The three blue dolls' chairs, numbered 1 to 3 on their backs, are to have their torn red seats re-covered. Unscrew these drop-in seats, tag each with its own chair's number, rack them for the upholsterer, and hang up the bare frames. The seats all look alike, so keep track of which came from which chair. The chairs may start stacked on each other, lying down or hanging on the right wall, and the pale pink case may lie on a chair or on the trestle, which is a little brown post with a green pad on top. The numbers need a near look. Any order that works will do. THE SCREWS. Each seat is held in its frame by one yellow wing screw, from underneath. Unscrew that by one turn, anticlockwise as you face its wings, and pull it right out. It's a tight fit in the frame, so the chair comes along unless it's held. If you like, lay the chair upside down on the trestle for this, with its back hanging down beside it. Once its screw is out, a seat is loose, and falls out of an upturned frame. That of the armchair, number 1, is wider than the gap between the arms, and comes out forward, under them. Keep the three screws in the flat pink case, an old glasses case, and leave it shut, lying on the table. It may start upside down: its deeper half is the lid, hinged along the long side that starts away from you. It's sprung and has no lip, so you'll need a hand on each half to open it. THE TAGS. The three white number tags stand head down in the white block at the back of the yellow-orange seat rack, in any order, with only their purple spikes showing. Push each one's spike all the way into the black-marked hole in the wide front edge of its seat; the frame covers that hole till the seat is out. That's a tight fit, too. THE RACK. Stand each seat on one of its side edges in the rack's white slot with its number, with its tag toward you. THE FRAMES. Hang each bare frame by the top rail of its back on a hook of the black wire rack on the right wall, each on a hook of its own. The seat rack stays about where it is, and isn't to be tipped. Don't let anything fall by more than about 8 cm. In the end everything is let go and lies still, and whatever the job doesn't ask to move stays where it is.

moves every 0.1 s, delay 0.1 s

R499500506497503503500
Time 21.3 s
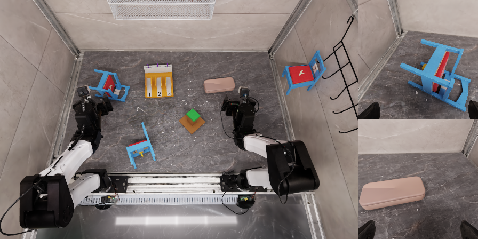C568 R572694358508533594600500491092 L413688353474536589596500528093

R498499512495506505500
R497496520492512508500
R495496524489517510500
R494498523486520511500
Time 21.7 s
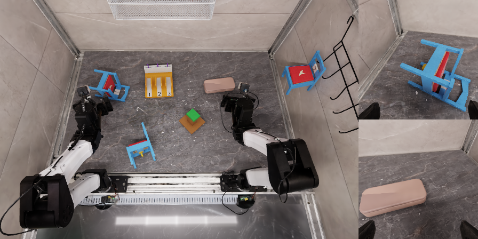C568 R570691364512537592599506485092 L413688353474536589596500528093

R495501518483523511500
R496504513482525509500
R496505510481527508500
R496508507481528506500
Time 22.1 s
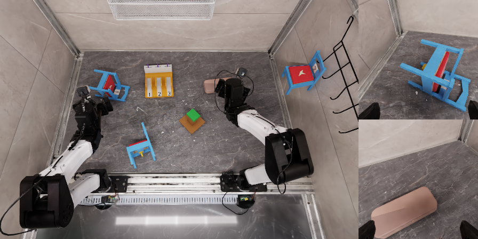C568 R565686374523550583593515465092 L413688353474536589596500528093

R497510505481528505500
R498515502481528503500
R499518500481529502500
R499524498482529501500
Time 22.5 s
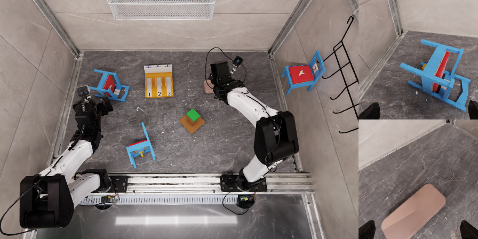C568 R561687382537564568580515442092 L413688353474536589596500528093

R499528496483529501500
R499533494485528500500
R500535494486528500500
R503525489489521498500
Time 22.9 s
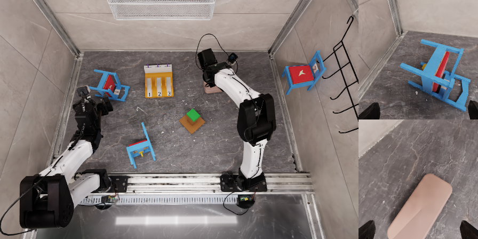C568 R557695387547574548562511423092 L413688353474536589596500528093

R506522489491518498500
R508519489493516497500
R506518496494515498500
R506519496494512497500
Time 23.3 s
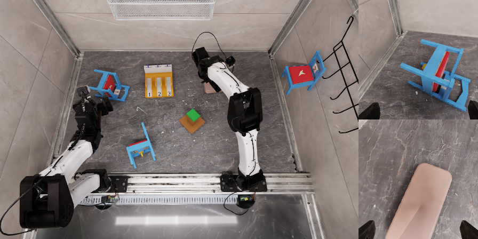C568 R556701388551577538549510413092 L413688353474536589596500528093

R508518493494510497500
R508515491494508497500
R507512493495507498500
R506511495496507498500
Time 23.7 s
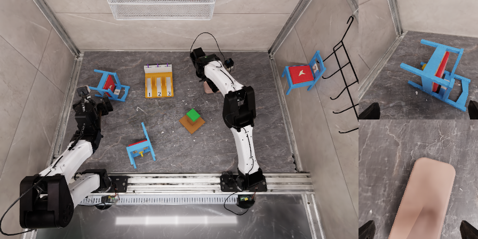C568 R556706389553578532542509410092 L413688353474536589596500528093

R506513494495507498500
R507514494495506498500
R507513493494505498500
R508510492494504498500
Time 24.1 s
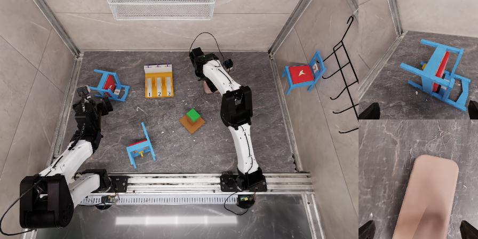C568 R556708389554579530538509408092 L413688353474536589596500528093

R507507492495503497500
R507506492495502497500
R507505492495501497500
R507506492495501497500
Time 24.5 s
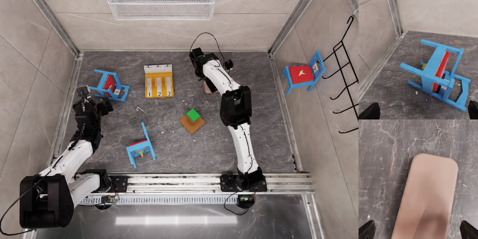C568 R556708389554579528536508407092 L413688353474536589596500528093

R506505494496501497500
R505504496497501498500
R503502498
R502499499
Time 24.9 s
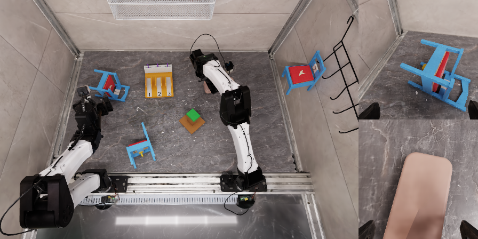C568 R557710387556579524536504407092 L413688353474536589596500528093

R501497501
R500497501
R500497501
R500497501
R500498501
R500498501
R500498501
R500498501
R500498501
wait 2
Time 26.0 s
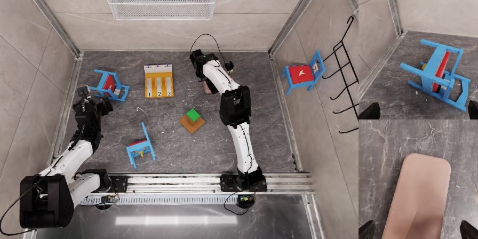C568 R557710387556579525535504407092 L413688353474536589596500528093

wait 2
R503503501
R506506501
R508509502
R511512502500499499500
R510510503
R509509504
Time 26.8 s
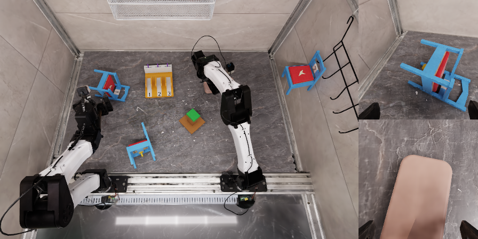C568 R560714388557579524535503406092 L413688353474536589596500528093

R507506505
R508506506
R508507504
R508507504
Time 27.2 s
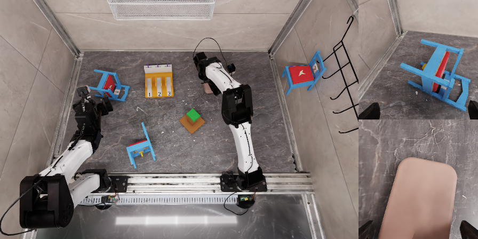C568 R562716389557579525535504406092 L413688353474536589596500528093

R506506502
R504504502
R502503501
R501502500
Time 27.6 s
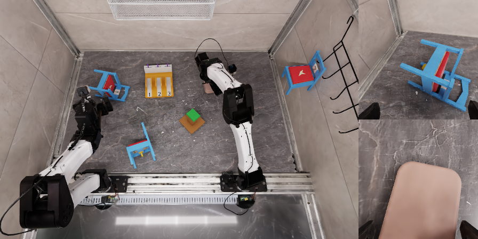C568 R563717390557578525535505406092 L413688353474536589596500528093

R502502499
R502502499
R502502499499499500460
R501501499499500500460
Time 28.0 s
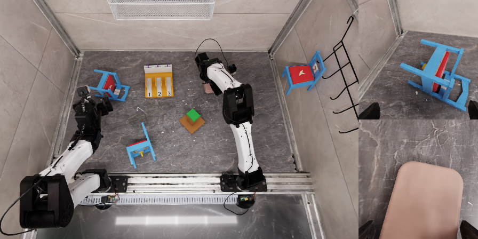C568 R564718390557578525535504407077 L413688353474536589596500528093

R501500499499500500460
R500500499499500501460
R500500499499500501460
R500500499499500500460
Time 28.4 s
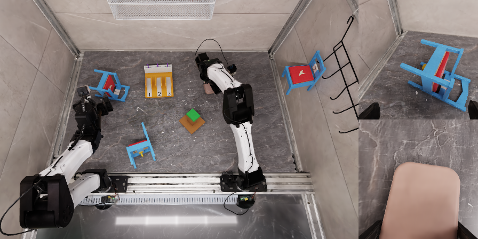C568 R564718390557578525536504407076 L413688353474536589596500528093

R498492496
R496483493499499501490
R496477488
R496471484
R496466484
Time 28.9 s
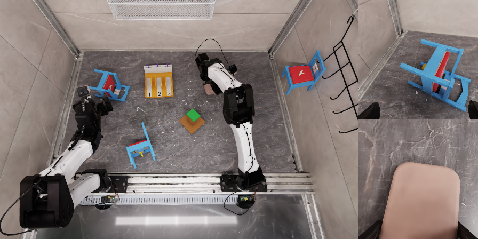C568 R565716387558578523536501407076 L413688353474536589596500528093

R496464485503500502490
R494472490503500502490
R493482493
R492490497
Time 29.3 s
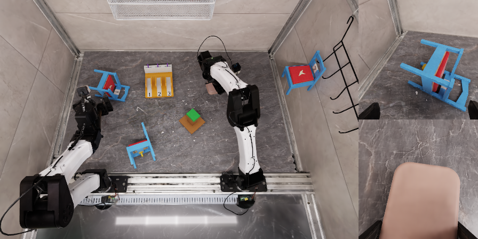C568 R566708384557578524536502407076 L413688353474536589596500528093

R492494497
R492494498
R492494498
R493493499
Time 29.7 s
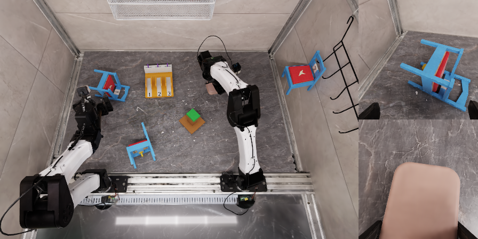C568 R565708383557578523536502407076 L413688353474536589596500528093

R495493499
R498494500
R500497501
hold
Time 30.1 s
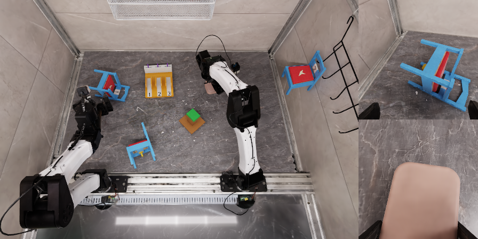C568 R563706383556579525536504407076 L413688353474536589596500528093

R500502500
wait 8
R500500502504501503490 L509497506501503496500
R500499504507502506490 L518495513502506492500
R497495506513503511490 L529491520502509486500
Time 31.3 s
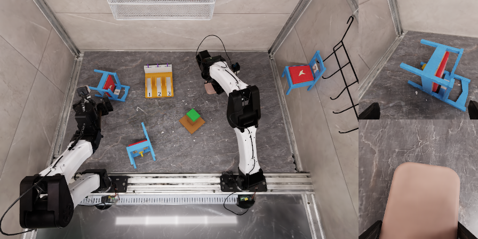C568 R563708382556579525536504407076 L414688353475537590596498527093

R493487511519503515490 L537486526503511482500
R494483513518503513490 L530485521503509484500
R493480516520503514490 L532488519502509483500
R492483517521503515490 L535490519500510482500
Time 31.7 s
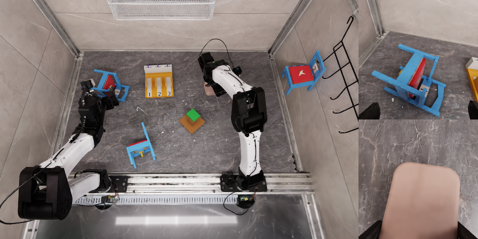C568 R562706382547582533532519407075 L423684360489537592597483518093

R494488513517502513490 L532491517500509484500
R493485514519502515490 L535489517500510483500
R491481516522502517490 L538489516499510481500
R493482514519502515490 L534491514499509484500
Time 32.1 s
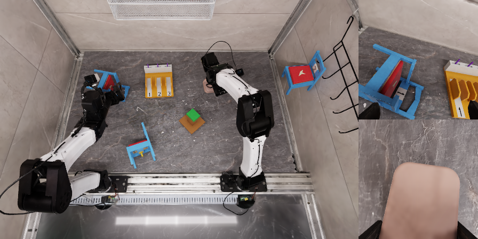C568 R560705381538582542528534410075 L434682365503537593594468509093

R492477515521501516490 L536490514498510483500
R491474516523501517490 L539490514497510482500
R492479512520501514490 L534491512497509484500
R492474513522500515490 L537490511496510483500
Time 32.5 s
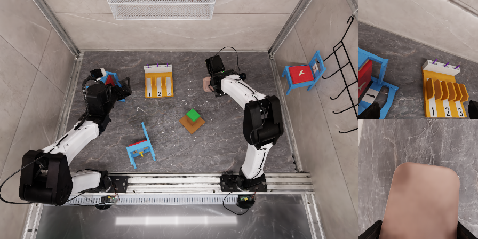C568 R559702380529580553521549415075 L445679369518537591588453501093

R490472514524500517490 L539490510495510482500
R492475512521499515490 L535492509495509485500
R492469512523499516490 L539492508494510484500
R491465511525498517490 L541492507493511482500
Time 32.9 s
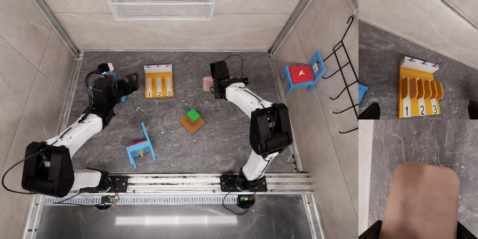C568 R557699379519574564514562423075 L455676371531537587580441497093

R492469510522498515490 L535493506494509485500
R492465508523498516490 L538492504493510484500
R491462508525497517490 L541491503492511483500
R493467506522497514490 L535492503493509486500
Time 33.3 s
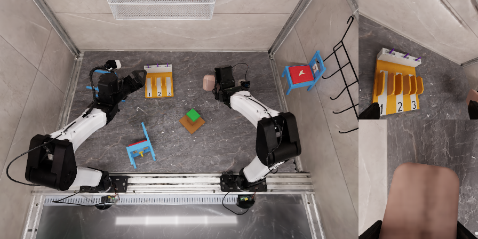C568 R556695376510566574507574433075 L466674373545537582570429494093

R492462503524496515490 L538492501491510485500
R491458502527496517490 L541493500489511484500
R493462501523496514490 L535493500491510487500
R493458500525495515490 L538494498490511486500
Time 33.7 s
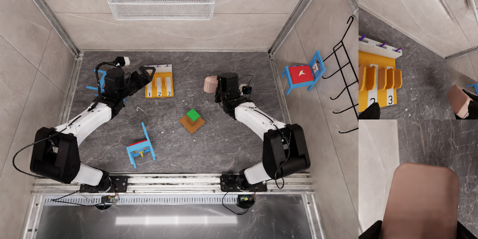C568 R555691371501557582499582443075 L477671374557535574558419493093

R493455498527495515490 L540494496488511485500
R494461498523495513490 L534495497490509488500
R494460497523495512490 L538494495488511487500
R494458498523495512490 L540493493487512486500
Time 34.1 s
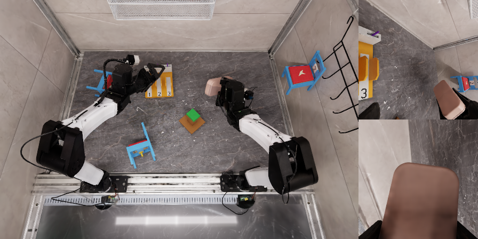C568 R555686367493544589492589455075 L487669372568534565548412497093

R495464498520496510490 L533494495489510489500
R496467503516497507490 L537495492487511489500
R496470508514498505490 L539495490485512488500
R497474508512498504490 L532496492488510490500
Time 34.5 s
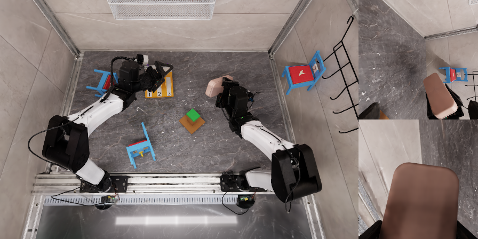C568 R554683365489537592487592462075 L497667371577533554537407503093

R497476507511498504490 L535497488486511490500
R498478507510498503490 L537497486484512489500
R498480506509499503490 L531496490487510491500
R499484505508499502490 L534496486485511491500
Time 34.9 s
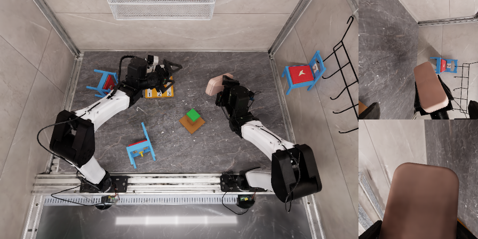C568 R554681366487532594486593466075 L508665368586530542528405511093

R499487503506499501490 L536496484483512491500
R499492502504500501490 L528496488486510493500
R500496501 L532498484485512493500
L531499482483512493500
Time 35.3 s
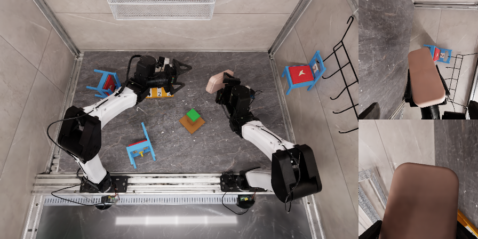C568 R553677368486527595484594471075 L517664364591528530523405521093

L527499486485510494500
R500502499 L525500484486510495500
R500502499 L522499485487510496500
R500502499 L520498487488509496500
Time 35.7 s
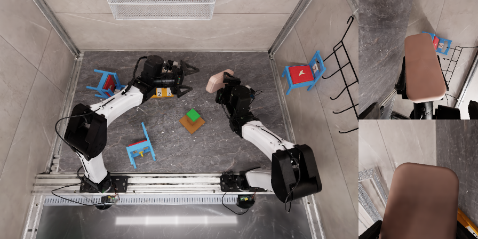C568 R553677367486527595484595471075 L524663361595526518520407531093

L518499488489508497500
L513501490492506498500
L511502492493505499500
L510501493493505499500
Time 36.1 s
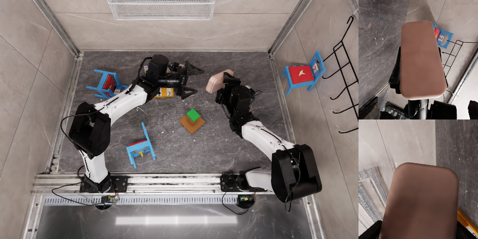C568 R553677367486527595484594471075 L528663358596525512519409537093

L511501493493505499500
L511501493493506499500
L511502492493506499500
L510502493494505499500
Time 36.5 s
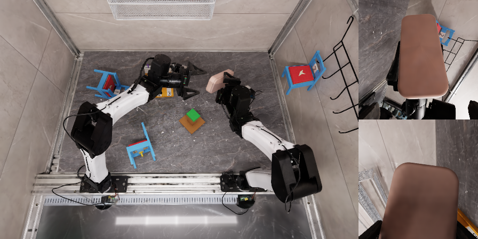C568 R553677367487527595484595471075 L530662357597524507519411540093

L508503494495504499500
L506502496497503499500
L504502498498503499500
L504501499498503499500
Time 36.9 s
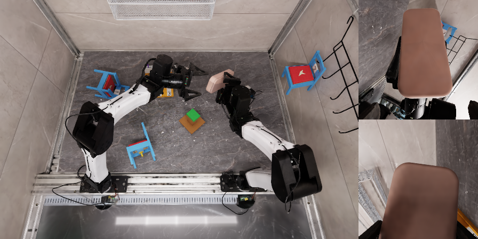C568 R554677367487527595484595471075 L531662356597524505520412543093

L504501499499503499500
L504501499
L503501499
L502500499
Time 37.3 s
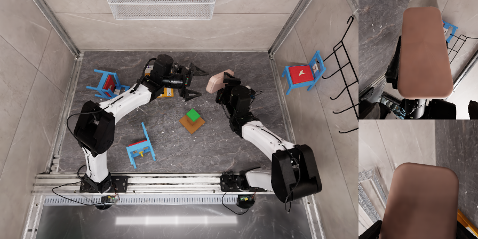C568 R554678367487527595484594471075 L532663356597524503520412543093

L501498499
L501498499
hold
hold
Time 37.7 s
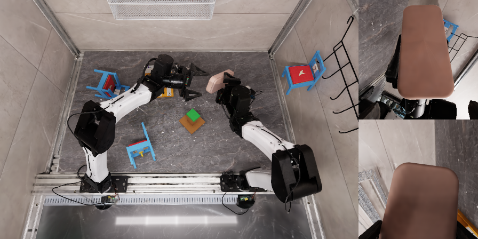C568 R554678367487527595484594471075 L532663355597523502520412543093

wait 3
L507500502
L514501504
L513501503
L513505503
L511506504
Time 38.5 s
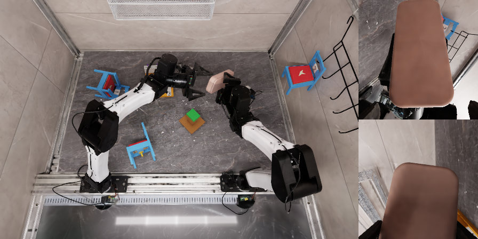C568 R554678367487527595484594471075 L536662355597523500520412543093

L512505506
L508504506
L507504505
L506503506
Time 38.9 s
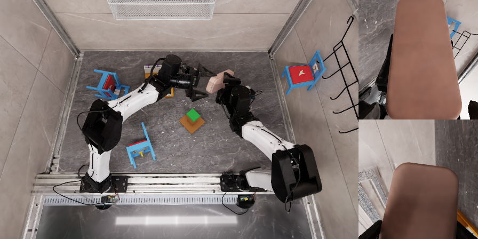C568 R554678367487527595484594471075 L540663355597523500521412543093

L508503506
L509504506
L507505505
L505504505
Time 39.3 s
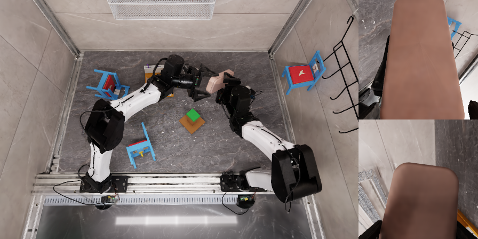C568 R554678367487527595484594471075 L542664355597523500521412543093

L503504506
L502503506
L501502506
L500502505
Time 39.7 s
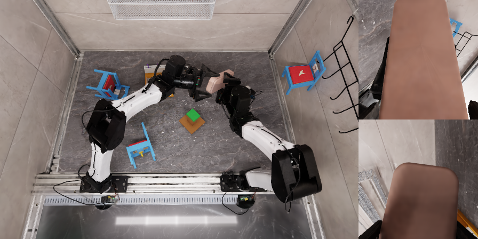C568 R554678367487527595484594471075 L543664355597523500521412543093

L500502505
L500502505
L500502504500498500460
L500502503500499500460
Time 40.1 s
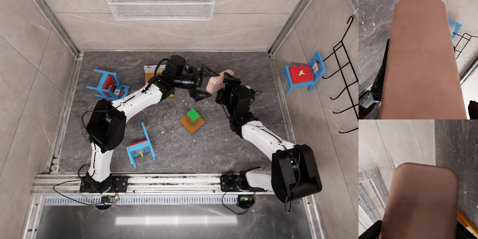C568 R554678367487527595484594471075 L543664356597523502520412543074

L500501502500500500460
L500500502500500500460
L500500501500500500460
L500500501500500500460
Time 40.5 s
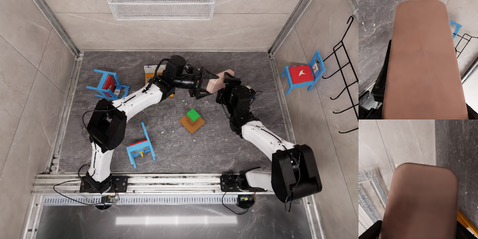C568 R554678367488527596484594471075 L543665356597523501520412543071

hold
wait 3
R499500500500499500518
R499500500500499500518
R499500500500499499515
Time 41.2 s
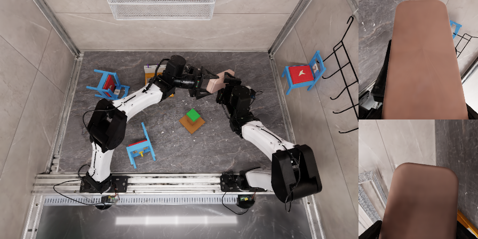C568 R554677367488527596484594471090 L543665356597524502520412544071

L499498499
L499495498
L499495498
L499495498
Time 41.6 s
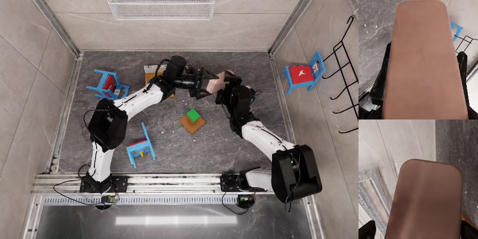C568 R554677367487527595485595471091 L543666357597524502521413544071

L499495498
L499495498
L500495498
L500495498
L499495498
L499495499
L499496498
L500496498
L500496498
R500499492 L499496499
R500497484 L499496499
R501495477 L499496499
R502496473 L500496498
R506501476497500499500 L500497499
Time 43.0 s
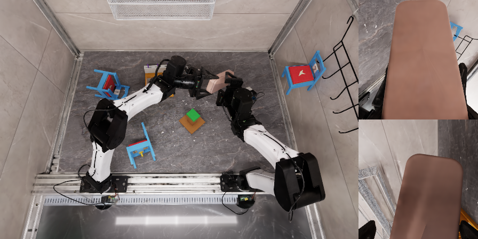C568 R554673362485524596485595474091 L543665356597524502521412544071

R510506478494501498500
R512514482489500496500
R513520484485498494500
R515526486480496491500
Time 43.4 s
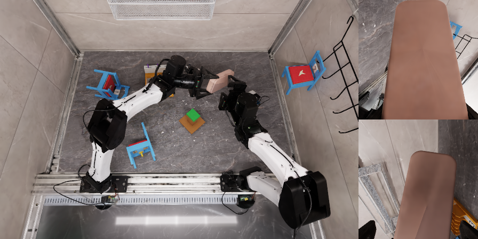C568 R556673356486528595487594470091 L543665356597523502520412543071

R514525487477494490500
R512520490475493489500
R512519490475493488500
R512522490473492487500 L495499500505500501490
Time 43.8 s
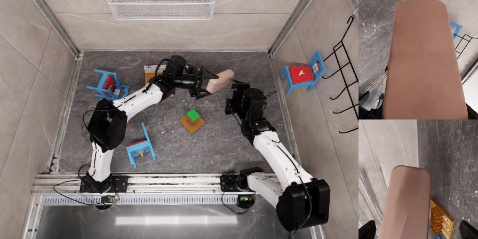C568 R562675355486547587497588452091 L543665356597523502520412544071

R514528489471492486500 L489498499510501502490
R517528490471492486500 L484498495516503504490
R520526491471492486500 L480499492521505505490
R524524492472491487500 L480506488524507508490
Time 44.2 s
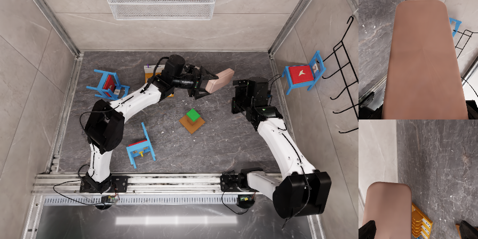C568 R567680355489569572511573432091 L541662354597525502523408532071

R526524493471490488500 L482513484524508510490
R530525494471490489500 L487519482524509512490
R531526495471489490500 L490523482523509514490
R532528496471489492500 L495524486524508515490
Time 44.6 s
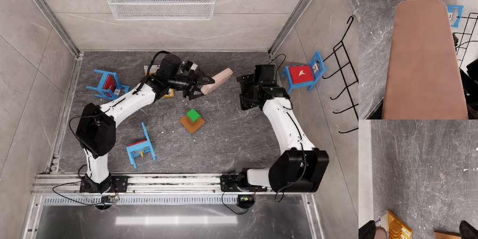C568 R578685359494586550525550417091 L536663348594533500533406504071

R533529496471489493500 L499524488524508515490
R529528495474490494500 L506521492525508515490
R526526493477491495500 L510516498526508513490
R521524491480492496500 L515513505528508511490
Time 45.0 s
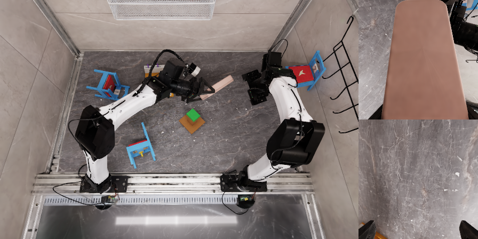C568 R587691363495594533534532412091 L538666343590543499542411483071

R521521491482493496500 L518521508528508511490
R521520492483494495500 L521538509526508513490
R521520492483494495500 L523553508523508515490
R520520492484495496500 L524565504520508516490
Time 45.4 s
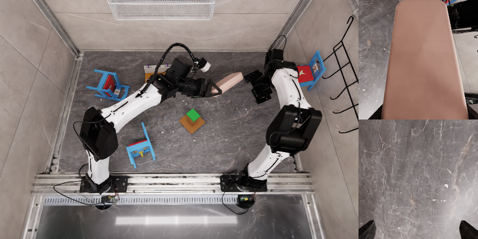C568 R593695365496598521541521411091 L544666342588547503544422454071

R519519490485496496500 L523567501518508516490
R517517488486497496500 L520561501516507514490
R516516489487497497500 L520558501515506514490
R515516490487497497500 L520557502515505513490
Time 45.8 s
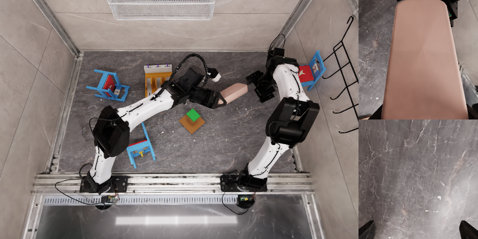C568 R597699366498599514546513412091 L550680339582557503547436439071

R516517490487497497500 L521559502515505514490
R512514488488498498500 L514550503511503511490
R508511487490499498500 L515551505513502512490
R505507487492500498500 L518552506515502512490
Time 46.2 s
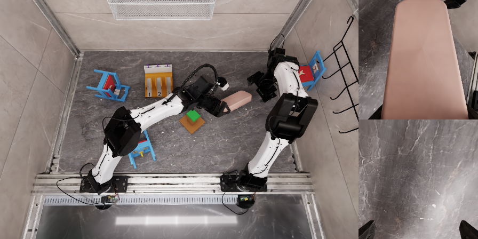C568 R600702366499600509549508413091 L556691336577563505547448429071

R504506488493500499500 L518549508515501511490
R503506489493500499500 L518550508515501511490
R503506489493501499500 L517547509516500510490
R503505490494501499500 L518539514518499508490
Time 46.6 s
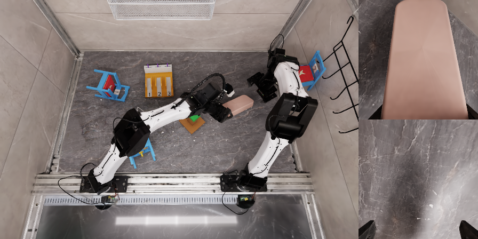C568 R601702365499600506549506413091 L561700336572568511549462422071

R502504493496501499500 L517535515518498507490
R501502496 L516530516517498505490
L515528516516498505490
L513526516514497504490
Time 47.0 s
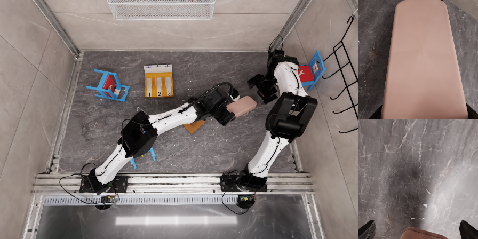C568 R601703363500600503549502413091 L566705337570569520549475416071

L511525515512497504490
L509525514511497504490
L509525513510497504490
L509524513510497504490
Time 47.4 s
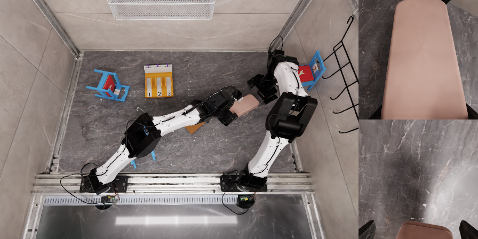C568 R601703363500600503549502413091 L569706339569567527549483415071

L508524512509497503490
L508524511509497503490
L507524511509497503490
L508524511509497503490
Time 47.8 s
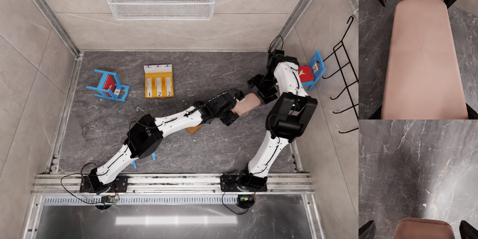C568 R601703363500600503549502413091 L571707341568566532550489414071

L508524511508497503490
L507527510507497503490
L505530510506496503490
L503533509505497503490
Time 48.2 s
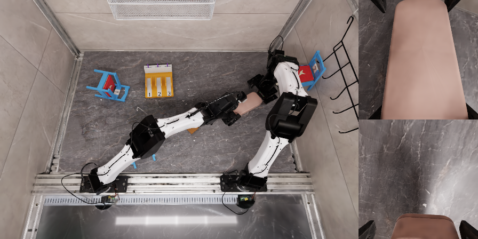C568 R601703363500600503549502413091 L573708342568564535550494414071

L502535508504497503490
L501537507503497502490
L501538506503497502490
L500537505502497503490
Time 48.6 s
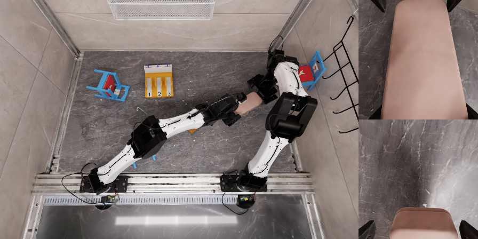C568 R601703363500600503549502413091 L574709343569562537550495414071

L498541504501497504490
L497544503501497505490
L496544503501497505490
L496545503501497505490
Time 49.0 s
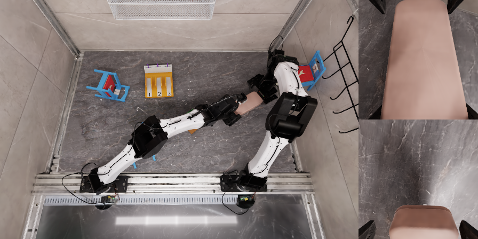C568 R601703364500600503549502413091 L574710343569562537551496414071

L496546503500497505490
L496545503500498505490
L496543502500498505490
L495539502500498505490
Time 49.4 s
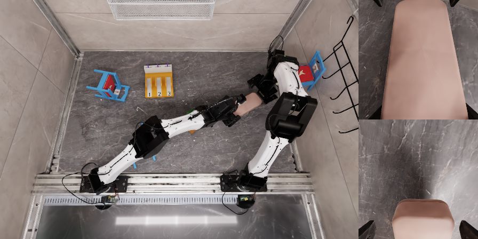C568 R601703364500600503549502413091 L574713343569562537551496414071

L495537502501498505490
L495536502501498505490
L495536502500497505490
L496536502500497505490
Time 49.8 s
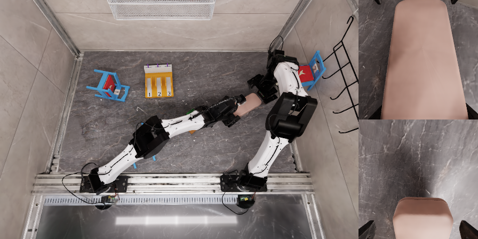C568 R601703363500600503549502413091 L575714344569562538551496414071

L495533502500498504490
L496524500500498504490
L498509501
L500498502
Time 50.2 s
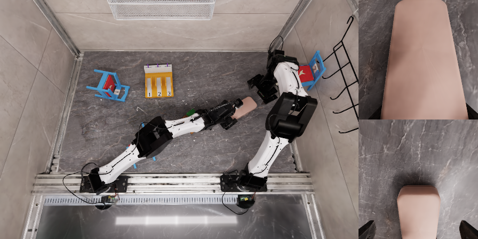C568 R601703363500600503549502413091 L573723344565565539552498415071

L500498501
L500498501
L501498501
L501498501
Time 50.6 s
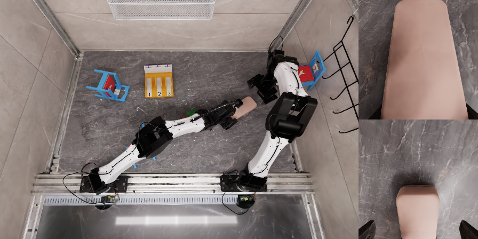C568 R601703363500600503549502413091 L573723344565565539553499415071

L501498501
L501498501
L501498500
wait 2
L500498500500500499516
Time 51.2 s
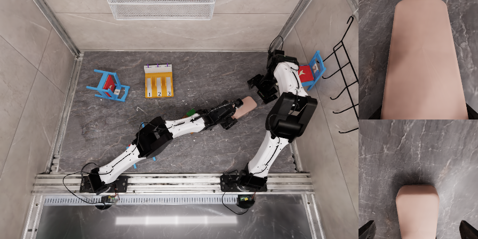C568 R601703363500600503549502413091 L573723344565565539553499415071

L500498500500500499516
L500498500500500499514
hold
hold
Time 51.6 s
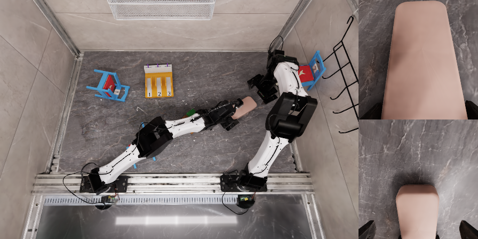C568 R601703363500600503549502413091 L573723344565564540553499415085

hold
hold
hold
L499501499
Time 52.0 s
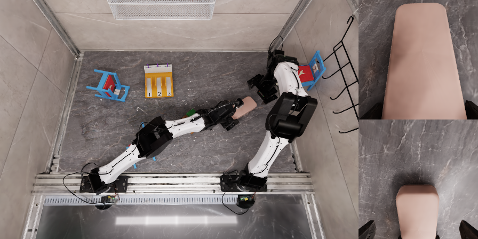C568 R601703363500600503549502413091 L574722344566564540553499415085

L499501499
L499501499
L499501498
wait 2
L500497500
L500497500
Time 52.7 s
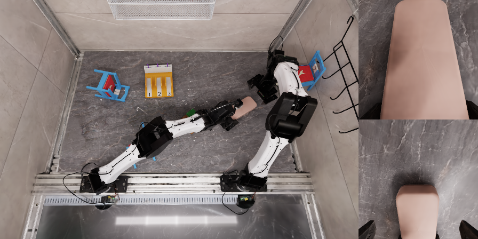C568 R601703363500600503549502413091 L573723344565564540553499415085

L500497500503501496500
L500496500505501492500
R490503496 L500495500507501490500
R481506492 L501495501507500490500
R476506491500499501500 L502495501506500491500
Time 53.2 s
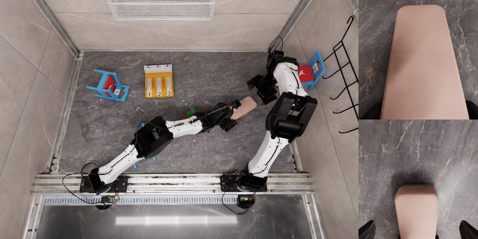C568 R600707361500600499548500412091 L573723344571556543552499415085

R480496498503499500500 L501495502505500493500
R485487502507500499500 L501495501503500496500
R489484502508501499500 L501495501
R489485499507501499500 L500495500
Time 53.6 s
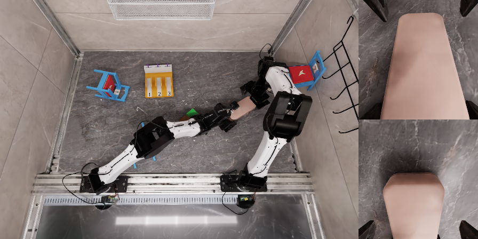C568 R594710358499600497550498413091 L573723344574551544552499415085

R489487501506500499500 L500495501
R490489501505500499500 L500495501
R490489501505500499500 L500495501
R491488501505501499500 L500496501
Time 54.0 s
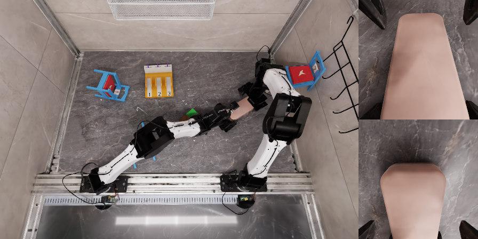C568 R591711357499600497550498413091 L573723344574551544552499415085

R491487501506501499500 L500496500
R494486503506501499500 L501496500
R496486503506500499500 L500496500
R498485505505500499500 L501496501
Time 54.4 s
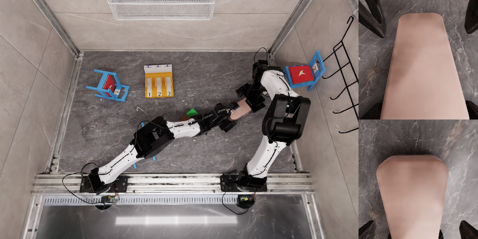C568 R590712356499600498549499413091 L573723344574551544552499415085

R498486504505500500500 L501496501
R498485504505500500500 L500497501
R498485504505500500500 L500498501
R498487504504500499500
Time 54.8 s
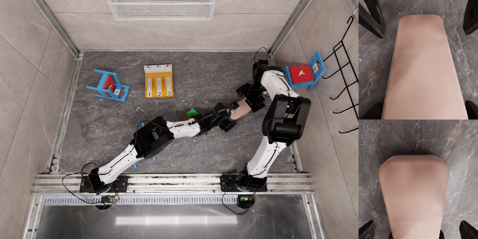C568 R590710356499600500549500413091 L573722344574550545552499415085

R498492503
R499498502
hold
hold
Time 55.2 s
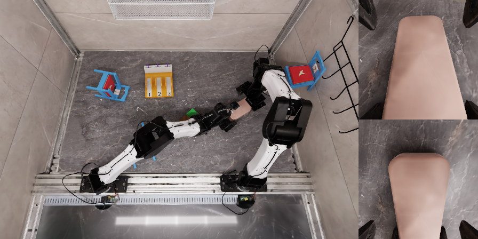C568 R589708357499600502549502413091 L573722344574550545552499415085

hold
R503505500 L500501500
R505510500 L500502500
R505515500
R505519498
R503521496 L500502500500500500495
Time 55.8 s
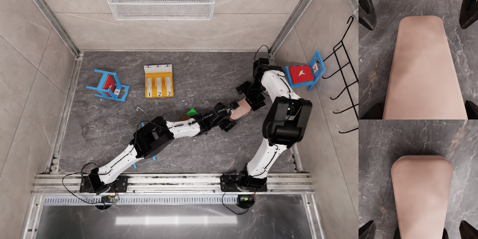C568 R589709357500600504549504413091 L573722344574550545552499415085

R503522497 L500502500500500500495
R503522497
R503522498
R503521497
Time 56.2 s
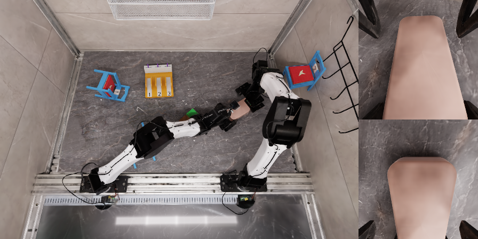C568 R589712358500600505549505413091 L573722344574550545552499415081

R503522496497499500500
R503523495496499500500
R503521495496499500500
R503519495496500500500
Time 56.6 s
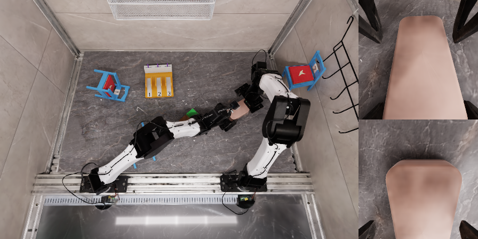C568 R589715358500600505549504413091 L573722344574550545552499415081

R503517494496499500500
R503516494496499500500
R502515494496499500500 L500502500
R502515493496499500500 L500502500
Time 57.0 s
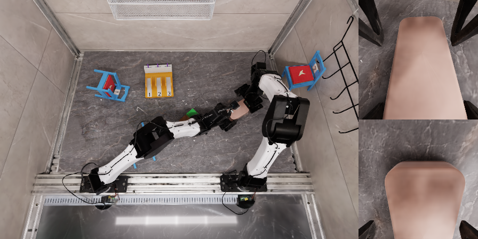C568 R589715358500600506549505413091 L574722344574550545552499415081

R502515493496499500500 L500502500
R502515493496500501500 L500502500
R503512494496500500500 L500502500
R502507496498500500460 L500502500
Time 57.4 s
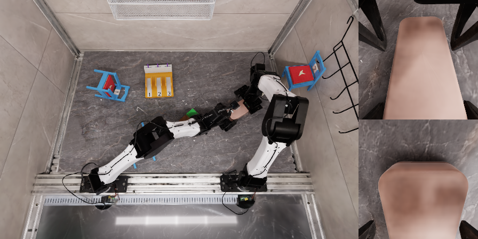C568 R589718357500600503550503413091 L574722344574550545552499415081

R502502498499500500460 L500502500
R501500500500500500460
R501500500500500500460
R501500500500500500460
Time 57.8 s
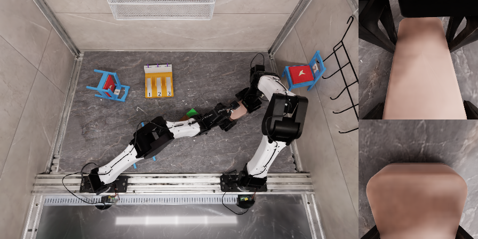C568 R589719357500600502550502413069 L574722344574550545552499415081

R501499500500500500460
hold
hold
hold
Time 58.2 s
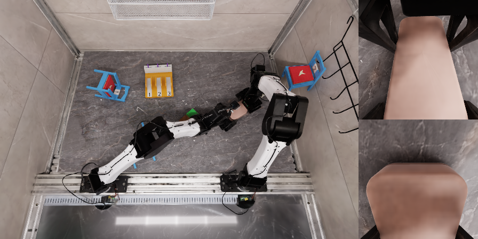C568 R590719357500600502550502413069 L574722344574550545552499415081

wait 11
L500501500500500500495
L500501500500500500495
L500501500500500500495
L500501500500500500495
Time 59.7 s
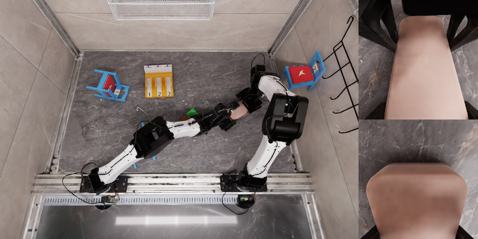C568 R590719357500600502550502413069 L574722344574550545552499415075

L500501500500500500495
L500501500500500500495
L500501500500500500495
L500501500500500500495
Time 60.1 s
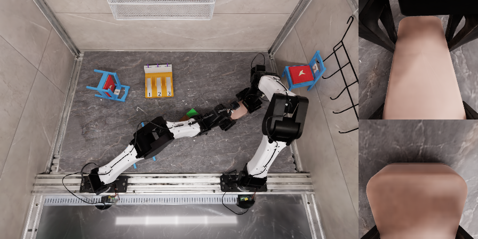C568 R590719357500600502550502413069 L574722344574550545552499415071

L500501500500500500495
L500501500500500500509
hold
hold
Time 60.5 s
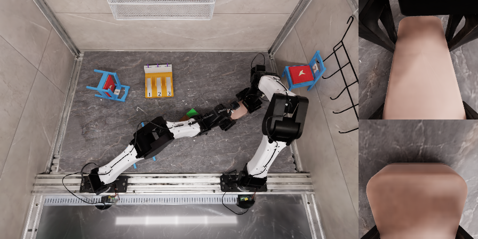C568 R590719357500600502550502413069 L574722344574550545552499415071

hold
R500499500502500501490 L500502500
R500499500504500502490 L500503500
R499497500508500505490 L501503499
R499496499512500507490 L501503499
R499494499516499510490 L501503499
R498493502520498513490 L499504499
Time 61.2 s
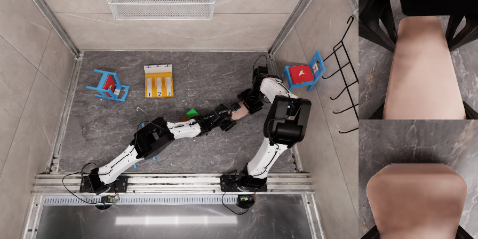C568 R591718355497600509547509412069 L575722343575549545550502414071

R496492503522497514490 L498504501497499499500
R496492503523496514490 L498504500497499500500
R496492504524496514490 L498504501497499500500
R496492504525496514490 L498504501497498500509
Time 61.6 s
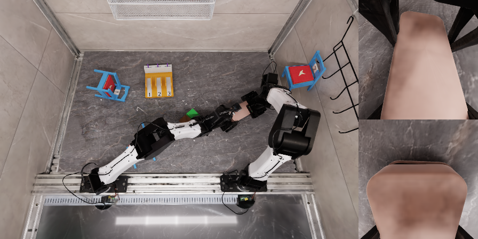C568 R592717353486595528544531416069 L575722342575549544550502413074

R496492504525496514490 L497504502496498499500
R495493502524495515490 L497503502496498499509
R495492502524495515490 L497503502496498499500
R495492502525495515490 L497503502496498499509
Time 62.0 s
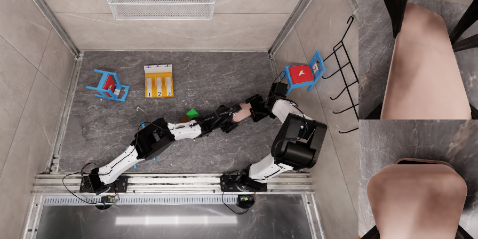C568 R593715352475585546539552424069 L575722342575549544549503413078

R496491501525495515490 L497503502496497499500
R496491501526495514490 L497503502496497499509
R496491501525496514490 L497502502496497499500
R496492501525496513490 L497502502495497499509
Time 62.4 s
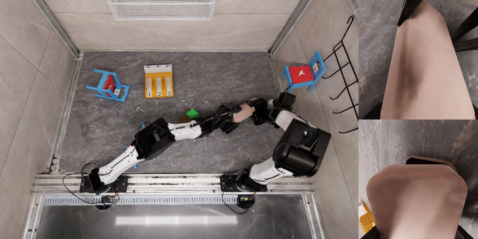C568 R594714351465570562532571437069 L576722341575549544549503413082

R496492501521496511490 L497501502495497499500
R496493502518496509490 L497501502495497498509
R495495502513497506490 L498501502495497498500
R495496502509497504490 L498501502496498499509
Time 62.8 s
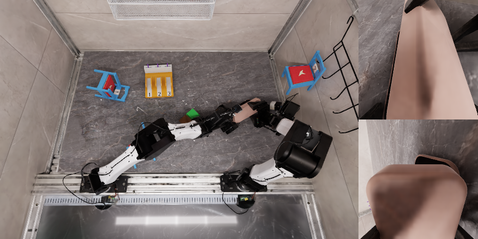C568 R594713351458557571526582449069 L575722342575549544550501414085

R496498501506498503490
R496499500505499503490
R496501500504499502490
R497501500503499502490 L499501499500500501509
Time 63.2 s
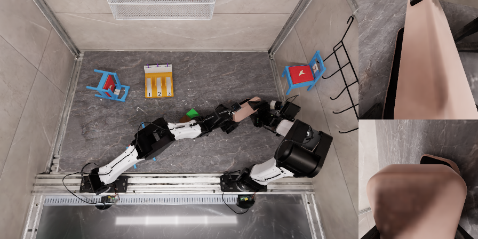C568 R594712351457553573525585453069 L575722342575549544551498414086

R497502500 L499501499
R498502499 L499501498
R499502498 L500501498
R499503498 L500501497
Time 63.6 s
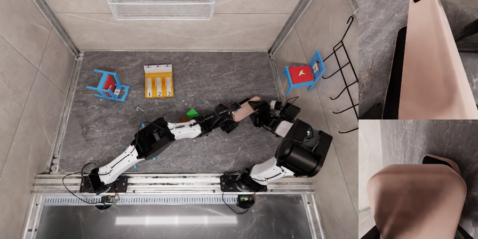C568 R594711352456551574524586455069 L575722342575550544552498415087

R499503498 L500501497
R499503498 L500501497
R499503498 L500501498
R499502498 L500501498501501501514
R499502498 L500501498501501501506
hold
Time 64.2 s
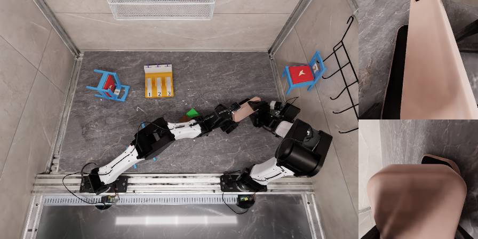C568 R593713351456552573523586454069 L575723342574550544552497415092

R501497502 L500499499503502501500
R501496503 L500499500503502501500
R501496503 L500499500503502501500
R502496503
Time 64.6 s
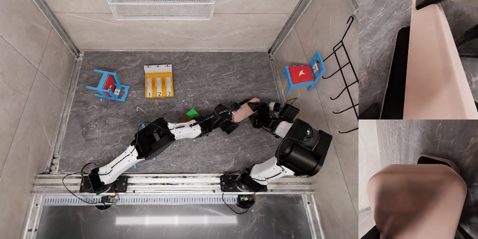C568 R593713350456552573523585453069 L575723342574550544552497415092

R502496503
R502496503 L493495496
R502496503 L487491492
R502496503501500499514 L482486489
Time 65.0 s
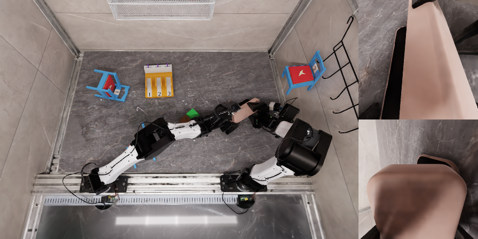C568 R593713350456552573524585453069 L573723341575550544551499414092

R502496503501500499511 L481482488
R502496502501500499509 L484479490
R502496503 L487475491
R502496503 L494474495502500496500
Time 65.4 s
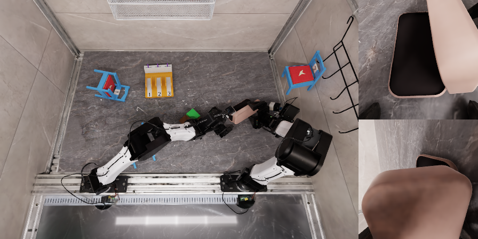C568 R593713350456553572523585452080 L565723337572554543551499414092

R501496503503500498500 L499473498502500495500
R505491497 L504473500503500494500
R508486490 L506473501503500494500
R510484485 L507473502503500494500
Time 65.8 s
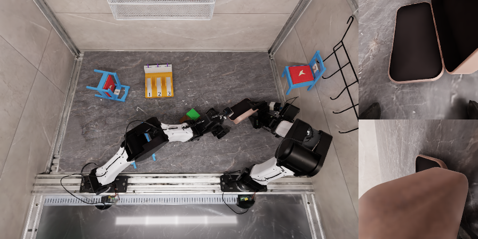C568 R594712350457553573525585453080 L563723335572555542551499414092

R510486483 L507473502503500494500
R505490484 L507473502503500494500
R500495488499498503500 L507473502503500494500
R499497489499498504500 L507475502503500494500
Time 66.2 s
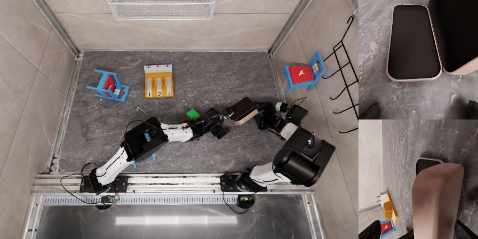C568 R597707347459553574527585454080 L563722336572555543551499414092

R499497489499498504500 L506479502502500495500
R501495489499499503500 L505487502502499496500
R501494490 L503495501
R501493490500498503500 L502499501
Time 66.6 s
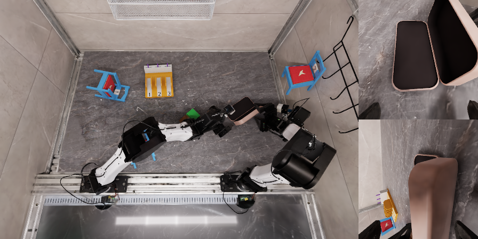C568 R598706344458554573526584453080 L565716336574551544551499414092

R501495491500498503500
R500497493500499503500
R498498494500499503500 L500502501
R497498496501499503500 L500502501
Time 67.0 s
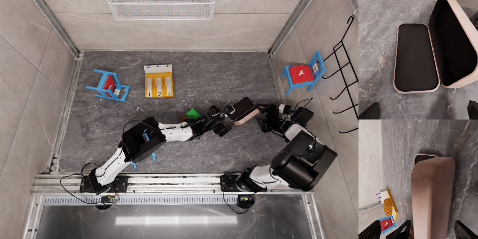C568 R599705343458554573527584453080 L565716337574550545552499414092

R497499496501499503500 L500502500
R498499496501499503500 L500502500
R498499496501499503500 L500502500
R498500497 L500502500
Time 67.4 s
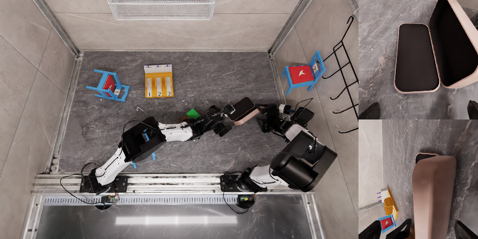C568 R599704343457553573526585454080 L565716337574550545552499415092

R498501498 L500502500
R498501498 L500502500
R499502498 L500502500
R499502499 L500502500
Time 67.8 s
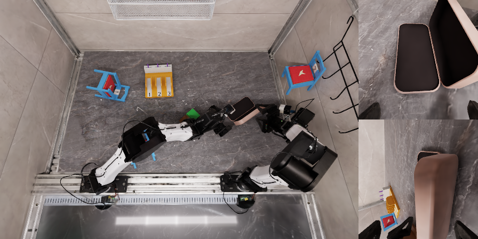C568 R599704342456552573525586455080 L565716337574550545552499415092

R499503499 L500502500
R499503499
R499502499 L500502500
R499503499 L500502500
R499502499 L500502500
R500502499
hold
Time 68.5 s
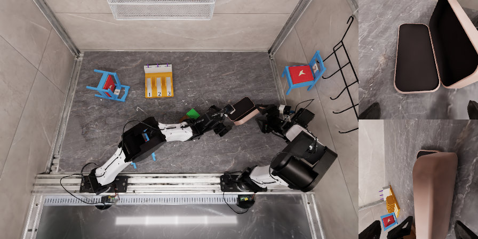C568 R598704342456552573525586455080 L565716337574550545552499415092

L500502500
R505495491 L494498496
R511488483 L488494492
R509488485 L489490488500502504500
R504487493 L494483486501503506500
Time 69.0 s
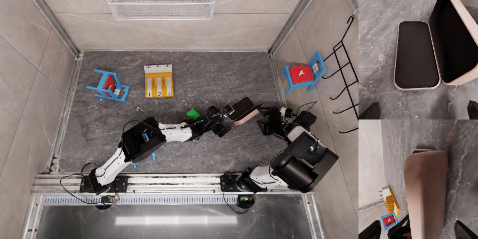C568 R601704338457553573522585452080 L562719336573552544552499415092

R499489500502498499500 L503469482503507509500
R499491502 L506464478505511513500
R501490503 L503463476506514517500
R501490503502498498500 L496466475505516520500
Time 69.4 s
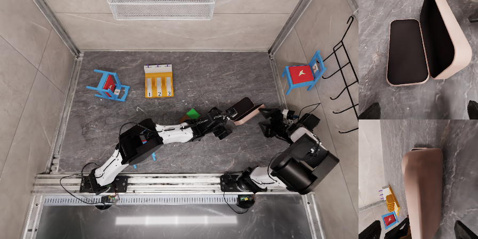C568 R601704337456553573523585452080 L565711331572557540545506411092

R501491503502499498500 L486472475504518522500
R501494503 L479478475503519524500
R500498501 L470482476502520524460
L465483476501521524460
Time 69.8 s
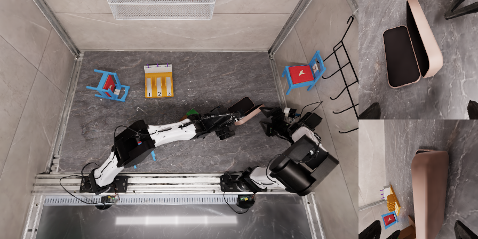C568 R601701337457552573525585454080 L562704326566567534530518406073

L459483474500522523460
L456481473499523522480
L451481473498523520490
L448482474498523519500
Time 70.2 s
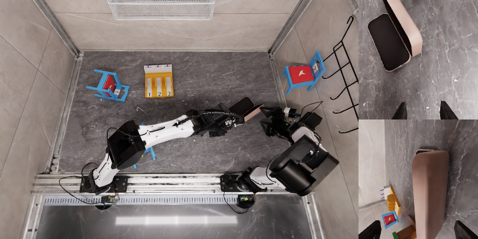C568 R601701337457552573525585454080 L552700320556580523506523403034

L458486479498518514500
L457490477498518514500
L453494474497519515500
L454498475496517514500
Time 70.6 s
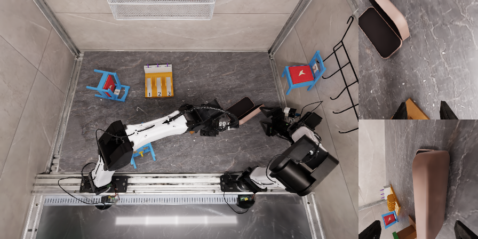C568 R601701338457552573525585454080 L542696316549586516488525404034

L450498473496517514500
L447499472497518514500
L450500472497517514500
L448499472498518514500
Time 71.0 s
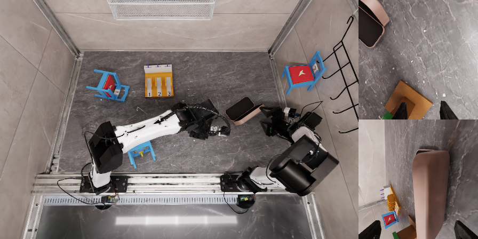C568 R601701338457552573525585454080 L530695312541591510472523407034

L447500472498519514500
L450502475498517513500
L449501475499518513500
L447501475500520514500
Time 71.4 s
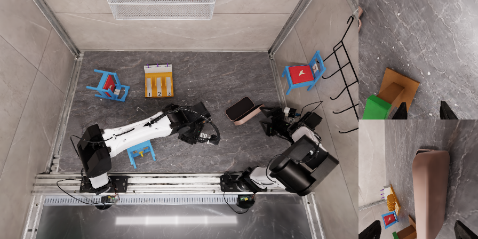C568 R601701338457552573525585454080 L519694307534594506455522413034

L454501478499516512500
L451501479499518513500
L448502478500520514500
L440503476499523517500
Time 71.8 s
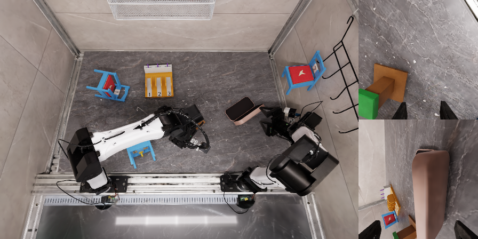C568 R601701338456552573524585453080 L508694303527596504440520423034

L438502475499524519500
L437502475499524519500
L437504475498523520500
L447504479497518517500
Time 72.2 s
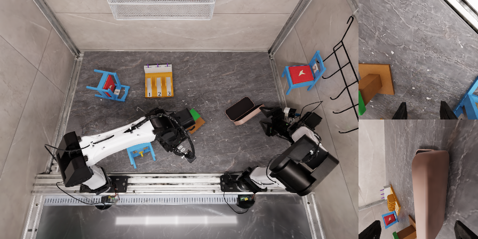C568 R601701338456552573524585453080 L495693299515599503423514438034

L452503480496516516500
L456503480496514515500
L456503480496513514500
L459501480496512513500
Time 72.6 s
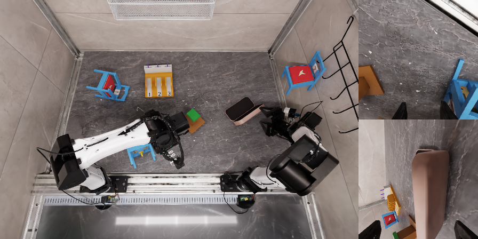C568 R601701338456552573524585453080 L487694297507600503414507449034

L466500483495509511500
L469501484495507510500
L469502484495506510500
L468501483495506510500
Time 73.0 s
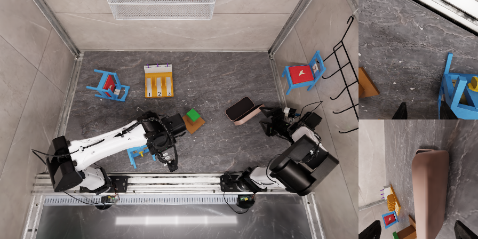C568 R601701338456552573524585453080 L484693297503600503411504455034

L468500484495506511500
L469500484495506511500
L468501484495506511500
L471501484495505510500
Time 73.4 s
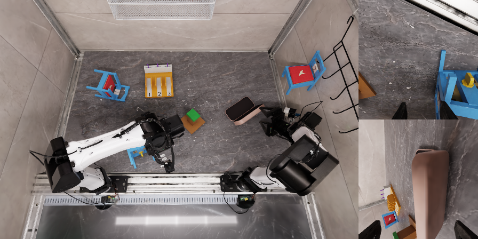C568 R601701338456552573524585453080 L481693296500600503409501458034

L473501485495504509500
L476500486495503508500
L477500486494502508500
L477500486494502507500
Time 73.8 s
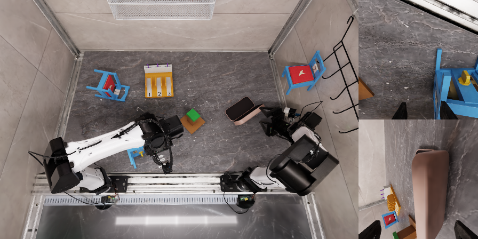C568 R601701338456552573524585453080 L480693296499600503408500460034

L477500486494502507500
L480500486495502507500
L486500489496501505500
L491500493497500504500
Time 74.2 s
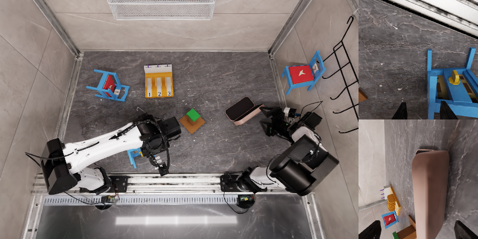C568 R601701338457552573524585453080 L475693294494600501408495462034

L495501495497500502500
L498500497
hold
hold
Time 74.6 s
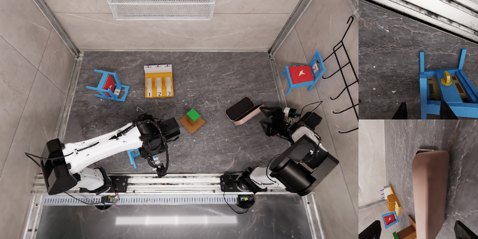C568 R601701338457552573524585454080 L474693292492600498408492462034

hold
hold
hold
L500505501
L499509502500499500500
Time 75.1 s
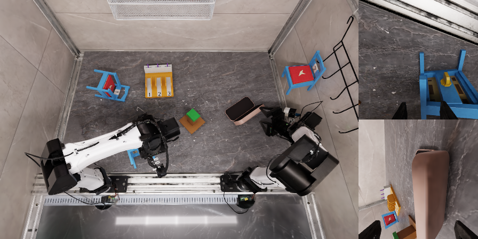C568 R601701338457552573524585454080 L474693292492600498408492462034

L499512502
L502512503
L504513504
L505512505501499498500
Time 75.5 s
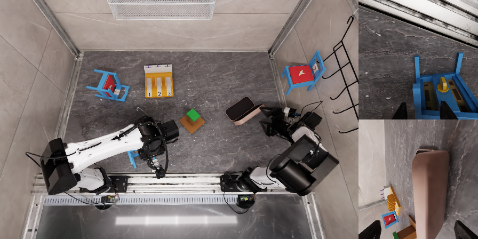C568 R601701338457552573524585454080 L472697291489599496408489462034

L505512505501499497500
L505512505501499497500
L504513505
L505512505
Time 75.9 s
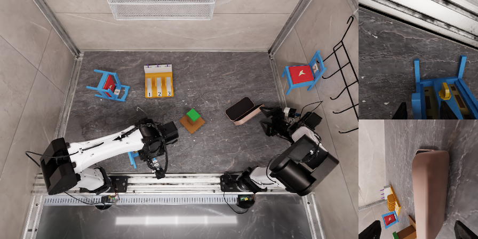C568 R601701338457552573524585454080 L472701291490599496408489462034

L506509505
L505507505
L505505505
L504504505
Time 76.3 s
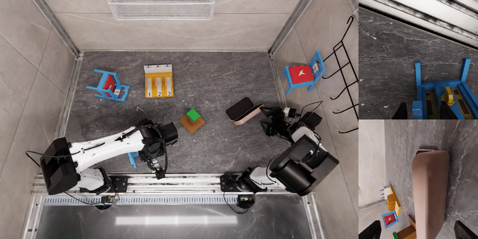C568 R601701338457552573524585454080 L472703291491600496408490462034

L504503504
L503502504
L503503504501499499466
L503502503501499500466
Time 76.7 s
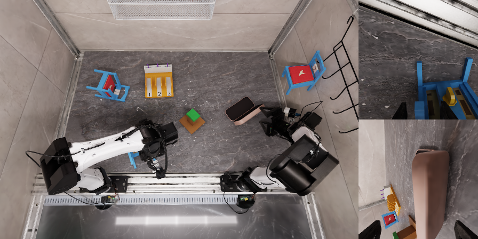C568 R601701338457552573524585454080 L473703291492600497408491462013

L502502502501500500488
L501502502500500500493
L501502502500500501492
L501502502501500501492
L501492502
L501482502
L501472501
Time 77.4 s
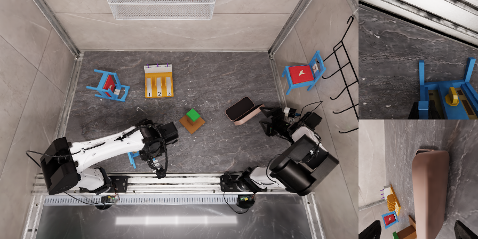C568 R601701338457552573524585454080 L473703292492600497408492462009

L499463500
L495470498
L491480496
L490488495
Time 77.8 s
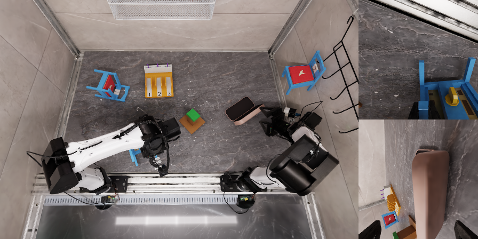C568 R601701338457552573524585454080 L475696293494600498408493462009

L491489496
L494489497
L494490498
L496490498
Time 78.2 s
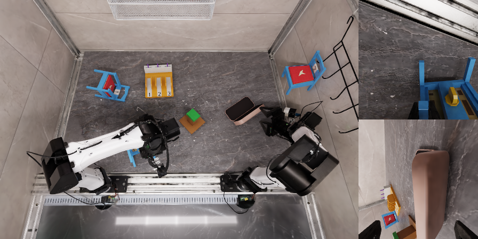C568 R601701338457552573524585454080 L474695292491600497408490462009

L498492500
L499493500
L499496501
hold
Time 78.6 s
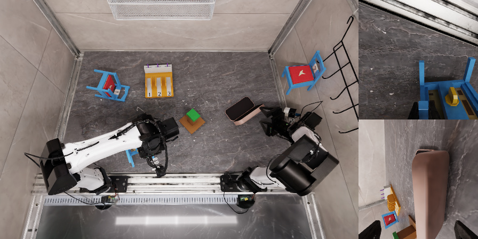C568 R601701338457552573524585454080 L473693292492600497408491462009

hold
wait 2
L504499503501497495492
L507496506501495491492
L511492510503491484492
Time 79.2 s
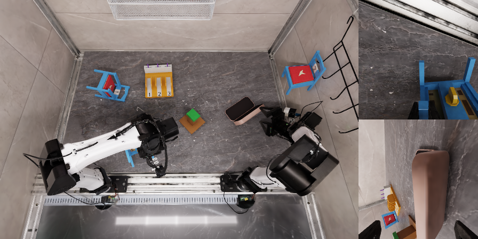C568 R601701338457552573524585454080 L473692292494600498408494460009

L514490513504488480492
L518490514503486478492
L521490514502486477492
L525490516502485476492
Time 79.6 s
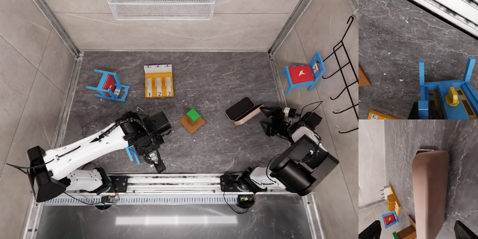C568 R601701338457552573524585454080 L475688296512599505415513449009

L527488517502484476492
L530486518501484475492
L533484521501483474492
L535484522500483473492
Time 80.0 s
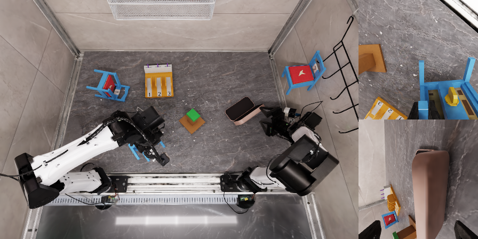C568 R601701338457552573524585454080 L480684300530595511429530436009

L537483523499483473492
L540482524499484472492
L542480525499484471492
L544477526499485469492
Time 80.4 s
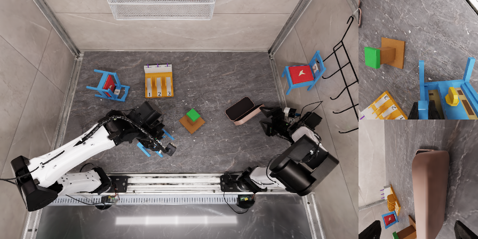C568 R601701338457552573524585454080 L488681306545588517449541425009

L545473527499485468492
L545468529500487466492
L545464530501488466492
L543459531503490465492
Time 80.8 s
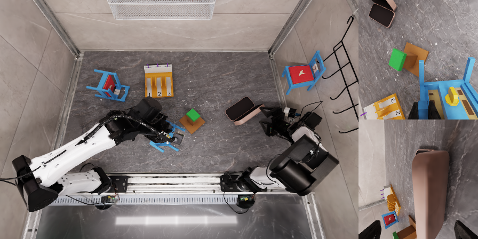C568 R601701338457552573524585454080 L497676312560576524472548417009

L542454531504491464492
L538448532506493464492
L535443532508494463492
L530435532510495463492
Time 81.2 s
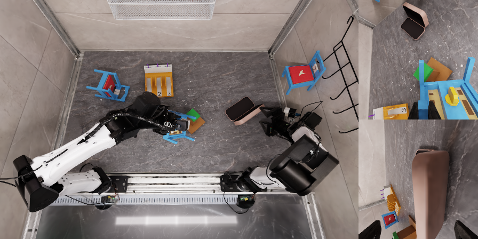C568 R601701338457552573524585454080 L505667319574558533495554416009

L526430531512496463492
L520424530514496464492
L515419529516496464492
L509414529517495465492
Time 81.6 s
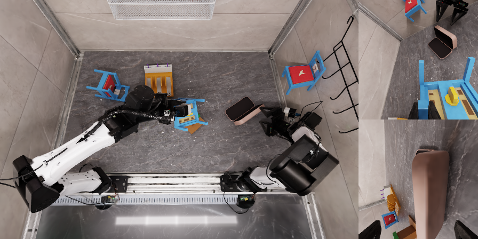C568 R601701338457552573524585454080 L510653327583535543517558420009

L507429521515497472492
L503423521516497472492
L500420524516495470492
L499429521515496473492
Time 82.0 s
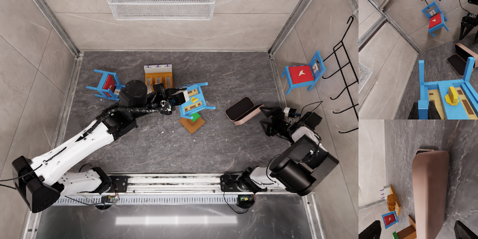C568 R601701338457552573524585454080 L511640334585517550532557425009

L496428523515494472492
L496442526511492470492
L495451532507490468492
L497473529503491470492
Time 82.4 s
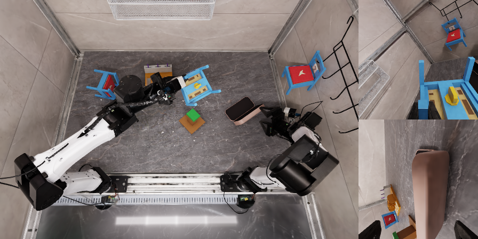C568 R601701338457552573524585454080 L511630342582499558550550429009

L499493523499493473492
L501505516498495476492
L502513511497496480492
L502514505498497482492
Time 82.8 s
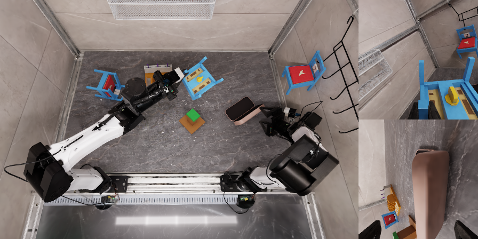C568 R601701338457552573524585454080 L512639347578497563560536428009

L501514501498498483492
L501501499502499484492
L501504497502499485492
L500507496501499485492
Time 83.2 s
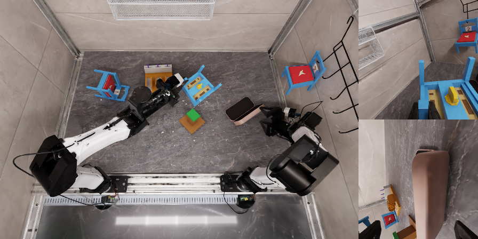C568 R601701338457552573524585454080 L513650348576500565563525427009

L500513494500500486492
L500519492498500487492
L499520491498500487492
L498513490500500486492
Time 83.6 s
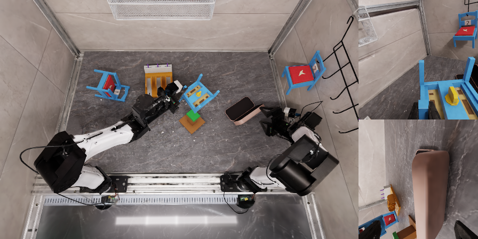C568 R601701338457552573524585454080 L513664345575505566564515425009

L497507491501500486492
L497499492503499486492
L497494492504499487492
L497494491504500487492
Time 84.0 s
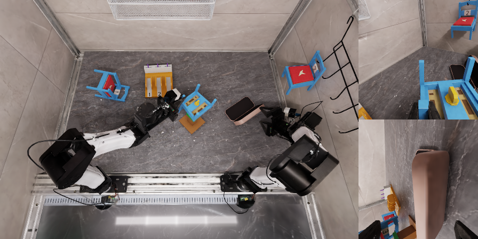C568 R601701338457552573524585454080 L512673342575508566565507425009

L496496491503500488492
L496497492503500489492
L497496492503500489492
L497493493504500489492
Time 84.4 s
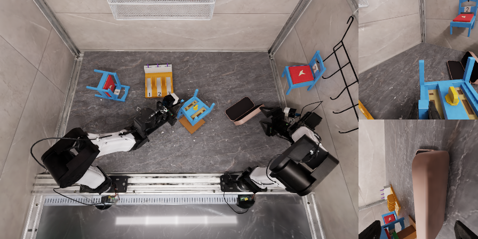C568 R601701338457552573524585454080 L510679339575511566566502425009

L497492493505500489492
L498491495506500489492
L499491497507500490492
L500493498507500491492
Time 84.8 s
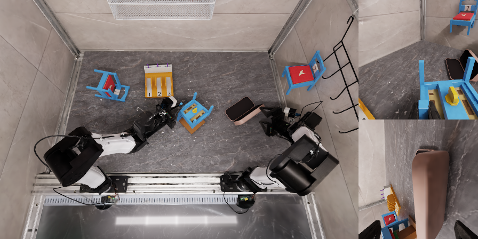C568 R601701338457552573524585454080 L510681338575510566566499425009

L500496497506500492492
L500496497506500493492
L499499497505500494492
L499501497505501495492
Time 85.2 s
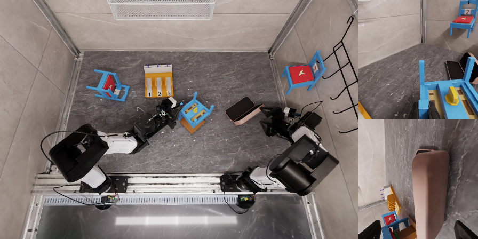C568 R601701338457552573524585454080 L510682338574506566567498425009

L499503497504501496492
L499502496504501496492
L498502496503501497492
L498502496503501497492
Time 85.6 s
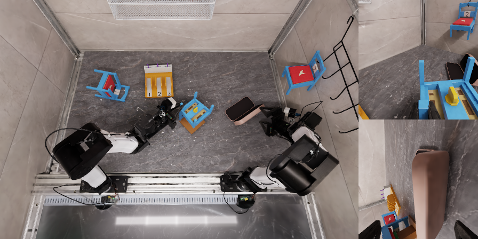C568 R601701338457552573524585454080 L510682338575504567567498425009

L498502496503501497492
L498502496503501497492
L499502496503501498492
L499501496502501498492
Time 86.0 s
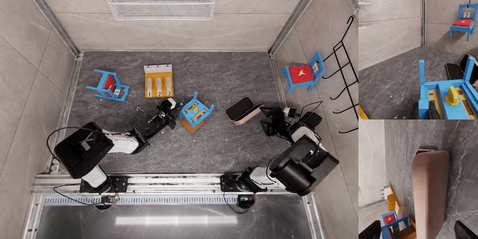C568 R601701338457552573524585454080 L510682338575502567567498426009

L499500497
L500500498
hold
hold
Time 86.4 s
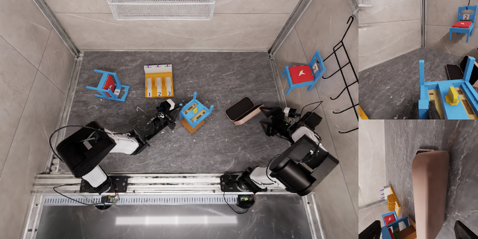C568 R601701338457552573524585454080 L510683338575501567567498426009

hold
hold
R496490502498499496460 L501500499500500500525
R492479504496498491460 L501500499500500500525
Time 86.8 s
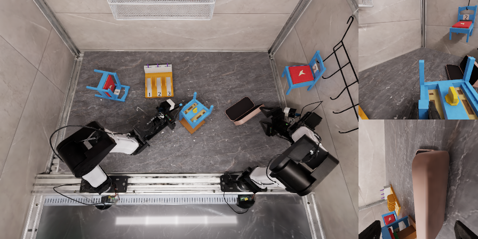C568 R601701338456553573525585453061 L510683338575501567567498425013

R486467506493498488475 L500500500500500500519
R484459505492500486495
R484463502490502487500 L499498501
R480472499486504490500 L499498501
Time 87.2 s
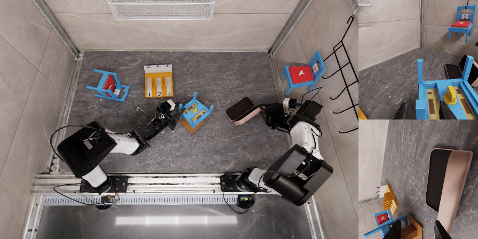C568 R595688342461561569541579454036 L510683337575501566566498425032

R476479498483505492500 L499498501
R473480498482505493500 L499498501
R470486499481505495500 L495498497
R468492499480506496500 L490499494
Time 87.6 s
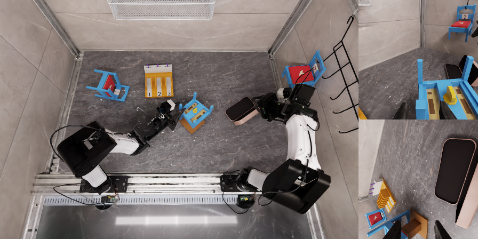C568 R584679345465572560548569445036 L510683337575502566566498425032

R469499499479507497500 L487498492
R469506494477507496500 L486491490
R469507490477507495500 L486484490504499497500
R471505487480507494500 L486482491504500496500
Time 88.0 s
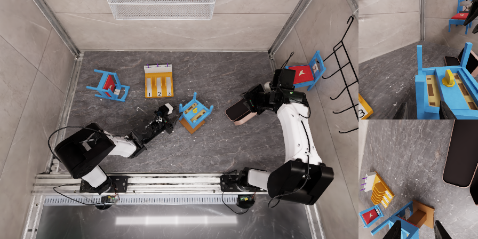C568 R570678346467583545551556435036 L506687333575506566566498425032

R473498482482506493500 L489482491504499496500
R475493478484505492500 L491482492504499495500
R475489476485504491500 L492481491504499495500
R475487474486502491500 L496477493504497493500
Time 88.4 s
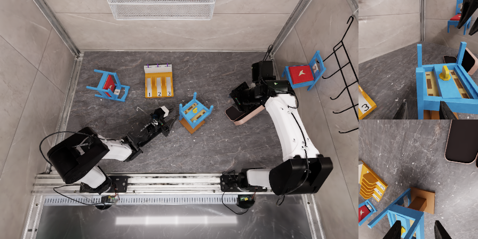C568 R557674342470590533555544429036 L503686331575505566566498425032

R476487473486502490500 L500471494505495491500
R478486474487502490500 L503468496504493490500
R476490477487502489500 L507463495501492485523
R474493481487501488500 L512456494499491481523
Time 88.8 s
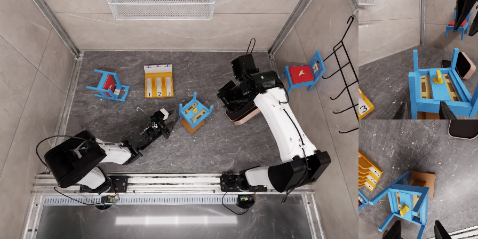C568 R545668337475594523561534429036 L505682327573501568568495427044

R483499485488502489500 L511458496499491482512
R483506490489503488500 L515457495495492479500
R482511493489504487500 L517459493491493477500
R477517499489504486500 L522461490487495476500
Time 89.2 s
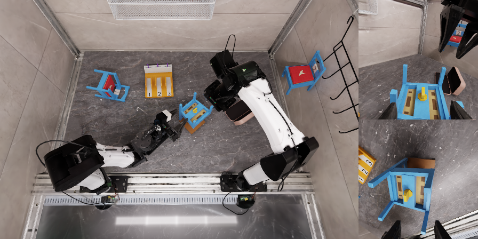C568 R534668335482597513565522428036 L512672323570492571569481430055

R475523502490504486500 L525466487484498476500
R481527502491506485500 L522472490482497477500
R485528502492506485500 L521476491481496478500
R495517500495505488500 L520480492481494478500
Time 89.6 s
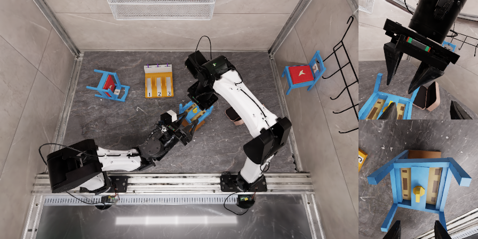C568 R522676337491600504567509426036 L521663317568487572561455434055

R504508499497505491500 L519485493481492479500
R511500497499504493500 L519495494481489480500
R512498497500503494500 L518501494481487481500
R511499497500502495500 L519509492481485482500
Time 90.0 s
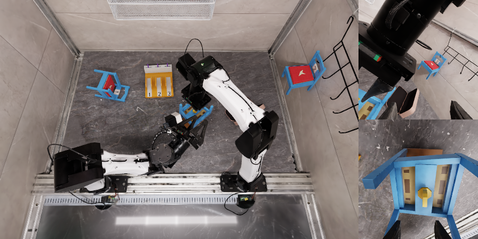C568 R520678338495600502566505425036 L529658312562486578552433447055

R511499497499502495500 L520514490481484483500
R509499497499502496500 L520522491482484484500
R507499497499501497500 L519529492483484486500
R504499499 L514529495486485489500
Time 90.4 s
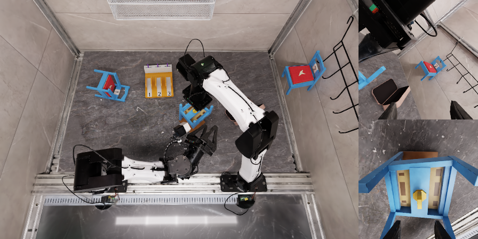C568 R522678337498600502565502424036 L538663307550491586544417466055

R502499500 L511533499487485488500
L510536502487485486500
L507530503490488488500
L501532509491487486500
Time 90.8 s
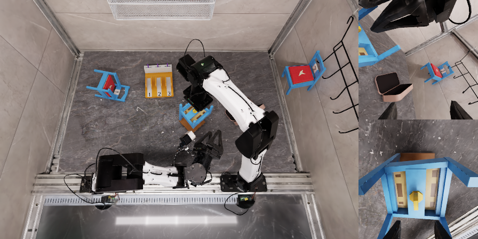C568 R523678336499600501565501424036 L542674307539497592537409481055

L495531515491485484500
L491532522491484480500
L487530524492484480500
L486520522495486484500
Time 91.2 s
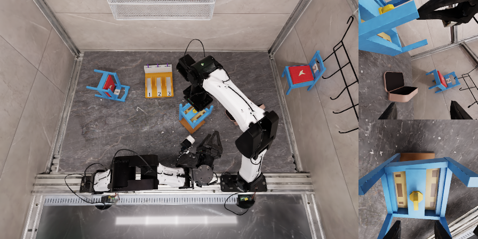C568 R523678336499600501565501424036 L541684311527500596524403493055

L486514520496487485500
L488510517497489486500
L488509516498490487500
L489510516498491490500
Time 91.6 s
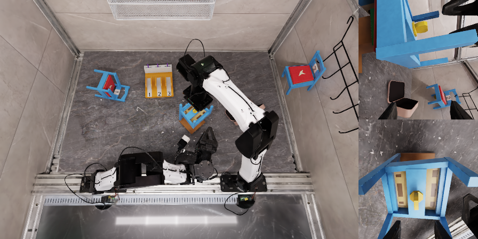C568 R523678337499600501565502424036 L536688317517500598511401498055

L490509513499492492500
L492507511499493493500
L493506510499494494500
L493506510499494495500
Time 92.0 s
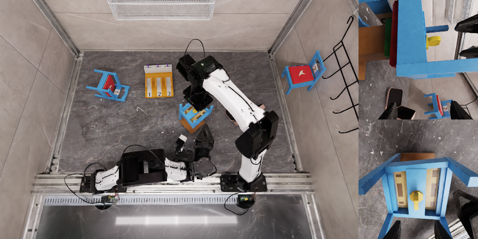C568 R523678337499600501565502424036 L533690320512500599504400500055

L493506510499494496500
L493507509500494497500
L495506507500495498500
L497505505500496499500
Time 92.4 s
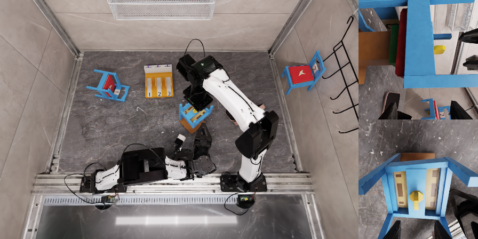C568 R523678337499600501565502424036 L531691322509500600499400500055

L498502504
L499501504
L499502504
L499502504
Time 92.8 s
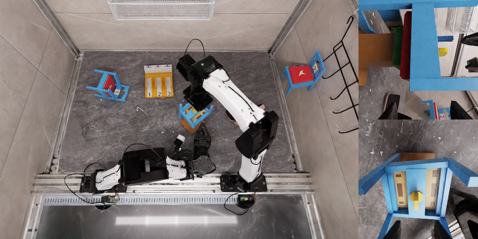C568 R523678337499600501565502424036 L531691322508500600498400500055

L499502504
L499502502
hold
hold
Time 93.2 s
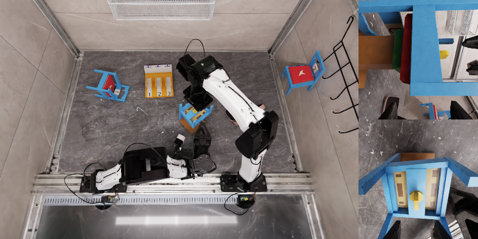C568 R523678337499600502565502424036 L531691323506500600498400500055

hold
hold
L502501507
L503502514500501501500
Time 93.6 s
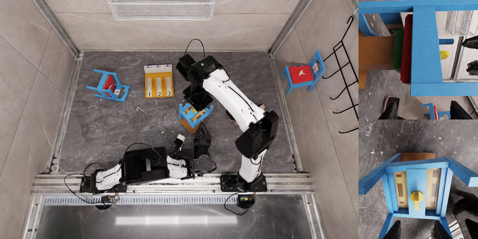C568 R523678337499600502565502424036 L531691323506500600498400500055

L503501519
L503501519
L505501515500503501500
L507500507500504501500
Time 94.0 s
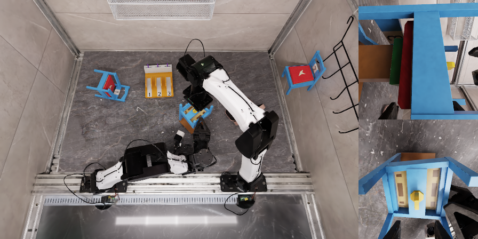C568 R523678337499600502565502424036 L530692329502500600498400500055

L507500505500504502500
L507500506500504502500
L506500508500503501500
L505501510500503502500
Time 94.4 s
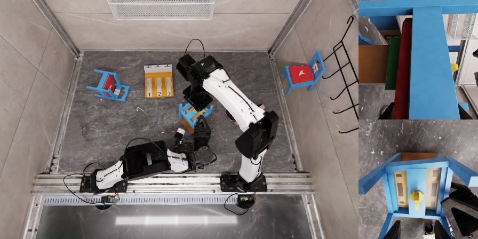C568 R523678337499600502565502424036 L530691331503500600498400500055

L505501506500503502500
L505500504500503502500
L505500503500503502500
L505500502501503501500
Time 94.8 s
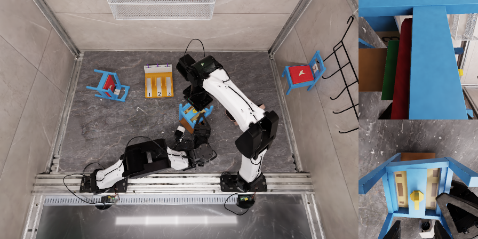C568 R523678337499600502565502424036 L531692333503500600498400500055

L504500502501503501500
L504500501500503501500
L504497501500503500500
L504496500501503500500
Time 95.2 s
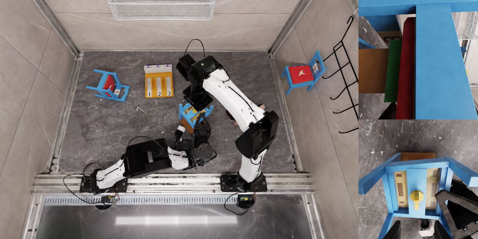C568 R523678337499600502565502424036 L531693334503500600499400500055

L504496500501503500500
L503496500501502500460
L502497500500502500460
L501498500500501500464
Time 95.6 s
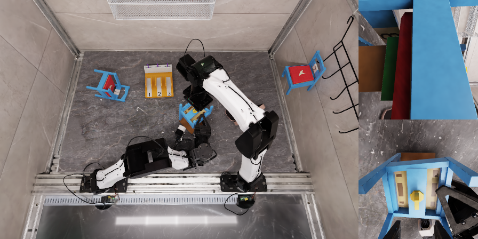C568 R523678337499600502565502424036 L532692333506500600499400500034

L499500500500500501467
L498499500500500500467
L498499500500500500467
hold
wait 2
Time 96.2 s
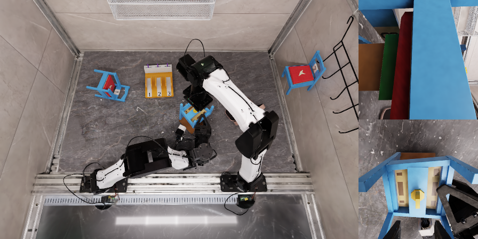C568 R523678337499600502565502424036 L532692334506500600499400500034

hold
hold
hold
R503503502
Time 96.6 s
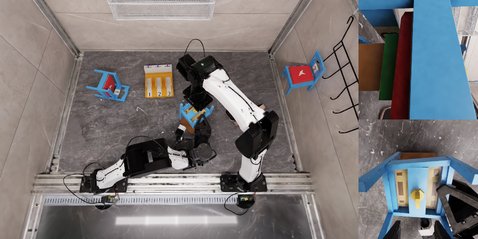C568 R523678337499600502565502424036 L532692334507500600499400500034

R505506504501500501500
R505510504501499501500
R507513504500498501500
R504515503
R502516502
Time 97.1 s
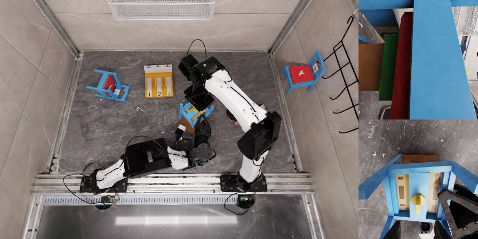C568 R524680338497600503565504424036 L532692334507500600499400500034

R501515500
R501515499
R501512499
R501511499
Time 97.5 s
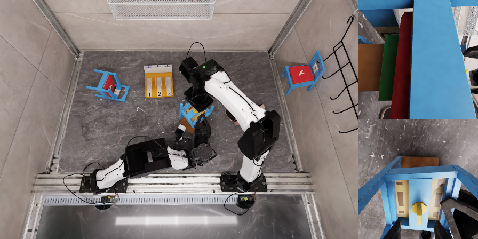C568 R524683338497600503566504425036 L532692334507500600500400500034

R501512499
R502511499
R502509498
R502507499
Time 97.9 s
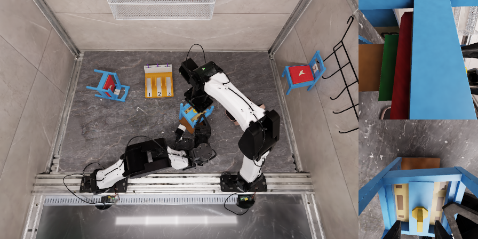C568 R524685339497600504566505425036 L532692334507500600500400500034

R502506498
R503506497
R503506497
R503505497498500499463
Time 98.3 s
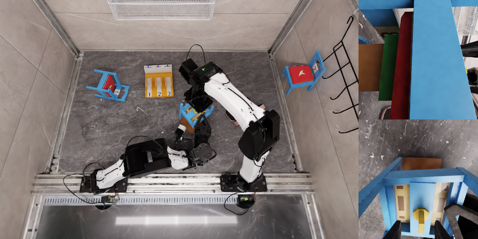C568 R524686338497600503566504425036 L532692334507500600500400500034

R502503499499500500463
R501502500499500500486
hold
hold
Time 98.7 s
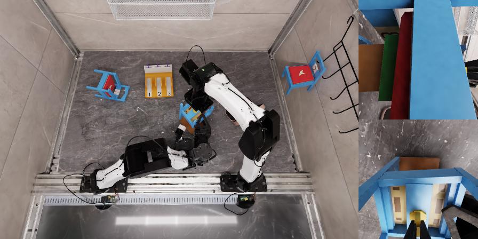C568 R524686338497600502566504425005 L532692334507500600500400500034

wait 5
R501501500501477499496
R501501500501454499496
R501501500502436498496
R501501500502426498496
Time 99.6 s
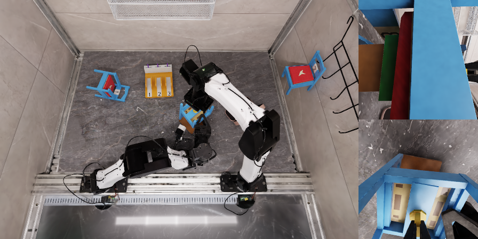C568 R524686338496600502586504449005 L532692334507500600500400500034

R501501500502422498496
R501501500502419498496
R501501500502418498496
R501501500503417498496
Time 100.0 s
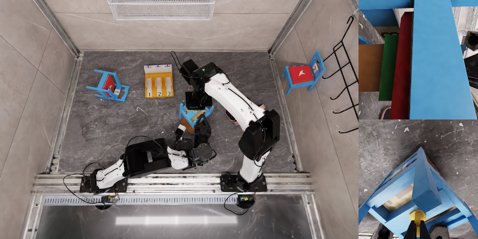C568 R523686339495600500597504522005 L532692334507500600500400500034

R502501500503417498496
R501501501503416497496
R501502501503414497496
R502502501503415497496
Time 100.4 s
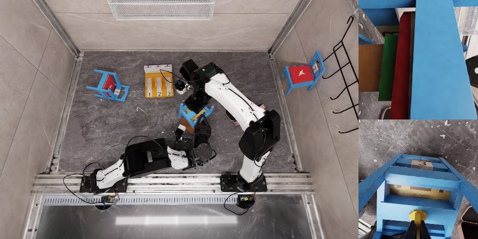C568 R521686339496600499553503585005 L532692334507500600501400500035

R502502501503415497496
R501503501503413497496
R502503501503414497496
R502503501503415497496
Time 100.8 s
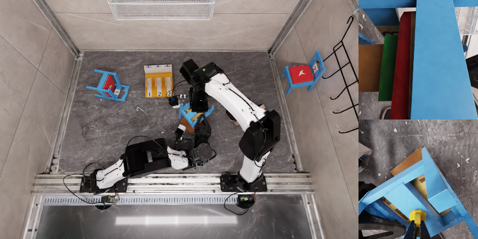C568 R520686338497600499476500597005 L532692334507500600501400500035

R501503501502426497496
R501503501502437497496
R501503501501456498496
R501503502501470498495
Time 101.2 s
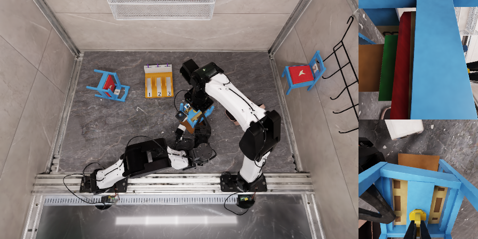C568 R520686336498600499423499564005 L532692334507500600500400500035

R502504502501482498530
R501504502500489498530
R501504501500494498520
R501504499499497499500 L504500500
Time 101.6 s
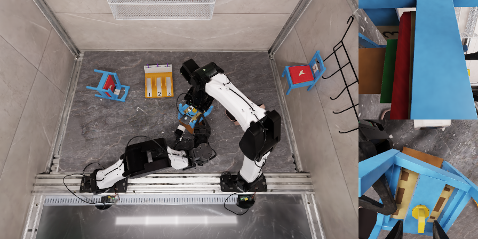C568 R521686337499600501415499553033 L531692334504500600499400500035

R500504499 L505500499
R500504499 L505500499
R500502499499507499500 L505500499
R500500498498514499500 L504500500
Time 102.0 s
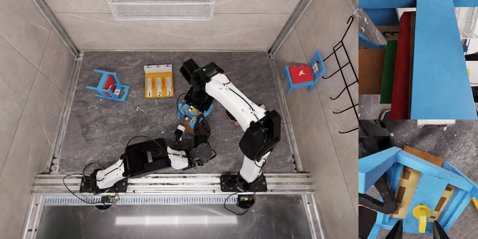C568 R521686337499600501414499552033 L531692334504500600499400500035

R500499498498536500500 L504500500
R500498498498555501500 L503500500
R500497498498570501500 L502500500
R500497498497577501500
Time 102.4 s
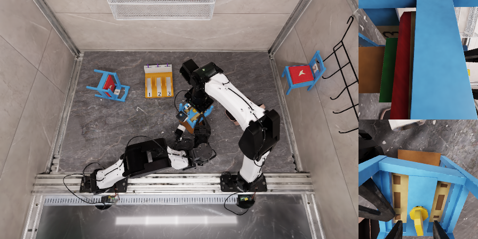C568 R521686338499600500441499581033 L531692334506500600499400500035

R500497498497581502500
R499497498497583502500
R499497499498584502500
R499497499498585502500
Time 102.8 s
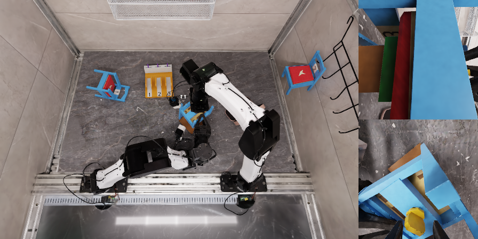C568 R522686339498600500513501599033 L532692334506500600500400500035

R499497499498585502500
R499497499498585502500
R499497499498585502500
R498497499498584502500
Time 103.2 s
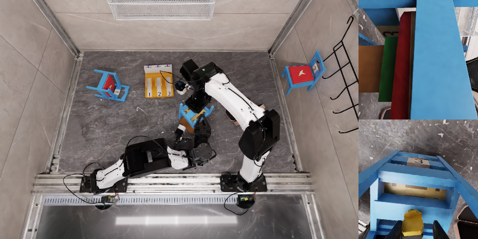C568 R523686339498600500580502560033 L532692334506500600500400500035

R498497500498584502500
R497497500499585503500
R497497501499573502500
R497497501499562502500
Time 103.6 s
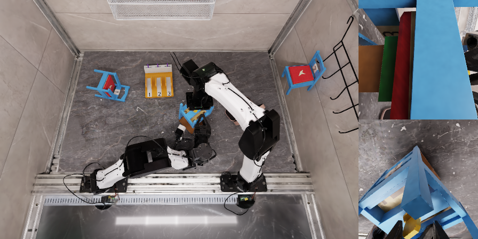C568 R524686339498600501599502487033 L532692334506500600500400500035

R497497501500544502500
R497497501500531502500
R497496501500519502500
R497496501501511502500
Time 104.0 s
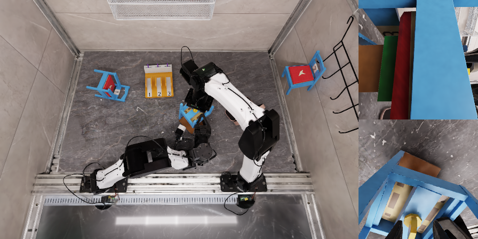C568 R525687338498600501589502454033 L532692334506500600499400500035

R497496501501507502500
R497496501501505502500
R497496501501504502500
R497496501
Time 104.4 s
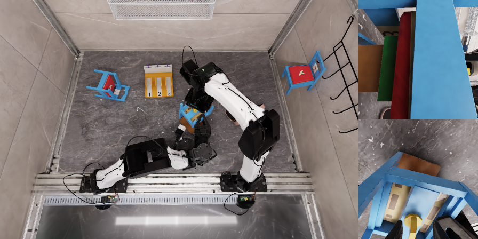C568 R525687338498600501586502449033 L532692334506500600499400500035

R497496501
R498497502
R498497502
R498497502
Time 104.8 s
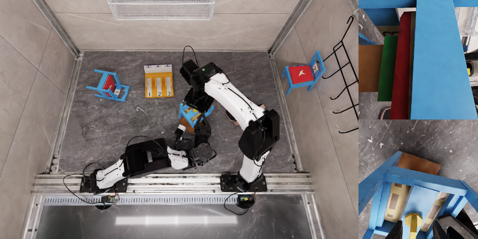C568 R525687338497600501585503448033 L532692334506500600499400500035

R498497502
R499497501
R499498501
hold
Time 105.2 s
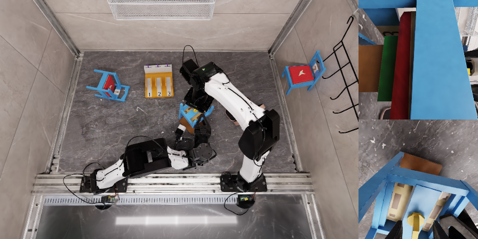C568 R524686339497600502585504448033 L532692334506500600499400500035

hold
R500499500500499500466
R501499499500499500466
R501499499500499500487
hold
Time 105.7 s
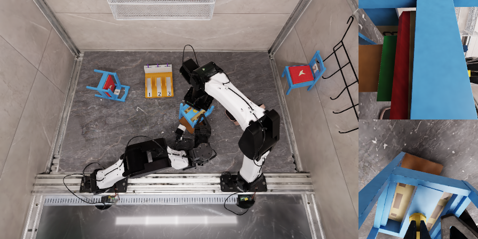C568 R524686339496600502585504448005 L532692334507500600499400500035

R501500499500499499495
R501500499500499499495
R502500499500479499495
R502500499501458498495
R502500499501441498495
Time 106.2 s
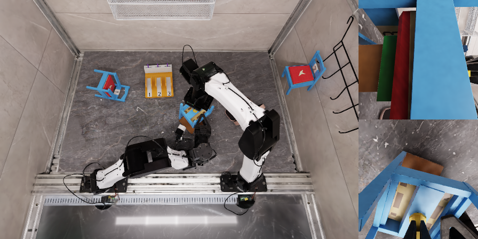C568 R524686339496600502592504461005 L532692334507500600499400500034

R501500499502433498496
R502500499502429498495
R502500498502427498495
R502500499502426497495
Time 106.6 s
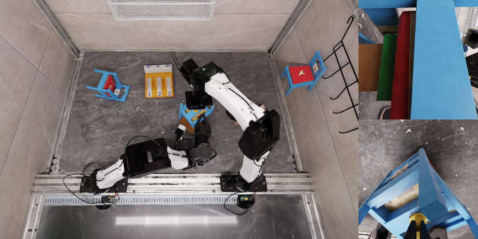C568 R522686340495600501597504524005 L532692334507500600499400500034

R502501499502425497495
R503501499502424497495
R503501499502424497495
R503501499502424497495
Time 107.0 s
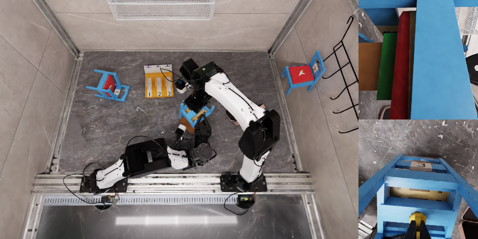C568 R521686339496600500557503582005 L532692334508500600500400500034

R502501499502424497495
R503501500502424497495
R503501500503424497495
R503501500503423497495
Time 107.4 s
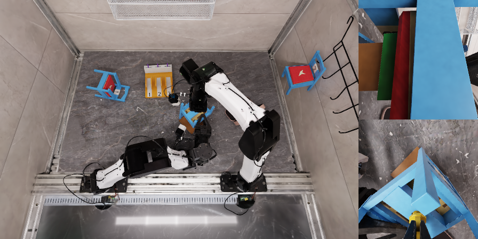C568 R520685338497600499488501599005 L532692334508500600501400500034

R503501501503424497495
R503502501503434497495
R502502502503443497495
R502502502502459498495
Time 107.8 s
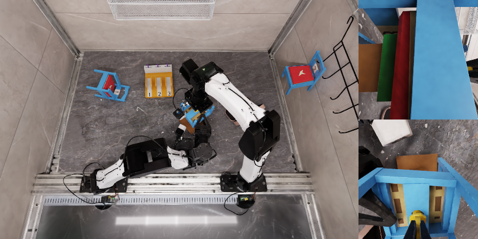C568 R520685336498600499430499571005 L532692334507500600500400500034

R503502502501472498495
R503502502501484498495
R503502502501491498496
R503502503501495498496
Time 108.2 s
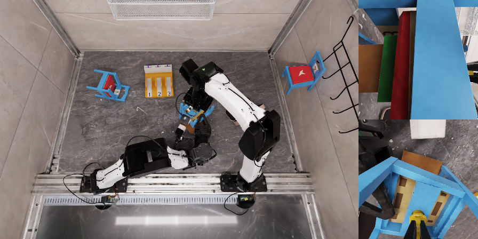C568 R520685336498600499415499553005 L532692334507500600500400500034

R503502503501497498495
R503502503
R503502503
R503502502
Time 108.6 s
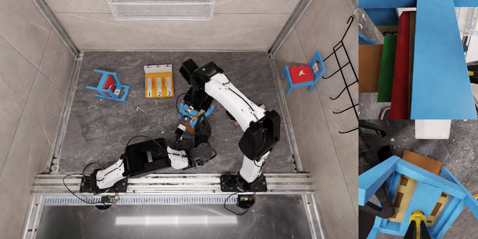C568 R520685336498600499414499551005 L532692334507500600500400500034

R503502502
R503502502
R503502502
R503502502
R503502502
R503502502
R502500502 L500502500
R502498502 L499504499500500501490
R502496502 L499504500
R503493502 L499505500
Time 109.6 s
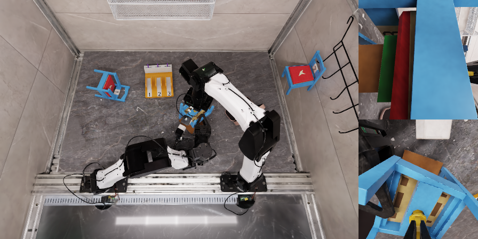C568 R520685336498600499414499550005 L532692334507500600499400500034

R503492502 L499505500
R503491502 L499506499
R503491502 L499508499
R502491502 L499509500498500503490
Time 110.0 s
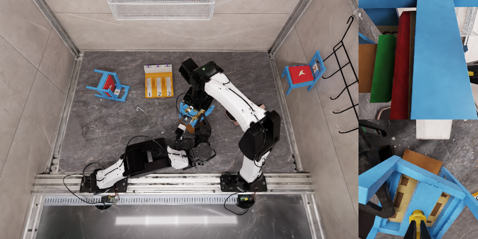C568 R520684336499600500414499550005 L532690334507499600498400499034

R502491501 L498508500498499503490
R502491501 L499506500499499502490
R503491501 L499505499
R502491500 L498506499
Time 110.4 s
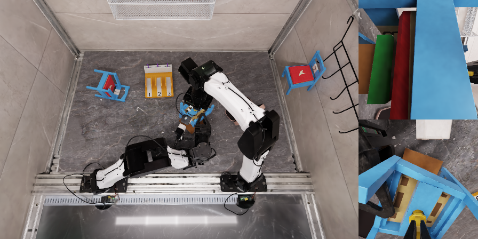C568 R520684336500600500413500550005 L532690334507499600497400499034

R502492500 L498506499
R502492500 L498507499499500503490
R502492500 L498507499499500503490
R501494500 L497508499498500503490
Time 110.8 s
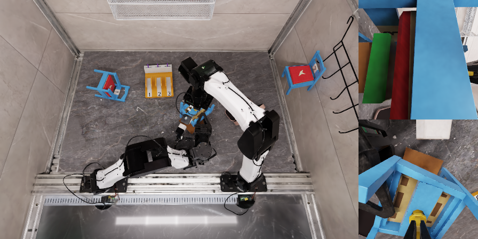C568 R521683336501600500414501550005 L532689334507498600497400498034

R501495500 L497509499498499503490
R501496500 L497510499498499504490
R500497500 L497511499498499504490
R500497500 L496512499498499504490
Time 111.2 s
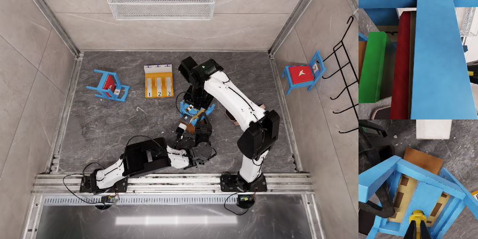C568 R521682336501600500414501551005 L533689334507498600496400498034

R500498500 L496512499498499504490
L496512499498499504490
L496512499498499504490
L496512499498499504490
L496512499498499504490
L496512499498499504490
L496512499498499504490
L496512499498499504490
L496512499498499504490
R499497500 L495516497497499505490
R499497500 L495520496497499506490
R499496500 L495522495497499507490
R499496500 L495524495496499508490
R499494500 L495524495496499507490
R499493500 L495524495496499507490
R499493500 L495522495497499506490
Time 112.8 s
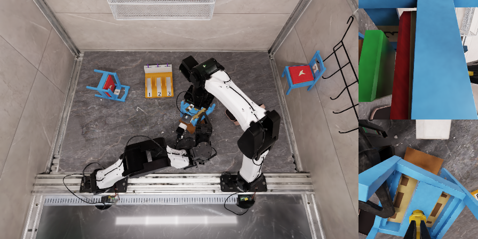C568 R521681336500600499414501551005 L533688334507498600496400498034

R499495500 L495521495497499506490
R498496500 L495522495497499506490
R498497500 L495523495497499506490
R498497500 L495523495497499506490
R498497500 L495524495497499506490
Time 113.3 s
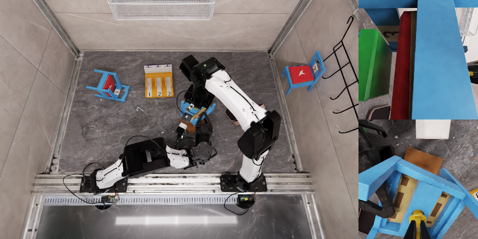C568 R521681336500600499414500551005 L533687334507497600496400498034

R498498500 L495524495497499506490
R498498500 L495524495497499506490
L495525495496499506490
L495526495496499506490
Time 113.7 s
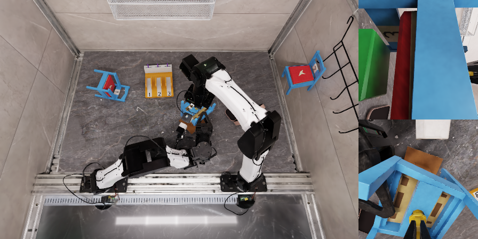C568 R521680336500600499414500551005 L533686334507497600495400497034

L495526495496499506490
L495527495496499506490
L495527495496499506490
L495527495496499507490
L495527495496499507490
L495527495496499507490
L495527495496499507490
R500500500 L500500500500500500490
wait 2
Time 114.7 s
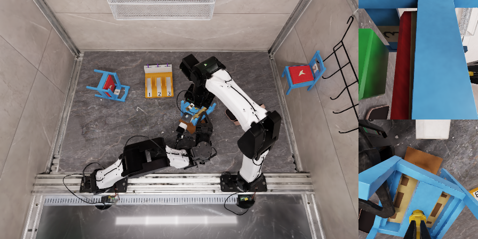C568 R521679336500600500414500551005 L533686334507497600495400497034

L500502499
R500502499 L500503499
R500502499 L500503499
R500506499 L499506498
R499509500 L499509498498500501490
R500512499 L498512498
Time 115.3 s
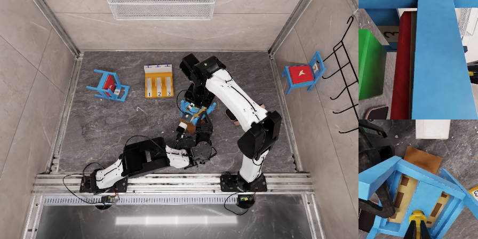C568 R521679336500600500414500551005 L533686334507497600495400497034

R500514498 L496514497498499502490
R500512498 L497512497498499502490
R500512499 L496512497498499503490
R500513499 L496513497498499503490
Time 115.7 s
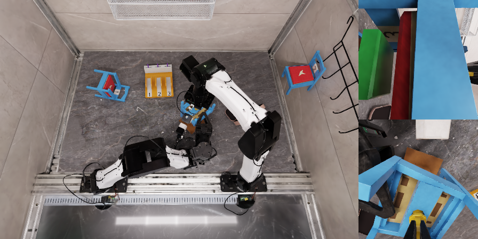C568 R521681336500600499414500551005 L533688334508498600495400499034

R500512499499500499495 L496512497499499504490
R501513499 L496513497499498504490
R501514500 L495513497499498504490
R501514500 L495513497499498504490
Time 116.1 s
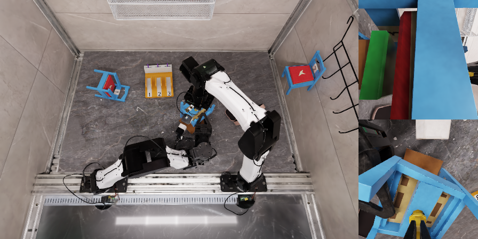C568 R521683336499600499414500551005 L533689334507499600496400499034

R501512500 L496512497499499504490
R502510500 L496510497499498504490
R502510500 L496509497499498504490
R502509500 L497509497499499504490
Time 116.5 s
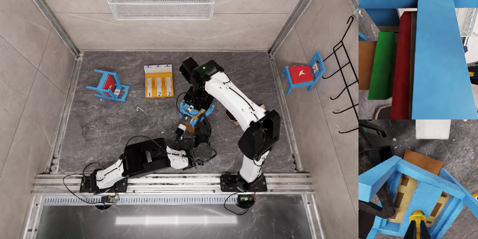C568 R521684336499600498414500551005 L532690334507500600496400500034

R502509500 L496508498499499504490
R502508500 L496507498499498504490
R502506501 L497506498500498503490
R503504501 L498503499500499503490
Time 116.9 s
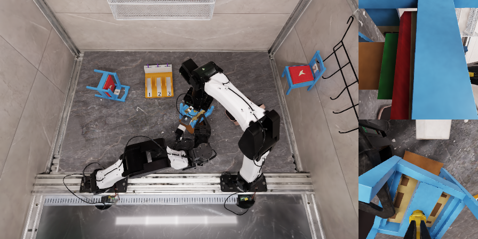C568 R520685336498600498414499551005 L532692334507500600497400501034

R503504501 L498503499500499503490
R503504501 L498503499
R503503501 L498503499
R503503501 L498502499
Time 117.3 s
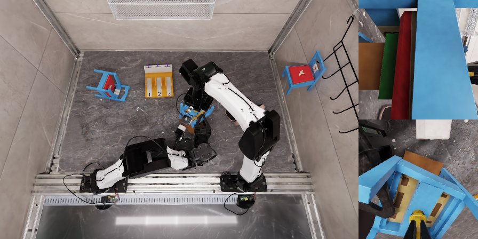C568 R520685335498600498414499551005 L532692333507500600498400500034

R503503501 L498502499
R503503501 L498502499
R503503501 L498502499
R503503501 L498502499
R503503501 L498502499
R503503501 L498502500
R502502501 L498502499
R502502501 L498502499
R503502501 L498502500
R502502501499501499529 L498502500
R502502501499501499529 L498502499
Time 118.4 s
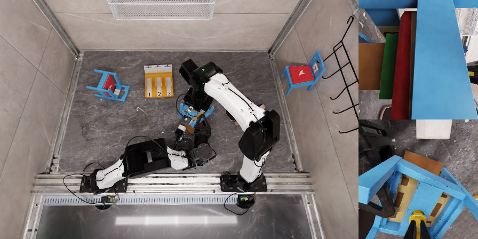C568 R521685336500600501414500551012 L532692333506500600498400500034

R500502499498501500520
R491501489494499505500 L505501504500503501490
R487500486493499507500 L508501505500505501490
R487500486493499507500 L509501505500506501490
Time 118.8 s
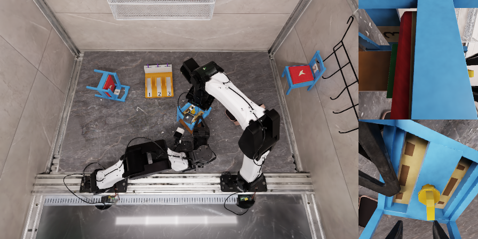C568 R524686340506600505415502553032 L529692332501500600498400500034

R488500487493506507500 L510501503500506501490
R490500488494513507500 L510501503500506501490
R491499490495534506500 L509501503500505500490
R492499492496553506500 L509501503500505500490
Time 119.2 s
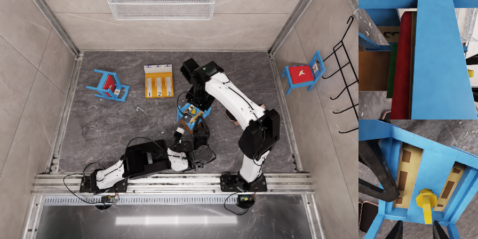C568 R523686339503600503422501563032 L529692332501500600498400500034

R492499492496567506500 L508501503500505500490
R492499493496574506500 L507501502499504500490
R492499493496578506500 L506501501499503500490
R492499493497580506500 L504501500
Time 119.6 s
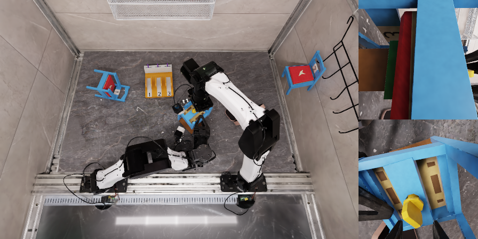C568 R523686340502600501478499597032 L531692333504500600498400500034

R492499494497581506500 L503500499
R492499495497582506500 L502500499
R492499495497582506500 L502500499
R490499497499582506500 L502500498
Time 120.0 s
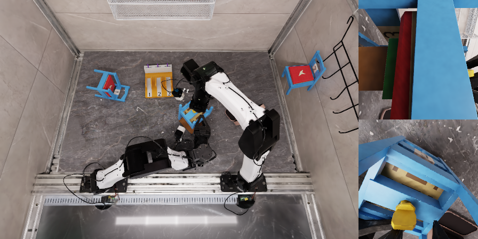C568 R525686339503600499553499585032 L531692333505500600498400500034

R488499499500582506500 L502500498
R487499502501582507500 L501500498
R485499505503582507500 L501500498
R484499509504583507500 L501500498
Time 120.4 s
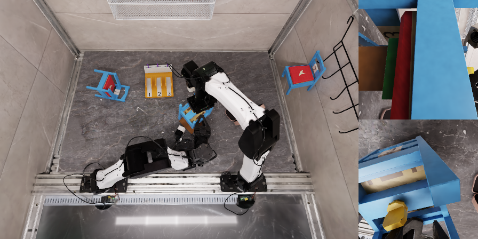C568 R528686336505600495597497522032 L531692333505500600498400500034

R483499511506572507500 L501500498
R482499514507561507500 L501500498
R482499515507542508500 L501500498
R482499515507528508500 L501500498
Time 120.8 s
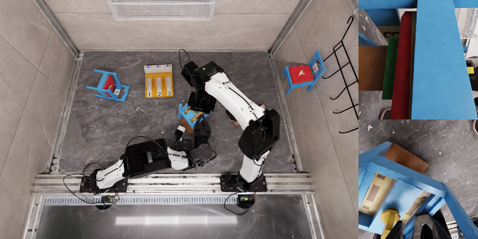C568 R529686335504600495592494461032 L531692333505500600498400500034

R483499513506516508500 L501500498
R483499513506509508500 L501500498
R483499513506505508500 L501500498
R484499513506502508500 L501500498
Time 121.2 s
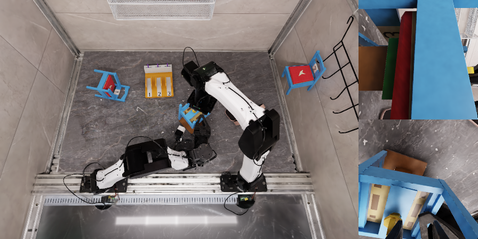C568 R529686335504600496586494449032 L531692333505500600498400500034

R484499513506501508500 L501500498
R484499512506500508500 L501500498
R484499512506500507500 L501500498
R485499513506500507500 L501500498
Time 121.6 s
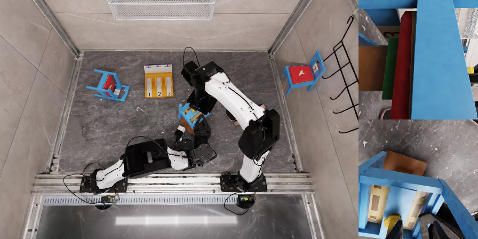C568 R529686335504600496585494448032 L531692333505500600498400500034

R485499513506500507500 L501500498
R486499512506500507500 L501500498
R486499512506499506500 L502500497
R488499510505499506500 L502500497
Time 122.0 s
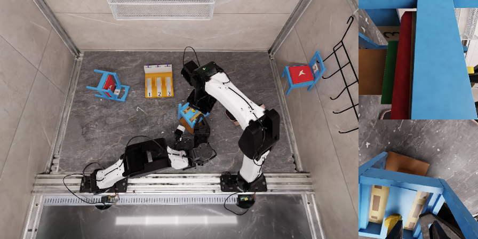C568 R528686336503600497585496448032 L530692334504500600498400500034

R489499508504499505500 L502500496
R489499508504499505500 L503500495
R490499508504499505500 L503500495
R490499507503499505500 L503500495
R490498507503499505500 L503500495
R490499507503499504500 L503500495
R490499507503499505500 L503500495
R490498507503499505500 L503500495
R490498507503499505500 L503500495
R490499507503499505500 L503500495
R490499507503499505500 L503500495
R490499507503499504467 L503500495
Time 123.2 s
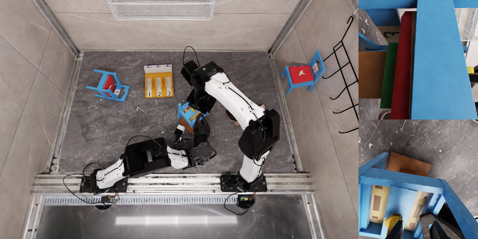C568 R528686336502600498585497447032 L530692334503500600498400500034

R490499507503499504467 L503500495
R497498502501499501487 L503500495
R504499498 L503500495
R504499498 L503500495
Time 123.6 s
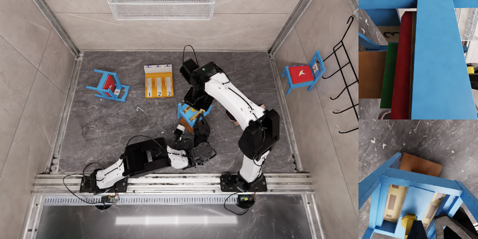C568 R524686339496600501585504448000 L530692334503500600498400500034

R504499498 L503500495
R504499498500481498500 L503500495
R504499498501463498500 L503500495
R503499498501447498500 L503500495
R503499498501439498500 L503500495
R502499498501435498500 L503500495
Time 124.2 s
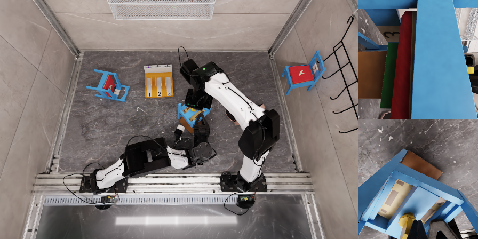C568 R524686340498600502599503485000 L530692334503500600498400500034

R501499497500434499500 L503500495
R500499496500440499500 L503500495
R499499496499446500500 L503500495
R499499495498460500500 L503500495
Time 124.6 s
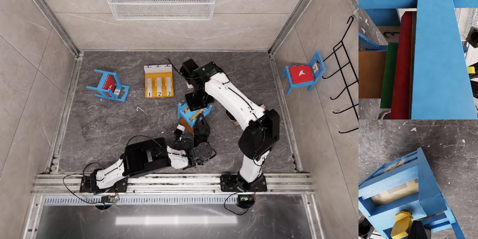C568 R524686341499600502591500542000 L530692334503500600498400500034

R499499494497472501500 L503500495
R499499493497484501500 L503500495
R499499491496491501500 L503500495
R500500490495495500500 L503500495
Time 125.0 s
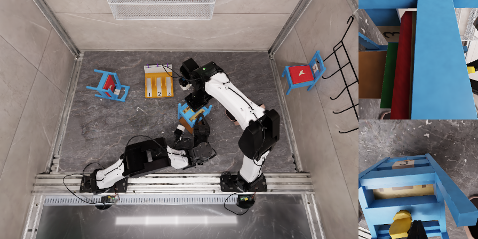C568 R523686342498600504580499560000 L530692334503500600498400500034

R502500487494497500500 L503500495
R503500486494498499500 L503500495
R503500486494499499500 L503500495
R503500488494499499500 L503500495
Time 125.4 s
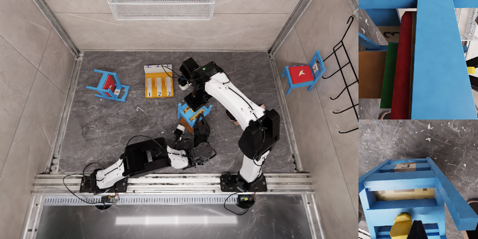C568 R522686342497600504578500562000 L530692334503500600498400500034

R502500489495499500500 L503500495
R501500491496500500500 L503500495
R501500492496500500500 L503500495
R501500493496500500500 L503500495
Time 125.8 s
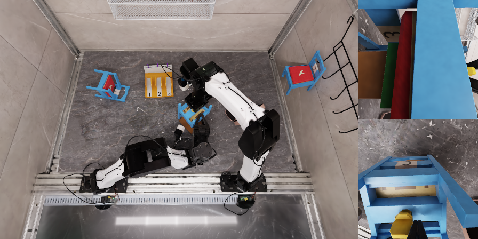C568 R523686342497600503578500563000 L530692334503500600498400500034

R501500493497500500500 L503500495
R500501493497500500500 L503500495
R500501494 L503500495
R500501494 L503500495
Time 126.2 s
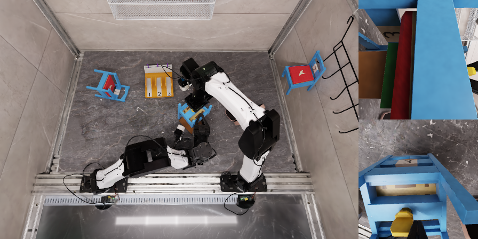C568 R523686341498600502578500562000 L530692334503500600498400500034

R500501494 L503500495
R500501495 L503500495
R500501495 L503500495
R500501495 L503500495
R500501496 L503500495
R499501496 L503500495
R499501496 L503500495
R499501496 L503500495
R499501497 L503500495
R499501497 L503500495
R499501497 L503500495
R499501497 L503500495
R499501497 L503500495
R499501497 L503501495
R499500497498497500500 L502505495500502503490
R499499497498494500500 L501510495499502504490
R499498497499491500500 L501510495499502504490
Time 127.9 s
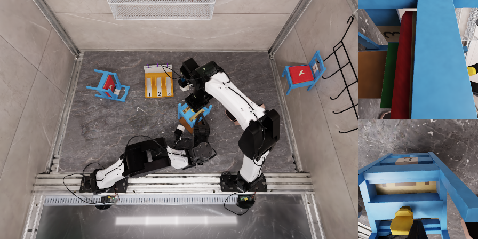C568 R523686340498600501577500563000 L530692334503500600498400500034

R498498498499489501500 L501510495499502504490
R498497498499488501500 L502510495499502504490
R497497498499488501500 L501510495499502504490
R497496499500488501500 L501510495499502504490
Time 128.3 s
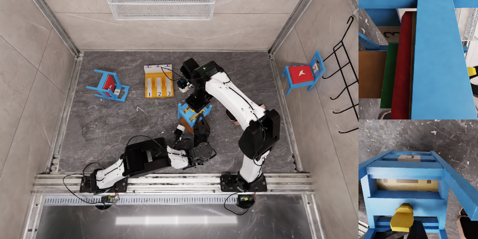C568 R524685340499600500572501570000 L530692334503500600498400500034

R497496499500487501500 L501510495499502504490
R496496499500487501500 L502510495499502504490
R496495499500487501500 L502510495499502504490
R496495500500487501500 L502510495499502504490
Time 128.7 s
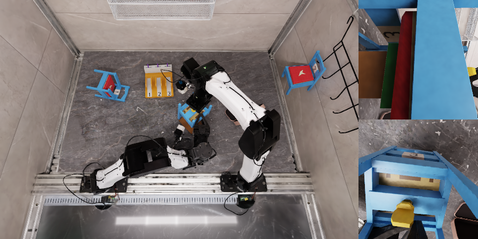C568 R524685340499600500565501576000 L530692334503500600497400500034

R496495500500487501500 L502510495499502504490
R498496507504487500500 L501510495499502504490
R505496521510489498500 L502510495499502504490
R508496528513490497500 L501510495499502504490
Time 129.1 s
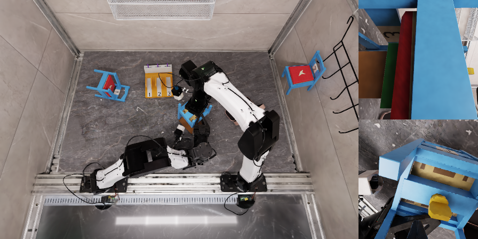C568 R520684332494599488553514583000 L530692334503500600498400500034

R508495530514490496500 L502510495499502504490
R509495531515490496500 L501510495499502504490
R509495531515490495500 L501510495499502504490
R510497530514490495500 L501510495499502504490
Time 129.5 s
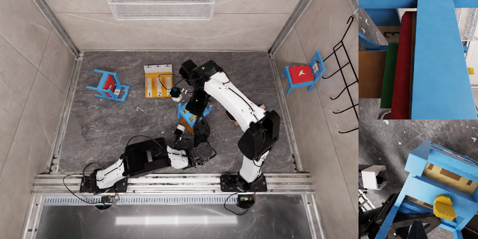C568 R520683332493599487544515588000 L530692334503500600498400500034

R510496531514491495500 L502510495499502504490
R509498531514493495500 L502507495499502503490
R509499531514496495500 L502504495500502502490
R510501531514498494500 L502504495500502502490
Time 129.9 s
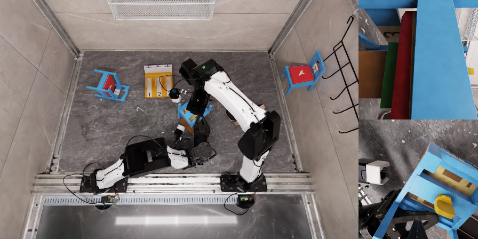C568 R519682332493599487537514592000 L530692334503500600498400500034

R509501531514499494500 L502504495
R510501531514500494500 L502504495500502502490
R509501530513500494500 L502505495500502502490
R509501526512501495500 L502505495
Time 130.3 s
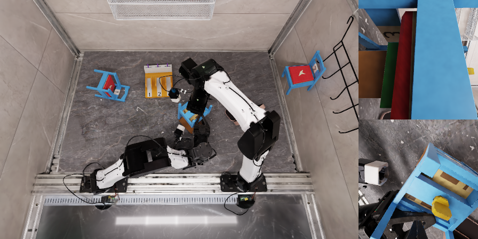C568 R519681334493599490535511593000 L531692334504500600498400500034

R509501521510501495500 L501505495
R510501514507501495500 L501505495
R508500508505501496500 L501504496
R506500503502501497500 L501504496
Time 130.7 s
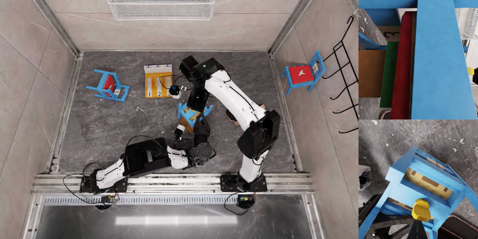C568 R520682339496600498536503593000 L531692334505500600498400500034

R504500500 L500504496
R502500499 L500504496
R501500498 L500504496
R501500497 L500504496
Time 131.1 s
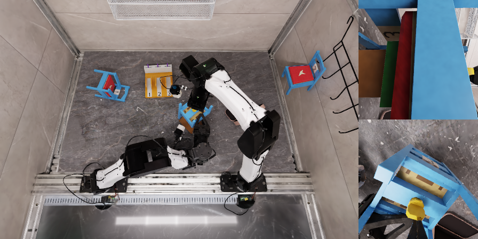C568 R521682339497600499536502593000 L531692334505500600498400500034

R501500497 L500504496
R501500497 L500504496
R501500497 L500504496
R501500498 L500504497
R501500498 L500504497
R501500498 L500504497
L500504497
L500504497
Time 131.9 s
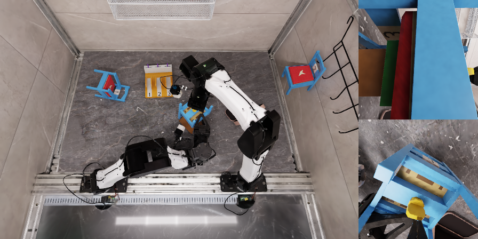C568 R521682339498600499536502593000 L531692334505500600498400500034

L500504497
L500504497
L500504497
R500497500500500500536 L500504497
R500494500501500500536 L500504497
R497492500501499500522 L500504497
R493491500502498501500 L500504497
R490491501503497501500 L500504497
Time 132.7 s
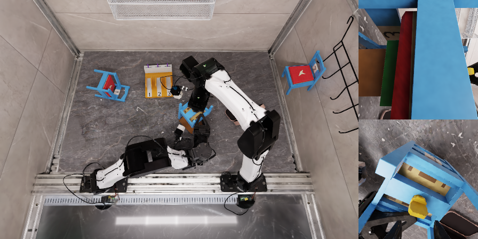C568 R522681338498600498536503593035 L531692334505500600498400500034

R489492501503497501500 L500504497
R490494501502516501500 L500504497
R492495501501536502500 L500504497
R494497502500552502500 L500504497
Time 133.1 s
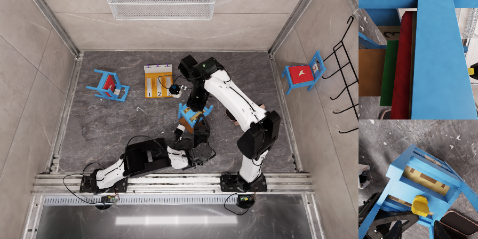C568 R521680338497600499546502589035 L531692334505500600498400500034

R494497502500560502500 L500504497
R495497502500564502500 L500504497
R494497502500567502500 L500504497
R494497502500568502500 L500504497
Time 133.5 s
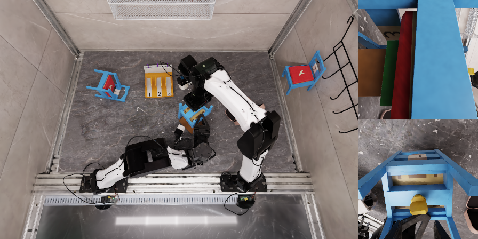C568 R522680338497600500588503547035 L531692334505500600498400500034

R494497502500568502500 L500504497
R494497503500568502500 L500504497
R494497503500568502500 L500504497
R494497503500560502500 L500504497
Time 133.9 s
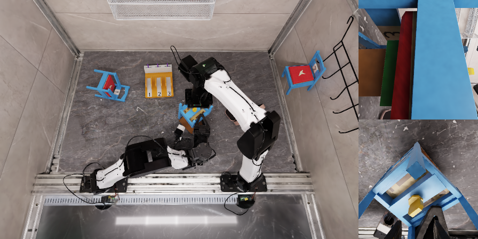C568 R523680338497600501598503482035 L531692334505500600498400500034

R494497503500553502500 L500504497
R494497503501538502500 L500504497
R494497503501526502500 L500504497
R494498503501515501500 L500504497
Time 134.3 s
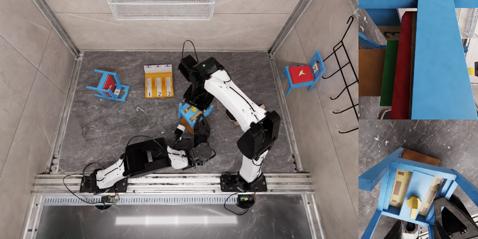C568 R523680337497600501581503442035 L531692334505500600498400500034

R494497503502508501500 L500504497
R494497503502503501500 L500504497
R494498503 L500504497
R494498503 L500504497
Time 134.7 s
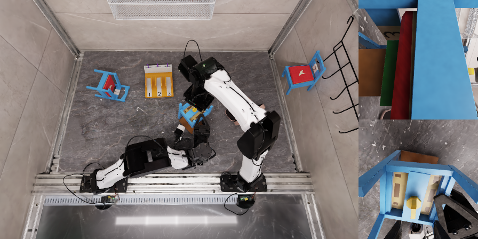C568 R523680337498600501577503436035 L531692334505500600498400500034

R494497503 L500504497
R494497503 L500504497
R495499503 L500504497
R498501502 L500504497
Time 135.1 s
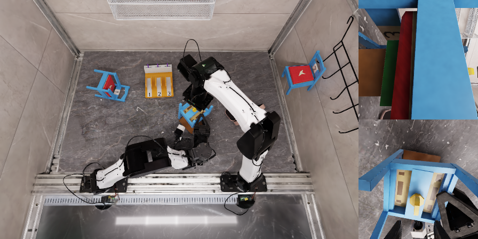C568 R522679337496600503577505437035 L531692334505500600498400500034

R499502502 L500504497
R500502502 L500504497
R500502502 L500504497
L500504497
L500504497
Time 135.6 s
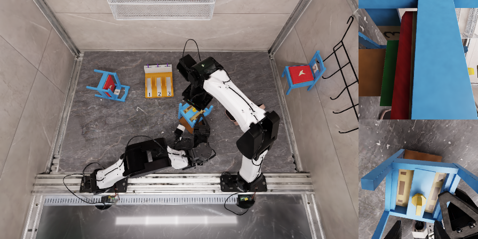C568 R522679338496600503577505437035 L531692334505500600498400500034

L500504497
L500504497
R503504502500503500500 L500504497
R505508503500505501500 L500504497
R506509503500506501500 L500504497
R506511500500504500500 L500504497
R505508500500503501500 L500504497
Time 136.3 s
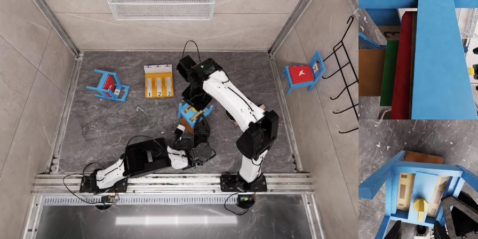C568 R522682338496600503576505435035 L531692334505500600498400500034

R504506500 L500504497
R504504500 L500504497
R504505499 L500504497
R505503498 L500504497
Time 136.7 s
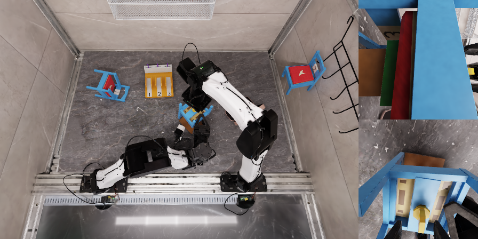C568 R522685339496600503576505435035 L531692334505500600498400500034

R505501498 L500504497
R504498499 L500504497
R505497498 L500504497
R505497498 L500504497
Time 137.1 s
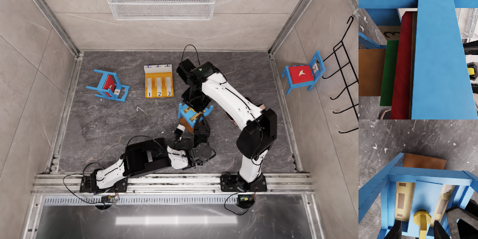C568 R521686339496600503576505435035 L531692334505500600498400500034

R506497497 L500504497
R506497497 L500504497
R505496497500502501465 L500504497
R502494498501501501465 L500504497
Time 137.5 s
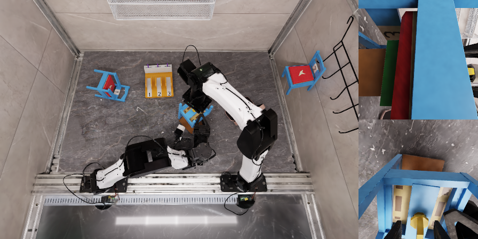C568 R523686339497600503575504434014 L531692334505500600498400500034

R500496498501501501486 L500504497
R499497499501500501495 L499504497
R499497500501500501495 L499504498
R498497500500500501495 L498504498
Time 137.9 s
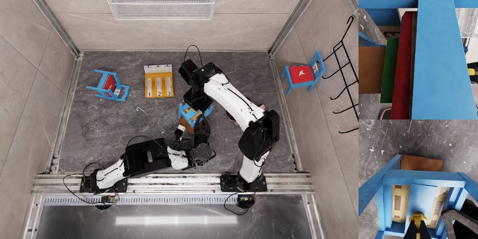C568 R523686338497600503574505433005 L531692334506500600498400500034

R498497500 L498504498
R498497500 L498504498
R498497500 L498504499
R498497500 L498504498
R498498500 L498504499
R499498501 L498504499
R499498501 L498504499
R499498501 L498504499
L498504499
L498504499
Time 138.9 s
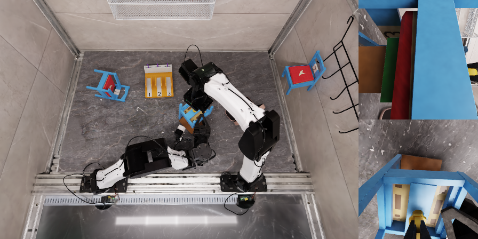C568 R523685338497600503574505433005 L531692334506500600498400500034

L498504499
L498504499
L498504499
R499500501502479500495 L498504499
R499500501502459499495 L498504499
R500500501503442498495 L498504499
R500501500503433498495 L498504499
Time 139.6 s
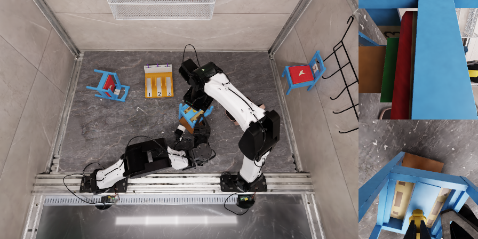C568 R523685339496600503589505455005 L531692334506500600498400500034

R500501500503429497495 L498504499
R500502500503427497495 L498504499
R501502500502435497495 L498504499
R502503500502443497495 L498504499
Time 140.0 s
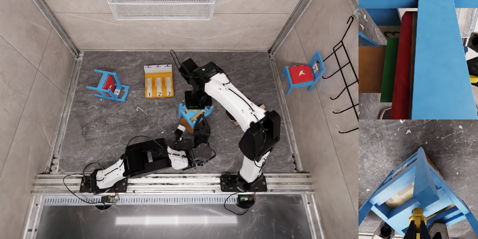C568 R522684339495600502598505519005 L531692334506500600498400500034

R502504499501459497495 L498504499
R501504499500471498495 L498504499
R502505499500483498495 L498504499
R502505499500490498495 L498504499
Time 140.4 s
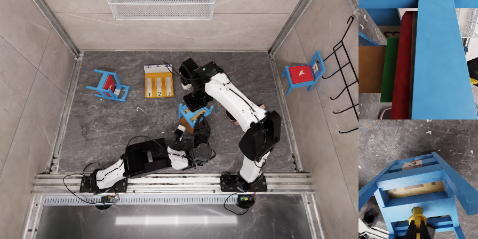C568 R521684339495600502587504550005 L531692334506500600498400500034

R502505499499494498495 L498504499
R502505500499496498495 L498504499
R502506500499497498495 L498504499
R502506499 L498504499
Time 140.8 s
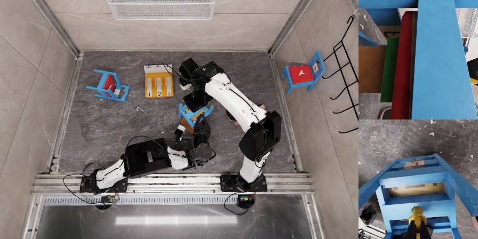C568 R521684339495600502584504554005 L531692334506500600498400500034

R502506499 L498504499
R502506499 L498504499
R502505499 L498504499
R501505499 L498504499
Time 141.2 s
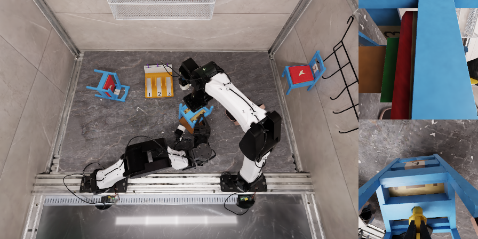C568 R521684339495600502583503555005 L531692334506500600498400500034

R501505499 L498504499
R501505499 L498504499
R501505499 L498504499
R501503500 L498503499
R501503500 L498504499
R501502500 L498504499
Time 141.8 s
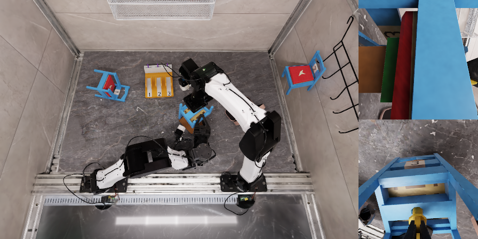C568 R521685339495600501584503555005 L531692334506500600498400500034

R501502500 L498504499
R500502500 L498504499
R500502500 L498503499
R500502500 L498503499
R500502501 L498504499
R500502501 L498504499
L498503499
L498503499
L498504499
L498503499
L498503499
R500497500 L498503499
R500497500 L498503499
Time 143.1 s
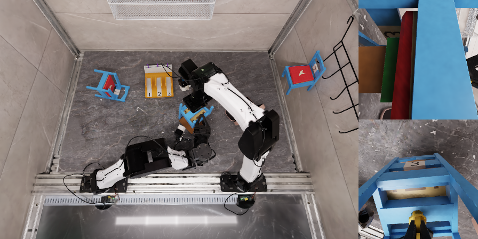C568 R521686339496600501584503555005 L531692334506500600498400500034

R500496500501497500495 L498508499499500502490
R500496500501495500495 L498514498498500504490
R500495501501492500495 L499514498498500504490
R501494501501490500495 L498513498498500503490
R500493501502488500495 L498513498498500503490
R500492500502488500495 L498513498498500503490
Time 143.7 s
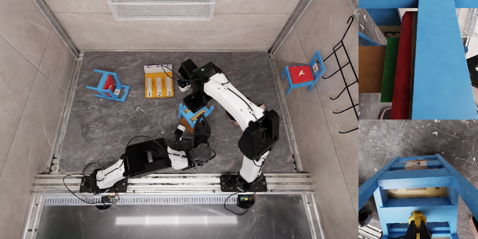C568 R521686339496600500580503560005 L531692334506500600498400500034

R500492500502487500495 L498513498498500503490
R501491501502487500495 L498513499498500503490
R501490501502487500495 L498513498498500503490
R501489501502487500495 L498513498498500504490
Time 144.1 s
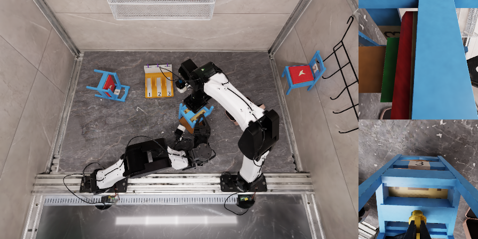C568 R521686339496600500573503568005 L531692334506500600498400500034

R500488501502488500495 L498513499498500503490
R500488501502488500495 L498513498498500503490
R500487501502488501495 L498513498498500503490
R501486501503487501495 L498513498498500503490
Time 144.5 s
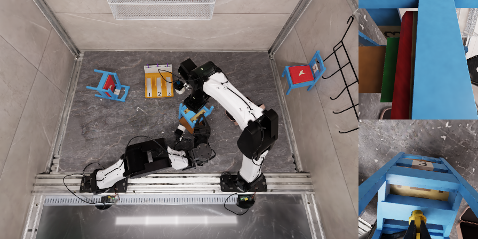C568 R521686339497600499566503575005 L531692334506500600498400500034

R501486500503487501495 L498513498498500504490
R500485500503487501495 L498513498498500504490
R500484500503487501495 L498513498498500504490
R500484500503487501495 L498513499498500504490
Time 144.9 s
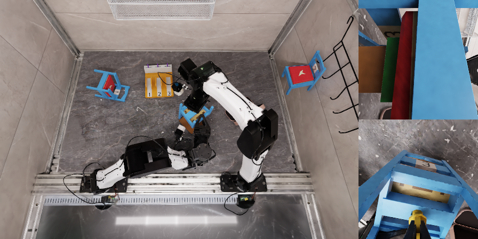C568 R520685339497600499557503582005 L531692334506500600498400500034

R501483501503488501495 L498513499498500504490
R501482501503488501495 L498513498498500503490
R501483501503491501495 L498510499
R500483500503493502495 L499507499499500501490
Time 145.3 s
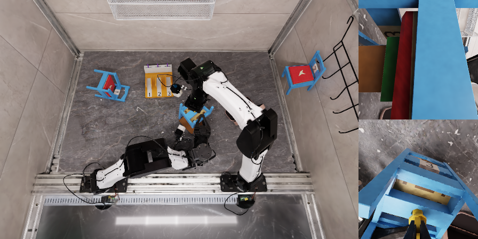C568 R520684339498600498549503587005 L531692334507500600498400500034

R500486501503495502495 L499507499
R500488501503496502495 L499507499
R499488500503497502495 L499507499
R499488500503498502495 L499507499
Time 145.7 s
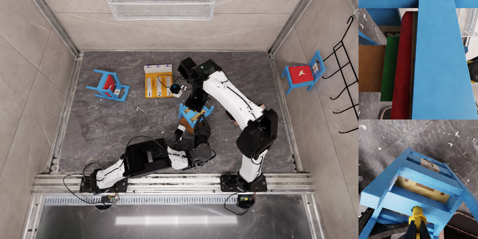C568 R520684339498600498546502589005 L531692334507500600498400500034

R499489500503499502495 L499507499
R500489500503499502495 L499507499
R500491500502500502495 L499507499
R500492500 L499507499
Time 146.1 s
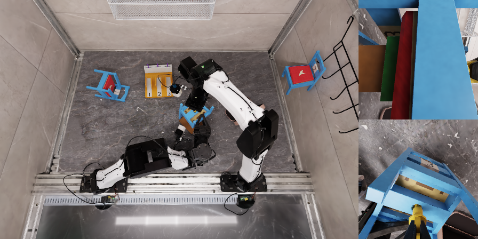C568 R520682339497600500545502589005 L532692334507500600498400500034

R499496501 L498507499
L498507499
R499502500 L499507499
R499502500 L499507499
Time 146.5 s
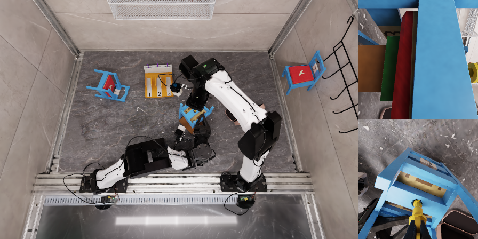C568 R521680339497600501545501589005 L532692333507500600498400500034

R499502499 L498507499
R499502499 L499507499
R499502499 L499507499
R500502500 L498507499
R500502500 L499507499
R500502500 L498507499
R500502500 L498507499
R500498500 L499505499
R500494500 L499504499
R500491500 L499503499499499500490
R500491500 L499503499
R502494497 L499503499
R503496496497500498495 L499503499
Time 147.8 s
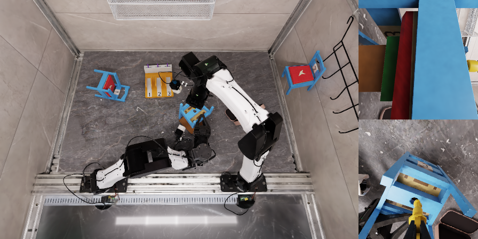C568 R520676340494600504545499589005 L532692333507500600498400500034

R503498496497500498495 L499503499
R502501497497500498495 L499503499
R502503498497500498495 L499503499
R501505498497500498495 L499503499
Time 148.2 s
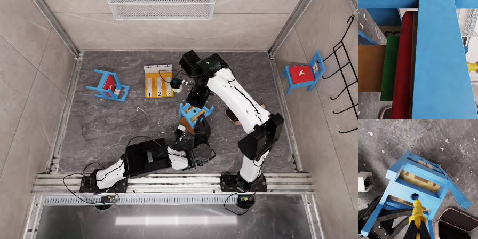C568 R520674340494600504545499589005 L532692333507500600498400500034

R501505498497500498495 L499503499
R501506499497500498495 L499503499
R501506499497500498495 L499503499
R501505499 L499503499
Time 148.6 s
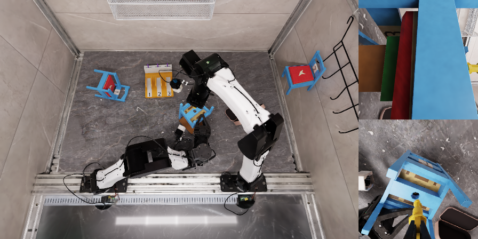C568 R520675339495600502545500589005 L532692333507500600498400500034

R501503499 L499503499
L499503499
L499503499
L499503499
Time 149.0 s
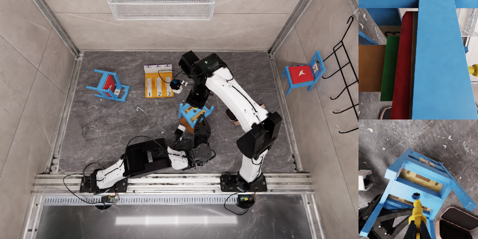C568 R520675339496600501545501589005 L532692333507500600498400500034

L499503499
L499503499
R501497499501505499495 L499503499499499500523
R503494498503509499495 L499503499499499500523
R509491502505516498495 L498503499499499500520
R515489505508521497495 L494493504501496497500
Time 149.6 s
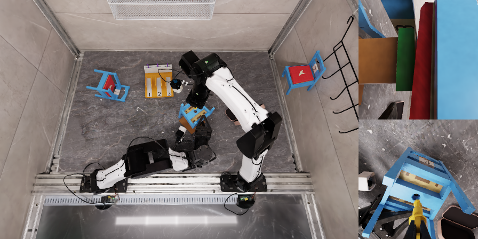C568 R521675339497600502551500586005 L534697331512502599503400502056

R520488510510525496495 L491487507501495496500
R524488513512527495495 L492486508502495495500
R528490516512528494495 L492487508501495496500
R529493517513528494495 L493487507501495496500
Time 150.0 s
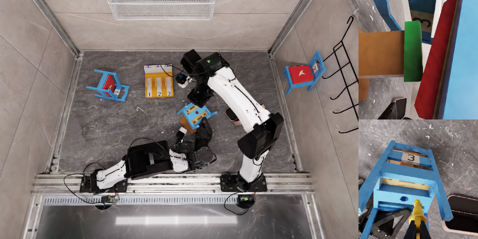C568 R526674343503600508569492572005 L534696331511502599502400502056

R530497518512528493495 L493489497501496497500
R530500519512528493495 L493490487501496498500
R531502521512528493495 L494492478501497498500
R531506522511528493495 L496494471
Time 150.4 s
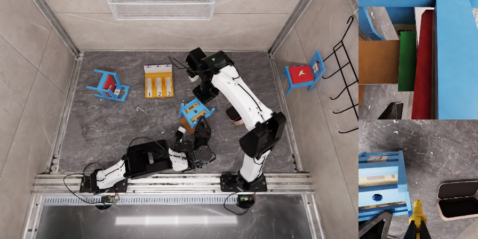C568 R535674348513598514584482550005 L531695331507501600500400501056

R533511522509528492495 L500492467500501501500
R534516522507528492495 L503488468500503502500
R538522521505528491495 L508476473501506504500
R540523521504528490495 L512466476501509507500
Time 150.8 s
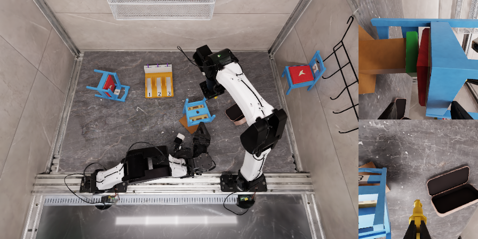C568 R545678354523596514593474525005 L531695323508501600503400501056

R531516515504520492495 L511470482501508506500
R531514514504518492495 L513466480502511510500
R534512515505518491495 L515466477502513513500
R534513513504517491495 L515469476502514515500
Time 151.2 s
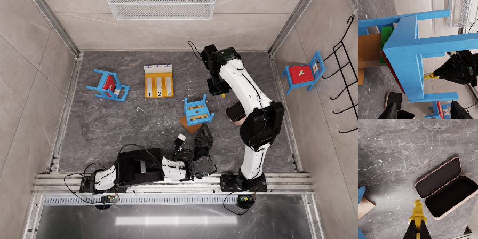C568 R555683358531595510595469505005 L532686319512501599511401500056

R540516514502518490495 L515466475503516514500
R541515513502517490495 L513467475503516515500
R540513513502516490495 L511471475504516516500
R542513512502516489495 L510472475504517516477
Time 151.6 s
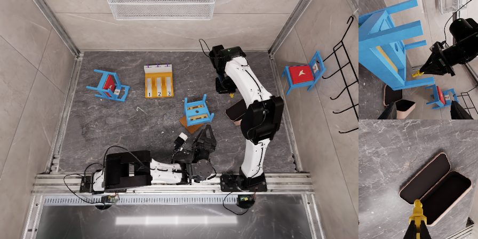C568 R567689361539592501592462489005 L535677313522502597523403496056

R542513510502516489495 L507474475504517517477
R542515508501516489495 L505476476504517517488
R543516505501517489495 L502478477505517517500
R543517503500517489495 L498482478505518518500
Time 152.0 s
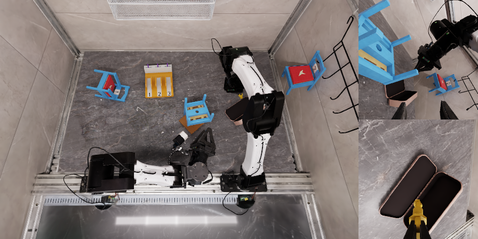C568 R580695363545589492585455474005 L534670308533503594537408490034

R537514502500514490495 L498488480505516517500
R534514501500512491495 L492494486505516519500
R532514499499512491495 L486498490505516521500
R524517499500509492495 L478505500507515524500
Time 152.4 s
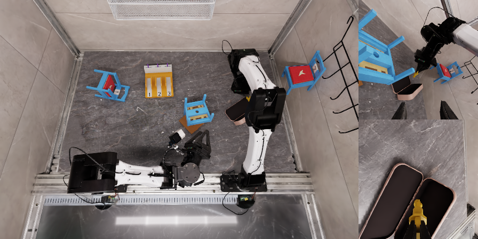C568 R591701363547586483578450463005 L529670305543507590552417481034

R516520500500505493495 L474505509508513524500
R509514500501502494495 L485503508506510518500
R506515499500501495495 L489496511509509518500
R505517499500500495495 L491489515512510518500
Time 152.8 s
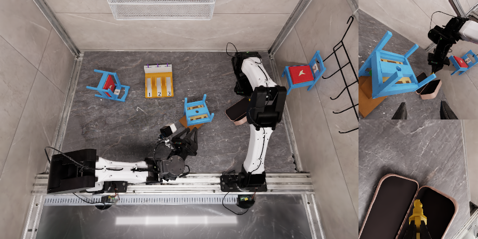C568 R594705363548586481575449459005 L520673310546512588567431474034

R504516499500500495495 L487479520516510519500
R504514498499500495495 L488467521519510518500
R504508499500500495495 L492460513521514515500
R505505498500500495495 L491460508523516514500
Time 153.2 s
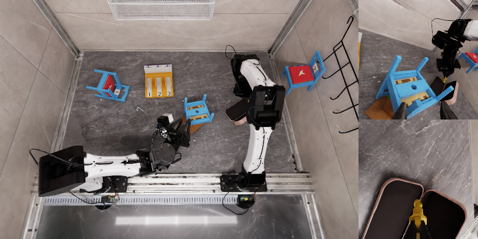C568 R594709364548586481575449458005 L513669320546510588579451464034

R504503497499499495517 L490472503523519514500
R505502497499499495517 L490481500523521513500
R505502497499500495513 L494497499522524513500
R504502497499500495500 L497508499521527512500
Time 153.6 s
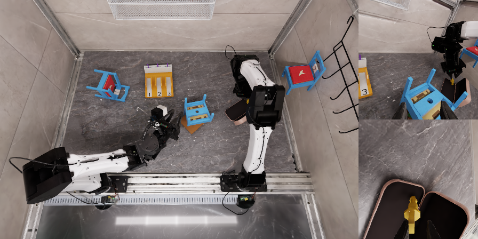C568 R594709364549585482575448458020 L504669326554505584581473449034

R503501497499500496500 L503513501518526509500
R502501498 L510511500515524506500
L515506497513522503500
L514498494513520500500
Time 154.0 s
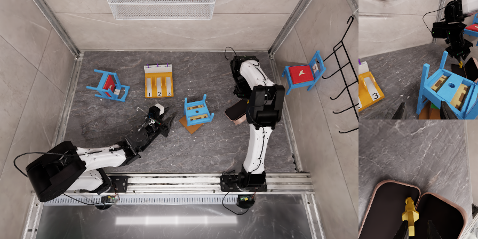C568 R596709363552583481573445458020 L500681331566509575575488435034

L513490492511516498500
R498501500 L511489493510513497500
R498501500 L511489494510511497500
L508493497509509498500
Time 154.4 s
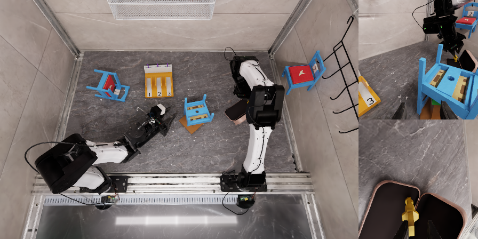C568 R595710363552583481573445459020 L501683332572507569569493428034

L508493497508509498500
L508490497508508497500
L508490497508508497500
L508491498507508497500
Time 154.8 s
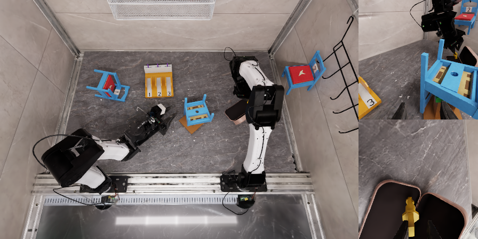C568 R595710363552583481573445459020 L500687333574508567568495426034

L508489497507507497500
L509486496507507496500
L510483494507506496500
L509483495507506496500
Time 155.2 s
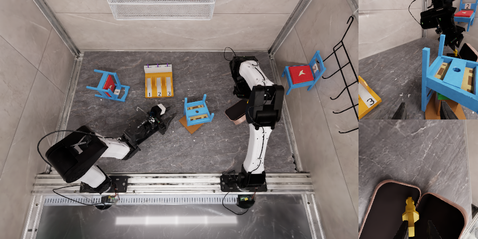C568 R595710363552583481573445459020 L500688333575508566566496425034

L509483495507505496500
L509483495506505496500
L508485496505504496500
L506489497504503497500
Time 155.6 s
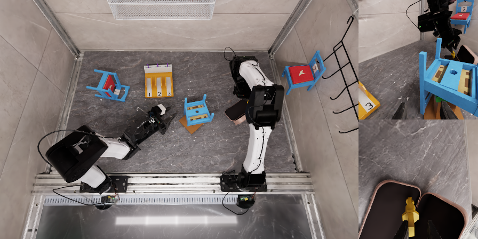C568 R595710363552583481573445459020 L501686333577505564564498423034

L504492499503502498500
L502497499
hold
hold
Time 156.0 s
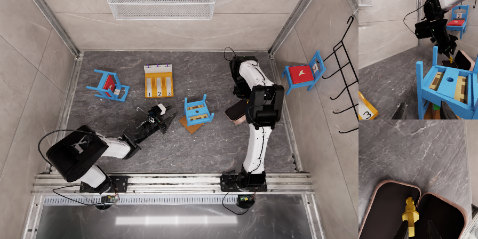C568 R595710363552583481573445459020 L502683333578501563563499422034

L500502500
L500502500
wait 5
R493489502 L504501503499504500500
R487478504500499501500 L508500507499508500500
R488480503 L507500506499507500500
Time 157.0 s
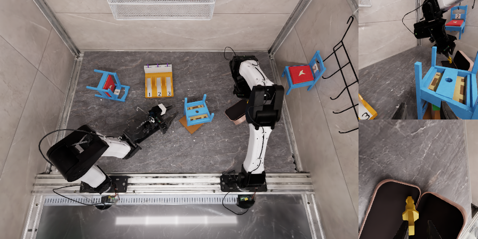C568 R594707364552584482573446458020 L503683333580500560560499420034

R489478500 L507501507499510501500
R493479497 L507503506499512501500
R495477499499501500500 L507503508498513501500
R496484498 L505504504498510501500
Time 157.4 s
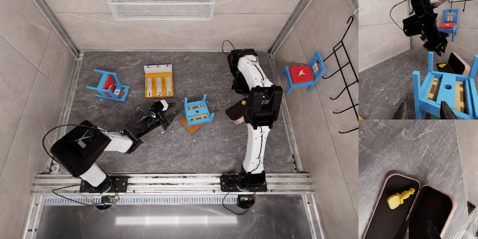C568 R591699366551584484574447458020 L506682337585499552552499415034

R497493495 L505503503498514502500
R498499494 L504504504498516502500
R499500497 L503504507498515502500
R499501498 L501506504498515502500
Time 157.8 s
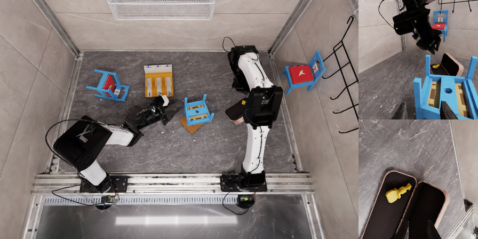C568 R591698365552584482573446458020 L506681339590499543543500410034

L501507500498515502500
L499506502498515502500
L497505502498515502500
L496505502498515501500
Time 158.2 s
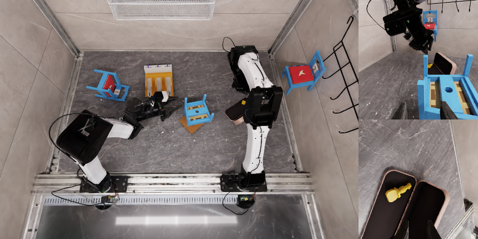C568 R591698365552584482573446458020 L506681341595499530530500405034

L496506500498512501500
L497507498497508502500
L498505496497505502500
L498503498498502501500
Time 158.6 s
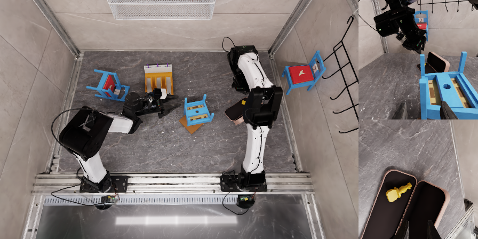C568 R591698365552584482573446459020 L506682341598500521521500402034

L498502500
L497501501
L497501501
L498501501
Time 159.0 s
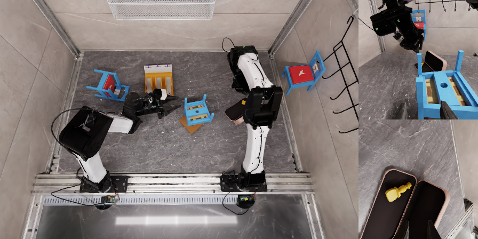C568 R591698365552584482573446459020 L505683341598500520520499402034

hold
hold
hold
hold
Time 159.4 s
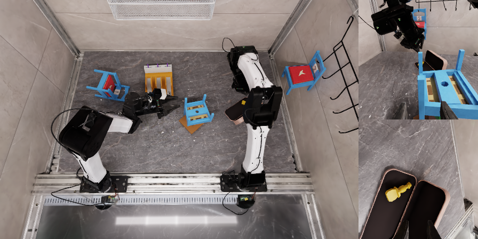C568 R591698365552584482573446459020 L505683341598501520520499402034

L507499502
L514499503
L513499503
L515501504
L514505505
L515506506
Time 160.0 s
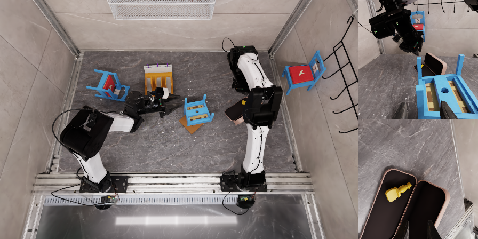C568 R591698365552584482573446459020 L509681341598500519519500402034

L512506505
L510506505
L510505506
L511505506
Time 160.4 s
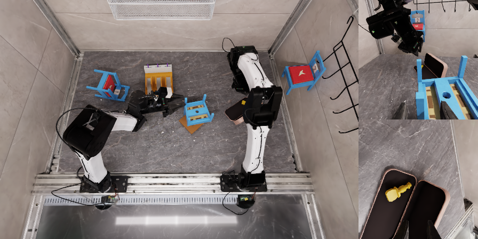C568 R591698365552584482573446459020 L511682342598500519519500402034

L512504505
L510505504
L508505504
L506506504
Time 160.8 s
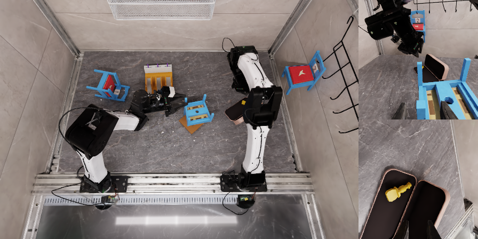C568 R591698365552584482573446459020 L514681343598500519519500402034

L505505504
L504505503
L504505502
L504504502
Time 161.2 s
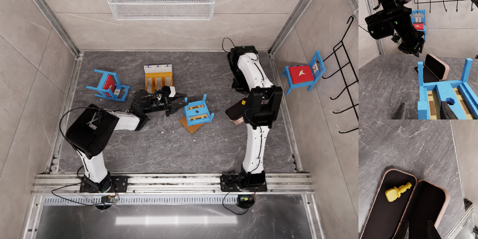C568 R591698365552584482573446459020 L514682343598500520520499402034

L504504502
L502502502500499500466
L501500501500499500466
L500500500500500500488
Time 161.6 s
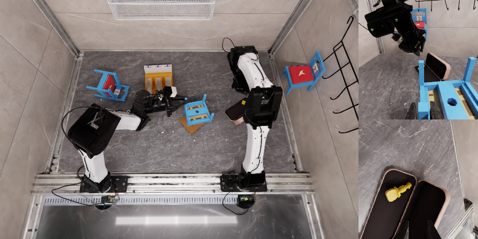C568 R591698365552584482573446459020 L515683343598501521521499402009

L500499500500500500493
L500500500500500500492
L500500500500500500492
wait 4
L499499499500499500492
L499498499499498500492
L496499497499493500492
L494499496499489500492
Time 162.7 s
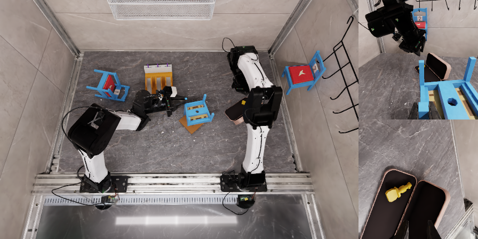C568 R591698365552584482573446459020 L515683344598501522522499402009

L490499493499485500492
L488499491499483500492
L487499491499482500492
L487499492499481500492
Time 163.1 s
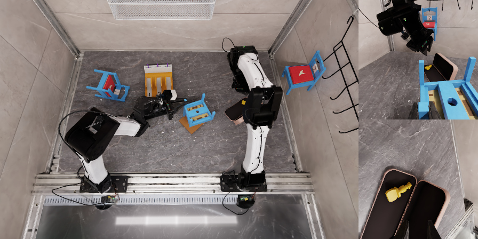C568 R591698365552584482573446459020 L514683341593501536536499407009

L489499495499486500492
L489499496499486500492
L489499496499486500492
L488500496499486500492
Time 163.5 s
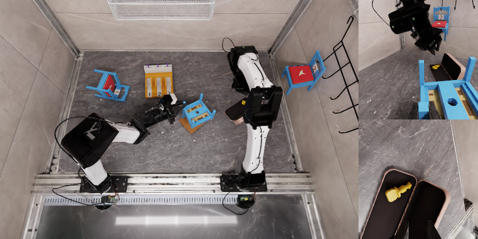C568 R591698365552584482573446459020 L514683340587501548548499413009

L487500496499485500492
L487500495499484500492
L487500496499487500492
L488500498499490500492
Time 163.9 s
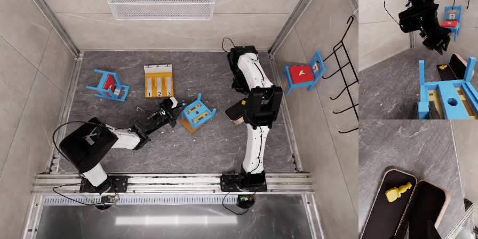C568 R591698365552584482573446459021 L513683338581501559559499419009

L489500500499493500492
L490500499500495500492
L490500500500496500492
L490500500500497500492
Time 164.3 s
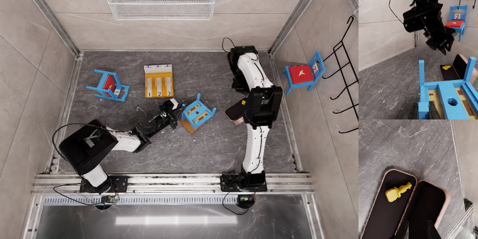C568 R591698365552584482573446459021 L512683337579501562562499421009

L493500500
L495499501
L497500501
hold
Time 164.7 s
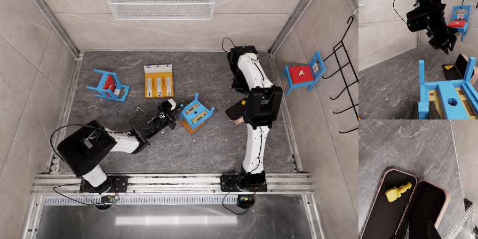C568 R591698365552584482573446459021 L511683337577502563563499423009

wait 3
L500497500
L499494501
L500492501
L501489500
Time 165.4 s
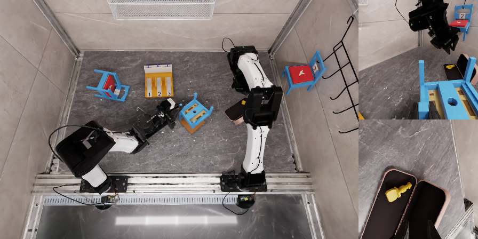C568 R591698365552584482573446459021 L510683338577503564564498423009

L503487499
L503485499
L504483499
L505481499502502498492
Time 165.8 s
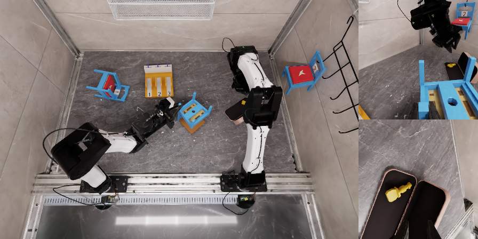C568 R591698365552584482573446459021 L509682338576505565565498424009

L505479500502502497492
L505477501503502497492
L503472505504502496492
L501468508504502496492
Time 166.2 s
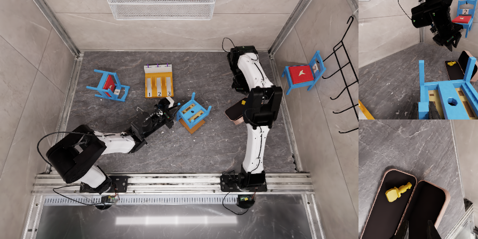C568 R591698365552584482573446459021 L508682339576508565565498424009

L500463510505503495492
L501458508505503495492
L506463504506504495492
L509469500506505495492
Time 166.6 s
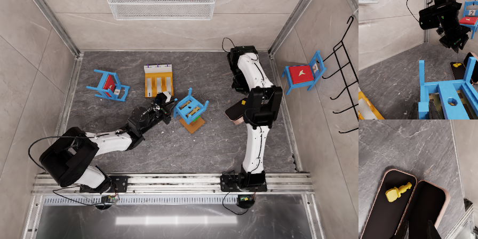C568 R591698365552584482573446459021 L504677342574508567567498426009

L510475498505505495492
L510478498505505496492
L510476498506504495492
L510474498506504495492
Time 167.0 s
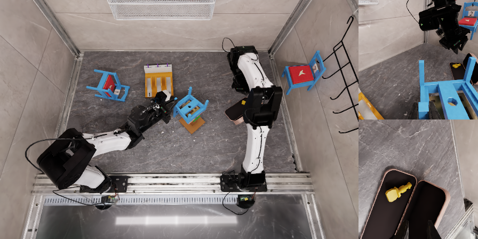C568 R591698365552584482573446459021 L505677342575509566566497425009

L508476499506504495492
L506481498505503496492
L504488497504502497492
L502492498503501498492
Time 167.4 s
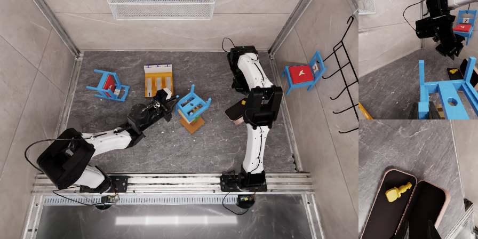C568 R591698365552584482573446459021 L507672342577504564564498423009

L500494499
L500497500
hold
hold
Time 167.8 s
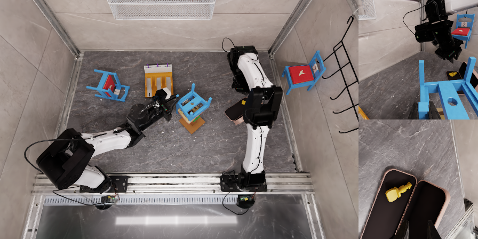C568 R591698365552584482573446459021 L507671342577502564564498423009

hold
hold
hold
R504498500504502502516 L491500503495497498492
R508496500508505504516 L483498505491494495492
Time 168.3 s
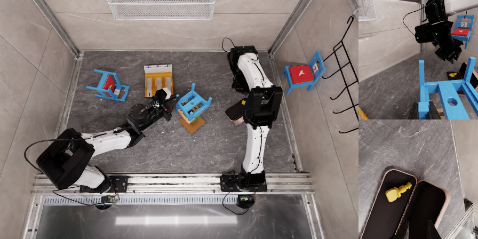C568 R590700364551584481573446459032 L506669342577501564564498423009

R512491501514508507508 L473496507486491491492
R515482504521511509500 L465499509481489489492
R515474506526512510500 L464503511479488488492
R512472508528512510500 L469506510477489487492
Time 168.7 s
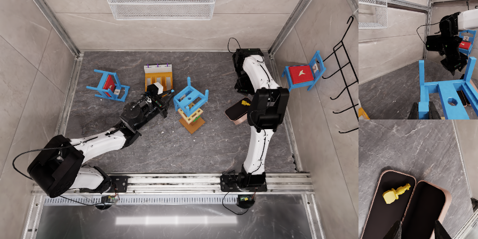C568 R594697362544589488573456447036 L499660344572495569568485428009

R508472509528511510500 L478504509478491486492
R506472510528510510500 L484499508480493484492
R503467509528510511500 L494491505483496482492
R500461507529509511500 L501481503486498480492
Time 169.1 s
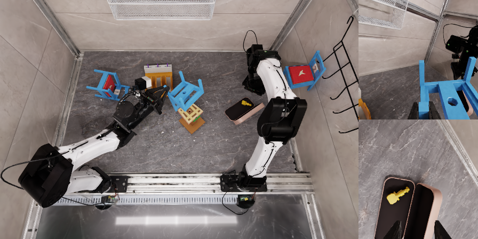C568 R597689361536593505569477432036 L495656345568494573567464435009

R493452504529509512500 L508475499487500479492
R488446501529508513500 L511473495488501477492
R483447498526507513500 L510480493487502478492
R481453495523506513500 L506487494486502480492
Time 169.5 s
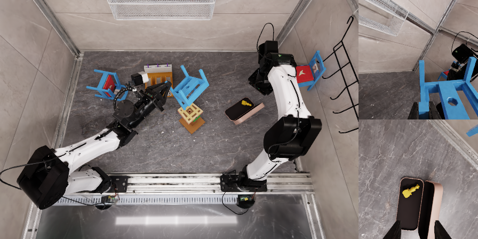C568 R594674359527593527565503424036 L499646343568486572555446437009

R481461495519505512500 L503490496487501482492
R481463495521504512500 L502489497486501480492
R478461495523502511500 L503489497485501478492
R482469499519501508500 L501491499488500482492
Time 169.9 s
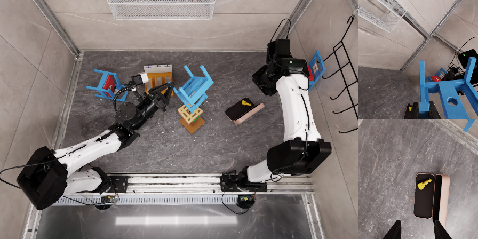C568 R589663354519589541560523423036 L501643341568484571543430443009

R485466504523500506500 L502493502487500482492
R487468509526500505500 L504495505485500480492
R487468510529499502500 L511498509482500478492
R488461514533499500500 L517504513480501477492
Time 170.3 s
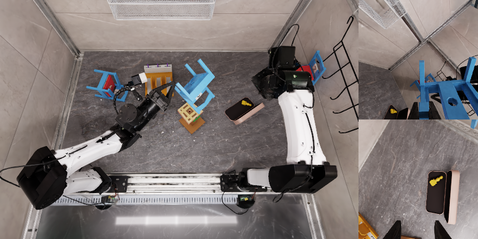C568 R585657351515581556559539429036 L502638340566479572527417451009

R490458518534499498500 L526517519479500480492
R494459520533500497500 L531525522479500482492
R498464519528501496500 L527525520483499486492
R497462517529502496500 L527526517486499489492
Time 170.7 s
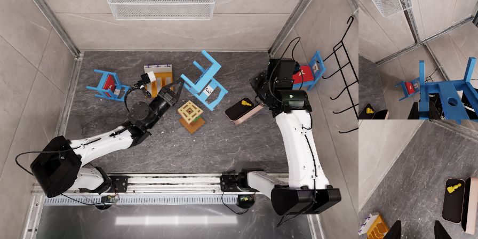C568 R581651352514563576561555443036 L513642345564481574510406467009

R496459515531502496500 L528526515488498490492
R497462512526502497500 L522520512491498492492
R497457510529503497500 L524527509492499494492
R494455508532503498500 L524531508492498495492
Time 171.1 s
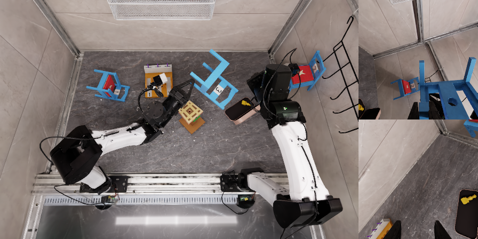C568 R579647353516550585563562453036 L520646347564482575504404473009

R489457503534503500500 L529535507492498496492
R488453499536504502500 L532540504492499497492
R487451496537504507500 L519531504494499498492
R486453492537503511500 L508520505495498499492
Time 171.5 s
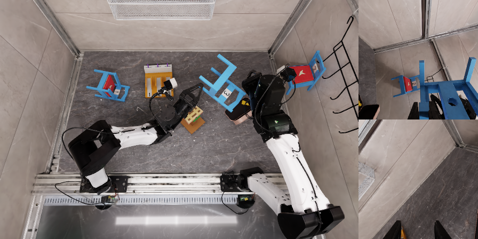C568 R573643351514528595564571470036 L530655347564484575501402478009

R485458489535502516500 L500511505497497499492
R484462486533500519500 L499507505498497499492
R483467485529498522500 L499508505498498499492
R483471483527496524500 L499510505497498500492
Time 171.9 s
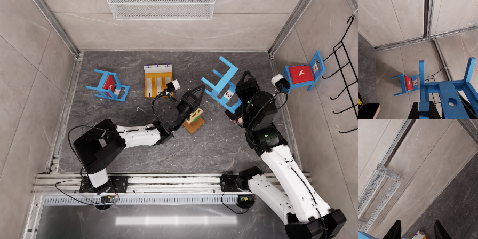C568 R565641347509507599554583489036 L530655347564483575499402479009

R482475483524494526500 L500511504497499501492
R481479482521492528500 L501511503
R481483482518490528500 L501509503
R482484483516490527500 L501506502
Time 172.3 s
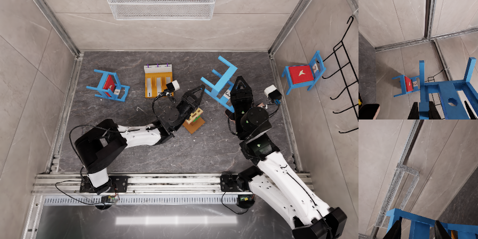C568 R557642343500494600535594505036 L530657348563484576499402480009

R489484487513493522500 L500503501
R491484489511493520500 L500502501
R493485490510494518500 L500502501
R492487489509494516500 L500502501
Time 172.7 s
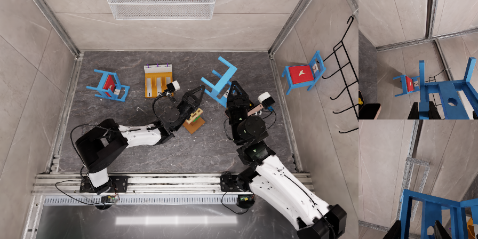C568 R553643340494488599517598512036 L530657348563485576499402481009

R492488490508494514500 L499502501
R496486493508496511500
R498486493508496510500
R497487493507496510500
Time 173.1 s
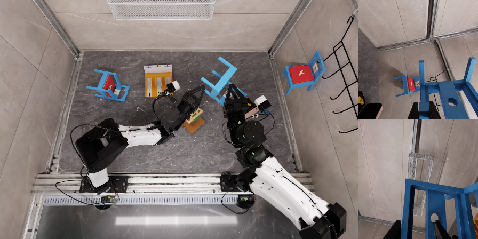C568 R551644338491486599508599515036 L530658349563485576500402481009

R495489492507495510500
R493489492507494510500
R495488493506495509500
R497486494506497507500
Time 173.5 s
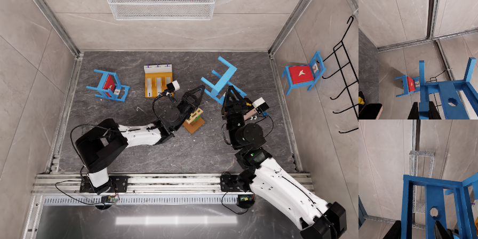C568 R549646337489485598502599515036 L530658349563486576500402481009

R498484495507497506500
R499485496506498504500
R500486497506498504500
R500487497506499503500
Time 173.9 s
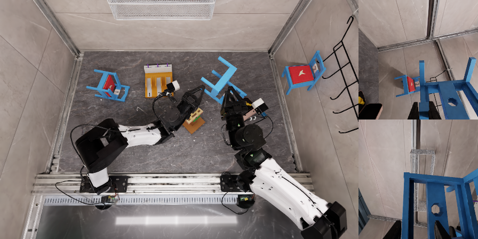C568 R549645336488484598499599516036 L530658349563486576500402481009

R500488497505499503500
R500492498504499502500
R499496499
hold
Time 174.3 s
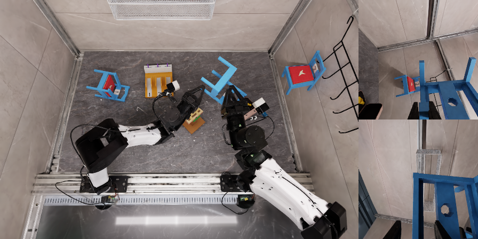C568 R549642336488479597496598521036 L530658349563486576500402481009

hold
hold
hold
hold
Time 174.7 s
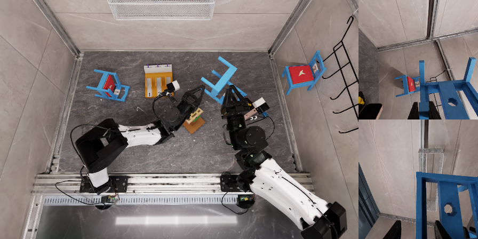C568 R549641336487478597495597522036 L530658349563486576500402481009

R501501508499501499500
R501500516498502498500
R501498514
R500493516
R499486513
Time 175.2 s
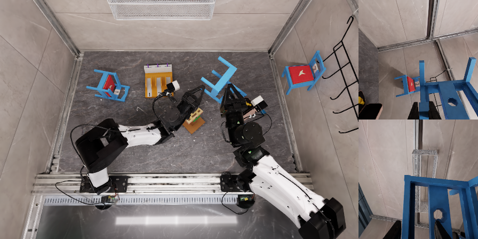C568 R548646340487484598500599516036 L530658349563486576500402481009

R501481513504500503500
R500481509504500503500
R500482508504499504500
R499482508504499504500 L502500498
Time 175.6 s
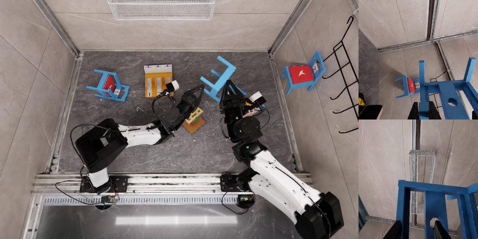C568 R548645343488484598501599517036 L529658349562486577500402481009

R499482509503499504500 L502500497
R498482509503499503500 L503500497
R498483507503499503500 L503500497
R498484506503499503500 L503500496
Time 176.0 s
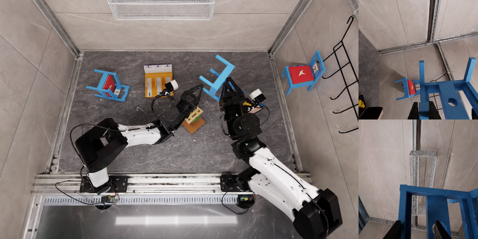C568 R549644346488483598500599517036 L528658350560486578500402482009

R498484505503499503500 L504500496
R498485504503499503500 L504500496
R498485503503499503500 L505499495
R498485503503499503500 L505499495
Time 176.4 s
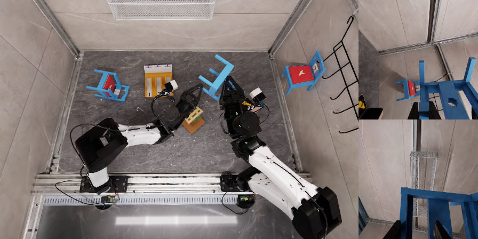C568 R549644346489483598500599517036 L528658351560486579500402482009

R498485502503499503500 L505499496
R498486502503499502500 L504499496
R498488502503499502500 L505500496
R498492501502499501463 L505502496
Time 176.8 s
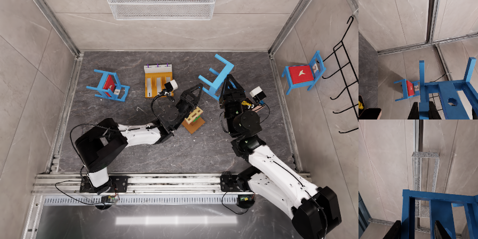C568 R548642347489481598498598519036 L529657349562485577499402481009

R500496500501499501463 L500502501
R500500500500499500485 L498500502
R500500500500500500486 L498499502
R500500500500500500486 L498499502
R500500500500500500486 L498499502
L498499502
L498499502
L498499502
L498499502
L498499502
L499499501
L499500501
L499500501
L499499501
L499499501
L499500501
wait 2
L499499501500499499525
L499499501500499499525
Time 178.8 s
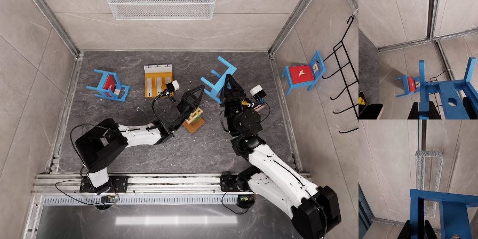C568 R548641347488480597497598520014 L530658349563486576500402481014

L499499501500499499518
R502500499 L498499503
R503500499 L497500503
R503500499 L498500503
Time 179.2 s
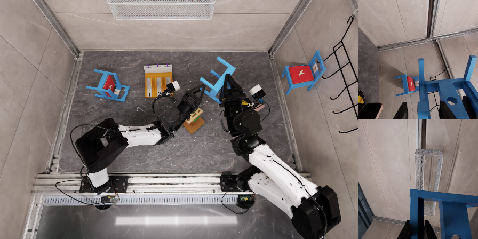C568 R547641347487480597498598520014 L530658348563485576500402481032

R502499500 L498500502
R502500500
R502500500
R502500500
L495503494
L490504488
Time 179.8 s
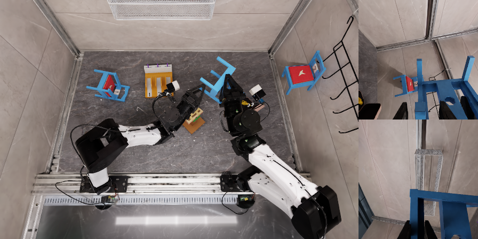C568 R547641347487480597498598520014 L530657348563484576499402481032

L485507483
L483505479
R503500501498500496490 L483502482501499501500
R505501502497499491490 L483503485501499503500
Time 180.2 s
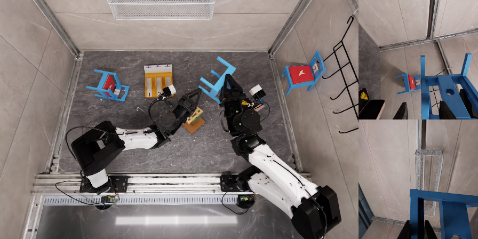C568 R548641347487481597498598519014 L525659343563486577500402482032

R508503504495498485490 L483507499501498508500
R507502504494496480490 L483512510501497513500
R505505503492494477490 L483519522500496520500
R504509502490492475490 L479528530499495526500
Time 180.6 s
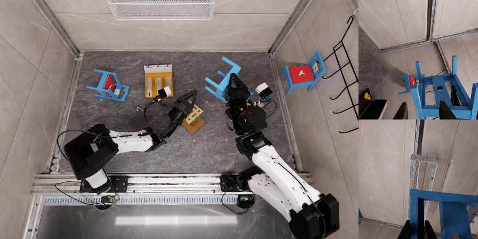C568 R554641349488487598513598514014 L520659345560487579506402480032

R505514500488491474490 L479532532498496530500
R506517498487491473490 L482530531498497531500
R507519495487490473490 L484528532498497530489
R508519493487490473490 L484527532498496530489
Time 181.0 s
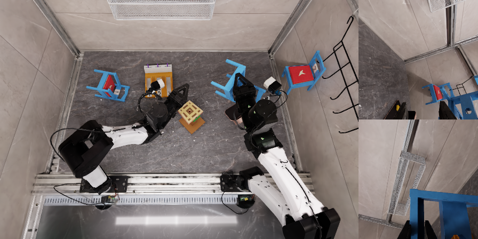C568 R559643349483501599535593505014 L513667357554503584533407483028

R503515493490491481490 L490523521498498523494
R504515492490491481490 L489528522497498524500
R507515491490492480490 L486534525496496526500
R507511493492493484490 L488532523496497522500
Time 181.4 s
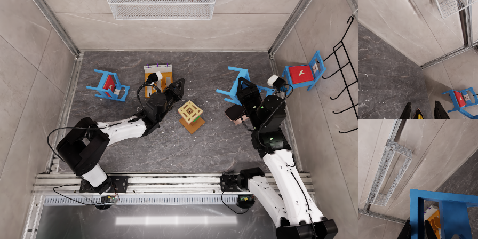C568 R563647348480516597553585497014 L509669365549512587550415484022

R509510492492493482490 L484536526495496524500
R511512491492492480490 L482540527494496526500
R509509493494494484490 L485535522494497522500
R512511492493493483490 L480535524494496523500
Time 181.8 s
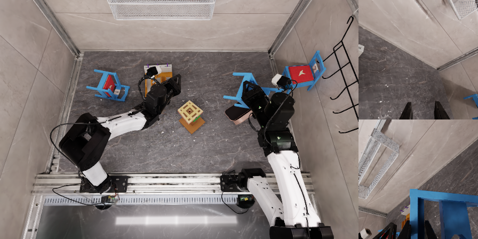C568 R570649346482526595566574492014 L505674373542521588565425487022

R514513492492492481490 L476537525493496526500
R512508494494493485490 L480534522494496522500
R514511494493493483490 L476536523493496524500
R516514494492492481490 L473539523491496526500
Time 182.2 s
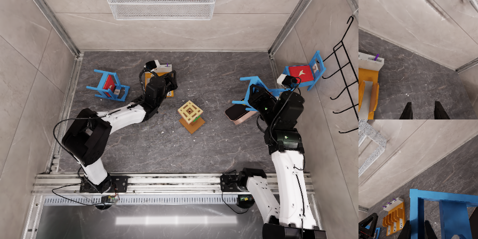C568 R575652344484535592577562490014 L499679380534529589577437491022

R513512495493493485490 L478535519492497522500
R517513495493493483490 L474536522492496523500
R519514495492492481490 L473539523491496526500
R515510497494493485490 L478535519492497522500
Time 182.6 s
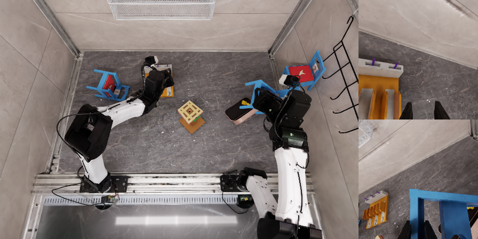C568 R583656343489545589587547487014 L493684388525538589588452496022

R520511497493492483490 L475538521492496524500
R523514497492491481490 L473540523492495526500
R518510498494493485490 L479535519493496521500
R521513497493492484490 L477537519493495523500
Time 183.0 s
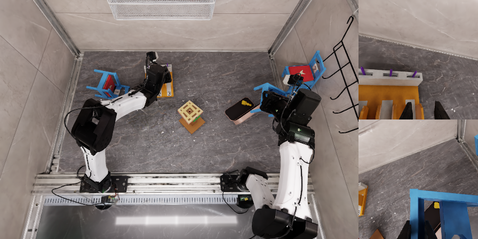C568 R592659342496553585594530485014 L488690396514543589595469500022

R524514497492491482490 L476538520492495524500
R520510498494493486490 L482532516494496520500
R522513498493492485490 L481533514493496519500
R523514497492492484490 L481534511493496518500
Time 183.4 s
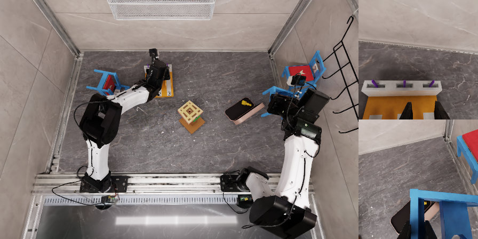C568 R599663341500559580598515489014 L484696402504547588599485504022

R522511498493493486490 L484529511494496515500
R521512497493493487490 L486526506494497512500
R518510497493493488490 L488523501494497509500
R518509497493494489490 L490520500495498507500
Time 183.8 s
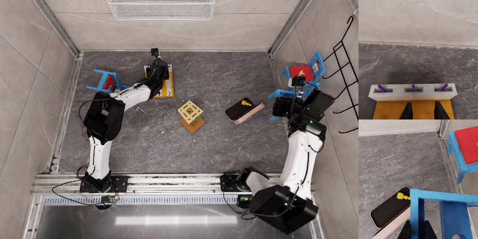C568 R607667341505565576600501493014 L482699404498548588600494505022

R516508497494495490490 L492519500496498505500
R513508497495496492490 L492520499495498505500
R511507497495496494490 L492520499495498504500
R509507498496497495490 L493518499496498504500
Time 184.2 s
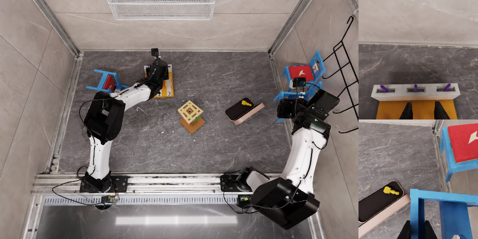C568 R612669340509567573600491496014 L481700404497549587600496506022

R508506498496497496490 L495512499497499503500
R507505498496497497490 L498505500
R508506498496498497490
R506505499497498498490 L500498501
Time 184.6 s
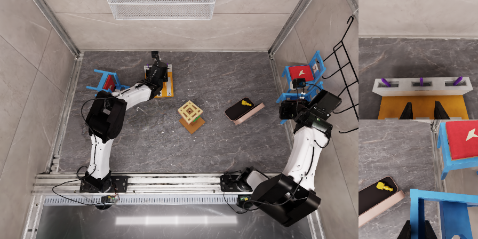C568 R614670339511569571599486499014 L479704404494551586600499507022

R503504499
R501502499
R500502500
R500502500
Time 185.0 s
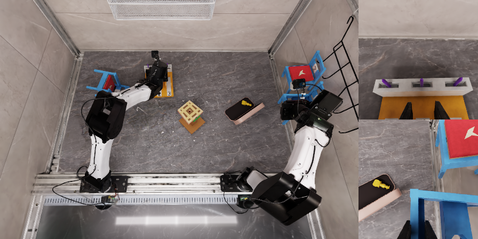C568 R615671339511570571599484500014 L479704404494551586600499507022

R500502500
hold
hold
hold
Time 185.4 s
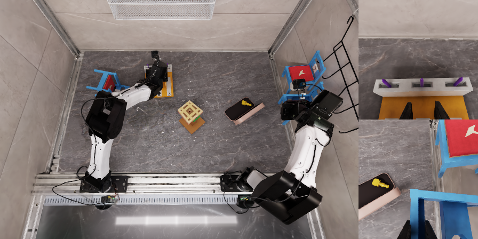C568 R616671339511570570599485500014 L479704404494551586600499507022

R498500500
hold
hold
hold
hold
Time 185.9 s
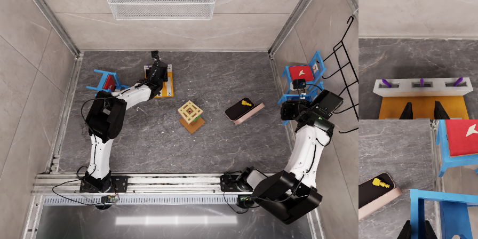C568 R615671339511571570599485500014 L479704404494551586600499507022

hold
hold
hold
R507500501 L501503506
R515501501 L500507511
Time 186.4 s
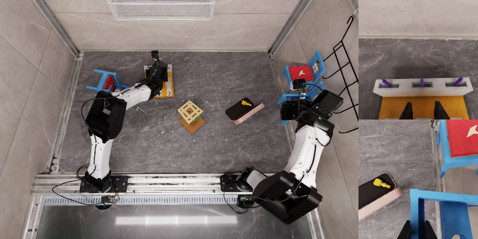C568 R615671339510570570599486500014 L479703404494551586600499507022

R522501501 L499511516
R523500502 L499516517
R521499502 L500516516
R520498503501497498490 L502514515
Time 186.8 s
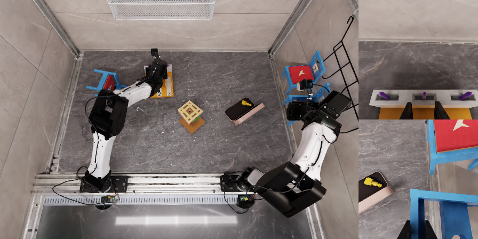C568 R624672339511571569599486498014 L478706410493550586600499509022

R518499501501497499490 L503510510
R517500500501497499490 L503508506
R511500499 L503507501
R505500500 L503507500
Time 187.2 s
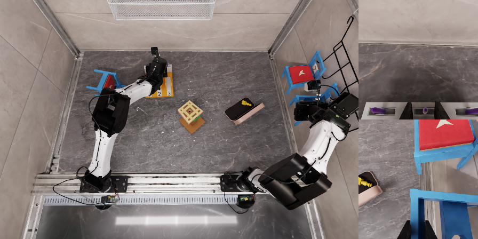C568 R630673338511571570599486498014 L478707413493550587600499509022

L503507499
R499499502 L503507499
L503507499
L502507499
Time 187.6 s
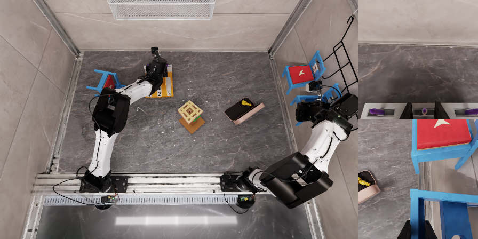C568 R630673338510570570599485500014 L478708413494550586600499508022

R499503500 L501505499499501500478
R499506499 L501502499499501500478
R499509499 L500501499499500500494
R498513498
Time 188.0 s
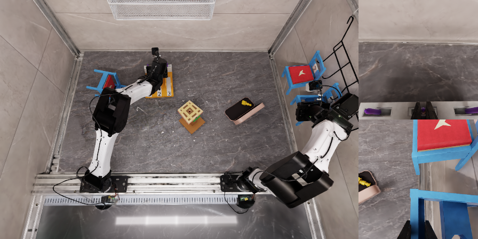C568 R630672339510570571599485501014 L479709413495551586600499507004

R497515499
R496516499
R497511500 L500494499
R498508500 L500489499
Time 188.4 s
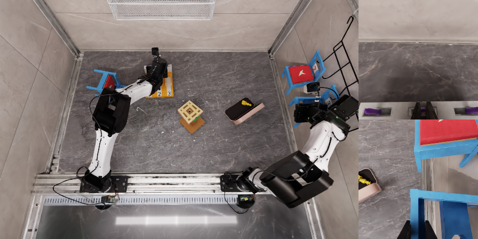C568 R630676338509571570599486501014 L479709413495551586600499507004

R498506500 L500486499
R498505499 L500486499
R498505499 L500484499
R498505499 L500481499
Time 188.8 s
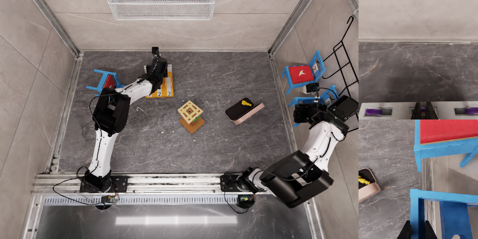C568 R630676338510571570599486501014 L479708413494552585600500507004

R497505499 L500478498
R497504499 L500476498
R497504498 L501473498
R497503498 L501473498
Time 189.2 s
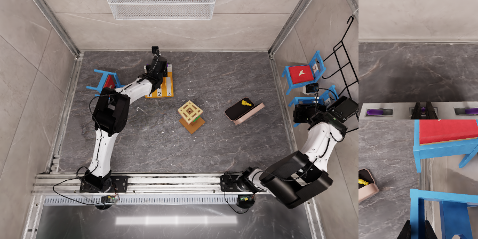C568 R630676338511569571599484501014 L478708413494553585600500507004

R498503498 L501474498502500498497
R498503499 L501475498503500498497
R498503499 L501475498503500498497
R498503499 L501475498503500498497
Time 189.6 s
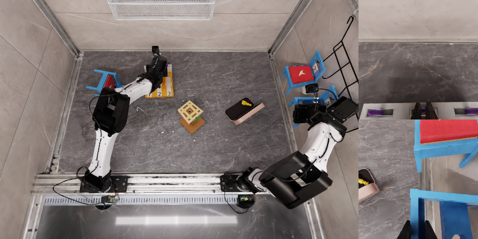C568 R630677338511569571599484500014 L478707413494553585600500507004

R499502499 L501475498503500498497
R499502499 L501476498503500498497
R499502499 L501480498
R499502499 L501490499
R499502499
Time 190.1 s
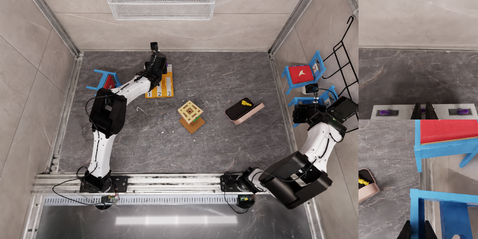C568 R630677338511569571599485500014 L478699413495550586600498507004

R499502499 L500510500
R499502499 L500510500
R499502499 L500510500
R499502499 L499510500
R499502499 L499510500
R499502499 L500509500
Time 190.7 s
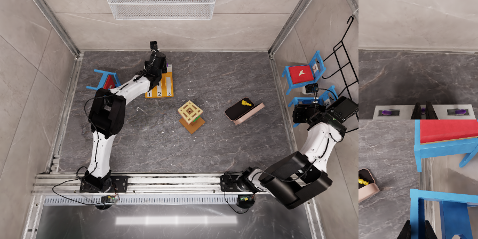C568 R630677338511570571599484500014 L478699413495551586600498507004

R499502499 L500507501
R499502499 L500507501
R499502499 L500507501
R499502499 L500506500
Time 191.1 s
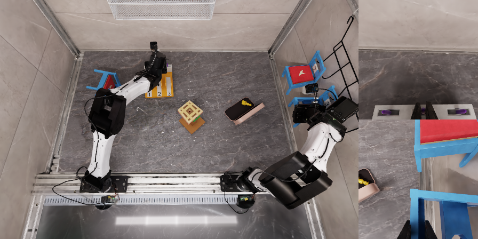C568 R630677338511570571599484500014 L478700413495551586600498507004

R499502499 L500503500
R499502499
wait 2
R499502499499500500523
R499501499499500500523
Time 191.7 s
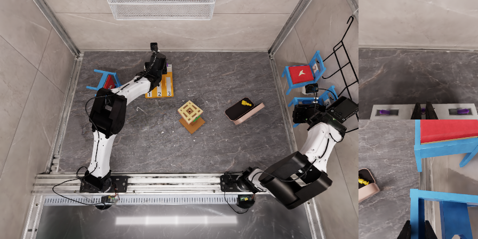C568 R630677338510570571599485500017 L478701413495551586600498507004

R500501500500500500518
R504496503
R505496503503500497500
R505496504503500497500
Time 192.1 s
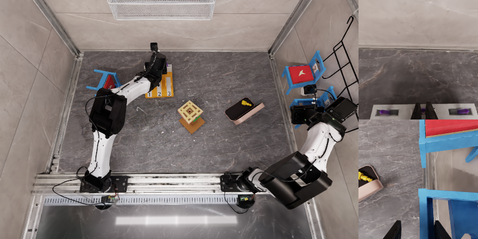C568 R629678337509572569599487500036 L478701413495551586600498507004

R504490497502500497500
R503483490502500498500
R502478484
R499472481502499498500
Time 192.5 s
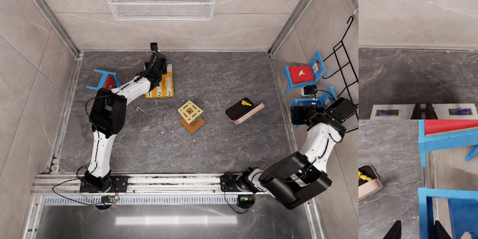C568 R629678335510573568599488499036 L478701413495551586600498507004

R496468484504498497500
R494468487504496497500
R486476497505493498500
R479483507506490498500
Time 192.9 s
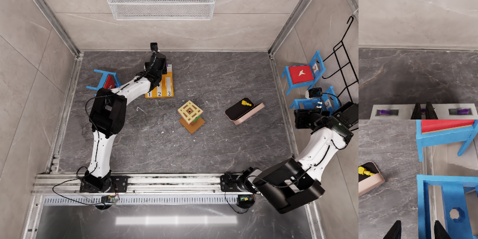C568 R628672330510572569599487499036 L478701413495551586600498507004

R470488517508487499500
R462492523510484499500
R466494521510485499500
R466493521511485499500
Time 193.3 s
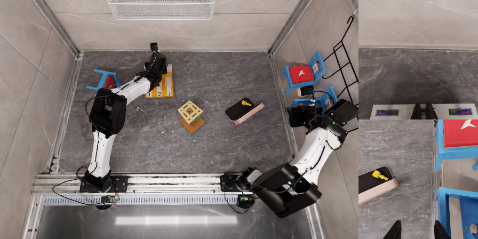C568 R617673335500569573598488512036 L478701413495551586600498507004

R466490523512485499500
R463489524513484499500
R461489523513483500491
R460488523513483500491
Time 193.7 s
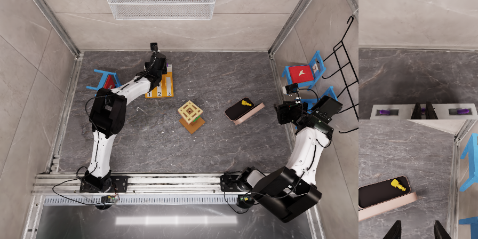C568 R606674341487564576596487527032 L478701413495551586600498507004

R463488521513484500495
R462487520513483501500
R462487520514482501500
R466486518513483501500
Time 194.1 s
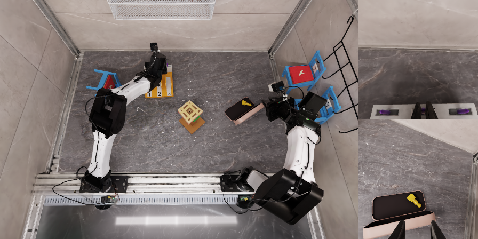C568 R593674346473557577590486542028 L478701413495551586600498507004

R464488519512482502500
R462490520512481502500
R466492517511483502500
R465492517511482502500
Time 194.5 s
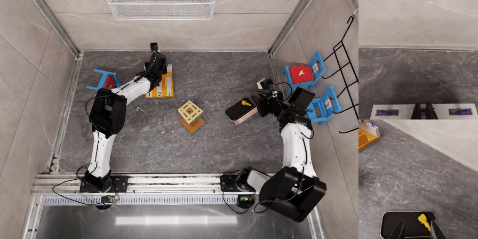C568 R581674351457551575581485556028 L478701413495551586600498507004

R464490519512480502500
R469490517511483502500
R467488517512481502500
R465485519515480502500
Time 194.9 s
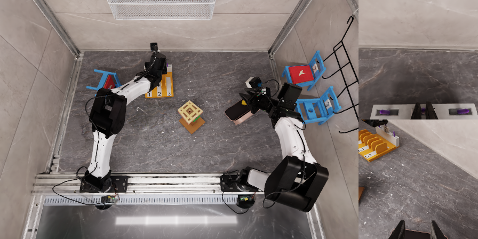C568 R571676355444546569572485568028 L478701413495551586600498507004

R470484517514482501500
R469485520515481501500
R467483522516480502500
R472483520515482501500
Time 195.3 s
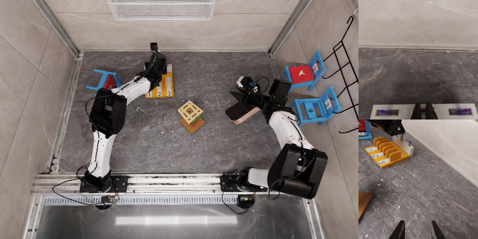C568 R561677360431540560559483579028 L478701413495551586600498507004

R470488520515481502500
R469491521516480503500
R472491519515482503500
R471496519514481503500
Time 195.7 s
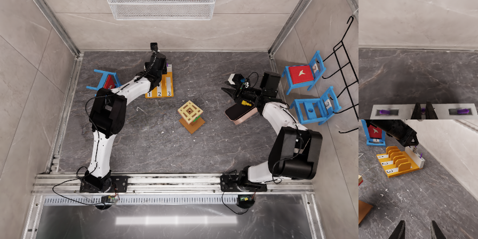C568 R551680365420534550545479587028 L478701413495551586600498507004

R471498520515481504500
R474497519515482503500
R473505517515482504500
R473508517515481505500
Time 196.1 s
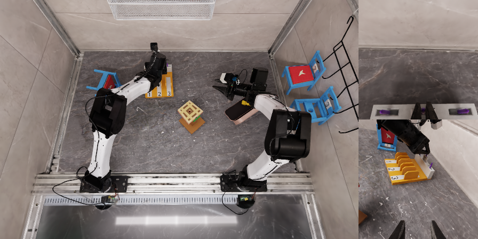C568 R543685370412529538532475591028 L478701413495551586600498507004

R473508518515482505500
R474513515515482505500
R477512511515484505500
R480510510514485505500
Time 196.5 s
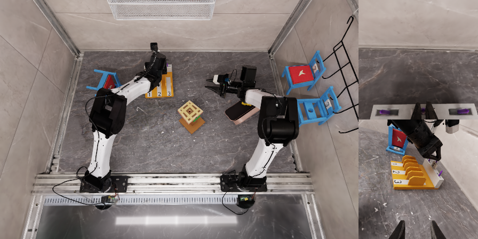C568 R535693375406522526518468593028 L478701413495551586600498507004

R484508509512487504500
R487505507511489504500
R489503505510491504500
R491504502508492504500
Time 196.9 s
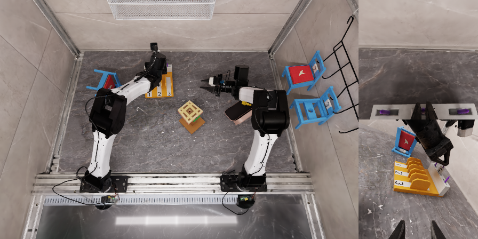C568 R531697377403518518510462592028 L478701413495551586600498507004

R492503502507493503500
R493502503507494503500
R494501504507494503500
R494502503506494503500
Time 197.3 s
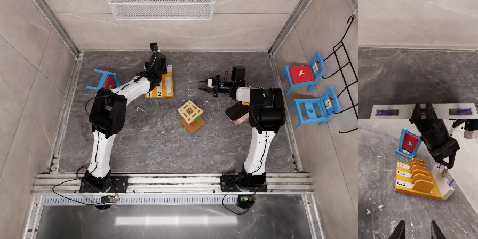C568 R529700377402516515507460591028 L478701413495551586600498507004

R494503503506494502500
R495500502505495502500
R496498501504496502500
R498498500502497502500
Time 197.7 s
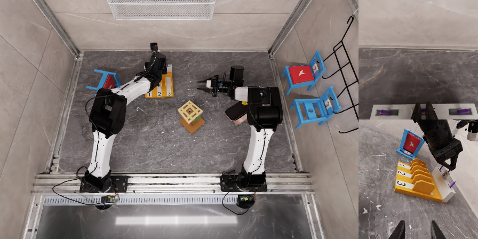C568 R528701378402515513505457590028 L478701413495551586600498507004

R499498501502497502500
R499499501502498502500
R499499501502498502500
hold
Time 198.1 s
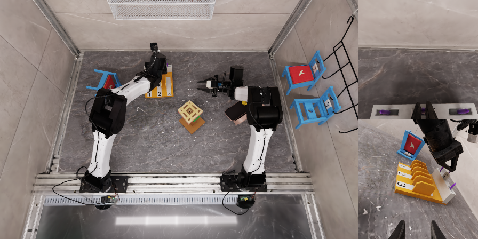C568 R528701378402514512505456590028 L478701413495551586600498507004

R499498501
R499498501
hold
hold
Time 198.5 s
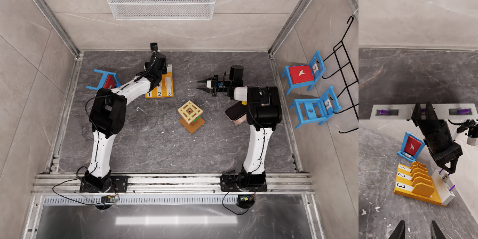C568 R527701378401513511504455589028 L478701413495551586600498507004

hold
hold
R497493491496499499516 L500490500
R494484482493498499516 L500480500
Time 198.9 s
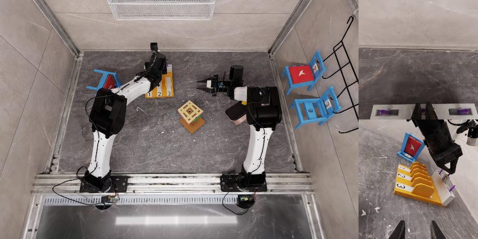C568 R527701378401513510504456590034 L478701413495551586600498507004

R492472474489497498509 L502476497500500498497
R492460468487498498500 L504472494501500496497
R495459470488499498500 L504470492501500495497
R497463467485500498500 L505467486502500491497
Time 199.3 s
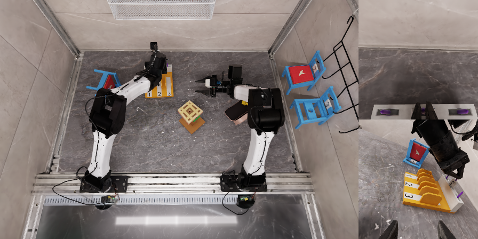C568 R524692371401514506500465594043 L478700413495551586600497508004

R498469466482501497500 L508465479503500487497
R498473466480501497500 L510468476503500485497
R495472464479502496500 L514470475504500481497
R493472462478503495500 L516472475505500477497
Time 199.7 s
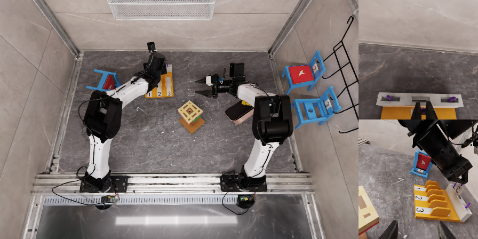C568 R523682363401515502499479598043 L480694407498551586599487510004

R493479466480503495500 L514474478505500479497
R490483468480503495500 L516471477506500476497
R487487469478503495500 L518469474507500473497
R484490469477503495500 L520470469506500470497
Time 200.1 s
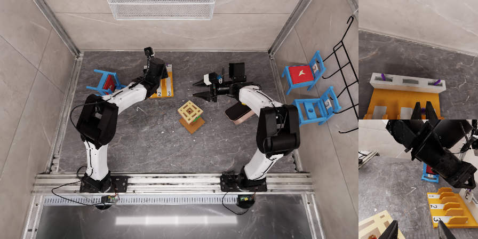C568 R518675354402518499498497600043 L482692398506550586595470512004

R482488473480503496500 L522470468507500468497
R490491484486504497500 L522470469507500466497
R498495493492504497500 L520471469506500466497
R503498499497505498500 L519470470506500466497
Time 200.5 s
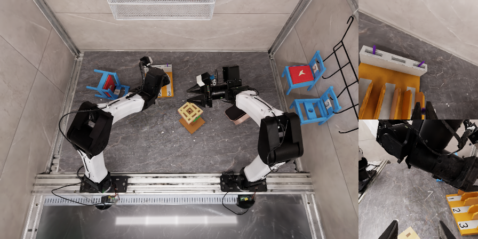C568 R513672347402519495498515599043 L487690386517546587583446513004

R504499499500504498500 L519468471506500466497
R504498499501503498500 L519468471506501466497
R504497499502503498500 L518468470506501466497
R503496499502502498500 L516470470506501466497
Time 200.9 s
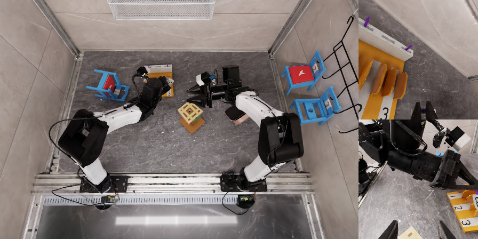C568 R513672348402520497500516599043 L491686376527538588564425513004

R503498499 L515470470506502466497
R502501499 L514471470505502465497
R501503499 L514471471505503465497
R500502500 L514471471505503465497
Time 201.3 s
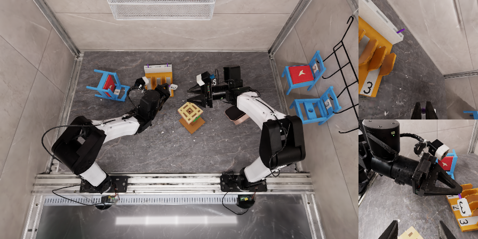C568 R513672347402521498501515599043 L493683366536528589541410512004

L513472471504504466497
L512472471504504466497
L510471474503504468497
L509472480503504473497
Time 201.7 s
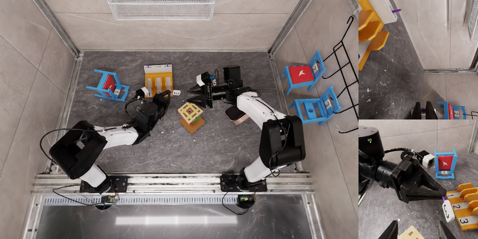C568 R513672347402522498501515599043 L496682357544518588515402513004

L507472484503504476497
L505474485503504479497
L505478485503504481497
L505480486502503483497
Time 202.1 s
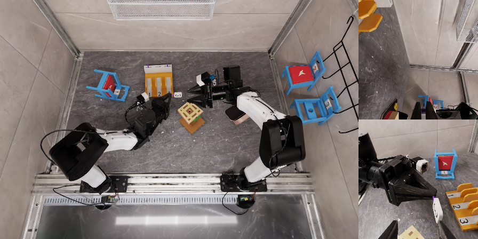C568 R513672347402522498501515599043 L496679353547510588498401513004

L505481487502503484497
L504482488502504486497
L503484488502503486497
L503485490502503488497
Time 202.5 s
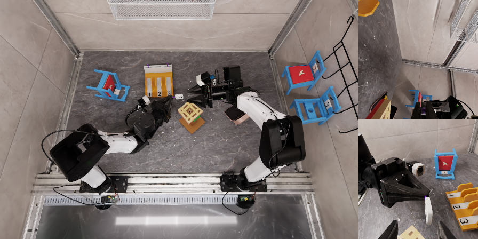C568 R513672347402522498501515599043 L497677350549505587487402514004

L503485492502503490497
L502487495502502493497
L501490497502502496497
L501491497502502497497
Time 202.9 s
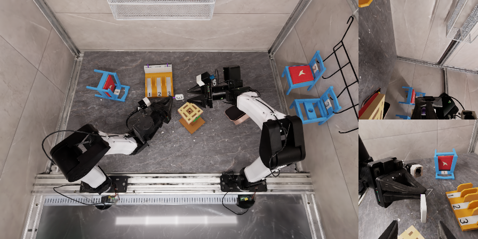C568 R513672347402522498501515599043 L497675348550502586481403514004

L501491497502502497497
L501491497502502497497
L501492497502502498497
L501493498
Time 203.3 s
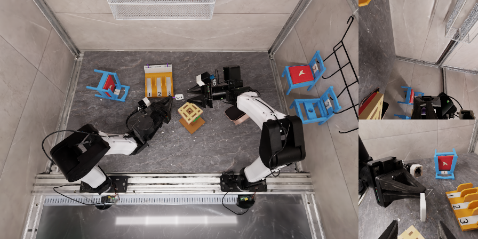C568 R513672347402522498501515599043 L497674348550501586480403513004

L501494498
L501497499
hold
hold
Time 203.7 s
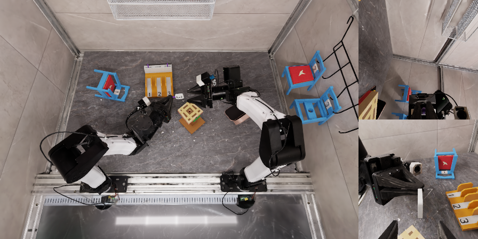C568 R513672347402522498501515599043 L497673348552499586479403512004

hold
hold
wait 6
R493501499
R485501499
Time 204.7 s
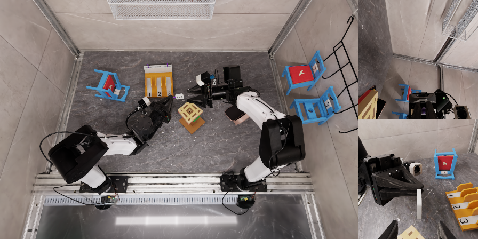C568 R513672347402521498501515599043 L497673347552499586479403512004

R487502500
R485506499499501500500
R487509500499503499500
R487511500498503498500
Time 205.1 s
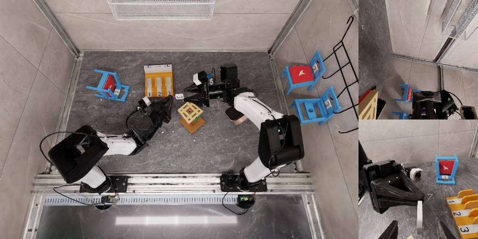C568 R509670347402519497500513599043 L497673347552499586479403512004

R490510500498503498500
R492509501498503498500
R492510501498503498500
R491511500498502498500
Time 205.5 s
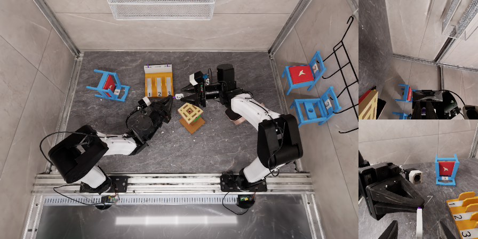C568 R506670348402519498500513599043 L497673347552499586479403512004

R490512499498502498500
R493511499498502498500
R495510499498502498500
R496510499498502498500
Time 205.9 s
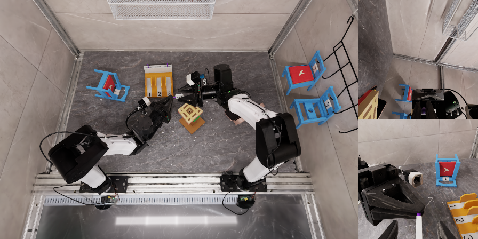C568 R503671348402520497500513599043 L497673347552500586479403512004

R497510499498502498500
R498510499498502498500
R498509499499502498500
R499509499499502498500
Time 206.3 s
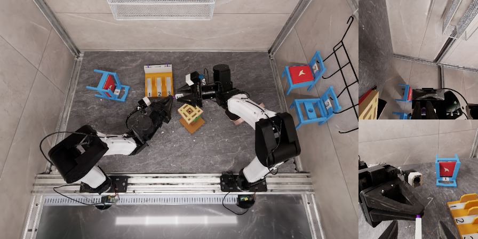C568 R503671348402520498500513599043 L497673347552500586479403512004

R499508499
R500506499
R500503500499501500460
R500501500500501500460
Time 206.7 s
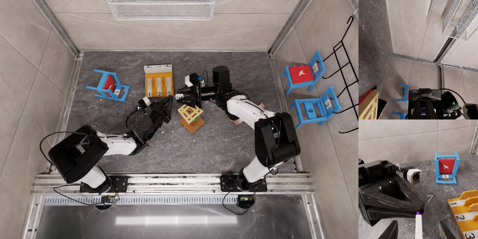C568 R503674347402521499502514599022 L497673347552500586479403512004

R500500500500500500478
R499499499500500500495
R499499499500500500495
R500499499500500500495
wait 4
L501500500500500499518
L501500500500500499518
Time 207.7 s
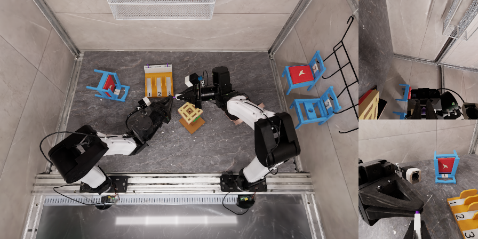C568 R503674347402521499503515599005 L497673347552500585480403512007

L500500500500500499513
R501498500
R501498501
R501498501
R501498501 L496500493
R501498501 L492500487
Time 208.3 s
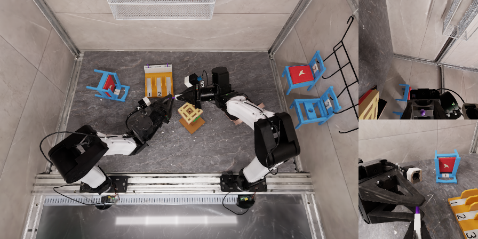C568 R502674347402522499502515599005 L497673347552500585479403512020

R501498501 L490500481
R501498501 L490494479501498498500
R501498501 L499496479501495497500
R500498500 L506500479500491497500
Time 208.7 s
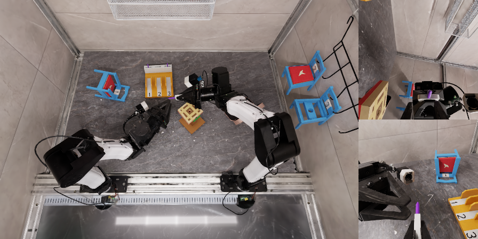C568 R502674347402522499502515599005 L496675340553501585480403513020

R500498500 L511510477500489499521
R500498500 L509520476499486502521
R500498500 L504523482499486503510
R500498500 L503520481501484506500
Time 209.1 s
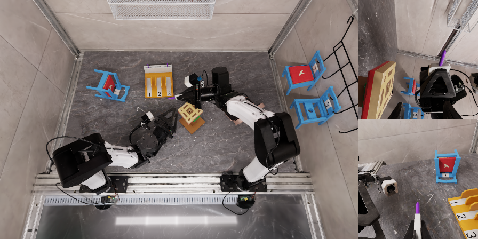C568 R502674347402522499502515599005 L503680330549503587482403513041

L504517480503483507500
L505515481503483508500
L508513481504484509500
L507511484505483510500
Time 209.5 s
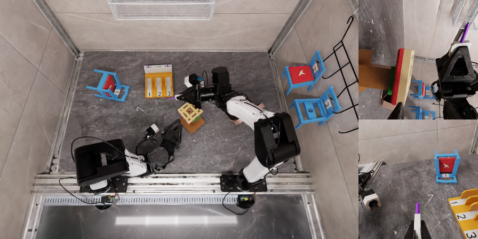C568 R502674347402522499502515599005 L508686320538503592488401509041

L508514487505484511500
L508515489504486511500
L502511495503488509500
L501510503503489507500
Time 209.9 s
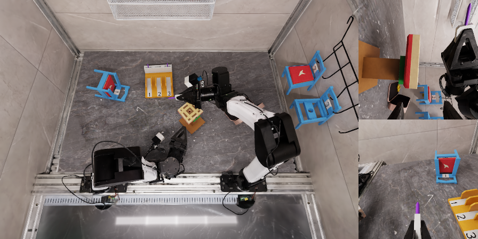C568 R502674347402522499502515599005 L512690316530502596494400504041

L501510507502489505500
L504512508502490505500
L504510507501492505500
L502508508501493505500
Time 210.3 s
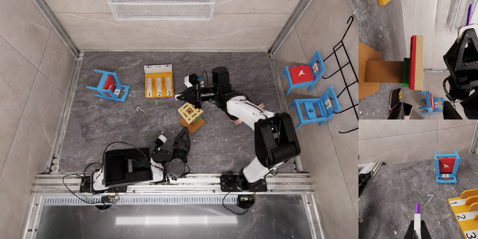C568 R502674347402522499502515599005 L514692318521501598495400502041

L501507508501494504500
L500509510501494504500
L499509512500494504500
L499508511500494504500
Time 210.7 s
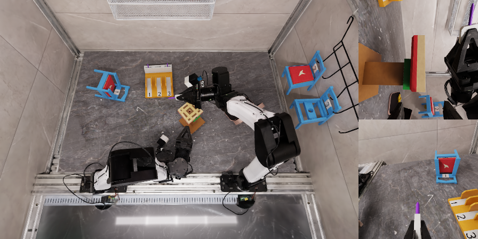C568 R502674347402522499502515599005 L515692320518500598495400501041

L499506507500495504500
L499508504500497505500
L498509503500498506500
L499508503500498505500
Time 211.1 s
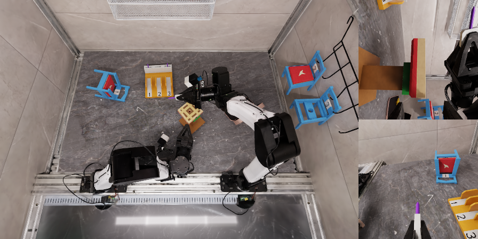C568 R502674347402522499502515599005 L515692321516499599494400500041

L499508503500498505500
L499506503500498504500
L499503502500499503500
hold
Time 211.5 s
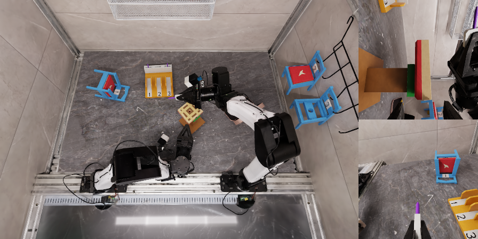C568 R502674347402522499502515599005 L515694322515500599497400500041

hold
hold
L502501508
L503500515
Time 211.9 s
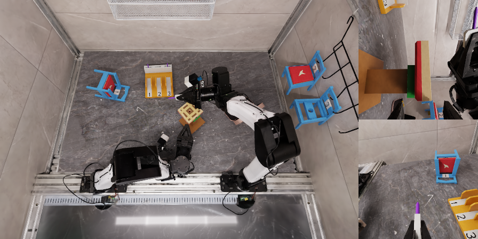C568 R502674347402522499502515599005 L515694322514500599498400500041

L504500520500501502500
L505501520500503502500
L508502518500504502500
L510503516500505502500
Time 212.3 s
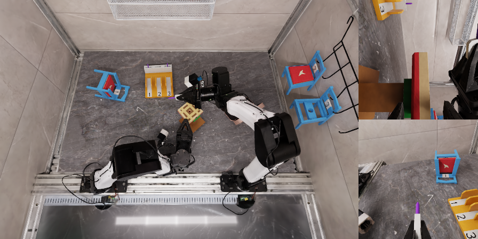C568 R502674347402522499502515599005 L514693330511499599498400500041

L510502511500505502500
L509502506499505501500
L507502501499504501500
L507502499499504500500
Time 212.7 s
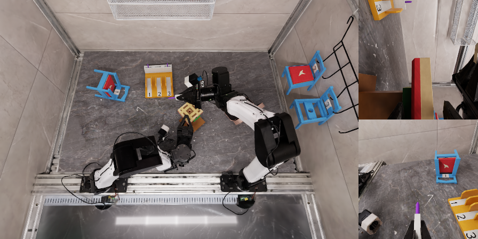C568 R502674347402522499502515599005 L515694333512500599500400500041

L506500499500503499500
L506500499500503499500
L505499499500503499500
L504500499
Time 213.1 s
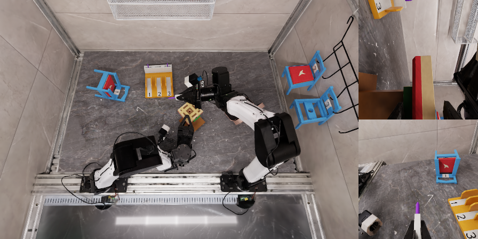C568 R502674347402522499502515599005 L515694333513500599500400500041

L503500499500502499460
L502500499500501499460
L501500499500501499481
L500500499500501500481
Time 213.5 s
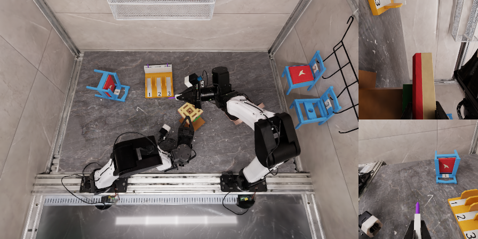C568 R502674347402521499502515599005 L516694333514500599499400500020

L500500499500501500481
L500494500
L499487500
L498480500
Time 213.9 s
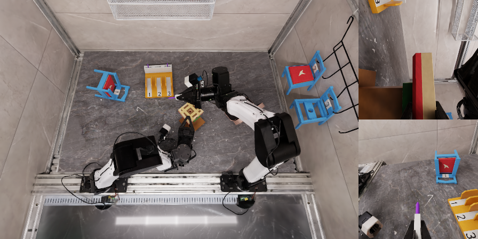C568 R502674347402521499502515599005 L516694333515500599499400500020

L498473500
L498475500
L497480500
L497488500
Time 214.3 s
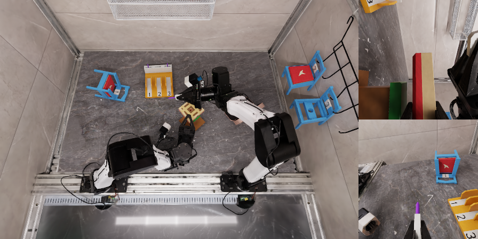C568 R502674347402521499502515599005 L517689333516500599500400500020

L497491500
L497490500
L497489500
L497489500
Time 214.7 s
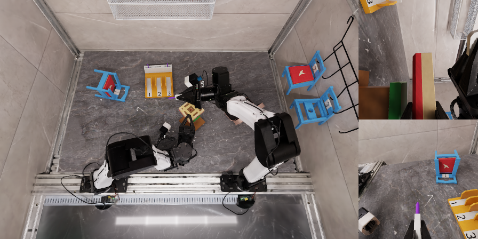C568 R502674347402521499502515599005 L517689333516501599501400501020

L497491500
L497496500
L498501500
L498502500
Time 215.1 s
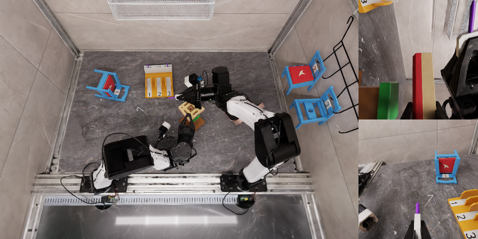C568 R502674347402521499502515599005 L516687332516500599499400500020

hold
hold
R508496500501502500495 L486498504
R517492500502505500495 L472496508
R518491499502506500495 L460496511499500501490
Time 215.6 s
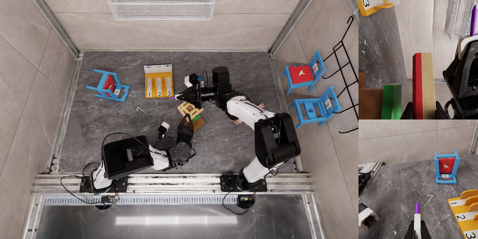C568 R503672347402521501503513599005 L512688333514502599502400501020

R517496497500505499495 L459493511500500500490
R512505496498504498495 L462495508500501500490
R508512497496503498495 L479497504
R509514496495504497495 L480502503500501502490
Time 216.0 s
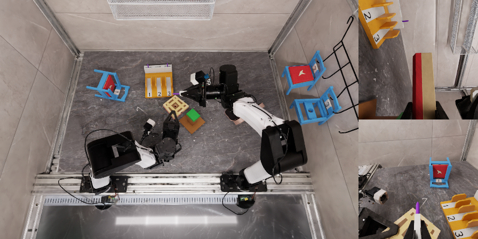C568 R507667347402519505507509599005 L497688337511504599506400503020

R509512497496504497495 L477506503499500505490
R510509497497505498495 L466510504498498508490
R513508497497506497495 L462511507495498511490
R514510496497507497495 L464510509493499513490
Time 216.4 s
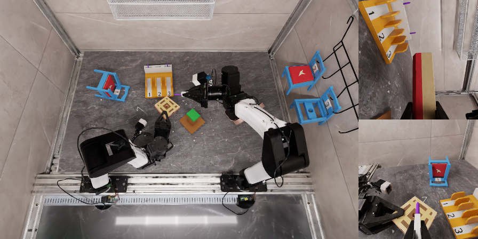C568 R509667346402520507509509599005 L486692338508508599514401507020

R511510498497507497495 L479507507494501510490
R512512497497508497495 L494502510495503503490
R514513497498511497495 L505499513495505498490
R516515497499514496495 L512491515497503494490
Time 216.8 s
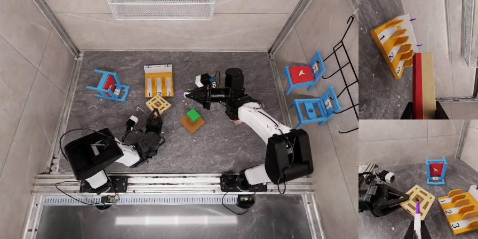C568 R513667344403521513515508599005 L480692342507515599519403513020

R516513498500515496495 L520482516501501490490
R513513500501516497495 L528477514503500488490
R511515501501516497495 L529476512504498489490
R508518502501517497495 L527477510504497490490
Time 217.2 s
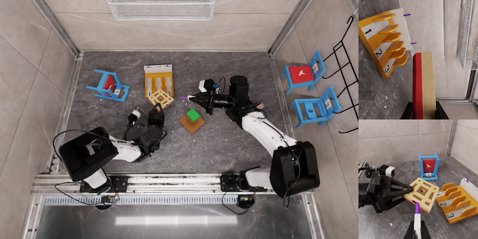C568 R516668342406522524526505596005 L485685347508511599509401510021

R507517503502517498495 L525479508503496492490
R504515503502517499495 L519486506502495494490
R504514503503517500495 L516490505501495496490
R503511503504520503495 L514493503501496496490
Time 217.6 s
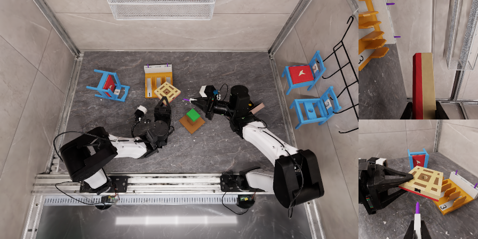C568 R517672341410523537539502592005 L491677349506506600500400506021

R502510502505522505495 L514492503501496496490
R499507501505523509495 L511496502501497497490
R498502502506524512495 L508500502
R499496503505522513495 L505504501
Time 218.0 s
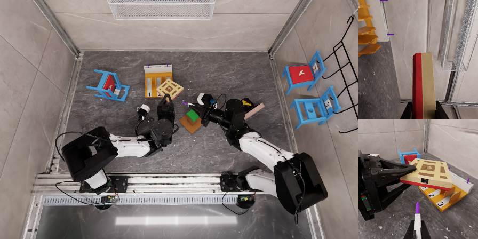C568 R515676337416517551552501586005 L494673349504504600496400504021

R501493504505520514495 L505505501
R503494510503516511495 L506504501
R503499512501512507495 L505503501
R502501513500509504495 L503501500
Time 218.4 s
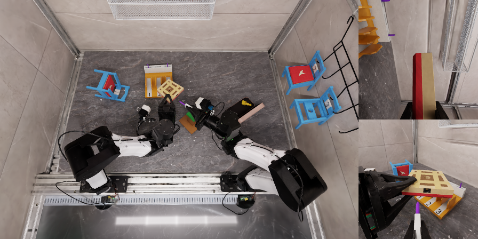C568 R513674337421507561561503579005 L495675349504504600497400504021

R499502511500506502495
R497502510500505502495
R498500509500504502495
R499500507501504502495
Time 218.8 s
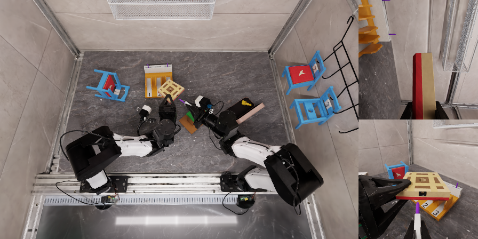C568 R512675339423507563563504577005 L495675349503504600496400504021

R501500505501504501495
R501501505500504501495
R501501504500503501495
R501501504500503501495
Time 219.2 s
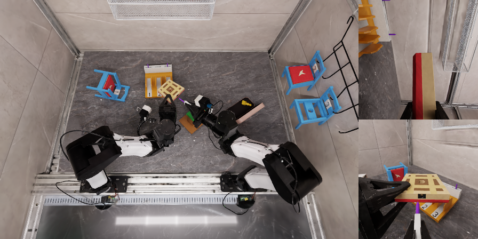C568 R512674339423506564564504577005 L495675349503504600496400504021

R501501504
R501501503
hold
hold
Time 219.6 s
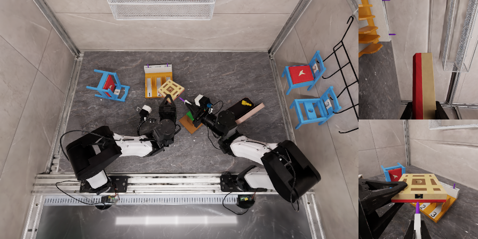C568 R513675340425506565566504575005 L495675349503504600496400504021

hold
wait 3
L503500498
L505500496500501500490
L505500496
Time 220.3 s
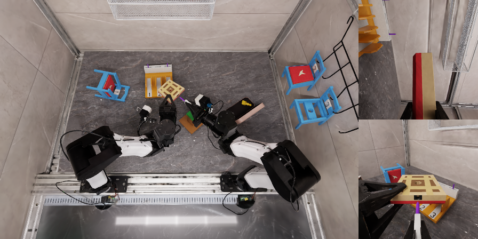C568 R513675340425505566566504575005 L496675349504504600497400505021

L502499497
hold
hold
hold
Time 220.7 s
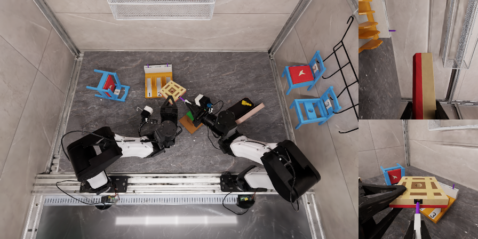C568 R513675340425505566566504575005 L497675348505504600496400504021

hold
hold
hold
hold
hold
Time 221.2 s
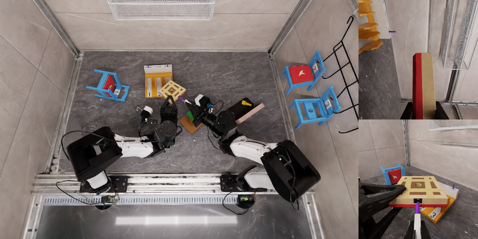C568 R513675340425505566566504575005 L496675348504504600496400504021

L501500499500501500490
L503500498
L504500497
L505500496500502500490
L505499496
L504500496
L503500497
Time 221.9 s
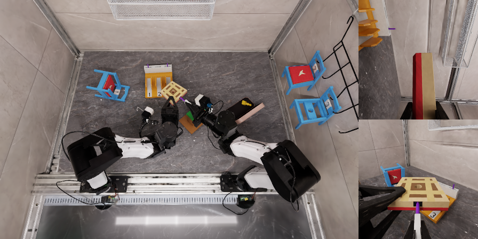C568 R513674340425505566566504575005 L498675347506504600496400504021

L502500499
hold
hold
L504500497
L507500493
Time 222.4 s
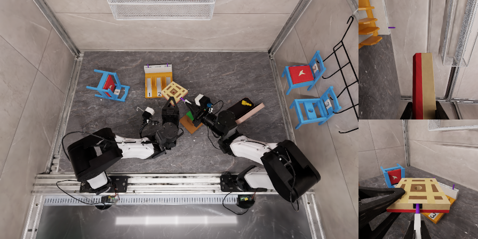C568 R513674341425505566566504575005 L498674346506504600496400504021

L510500491
L511500490
L509500493
L511500491500503500490
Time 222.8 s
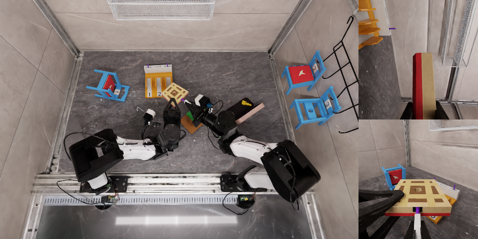C568 R512674340424505565565504576005 L499674344502504600497400504021

L513500490500505499490
R501502501 L515500489500505499490
R502501501 L518500489500506499490
R502501502 L519499488500506500490
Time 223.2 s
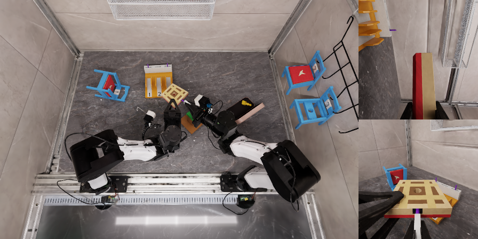C568 R512674340423505564564504576005 L500674343502504600497400504021

R502502502 L517500489500505500490
R502502501 L515500491500505500490
R502502501 L514500492500505499490
R502502501 L512500493500505499490
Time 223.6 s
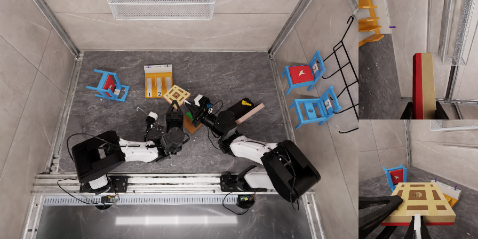C568 R512674340424505564564504576005 L502674342501504600497400504021

R502501501 L512500494500505500490
R502501501 L512500494500505500490
R502501501 L512500494500505500490
R501501501 L510500495500505500490
R501501501 L510500495500505500490
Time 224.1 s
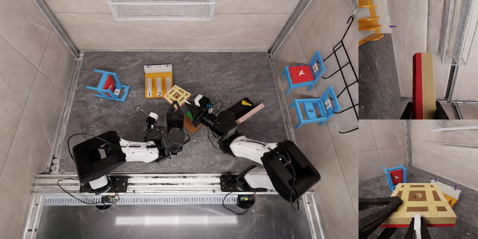C568 R512675340424505565565504576005 L502674341501504600497400504021

R501501501 L510500495500505500490
R502501501 L510500495500505500490
L509499495500505500490
L509499495500505499490
L509499496500505499490
L509499496500505499490
L509499496500505499490
L509499496500505499490
L509499496500505499490
L509499496500505499490
L509499496500505499490
R500500501500501500523 L509499496500505499490
R500500501500501500523 L509499496500505499490
R500500500500500500517 L507499497500504499490
R496499497500497500500 L504498500500503499490
R496499496500497500500 L504499500500503499490
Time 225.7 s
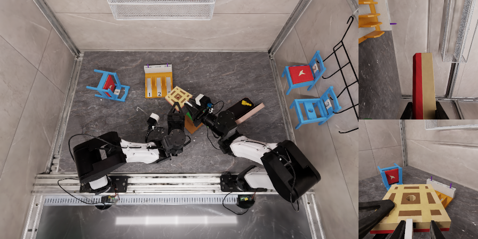C568 R514675341427505568568504573027 L503674340503504600497400504021

R496499496500497500500 L505499500500503499490
R496499496500497500500 L505499500500503499490
R496499496500497500500 L504499500500503499490
R496499496500497500500 L504498500500503499490
R496499497500497500500 L504498500
R501499493500497500500 L504499500
R507499489 L504499500
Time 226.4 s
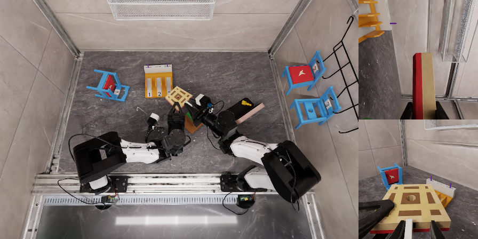C568 R514675341427506568568504573027 L503674340503504600497400504021

R511499485 L503499500
R512498483501497500500
R511498482501496501500 L490497509499499504490
R511498482501496501500 L480497516498498509490
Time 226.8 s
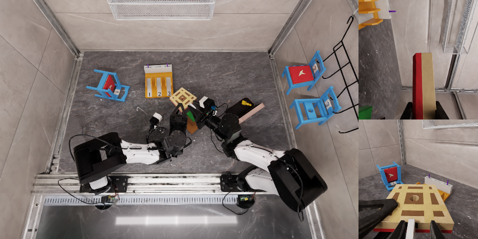C568 R518674337427506568568504573027 L509675338514505599497400505021

R513499482501497500500 L471497523496498516490
R514499483 L462499528495497522490
R510500488 L459505530493497527490
R505503493 L462512528492498530490
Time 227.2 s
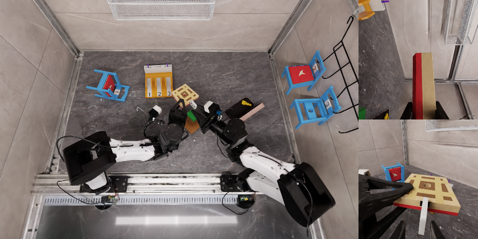C568 R522673332426505567567504574027 L507671344522509597507401508021

R502505496 L466517527490498533490
R502505497 L469516527490498533490
R502503497 L471510529491498532490
R502502498 L471507529492498531490
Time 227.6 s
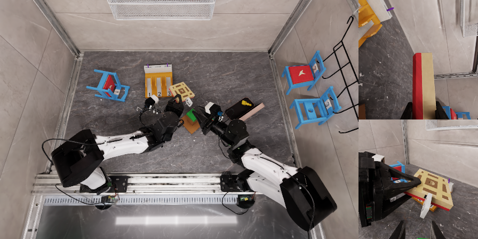C568 R522674332426506567567505574027 L506675350527525593534407515021

R502500498 L470506529492498531490
R501498499 L470506529492498532490
R500496499 L469507530491499532490
R500495500 L468511530491499533490
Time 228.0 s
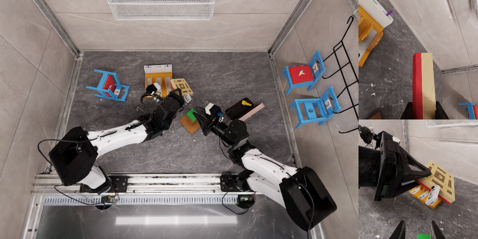C568 R522675331425508566566505575027 L506673357529537588554418517021

R500495500 L465518529489499534490
R500496500 L464524527487500535490
R500497500 L461524526486500535490
L460521525487501534490
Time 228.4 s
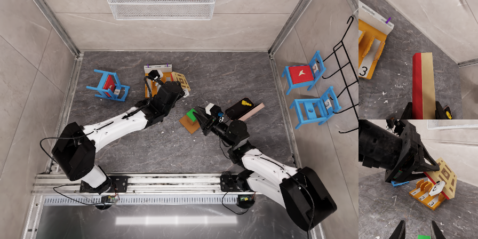C568 R522674331425506566566504575027 L505674364527552581573434518021

L460520525487501534490
L460520524487502534490
L461521525487502534490
L460522525487503535490
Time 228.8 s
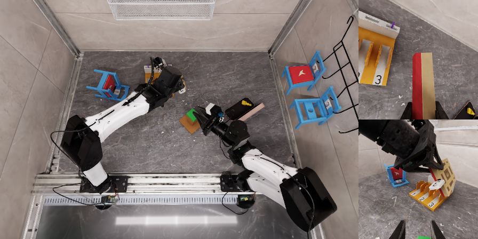C568 R522674331425506566566504575027 L504675370523566572587452515021

L461523527488503535490
L461525527488504535490
L460527525490503534490
L460528523491502533490
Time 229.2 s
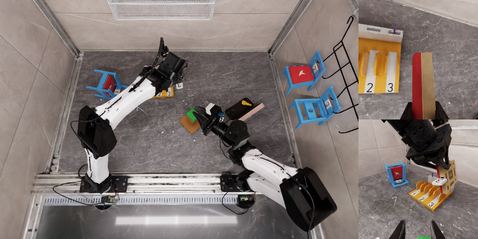C568 R522674331425506566566504575027 L504678377517576563596473508021

L459529521493500530490
L460527521495498526490
L459523516497495522490
L459521517499493519490
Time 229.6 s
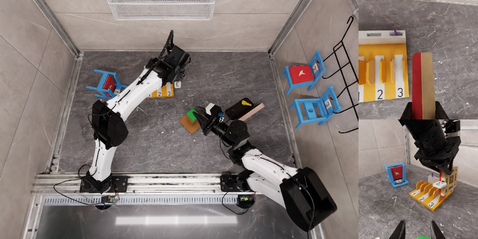C568 R522674331425506566566504575027 L503684380510582557599487501021

L461518518501492516490
L463517520502492514490
L463516521502492513490
L464516522503491513490
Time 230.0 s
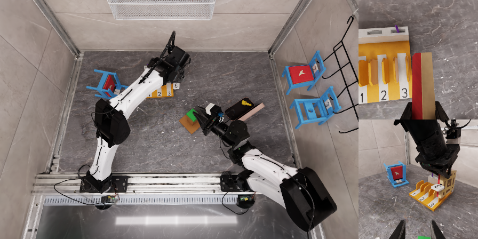C568 R522674331425506566566504575027 L502687380508583555600490500021

L466515522503491512490
L467515523504491511490
L467512522504492511490
L467509521504492511490
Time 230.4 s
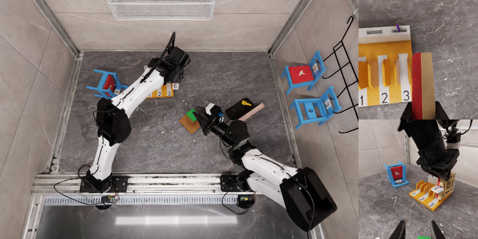C568 R522674331425506566566504575027 L501690382507584554600491501021

L467508519504491511490
L468508518504491511490
L468508517504491511490
L468508517504491511490
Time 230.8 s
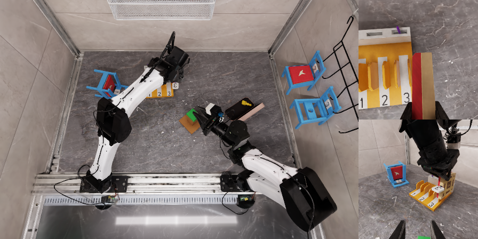C568 R522674331425506566566504575027 L501690383507584554600491501021

L469506516504492511490
L475503512504493510490
L483498508504495508490
L490495504504496506490
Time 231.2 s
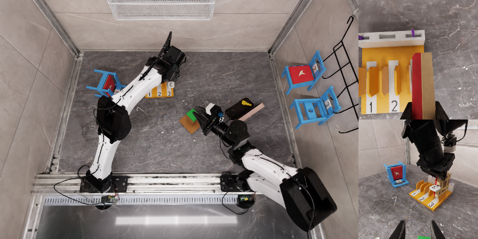C568 R522674331425506566566504575027 L495693386500584555600497506021

L493496502503497504490
L495498500502498503490
L497499499
L499500498
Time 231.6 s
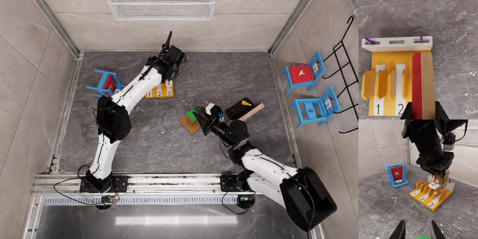C568 R522674331425506566566504575027 L493692388495582557600500508021

L500500498
L500501498
L500501498
L500501498
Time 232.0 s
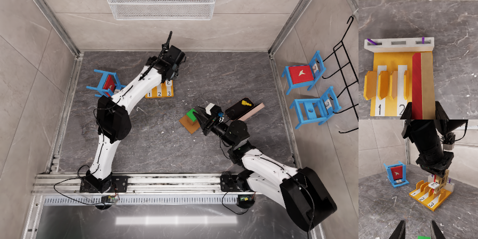C568 R522674331425506566566504575027 L493692388495582557600501508021

hold
L500498499
L501497500
L501496500
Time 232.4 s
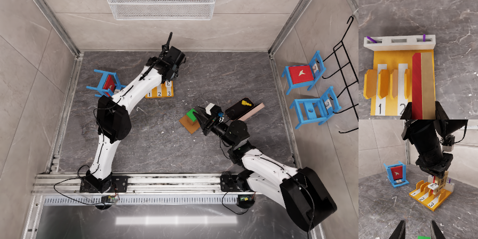C568 R522674331425506566566504575027 L492693387494582557600501508021

L501495500
L501496500
L502496500499501498490
L503497499497501497490
L503498499497501497490
L504498499498501498490
L502502498
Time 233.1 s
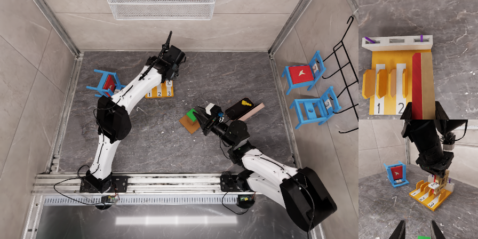C568 R522674331425506566566504575027 L493692387496582557600499507021

L501503498
L501503498
L501503498
L501503499
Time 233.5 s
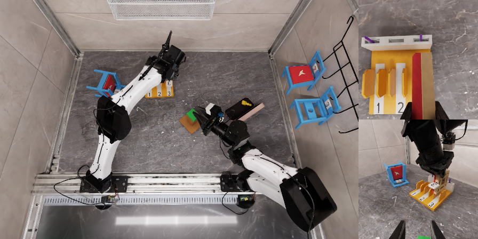C568 R522674331425506566566504575027 L493692387497583556600499507021

L501503500
L501504500
L500505500
L500506500
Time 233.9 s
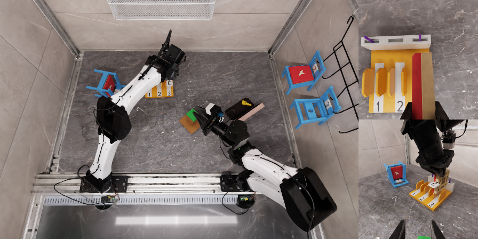C568 R522674331425506566566504575027 L494691386497583556600499507021

L500506501
L500505501
L500504501
L500502500
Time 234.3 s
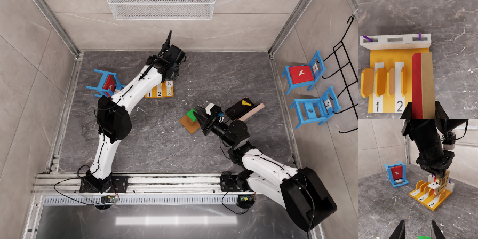C568 R522674331425506566566504575027 L494692387497584555600499507021

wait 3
L499502501
L498505501
L498509501
L499512501
L500513500
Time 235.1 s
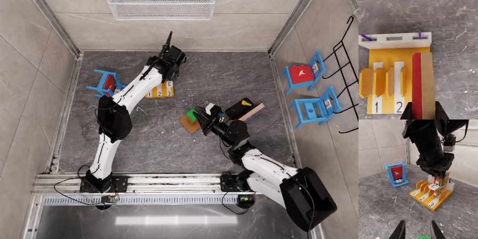C568 R522674331425506566566504575027 L494695386496584554600500507021

L503511501
L502513501
L502514501
L501517500
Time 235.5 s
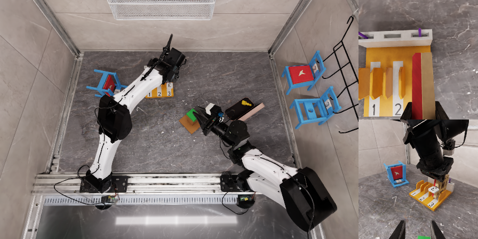C568 R522674331425506566566504575027 L494698386496584554600500507021

L502511501
L502509501
L501509501
L500512500
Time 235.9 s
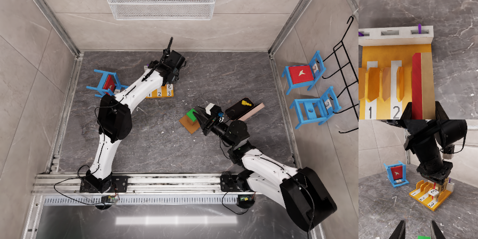C568 R522674331425506566566504575027 L494700387496584554600500507021

L501512500
L501509500
L501508500
L501507499
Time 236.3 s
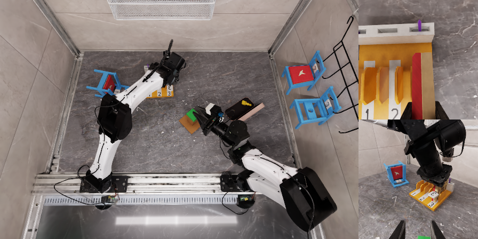C568 R522674331425506566566504575027 L494702387496584555600499507021

L501506499
L501504499
L501504500
L501502500
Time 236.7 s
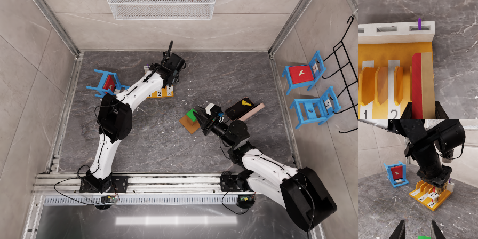C568 R522674331425506566566504575027 L494704387496584554600500507021

hold
hold
hold
hold
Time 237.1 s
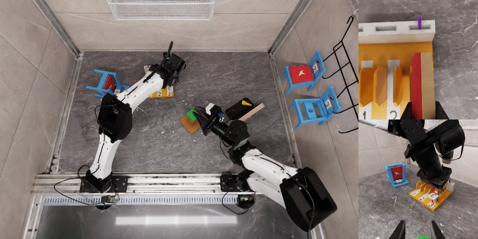C568 R522674331425506566566504575027 L494704387497584555600499507021

hold
R504502509496503501505 L500499500500500500521
R507504517493507501505 L499499500500500500521
R513508528488513502500 L500499500500500500518
R517510536485518502500
R523513540483521503500 L499500498
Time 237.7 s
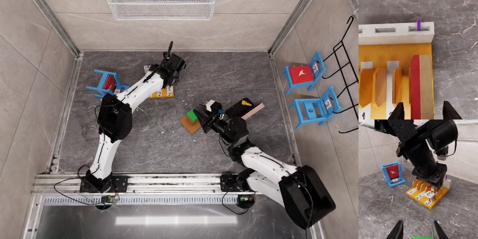C568 R524675337430511571572510569031 L494704387497583555600499507040

R527515540482523503500 L499500498
R530517539482524503500 L499494494
R531518537482525503500 L499488490
R533519535483526503500 L498482487
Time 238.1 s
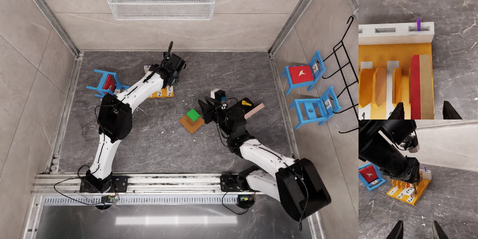C568 R531678348446521582584521550031 L494704387497583555600499508040

R535520533483527503500 L498475484
R538520531484527503500 L499467483
R539519529485527502500 L498463482
R541518527486528502500 L495458482503499499500
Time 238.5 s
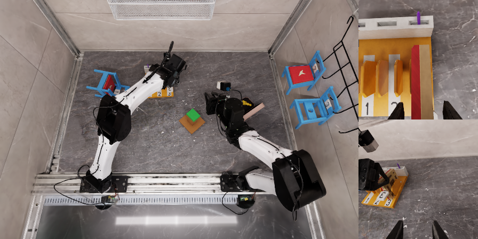C568 R541683358467533588593529524031 L495700383497584554600499507040

R542518524486528502500 L490455481
R544518521487529502500 L488454480503499500500
R545518519487529501500 L486454481503498500500
R546518516488529500500 L488466485
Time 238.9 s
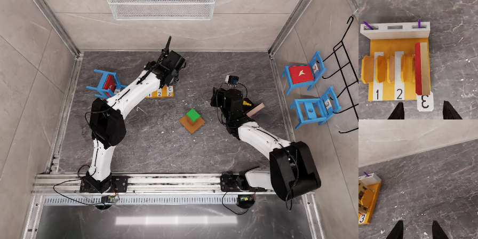C568 R552687365489544589595532496031 L493688378499583556600496507040

R547518514489529500500 L491480490
R548517510490530499500 L493490493
R549516508490530499500 L494494495
R549514506491530498500 L495494496
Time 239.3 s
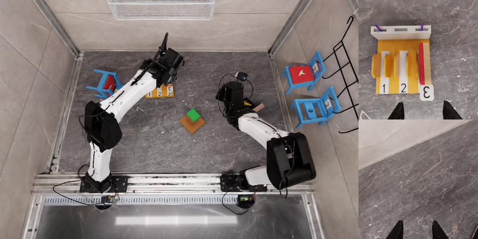C568 R564691370512552584590530468031 L492684377499583556600496508040

R550512504491531497500 L495493497
R551512500492531496500 L496493497
R551511497492531495500 L497493498
R552510494493531493500 L498493499
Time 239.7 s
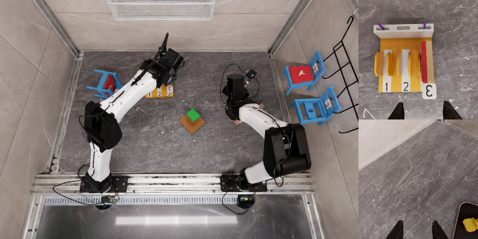C568 R577693372535557574578526443031 L491684376497583556600498508040

R552508492493531492500 L499495499
R551506490494531491500
R551504488494530490500
R551501485495530489500 L501502500
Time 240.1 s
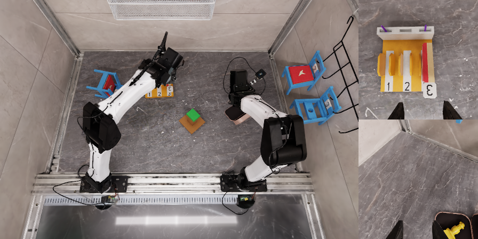C568 R591693372556558559561519423031 L491682376497582557600497509040

R550499483495530487500 L501502500
R549497481495530486500
R548495480495529485500
R547492479495528483500
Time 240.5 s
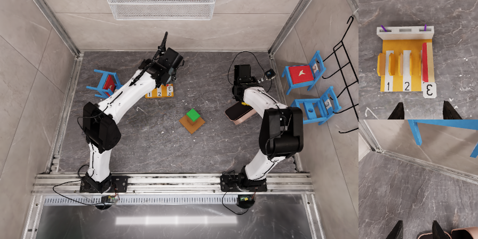C568 R604692370575553540540513409031 L491682376497582557600497509040

R544490478495526482500
R533492481495520485500
R528492482495517485500
R524492483495515486500
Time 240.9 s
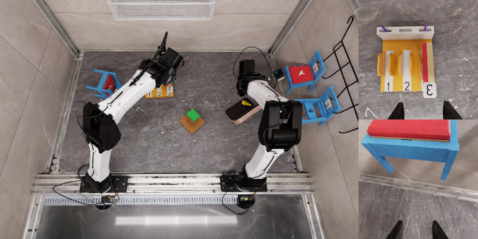C568 R613689367587544524522509403031 L491682376497582557600497509040

R523492485496514486500
R521493486496513487500
R515495488495509490500
R513495490495508491500
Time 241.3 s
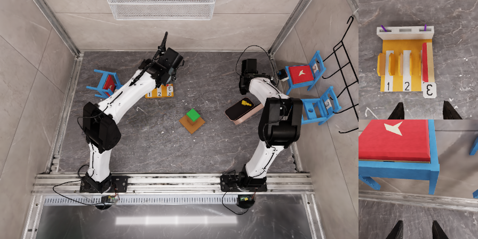C568 R618687365592537514512507401031 L491682376497582557600497509040

R512495490495507491500
R513495491495508491500
R513496490495508490500
R513496491495508490500
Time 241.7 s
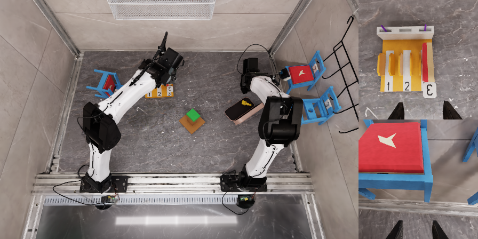C568 R621686364594534510508507401031 L491682376497582557600497509040

R510497490495506491500
R508498492495505493500
R506498493495504494500
R505499494495503495500
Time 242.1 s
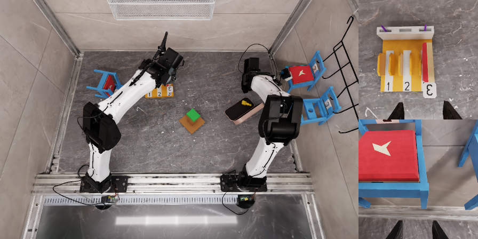C568 R622685364595531507505506400031 L491682376497582557600497509040

R505500494496503495500
R505501494495503495500
R504501495496503496500
R502501496497502497500
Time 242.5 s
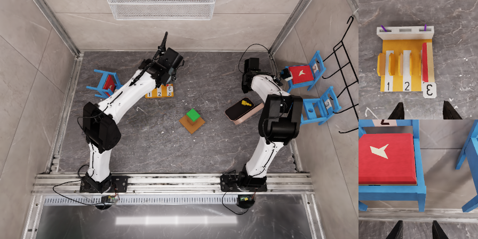C568 R623685363596528504504503400031 L491682376497582557600497509040

R501499498
R500498499
hold
hold
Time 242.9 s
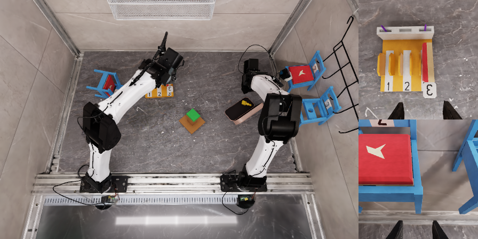C568 R623685362596526503503502400031 L491682376497582557600497509040

hold
R504501501
R508503501
R511504500
R513507499
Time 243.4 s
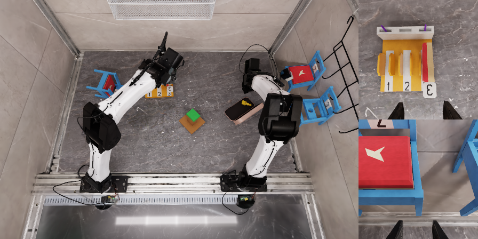C568 R625685362597526502502503400031 L491682376497582557600497509040

R512507499
R511505500
R510504502501498502500
R510503503501497502500
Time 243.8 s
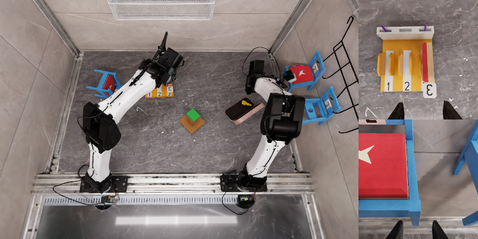C568 R630687361597525501500501400031 L491682376497582557600497509040

R509503503501497503500
R509504503501497503500
R506502504502497503500
R503503503502497503500
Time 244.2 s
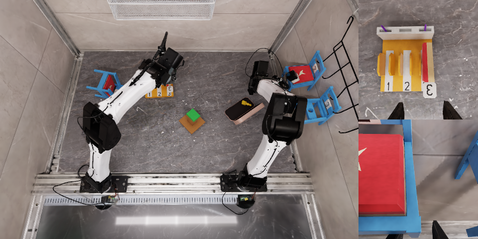C568 R633688362597525500500500400031 L491682376497582557600497509040

R501502503502497503500
R500502502502497503500
R500501502502497503500
R500501502502497503500
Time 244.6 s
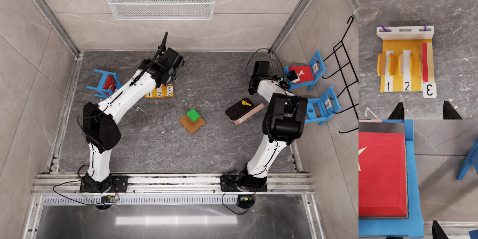C568 R633688362597525501501500400031 L491682376497582557600497509040

R500500501502498502468
R499498502502498502468
R498496501502499501488
R499497501501499501492
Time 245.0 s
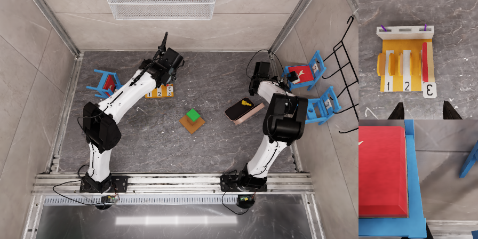C568 R633689362596527503502501400009 L491682376497582557600498509040

R499497500501500500492
R499497500501500500492
R499491500
R500485500
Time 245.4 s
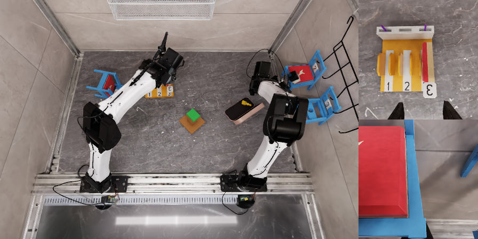C568 R633689362596528504503502400009 L491682376497582557600498509040

R497481500
R494478502
R489480503502501498492
R484483503504501497492
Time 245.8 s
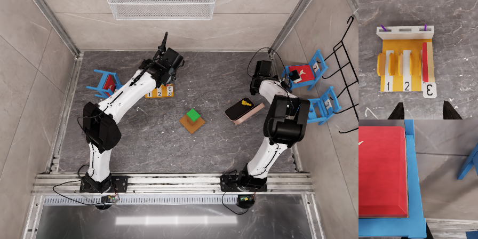C568 R633686361595530503504499400009 L491682376497582557600498509040

R480486502504501497492
R482487501504502497492
R486486501503502496492
R489488500502502496492
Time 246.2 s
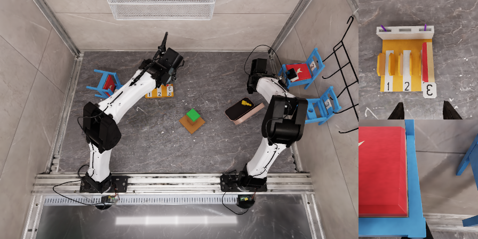C568 R627685362595531505505500400009 L491682376497582557600497509040

R492490500502503495492
R493489500503503495492
R491489501503503495492
R490491501502502494492
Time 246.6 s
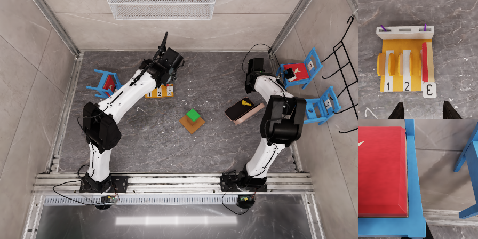C568 R624684362595532505505501400009 L491682376497582557600497509040

R492491501502502494492
R496493501501503494492
R499492501501503494492
R500492502501503493492
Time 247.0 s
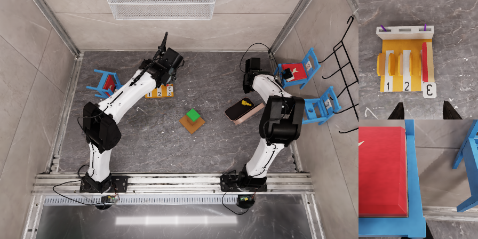C568 R623684361594533505505502400009 L491682376497582557600497509040

R500495502500502493492
R500495502500502493492
R500495502500502494492
R500497501500501495492
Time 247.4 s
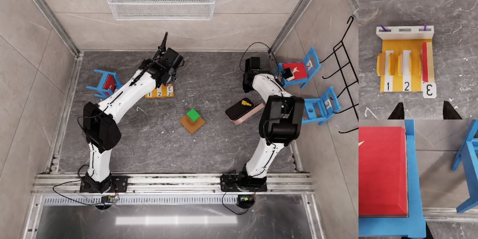C568 R622683362595530504504503400009 L491682376497582557600497509040

R501497500499501497492
R501498499
hold
hold
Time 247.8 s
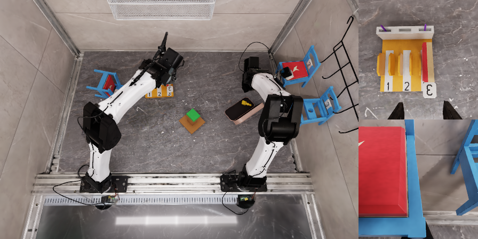C568 R623682362596527503503502400009 L491682376497582557600497509040

hold
hold
R496508504497497503492 L500498497499505500517
R492515508494494506492 L501496495498510501517
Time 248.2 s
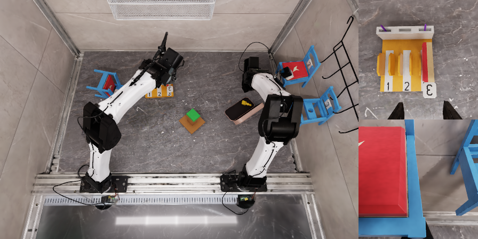C568 R623682362596527503503502400009 L491683376498582557600497508048

R486525515491489510492 L501493490498516502509
R480534520488484515492 L502485486499522503500
R476539523487480517492 L502478482501526502500
R474543524486478518492 L503467483503528501500
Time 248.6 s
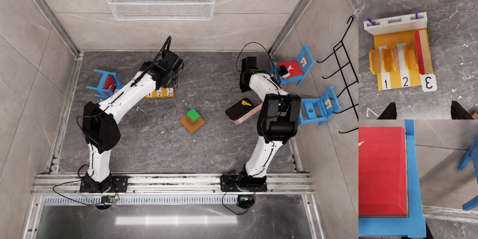C568 R619687366593534510513493401009 L493687371503586551600502491057

R472541526487476518492 L503462483505529500500
R471538529488474517492 L503463485506529500500
R469534530490472516492 L501469483505529501500
R468530532492471516492 L501472482505529501500
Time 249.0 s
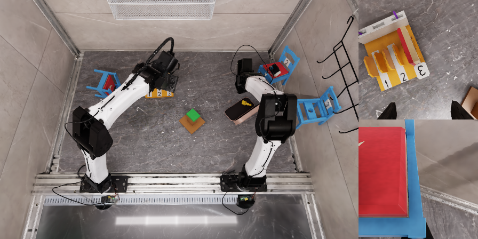C568 R612696372585548523534483408009 L494681365516586549593503464057

R466525533494470515492 L501473481506529501500
R465520535496469514492 L501472480507529500500
R463515534498468512492 L501470480509529500500
R462510534500467511492 L502469481510530499500
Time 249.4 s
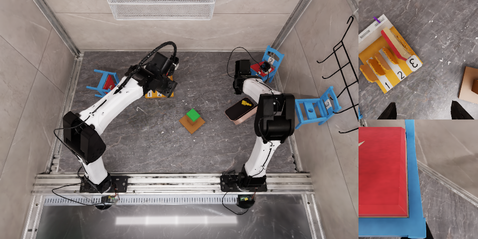C568 R605702380572559537557479421009 L493679358526586544580506441057

R460504534502466509492 L502469480511530499500
R459497534504465508492 L502471480511529498500
R459490533506465507492 L502472479512529498500
R457485531507464506492 L502472479512529498500
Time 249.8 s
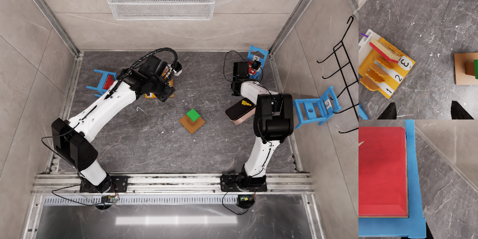C568 R598706386558564551576479439009 L493675351537584541562511422057

R454483527506463505492 L502471479513529497500
R452481525506462504492 L502471478514529497500
R452480522507462502492 L501472477514528496500
R452479520507462501492 L501473478515527496500
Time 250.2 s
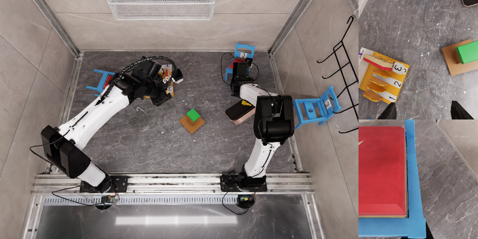C568 R589706391542565563590479462009 L493672345546581536539518410057

R452478516508462499492 L501475481514524496500
R452477514508461498492 L502476483513521496500
R451477511509461497492 L501479488510515496500
R451477510509462496492 L501481493507510496500
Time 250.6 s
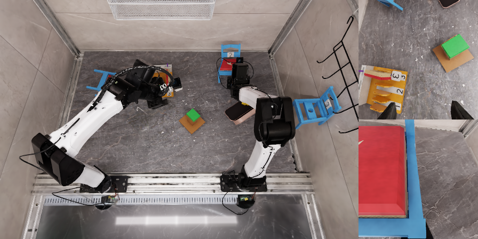C568 R581705393527564572596474487009 L493670340554578533521525406057

R451477507510462496492 L500483496506506496500
R450477505511462495492 L499484497505504496500
R450477502511461495492 L498484497504503496500
R450477501512461494492 L498484497504502496500
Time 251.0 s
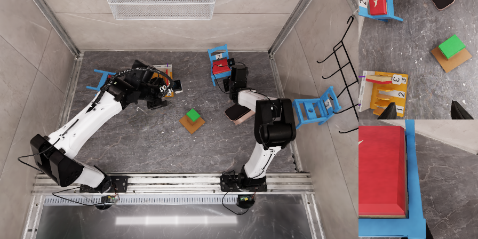C568 R573704393512561579594467511009 L493669340555577532517527405057

R449477499512461494492 L499486498503502496500
R449477497513462493492 L500490498502501497500
R448476495514462493492 L500497499
R448476493515462493492
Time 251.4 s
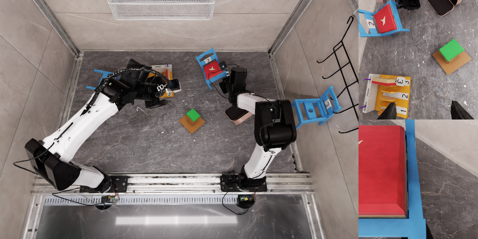C568 R564703393497556583584457532009 L493665339559574534517530406057

R448475491516462493492
R449473489517462493492
R449471488518463493492
R449470486519463493492
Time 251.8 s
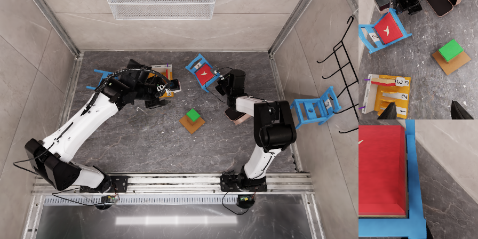C568 R554701391480550584566444549009 L493666339559574533517529406057

R449467485520464493492
R450465484522464494492
R451462482523464494492
R452459481525465494492
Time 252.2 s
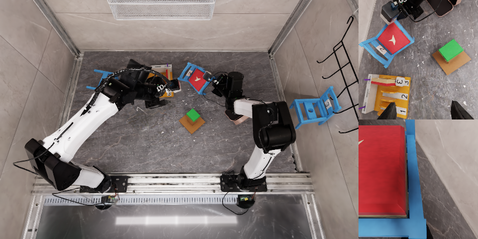C568 R546699389467545583550434556009 L493666339559574533517529406057

R453455480526466495492
R453451479528466495492
R454447478530467496492
R455444476531467496492
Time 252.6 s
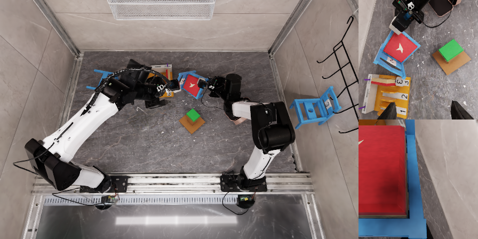C568 R538696385452538579531423556009 L493666339559574533517529406057

R457444474532468497492
R458444471532468497492
R459445468532469497492
R460446465532469497492
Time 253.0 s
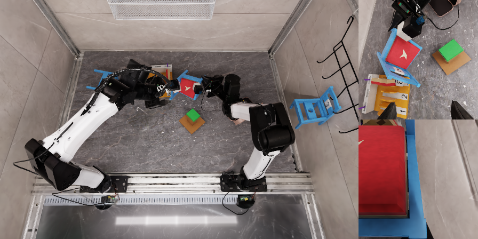C568 R529689381439527574515412544009 L493666339559574533517529406057

R461445463533469497492
R463446461534470497492
R465448459534470497492
R466449456534471497492
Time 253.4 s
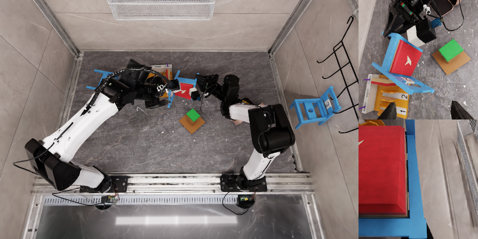C568 R521682376426516566503403526009 L493666339559574533517529406057

R468451454534471498492
R471453453533473498492
R477459458528477499492
R481463460525479499492
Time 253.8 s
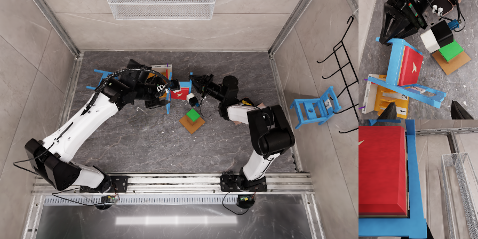C568 R514675369416506554496400505009 L493666339559574533517529406057

R484466462523481499492
R486469463522482499492
R487471465521483500492
R489474468517485500492
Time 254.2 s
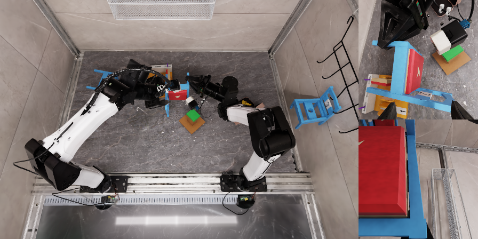C568 R511671365412501548495400493009 L493666339559574533517529406057

R491476469516485500492
R492477470515486500492
R492476469516486500492
R491476469516486500492
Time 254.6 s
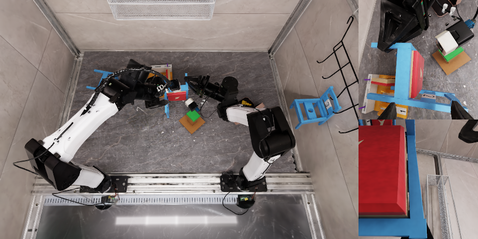C568 R510670363410500544494401487009 L493666339559574533517529406057

R491476469516486501492
R493478471514487501492
R495480473513488501492
R496482475511489501492
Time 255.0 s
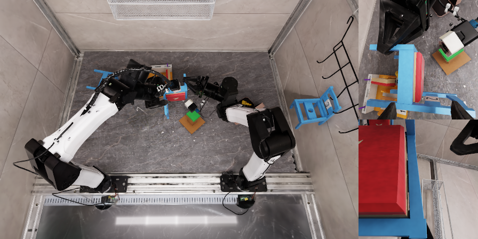C568 R508668361408498540495402482009 L493666339559574533517529406057

R497483476511490501492
R497484476510490501492
R497484477510490500492
R497485479509491500492
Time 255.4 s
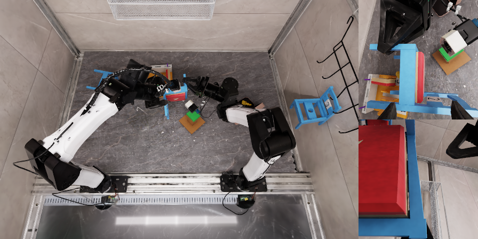C568 R508667359408496538495402479009 L493666339558574534517529406057

R497488484507493500492
R498495490504495500492
R498502495500497500492
R499504499
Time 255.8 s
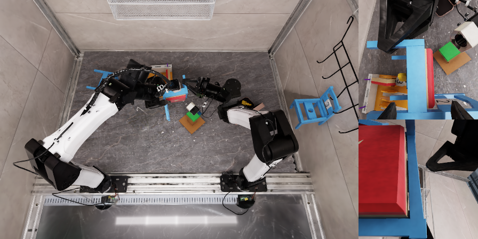C568 R508662355405493532498404471009 L493666339558574534517529406057

R499505501
R500505502
R500504502
R500504502
R500504503
R500504502
R500504503
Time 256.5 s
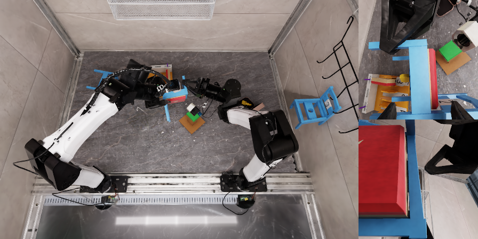C568 R508663354405493531498404471009 L493666339558574534517529406057

R500504503
R500504502 L506504501501499501500
R500503502 L512508502501497501500
R500502502 L512507502
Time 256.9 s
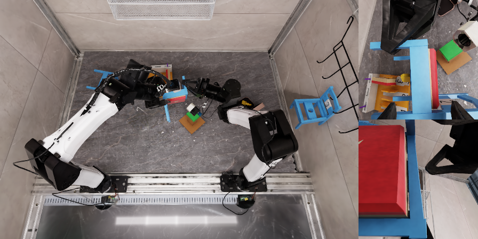C568 R507663355405493531498404472009 L493666340557574535518530406057

R500501502 L514509504
L513511506
L512514507
L511512504
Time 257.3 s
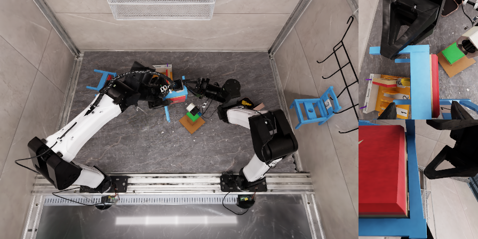C568 R508664355405493531498404473009 L495668341557574537520531407057

L510510504
L510509504
L511510504
L511512503
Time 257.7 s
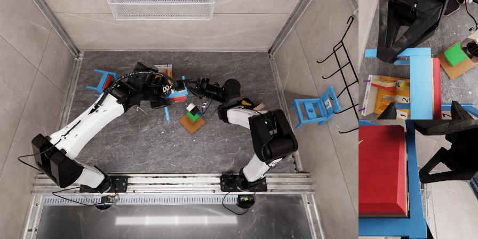C568 R508664355405493532498404473009 L497669342557574537520531407057

L510511503
L509509502
L508507502
L507506501
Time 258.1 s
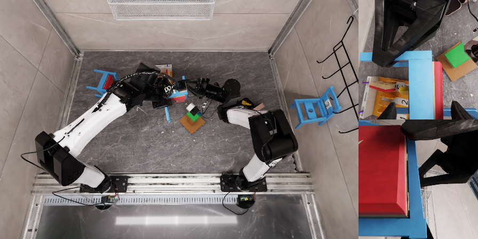C568 R508664355405493532498404473009 L498671343557574537520531407057

L506506500
L506506500
L506506500
L505506500
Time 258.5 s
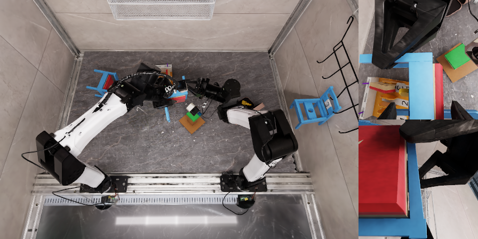C568 R508664355405493532498404473009 L499672343557574537520531407057

L503503500500500501460
L501500500500499500460
L500499500501500500463
L500499500501500500465
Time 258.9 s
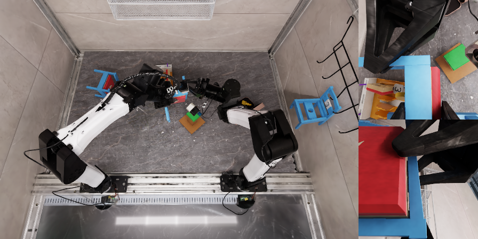C568 R508664355405493532498404473009 L499673343556574536520530407036

L500499500500500500465
L500499500500500500465
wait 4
R500499500501500500525
R500499500501500500525
R500500500501500500518
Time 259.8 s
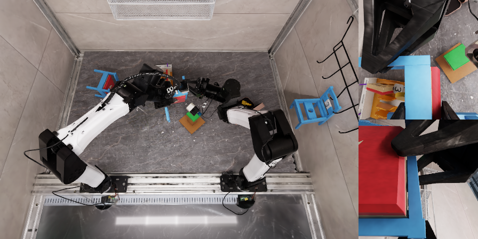C568 R507663355405493532498404472031 L499673343556575536520531407036

R500503499
R500504499 L500498500
R500504499 L500498500
R500504499 L500498500
R500504499 L501498500
R500504499 L501498500
R500504499 L501498500
R509505497 L500498500
R518505496 L501498500
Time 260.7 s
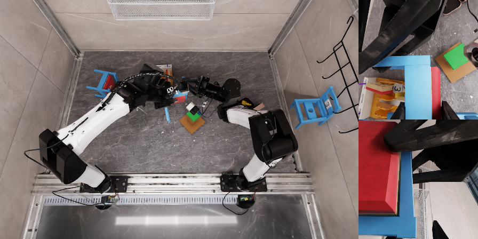C568 R507663355405493531498404472032 L499673343556575536520530407036

R524505493 L501498500
R527500492 L501498499
R527493489502499500500 L490498499503504497490
R527487488503499501500 L478499498506507494490
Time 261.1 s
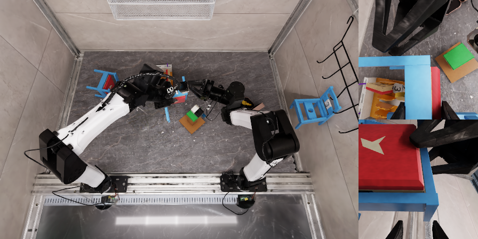C568 R515667354406495534496403475032 L499673342556575536519530407036

R531476489505500502500 L471497495511511492490
R535470492505502502500 L470487494516514489490
R527474493504501502500 L485477496517514489490
R527473491504502502500 L495474496518515488490
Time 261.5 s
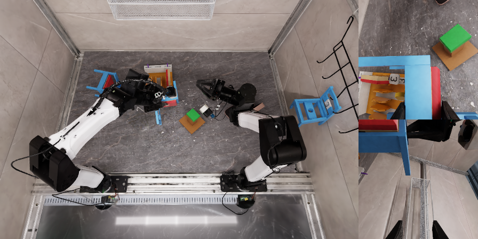C568 R525660354408491538497405470032 L488677341562571535514533407036

R529475490503502501500 L500476496518516489490
R534474490503504501500 L497481493518515490490
R538470488504505501500 L496481494519515491490
R536472485504504501500 L498479495521515490490
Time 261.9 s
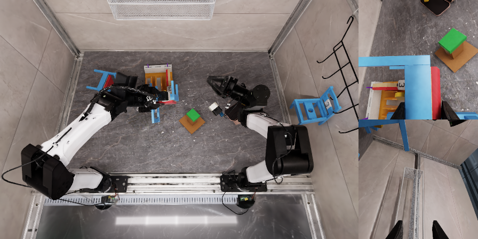C568 R535653352411488543496406465032 L486676340571562534506543410036

R531477485503503501500 L500478497520514491490
R529478484502503500500 L502479500523515491490
R529479482502504500500 L503480502525516490490
R520484485 L504483506528516490490
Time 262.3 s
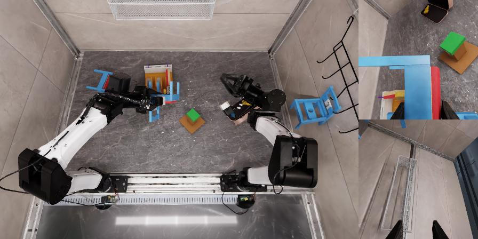C568 R545645349414485549494408461032 L485674341579551534499556417036

R510492489 L505485509529516489490
R502499494 L507487511531515489490
R501502496498498499500 L509493512531514490490
R501502496 L509498509531513490490
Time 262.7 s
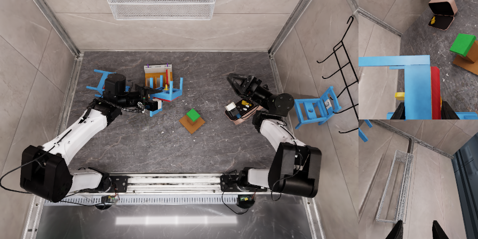C568 R548643348415484550494409460032 L486674345587536534495574433036

R501501497 L510497506531513490490
R501501497 L511494500532514490490
R501500498 L513491496532515490490
L515491490532516490490
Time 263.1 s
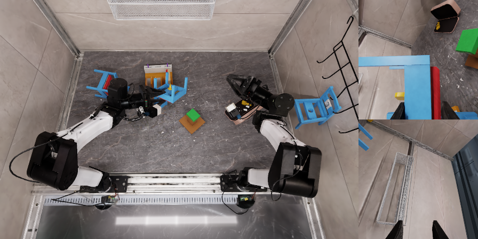C568 R548643347414485549494409460032 L490678347593522530494588452036

L517493486531517490490
L520497483528517491490
L522499480526517492490
L522500480523516493490
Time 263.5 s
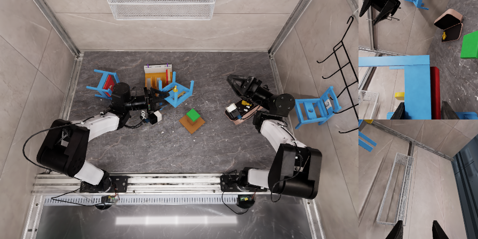C568 R548643346414485549494408461032 L496680345598510519496596473036

L520502482520514494490
L518504485516512495490
L517506487514511496490
L518506488512511496490
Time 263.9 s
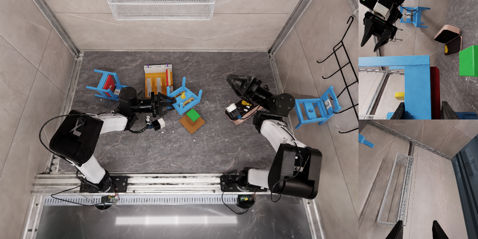C568 R548643347414485549494408461032 L502684340600504506497599486036

L519506490512510496490
L520507491511510496490
L518507492509508497490
L515506493508507497490
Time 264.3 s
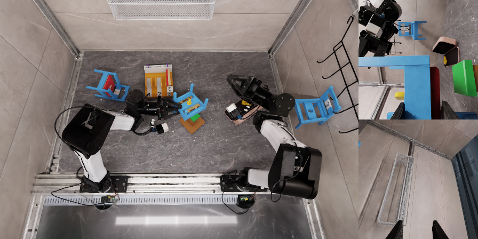C568 R548643347414485549494408461032 L509688337600502495497600492036

L509502496507504497490
L508501497506503497490
L507502498505503498490
L508503498505503498490
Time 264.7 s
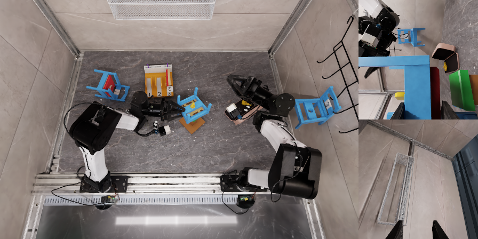C568 R548643347414485549494408461032 L512690335600501491499600495036

L508504497504503499490
L507505497504502499490
L507505497503502499490
L506504499503502499490
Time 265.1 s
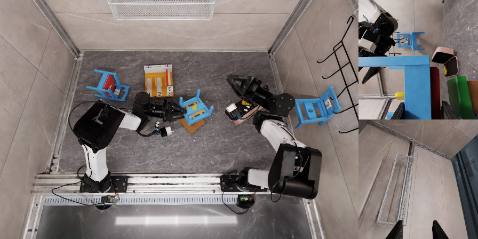C568 R548643347414485549494408461032 L514691334599501488499600497036

L505502500503501499490
L503500501503500499490
L502499501503500499490
L502499501
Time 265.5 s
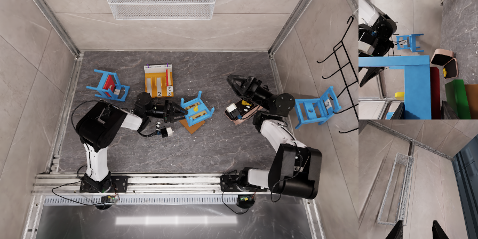C568 R548643347414485549494408461032 L514692333599501486499600497036

L502499501
L502500501
hold
hold
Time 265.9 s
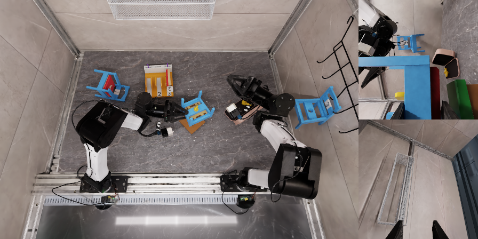C568 R548643347414485549494408461032 L515692334599501486499600499036

hold
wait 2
R503497503496502503500 L498504502500499498490
R506494506492503506500 L496509502501498496490
R510491510485505509500 L496516502500499497490
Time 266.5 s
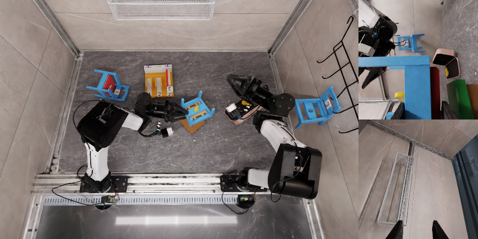C568 R548643347414485549494407463032 L515693334599499486501600501036

R512488513481507512500 L496518501
R513486515478508514500 L497510500
R514485516477508516500 L497502500
R514487517475508517500 L498500501
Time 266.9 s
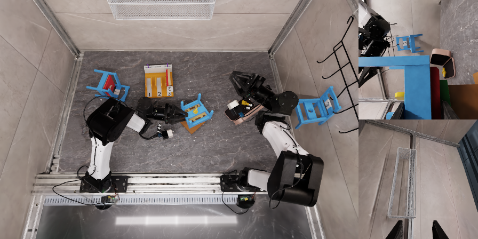C568 R551639349419485557503402479032 L515698334599498486503600502036

R514489517474508517500 L498500501
R511490515474507518500 L498501501
R510491514475506518500 L498501501
R508493513475506518500 L498501501
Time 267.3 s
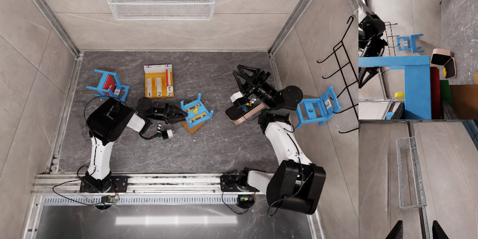C568 R554637353426488566518402502032 L515697334599497486503600502036

R507495512475505518500 L498502501
R505495510475505518500 L498502501
R504495509475504518500 L498502500
R501496508475504518500
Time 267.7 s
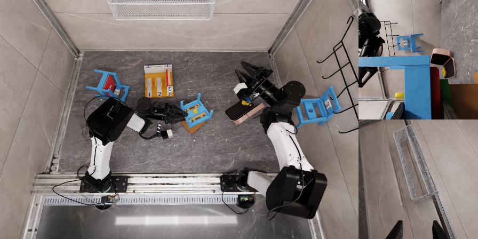C568 R557636356432493573534409523032 L514698334599497486503600500036

R498497508475503518500
R496499506475503518500
R495500506476503518500
R494500505476503518500
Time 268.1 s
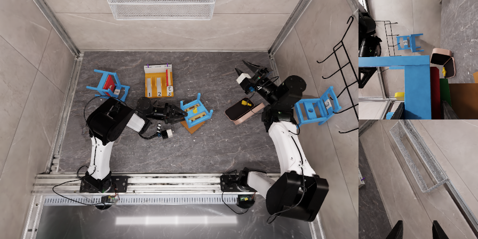C568 R557637358436501577549424541032 L514698334599497486503600501036

R493500504476503518500
R492500503476503518500
R491501503477503517500
R490502502477503517500
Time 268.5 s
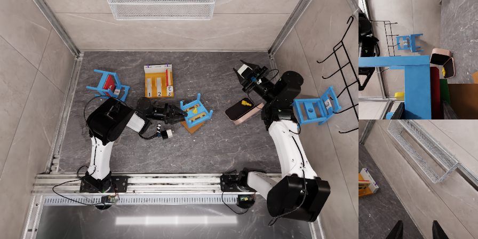C568 R556639360439509579562444555032 L514698334599497486503600500036

R490503502477504517500
R490504501476505517500
R490505501476505516500
R491506501476506515500
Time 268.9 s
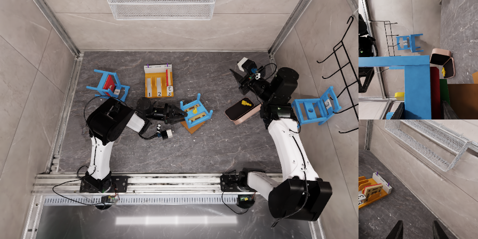C568 R554642361441519579572468562032 L514698334599497486503600500036

R491507501476506515500
R492509501476507515500
R492512501475508514500
R493513500475509513500
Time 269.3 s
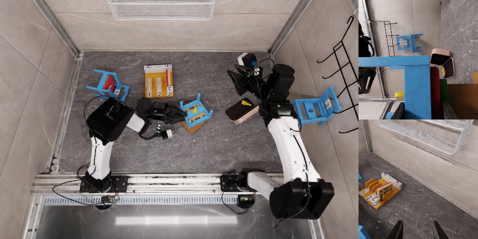C568 R553646361445530578580493560032 L514698334599497486503600500036

R493512499476510513500
R495511498476511512500
R496511498476512511500
R498510497476513510500
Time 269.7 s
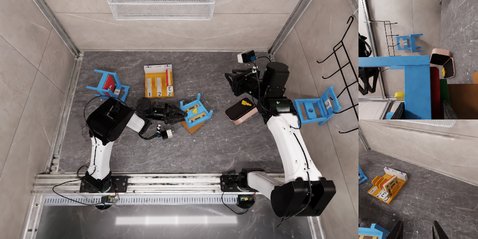C568 R553651360450543575586514549032 L514698334599497486503600500036

R499510495477514510500
R500510494477515509500
R500509493477515509500
R501508492478516508500
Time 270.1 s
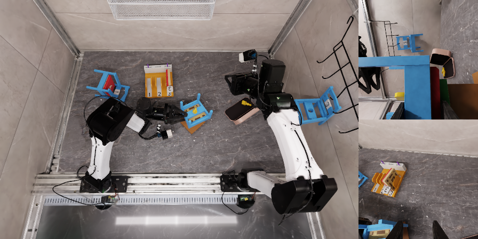C568 R554655358458557571591530530032 L514698334599497486503600500036

R501507491478517508500
R500506490478517507500
R500505490479518507500
R499505489479518507500
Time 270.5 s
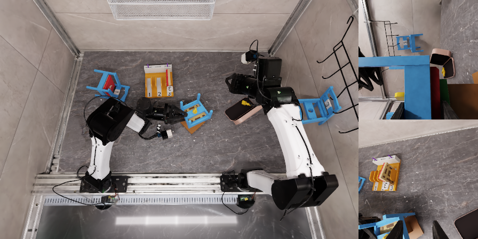C568 R555657356466569564592540507032 L514698334599497486503600500036

R498505487479519507500
R495504487479519507500
R492504487479519507500
R489504488479519507500
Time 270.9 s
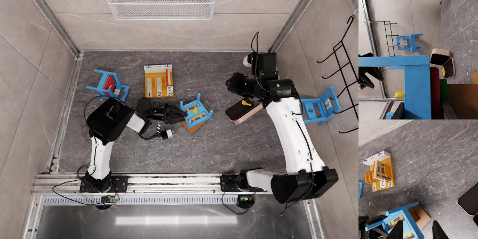C568 R555658352473579555588543481032 L514698334599497486503600500036

R488505488478520506500
R484507488478520506500
R481509487478521505500
R477512486478521505500
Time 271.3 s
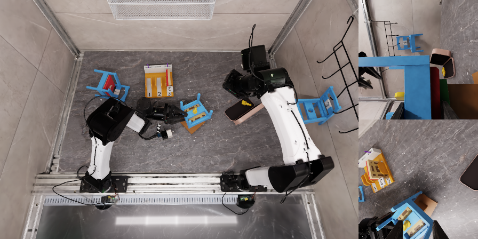C568 R551660349478588543580541457032 L514698334599497486503600500036

R475513486478521504500
R472516486478522502500
R470518486478522500500
R467522485479523498500
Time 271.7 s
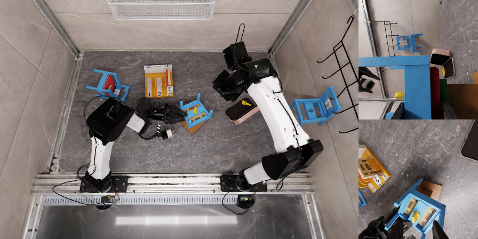C568 R542665346482594527569532435032 L514698334599497486503600500036

R467523484480522497500
R478517486485518497500
R482515487487516496500
R484513488490514495500
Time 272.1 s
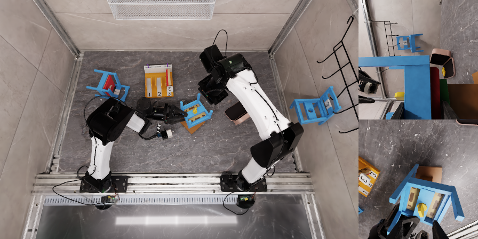C568 R533671342488598515557519420032 L514698334599497486503600500036

R482513489490512494500
R483514489491510494500
R488512490492509495500
R491509491494508495500
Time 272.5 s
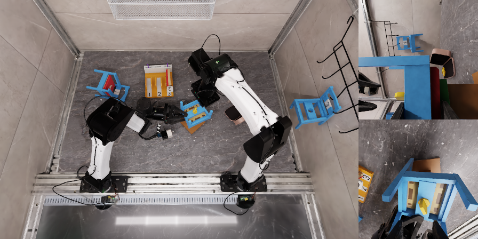C568 R527675340493599508550511414032 L514698334599497486503600500036

R493507492495506495500
R492506493495505496500
R493507493495504496500
R493508492495504495500
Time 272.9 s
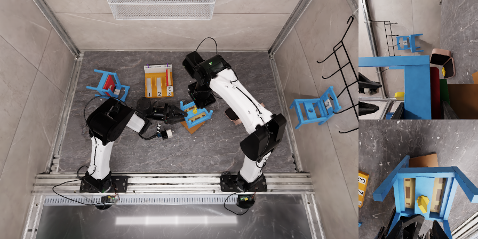C568 R525676338495600506545508411032 L514698334599497486503600500036

R493508492495503495500
R495506493495502496500
R497504495496501497500
R499502496497501497500
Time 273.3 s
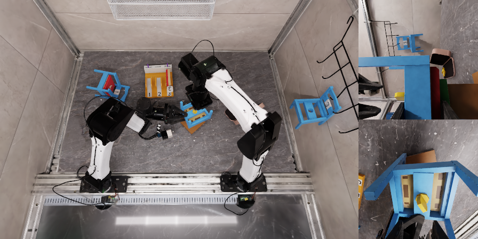C568 R523678337497600504543505410032 L514698334599497486503600500036

R499502496497500497500
R500502496497500497500
R499503496497500497500
R500503496497500498500
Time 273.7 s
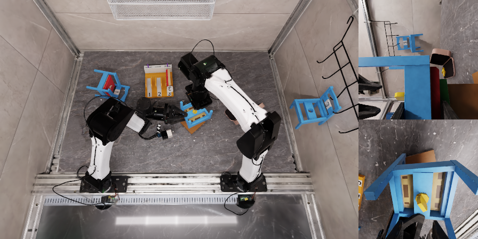C568 R523678337498600503542504409032 L514698334599497486503600500036

R500502496
R500500498
hold
hold
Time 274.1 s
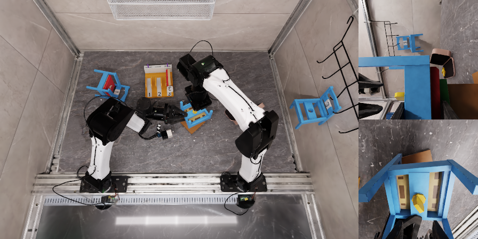C568 R523678336499600501542502409032 L514698334599497486503600500036

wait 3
R500502500500495500500
R500502500500490500500
R500503499500485499500
R500504499500482499500
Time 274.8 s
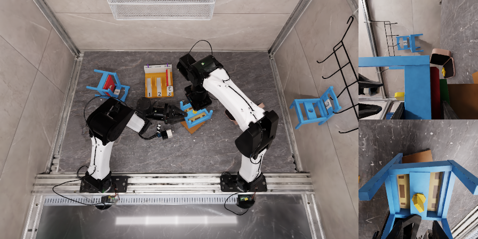C568 R523678337499600501547502412032 L514698334599497486503600500036

R500505499500481499500
R501506500500481499500
R502508500500481499500
R501508500501481499500
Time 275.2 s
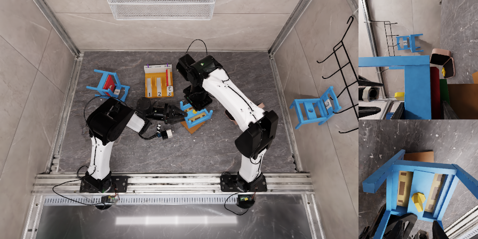C568 R523679336500600501561501421032 L514698334599497486503600500036

R501507501501480499500
R500505502502480499500
R500504502502480499500
R501505501502480499500
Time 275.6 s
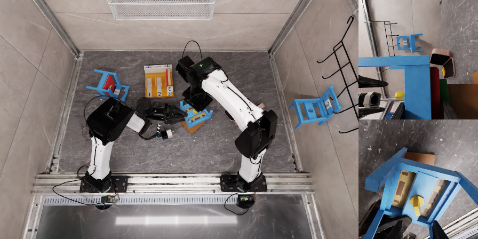C568 R523680336501600501574500432032 L514698334599497486503600500036

R501508501501485500500
R501510502501490500500
R500510502502495501500
R500509503502497501500
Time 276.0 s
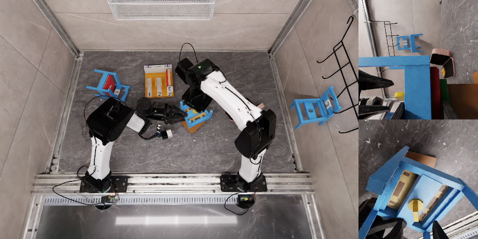C568 R523683336502600499581498441032 L514698334599497486503600500036

R500507503503498501500
R500505504503498502500
R501506504503499502500
R501503504503499502500
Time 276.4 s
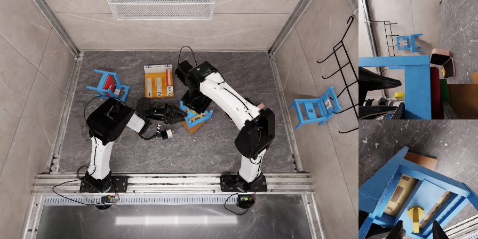C568 R523686336502600499581497441032 L514698334599497486503600500036

R501501504503499502500
R501498504503499502500
R502498503503499502500
R503498502
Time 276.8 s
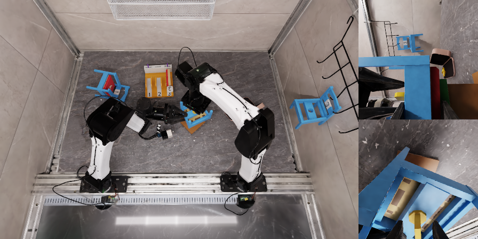C568 R523687337502600500581498441032 L514698334599497486503600500036

R503498502
R502495502502499501467
R500493502503499502467
R501495502502500501488
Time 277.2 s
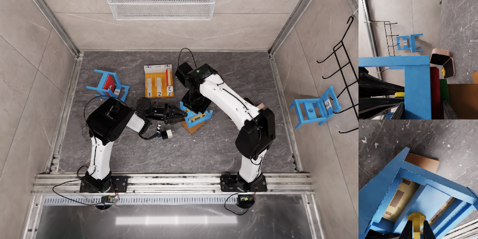C568 R523688337501600500582499442005 L514698334599497486503600501036

R501495501502500501495
R501496501501500500495
R501496501501500500495
R501496501
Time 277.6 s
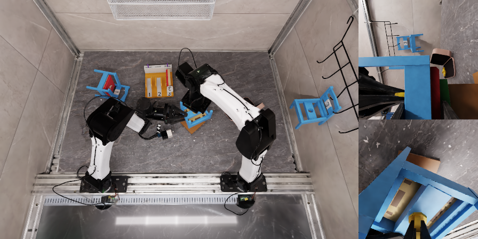C568 R523687337501600501582500443005 L514698334599497486503600501036

R501496501
R501496501
R501497501
R501497501
R501497501
R501497501
R501497501
R501497501
R501498501
hold
L500502500
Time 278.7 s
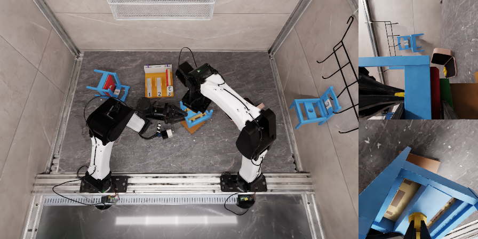C568 R523687337501600501582500443005 L514697334599497487503600502036

L500502499
R500499500500479500495 L500502499
R500499500500458500495 L500502499
R500500499499440499495 L500502499
R500500499499430499495 L500502499
R500500499499425499495 L499502499
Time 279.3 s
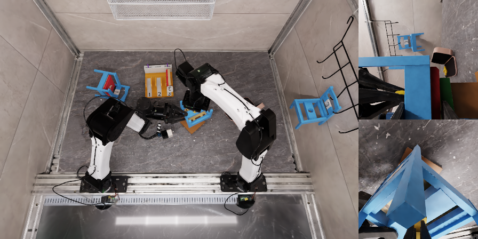C568 R523687338501600501599499484005 L514697334599497487503600502036

R499500499499423499495 L499501499
R499500499499422500495 L499501499
R499500499499421500495 L500501499
R499500499498421500495
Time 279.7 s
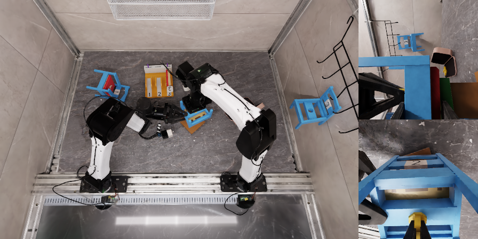C568 R522687338501600500584499554005 L514697334599497487503600501036

R498501499498421500495
R498501499498421500495
R498501499498421500495
R498501499498421500495
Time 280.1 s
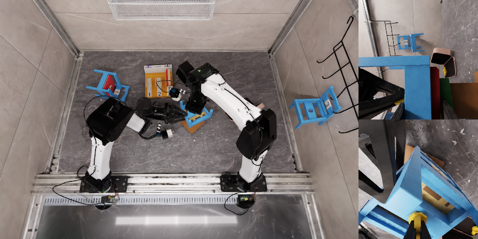C568 R521687338502600499524500597005 L514697334599497487503600501036

R498501499498420500495
R498501499498420500495
R498501498498420500495
R498501498498431500495
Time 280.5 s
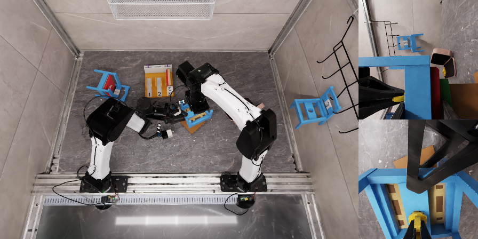C568 R520687336504600499451503587005 L514698334599497486503600501036

R498501498498441500495
R498501498498458500495
R498501497499471500495
R498501497499483500529
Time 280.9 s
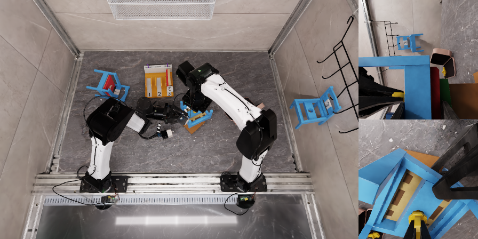C568 R520687336504600500417503555005 L514698334599497486503600501036

R498501497499490500529
R498502497498494501520
R496510493495496500500
R496518492492497499500
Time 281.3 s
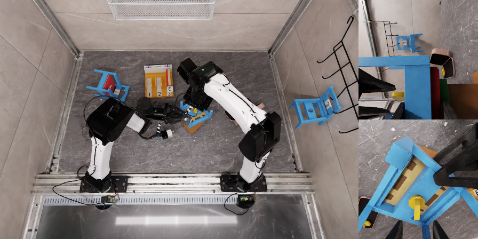C568 R521682337503600506413500549032 L514698334599498486502600500036

R496519492492498499500
R496517492493506499500
R496513493494514500500
R497507495496536501500
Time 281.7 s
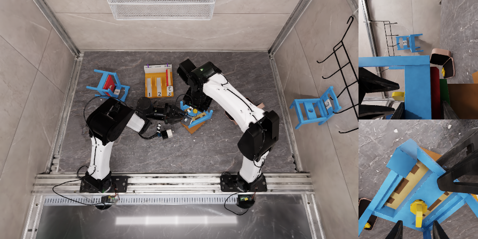C568 R521685337505600502414503551032 L514698334599498486502600500036

R497503496498555502500
R497503497499570503500
R497503498500577503500
R497503498500581503500
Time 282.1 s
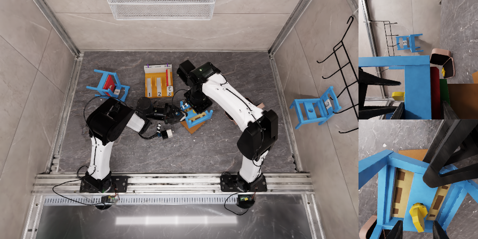C568 R521685337504600501454501589032 L514698334599498486502600500036

R496503498500583503500
R496503498500584503500
R496503498500584503500
R496503498500584503500
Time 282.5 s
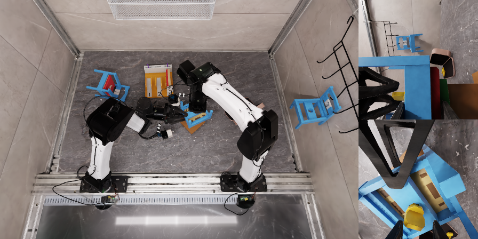C568 R522685338503600500529499596032 L514698334599498486502600500036

R496503499500584503500
R496503499501584503500
R496503500501585503500
R496503500501585503500
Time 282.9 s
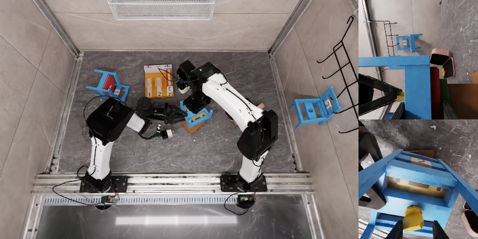C568 R523685338502600501588498547032 L514698334599498486502600500036

R496503500501585502500
R496503501501574502500
R497503501501562502500
R497503502501544501500
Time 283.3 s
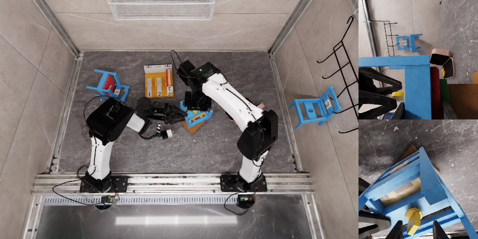C568 R524685337501600501597499477032 L514698334599498486502600500036

R497503502501531501500
R497503502501519501500
R497503502501511501500
R497503502501507501500
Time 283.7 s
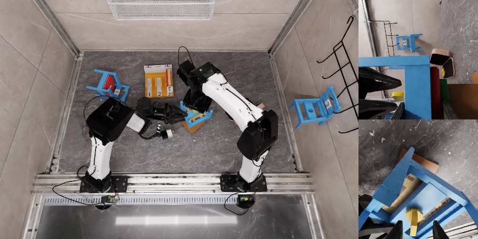C568 R524685337501600501589500455032 L514698334599498486502600500036

R497503502501504500500
R497502502501503500500
R497502503
R497502503
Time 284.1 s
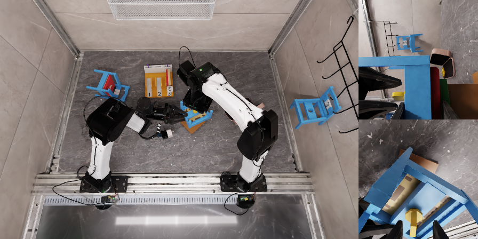C568 R524685337501600501588500452032 L514698334599498486502600500036

R498502502
R498502501
hold
hold
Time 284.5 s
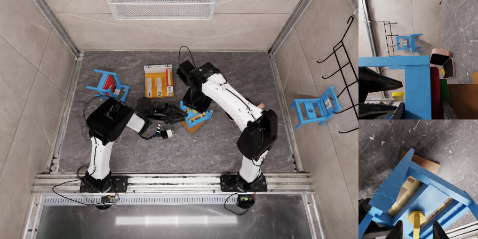C568 R523686337500600502588501452032 L514698334599498486502600500036

hold
R501500500500500500467
R501500500500500500467
R501500500500500500487
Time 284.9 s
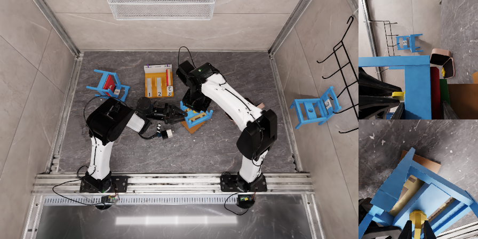C568 R523686337501600502588500452005 L514698334599498486502600500036

R501500500500500500495
R501500500500500500495
R501500500500500500495
R501499500499477500495
R501499500499455499495
R501499500499436499495
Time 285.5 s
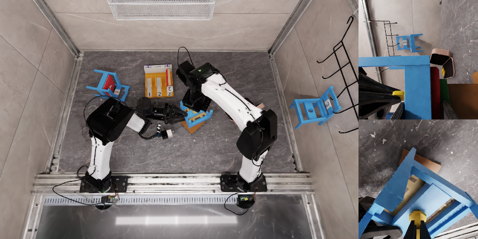C568 R523686338500600502596500472005 L514698334599498486502600500036

R501499500499426499495
R501500500499421499495
R501500500499419499495
R501500500498418498495
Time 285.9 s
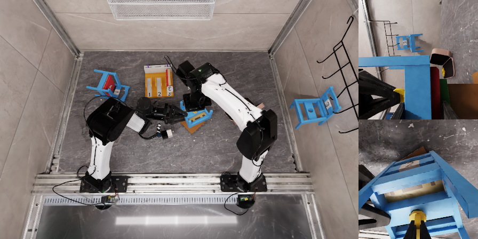C568 R522686338500600501594500535005 L514698334599498486502600500036

R501500500498417498495
R501500500498416498495
R501500500498416498495
R501501500499427499495
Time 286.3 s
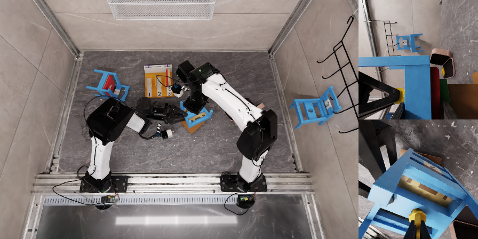C568 R520686338501600500543500591005 L514698334599498486502600499036

R501501500498438499495
R501501500498455499495
R501501500499469500495
R501501500499482500529
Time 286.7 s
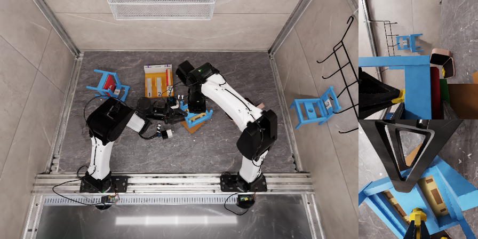C568 R520685337502600500494501600005 L514698334599498486502600500036

R500501500499489500529
R500501499499494500521
R500500500499497500500
hold
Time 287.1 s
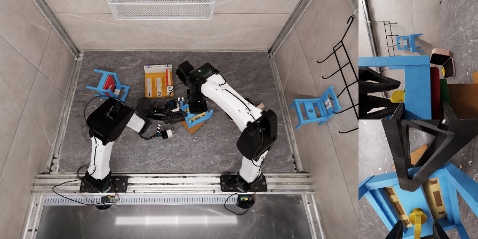C568 R520686337503600500486501599033 L514698334599498486503600500036

hold
hold
R500498500500507501500
R500496500500514501500
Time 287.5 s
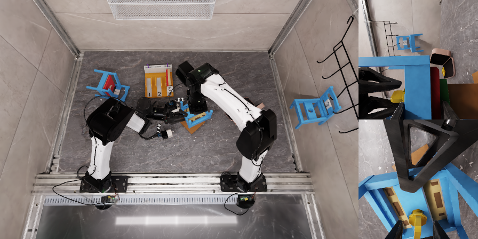C568 R520686337503600499485501599033 L514698334599498486503600500036

R500496500501536501500
R500496500501556501500
R500497500501571501500
R500497500501578501500
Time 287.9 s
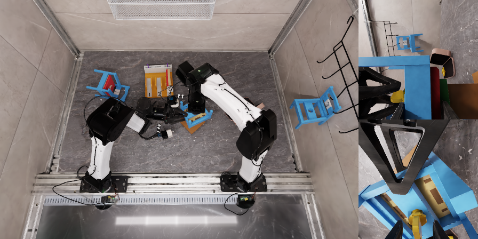C568 R520686337502600499524500597033 L514698334599498486503600500036

R500497500502581502500
R500496501502583502500
R499496501502584502500
R499496501502585502500
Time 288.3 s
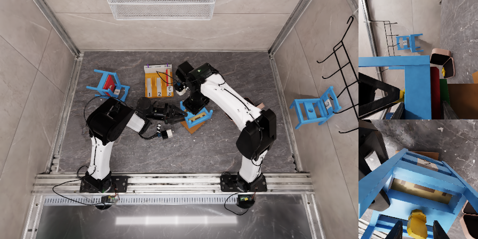C568 R522686338502600500585499553033 L514698334599498486503600500036

R499496501502585502500
R499496501502585502500
R499496501502585502500
R499496501502585502500
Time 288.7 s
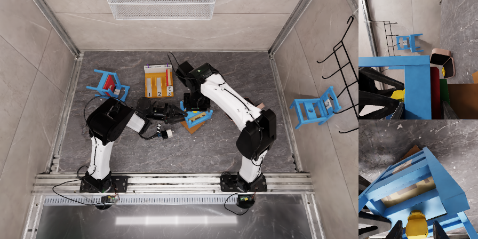C568 R523686337501600501597499478033 L514698334599498486503600500036

R499496501502585502500
R499496501502585502500
R499496501502574502500
R499496501502563502500
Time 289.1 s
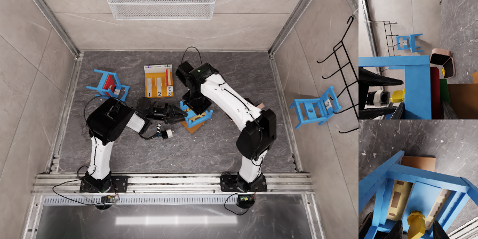C568 R523686336502600501554500416033 L514698334599498486503600500036

R499496501502545501500
R499496501501531501500
R500496501501519501500
R500496501501512501500
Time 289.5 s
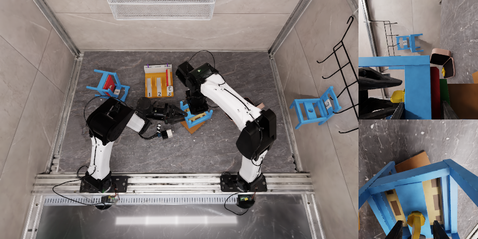C568 R523686335503600502522501402033 L514698334599498486503600500036

R499496501501507501500
R500496501501505501500
R500496501501504501500
R499496501501503501500
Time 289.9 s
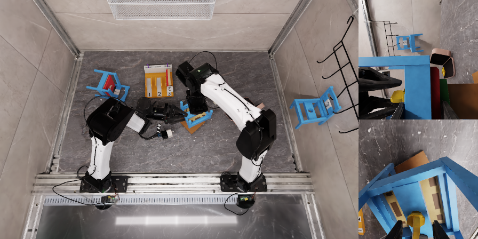C568 R523686335503600502518501402033 L514698334599498486503600500036

R500496501
R500496501
R500496501
R500497501
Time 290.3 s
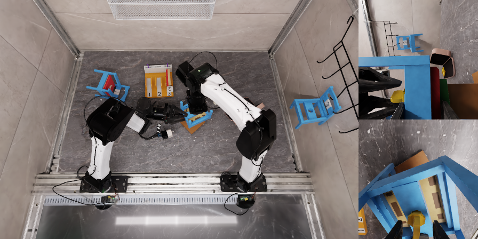C568 R523686335502600502516501401033 L514698334599498486503600500036

R500497501
hold
hold
hold
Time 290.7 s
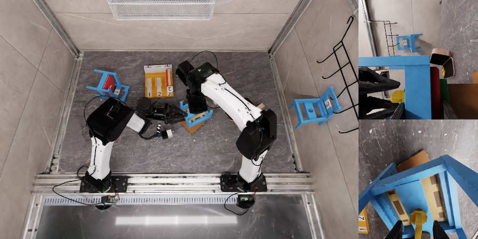C568 R523686336502600502516502401033 L514698334599498486503600500036

hold
R501499499500500500466
R501499499500500500466
R501499499500500500487
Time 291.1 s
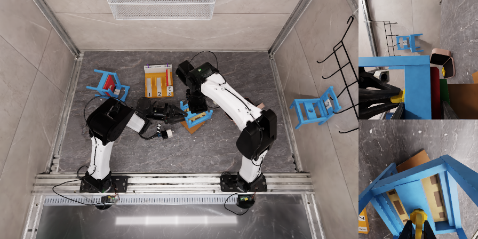C568 R523686336502600502516502401005 L514698334599498486502600500036

hold
R500500500500500500495
R500500500500500500495
R500500500500482500495
R500500500500464499495
R500500500499449499495
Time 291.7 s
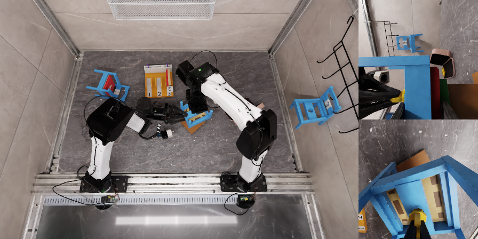C568 R523686336502600502526502404005 L514698334599498486502600500036

R500500500499441499495
R500500500499437499495
R500500500499435499495
R500500500499434499495
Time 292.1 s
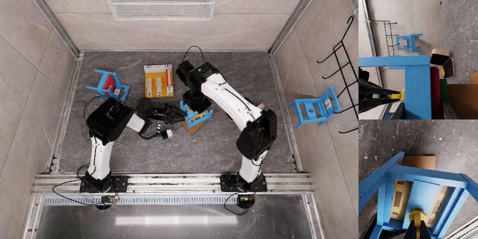C568 R523685337501600502573500432005 L514698334599498486502600500036

R500500500499433499495
R500500500499439499495
R500501500500445499495
R500501500500460499495
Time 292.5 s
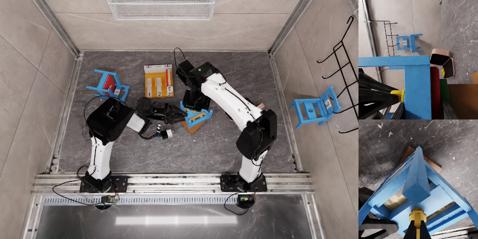C568 R523685338500600501599500484005 L514698334599498486502600500036

R500501500500472499495
R500501500500483500495
R500501500500489500495
R500501500500494500495
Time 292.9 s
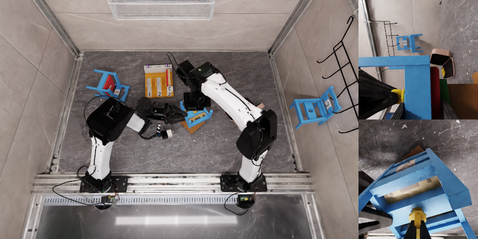C568 R522685338500600500600500505005 L514698334599498486502600500036

R500501500500496500495
hold
R500500500500495500495 L499505499498500501490
R500500500500492500495 L499510498495500502490
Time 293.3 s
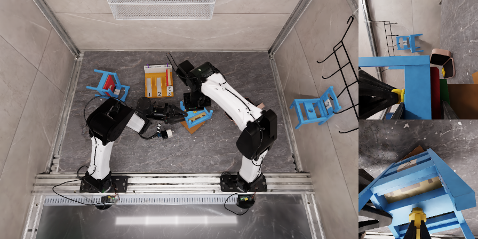C568 R522685338500600500600500508005 L514698334599498486502600500036

R500499500500490500495 L499509498495500502490
R500498500500490500495 L499509498495500502490
R500497500500489500495 L499509498496500502490
R500496500500489500495 L499509498496500502490
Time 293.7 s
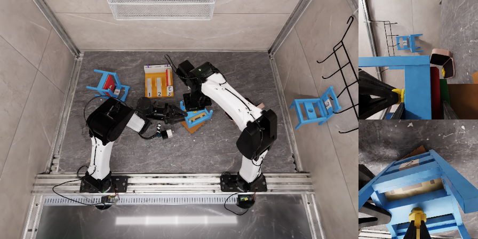C568 R522685338500600500599500517005 L514698334599498486502600500036

R500496500500489500495 L499509498495500502490
R500495500500489500495 L499509498496500502490
R500494500500489500495 L499509498496500502490
R500493500500489500495 L499509498496500502490
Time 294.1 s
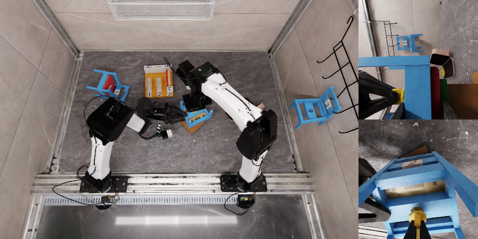C568 R522685338500600500596500528005 L514698334599497486503600500036

R500493500500489500495 L499509498496500502490
R500493500500490500495 L499508498496500502490
R500493500500490499495 L499508498495500502490
R500492501500489499495 L499508498496500502490
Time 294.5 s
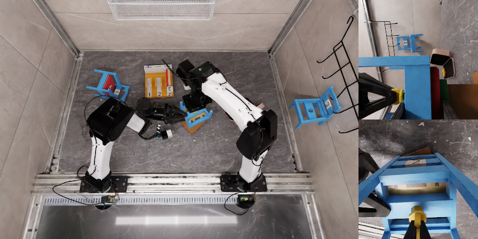C568 R522684338500600499593500537005 L514698333599497486503600500036

R500492501500489499495 L499508499496500502490
R500492501501489499495 L499509499496500503490
R500491501501489500495 L500508500497500503490
R500491501501489500495 L500508499497500503490
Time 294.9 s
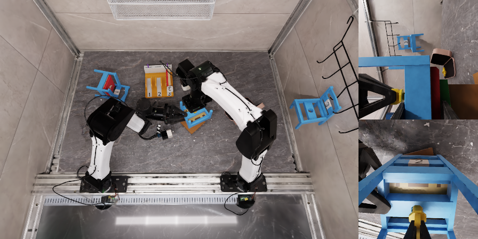C568 R521684338500600499589500546005 L514698333599497487503600500036

R500491501501489499495 L500507500497500502490
R501495501501490499495 L500506500496500502490
R500496501501492499495 L500503500497500502490
R500497502501495499495 L500501501498500501490
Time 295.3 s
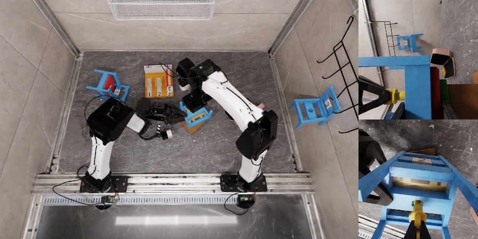C568 R521682337500600499584501555005 L514698333599497487503600501036

R500497502501497499495
R500498502
R500499502
hold
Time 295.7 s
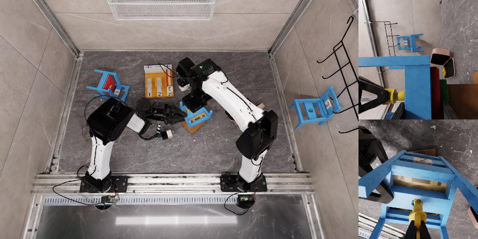C568 R521681338500600499582501557005 L514698333599497487503600501036

hold
hold
hold
R500502501
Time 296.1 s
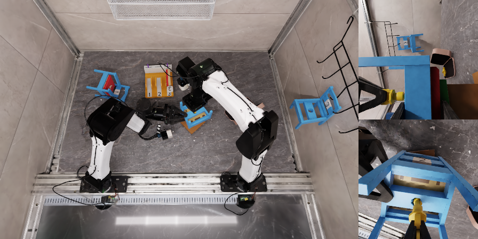C568 R521681338500600500582500557005 L514698333599497487503600501036

R500502501
R500498501 L500500501499500500490
R500494501 L500499501
R500492501 L500498501
R499492501
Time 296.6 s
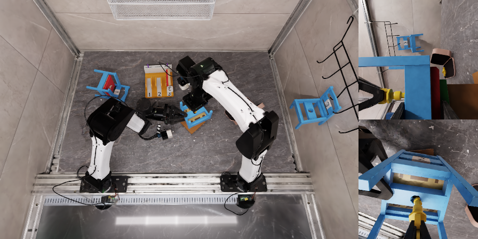C568 R522678338501600501582499557005 L514698333599497487503600501036

R499495498499500501495
R499496497
R499497497
R498498497
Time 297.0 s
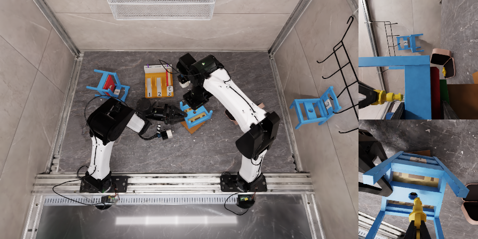C568 R522676338501600502582498557005 L514698333599497487503600501036

R498501498
R498503497
R498503498
R497503498
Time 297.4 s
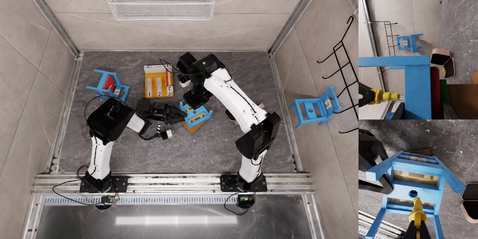C568 R522675338501600502582498557005 L514698333599497487503600501036

R497503498
R497503498
R498502499
R498502499
R498501499
hold
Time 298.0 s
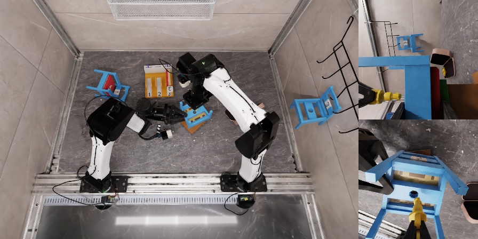C568 R522676338501600501582499557005 L514698333599497487503600501036

hold
hold
hold
R506495504504503499495 L500498501500500500522
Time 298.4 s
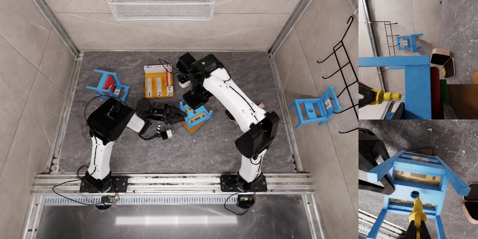C568 R522676338500600501582499557005 L514698333599497487503600501036

R512490509508506498495 L500498501500500500522
R522489515511512495495 L500498501500500500520
R532488521514517492495 L500491501506500497500
R541494524514521489495 L500491501506500497500
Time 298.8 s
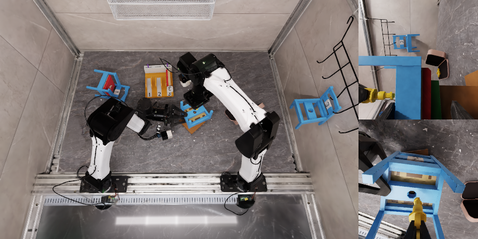C568 R525676340504600504586495551005 L514701333599499486500600495057

R544499524513523487495 L500491501506500497500
R545507522511523486495 L500491501506500497500
R545512521510523485495 L500491501506500497500
R534509516508517488495 L500491501506500497500
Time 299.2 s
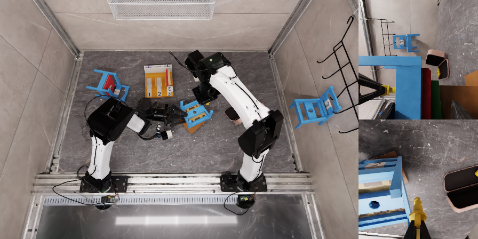C568 R537678346518598508593481532005 L514700333599499486500600495057

R534510516508517487495 L492492502506500497500
R536514516508518486496 L485493503505500498500
R531514513506515487495 L485495502504500498500
R536517512506516486495 L483496500503501499500
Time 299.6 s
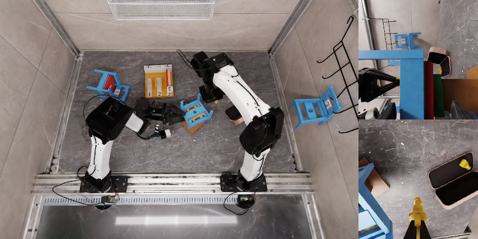C568 R546682349529595508594470517005 L510700335599498488501600498057

R538517513507517485496 L482495498503502499500
R534514510506514486495 L485496497
R536517509505515485495 L487493497500501499500
R537520507505515484496 L489491496497500500500
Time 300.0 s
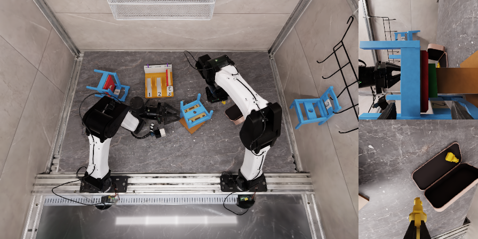C568 R555687351539592506592460504005 L505701336599498488501600497057

R537522504503514484495 L489487495491498500500
R536522503502513485495 L489482495486495500500
R532520501502511486496 L492477495482494500500
R529518499502510487495 L494475496479492500500
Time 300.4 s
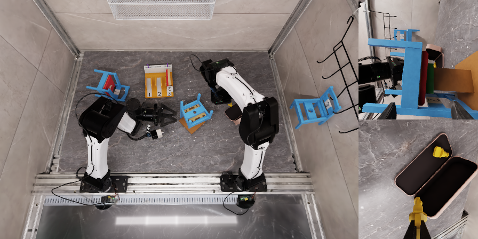C568 R564695351550587498587450493005 L501700333600499491499599484057

R528518497501509487495 L495476498477491500500
R527519497500508487495 L496480498475490500500
R525518496500507488495 L497483498473490500476
R523517496500506489495 L499485498472489499476
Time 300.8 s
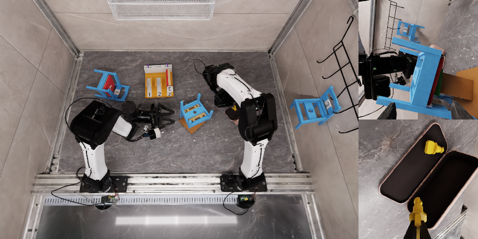C568 R570702349556582491582443488005 L499695330600499499501592462046

R518515498501504491495 L500485498472489499487
R513513500502502492495 L502486497471489498500
R510513501502501494496 L504486496472489497500
R509513501502501494495 L504487496472489497500
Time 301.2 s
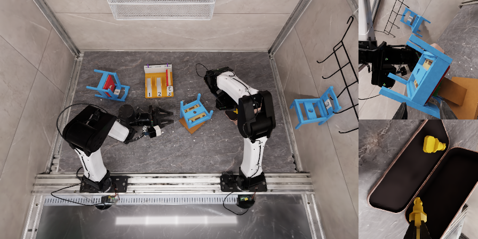C568 R572707349558581489579441486005 L499692328600499509506579439034

R509513501502501494495 L505488496472488496500
R509512500502501494495 L506487496472487495500
R509509500502500494495 L508488495472487494500
R509505501502500495495 L509488495473487494500
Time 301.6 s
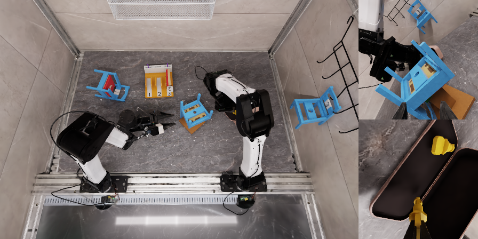C568 R572712349558581489579441486005 L501690323598500518514559421034

R509501501502500495495 L509487496473486493500
R509500500501500495495 L509486496474485492500
R509499499501500494517 L509487495474485491500
R509499498500500494517 L508488495475485491500
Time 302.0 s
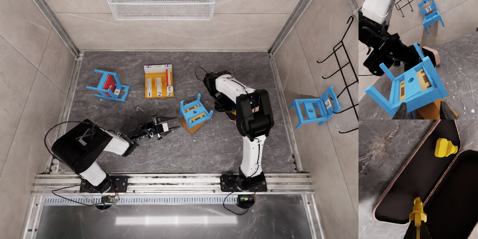C568 R572712349558581490579441485007 L506687319596500527525536410034

R509499498500500494513 L504490499481488493500
R508499498500500495500 L502491501484488493500
R506499499500500497500 L502492500487490493500
R504499499 L502492498487490494500
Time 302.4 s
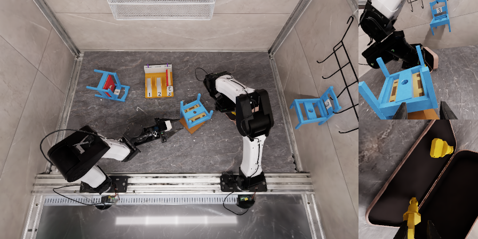C568 R574712349561578490577438485020 L508686317593502536535517408034

L502490496490492494500
L501488497491492494500
L501490497491493494500
L501492495491493494500
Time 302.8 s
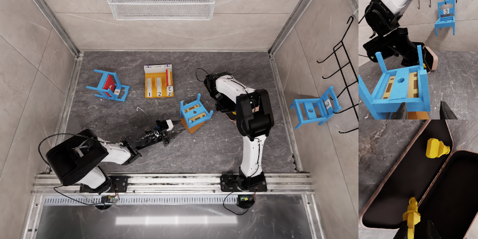C568 R575712349562578490576437485020 L510685315591503541540506409034

L500492497494494495500
L498491499497496496500
L497490502500496496500
L498490501501498497500
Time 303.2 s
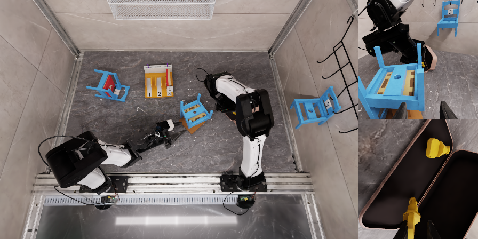C568 R575712349562578490576437485020 L511686314590504543543499410034

L498489500502498497500
L498489499502498497500
L499490499502499497500
L500493499
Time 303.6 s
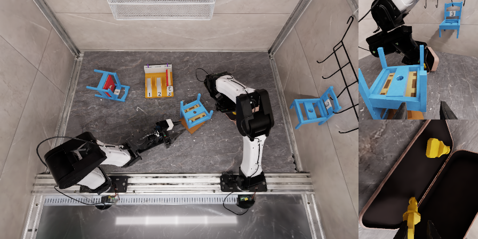C568 R575712349562578490576437485020 L510684314589502545545499411034

L500496499
L500496499
L500497499
L500498499
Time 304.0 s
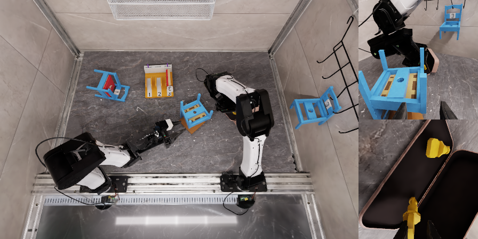C568 R575712349562578490576437485020 L510683314589501545545499411034

hold
hold
hold
hold
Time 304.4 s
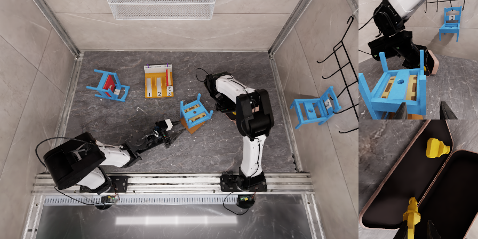C568 R575712349562578490576437485020 L510683314589500545545499411034

hold
R495491501 L507501503
R491483501 L512500506
R491482501 L513500507
R490479502 L514500509
R490479499 L513502509
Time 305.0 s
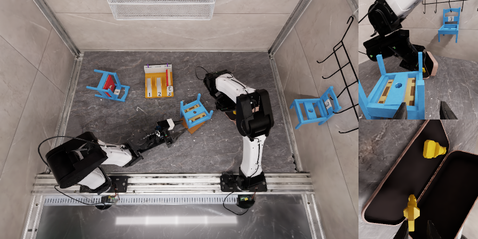C568 R574709349562578490576437485020 L513682314590499544544499410033

R491478499 L513503509
R492480499 L512503509
R494484498 L512504509
R495488498 L512506509
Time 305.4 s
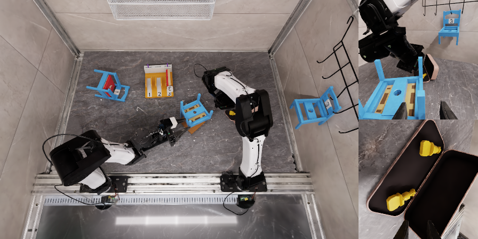C568 R572705350562578490576437485020 L515681316590498544544500410033

R496490498 L513507509498500502500
R495491499 L512507508498500502500
R495492500 L510507507498499502500
R495492501 L509506506498499502500
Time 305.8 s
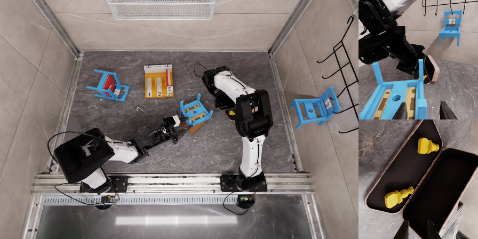C568 R572705349562577489576437486020 L518681317590497544544500410033

R496493501 L507506506498499502500
R498494500 L506506506498499503500
R499496500 L505507505498500503500
L504507505498500503500
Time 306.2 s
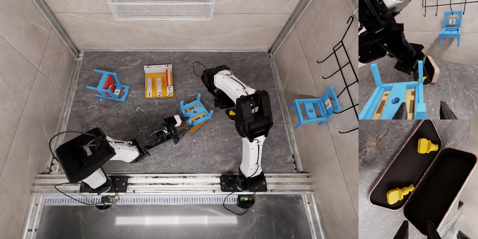C568 R571703349562578490576437485020 L519681318590498544544499410033

L504506505
L504505504
L504505503499500502467
L502506502499500502467
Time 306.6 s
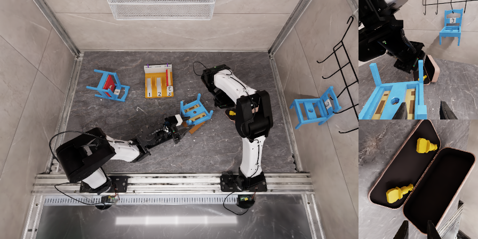C568 R571703349562578490577438485020 L520681318590499544544499410013

L501505501499500501488
L500504500499500501492
L500504500499500501492
L500504500499500501492
L500504500
L500504500
L500504500
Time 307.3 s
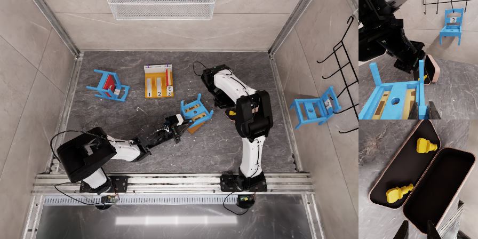C568 R571703349562578490577438485020 L520681318590499544544499410009

L500504500
L500504500
L500504500
L500504499
L500504499
L499504500
L499504500
L500503500
L500503499
L500503500
L500503500
L500503500
L500503500
L500503500
L499500501
L499498501
L499495501
L499492501
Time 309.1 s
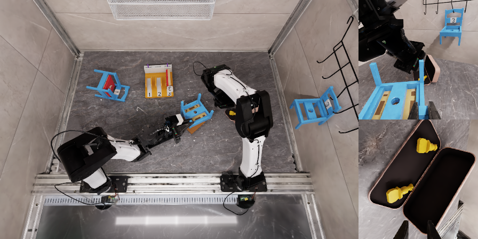C568 R571703349562578490577438485020 L520681319590499544544499410009

L498491501
L497488501
L497486501
L497485501
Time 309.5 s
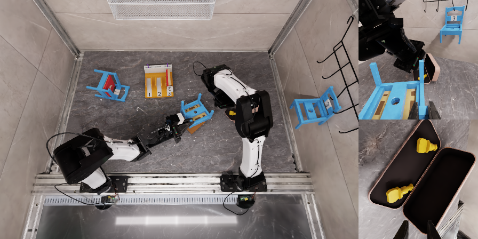C568 R571703349562578490577438485020 L520681319590502544544498410009

L497483502
L496481503502500498492
L494476506503500497492
L492471510503500497492
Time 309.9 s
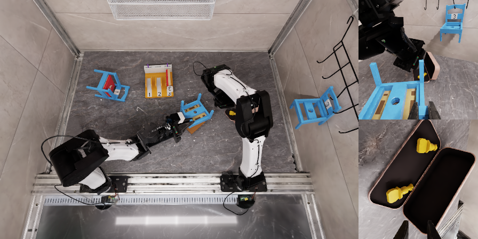C568 R571703349562578490577438485020 L520680319590505544544498410009

L491466512504499496492
L491462513505499495492
L494463510506499494492
L496464506507499493492
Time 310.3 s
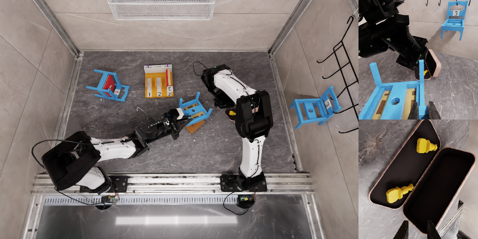C568 R571703349562578490577438485020 L518679322590510543544495410009

L497465503508499492492
L497465503509499492492
L497465503509499491492
L497465503509499491492
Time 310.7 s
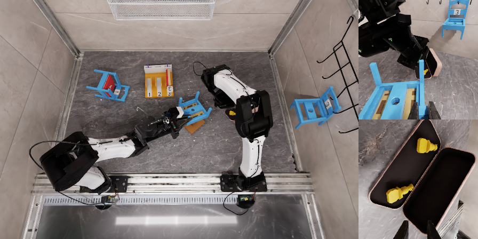C568 R571703349562578490577437485020 L518679322590510543544495410009

L498466503509499491492
L499468502508499492492
L500472501508500492492
L501476501507500493492
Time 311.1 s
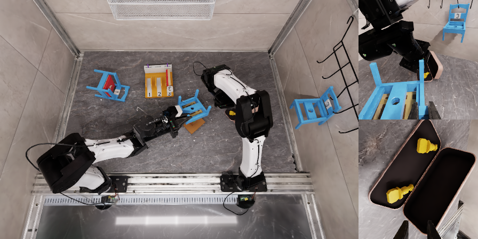C568 R571703349562578490577438485020 L517675322590507544544496410009

L501482501506500495492
L501487501504500496492
L501492500503500498492
L500496500
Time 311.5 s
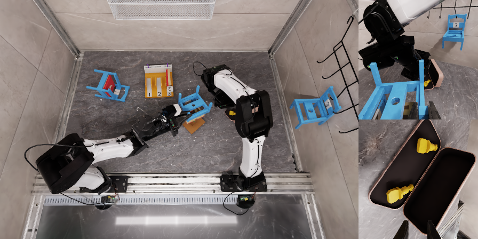C568 R571703349562578490577438485020 L518671323590501544544498410009

hold
hold
hold
hold
R497492506501497503512 L496495508
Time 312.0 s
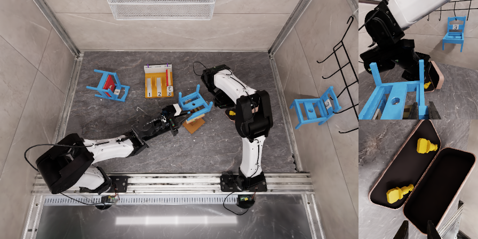C568 R571703349562578490577438485020 L518670323590500544544499410009

R494483512503495507512 L492488517
R487473516504490511506 L484484518497501498492
R481465516505486515500 L479486511495504496492
R485469510504489513500 L486497501493505498492
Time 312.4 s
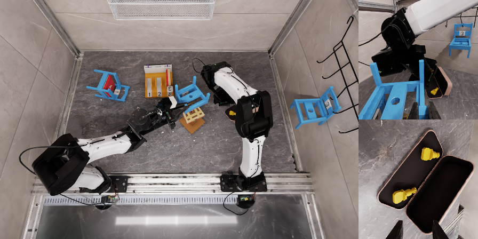C568 R568699354557582495582443490032 L512662330588494547547500412009

R482462509505487514500 L480497503489506495492
R479460507505484515500 L472495509485506492492
R479459505505483514500 L465492517483504491492
R480459502505484514500 L466491517482503490492
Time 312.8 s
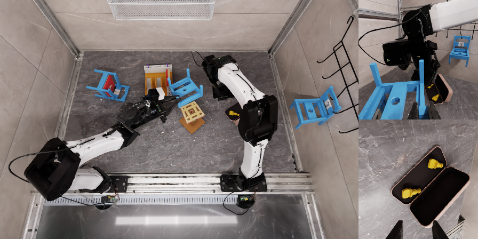C568 R563690357546589505589454500032 L502656336587489548547490412009

R481461501506485513500 L472491514483505490492
R487472499504489509500 L485496507486506493492
R487473498504488509500 L484493510486504492492
R486470499505487509500 L481491512485503491492
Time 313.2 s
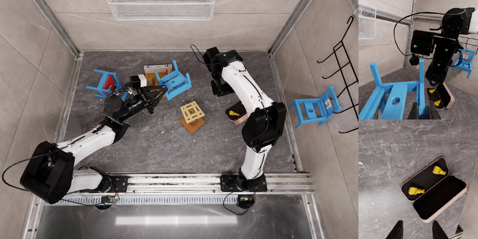C568 R558682358537592513592462510032 L494651341586486549545476414009

R484464499506486510500 L474487518484502490492
R487467500507489509500 L481491514487501493492
R485465499508487510500 L480493512483502492492
R483464497507485511500 L477496511479504490492
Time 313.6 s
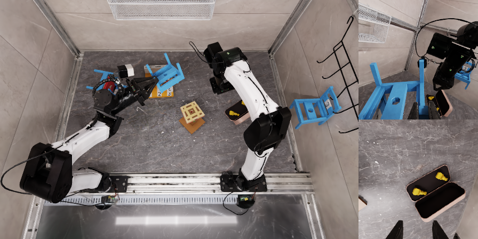C568 R555675358529594520593467519032 L485645346583482552544465417009

R483468498507486510500 L480499510480504491492
R480465499508484512500 L480502507477504491492
R477464499509482513500 L485506501473506490492
R473463500510479515500 L489511493470509490492
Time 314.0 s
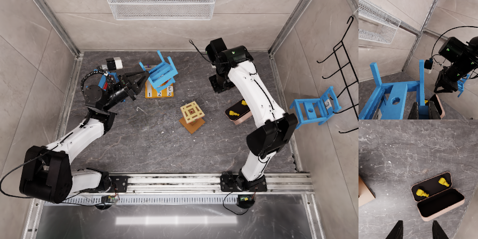C568 R549668357516595527591475534032 L476641349583483554538447424009

R471461500512478517500 L493514489468510490492
R470462499512477517500 L503520482468512492492
R469462498513476518500 L510526477467513493492
R472463496513477517500 L515532475468513496492
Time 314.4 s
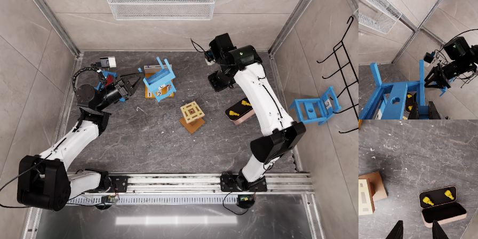C568 R542660356498594535585484550032 L475639344586486549526430434009

R474462494514478517500 L517538475469513497492
R479465492513481515500 L520540477471512499492
R481468491512483513500 L520540477473512500492
R487476495509488510500 L519537479476510500492
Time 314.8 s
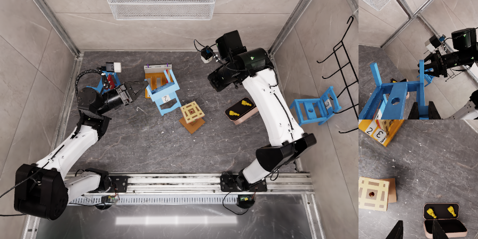C568 R538652354482590540578488562032 L479642338590491542519420443009

R490484499507492508500 L518534479478510501492
R493489501505495506500 L520533480479509501492
R495490502505497505500 L521532480479509501492
R496490502505498505500 L523532479479509502492
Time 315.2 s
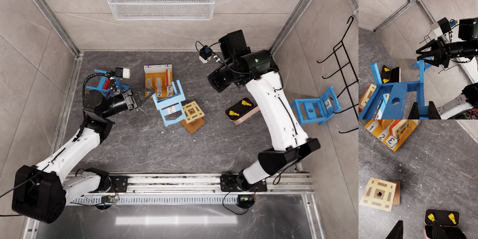C568 R536651353478589541574489566032 L485645332594494535513414450009

R497490502505499505500 L524533481479508502492
R497491501504499504500 L528531482479508503492
R499491500503499503500 L532531484479507503492
R500495501 L538530491479504503492
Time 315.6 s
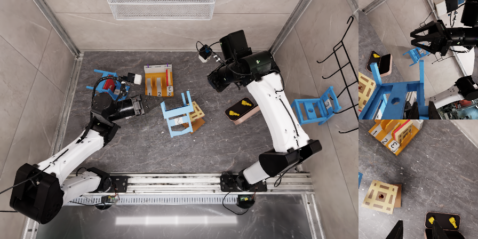C568 R535649353474586543573489567032 L493647324597497524508410458009

R501498501 L543528500479501503492
L543523506481499502492
L542515515484494500492
L541511521487490497492
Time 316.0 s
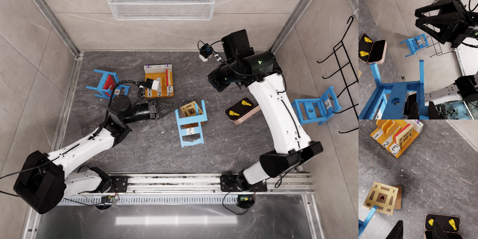C568 R535648353473586544573489567032 L507652323598501520507405470009

L542508526488487496492
L528508522490489497492
L522507525491485494492
L519508527491482492492
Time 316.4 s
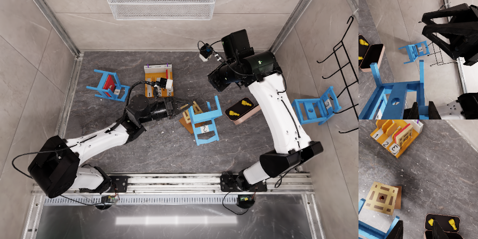C568 R535648353473586544573489567032 L518652328596499528506403477009

L516509525492483493492
L511511524491482491492
L504509524491479489492
L497510523491478488492
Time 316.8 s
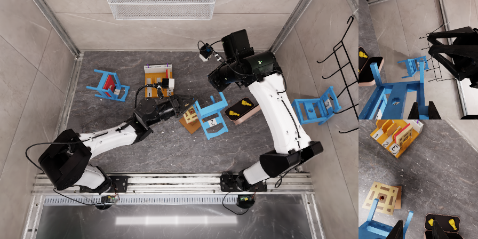C568 R535648353473586544573489567032 L522652334590493544501402482009

L493514519491480489492
L489515515492482491492
L490519511492487494492
L491523507492490496492
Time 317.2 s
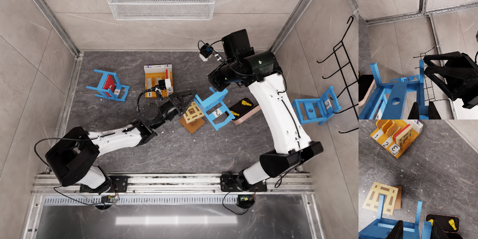C568 R535648353473586544573489567032 L520650339580484558493402484009

L492525505492492497492
L492527503492492498492
L492528503492493499492
L494528502492494499492
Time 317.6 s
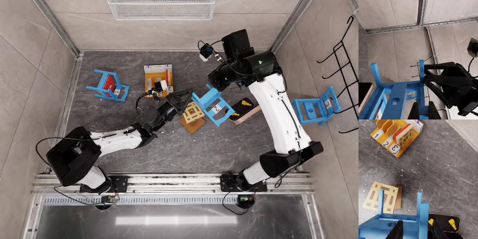C568 R535648353473586543573489567032 L517650340574482565489402485009

L497526501493496500492
L500525500493498501492
L502526500494500502492
L502526499493500503492
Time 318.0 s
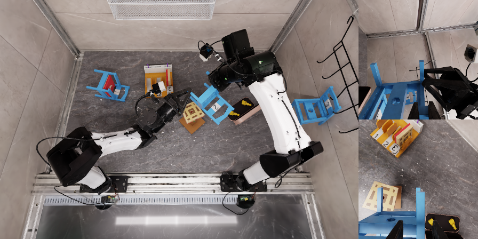C568 R535648353473586543573489567032 L516650341571480567487402485009

L502527499494500503492
L502524499494500503492
L502516500496500502492
L501506500
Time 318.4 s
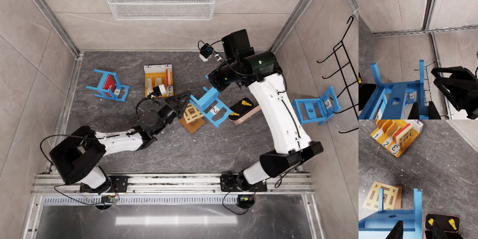C568 R535648353473586543573489567032 L516657341572486568490401490009

hold
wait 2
R496507505
R492513509499499500500
R493512509
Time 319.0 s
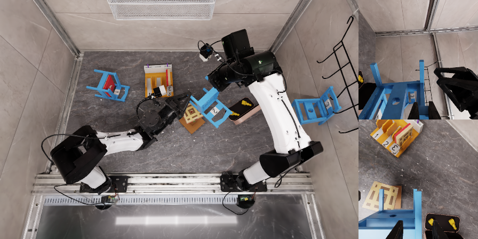C568 R535648354473586543573489567032 L516657341572486568490401491009

R492515510
R492515509
R492516509
R493513507
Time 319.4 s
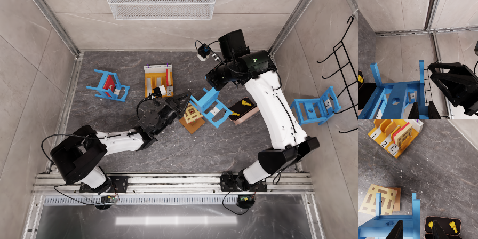C568 R534652356473587543573490567032 L516657341572486568490401491009

R493512507
R493511506
R493512505
R493514505
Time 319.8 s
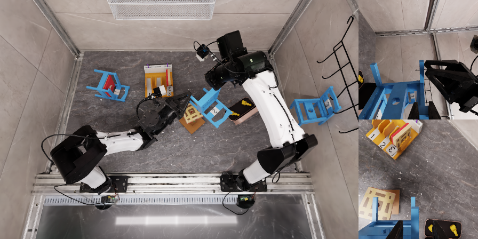C568 R533654358473586543574489567032 L516657341572486568490401491009

R493513505
R493511504
R494510503
R494509502
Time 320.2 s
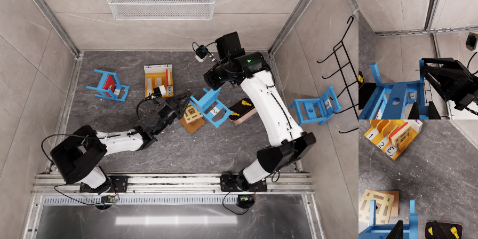C568 R533656359473586543574489567032 L516657341572486568490401491009

R494508501
R495507501
R495507500
R495507500
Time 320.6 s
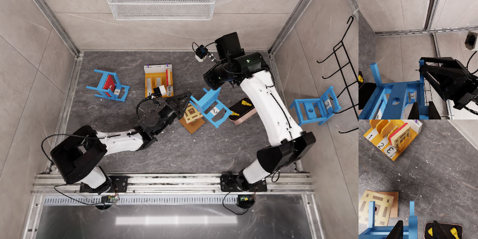C568 R533656359473586543574489567032 L516657341572486568490401491009

R495507500
R495505499499499500467
R496503500500499500467
R498501500500500500488
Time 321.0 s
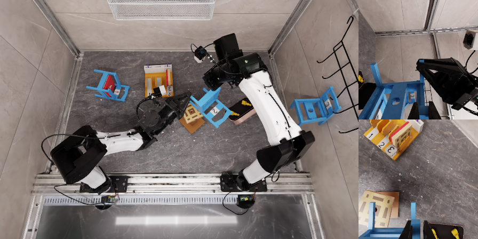C568 R531658359473586542573490568008 L516657341571486569490401491009

R500501500500500500492
R500500500500500500492
R500500500500500500492
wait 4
L500499500500500500525
L500499500500500500525
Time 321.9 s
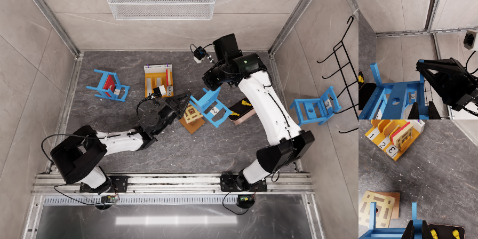C568 R531658359473586542573490568009 L516657341571486569490401491014

L500499500500500500519
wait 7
L494500495
L488502489
L483504484
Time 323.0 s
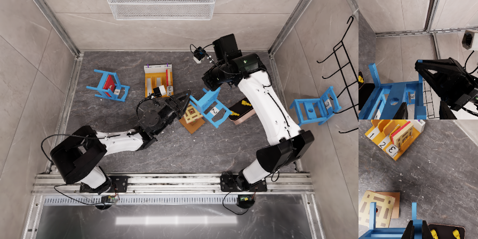C568 R531658359473587542573490568009 L515656340571486569489401490032

L481507481
R509496500501501495492 L481507486500500502500
R518494501502501490492 L482508490
R528497501500500482492 L484510504500498507500
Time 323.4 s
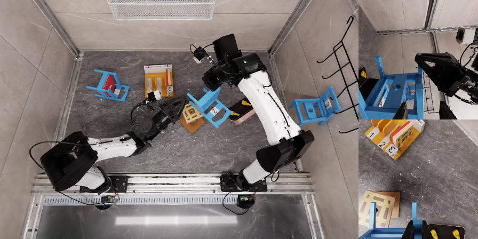C568 R532658359475587543573488567009 L510657335572486568490401491032

R534501501499499477492 L485515514500497511500
R538511502495497474492 L484523527499496518500
R541519501492496472492 L484528533498496522500
R534516500493497478492 L491523525498498518500
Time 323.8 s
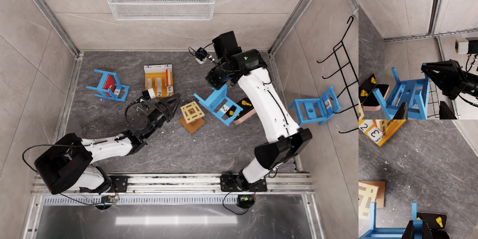C568 R540659361493591541567474569009 L505661342569494573502401490032

R534515500492496478492 L492524525498499520500
R535514500491495478492 L491529526498499523500
R530511501493496482492 L491527524498499519500
R534515502491495480492 L490532526498498522488
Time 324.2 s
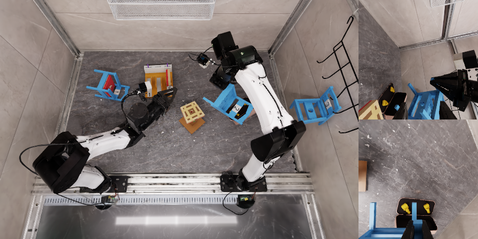C568 R547665362508593535559467573009 L501663350566503575518402488032

R538516502489494477492 L491540528497498525488
R544518505487493474492 L487543534497497528494
R547518507486493472492 L483543535498496530500
R550514507486492471492 L480543533498496531500
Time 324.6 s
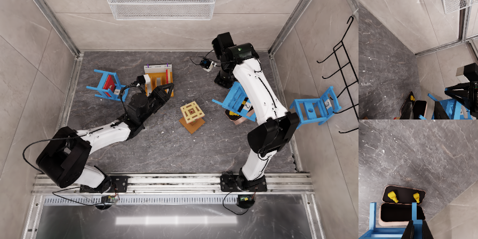C568 R556671366525593528549463579009 L498670360560516578540409489022

R551510508486491471492 L479543531498497531500
R553506510486491471492 L474542531497496531500
R553504512486491470492 L470541531497496531500
R553503514486492469492 L466539532497495531500
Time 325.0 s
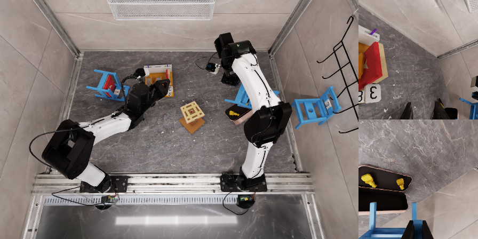C568 R568676372544587522534461586009 L492678369551530580563423489022

R551503514486492469492 L464538532497495531500
R540500508488493475492 L472533523496496524500
R539499509488494476492 L472532523496495523500
R540499513488494475492 L471532526496495524500
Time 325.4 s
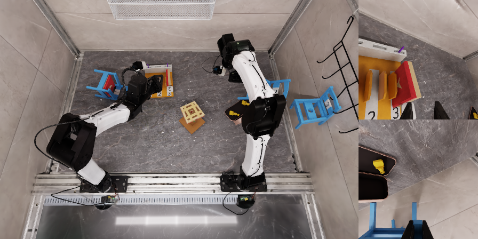C568 R579679377561578518520463591009 L485684378540540582579439491022

R535499512490495478492 L474529524496495520500
R539504512487495477492 L471530527497494522500
R542505513485495475492 L471532527497494523500
R537502512487496478492 L476529524497494520500
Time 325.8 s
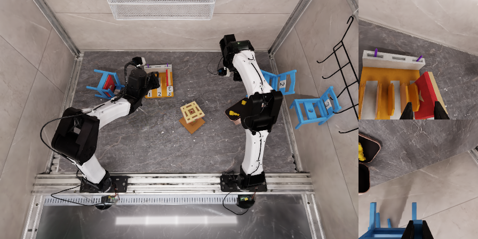C568 R587683382572568516510468594009 L479689386529545584589455493022

R540503511486497478492 L475529524497493521500
R543501511485497478492 L475529524497493521500
R542499510486498479492 L477527524497493520500
R544499508484499479492 L476528522497492519500
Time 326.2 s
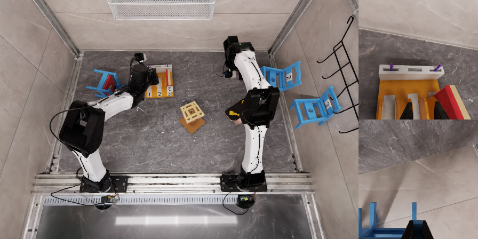C568 R598687387581558512504475597009 L475693394518548586596471497022

R542499505484500480492 L478528517497492518500
R538497503485499481492 L480526515497493517500
R533496500486500483492 L482525513497494515500
R529494498487500485492 L484523511497494513500
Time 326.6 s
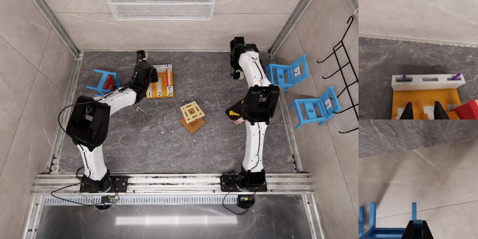C568 R608689390587549507502483598009 L471696399507549587599484501022

R525496497487500487492 L486521508497495511500
R522496497488501488492 L487521507496495509500
R520495496489501489492 L489521505496495508500
R519495496490501490492 L490521505496496507500
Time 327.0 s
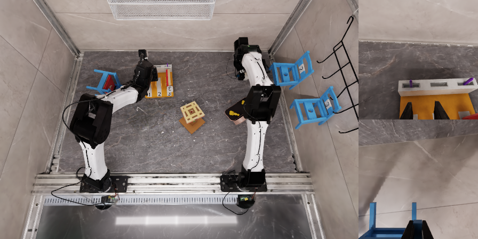C568 R613690391590544505501488599009 L470697402502548588600491503022

R518495494489501490492 L490522504496496507500
R518495494490501490492 L491522503496496507500
R517497494490502490492 L492521503496496506500
R514497494491502491492 L493520502496497505500
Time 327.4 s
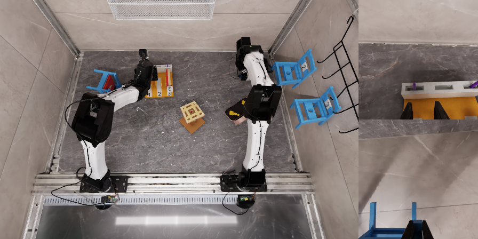C568 R616690392591541504500490600009 L468699403498548588600495504022

R511498494491501492492 L493519501496497504500
R509496493491501493492 L493519501496497503500
R508494493492501493492 L493519501496497503500
R508495492492501493492 L494519500496498503500
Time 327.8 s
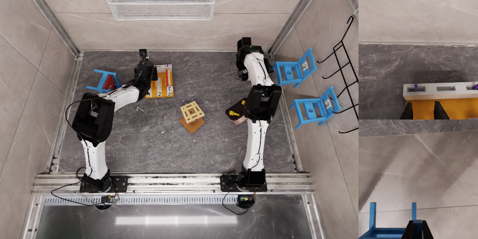C568 R616690392591541503500492600009 L468699403497548588600496505022

R508495492493501493492 L495517499496498503500
R507496493493501494492 L496511499497499502500
R506498494494501496492 L497504500
R503500495495501498492
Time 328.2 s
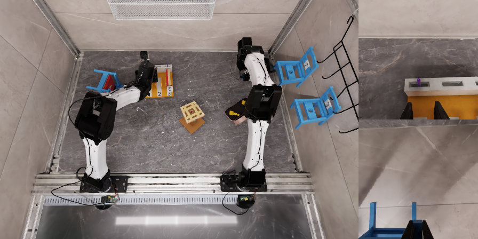C568 R618689391593536501501496600009 L467704403495551586600499506022

R501501498 L499498501
hold
R499497500
R499497501
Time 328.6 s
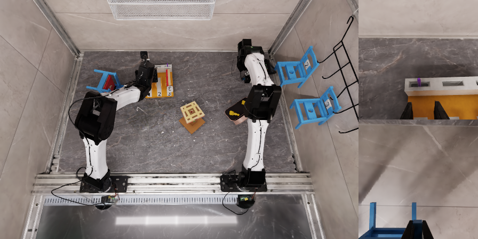C568 R619690390594535499501500600009 L467703403495551586600499506022

R499498501
R499498501
hold
hold
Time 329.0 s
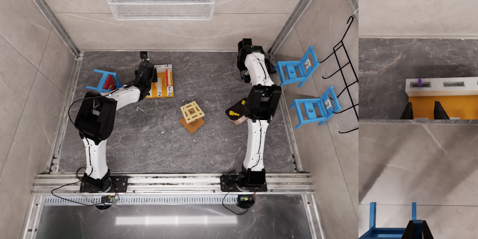C568 R619689390594535499501499600009 L467703403495551586600499507022

hold
R508501501 L498503506
R516501501501500500492 L496507513
R524502501 L496511518
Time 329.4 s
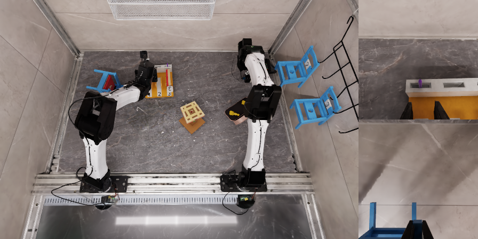C568 R620690390594535499501499600009 L466703405494550586600499507022

R528497500 L497515518
R527488502504499500492 L501515515
R523482503506498500492 L504512514
R520481503506498502492 L505509510
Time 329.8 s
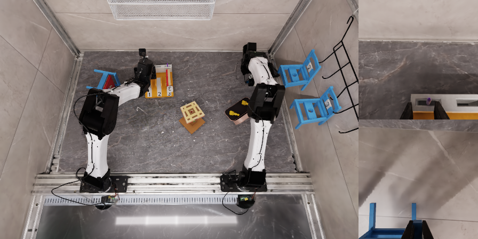C568 R626695390594533498502501600009 L464707411492550586600500509022

R520481501504499502492 L505507507
R519481499503500502492 L504506502
R517481497502500503492 L504505501
R516482496 L504505499
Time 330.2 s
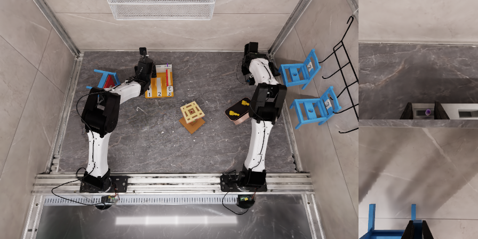C568 R627695391595533499501499600009 L464707413493550586600500509022

R516482495 L504505499
R515485495 L504505499
R513488495 L504505499
R510490497 L504505499499501499479
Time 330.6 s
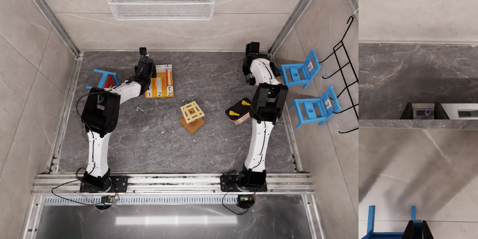C568 R628696390594535499500500600009 L465707413494550586600499508022

R506492498502500500492 L503505499499501499479
R504493499 L502504500499500499493
R502495499 L500503500
R502495500503500499492 L500503500
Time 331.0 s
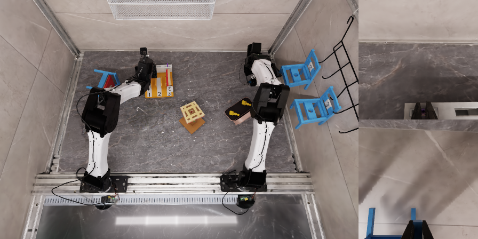C568 R629696390594535499500501600009 L465708413495550586600499507004

R502496499 L500503499
R502496499 L500496499
R502495500503501500492 L500491499
R502495500503501500492 L500487499
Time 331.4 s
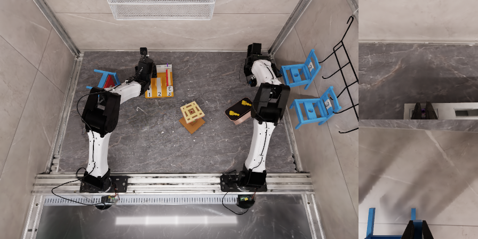C568 R629697390594535500500502600009 L465708413495551586600499507004

R502495500503501500492 L500488499
R502495500503501500492 L500484499
R501495500503501500492 L500481499
R501496500503501500492 L500479499
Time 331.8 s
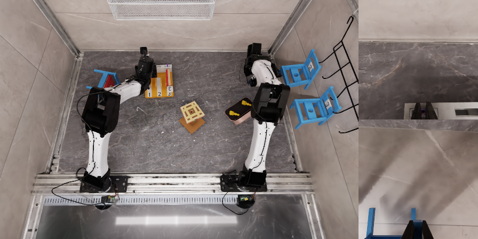C568 R629697390594535500500502600009 L465708413494552585600499507004

R501496500503501500492 L500476499
R501496500503501500492 L500474499
R501496500 L499474498
R501496500 L499475498
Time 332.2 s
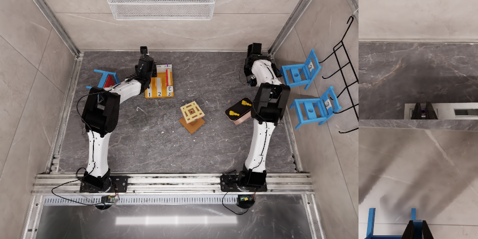C568 R629696390594535500500500600009 L465707413494553585600500507004

R500497501 L500475498503500499497
R500498501 L500475498503500499497
R499498501 L500475498503500499497
R499498501 L500475498503500499497
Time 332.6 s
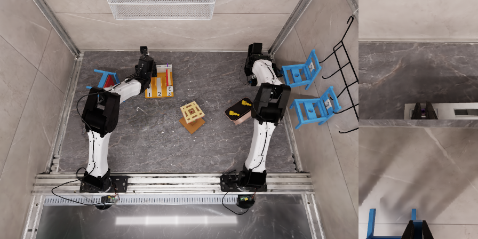C568 R629696389594535500501499600009 L465707413494553585600500507004

R499498501 L499475498503500499497
R499498501 L500478498
R499498501 L500487499
hold
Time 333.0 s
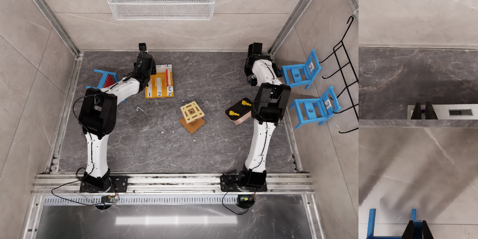C568 R629696390594535500501499600009 L465699412495550586600498507004

L500509500
L500510500
L500509501
L500509500
L500509501
L500508501
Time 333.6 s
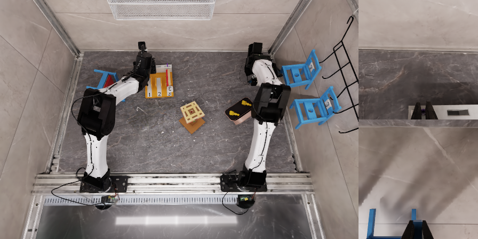C568 R629696390594535500501499600009 L465699412495550586600498507004

L500508501
L500508501
L500507500
L500504500
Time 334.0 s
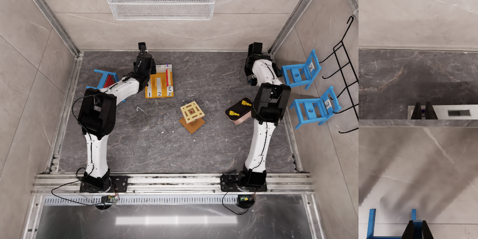C568 R629696390594535500501499600009 L465701412495551586600498507004

hold
hold
hold
R497498500499500501492
R495497500499499503492
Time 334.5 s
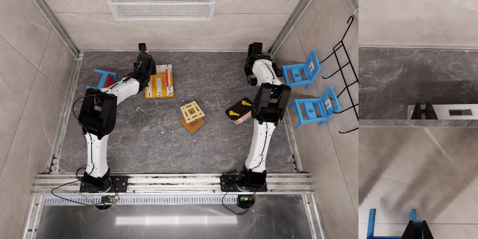C568 R629695390593536500501499600009 L465701412495551586600498507004

R492497500499499504492
R488504499497499506492
R483514500495498507492
R483514499494498506492
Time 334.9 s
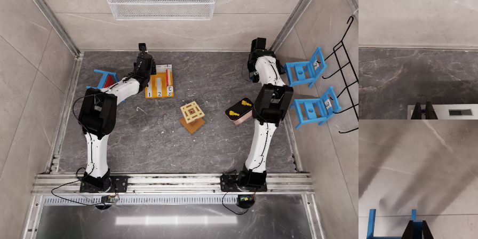C568 R629689390591541501501495600009 L465701412495551586600498507004

R484515498493498504492
R484514498493499504492
R484514499493499503492
R484513500494499503492
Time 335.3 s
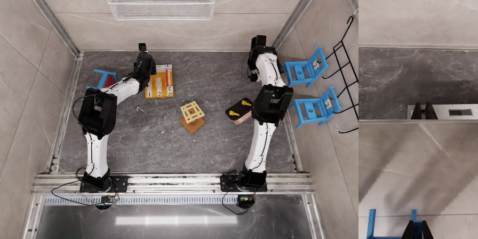C568 R626688390587548503500495600009 L465701412495551586600498507004

R488516498492499499492
R490518498491500497492
R492518499492500495492
R493518500493500495492
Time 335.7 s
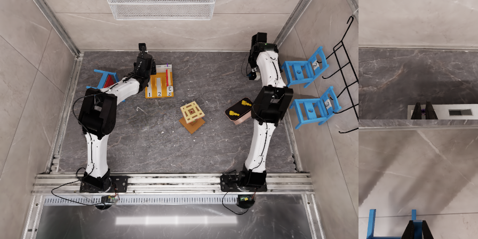C568 R624687389585552503500495600009 L465701412495551586600498507004

R494519500493500494492
R494519500493500494492
R499518500494500495492
R502517500494500497492
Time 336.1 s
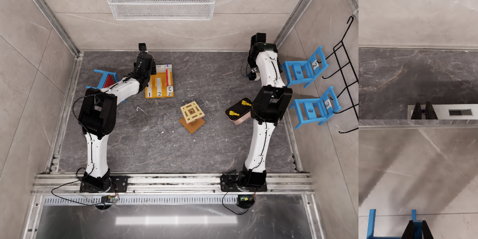C568 R625687389588548501501497600009 L465701412495551586600498507004

R504516501496500500492
R506516501496499501492
R507516502497499502492
R508516502497498503492
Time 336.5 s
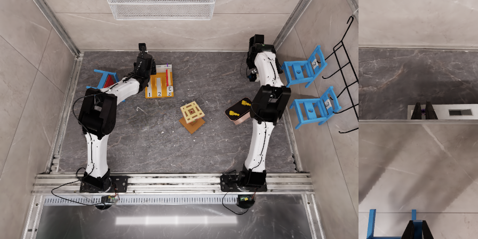C568 R625687389589545500501498600009 L465701412495551586600498507004

R511517501496498503492
R513517499496499503492
R513515500497499504492
R513513500498499504492
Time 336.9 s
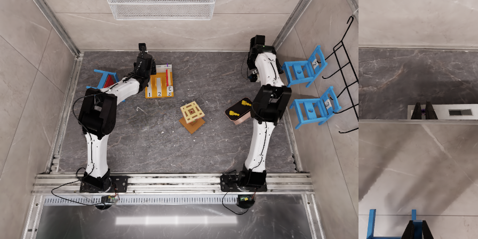C568 R627689389589545500500499600009 L465701412495551586600498507004

R513513499497499504492
R512513498497499504492
R510512498497499504492
R507511498498499504492
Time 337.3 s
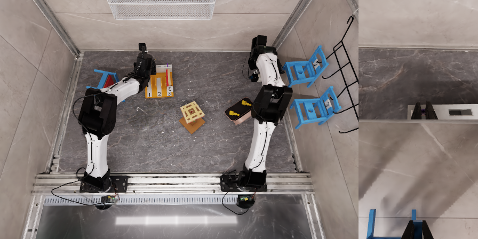C568 R629689389589545499501500600009 L465701412495551586600498507004

R503511500498499504492
R499511501499498504492
R496513502499498504492
R495515502500498504492
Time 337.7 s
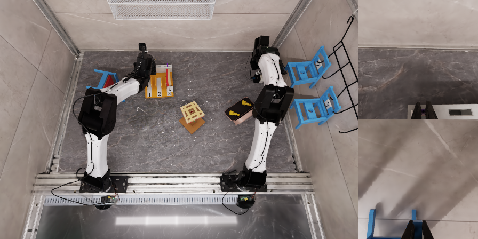C568 R631691388590544498501502600009 L465701412495551586600498507004

R495510503501498504492
R495510504502498504492
R495509504502499504492
R495509503502499504492
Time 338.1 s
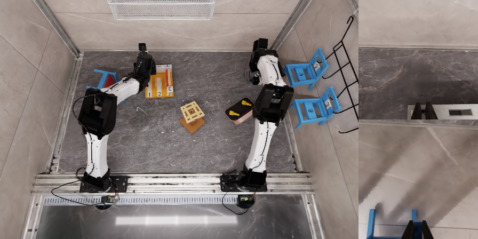C568 R631693388590545498501503600009 L465701412495551586600498507004

R495510503502499504492
R495510503502499504492
R495510503502499504492
R495508503502499504492
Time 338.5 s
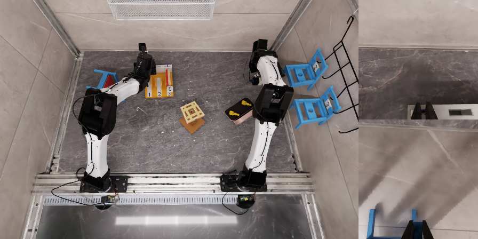C568 R631694388590545498501503600009 L465701412495551586600498507004

R495507503502499504492
R495507503502499504492
R495507503502499504492
R495506502501499503492
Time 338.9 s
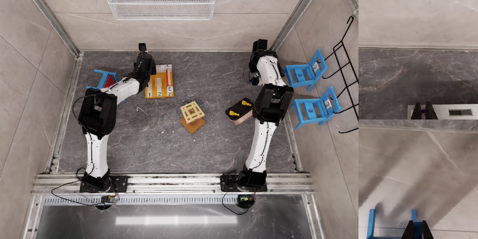C568 R631695388589546498501503600009 L465701412495551586600498507004

R496504502
R496504501
R497504501
R498504501
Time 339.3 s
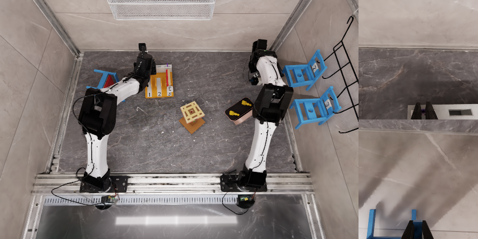C568 R630695389589546499500502600009 L465701412495551586600498507004

R498503501
R499503500
R499503500
R499503500
R499503500
R499502500
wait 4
R500501500500500501525
R500501500500500501525
R501499500500500500518
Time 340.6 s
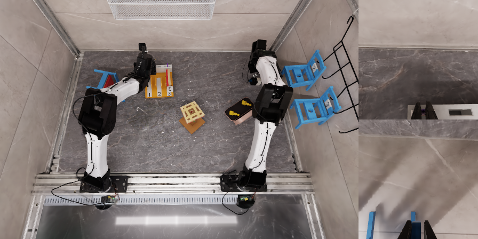C568 R629697389587550500499502600031 L465701412495551586600498507004

R503495499500501497500
R504494498500501496500
R504494498500501496500
R496489498500501496500
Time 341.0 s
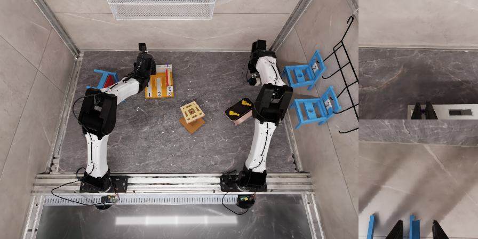C568 R628698389586550500499502600032 L465701412495551586600498507004

R489483499501501496500
R482479500501501497500
R477478500502501497500
R477481499501501498500
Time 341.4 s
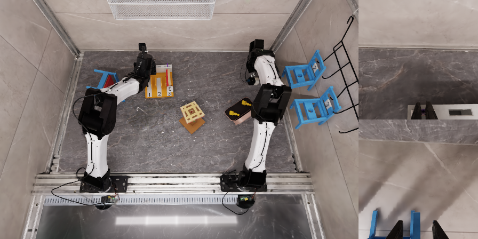C568 R624693390587549501498500600032 L465701412495551586600498507004

R478488496
R481495493498501504500
R483502491498500508500
R480511488498499515500
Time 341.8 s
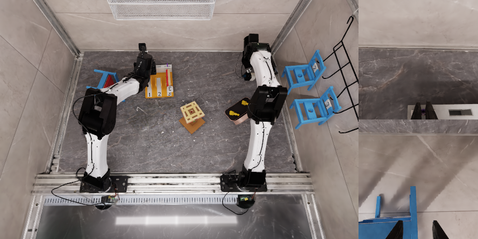C568 R618688389586550503498498600032 L465701412495551586600498507004

R475512487500497521500
R467506486503496525500
R462499488506495527500
R458498490508494529500
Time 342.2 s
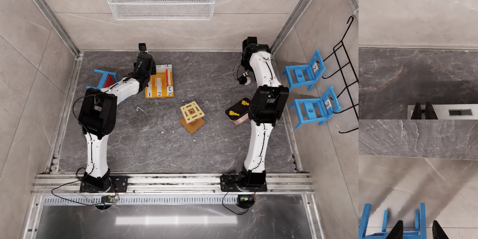C568 R611692384575566504496499600032 L465701412495551586600498507004

R455502491507494530500
R453507492507494530495
R450509494507493530495
R447511495507493530500
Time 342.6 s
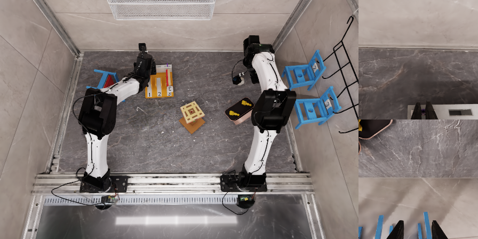C568 R599692379555583510491494599028 L465701412495551586600498507004

R445509497509493530500
R443508499510494530500
R442507500510494531500
R456503504508495524500
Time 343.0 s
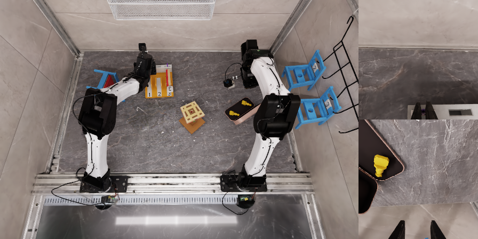C568 R585695375531593517487486598028 L465701412495551586600498507004

R456503505508495523500
R453504505508495524500
R459503503507496521500
R454501504507496523500
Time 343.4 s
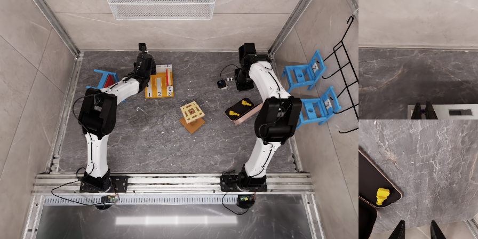C568 R575698374513597522486480597028 L465701412495551586600498507004

R451501505508496525500
R459500505507497521500
R454500505507496523500
R451498507508496526500
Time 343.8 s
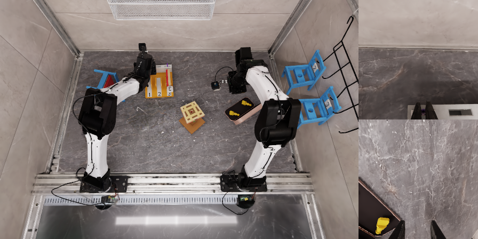C568 R563701374493596526488473596028 L465701412495551586600498507004

R458497506507497522500
R455496506507496524500
R450495508507496527500
R445495507507495531500
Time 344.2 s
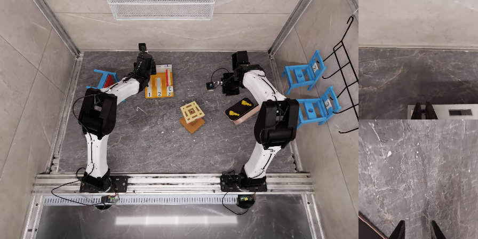C568 R554703374478593529490469594028 L465701412495551586600498507004

R442494507507494533500
R442491509507494534500
R443489510507494534500
R445487510507493534500
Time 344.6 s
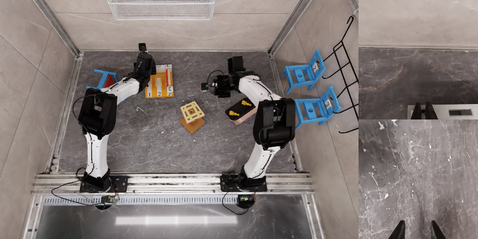C568 R541704374453583531496462593028 L465701412495551586600498507004

R447489509505493534500
R450492509504492534500
R453494508503491534500
R457494506502489534500
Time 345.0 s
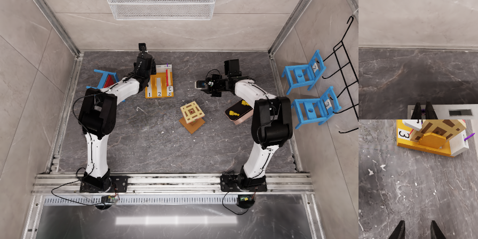C568 R529702377432565533503457590028 L465701412495551586600498507004

R461491505503489532500
R469489504503490526500
R473489501503489523500
R476490499503489522500
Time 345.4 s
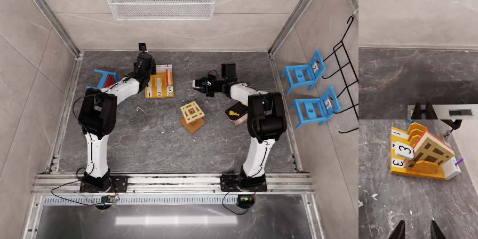C568 R522702379417547530508456590028 L465701412495551586600498507004

R478493497502489521500
R482496495501490517500
R484496495501488518500
R485496495502486520500
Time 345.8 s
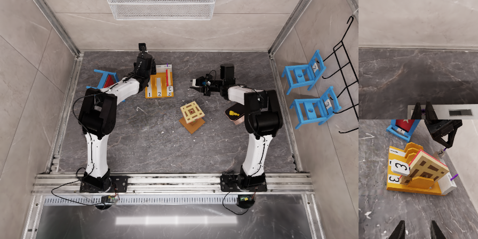C568 R518701379409533526509456589028 L465701412495551586600498507004

R486500493502484520500
R489501491502484519500
R492495492503487514500
R495490494504490510500
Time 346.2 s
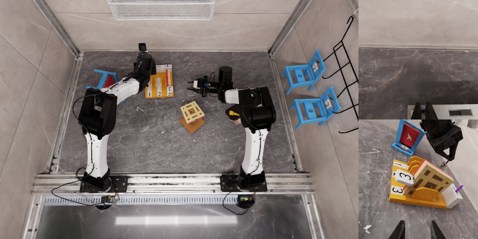C568 R515703378403518516507457590028 L465701412495551586600498507004

R497490495503493506500
R498494496502494504500
R499497497501495503500
R499498497501495503500
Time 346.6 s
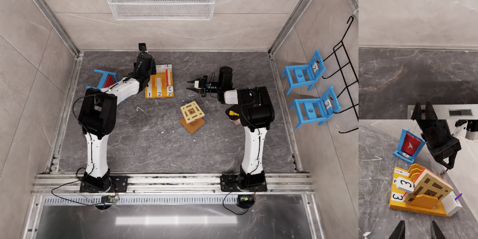C568 R515701378402515514506456589028 L465701412495551586600498507004

R499499499501496503500
hold
hold
hold
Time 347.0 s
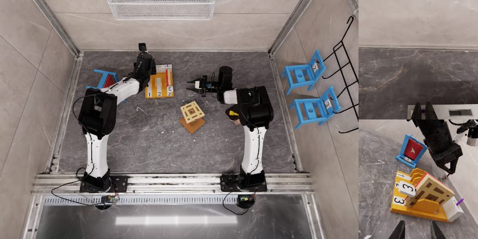C568 R514701377401512510504455589028 L465701412495551586600498507004

hold
hold
hold
hold
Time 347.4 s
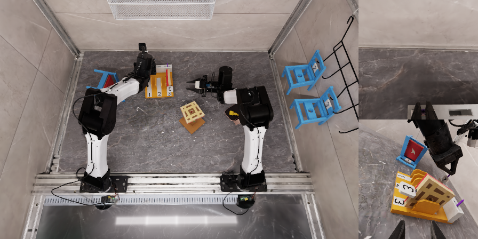C568 R514701377401512510503455589028 L465701412495551586600498507004

hold
R503491494495501499516 L500490500
R505482487491501499516 L500480500
R506470479487501500509 L501477497500500498497
R507457473486500500500 L501476493500500495497
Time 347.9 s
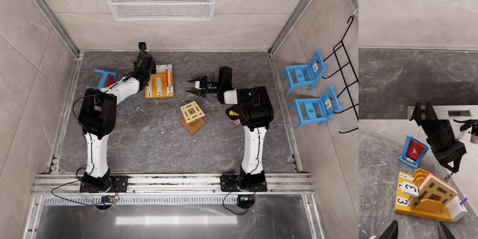C568 R515700374401513509503461592043 L465700413495552585600499507004

R507457476488500501500 L502476491501500494497
R506460472486500501500 L504473486501501489497
R504467467482499501500 L507475480500502485497
R503471466481499501500 L507481477499503484497
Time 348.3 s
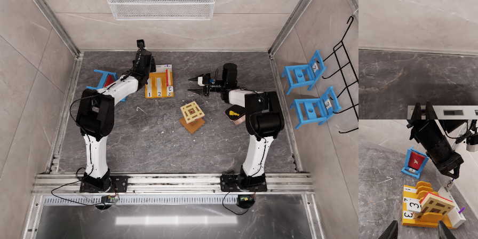C568 R516687368401513508504471596043 L466693411497550586599492508004

R499468465481499501500 L511485472499503481497
R495467462479500501500 L514488469498503478497
R495473467482500501500 L514489473499503480497
R488475467481499501500 L516482473501503477497
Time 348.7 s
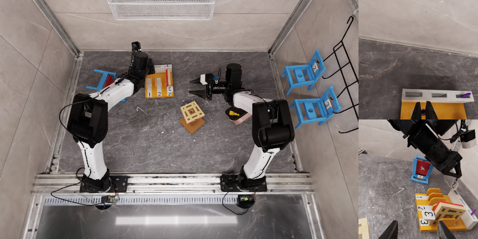C568 R516677360401512506504487599043 L467691403506553585597476509004

R484478469480500501500 L519479470502503474497
R482482469479501501500 L521478464502502471497
R481483473481501500500 L524477463502502469497
R488487484488502500500 L525477464502502468497
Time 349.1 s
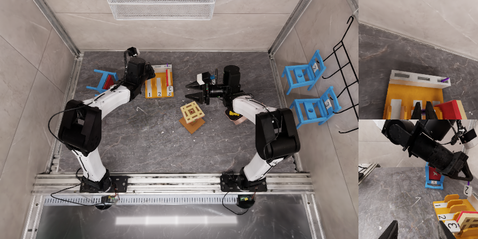C568 R509671351401512501502508600043 L472686392519550585587451509004

R494491492494503500500 L524479465502502468497
R499495496497503500500 L524481465501502468497
R500495497 L524482464501502467497
R500494497 L524482464502502467497
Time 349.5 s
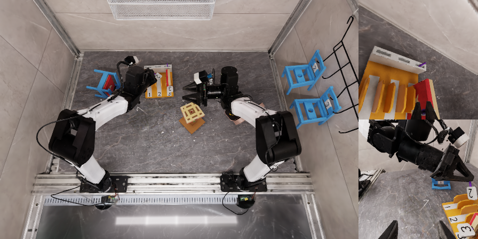C568 R509671350401512501503514599043 L477683383530544585572432510004

R500494497502502500500 L524481464502502467497
R500495496503502500500 L523480465502502467497
R500495497 L522479465502502467497
R500498499 L520479465502501467497
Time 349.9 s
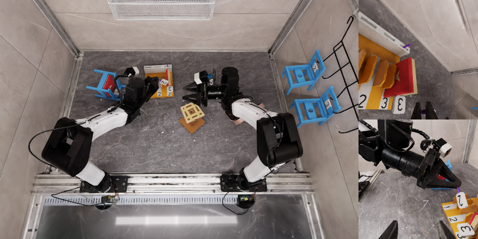C568 R509670349401512503504512599043 L483680372540535585550414511004

R500500500 L518479465502501467497
L516478466502501467497
L514478469502501469497
L509478477503501475497
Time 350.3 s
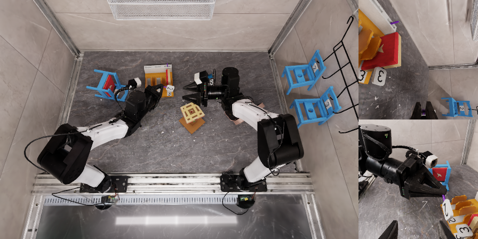C568 R509669349401512504505512599043 L489678362550523584524404512004

L505479481503500478497
L502480483503500480497
L502483482503500482497
L502485483502501485497
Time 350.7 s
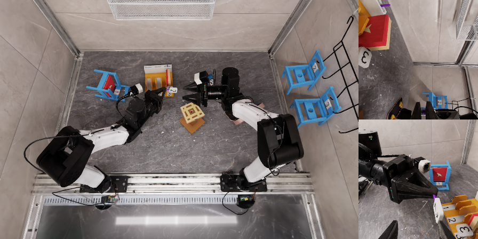C568 R509669349401512504505512599043 L491674357553513584506401512004

L500487487502500489497
L498488488502500490497
L498489488502500490497
L499492486502501490497
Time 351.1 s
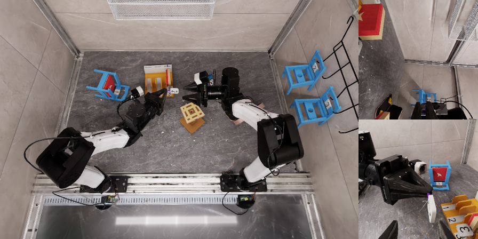C568 R509669349401512504505512599043 L492672355554508584497401511004

L499492486502501490497
L499492487502501492497
L498493490501501494497
L498494493501501496497
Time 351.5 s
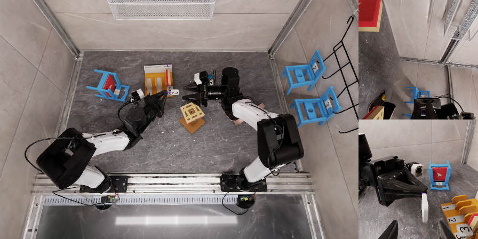C568 R509669349401512504505512599043 L492671352554504584491401511004

L497495494501501497497
L497496494
L497496494
L498496495
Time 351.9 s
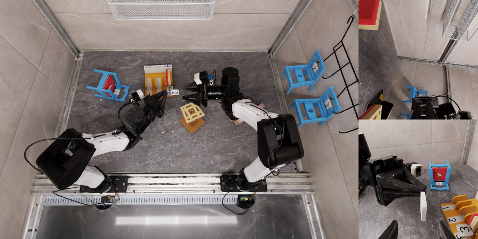C568 R509669349401512504505512599043 L491670352554503584489401511004

L499497496
L500499498
L501501498
hold
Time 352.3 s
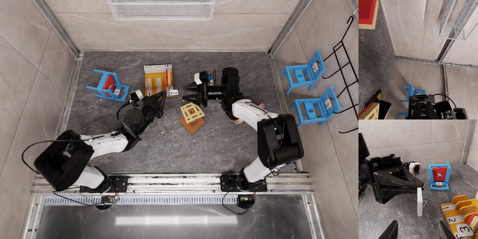C568 R509669349401512504505512599043 L491669351554502584488401510004

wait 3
R492500501
R484501501
R486501502
R486502506
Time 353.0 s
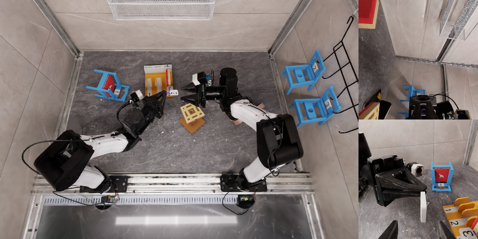C568 R505669347401511501502511599043 L491669351554502584488401510004

R488503509498503499500
R487502510498502499500
R490500509
R492498511
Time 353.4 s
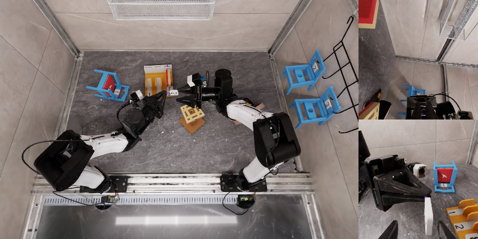C568 R502670347401512501502512599043 L491669351554502584488401510004

R492499510
R490499510
R489499509
R492498510
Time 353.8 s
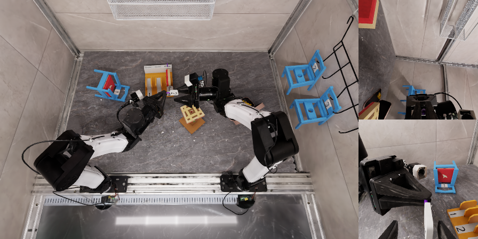C568 R499671347401513500502513599043 L491669351555502584488401510004

R493497510501503501500
R494497510501503501500
R495497510
R497498509
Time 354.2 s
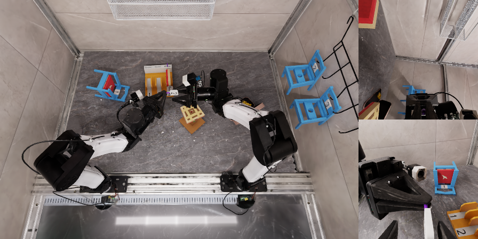C568 R498671348401512501503512599043 L491669351555502584488401510004

R498499509
R498499509
R498499509
R499499507
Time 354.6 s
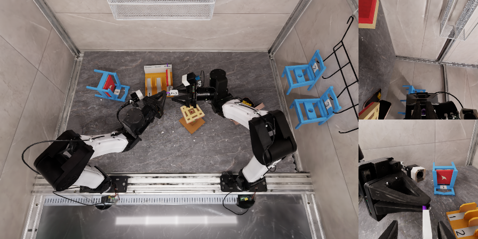C568 R497671349401512502504512599043 L491669351555502584488401510004

R499497504500501500460
R500497502500501500460
R500498501500500500478
R500499499500499500495
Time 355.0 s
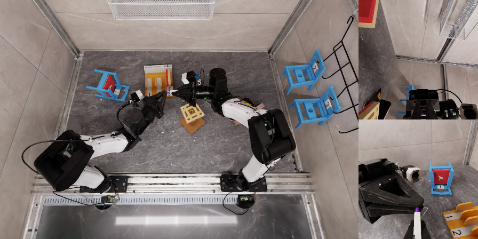C568 R497671350401512504505512599005 L491669351555502584488401510004

R500499499500499500495
R500499499500499500495
hold
hold
hold
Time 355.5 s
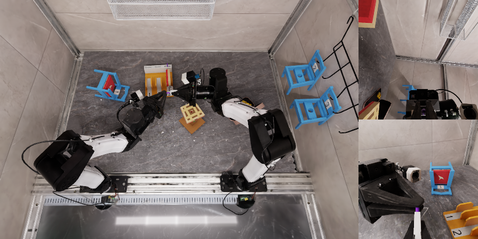C568 R497671350401512504505512599005 L491669351555502584488401510004

hold
hold
hold
L500501501500499500518
L500501501500499500518
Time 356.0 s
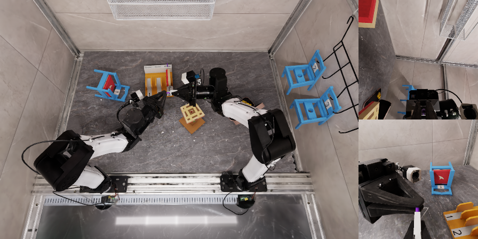C568 R497671350401512503505512599005 L491669351555501584488401510007

L500501501500500500513
hold
hold
hold
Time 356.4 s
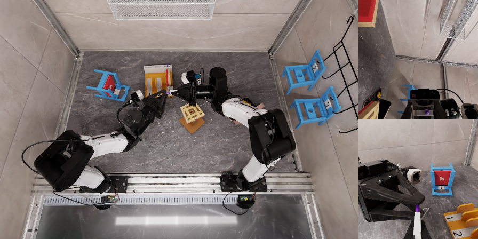C568 R497670350401512503504512599005 L491669350555502584488401510020

hold
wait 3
L496500494
L492499487
L488499481
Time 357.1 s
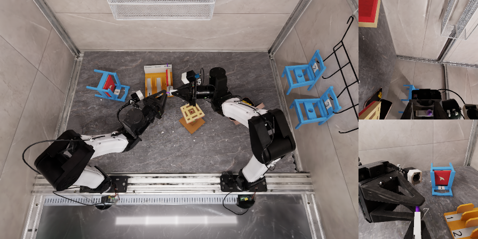C568 R497670350401512503504512599005 L491671350555503584488401511021

L487497478
R501501501496503500495 L495503477500498499500
R502502503492506500495 L502507478499495498500
R503502504487509501495 L507515477500492499520
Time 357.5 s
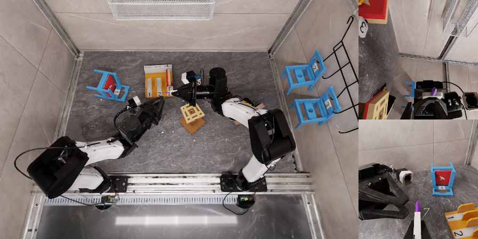C568 R498671350401512504506517598005 L491674341556505583490401512025

R504500505485511501495 L506520478502489500520
R503497505487510502495 L501520484502488501511
R503493505487511502495 L500519486503485502500
R504490505487511503495 L502514486505483503500
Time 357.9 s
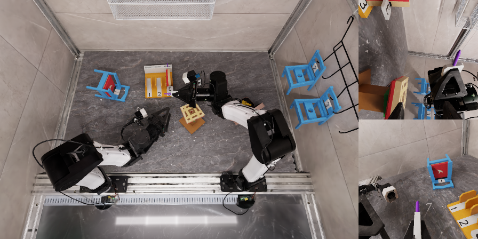C568 R499674351401514510514530594005 L495683334552508585494401513041

R504489504488511504495 L504515486505483504500
R505489505486512505495 L507515485506481504500
R505490505484514506495 L510509488507478502500
R506489506482515507495 L512505488507478500500
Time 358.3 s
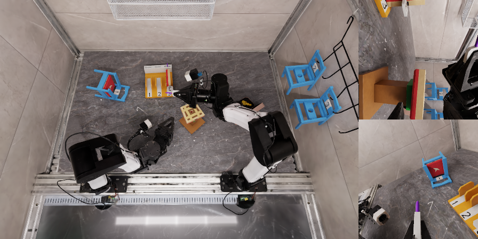C568 R500675352402513518522545587005 L502693326541509591501400510041

R507487506481516508495 L509503487506479499500
R508486507481516510495 L506501491506479498500
R509486506481516511495 L506501493505480498500
R509486506481516512495 L510500497504482498500
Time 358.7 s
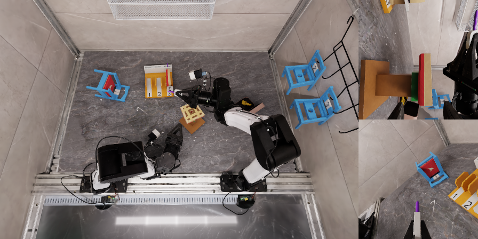C568 R503675353405512529530564571005 L509695321527503596499400504041

R509486506482516513495 L511498500503484498500
R510484506483515514495 L511497503502487499500
R510483506483515514495 L510499503501489500500
R511482506483515515495 L504501502500493502500
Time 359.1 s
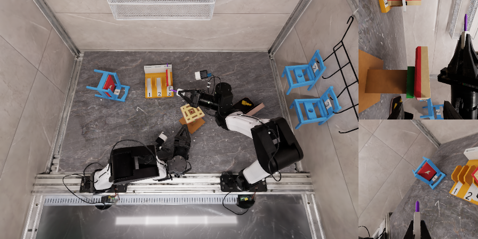C568 R506676354409510539531580551005 L514693322515499599493400500041

R512482505484515516495 L500504501500495504500
R513483504484515517495 L498506500499497505500
R513483504484515518495 L499506500499498505500
R514482504485514519495 L500505500499498504500
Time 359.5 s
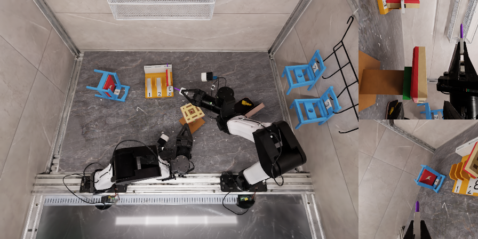C568 R510675354414508550526592530005 L514693322512499599493400500041

R514480504486514520495 L500505500500499504500
R515480503487514520495 L500504499500499503500
R515480503488513520495 L500503499
R511481502492510516495
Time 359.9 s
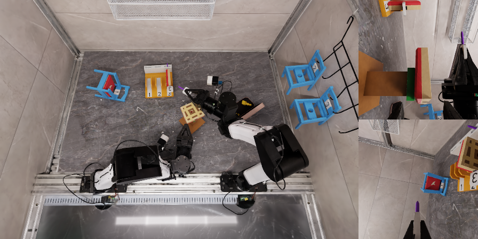C568 R514675354420504559513599511005 L514694322511500599496400500041

R510482502494509515495
R510483501494509515495
R510483500495508514495
R511482500495508514495
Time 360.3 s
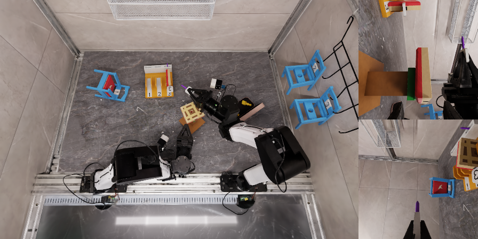C568 R516674354424501565501600500005 L514694322511500599497400500041

R511482500496508514495
R509484500498506511495
R506485501500505508495
R503486501502504505495
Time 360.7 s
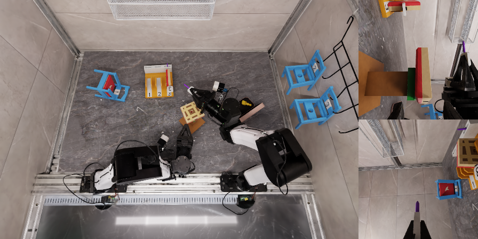C568 R518673354427499568492599493005 L514694322511500599497400500041

R503486500503503503495
R502487500504502503495
R502487500504502502495
R502490500503502502495
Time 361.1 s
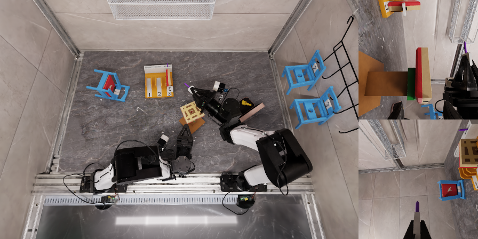C568 R518672354428497570490599494005 L514694322511500599497400500041

R501493499
R501496499
R500500500
R500502500
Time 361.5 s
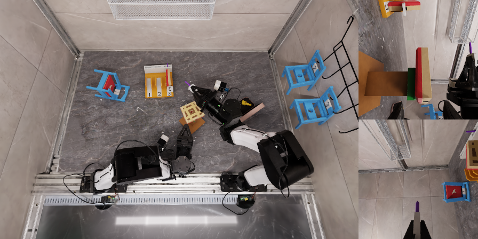C568 R519669354429494570488599497005 L514694322511500599497400500041

R500502500
R500502500
R500502500
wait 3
L502500508
L503499515500501501500
L504500521
L504501525500501503500
L504502524500501503500
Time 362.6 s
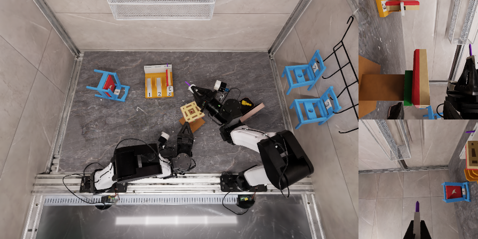C568 R519669354429494571489599497005 L514693327510499600496400499041

L506503521500502503500
L505504514500503503500
L504504510500503503500
L503503506500502503500
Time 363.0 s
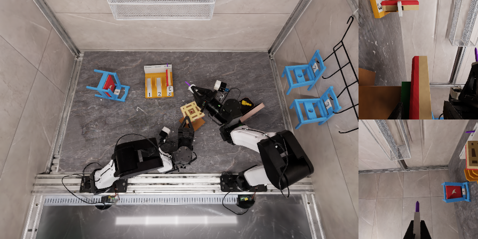C568 R519669354429494571489599497005 L515693331510499599497400499041

L502502504
L501502504
L501502504
L501502504
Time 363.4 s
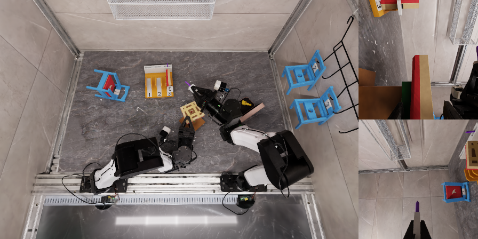C568 R519669354429494571489599497005 L516693332511499599498400499041

L500502503
L500501502500501501460
L500501501500501500460
L500501500500501500480
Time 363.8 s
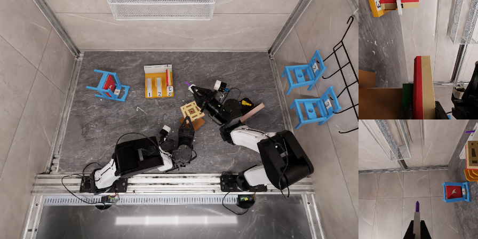C568 R519669354429494571489599497005 L516694332512499599499400499021

L499500500500500500480
L499500500500500500481
L499493500
L499486500
L499479500
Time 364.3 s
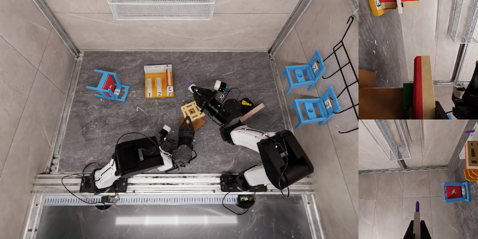C568 R519670354429494571489599497005 L516694332512499599499400499021

L499472500
L498474499
L498480499
L497487499
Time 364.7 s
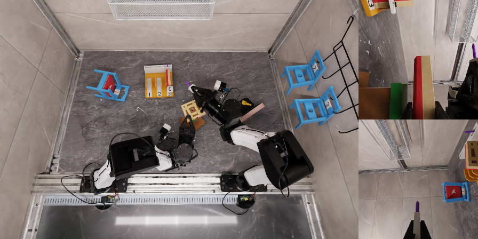C568 R519670354429494571489599497005 L517689332512500599500400500021

L497490499
L497489499
L497489499
L498489499
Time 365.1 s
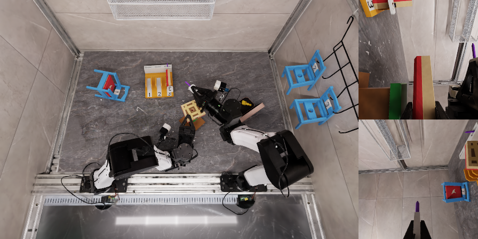C568 R519670354429494571489599497005 L516689332512500599501400500021

L499491500
L499496500
hold
hold
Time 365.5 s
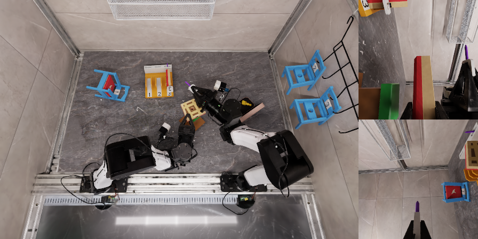C568 R519670354429494571489599496005 L516687332512499599499400499021

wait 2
R493500507 L488501507499495502490
R486499513 L475503513499490503490
R483496516 L465499521499487504490
R483489517 L461495525499485503490
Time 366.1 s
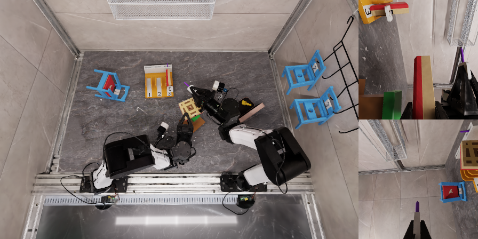C568 R516672356428497570490599494005 L511688336507500600502400500021

R487488515503501501495 L464492523500487503490
R492491511 L469487524501488502490
R496493507 L472485526501489502490
R498493504 L475483528501490501490
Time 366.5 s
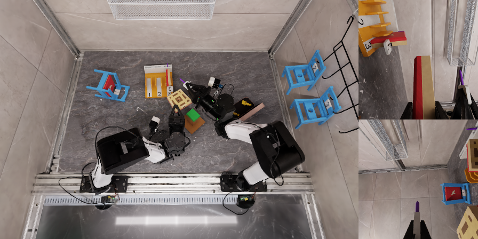C568 R513671359428496569489599495005 L500685345493500600504400500021

R498492504 L479477531501491501490
R498492504 L485473532502493500490
R498492504 L490471532502494500490
R498493503 L498471530501497500490
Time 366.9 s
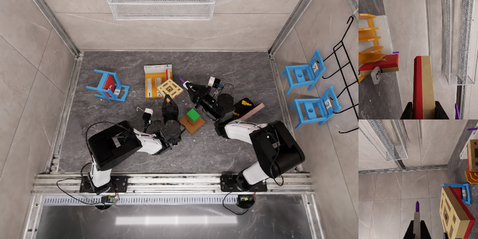C568 R513670359429495570489599496005 L491678355482498598504400499021

R499496502 L505473527
L509475523
L509479518500502501490
L509484515499501502490
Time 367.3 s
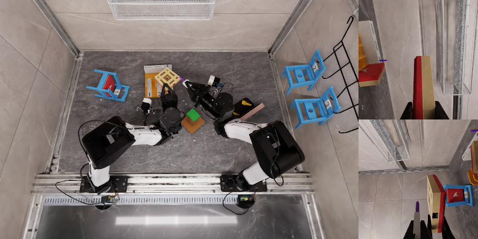C568 R513670360429495570489599496005 L491670363479498598504400499021

L510487513
L510487511499501502490
L509488510
L507490509499500502490
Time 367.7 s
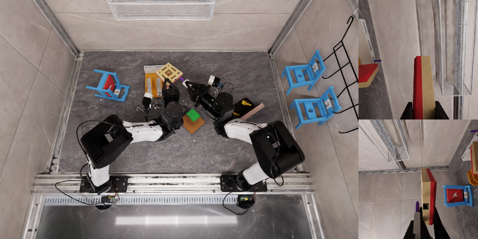C568 R513670360429495570489599496005 L493668366479499598506400500021

L507490509
L507489509
L507491509
L506493507
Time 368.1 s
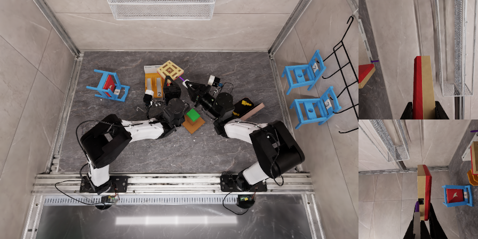C568 R513670360429495570489599496005 L494665367479499598507400501021

L505495505
L505497504
L505497504
L505497504
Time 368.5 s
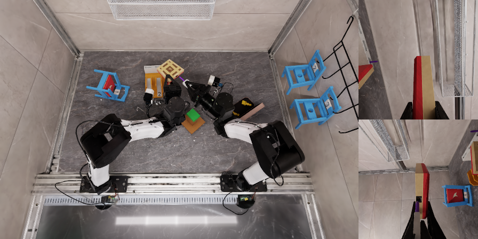C568 R513670360429495570489599496005 L494665368478499598508400501021

L505496504
L504498503
L503501502
L502504501
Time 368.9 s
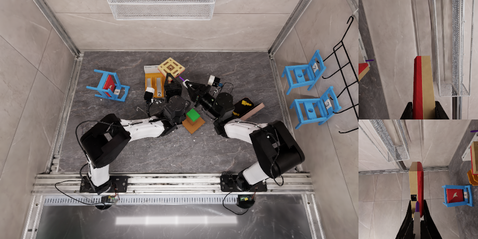C568 R513670360429495570489599496005 L495663368479499598506400500021

L501504501
L501504501
L501504501
L501504500
L500503500
hold
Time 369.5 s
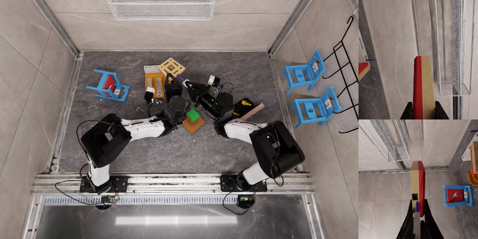C568 R513670360429495570489599496005 L495664369479499598507400500021

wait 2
L502501498499501501490
L505502497
L506502497
L507502496499502500490
L507502496499503500490
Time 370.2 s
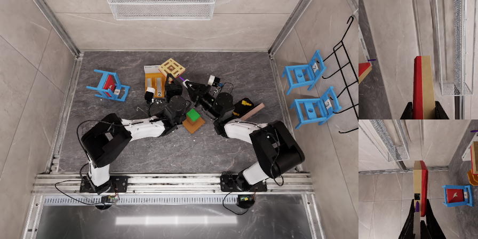C568 R513670360429495570489599496005 L495665369479500598508400501021

L507501496
L507500496
L506499496
L505499496
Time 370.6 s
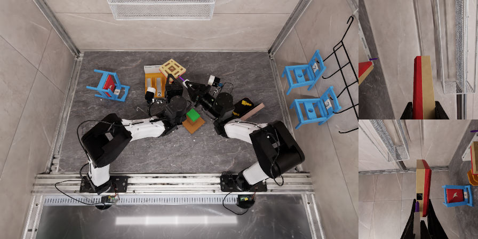C568 R513670360429495570489599496005 L496666369481500598510400502021

L505499497
L504499496
L504499497
L502499498
hold
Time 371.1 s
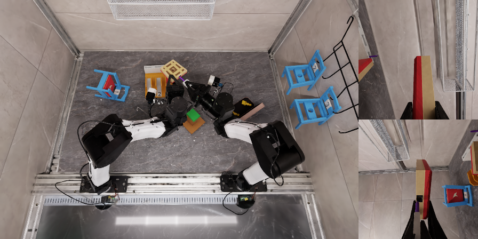C568 R513670360429495570489599496005 L497666368482500598509400502021

hold
hold
R499500499
R498502498500499500495
R498502498
R498502498
R498501499
R499501499
R499501499
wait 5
R500502500
hold
R500502500
R500502500
R500502500
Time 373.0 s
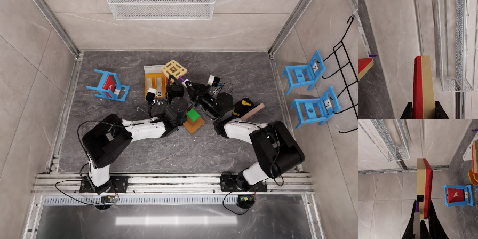C568 R512669360429494570489599497005 L497666368482500598508400502021

R500502500 L503497500501501500490
R500503500 L506495500501503500490
R500503500 L506495500
R500503500 L505495500
R500503500 L506495500
R500503500 L506495500
R500503500 L506495500
R500502500 L506495500
R500502500 L506495500
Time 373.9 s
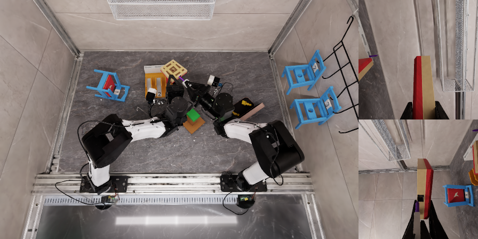C568 R512669360429494570489599497005 L497666368482500598509400502021

R500502500 L506496500
R500502500 L505496500
R500502500 L505496500501502499490
R500503500 L505496500
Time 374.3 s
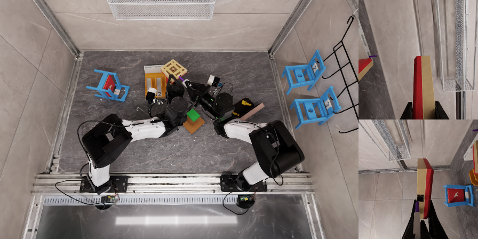C568 R512669360429494570489599497005 L497665368482500598509400502021

R500502500 L505497500
R500503500 L504498499
R500504500 L503499499
R500504500 L503499499
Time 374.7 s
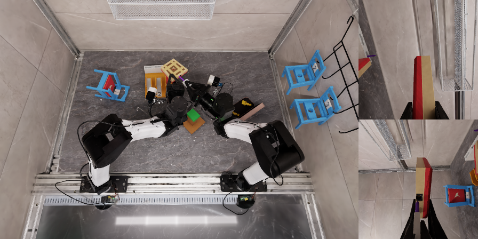C568 R512669360429494570489599497005 L498665368482500598509400501021

R500504500 L503499499
R500503500 L503499499
R500503500 L503499499
R500503500 L503499499
R500503500 L502499499
R500503500 L502499499
R500502500 L502499499
R500502500 L502499499
R500502500 L502499499
R500502500 L502500499
R500502500 L502500499
R500502500 L502500499
hold
L505499498500502499490
L508499497500503499490
L507500498500503499490
L507500498500503499490
L507500498500503499490
L507500498500503499490
L507499498500503499490
L507500498500503499490
L507500498500503499490
L507499498500503499490
L507499498500503499490
L507500498500503499490
L507500498500503499490
L507499498500503499490
L507500498500503499490
L507499498500503499490
L507500498500503499490
L507500498500503499490
L510501497500504499490
L513502496500505500490
L514502496500506500490
L514502496500506500490
L513502496500506500490
L513502496500506500490
L513502496500506500490
L513502496500506500490
L513502496500506500490
L513503496500506500490
L513503496500506500490
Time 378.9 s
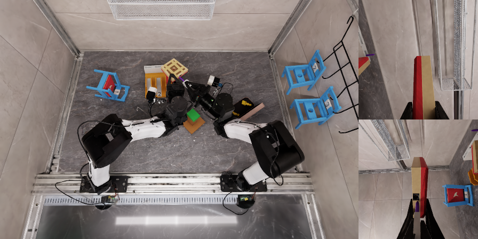C568 R513669360429494570489599497005 L498664368483499599508400501021

L513503496499506500490
L513503496499506500490
L513503496499506500490
L513503496499505500490
L513503496499505501490
L513503496499506501490
L513503496499506501490
L515505497499507501490
L518506498499509501490
L518507499499509501490
L518506498499508501490
L517506498499508501490
L517506498499508501490
L517506498499508501490
L517506498499508501490
L517506498499508501490
L517506498499508501490
L517506498499508501490
L517506498499508501490
L517506498499508501490
L517506498499508501490
L517506498499508501490
L517506498499508501490
L517506498499508501490
L517506498499508501490
R497499499500502499495 L517506498499508501490
R495498497501505499495 L517506498499508501490
R494498498501505499495 L517506498499508501490
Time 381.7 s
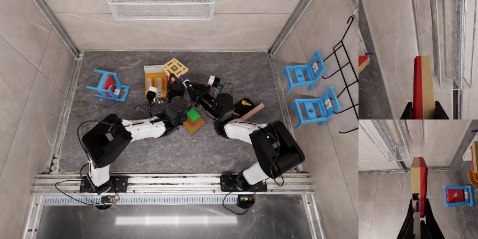C568 R513669360430494572489599497005 L498664368484499599508400501021

R492498499502504499495 L516506498499507501490
R493498500502502499495 L516506498499507501490
R493498500 L517506497499508501490
R494497500 L517506497499508501490
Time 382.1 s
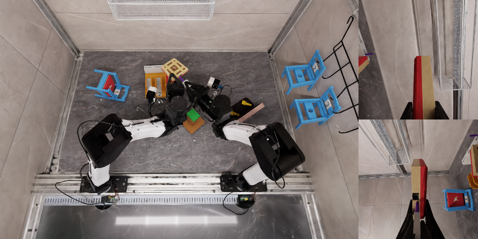C568 R512669359434495575489599498005 L498664369484499599508400501021

R494498499 L517506497499508501490
R495497499 L517506497499508501490
R495497500 L517506497499508501490
R494497499 L517506497499508501490
R494497499 L517506497499508501490
R494497499 L517506497499508501490
R494498499 L517507497499508501490
R494498499 L517506497499507501490
R494497499 L517506497499507501490
R494497499 L517506497499507501490
R494498499 L517506497499508501490
R494497499 L517506497499507501490
R494497499 L517506497499507501490
R494498499 L517507497499507501490
R494498499 L517506497499507501490
R494497499 L517506497499507501490
R494498499 L517506497499507501490
R494497499 L517506497499507501490
R494497499 L517506497499507501490
R494498499 L517506497499507501490
R494497499 L517506497499507501490
R494497499 L517506497499507501490
R494498499 L517506497499507501490
R495497499 L517506497499507501490
R494498499 L517506497499507501490
R494498499 L517506497499507501490
R494498499 L517506497499507501490
R498498498 L513505497499506501490
R500498498 L510504498499504501490
R503498497 L508503498499503501490
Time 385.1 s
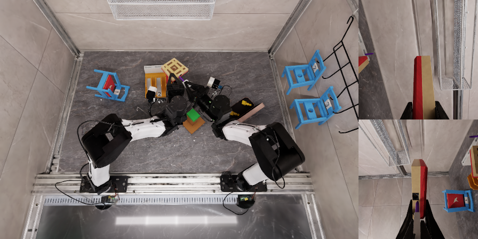C568 R512670359434495575489599498005 L498664369484499599508400501021

R505498498 L505502499499502500490
R507497500 L501501499500500500490
R506496501 L498501500
R505495501 L496501500
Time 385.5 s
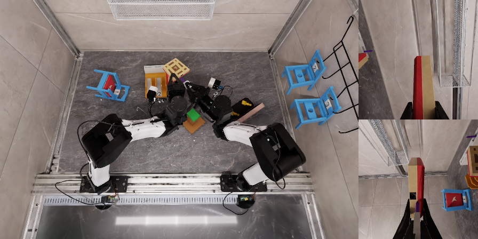C568 R513670359433496574490599497005 L499664368486499599507400500021

R504495501 L495501500499497500490
R504494500503500500495 L495502500499497501490
R503493500503500500495 L494502500499496501490
R503493501503500500495 L494502500499496501490
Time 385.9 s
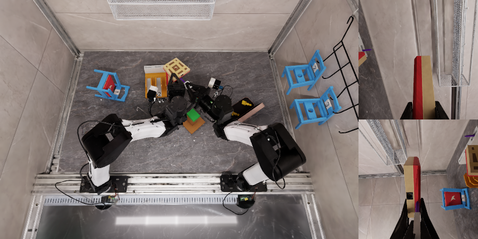C568 R513671359433497574491599496005 L500664368487499599507400500021

R504492501504501501495 L494502500499496501490
R504487501506501502495 L487504503499494501490
R503485500507500502495 L478506507498491502490
R502485500506500502495 L478506508498491502490
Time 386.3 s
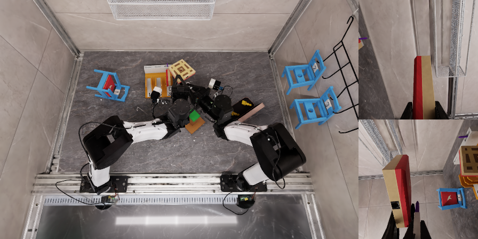C568 R514673359433499574492600494005 L504663366492498600506400499021

R502487500505500502495 L482505506498492502490
R502490501504501502495 L488505502498494502490
R502492501503501502495 L494505499498497502490
R502494500 L497504499
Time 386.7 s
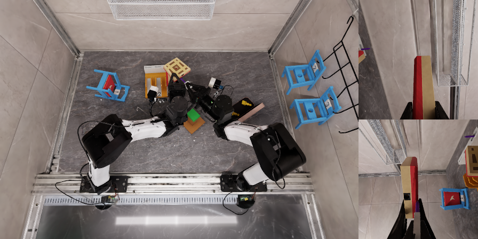C568 R514671359432496574491600497005 L500663368486499599506400500021

R502495501 L499504499
R501498501 L500502499
hold
hold
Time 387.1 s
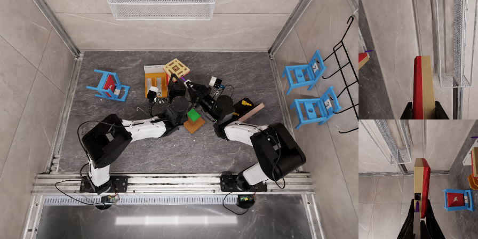C568 R514669359433493574490599500005 L499664368485500599508400501021

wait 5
R500502500
hold
hold
hold
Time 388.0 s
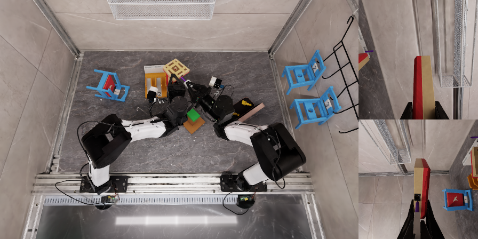C568 R514669359433494574490599499005 L499664368485500599508400501021

hold
hold
hold
hold
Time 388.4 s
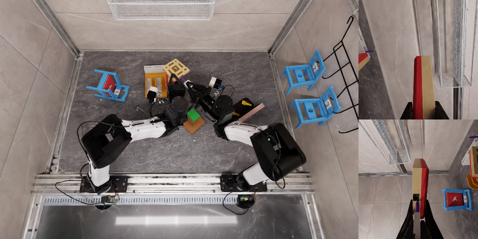C568 R514669359433494574490599499005 L499664368485500599508400501021

R502499501
R504498503500501500495
R504498502
R503499502
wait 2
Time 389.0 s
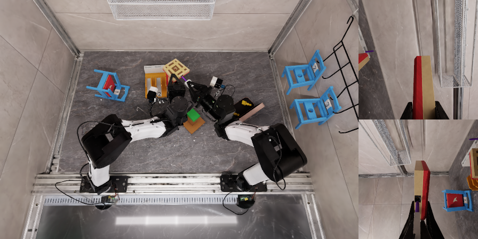C568 R515669360434494575490599499005 L499664368485500599508400501021

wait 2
L501500498
L503500496
L504501496
L504501495
L504501495
L503501495
L501501497
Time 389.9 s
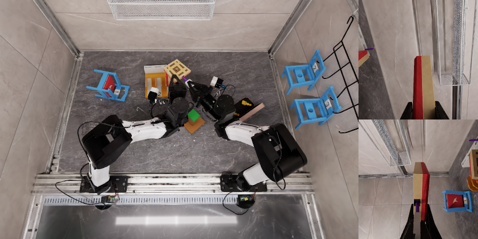C568 R515669360434494575490599499005 L500664367486500599508400501021

L501501498
L501501498
L501501498
L501501498
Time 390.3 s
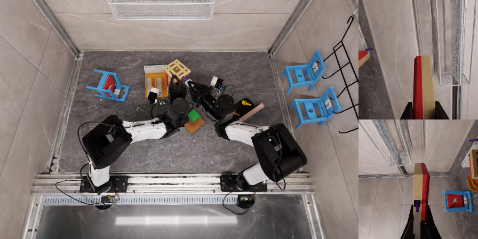C568 R515669360434494575490599499005 L500664366485500599508400501021

L501501499
L502501499
L502501499
hold
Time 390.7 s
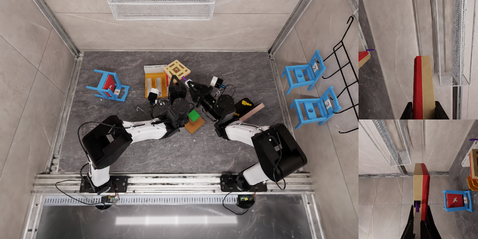C568 R515669360433494574490599499005 L500664366485500599508400501021

hold
hold
hold
L499501502
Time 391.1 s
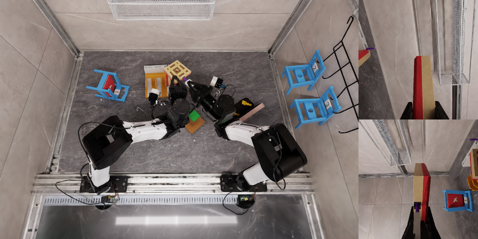C568 R515669360433494574490599499005 L501664366485500599508400501021

L502501498
L505501495
L508501492
L510502490
L508502493
L511502492
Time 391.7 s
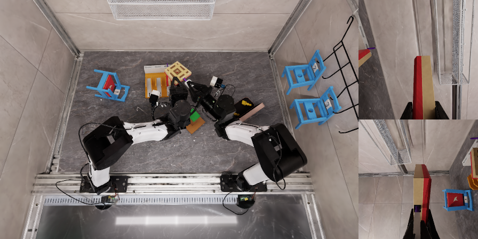C568 R515669359432494573490599499005 L501664364483500599508400501021

R501501502 L514502491
R501501502 L515502490
R502501503 L517502489500503500490
R502501502 L516502491
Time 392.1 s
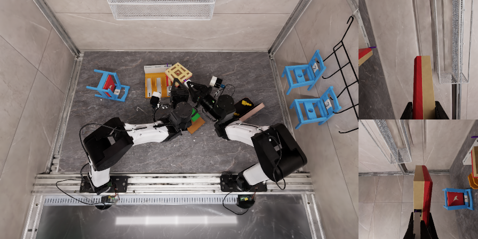C568 R514669359432493573490599499005 L503664362484500599508400501021

R502501502 L515502492
R502501502 L515502493
R502501502 L514502494
R502501502 L512502495
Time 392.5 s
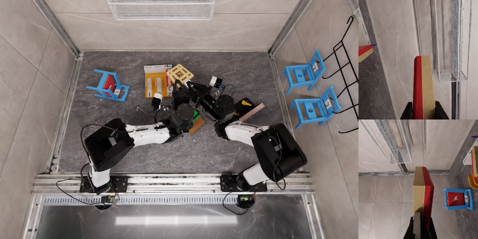C568 R514669359432493573490599499005 L504664361483500599507400501021

R502501502 L512502496
R502501502 L512502496
R502501502 L512502496
R502501502 L511502496
R501501502 L510501495
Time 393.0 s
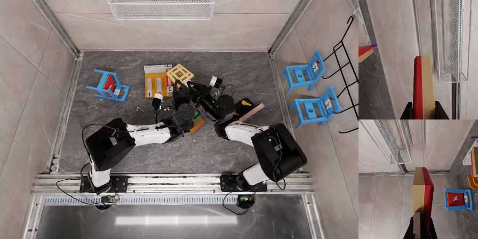C568 R515669359432494573490599499005 L504664361482500598507400501021

R501500501 L509501495500503500490
L509501496500504500490
L509501496500504500490
L509501495500504500490
L509500495500504500490
L509501496500504500490
L509501496500504500490
L509501496500504500490
L509501496500504500490
R501500501500501500523 L509501496500504500490
R501500501500501500523 L509501495500504500490
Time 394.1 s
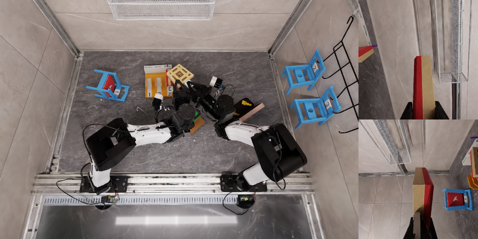C568 R515669360434494575490599499018 L505665360482500598507400501021

R500500500501500500516 L507501497500503500490
R498499497 L504499500
R498499497 L504499500
R498499497 L504499500
R498499497 L504499500
R498499498 L504499501
R498499497 L504499500
R498499497 L504499500
R503500492 L504499500
R509500486 L504499500
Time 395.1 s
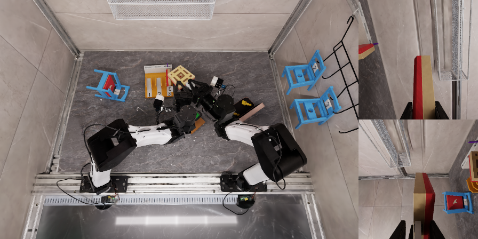C568 R516669360435494576490599499026 L505665360483500599508400501021

R514501480 L503499500
R516497475501497500500 L495500503
R516494473502496501500 L475498516498494505490
R515495471502496501500 L464496523496493509490
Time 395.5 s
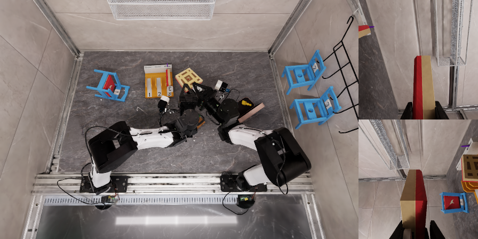C568 R522671356437495577490600499026 L512665357493500600507400500021

R508495478501495501500 L461495526494495516490
R502494484502495501500 L463493522492498522490
R498493490502495501500 L469496516490502526490
R497496491501496500500 L473502513488503528490
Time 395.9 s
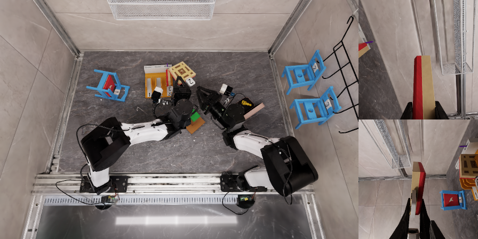C568 R525670352437495577490600499026 L504662365493503600520402504021

R497496491501496500500 L476509510487504530490
R498496491501496500500 L477513509486505531490
R498497492500496500500 L477514506486505531490
R498500495 L476512504487506530490
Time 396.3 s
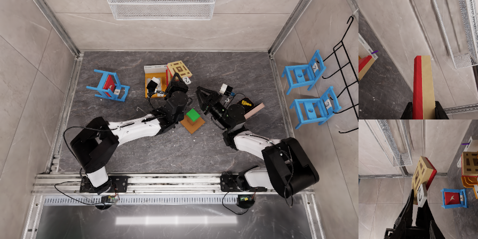C568 R524669351435493575490599500026 L503665369501514599544411512021

R499502497 L475510502487506529490
R500503499 L474509501488506528490
R500502500 L472510500487505528490
L470509499487505528490
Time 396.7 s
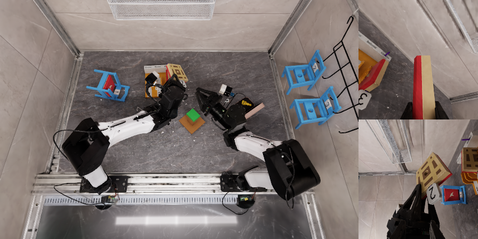C568 R524670350433494574490600499026 L500669369507526596565425516021

L467508500487505528490
L465504501488504528490
L464500503489504527490
L464499504489504527490
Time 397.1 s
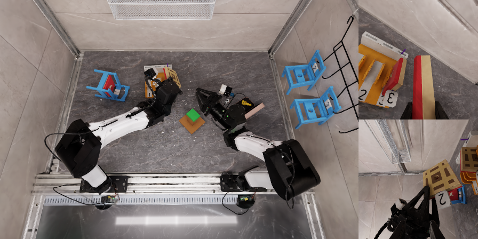C568 R524670350433495574491600499026 L495674369507541591582445518021

L465499505489504528490
L466499506489505528490
L468499506489505528490
L469501506488506529490
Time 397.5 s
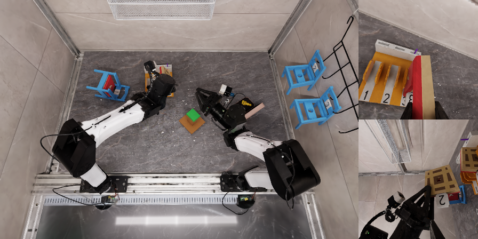C568 R524670350433495574491600499026 L490675371505552585593466515021

L472505504488506528490
L474511503488506527490
L476518502489505525490
L476520503490504523490
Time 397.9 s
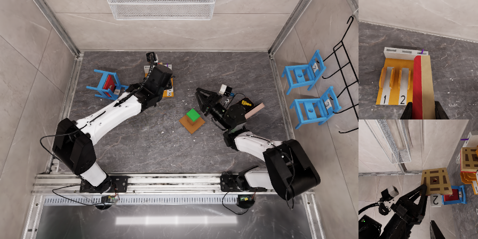C568 R524670350433495574491600499026 L487674371503560580598485508021

L478522511493501518490
L479523519496499513490
L480525525498497510490
L481524526499497508490
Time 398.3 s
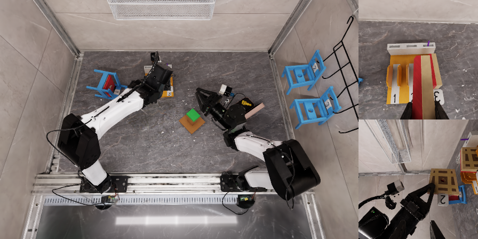C568 R524670350433495574490600499026 L485682374500566575600496504021

L484517527502496506490
L486507522504496504490
L487503520504496503490
L486501519504496503490
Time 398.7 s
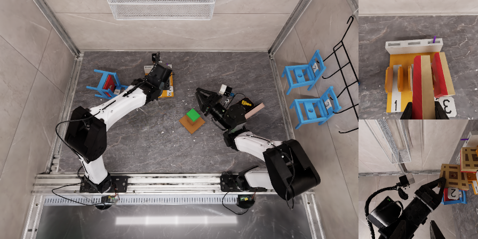C568 R524670350433495574490600499026 L484688378499567574600497503021

L485503519504496504490
L484505518503495504490
L484506517503495505490
L485505516503495505490
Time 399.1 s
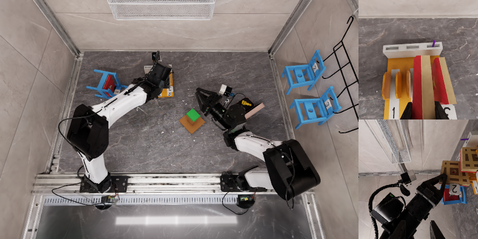C568 R524670350433495574490600499026 L484690382500567575600497503021

L485504516503495504490
L484503515503495504490
L484501513503495504490
L484500511503495504490
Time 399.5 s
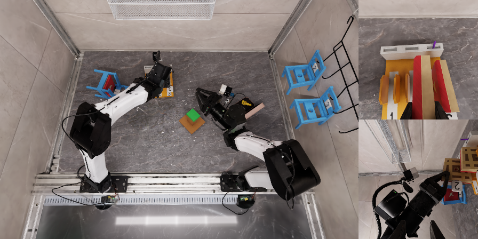C568 R524670350433495574490600499026 L484691383500566575600497503021

L484499509503495504490
L484499509503495504490
L484499509502495505490
L483499508502495505490
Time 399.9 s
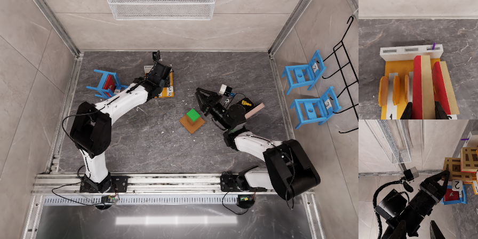C568 R524670350433495574490600499026 L484691384500566575600497503021

L484500507502495505490
L488500504502496504490
L493500502501497503490
L497501501
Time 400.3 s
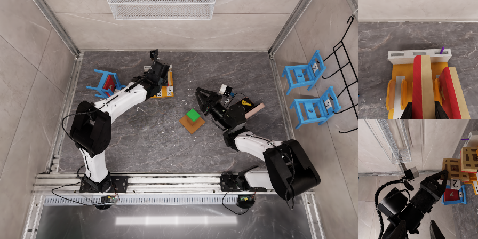C568 R524670350433494574490600499026 L481691386495565576600500507021

L499501500
hold
hold
hold
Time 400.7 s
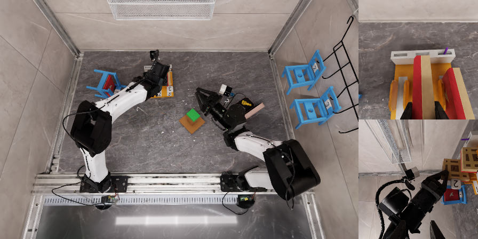C568 R524670350433494574490600499026 L480691386494564576600501508021

hold
hold
L500501498
L500501498
L500501498
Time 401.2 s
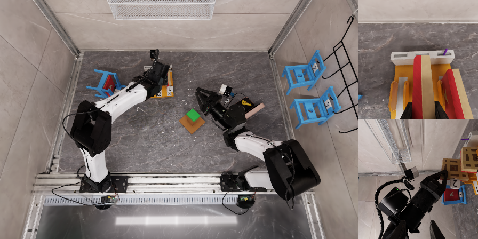C568 R524670350433494574490600499026 L480691386494564576600501508021

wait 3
L502504498
L504508497
L503511497
L502515498
L502518498
L503520499
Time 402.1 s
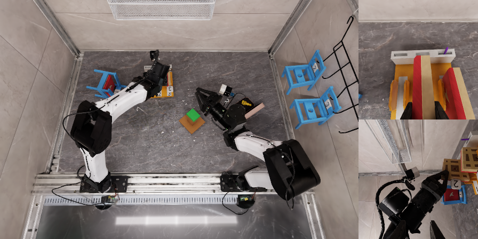C568 R524670350433494574490600499026 L480692386494565576600501508021

L503523500
L503524500
L502523499
L501522499
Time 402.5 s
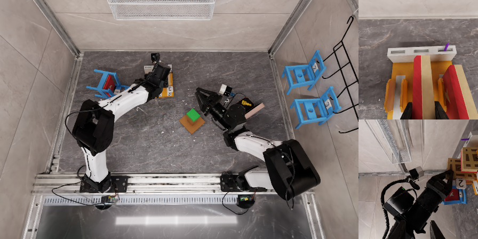C568 R524670350433494574490600499026 L480697386494565576600501507021

L501518499
L501517499
L500516499
L499515500
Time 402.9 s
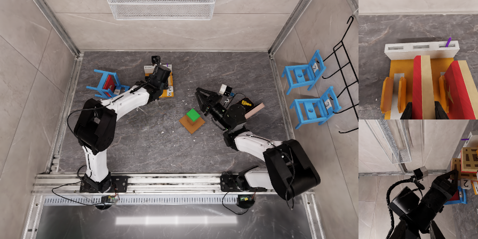C568 R524670350433494574490600499026 L481700386494565576600501507021

L499514500
L499512500
L499511499
L499510499
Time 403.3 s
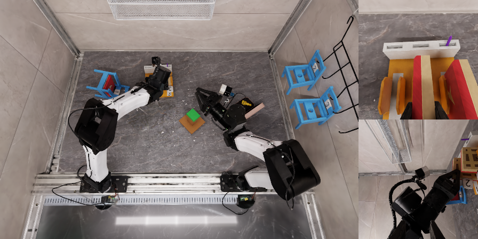C568 R524670350433494574490600499026 L481701386494564576600501507021

L499511499
L499509499
L500506499
hold
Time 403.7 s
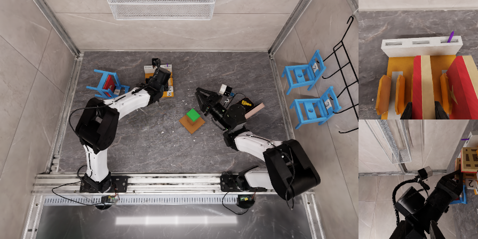C568 R524670350433494574490600499026 L480703386494565576600501507021

hold
hold
L499500500500500500521
L499500500500500500521
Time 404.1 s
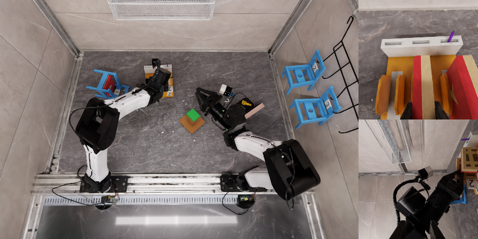C568 R524669350433494574490600499026 L481703386494565576600501507022

L500499500500500500518
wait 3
L500496493
L501491486
L501486481
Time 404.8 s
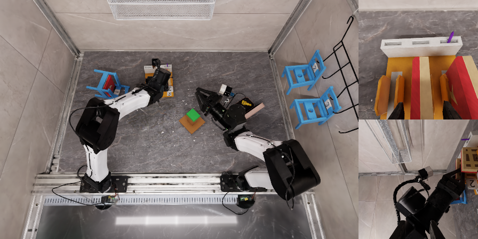C568 R524669350433494574490600499026 L480704385493565576600501508040

L502477478
L500467479
L496464480503500499500
L485469478501500499500
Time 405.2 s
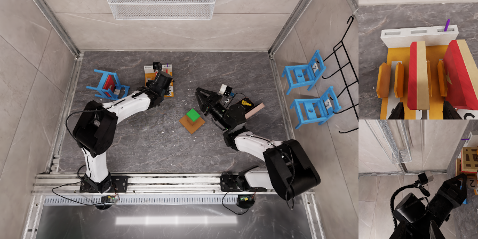C568 R524669350433494574490600499026 L482701379494565575600501507040

L476475475499501500500
L468482472498502500500
L464484471498503499500
L465487475497504499500
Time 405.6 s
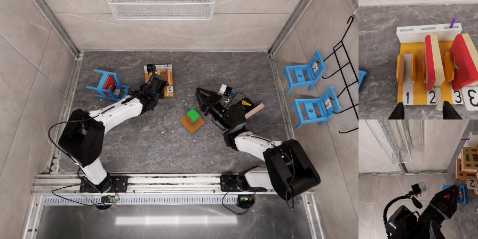C568 R524669350433494574490600499026 L473697370493567574600502507040

L468491478497506499500
L469495479497507499500
L469500478497508500500
L468500483498509499484
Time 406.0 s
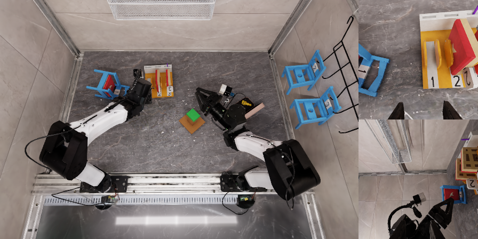C568 R524669350433494574490600499026 L460698362493570571600503506040

L469499488500510498484
L470499491501510497491
L471499491502511497500
L472498492503512497500
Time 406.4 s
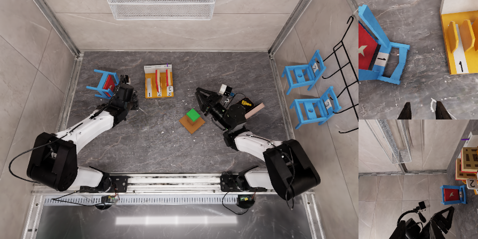C568 R524669350433494574490600499026 L446702357496573568600503503025

L473497493505512497500
L473498495506513497500
L475498496507514497500
L484495499507513497500
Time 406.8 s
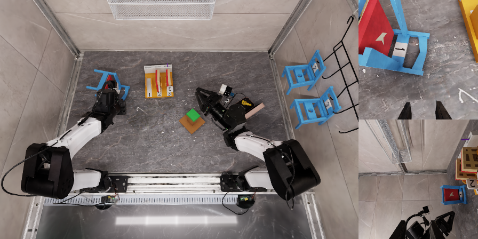C568 R524669350433494574490600499026 L432707353499574567600502499025

L488493505508513497500
L491490510509514497500
L489491511509513497500
L495494509507511498500
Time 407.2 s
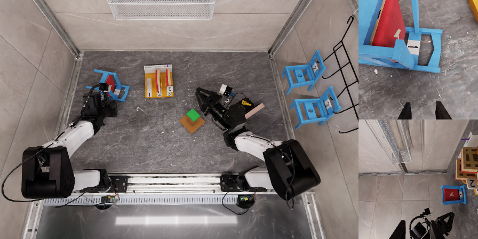C568 R524669350433494574490600499026 L424707354504571570600500493025

L501496509505511498500
L503495510505510498500
L500493511506509498500
L499490513506508498500
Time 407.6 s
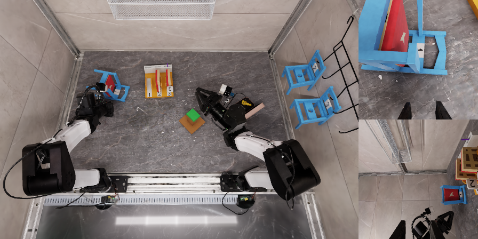C568 R524669350433494574490600499026 L422709355509570571599499488025

L500488514507508498500
L500487516507508498500
L499484517508507499500
L499483517508507499500
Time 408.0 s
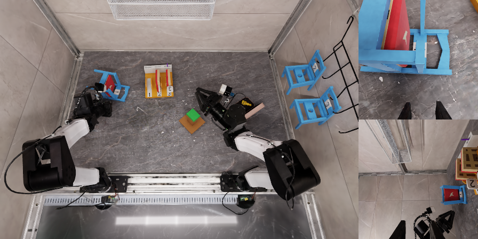C568 R524669350433494574490600499026 L420710356511570571599499485025

L501483514507506499500
L503484512506505499500
L504485510506505499500
L504485510506505499500
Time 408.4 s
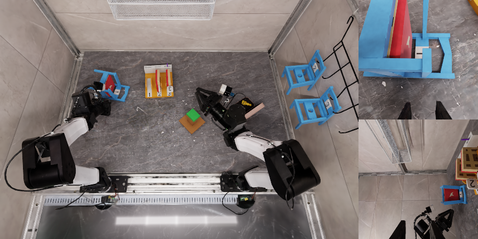C568 R524669350433494574490600499026 L420709357512569572599499484025

L504485510506505499500
L503487509505504499500
L502491506503502499500
L501496502
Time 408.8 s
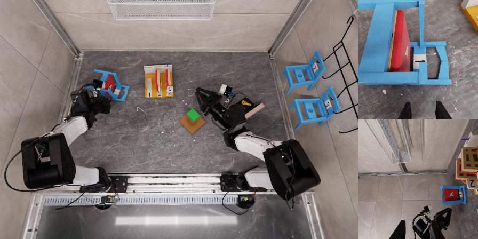C568 R524669350433494574490600499026 L421706360516565574598499480025

hold
hold
hold
L501505505
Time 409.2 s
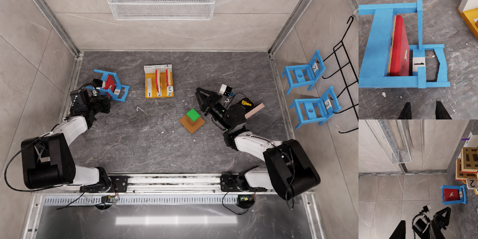C568 R524669350433494574490600499026 L421706360516565574598498480025

L502509510
L503514515
L503514517
L504512518
L504509518
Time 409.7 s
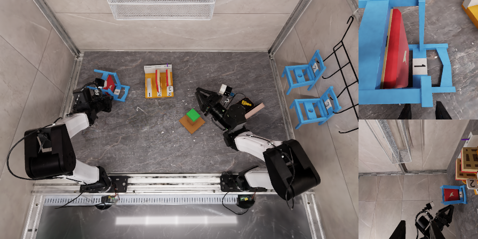C568 R524669350433494574490600499026 L421711364517566573598498479025

L502505514502498501500
L500504509502498501500
L499502505
L499501503
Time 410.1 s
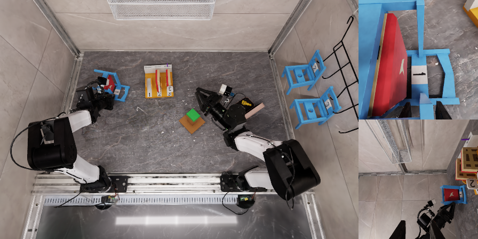C568 R524669350433494574490600499026 L422712367517565574598498478025

L500502502
L500503501
L500503501
L500503500
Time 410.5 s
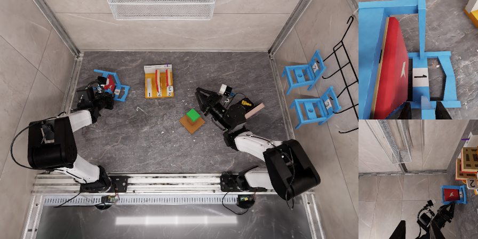C568 R524669350433494574490600499026 L422712368516564575598499479025

L500501500499499500476
L500500500499499500476
L500500500499500500492
L500500499500500501494
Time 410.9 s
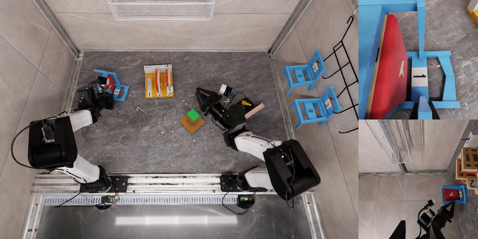C568 R524669350433494574490600499026 L422713368516565575598499480007

L500500499500500501494
L500500499500500501494
L501490499
L501480499
L501471499
L500462499
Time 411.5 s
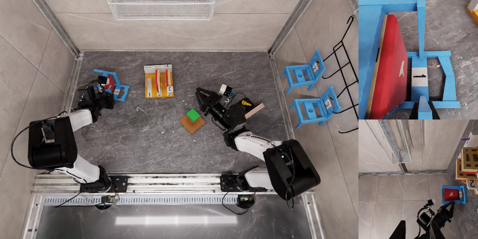C568 R524669350433494574490600499026 L422712367515567573598498481007

L499465501
L499470504505501500494
L500479503505501500494
L500483503504501500494
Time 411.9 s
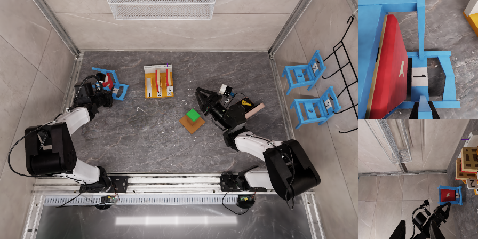C568 R524669350433494574490600499026 L422707367515569571598498481007

L500482504505501500494
L499480506506501500494
L500480507507501500494
L501483507506501500494
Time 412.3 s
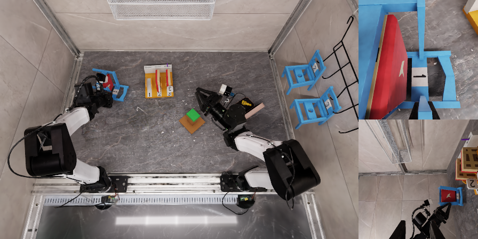C568 R524669350433494574490600499026 L422705367515568572598498481007

L501490505504501500494
L501495503
L501498502
L501498502
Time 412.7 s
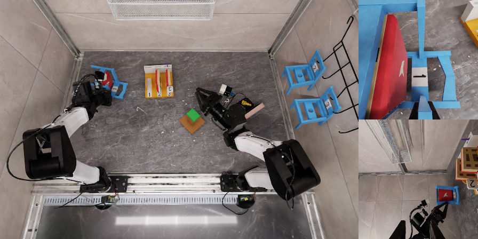C568 R524669350433494574490600499026 L422703367516566573598499481007

L500499502
hold
hold
hold
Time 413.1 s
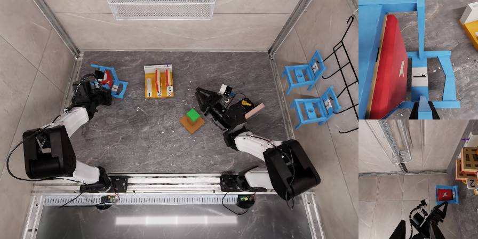C568 R524669350433494574490600499026 L422703368516565574598499480007

hold
hold
R512497500501503501500 L509496501502505500494
R524493501501505501500 L519490502504509499494
R537491500501508501500 L527484504507514500494
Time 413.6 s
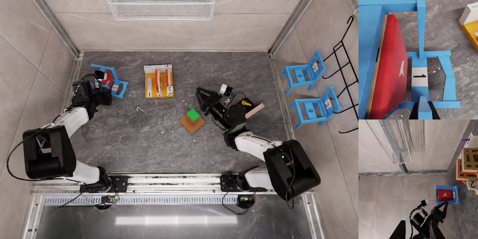C568 R527667351435492576489599501026 L423702368517565574598499478007

R543494497500509501500 L533478505509517500494
R536504496497507500500 L531476505510516500494
R535509494494506500500 L531472505512516500494
R536512493493506500500 L532470504513517501494
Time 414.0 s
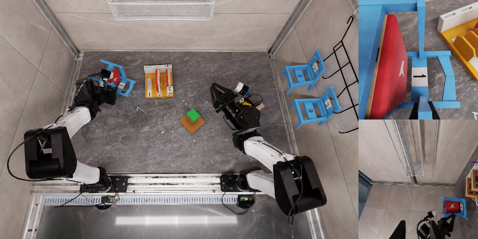C568 R540660351445486582488599509026 L432698369529559575593501463007

R531512492493505500500 L528474503512515501494
R528513491494505500500 L531472503513517502494
R527515491493505500500 L533470503515518503494
R519518494493504500500 L537468502518520504494
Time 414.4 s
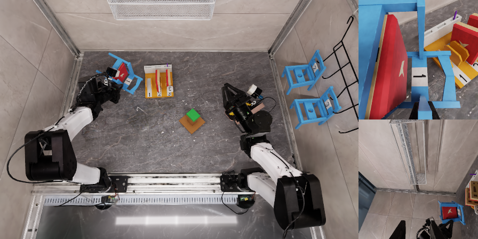C568 R552658348452484586488599511026 L441692370540552576586507449007

R509517496493501500500 L538466501520521505494
R500519499493499500500 L537467501521521506494
R498520499492499500500 L536469501521520507494
R498518499493499501500 L537472502521520507494
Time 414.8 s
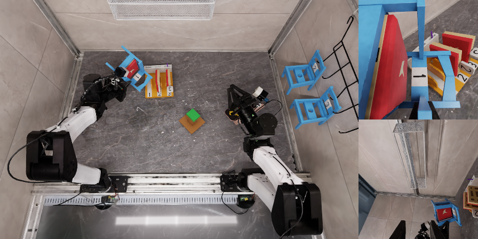C568 R555658347454485587489599511026 L452685370553541574573522435007

R499518500493499501500 L537476501521520507494
R500514500495499500500 L538482501521520507494
R499509500496499500500 L538489502520519508494
R499505500 L539497502519519508494
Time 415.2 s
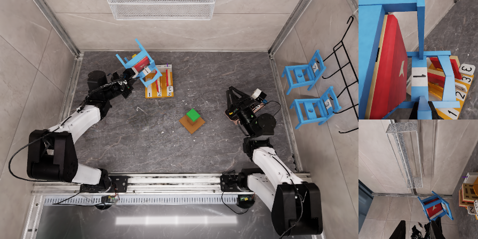C568 R554662347453489588488599506026 L463677370565529570557542429007

R500503500 L540501501518519508494
L540502500518519507494
L540502500518519506494
L539501499519519505494
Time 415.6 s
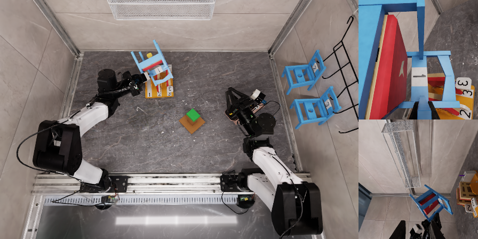C568 R554663347453490588488599505026 L475677371576523561539559429007

L537501498519519505494
L535501496520519504494
L534501495520518504494
L532503493521518503494
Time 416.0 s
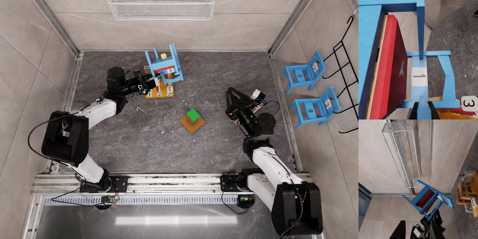C568 R554663347453490588488599505026 L486676371586515550523575438007

L530504491520517503494
L529508489520517502494
L528511487520517502494
L527516484520518502494
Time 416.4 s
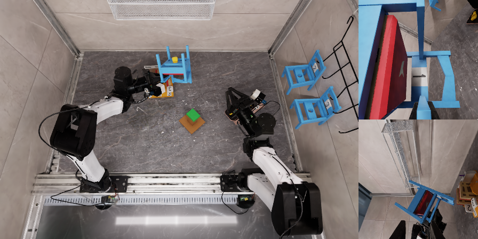C568 R554663347453490588488599505026 L495675369593507537512588454007

L526520481519518502494
L526525478518518502494
L526530475517518502494
L525535472516519501494
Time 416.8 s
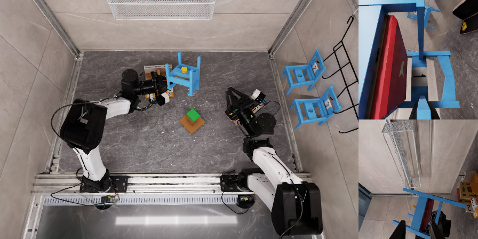C568 R554663347453490588488599505026 L503678364598502520504596473007

L523539470514519501494
L516534477509514501494
L512532478507512501494
L509530480506510501494
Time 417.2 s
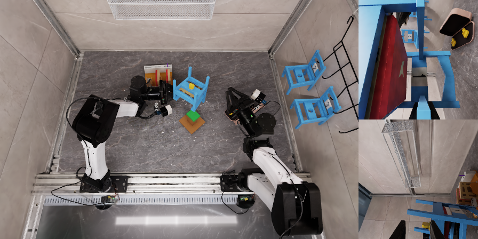C568 R554663347453490588488599505026 L510685356600499503501599490007

L509532480504510502494
L508534482500509503494
L506533485498507503494
L504531488496505503494
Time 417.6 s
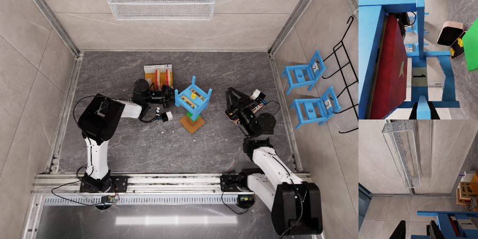C568 R554663347453490588488599505026 L513688351600498492502600501007

L503530490495504503494
L503529491494503504494
L503529491493503504494
L503529491493503504494
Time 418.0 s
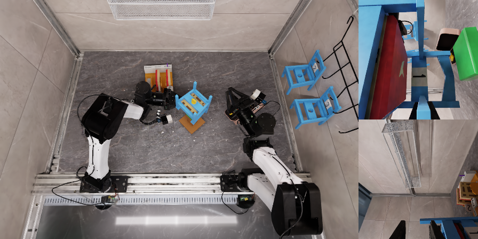C568 R554663347453490588488599505026 L514690348599498488503600506007

L503530491492503504494
L502529493491502505494
L501526496490500505494
L501524498490500505494
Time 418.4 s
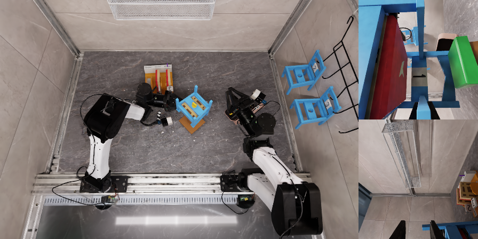C568 R554663347453490588488599505026 L515692346599498485503600509007

L500524498489499505494
L500524498489499505494
L500524499489499505494
L500523499489499505494
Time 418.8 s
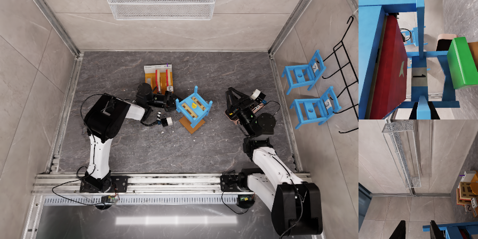C568 R554663347453490588488599505026 L515693346599498484503600508007

L500518499490499504494
L500511498493499503494
L500505498495499502494
L500502500
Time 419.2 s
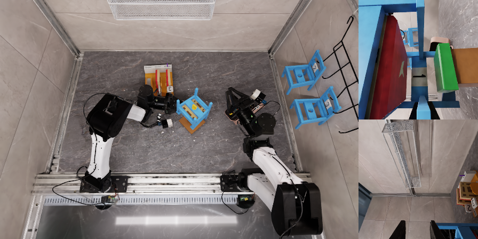C568 R554663347453490588488599505026 L515698345599501484499600500007

hold
L500498501
L499497501
L499497500
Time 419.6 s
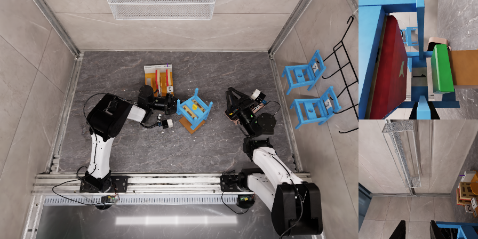C568 R554663347453490588488599505026 L515699345599501485499600498007

L499497500
L500497500
L500497500
L500497501
L500497501
R495501503499498496509 L499504502
R490502506498497491509 L498510503502500500494
R484503509496493484505 L498517502
R480502512495491479500 L500523502
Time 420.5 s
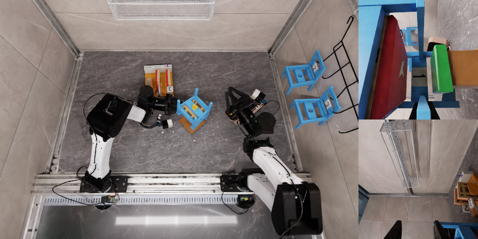C568 R554663348451494587494600503035 L515700345599501485499600498007

R477505511494488476500 L500527502
R475512508491486475500 L500526502
R475519504489485474500 L500516503504500499494
R476519500488484474500 L501507504505500499494
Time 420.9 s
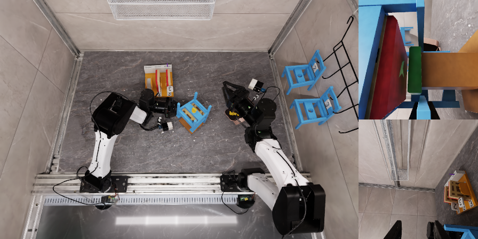C568 R547660352442510580518598501035 L514708345599503485497600495007

R477518496489483474500 L501501504505500498494
R478518494489482475500 L501500504505500498494
R480518491489481475500 L501500504504500498494
R481518488488481476500 L501501504503500499494
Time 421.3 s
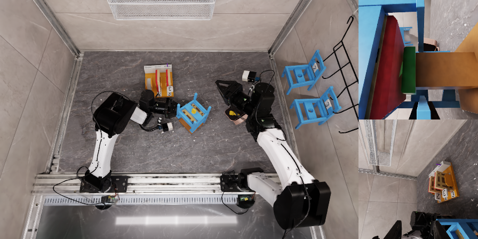C568 R542661353436528571538592499035 L514708345599502485498600498007

R482516486488481476500 L500502503
R483515483488480476500 L500502502
R485515481488480476500 L499502501
R487516480489480476500
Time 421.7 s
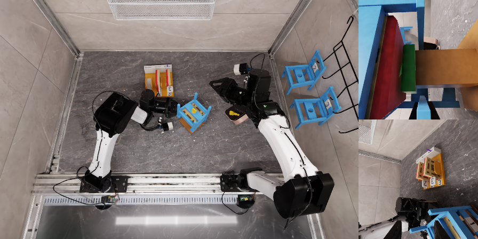C568 R537661352433547557558582501035 L515708346599502485498600499007

R488516478489480475500
R489516478489481475500
R490516478490481475500
R492516478491481475500
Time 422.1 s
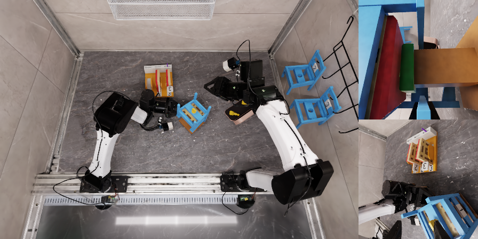C568 R532661349435564541573568509035 L514708346599502486498600500007

R493517478491481475500
R494517479491481474500
R494518479492481474500
R495520480492481474500
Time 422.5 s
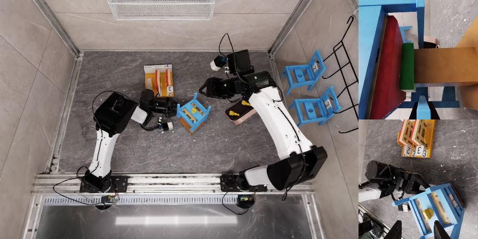C568 R528663347445579527583551521035 L514708346599502486498600500007

R496521480492481474500
R497522482492481474500
R498522482493481474500
R498523482493481474500
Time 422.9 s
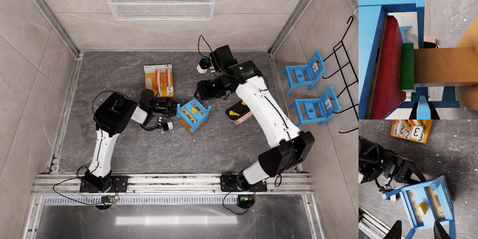C568 R523668344459590516587533536035 L514708346599502486498600500007

R500522482493481474500
R501521484493482475500
R505516485494486480500
R506514486494488482500
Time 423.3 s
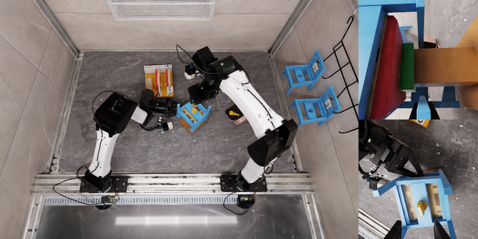C568 R519673342475597507585518550035 L514708346599502486498600500007

R507511486495490483500
R504511487495490484500
R504511487494491486500
R504511488494491485500
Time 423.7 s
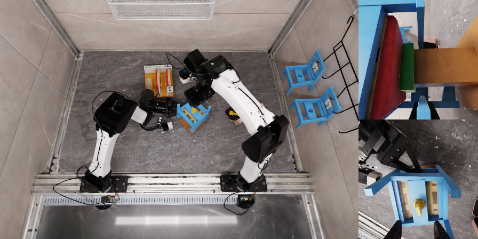C568 R519675341485599505581509558035 L514708346599502485498600500007

R505510488494490485500
R505509488495491486500
R506507488495493489500
R507504489495496491500
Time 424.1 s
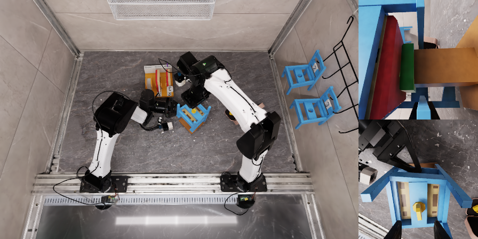C568 R518677340493600503577503563035 L514708346599502485498600500007

R507503491495497493500
R506503491495498494500
R505504491495498494500
R504504491496499495500
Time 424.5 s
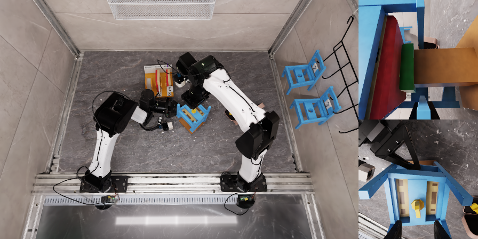C568 R519678340495600502577502564035 L514708346599502485498600500007

R503502493497499496500
R503500495
R502500498
hold
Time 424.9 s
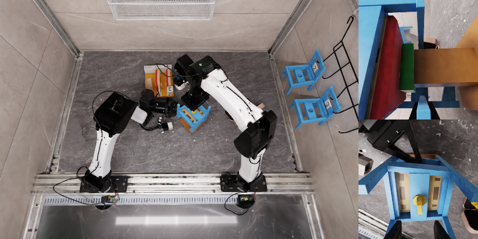C568 R519678338499600499576501565035 L514708346599502485498600500007

hold
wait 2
R500504502500497501500
R501508502500493502500
R501513503500492502500
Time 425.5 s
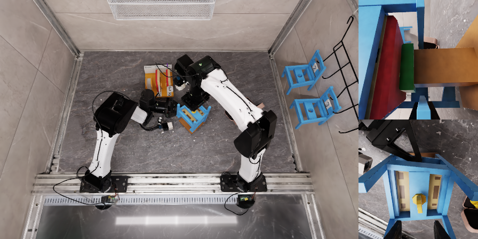C568 R519679338499600499574501567035 L514708346599502485498600500007

R501515502499493502500
R500510502500495503500
R500508503501497503500
R500508502501499503500
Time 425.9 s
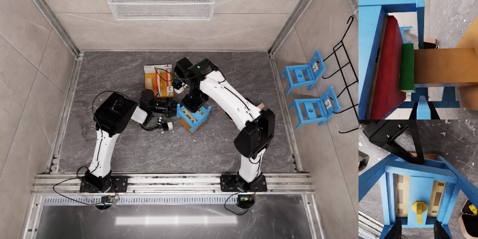C568 R519683338500600498570501572035 L514708346599502485498600500007

R500508501501500503500
R500506501501500503500
R500503501501500503500
R500501501501500504500
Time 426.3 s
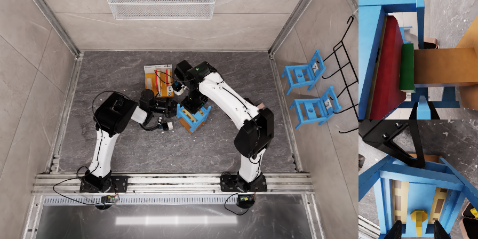C568 R519686338500600498569501572035 L514708346599502485498600500007

R501500501501501503500
R501499500501501503500
R501498500501501503500
R501497500501501503500
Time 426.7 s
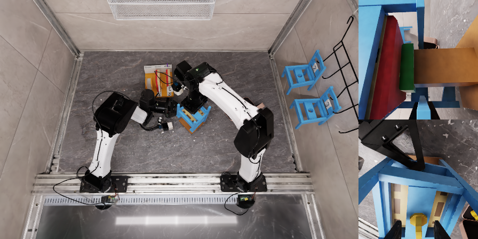C568 R519687339500600498569501572035 L514708346599502485498600500007

R502497499501501503500
R501496499501501503500
R500495499501500503464
R499495500501500502464
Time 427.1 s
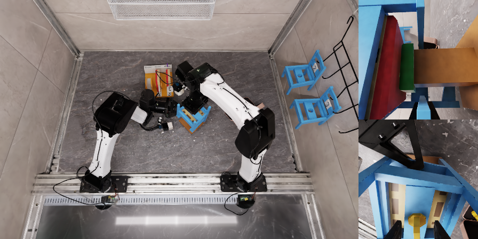C568 R520687338499600499570502572014 L514708346599502485498600500007

R499498500500500501485
R500499500500500500496
R500499501500500500495
R500499501500500500495
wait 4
R500499501501477500495
R500499500501454500495
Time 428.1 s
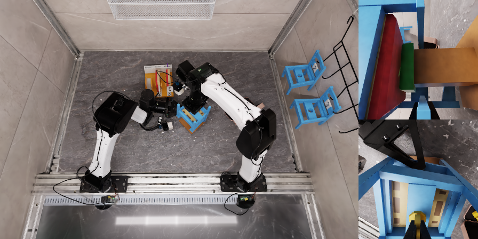C568 R519686338498600498567503574005 L514708346599502485498600500007

R500499500502436500495
R500499500502427500495
R499499500502422500495
R500499500502419500495
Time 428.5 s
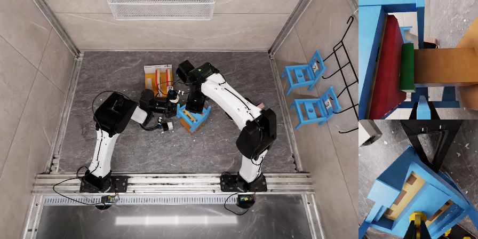C568 R519686338498600498509502600005 L514708346599502485498600499007

R500499500503418500495
R500499500503417500495
R500499500502429500495
R500499501502440500495
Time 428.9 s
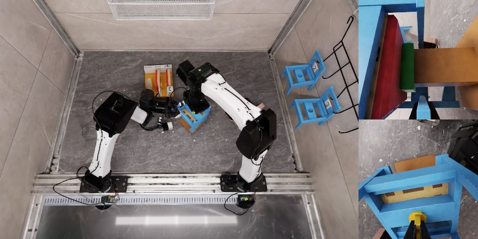C568 R518686336500600498437501578005 L514708346599502485498600499007

R500499501502458500495
R500499501501471500495
R500499501501484500529
R499499501501491500529
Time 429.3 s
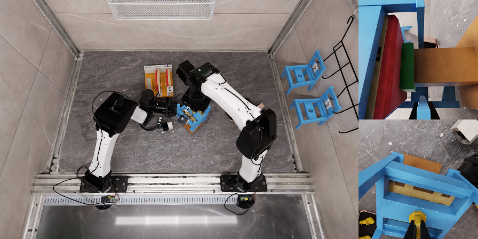C568 R519686336500600498415501552012 L514708346599502486498600499007

R500499500501496500520
R500500500
hold
hold
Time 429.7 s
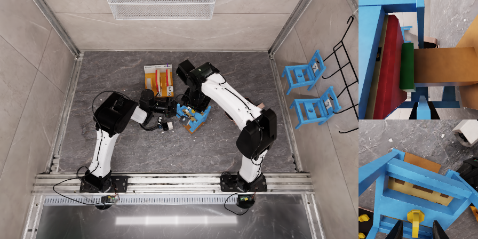C568 R518686336499600499413500549032 L514708346599502486498600499007

R501499499500507499500
R501498499499514499500
R501499499499536499500
R501499498498555499500
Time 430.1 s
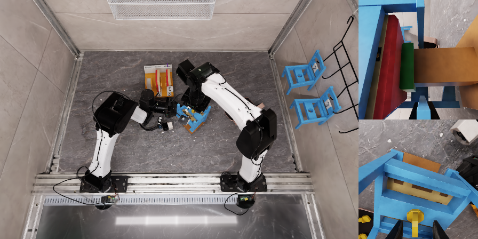C568 R518686336499600499418499558032 L514708346599502486498600499007

R502500497497569499500
R502500497497577499500
R502500497497581499500
R502500497497582499500
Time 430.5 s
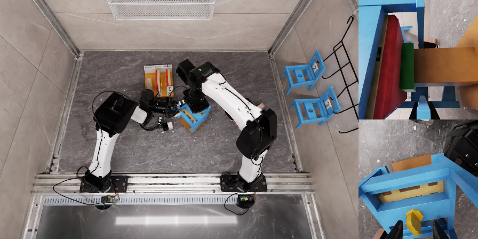C568 R518686338498600499472501596032 L514708346599502486498600499007

R501500497497583500500
R501500498497584500500
R501500498497584500500
R501500498497584500500
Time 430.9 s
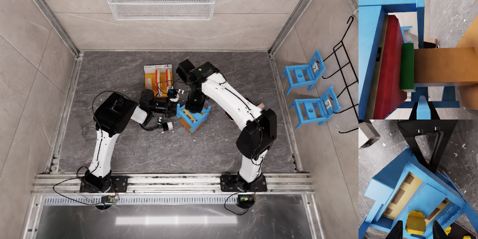C568 R519686339497600499548502588032 L514708346599502486498600499007

R500500498497584500500
R500500498497585500500
R500500498497585500500
R500500499498585500500
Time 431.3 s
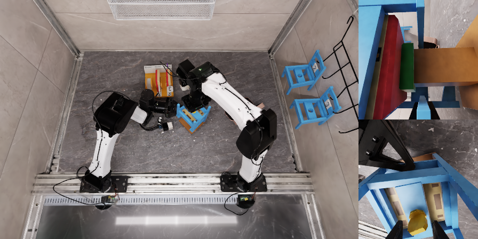C568 R521686339497600500596503528032 L514708346599502486498600499007

R499500499498573500500
R499500499498562500500
R499500499499544500500
R499500499499531500500
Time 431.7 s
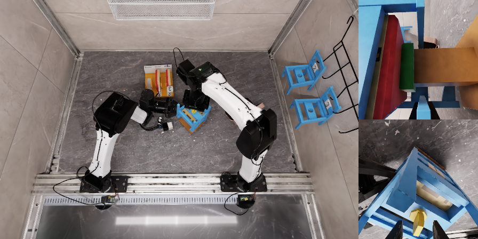C568 R522686338497600500594503466032 L514708346599502486498600499007

R499500499499518500500
R499500499500511500500
R499500499500506500500
R499500499500504500500
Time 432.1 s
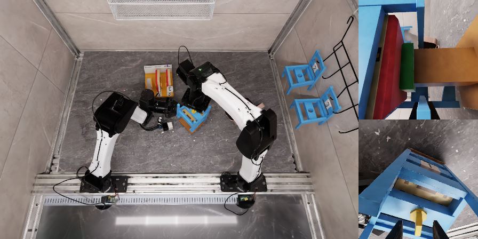C568 R522686338497600501589503454032 L514708346599502486498600499007

R499500499500503500467
R499500500500502500467
R499500500500501500487
R499500500500500500495
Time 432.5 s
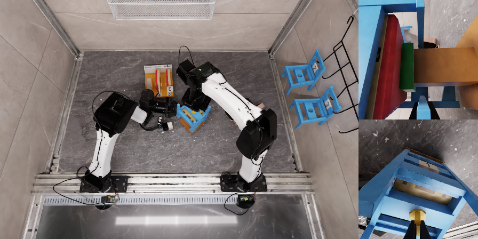C568 R522686338497600501587503451005 L514708346599502486498600499007

R499500500500500500495
R499500501500500500495
R500500501501479500495
R500500501501458500495
R499500500501441500496
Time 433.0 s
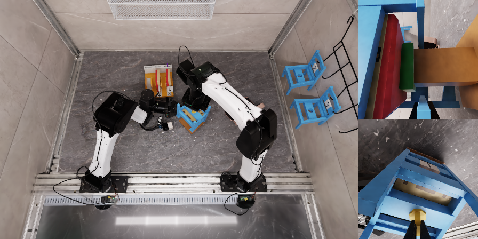C568 R522686338497600500593503463005 L514708346599502486498600499007

R500500500502432500495
R500501500502427500495
R500501500502425500495
R500501500502424500495
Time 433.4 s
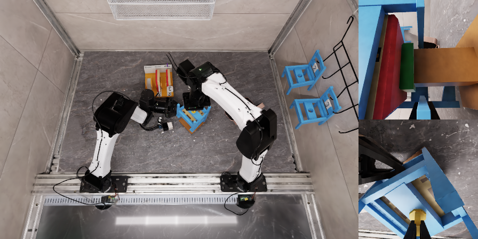C568 R521686338497600499596503526005 L514708346599502486498600499007

R500501500502424500495
R500501500502423500495
R500501500502423500495
R500501501502423500495
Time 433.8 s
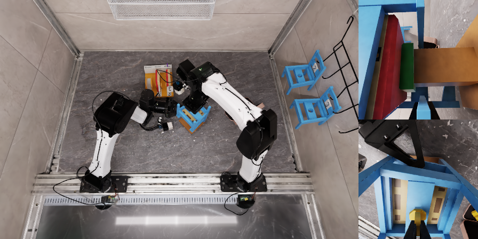C568 R519685338497600498556503583005 L514708346599502486498600499007

R500502501502423499495
R500502501502422499495
R500502501502422499495
R500502501502423499495
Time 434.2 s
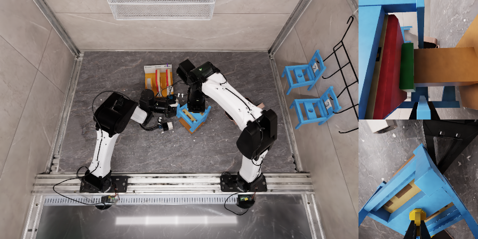C568 R519685337498600498487502599005 L514708346599502486498600499007

R500502501502423499495
R500502502502432499495
R500503502502440499496
R500503502501457499495
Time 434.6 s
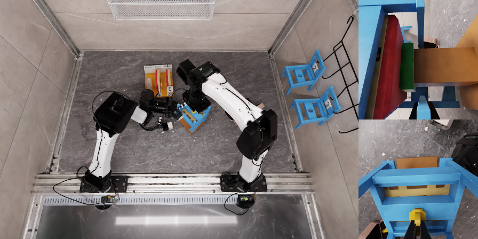C568 R519685336499600498429501571005 L514708346599502486498600499007

R500503502501470499495
R500503502501482499529
R500503502500489499529
R500503501500493499521
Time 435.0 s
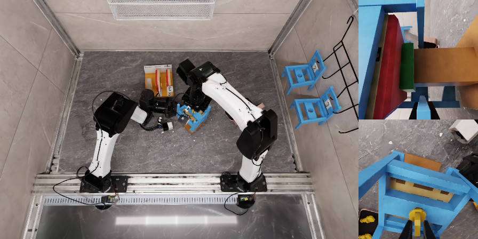C568 R519685336500600499415500553032 L514708346599502486498600499007

R501503501500495499500
R501504500500496499500
R501504500
R501504499
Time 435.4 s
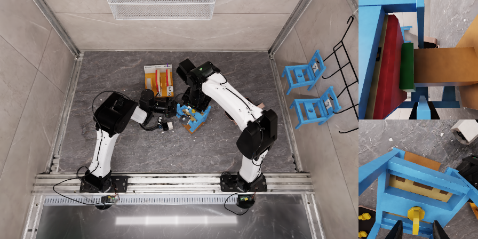C568 R519685336499600500413499550033 L514708346599502486498600499007

R501502499498507499500
R501501498498514499500
R501501498497536500500
R501501498497556500500
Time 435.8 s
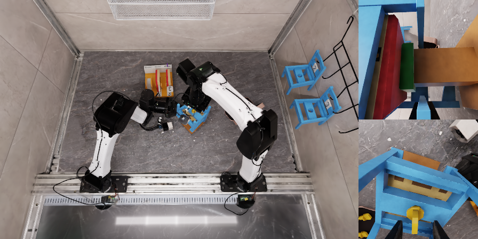C568 R518685336499600500419499558033 L514708346599502486498600499007

R501501498497570500500
R501501498496578500500
R501501498496581500500
R501501498496583500500
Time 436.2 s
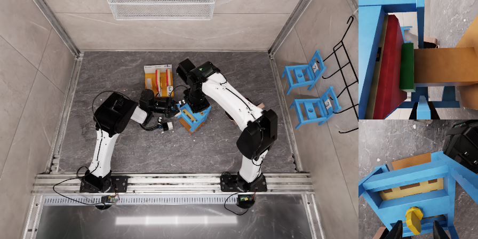C568 R518685338498600499473500596033 L514708346599502486498600499007

R501501498496584500500
R500501499497585500500
R500501499497585501500
R500501500497585501500
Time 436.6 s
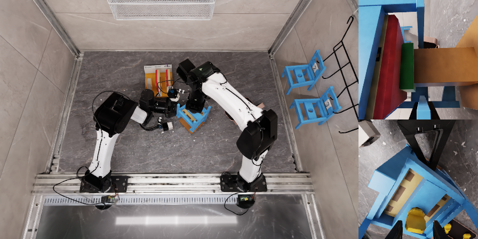C568 R519685338498600499549502587033 L514708346599502486498600499007

R500501500497585501500
R500501500497585501500
R499501499497585501500
R499501499497585501500
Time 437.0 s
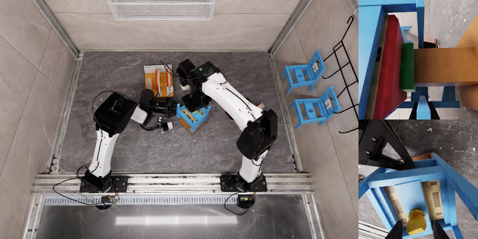C568 R521685339497600500596503527033 L514708346599502486498600499007

R499501499497574501500
R499501499497563501500
R499501499498545501500
R499501499498531501500
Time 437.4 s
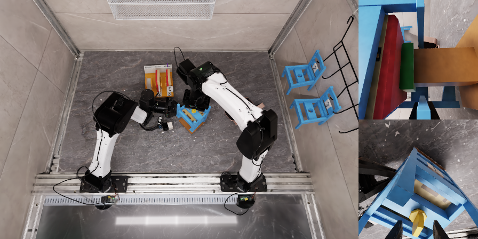C568 R522685338497600501594503465033 L514708346599502486498600499007

R499501500499519500500
R499501500499511500500
R499501500499507500500
R499501500499505500500
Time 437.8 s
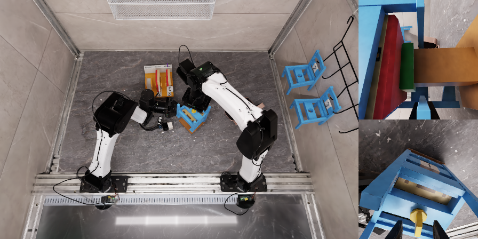C568 R522685338497600501588503453033 L514708346599502486498600499007

R499501500499504500466
R499501500499502500466
R499501500499501500487
hold
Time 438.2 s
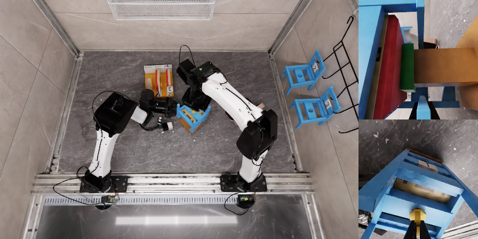C568 R522685338497600501587503451005 L514708346599502485498600499007

R499501501500500500495
R499501501500500501495
R499501501500479501495
R499501501501459500495
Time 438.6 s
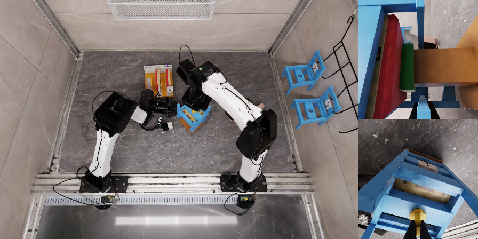C568 R522685338497600501588503453005 L514708346599502485498600499007

R499501500501442500495
R499501500502433500495
R499501501502429500495
R500501501502426500495
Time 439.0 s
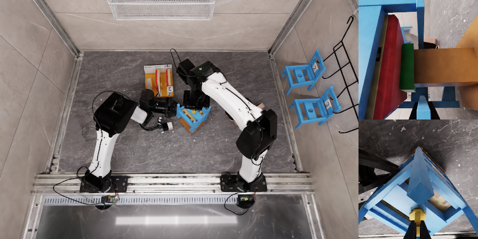C568 R521685338497600500600503506005 L514708346599502485498600499007

R500501500502425500495
R500502500502425500495
R500502500502424500495
R500502501502424500495
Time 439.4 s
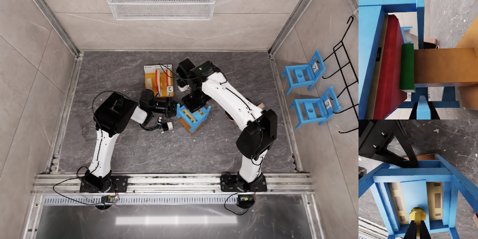C568 R520685338497600499572503569005 L514708346599502485498600499007

R500502501502433499495
R500502501502441499495
R501503501502457499495
R501503501501470500495
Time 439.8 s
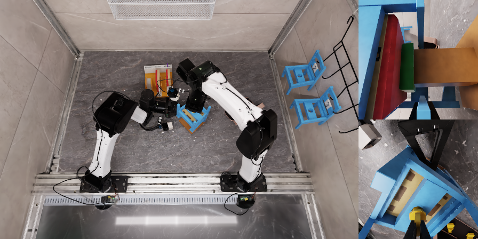C568 R519684338498600498524503597005 L514708346599502485498600499007

R501503501501482500495
R500503501501489500495
R500503501501493499495
R501503501501495499495
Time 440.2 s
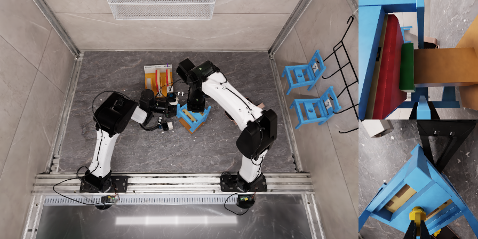C568 R519684337498600498511503599005 L514708346599502485498600499007

R501503502501496499495
R501503501
R501503500
R501503500
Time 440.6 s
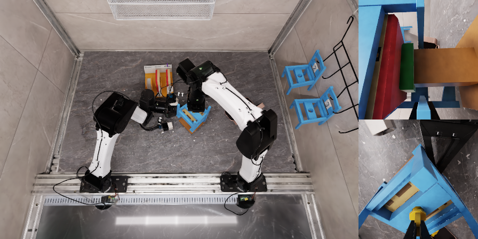C568 R519684337498600498508503600005 L514708346599502485498600499007

R501503500
R501503500
R501503500
R501503500
R501502500
R501502500500498499495 L500506499498500501494
R501501500500495499495 L499511498496500502494
R501500500500492499495 L499510498497500502494
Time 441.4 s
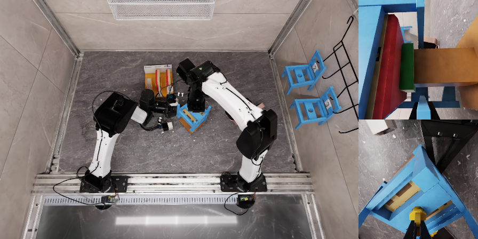C568 R519684337498600498506502600005 L514708346599502486498600499007

R501499500500490499495 L499510498497500502494
R501498500500490499495 L499510498497500502494
R501498500500489499495 L499510498497500502494
R501497500500489500495 L499510498497500502494
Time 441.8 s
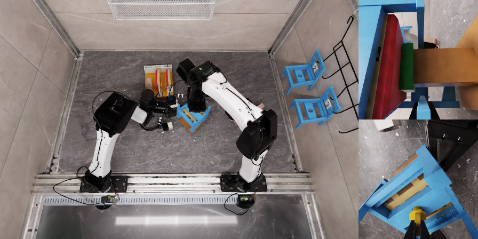C568 R518684337498600498497502600005 L514708346599502486498600499007

R501496500500489500495 L499510498497500502494
R500495501500489500495 L499509498497500502494
R500494501500489500495 L499509498497500502494
R500493501501489500495 L499509498496500502494
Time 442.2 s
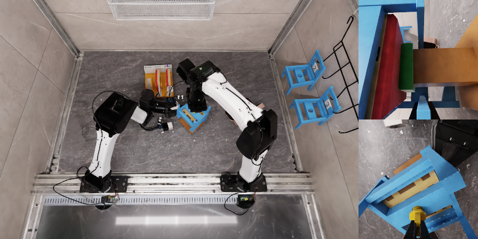C568 R518684337498600498486502599005 L514708346599502486498600500007

R500493501501489500495 L499509498496500502494
R500492501501489500495 L499508498497500501494
R500491501501489500495 L500508498497500501494
R500490501501490500495 L500508498497500501494
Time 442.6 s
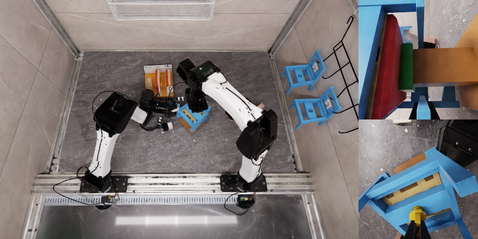C568 R518684337498600498475502597005 L514708346599502486498600500007

R500490501501490500495 L499508499497500501494
R500489501501490500495 L499507499497500501494
R500488501501489500495 L499507499
R500488501501490500495 L500507499
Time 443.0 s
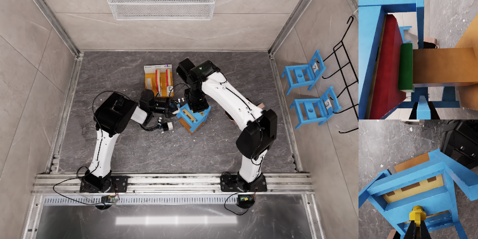C568 R518684337499600497465502594005 L514709346599502486498600499007

R500487501501490500495 L500506499
R500487501501493500495 L500503499499500501494
R500487501501495501495 L500500500500500500494
R500487501502497501495
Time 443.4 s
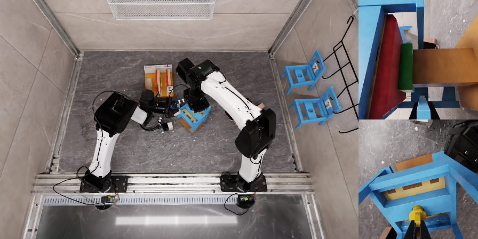C568 R518684336500600496458503591005 L514709346599502486498600499007

R500487501
R500487501
R500487501
R500488501
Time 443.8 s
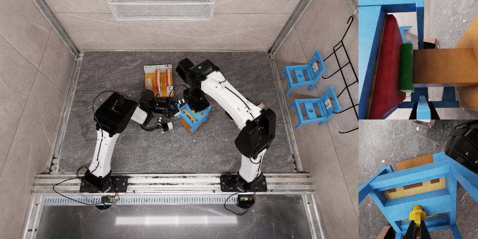C568 R518683336500600496456503590005 L514709346599502486498600499007

R500490501
R501495499
R500497500
R500498500
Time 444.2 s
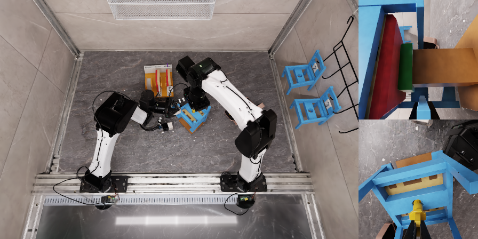C568 R518681337499600497456502590005 L514709346599502486498600499007

R500498500
R500498500
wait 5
R500494500 L500499500501501500494
R500492500
R499490501 L500498500
R499490501 L500498500
R500490500 L500498500
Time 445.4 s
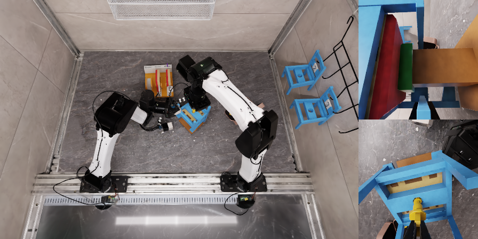C568 R518678337498600499456500590005 L514709346599502486498600499007

R501494499500501500495 L500498500
R502495496500500500495 L500498500
R502495495 L500498500
R502497496 L500498500
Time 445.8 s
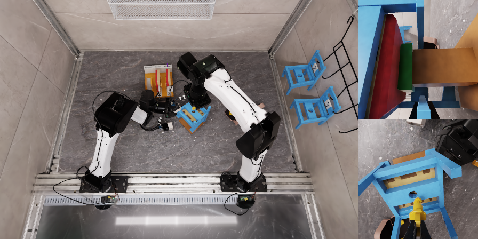C568 R518675338497600503456496590005 L514709346599502486498600499007

R502501496 L500498500
R501504496497501499495 L500498500
R501504496497501499495 L500498500
R501504496497501499495 L500498500
R501504497497501499495
R501504497497500499495 L500498500
R501504497 L500498500
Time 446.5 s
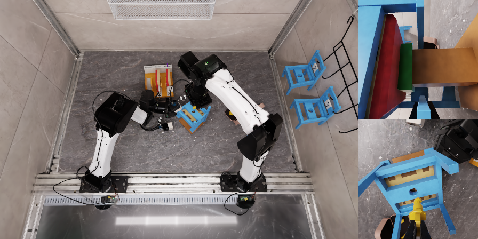C568 R519675337497600503457496590005 L514709346599502486498600499007

R500504497 L500498500
R500504498
R499504499
R499504499
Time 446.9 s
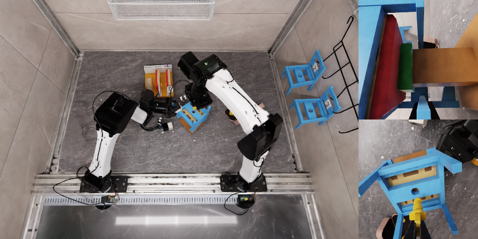C568 R519675337497600502457497590005 L514709346599502486498600500007

R499504499
R499504499
R500504500
R500503500
R500503500
R499503500
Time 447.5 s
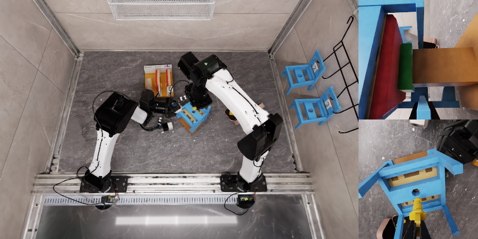C568 R519675336497600502457497590005 L514709346599502486498600500007

R500502500
hold
hold
hold
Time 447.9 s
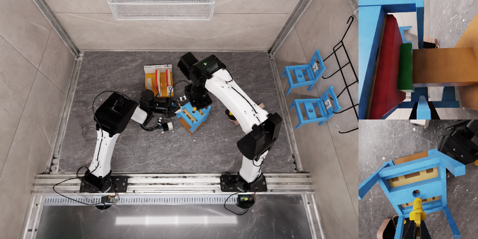C568 R519675336497600501457498590005 L514709346599502486498600500007

hold
R504497505503505499495 L500498500500501500518
R509494509505509498495 L500498500500501500518
R515490515508515497495 L500497500501500499514
R521487520511521495495 L501490503504499497500
R525485523513525495495 L501490503504499497500
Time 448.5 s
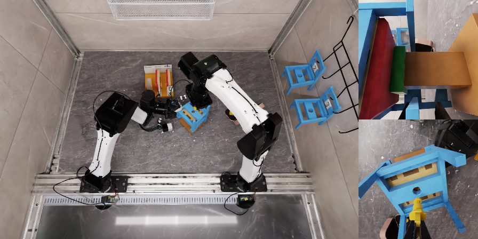C568 R521676338500600503465497594005 L514711345599503484496600496024

R526483524515527495495 L501490503504499497500
R526482524516527495495 L493491504503499498500
R526482523516528495495 L485491505503499498500
R526483522516528495495 L477492506503499498500
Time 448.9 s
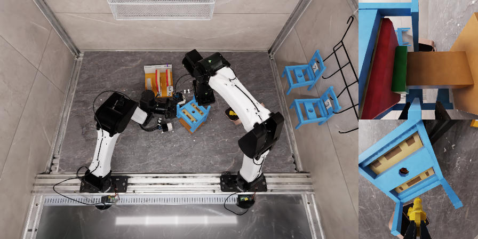C568 R528675344508599509488492599005 L513711345599503484497600496024

R527485521516529495495 L474491507504499498500
R527488520516529495495 L474490506502499499500
R527490519516529495495 L475488505
R528494518515530495495 L477481503499497499500
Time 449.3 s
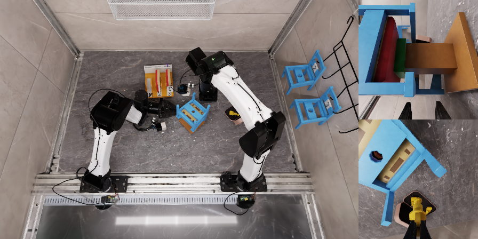C568 R534675348517597515514483598005 L504713347599503486496600494024

R528496518515530494495 L479474501497496499500
R528498519515530494495 L478466499493493499509
R528501519514529493495 L478462499490491499509
R528505519514529493495 L481461500487489499505
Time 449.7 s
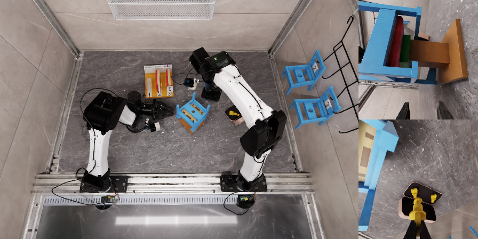C568 R542676351526595517538474589005 L496710344600503492495598481032

R529509519513529492495 L484463501485487499500
R530512519513529492495 L491466502484485499500
R530512519514529492495 L495468503483484499500
R532512518514529492495 L499469505483484498500
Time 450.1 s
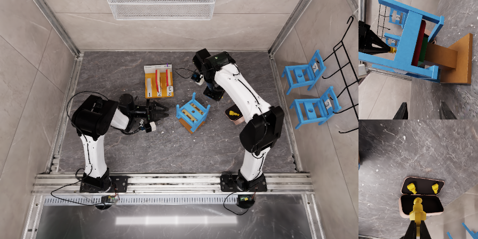C568 R549681355536592515558465574005 L492704340600504502497592460032

R532512517514529492495 L503470506482483497500
R533513516514529492495 L505471505482483496500
R533514514514529491495 L506472504482483495500
R533515511513529491495 L504471505483482494500
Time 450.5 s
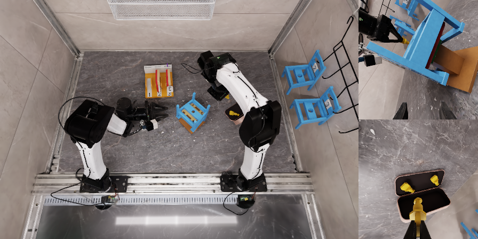C568 R558687358545589510574457552005 L493701338599506514504580440032

R534516510513528491495 L502470506483482493500
R535517507513528490495 L500470506483482492500
R535517506513528490495 L498471505483481491500
R533516505513527490495 L496472504483481490500
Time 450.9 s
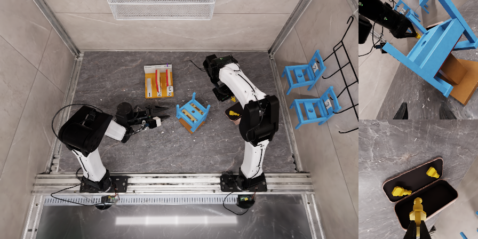C568 R568695358552586502582450528005 L494697336596507527516564425032

R531515504512525490495 L495473503483481489500
R528513503512523490495 L495473504484482487500
R527512502511521490495 L495473504485482486500
R525510502510519490495 L496472504485481485500
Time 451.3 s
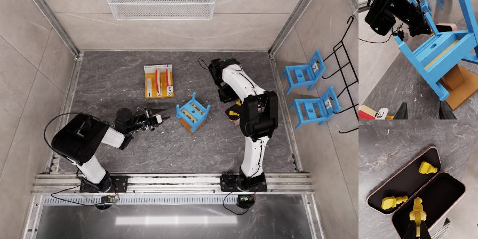C568 R575701357555583494583445505005 L493695333591509539532544416032

R525510501509517490495 L497470504486481484500
R522510502508514491495 L500467504487481483500
R519511502507511491495 L501469504487481483500
R514511504506507492495 L502470504489482483500
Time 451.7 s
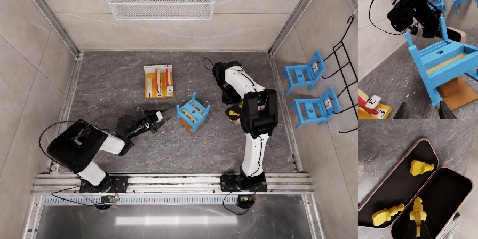C568 R580706356557581488581442490005 L496692331586508550548524415032

R510510505505504493495 L502473505490483484500
R509508506505502493495 L501476506492485486500
R509503506505501494495 L498478507496488489500
R509502506504500494495 L498477506498489490500
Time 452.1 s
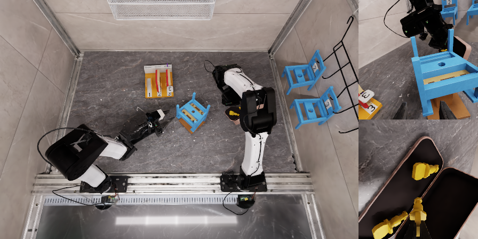C568 R581710355558581487580441487005 L498689330581507558558508419032

R509502506504500494495 L499477505499490491500
R509503506503500494495 L502475502499491490500
R509503505503500494495 L501475502501492491500
R509502505503500494495 L499475505502493492500
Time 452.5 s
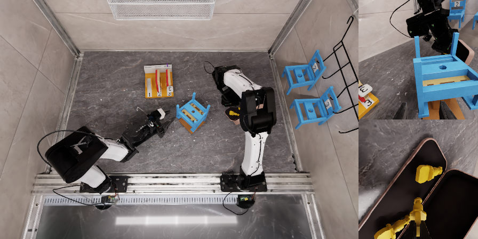C568 R581712356558581488580441486005 L500689329578507562563500422032

R508501505503500494495 L497476506504494493500
R508501505503500495495 L497476506505495494500
R507501505503500495495 L498475505506496494500
R507501505503500495517 L499475504506497494500
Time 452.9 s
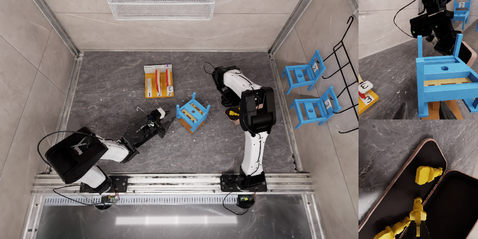C568 R581712356559580488579440486005 L499689330576507565565498424032

R507501505503500495517 L499477503506498495500
R507501505503500495513 L500482502505499496500
R507498504502500495500 L501487502504500497500
R506496503502500496500 L502491501503500498500
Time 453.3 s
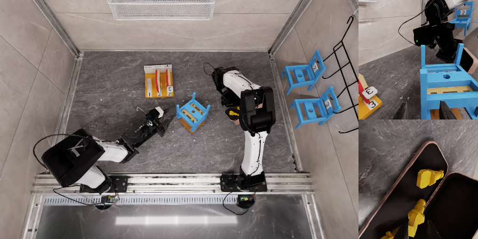C568 R582713356561579490577438485020 L499684331575502566567499425032

R504496501 L501495501
R502497501
R501498500
hold
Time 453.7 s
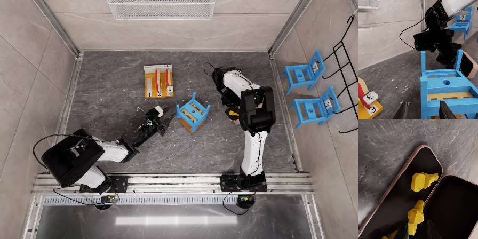C568 R583713357562578490576437485020 L499683331575500567567499425032

hold
hold
hold
hold
L501502499
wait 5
R496491500 L507501505500497500500
R493485500 L513501509500495500500
R492481501 L514500511500494500500
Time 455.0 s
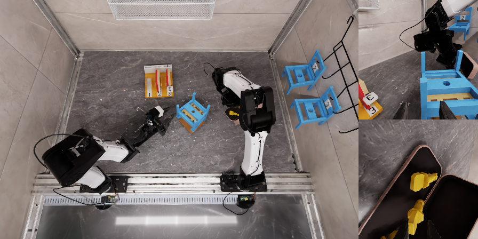C568 R583712356563577489576436485020 L502682332574500567567499426032

R491480502 L509501511499494500500
R490481501 L504503511499495500500
R490483501 L503505510498496501500
R490484501 L503507509498498501500
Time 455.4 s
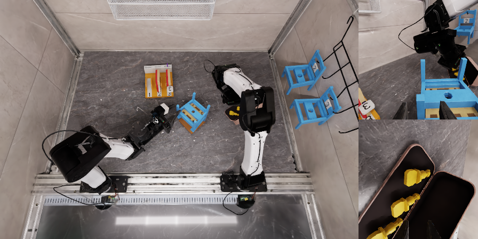C568 R582708357563577489575436485020 L505681335572498569569499428032

R490484501 L503505508
R490485501 L503507507498499501500
R491487501 L504506505
R492490501 L504506505
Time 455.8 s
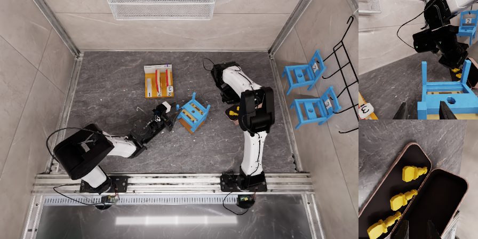C568 R581706357563577488575436485020 L506681336572497570570499428032

R493492501 L502506504
R493492502502499502500 L501507502497499502500
R493492502502499502500 L500508501497499502500
R494493502502499502500 L500508501497499502500
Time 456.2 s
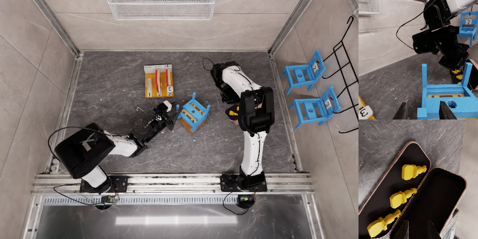C568 R581705357563577488575436486020 L507681337572497570570499428032

R495494502 L499508502497499502500
R497496501 L499507502498499502500
R499498501 L500505501498499501467
R500501499 L500504501499499501467
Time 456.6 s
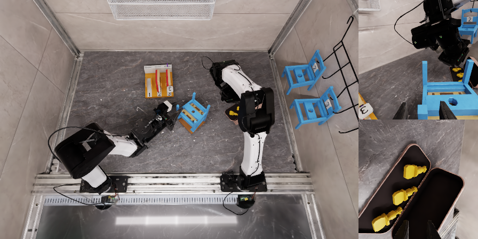C568 R579703357562578490576437485020 L507682337571499570570499429012

R500501500 L500502501499500500488
L499502501499500500492
L500502500499500500492
L500502499499500500492
L500502500
L500502500
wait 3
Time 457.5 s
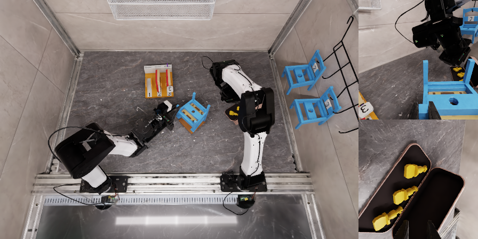C568 R579703357562578490576437485020 L507682337571499570570498429009

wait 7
R497490493501500504500 L501500500
R493478486502499509500 L502499499500500502492
R487469479505498512500 L502498499
R481465475506497514500 L502498498
R478470474505496513500 L501498497
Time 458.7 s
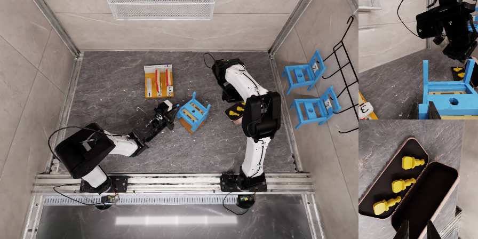C568 R577694353555584496582446482020 L507682338571500571571498430009

R473478473505495513500 L501498497
R471484471505495512500 L501498497
R470486471506495512500 L501498497
R468486473508495512500 L501498497
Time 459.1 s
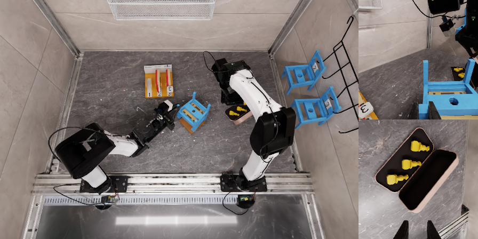C568 R569685344544590506589457485020 L507682338570500571571498430009

R466488474510496513500 L500498497
R466491475510497513500 L500498496
R467494474511497514500 L500497497
R468495473511497515500 L500495497
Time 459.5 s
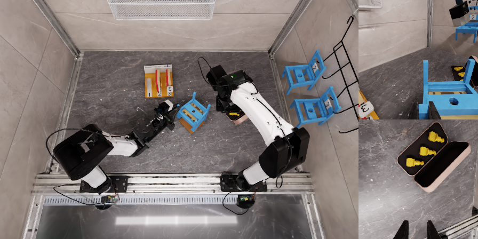C568 R559679334533593518594469488020 L507682338570501571571499430009

R471497474510497514500 L500494498
R470498474509497515500 L500493498
R469501472509497516500 L500491499
R471504474508497516500 L501490499
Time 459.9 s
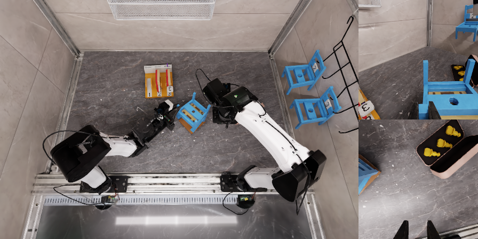C568 R551677323519594528598482494020 L507681337570503571571499430009

R471505475508498516500 L501489499
R473506480507500515500 L501488500502501498492
R474508483506500514500 L501487500502501497492
R477507488505501512500 L501486500502501497492
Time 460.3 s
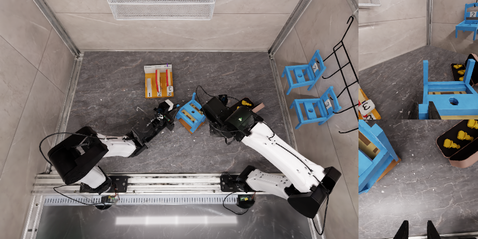C568 R545677313505593535600495499020 L507681337570504571571499430009

R479506492505502511500 L501487500503501497492
R481506495504502510500 L501488501503501496492
R483506497504502508500 L501488501503501496492
R485505498503502507500 L501488501503501496492
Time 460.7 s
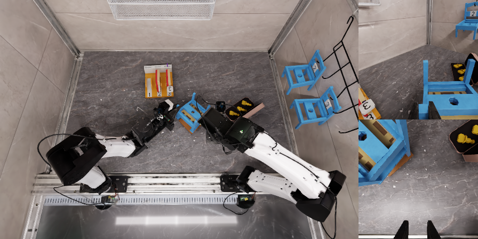C568 R541678309498592539600502500020 L507681337570505571571499430009

R486504499503502507500 L501489501503501496492
R487504499503502506500 L502489501503501496492
R488504499503502506500 L502489500503501496492
R489504500503502505500 L502489500503501496492
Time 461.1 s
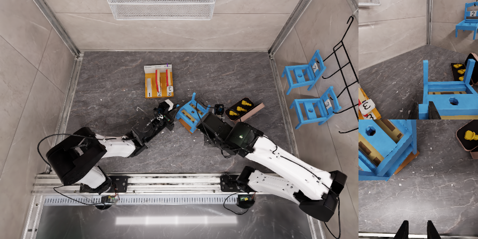C568 R538679307494592540600506501020 L507681337570505571571499430009

R491504502503502504500 L502490500503501496492
R493503504502502503500 L502490500503500497492
R494502505502502503500 L502491501503500497492
R495502506502502503500 L501492502502500497492
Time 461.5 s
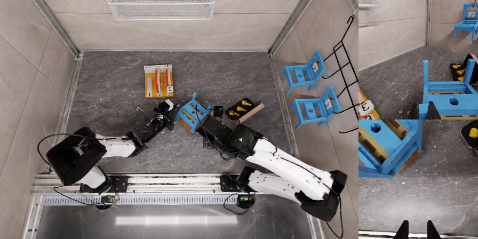C568 R537679306493591540600508500020 L507680336571504570571499429009

R495502505502502502500 L500493502502499498492
R495503505502502502500 L500495501
R496502505 L500497501
R497502504 L499499501
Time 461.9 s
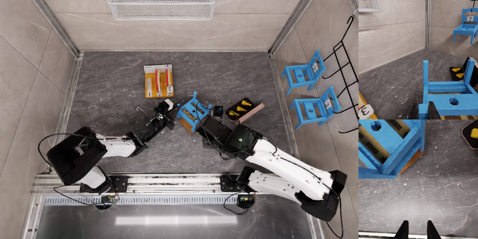C568 R537680306491591541600510499020 L508679337571501570570499429009

R498501503
R500501502
hold
hold
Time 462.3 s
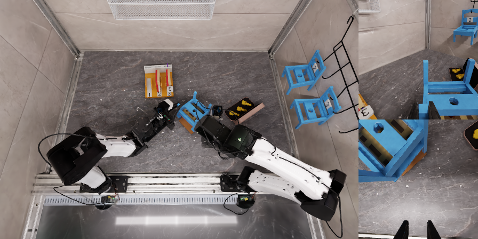C568 R536680307491590542599511499020 L508678337571501570570499429009

hold
hold
L501500502
L503500503
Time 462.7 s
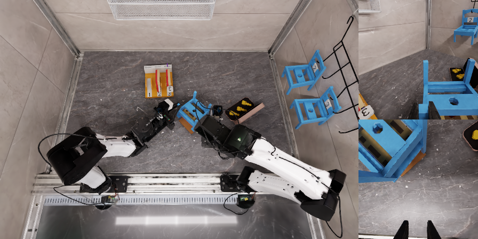C568 R536680307491590542599510499020 L508678337571501571571499429009

L504500504
L505501505
L505504505
L505505505499500501492
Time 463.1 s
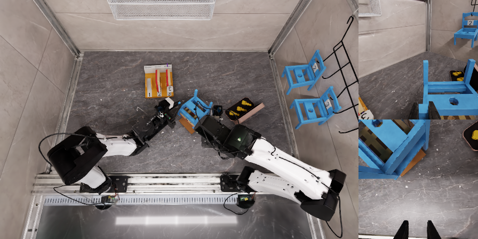C568 R536680307491590542599510499020 L509677338571499571571499429009

L504505504
L502505502
L501503501
L500502501
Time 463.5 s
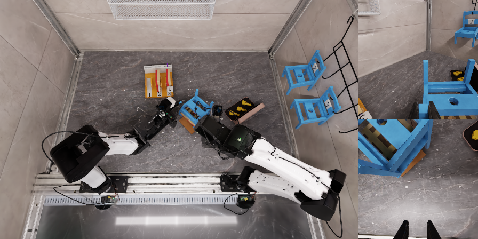C568 R536680307492590542599510499020 L510678339571500571571499429009

L500502501
L500502501
L500502501
L500502501
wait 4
L502501502
L502500504
L504500505
L504501505
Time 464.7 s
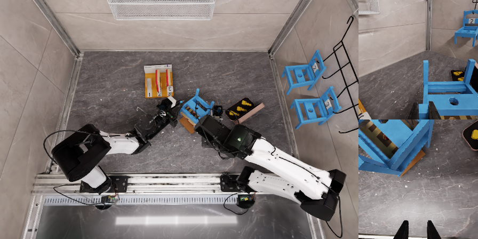C568 R536680307492590542599510499020 L511677340571500571571499429009

L504502505
L503503506
L502503504
L500502503
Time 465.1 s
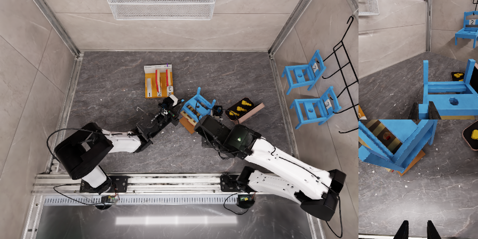C568 R536680307492590542599510499020 L512677341571499571571499429009

L499503501
L499503501
L499503501
L499504501
L499503501
L499502501
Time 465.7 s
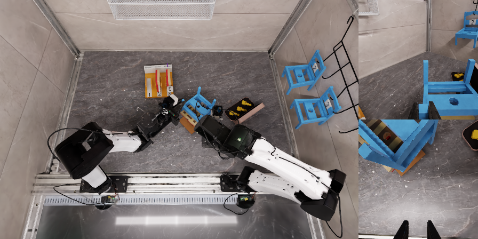C568 R536680307492590542599510499020 L512677342571499571571499429009

L499502500
hold
hold
hold
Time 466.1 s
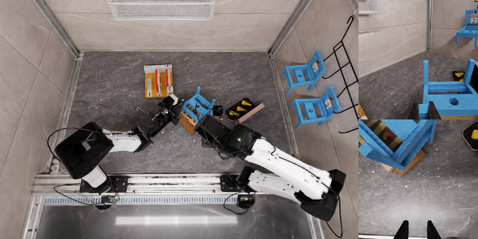C568 R536680307492590542599510499020 L512678342571500571571499429009

L502500501
L503500503
L505499504
L506499505
L506500505
L506501505
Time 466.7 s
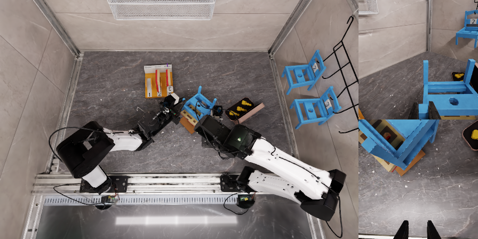C568 R536680307492590542599510499020 L514677343571500571571499429009

L504502504
L503502502
L502501501
hold
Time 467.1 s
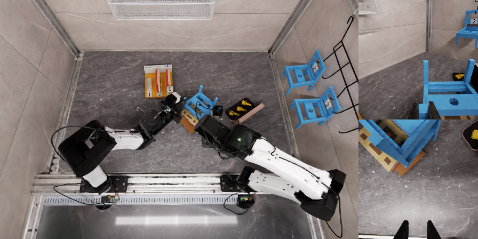C568 R536680307492590542599510499020 L515678344571500571571499429009

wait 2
L502501502
L503501503
L504500504
L504499504
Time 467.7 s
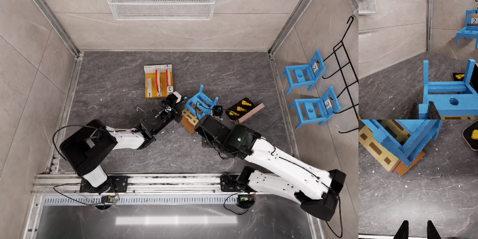C568 R536680307492590542599510499020 L515678345571500571571499429009

L505499504
L504500504
L504501504
L504501504
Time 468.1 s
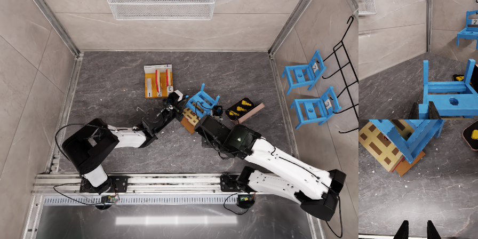C568 R536680307492590542599510499020 L517677346571500571571499429009

L503501503
L502500501
L500501500
hold
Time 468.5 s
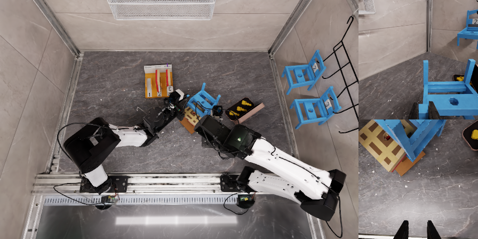C568 R536680307492590542599510499020 L518678347571500571571499429009

L502500502
L504500504
L506500506
L506500506
L506500506
L505500506
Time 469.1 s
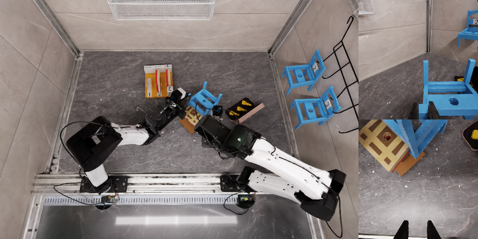C568 R536680307492590542599510499020 L520677349571500571571499429009

L504501504
L502501502
hold
hold
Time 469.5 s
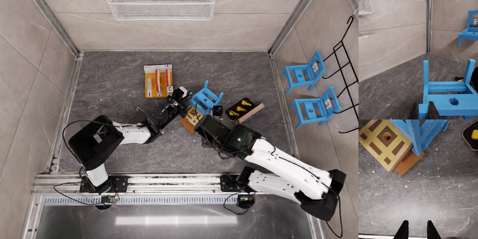C568 R536680307492590542599510499020 L521677350571500571571499429009

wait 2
L503499504
L507498508
L510498511
L511499512
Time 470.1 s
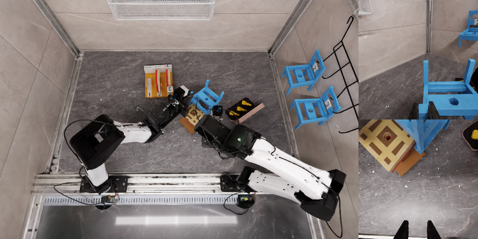C568 R536680307492590542599510499020 L523677352571500571571499429009

L506501508
L506502507
L505501506
L507500507
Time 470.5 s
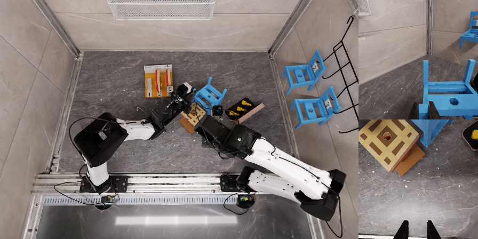C568 R536680307492590542599510499020 L525676354571500571571500429009

L506500507
L506500507
L505501506
L504501506
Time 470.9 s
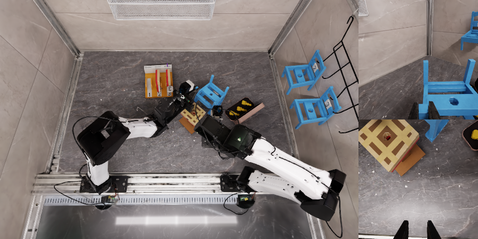C568 R536680307492590542599510499020 L528676356571500571571500429009

L503501504
L501501502
hold
hold
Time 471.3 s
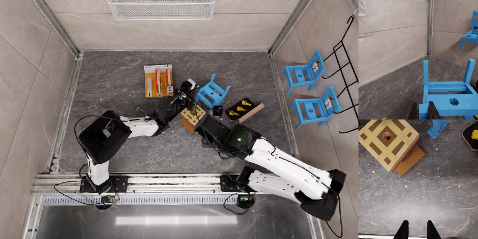C568 R536680307492590542599510499020 L528676357571500571571500429009

hold
hold
R504497500503503503513 L502500502497502497492
R508494500505505506513 L503500504494503493492
R513491500509510510507 L506500507488505488492
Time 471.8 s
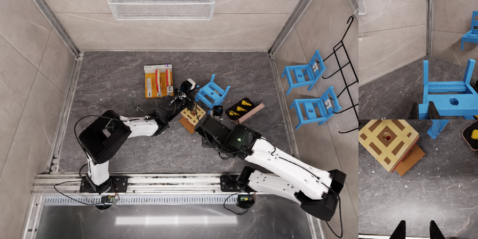C568 R537680307491590543599511498033 L529676358571500570570497429009

R515489502512513513500 L508499508484506485492
R512491507514516515500 L510499508482507483492
R508493511514517516500 L510498507480508482492
R502495516514518518500 L510500506479509482492
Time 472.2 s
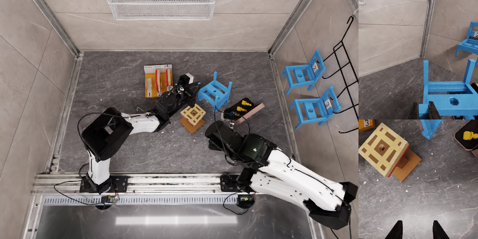C568 R542678306486583554596525487033 L531675361575499566564477427009

R498495519514518519500 L510501506478509482492
R494495522514518520500 L510502506477509482492
R491493524515517521500 L509502506476509482492
R488491527516517522500 L508502506476510483492
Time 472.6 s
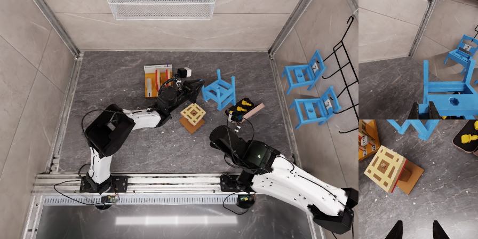C568 R543679310482574565588541477033 L533674364579498561553452430009

R487489529516517523500 L508501506476509483492
R488485531517518523500 L507501506475509484492
R490481532518518523500 L508502505475509484492
R496477531519519522500 L507503505475510485492
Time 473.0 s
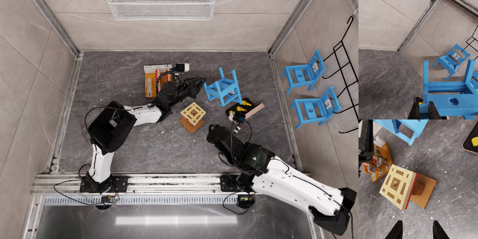C568 R540679316480562576575560471033 L535672367583498555538430440009

R500474530519519522500 L506504505475510485492
R505472527519520521500 L505504505474510486492
R509471525519520520500 L505504505473509486492
R513472522519520519500 L505503504474509487492
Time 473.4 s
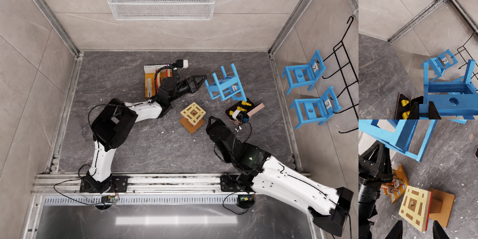C568 R541675322485547587558575470033 L536672370587497549522413455009

R516473520519520518500 L505502504475509488492
R518475517519520518500 L504504503477508490492
R518475516519520518500 L503504503479507491492
R518476514519520519500 L503505501485505494492
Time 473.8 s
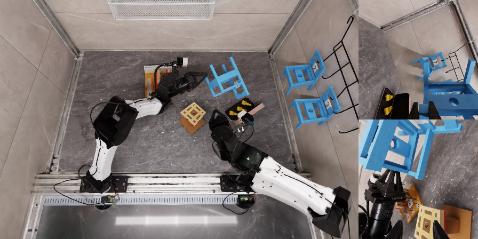C568 R545672327496532595543586473033 L536671372590497543509404473009

R518476514520520520500 L502504499490504497492
R516477513520519521500 L502504498494502498492
R514478513520518521500 L502503499497501499492
R511477513520517522500 L501502500
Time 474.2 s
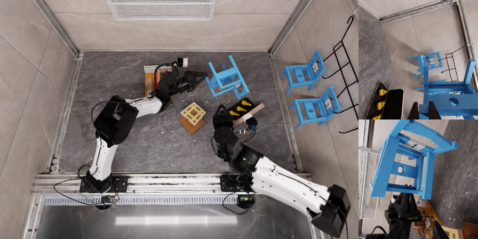C568 R548668330508516598525595482033 L536671372591497541506402480009

R510476513520517523500 L501502500
R509475513521516524500
R508474512521515524500
R508478507517511519500
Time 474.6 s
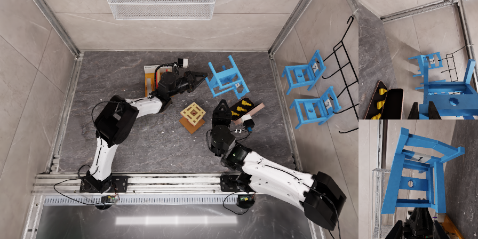C568 R549667335522504598509599494033 L536672372591497541505402482009

R507477505516508518500
R506479504514507515500
R504484506512506513500
R503487505510505510500
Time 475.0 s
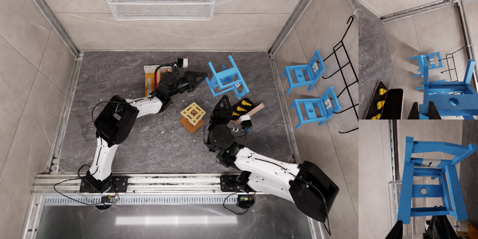C568 R549663337529496596495600505033 L536672372591497541505402482009

R502485505510505510500
R501484506510505511500
R501484506510505510500
R501484505508503508500
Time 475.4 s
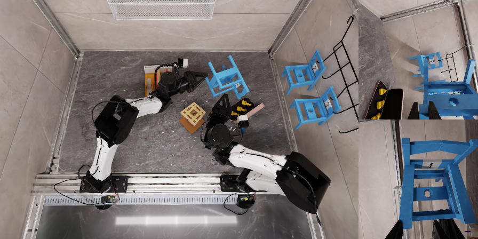C568 R549663339534492594489599512033 L536672372591497541505402482009

R502485502507502506500
R502487501505501504500
R500489501504500503500
R500492502
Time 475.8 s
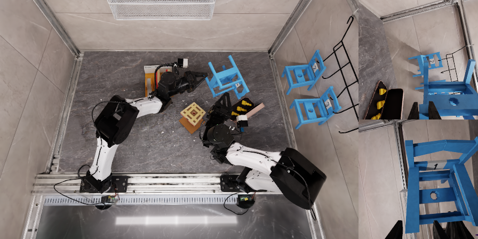C568 R550661339536490593485597516033 L536672372591497541505402482009

R499492502
R499494502
R498496501
R498499501
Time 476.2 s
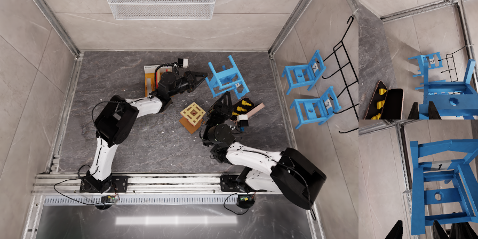C568 R550659339537489592483597518033 L536672372591497541505402482009

R498500501
R498500501
hold
hold
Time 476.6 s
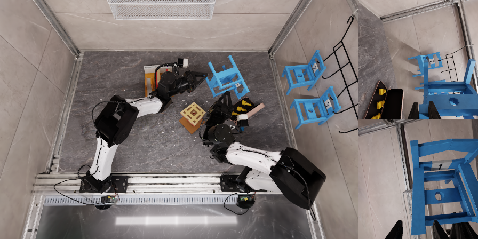C568 R550659339537489592483597518033 L536672372591497541505402481009

hold
hold
hold
hold
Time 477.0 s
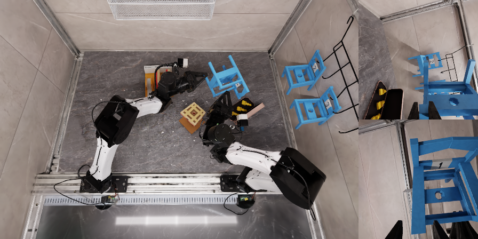C568 R549659339536489593483597518033 L536672372591497541505402481009

R503500507
R505500514
R504501512
R501503513
R500504512499497499500
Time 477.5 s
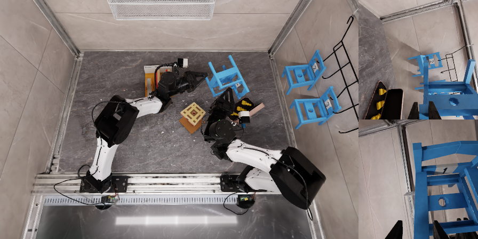C568 R551658343537488592484597519033 L536672372591497541505402481009

R502503514
R500502509
R499502508
R499502508
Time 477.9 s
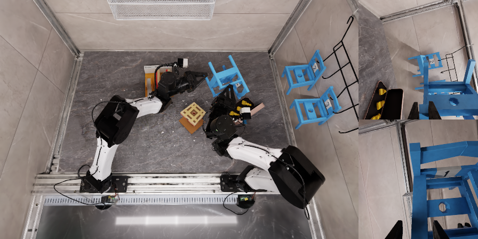C568 R553658346536488592484597519033 L536672372591497541505402481009

R501502509
R501502509
R500502506
R500503505
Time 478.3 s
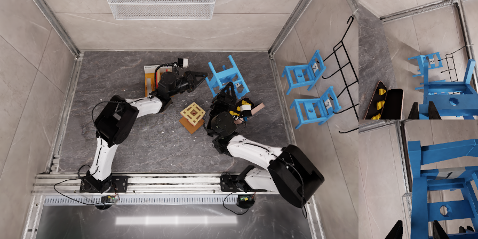C568 R554658349536488592484597519033 L536672372591497541505402481009

R499503504
R500503503
R499502502
R499502501
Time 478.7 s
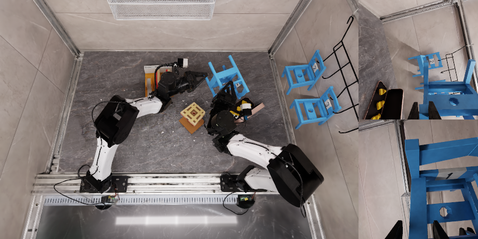C568 R553658350535488593485597518033 L536672372591497541505402481009

R500502501
R500502500
R500502500
R500502500500500501466
R500501500500500501466
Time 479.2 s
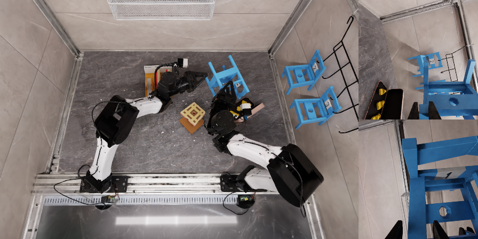C568 R553659350535489593484597518017 L536672372591497541505402481009

R500501500500500500483
R500501500500500500483
R500501500500500500483
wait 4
L500499500500500500525
L500499500500500500525
L500500500499500500518
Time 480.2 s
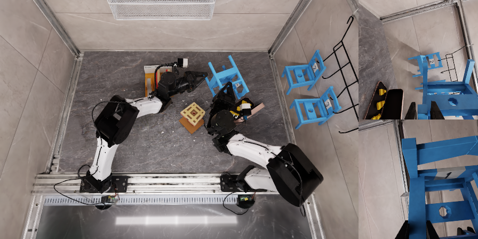C568 R553660350535489593484597517018 L536671372591496541504402480032

R501497499 L500504499
R501496498 L500505499
R501496498 L500505499
R501496498 L499505500
R501496498 L499505500
R501496498 L499505499
R501497499 L500504499
R501498499 L492504496
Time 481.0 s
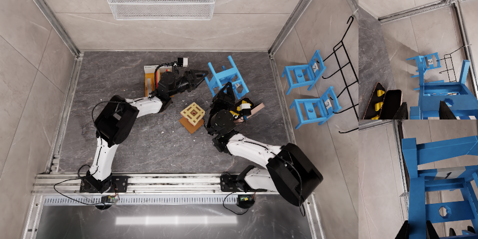C568 R553659350535489593484597518018 L536671372591496541504402481032

L484504493
L478503489
L474491489
R502500501497501501490 L473484492505500499500
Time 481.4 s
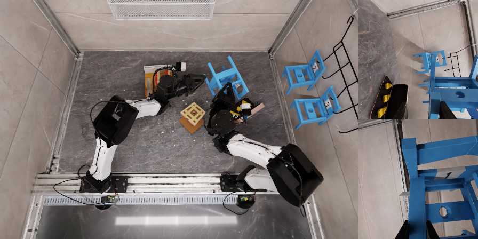C568 R553660350535489593485597517018 L532677370591501541508401486032

R504503502494501500490 L475484495506500500500
R508507502487502498490 L480486501509501504500
R512511503482503496490 L483489507511502509500
R518513500477504494490 L481495513513502515500
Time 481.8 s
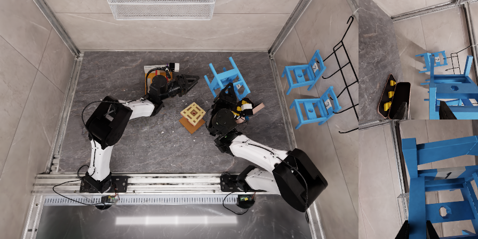C568 R556659349536495593484598511018 L526677370591504542512402483032

R523517496474505492490 L479498518514503520500
R528520490471505490490 L477497520515504522500
R532522485469506489490 L475496519516505524500
R536519480468506488490 L473497516516506524486
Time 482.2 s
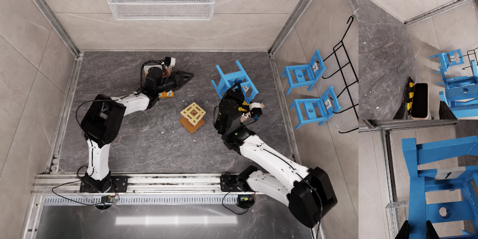C568 R564659347541512590490599491018 L519680377589518542531409474032

R539515477469507487490 L472500514515507525486
R540511474469507486490 L470501513515508525492
R541508472469507486490 L469501512515508526500
R540505469469507487490 L468501513515508526500
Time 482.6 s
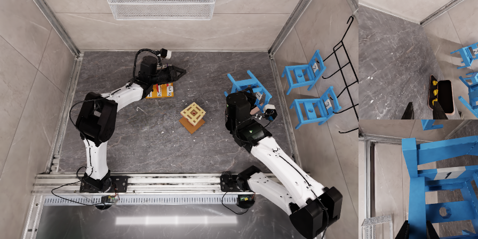C568 R576659341549530582497595468018 L510683384584534542550423462019

R540502466469507487490 L469503513515508526500
R528504472476505489490 L478502508511506519500
R527505469475505490490 L478508509510505519500
R528506465474505490490 L476514511509505521500
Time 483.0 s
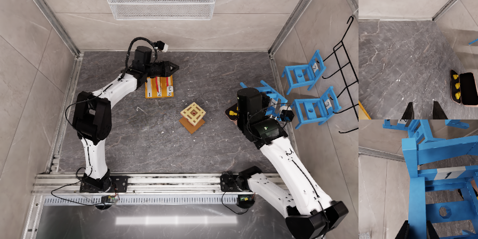C568 R585658334556542571501586449018 L503683387579545542561439450019

R526502470478505491490 L479512511508504518500
R526502465478506491490 L477515516509503519500
R526503460477507492490 L475523516508502521500
R524502464479506492490 L479524514506502519500
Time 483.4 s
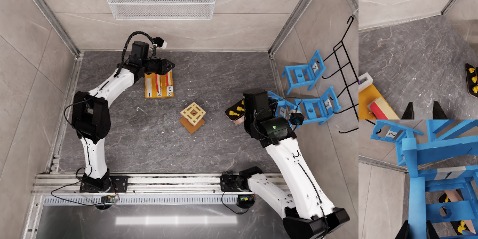C568 R592657326562551560502575434018 L498683391572553544568455442019

R525502462479507493490 L476524516506502521500
R525503459478507493490 L474523519507503523500
R525503459477507492490 L472522522509503525500
R523502459477507492490 L470524521508503526500
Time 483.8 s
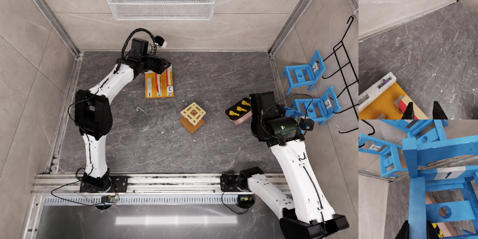C568 R598658317567557547499564423018 L492687397563561548573474437019

R522502462477506492490 L472526516506503524500
R522501465477506492490 L474524514505503522500
R522501469476505492490 L482524511503503517500
R521500473476504492490 L489523510502502513500
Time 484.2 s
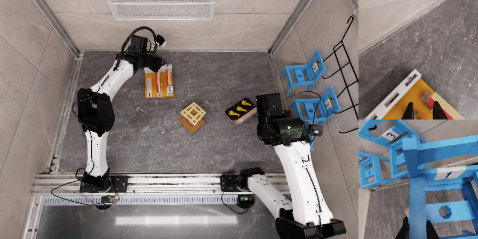C568 R604658309572561533495552415018 L486691401551569551575493434019

R521500478475504492490 L498526513500501509500
R521499482475503492490 L505530515499501506500
R522500486475503492490 L505526512499501504500
R523499489475502492490 L502520505499501503500
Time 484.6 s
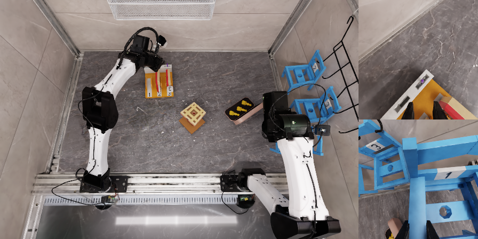C568 R609660306575563519492536407018 L485697406547571552575498434019

R525499494476502492490 L501512500
R526497498479501492490 L501507500
R523496501482500492490 L501506500
R520494502485500492490 L501507500
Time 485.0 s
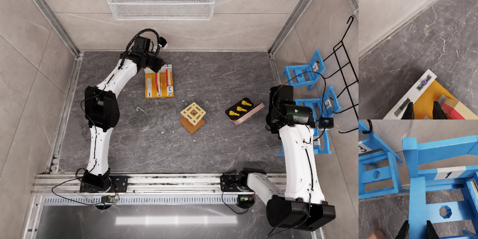C568 R615662306576564506491520403018 L485698406547572551575499434019

R518493501487500492490 L501506500
R517492500488500492490 L501506500
R516492498489501492490 L500506500
R516491498489501491490 L500506501
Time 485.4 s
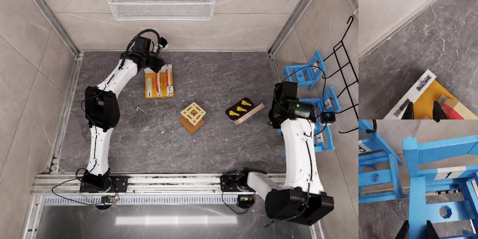C568 R618663309577564504492515401018 L485699406547572551574500433019

R516491498489501491490 L500505501
R516491498489502492490 L500503501
R514491497490502492490
R511490495491502492490 L500497501
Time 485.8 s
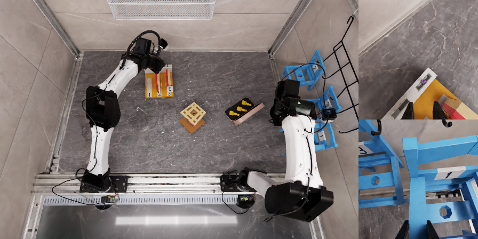C568 R621664311578563501493511401018 L485701406546573551574499433019

R509490493492502493490 L500497501
R508490492492502493490 L500496501
R508490492492502493490 L500497501
R508490492493502493490 L500497501
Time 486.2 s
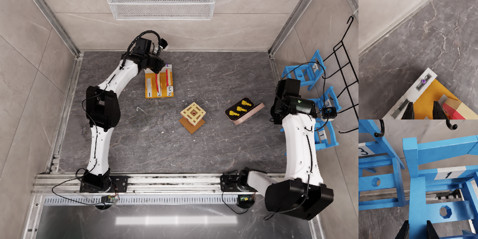C568 R622663311578562501493510401018 L485701406546573551574499433019

R506491492493502494490 L500497501
R505494492494502495490 L500497500
R503496494496501497490 L500497500
R501498496498501498490 L500497500
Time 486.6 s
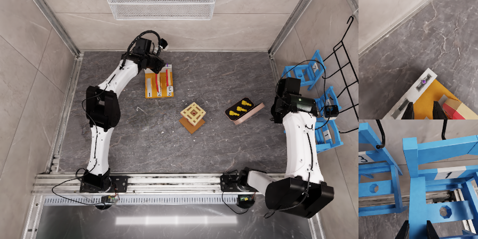C568 R623661310581558497492506400018 L485701406546573551574499433019

R500499498 L500498500
L500497500
L500497500
L500498500
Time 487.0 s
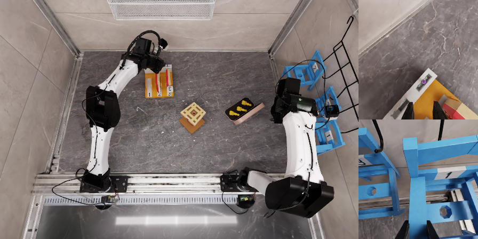C568 R623661309582557496492505400018 L485701406546573551574499433019

L500498500
R502501501 L503501503
R504502501 L506505505
R505503501 L509509507
R506503501500499501490 L511516507
R506504502 L511523507
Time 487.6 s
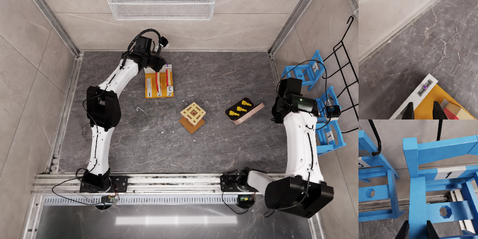C568 R625661309582557495490505401018 L487699408547571553574501433019

R506505502 L510524507497499500500
R505506502 L507522507497499500500
R505507502500497502490 L506519507497499500500
R505507502500497502490 L504516505
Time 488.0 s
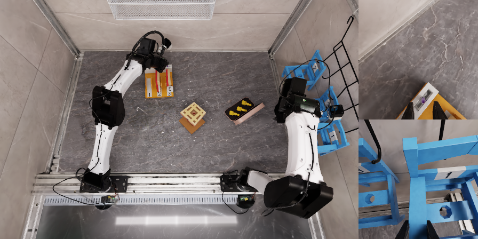C568 R627660309583556494490504401018 L490704411547571552574501432019

R505507502501497502490 L503515501497499501500
R505506503501497502490 L502515497496499501500
R504507503501497503490 L501514496496499501500
R504507504502497503490 L501514496496499501500
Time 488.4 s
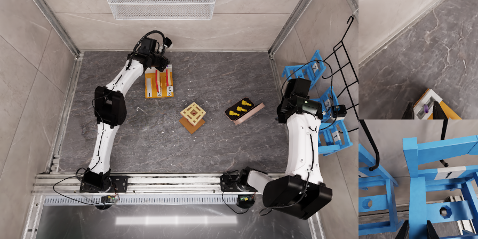C568 R630660308583555494490503401018 L491704412548570553574501433019

R504508504502497503490 L500514497496499501500
R504509505502497503490 L500514497496499501481
R504508505502497503490 L500513497496500501481
R504508505502497503490 L500510497497500501500
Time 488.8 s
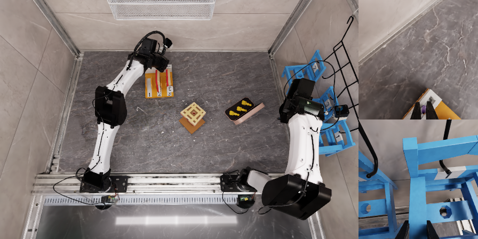C568 R632661308583555493490503401018 L491705412547571553574501433003

R504508506502497503490 L500510497497499501500
R504508506502497503490 L499509497497499501500
R504508506502497503490 L499509497497499500500
R503508506502497503490 L500502497497499500498
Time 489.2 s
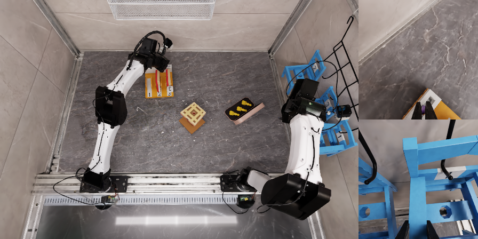C568 R633661308583555493490503401018 L491705412547571552574501433003

R501509506502497503490 L500495497497499500498
R500509506502497503490 L500488496499499501498
R499509506502497503490 L499481496
R499509506502497503490 L499475494503500500498
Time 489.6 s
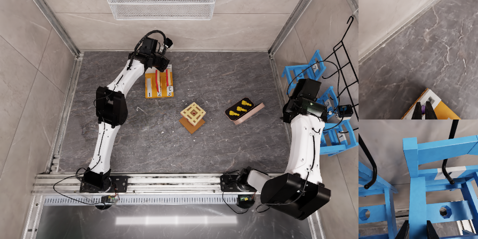C568 R634661309583555494491503400018 L491705412546572552574501433003

R499509506502497503490 L499470493505500500498
R499507505502498503490 L499470493505500499498
R498506504502499502490 L499465492507500500498
R498505503 L499462491508501500498
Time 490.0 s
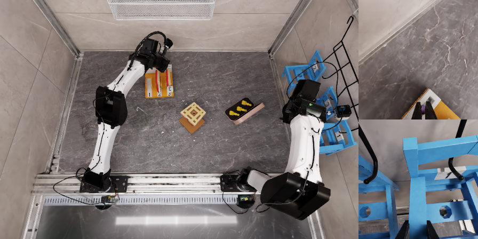C568 R634663310582557496492504400018 L491705412545571554575503434003

R498505501 L499459490509501500498
R499504501 L499457490508502499498
R499505501 L499457491507502499498
R498506502 L500457492506502499498
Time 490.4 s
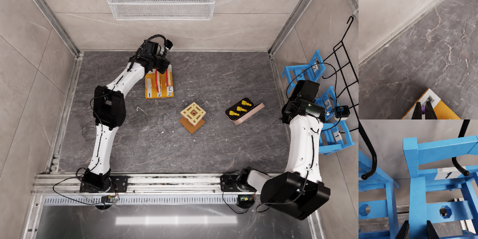C568 R634664310581558496492504400018 L491705411544569557576505435003

R498507502 L500458493506502499498
R498506501 L500458493505502499498
R498504501 L500458493505502499498
R498504501 L500458493505503499498
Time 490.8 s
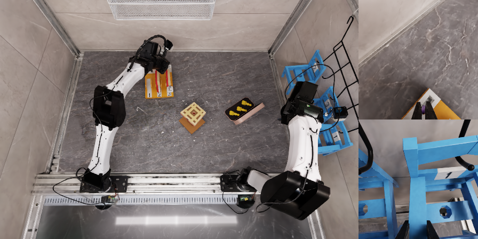C568 R634666310582558496492504400018 L491705411544569557576506435003

R497504501 L501458493505503499498
R497504501 L501460495505502499498
R497504501 L501468497505502498498
R497504500 L501482499503502499498
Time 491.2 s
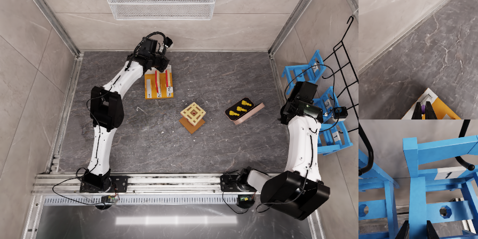C568 R634666310582557496492504400018 L490695409545568559575507435003

R497504500 L502499502
R497503500 L501511505
R498503500 L501511506
R498502499 L501510506
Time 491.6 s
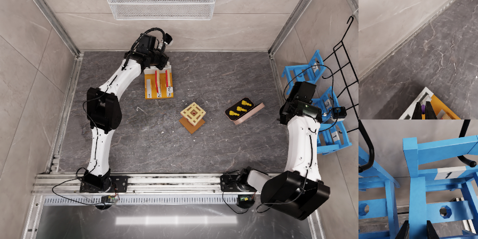C568 R633666310582557496492505400018 L491692408546567559574508433003

R499502499 L501510506
R499502499 L501509506
R499502499 L501505506
R499502499 L501499505
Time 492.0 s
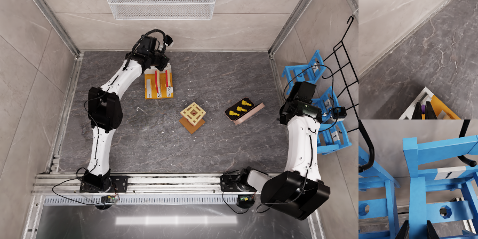C568 R633666310582557496492505400018 L491695408546568558574507433003

R499502499 L500496503
R499502499 L500496502
R499502499 L500497501
R499502499 L500497501
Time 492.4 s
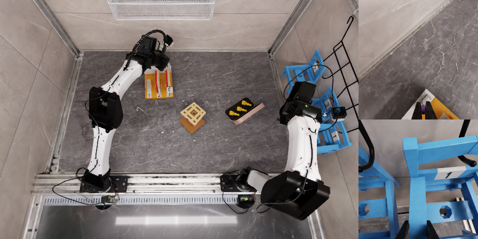C568 R633666310582557496492505400018 L491695409546567558574508433003

R499502499 L500498500
R499502499
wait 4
R499501500500499500517 L502490494498499495498
R499501500500499500517 L504481489496498490498
R499500500500499500514 L508469481493497484498
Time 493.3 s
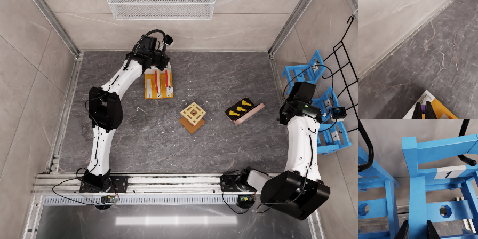C568 R633668309581559495492503400033 L492695409547566558574505433003

R502492503 L511457474491496480498
R503490504502500497500 L510455477494497483498
R503490503502500497500 L511450475494497481498
R504490503502500497500 L514453470491498479498
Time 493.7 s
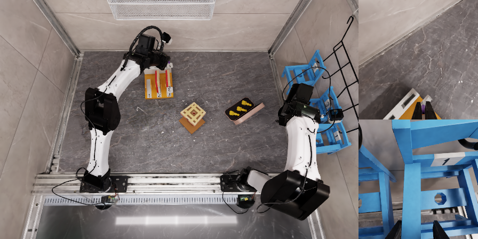C568 R632669309580559495492503400033 L494686404555562556577490437003

R504491503502500497500 L513465472491499483498
R497487503 L516466468490500481498
R490485502 L518467464489500480498
R489488500 L515472468491500483498
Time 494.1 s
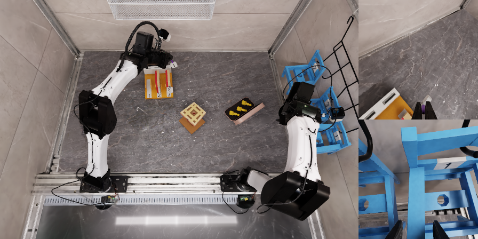C568 R631665311581558499494506400033 L498679396564558550574470440003

R487491495 L518471466491500481498
R485492492497503500500 L521471463490500479498
R488494492497503500500 L516476468492500483498
R487493492497503500500 L518476467491501481498
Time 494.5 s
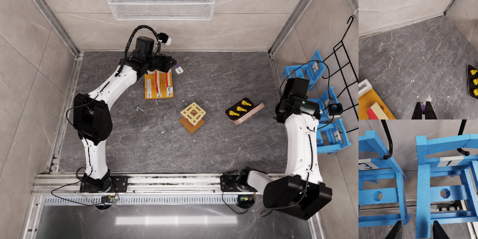C568 R626661313581558501495509400033 L504676387572553545569453445003

R486494491495503500500 L519476466490502479498
R481495494498498501500 L518479462487503477498
R479497495500495501500 L519477461486504476498
R475500494503490502510 L517475464486504475498
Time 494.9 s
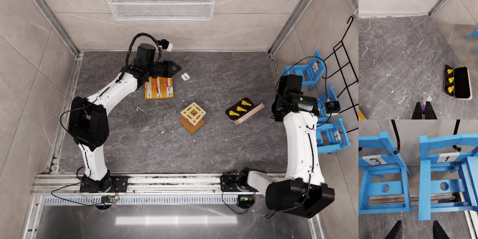C568 R621658313581559505499510401033 L509674378581545537558434452003

R470501495506485504510 L514473466485505475498
R467506496507482505505 L511473467485506476498
R465510500507480507500 L508473468484507477498
R465513505506478507500 L506474466483508478498
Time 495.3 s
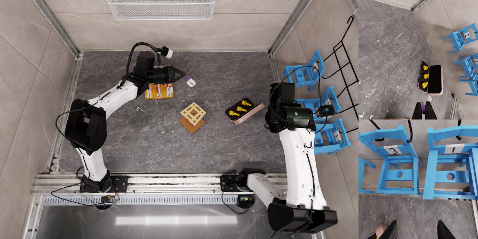C568 R611655312577558527516523404042 L512672370590532528541416464003

R465515508506477507500 L505474465482509479498
R465516510506476507500 L505475463482510480498
R465516511506476507500 L506475461482511480498
R464515513506476507500 L508475456483513481498
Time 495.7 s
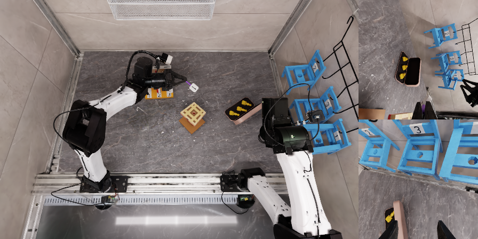C568 R601657313564558551537535414042 L514670362597519517523405480003

R462515515507476507500 L510475451483515482498
R461515517507475507500 L512472448485516483498
R460515517507475508500 L512470446486517484498
R471511514505482506500 L507472460491512488498
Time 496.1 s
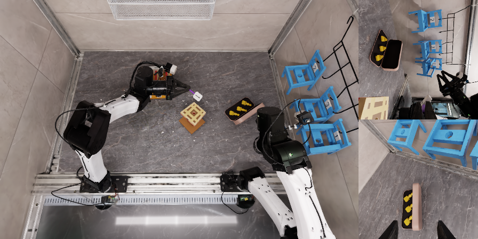C568 R591660315546555570554545429042 L518667349600506501506400497003

R468509515506481506500 L505474463493511489498
R464510517507479506500 L503476464494510491498
R457510517508476507500 L501481471495508493498
R454508518509475508500 L499485480497505495498
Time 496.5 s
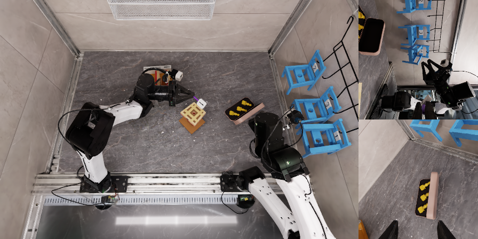C568 R582662319528552581563553444042 L520663340600497491497400505003

R451504519510474509500 L497486488499503497498
R450503518511474509500 L496490492
R448500517512473509500 L496493493
R447498516512473509500 L496494494
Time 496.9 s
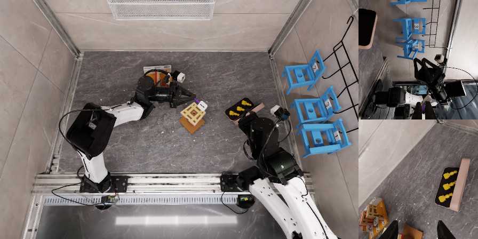C568 R569663323504545589570562465042 L520661338599495489495400506003

R447495515513473509500 L497494494
R446493513514472509500 L498495496
R446492510515472509500 L499497498
R446491507516472509500
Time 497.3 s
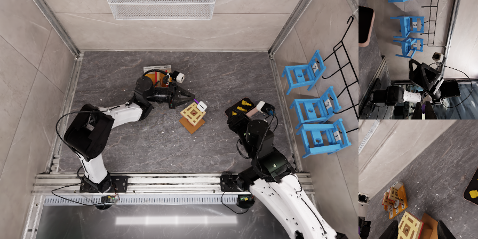C568 R556664327480535591571570489042 L519659337599494488494400505003

R448489504517472508500 L500502500
R452489501516474507500
R462490500513479506500
R467491497512481505500
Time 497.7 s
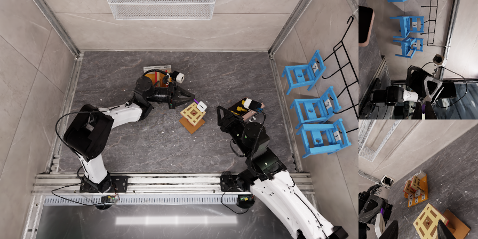C568 R544663328458522588566574512042 L519659337599494488494400505003

R472492496512483505500
R474496495511484504500
R477497495509486503500
R482497496507489502500
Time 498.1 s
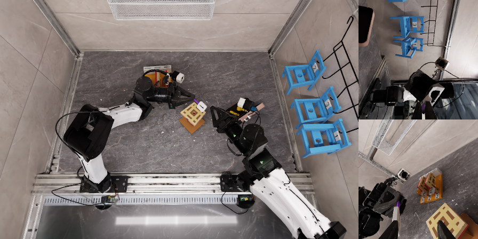C568 R538662327447513584561575526042 L519659337599494488494400505003

R484497495507490502500
R485499494507490502500
R485502493506490501500
R484502493506490501500
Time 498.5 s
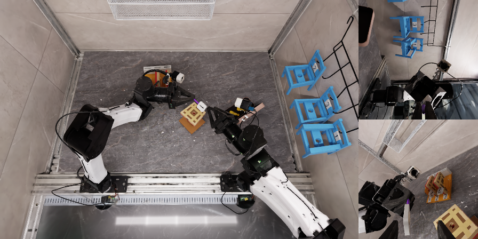C568 R535661327442508581558574534042 L519659337599494488494400505003

R486501494505491501500
R489502495504493500500
R492502496503494500500
R494504497502495500500
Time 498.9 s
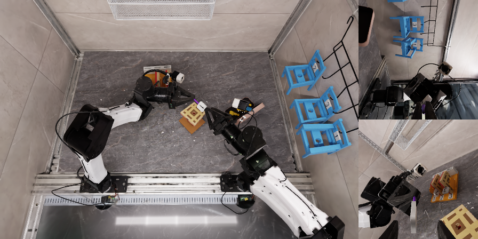C568 R533660326439505579556574538042 L519659337599494488494400505003

R494505497502495500500
R495506498501496500500
R496505498
R498501499
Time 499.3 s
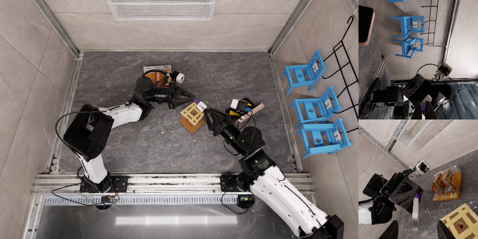C568 R532661325436505577554573541042 L519660337599494488495400506003

hold
hold
hold
hold
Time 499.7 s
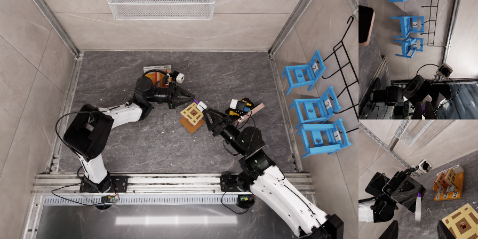C568 R531661325435504576553573542042 L519660337599494488495400506003

hold
R497502505498501499500
R493503508497502499500
R492502511496502498500
R494495508
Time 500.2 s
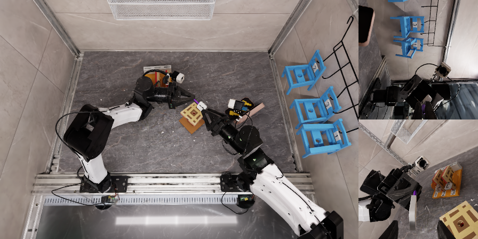C568 R529665326435510575556573539042 L519660337599494488495400505003

R497485508502503502500
R497483508503503503500
R496483510503502503500
R495482511504502503500
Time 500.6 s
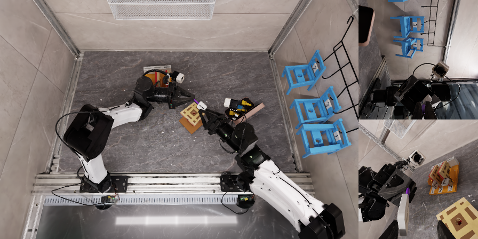C568 R528666328435511575557573538042 L519660337599494488495400505003

R496483509503502503500
R497483507503502503500
R498482506503502503500
R498480505504502504500
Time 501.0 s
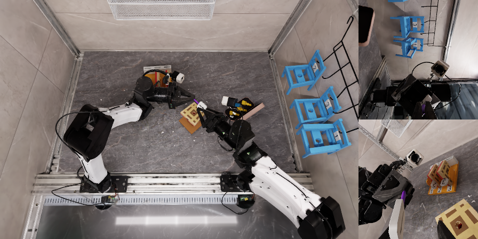C568 R527667330435513575557573537042 L519660337599494488495400505003

R499482504503502503500
R500484504503502503500
R500485503503502503500
R500485503503502503500
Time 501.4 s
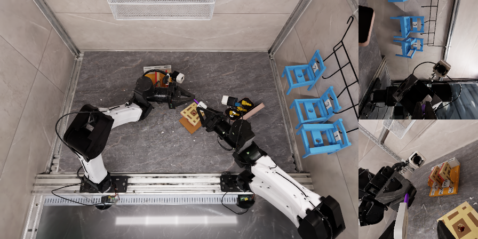C568 R527666330435511575557573538042 L519660337599494488495400505003

R500487503502502503500
R500491502501502502460
R500496501500501501460
R500501500499500500479
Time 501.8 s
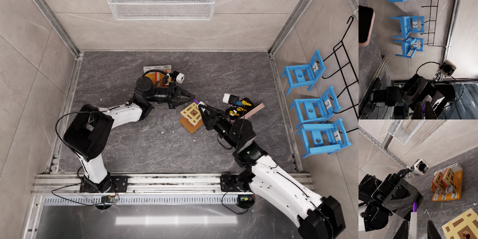C568 R526662331436508576555574539005 L519660337599494489495400506003

R501503501499501500495
R501503501499500500495
R501503501499500499495
R501503501
R500503500
R500503500
R500502500
R500502500
R500502500
R500502500
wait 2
R500502500
R500502499
hold
R500502500
R500503500 L500500500500500500516
R500502500 L500500500500500500516
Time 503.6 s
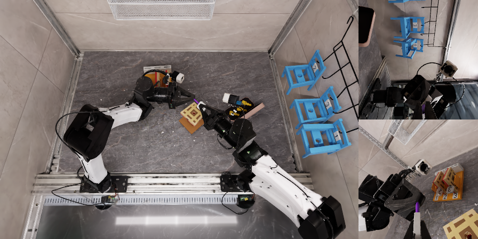C568 R526662331436508576555574539005 L519660337599494489495400506005

L500500500500500500512
R500497499
R500497499
R500497499
R500497499
R500497499
R500497499
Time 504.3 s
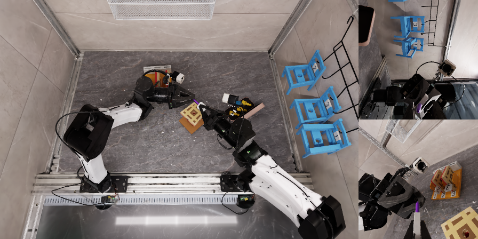C568 R526663331436510576556574538005 L519660337599494488495400506017

hold
L492500502
L483501504
L477502503
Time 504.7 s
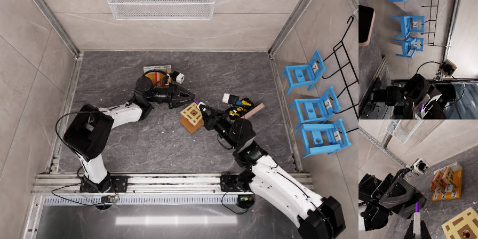C568 R526663331436509576556574538005 L518661337599494488495400506017

L473501504
R503504503504502498495 L470507501
R506508505507503496495 L469515498502501500500
R508511506509503494495 L467524496502502501523
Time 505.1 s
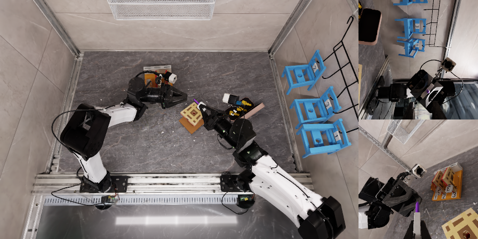C568 R527664331436508577557571540005 L508665339599495490496400507023

R510513507508504493495 L468528496502502502523
R510508506509504494495 L471529496502503501512
R506503504507503496495 L475536495502502501500
R504502503505502497495 L478543495502502502500
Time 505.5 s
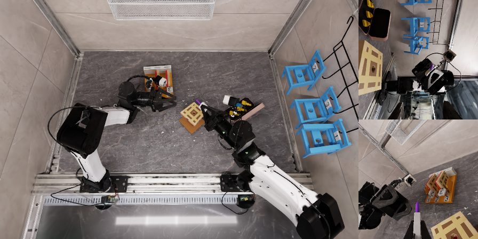C568 R529666332438506578562566543005 L499671338599496490496400504040

R503501502503502499495 L484539495
R504503502 L493536497502500501500
R504505502 L501533498
R503506502 L504534498502499501500
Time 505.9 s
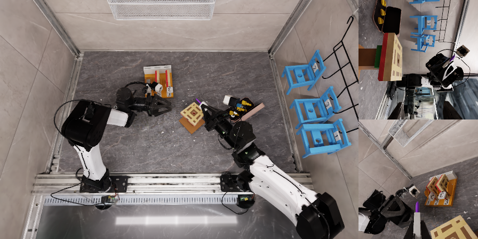C568 R529665332438504579562564545005 L496682337599497489498400504040

R503505502 L504528498
R502502502 L507522498
L509518500
L509519501499498501500
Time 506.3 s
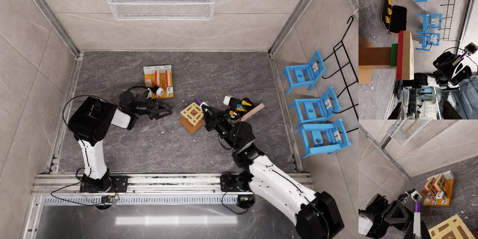C568 R529666333440505579563564544005 L497688335599498488498400502040

L508517503499497502500
L508515504499497501500
L508516504498497502500
L508518504497498502500
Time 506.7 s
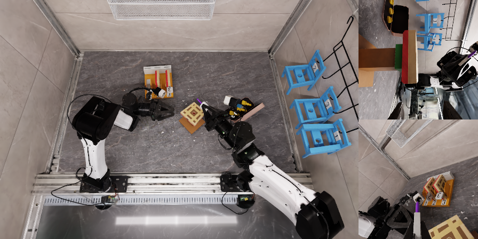C568 R529666333440505580563564544005 L499690334599498489498400501040

L507516505498498502500
L505513505497498501500
L504511506498498501500
L503509506498498501500
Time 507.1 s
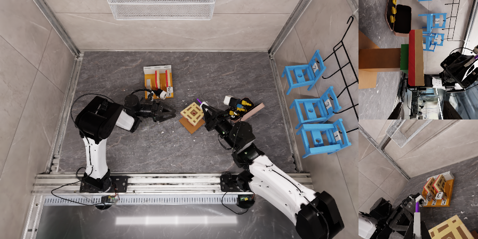C568 R529666333440505580563564544005 L501692334599499489499400502040

L503508506
L503507505
L502507504
L501505502
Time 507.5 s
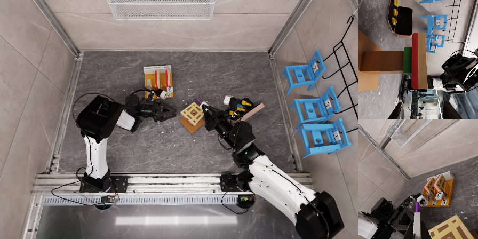C568 R529666333440505580563564544005 L501693335600499491499400502040

L500503502
hold
hold
hold
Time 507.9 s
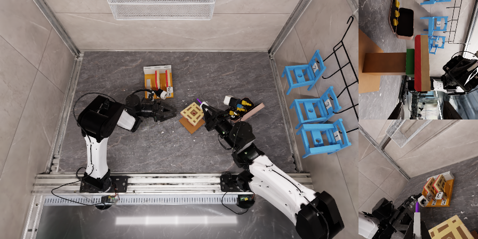C568 R529666333440505580563564544005 L501694336600499491500400502040

hold
hold
hold
L507500499501500500500
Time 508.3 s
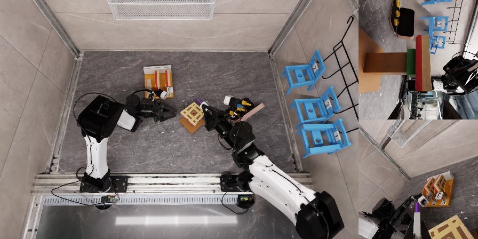C568 R529666333440505580563564544005 L501694336600500491500400503040

L515499499502501500500
L521499499
L523499499502500500500
L520500499
L518501500
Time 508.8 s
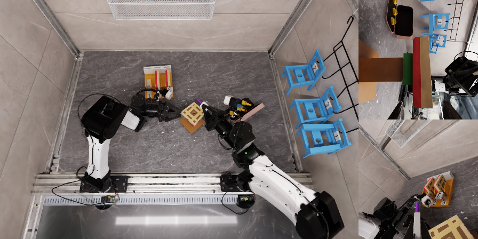C568 R529666333440505580563564544005 L509694335599500489500400501040

L513500501
L509500502
L504500503
L502500502
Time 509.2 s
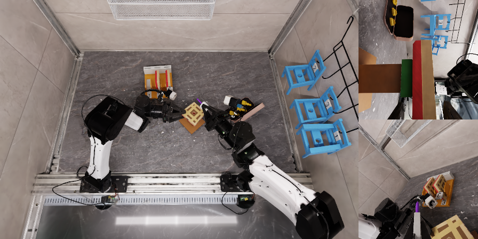C568 R529666333440505580563564544005 L512694335600500490500400501040

hold
hold
hold
hold
L500499500501500500460
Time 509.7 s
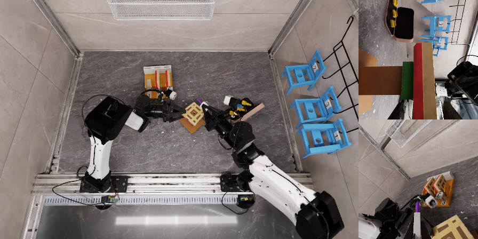C568 R529666333440505580563564544005 L512694335600500491500400501040

L500499500501500500460
L500500500500500500481
L500501499499500500481
L500500499500500500481
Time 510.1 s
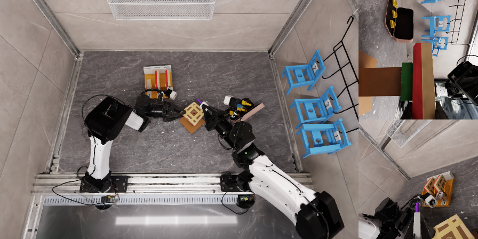C568 R529666333440505580563564544005 L512694335600500491500400500020

L500493499
L500486499
L500479499
L500473499
L499474499
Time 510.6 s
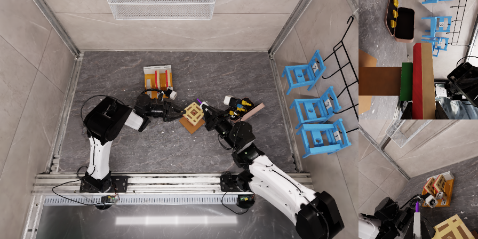C568 R529666333440505580563564544005 L513692335600501491501400503020

L499479499
L499485499
L499488499
L499487499
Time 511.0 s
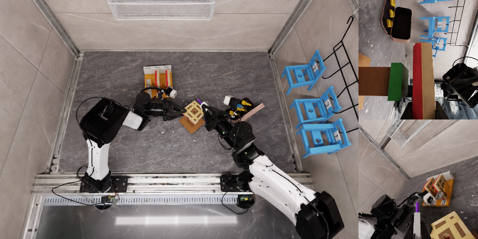C568 R529666333440505580563564544005 L513690335600501491502400503020

L499486499503500498490
L499487499503500498490
L499490499
L499496499
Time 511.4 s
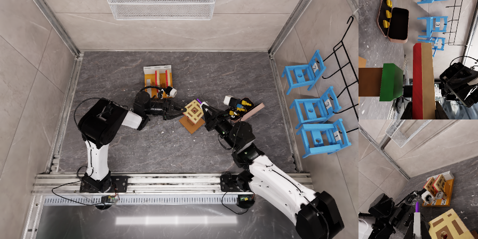C568 R529666333440505580563564544005 L513687335600500491500400500020

hold
hold
hold
hold
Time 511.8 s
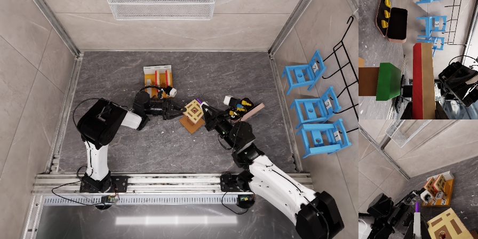C568 R529666333440505580563564544005 L512687335600500491500400501020

hold
hold
hold
hold
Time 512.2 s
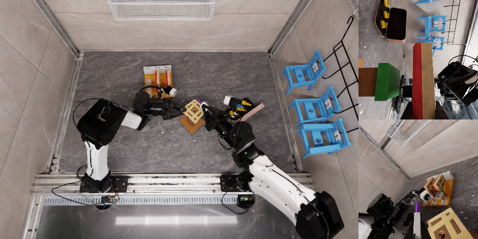C568 R529666333440505580563564544005 L512687335600500491500400500020

hold
R495501506 L496499503497496502490
R490501512 L493496507495491503490
R485498518 L490493511493484505490
R483491521503500502495 L489490517492480506490
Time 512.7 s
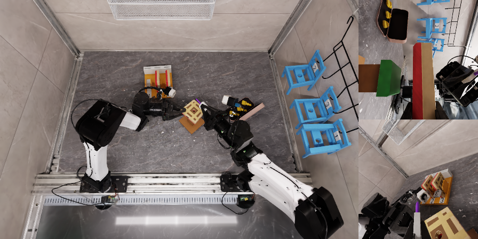C568 R528671336440511579565564540005 L511686335600501496502400503020

R488482515505500503495 L491494522490476507490
R493475507508500505495 L494500526489474509490
R496477502507500504495 L498507528488473511490
R497483501505500503495 L500509530488473512490
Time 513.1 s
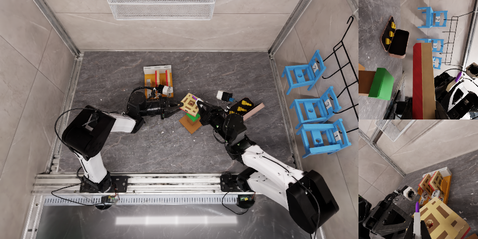C568 R525671339440510579565564541005 L509682341598507519505401510020

R497486500504500503495 L504508530489473513490
R497486500504500503495 L506505533491472514490
R498488500504500502495 L508498535494472515490
R499490501503500502495 L507493534496472515490
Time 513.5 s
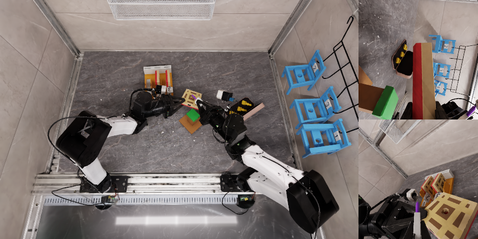C568 R525669339439508579564564543005 L513683348589521540514403521020

R500494501 L500492530496472516490
R500497500 L494493525495471517490
L487494519495472518490
L482494514495472519490
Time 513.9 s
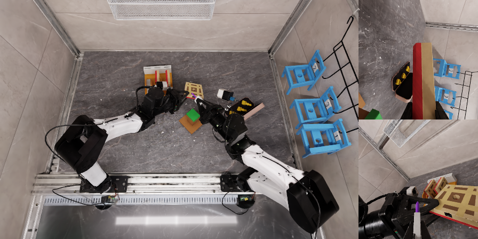C568 R524667340439505579563564544005 L516680355573534559521406527020

L479493508495472519490
L477492504495473520490
L477487499496474521490
L477483495498474522490
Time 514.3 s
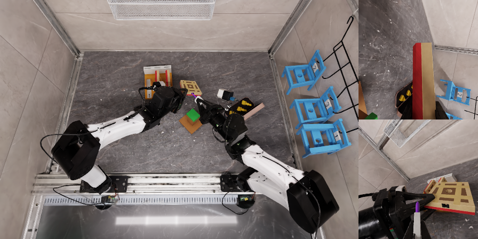C568 R524667340440505579563564544005 L514677356552547572529412536020

L481478491500477522490
L484478489502480520490
L484480489502483519490
L483489494501486515490
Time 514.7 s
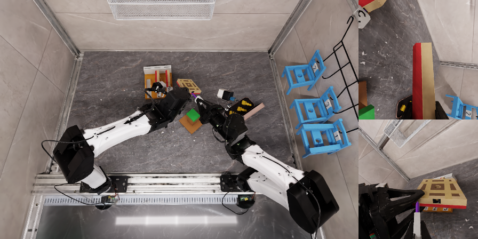C568 R524667340440505579563564544005 L514669353532551580536415539020

L484493496501489513490
L487496497501491512490
L491495496501493511490
L495493496502494510490
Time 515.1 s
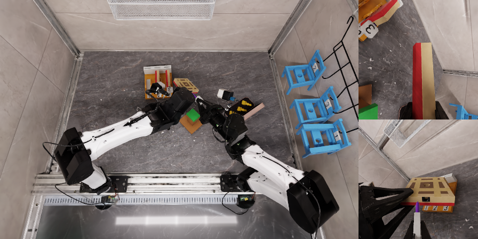C568 R524667340440505579563564544005 L512666351523552583539418541020

L496495497501495509490
L496498498501495510490
L496499498501495510490
L497501499501496509490
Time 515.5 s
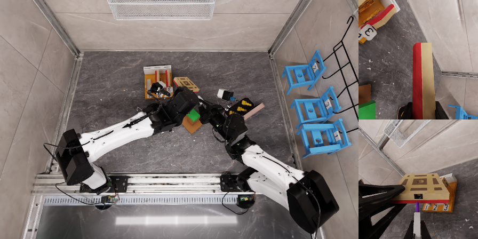C568 R524667340439505579563564544005 L513662349520550584541418539020

L496504500500496508490
L495506502500496507490
L495506502499497507490
L496506502499497506490
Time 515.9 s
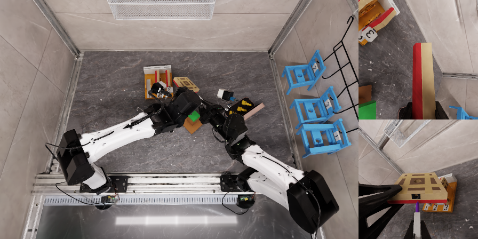C568 R524667340439505579563564544005 L512662349518550585542418539020

L497506502499497506490
L497505502500498505490
L498504500500499504490
L498502500
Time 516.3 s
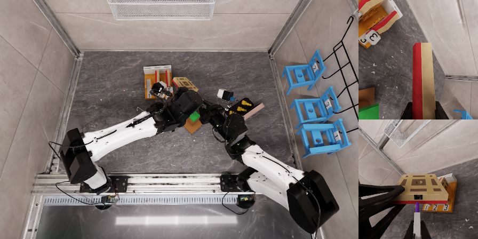C568 R524667340439505579563564544005 L512663349514551585545420541020

hold
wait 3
L502499498
L503499497
L503499497
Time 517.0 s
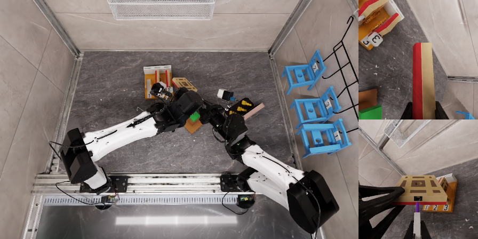C568 R524667340439505579563564544005 L512663349513551585546421541020

L502499498
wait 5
L501500498
L502500497
L503499495
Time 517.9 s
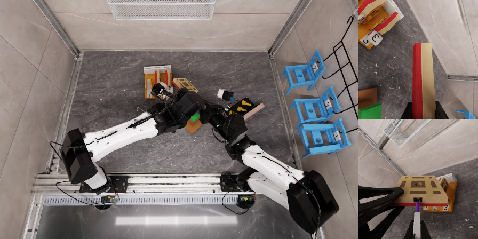C568 R524667340439505579563564544005 L512663348513551585546421540020

L503499495
L502500495500501499490
L503500495
L502500497
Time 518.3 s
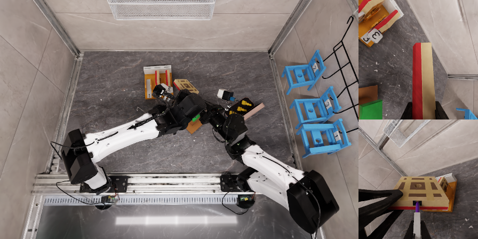C568 R525667340439505579563564544005 L513663347514551585547421540020

L501500497
L501500498
L501500498
hold
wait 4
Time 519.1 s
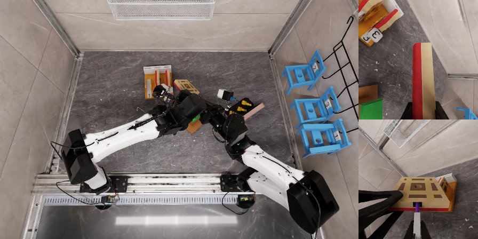C568 R525667340440505579563564544005 L514663346514551585547421540020

hold
hold
L498498501
L499498501
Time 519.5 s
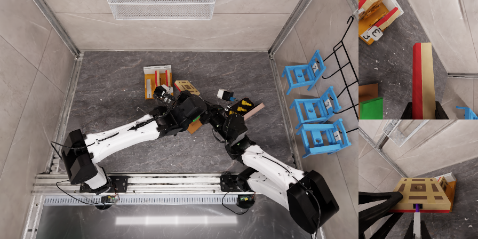C568 R525667339440506579563564543005 L514664346514551585547421540020

L498497501
L499497500
L502497496
L505497492
L506497490
L507496488
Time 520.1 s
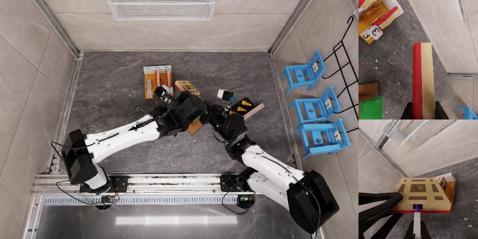C568 R525667340440506580563564543005 L515664345515551585546421540020

L505497491
L508497490
L510497488
R501499501 L512497487
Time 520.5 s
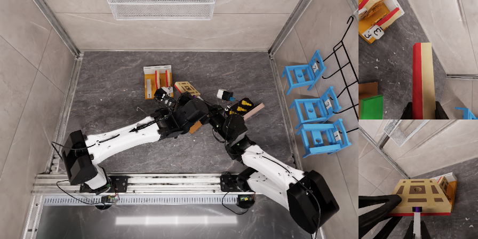C568 R524667339439505579563564544005 L514663344512550586545420540021

R502499502 L514497486499503500490
R502500502 L512497487
R502500502 L511498489
R502500501 L511498490
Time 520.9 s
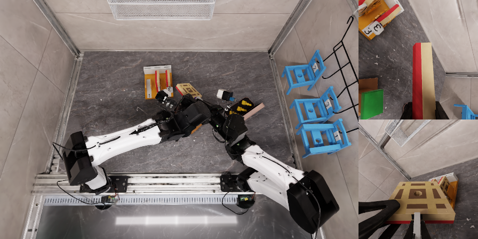C568 R524667339438505579562564545005 L516663341514550586544420540021

R502501501 L510499492
R502502501 L509500493
R501503501 L509500494499502502490
R501503501 L509501494499502502490
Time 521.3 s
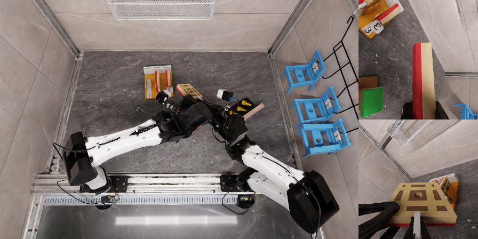C568 R524666339438504578562564545005 L516662341514550586544419540021

R502502501 L509500494499502502490
R502502502 L509501494
R501503501 L509501495498503500490
R501504502 L508502495498503500490
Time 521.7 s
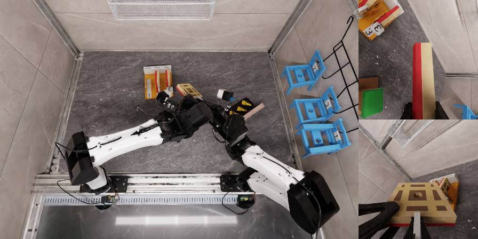C568 R524666339438504579562564545005 L516662341512550586545420540021

R501504502 L508502495498503499490
R501504501 L507502495499503499490
R501503501 L506502496499503499490
R501503501 L506502496499503499490
R501503501 L506502496
R501503501 L506502496
R501503501 L506502496
R501503501 L506502496
R501503501 L506502496
R500503501 L506502496
R501503501 L506502496
R501503501 L506502496
R500503501499501499523 L506502496
R501503501499501499523 L506502496
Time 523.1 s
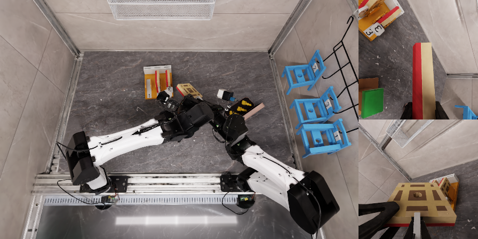C568 R524666339439505579562564544010 L517662340512550585546421540021

R500502501499500499517 L504501498
R497498499 L502501501
R497498498 L502501501
R497497498 L502501501
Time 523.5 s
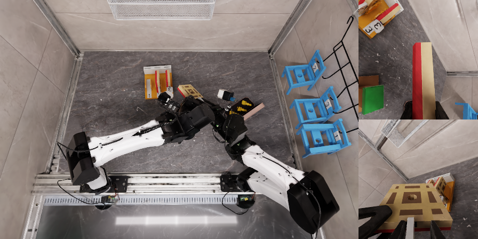C568 R525667340441506580564564542027 L518662339512550586547421540021

R497498498 L502501501
R497498498 L502501501
R497497498 L502501501
R497497498 L502501501
R497497498
R501497494
R506496490
R509496485
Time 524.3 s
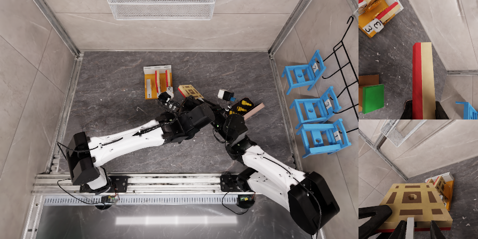C568 R526667339441508581565564541027 L519662339515551585546421540021

R509496480502498501500 L497500501
R509498478502498501500 L485500510499499507490
R509499478502498501500 L474500519499499512490
R509501479 L460498530498501519490
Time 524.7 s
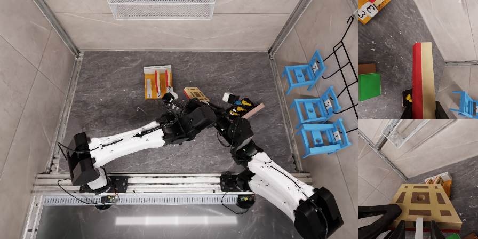C568 R530665334441506581564564542027 L523663337522554581548421539021

R509503480 L449494537498502524490
R506505486 L442491539497504526490
R503506492 L440488535497506527490
R500506496 L439488530496508527490
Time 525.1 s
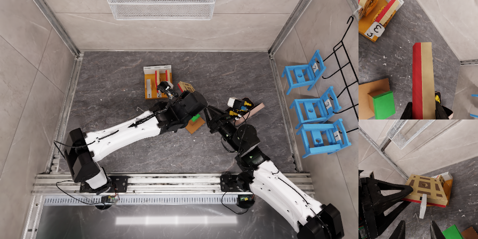C568 R532664329441504580563564543027 L513666347517562576565435538021

R500506497 L438490528496510528490
R500503497 L438493527495510528490
R500502497 L438496526495511528490
R500499497 L450495517497507521490
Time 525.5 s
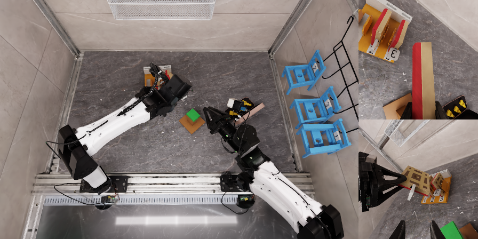C568 R532667329440508580564564542027 L501667355513570570582453532021

R500495499503499501500 L451499516497507521490
R499493500503499502500 L448502517496508522490
R499494500503500502500 L454500514497505519490
R500495500 L447502518497504520490
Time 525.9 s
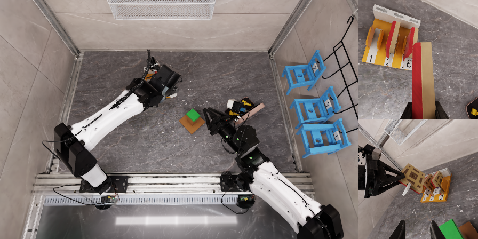C568 R532666329440506580563564543027 L492670359511576564592468523021

R500497500 L447506519496506521490
L453506516496505519490
L449510518496505520490
L449514517494506521490
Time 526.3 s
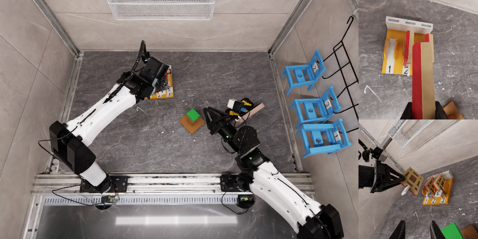C568 R532665329440504580563564544027 L483672362508579561597480514021

L450519519494506520490
L451522520493504519490
L461522521495501515490
L469522522497499512490
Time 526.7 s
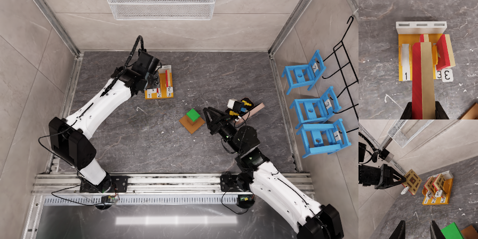C568 R532665329440504580563564544027 L475678367504583556600492505021

L475520524499497509490
L476517527501495507490
L477509523502494506490
L477507523503493505490
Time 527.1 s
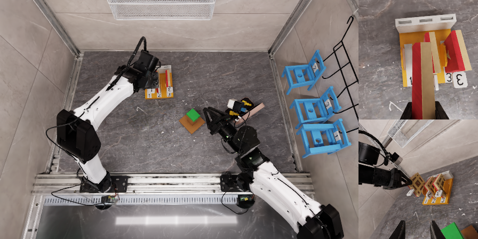C568 R532665329440504580563564544027 L474686371503585553600496502021

L477505523503493505490
L476506524503493505490
L475505520502492505490
L475505517501492505490
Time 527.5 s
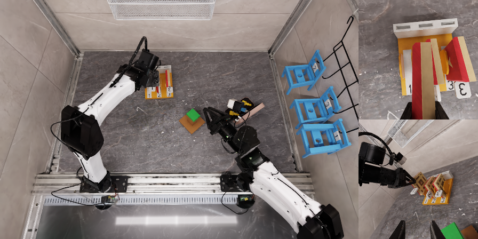C568 R532665329440504580563564544027 L474688375503584554600496501021

L476503516501493505490
L476504517502493505490
L475505516502492505490
L475506516501492505490
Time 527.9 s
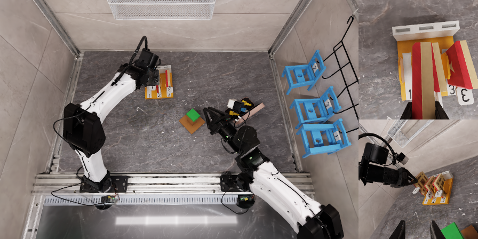C568 R532665329440504580563564544027 L474689378504584555600495501021

L475507516501492506490
L475505514501492506490
L475502511501493505490
L475500510501493505490
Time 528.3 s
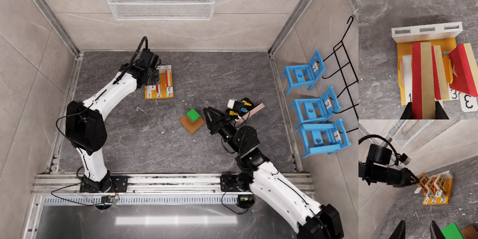C568 R532665329440504580563564544027 L474691379503584554600496501021

L475499510502493505490
L475499509502492505490
L475499509501492505490
L477499507501493505490
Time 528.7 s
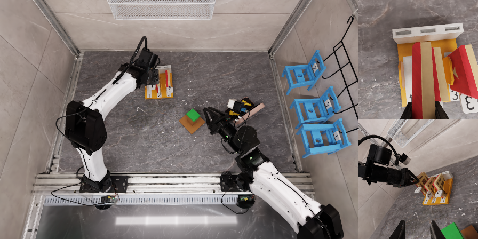C568 R532665329440504580563564544027 L472691380503584555600495502021

L483500505501494505490
L490501501500496504490
L495502499499498503490
L498502498
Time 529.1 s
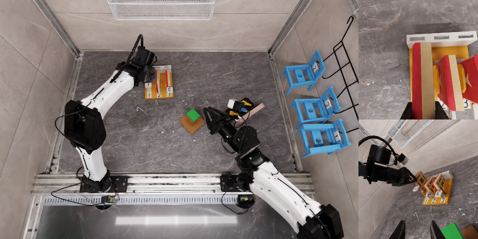C568 R532665329440504580563564544027 L468691382497583556600499507021

L499502497
L500501498
L501501498
hold
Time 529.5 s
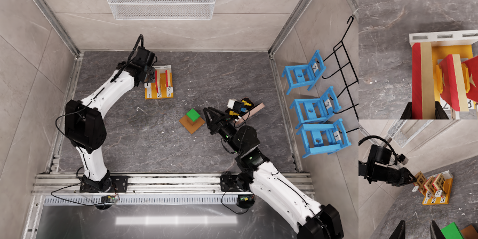C568 R532666329440504580563564544027 L467691382496583555600500507021

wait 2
L502502497
L503505495
L502507495
L501510494
L501509496
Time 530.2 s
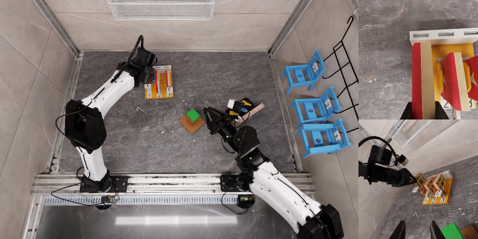C568 R532666329440504580563564544027 L467693381495584554600501508021

L502508498
L503506500
L503508499
L502511499
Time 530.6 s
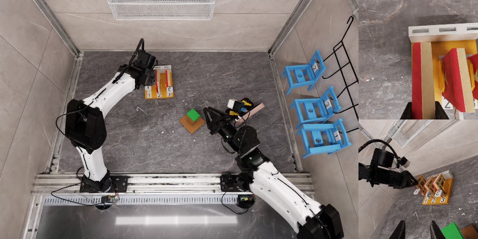C568 R532666329440504580563564544027 L467696381495584554600501508021

L502513500
L502513500
L502511500
L501511501
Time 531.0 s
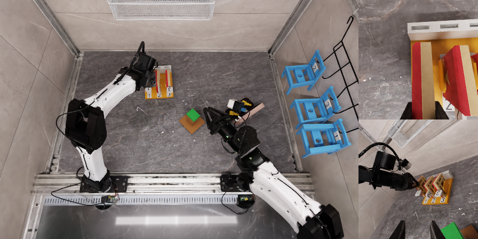C568 R532666329440504580563564544027 L467698380496584554600500508021

L501512501
L500514501
L499515500
L499514500
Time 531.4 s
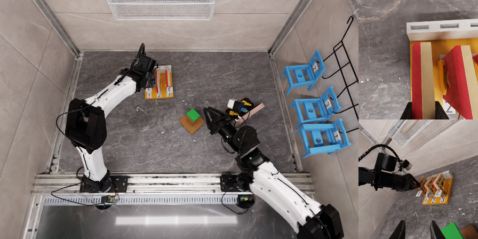C568 R532666329440504580563564544027 L468700381496583555600500508021

L500512500
L500509500
L500508499
L500508499
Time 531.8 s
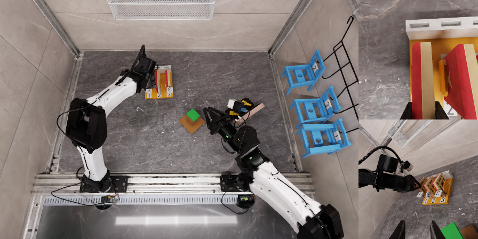C568 R532666329440504580563564544027 L468701381496583555600500508021

L500508499
L500507499
L500506499
L501503500
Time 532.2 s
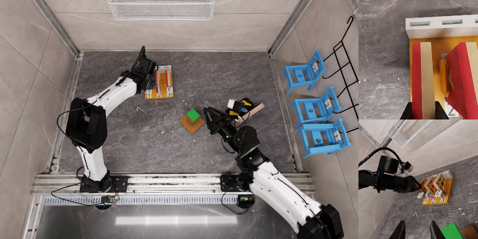C568 R532666329440504580563564544027 L467703380496583555600500508021

L500502500
hold
hold
hold
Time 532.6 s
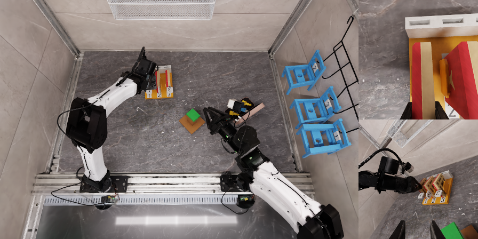C568 R532666329440504580563564544027 L467703381496583555600500508021

hold
hold
R507503499497504499518 L500499500500500500521
R513505499495508498518 L500499500500500500521
R523510500491514496509 L500499500500500500518
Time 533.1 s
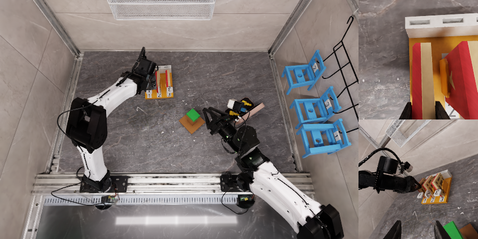C568 R533667329442507581564564541044 L467703381496583555600500508039

R530512503489518495500
R535518507486522494500
R538523509484523493500
R540529510482524493500 L501493495
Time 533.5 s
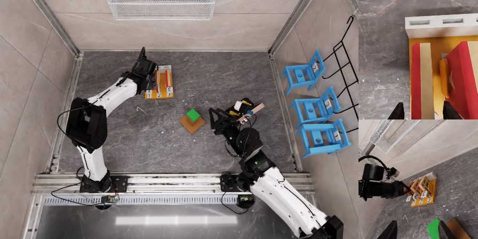C568 R542668329457516589572565523045 L467703381496583555600500508040

R541528510483524493500 L502486490
R542527510483524493500 L501480485
R541526510483524493500 L501473482
R542524508484524493500 L498464480501499500540
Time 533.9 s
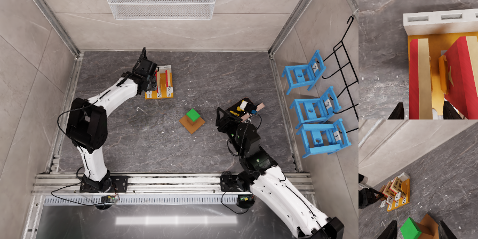C568 R552676332479534592579561496045 L469702378496584554600501506040

R542522505485525493500 L495460478502499500540
R544521501486525493500 L489457477501498500532
R544519499487525492500 L484457475501498500513
R545518498487525492500 L486468480500497500506
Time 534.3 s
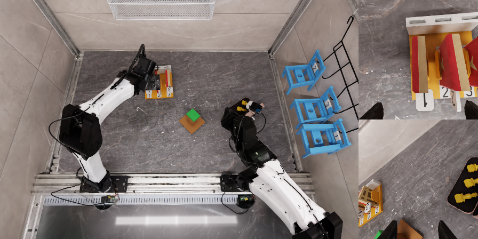C568 R563682333502548588579553469045 L468692373497583556600500506092

R545518498487525492500 L490479486
R544520499486525492500 L493490490
R542521500486525492500 L495494493
R530514500491518495500 L495493495
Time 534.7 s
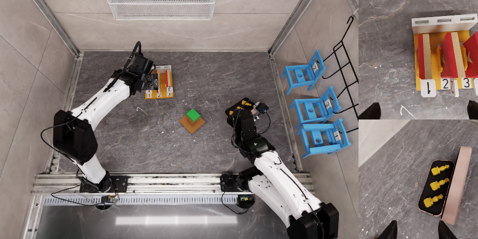C568 R575689334526559576573540444045 L466688371496583555600500506092

R527513501493516496500 L496492495
R524511502494514497500 L497492496
R524513504494514497500 L498492497
R519511503495512498500 L498493499
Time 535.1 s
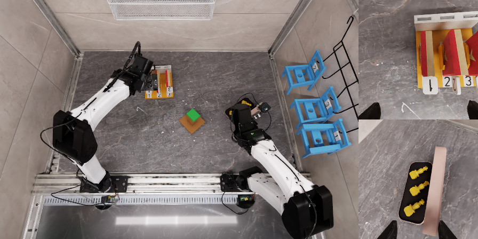C568 R581695335537565566566531432045 L465687370495584555600501508092

R516507502497510498500 L499496500
R514504503498509498500
R514504503498508498500
R513505502498507498500
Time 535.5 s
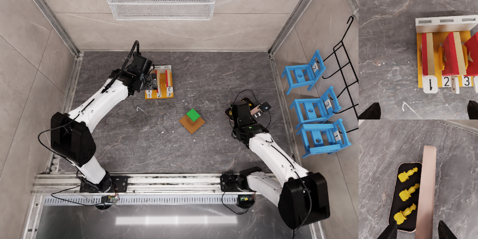C568 R583698336542568560561528426045 L465686370495583556600500508092

R513504502499507499500
R512504503499507499500
R511503504499507499500
R509501503500505499500
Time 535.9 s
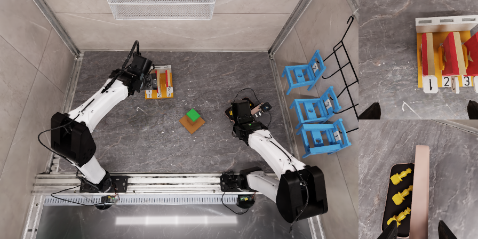C568 R585700336544570556558525423045 L465686370495583556600500508092

R508499502501504498500
R507498501501503498500
R507498500501503498500
R507499500500503498500
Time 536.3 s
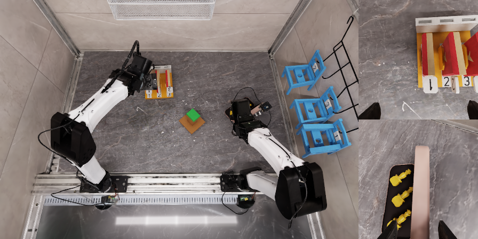C568 R586700337545570556558526423045 L465686370495583556600500508092

R507499499500503498500
R506499499500503498500
R504499500
R502500500
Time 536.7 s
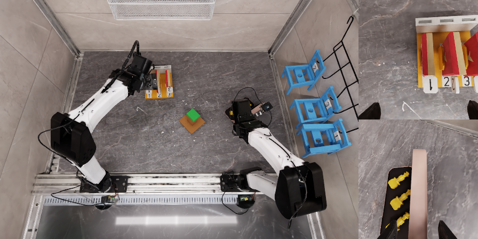C568 R587700336547569556556525421045 L465686370495583556600500508092

hold
hold
hold
hold
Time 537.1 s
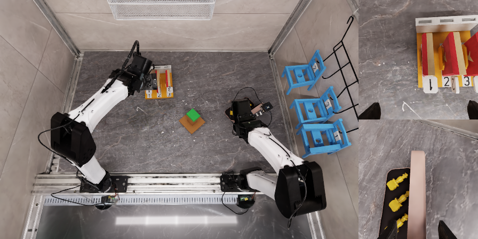C568 R587700337548568555556525421045 L465686370495583556600500508092

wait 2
R502504502
R504507505
R506509508
R505510509
R503510508
R501510507500497501500
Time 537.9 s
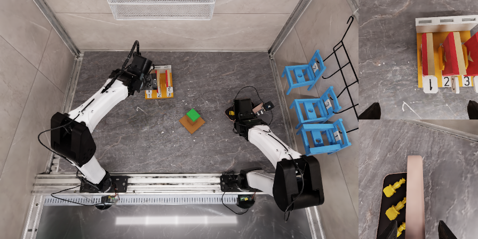C568 R591702339550568554553525419045 L465686370495583556600500508092

R500511506499497502500
R499512505499497502500
R499513504499496502500
R499512504499496502500
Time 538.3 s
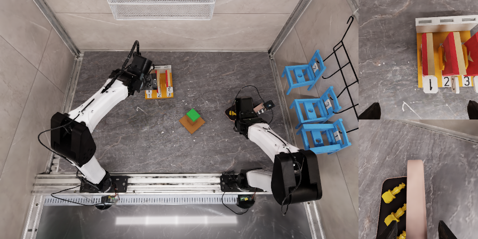C568 R592704341551567554553525419045 L465686370495583556600500508092

R499512504499496502500
R499514502498496502500
R497513500498496502500
R496511499498496502500
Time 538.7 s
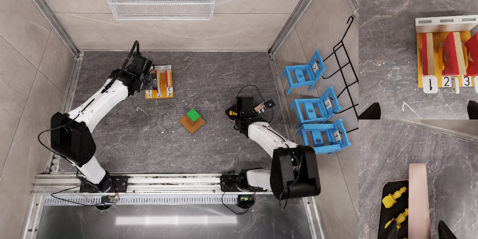C568 R593705343551567554553526419045 L465686370495583556600500508092

R495510497498496502500
R496511496497496502500
R496511496497496502500
R496511495497496502500
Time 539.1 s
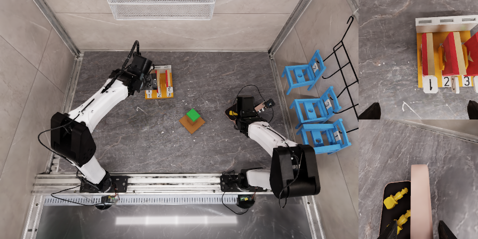C568 R593705343550567555553527420045 L465686370495583556600500508092

R496509496497497501460
R497505498498498501460
R498501500499499500476
R498501500500499501478
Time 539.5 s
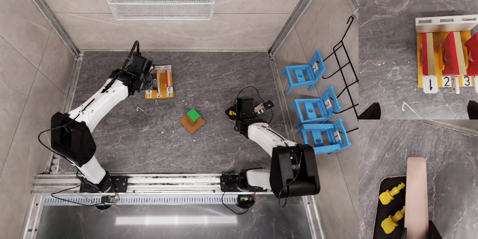C568 R593707342548568555555525420022 L465686370495583556600500508092

R498501500500499501478
R498501500500499501478
R497500501496499498490
R496500503493500496490
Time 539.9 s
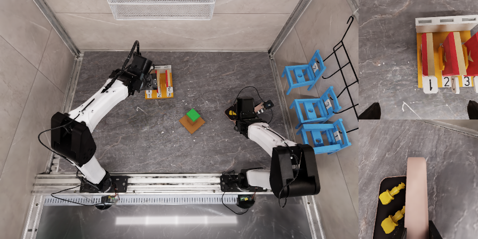C568 R593707342548568555555525420022 L465686370495583556600500508092

R496499505488500492490
R495498505483500488490
R495498502479501486490
R496498500476501484490
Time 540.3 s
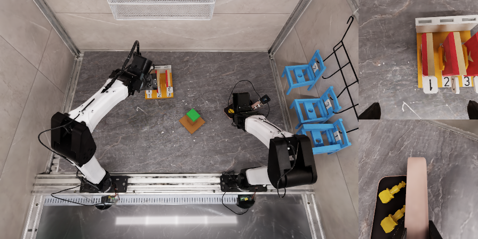C568 R590706347553570548558512419022 L465686370495583556600500508092

R497499498475502482490
R498500496474502482490
R498501494474502482490
R499502494474502482490
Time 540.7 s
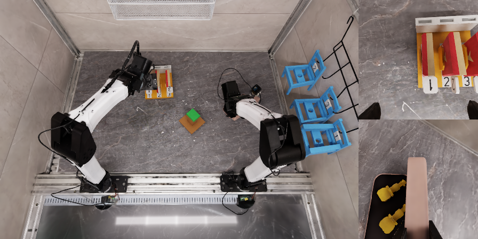C568 R587705352564570533558485420022 L465686370495583556600500508092

R499503493474502482490
R499504493473502481490
R499505492474502482490
R500506492475502482490
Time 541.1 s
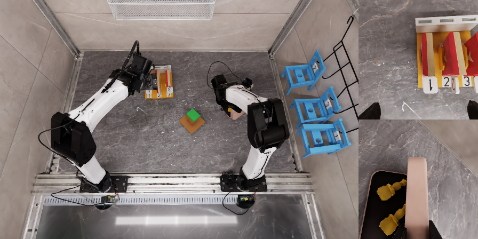C568 R585706356575564518553459426022 L465686370495583556600500508092

R501506490478502484490
R501506491480503486490
R503506489483503488490
R504505488486503490490
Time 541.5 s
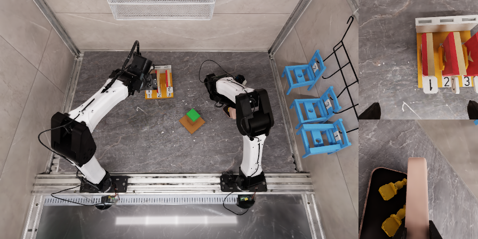C568 R583707358582557508547441434022 L465686370495583556600500508092

R503507489491503494516
R501508491495502497516
R499509496502502502526
R498504501508501505513
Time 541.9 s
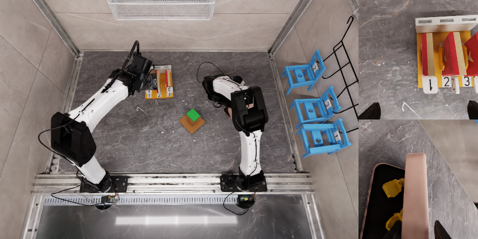C568 R583710357583556504545438436042 L465686370495583556600500508092

R496499505513501508512
R495491508518501510507
R493486512520500511500
R493486514521500511500
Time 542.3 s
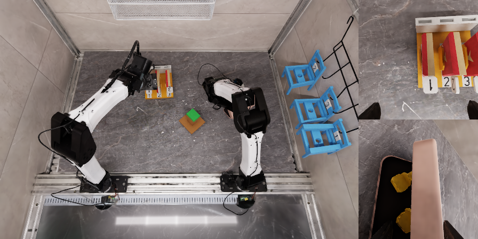C568 R581713357577563511550451429055 L465686370495583556600500508092

R493491515518500509500
R493495515515500508500
R494498514511500505500
R494498512508500503500
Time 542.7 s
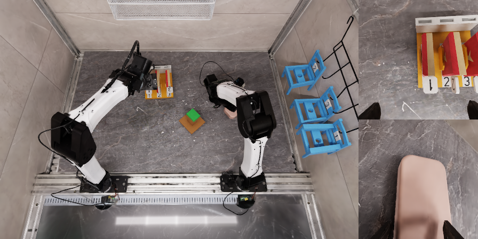C568 R578714361570568521555468423055 L465686370495583556600500508092

R496497509506500501500
R497498506503500500500
R500498503
R501498501
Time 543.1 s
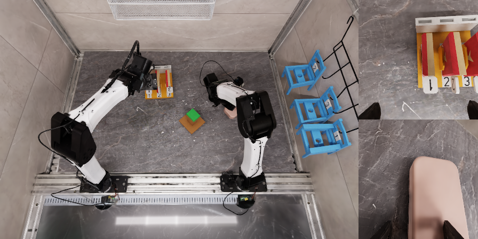C568 R577715364568569525556473421055 L465686370495583556600500508092

R499483499500501497536
R497469498500501497536
R495457497500501497518
R493447495
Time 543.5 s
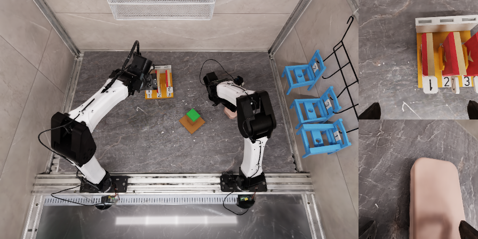C568 R576711364568570524556473422090 L465686370495583556600500508092

R495454494
R499465493501501497500
R502478493500501497500
R503485493499501497500
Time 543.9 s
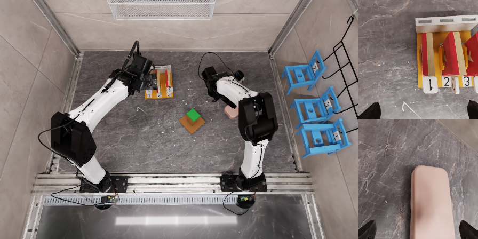C568 R574704364567570524556473422090 L465686370495583556600500508092

R503485495500501497500
R502485496501501497500
R502485498502501498500
R501486501503500498500
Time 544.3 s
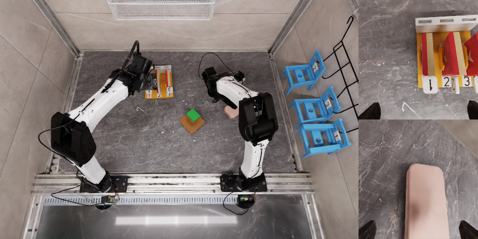C568 R575703363568570523555471422090 L465686370495583556600500508092

R501490502502500498500
R502495502
hold
hold
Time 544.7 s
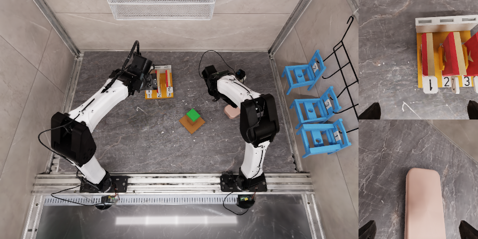C568 R575700363569568524555473421090 L465686370495583556600500508092

R501502500
R500502500
R500503500
R500503500
R500503500
R500503500
R500503500
R500502500
R500502500
R500502500
R500502500
R500502500
R500502500
R500502500
R500502500
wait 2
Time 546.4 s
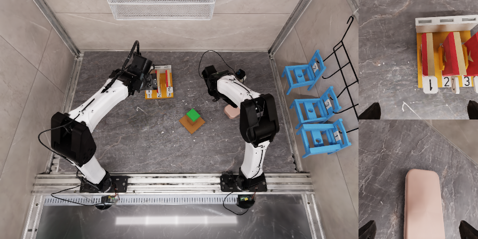C568 R575700363569568524555472421090 L465686370495583556600500508092

hold
hold
hold
hold
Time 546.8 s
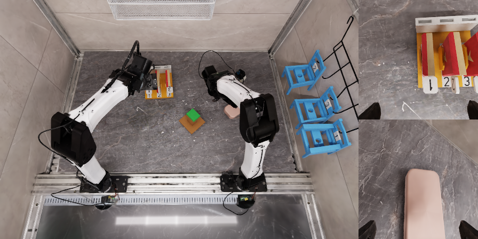C568 R575700363569568524555472421090 L465686370495583556600500508092

done
